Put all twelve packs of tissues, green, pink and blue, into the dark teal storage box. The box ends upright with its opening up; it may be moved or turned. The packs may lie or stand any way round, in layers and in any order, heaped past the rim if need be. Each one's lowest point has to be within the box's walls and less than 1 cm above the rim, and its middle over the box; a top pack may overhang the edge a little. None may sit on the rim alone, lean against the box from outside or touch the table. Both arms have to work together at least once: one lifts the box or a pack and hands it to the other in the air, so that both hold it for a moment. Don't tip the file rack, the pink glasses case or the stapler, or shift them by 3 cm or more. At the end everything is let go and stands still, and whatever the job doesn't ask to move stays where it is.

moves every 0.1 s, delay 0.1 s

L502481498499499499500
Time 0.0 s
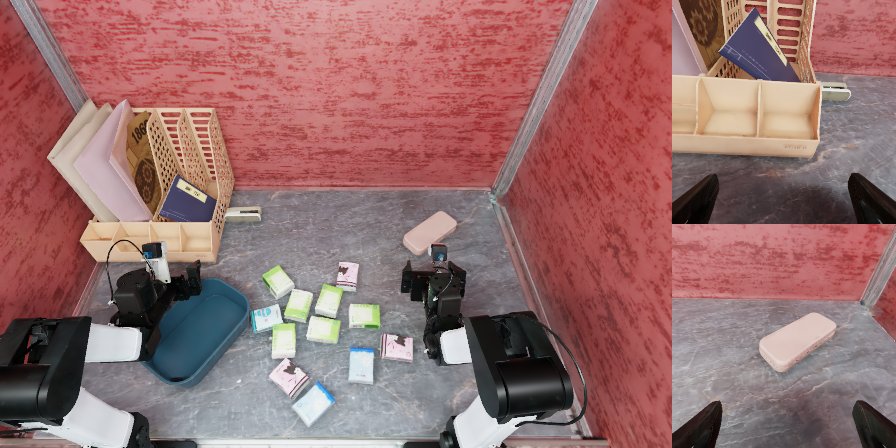C551 R556691380508529595600493494090 L406691380503532595600493499090

L504462496498499499500
L513450489494496497500
L521450484489493495500
L528478475480490493500
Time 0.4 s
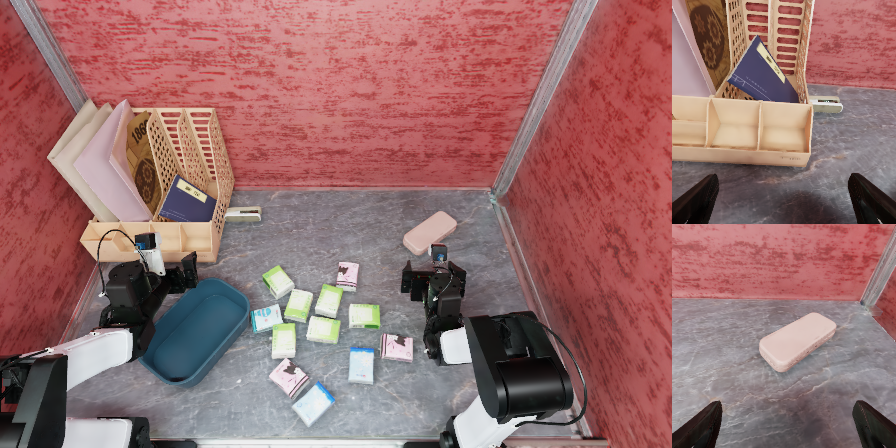C551 R556691380508529595600493494090 L408677379503531595600492500090

L525505468473487492500
L521522464470484492493
L518522463471483493493
L517513463474482493500
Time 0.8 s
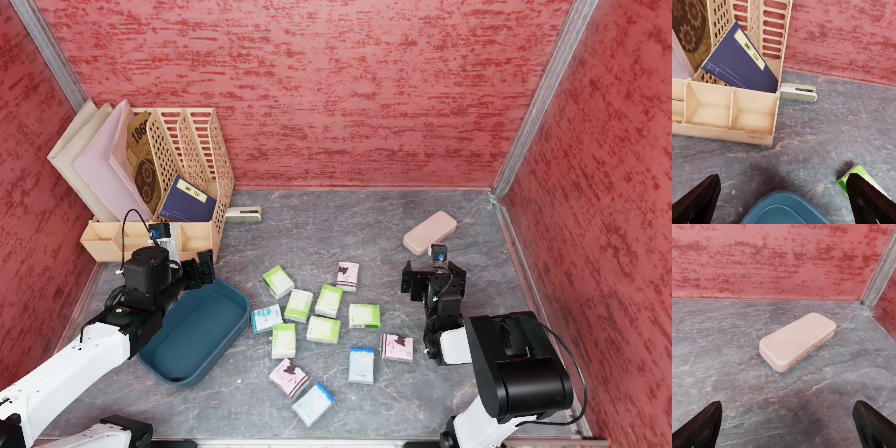C551 R556691380508529595600493494090 L421672371502549587599484507086

L517506465477481493500
L518505465478481494500
L518508464477481494500
L517509463477481495500
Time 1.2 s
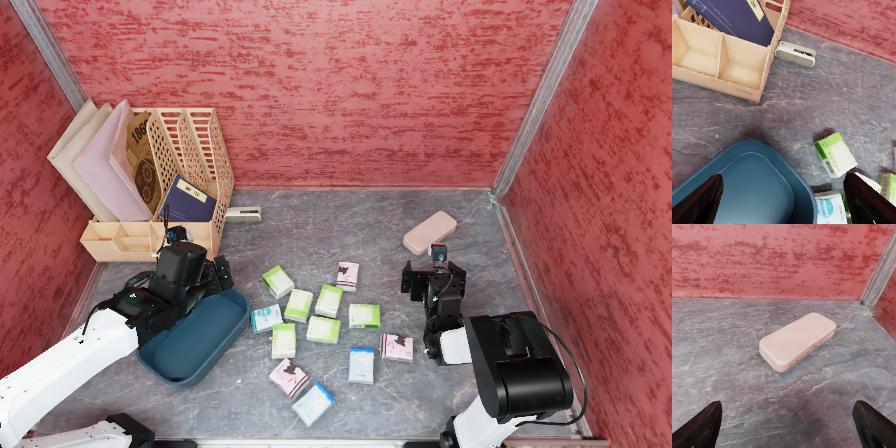C551 R556691380508529595600493494090 L432673362498567575595479521084

L517507463478481495500
L517505463478482495500
L518505463479482495500
L519504463479483495500
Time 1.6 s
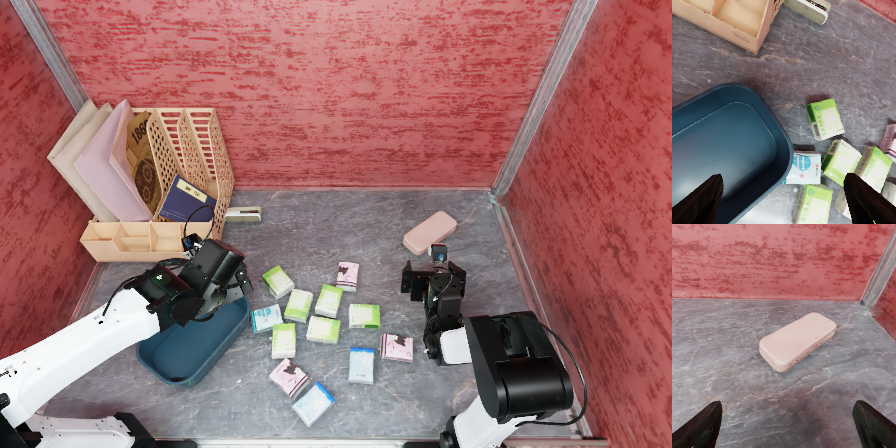C551 R556691380508529595600493494090 L442674353495581559590478537084

L521504461478483494500
L523503461477484494500
L523503461477484494500
L524503460477485494500
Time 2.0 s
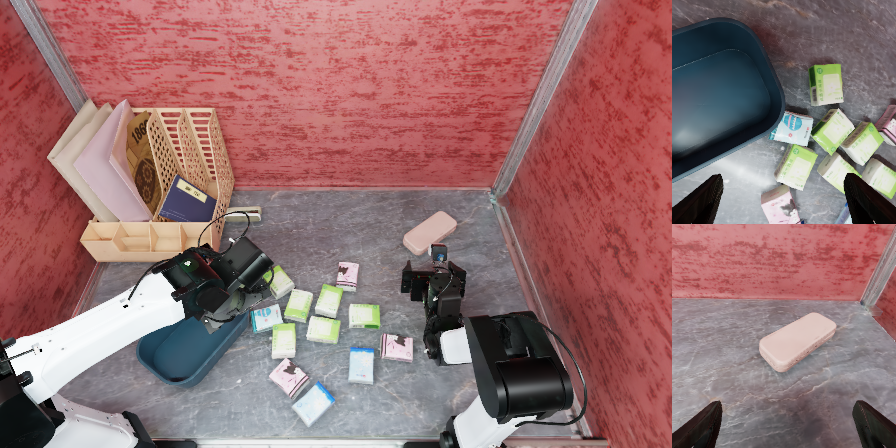C551 R556691380508529595600493494090 L452675344496591542583480552084

L524503459477485495500
L525505459476486495500
L525507460476486495500
L524513461477487495500
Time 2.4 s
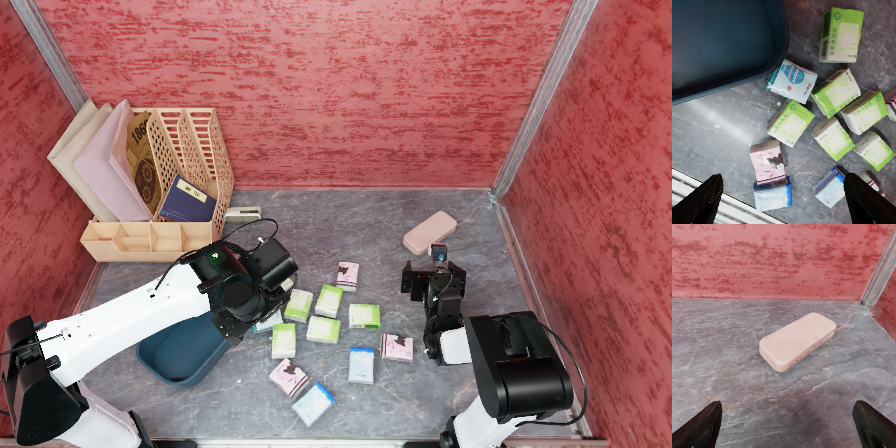C551 R556691380508529595600493494090 L462676335501597523575484565084

L523517462478487496500
L515512472484491498500
L511515478487492499500
L509517483490493499500
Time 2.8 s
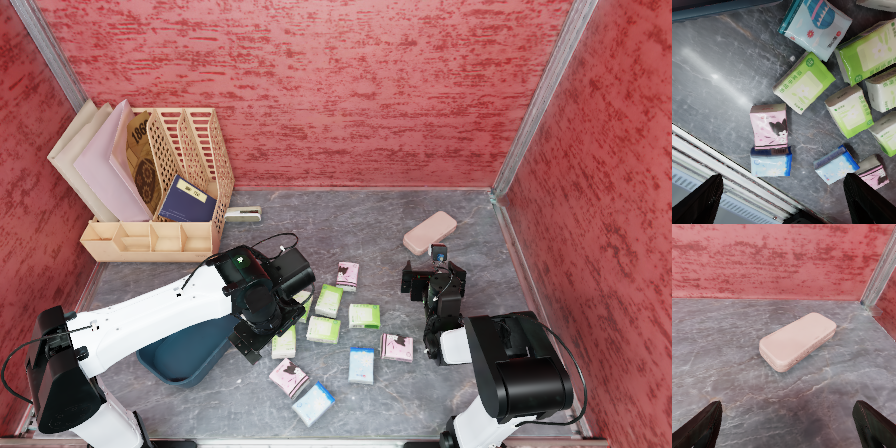C551 R556691380508529595600493494090 L470680326505600505567493574084

L508521484491494499500
L504519486492496501500
L501518489493497502500
L500516492495498502500
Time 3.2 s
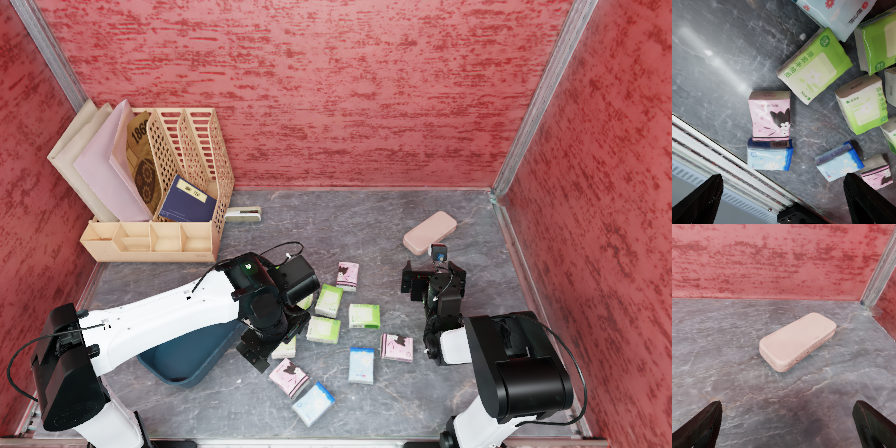C551 R556691380508529595600493494090 L473685324509600500563495577084

L498517492496499503500
L497517492496499503500
L497515492496499503500
L497515493496499503500
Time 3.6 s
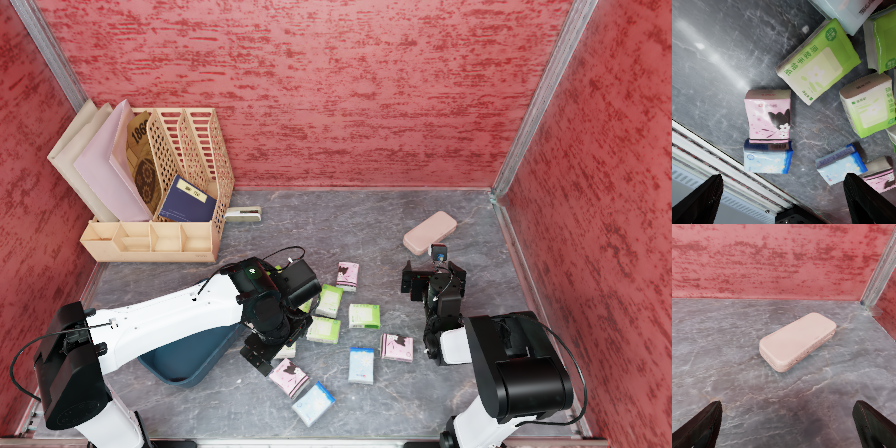C551 R556691380508529595600493494090 L474688323510599498563495578084

L497514493496499504500
L496514493496499504500
L495511492497500504500
L494509492497500504500
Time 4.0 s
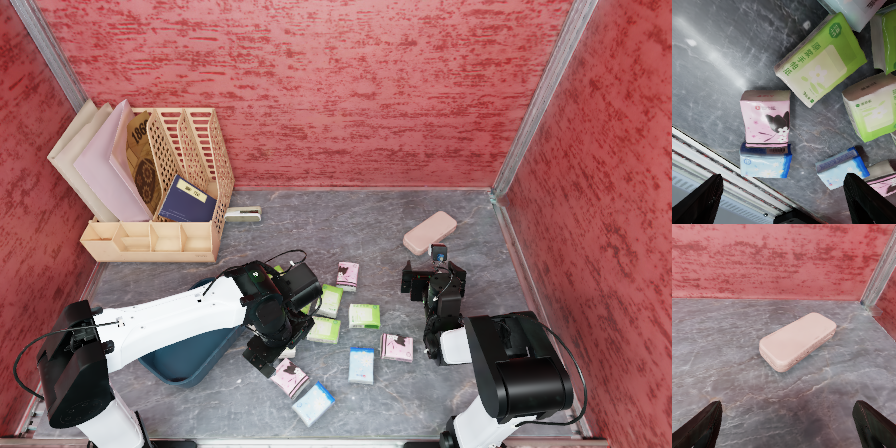C551 R556691380508529595600493494090 L475691323510599498562495578084

L494506493497500504500
L494505493497500504500
L493505493497500504500
L493505493497500504500
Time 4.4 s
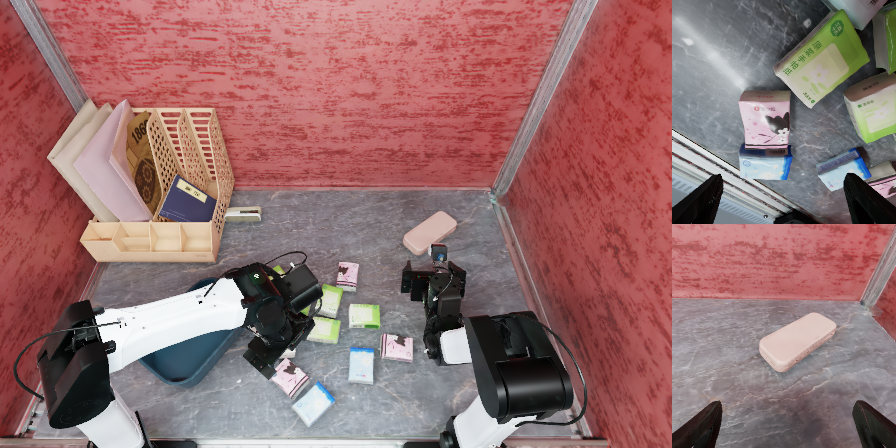C551 R556691380508529595600493494090 L475692323511599498562495578084

L493504493497499504500
L494503494497499504500
L495502496498500503500
L497501498
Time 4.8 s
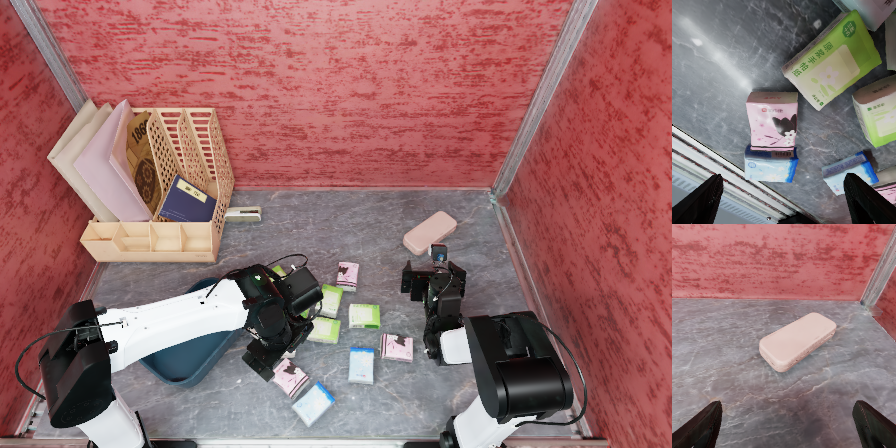C551 R556691380508529595600493494090 L474693322508600496562498578084

hold
hold
hold
hold
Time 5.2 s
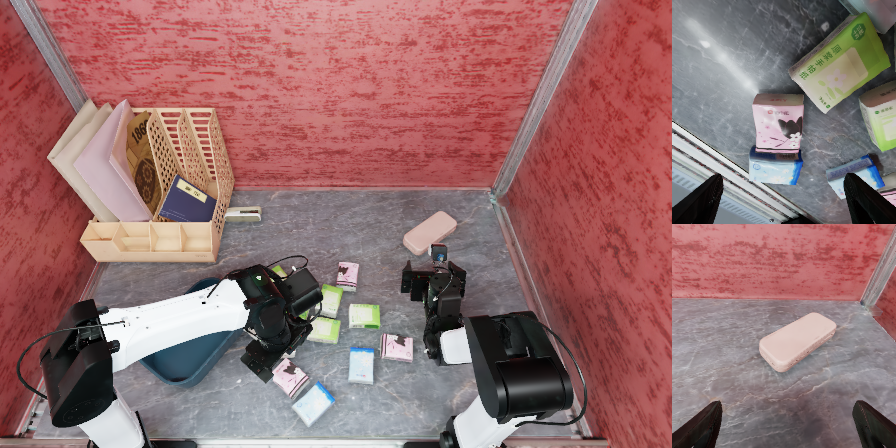C551 R556691380508529595600493494090 L473693321507600495562500578084

hold
L503505495500502500500
L504511489500503500500
L504515490
L503516495
L504525502
L505535503502499498500
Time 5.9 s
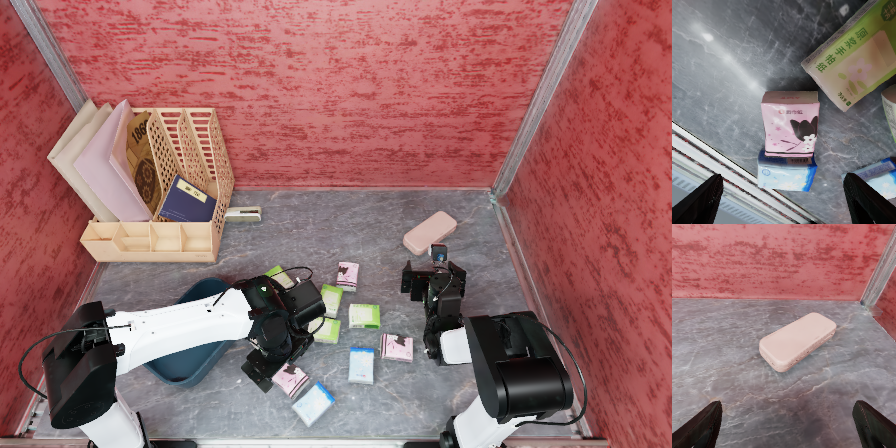C551 R556691380508529595600493494090 L473697317505600493565502576084

L504533503
L506529505502499497500
L509524507503499495500
L509521507503499496500
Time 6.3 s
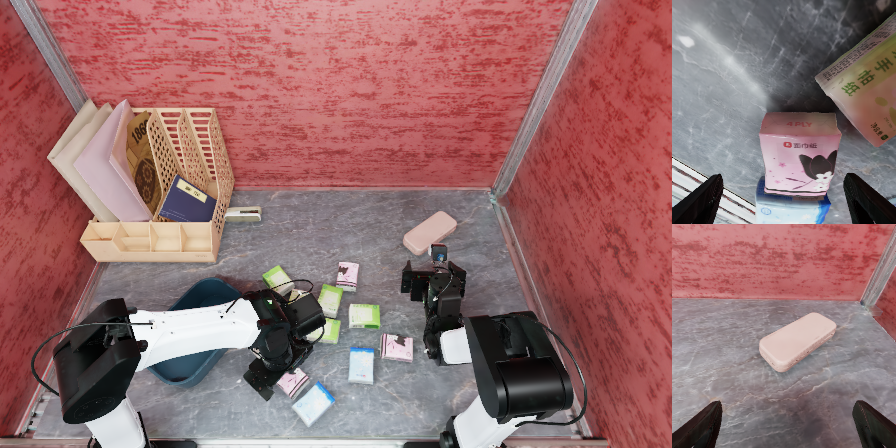C551 R556691380508529595600493494090 L472708317504600493565503576084

L507519506502499497500
L507511506502499497495
L505505505502499497495
L504502504502499498492
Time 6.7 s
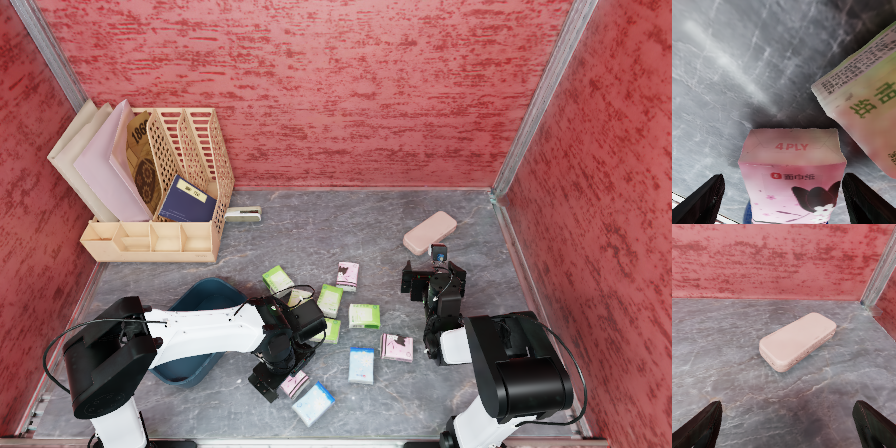C551 R556691380508529595600493494090 L474713317505600494565502576081

L502502503501499498492
L501502502501499499492
L501502502501499499492
L501501502501499499492
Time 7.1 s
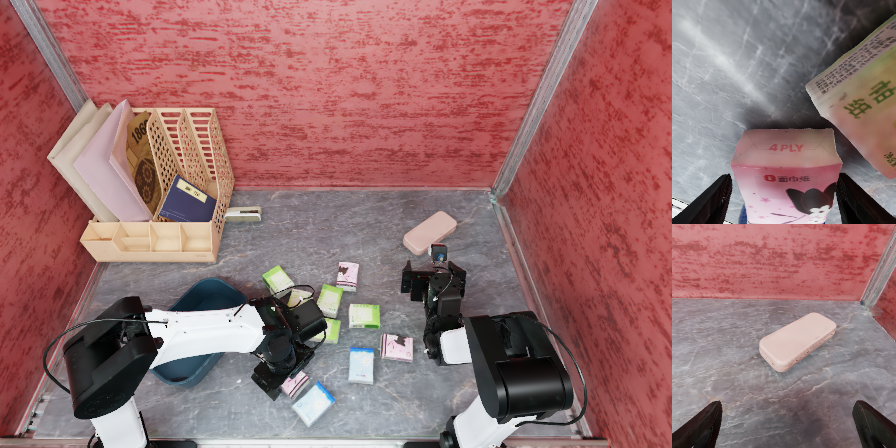C551 R556691380508529595600493494090 L474713318506600494565500576070

L501500502501499499492
L500500501500500500492
L500499501500500500492
L500499501500500500492
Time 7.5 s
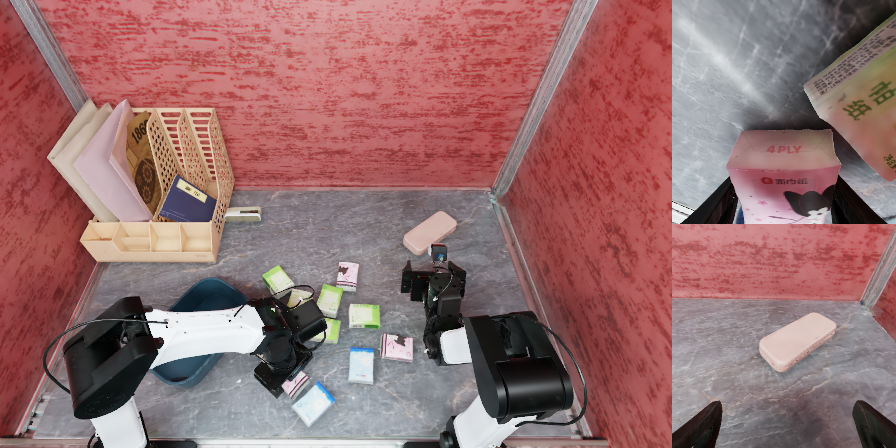C551 R556691380508529595600493494090 L474714318507600495564500577058

L500499501500500500492
L500499500500500500492
L500499500500500500492
L500499500500500500492
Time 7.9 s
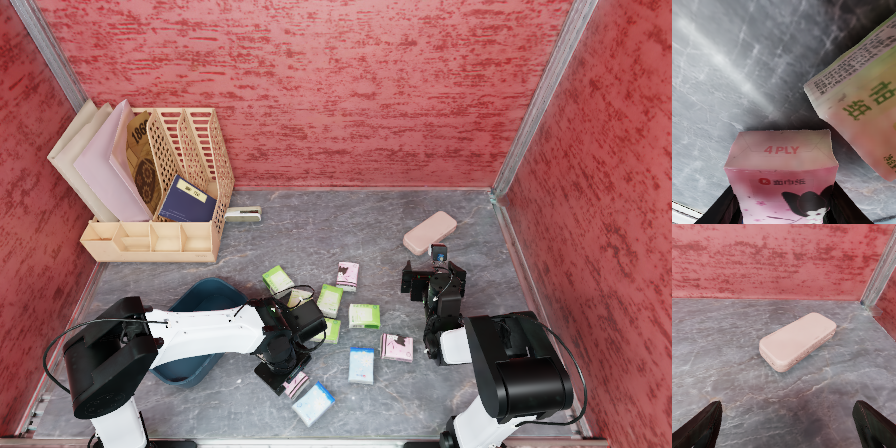C551 R556691380508529595600493494090 L474714318507600495564500577048

L500499500500500500492
L500499500500500500495
L500499500500500500495
L500493500500500500506
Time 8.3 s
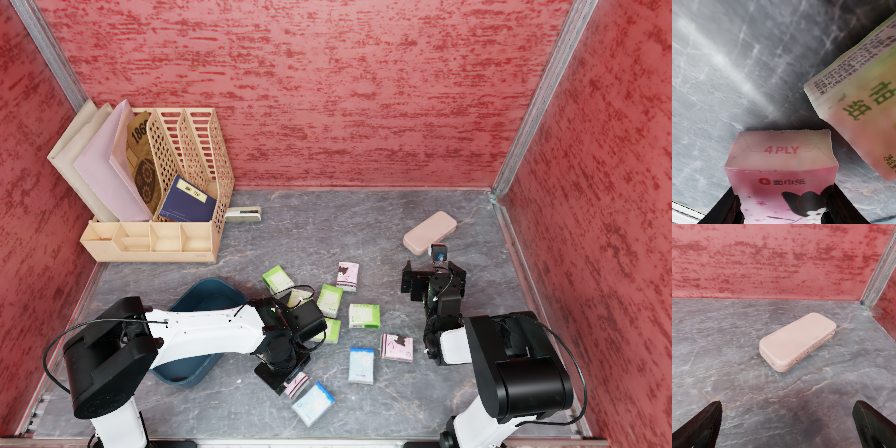C551 R556691380508529595600493494090 L474714318507600495564500577046

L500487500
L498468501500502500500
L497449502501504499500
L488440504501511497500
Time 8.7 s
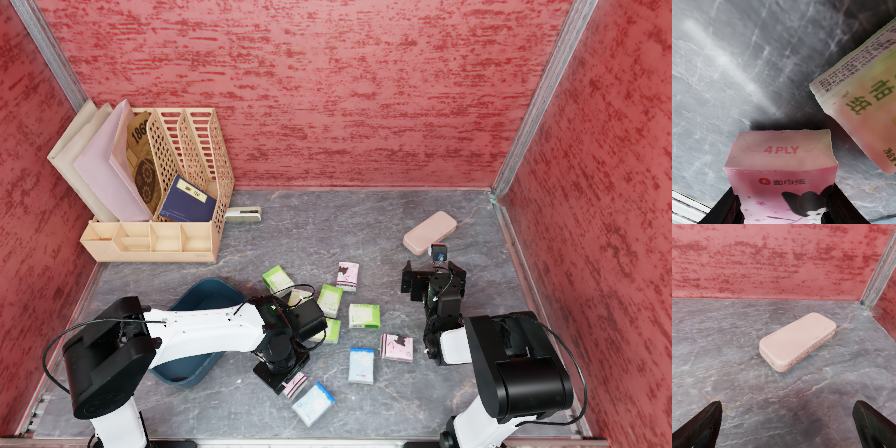C551 R556691380508529595600493494090 L474710318505600494565502576046

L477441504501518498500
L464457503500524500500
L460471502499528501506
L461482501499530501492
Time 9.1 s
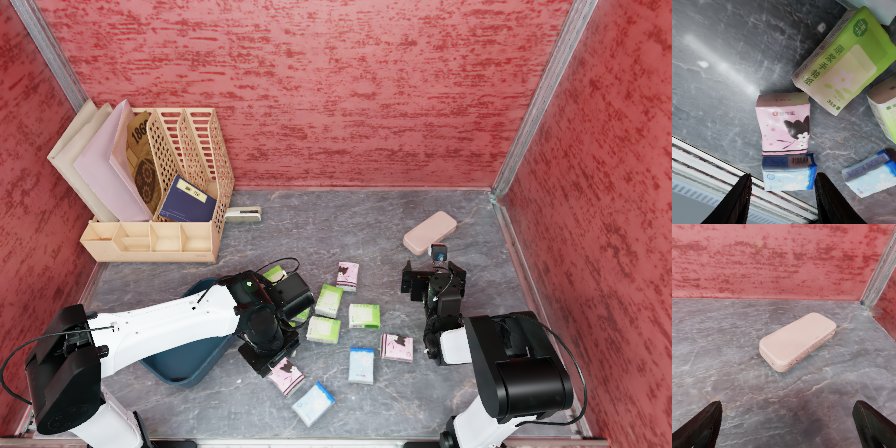C551 R556691380508529595600493494090 L469694320508600496574497567043

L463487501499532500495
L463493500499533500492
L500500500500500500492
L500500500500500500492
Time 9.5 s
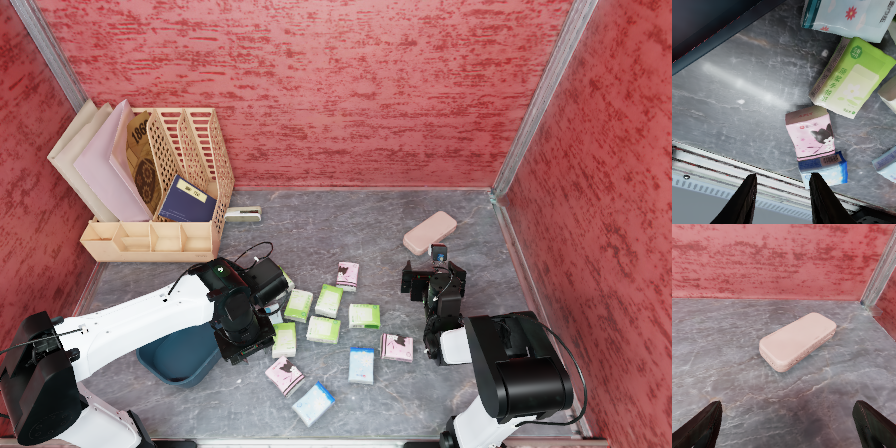C551 R556691380508529595600493494090 L458690322506600493588498548034

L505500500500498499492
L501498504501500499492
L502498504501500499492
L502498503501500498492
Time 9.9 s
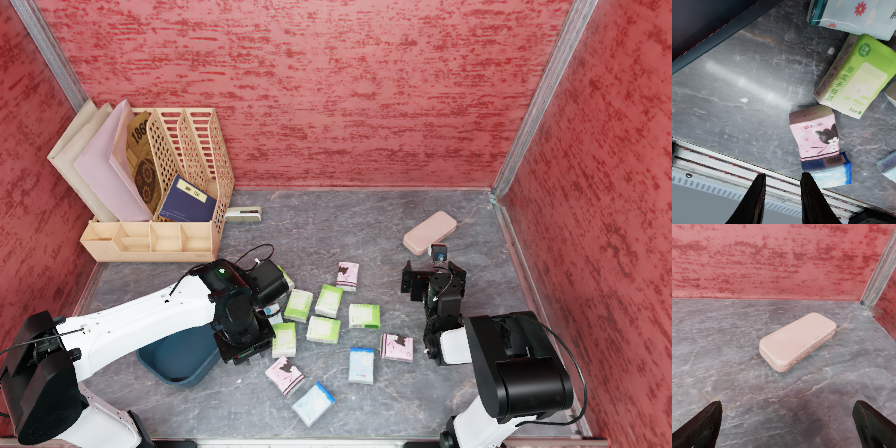C551 R556691380508529595600493494090 L458691321505600492587499549022

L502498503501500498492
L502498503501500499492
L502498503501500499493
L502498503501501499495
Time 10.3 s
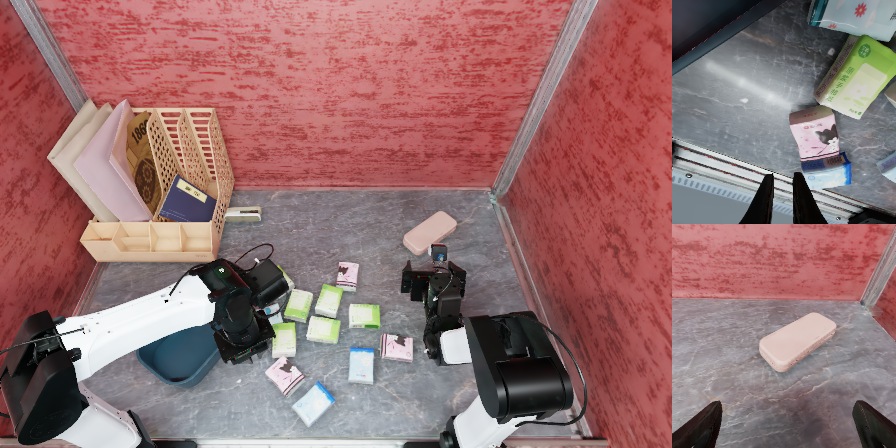C551 R556691380508529595600493494090 L458691321505600492587499549010

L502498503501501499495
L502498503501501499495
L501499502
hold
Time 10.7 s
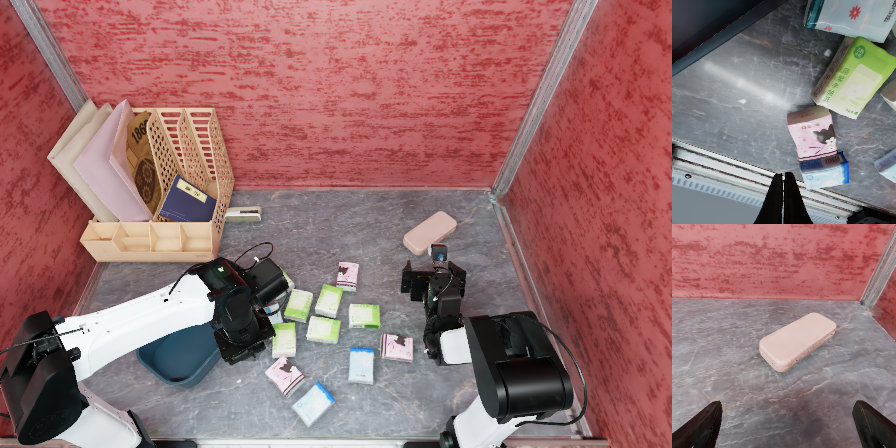C551 R556691380508529595600493494090 L459690322506600493588498548000

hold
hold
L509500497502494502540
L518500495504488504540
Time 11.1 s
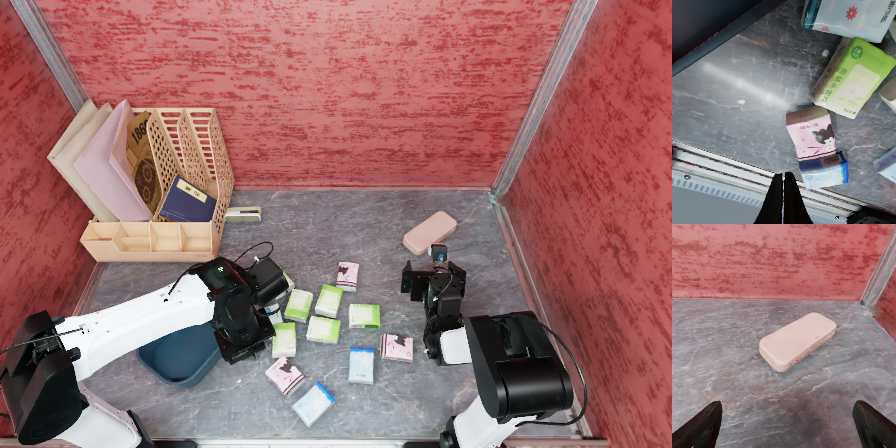C551 R556691380508529595600493494090 L459690322506600493588498548007

L525500494506483506540
L529502492507480507540
L524508494507479508532
L518512497507480507513
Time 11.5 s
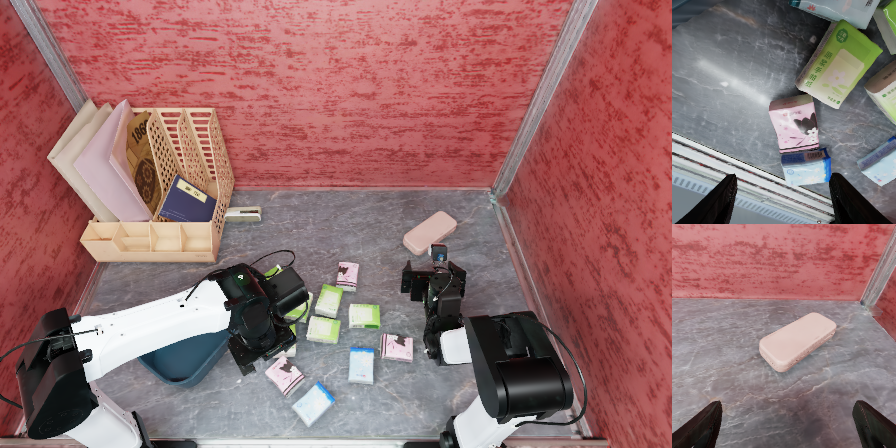C551 R556691380508529595600493494090 L467690320503600498582498557070

L512513498506482507500
L507514500505486505500
L505512501504490503500
L502512501503494502500
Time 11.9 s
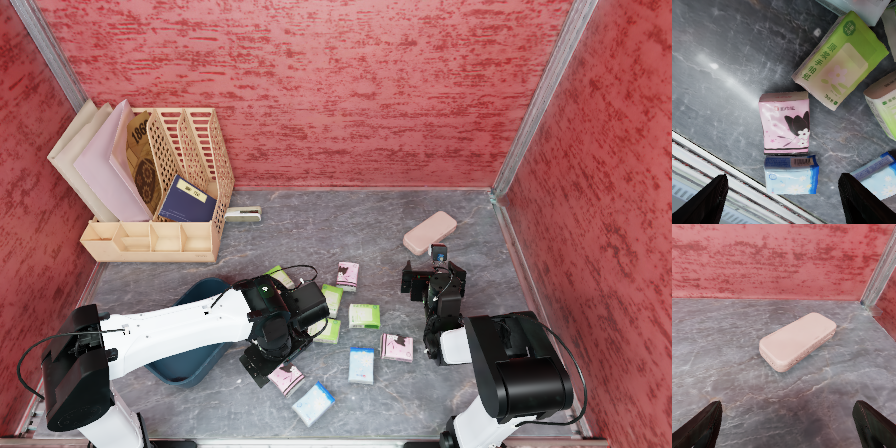C551 R556691380508529595600493494090 L472693319498600503573500568077

L500513499502496503500
L498516497502497504500
L497518496501498504500
L496518495501498505500
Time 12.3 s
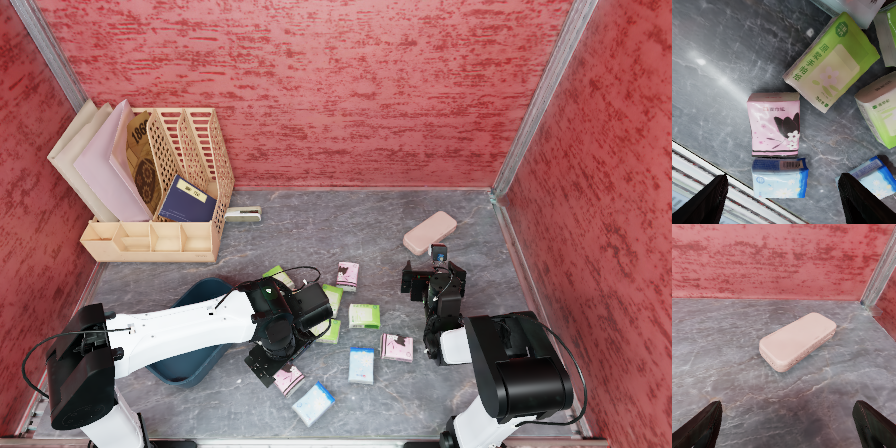C551 R556691380508529595600493494090 L474695320499600505570497571077

L495514496500498504500
L495511496500499504500
L494509495500499504500
L493509495500499504500
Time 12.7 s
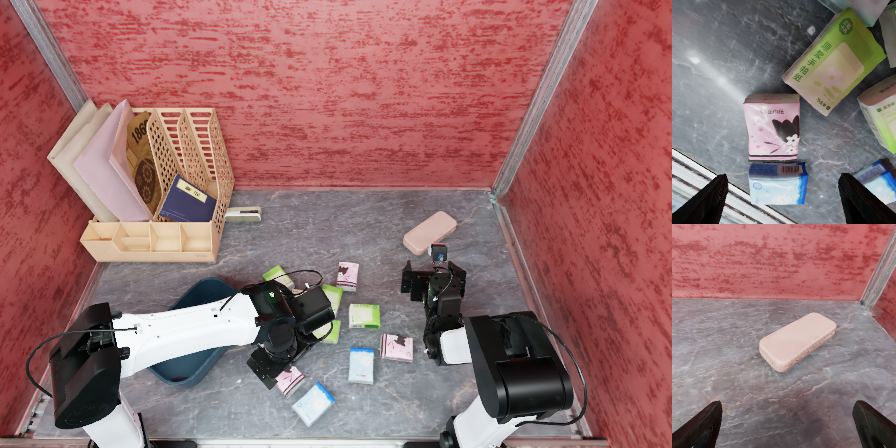C551 R556691380508529595600493494090 L474697320499600506570497572077

L493509495500499504500
L493509495500499505500
L494507495500499504500
L497504497
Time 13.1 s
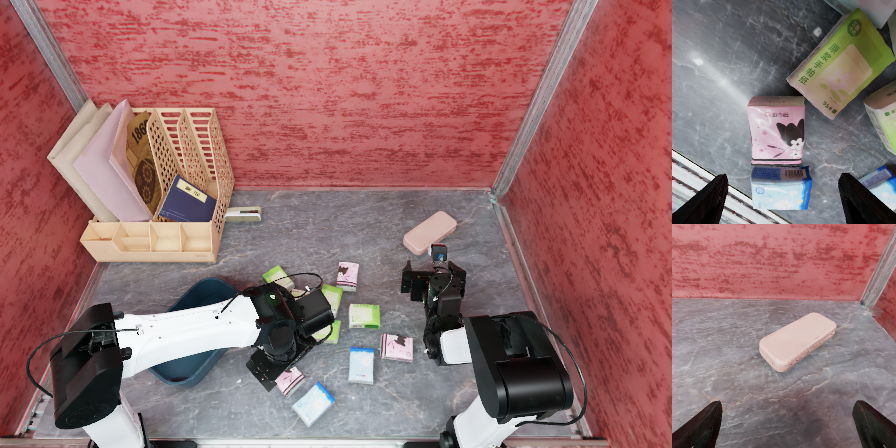C551 R556691380508529595600493494090 L473698320497600506569498572077

L497502498
L498501500
hold
hold
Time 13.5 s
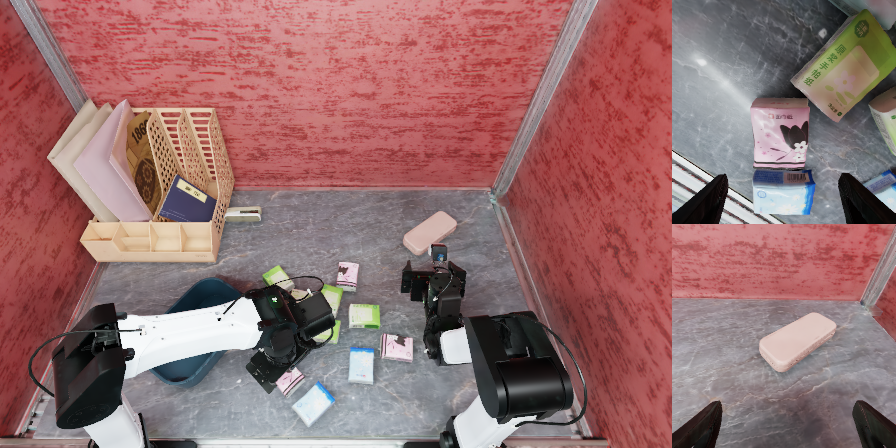C551 R556691380508529595600493494090 L473699319496600506569498573077

hold
L498514499499501501500
L497528499499502501500
L498539500
L504541503
L509529506502502495500
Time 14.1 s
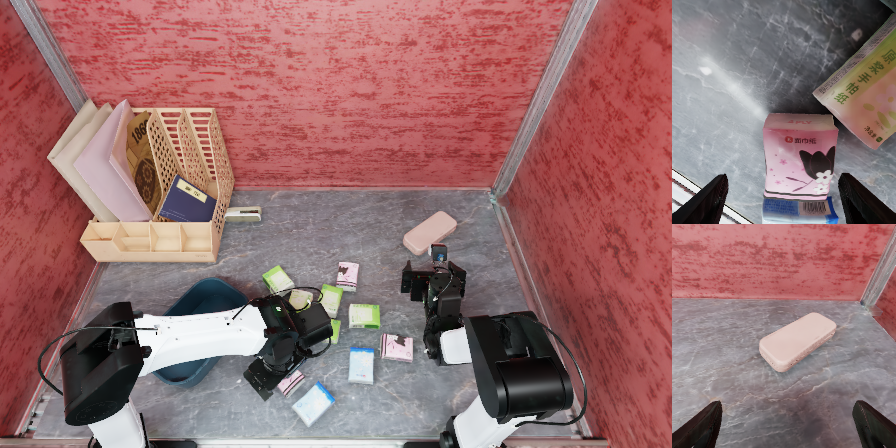C551 R556691380508529595600493494090 L469708317491600503569504573077

L511518507502502494500
L511507507502501494495
L510502507502501495495
L508500505501501496492
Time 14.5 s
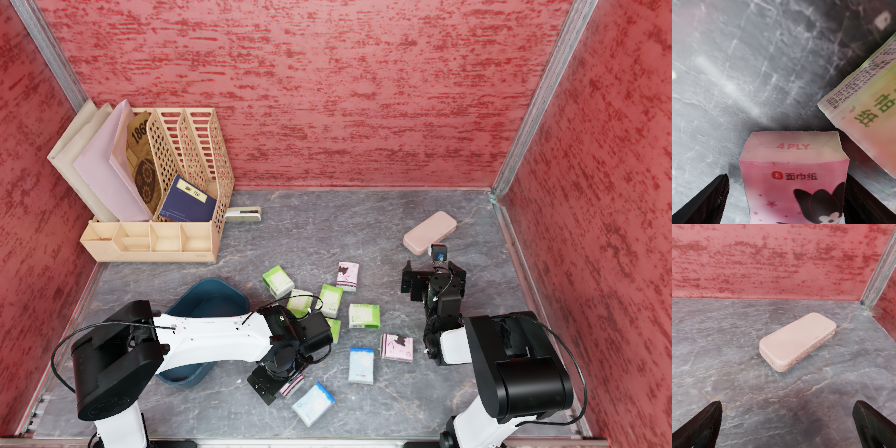C551 R556691380508529595600493494090 L470714318493600504569502572074

L505500503500501498492
L504500502500501498492
L504500502500501498492
L504499502500501498492
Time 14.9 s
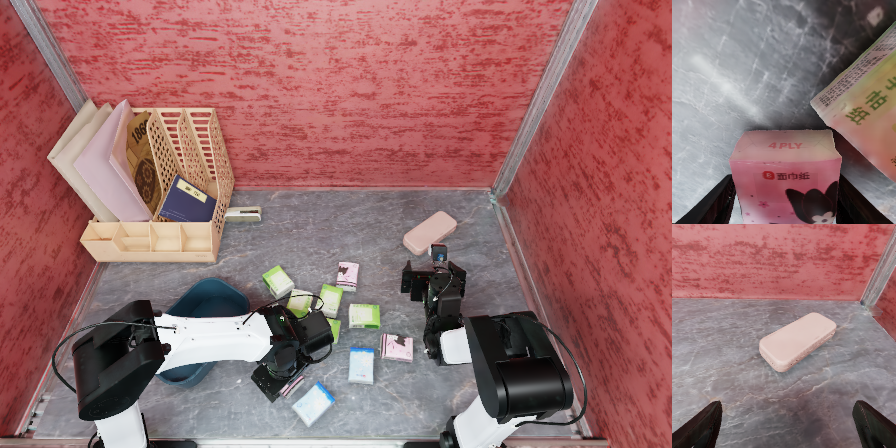C551 R556691380508529595600493494090 L471714318494600505569501572063

L503499501500501499492
L502499500500501499492
L502499500500501499492
L502499500500500499492
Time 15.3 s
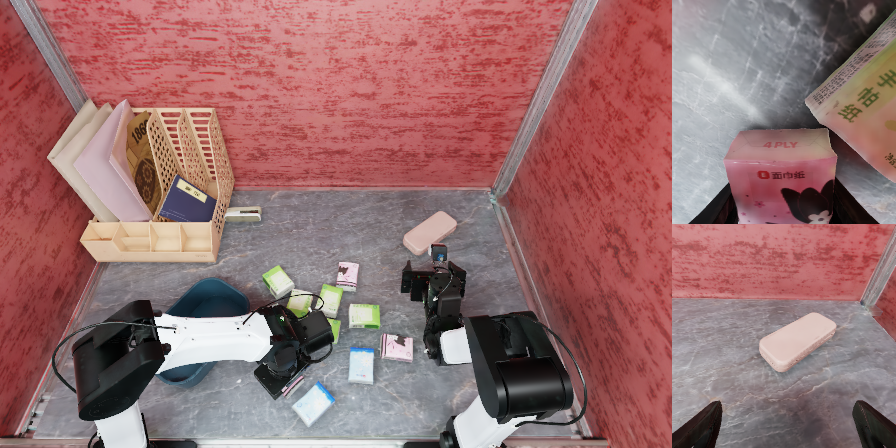C551 R556691380508529595600493494090 L472715319495600505570500571052

L501499500500500499492
L501499500500500499492
L501499500500500499492
L501499500500500500495
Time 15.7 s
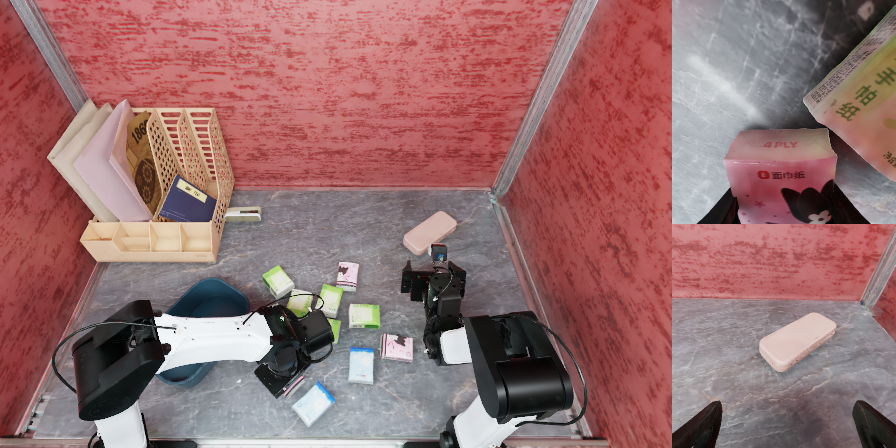C551 R556691380508529595600493494090 L472715319495600505570500571046

L500499500500500500495
L500493500500500500506
L500487500
L499468500
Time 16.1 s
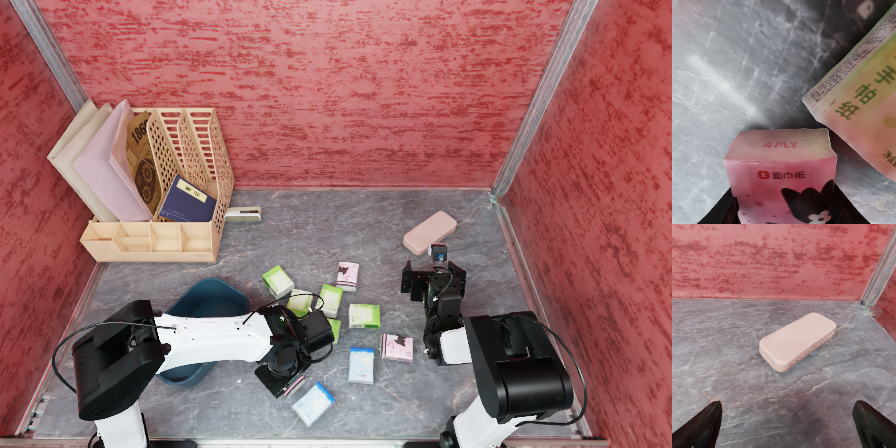C551 R556691380508529595600493494090 L472714319495600505570500571046

L499450501500501500500
L492440506501508499500
L482439509501514499500
L470455512500520501500
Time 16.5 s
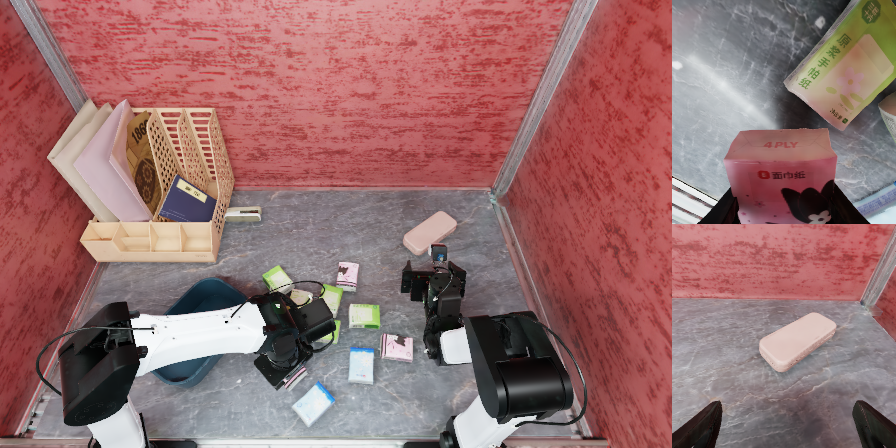C551 R556691380508529595600493494090 L473702320498600507573497568046

L465469513499524503500
L467481514499527503500
L470487514499529502500
L472491514500530500500
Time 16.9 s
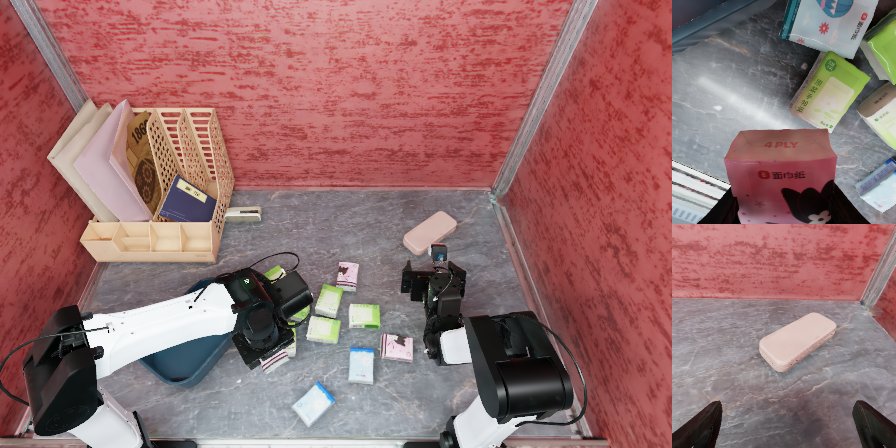C551 R556691380508529595600493494090 L464693326499600507585497553046

L471494514500531500500
L472497514500531500500
L474497515501532499500
L475498516501532498500
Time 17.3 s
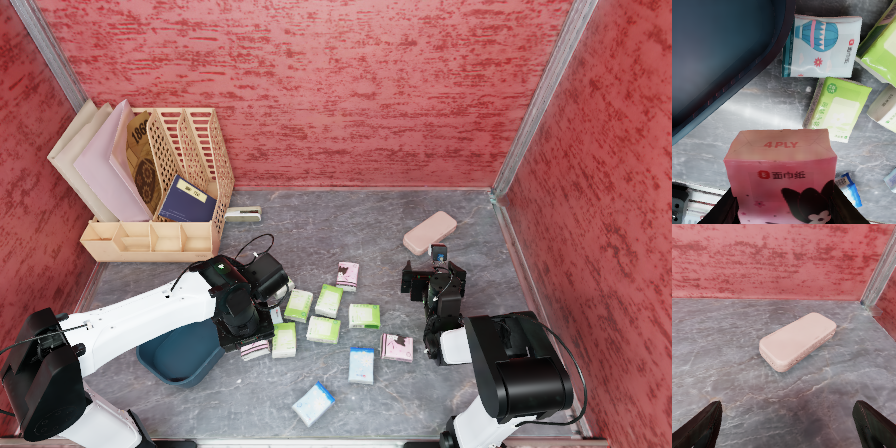C551 R556691380508529595600493494090 L455691331501600506596498529046

L476497516502532498500
L477496517502532497500
L477497517502532497500
L478497518502532497500
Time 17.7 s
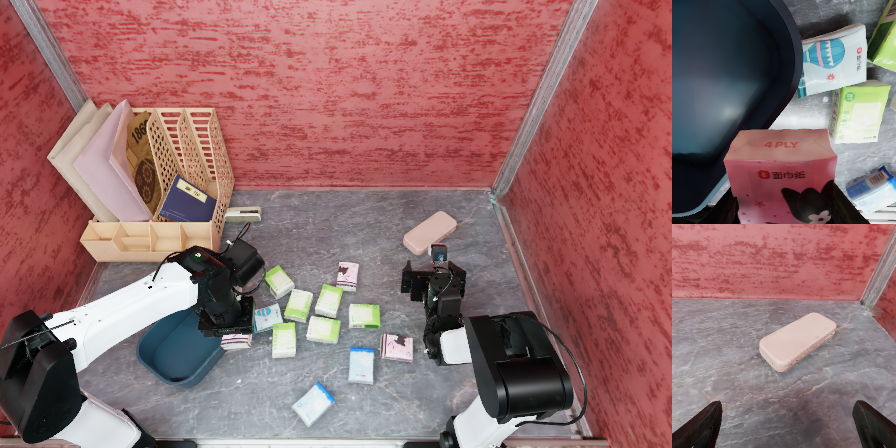C551 R556691380508529595600493494090 L446692336503600504600497503046

L478497518503532497500
L480497517503531497500
L483497515503528497500
L487497513503524498500
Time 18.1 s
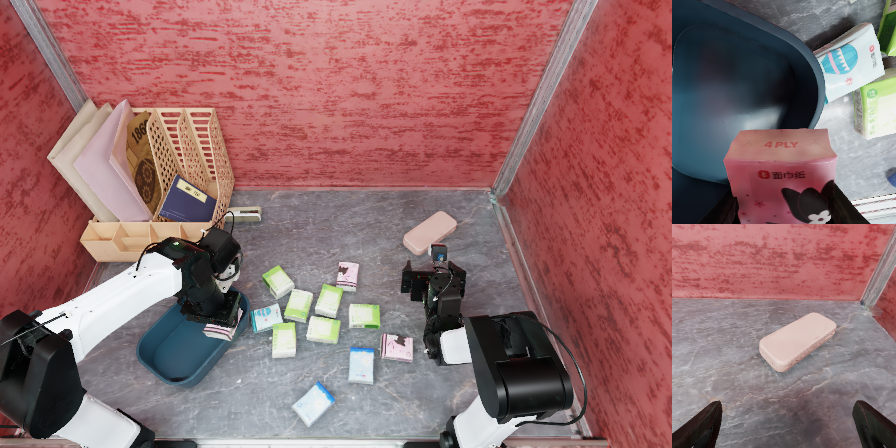C551 R556691380508529595600493494090 L438692341505600503597496476046

L494497510502517498500
L496497510502514498500
L496497510502512498500
L494496511502511498500
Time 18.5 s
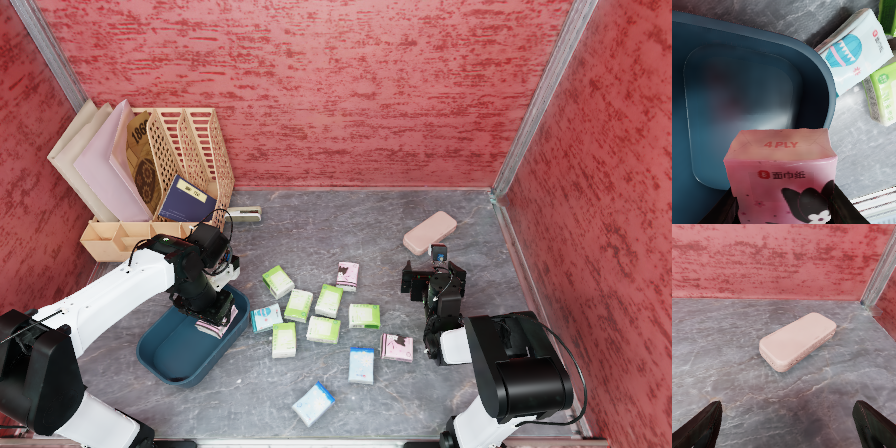C551 R556691380508529595600493494090 L435692343507600502592495460046

L495495511502510498500
L495495511502510498500
L496496511502510498500
L497496509501508498500
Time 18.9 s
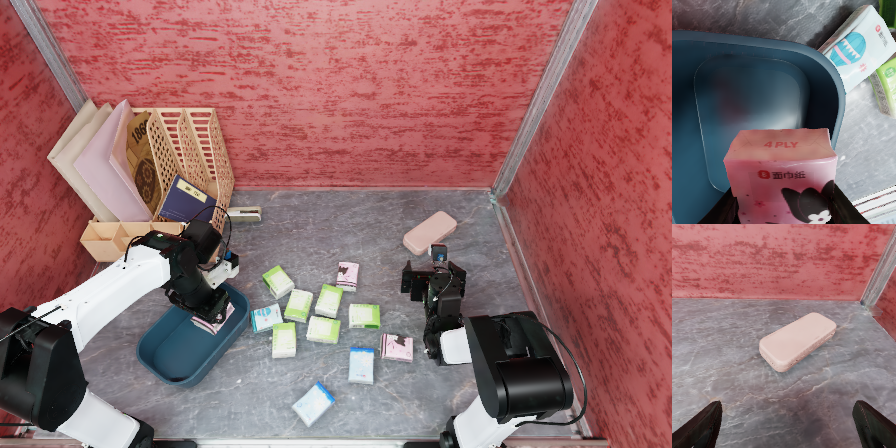C551 R556691380508529595600493494090 L432692345508600502587495452046

L499496507501505498500
L501496506501503498500
L502496505
L502496505
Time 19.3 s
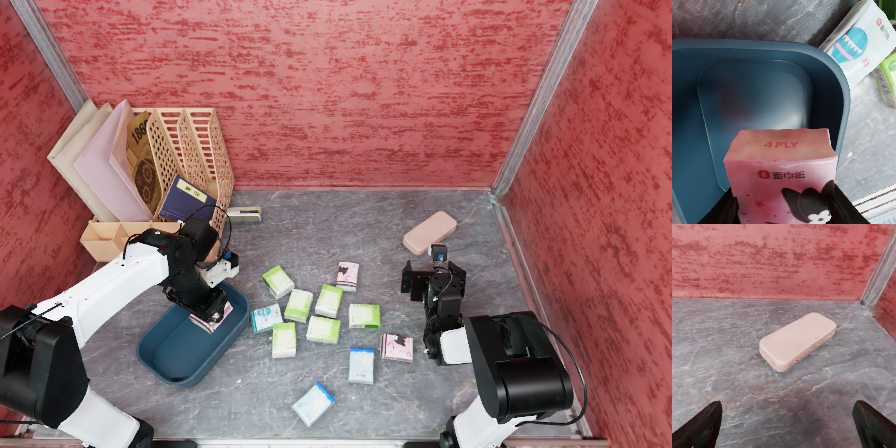C551 R556691380508529595600493494090 L431692346508600502585494447046

L502496505
L502497505
L501498503
hold
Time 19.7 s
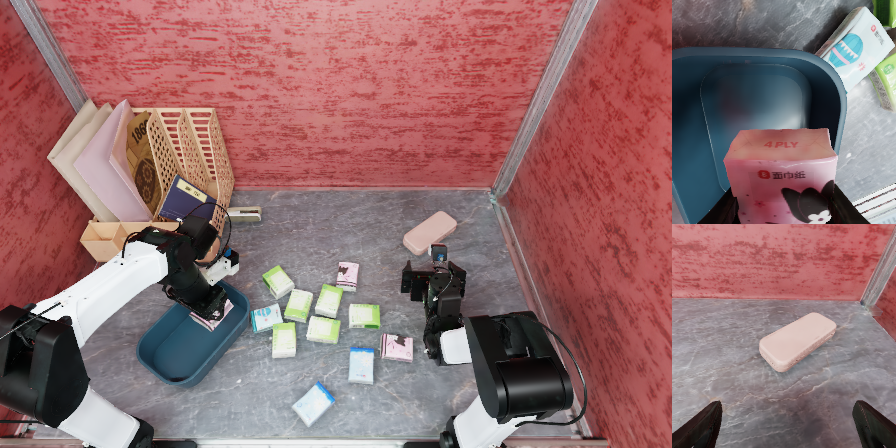C551 R556691380508529595600493494090 L432691347509600502584494447046

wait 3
L503513501
L506526501501502500500
L505538500
L504545499
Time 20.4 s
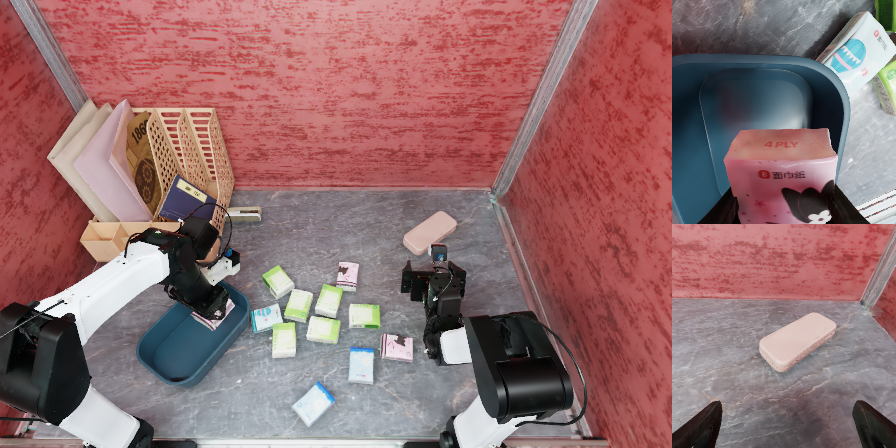C551 R556691379508529595600493494090 L432694348510600502584493447046

L504544501
L504542504
L504534504
L504527503
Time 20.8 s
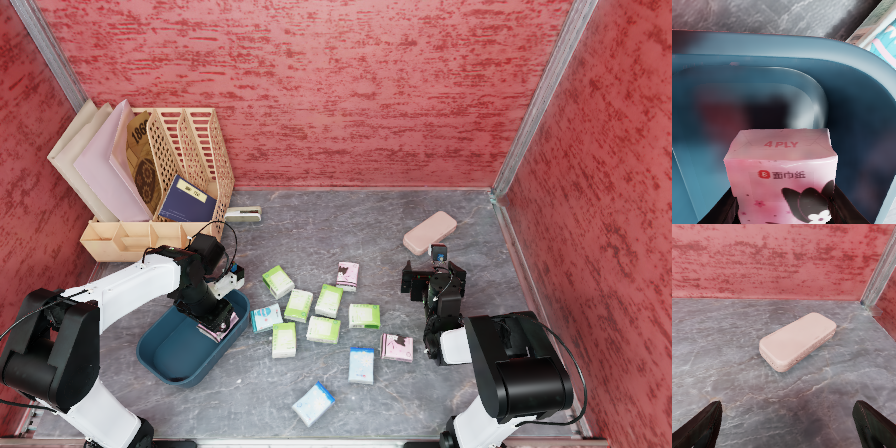C551 R556691379508529595600493494090 L432707347509600500584493447046

L504517503
L503512501
L503509499501501500514
L502508496500501501514
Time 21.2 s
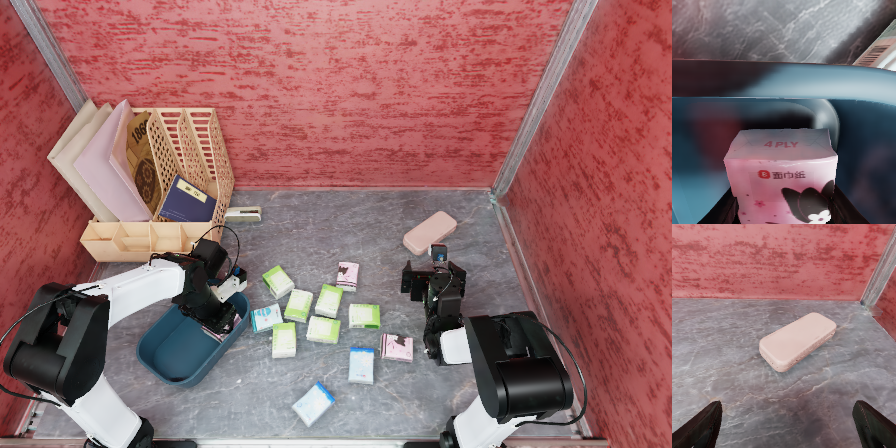C551 R556691379508529595600493494090 L432711349510599503584493446048

L501508494499501501509
L501507493
L501507493
L500507493
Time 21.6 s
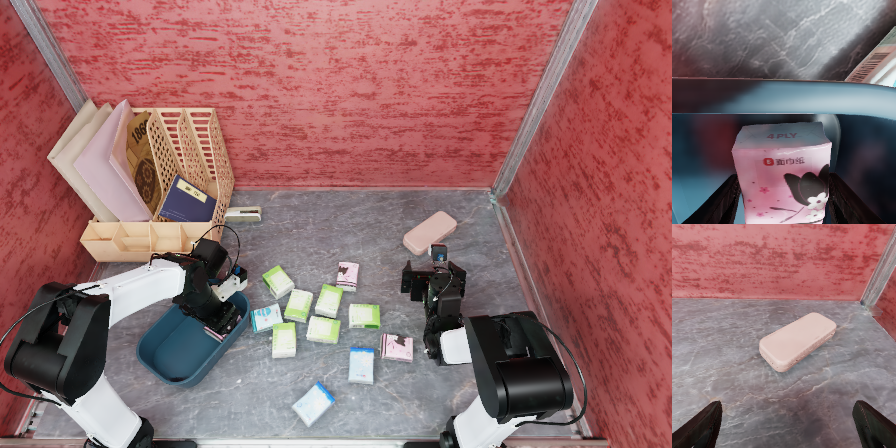C551 R556691379508529595600493494090 L433711349510599504584494446059

L500497493498501501505
L500486496499500501505
L500465498
L500445501
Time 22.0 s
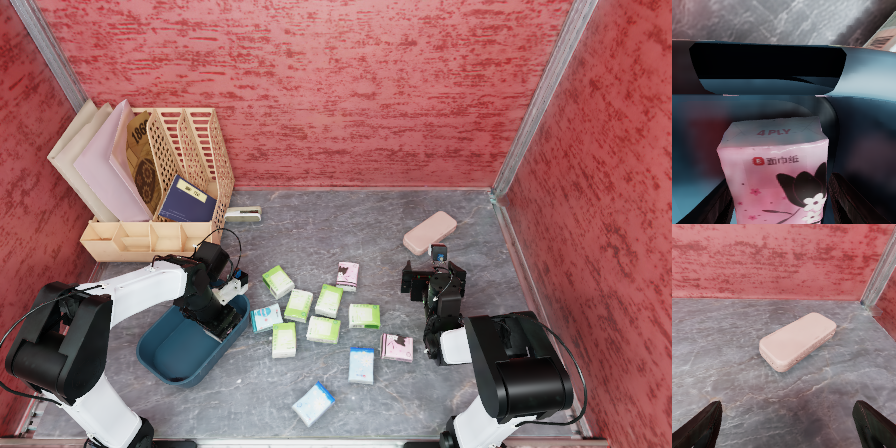C551 R556691379508529595600493494090 L433712347509600501584493446063

L502430503503499500500
L503426499502498500500
L514446489499490502514
L525467482497483503514
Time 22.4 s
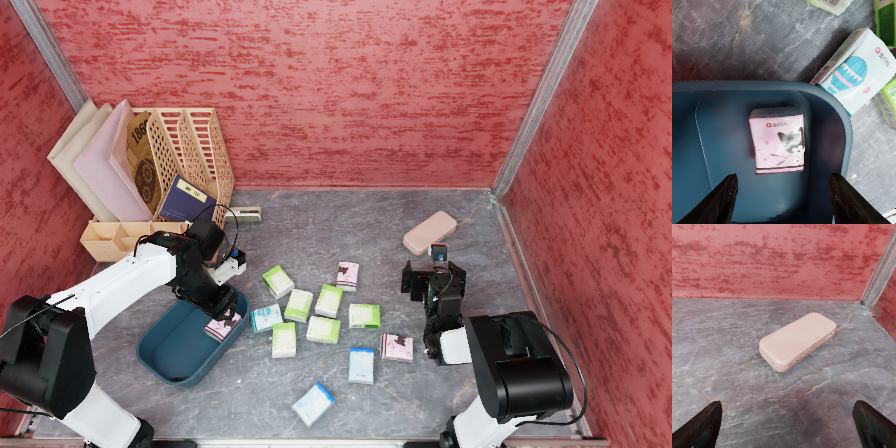C551 R556691379508529595600493494090 L435693351511599506584494446066

L533485479496477504508
L536490484498473503500
L536491492500469503500
L537494496501468503500
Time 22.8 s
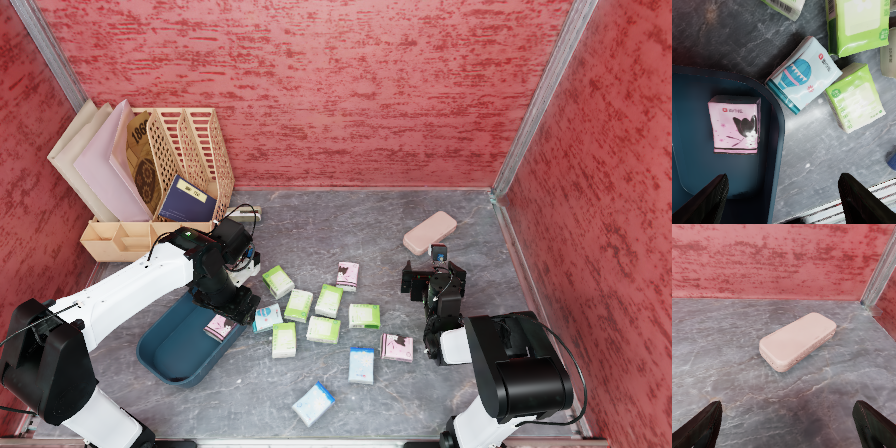C551 R556691379508529595600493494090 L447689344508600503591494458076

L537496497502467504500
L536497497502467504500
L522496500503474503500
L517500501503477503500
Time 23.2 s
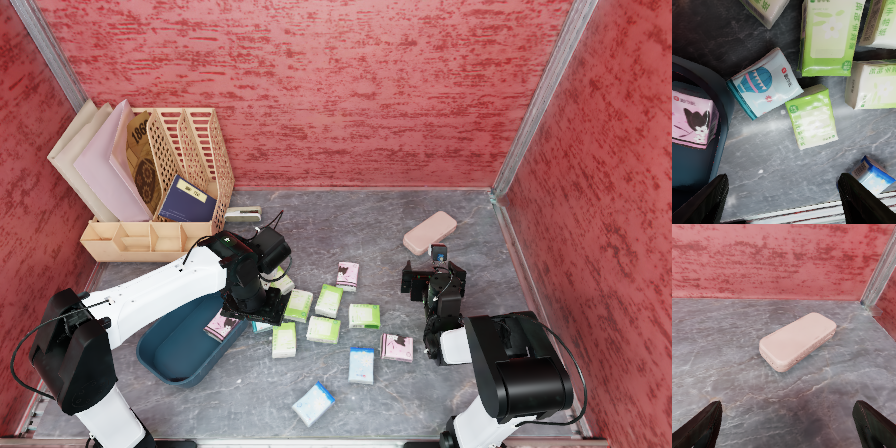C551 R556691379508529595600493494090 L461689341505600504598496482076

L514504501503479503500
L517507503503481503500
L513504502502486502500
L508504505503490501500
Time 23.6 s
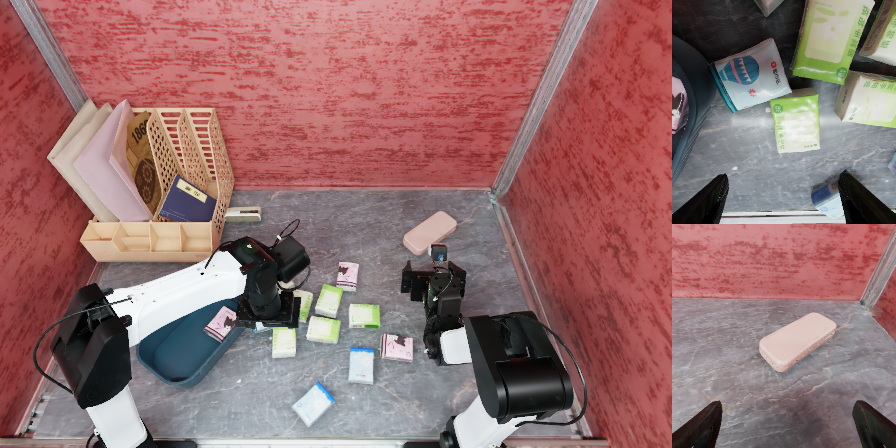C551 R556691379508529595600493494090 L467693339500600504600500498076

L504503507504492500500
L504505507504494500500
L503507505503495501500
L501510503502496502500
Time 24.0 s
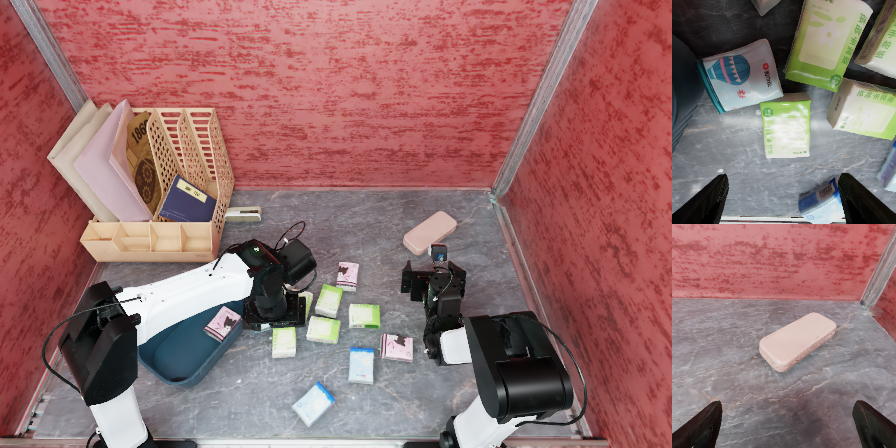C551 R556691379508529595600493494090 L469694340501600505600498505076

L499511502502496502500
L499510502502497502500
L499509502502497502500
L499506503502497502500
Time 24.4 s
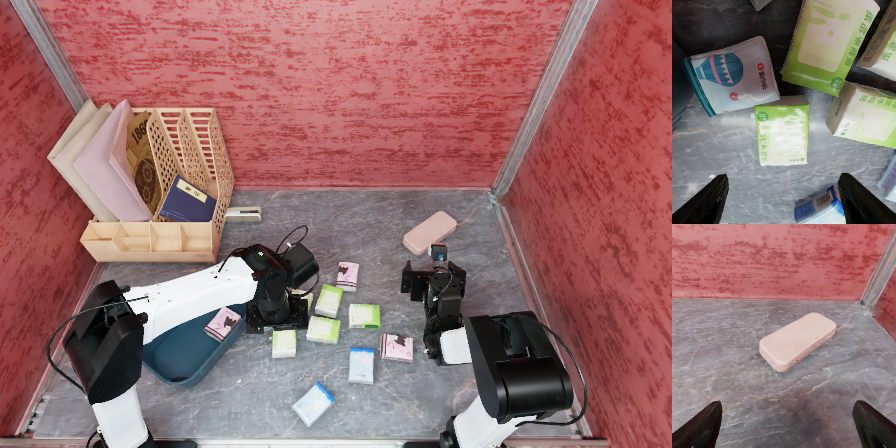C551 R556691379508529595600493494090 L470697340501600505600498507076

L497504503502498503500
L496502502502498503500
L496501502502498503500
L496501502502499502500
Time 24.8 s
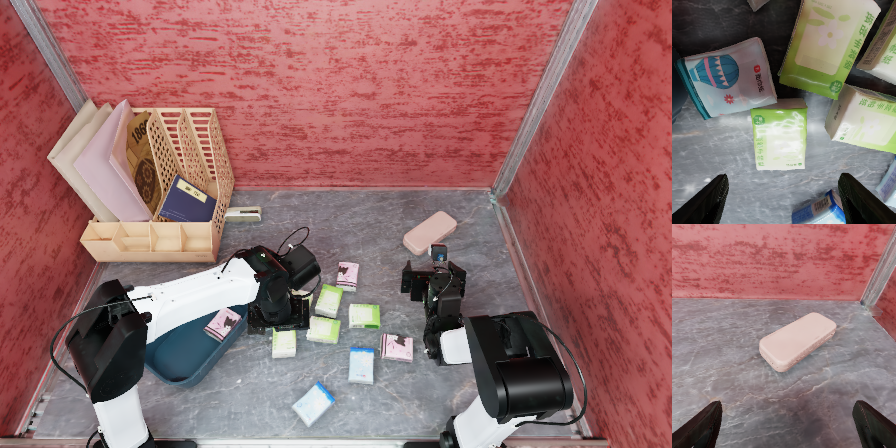C551 R556691379508529595600493494090 L471698340501600506600498508076

L496501502501499502500
L496501501
L497500501
L498500500
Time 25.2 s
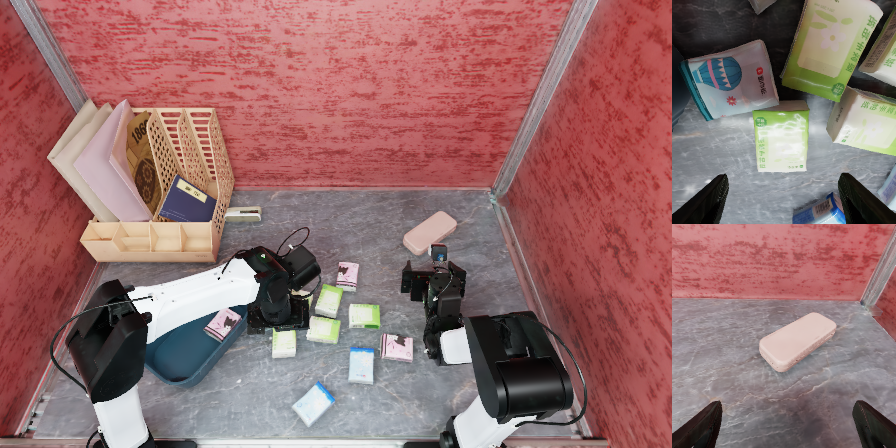C551 R556691379508529595600493494090 L470698340500600507600499508076

hold
hold
hold
L499514499
L498528498
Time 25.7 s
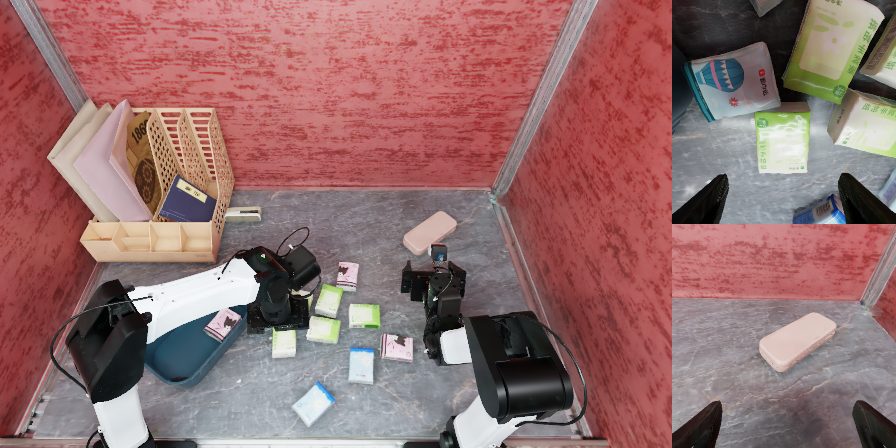C551 R556691379508529595600493494090 L470699340500600507600500509076

L498539498
L502542502
L507530505502500498500
L509518507503500497500
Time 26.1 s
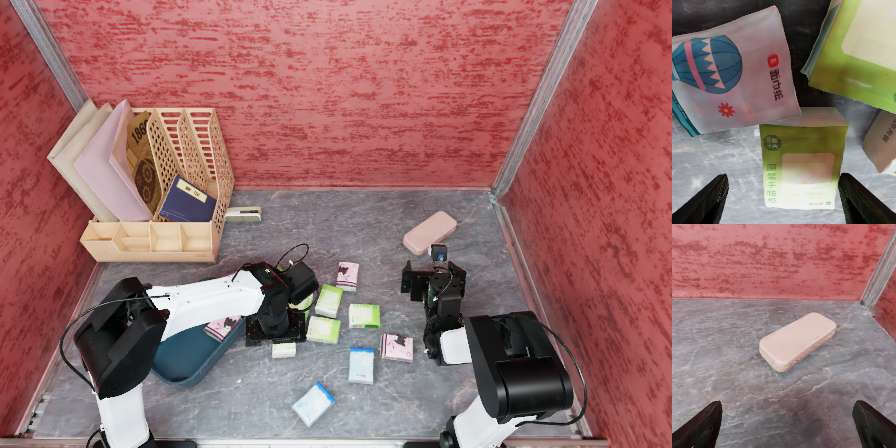C551 R556691379508529595600493494090 L467711338496600504600503509076

L509506508504500496495
L506501505503500497495
L504500503502500498492
L503499502501500499492
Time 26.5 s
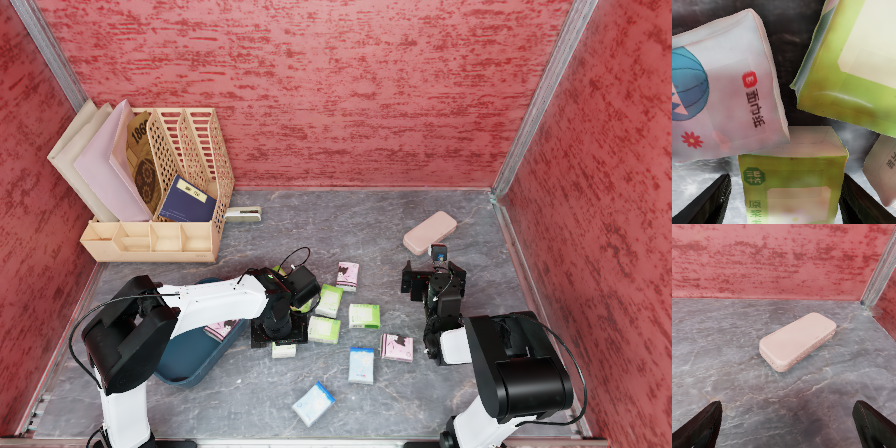C551 R556691379508529595600493494090 L469714339498600506600501509071

L502499501501500499492
L502499501501500499492
L502499501501500499492
L501499500500501500492
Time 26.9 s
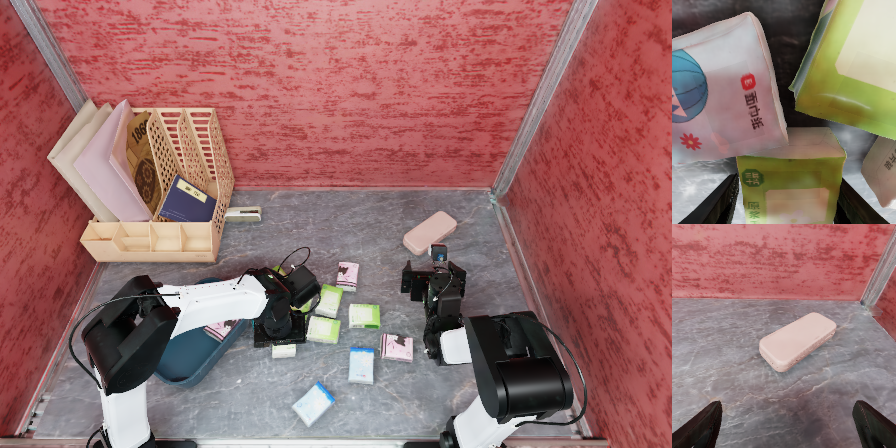C551 R556691379508529595600493494090 L469714340499600507600501509060

L501499500500501500492
L500499500500500500492
L501499500500500500492
L501499500500500500492
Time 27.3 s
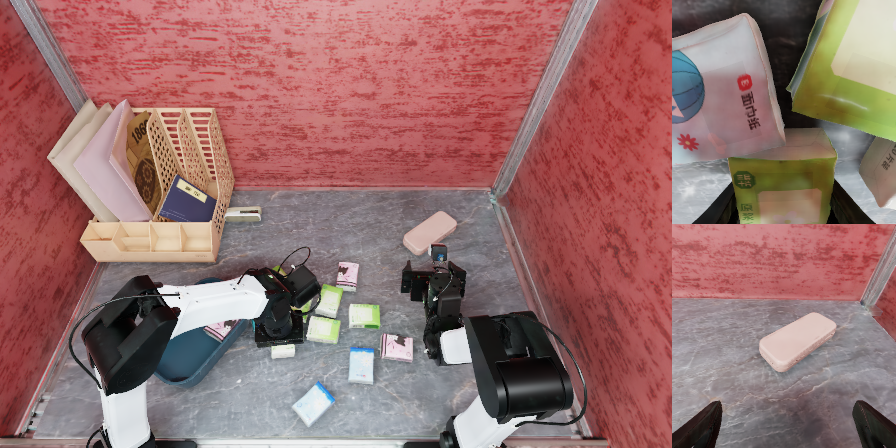C551 R556691379508529595600493494090 L469714340499600507600500509049

L501499500500500500492
L501499501500500500492
L501499501500500500495
L501499501500500500495
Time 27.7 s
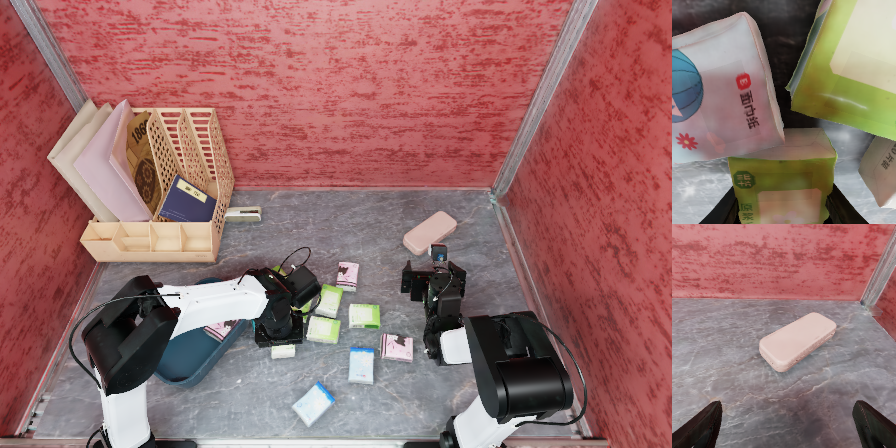C551 R556691379508529595600493494090 L469714340499600507600500509045

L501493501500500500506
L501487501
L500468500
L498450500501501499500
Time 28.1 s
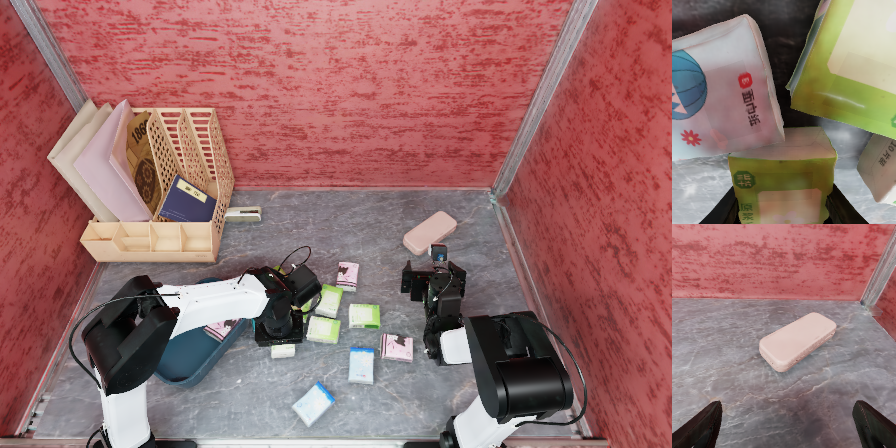C551 R556691379508529595600493494090 L469713340498600507600501509045

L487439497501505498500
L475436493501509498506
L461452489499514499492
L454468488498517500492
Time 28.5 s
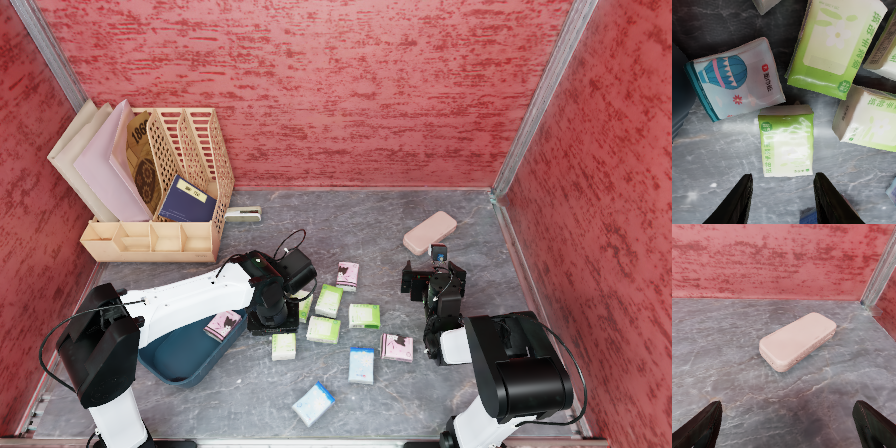C551 R556691379508529595600493494090 L467697339501600510600498504041

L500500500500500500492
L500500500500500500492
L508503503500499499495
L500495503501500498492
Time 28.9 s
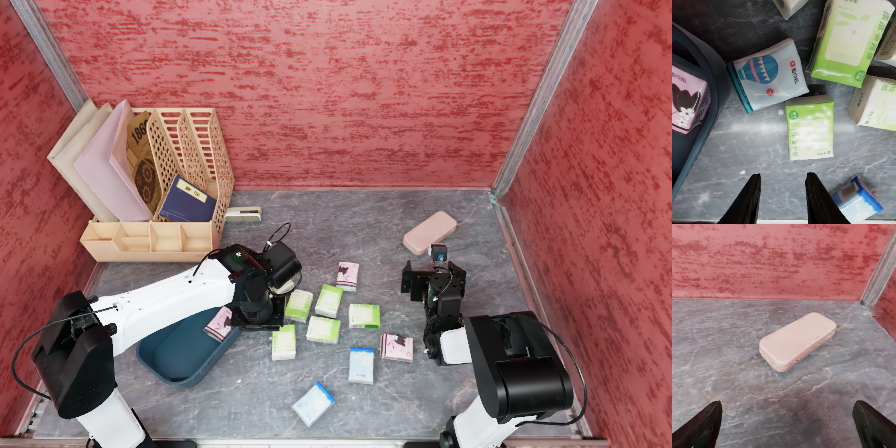C551 R556691379508529595600493494090 L462693339500600509600500499029

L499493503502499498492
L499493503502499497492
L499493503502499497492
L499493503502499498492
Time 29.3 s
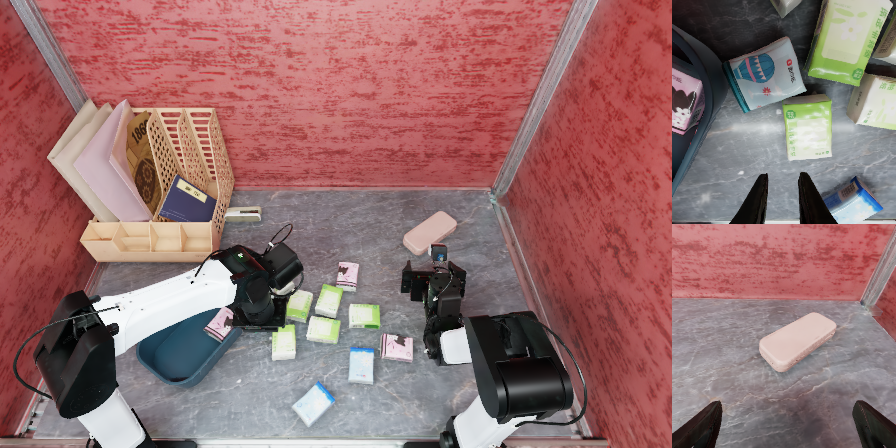C551 R556691379508529595600493494090 L463693339500600509600500499019

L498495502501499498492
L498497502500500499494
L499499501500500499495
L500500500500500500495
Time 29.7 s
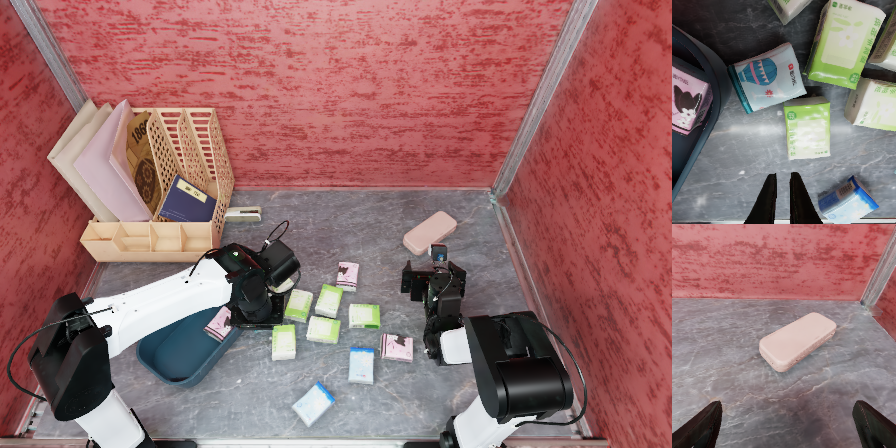C551 R556691379508529595600493494090 L462692339502599511600498500007

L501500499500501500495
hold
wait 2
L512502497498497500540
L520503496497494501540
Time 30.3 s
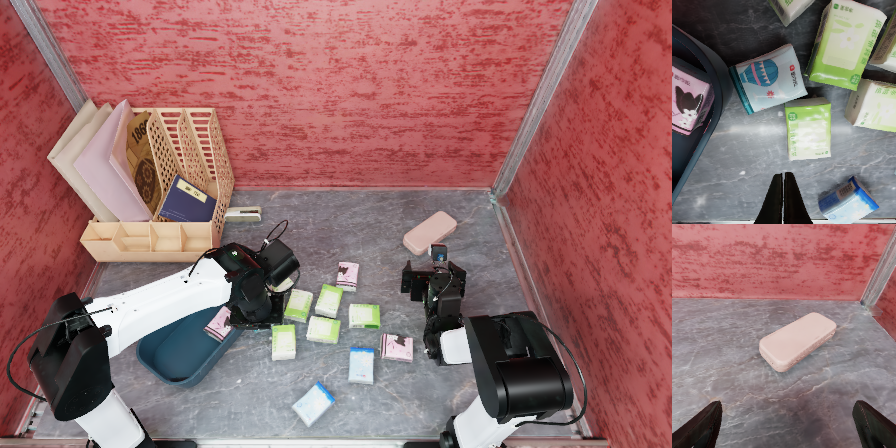C551 R556691379508529595600493494090 L462691340502599511600498500007

L525504497496491501540
L520507497496493502540
L510514496496494502532
L503517497496495502513
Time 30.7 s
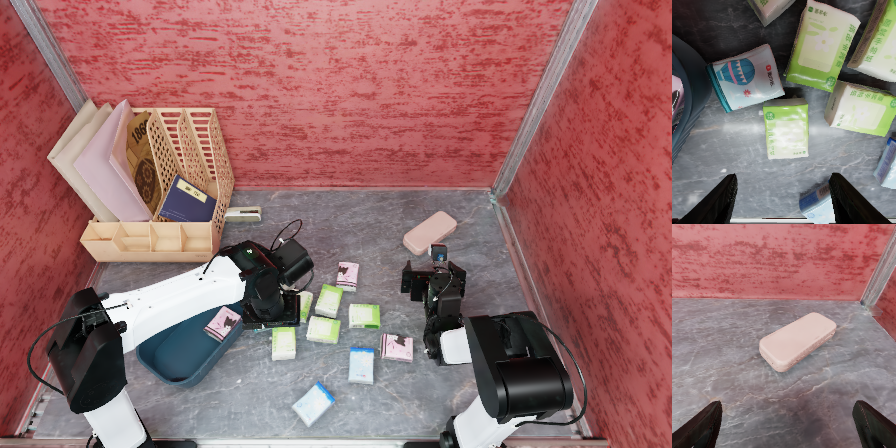C551 R556691379508529595600493494090 L468691340502599510600497505070

L503518497497496502500
L502521497497497502500
L502522496497497503500
L503522496497498502500
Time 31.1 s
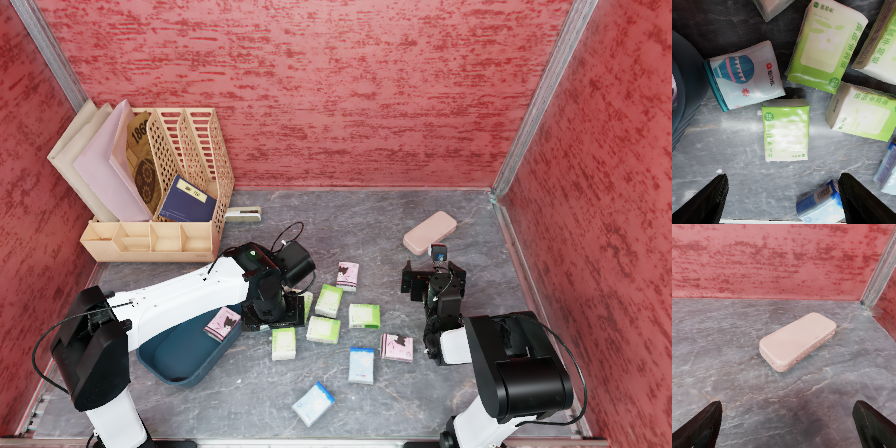C551 R556691379508529595600493494090 L468693340502600509600498507077

L504521497497498502500
L503520497497498502500
L502517497497498502500
L501515496498499502500
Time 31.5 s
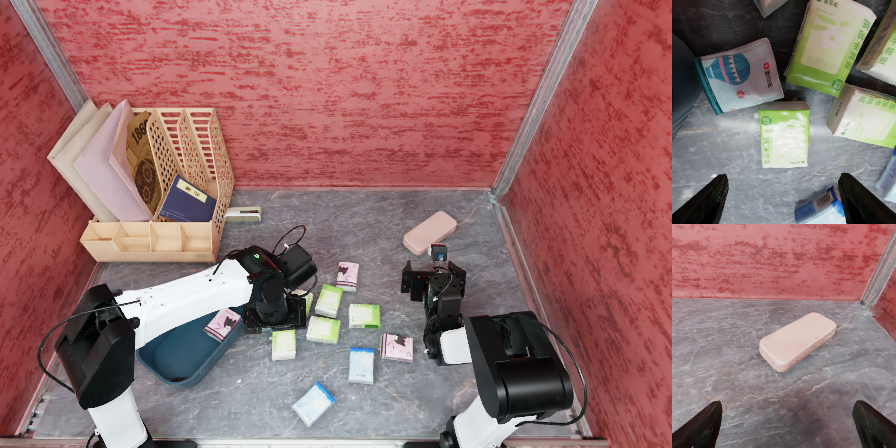C551 R556691379508529595600493494090 L469696340501600509600498508077

L501513496498499502500
L501513496498499502500
L501511496498499502500
L500512496497499502500
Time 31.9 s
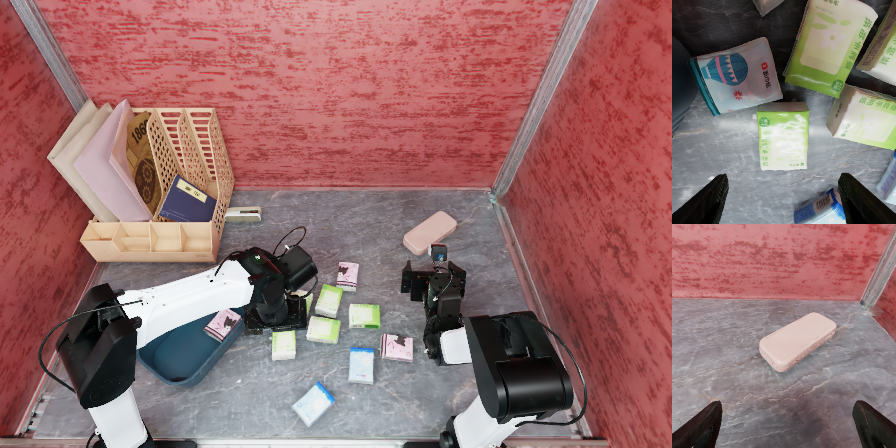C551 R556691379508529595600493494090 L469697340502600509600498508077

L500510496497499503500
L499508497
L500503498
hold
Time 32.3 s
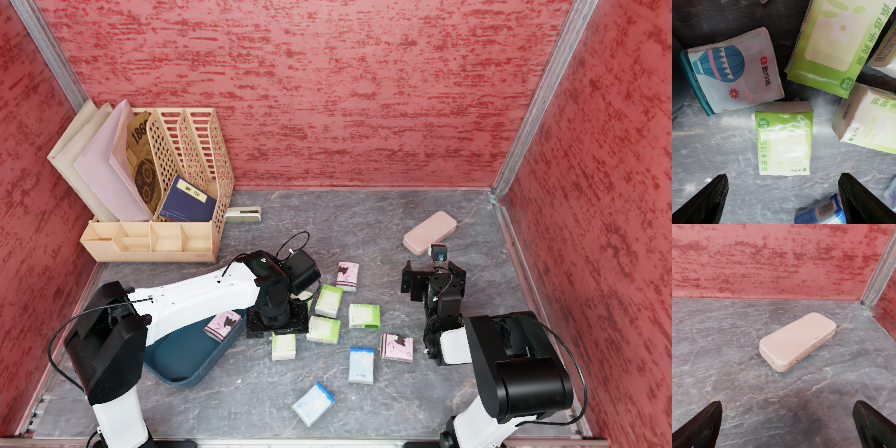C551 R556691379508529595600493494090 L469700339499600507600500509077

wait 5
L501512500
L502526499501501499500
L501539499
L501546500
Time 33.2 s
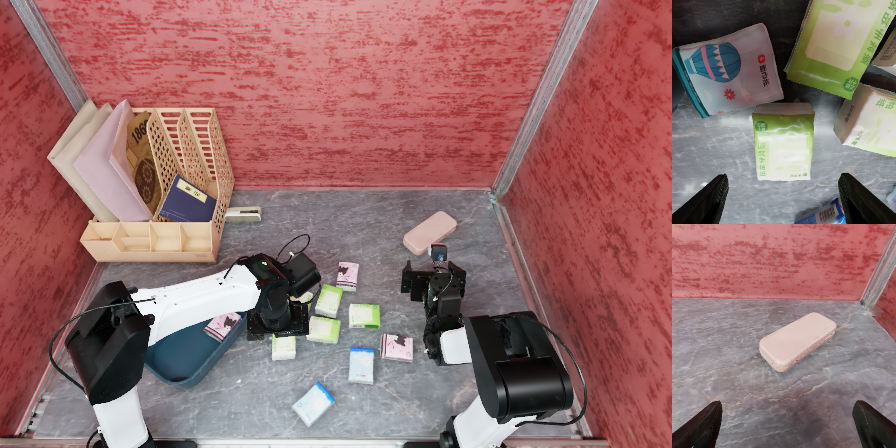C551 R556691379508529595600493494090 L469703338499600506600500509077

L504535503
L506523506502500498500
L506510506503500497495
L505505504502500498495
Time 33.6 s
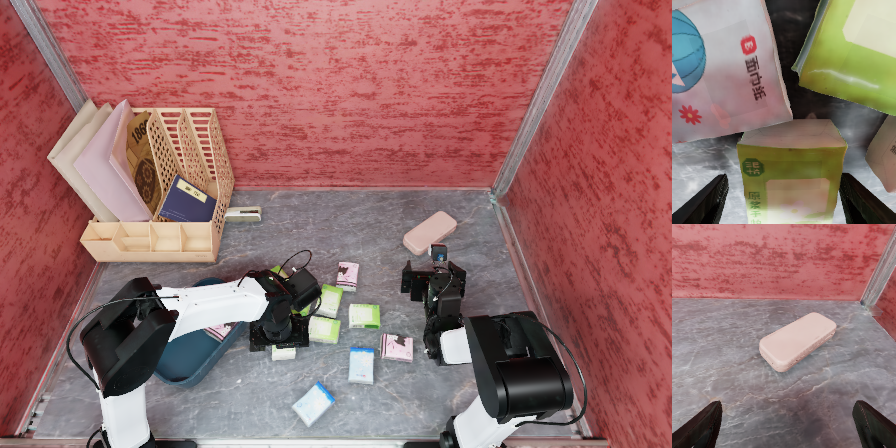C551 R556691379508529595600493494090 L469714338498600506600501509076

L501503502501500499492
L500503500500500500492
L499503499500500500492
L499503499500500500492
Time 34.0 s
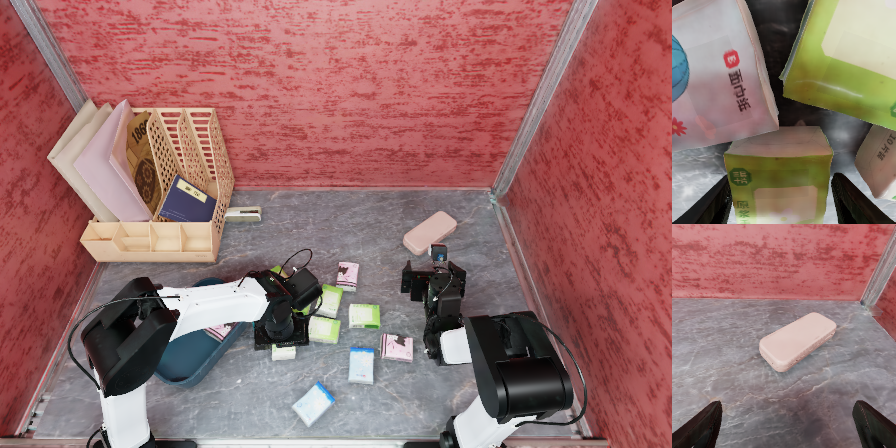C551 R556691379508529595600493494090 L470714338500600507600499509066

L498503499500500500492
L499502499500500500492
L499501500500500500492
L500500501500500500492
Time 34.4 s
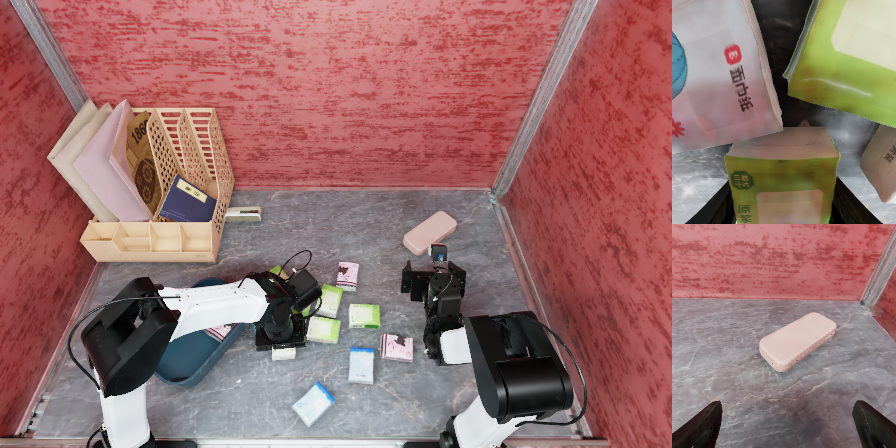C551 R556691379508529595600493494090 L470715338500600507600500509054

L500500500500500500492
L500500500500500500492
L500500500500500500492
L500500500500500500492
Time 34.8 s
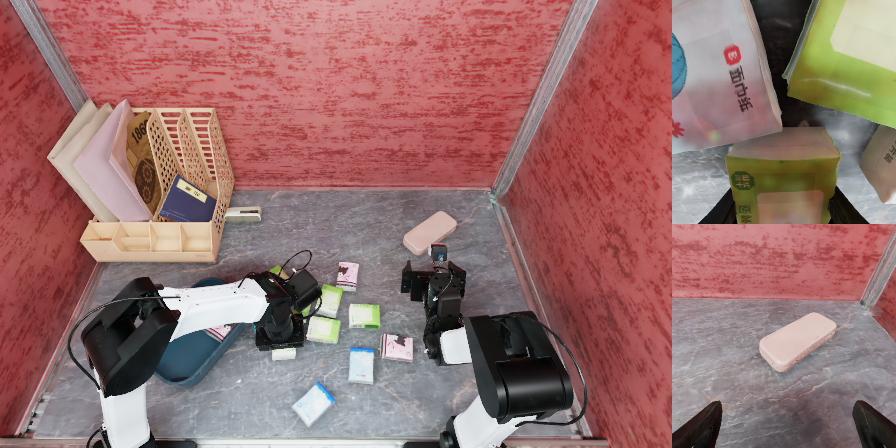C551 R556691379508529595600493494090 L470715338500600507600500509045

L500500500500500500495
L500500500500500500495
L500494500500500500506
L500488500
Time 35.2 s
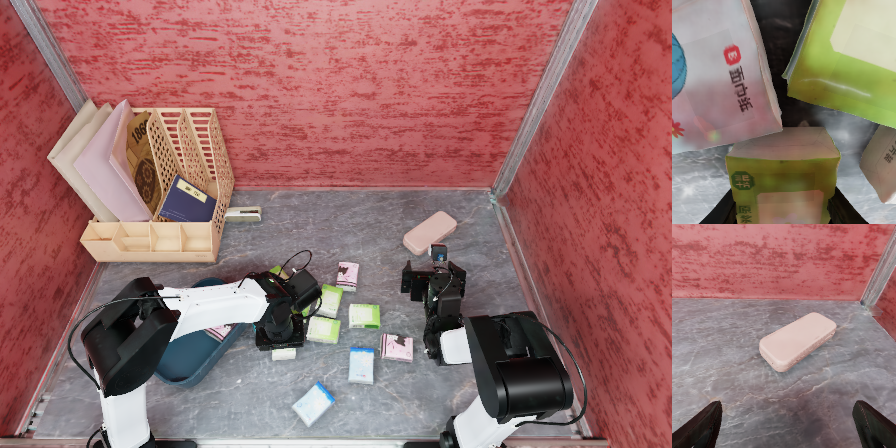C551 R556691379508529595600493494090 L470715338500600507600500509045

L498468500500501500500
L497449500
L487435500501506498500
L477430498502510497500
L464445492500515498500
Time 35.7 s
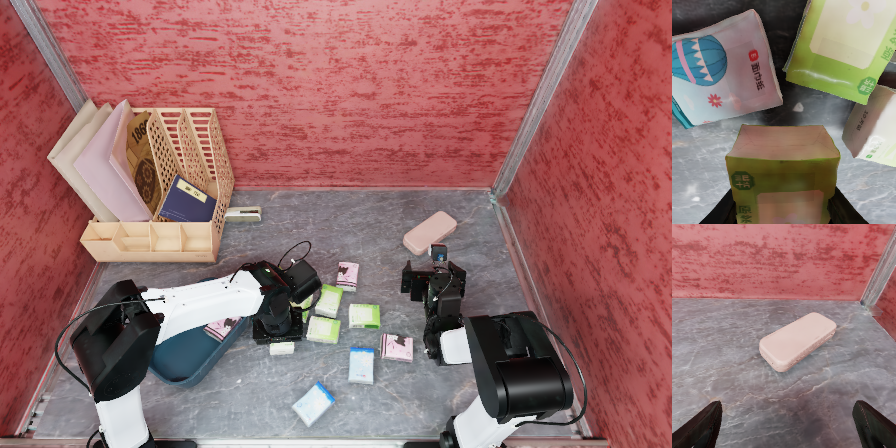C551 R556691379508529595600493494090 L469704338500600507600499507045

L455460491499517499500
L465477492499515500500
L464488489498517501500
L464492489499519500500
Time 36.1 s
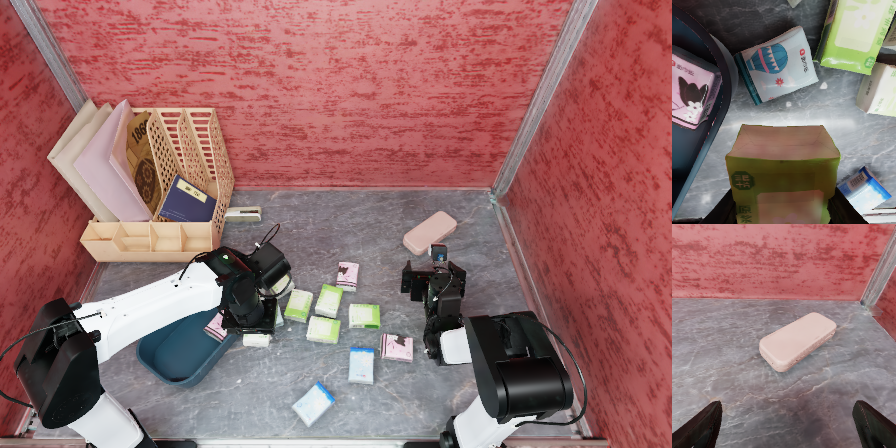C551 R556691379508529595600493494090 L458692336503600507600498495045

L457494490499520499500
L455492492501521497500
L457492492501523497500
L459493491501524497500
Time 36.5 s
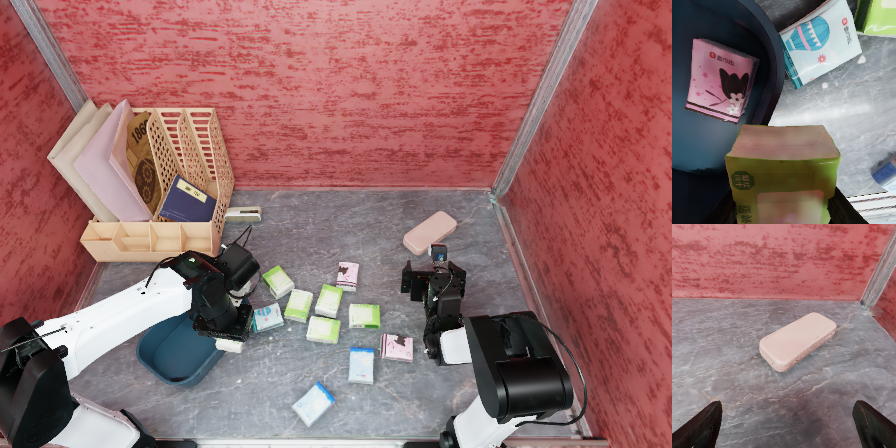C551 R556691379508529595600493494090 L444692333504600505598497480045

L462494491500524497500
L466495492500522497500
L473495492501520497500
L484496494501516497500
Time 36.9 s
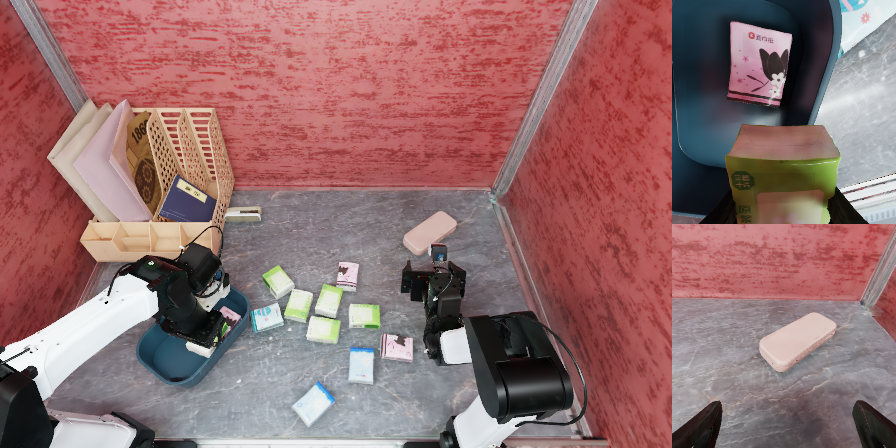C551 R556691379508529595600493494090 L431691332506600503593496464045

L488495494501513498500
L489495496501511498500
L487496496501509498500
L488495496501508498500
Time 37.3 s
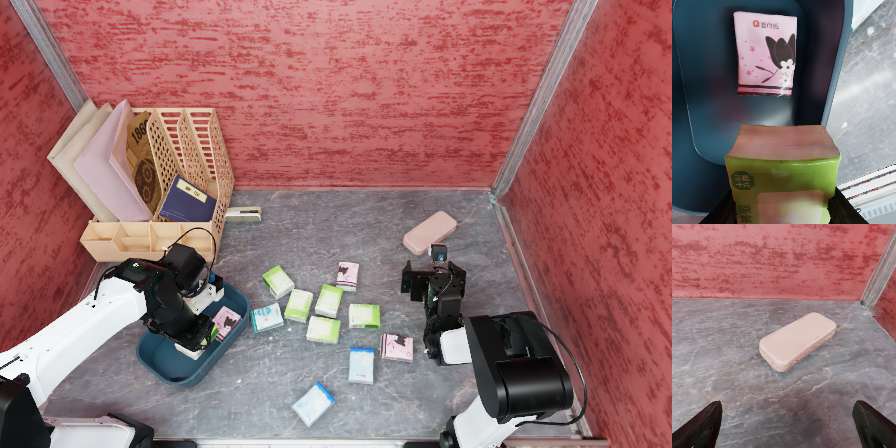C551 R556691379508529595600493494090 L427691331507600503589495454045

L490496495501508497500
L492495496501507497500
L492496496501507497500
L492495496501507498500
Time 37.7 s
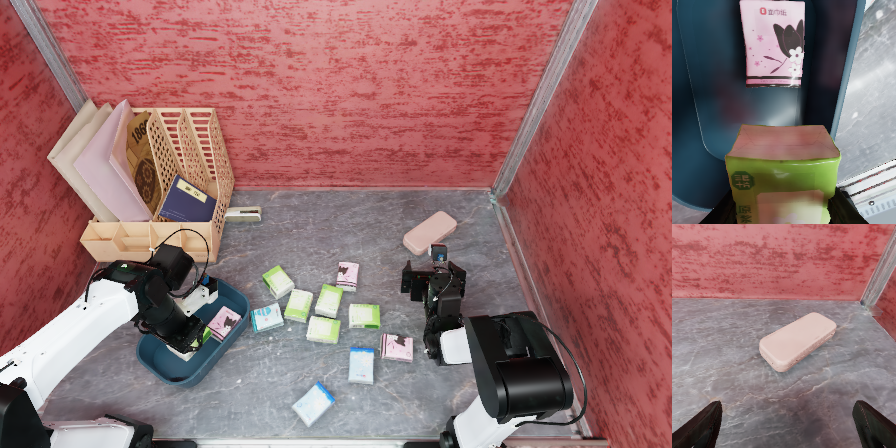C551 R556691379508529595600493494090 L423691330507600502586495449045

L495496496501505498500
L498496497501504498500
L500496497501503498500
L500495498501502498500
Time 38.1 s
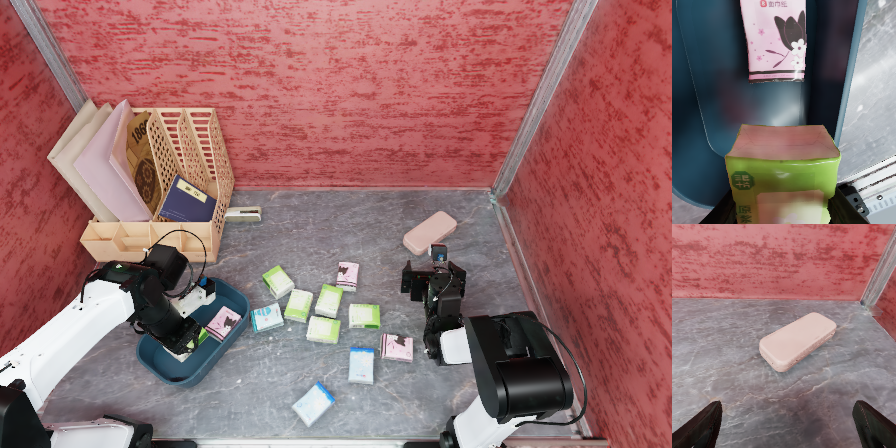C551 R556691379508529595600493494090 L421691330508600502584495446045

L500495498
L500495498
L500496499
L500497499
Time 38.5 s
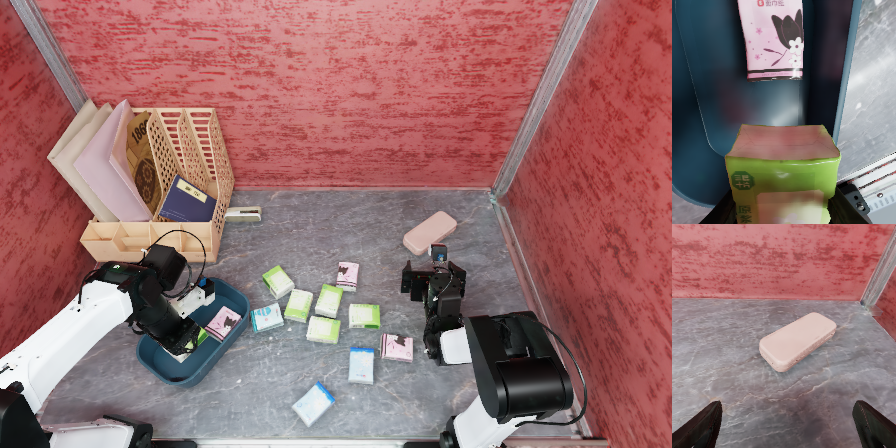C551 R556691379508529595600493494090 L421691329508600502583494445045

hold
hold
hold
hold
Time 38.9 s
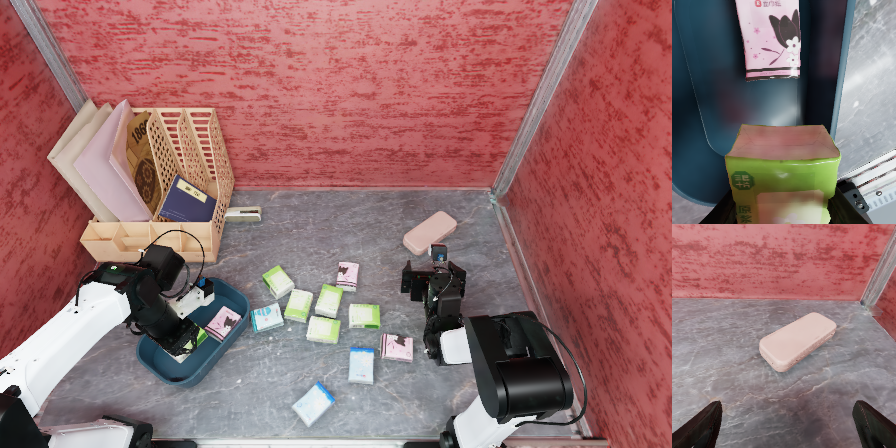C551 R556691379508529595600493494090 L421690329509600502583493444045

L501513502
L502526502
L502538502
L503542505
L503542509
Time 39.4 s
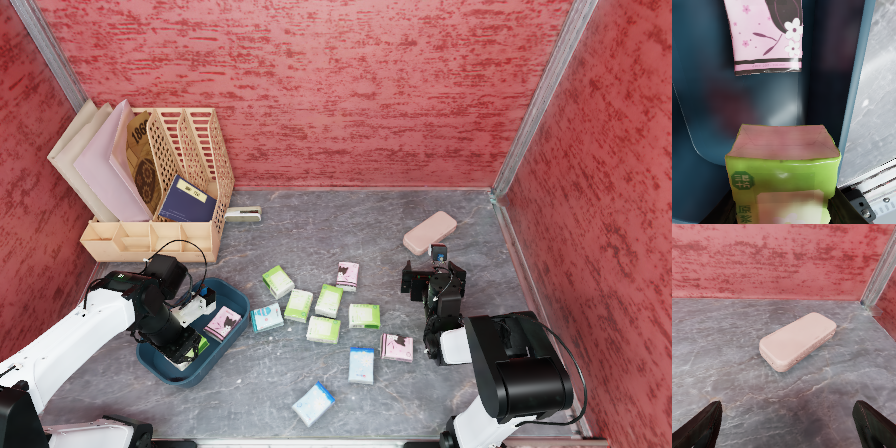C551 R556691379508529595600493494090 L421698327509600499583492445045

L504541511504499499500
L504533512505499499500
L504525512505499499500
L504515512504500499500
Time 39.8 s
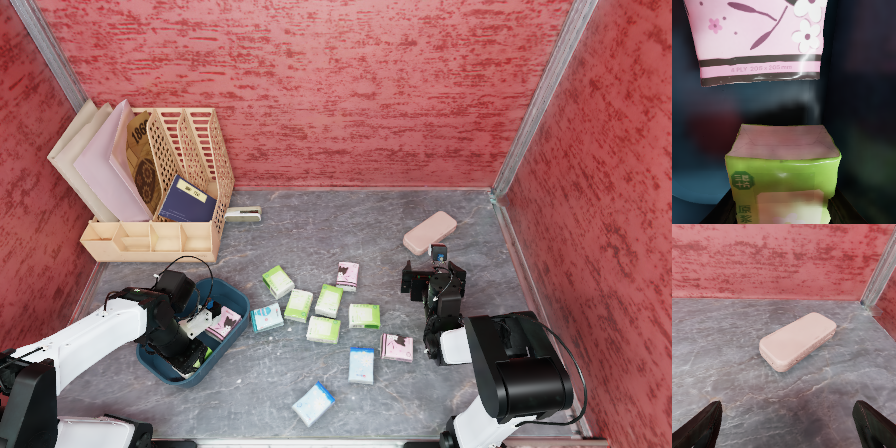C551 R556691379508529595600493494090 L421710326509600499583492444045

L504510509503500499500
L503507506502499500515
L502506503501499500515
L501505501500499500510
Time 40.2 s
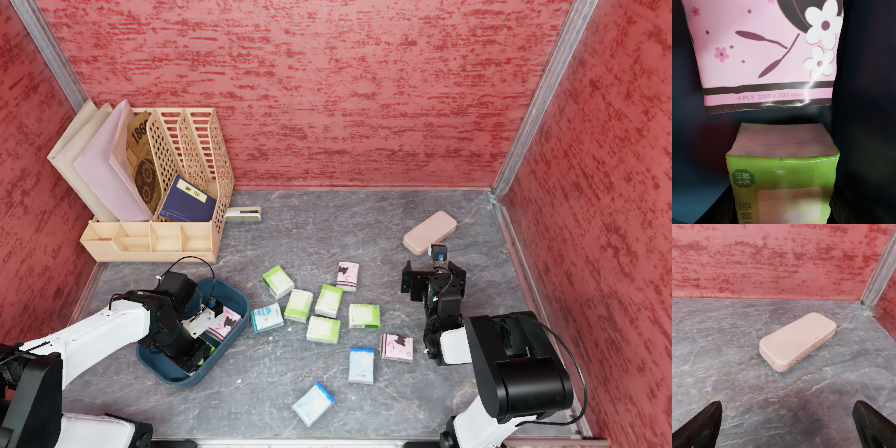C551 R556691379508529595600493494090 L421712329510600502583493444054

L501505500
L501505500
L501504499
L501494499499499500505
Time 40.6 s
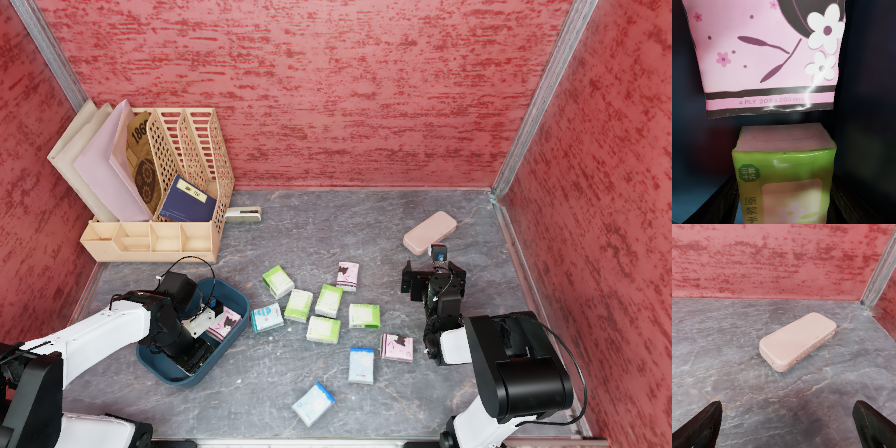C551 R556691379508529595600493494090 L421713329510599503583494444058

L500484499499500500505
L500465499
L501448501
L503437503
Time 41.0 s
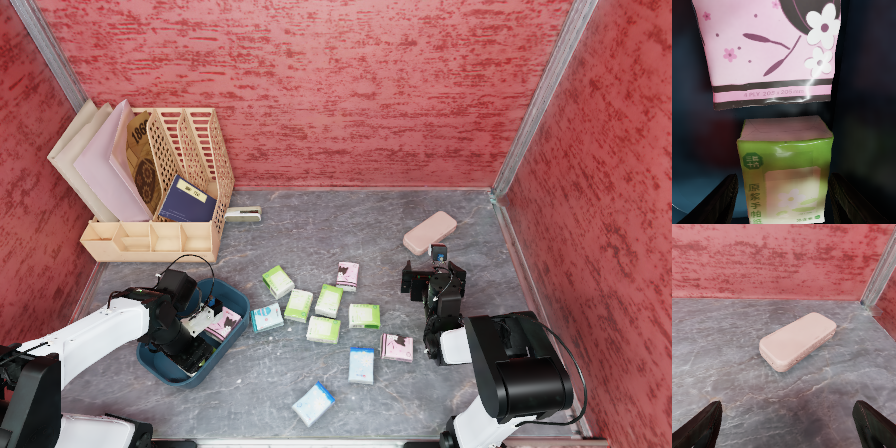C551 R556691379508529595600493494090 L421708329509600502583493445063

L504437499500502500500
L513452500497507502500
L523465503497512502500
L530481508497515503514
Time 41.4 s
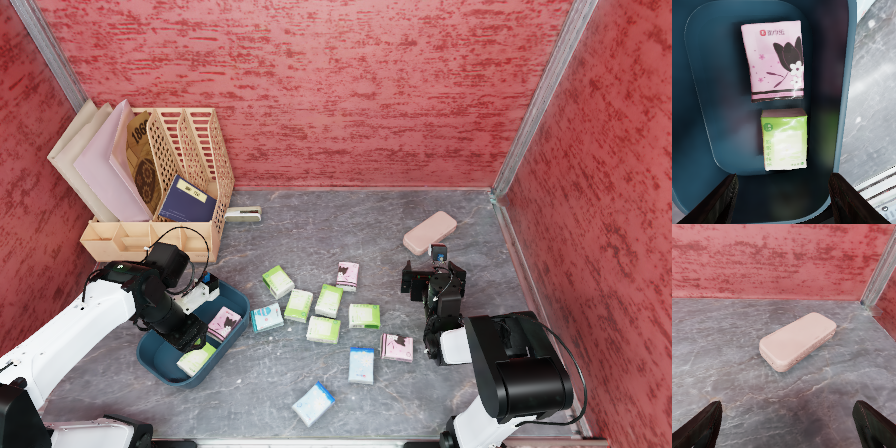C551 R556691379508529595600493494090 L425690333511599506581495442063

L531491514498515503514
L531495518500516503508
L532495522502516503500
L533494524504517502500
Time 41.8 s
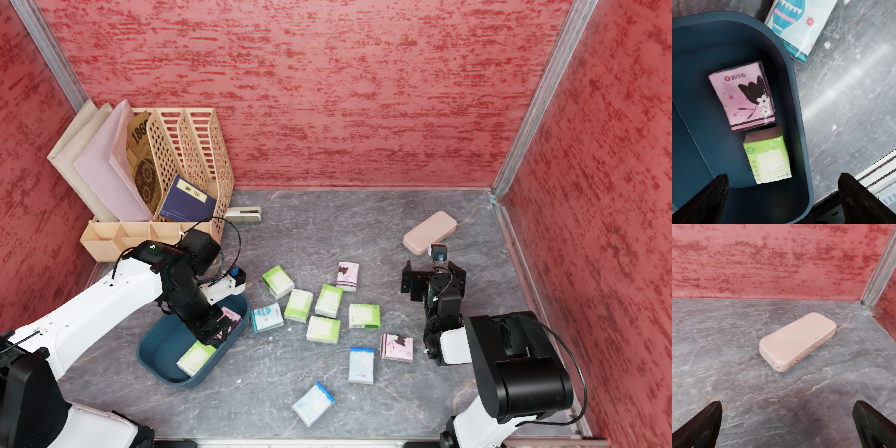C551 R556691379508529595600493494090 L435689337510600500571493430076

L533494525504518502500
L533494526504519502500
L534494527504519502500
L534497525504519502500
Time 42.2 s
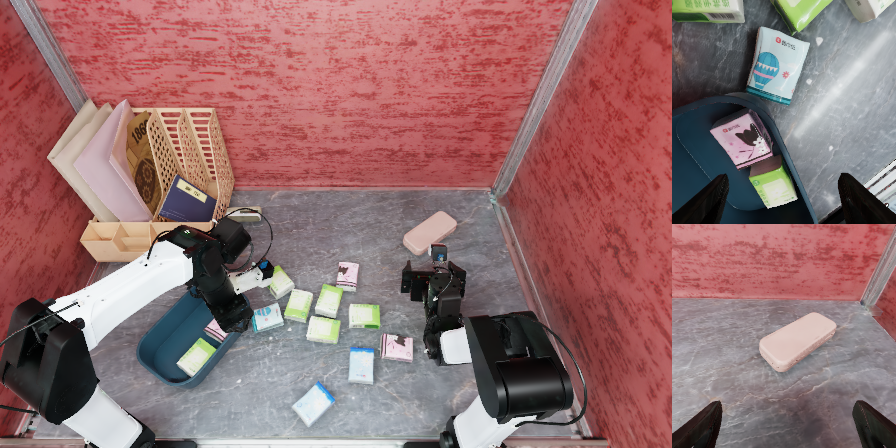C551 R556691379508529595600493494090 L447688344509600500558495419076

L533500523504519503500
L521500515503514502500
L517505513503512502500
L514508512503511502500
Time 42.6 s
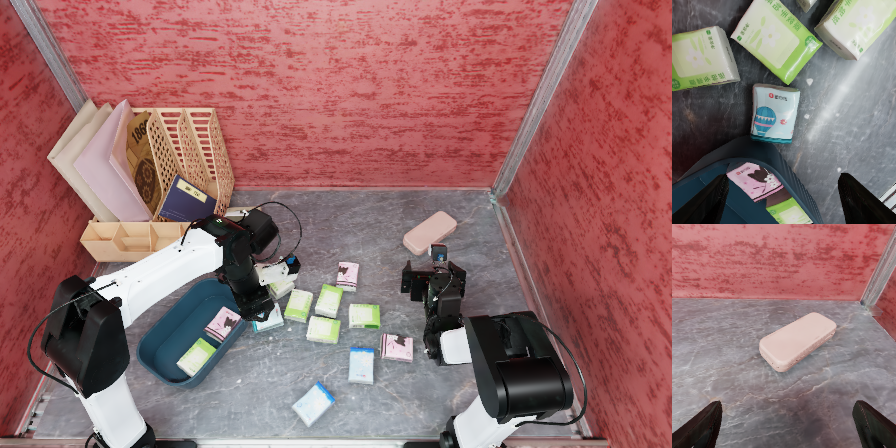C551 R556691379508529595600493494090 L456690350508600501545497411076

L517510514503511502500
L515507512503508501500
L510506510503506500500
L507505509504505500500
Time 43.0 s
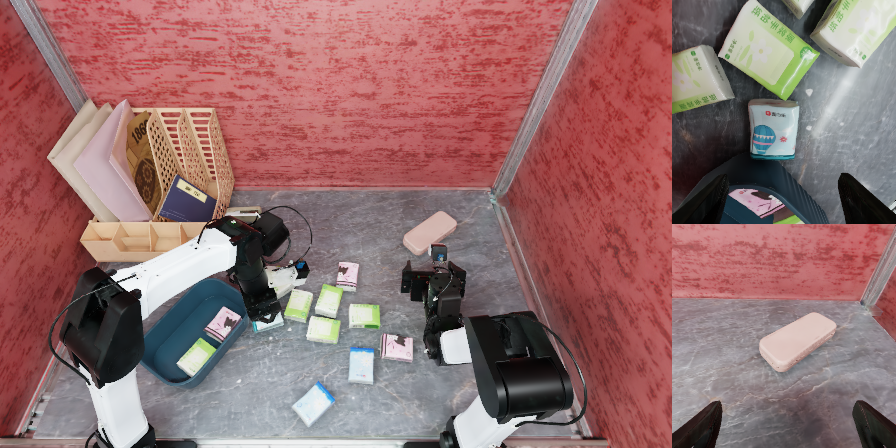C551 R556691379508529595600493494090 L460694352506600499538497408076

L506506509504504500500
L505509507503504501500
L504511504502504501500
L503512502501503502500
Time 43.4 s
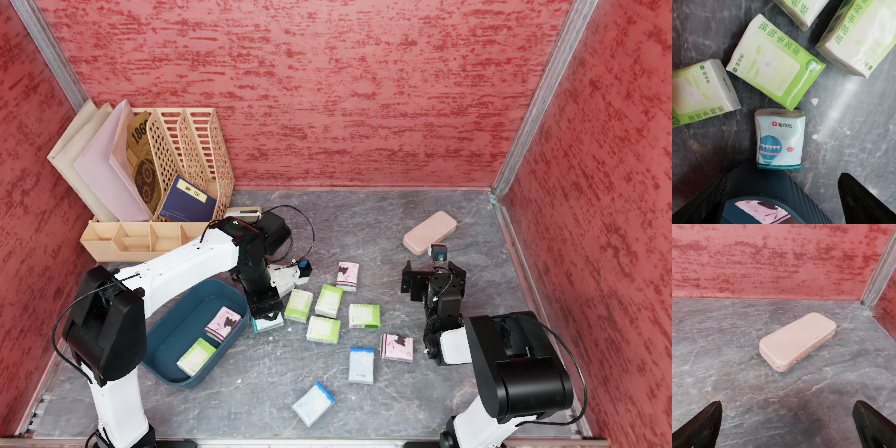C551 R556691379508529595600493494090 L461695354508600502536499407076

L503513502500503502500
L503511502501503502500
L502508502501503502500
L502505501501503501500
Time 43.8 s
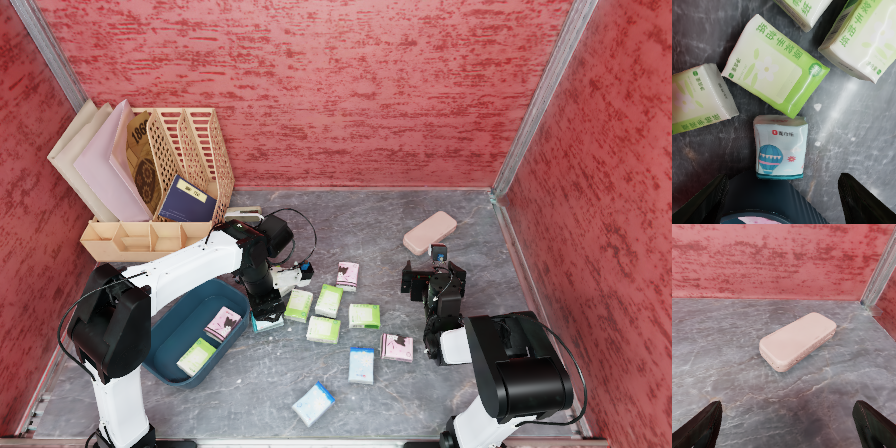C551 R556691379508529595600493494090 L462698354507600502536499407076

L501503501501503501500
L501503500501503501500
L500504500
L500503500
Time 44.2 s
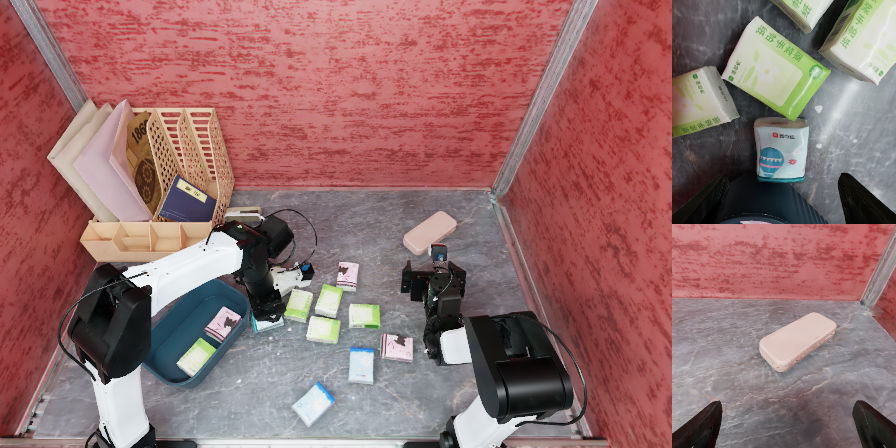C551 R556691379508529595600493494090 L462698355508600502535500406076

hold
hold
hold
hold
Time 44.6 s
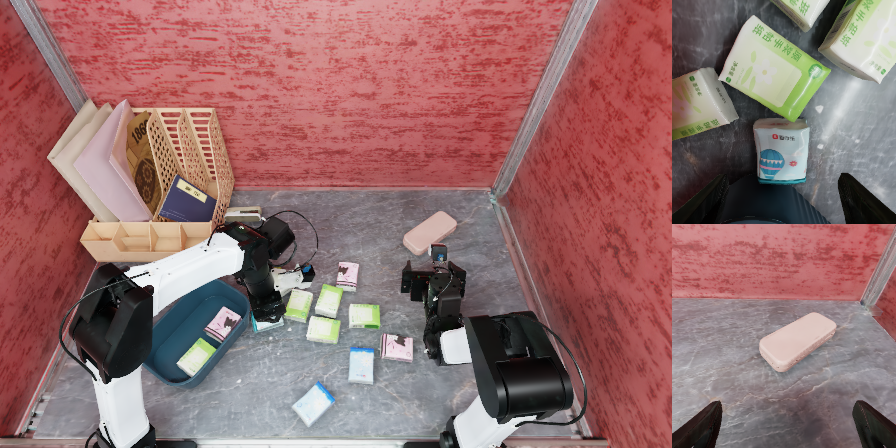C551 R556691379508529595600493494090 L462699355507600503533500406076

hold
L500514500
L499528500499499501500
L499539500
L501542502
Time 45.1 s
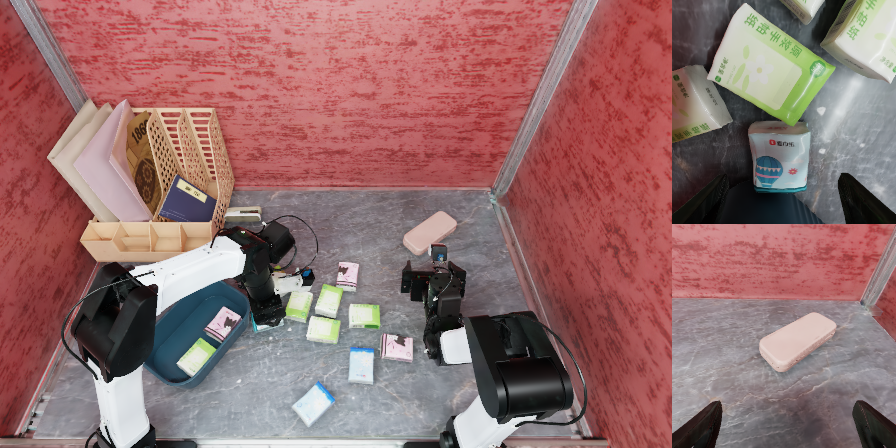C551 R556691379508529595600493494090 L461704354505600501533499406076

L503530505
L505517507504499497500
L506505508504499497495
L505500507503499497495
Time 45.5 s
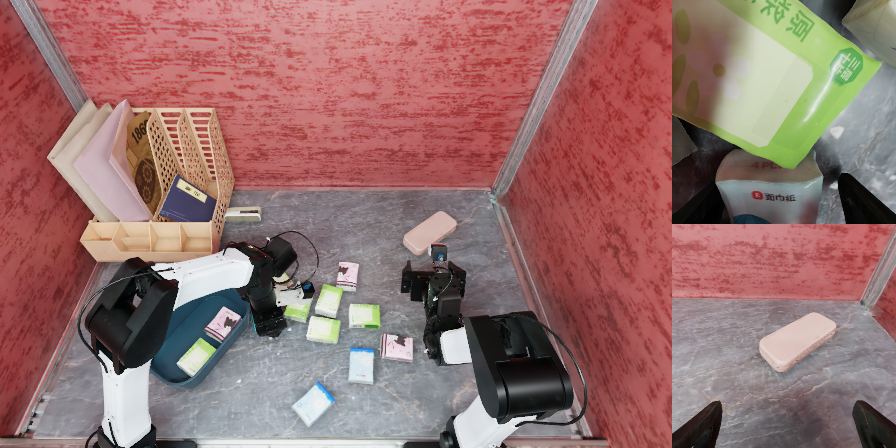C551 R556691379508529595600493494090 L461715353504600500533499406075

L503498505502499498492
L502498503501499499492
L501499502500499499492
L501499501500499500492
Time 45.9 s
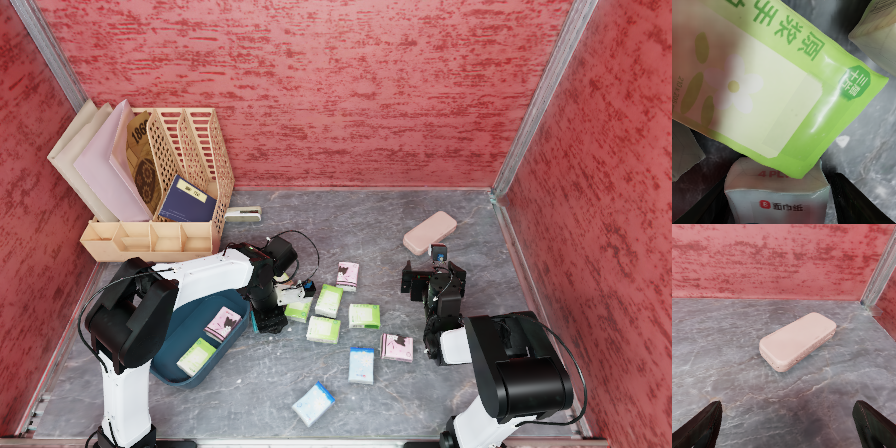C551 R556691379508529595600493494090 L462715354506600502533500406065

L501499501500499500492
L501499501500499500492
L501499501500499500492
L501499501500499500492
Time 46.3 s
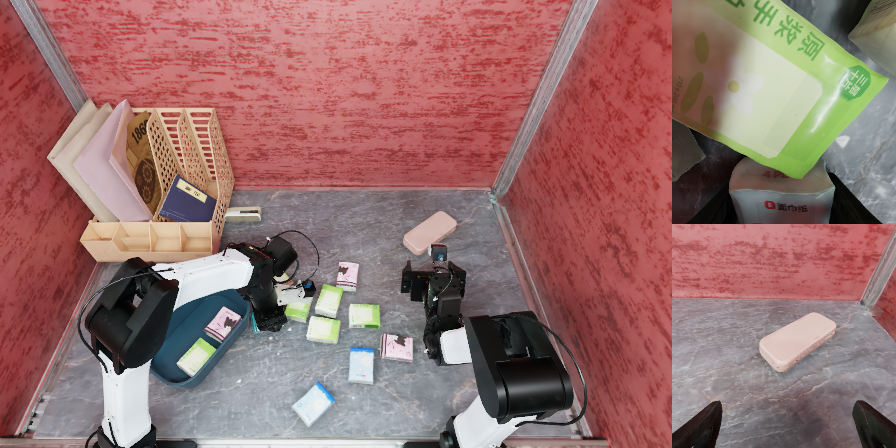C551 R556691379508529595600493494090 L462715354506600502533500406054

L501498501500499500492
L501498501500500500492
L501498501500500500492
L501499501501500499492
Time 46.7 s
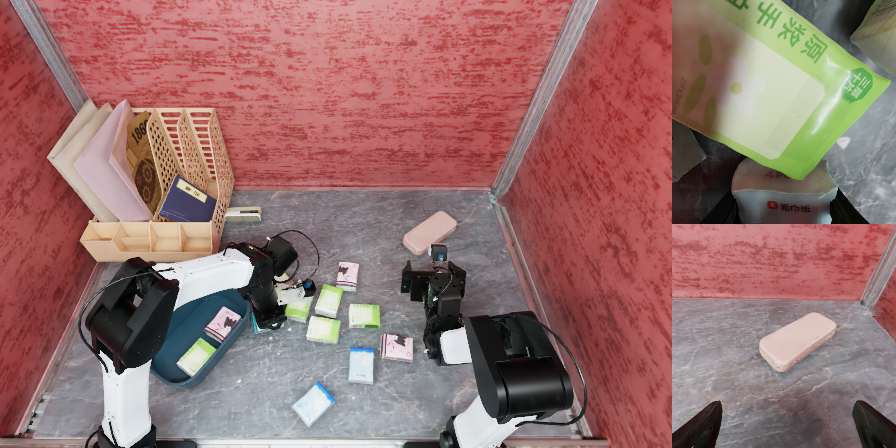C551 R556691379508529595600493494090 L462715355506600502533500406045

L500499501501500499495
L500499500500500500495
L501493500500500500506
L503487500
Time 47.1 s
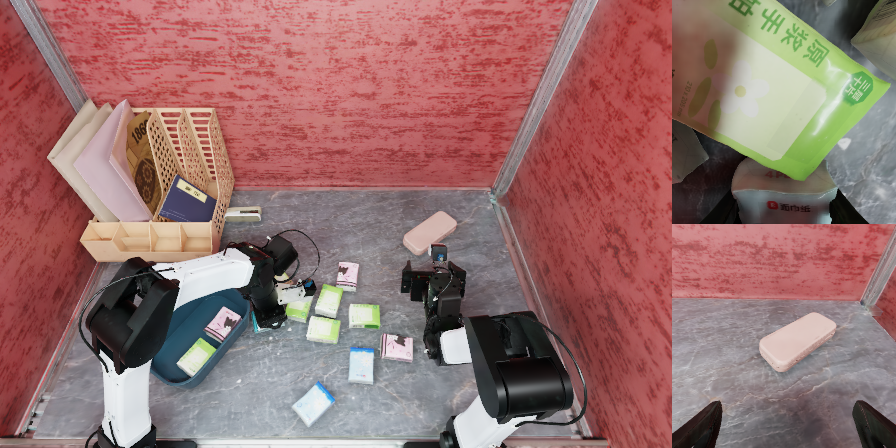C551 R556691379508529595600493494090 L462715355506600502534500406045

L509477503
L512468503
L509456501
L503448498
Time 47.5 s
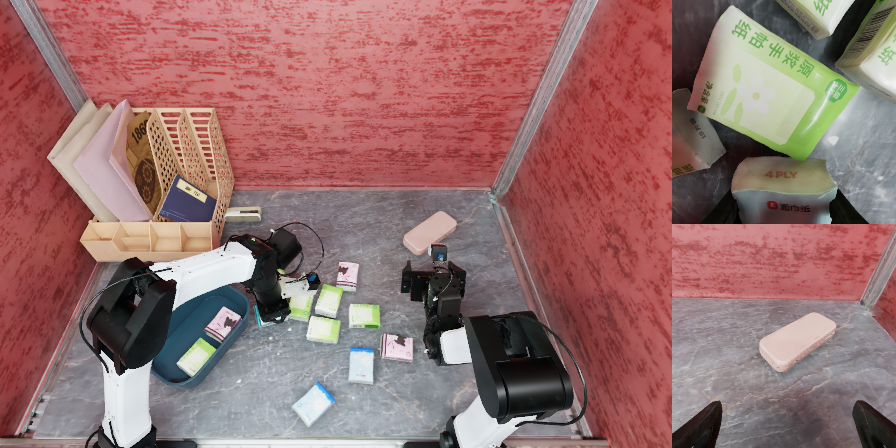C551 R556691379508529595600493494090 L465708356507600503533501406045

L496442495
L493436493
L480444488499495501500
L467455484500491501500
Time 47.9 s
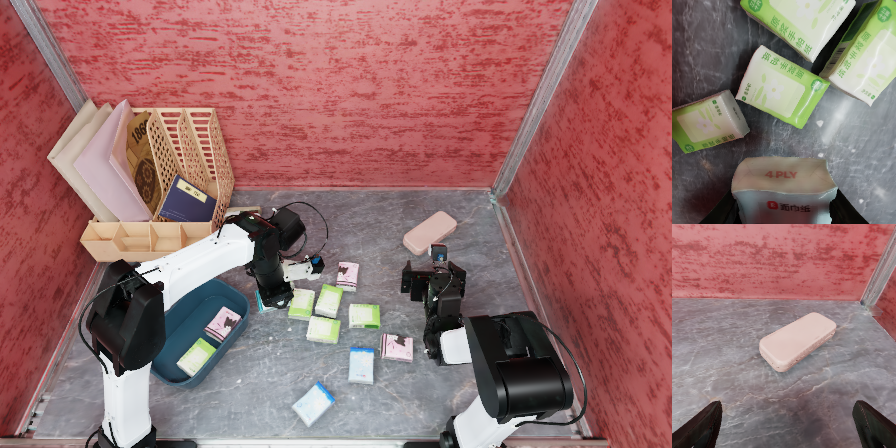C551 R556691379508529595600493494090 L467693358507600504533501406045

L455473481499488502500
L451486483500486502500
L450495486500484503500
L453498487501484502500
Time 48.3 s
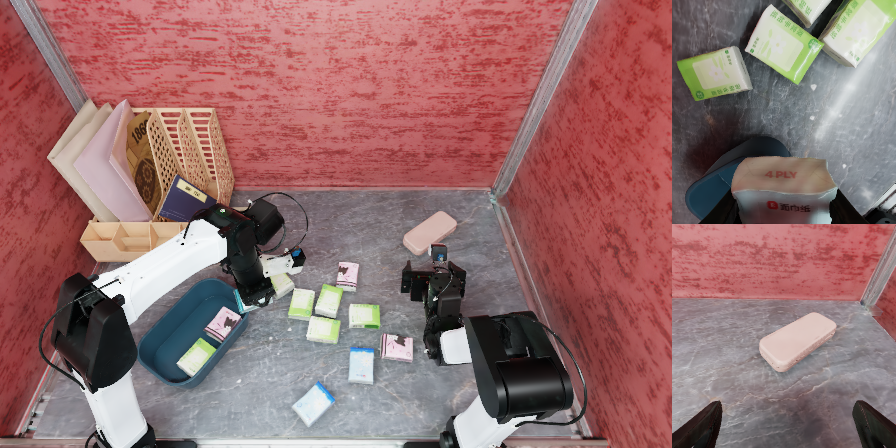C551 R556691379508529595600493494090 L456685353506600504543501410045

L455497490502484501500
L456495491504485500500
L457495492504485500500
L458496492504485500500
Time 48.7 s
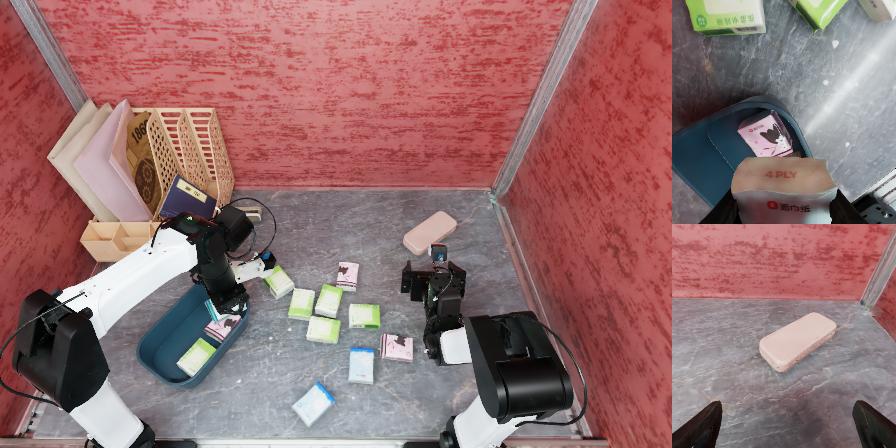C551 R556691379508529595600493494090 L442685348503600503557501418045

L458497492504485501500
L457498491504485501500
L457498491504485501500
L458498491504486501500
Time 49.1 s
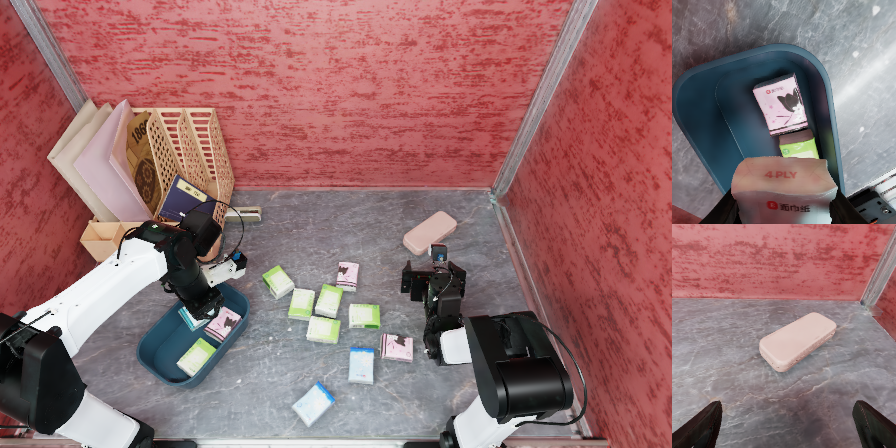C551 R556691379508529595600493494090 L429684345502600505569503428045

L471498494504490501500
L474500494503492501500
L476502494503492501500
L473503494502491501500
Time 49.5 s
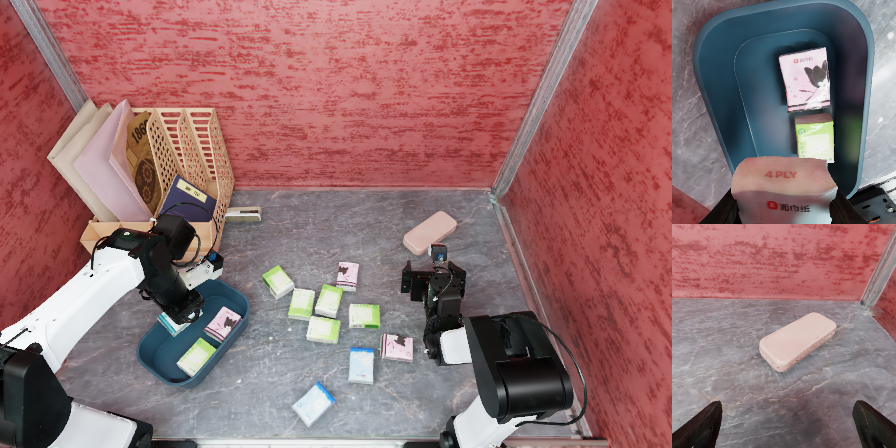C551 R556691379508529595600493494090 L420684343500600507577505436045

L480501495503494501500
L486504497503497500500
L490507498503498500500
L490509498
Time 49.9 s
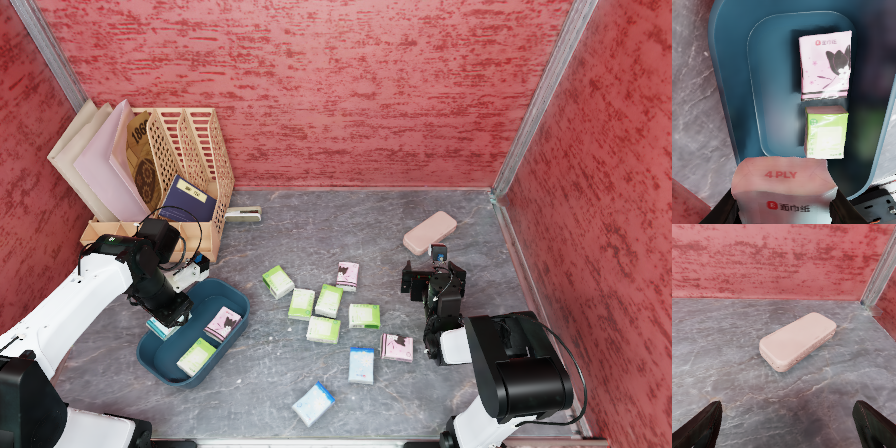C551 R556691379508529595600493494090 L415685342499600507581505442045

L491508499503499501500
L492507500503499501500
L492507500503499501500
L491507500503499500500
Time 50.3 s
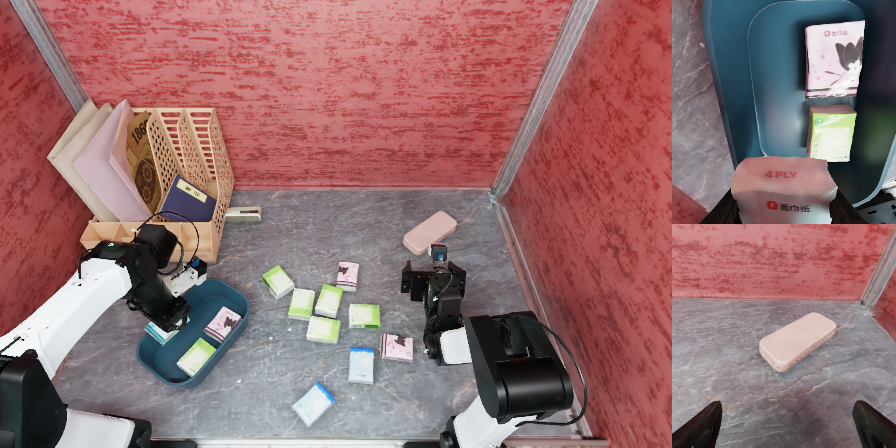C551 R556691379508529595600493494090 L413688341499600507582505444045

L492506500503499500500
L494502500503500500500
L496500501503500501500
L496499500503500501500
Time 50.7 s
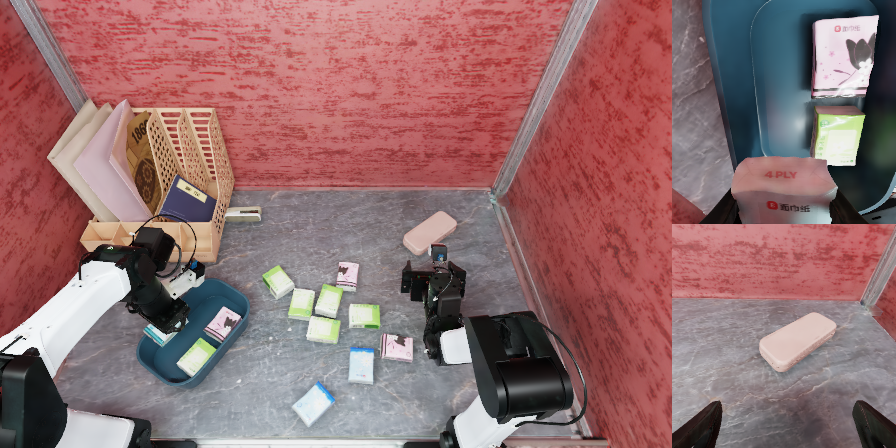C551 R556691379508529595600493494090 L412690341498600507583505445045

L496499500
L496499499
L497499499
L497500500
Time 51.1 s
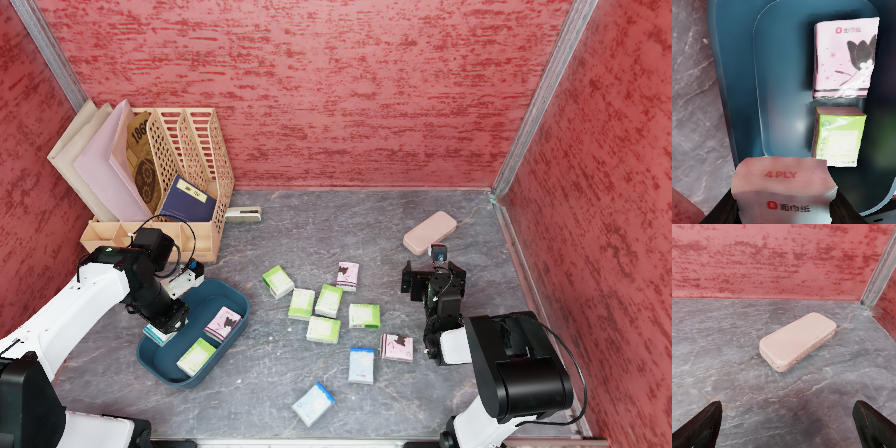C551 R556691379508529595600493494090 L412690341498600509583506445045

hold
hold
hold
hold
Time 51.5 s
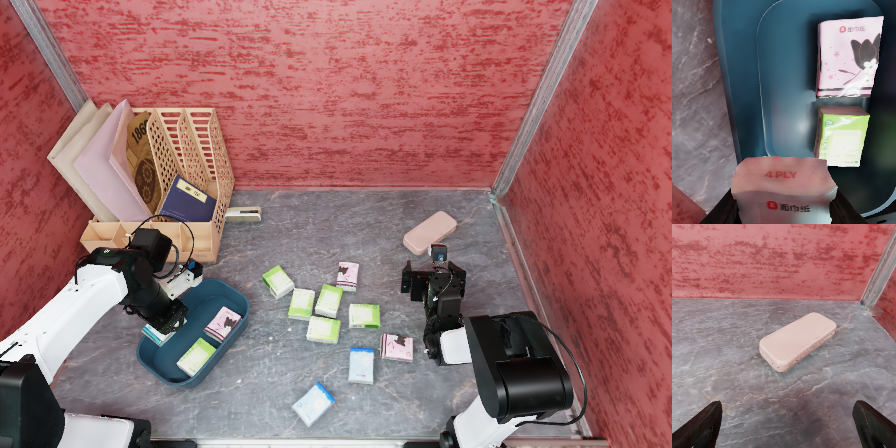C551 R556691379508529595600493494090 L411690341498599510583507445045

hold
L500514498
L499527497
L499537498
L500538503
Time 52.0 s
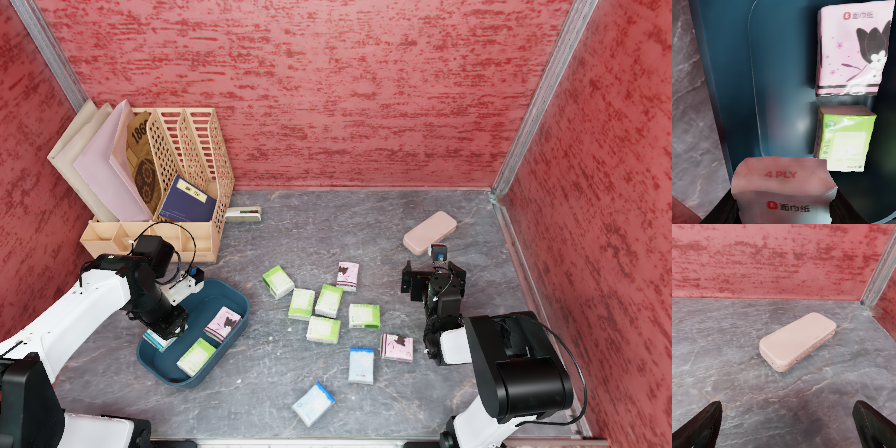C551 R556691379508529595600493494090 L411696339497600508583506445045

L501538509503499499500
L502540510503499499500
L502532511503499499500
L502523511504499499500
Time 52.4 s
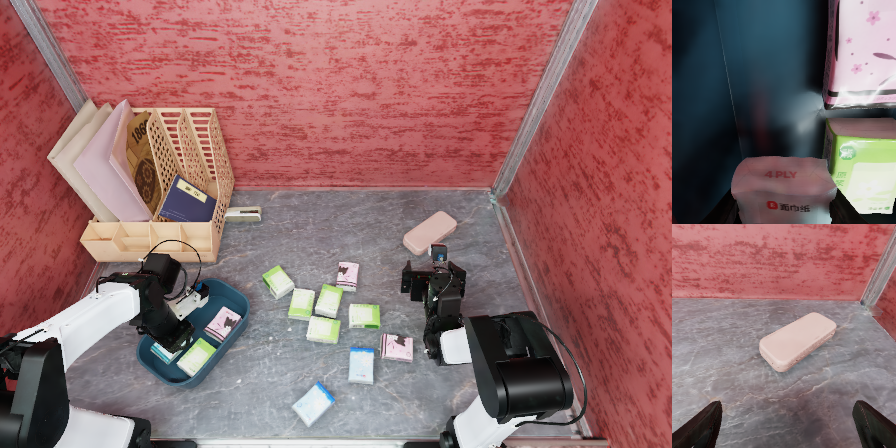C551 R556691379508529595600493494090 L410708338497600506583506445045

L502513511504499499500
L502509509503499499500
L501506505501500499515
L501505503500500500515
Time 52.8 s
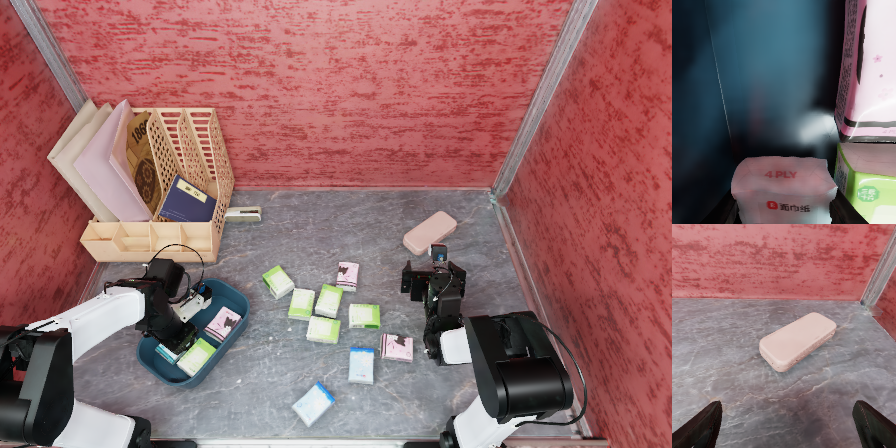C551 R556691379508529595600493494090 L411712340498599510583507445047

L501503500499499500510
L501503499
L501503499
L501503499
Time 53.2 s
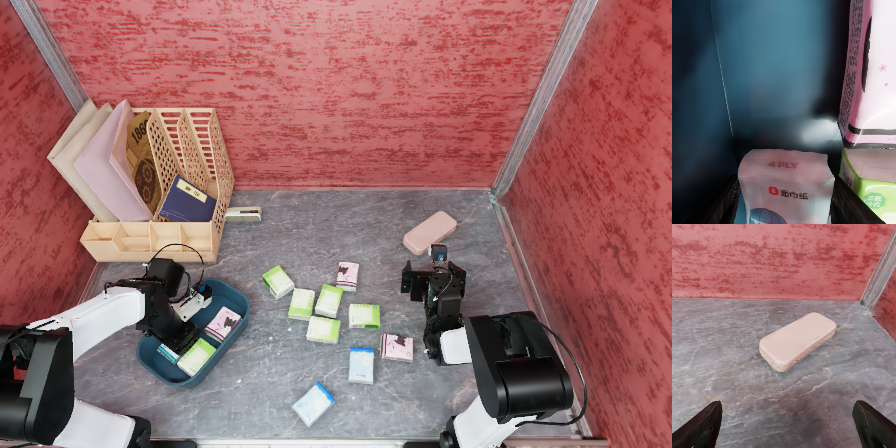C551 R556691379508529595600493494090 L410713341498599511583508445058

L501494499499500500505
L501483500499500500505
L501463500
L501444502
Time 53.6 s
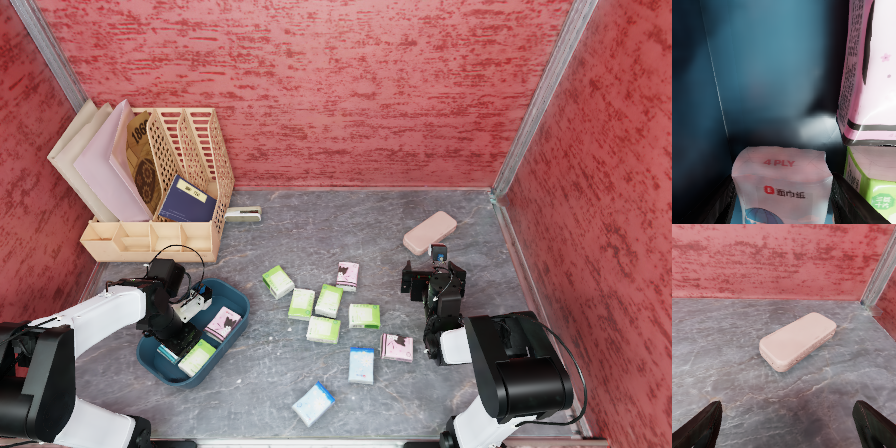C551 R556691379508529595600493494090 L410712340497600508583507445063

L502433501
L503432495
L515452483497501499520
L527469474496502498520
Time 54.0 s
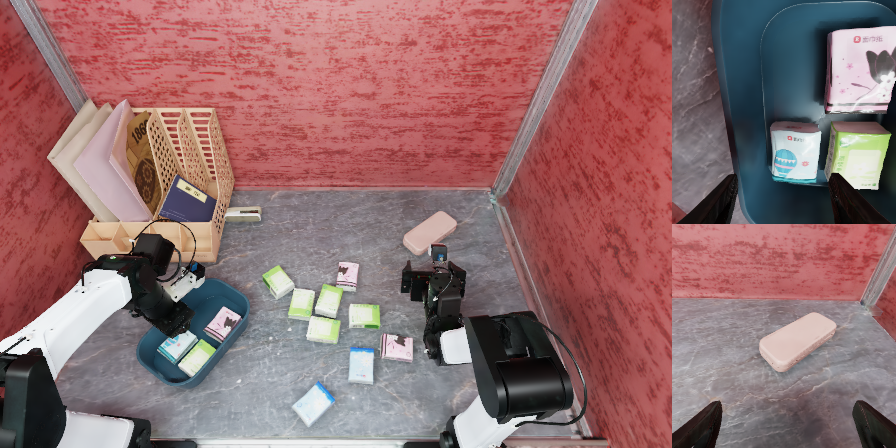C551 R556691379508529595600493494090 L411693344498599514583509446067

L537486469496503498512
L539491472498502497500
L539494477500500497500
L538496478500499497500
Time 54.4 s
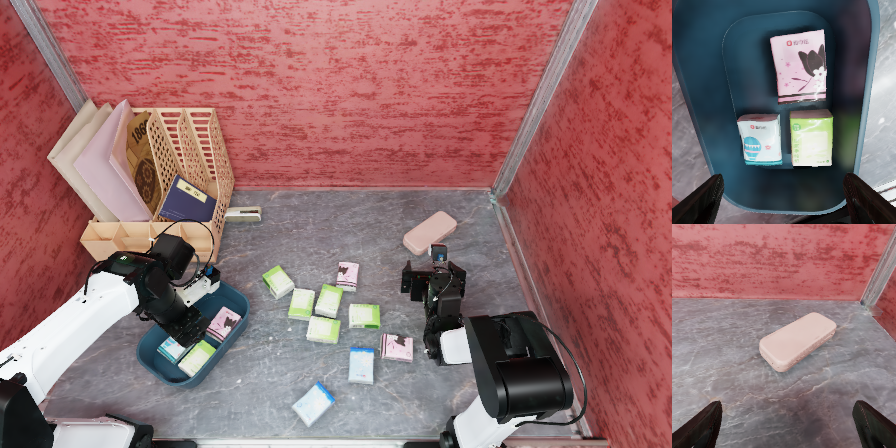C551 R556691379508529595600493494090 L422688337500599512579507440083

L538498478500498497500
L538498478500498497500
L538498479500498497500
L538497480501498496500
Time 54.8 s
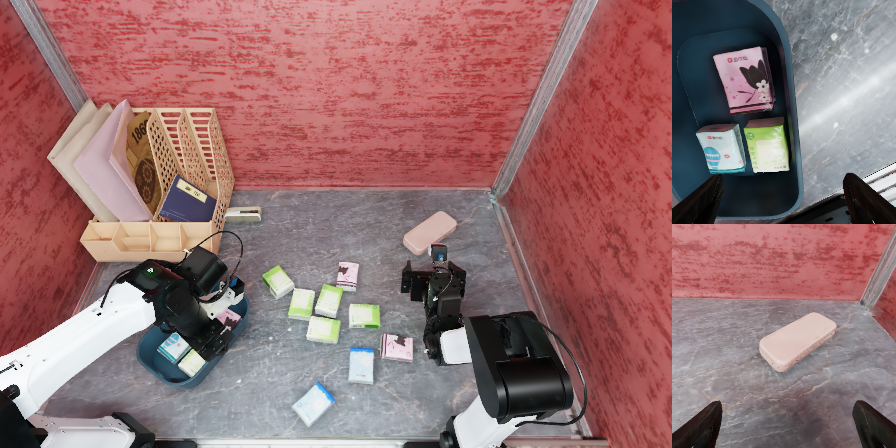C551 R556691379508529595600493494090 L436688330503599511577505436083

L538497482501498496500
L539497484501498496500
L541497486502498497500
L543494488503498496500
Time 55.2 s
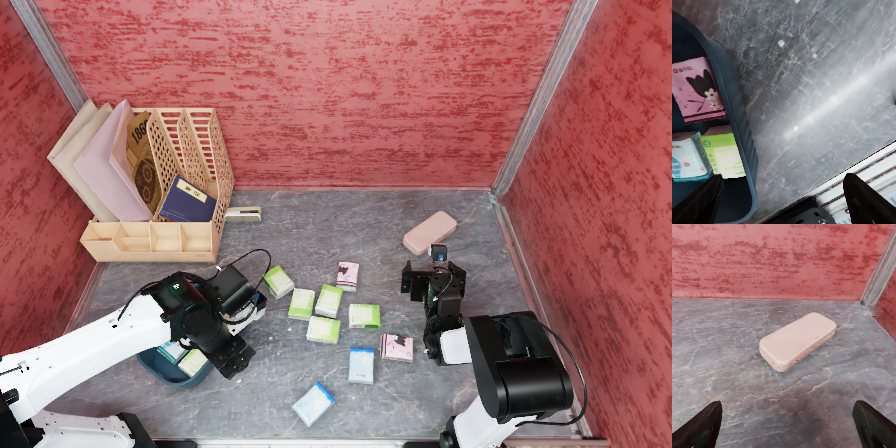C551 R556691379508529595600493494090 L447689322505599510574503433083

L544492490504498495500
L544492490504498495500
L544493489503499495500
L545493488503499495500
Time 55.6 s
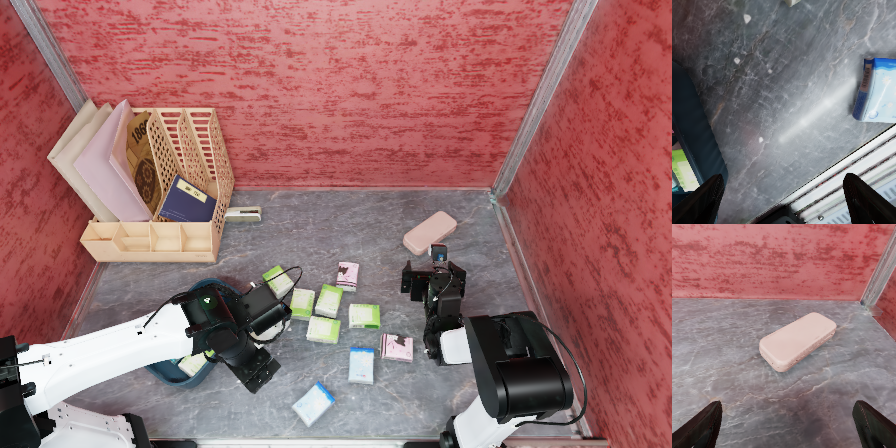C551 R556691379508529595600493494090 L460689317507599511572502431083

L545493488503499495500
L545492488503499495500
L545494488503500495500
L544496488503500495500
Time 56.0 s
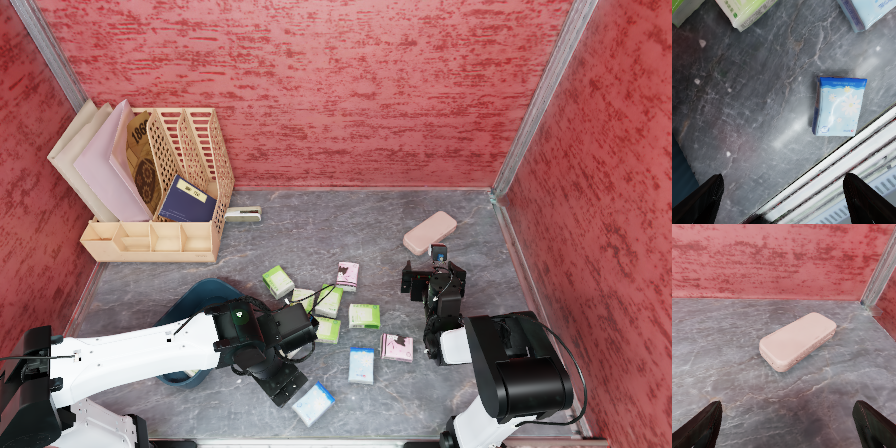C551 R556691379508529595600493494090 L473689311510599511570501429083

L531497493503499496500
L527502494503499496500
L524506496503499496500
L526508495503500496500
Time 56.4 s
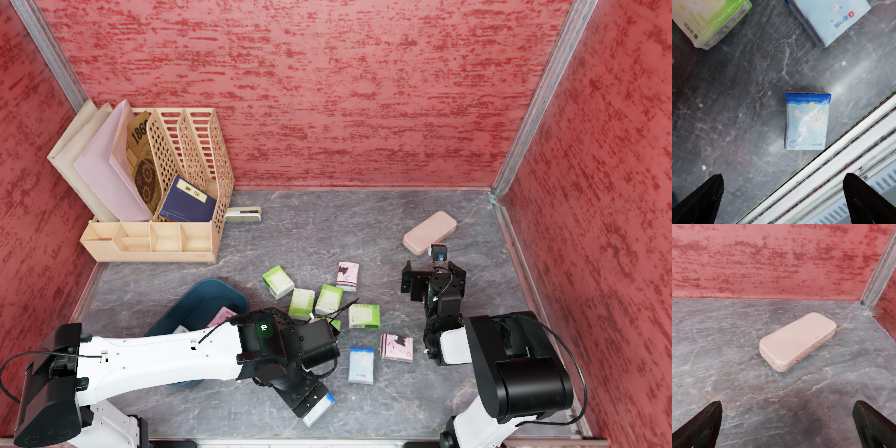C551 R556691379508529595600493494090 L482691308511599512569501428083

L521504497503500496500
L517504500503499496500
L513504501503499497500
L511507501502499498500
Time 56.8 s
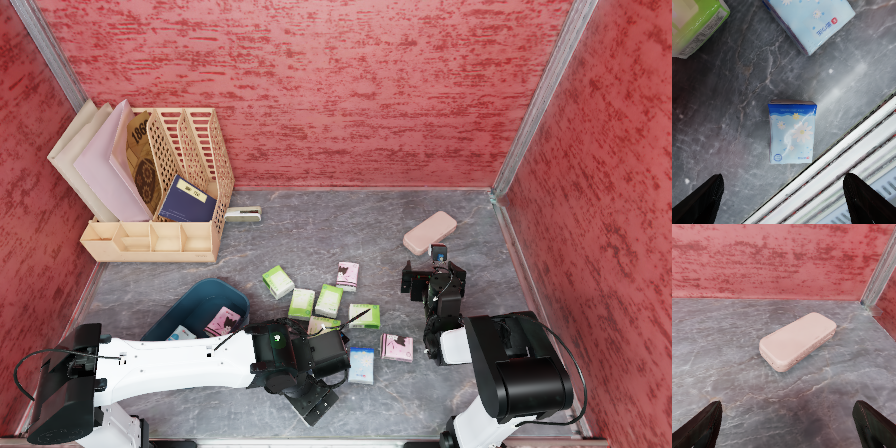C551 R556691379508529595600493494090 L486694306513598513569500428083

L508510500
L506510499
L505510499
L504510498
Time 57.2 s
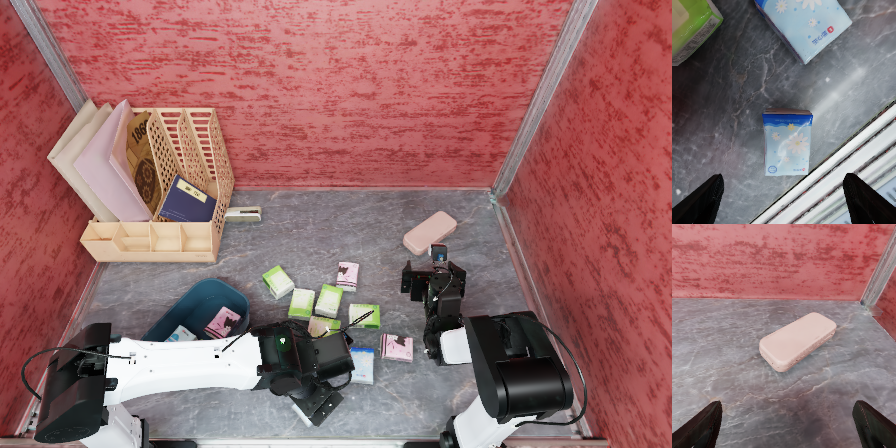C551 R556691379508529595600493494090 L488696306514598513569500428083

L504510498
L503507499
L503504499
L502502499
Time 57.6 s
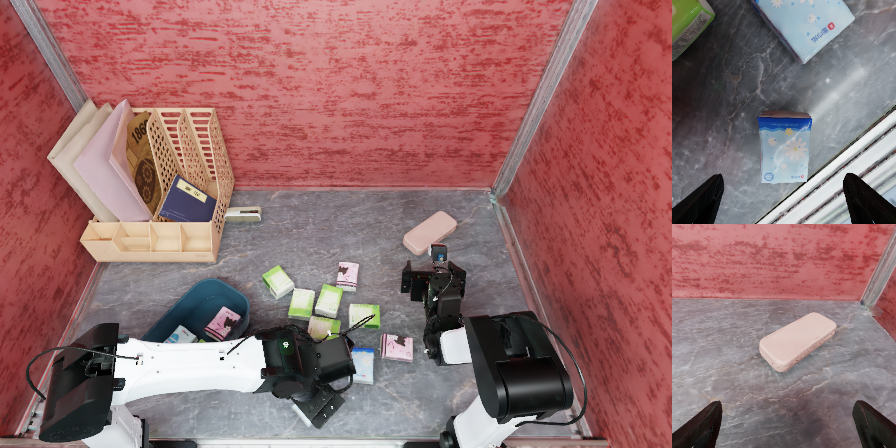C551 R556691379508529595600493494090 L489699306514598513569499428083

L502502499
L501502499
L501502499
hold
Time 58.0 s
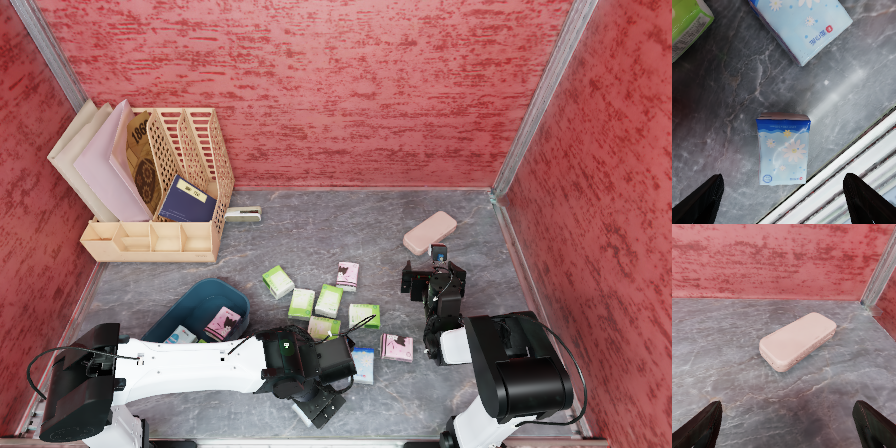C551 R556691379508529595600493494090 L489699306515598514569499428083

hold
hold
hold
hold
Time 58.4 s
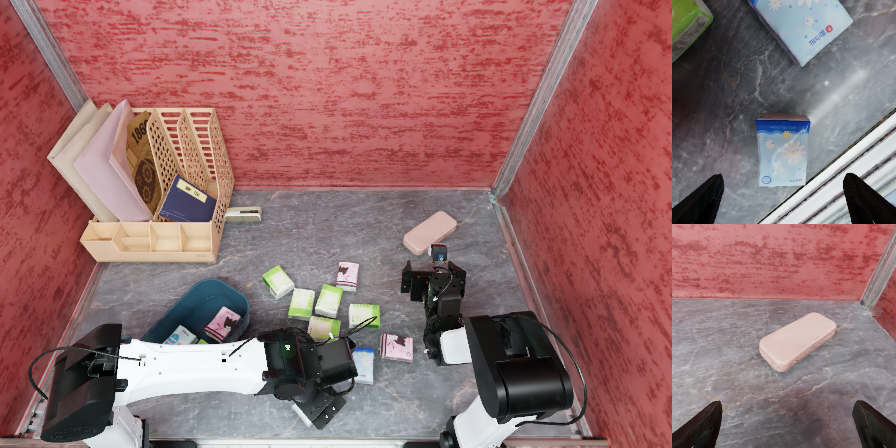C551 R556691379508529595600493494090 L489699306514598514569500428083

L499514498
L498528496
L498539496
L502541499
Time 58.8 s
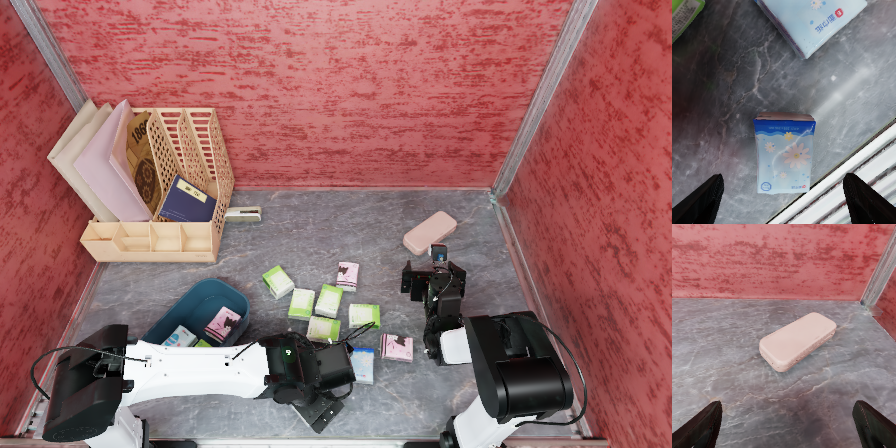C551 R556691379508529595600493494090 L488705305512598514569501428083

L508527502501499496500
L511515503501499494500
L512503503501499494495
L509499503501500496495
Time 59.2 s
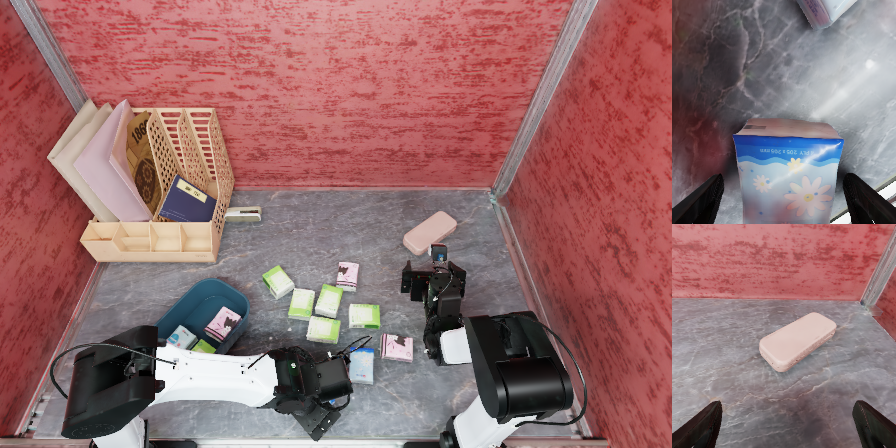C551 R556691379508529595600493494090 L487715304512598514570502428082

L506499502501500498492
L503499501500500499492
L502499501500500499492
L502498500500500499492
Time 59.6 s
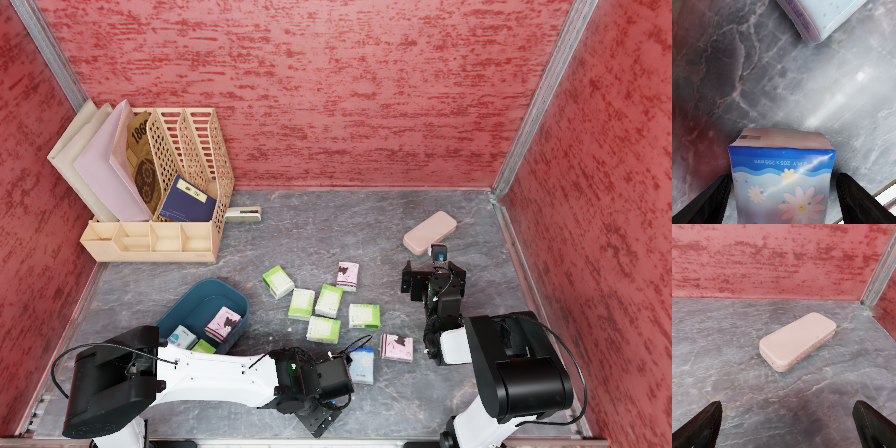C551 R556691379508529595600493494090 L488715305514598514570501428072

L502499500500500499492
L502499500500500499492
L501499500500500499492
L501499500500500500492
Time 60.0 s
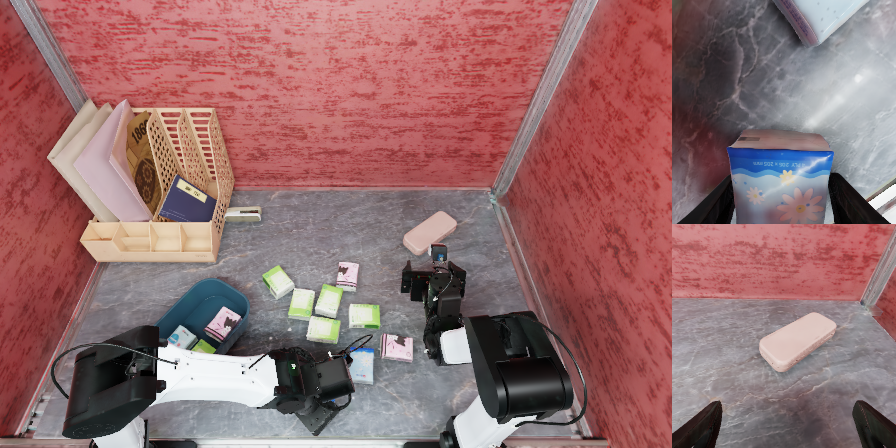C551 R556691379508529595600493494090 L489715305514598515570500428061

L500499500500500500492
L500499500500500500492
L500499500500500500492
L500499500500500500492
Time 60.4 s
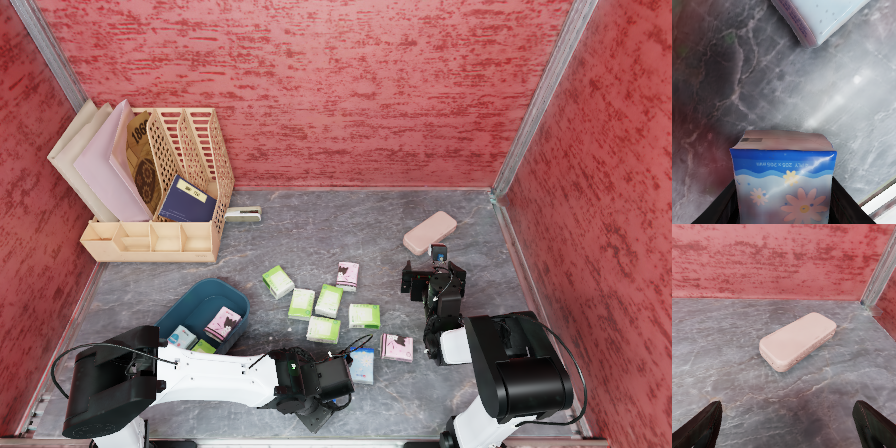C551 R556691379508529595600493494090 L489715305515598515570500428050

L500499500500500500492
L500499500500500500492
L500499500500500500492
L500499500500500500495
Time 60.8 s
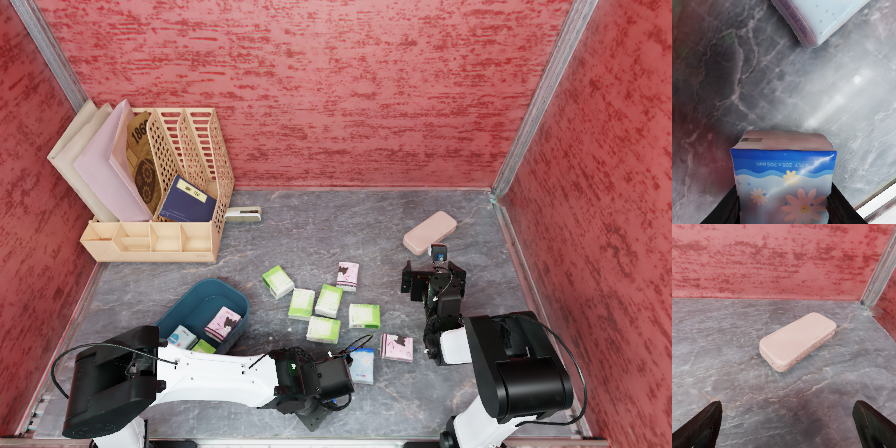C551 R556691379508529595600493494090 L489715305515598515570500428044

L500499500500500500495
L500493500500500500506
L500487500
L499467501
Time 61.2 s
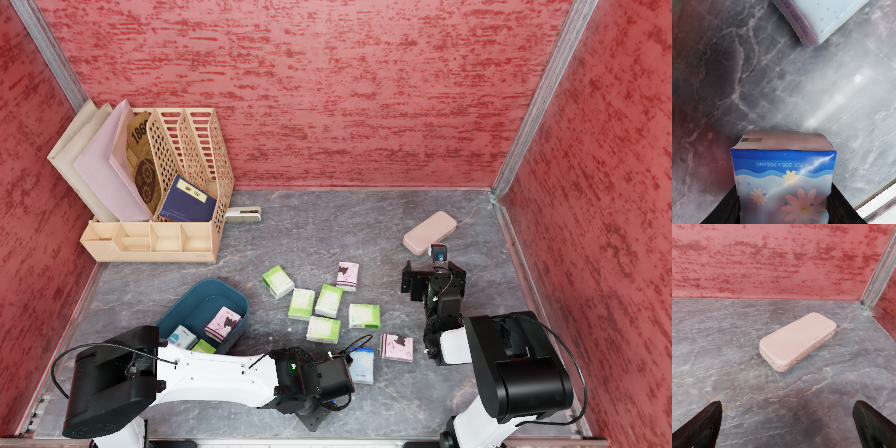C551 R556691379508529595600493494090 L488715305514598514570501428044

L498449503
L491437510501499498500
L480437516
L466455520500498502500
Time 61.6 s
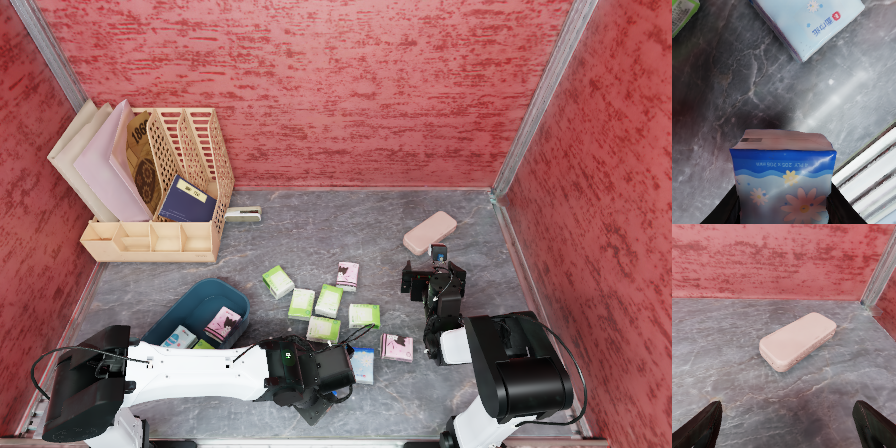C551 R556691379508529595600493494090 L489701306516597515570499429044

L458471524500497504500
L468485516499499504500
L469491516499500503500
L467496517499501503500
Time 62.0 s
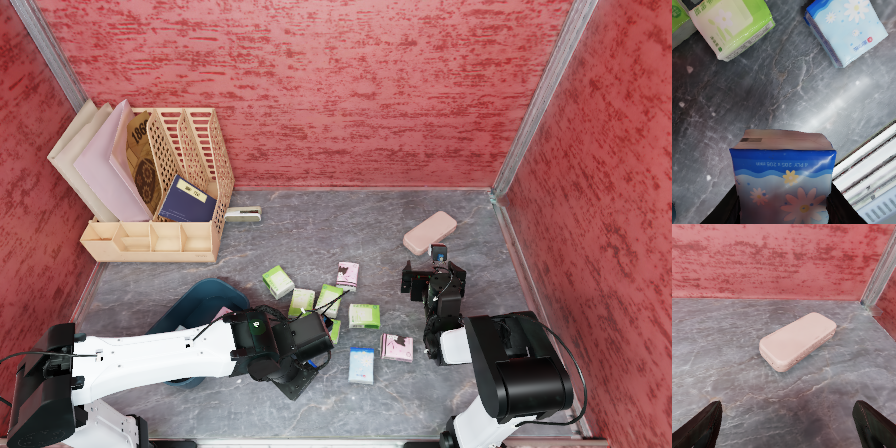C551 R556691379508529595600493494090 L480691313515597517574501432044

L461498523500500502500
L460498524500499501500
L462498523
L464499523500501501500
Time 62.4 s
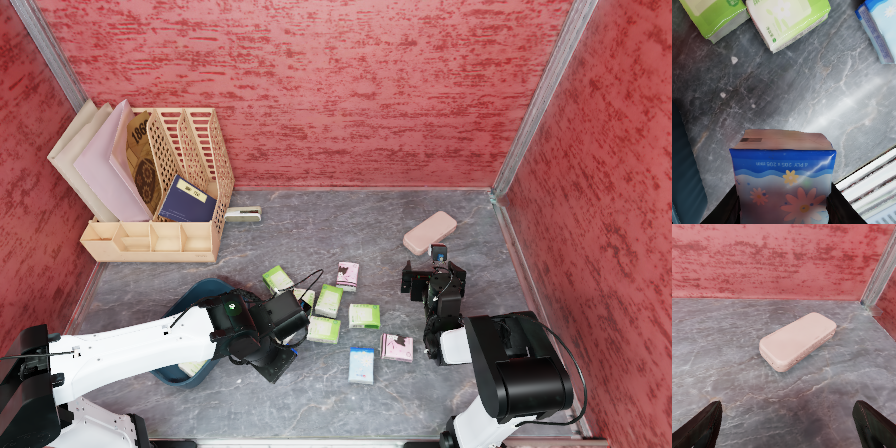C551 R556691379508529595600493494090 L468690321511598518577503436044

L464500523500501501500
L464500522
L464500522500502500500
L465500522500502500500
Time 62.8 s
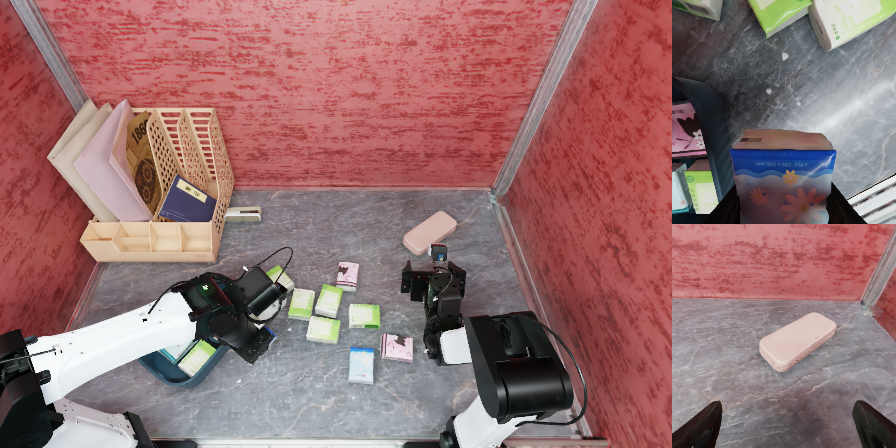C551 R556691379508529595600493494090 L456690330509598519579504439044

L466500522500502500500
L466500522500502500500
L466500522500502500500
L467500522501502499500
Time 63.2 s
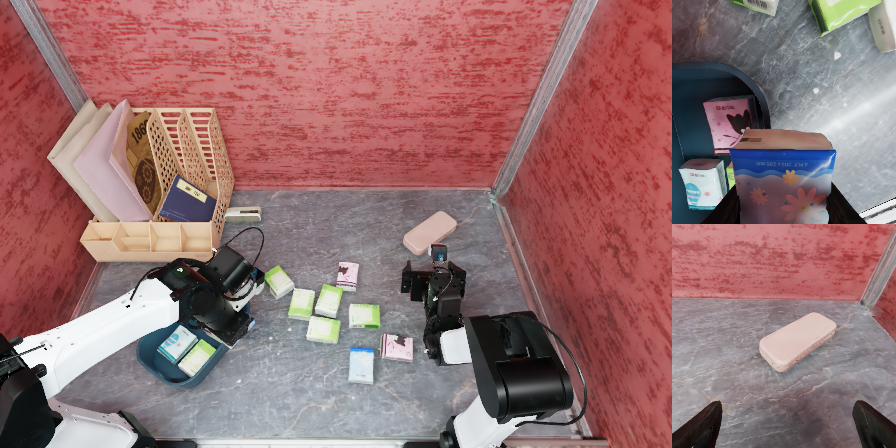C551 R556691379508529595600493494090 L444690338507598520582506443044

L467500523501502499500
L468499524501502499500
L481499517501504499500
L485499518501504499500
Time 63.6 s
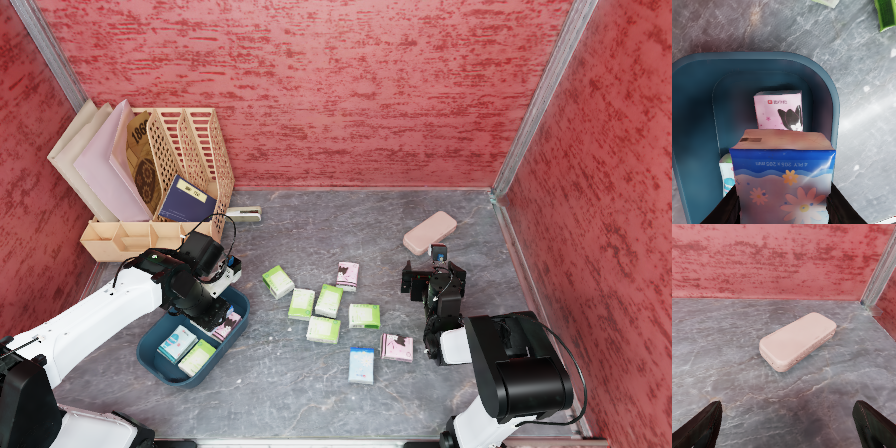C551 R556691379508529595600493494090 L432691345504598519584507446044

L487497519502504498500
L486496522503502497500
L489496518503502497500
L493496516503502498500
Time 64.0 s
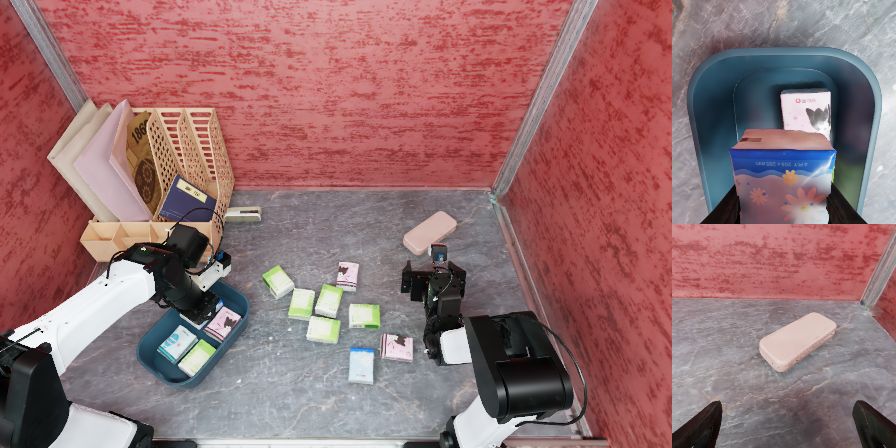C551 R556691379508529595600493494090 L426691349503598519584508446044

L495496515503503497500
L494496516503502497500
L494496515503501497500
L495496514502502498500
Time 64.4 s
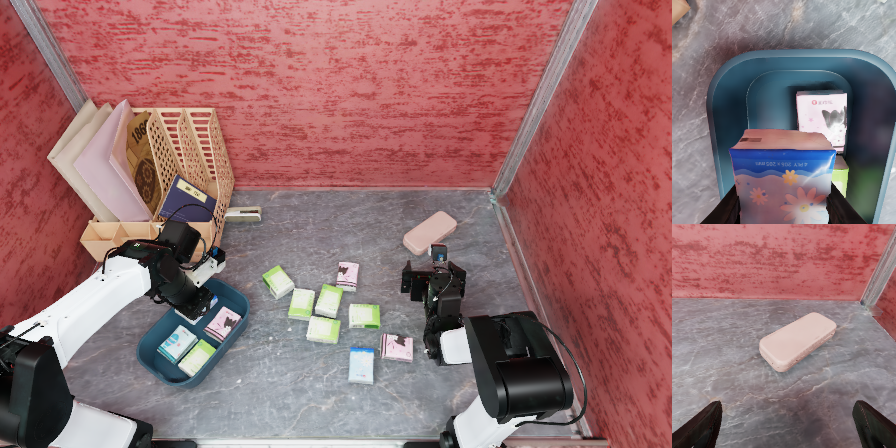C551 R556691379508529595600493494090 L423691351503598519584508446044

L496496514502502498500
L496496513502501498500
L495497512502501497500
L497497510502501497500
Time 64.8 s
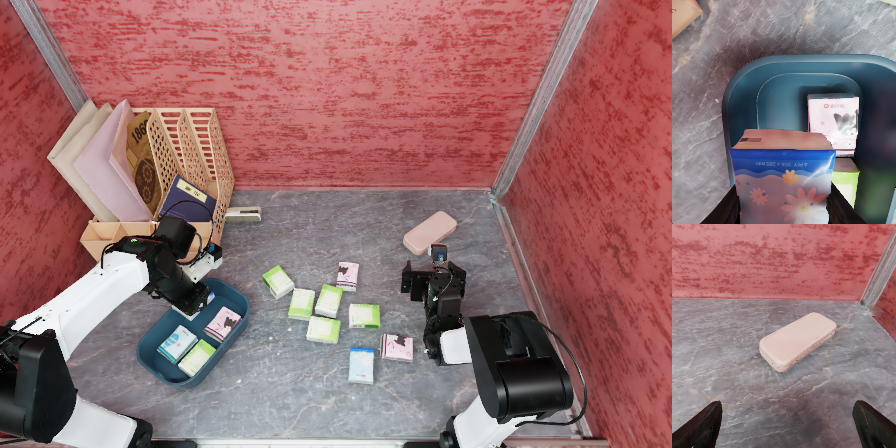C551 R556691379508529595600493494090 L421691354503598519584508446044

L499497509502501497500
L502496508503502497500
L503496507503502497500
L503496507503502497500
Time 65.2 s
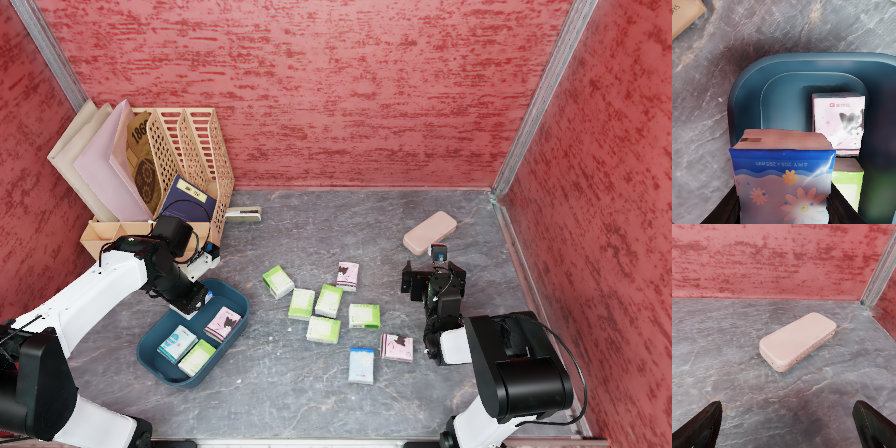C551 R556691379508529595600493494090 L420691354503598519584508446044

L503496507502501498500
L502496506502501498500
L501497505
L500500503
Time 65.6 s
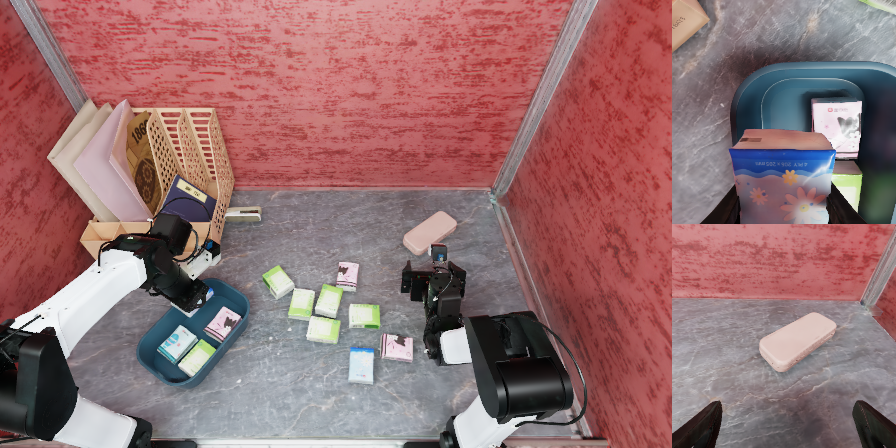C551 R556691379508529595600493494090 L420690355505598521584508446044

hold
hold
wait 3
L501513501
L502526502
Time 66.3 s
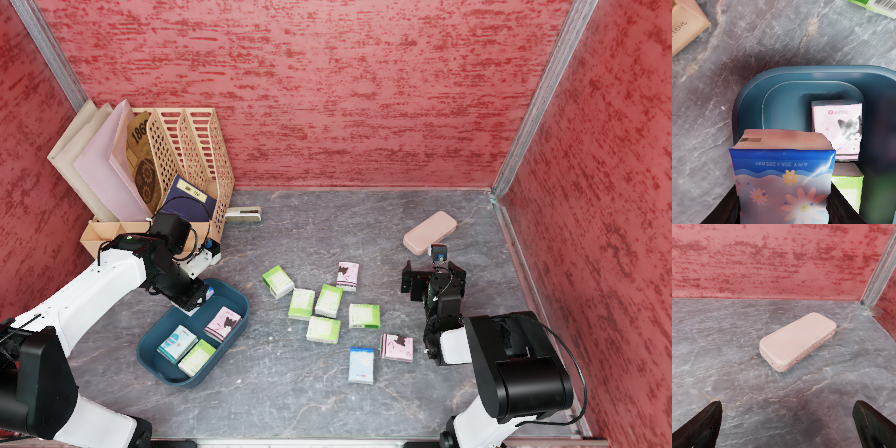C551 R556691379508529595600493494090 L420690356505598521583507445044

L502539500
L501547497
L501546498
L501543501
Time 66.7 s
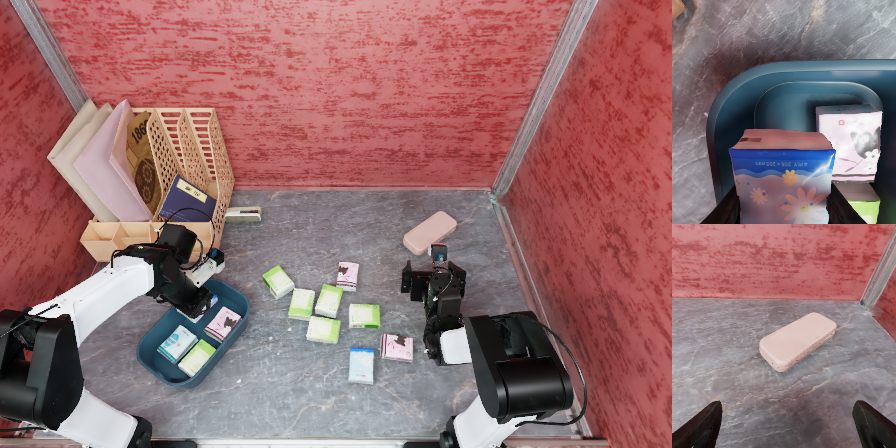C551 R556691379508529595600493494090 L420701356505598519583507445044

L502534502
L502526502
L502516502
L501511500
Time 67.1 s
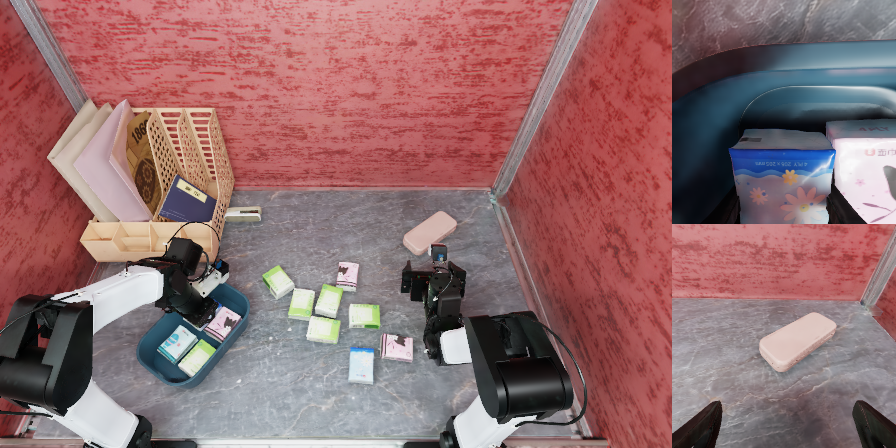C551 R556691379508529595600493494090 L421711357505598520583507445044

L500509497500499500516
L500508494499499501516
L500508492498499501511
L499508491
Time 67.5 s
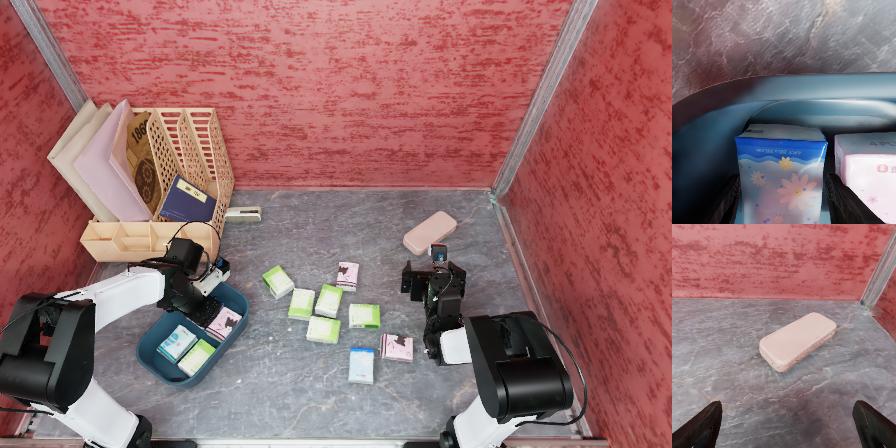C551 R556691379508529595600493494090 L421711358506597523583508445058

L499508491
L499507492
L499495495498499501505
L499484497499500500505
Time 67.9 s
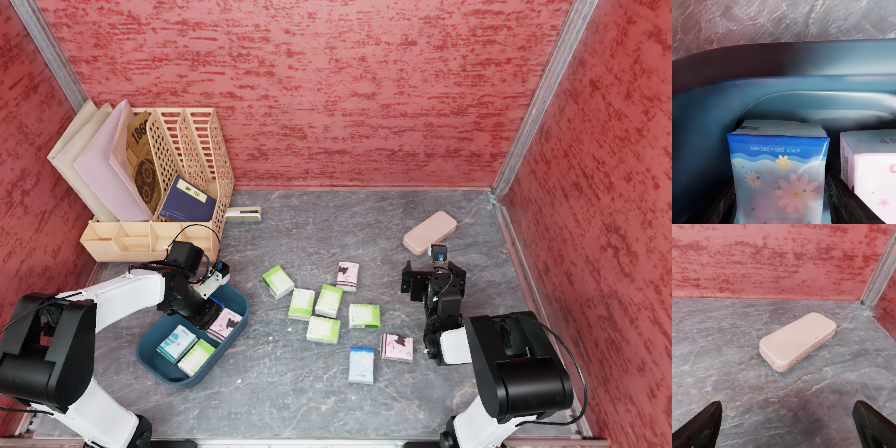C551 R556691379508529595600493494090 L421713357506597522584507446060

L500464498
L500445501
L502430504
L502428499
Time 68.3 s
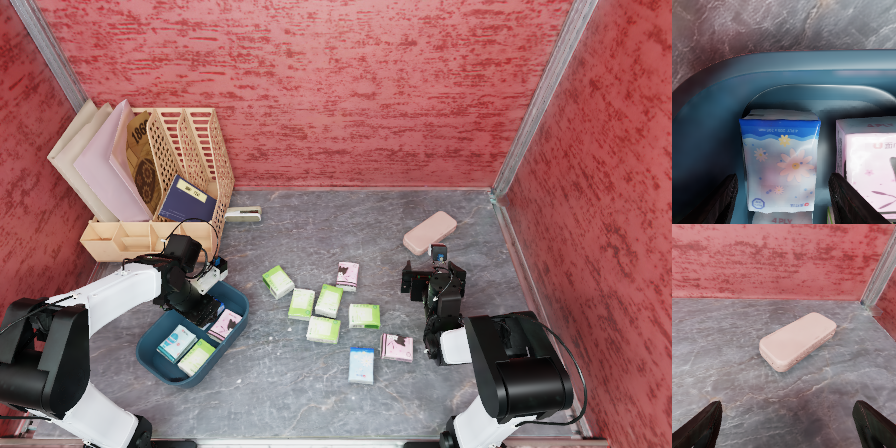C551 R556691379508529595600493494090 L421705357505598521584507446063

L513447493498509501525
L523465490495516501525
L534482490495523501514
L538491493495526501500
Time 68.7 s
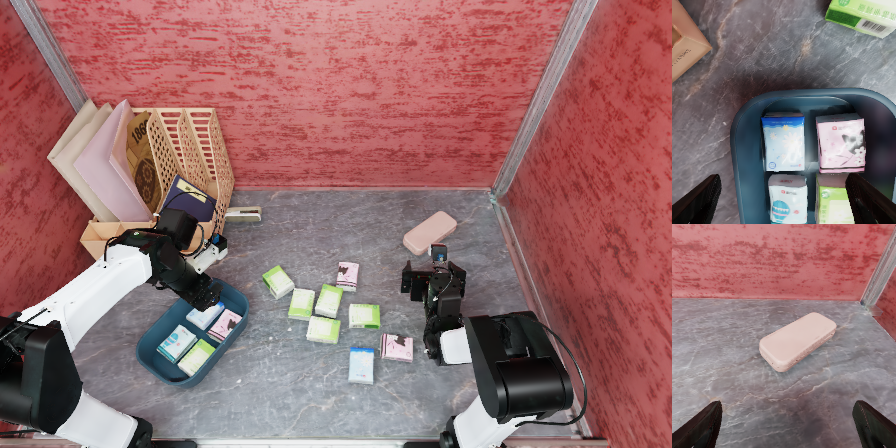C551 R556691379508529595600493494090 L425689359507597523580508440087

L539496496496527500500
L540496499497528499500
L541493501498528499500
L542492502499529498500
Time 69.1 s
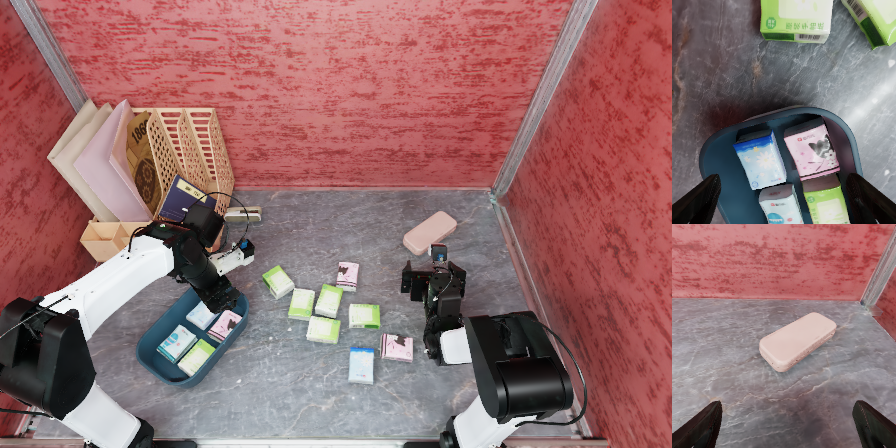C551 R556691379508529595600493494090 L437689358511598516562506422087

L542492501499529498500
L541493500498529498500
L541493500498529498500
L542493499498529498500
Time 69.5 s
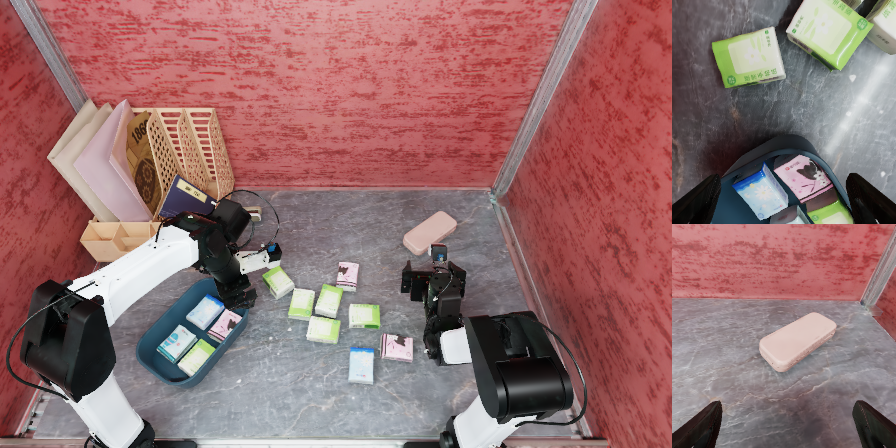C551 R556691379508529595600493494090 L449689360515598512539505408087

L542494498498529498500
L541494497497529498500
L541496497497529498500
L540499497497529499500
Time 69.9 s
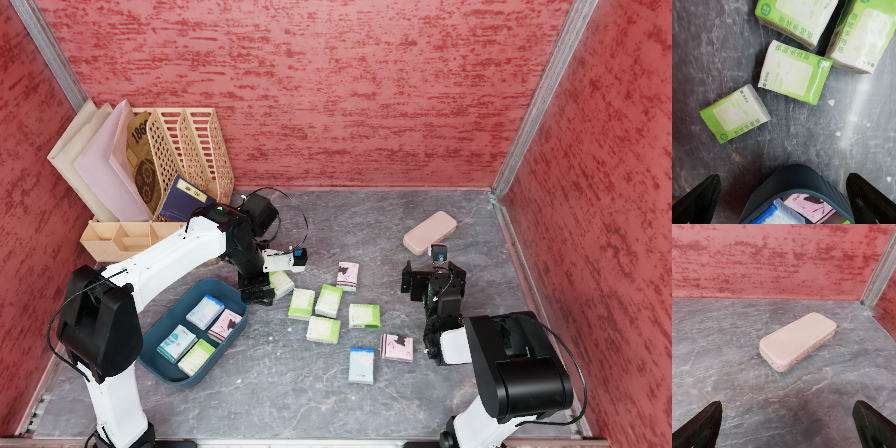C551 R556691379508529595600493494090 L462689362518598506514504401087

L536505495497527499500
L530509494496524499500
L523510493496520499500
L515505494497514498500
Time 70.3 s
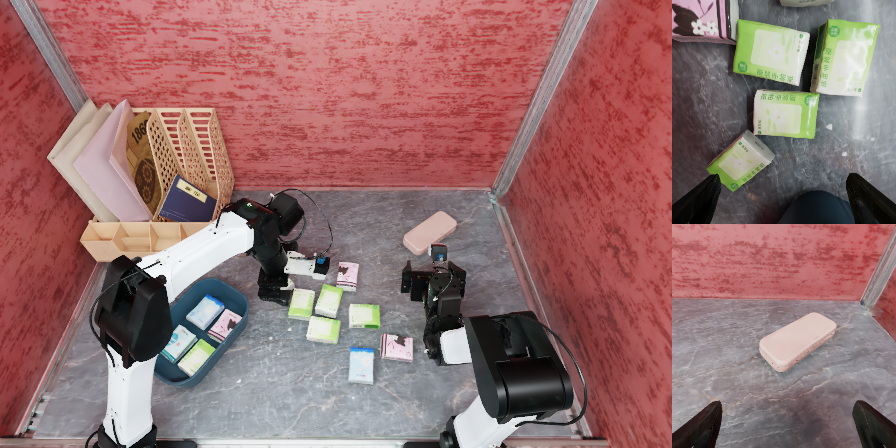C551 R556691379508529595600493494090 L473692363518598500490502400087

L511504494498510498500
L509504495499508497500
L509506496499506498500
L508509495498506498500
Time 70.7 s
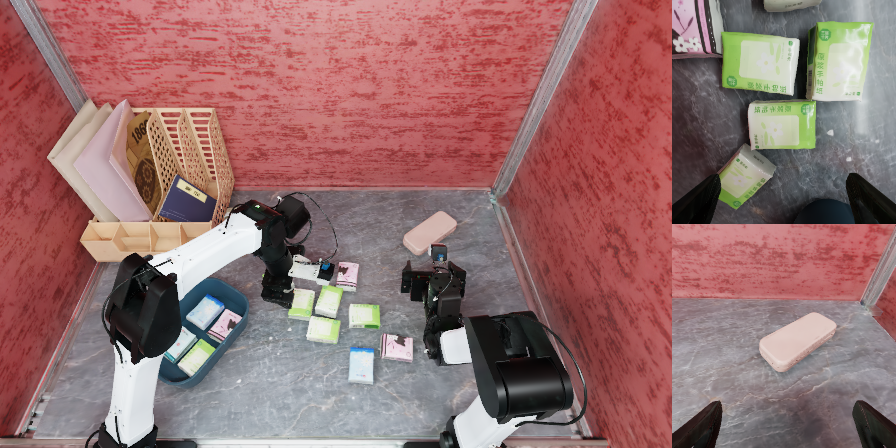C551 R556691379508529595600493494090 L475694363518598499483502402087

L507511494497505499500
L506512493497505499500
L507511493497505499500
L507510493497505498500
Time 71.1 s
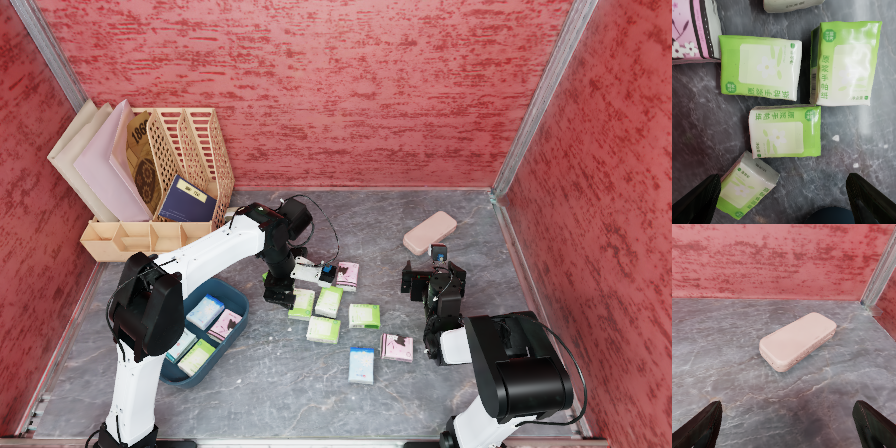C551 R556691379508529595600493494090 L476697363518598498481502402087

L506507493498504498500
L505505493498504498500
L504502493498503499500
L505499494498503498500
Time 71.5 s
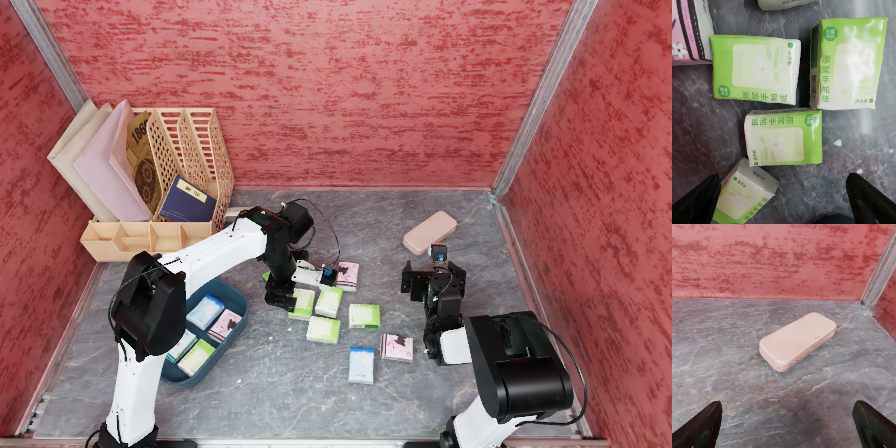C551 R556691379508529595600493494090 L476699363519598498480502402087

L505499494498503499500
L504499494498503499500
L504499494498503499500
L502499496498502499500
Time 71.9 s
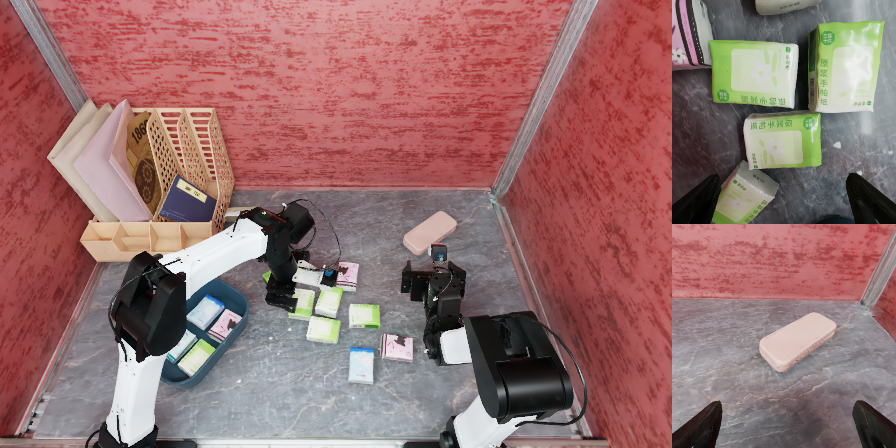C551 R556691379508529595600493494090 L477699362519598497478502402087

L501499498
hold
hold
hold
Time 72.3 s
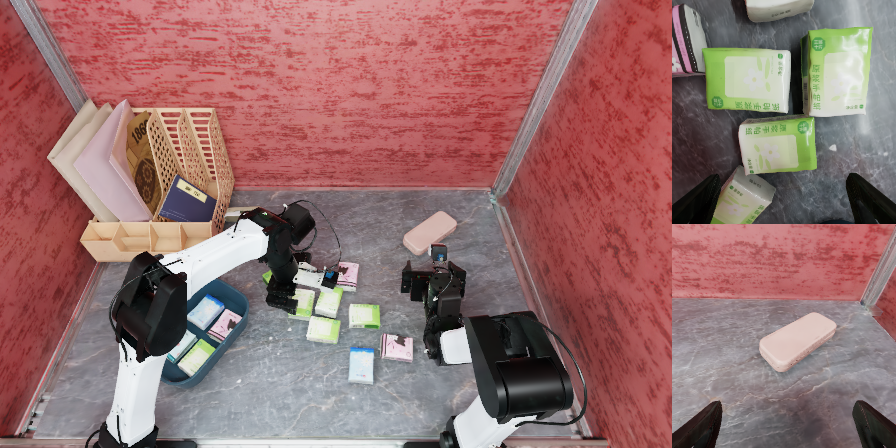C551 R556691379508529595600493494090 L478700361520598495477500403087

L500498502
L500498502
hold
hold
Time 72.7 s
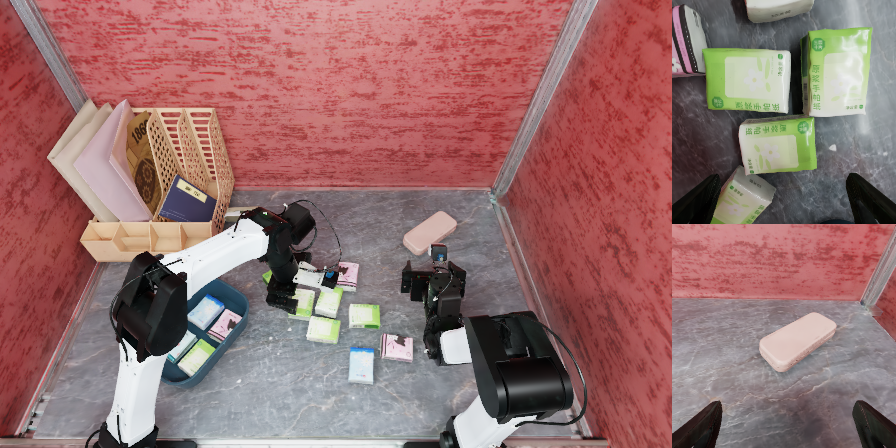C551 R556691379508529595600493494090 L478699362520598495477500403087

L503505502500494500500
L505512504500489500500
L505516503500490500500
L503519502500493500500
L501523499500496501500
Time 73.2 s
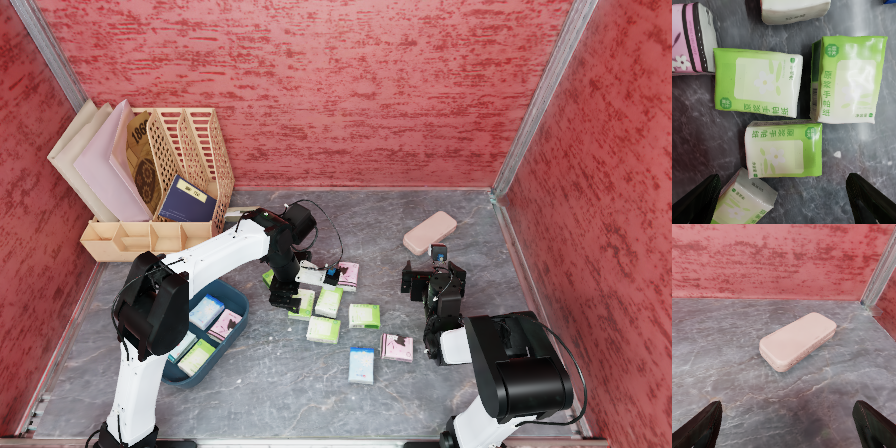C551 R556691379508529595600493494090 L479701363521598497482501402087

L500525499500497501500
L500530499
L500534499
L501531499
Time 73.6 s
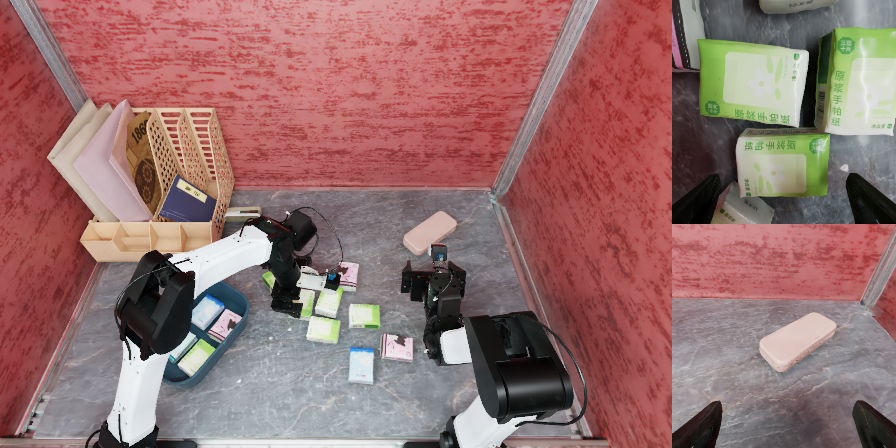C551 R556691379508529595600493494090 L479707362521598497484500401087

L501526500
L502516501501498500495
L501509500501498500495
L500507499501498501492
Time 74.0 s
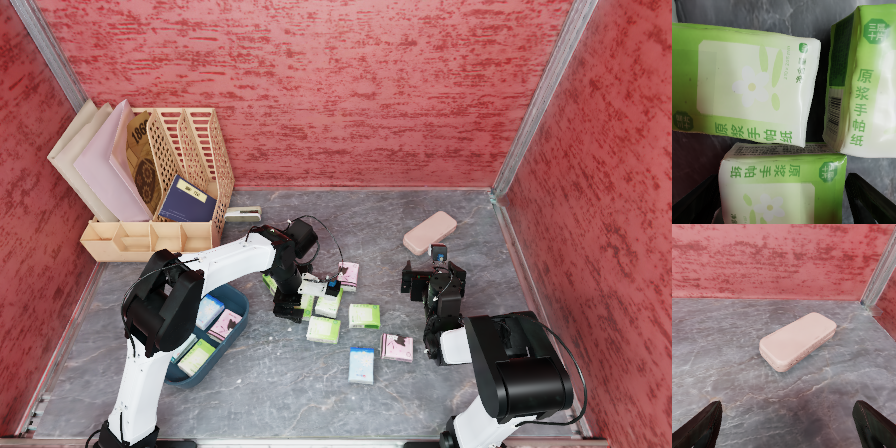C551 R556691379508529595600493494090 L479713363521598497484500401085

L499507498500499501492
L498507497499499502492
L498507496499499502492
L498507496499499502492
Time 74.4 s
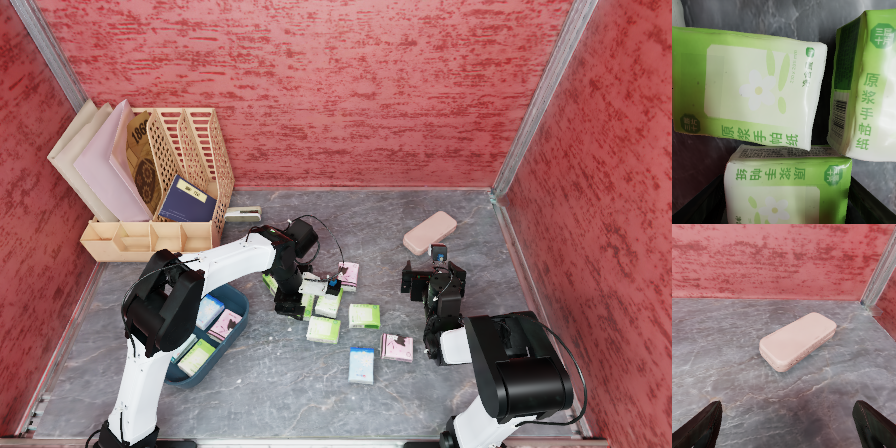C551 R556691379508529595600493494090 L480713363521598497485501401074

L498505497500499501492
L498503499500499501492
L498502499500500501492
L498500499500500501492
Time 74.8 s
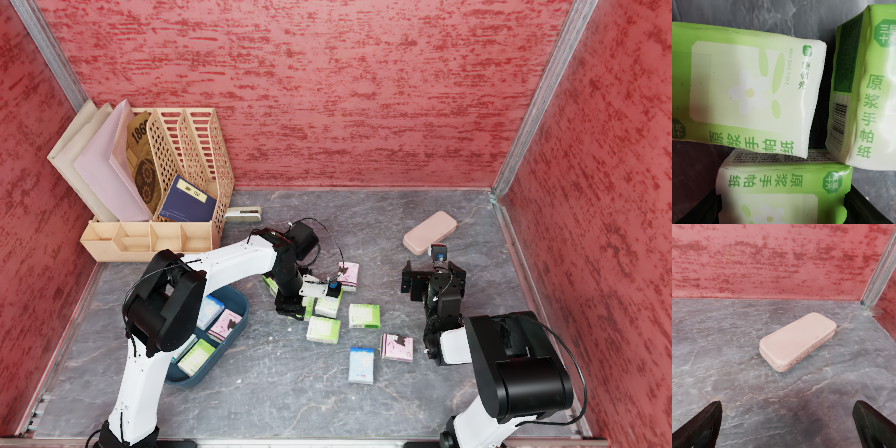C551 R556691379508529595600493494090 L480715362521598497486500401063

L498500499500500501492
L498500499500500501495
L498500499500500501495
L498494499500500501506
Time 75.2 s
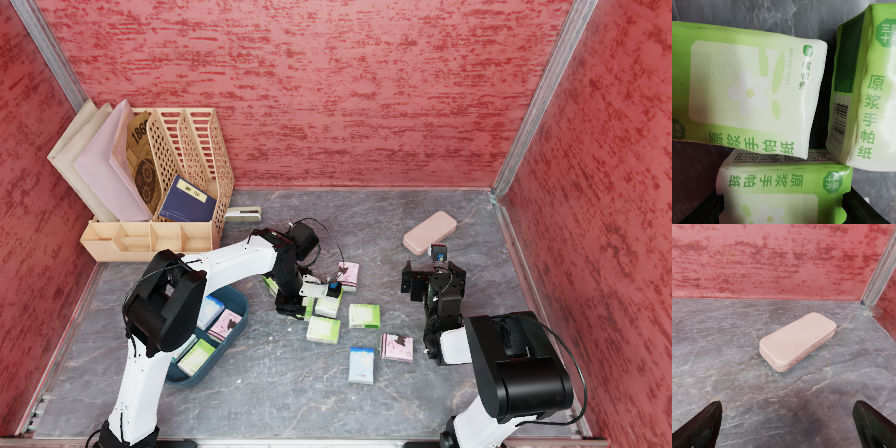C551 R556691379508529595600493494090 L480715362521598498486501401062

L498487500
L497469499
L495450499
L488436498501503499500
L482425498503506497500
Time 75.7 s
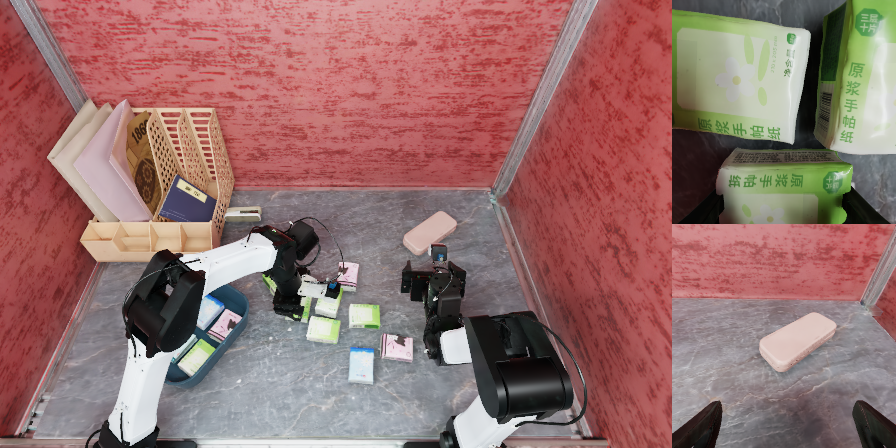C551 R556691379508529595600493494090 L478711361517598495486497401062

L472432494503509496500
L463445492503511496500
L471464494502509497500
L470478490500511497500
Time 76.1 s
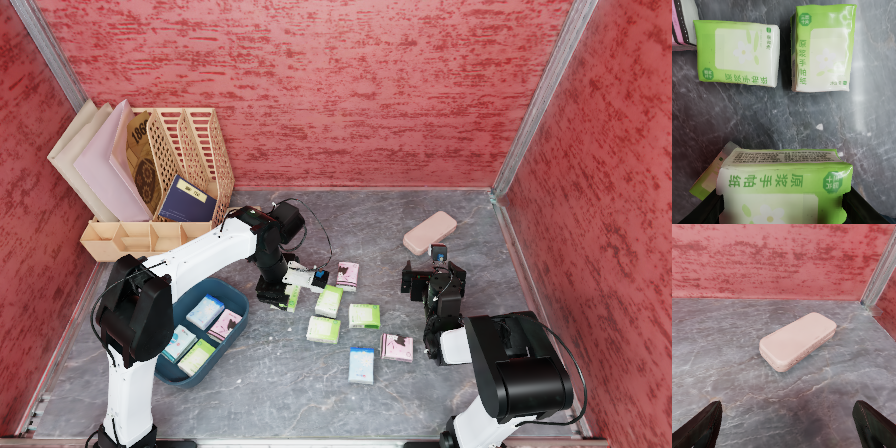C551 R556691379508529595600493494090 L470695359518598496479500402062

L470485488500513497500
L463486486501514496500
L460483488502514495500
L462481490504514494500
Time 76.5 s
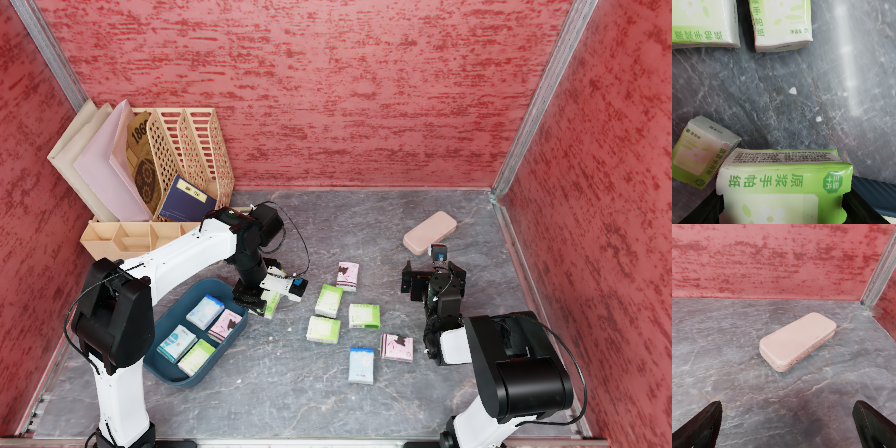C551 R556691379508529595600493494090 L459695355515599491470496405062

L464483489503515494500
L478486492503513495500
L480487493503512495500
L482488493503511495500
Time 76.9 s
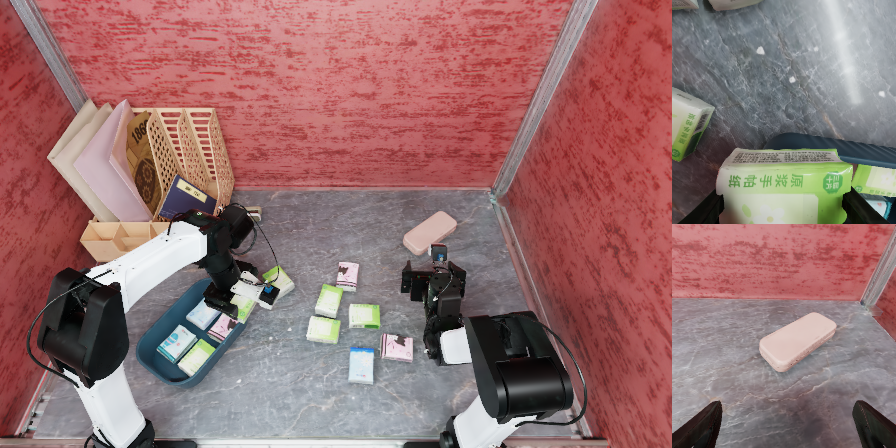C551 R556691379508529595600493494090 L447693352514598490460497408062

L479488492502510495500
L485487497503508495500
L488487497503507495500
L491488496502507495500
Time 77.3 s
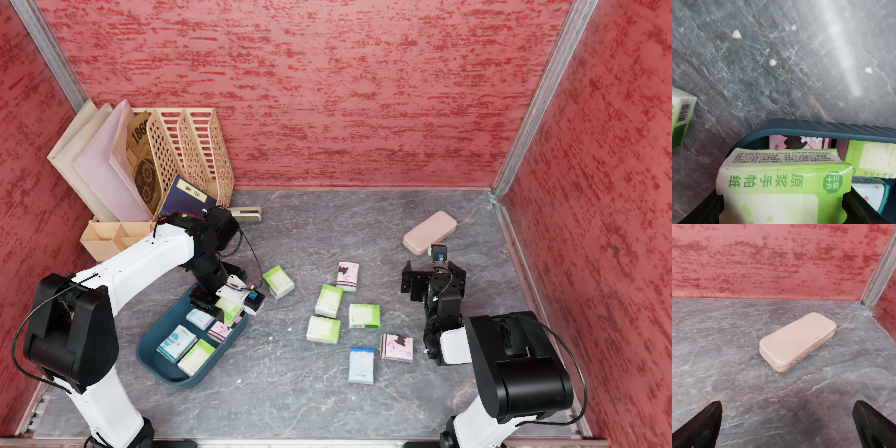C551 R556691379508529595600493494090 L441693350514598489454497411062

L489488495502506496500
L490488496502505496500
L491488495502505496500
L492488495502504496500
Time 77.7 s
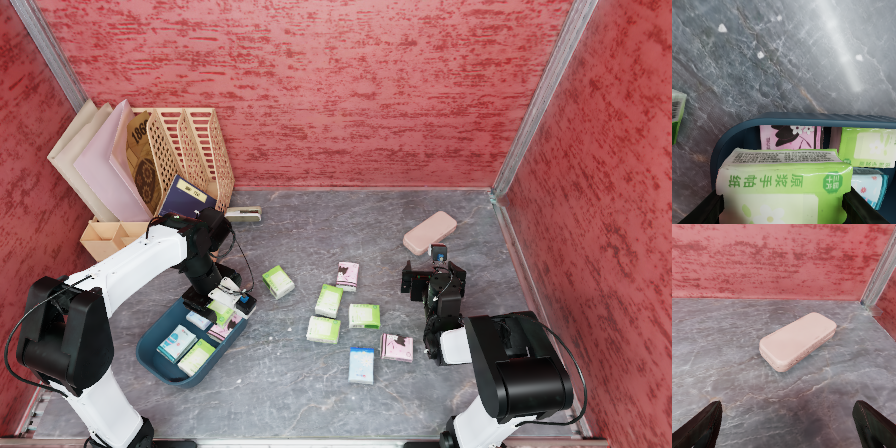C551 R556691379508529595600493494090 L438693349514598489449497414062

L491488496502504496500
L492489496502504496500
L495489497502503496500
L498489498501502496500
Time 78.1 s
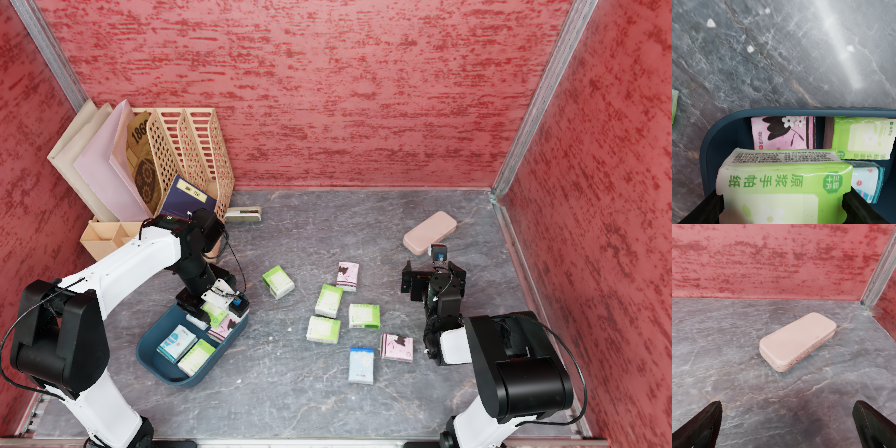C551 R556691379508529595600493494090 L435693348514598488447498415062

L500489499501501496500
L500489499502501497500
L500489500502501497500
L501489500502501496500
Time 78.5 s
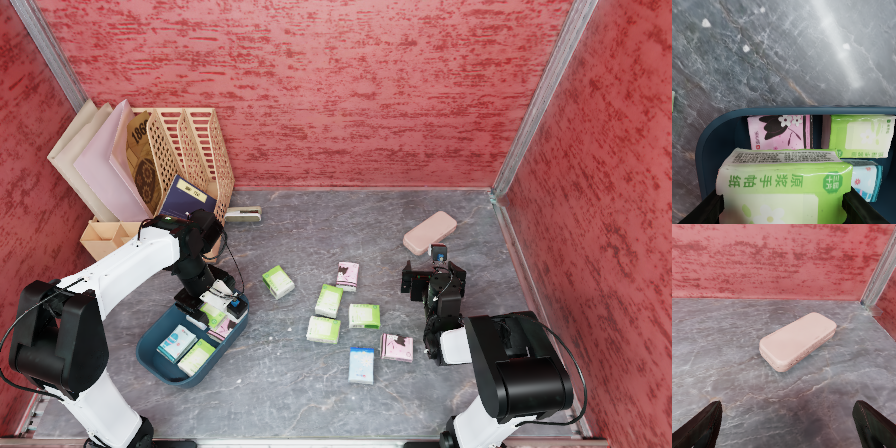C551 R556691379508529595600493494090 L434693347514598488446498416062

L501489500502500497500
L501492500501500497500
L502495501
L502497502
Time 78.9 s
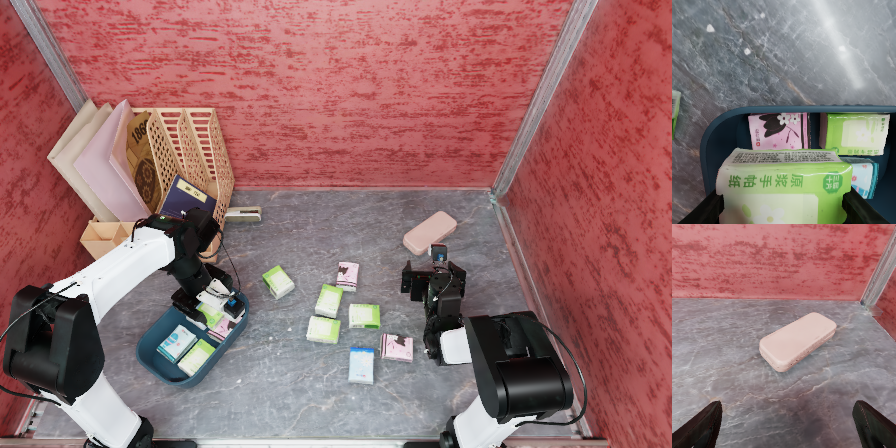C551 R556691379508529595600493494090 L434691347516598489446499416062

L501498503
L501499503
hold
hold
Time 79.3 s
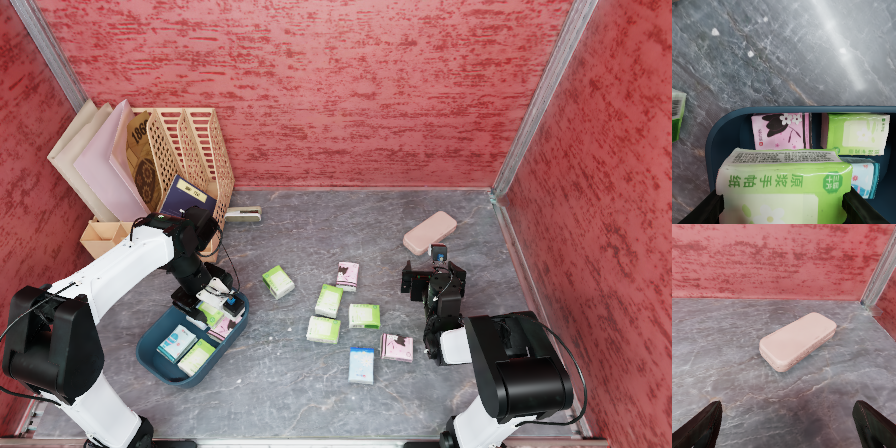C551 R556691379508529595600493494090 L435690347518598489445500416062

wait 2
L499514500
L498527499
L498539499
L498546499
L500539503
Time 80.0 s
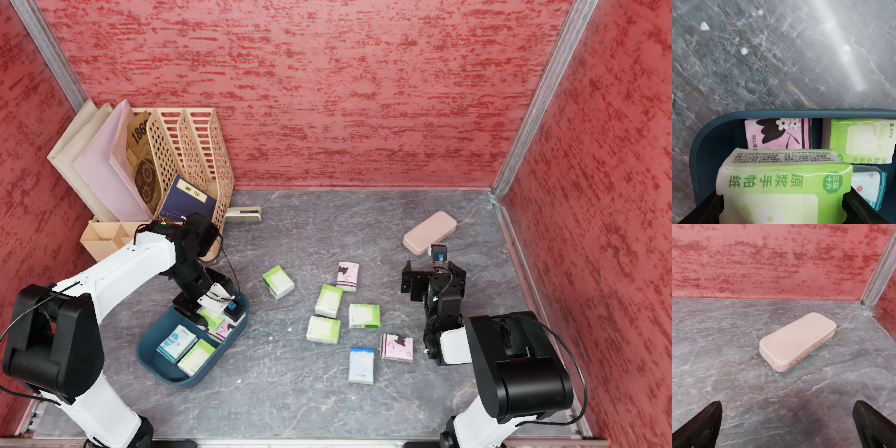C551 R556691379508529595600493494090 L434696346517598489446500416062

L501532504
L501522504
L500517502
L500513500500501501519
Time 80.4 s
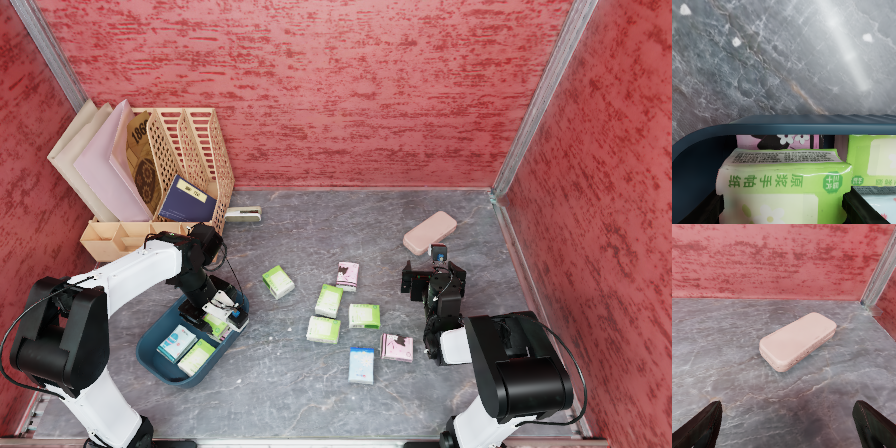C551 R556691379508529595600493494090 L434703347518598490446501416062

L499512498499501501519
L499511496498501501512
L499510495
L498510495
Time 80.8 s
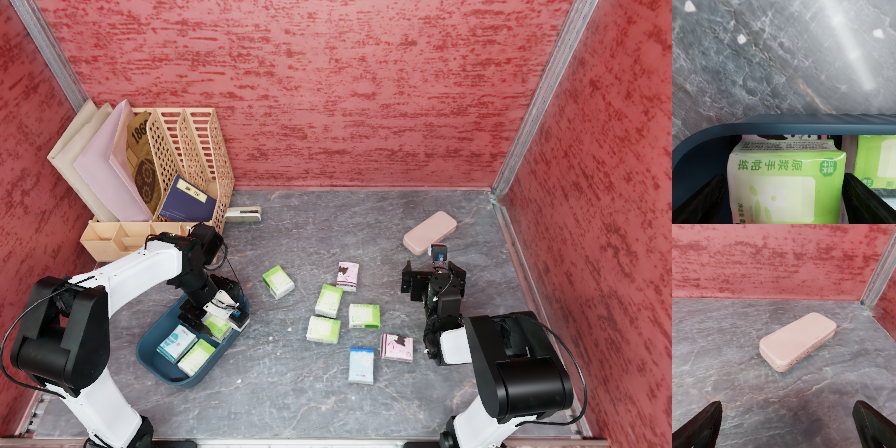C551 R556691379508529595600493494090 L435704348518598491445503416080

L498510495
L498500495498500501505
L499488497499500501505
L500468498500499501500
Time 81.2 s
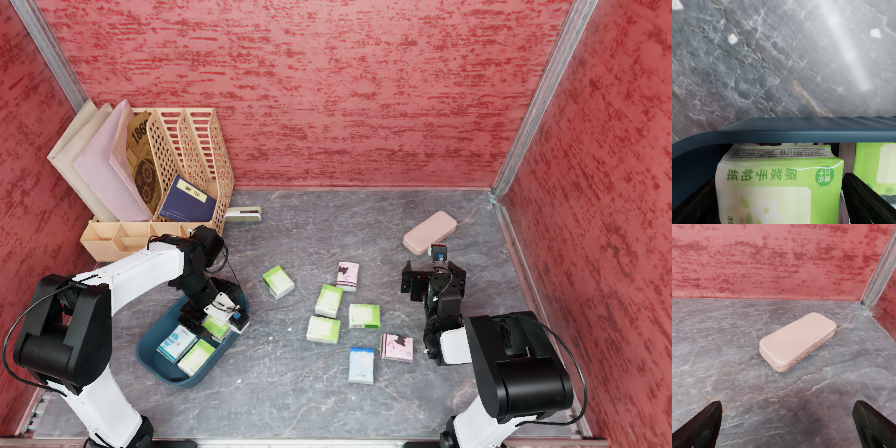C551 R556691379508529595600493494090 L434705347518598489445500416083

L502452499500498500500
L511456501502490500500
L518469497501482500500
L523485493499475500500
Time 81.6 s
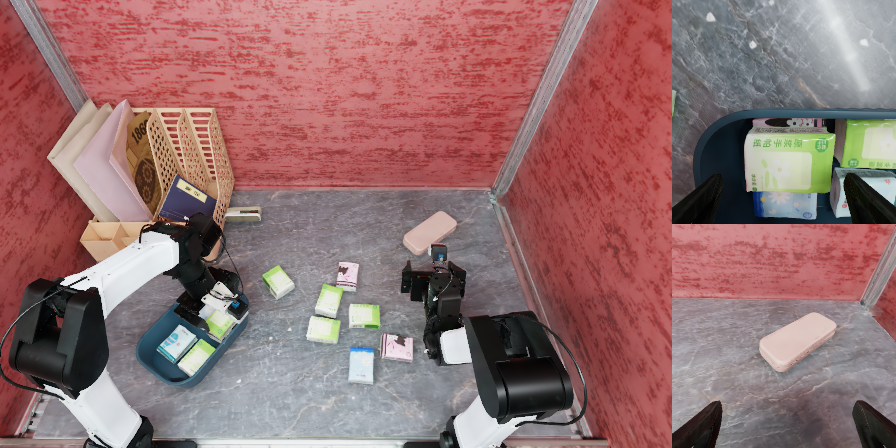C551 R556691379508529595600493494090 L435696349518598491449502414084

L528491494498472500500
L529492497500469499500
L529492500501468499500
L529492501502467499500
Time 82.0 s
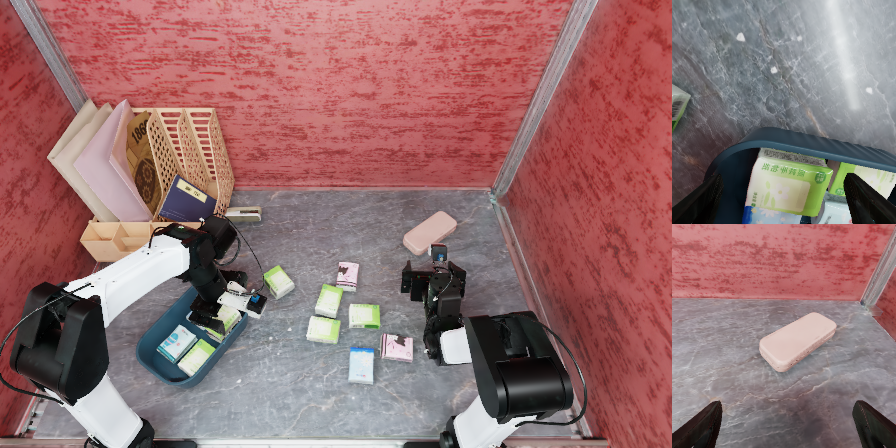C551 R556691379508529595600493494090 L443695347518598492469498405084

L529492503503467499500
L529492504503467499500
L527492505503466499500
L527491506504466499500
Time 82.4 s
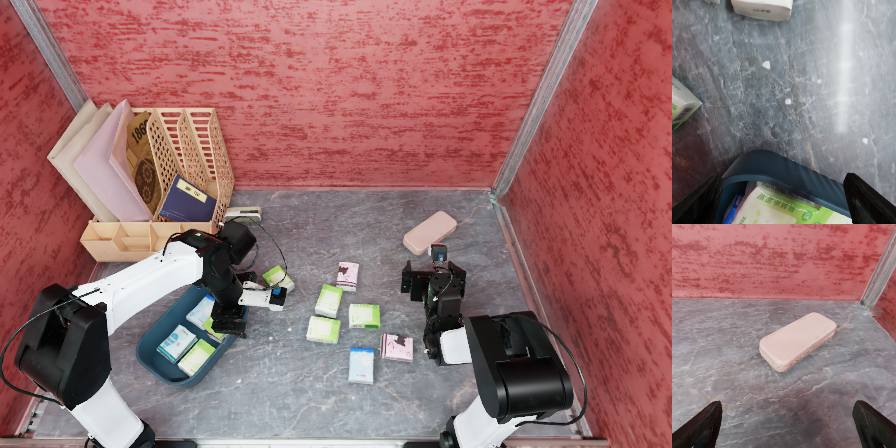C551 R556691379508529595600493494090 L452695345519598496497497400084

L527492507504466499500
L528492507504467499500
L528492509504467499500
L529492510505466499500
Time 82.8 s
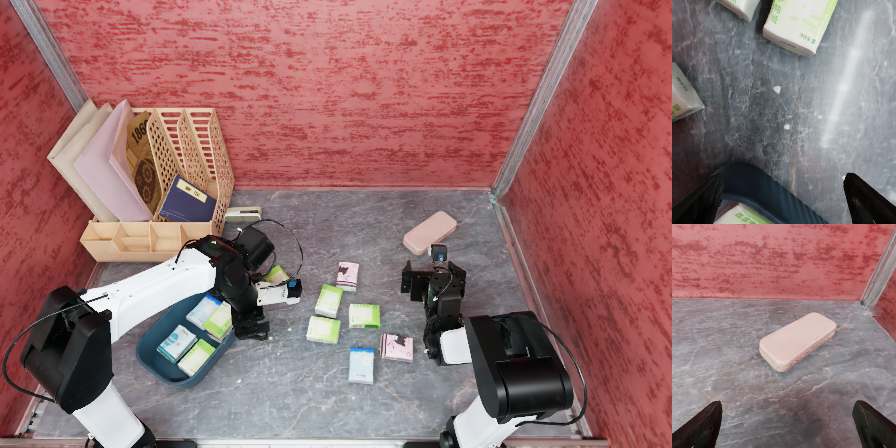C551 R556691379508529595600493494090 L460695344519598501525496403084

L531492512505466499500
L531492513505466499500
L531491513505466499500
L531491513505466499500
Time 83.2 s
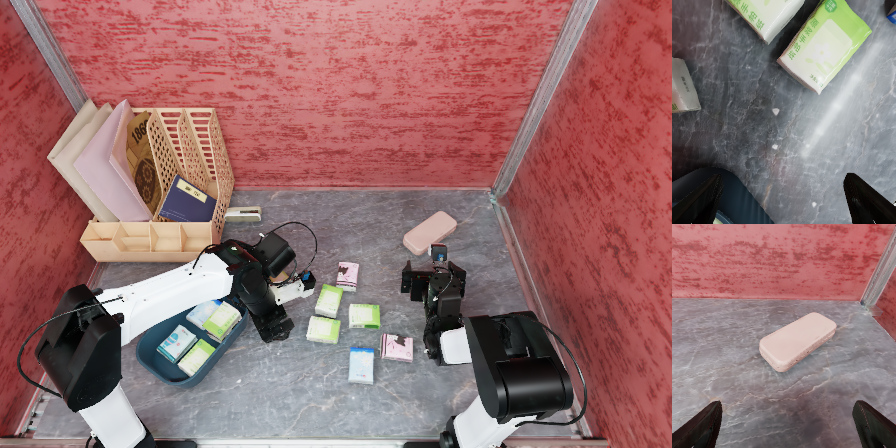C551 R556691379508529595600493494090 L468695343516598506551497414084

L531491511505466499500
L530492510505466499500
L528493509505466500500
L527493508504466500500
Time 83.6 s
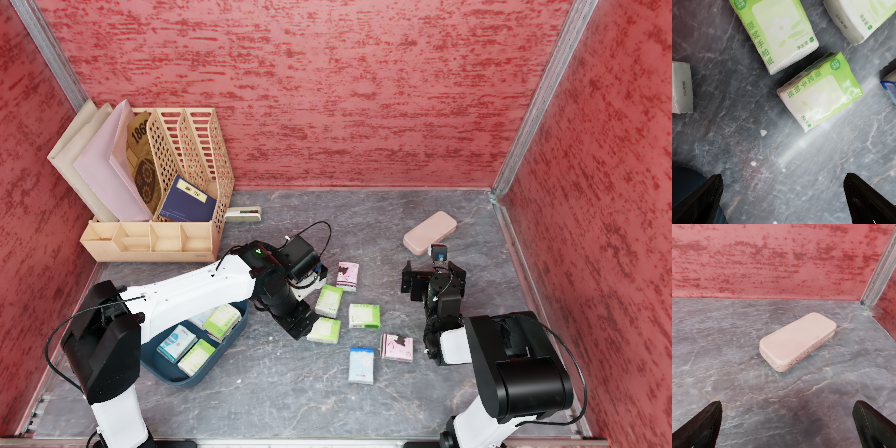C551 R556691379508529595600493494090 L478695344514598511573498432084

L527493508504467500500
L525494507504467500500
L523495507504469500500
L516495506505475501500
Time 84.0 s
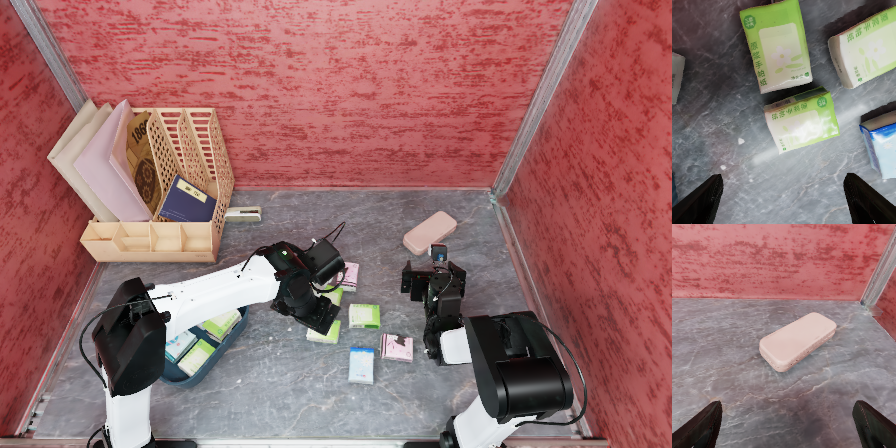C551 R556691379508529595600493494090 L486695345510598514589498455084

L511499506505480501500
L507501506505485501500
L507502506505488501500
L508502507505490500500
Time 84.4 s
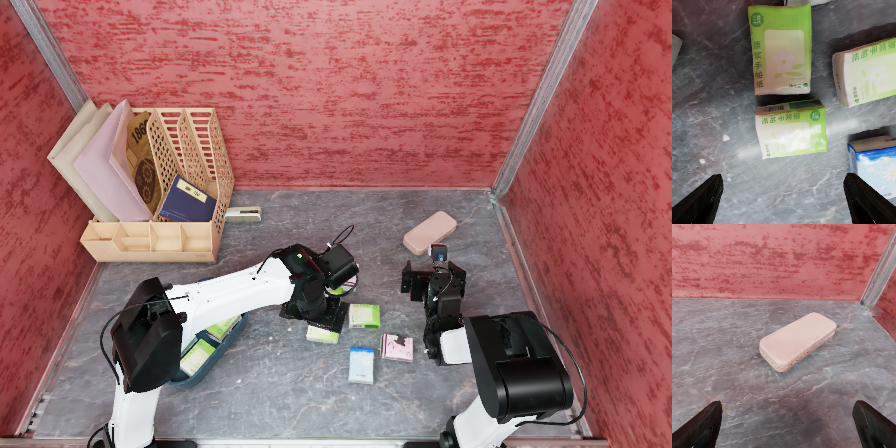C551 R556691379508529595600493494090 L490697344506599515596499471084

L509501507505491500500
L509500507505492499500
L511500508506492499500
L509498508506494499500
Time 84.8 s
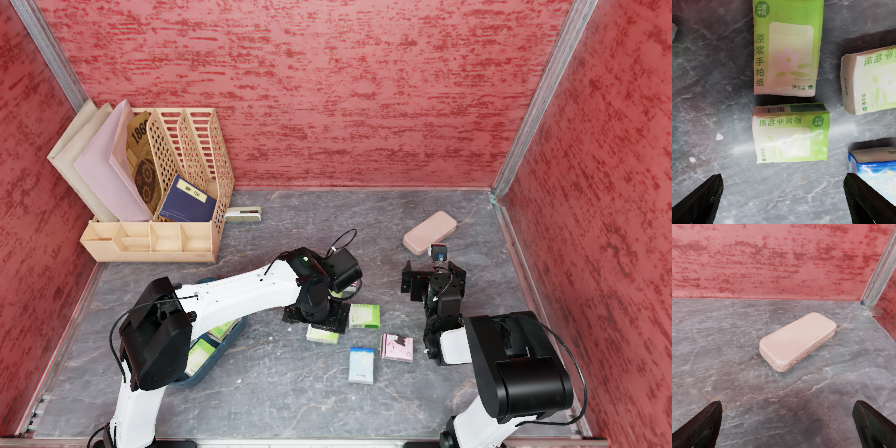C551 R556691379508529595600493494090 L490699344504599515598500478084

L509496508506496499500
L508494508506497499500
L508493509507498499500
L507493508506498499500
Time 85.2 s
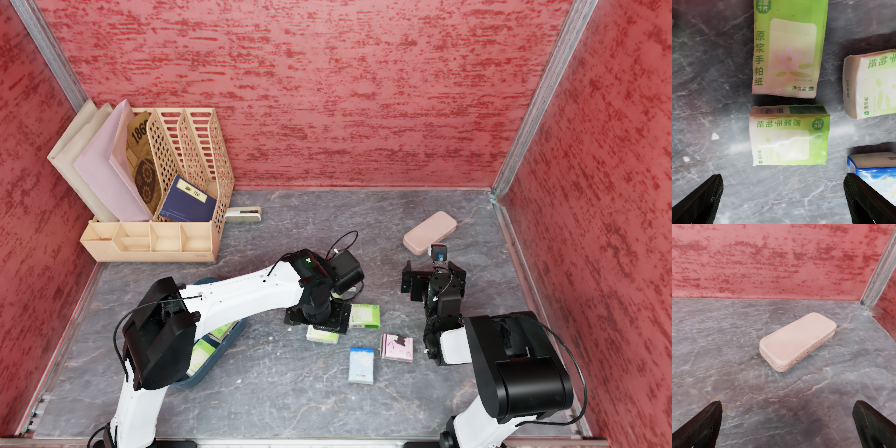C551 R556691379508529595600493494090 L491700344503599515598500481084

L507494508506498499500
L506495507505499499500
L503497505504499500500
L501499503
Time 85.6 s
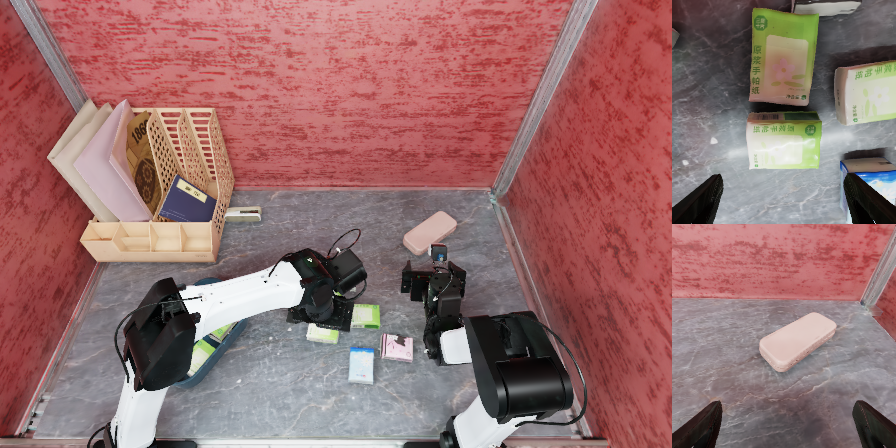C551 R556691379508529595600493494090 L492699346504598519598500482084

hold
hold
hold
hold
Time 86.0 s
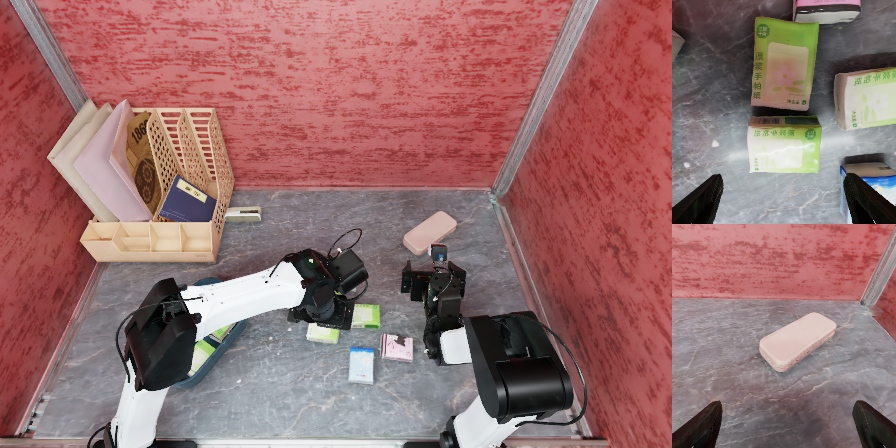C551 R556691379508529595600493494090 L493699346503598521598501482084

L501508500
L502517501
L502525501
L499531499
L497534497
L497534498
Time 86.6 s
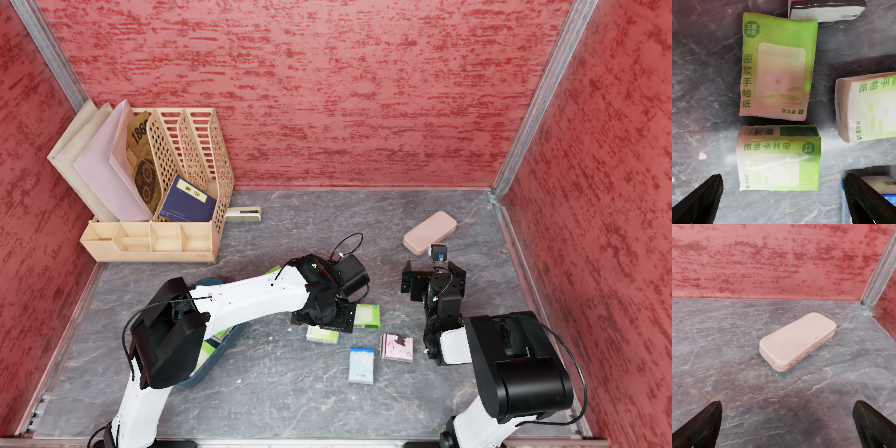C551 R556691379508529595600493494090 L494705347503598521598500482084

L499529499
L499524499
L498516499499500499495
L497510498499500500495
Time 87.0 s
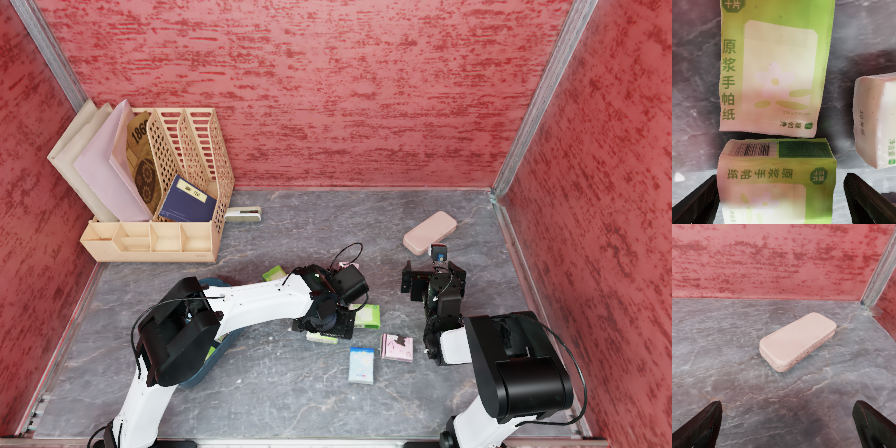C551 R556691379508529595600493494090 L494712347503598521598500482083

L497507497499500500492
L496506497499500501492
L495506497498500501492
L494506496498500501492
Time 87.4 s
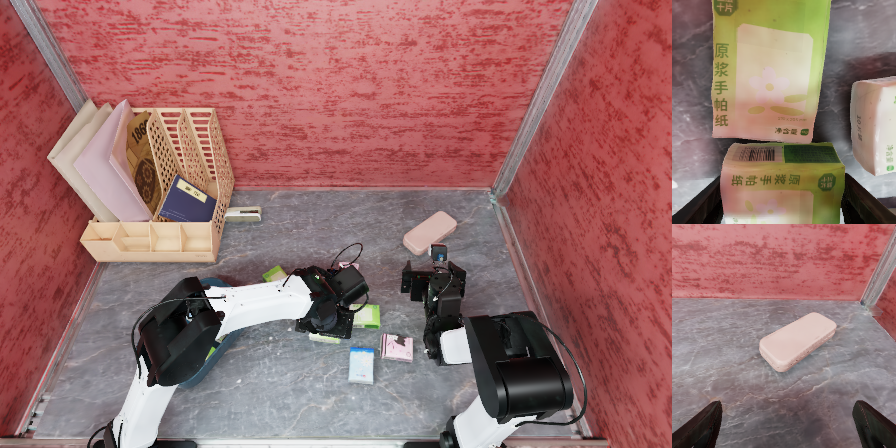C551 R556691379508529595600493494090 L494713348505597522598499482073

L494506496498500501492
L495505496498500501492
L495503496498500501492
L495502496498500502492
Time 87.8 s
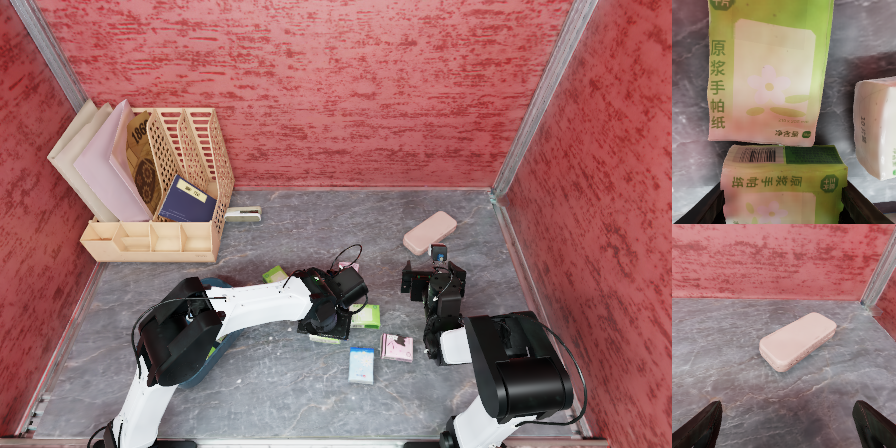C551 R556691379508529595600493494090 L494714347505597522598499482065

L496501496498500502495
L496501497498501501495
L496495497498500501506
L496489496
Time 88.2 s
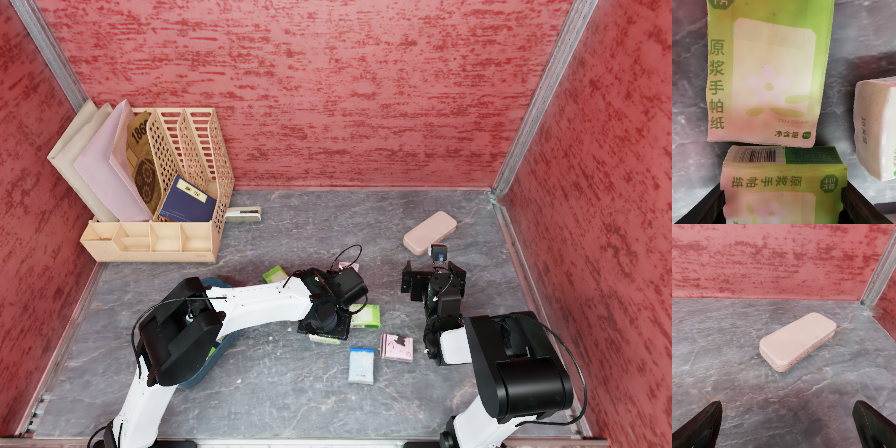C551 R556691379508529595600493494090 L494714347505597522598499482065

L495470495
L494452495499499501500
L488439496500495500500
L485429499503490497500
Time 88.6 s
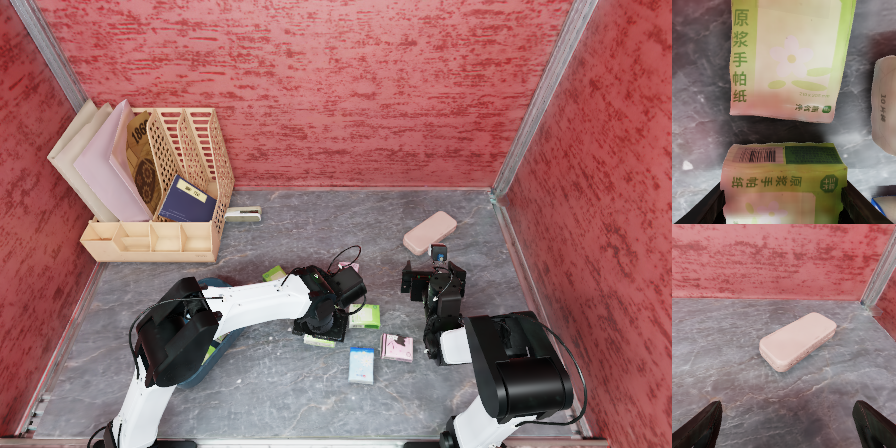C551 R556691379508529595600493494090 L491711344499599517598504482065

L477434499505485495500
L469445498505481495500
L476464502505484496500
L471478501504483498500
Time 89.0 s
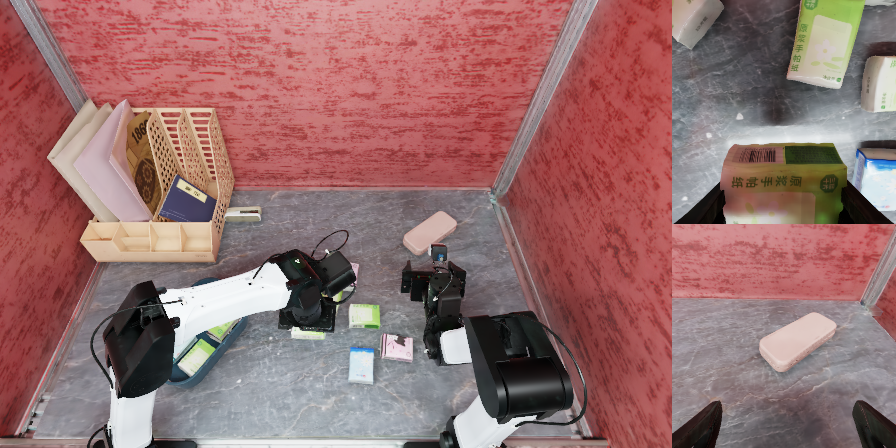C551 R556691379508529595600493494090 L484695341499598517600502494065

L470485501504482498500
L464486500505479498500
L463482502507478497500
L464481503508477496500
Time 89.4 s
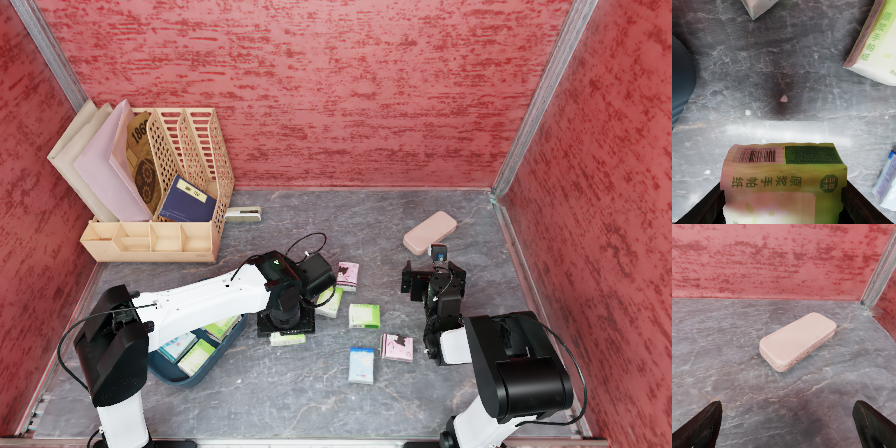C551 R556691379508529595600493494090 L472694338494599514599504511065

L464484502508477496500
L464486502507477497500
L464487502507477497500
L464487503507477497500
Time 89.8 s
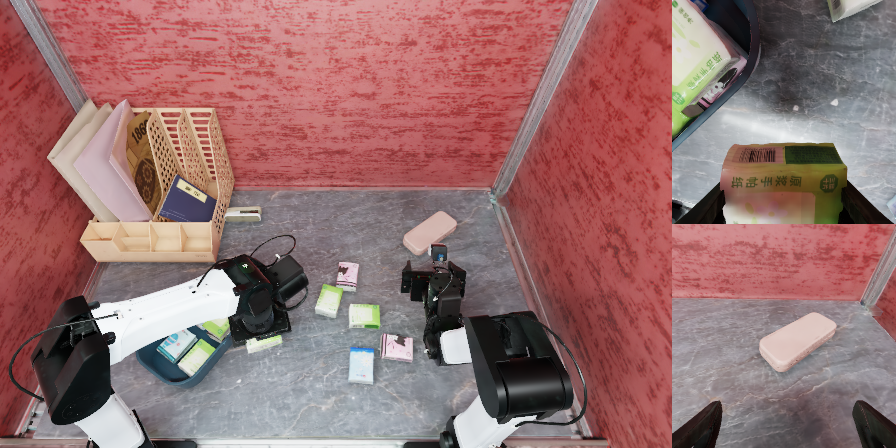C551 R556691379508529595600493494090 L459693335491599514595504532065

L463488501507477498500
L462488501507478498500
L462489500507478499500
L461489500507478499500
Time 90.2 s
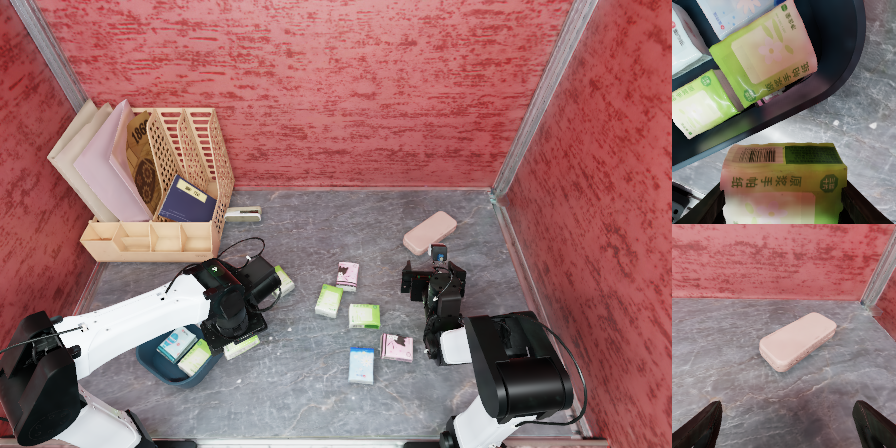C551 R556691379508529595600493494090 L446692332488599513585503552065

L460490500506478500500
L473490503506485500500
L475491503506486500500
L478491503506487500500
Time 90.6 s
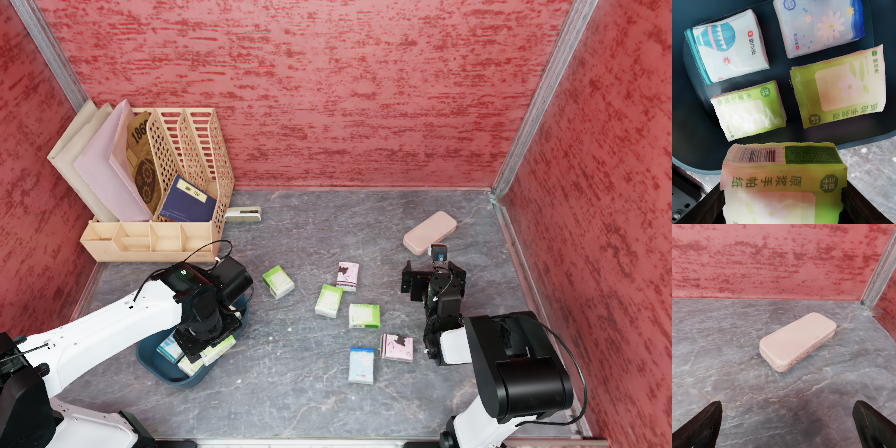C551 R556691379508529595600493494090 L435692330486598511573503568065

L475492502506487500500
L483491504506490500500
L486491504506492500500
L487492505505493500500
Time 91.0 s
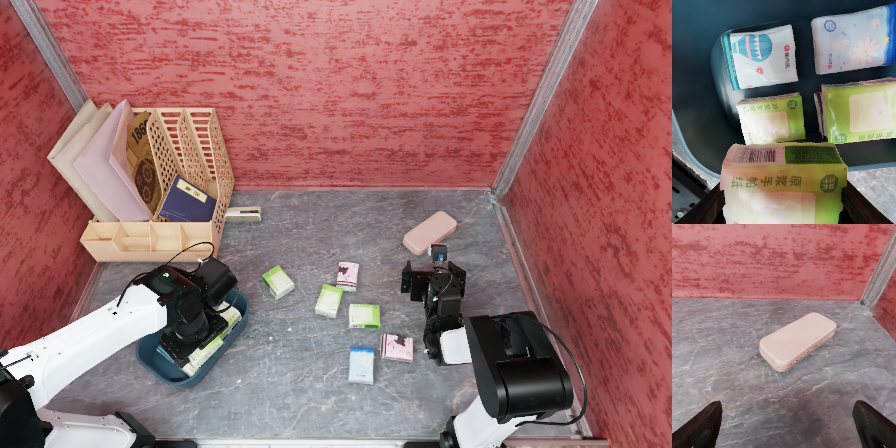C551 R556691379508529595600493494090 L429692329485598510565503576065

L485492505505493501500
L487492505505493501500
L489492505505494501500
L489492505505495501500
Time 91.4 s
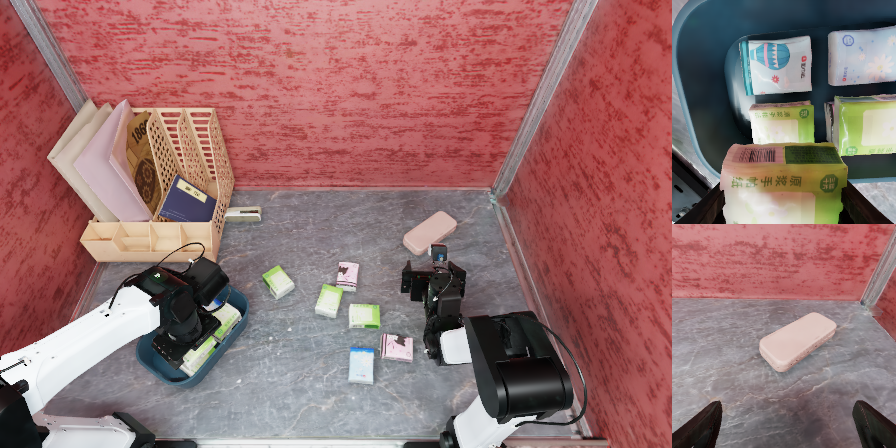C551 R556691379508529595600493494090 L425692328484598508560503580065

L488492505505495501500
L489492505506495501500
L492492506506496501500
L495492507505498501500
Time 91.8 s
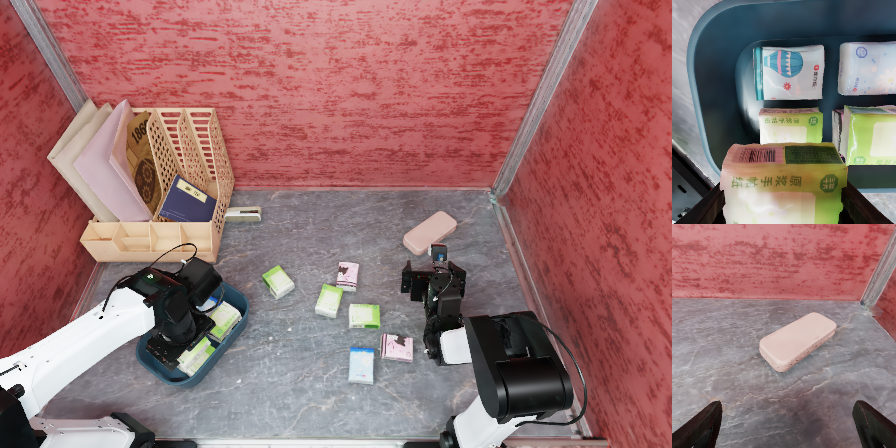C551 R556691379508529595600493494090 L422692327484598508557503582065

L496492508505498501500
L496492508505499501500
L497492508505499501500
L498492508505499500500
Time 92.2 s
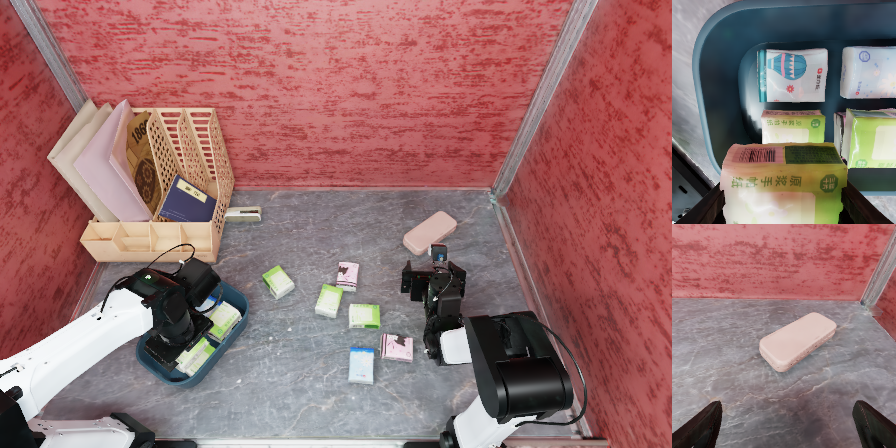C551 R556691379508529595600493494090 L422692327483598508556503583065

L499493507504499500500
L501494506503500499500
L502495505
L502497503
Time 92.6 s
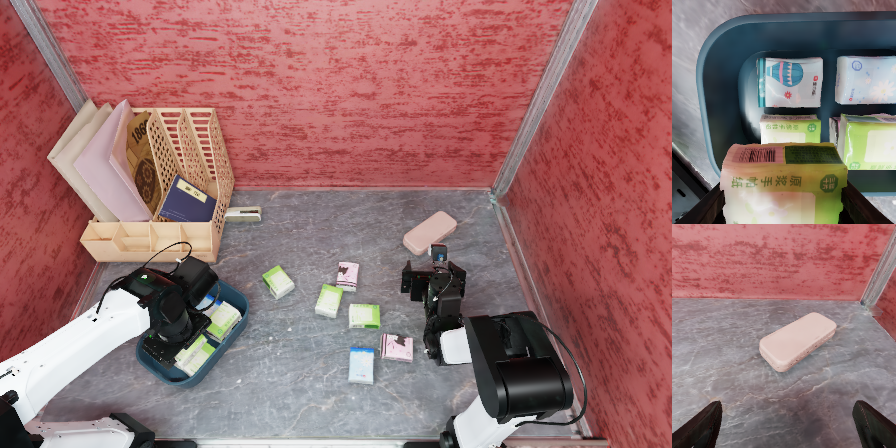C551 R556691379508529595600493494090 L421690328482598511555501584065

L501499502
hold
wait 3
R498485498 L502510502
R496471496498500501500 L502520502501500500500
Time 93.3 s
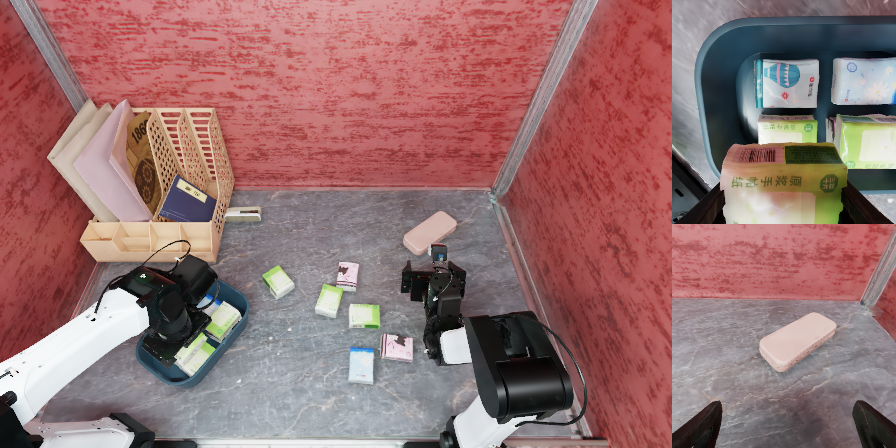C551 R556691379508530595600493494090 L421690329483598512555499584065

R496463496 L501526502
R488463491495501502500 L500534498
R482478482487502503500 L500537499
R484495480484503503500 L500533499
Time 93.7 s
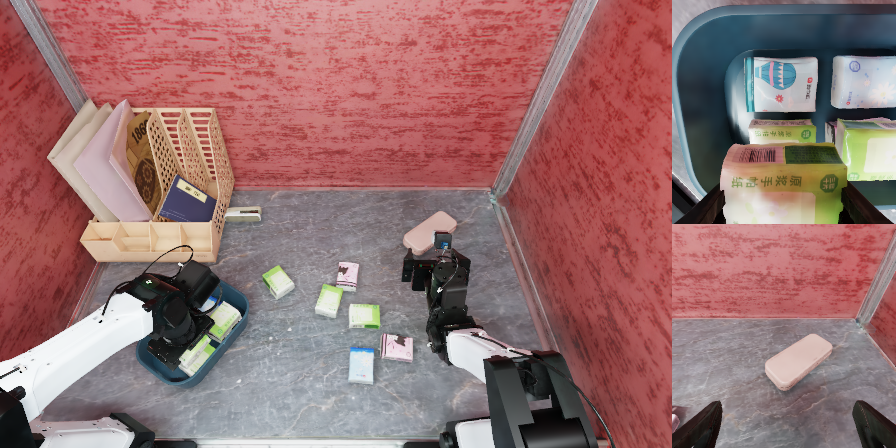C551 R553676378506526596600495495090 L421696330484598513555498584065

R484503475482504503460 L500527500
R483511471479506503460 L501522501
R477513467478506504460 L500518499
R476509465479506504476 L499517497
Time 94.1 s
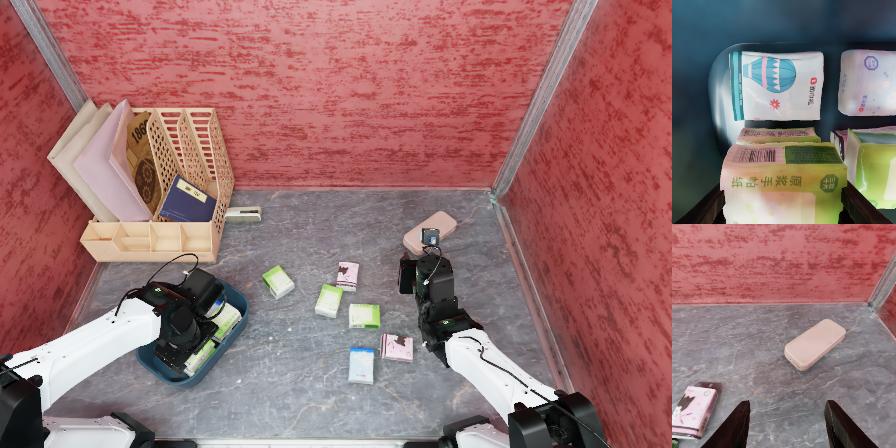C551 R544673372504540592600498497046 L422702331484598514555497584065

R480509465480508504486 L498512496498499501516
R482510464479509504500 L498511495497499502516
R482509463480509504500 L497501493497499502515
R482508463480509504500 L496491493497499502505
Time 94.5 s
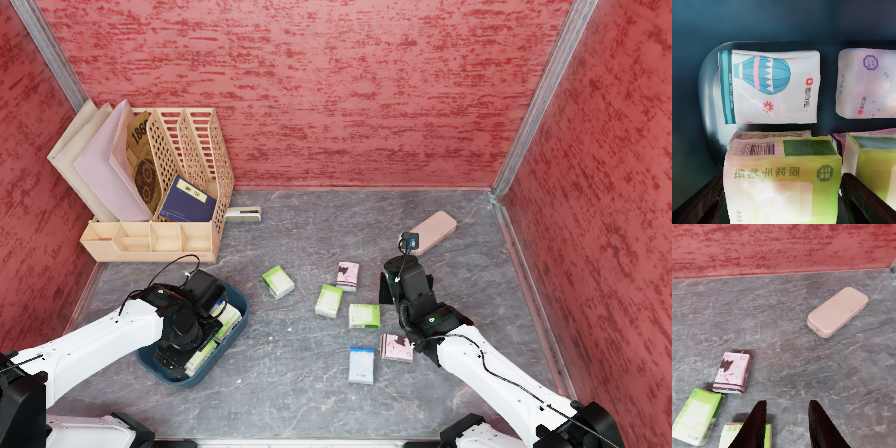C551 R532673363501555583600503497028 L422704331484598515555496584080

R484509464481509503500 L496476494497501502500
R485511466481509502500 L496463496498502501500
R493510473484509500500 L496467495498502501500
R491508473485508500500 L490483495496510502495
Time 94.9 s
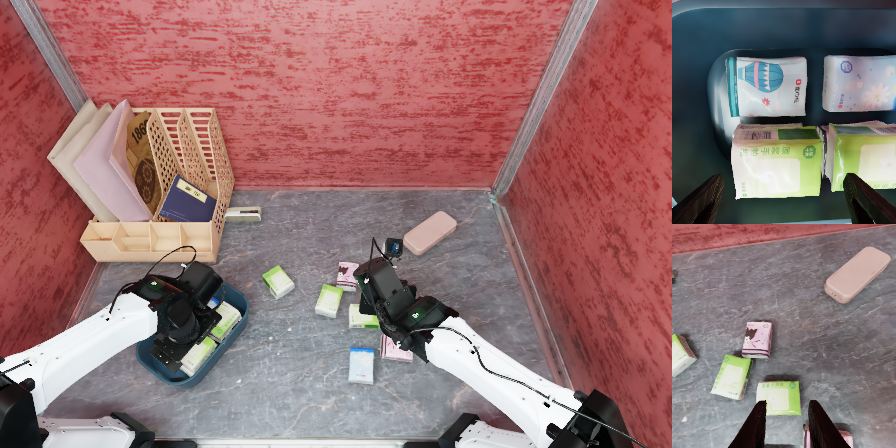C551 R523674353499568573600508494028 L423695333485598517555494583083

R488506471484508501500 L486498496494518502495
R481504467483507502500 L485504501494524501492
R479504465482507502500 L489504504496528499492
R479506463481507502500 L492505507497531498492
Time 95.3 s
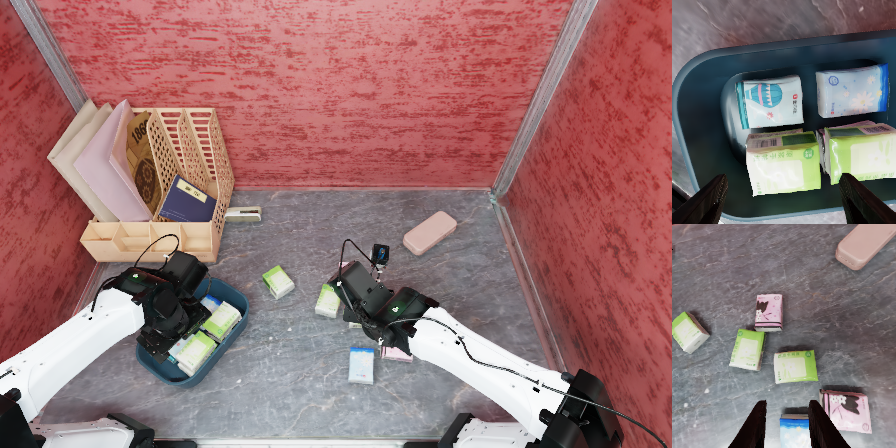C551 R515674346499577563599510489028 L418692334486598516565497576076

R480507462480507502500 L494505508497533497492
R480507462480506502500 L495507509497533497492
R479506462480506502500 L496507509498534497492
R479505461480506502500 L497507510498534496492
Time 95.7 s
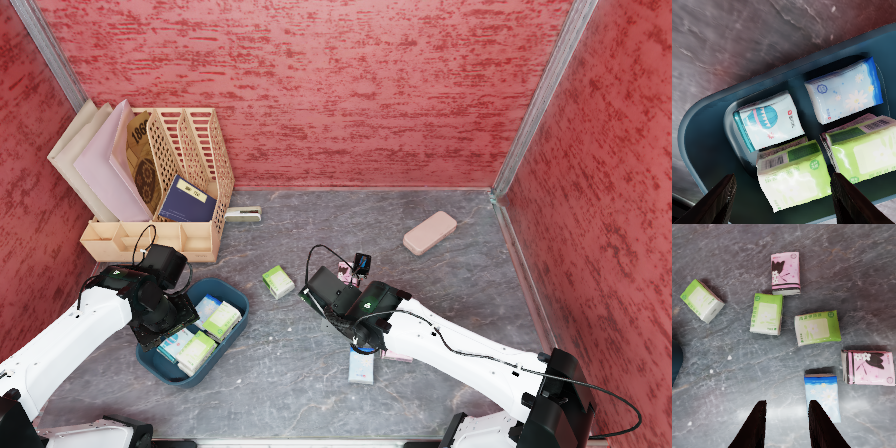C551 R504675337496587550598513485028 L413691337491598518583497556064

R478505461480506502500 L497507512498534496492
R478505461480506502500 L497507513498534496492
R478506461480505501500 L498505515499534496492
R482515466482505501500 L499502517501534495492
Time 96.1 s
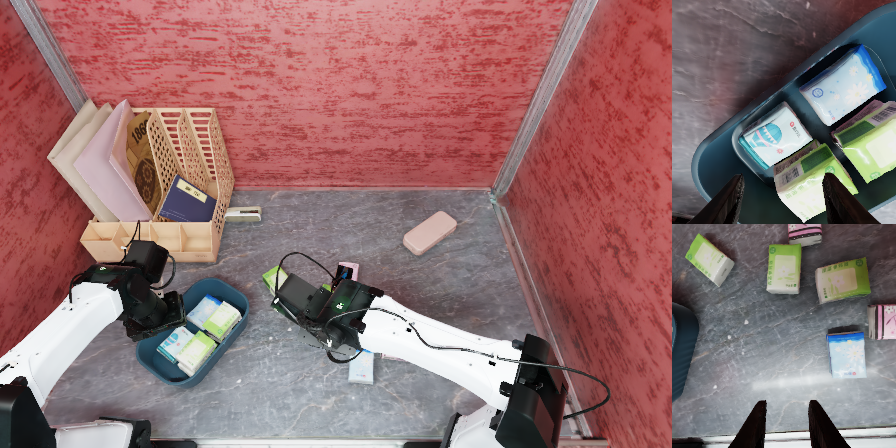C551 R494675327492593535597516480028 L410693340498599516595497531053

R487523471484504500500 L499501518501533495492
R496521479489504498500 L502501513501525495492
R501515486493503497500 L502502513501525495492
R505510491495502496500 L501502513501527495492
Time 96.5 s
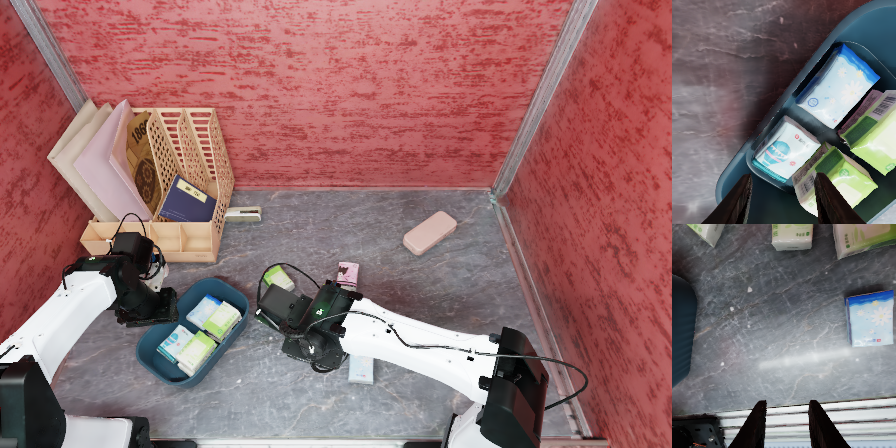C551 R488679320489597523596517476028 L407692344504599516600495506041

R507508494497502496500 L498502515500529494492
R508508495497501496500 L497502515500531494492
R508508496497501495500 L498502513500530494492
R507506496498501496500 L501503510500528494494
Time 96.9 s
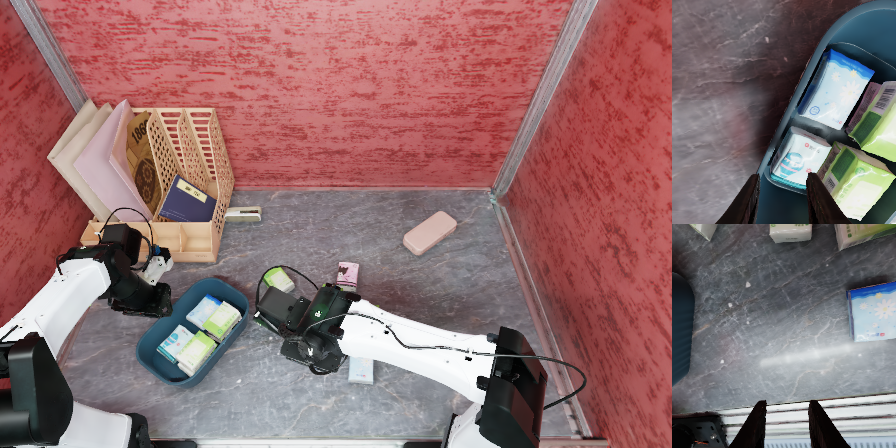C551 R487680319489597522595517474028 L403692349510599514598493482030

R506504497498501497500 L503503507499525494500
R505502498 L505503504499518495500
R504501498 L505503503499516495500
R502501499 L504504503499515494500
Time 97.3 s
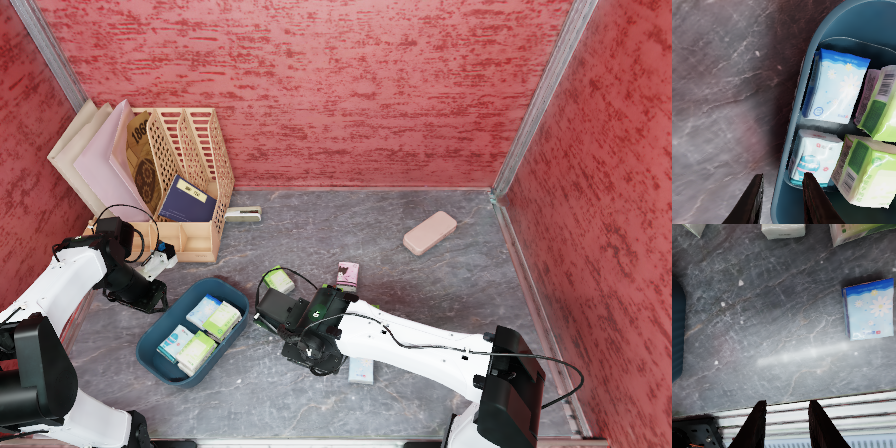C551 R488681318491597521595515473028 L401692351513598511592492462026

L503505505499516494500
L503505506499515494500
L505504504499511494500
L507503502499507495500
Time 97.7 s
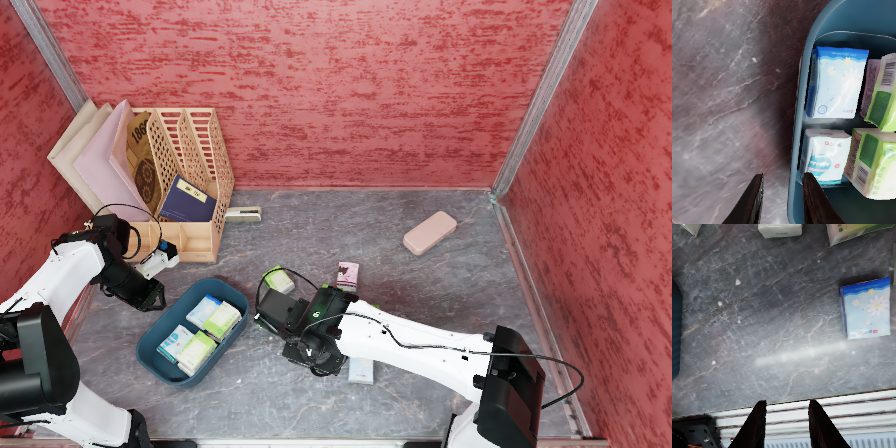C551 R489681318491598520595514473028 L400693353516598509586491451026

L508503500499504495500
L508504499499503495500
L508504500499502495500
L508504500499502495500
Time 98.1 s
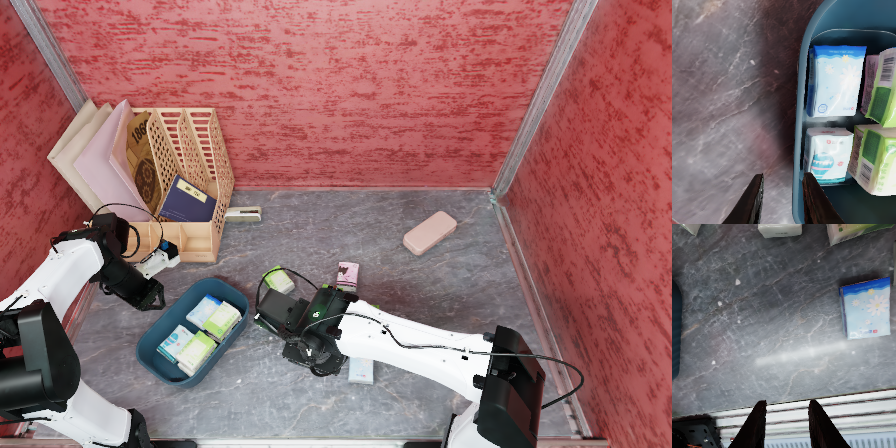C551 R489681318491598520595514473028 L400693353516598509584491447026

L507503500499501496500
L505502499499500497500
L503501499
L502501499
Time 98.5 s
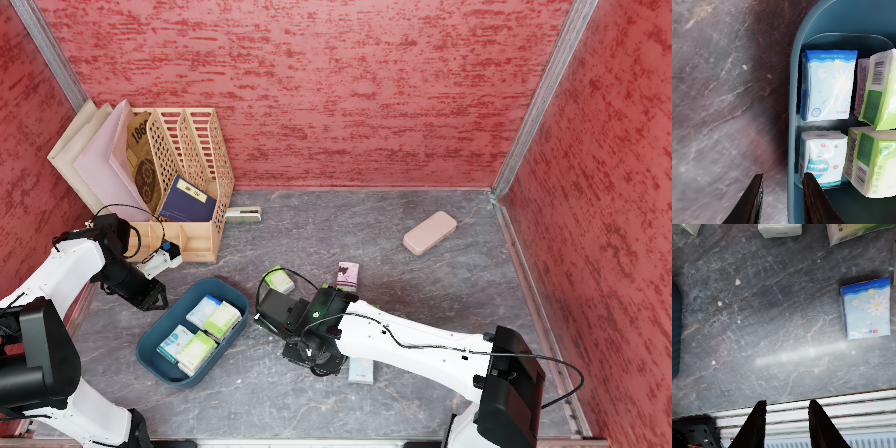C551 R489681318491598520595514473028 L401693353520598508583488446026

hold
hold
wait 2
L503514500
L505528500
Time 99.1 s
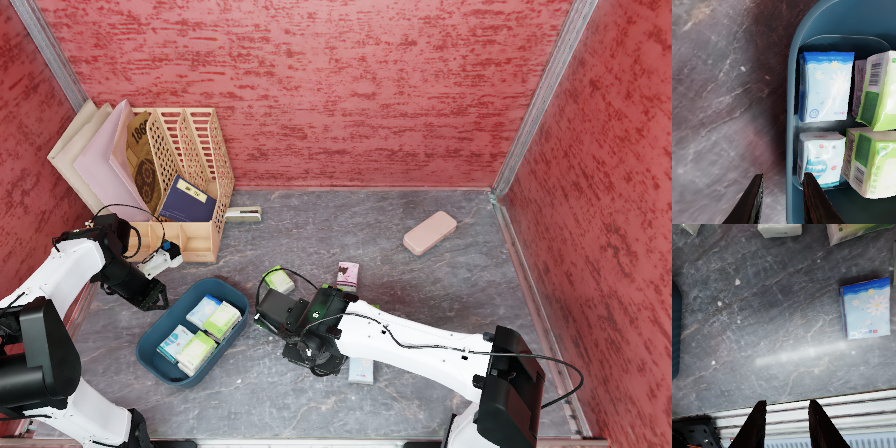C551 R489681318491598520595514473028 L402693353521598508583487446026

L506535500
L506533503
L505522508503500501492
L504515509504500501492
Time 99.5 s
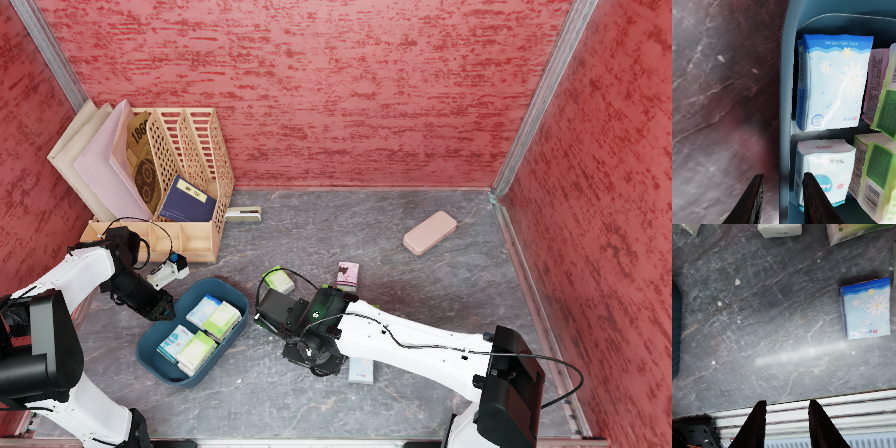C551 R489681318491598520595514473028 L403703351521598504583484447024

L503510506503500501495
L503507504
L502505502501500501481
L502503501501500501481
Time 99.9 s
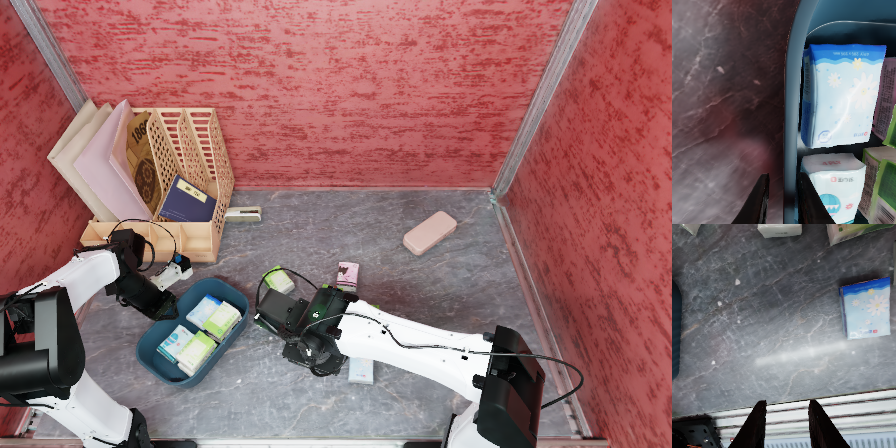C551 R489681318491598520595514473028 L404705353521598506583485446012

L501503500501500501494
L500503500501500501495
L500503500501500501494
L500499500
L500495500
L504477498501499501494
L508459496
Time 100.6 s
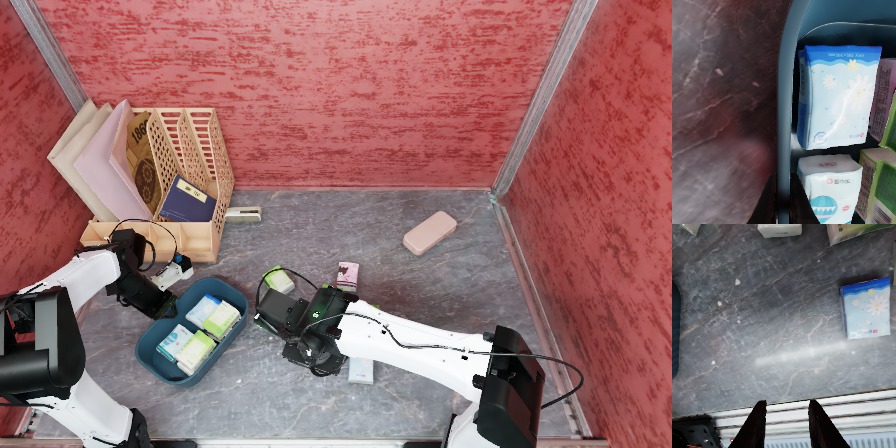C551 R489681318491598520595514473028 L404705353521597507583485446006

L519455492501496501494
L529456488502493500494
L536470482501491499494
L538482478499489498494
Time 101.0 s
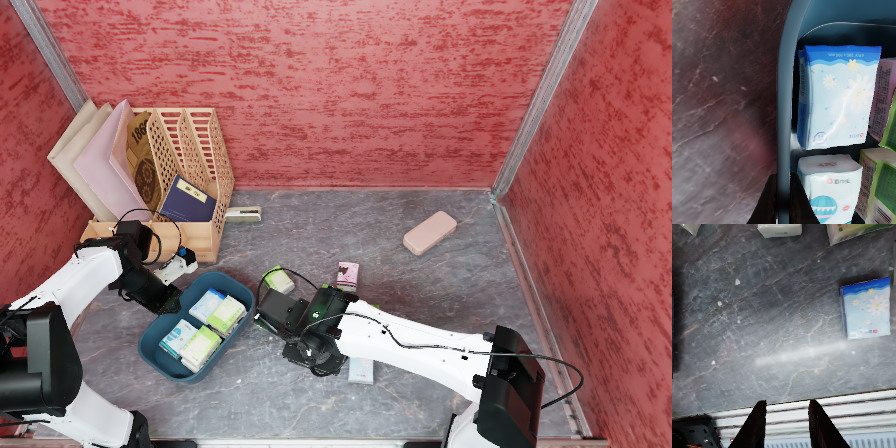C551 R489681318491598520595514473028 L411696352519598509584488447006

L536491476498488498494
L535494477499487499494
L535492481501487499494
L535491484502486499494
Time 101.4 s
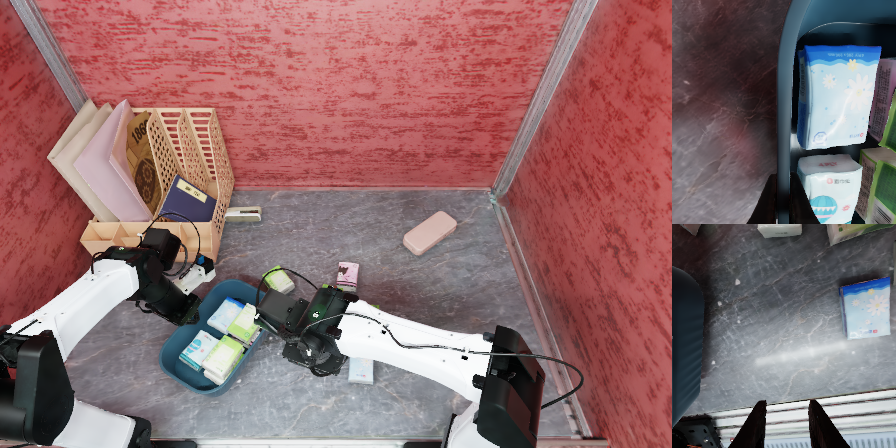C551 R489681318491598520595514473028 L423695343519598506587487453006

L535490488503486498494
L535491489503485498494
L533491490504486498494
L529491492504487498494
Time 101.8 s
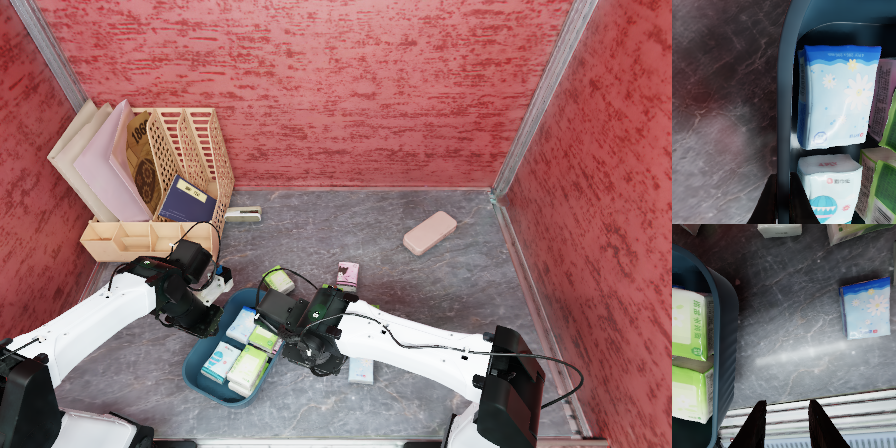C551 R489681318491598520595514473028 L435695337517598507591487460006

L524491496504488497494
L515490501505490497494
L513490503505491497494
L513490503505493497494
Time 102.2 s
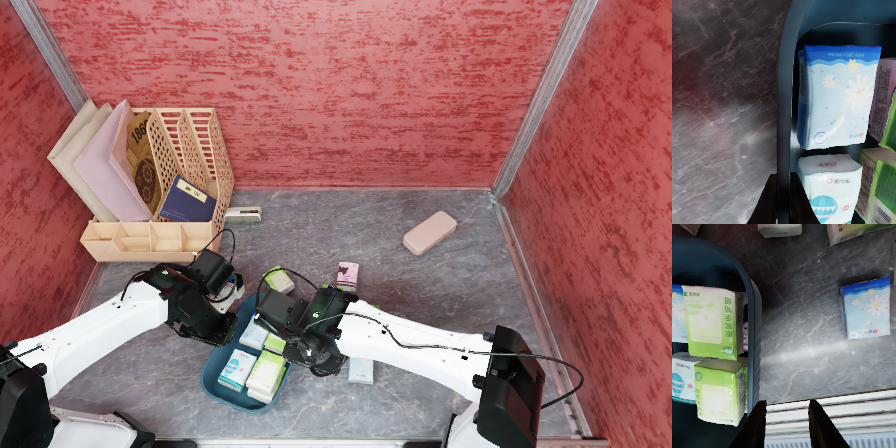C551 R489681318491598520595514473028 L442695333516598507593487467006

L514490502505494497494
L514490503505495497494
L512490504505495497494
L512490504505496497494
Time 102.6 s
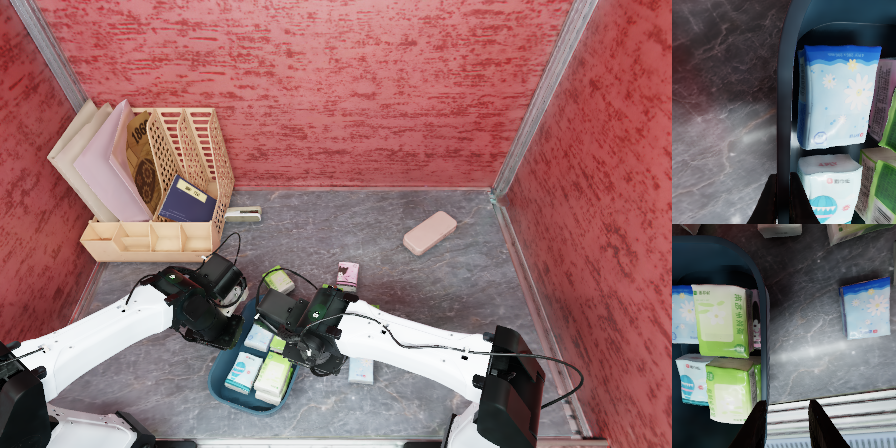C551 R489681318491598520595514473028 L445695331515599508595488470006

L512490505505496497494
L512490505505496496494
L509490507505497496494
L507490508506497496494
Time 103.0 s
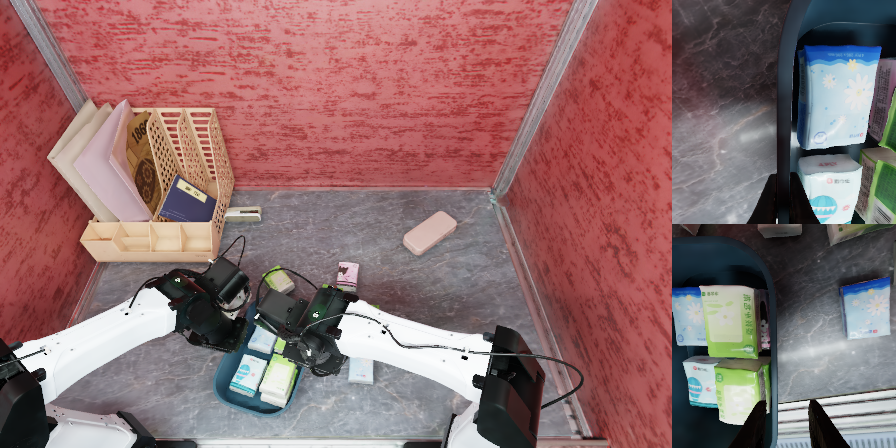C551 R489681318491598520595514473028 L447695330515599508595488473006

L506490509506498497494
L506490508505499497494
L505490508505499497494
L505490508505499497494
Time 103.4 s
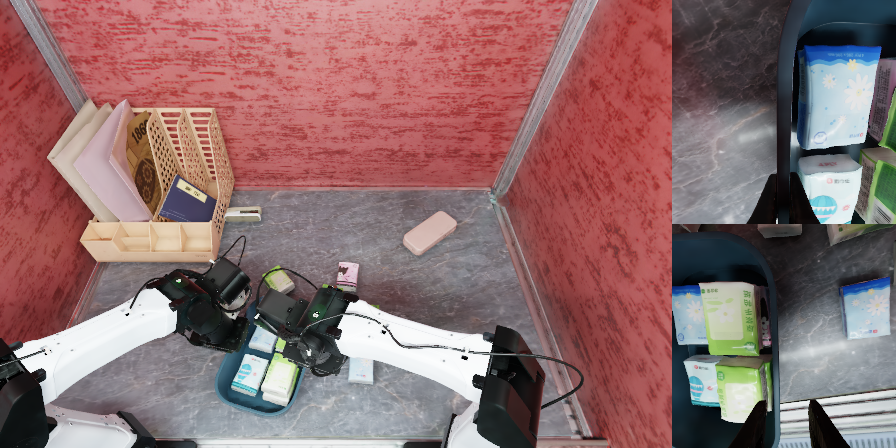C551 R489681318491598520595514473028 L447695330515599509596488474006

L505490508505500497494
L505491507504500497494
L504492505503500497494
L504494504502500498494
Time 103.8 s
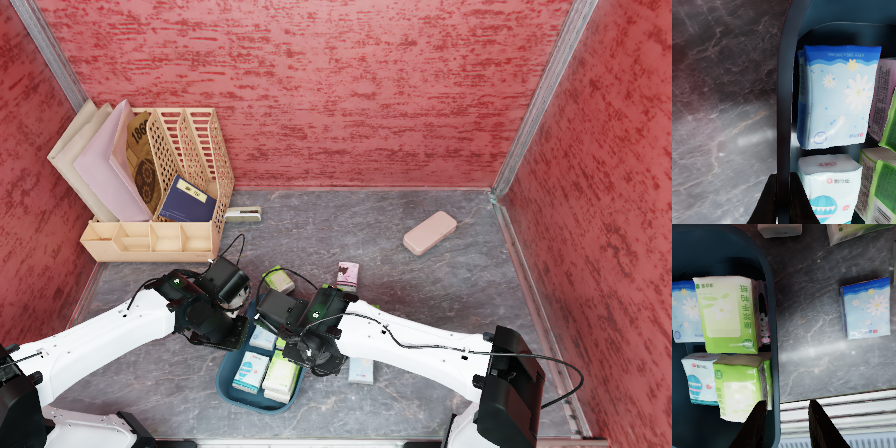C551 R489681318491598520595514473028 L448694331516598512596488474006

L503495503
L502497502
hold
hold
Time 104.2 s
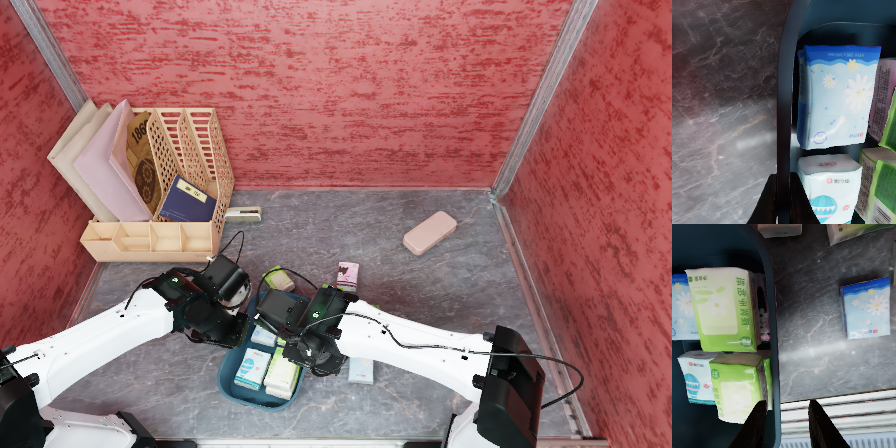C551 R489681318491598520595514473028 L448693332517598513596487474006

hold
R498502503501499499500
R496505505
R496509506
R497510506
R497512505
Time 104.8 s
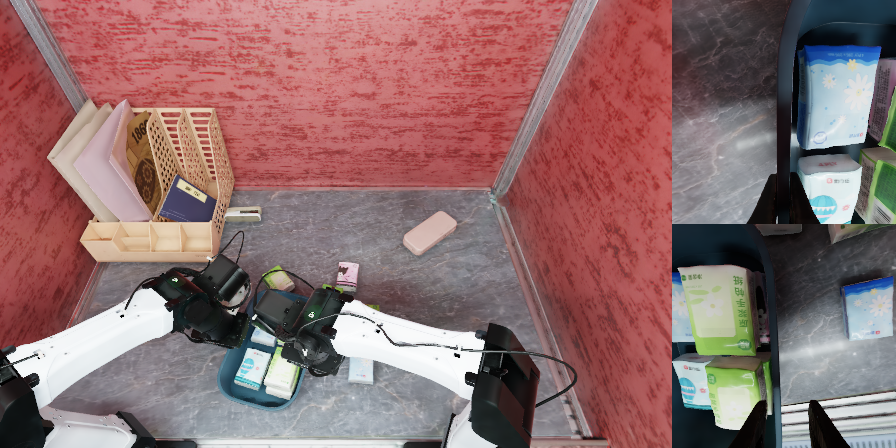C551 R488683319493598520595513473028 L448693332517598513596487474006

R498515506
R498516507
R497515507
R497512507
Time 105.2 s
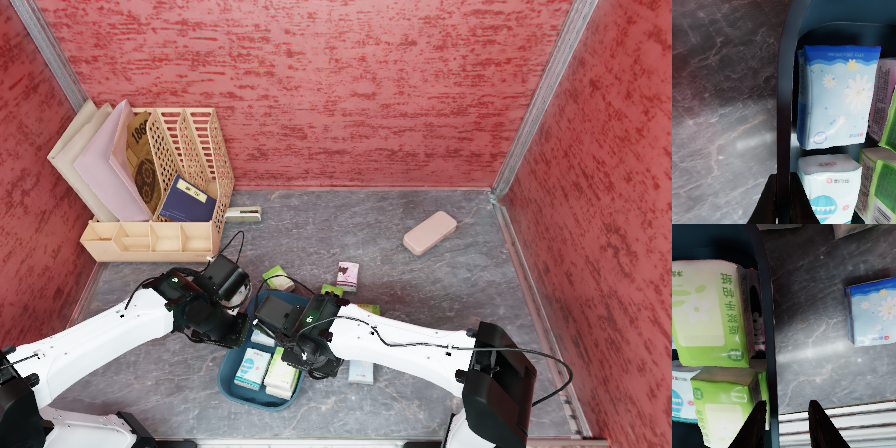C551 R488688319493598519596512473028 L448693332517598513596487474006

R497510507
R498507506
R497507506501499501490
R497507506501499501490
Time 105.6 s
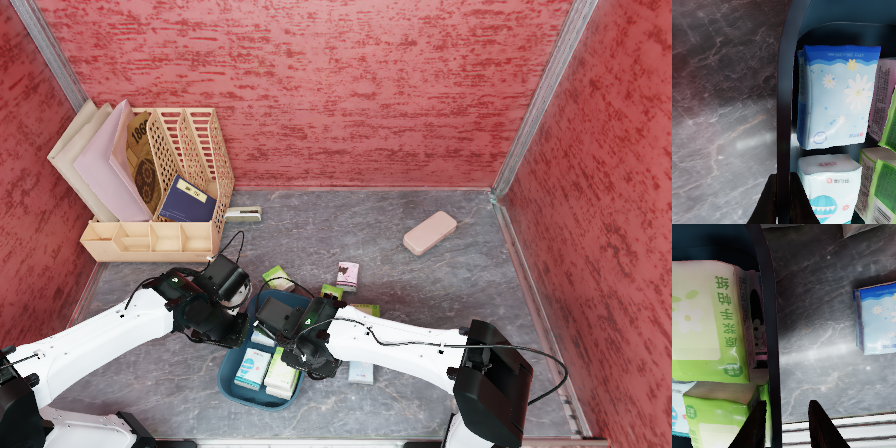C551 R487691320493598520596513474026 L449693332517598513596487474006

R497507505501499500495
R498505504
R498504504
R500502503500499500482
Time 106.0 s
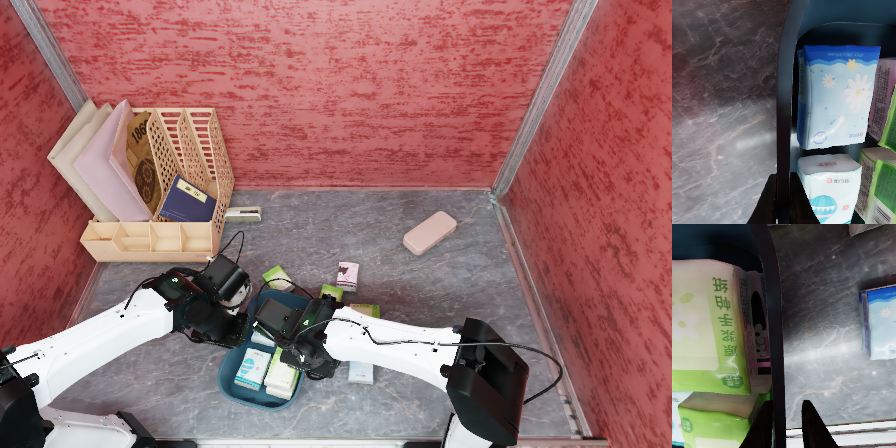C551 R486693321492598520596513474018 L449693332517598513596486474006

R500501503500499500482
R501501502500499500494
R502501502500499499495
R502501502500500499495
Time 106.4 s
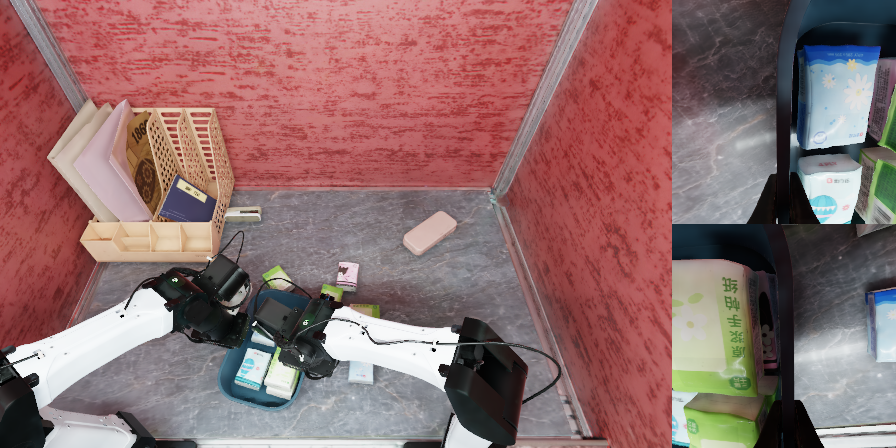C551 R485693321491597520596514475006 L449693332518598513596486474006

R502500502
R502501501
R502501501
R502501501
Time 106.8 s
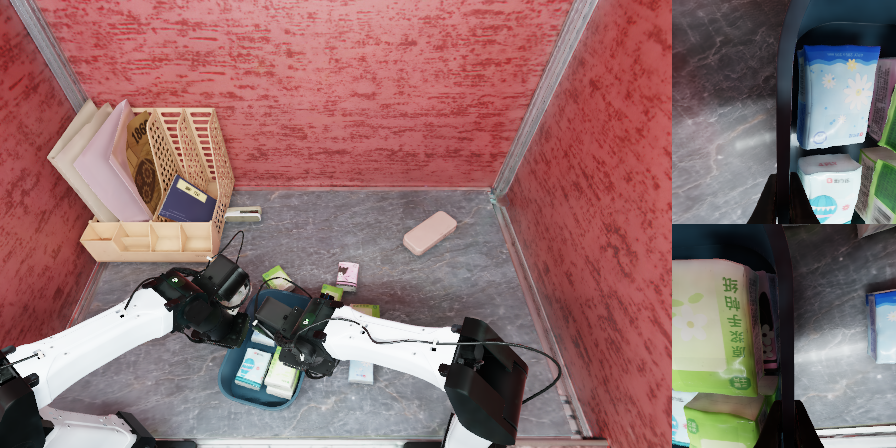C551 R485693321491597520596514475006 L449693332517598513596486475006

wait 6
L500500500500501500514
L500500500500501500510
L500500500500501500508
R495494500502499503495 L498502500
R489489501503499506495 L497503500
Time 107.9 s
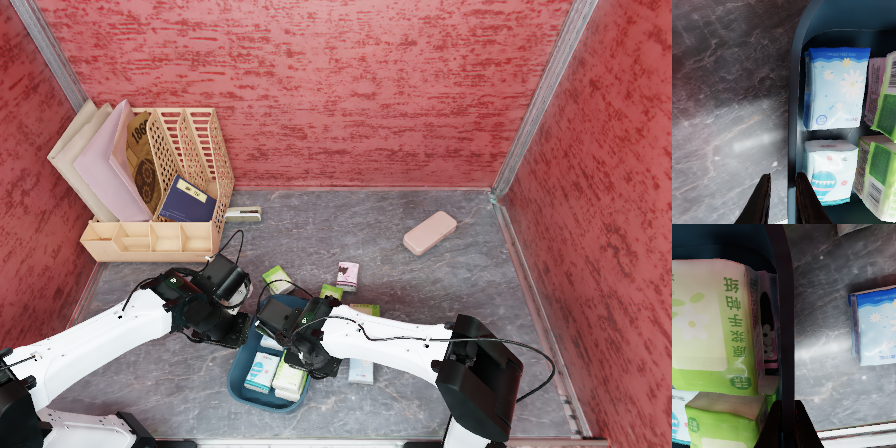C551 R489696321498598517596507474006 L449692332520597513595484473016

R489489502503499506495 L497503500
R490498503503499506495 L495498500
R491508503503499505495 L493493499
R493517502502499504495 L492481497
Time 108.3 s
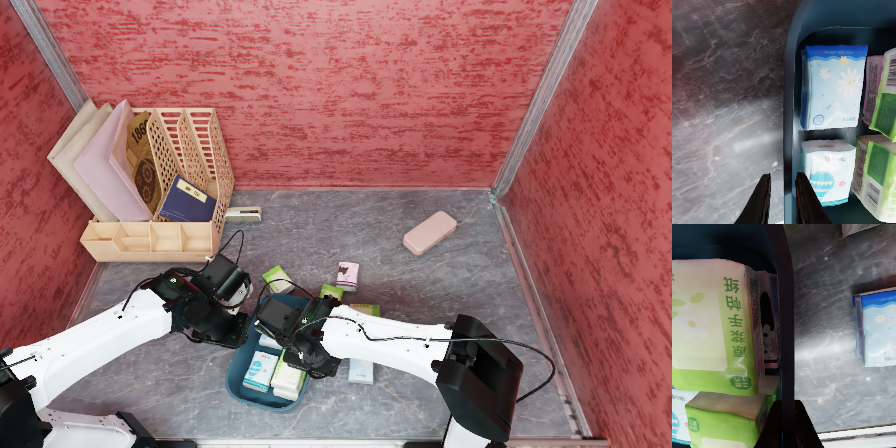C551 R488696322495598518596510474006 L449692332519597513595485473016

R496524500 L491470496
R496522500 L480467501500499501540
R495520500 L469471504499499502540
R494516500 L458485506498499503540
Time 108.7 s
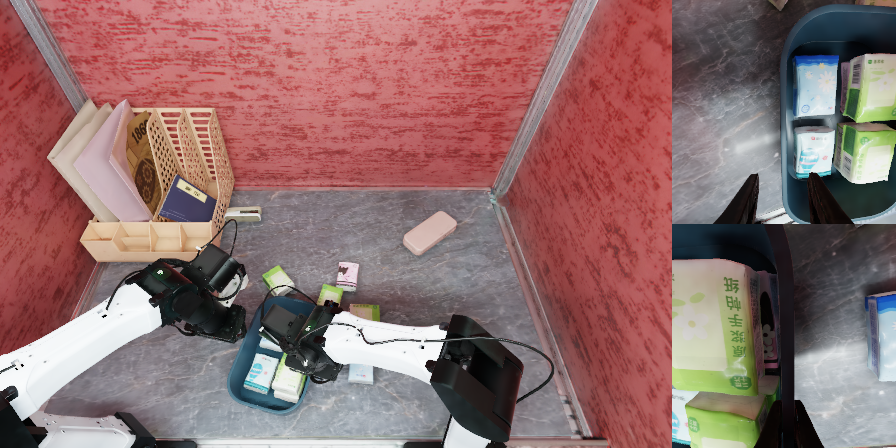C551 R488702322493598520596512474006 L447683333520597516595484473044

R495513500 L456494506497501503535
R496510500500499500514 L457500506497503502526
R498508499500499500511 L459500507497504501510
R499508498499499499508 L460499508498505500500
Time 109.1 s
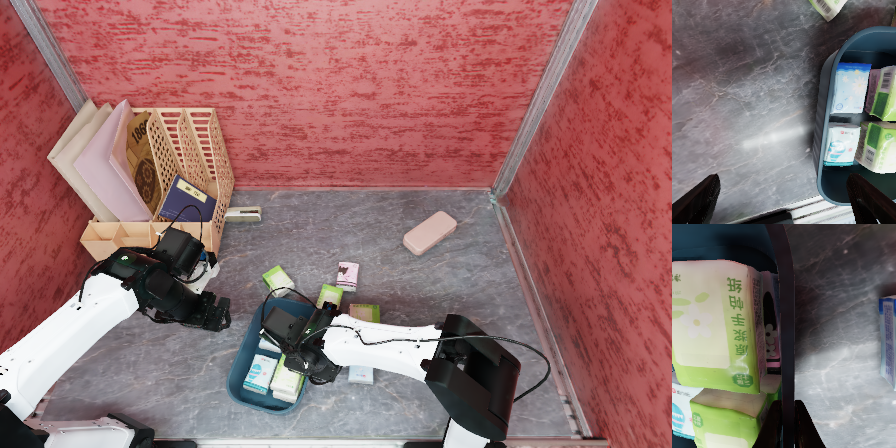C551 R486703322491597521596514474012 L432681337517597515597487478088

R502509496 L461499509499505500500
R505504494 L462499510499506500500
R507499493 L463501511498506500500
R508487491 L464501512498506500500
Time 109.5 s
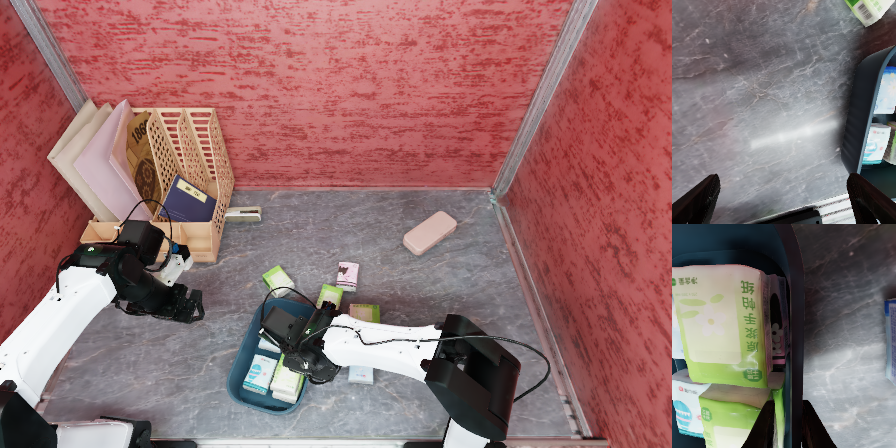C551 R486703323490597522595515474016 L418680342516597516597488478088

R509476489 L464501512498505499500
R516469491499498497540 L477501506498505499500
R523466496500497497540 L490501501498505499500
R535477499499495494540 L501501497498505498500
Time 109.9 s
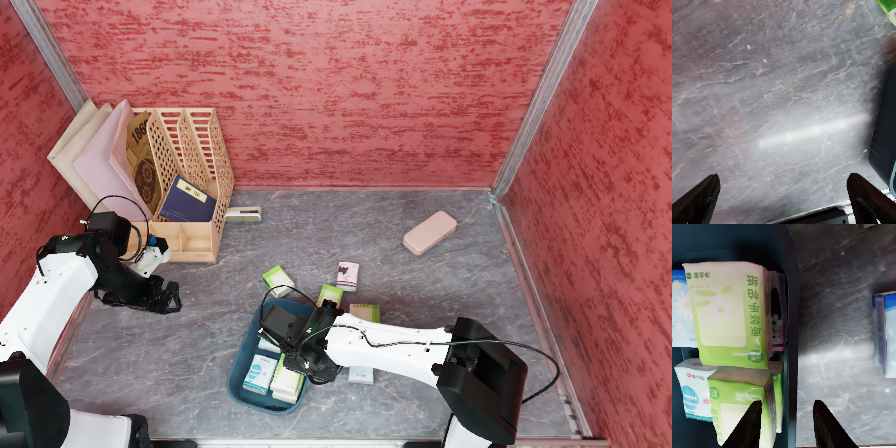C551 R487698321490597521596515475045 L407681346515598515597489477088

R543488501499493491529 L504500497498503498500
R549496503499491489520 L503500498498502498500
R552502501498490488505 L503500498
R538502498498491490500 L502500499
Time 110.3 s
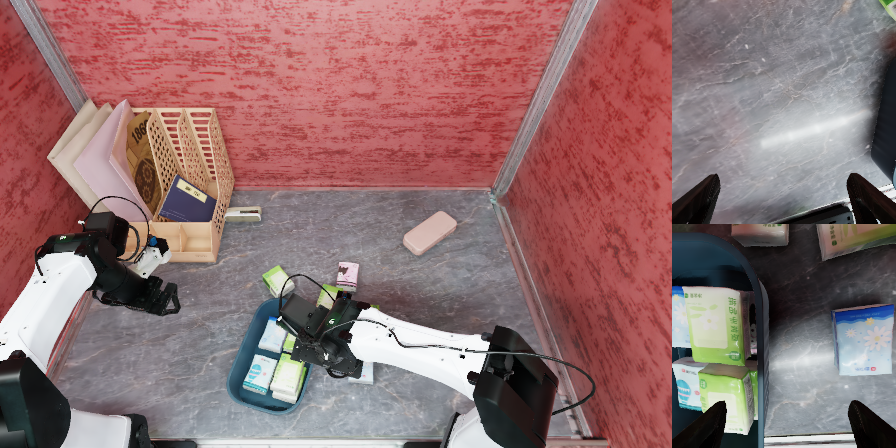C551 R497693323493597522597512479084 L407681346516598515596488474088

R533502499499491491500 L502501499
R530503498499491492500
R532504499498492492500
R526502499498494494500
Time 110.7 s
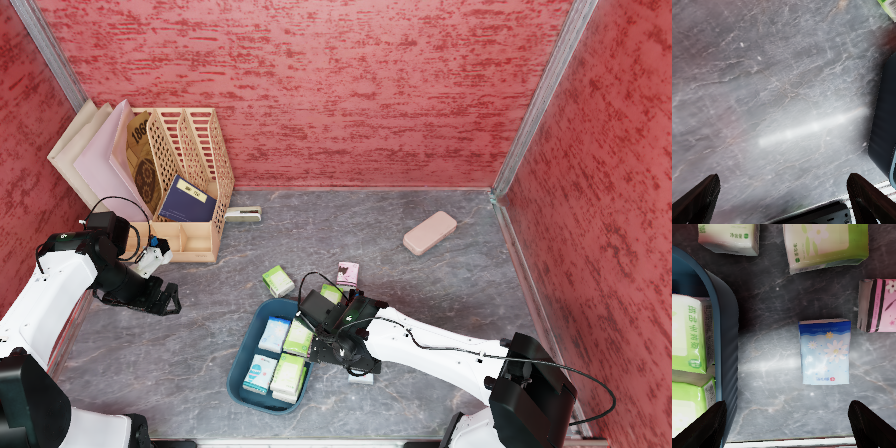C551 R505694324497597522599506485084 L407681345517598513595487473088

R519505498499495495500
R516508496498495495500
R514510496498496495500
R512508498499497497500
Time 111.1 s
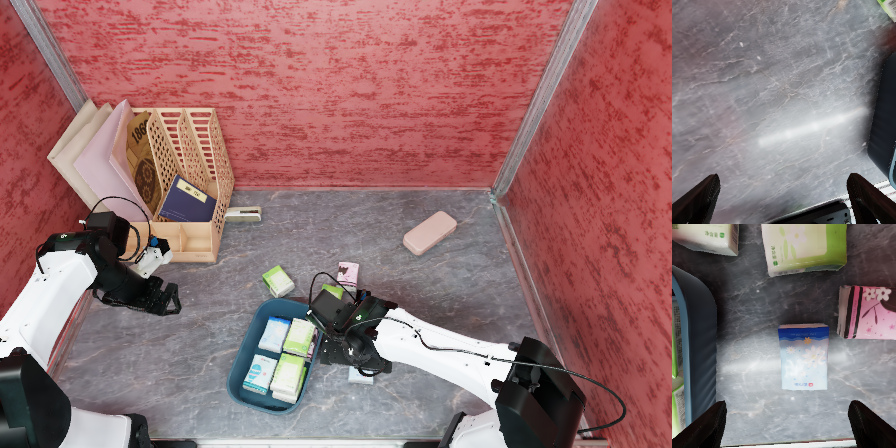C551 R510695323500598521599503488084 L407681345518598513595486473088

R511508499499497497500
R511508499499498498500
R510508500500498498500
R509505500
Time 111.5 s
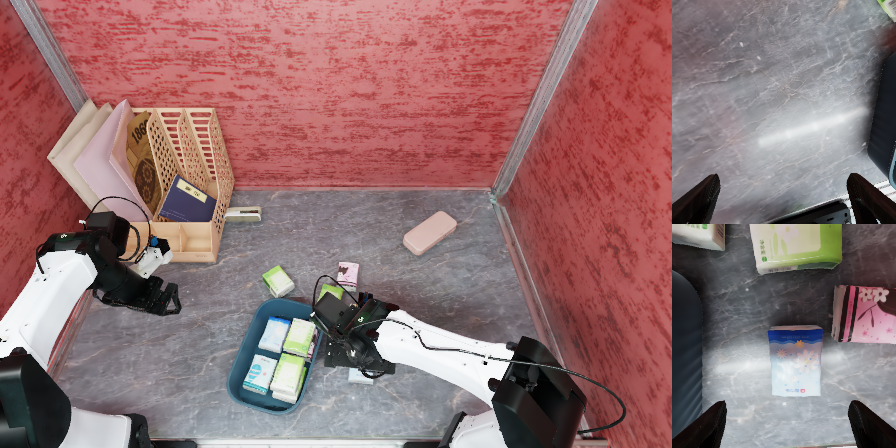C551 R512698323501598521599501489084 L407681345518598513595486473088

R507502499
R506500499
R506500499
R506500498
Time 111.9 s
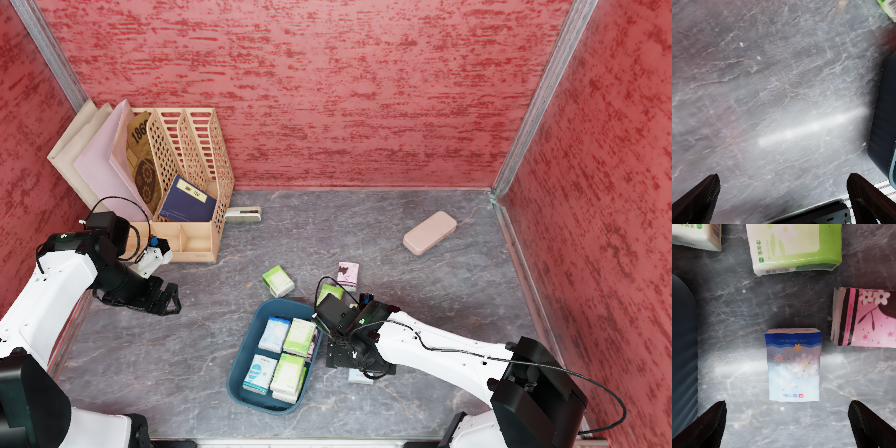C551 R512699324501598522599501490084 L407681345518598513595486473088

R507500498
R506500498
R504500498
R503501498
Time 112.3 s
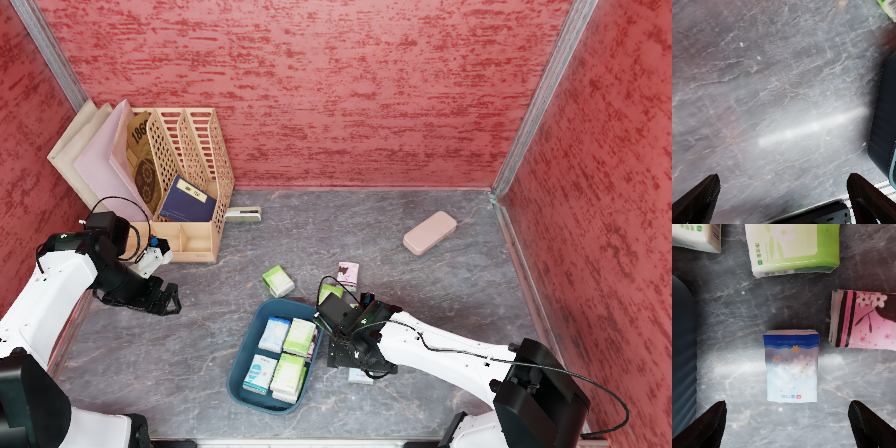C551 R513699324501598522600501491084 L407681345518598513595486473088

R502501498
R502501498
hold
hold
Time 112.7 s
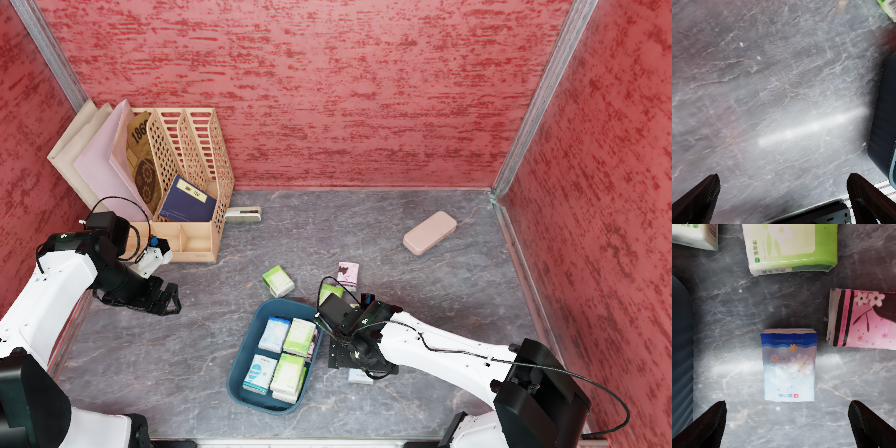C551 R513699324502598521600500491084 L407681345518598513595486473088

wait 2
R501506505
R503512510
R502515510
R498516507
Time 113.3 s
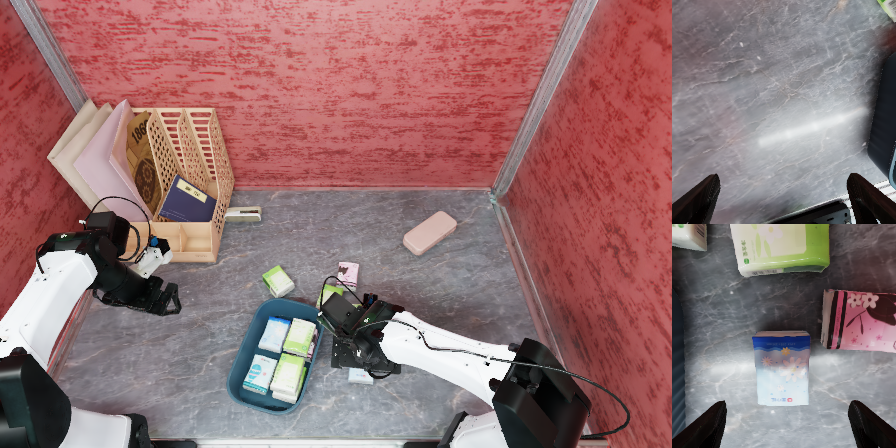C551 R516701324503598521599499490084 L407681345518598513595486473088

R494519504
R494521504
R494526504
R493529504
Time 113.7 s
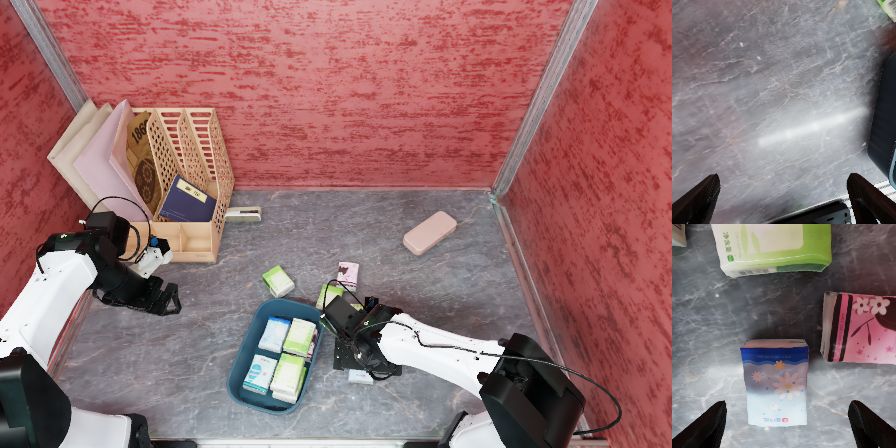C551 R516706325504598520600498490084 L407681345518598513595486473088

R493526504
R492521505
R491512505501500503495
R492507505501500503495
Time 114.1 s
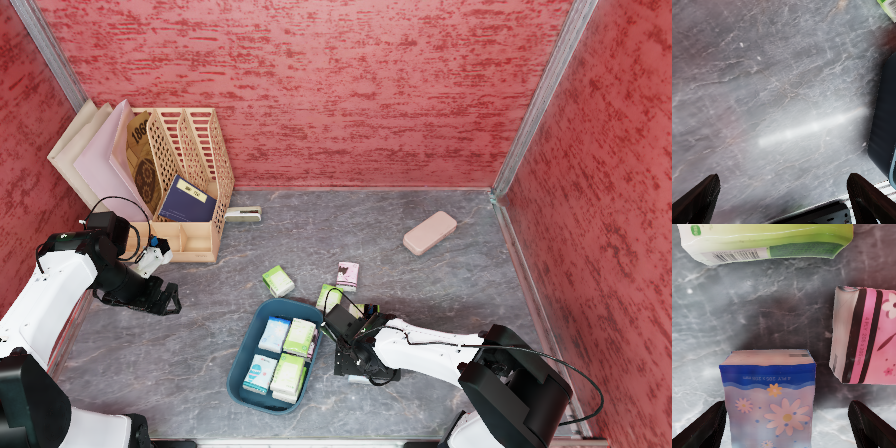C551 R517713325504598520600498491083 L407681345517598513595486473088

R493504503500500502492
R495504502500500501492
R496504501499500501492
R496504501499500501492
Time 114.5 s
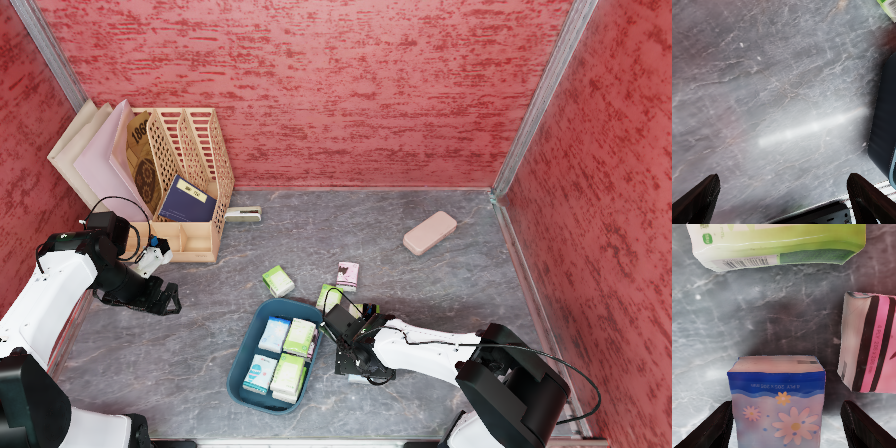C551 R516714326503598521600499491072 L407681345517598513595486473088

R497503500499500501492
R497502500499500501492
R497501500499500501492
R498500500499500501492
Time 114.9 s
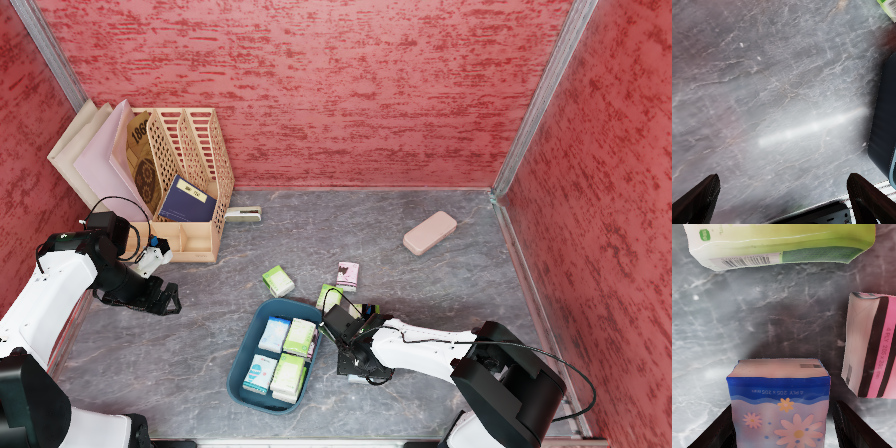C551 R515715326503598521600499491060 L407681345517598513595486473088

R499499500500500501492
R499499500500500500492
R499499500500500500492
R500499501500500500492
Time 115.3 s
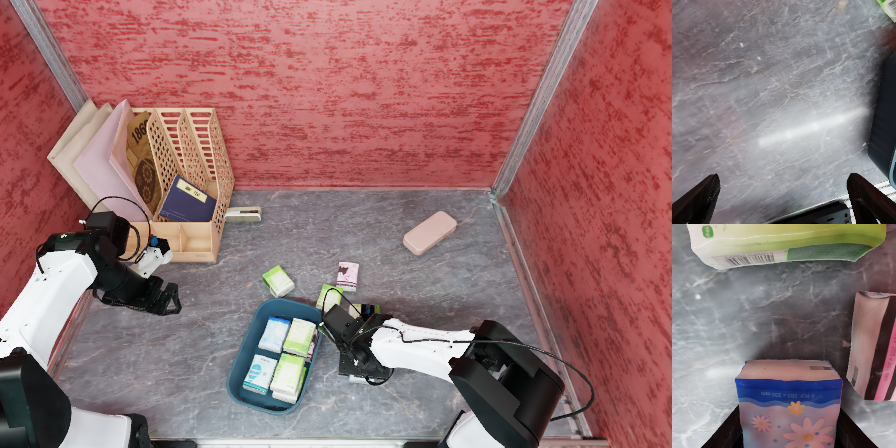C551 R515715326502598520600500491049 L407681345517598513595486473088

R499499501500500500492
R499499501500500500492
R499499501500500500492
R499499501500500500495
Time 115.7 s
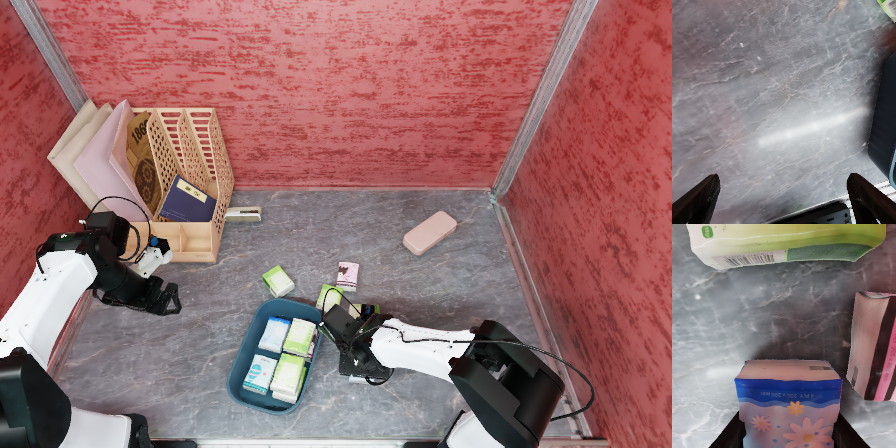C551 R515715326502598520600500491044 L407681345517598513595486473088

R499499500500500500495
R500493500500500500506
R501488499
R499470500
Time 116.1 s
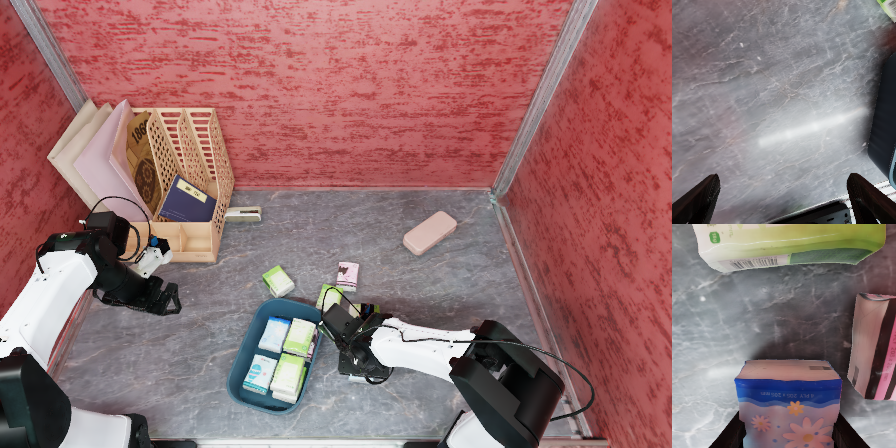C551 R514714326502598520600500491044 L407681345517598513595486473088

R498453500
R489443502501501501500
R483444501500502500500
R478460499498503497500
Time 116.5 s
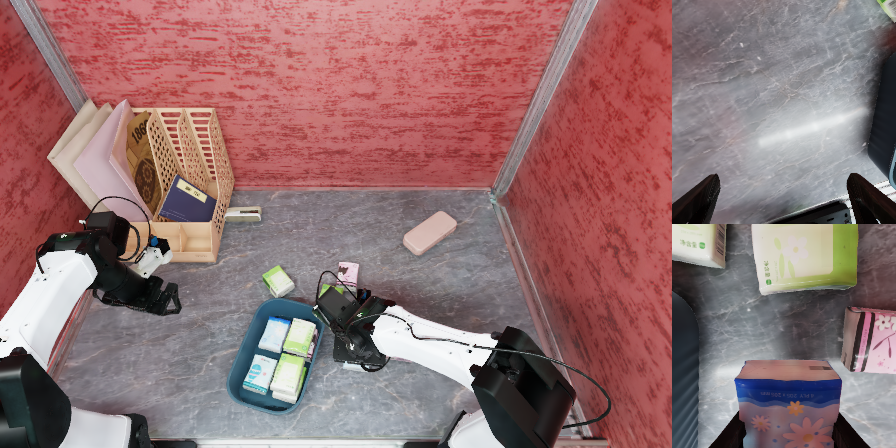C551 R510700329499597523599503490044 L407681345517598513595486473088

R475474498497504496500
R486491496496505494500
R485497498497506495500
R480497501499506496500
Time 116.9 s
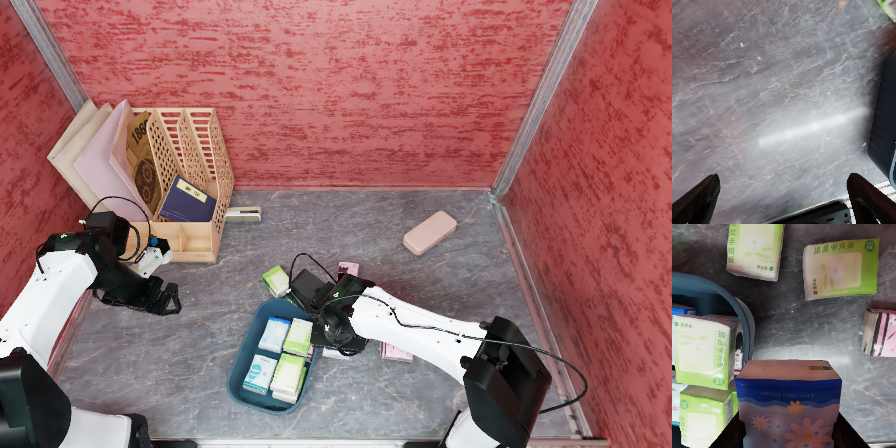C551 R501691331500598521599503489044 L407681345517598513595487473088

R468496506500506498500
R464498508501506498500
R465499508501506498500
R466500508501506498500
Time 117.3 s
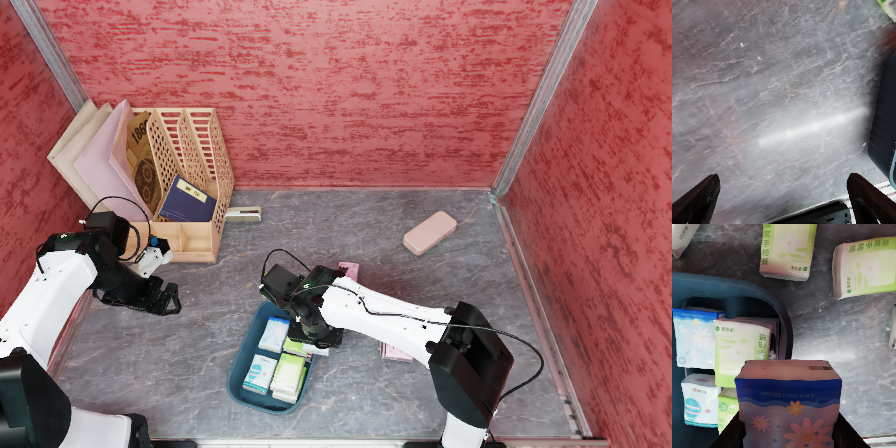C551 R489690333501598519599502485044 L407681345517598513595487473088

R467500508501506497500
R467500508501506497500
R480501504501505497500
R484502503501505496500
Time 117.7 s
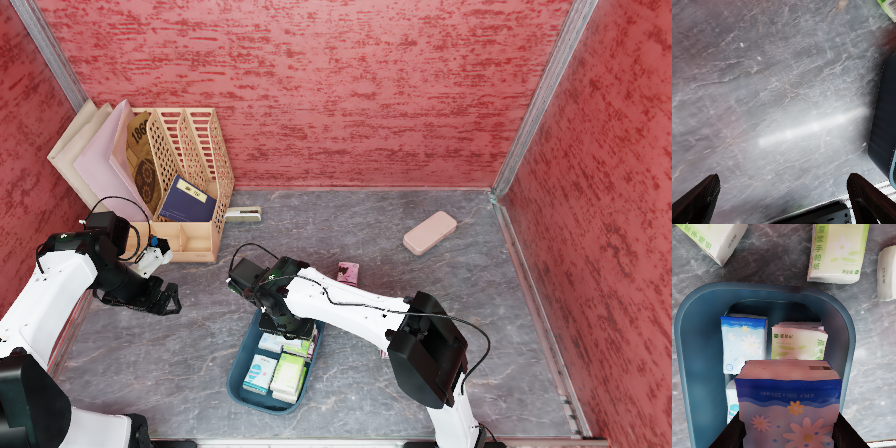C551 R476690337501598519598503481044 L407681345517598513595487473088

R487501502501505496500
R482500504502504496500
R489502501501503496500
R493503500501503496500
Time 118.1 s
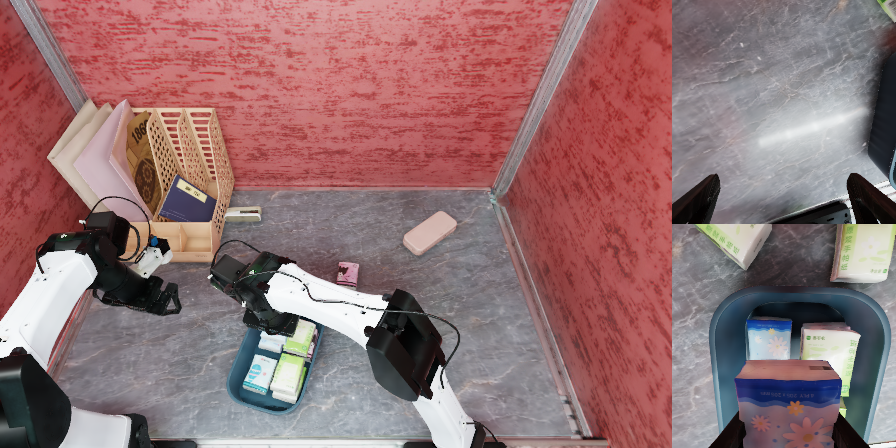C551 R469690339501598519598503478044 L407681345517598513595487473088

R496502500501503496500
R493502501501503497500
R493503501501502496500
R495503500501502496500
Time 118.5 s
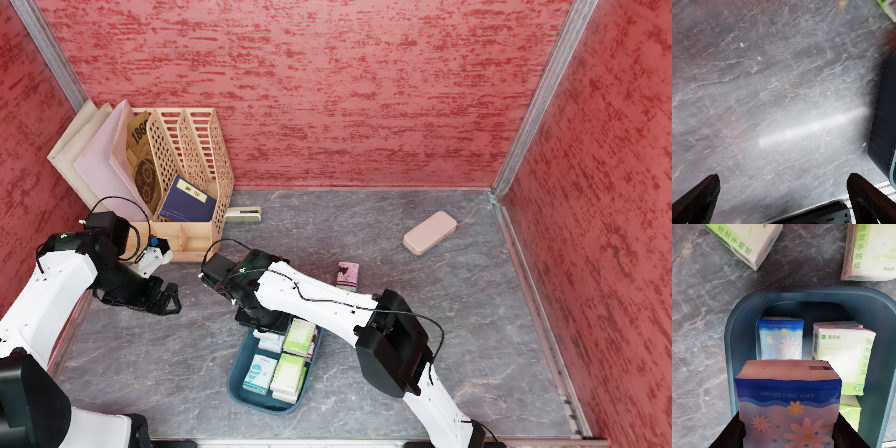C551 R465690340502598519597503476044 L407681345517598513595487473088

R496503500501502496500
R496503500501502496500
R496503500502502496500
R499504499502501496500
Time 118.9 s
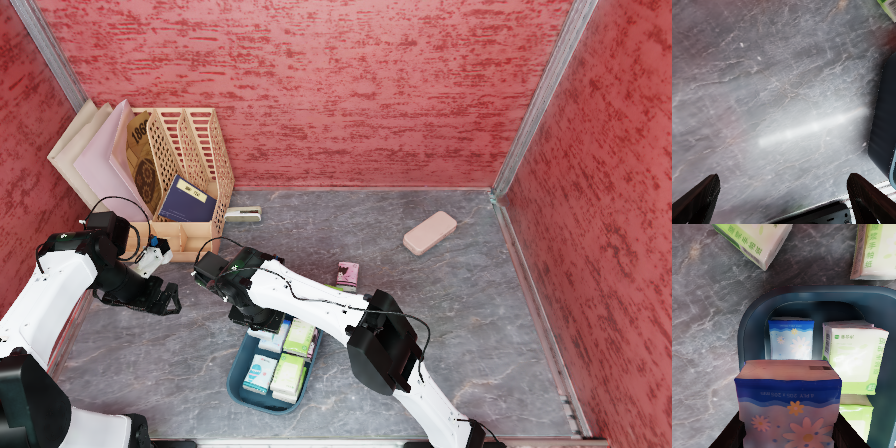C551 R462690340502598519597502475044 L407681345517598513595487473088

R503504497501501496500
R504503498501501497500
R503502499502501497500
R503502499502501497500
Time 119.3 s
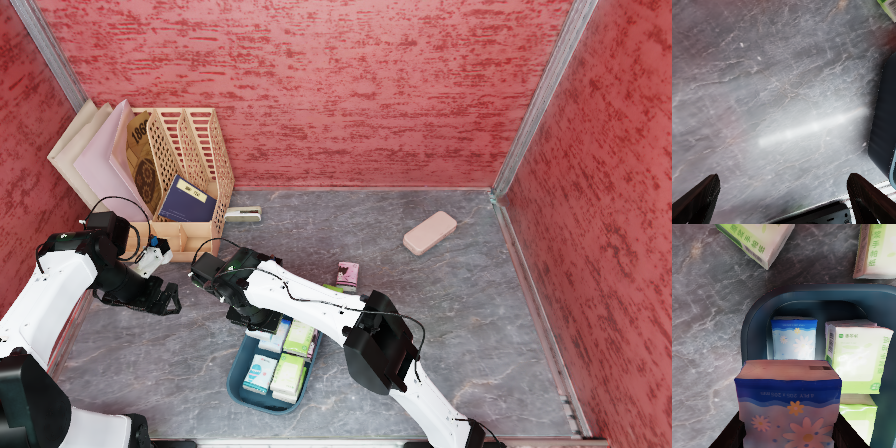C551 R462690340503598519597502475044 L407681345517598513595487473088

R503503499501501497500
R502503499
R501503499
hold
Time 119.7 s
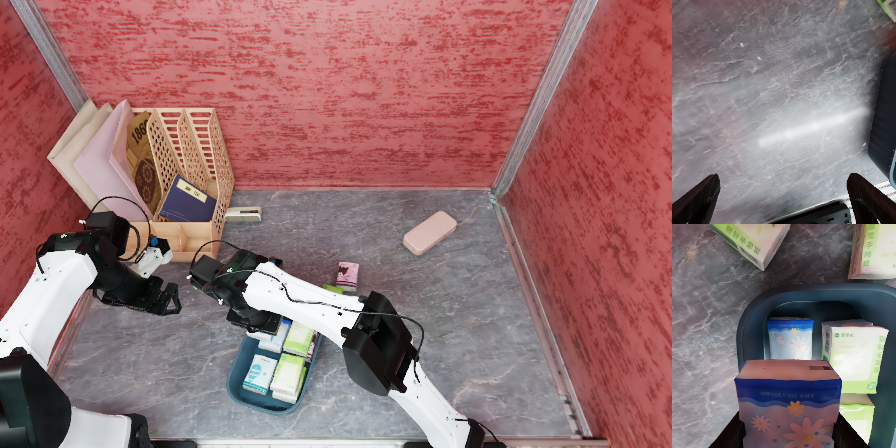C551 R462690340506598519597500474044 L407681345517598513595487473088

hold
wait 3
R501512503
R503525506
R503538505
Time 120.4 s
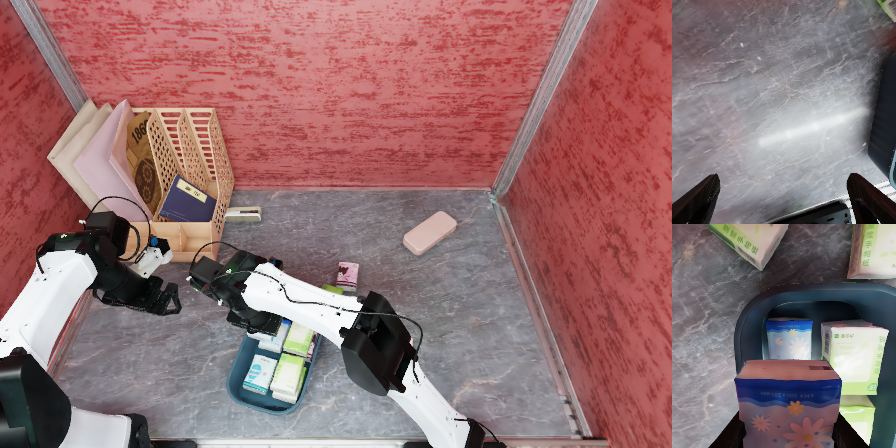C551 R463692340507598519597498474044 L407681345517598513595487473088

R500540505
R496529506502499504500
R494521507502499505500
R494513507502499504500
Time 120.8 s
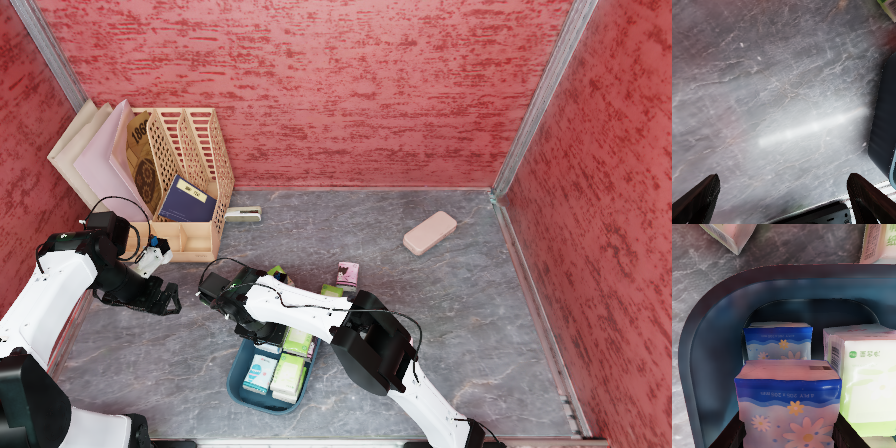C551 R464704339509598518596496474044 L407681345517598513595487473088

R496508506502499504500
R498506504501499502518
R501505503500499501518
R501502503500499501511
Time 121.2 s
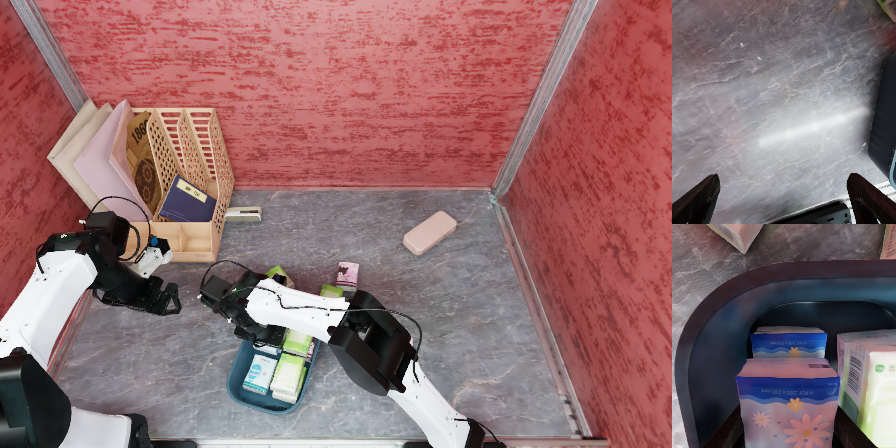C551 R463706340507598520597499474055 L407681345517598513595487473088

R501502503
R501502503
R502502502
R502493502500499501505
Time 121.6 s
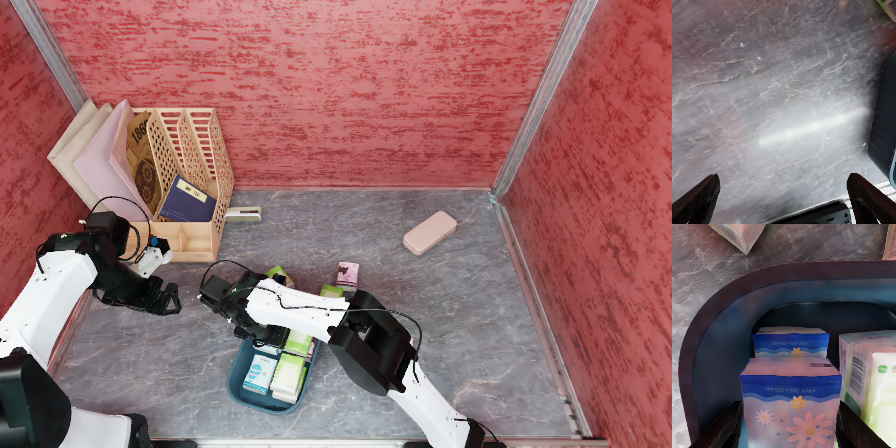C551 R463706340506598520597499474061 L407681345517598513595487473088

R501484502500500501505
R501465502500499501500
R501448502500498501500
R511455503500490501519
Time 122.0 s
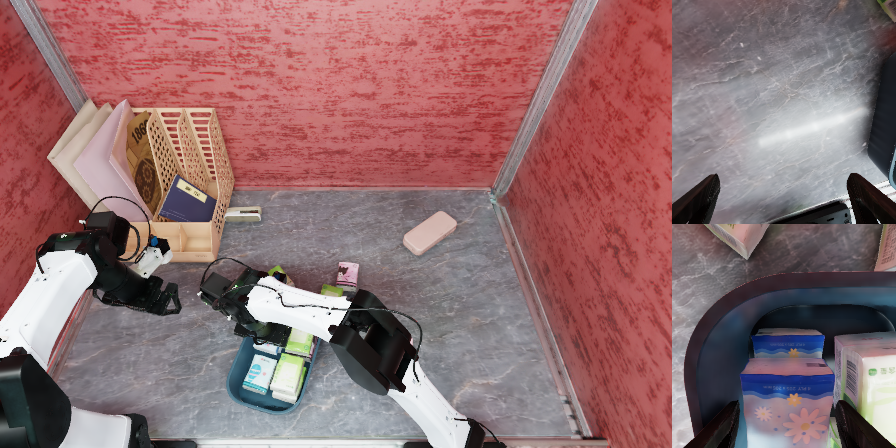C551 R463703341506598520597499475065 L407681345517598513595487473088

R524471502500482499519
R533485501499476498510
R529487504500473501500
R520485507501471504500
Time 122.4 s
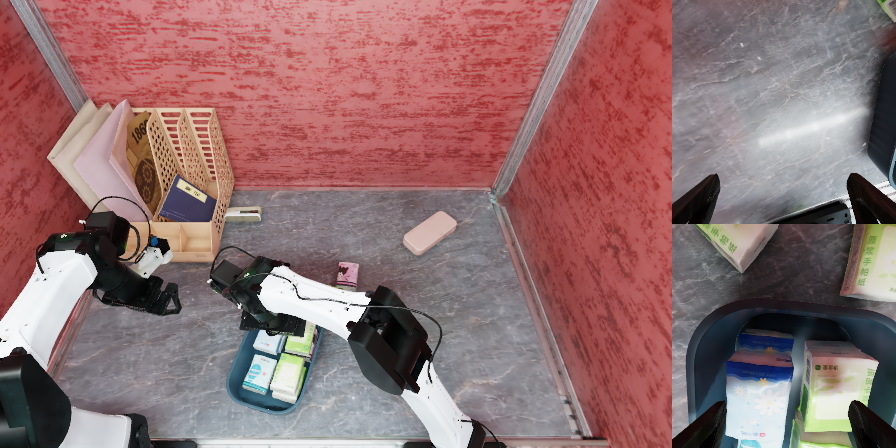C551 R471698342507598519599495489084 L407681345517598513595487473088

R516485508501470506500
R514485508501469506500
R515487507501468506500
R516487507501468506500
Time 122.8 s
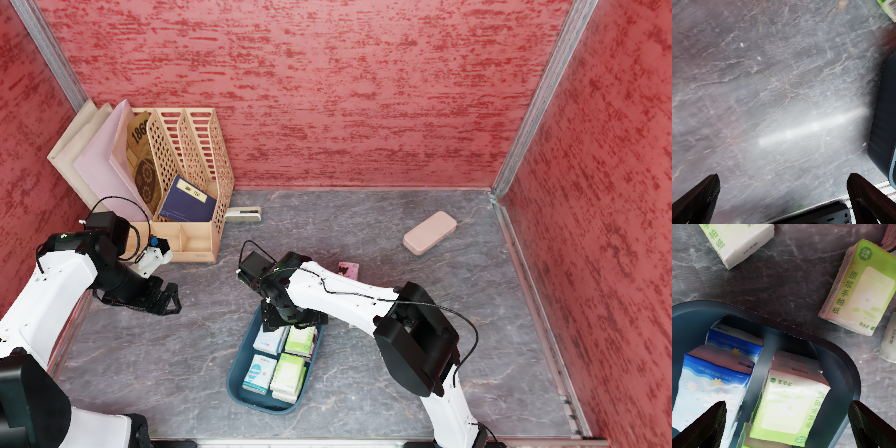C551 R480697344502598519599495515084 L407681345517598513595487473088

R515487506501468506500
R515487506501468506500
R514487506501468506500
R515488505501467506500
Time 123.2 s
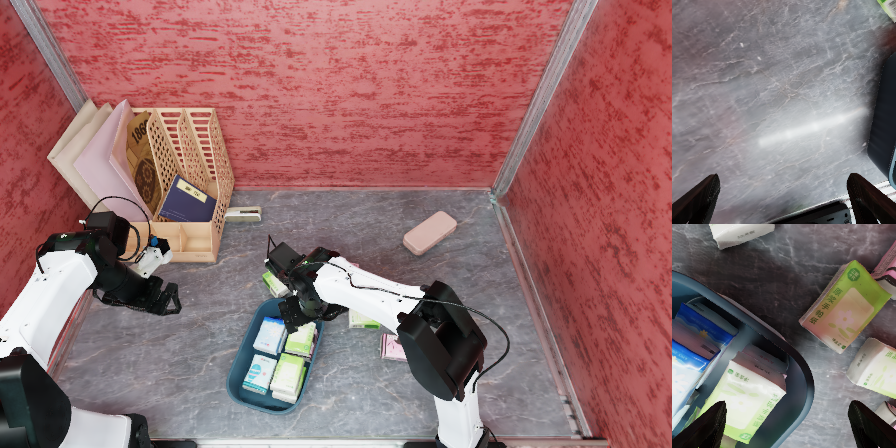C551 R489697347497599517591496541084 L407681345517598513595487473088

R516488505501467506500
R516488504501467506500
R515488504501467506500
R515488503501467506500
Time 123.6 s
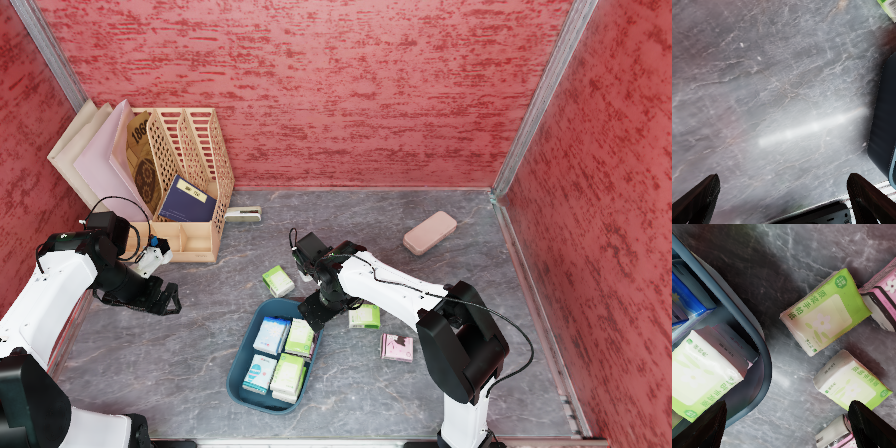C551 R498696349492599514576497565084 L407681345517598513595487473088

R515489503501467506500
R516489502501467506500
R516489502501467506500
R517490500501466505500
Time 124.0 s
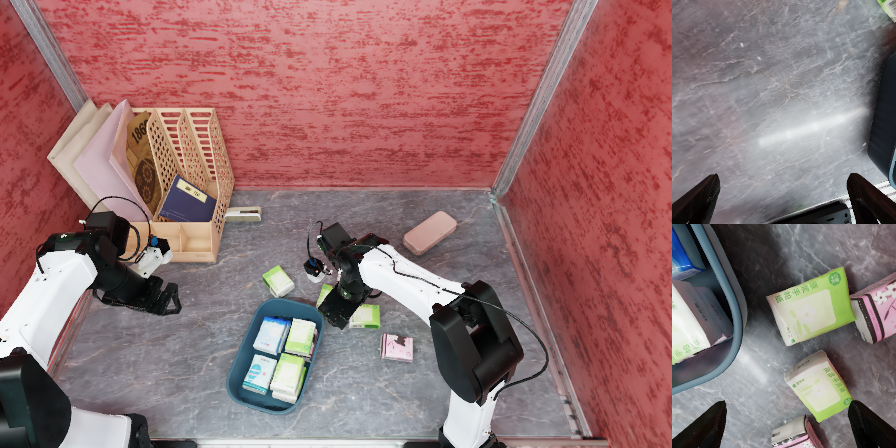C551 R505696352488599510556498583084 L407681345517598513595487473088

R518490499500466505500
R518491498500467505500
R516492497499469505500
R510492495499474505500
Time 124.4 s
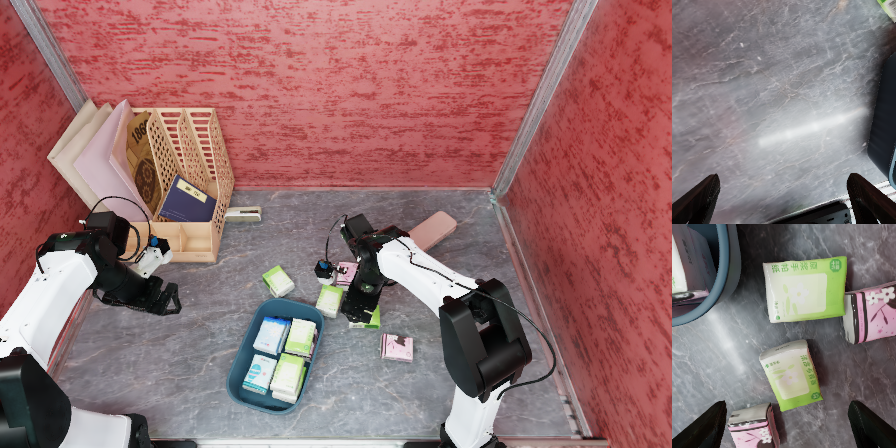C551 R514696355485599507531498595084 L407681345517598513595487473088

R503497494499480505500
R499500494499484505500
R498502494499488505500
R499504495498491505500
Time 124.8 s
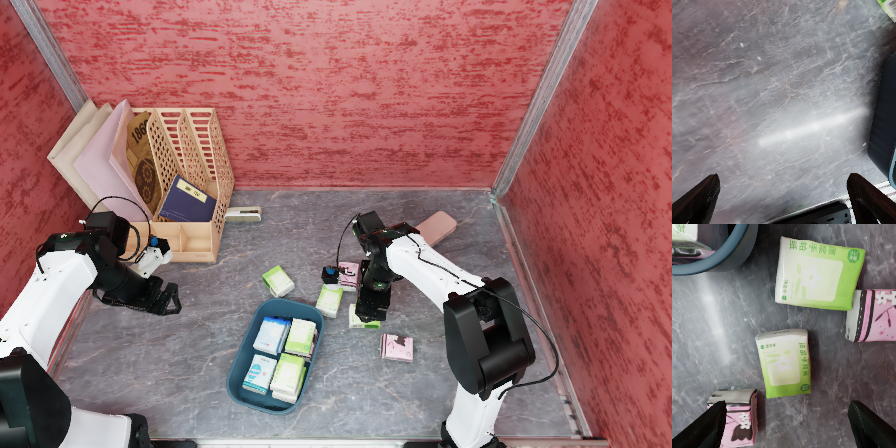C551 R517696355484599504513498599084 L407681345517598513595487473088

R498505496498493505500
R497505498498493506500
R497507497498493505500
R496506497498495505500
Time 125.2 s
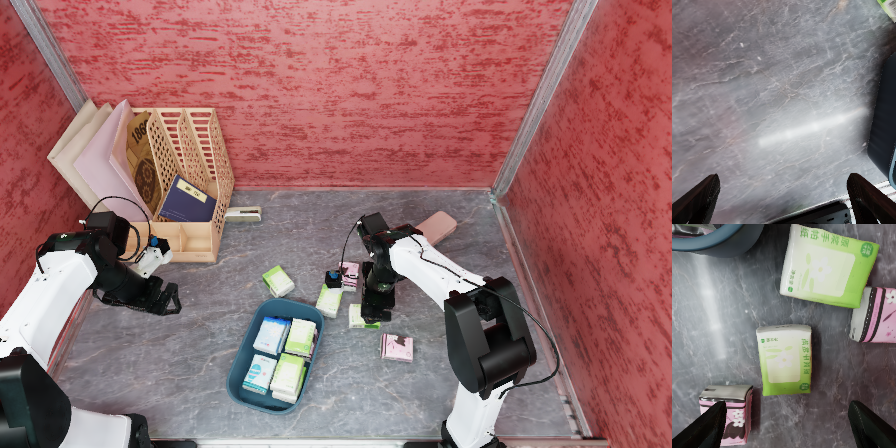C551 R519698355484599503506498600084 L407681345517598513595487473088

R495504496498496505500
R493502496498498505500
R493501496498498505500
R493500495497499505500
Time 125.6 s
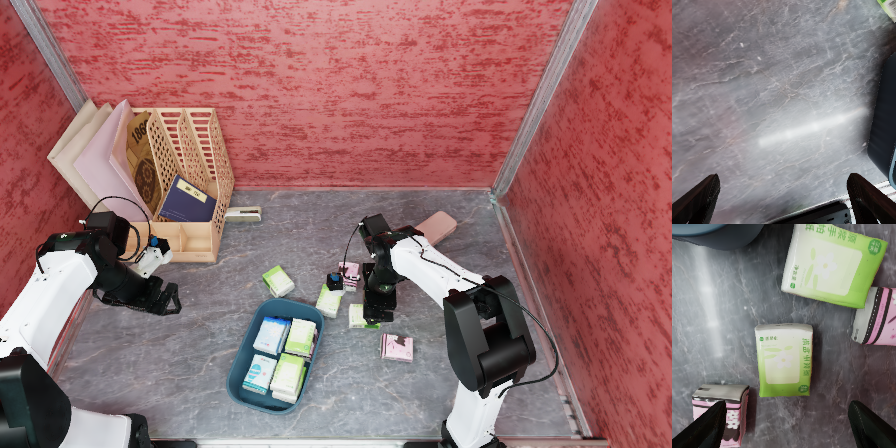C551 R519699356483599503503497600084 L407681345517598513595487473088

R493500495497499505500
R495500496497499504500
R497500496498500503500
R499501497
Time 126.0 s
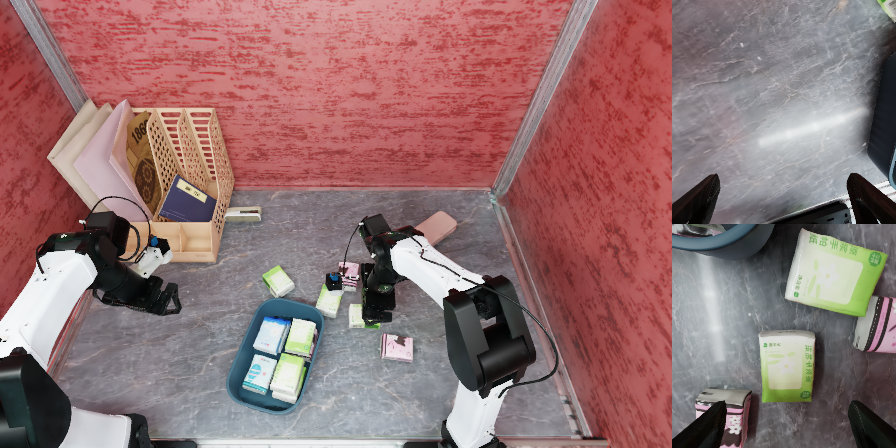C551 R518699355480598502503499600084 L407681345517598513595487473088

R500500498
hold
hold
hold
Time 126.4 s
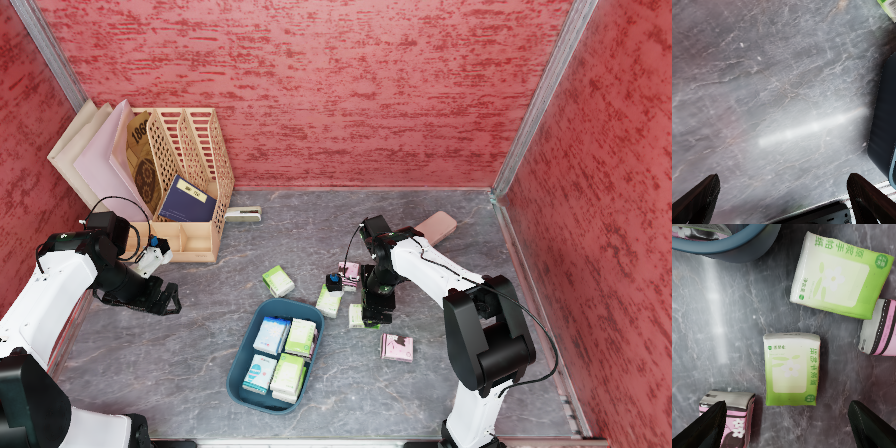C551 R518699354479598500503500600084 L407681345517598513595487473088

R498512503
R495526506
R496539505
R496545505
R496533505
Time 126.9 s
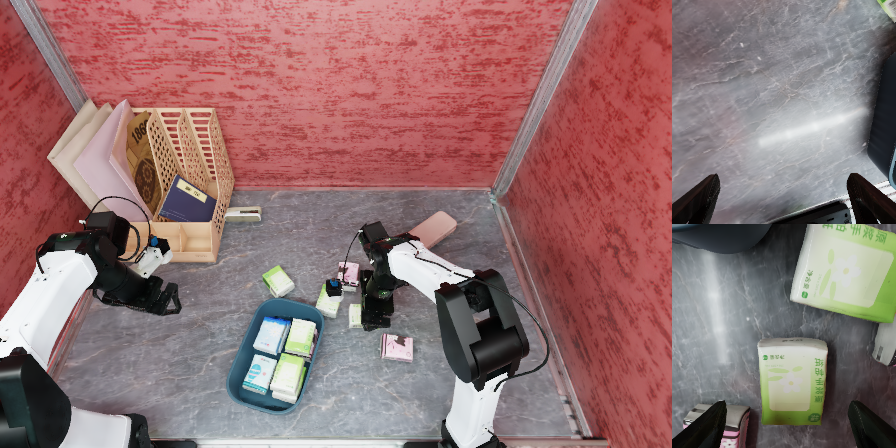C551 R518707354480598498502503600084 L407681345517598513595487473088

R494520508504501501500
R494508509504501501495
R495503507503501501495
R497503504502501500492
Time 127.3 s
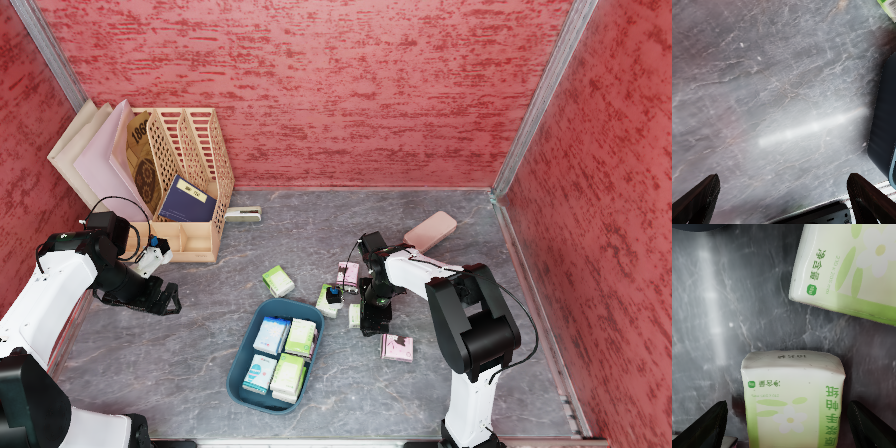C551 R518714355479598499502501600081 L407681345517598513595487473088

R497502502501501500492
R497502501501501500492
R498502500500501499492
R499502500500501499492
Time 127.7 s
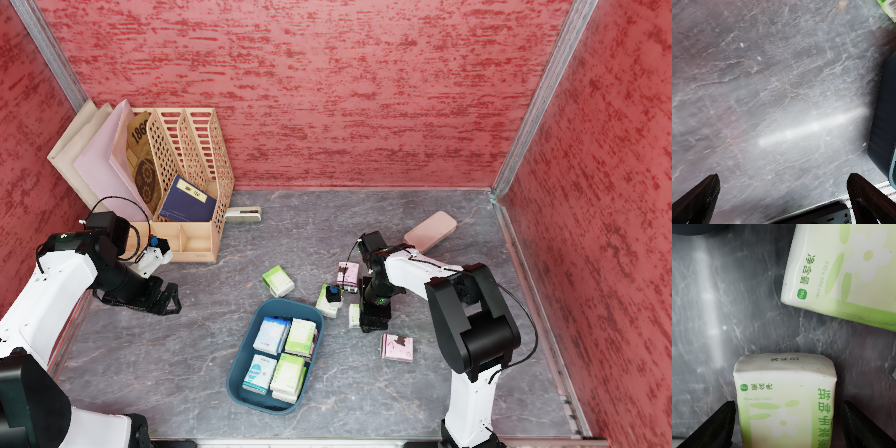C551 R517714356479598501503500600070 L407681345517598513595487473089

R499502500500500499492
R500501500500500499492
R500501500500500499492
R501500501500500499492
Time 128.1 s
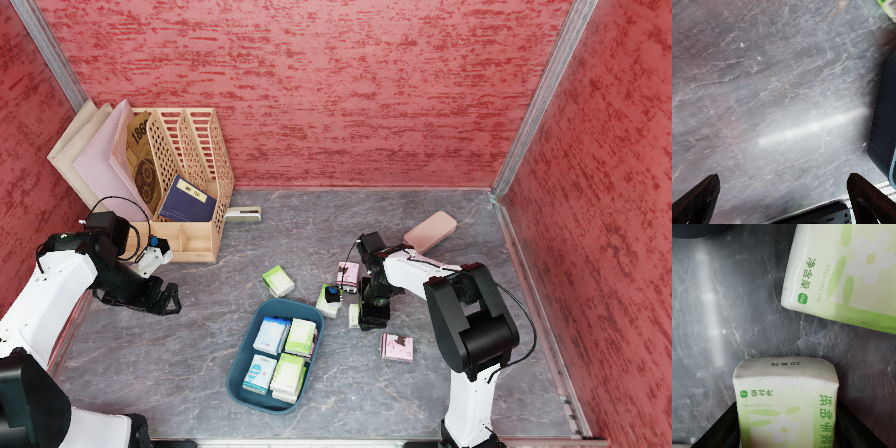C551 R517714356479598500503500600058 L407681345517598513595487473089

R501500501501500499492
R501500501501500499492
R501500501501500500492
R501499501500500500492
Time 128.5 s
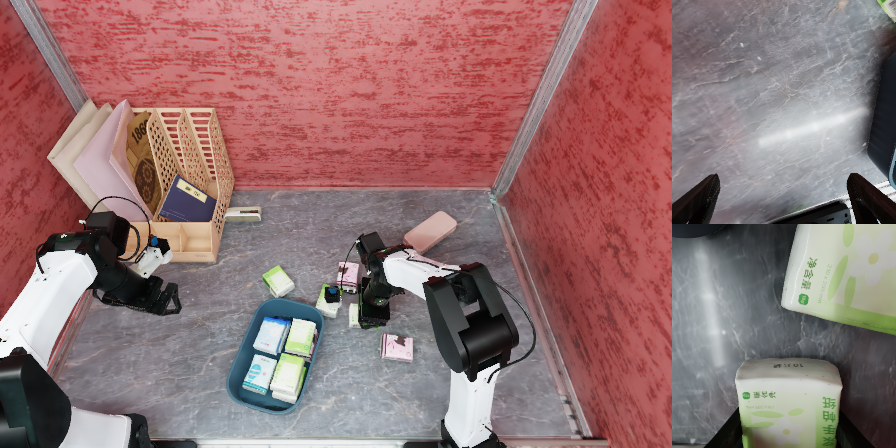C551 R517715356479598500503500600047 L407681345517598513595487473089

R501499500500500500492
R501500500500500500495
R501500500500500500495
R501493500500500500506
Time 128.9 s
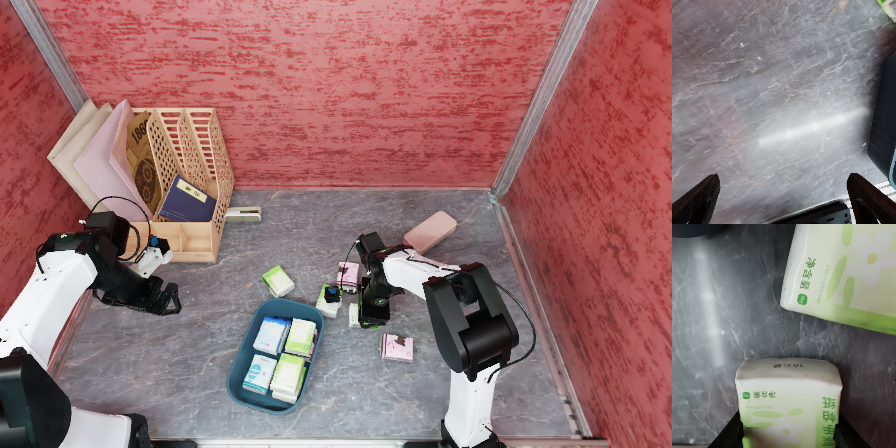C551 R517715356479598501503500600045 L407681345517598513595487473089

R500488500
R498468498500499500500
R496449498501498500500
R487437494502492501500
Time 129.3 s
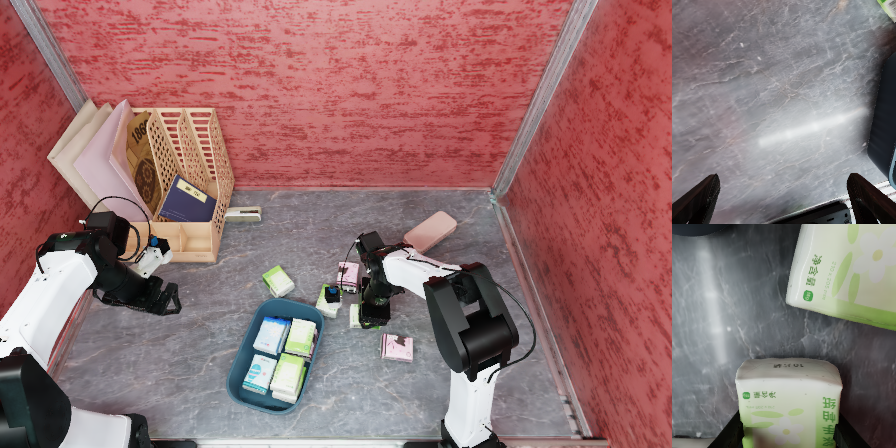C551 R517713355480598499503502600045 L407681345517598513595487473089

R479433487502486501500
R472447477500480501500
R470461470498476499500
R481476474497482499500
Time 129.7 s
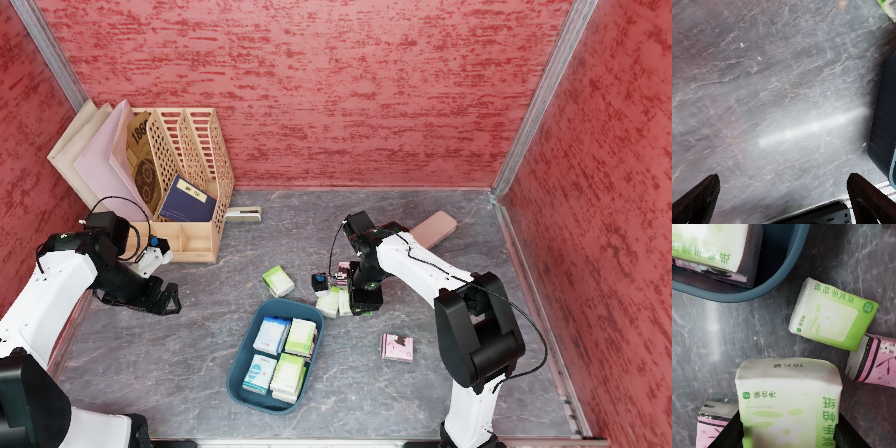C551 R509696354479598500491498600045 L407681345517598513595487473089

R479482476498481500500
R476486477499479500500
R468488476500475501500
R462492474500473501500
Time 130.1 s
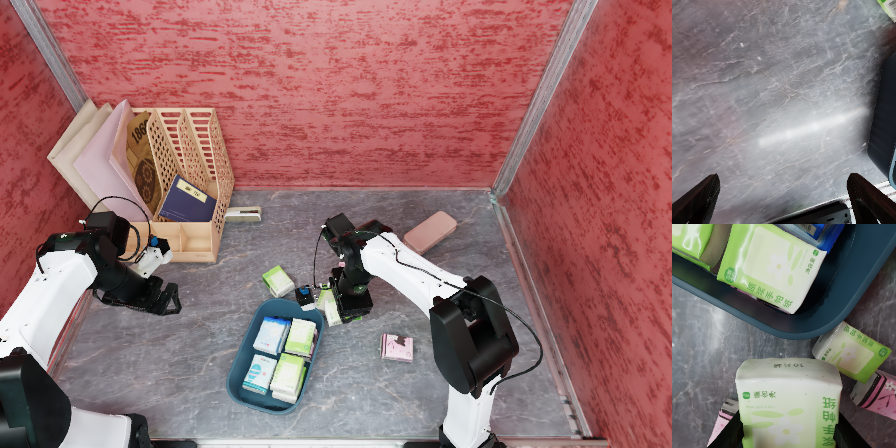C551 R501691347481598495472500596045 L407681345517598513595487473089

R463496474499473501500
R465498475498473500500
R465496476499473501500
R464496476499473501500
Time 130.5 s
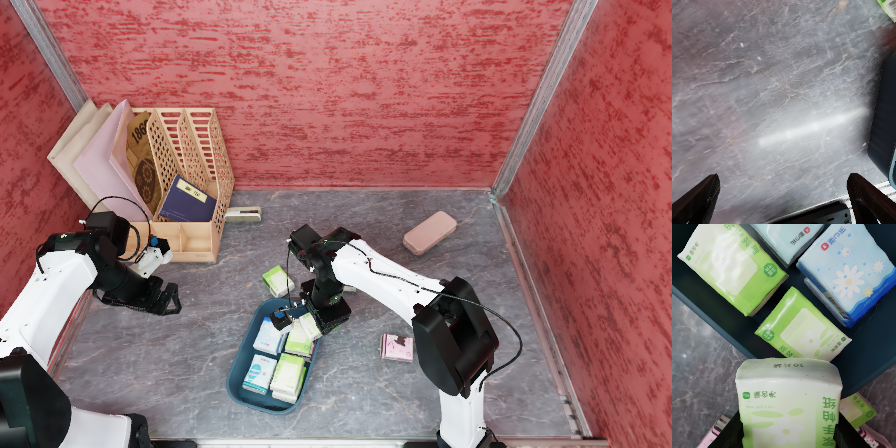C551 R489691340483598490447500585045 L407681345517598513595487473089

R465496474498473501500
R465496474498473500500
R466496474498472500500
R467496473498472500500
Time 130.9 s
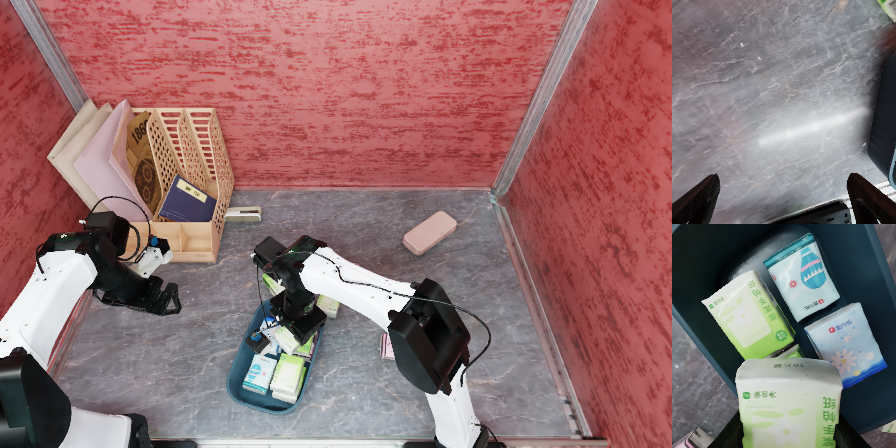C551 R476691333486598487426499568045 L407681345517598513595487473089

R470496474498474500500
R475497477497477499500
R481497480497480499500
R490497486497486498500
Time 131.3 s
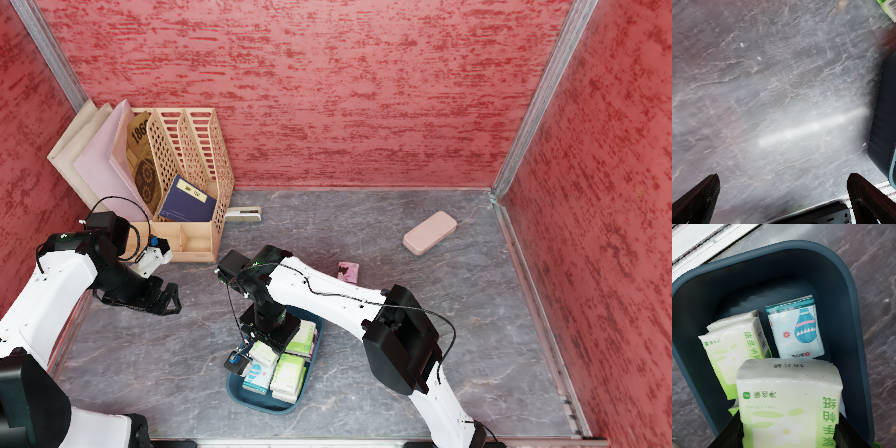C551 R464691326489598484412498547045 L407681345517598513595487473089

R494497487497489498500
R494497488497490499500
R493497488498490499500
R493498487498490499500
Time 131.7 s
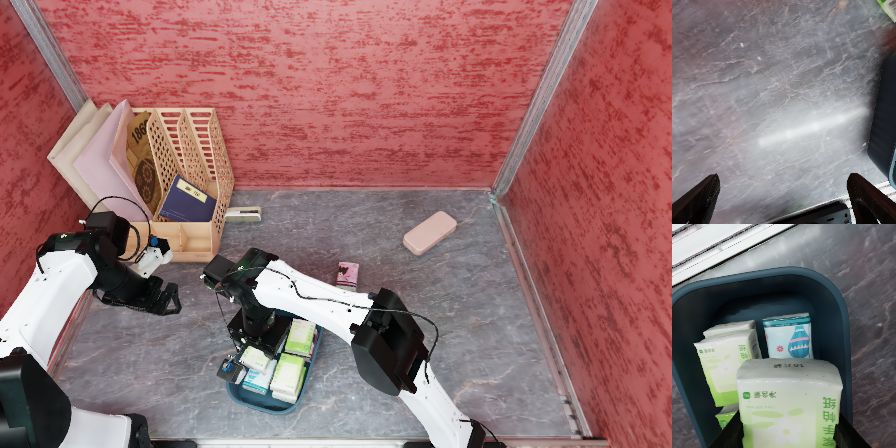C551 R461691324491598483408499538045 L407681345517598513595487473089

R494498488498491499500
R495498490498492499500
R495498491498492498500
R496499491498492498500
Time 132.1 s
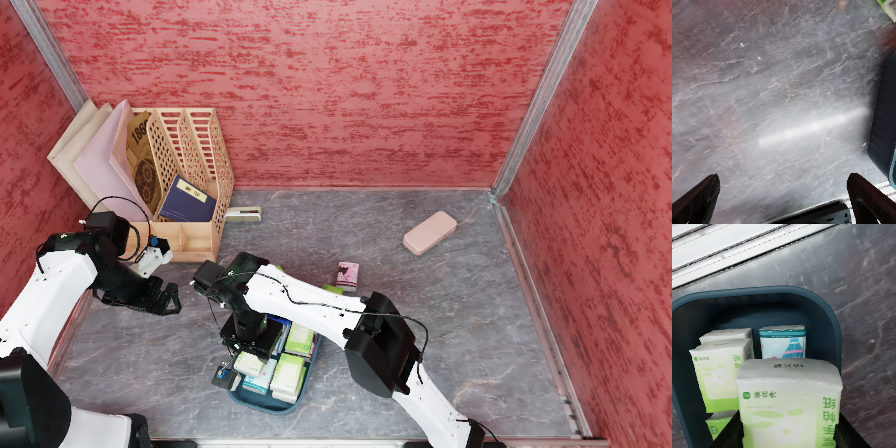C551 R458690322492598482405498532045 L407681345517598513595487473089

R499499492498494498500
R502499493498496498500
R503498495498497499500
R502498496498497499500
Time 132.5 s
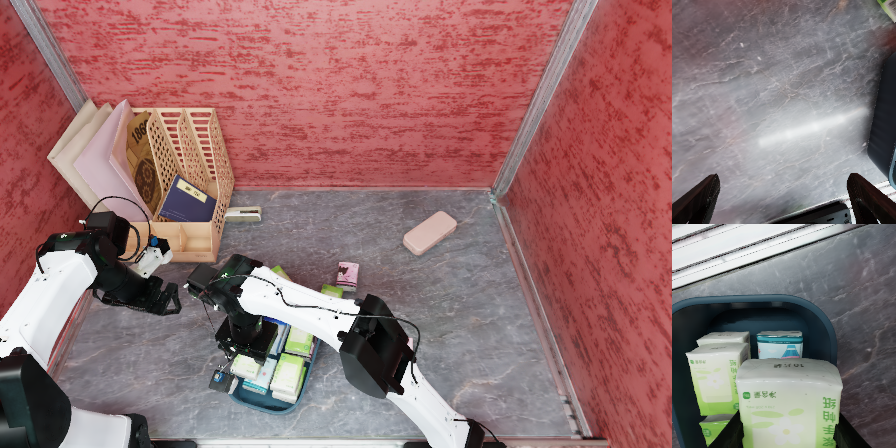C551 R456691321494598481404499528045 L407681345517598513595487473089

R502498496498498499500
R502498496498498499500
R502499497
R501500497
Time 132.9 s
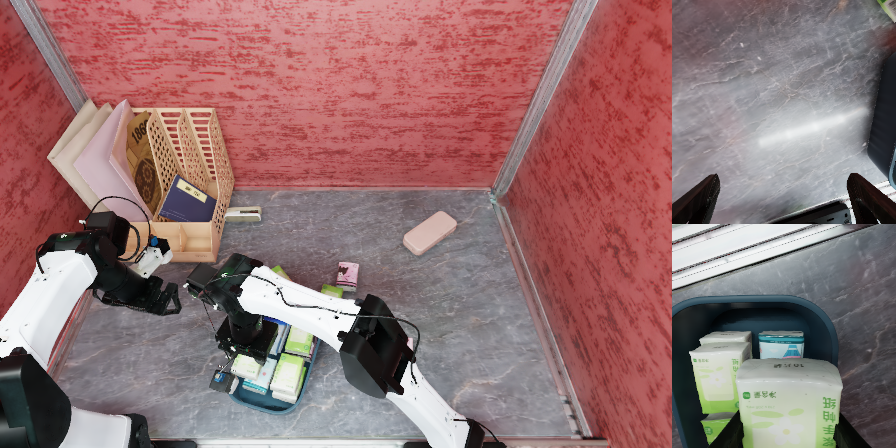C551 R457690320494598481404500527045 L407681345517598513595487473089

R500500497
R500500498
hold
hold
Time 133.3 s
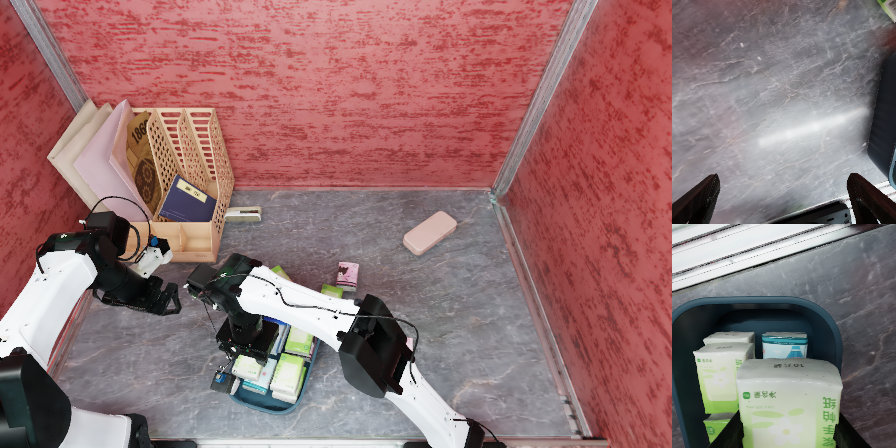C551 R457690320495598480403501526045 L407681345517598513595487473089

hold
hold
hold
R500513501
R500526501
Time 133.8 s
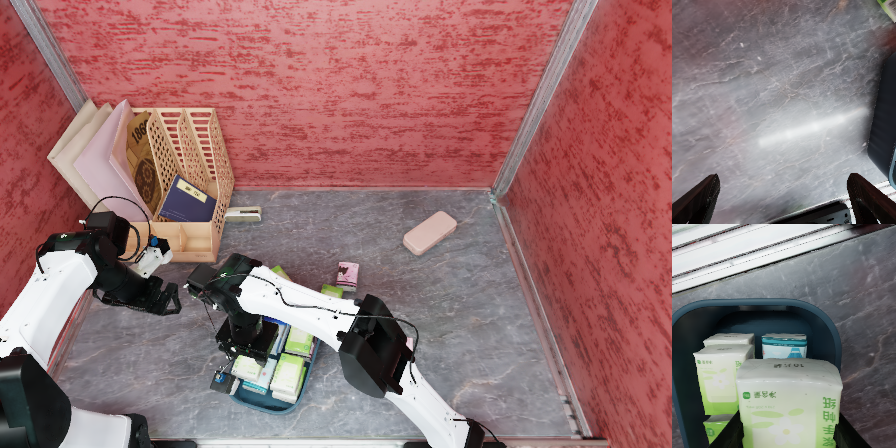C551 R457691320495598479403501526045 L407681345517598513595487473089

R499537501
R496538503
R492529505503500505500
R491522505503500505500
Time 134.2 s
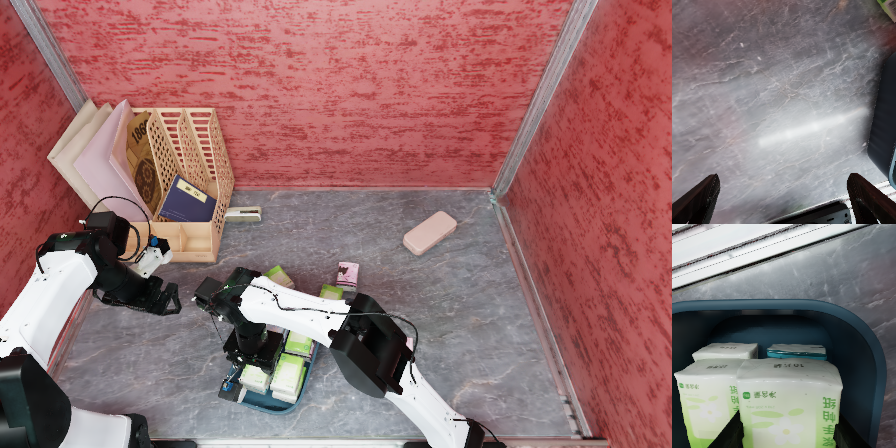C551 R459702319499597477404505526045 L407681345517598513595487473089

R491512505503500505500
R492507504502500504500
R495505503501500503517
R497504502501500501517
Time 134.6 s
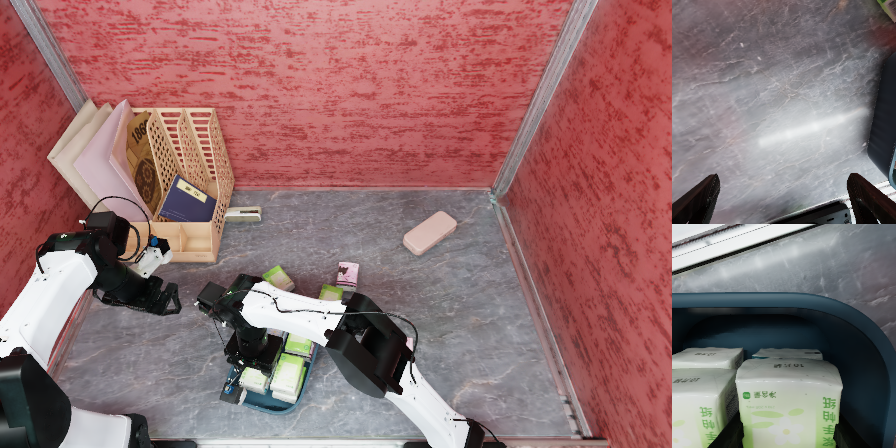C551 R458706320496598479403501526048 L407681345517598513595487473089

R499504501501500501511
R500504501
R500504501
R500503501
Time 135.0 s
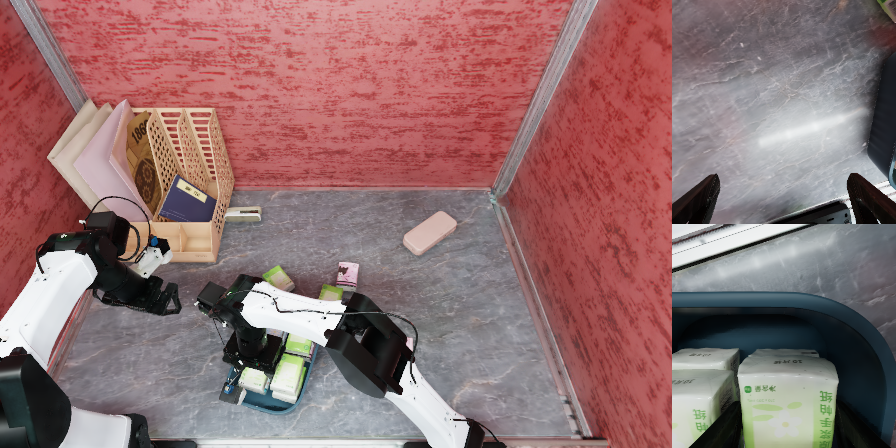C551 R457706320495598479403501526061 L407681345517598513595487473089

R500492501501500500505
R500482500500500500505
R501465501
R503450501500501500500
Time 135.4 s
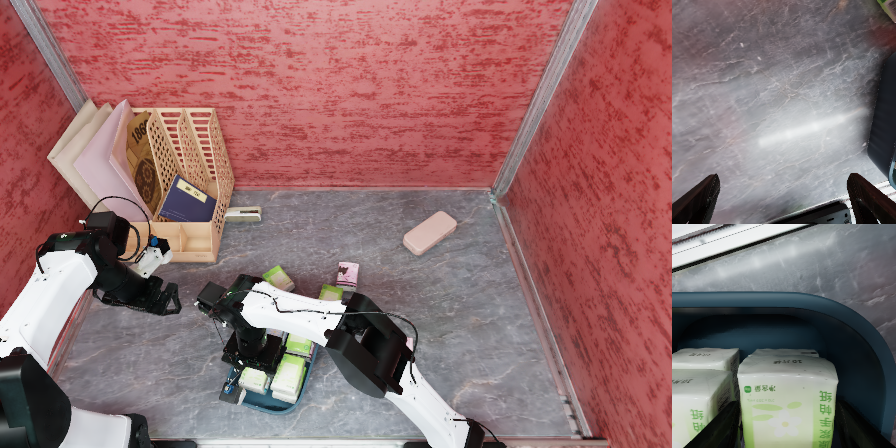C551 R457705320495598479403500526065 L407681345517598513595487473089

R518460502500509499519
R536476503499516498519
R548487504499522497510
R544486512501526501500
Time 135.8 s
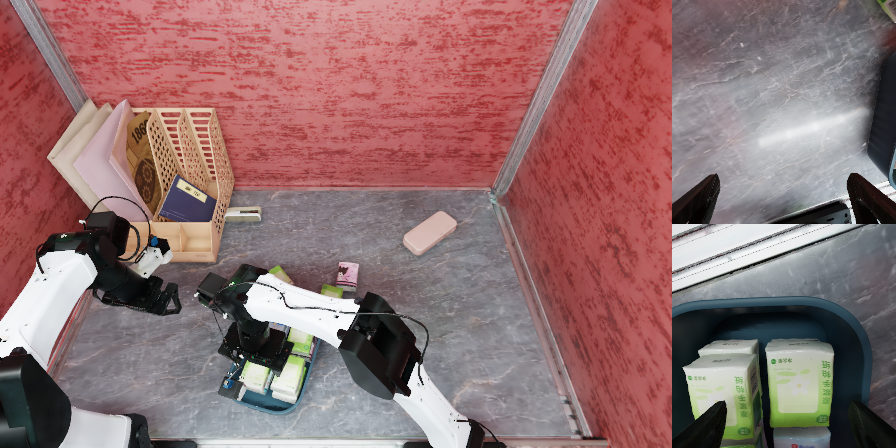C551 R462697319496598478405503531083 L407681345517598513595487473089

R535485517503527504500
R532487517503527505500
R532489516503527505500
R533490515503527504500
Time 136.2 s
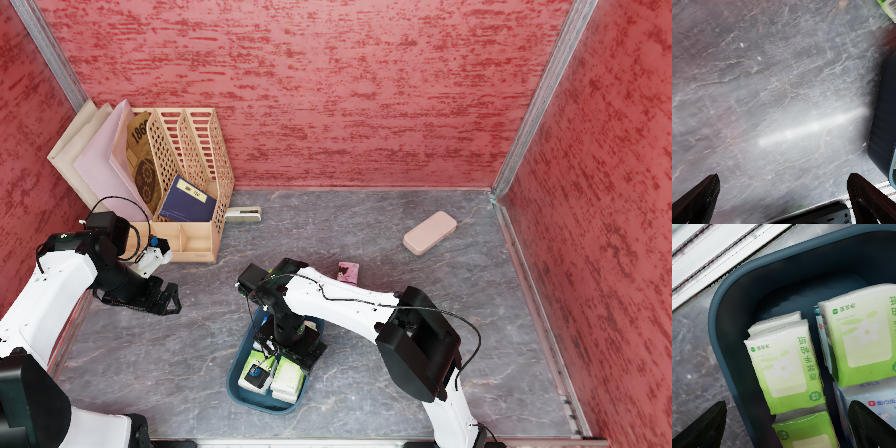C551 R477696322493598480416505553084 L407681345517598513595487473089

R534490515503527504500
R534490515503527504500
R535491515503527504500
R535491514503527504500
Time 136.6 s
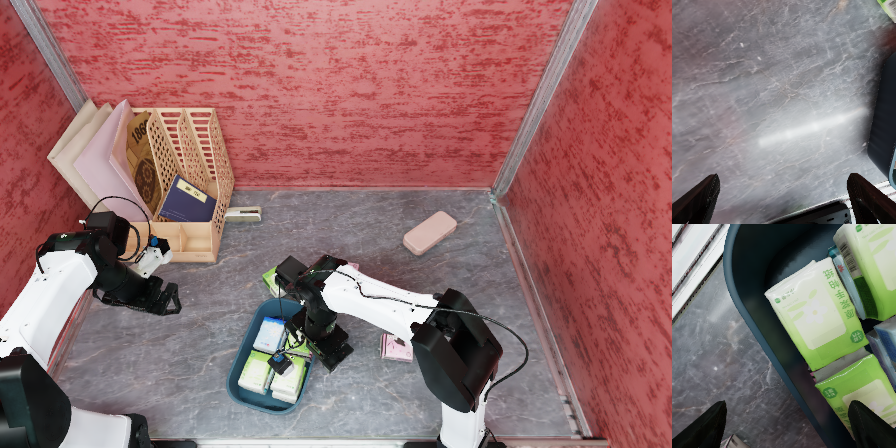C551 R490695325488598483432504573084 L407681345517598513595487473089

R535492514503527503500
R535492514503527503500
R536493514503527503500
R537493514503527502500
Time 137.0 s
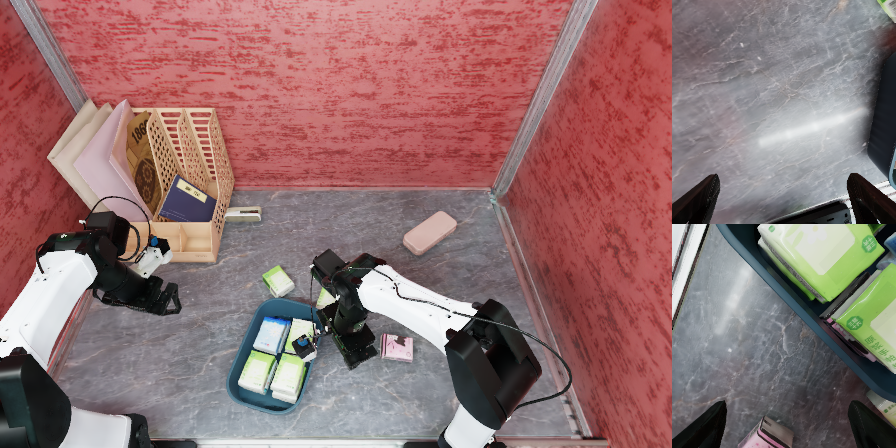C551 R503695328484598488452503588084 L407681345517598513595487473089

R538493513503526502500
R538493514503526502500
R539494513503526501500
R538495513503525501500
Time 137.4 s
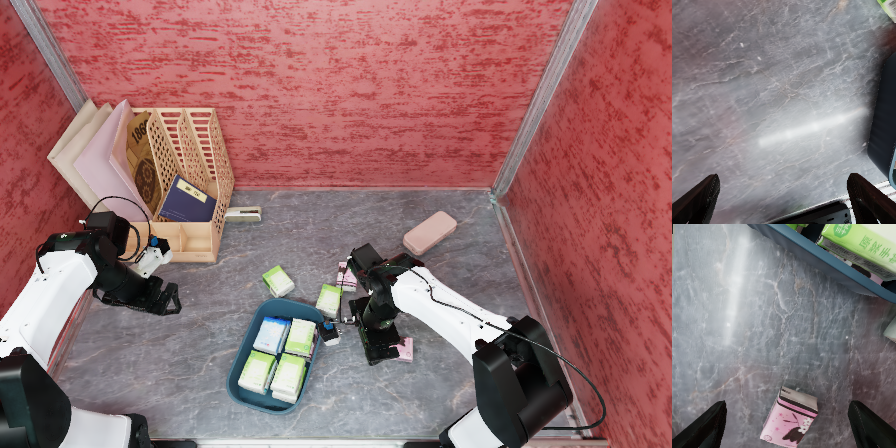C551 R516694331481598493477503597084 L407681345517598513595487473089

R526495510503518501500
R524496509503516501500
R522497509503515500500
R524498508503516500500
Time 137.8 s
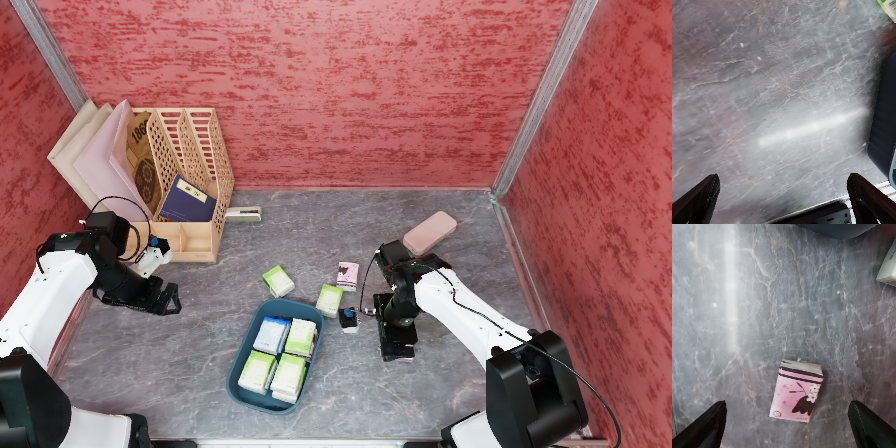C551 R526694333479598496495503600084 L407681345517598513595487473089

R518497508503513500500
R513500506504510500500
R510503506504508500500
R509505506503507500500
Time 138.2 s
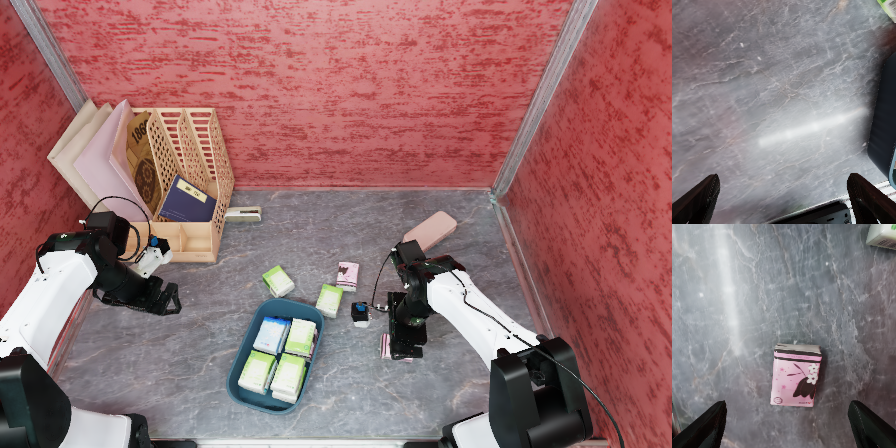C551 R531695334479598498506503600084 L407681345517598513595487473089

R508504508504507500500
R507503508504506500500
R508504507504506500500
R508504507503506500500
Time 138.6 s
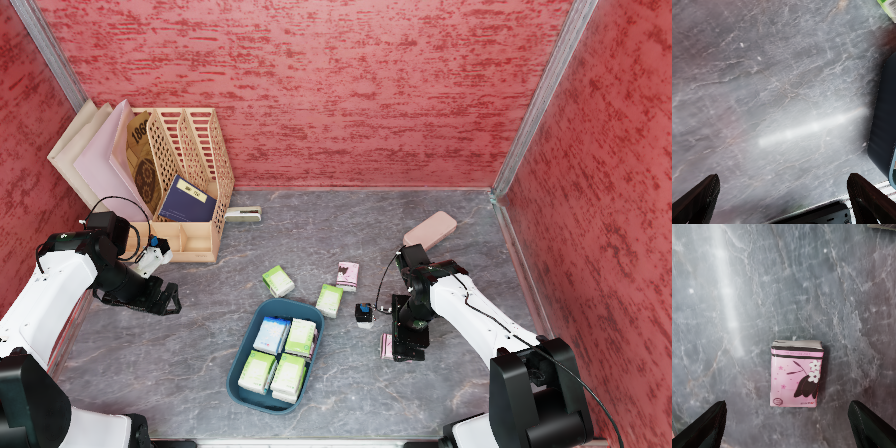C551 R533698334479598499509503600084 L407681345517598513595487473089

R507503507503506500500
R505500507503504500500
R503499506503504500500
R503499505503503500500
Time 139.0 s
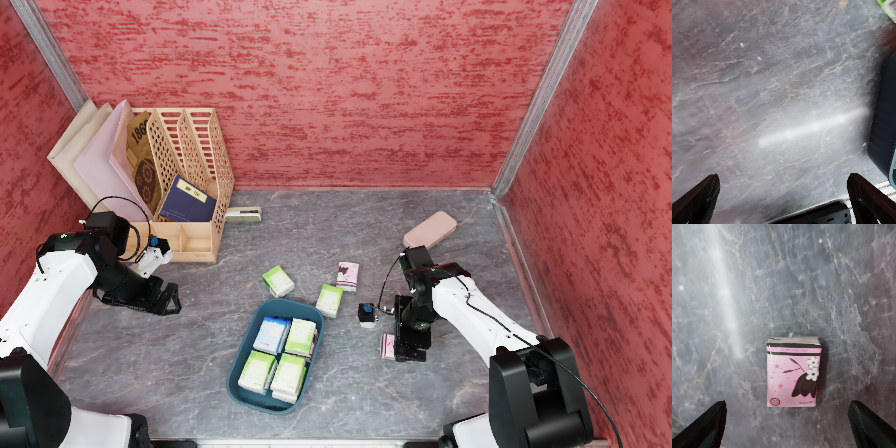C551 R534699335479598500512502599084 L407681345517598513595487473089

R503499504503503500500
R503498504502503500500
R502497504502503500500
R502497503502502500500
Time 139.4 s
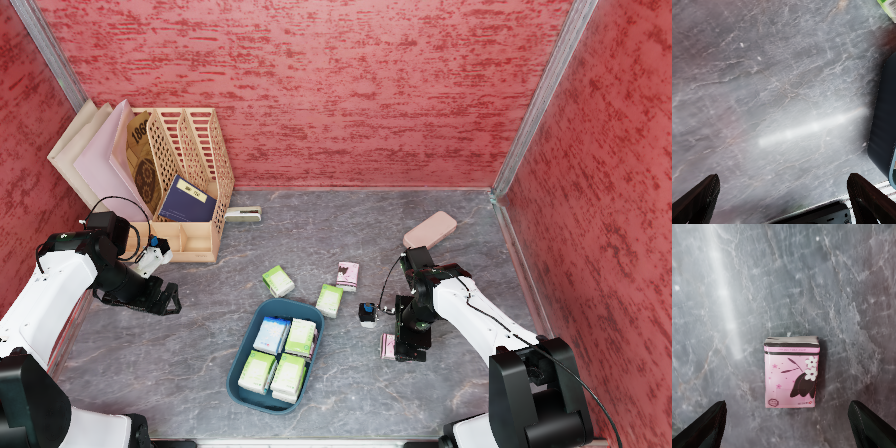C551 R534700335479598501513502599084 L407681345517598513595487473089

R501497503
R501497502
hold
hold
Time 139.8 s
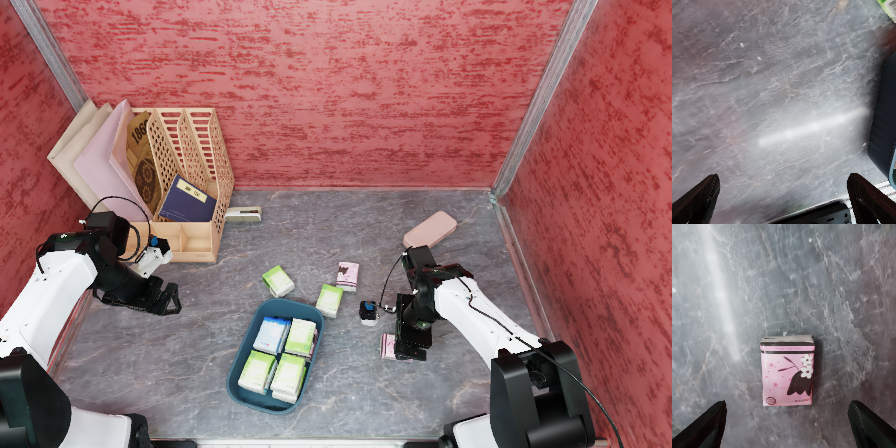C551 R534699336479598503514500599084 L407681345517598513595487473089

hold
R500513501
R499527501
R499540500
R498547501
R497537504
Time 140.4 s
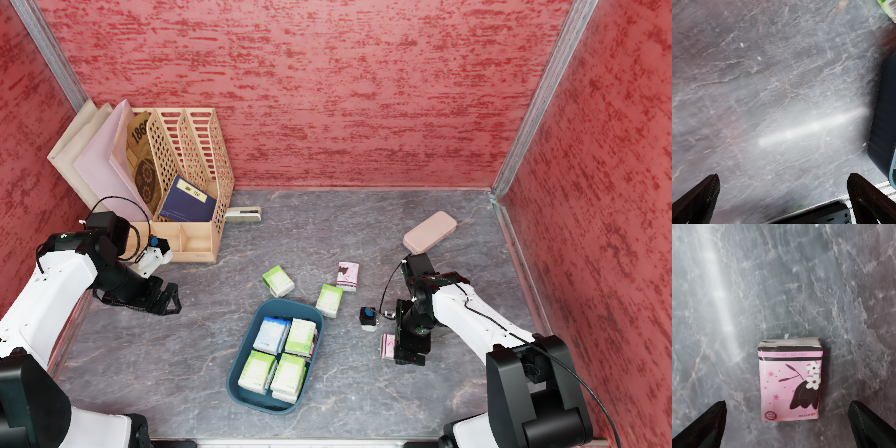C551 R535706335479598502515501599084 L407681345517598513595487473089

R497525506
R497512507503499500495
R497508504502499500495
R498507499499499499492
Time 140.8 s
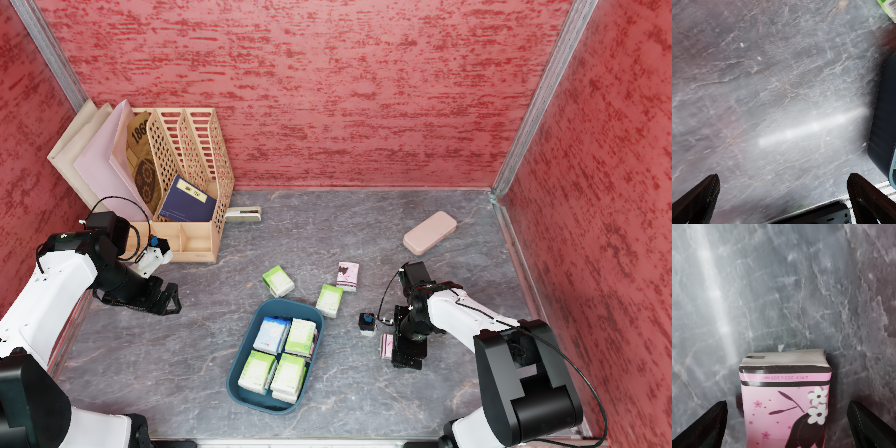C551 R535713336479598505515499599081 L407681345517598513595487473089

R499507497498499499492
R499507495497499499492
R499507495497499499492
R499506495498499500492
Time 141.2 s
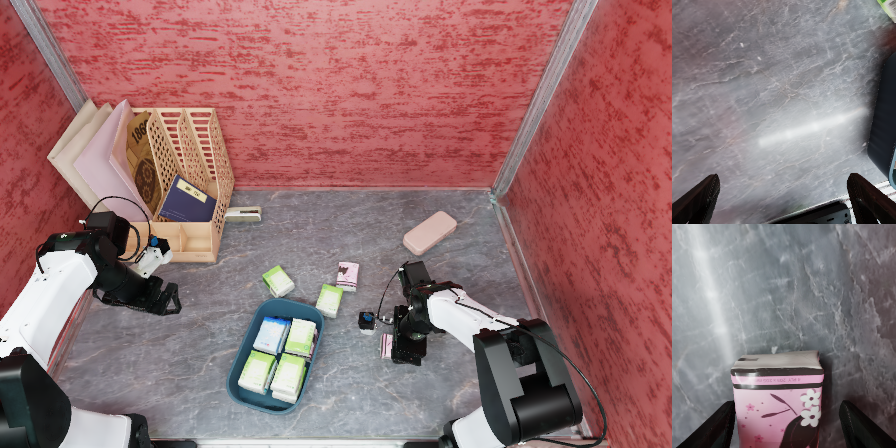C551 R535713337479598505515498599070 L407681345517598513595487473089

R499504496499500500492
R499502498499500500492
R499500500500500500492
R500499501500500500492
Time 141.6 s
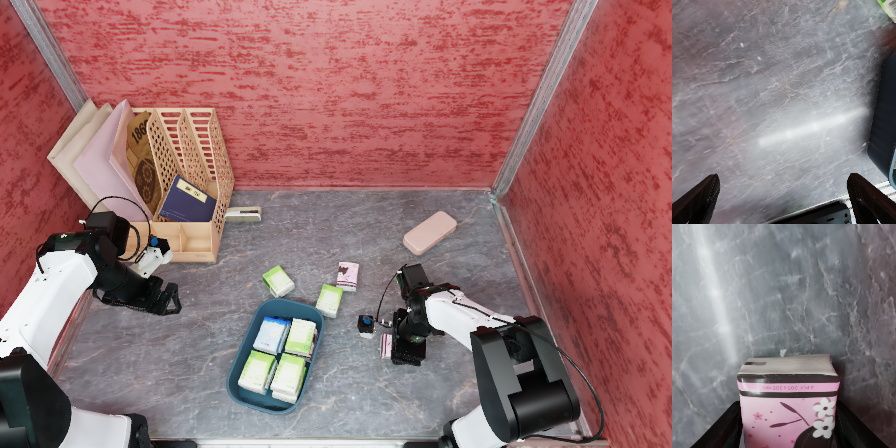C551 R534714336480598503515500599058 L407681345517598513595487473089

R500499501500500500492
R500499501500500500492
R500499501500500500492
R500499501500500500492
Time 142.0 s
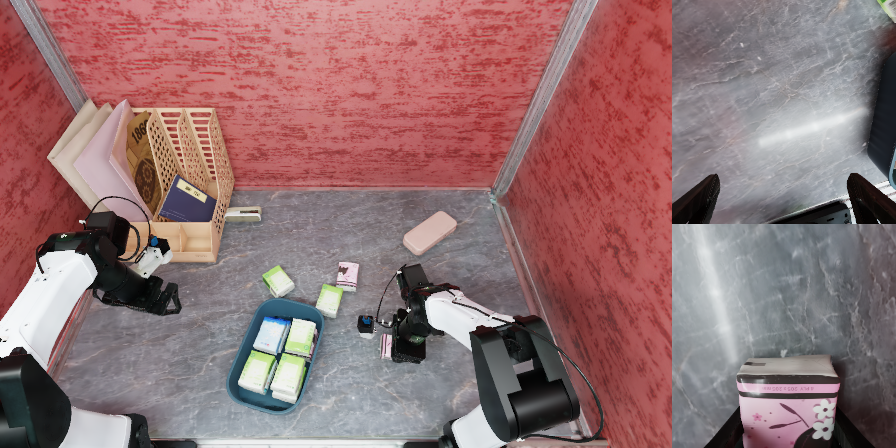C551 R534715336480598503515500599047 L407681345517598513595487473089

R500499501500500500492
R500499501500500500492
R500499501500500500495
R500499501500500500495
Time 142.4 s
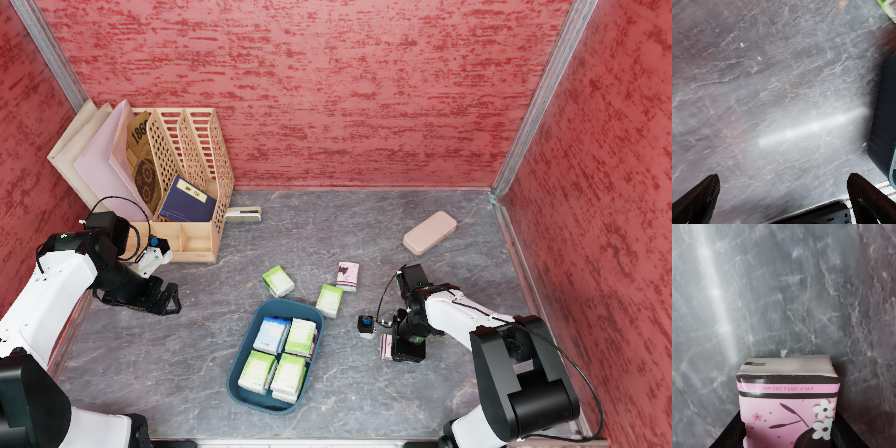C551 R534715336480598503515500599043 L407681345517598513595487473089

R500493501500500500506
R500487501
R498469499500499500500
R497454497501497500500
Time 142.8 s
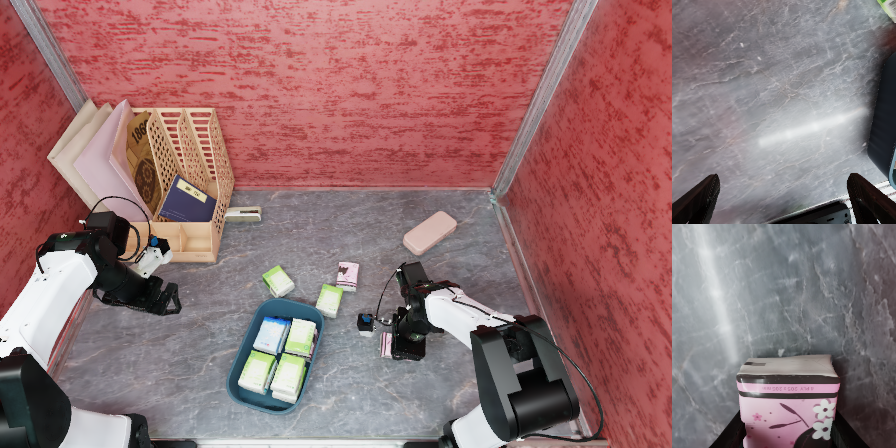C551 R534713336480598503515501599044 L407681345517598513595487473089

R489445493501492500500
R482445487500486500500
R475460479497480499500
R474472475496477498500
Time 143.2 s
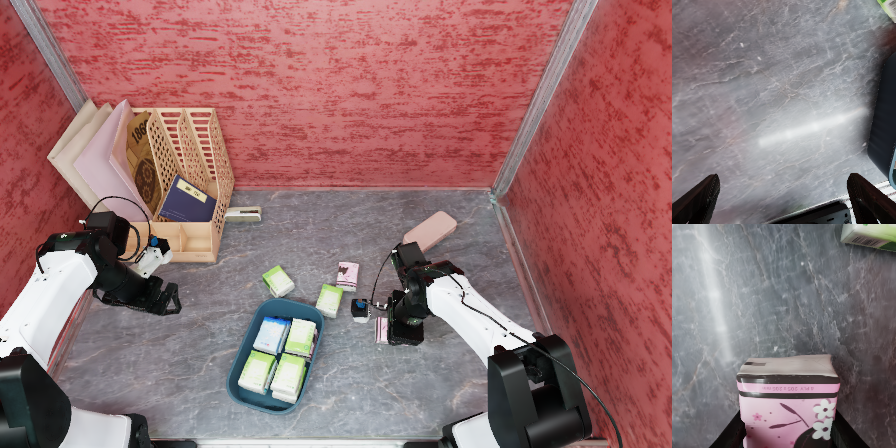C551 R529696338478597505507496600044 L407681345517598513595487473089

R472483474496475498500
R472488478497474499500
R471494481498474499500
R470497483498474499500
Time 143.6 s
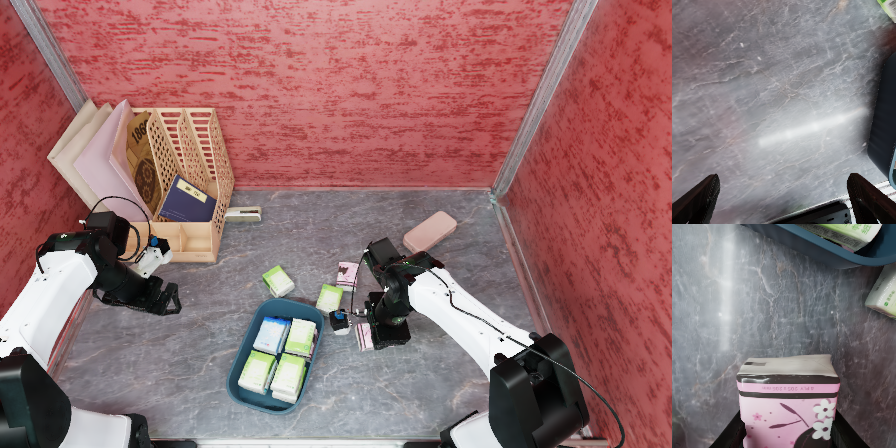C551 R519690332479598498482498598044 L407681345517598513595487473089

R469498484499474500500
R468499486499474500500
R468499486500474501500
R468499486499474501500
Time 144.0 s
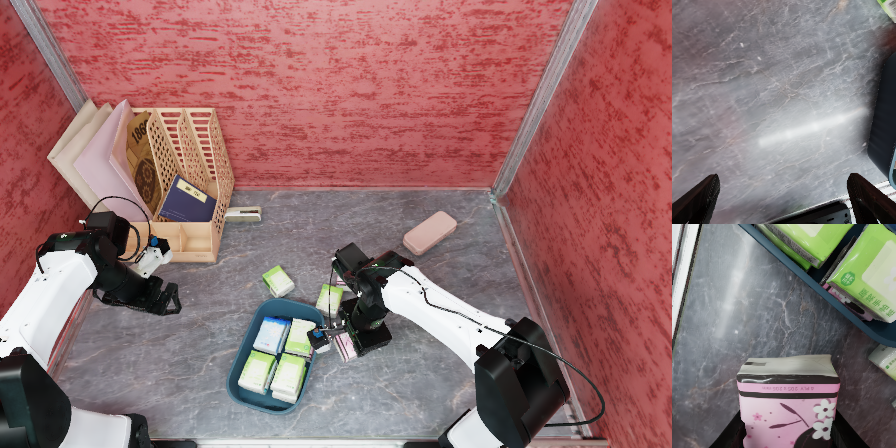C551 R508690328482598492457500590044 L407681345517598513595487473089

R468499485499474501500
R468498485499473501500
R468499485499473501500
R468499484499473500500
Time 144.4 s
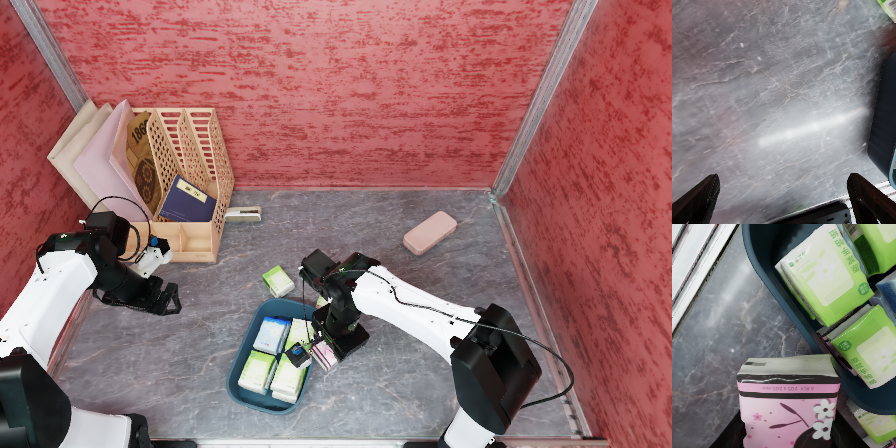C551 R496690325484598488435499576044 L407681345517598513595487473089

R469499484498473500500
R470499484498473500500
R473499485498474500500
R478500485498477499500
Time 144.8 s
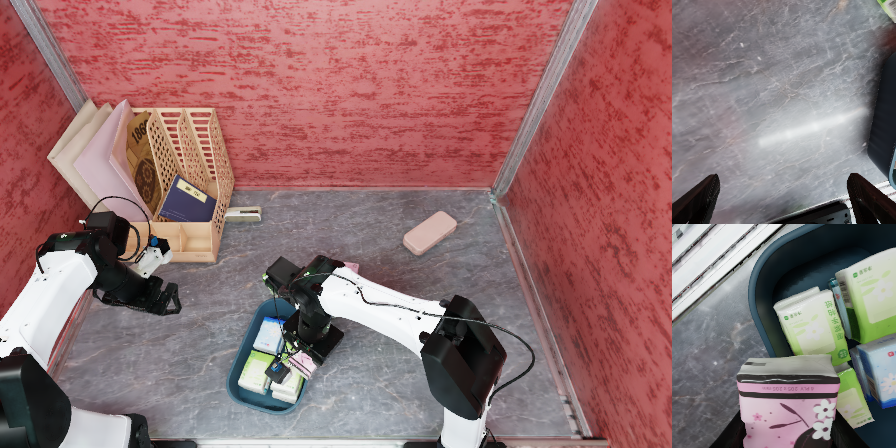C551 R484690321488598485418499557044 L407681345517598513595487473089

R483500486498480499500
R492500489498486499500
R494500491498489499500
R495500492498490499500
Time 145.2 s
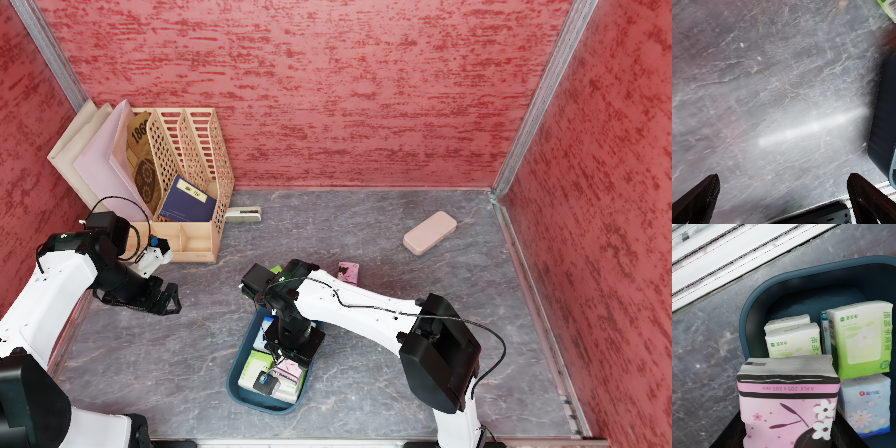C551 R478690319490598483409498542044 L407681345517598513595487473089

R493500492498490499500
R494501492498490498500
R495501492498490498500
R495501492498491498500
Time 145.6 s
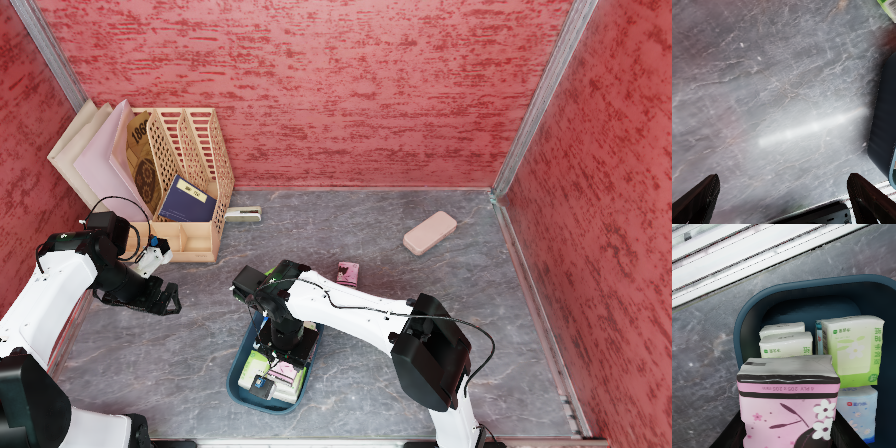C551 R474690318492598482406498535043 L407681345517598513595487473089

R496501492498491498500
R499501493498493498500
R501501495498495498500
R504501496498496498500
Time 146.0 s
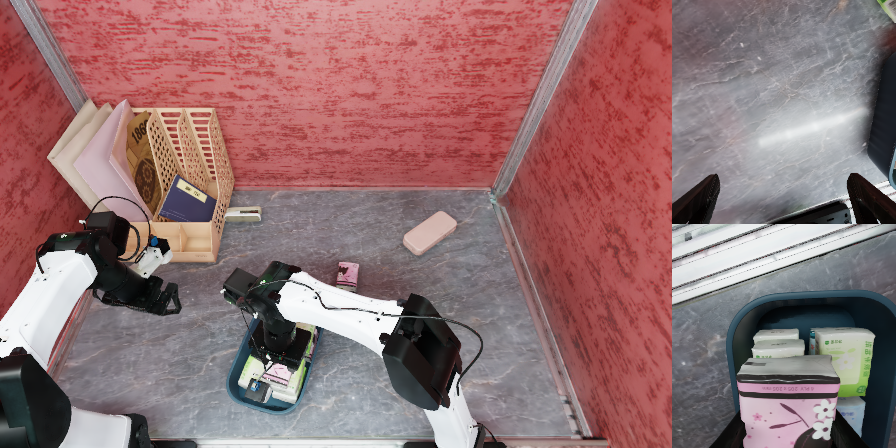C551 R472690317493598481404498529044 L407681345517598513595487473089

R503501496498497499500
R504501496498497499500
R504501496498498499500
R503501496
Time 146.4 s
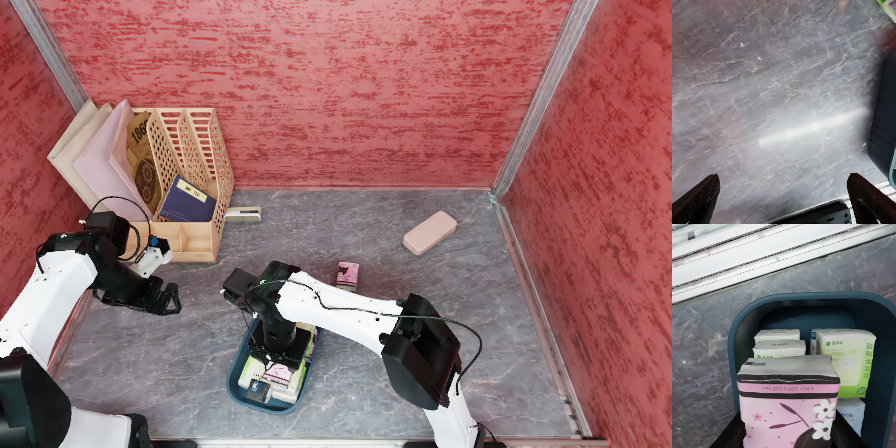C551 R472690316493598481404499527044 L407681345517598513595487473089

R502501497
R502501497
R501501498
R501501498
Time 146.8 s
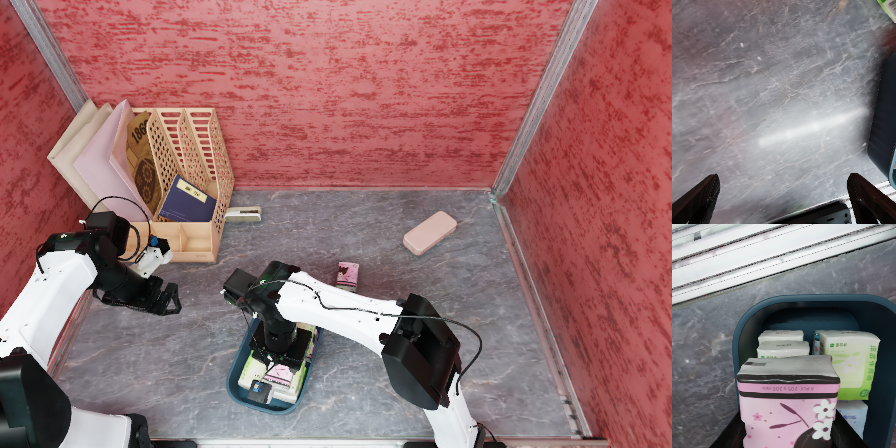C551 R473690316494598480403499526043 L407681345517598513595487473089

R501501498
hold
hold
hold
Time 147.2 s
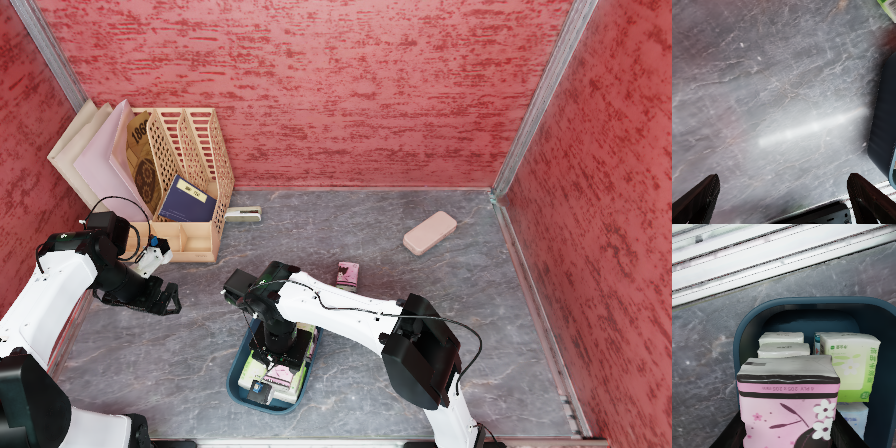C551 R473690316494598480403500526043 L407681345517598513595487473089

hold
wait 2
R499512501
R499525501
R498527502
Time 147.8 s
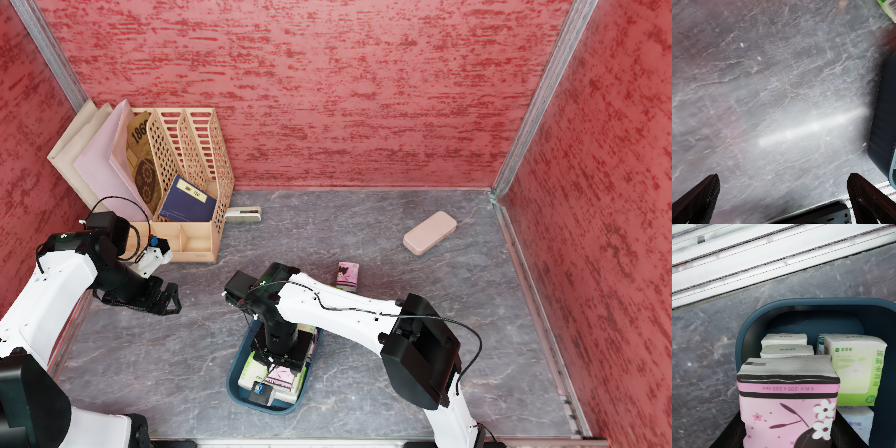C551 R474692315496598479403501526043 L407681345517598513595487473089

R494522504
R491514505503500503500
R491509505502500503500
R493506504502500502520
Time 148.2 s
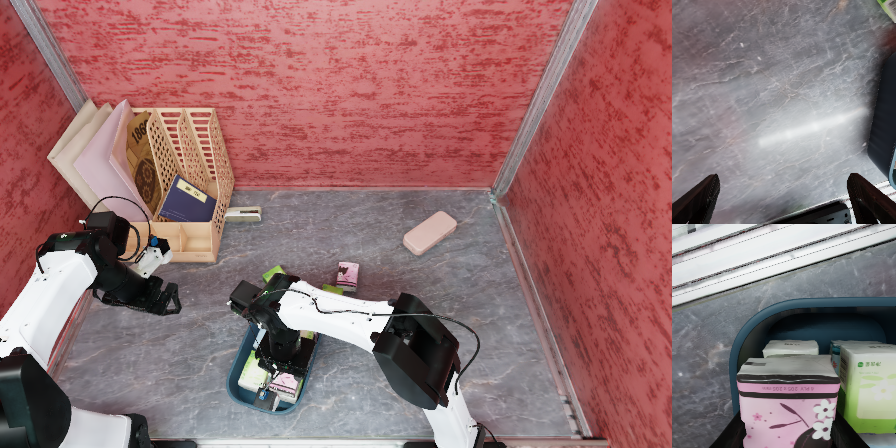C551 R475698315496598478403502526043 L407681345517598513595487473089

R494505503502500501520
R496503503501501501512
R497503502
R497503502
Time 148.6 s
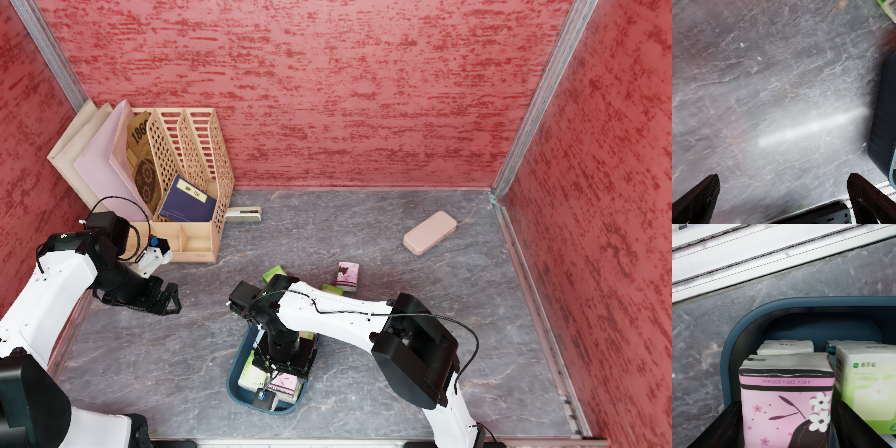C551 R474699315495598479403501526062 L407681345517598513595487473089

R497503502
R498494502501500500505
R498485502501500500505
R499464502
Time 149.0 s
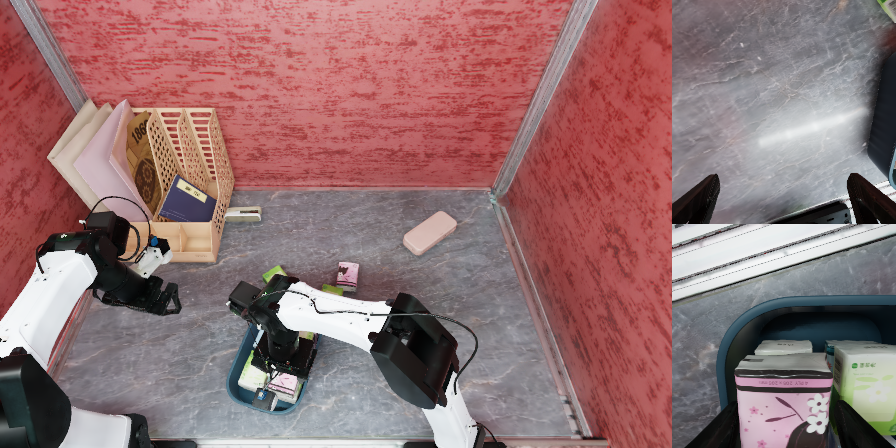C551 R473699315495598479403500526065 L407681345517598513595487473089

R499447502501501500500
R501450508500509499500
R505461513499517498500
R508479518498523496511
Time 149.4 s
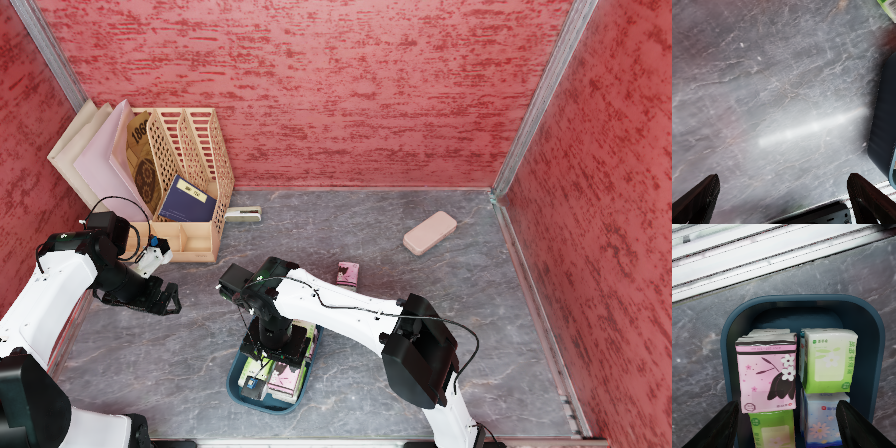C551 R470686317490598481404496528067 L407681345517598513595487473089

R507489523498527496511
R503495525498528497506
R500496525498529498500
R498495526499529499500
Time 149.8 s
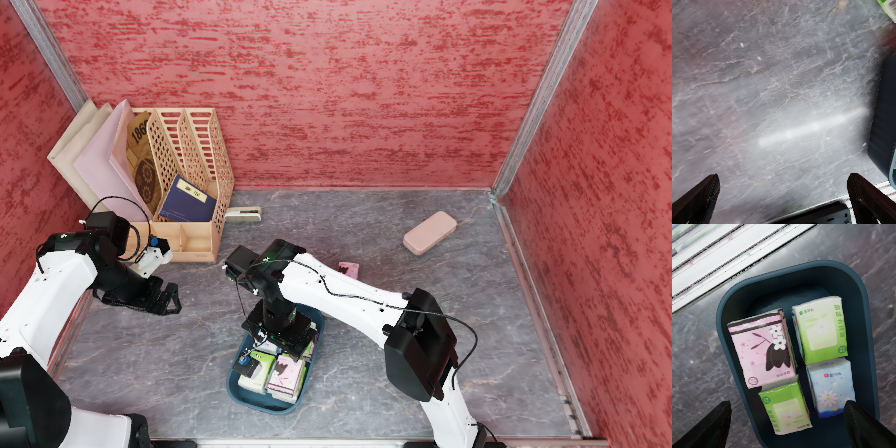C551 R471683324489598482414499550077 L407681345517598513595487473089

R496494527500529500500
R495494528500529500500
R494494529501530501500
R494495530501530501500
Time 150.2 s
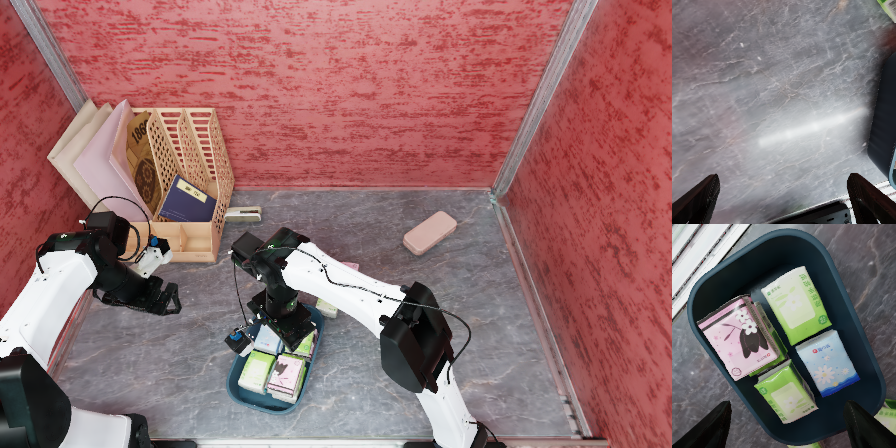C551 R470683331486598484430502572077 L407681345517598513595487473089

R495495531501530501500
R494494533502530501500
R494494534503530501500
R494495534503530501500
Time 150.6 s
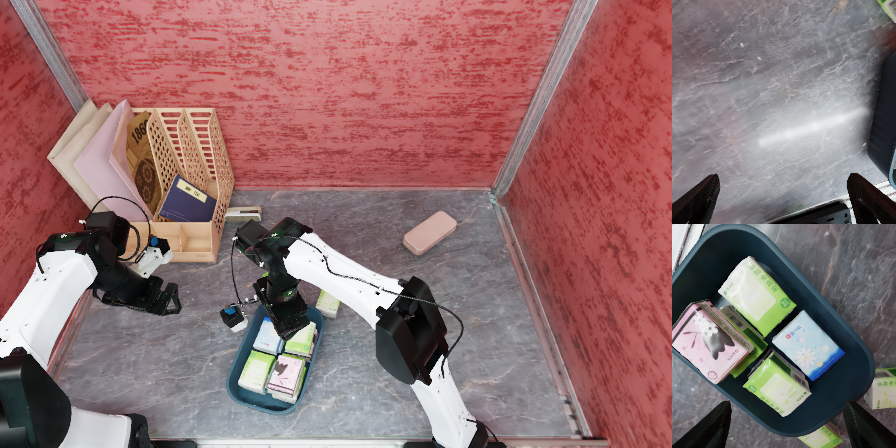C551 R469683338483598487452503588077 L407681345517598513595487473089

R495495534503530501500
R495495535503530501500
R496494535503530501500
R496494536504530500500
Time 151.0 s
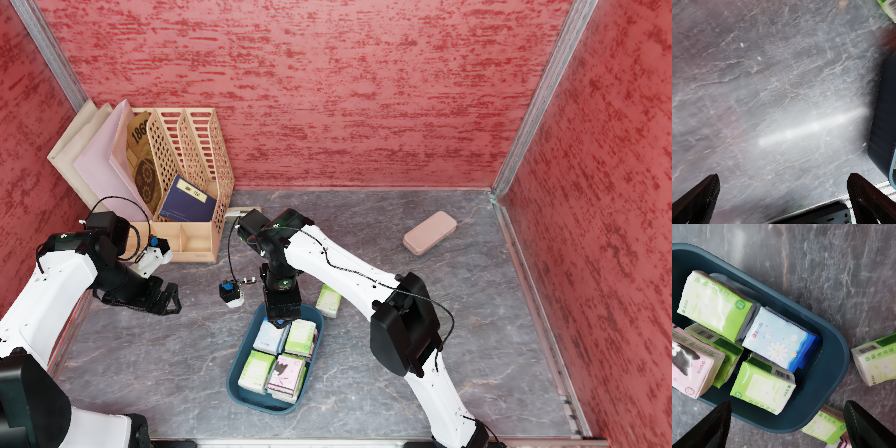C551 R468683346480598492478503597077 L407681345517598513595487473089

R496494535503530500500
R497495534503530500500
R500496533502531499500
R501496533502531499500
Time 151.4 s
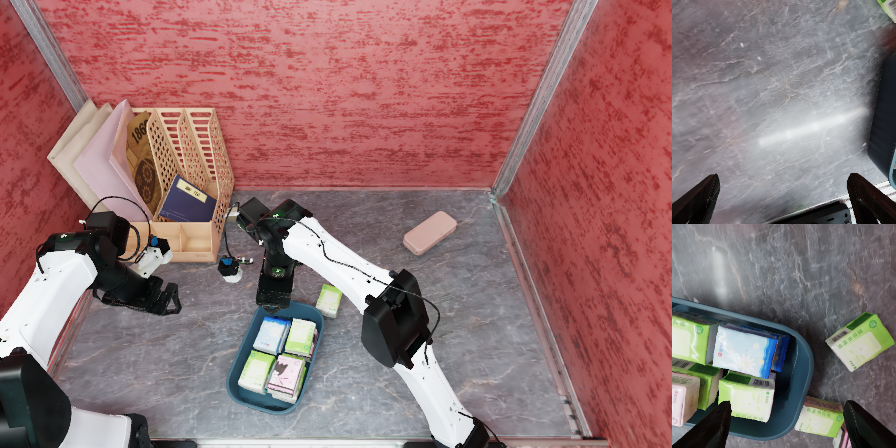C551 R465683354479598499505502600077 L407681345517598513595487473089

R501496533502531499500
R502497532503531500500
R503499532503531500500
R503501532504531502500
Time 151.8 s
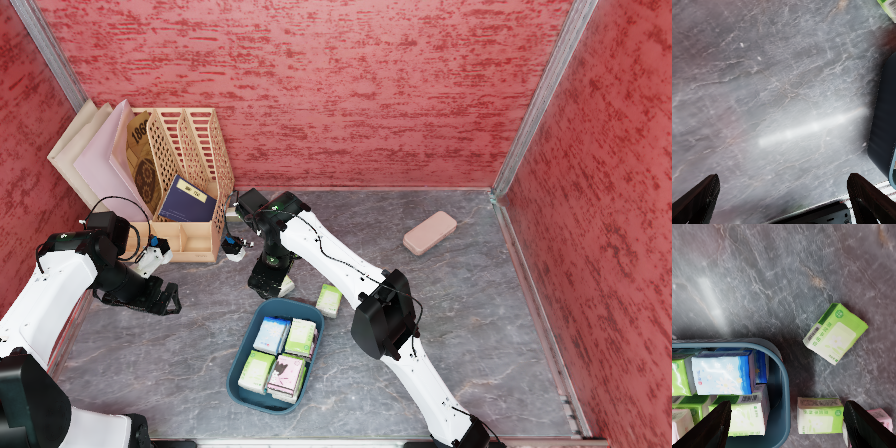C551 R464684362480598505532502595077 L407681345517598513595487473089

R501502535506531503500
R501505535506531504500
R498509538506531504500
R497517538506529504500
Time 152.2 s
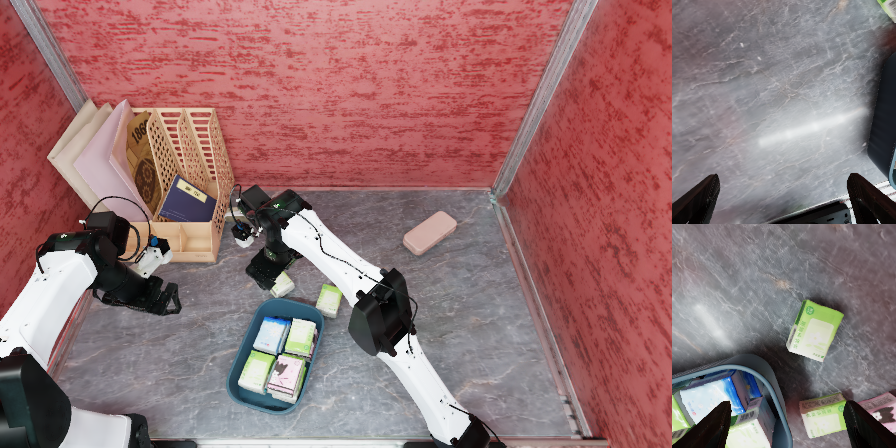C551 R465686368481598511556502583077 L407681345517598513595487473089

R497520535506526504500
R498517531506522504500
R498512527506516503500
R498508524506511503500
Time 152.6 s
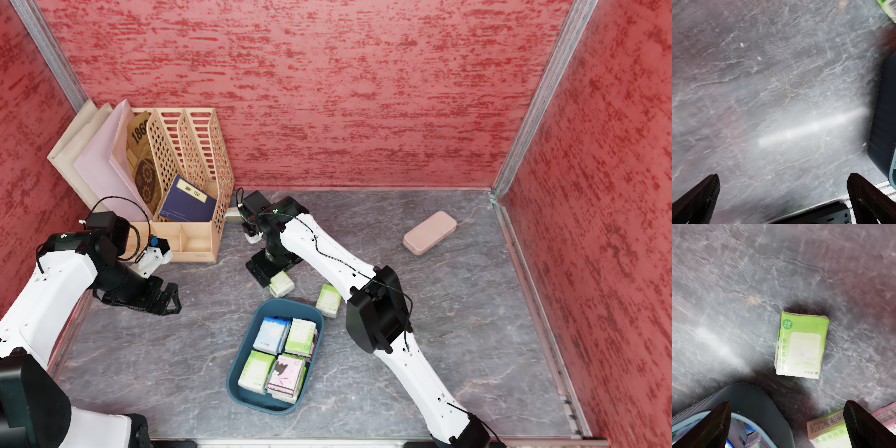C551 R464694374483598514573503569077 L407681345517598513595487473089

R499509520505508501500
R500508518505506500500
R501507517505506500500
R501506516505505500500
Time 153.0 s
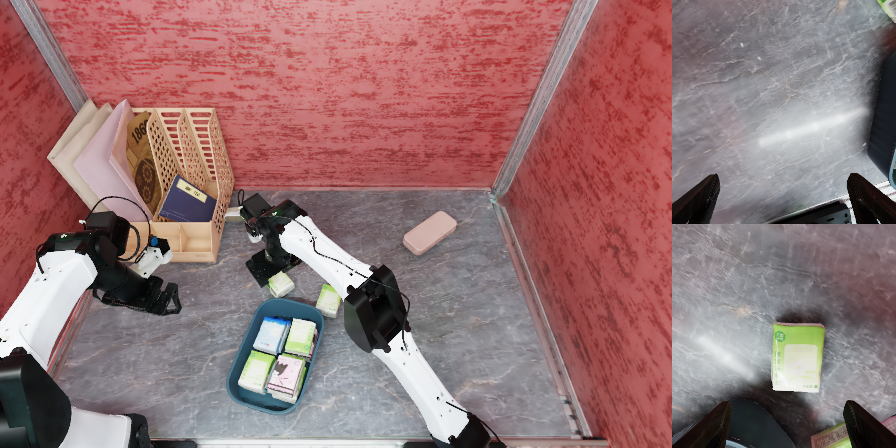C551 R463697376483597515577503564077 L407681345517598513595487473089

R501504516505505500500
R501505515504504500500
R501504515504504500500
R501500515505503500500
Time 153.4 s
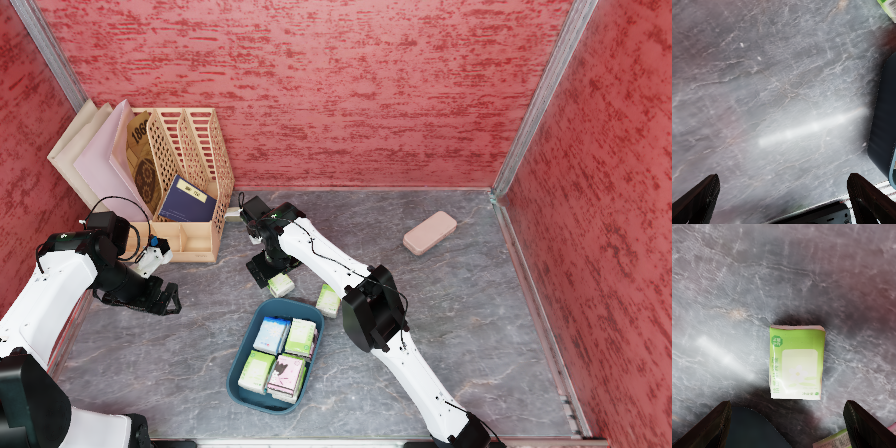C551 R463700376485598515578503563077 L407681345517598513595487473089

R501495515506503501500
R500491515506503501500
R500491515506503502500
R501491515506503501500
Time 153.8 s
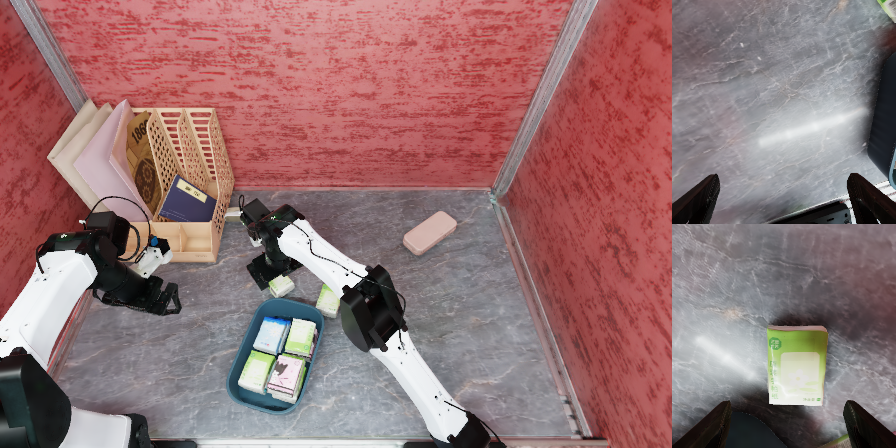C551 R463702376485598515578503562077 L407681345517598513595487473089

R502494512505502501500
R501495509504502501500
R500495505
R499496501
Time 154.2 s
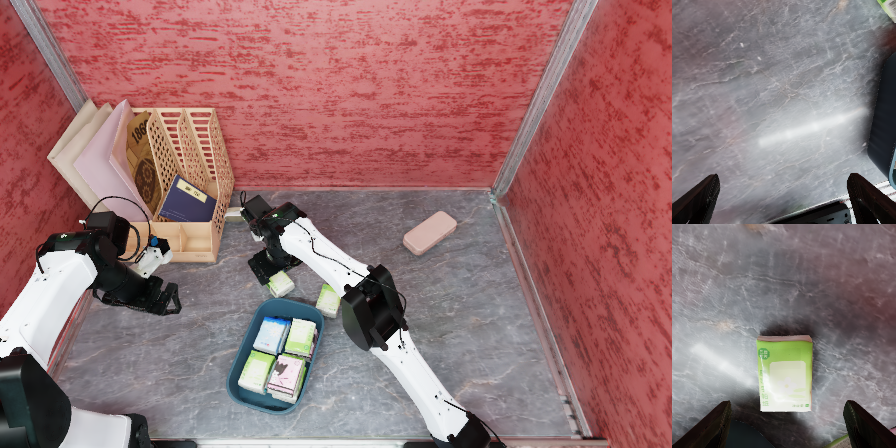C551 R464701380485597519580501560077 L407681345517598513595487473089

R500497499
R500496498
R500496498
R500494499
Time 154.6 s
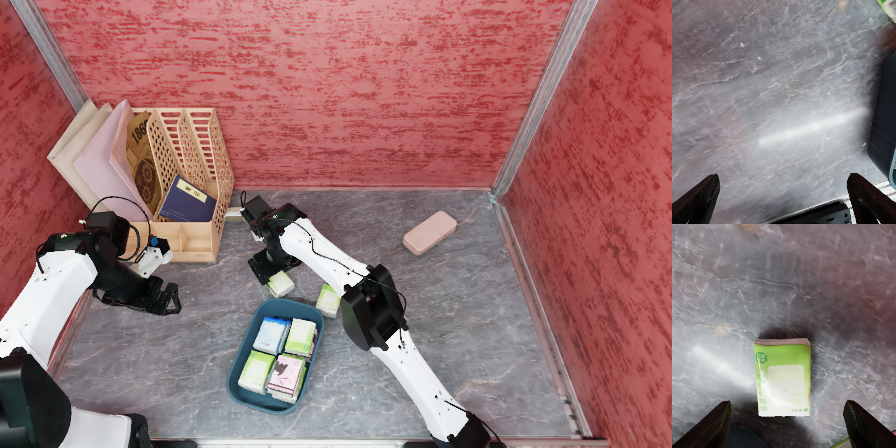C551 R464702380485597519580500560077 L407681345517598513595487473089

R499493499
R499493499
R499493499
R499494500
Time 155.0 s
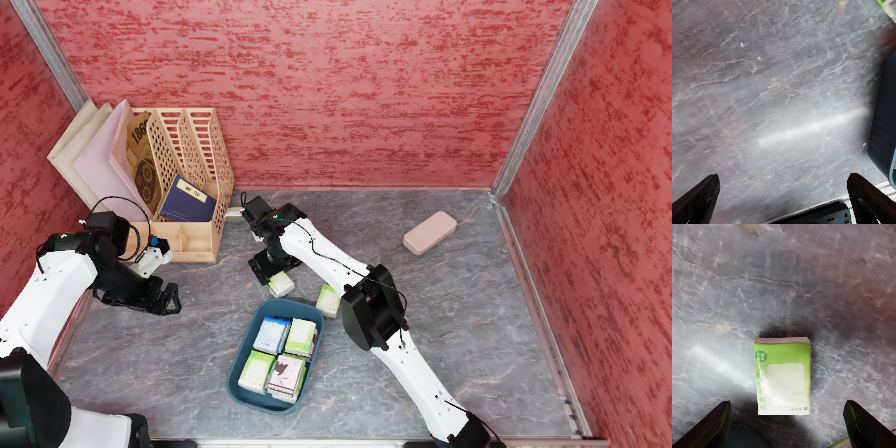C551 R464701380485597519580500560077 L407681345517598513595487473089

R499497500
hold
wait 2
R497507500499499499507
R495513500498499498507
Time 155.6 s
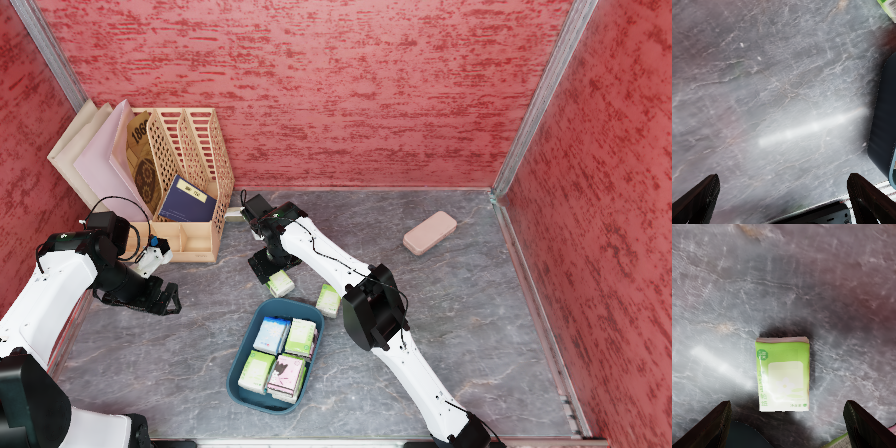C551 R464700380485597520580500560079 L407681345517598513595487473089

R496524500497499498500
R499544498495499495500
R504561495492499493500
R502565496493499493500
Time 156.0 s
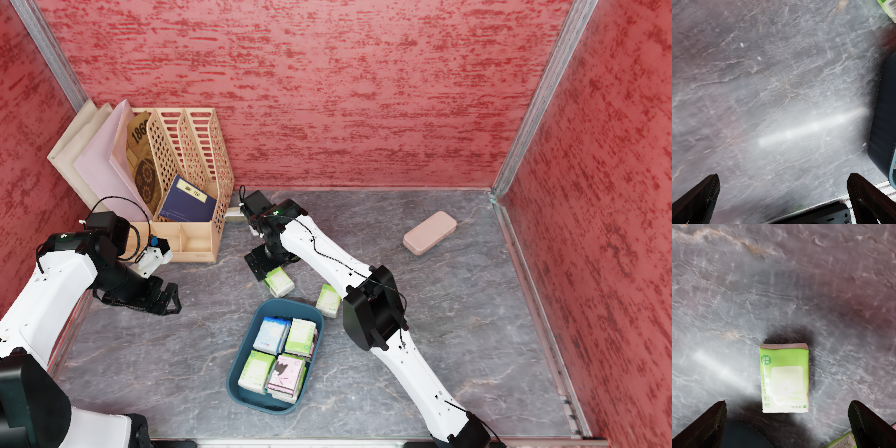C551 R463699381483596521580501560083 L407681345517598513595487473089

R501556498494500495500
R499546499496499496500
R499534499497499497495
R500529498497499497495
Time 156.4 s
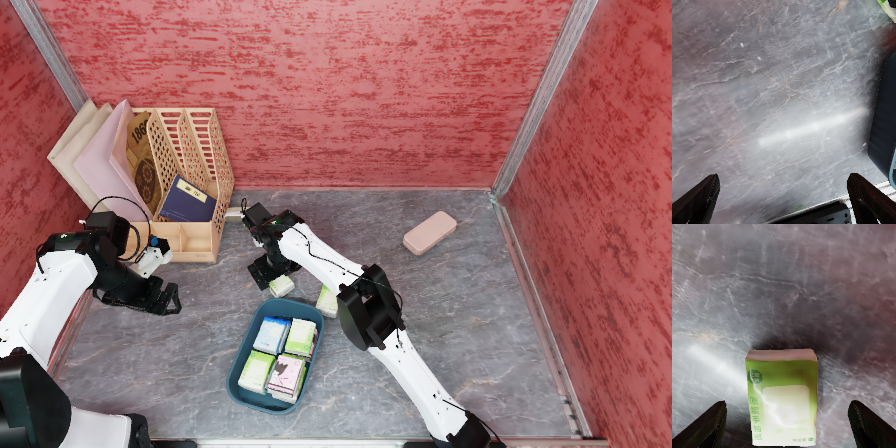C551 R463708381486597518580500560083 L407681345517598513595487473089

R502528497497500497492
R503528497496500497492
R503528496496500497492
R501523497497499497492
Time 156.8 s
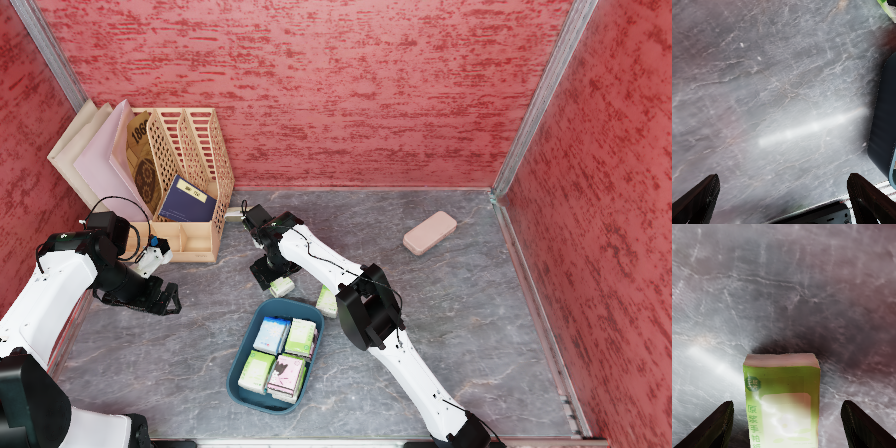C551 R463710381486597519580500560072 L407681345517598513595487473089

R502522496497499497492
R502519497497500497492
R502510498498500498492
R500501500500500500492
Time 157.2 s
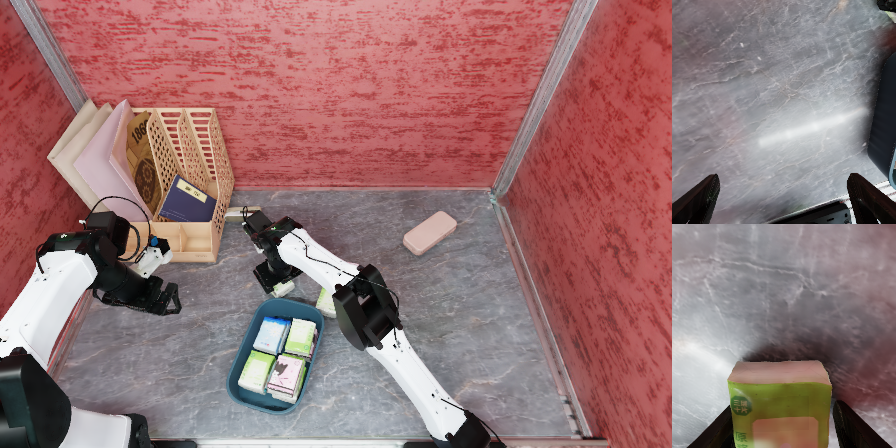C551 R464715381488598516580500560061 L407681345517598513595487473089

R500499500500500500492
R500500499500500500492
R500499499500500500492
R500499499500500500492
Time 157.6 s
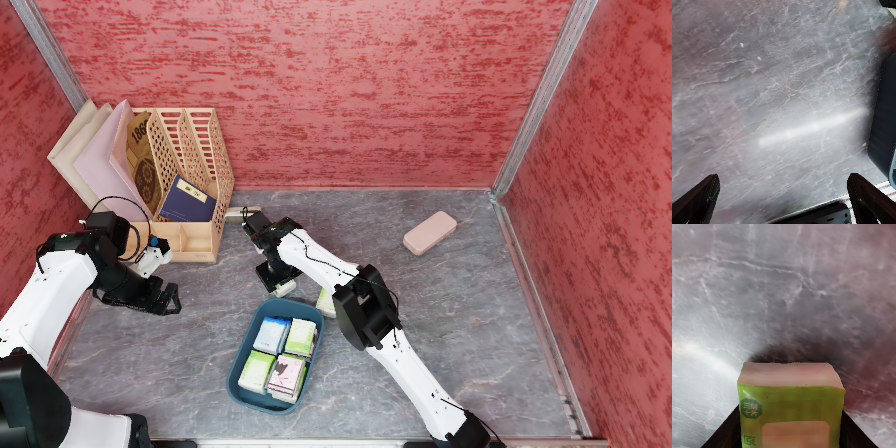C551 R464715381489598516580499560049 L407681345517598513595487473089

R500499499500500500492
R500500499499500500492
R499500499499500500492
R499499499499500500495
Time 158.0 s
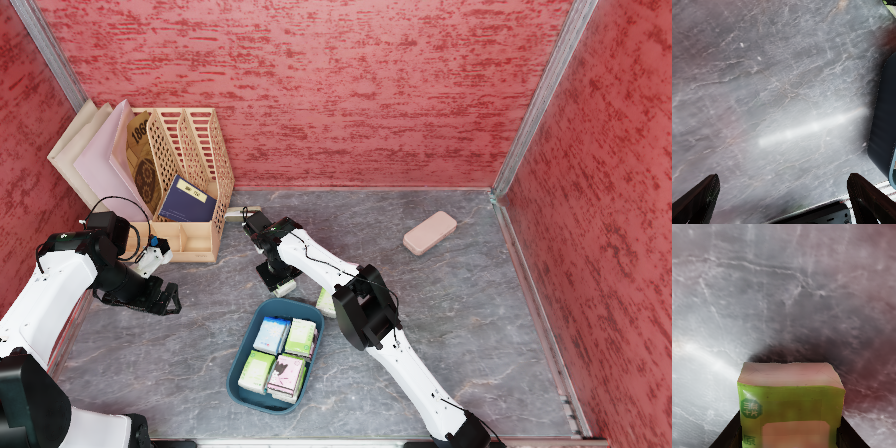C551 R464715381489598517580499560044 L407681345517598513595487473089

R499499499500500500495
R499493499500500501506
R500488499
R500468498501500502500
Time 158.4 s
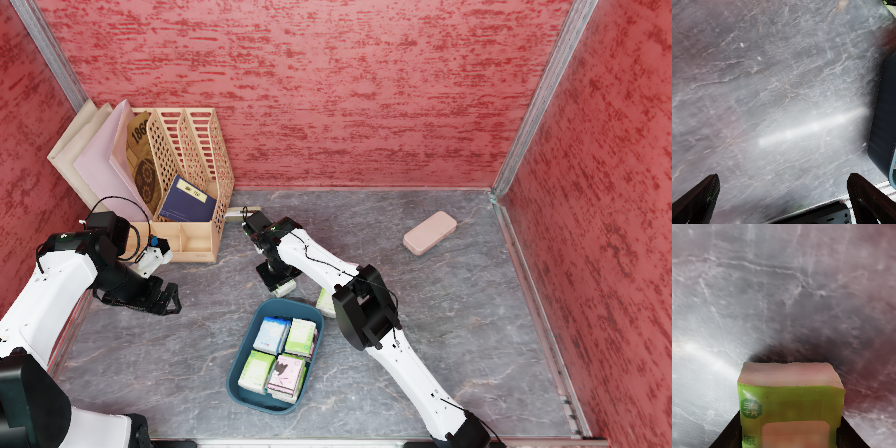C551 R464715381489598516580499560044 L407681345517598513595487473089

R499448498503501504500
R499433494505505505500
R500425489506508506500
R501424477505515505500
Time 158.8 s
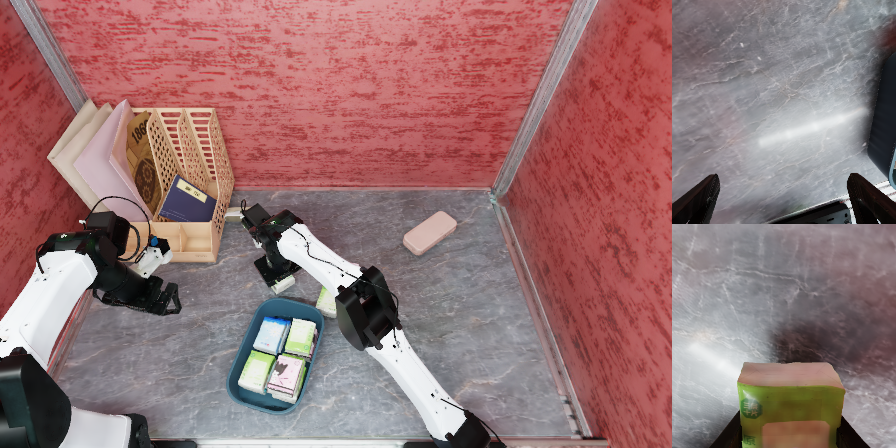C551 R464708380488598516581500559044 L407681345517598513595487473089

R500424471505521505500
R501438467503525503500
R505456464500528500500
R509473465498530497500
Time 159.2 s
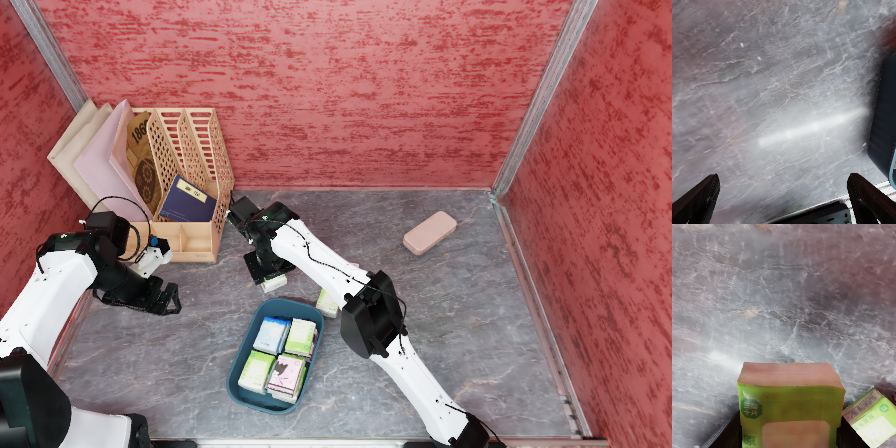C551 R461691370487597519589503545044 L407681345517598513595487473089

R512481466498532496500
R512481466501533497500
R512479466503533498500
R510475469505531500500
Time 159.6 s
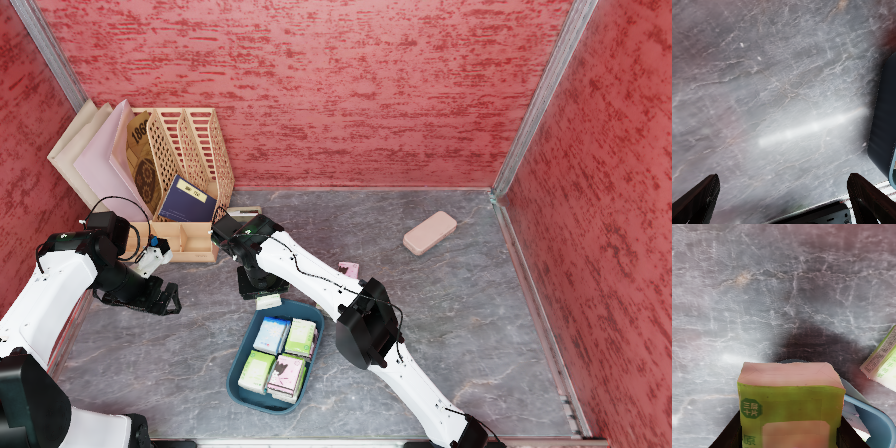C551 R461692357498599515598499519044 L407681345517598513595487473089

R507473476507528502500
R508475483507524503500
R508478492507518502500
R507479496507515502500
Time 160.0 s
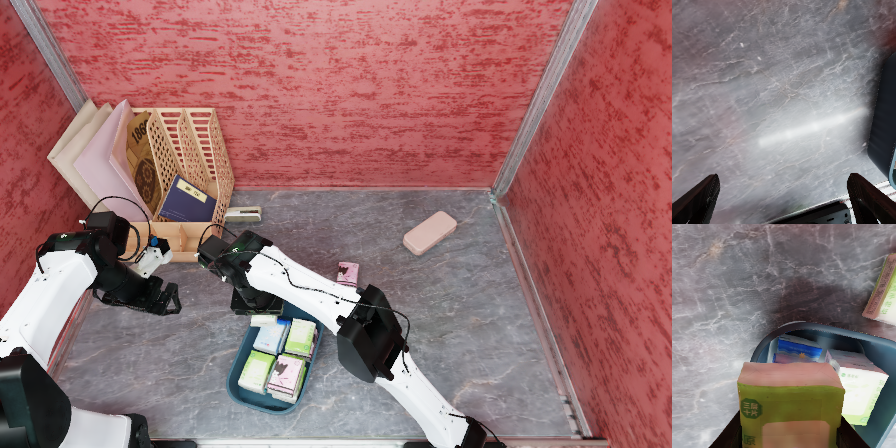C551 R462691347504599514600497496044 L407681345517598513595487473089

R506479497507513502500
R506480495506511502500
R506479494506510502500
R506478494506509502500
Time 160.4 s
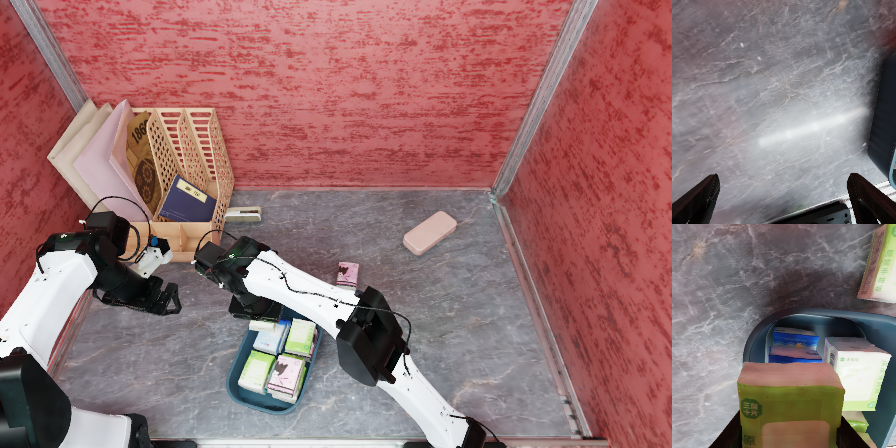C551 R462691344505599515599497485044 L407681345517598513595487473089

R506478495506509502500
R506478495506509501500
R507479498506507501500
R508479500506505501500
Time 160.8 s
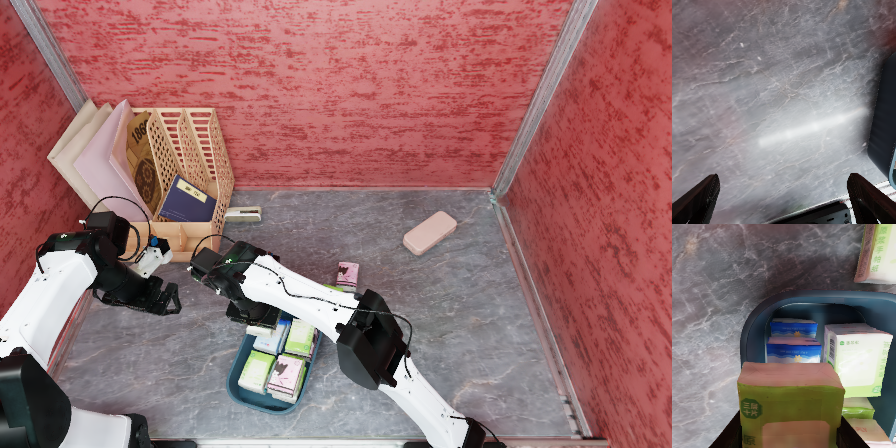C551 R461691341506599515597497477044 L407681345517598513595487473089

R508479502506503501500
R508479503506502501500
R507479504506501501500
R507479504506501501500
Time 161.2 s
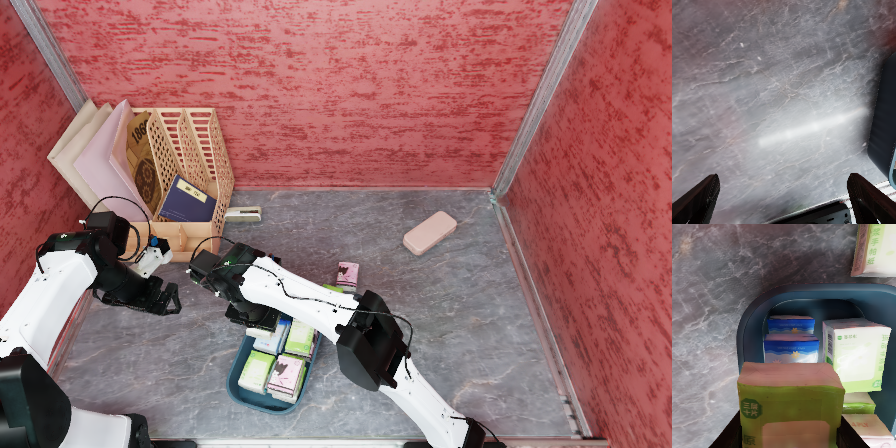C551 R462690341507599515597497475044 L407681345517598513595487473089

R506481503505501501500
R504488502503501500500
R503497500
R501503500
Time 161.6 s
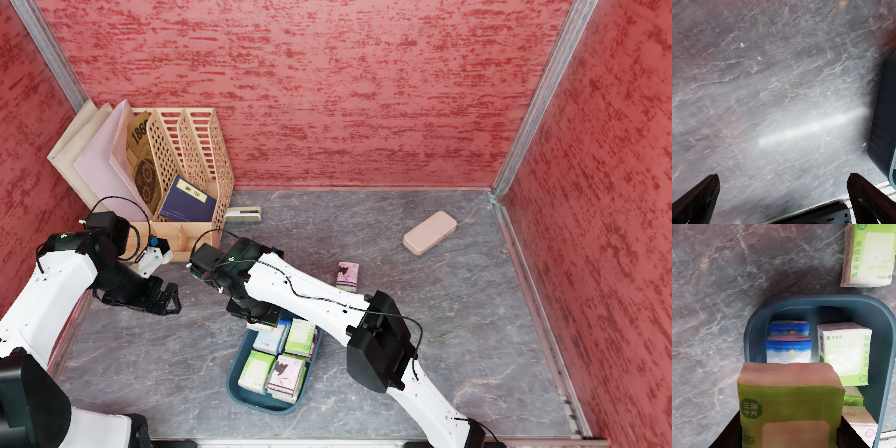C551 R463684342505598520596501474044 L407681345517598513595487473089

R499504500
R498504500
R498504501
R498503501
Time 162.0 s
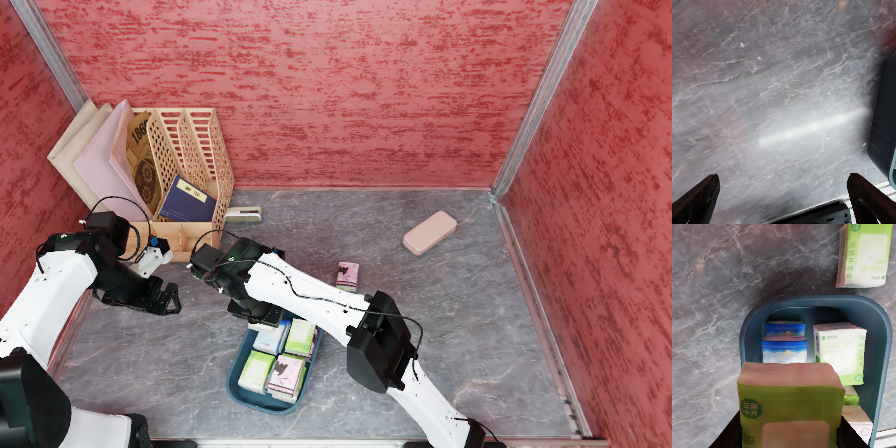C551 R464684342506598520596500474044 L407681345517598513595487473089

R498503501
R498504500
R499505500
R500506500
R500505500
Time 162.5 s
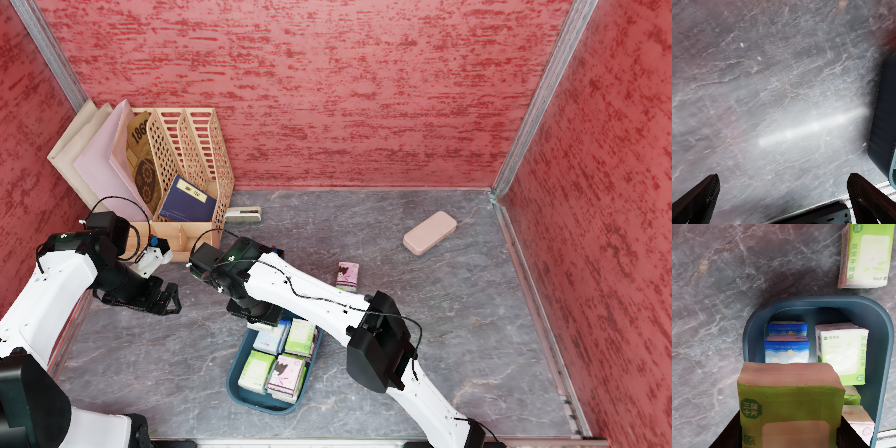C551 R463684342506598520596500474044 L407681345517598513595487473089

R500502500
hold
hold
R500512500
R500523500
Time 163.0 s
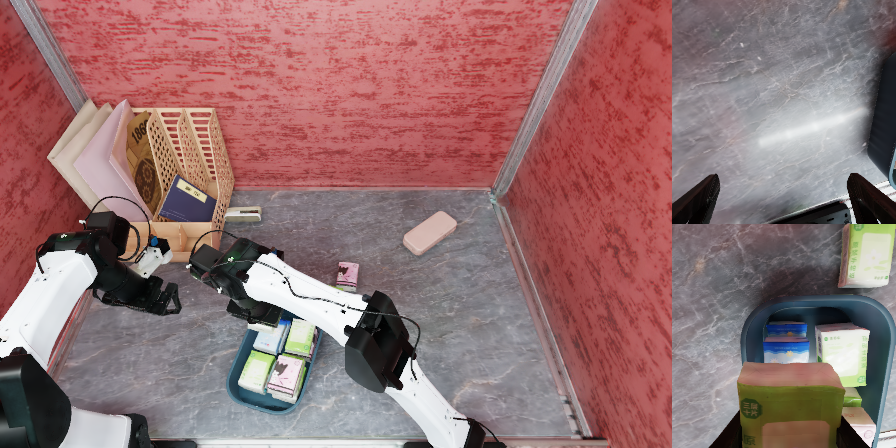C551 R463685342506598520596499474044 L407681345517598513595487473089

R500533500
R497531502501499503500
R493520504503499505500
R491511504503499507500
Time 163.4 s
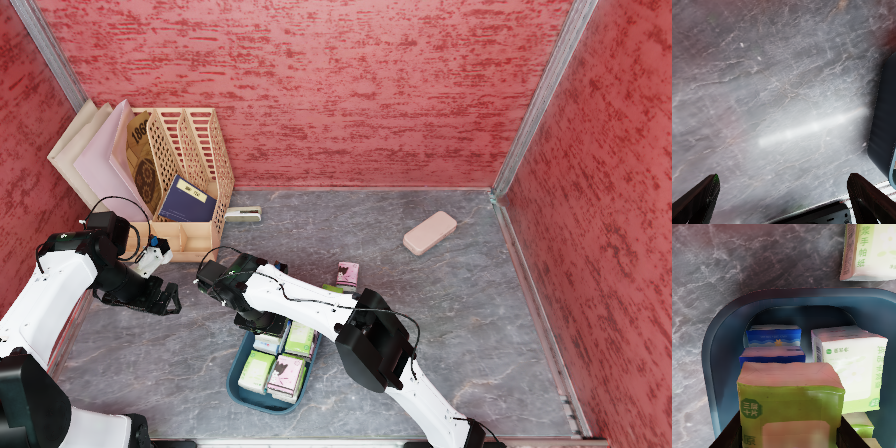C551 R466698341512598517596493474044 L407681345517598513595487473089

R491501505503499507500
R493497503503499506500
R495493502502499505520
R496492501502499504520
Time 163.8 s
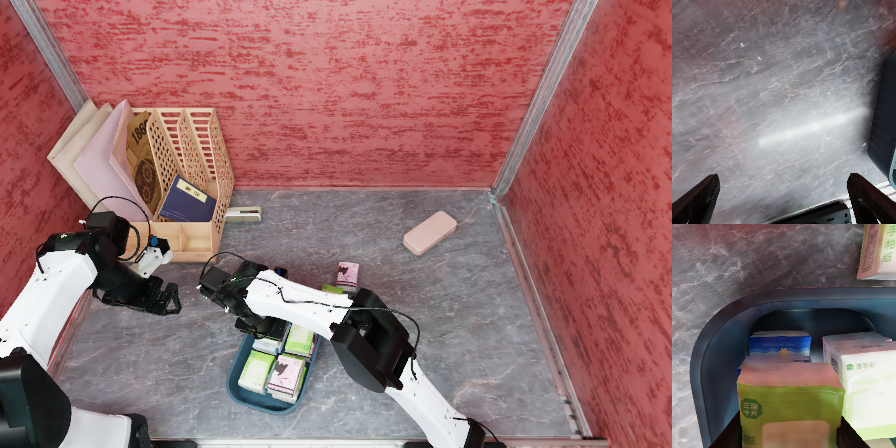C551 R465702341510598518596495474047 L407681345517598513595487473089

R496491501502499504512
R497491500502499504500
R498491500501499503500
R499490500501499503500
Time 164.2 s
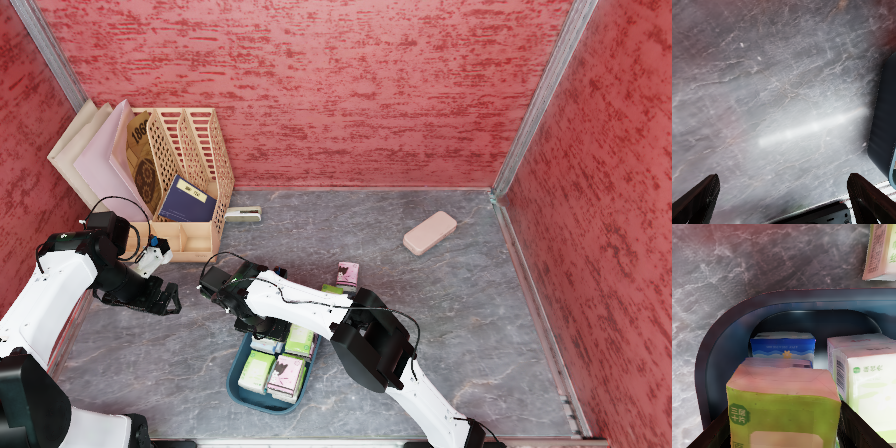C551 R464703342508598519596497474063 L407681345517598513595487473089

R499481500
R499475500
R502460501
R504446502
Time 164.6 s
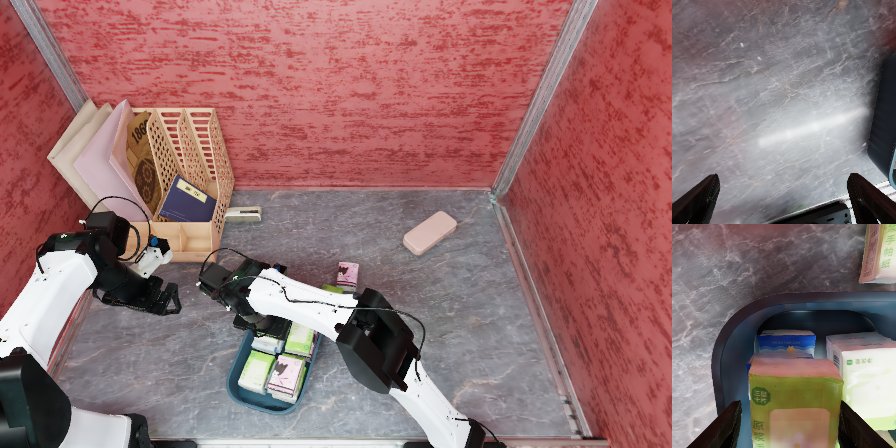C551 R463698342506598520597500474063 L407681345517598513595487473089

R518451509497500499500
R532466513495500498500
R535489511493501494500
R537497515493501495521
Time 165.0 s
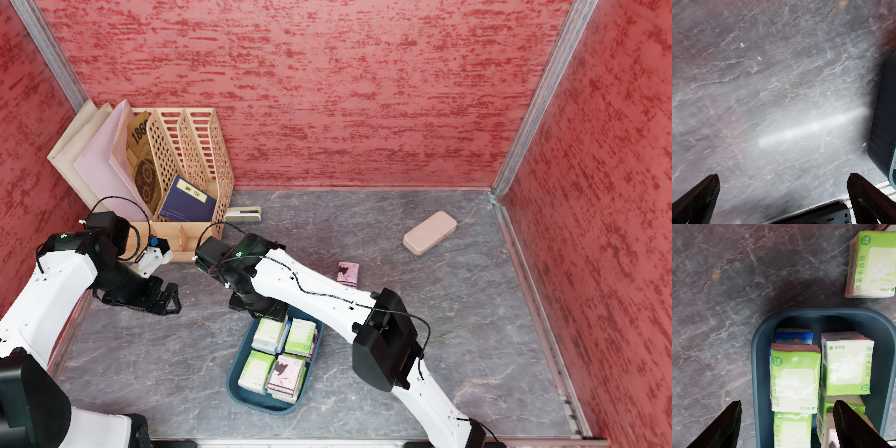C551 R465683346502598521597504474063 L407681345517598513595487473089

R534501516493499497521
R536501519493499499512
R538499524494499501500
R538500527494499502500
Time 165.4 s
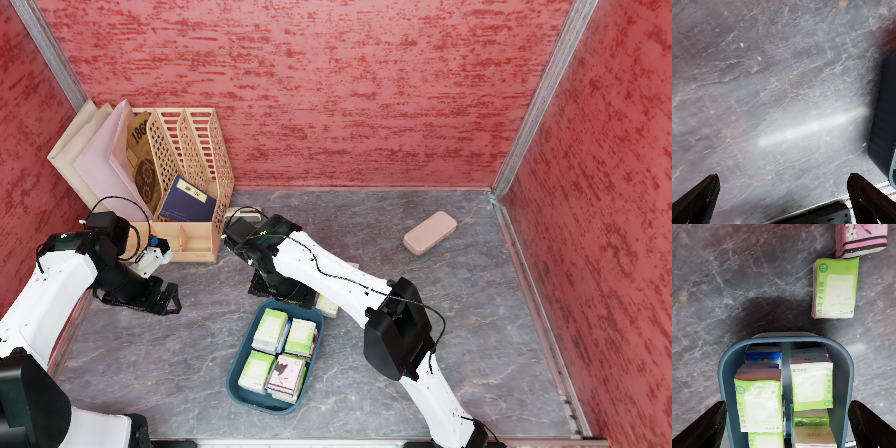C551 R477683352505599515596499472083 L407681345517598513595487473089

R535501526495498502500
R531509524495498502500
R529516522495497502500
R523523517495497502500
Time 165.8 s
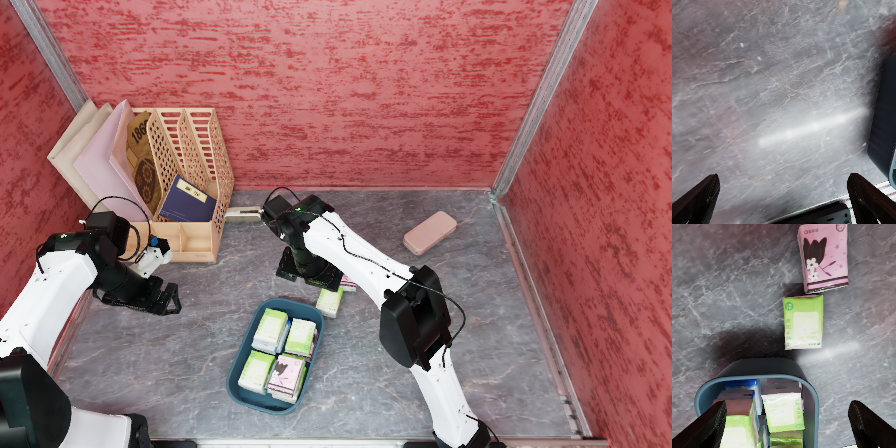C551 R489684360505599510596499471084 L407681345517598513595487473089

R515525514497497503500
R508523511498498503500
R502514508500498503500
R499510508501499503500
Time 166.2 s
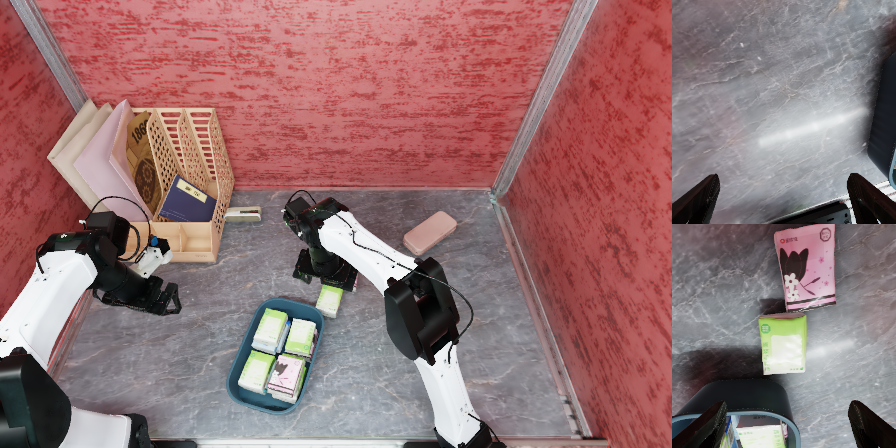C551 R495692364505600506596497472084 L407681345517598513595487473089

R500512506
R501513505
R502512504
R501510505
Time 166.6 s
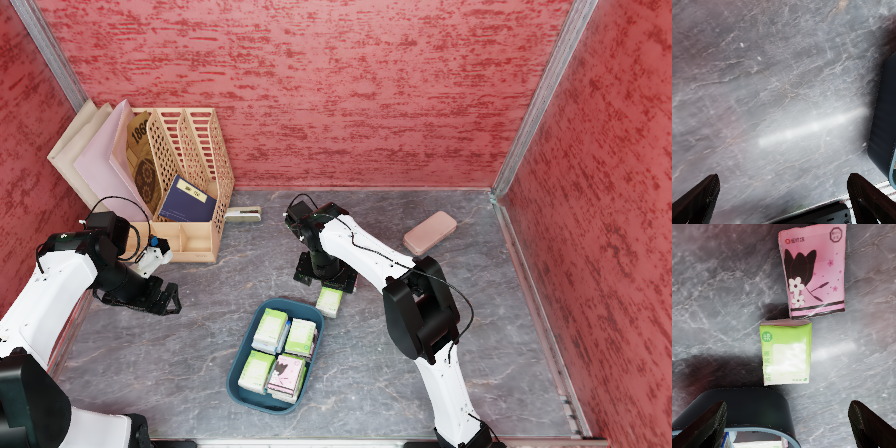C551 R495695364504600506596498473084 L407681345517598513595487473089

R502510505
R502510504
R502510504
R502507503
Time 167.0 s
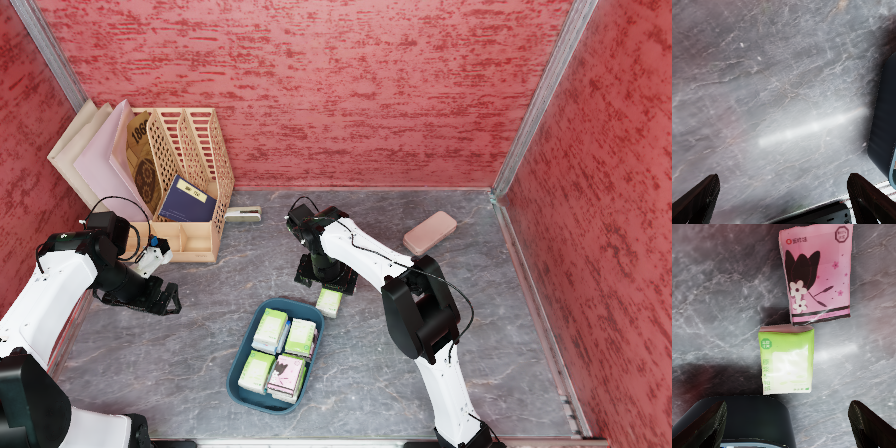C551 R496698365504600507596498473084 L407681345517598513595487473089

R501504503
R501503503
R502503502
R502503502
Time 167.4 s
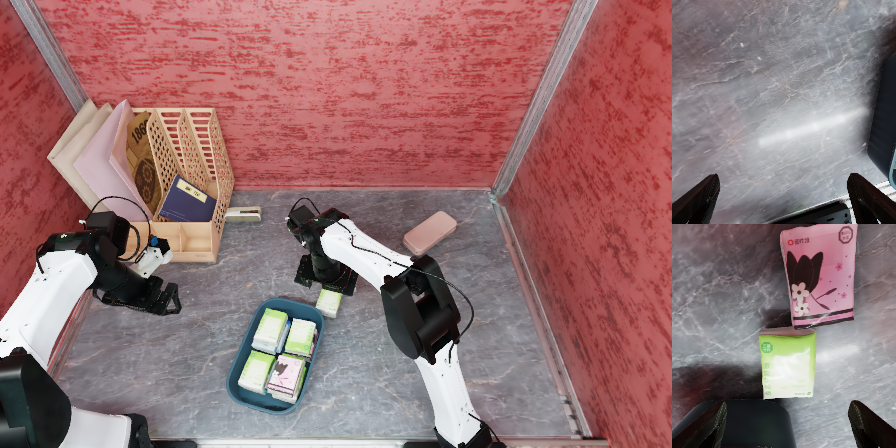C551 R495699365503600508596499473084 L407681345517598513595487473089

R502503501
R502502501
R501502500
R501502500
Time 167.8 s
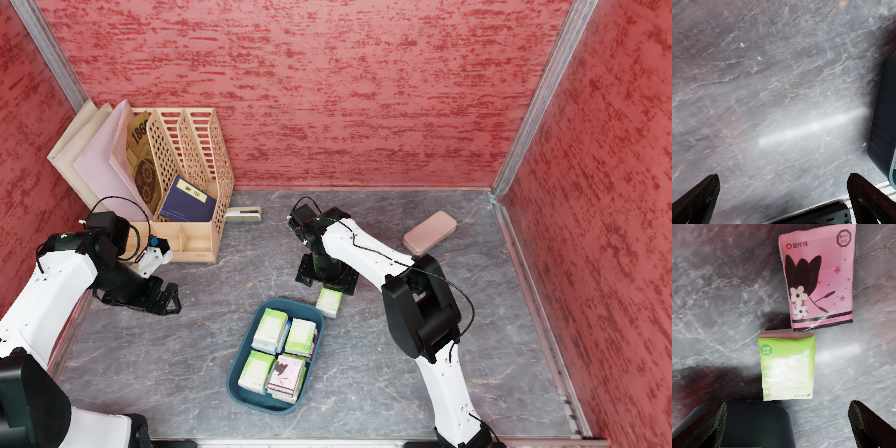C551 R496699366502600507596500472084 L407681345517598513595487473089

R500502499
R500502500
R501502500
R501502500
R500502500
R500502500
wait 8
R501515500499499500500
R501528500
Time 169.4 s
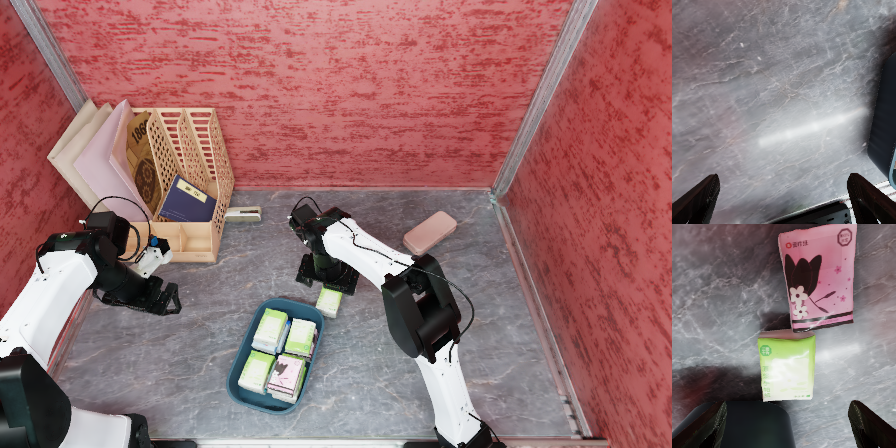C551 R496699366502600507596500473084 L407681345517598513595487473089

R500540499
R499546501
R497535504
R495522506503499503500
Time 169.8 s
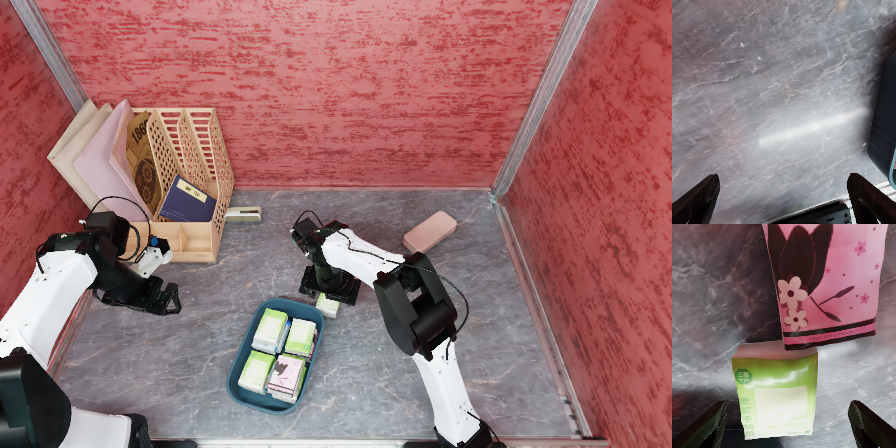C551 R497711364504600504596497473084 L407681345517598513595487473089

R495509506503499503495
R496503505503499503495
R497502503502499502492
R499502501501500501492
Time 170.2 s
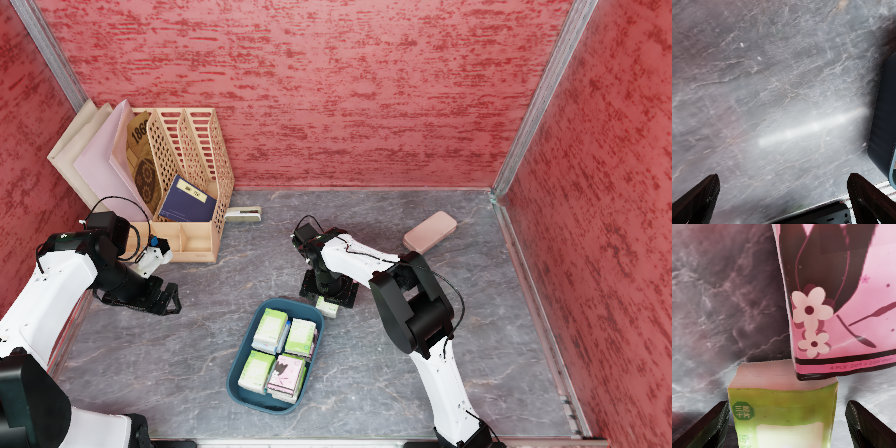C551 R496715365503600506596499474079 L407681345517598513595487473089

R500501500500500501492
R500501500500500501492
R500501499500500500492
R500500500500500500492
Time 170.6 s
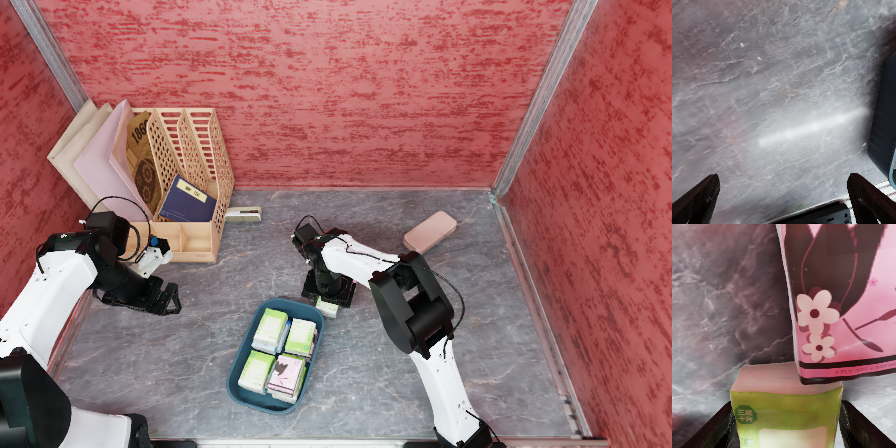C551 R496715366502600506596500474067 L407681345517598513595487473089

R500499500500500500492
R500499500500500500492
R500499500500500500492
R500499500500500500492
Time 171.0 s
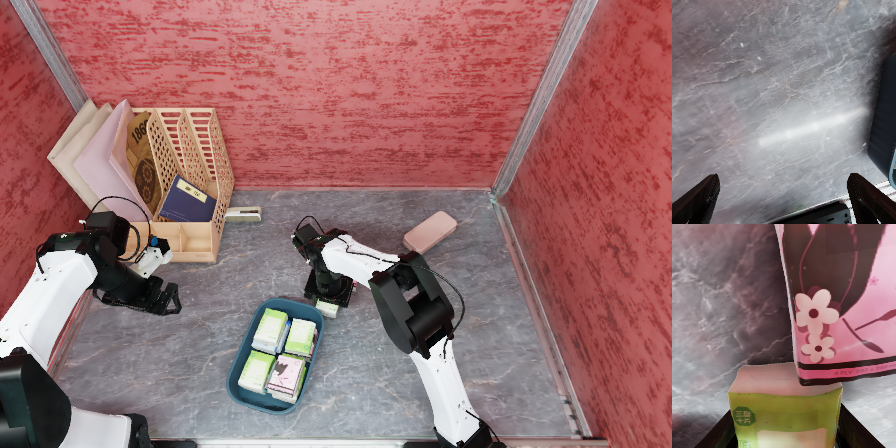C551 R496715365502600506596500474055 L407681345517598513595487473089

R500499500500500500492
R500499500500500500492
R500499500500500500492
R500499500500500500492
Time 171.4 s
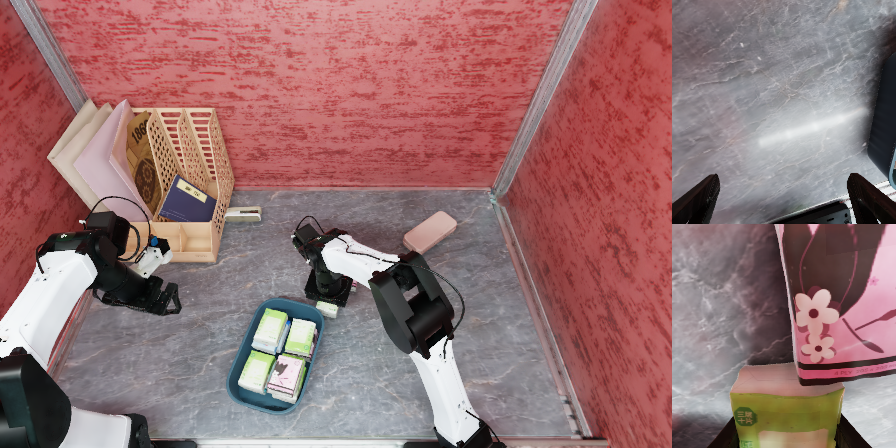C551 R496715365502600506596500474045 L407681345517598513595487473089

R500499500500500500492
R500499500500500500495
R500499500500500500495
R500493500500500500506
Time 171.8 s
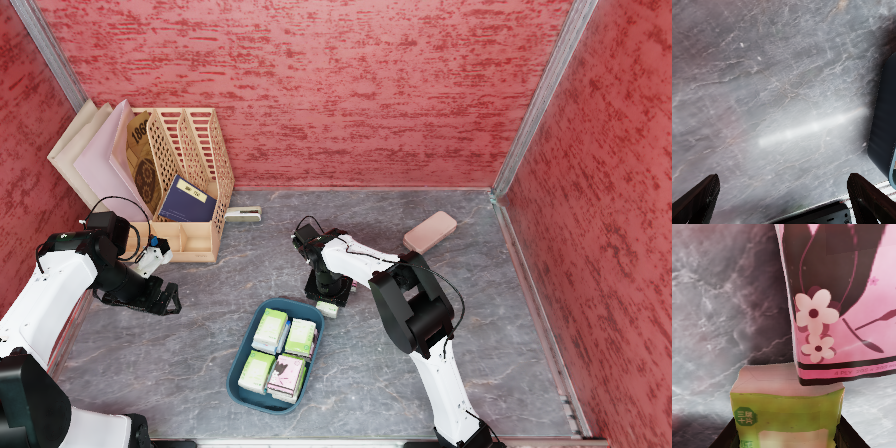C551 R496715365502600506596500474044 L407681345517598513595487473089

R500487500
R500469500
R499451501
R497438499
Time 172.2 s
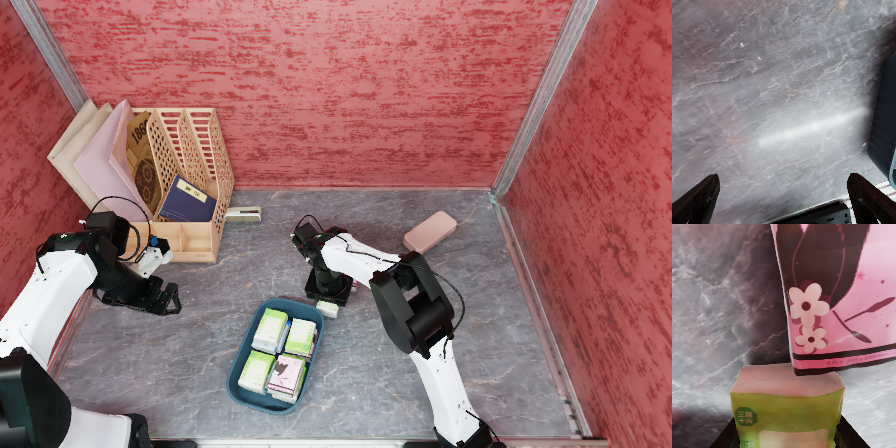C551 R496713365503600505596498474044 L407681345517598513595487473089

R498431494
R496433482
R492437471
R488454461
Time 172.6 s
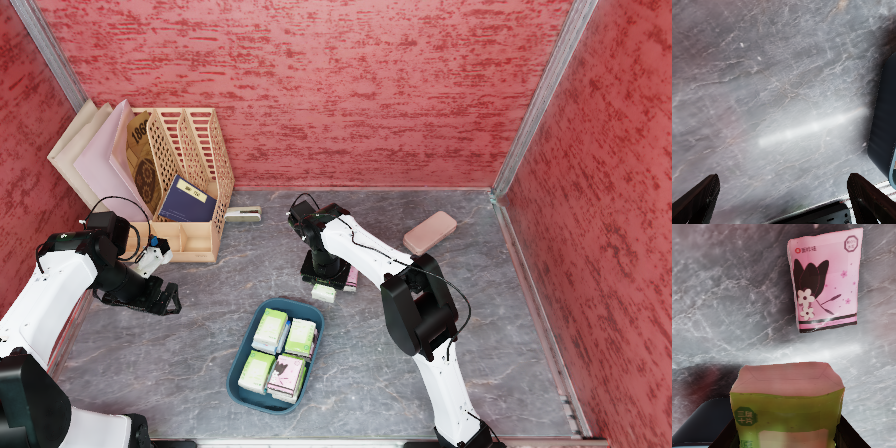C551 R494696366501600506596500474044 L407681345517598513595487473089

R483467456
R483479457
R484486459
R492490472501503500500
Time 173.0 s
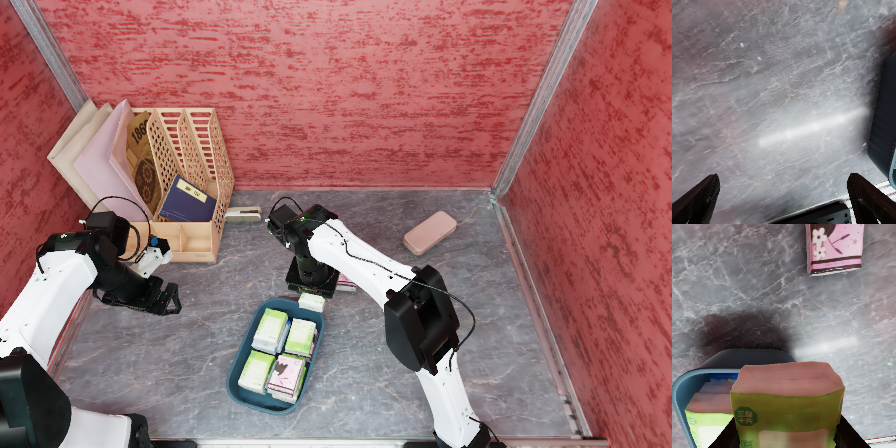C551 R488688354502600505597499477044 L407681345517598513595487473089

R492491476502503500500
R491490479502503501500
R490490478503503501500
R492489483503503501500
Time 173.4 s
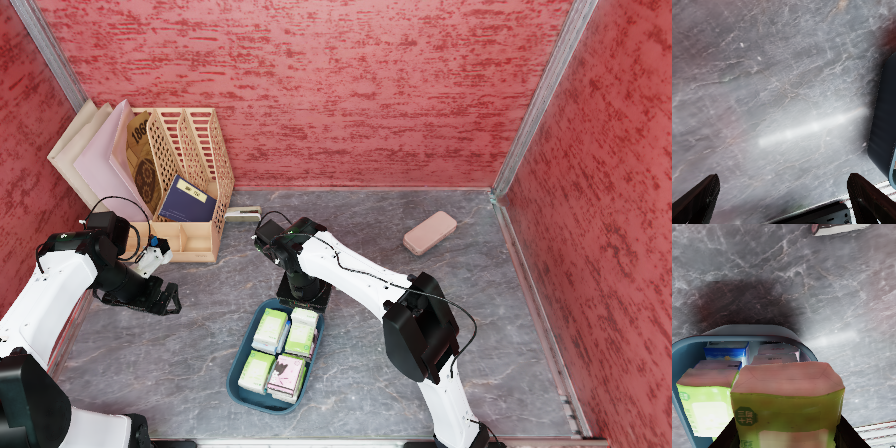C551 R485688346503600504597498477044 L407681345517598513595487473089

R493489486503503502500
R495489489503503502500
R496490489503503502500
R496490490503503502500
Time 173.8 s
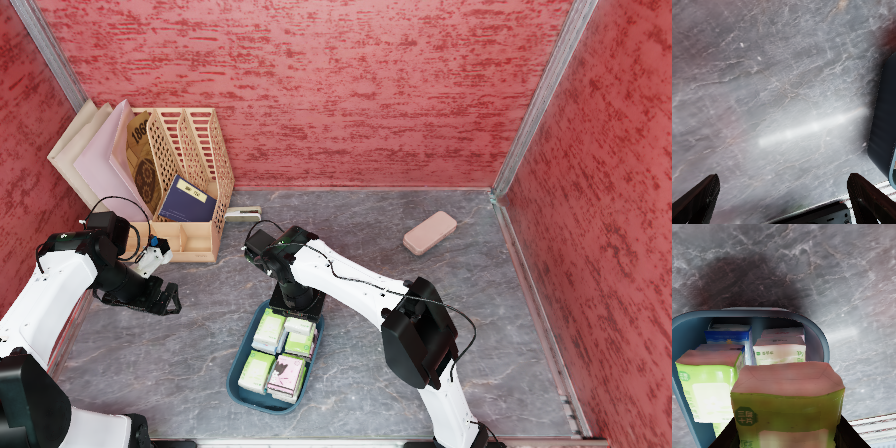C551 R482688342503600503597498476044 L407681345517598513595487473089

R494490489503502502500
R494490491503502502500
R494490491503502502500
R496490492503502502500
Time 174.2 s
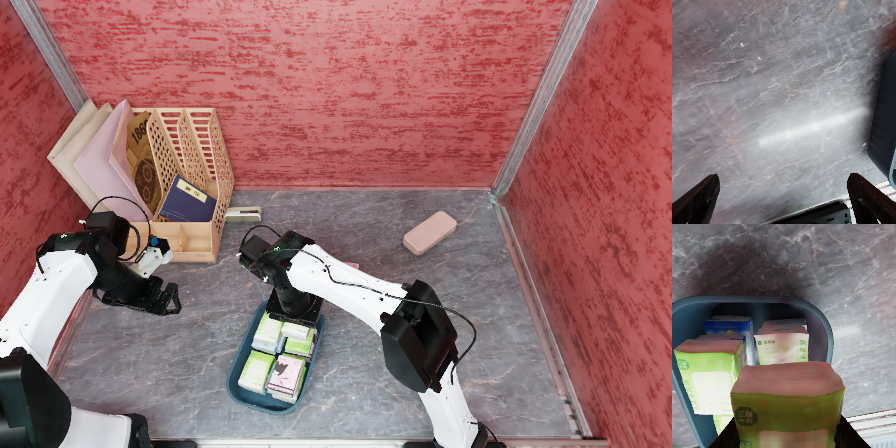C551 R481688339503600503597497476044 L407681345517598513595487473089

R497490494503502502500
R499490496503502502500
R500490498503502502500
R500490498503501502500
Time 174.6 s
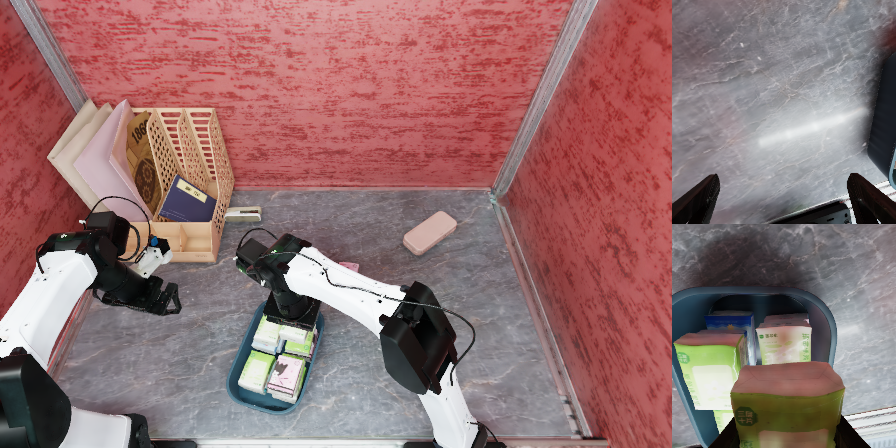C551 R480688337503600503597497475044 L407681345517598513595487473089

R499490498503501502500
R499490498503501502500
R499491499503501502500
R500494500
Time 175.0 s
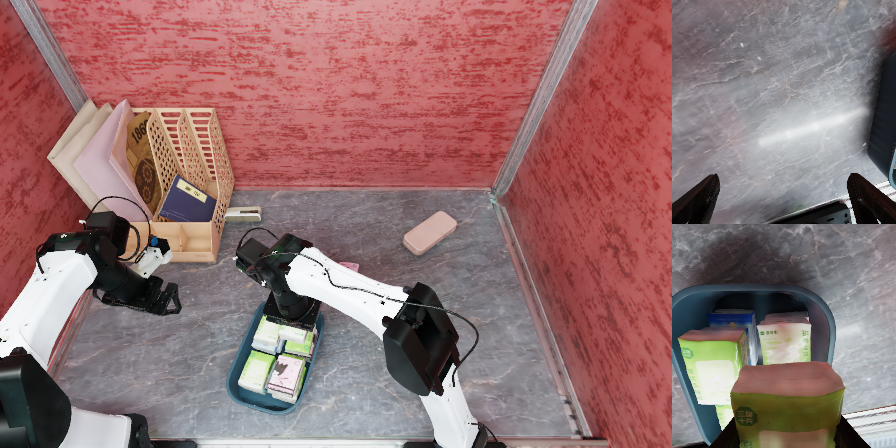C551 R480686337502600504597499475044 L407681345517598513595487473089

hold
R501502501
R500502501
hold
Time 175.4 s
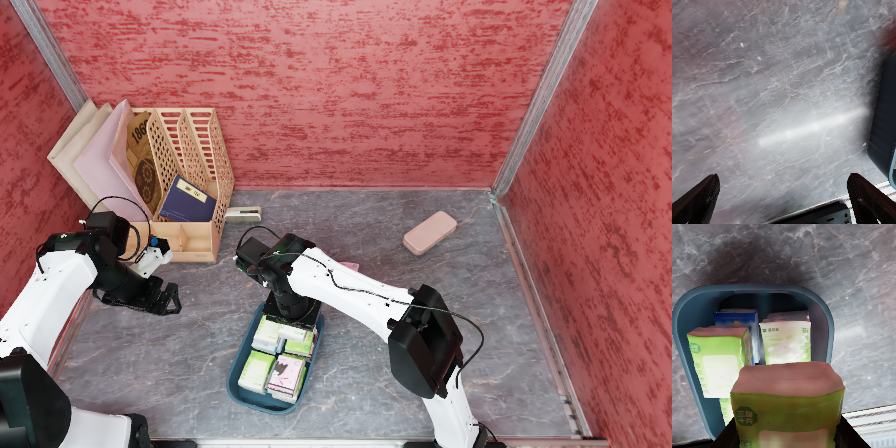C551 R480685337501600506597500474044 L407681345517598513595487473089

hold
hold
R499513501
R499524501
R500534501
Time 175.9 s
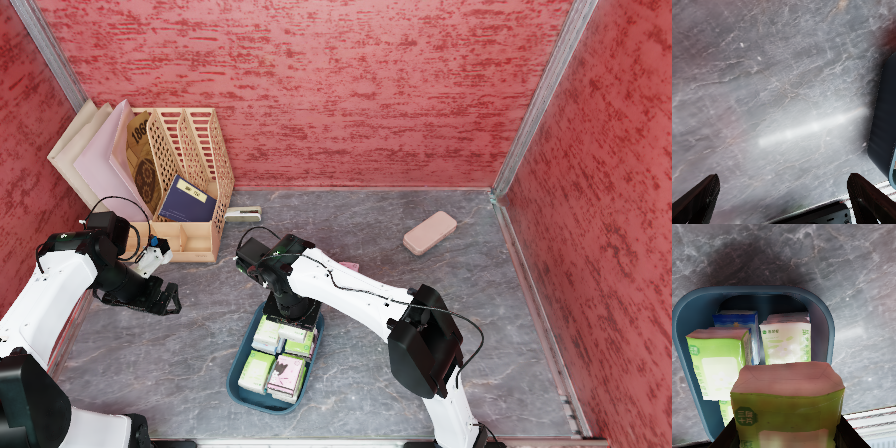C551 R480686337502600506597500474044 L407681345517598513595487473089

R498536501
R495529503
R494523504
R493515504
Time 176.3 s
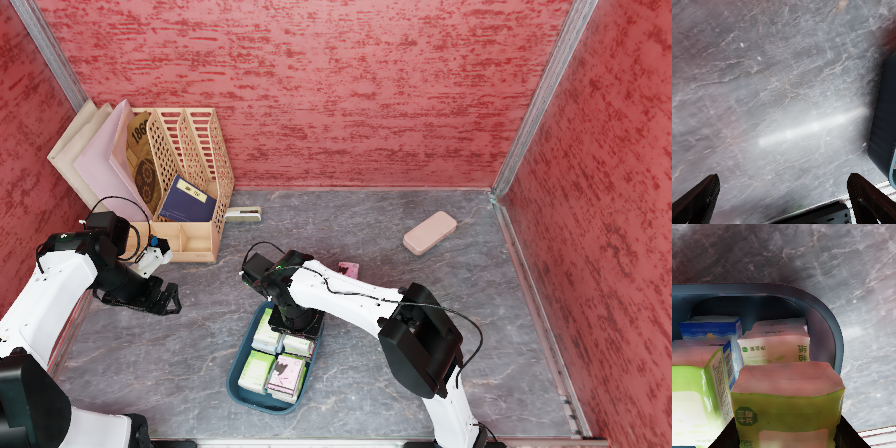C551 R481696336503600505597498474044 L407681345517598513595487473089

R495512503
R497510501500500500519
R499509500499500499519
R500509499499500498512
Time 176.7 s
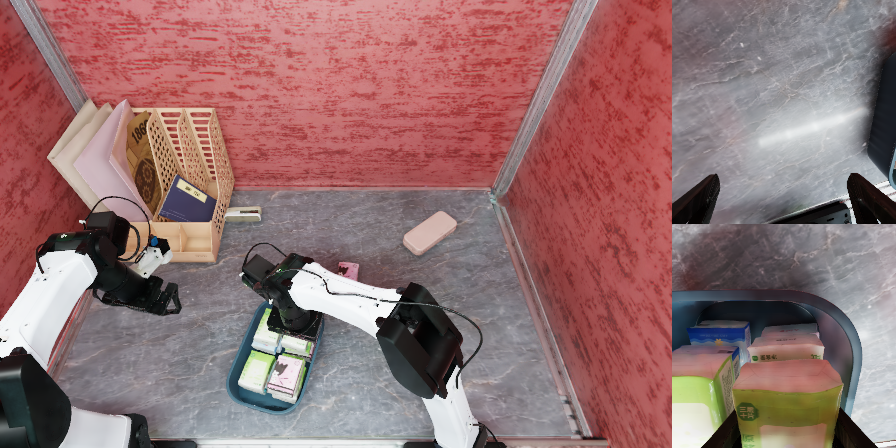C551 R480698337500600507597502474056 L407681345517598513595487473089

R501508499
R501508499
R501508499
R501499499499500498505
R501489499499500498505
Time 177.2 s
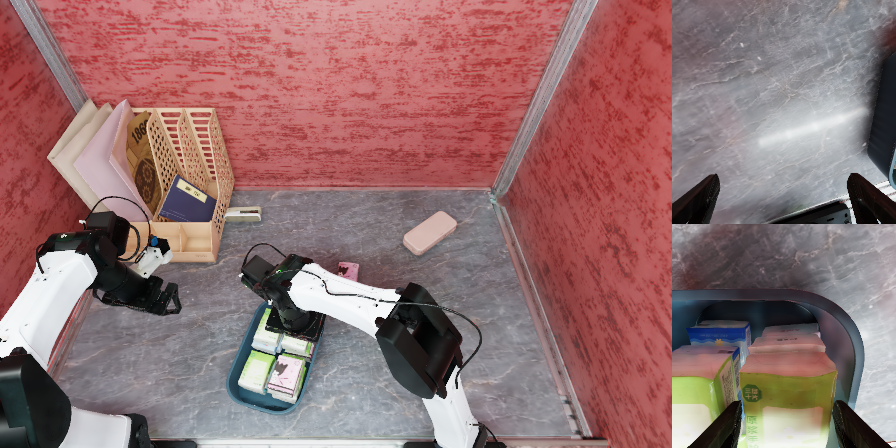C551 R479698337501600507597501474063 L407681345517598513595487473089

R502468501
R503450504
R512452514501499499500
R523464521500498497500
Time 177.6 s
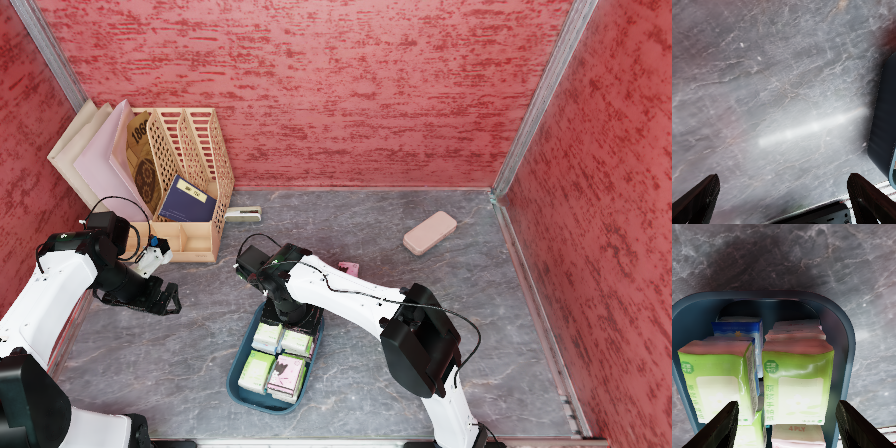C551 R477689339499600509597503474066 L407681345517598513595487473089

R526482517499497495500
R527490523500496495517
R524495527501494496517
R524496534502494498510
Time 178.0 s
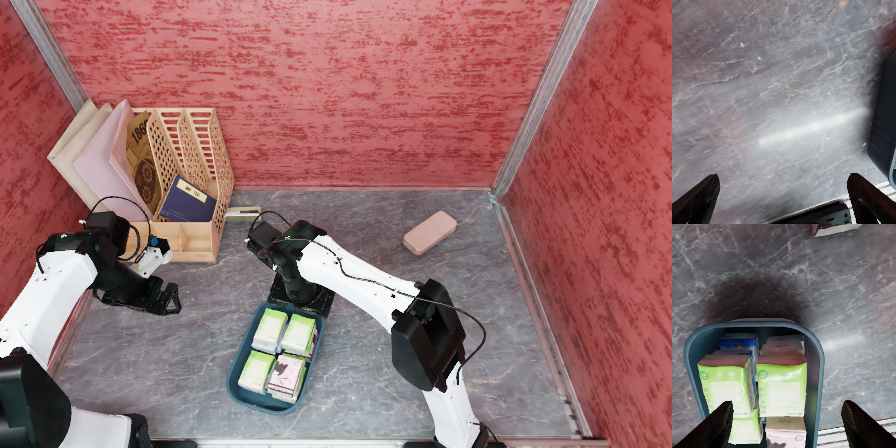C551 R484683345501600510597501474078 L407681345517598513595487473089

R525497540503494498500
R525497541503494498500
R522497541504492499500
R521497540504492499500
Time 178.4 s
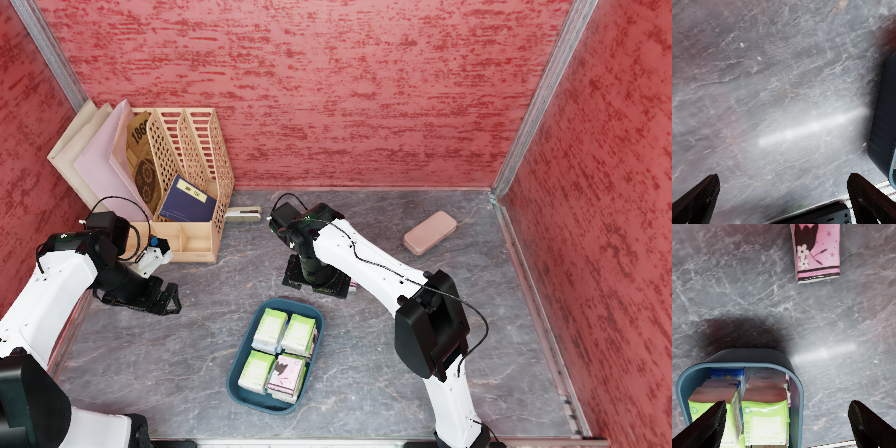C551 R492683357503599512597500476084 L407681345517598513595487473089

R522497541504492499500
R521499542505492500500
R521502542505492500500
R520508540504492500500
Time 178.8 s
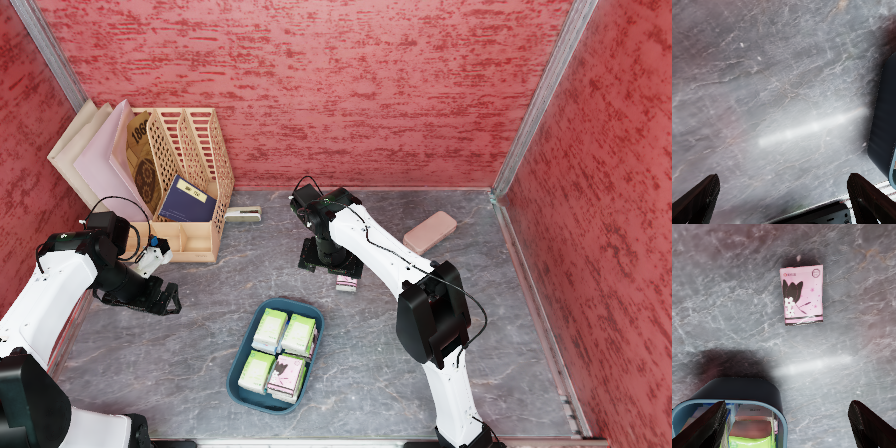C551 R500683368504599514598499479084 L407681345517598513595487473089

R518512541505492500500
R510509530504494500500
R507513525504494500500
R504515520504495501500
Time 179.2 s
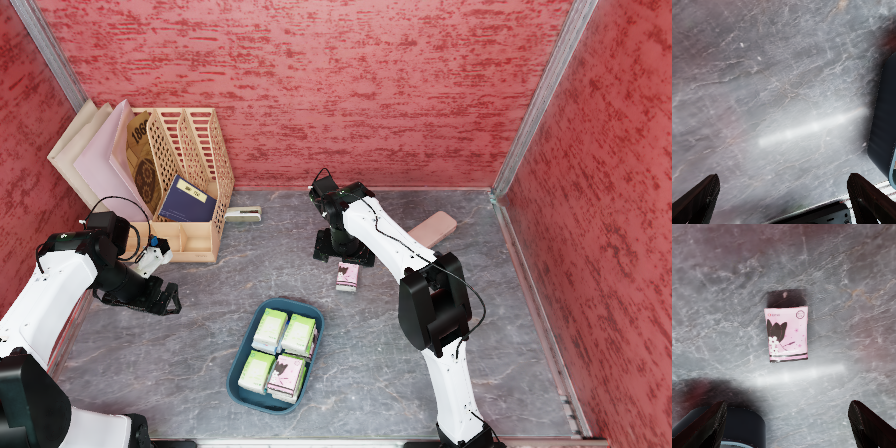C551 R506688377505599516599498483084 L407681345517598513595487473089

R505517520504495501500
R506515515502497500500
R504515513
R502514510
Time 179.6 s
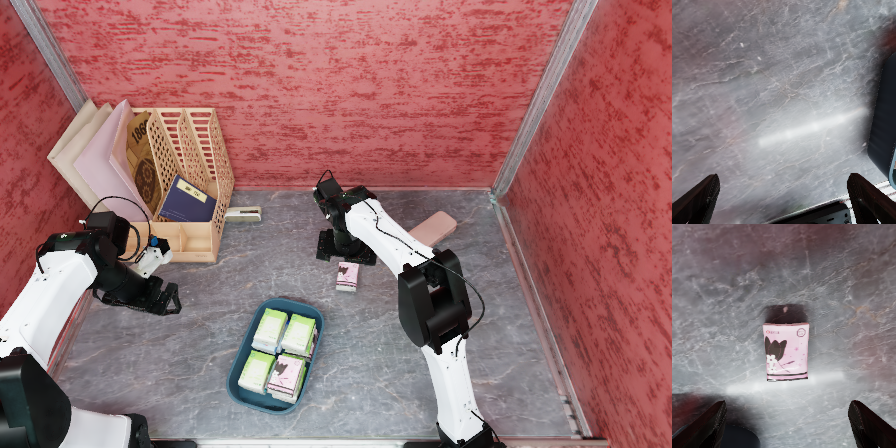C551 R507692381504598518599499485084 L407681345517598513595487473089

R502515507
R503515506
R503514507
R503513507
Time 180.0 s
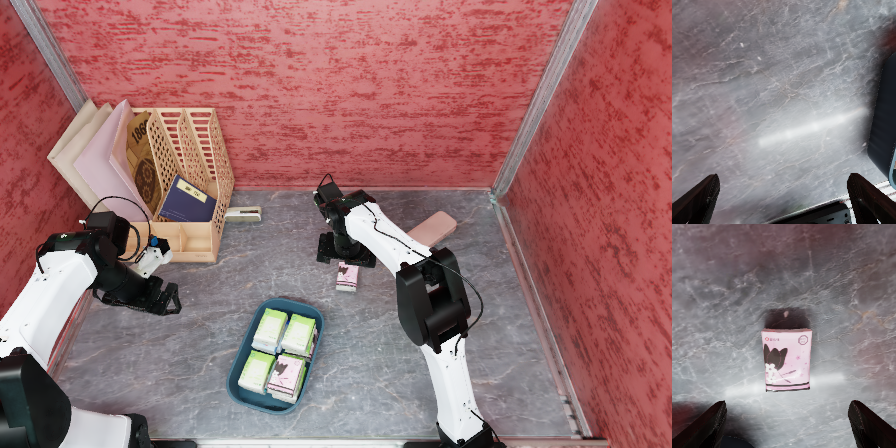C551 R507695382504598519599499486084 L407681345517598513595487473089

R503512507
R503512506
R503509506
R503507505
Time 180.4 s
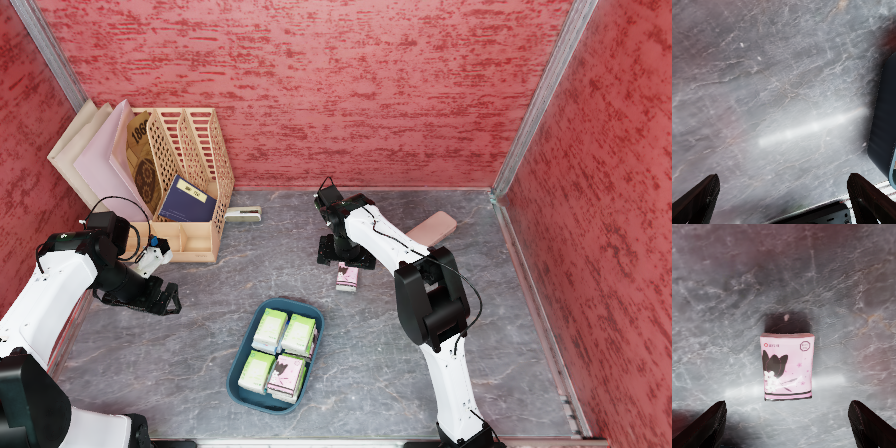C551 R507698382504598519599499486084 L407681345517598513595487473089

R503505505
R503504504
R504504504
R504504504
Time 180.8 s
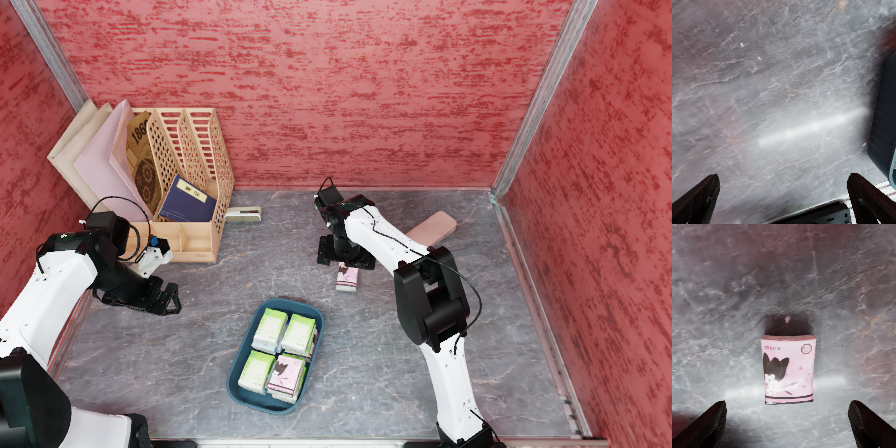C551 R507699383504598520599499486084 L407681345517598513595487473089

R503503503
R501503501
hold
hold
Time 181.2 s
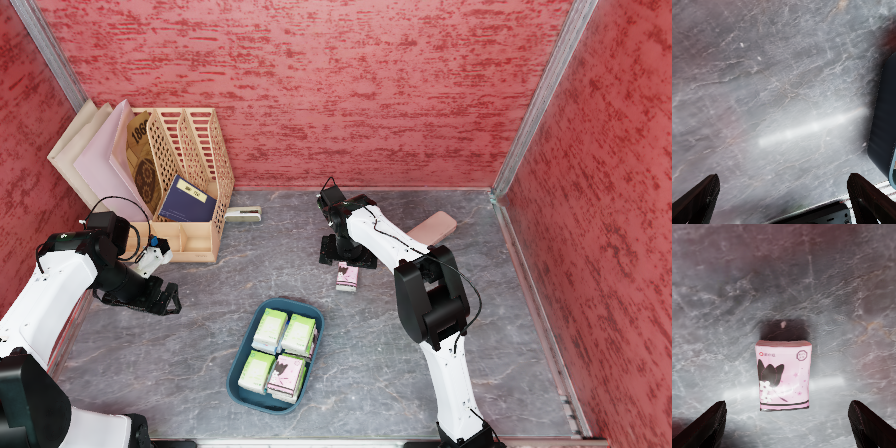C551 R508700384504598519599499487084 L407681345517598513595487473089

hold
hold
R498513499
R497527500
R497538500
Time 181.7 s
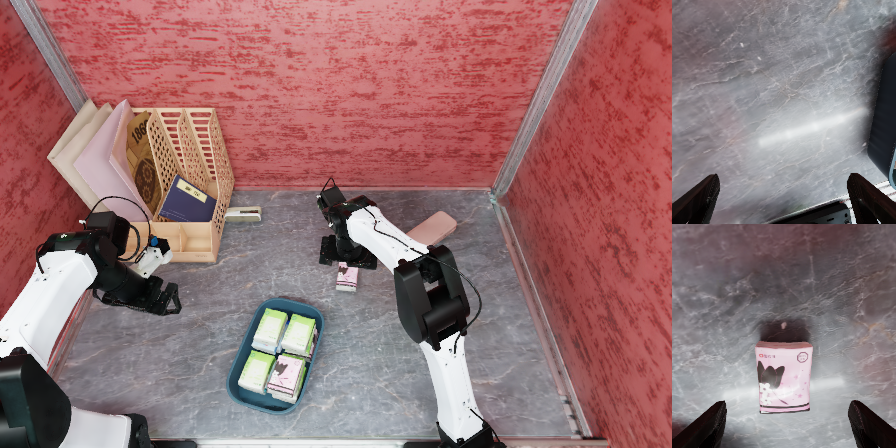C551 R508702384504598519599498487084 L407681345517598513595487473089

R496542502
R495530504502500502500
R494518506504500503500
R493504508504500503495
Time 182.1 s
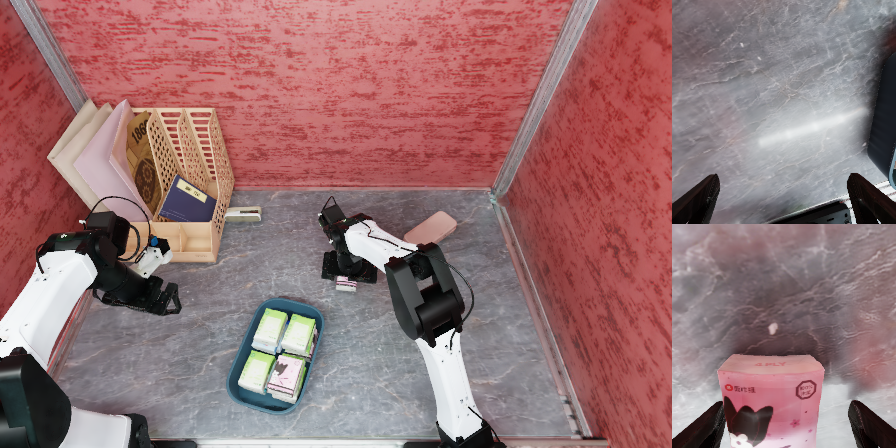C551 R510715382506598516599496487084 L407681345517598513595487473089

R493499507503500503495
R495499503502500502492
R496499501501500502492
R496499500500500501492
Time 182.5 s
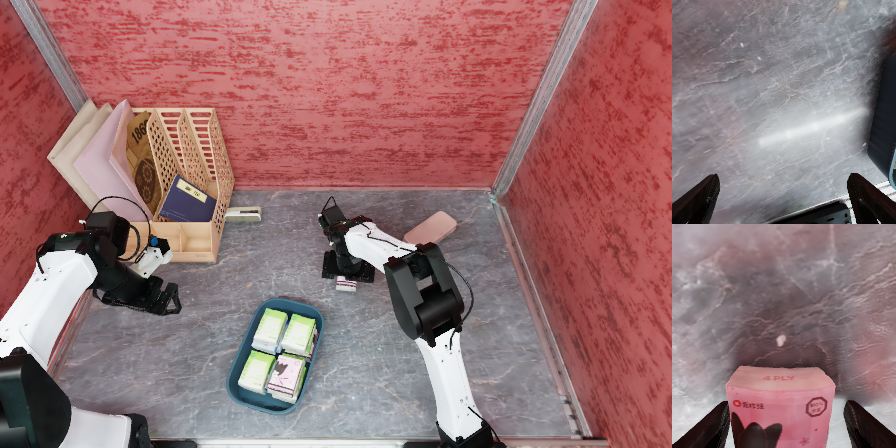C551 R509715384504598519599499487076 L407681345517598513595487473089

R497499500500500501492
R497498500500500501492
R498498500500500501492
R498499500500500501492
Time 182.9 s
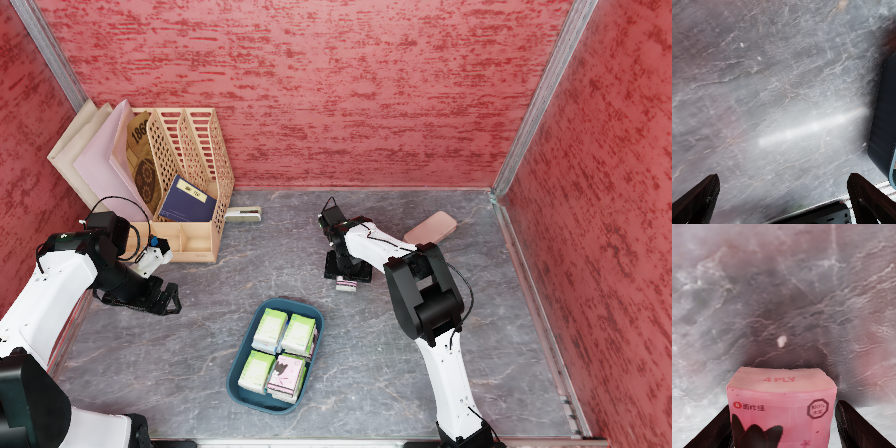C551 R509715384504598520599499487064 L407681345517598513595487473089

R498499501500501501492
R499498501500501501492
R499499501501501500492
R499499501501500500492
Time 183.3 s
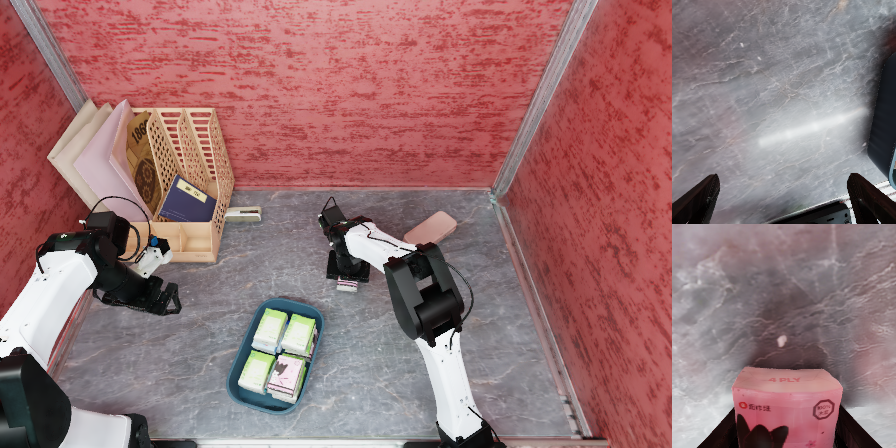C551 R508715384504598519599499487052 L407681345517598513595487473089

R499499501501500500492
R500499501500501500492
R500499501501501501492
R500499501500500500492
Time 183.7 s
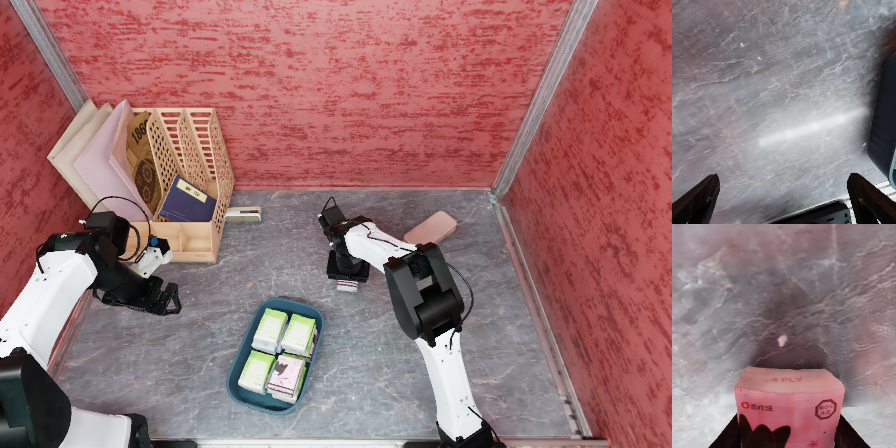C551 R508715384503598519599499487044 L407681345517598513595487473089

R499499501500500500495
R499499501500500500495
R500493501500500500506
R501488500
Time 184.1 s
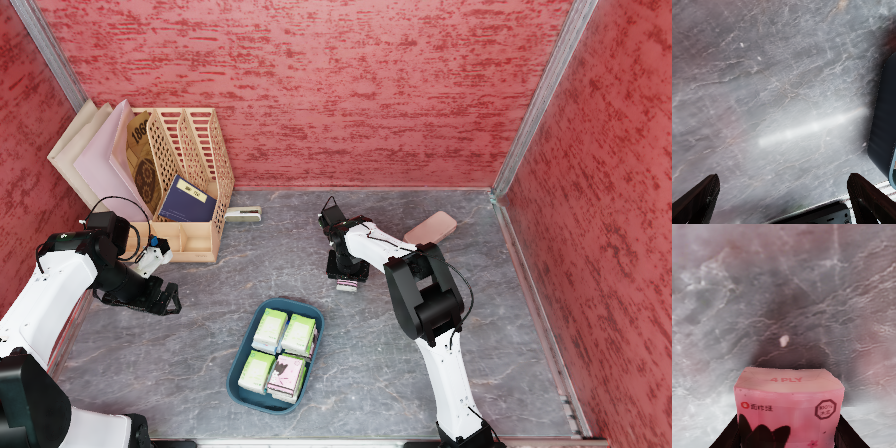C551 R508715384503598520599500487044 L407681345517598513595487473089

R500470498
R500453495
R496440489
R493433481500501500500
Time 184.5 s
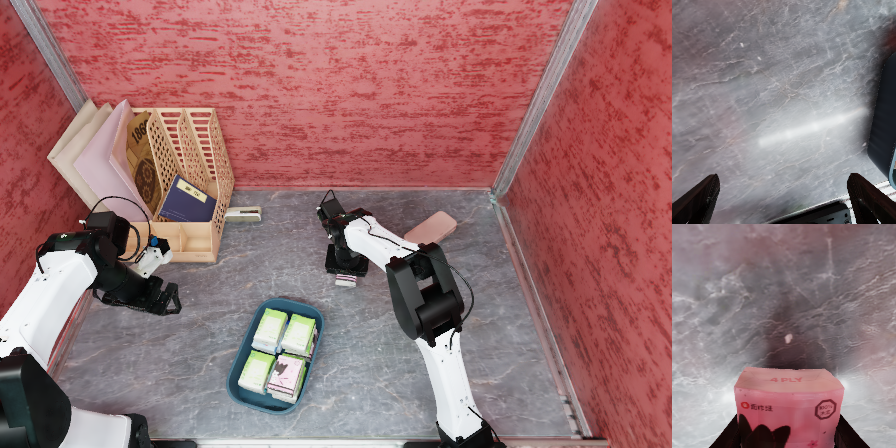C551 R507709385503598519599500487044 L407681345517598513595487473089

R486436470
R482442461500502499500
R481456458
R482467458499504498500
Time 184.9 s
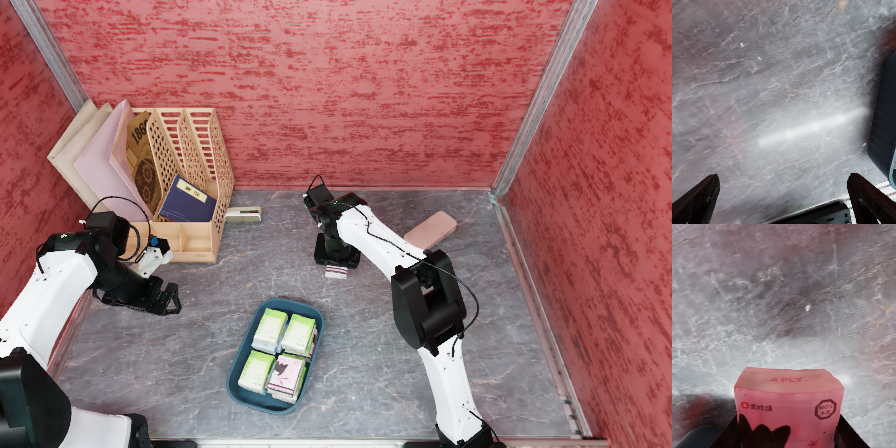C551 R500693379501598520599502487044 L407681345517598513595487473089

R485475460500505498500
R485478463501505498500
R485480464503505498500
R485484464503505498500
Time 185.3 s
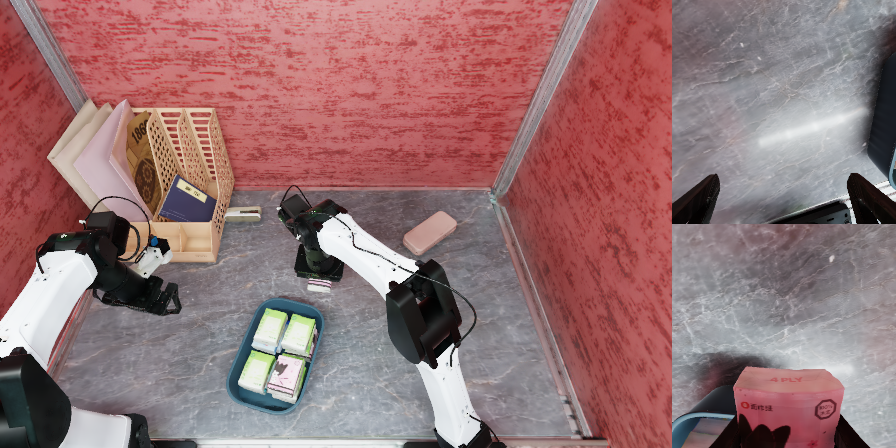C551 R491689367501598518599501486044 L407681345517598513595487473089

R486488463502505498500
R487490464502506498500
R487490465502506498500
R487489465502506498500
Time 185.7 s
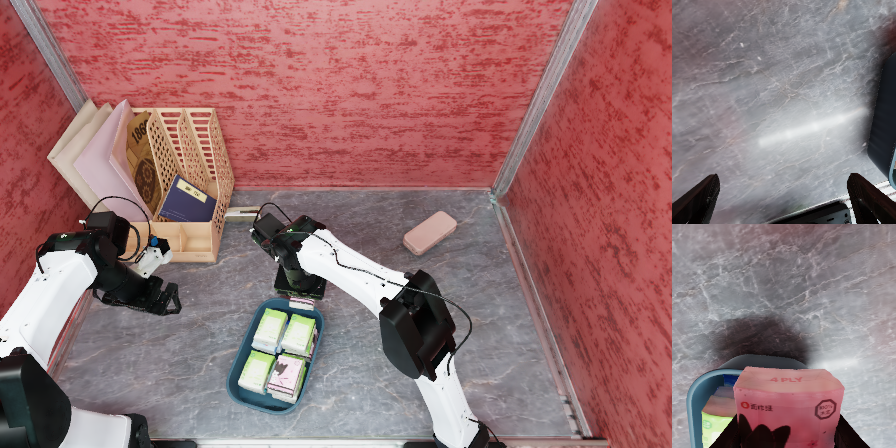C551 R482688355502598518599501484044 L407681345517598513595487473089

R487488465503506498500
R487488466503506498500
R486488467503506498500
R485488468503505499500
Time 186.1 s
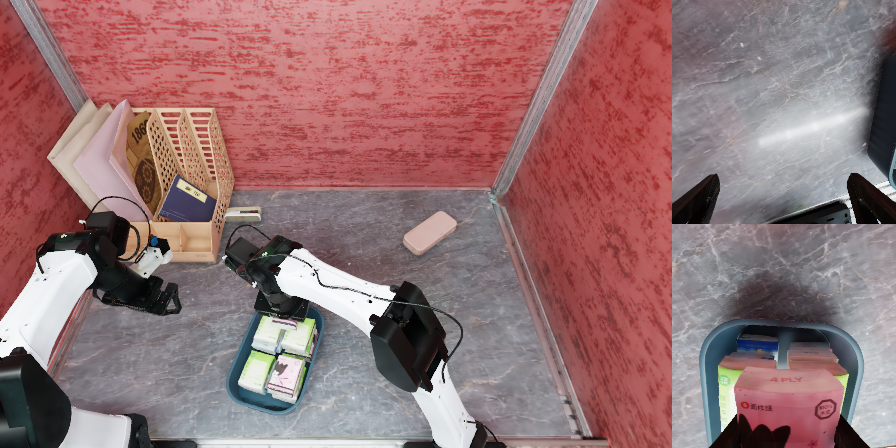C551 R474688343503598517598500482044 L407681345517598513595487473089

R484489470503505499500
R485493470502505497500
R493496481502505496500
R495500483502505495500
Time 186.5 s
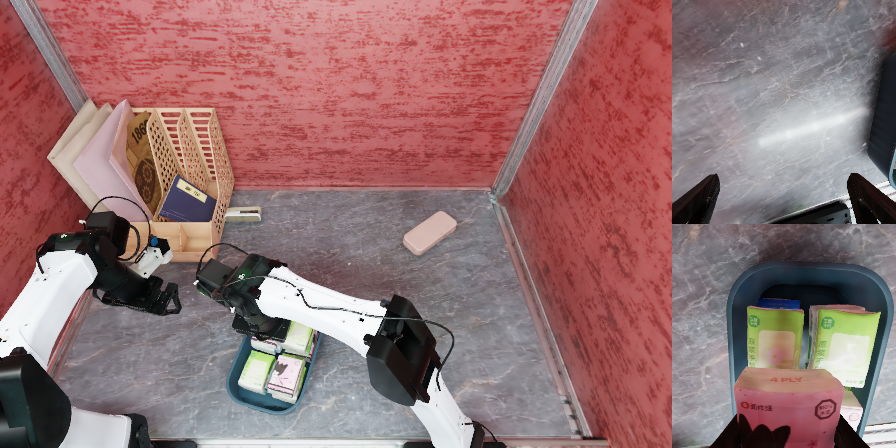C551 R465685333500598519598504480044 L407681345517598513595487473089

R498502484501505494500
R496501484502504495500
R499500488502503495500
R502500489502502495500
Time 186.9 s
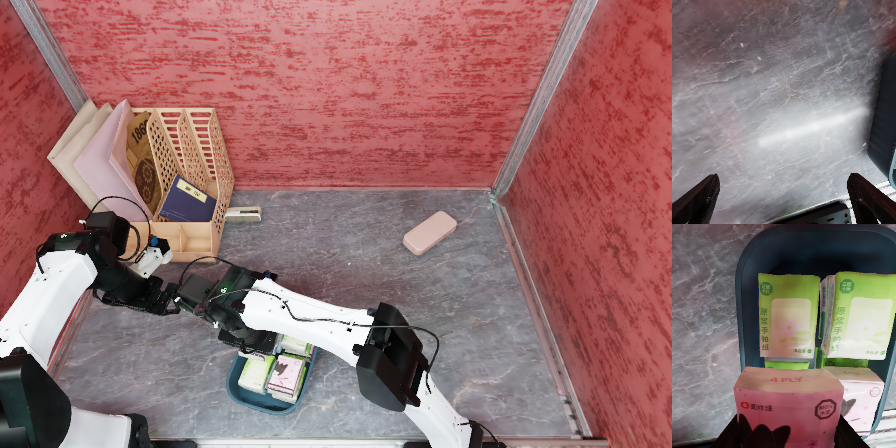C551 R460685327501598518597503477044 L407681345517598513595487473089

R503499492502502495500
R502500493502502495500
R502500494502501495500
R502501493502501495500
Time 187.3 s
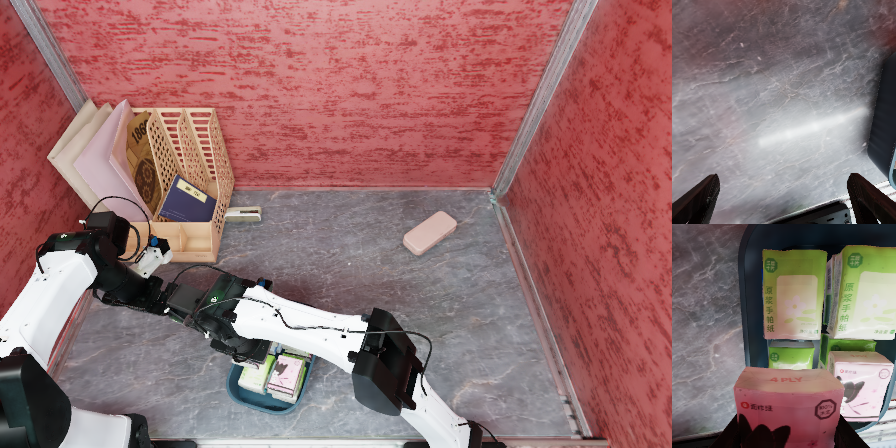C551 R458685324501598518597503475044 L407681345517598513595487473089

R504501494502501495500
R504500495502501495500
R504500495503501495500
R505500498503501495500
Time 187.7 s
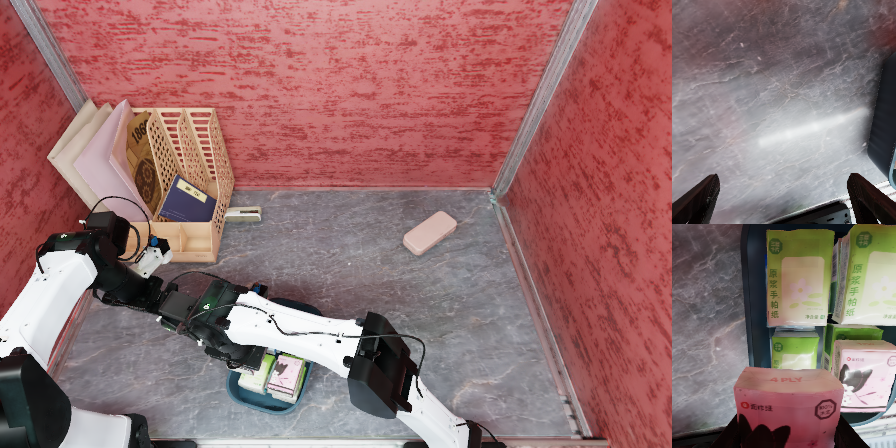C551 R456685321502598518597503475044 L407681345517598513595487473089

R507500500502500495500
R508500502502500495500
R509500503502500496500
R509501503502500496500
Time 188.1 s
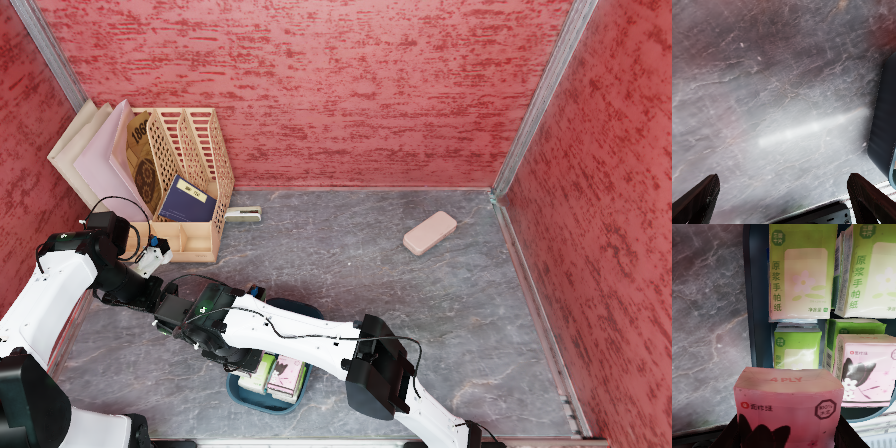C551 R455685320502598518597503474044 L407681345517598513595487473089

R509501503502500495500
R508501502502500496500
R507501501502500496500
R504501501
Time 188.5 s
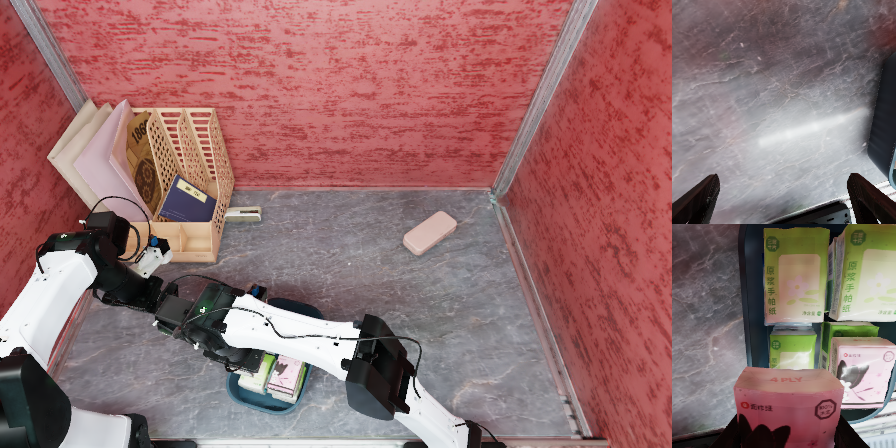C551 R457685321504598519597501474044 L407681345517598513595487473089

R503501500
R501502499
R500501499
hold
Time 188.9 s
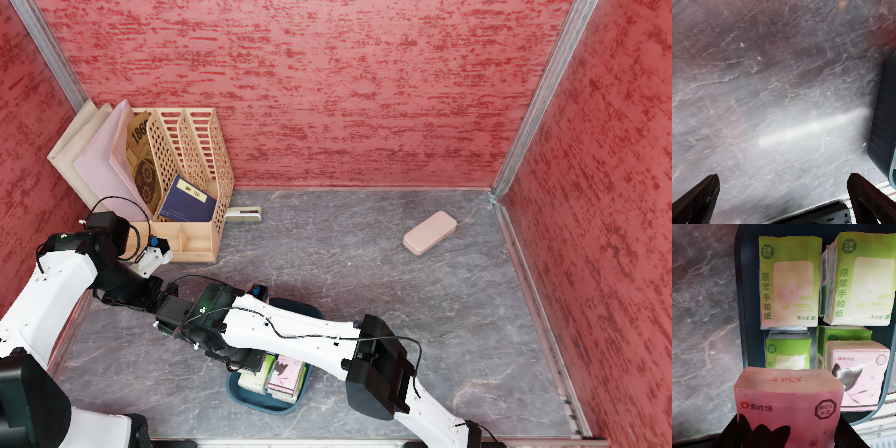C551 R458685321506598520597499474044 L407681345517598513595487473089

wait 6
R500512500
R500523501
R499532501
R494529503501500505500
R490521504501500507500
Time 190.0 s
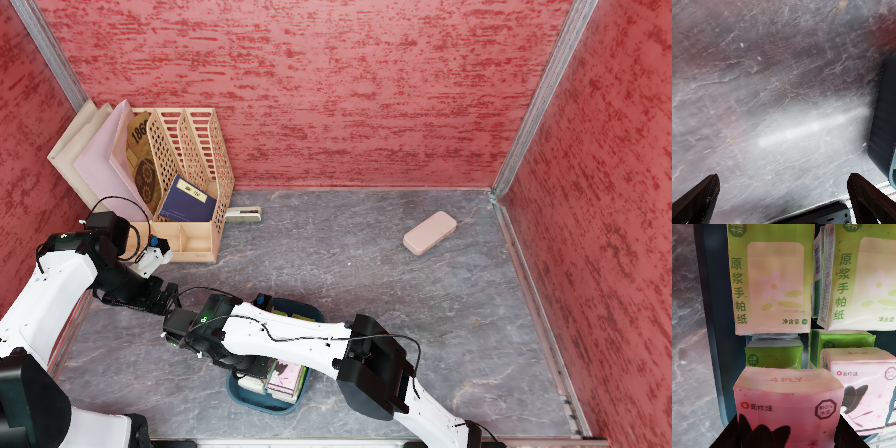C551 R461694320512598518596493474044 L407681345517598513595487473089

R488512504502500508500
R487502504502500508500
R489499503501500507500
R492496502501500506520
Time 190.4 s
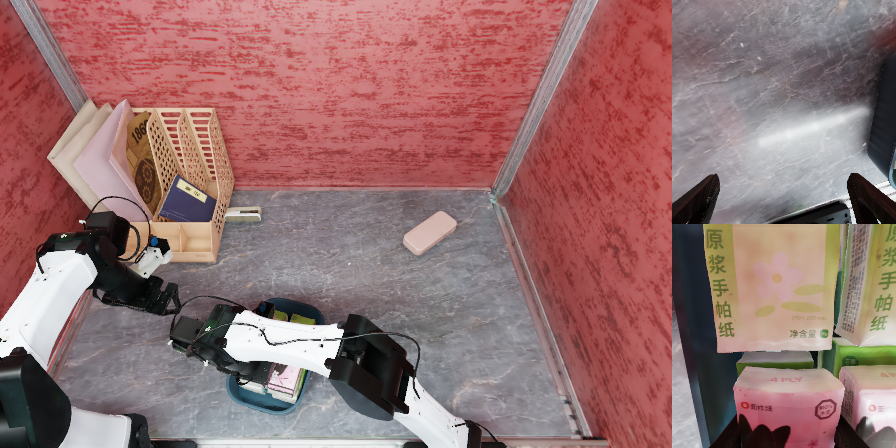C551 R460701320510598519597495474044 L407681345517598513595487473089

R494495502501500505520
R495495501500500504512
R495493501500500504500
R495493501500500504500
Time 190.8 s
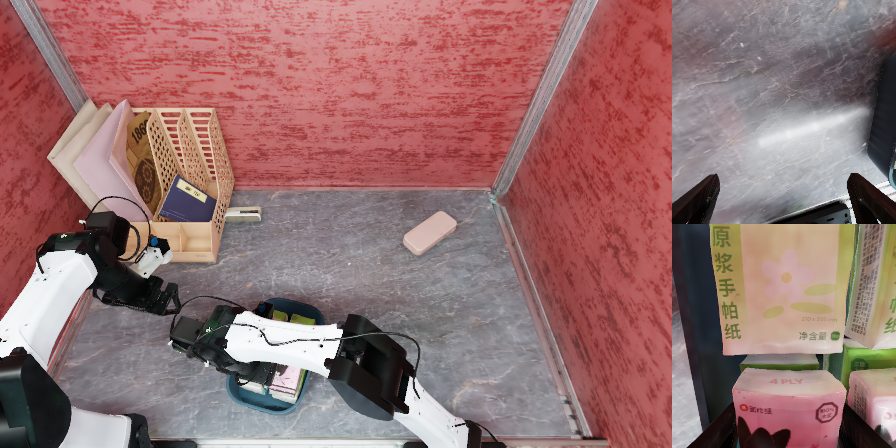C551 R459702321509598520597496474062 L407681345517598513595487473089

R496493501500500504500
R497484501500500503505
R498476500500500503505
R499457499
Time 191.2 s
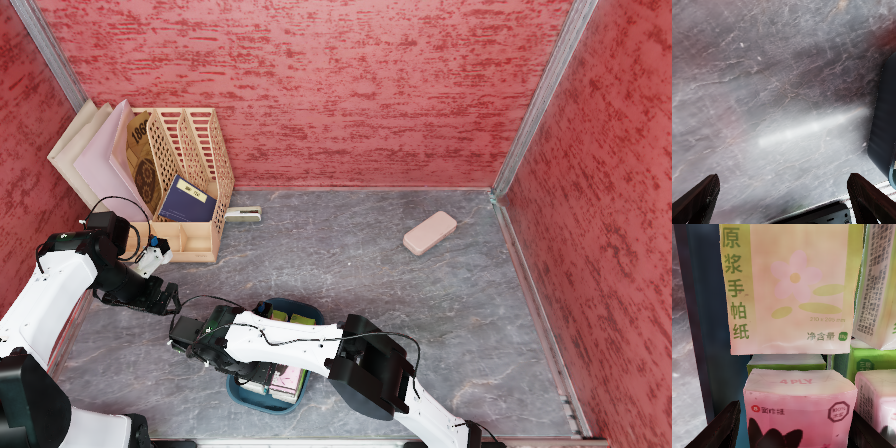C551 R458701321508598520597498474065 L407681345517598513595487473089

R500441499
R510434499501500504500
R523437498501500504500
R541456497
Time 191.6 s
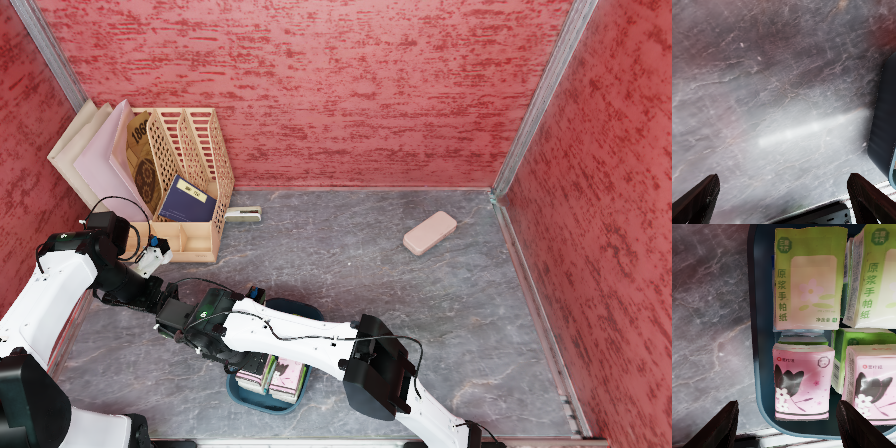C551 R456686322501598522597505474067 L407681345517598513595487473089

R548468501499500497500
R551485504498500493523
R548495505497499492523
R544501503497498493512
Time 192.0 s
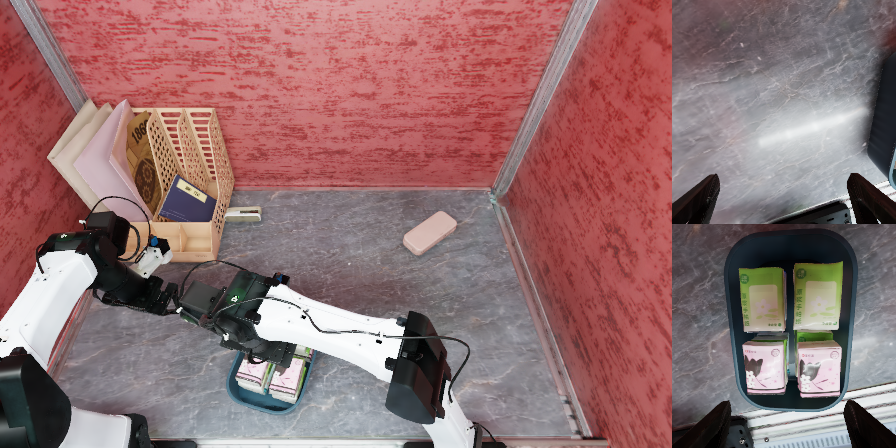C551 R469675322501598522596505472083 L407681345517598513595487473089

R538500502498497496500
R531497503499497499500
R517495503
R512496503
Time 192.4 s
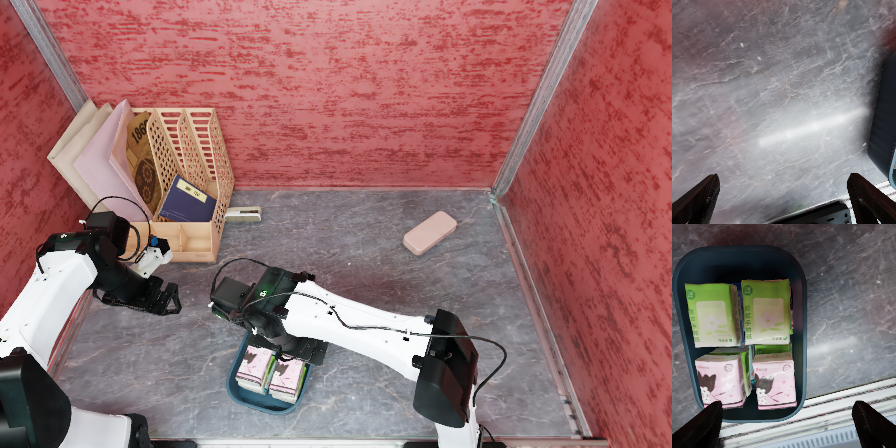C551 R481676322507598520596499472089 L407681345517598513595487473089

R510499502
R512500502
R511498502
R510497502
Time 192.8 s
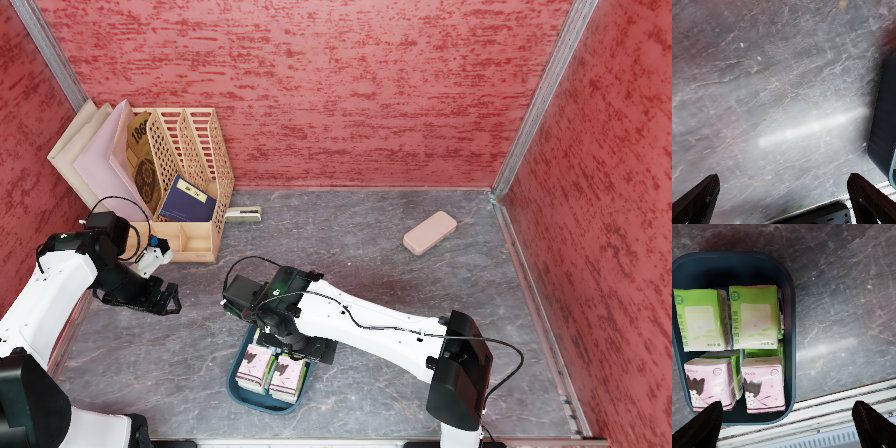C551 R485676323507598520596499473089 L407681345517598513595487473089

R510498502
R510498502
R508498502
R505498501
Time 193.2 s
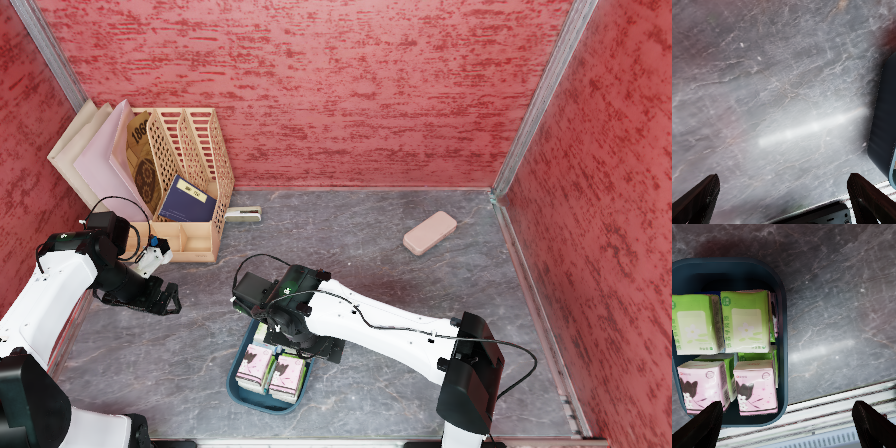C551 R488675323507598520596499473089 L407681345517598513595487473089

R503498501
R501499501
hold
hold
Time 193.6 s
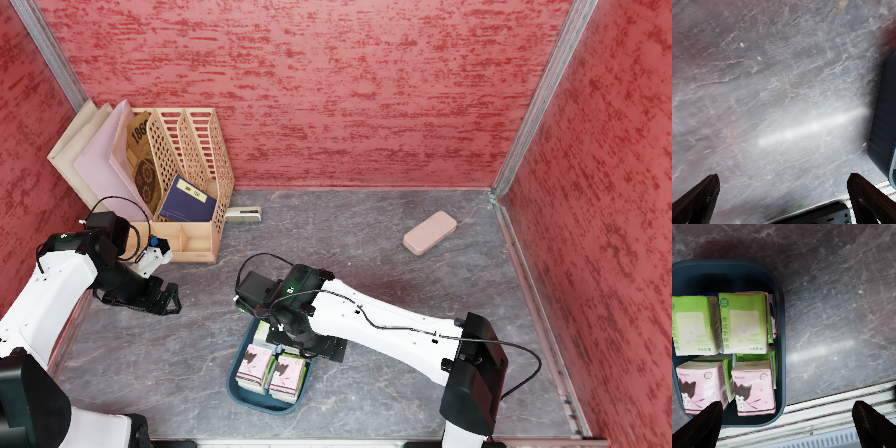C551 R489675323506598521596500474089 L407681345517598513595487473089

R502499500
R502499500
hold
hold
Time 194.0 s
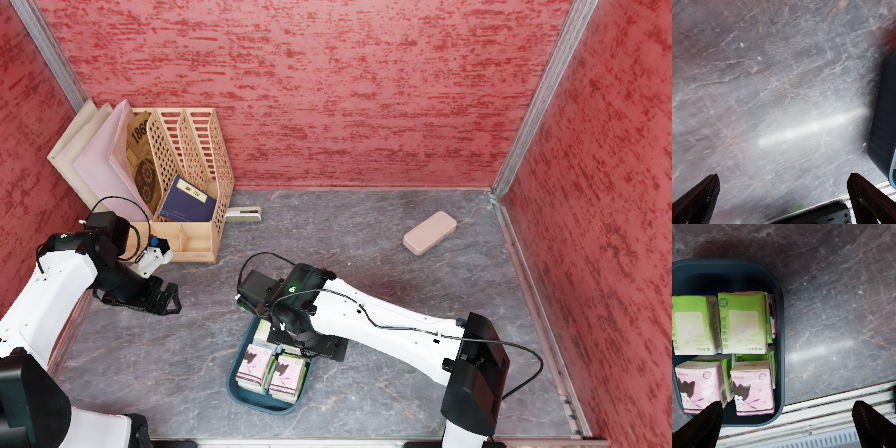C551 R489675323506598520597500474089 L407681345517598513595487473089

hold
hold
hold
hold
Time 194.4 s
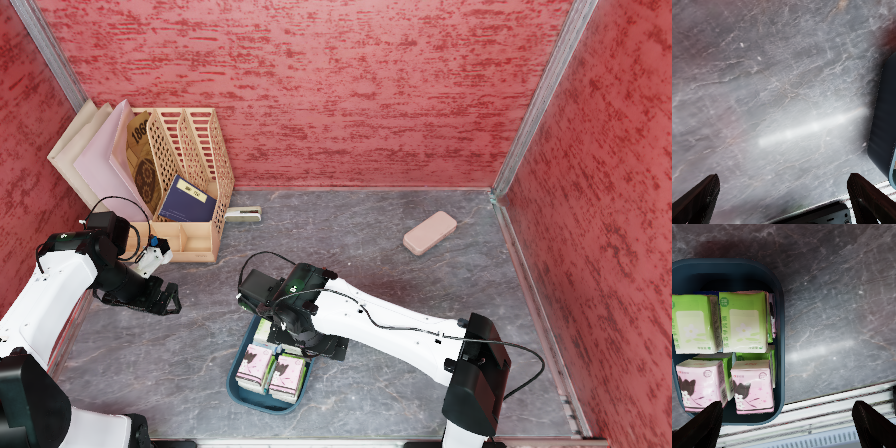C551 R489675323505598520597500475089 L407681345517598513595487473089

hold
hold
hold
hold
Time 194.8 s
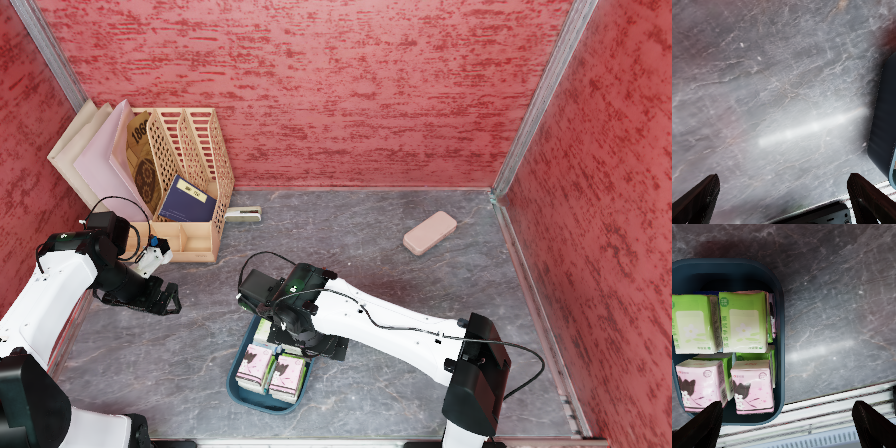C551 R489675323505598520597500475089 L407681345517598513595487473089

hold
hold
hold
hold
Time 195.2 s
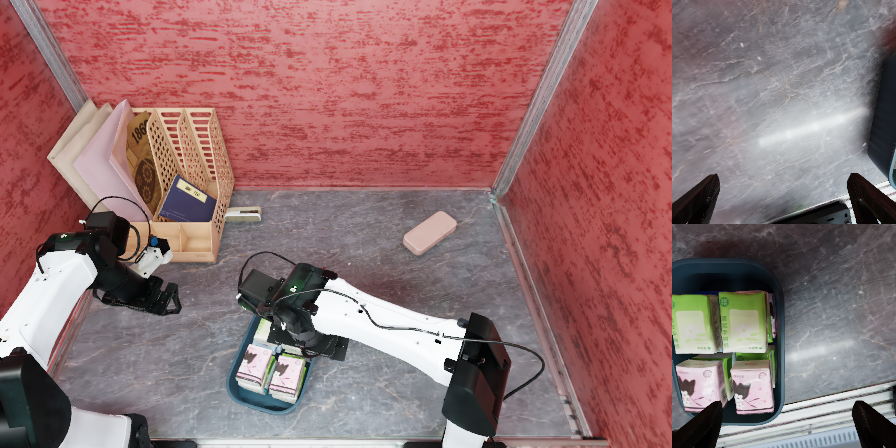C551 R489675323505598520597500475089 L407681345517598513595487473089

hold
hold
hold
hold
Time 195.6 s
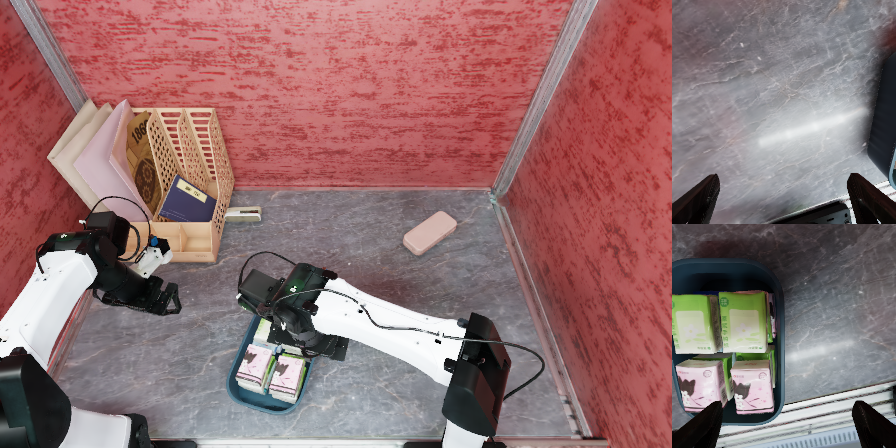C551 R489675323505598520597500475089 L407681345517598513595487473089

done
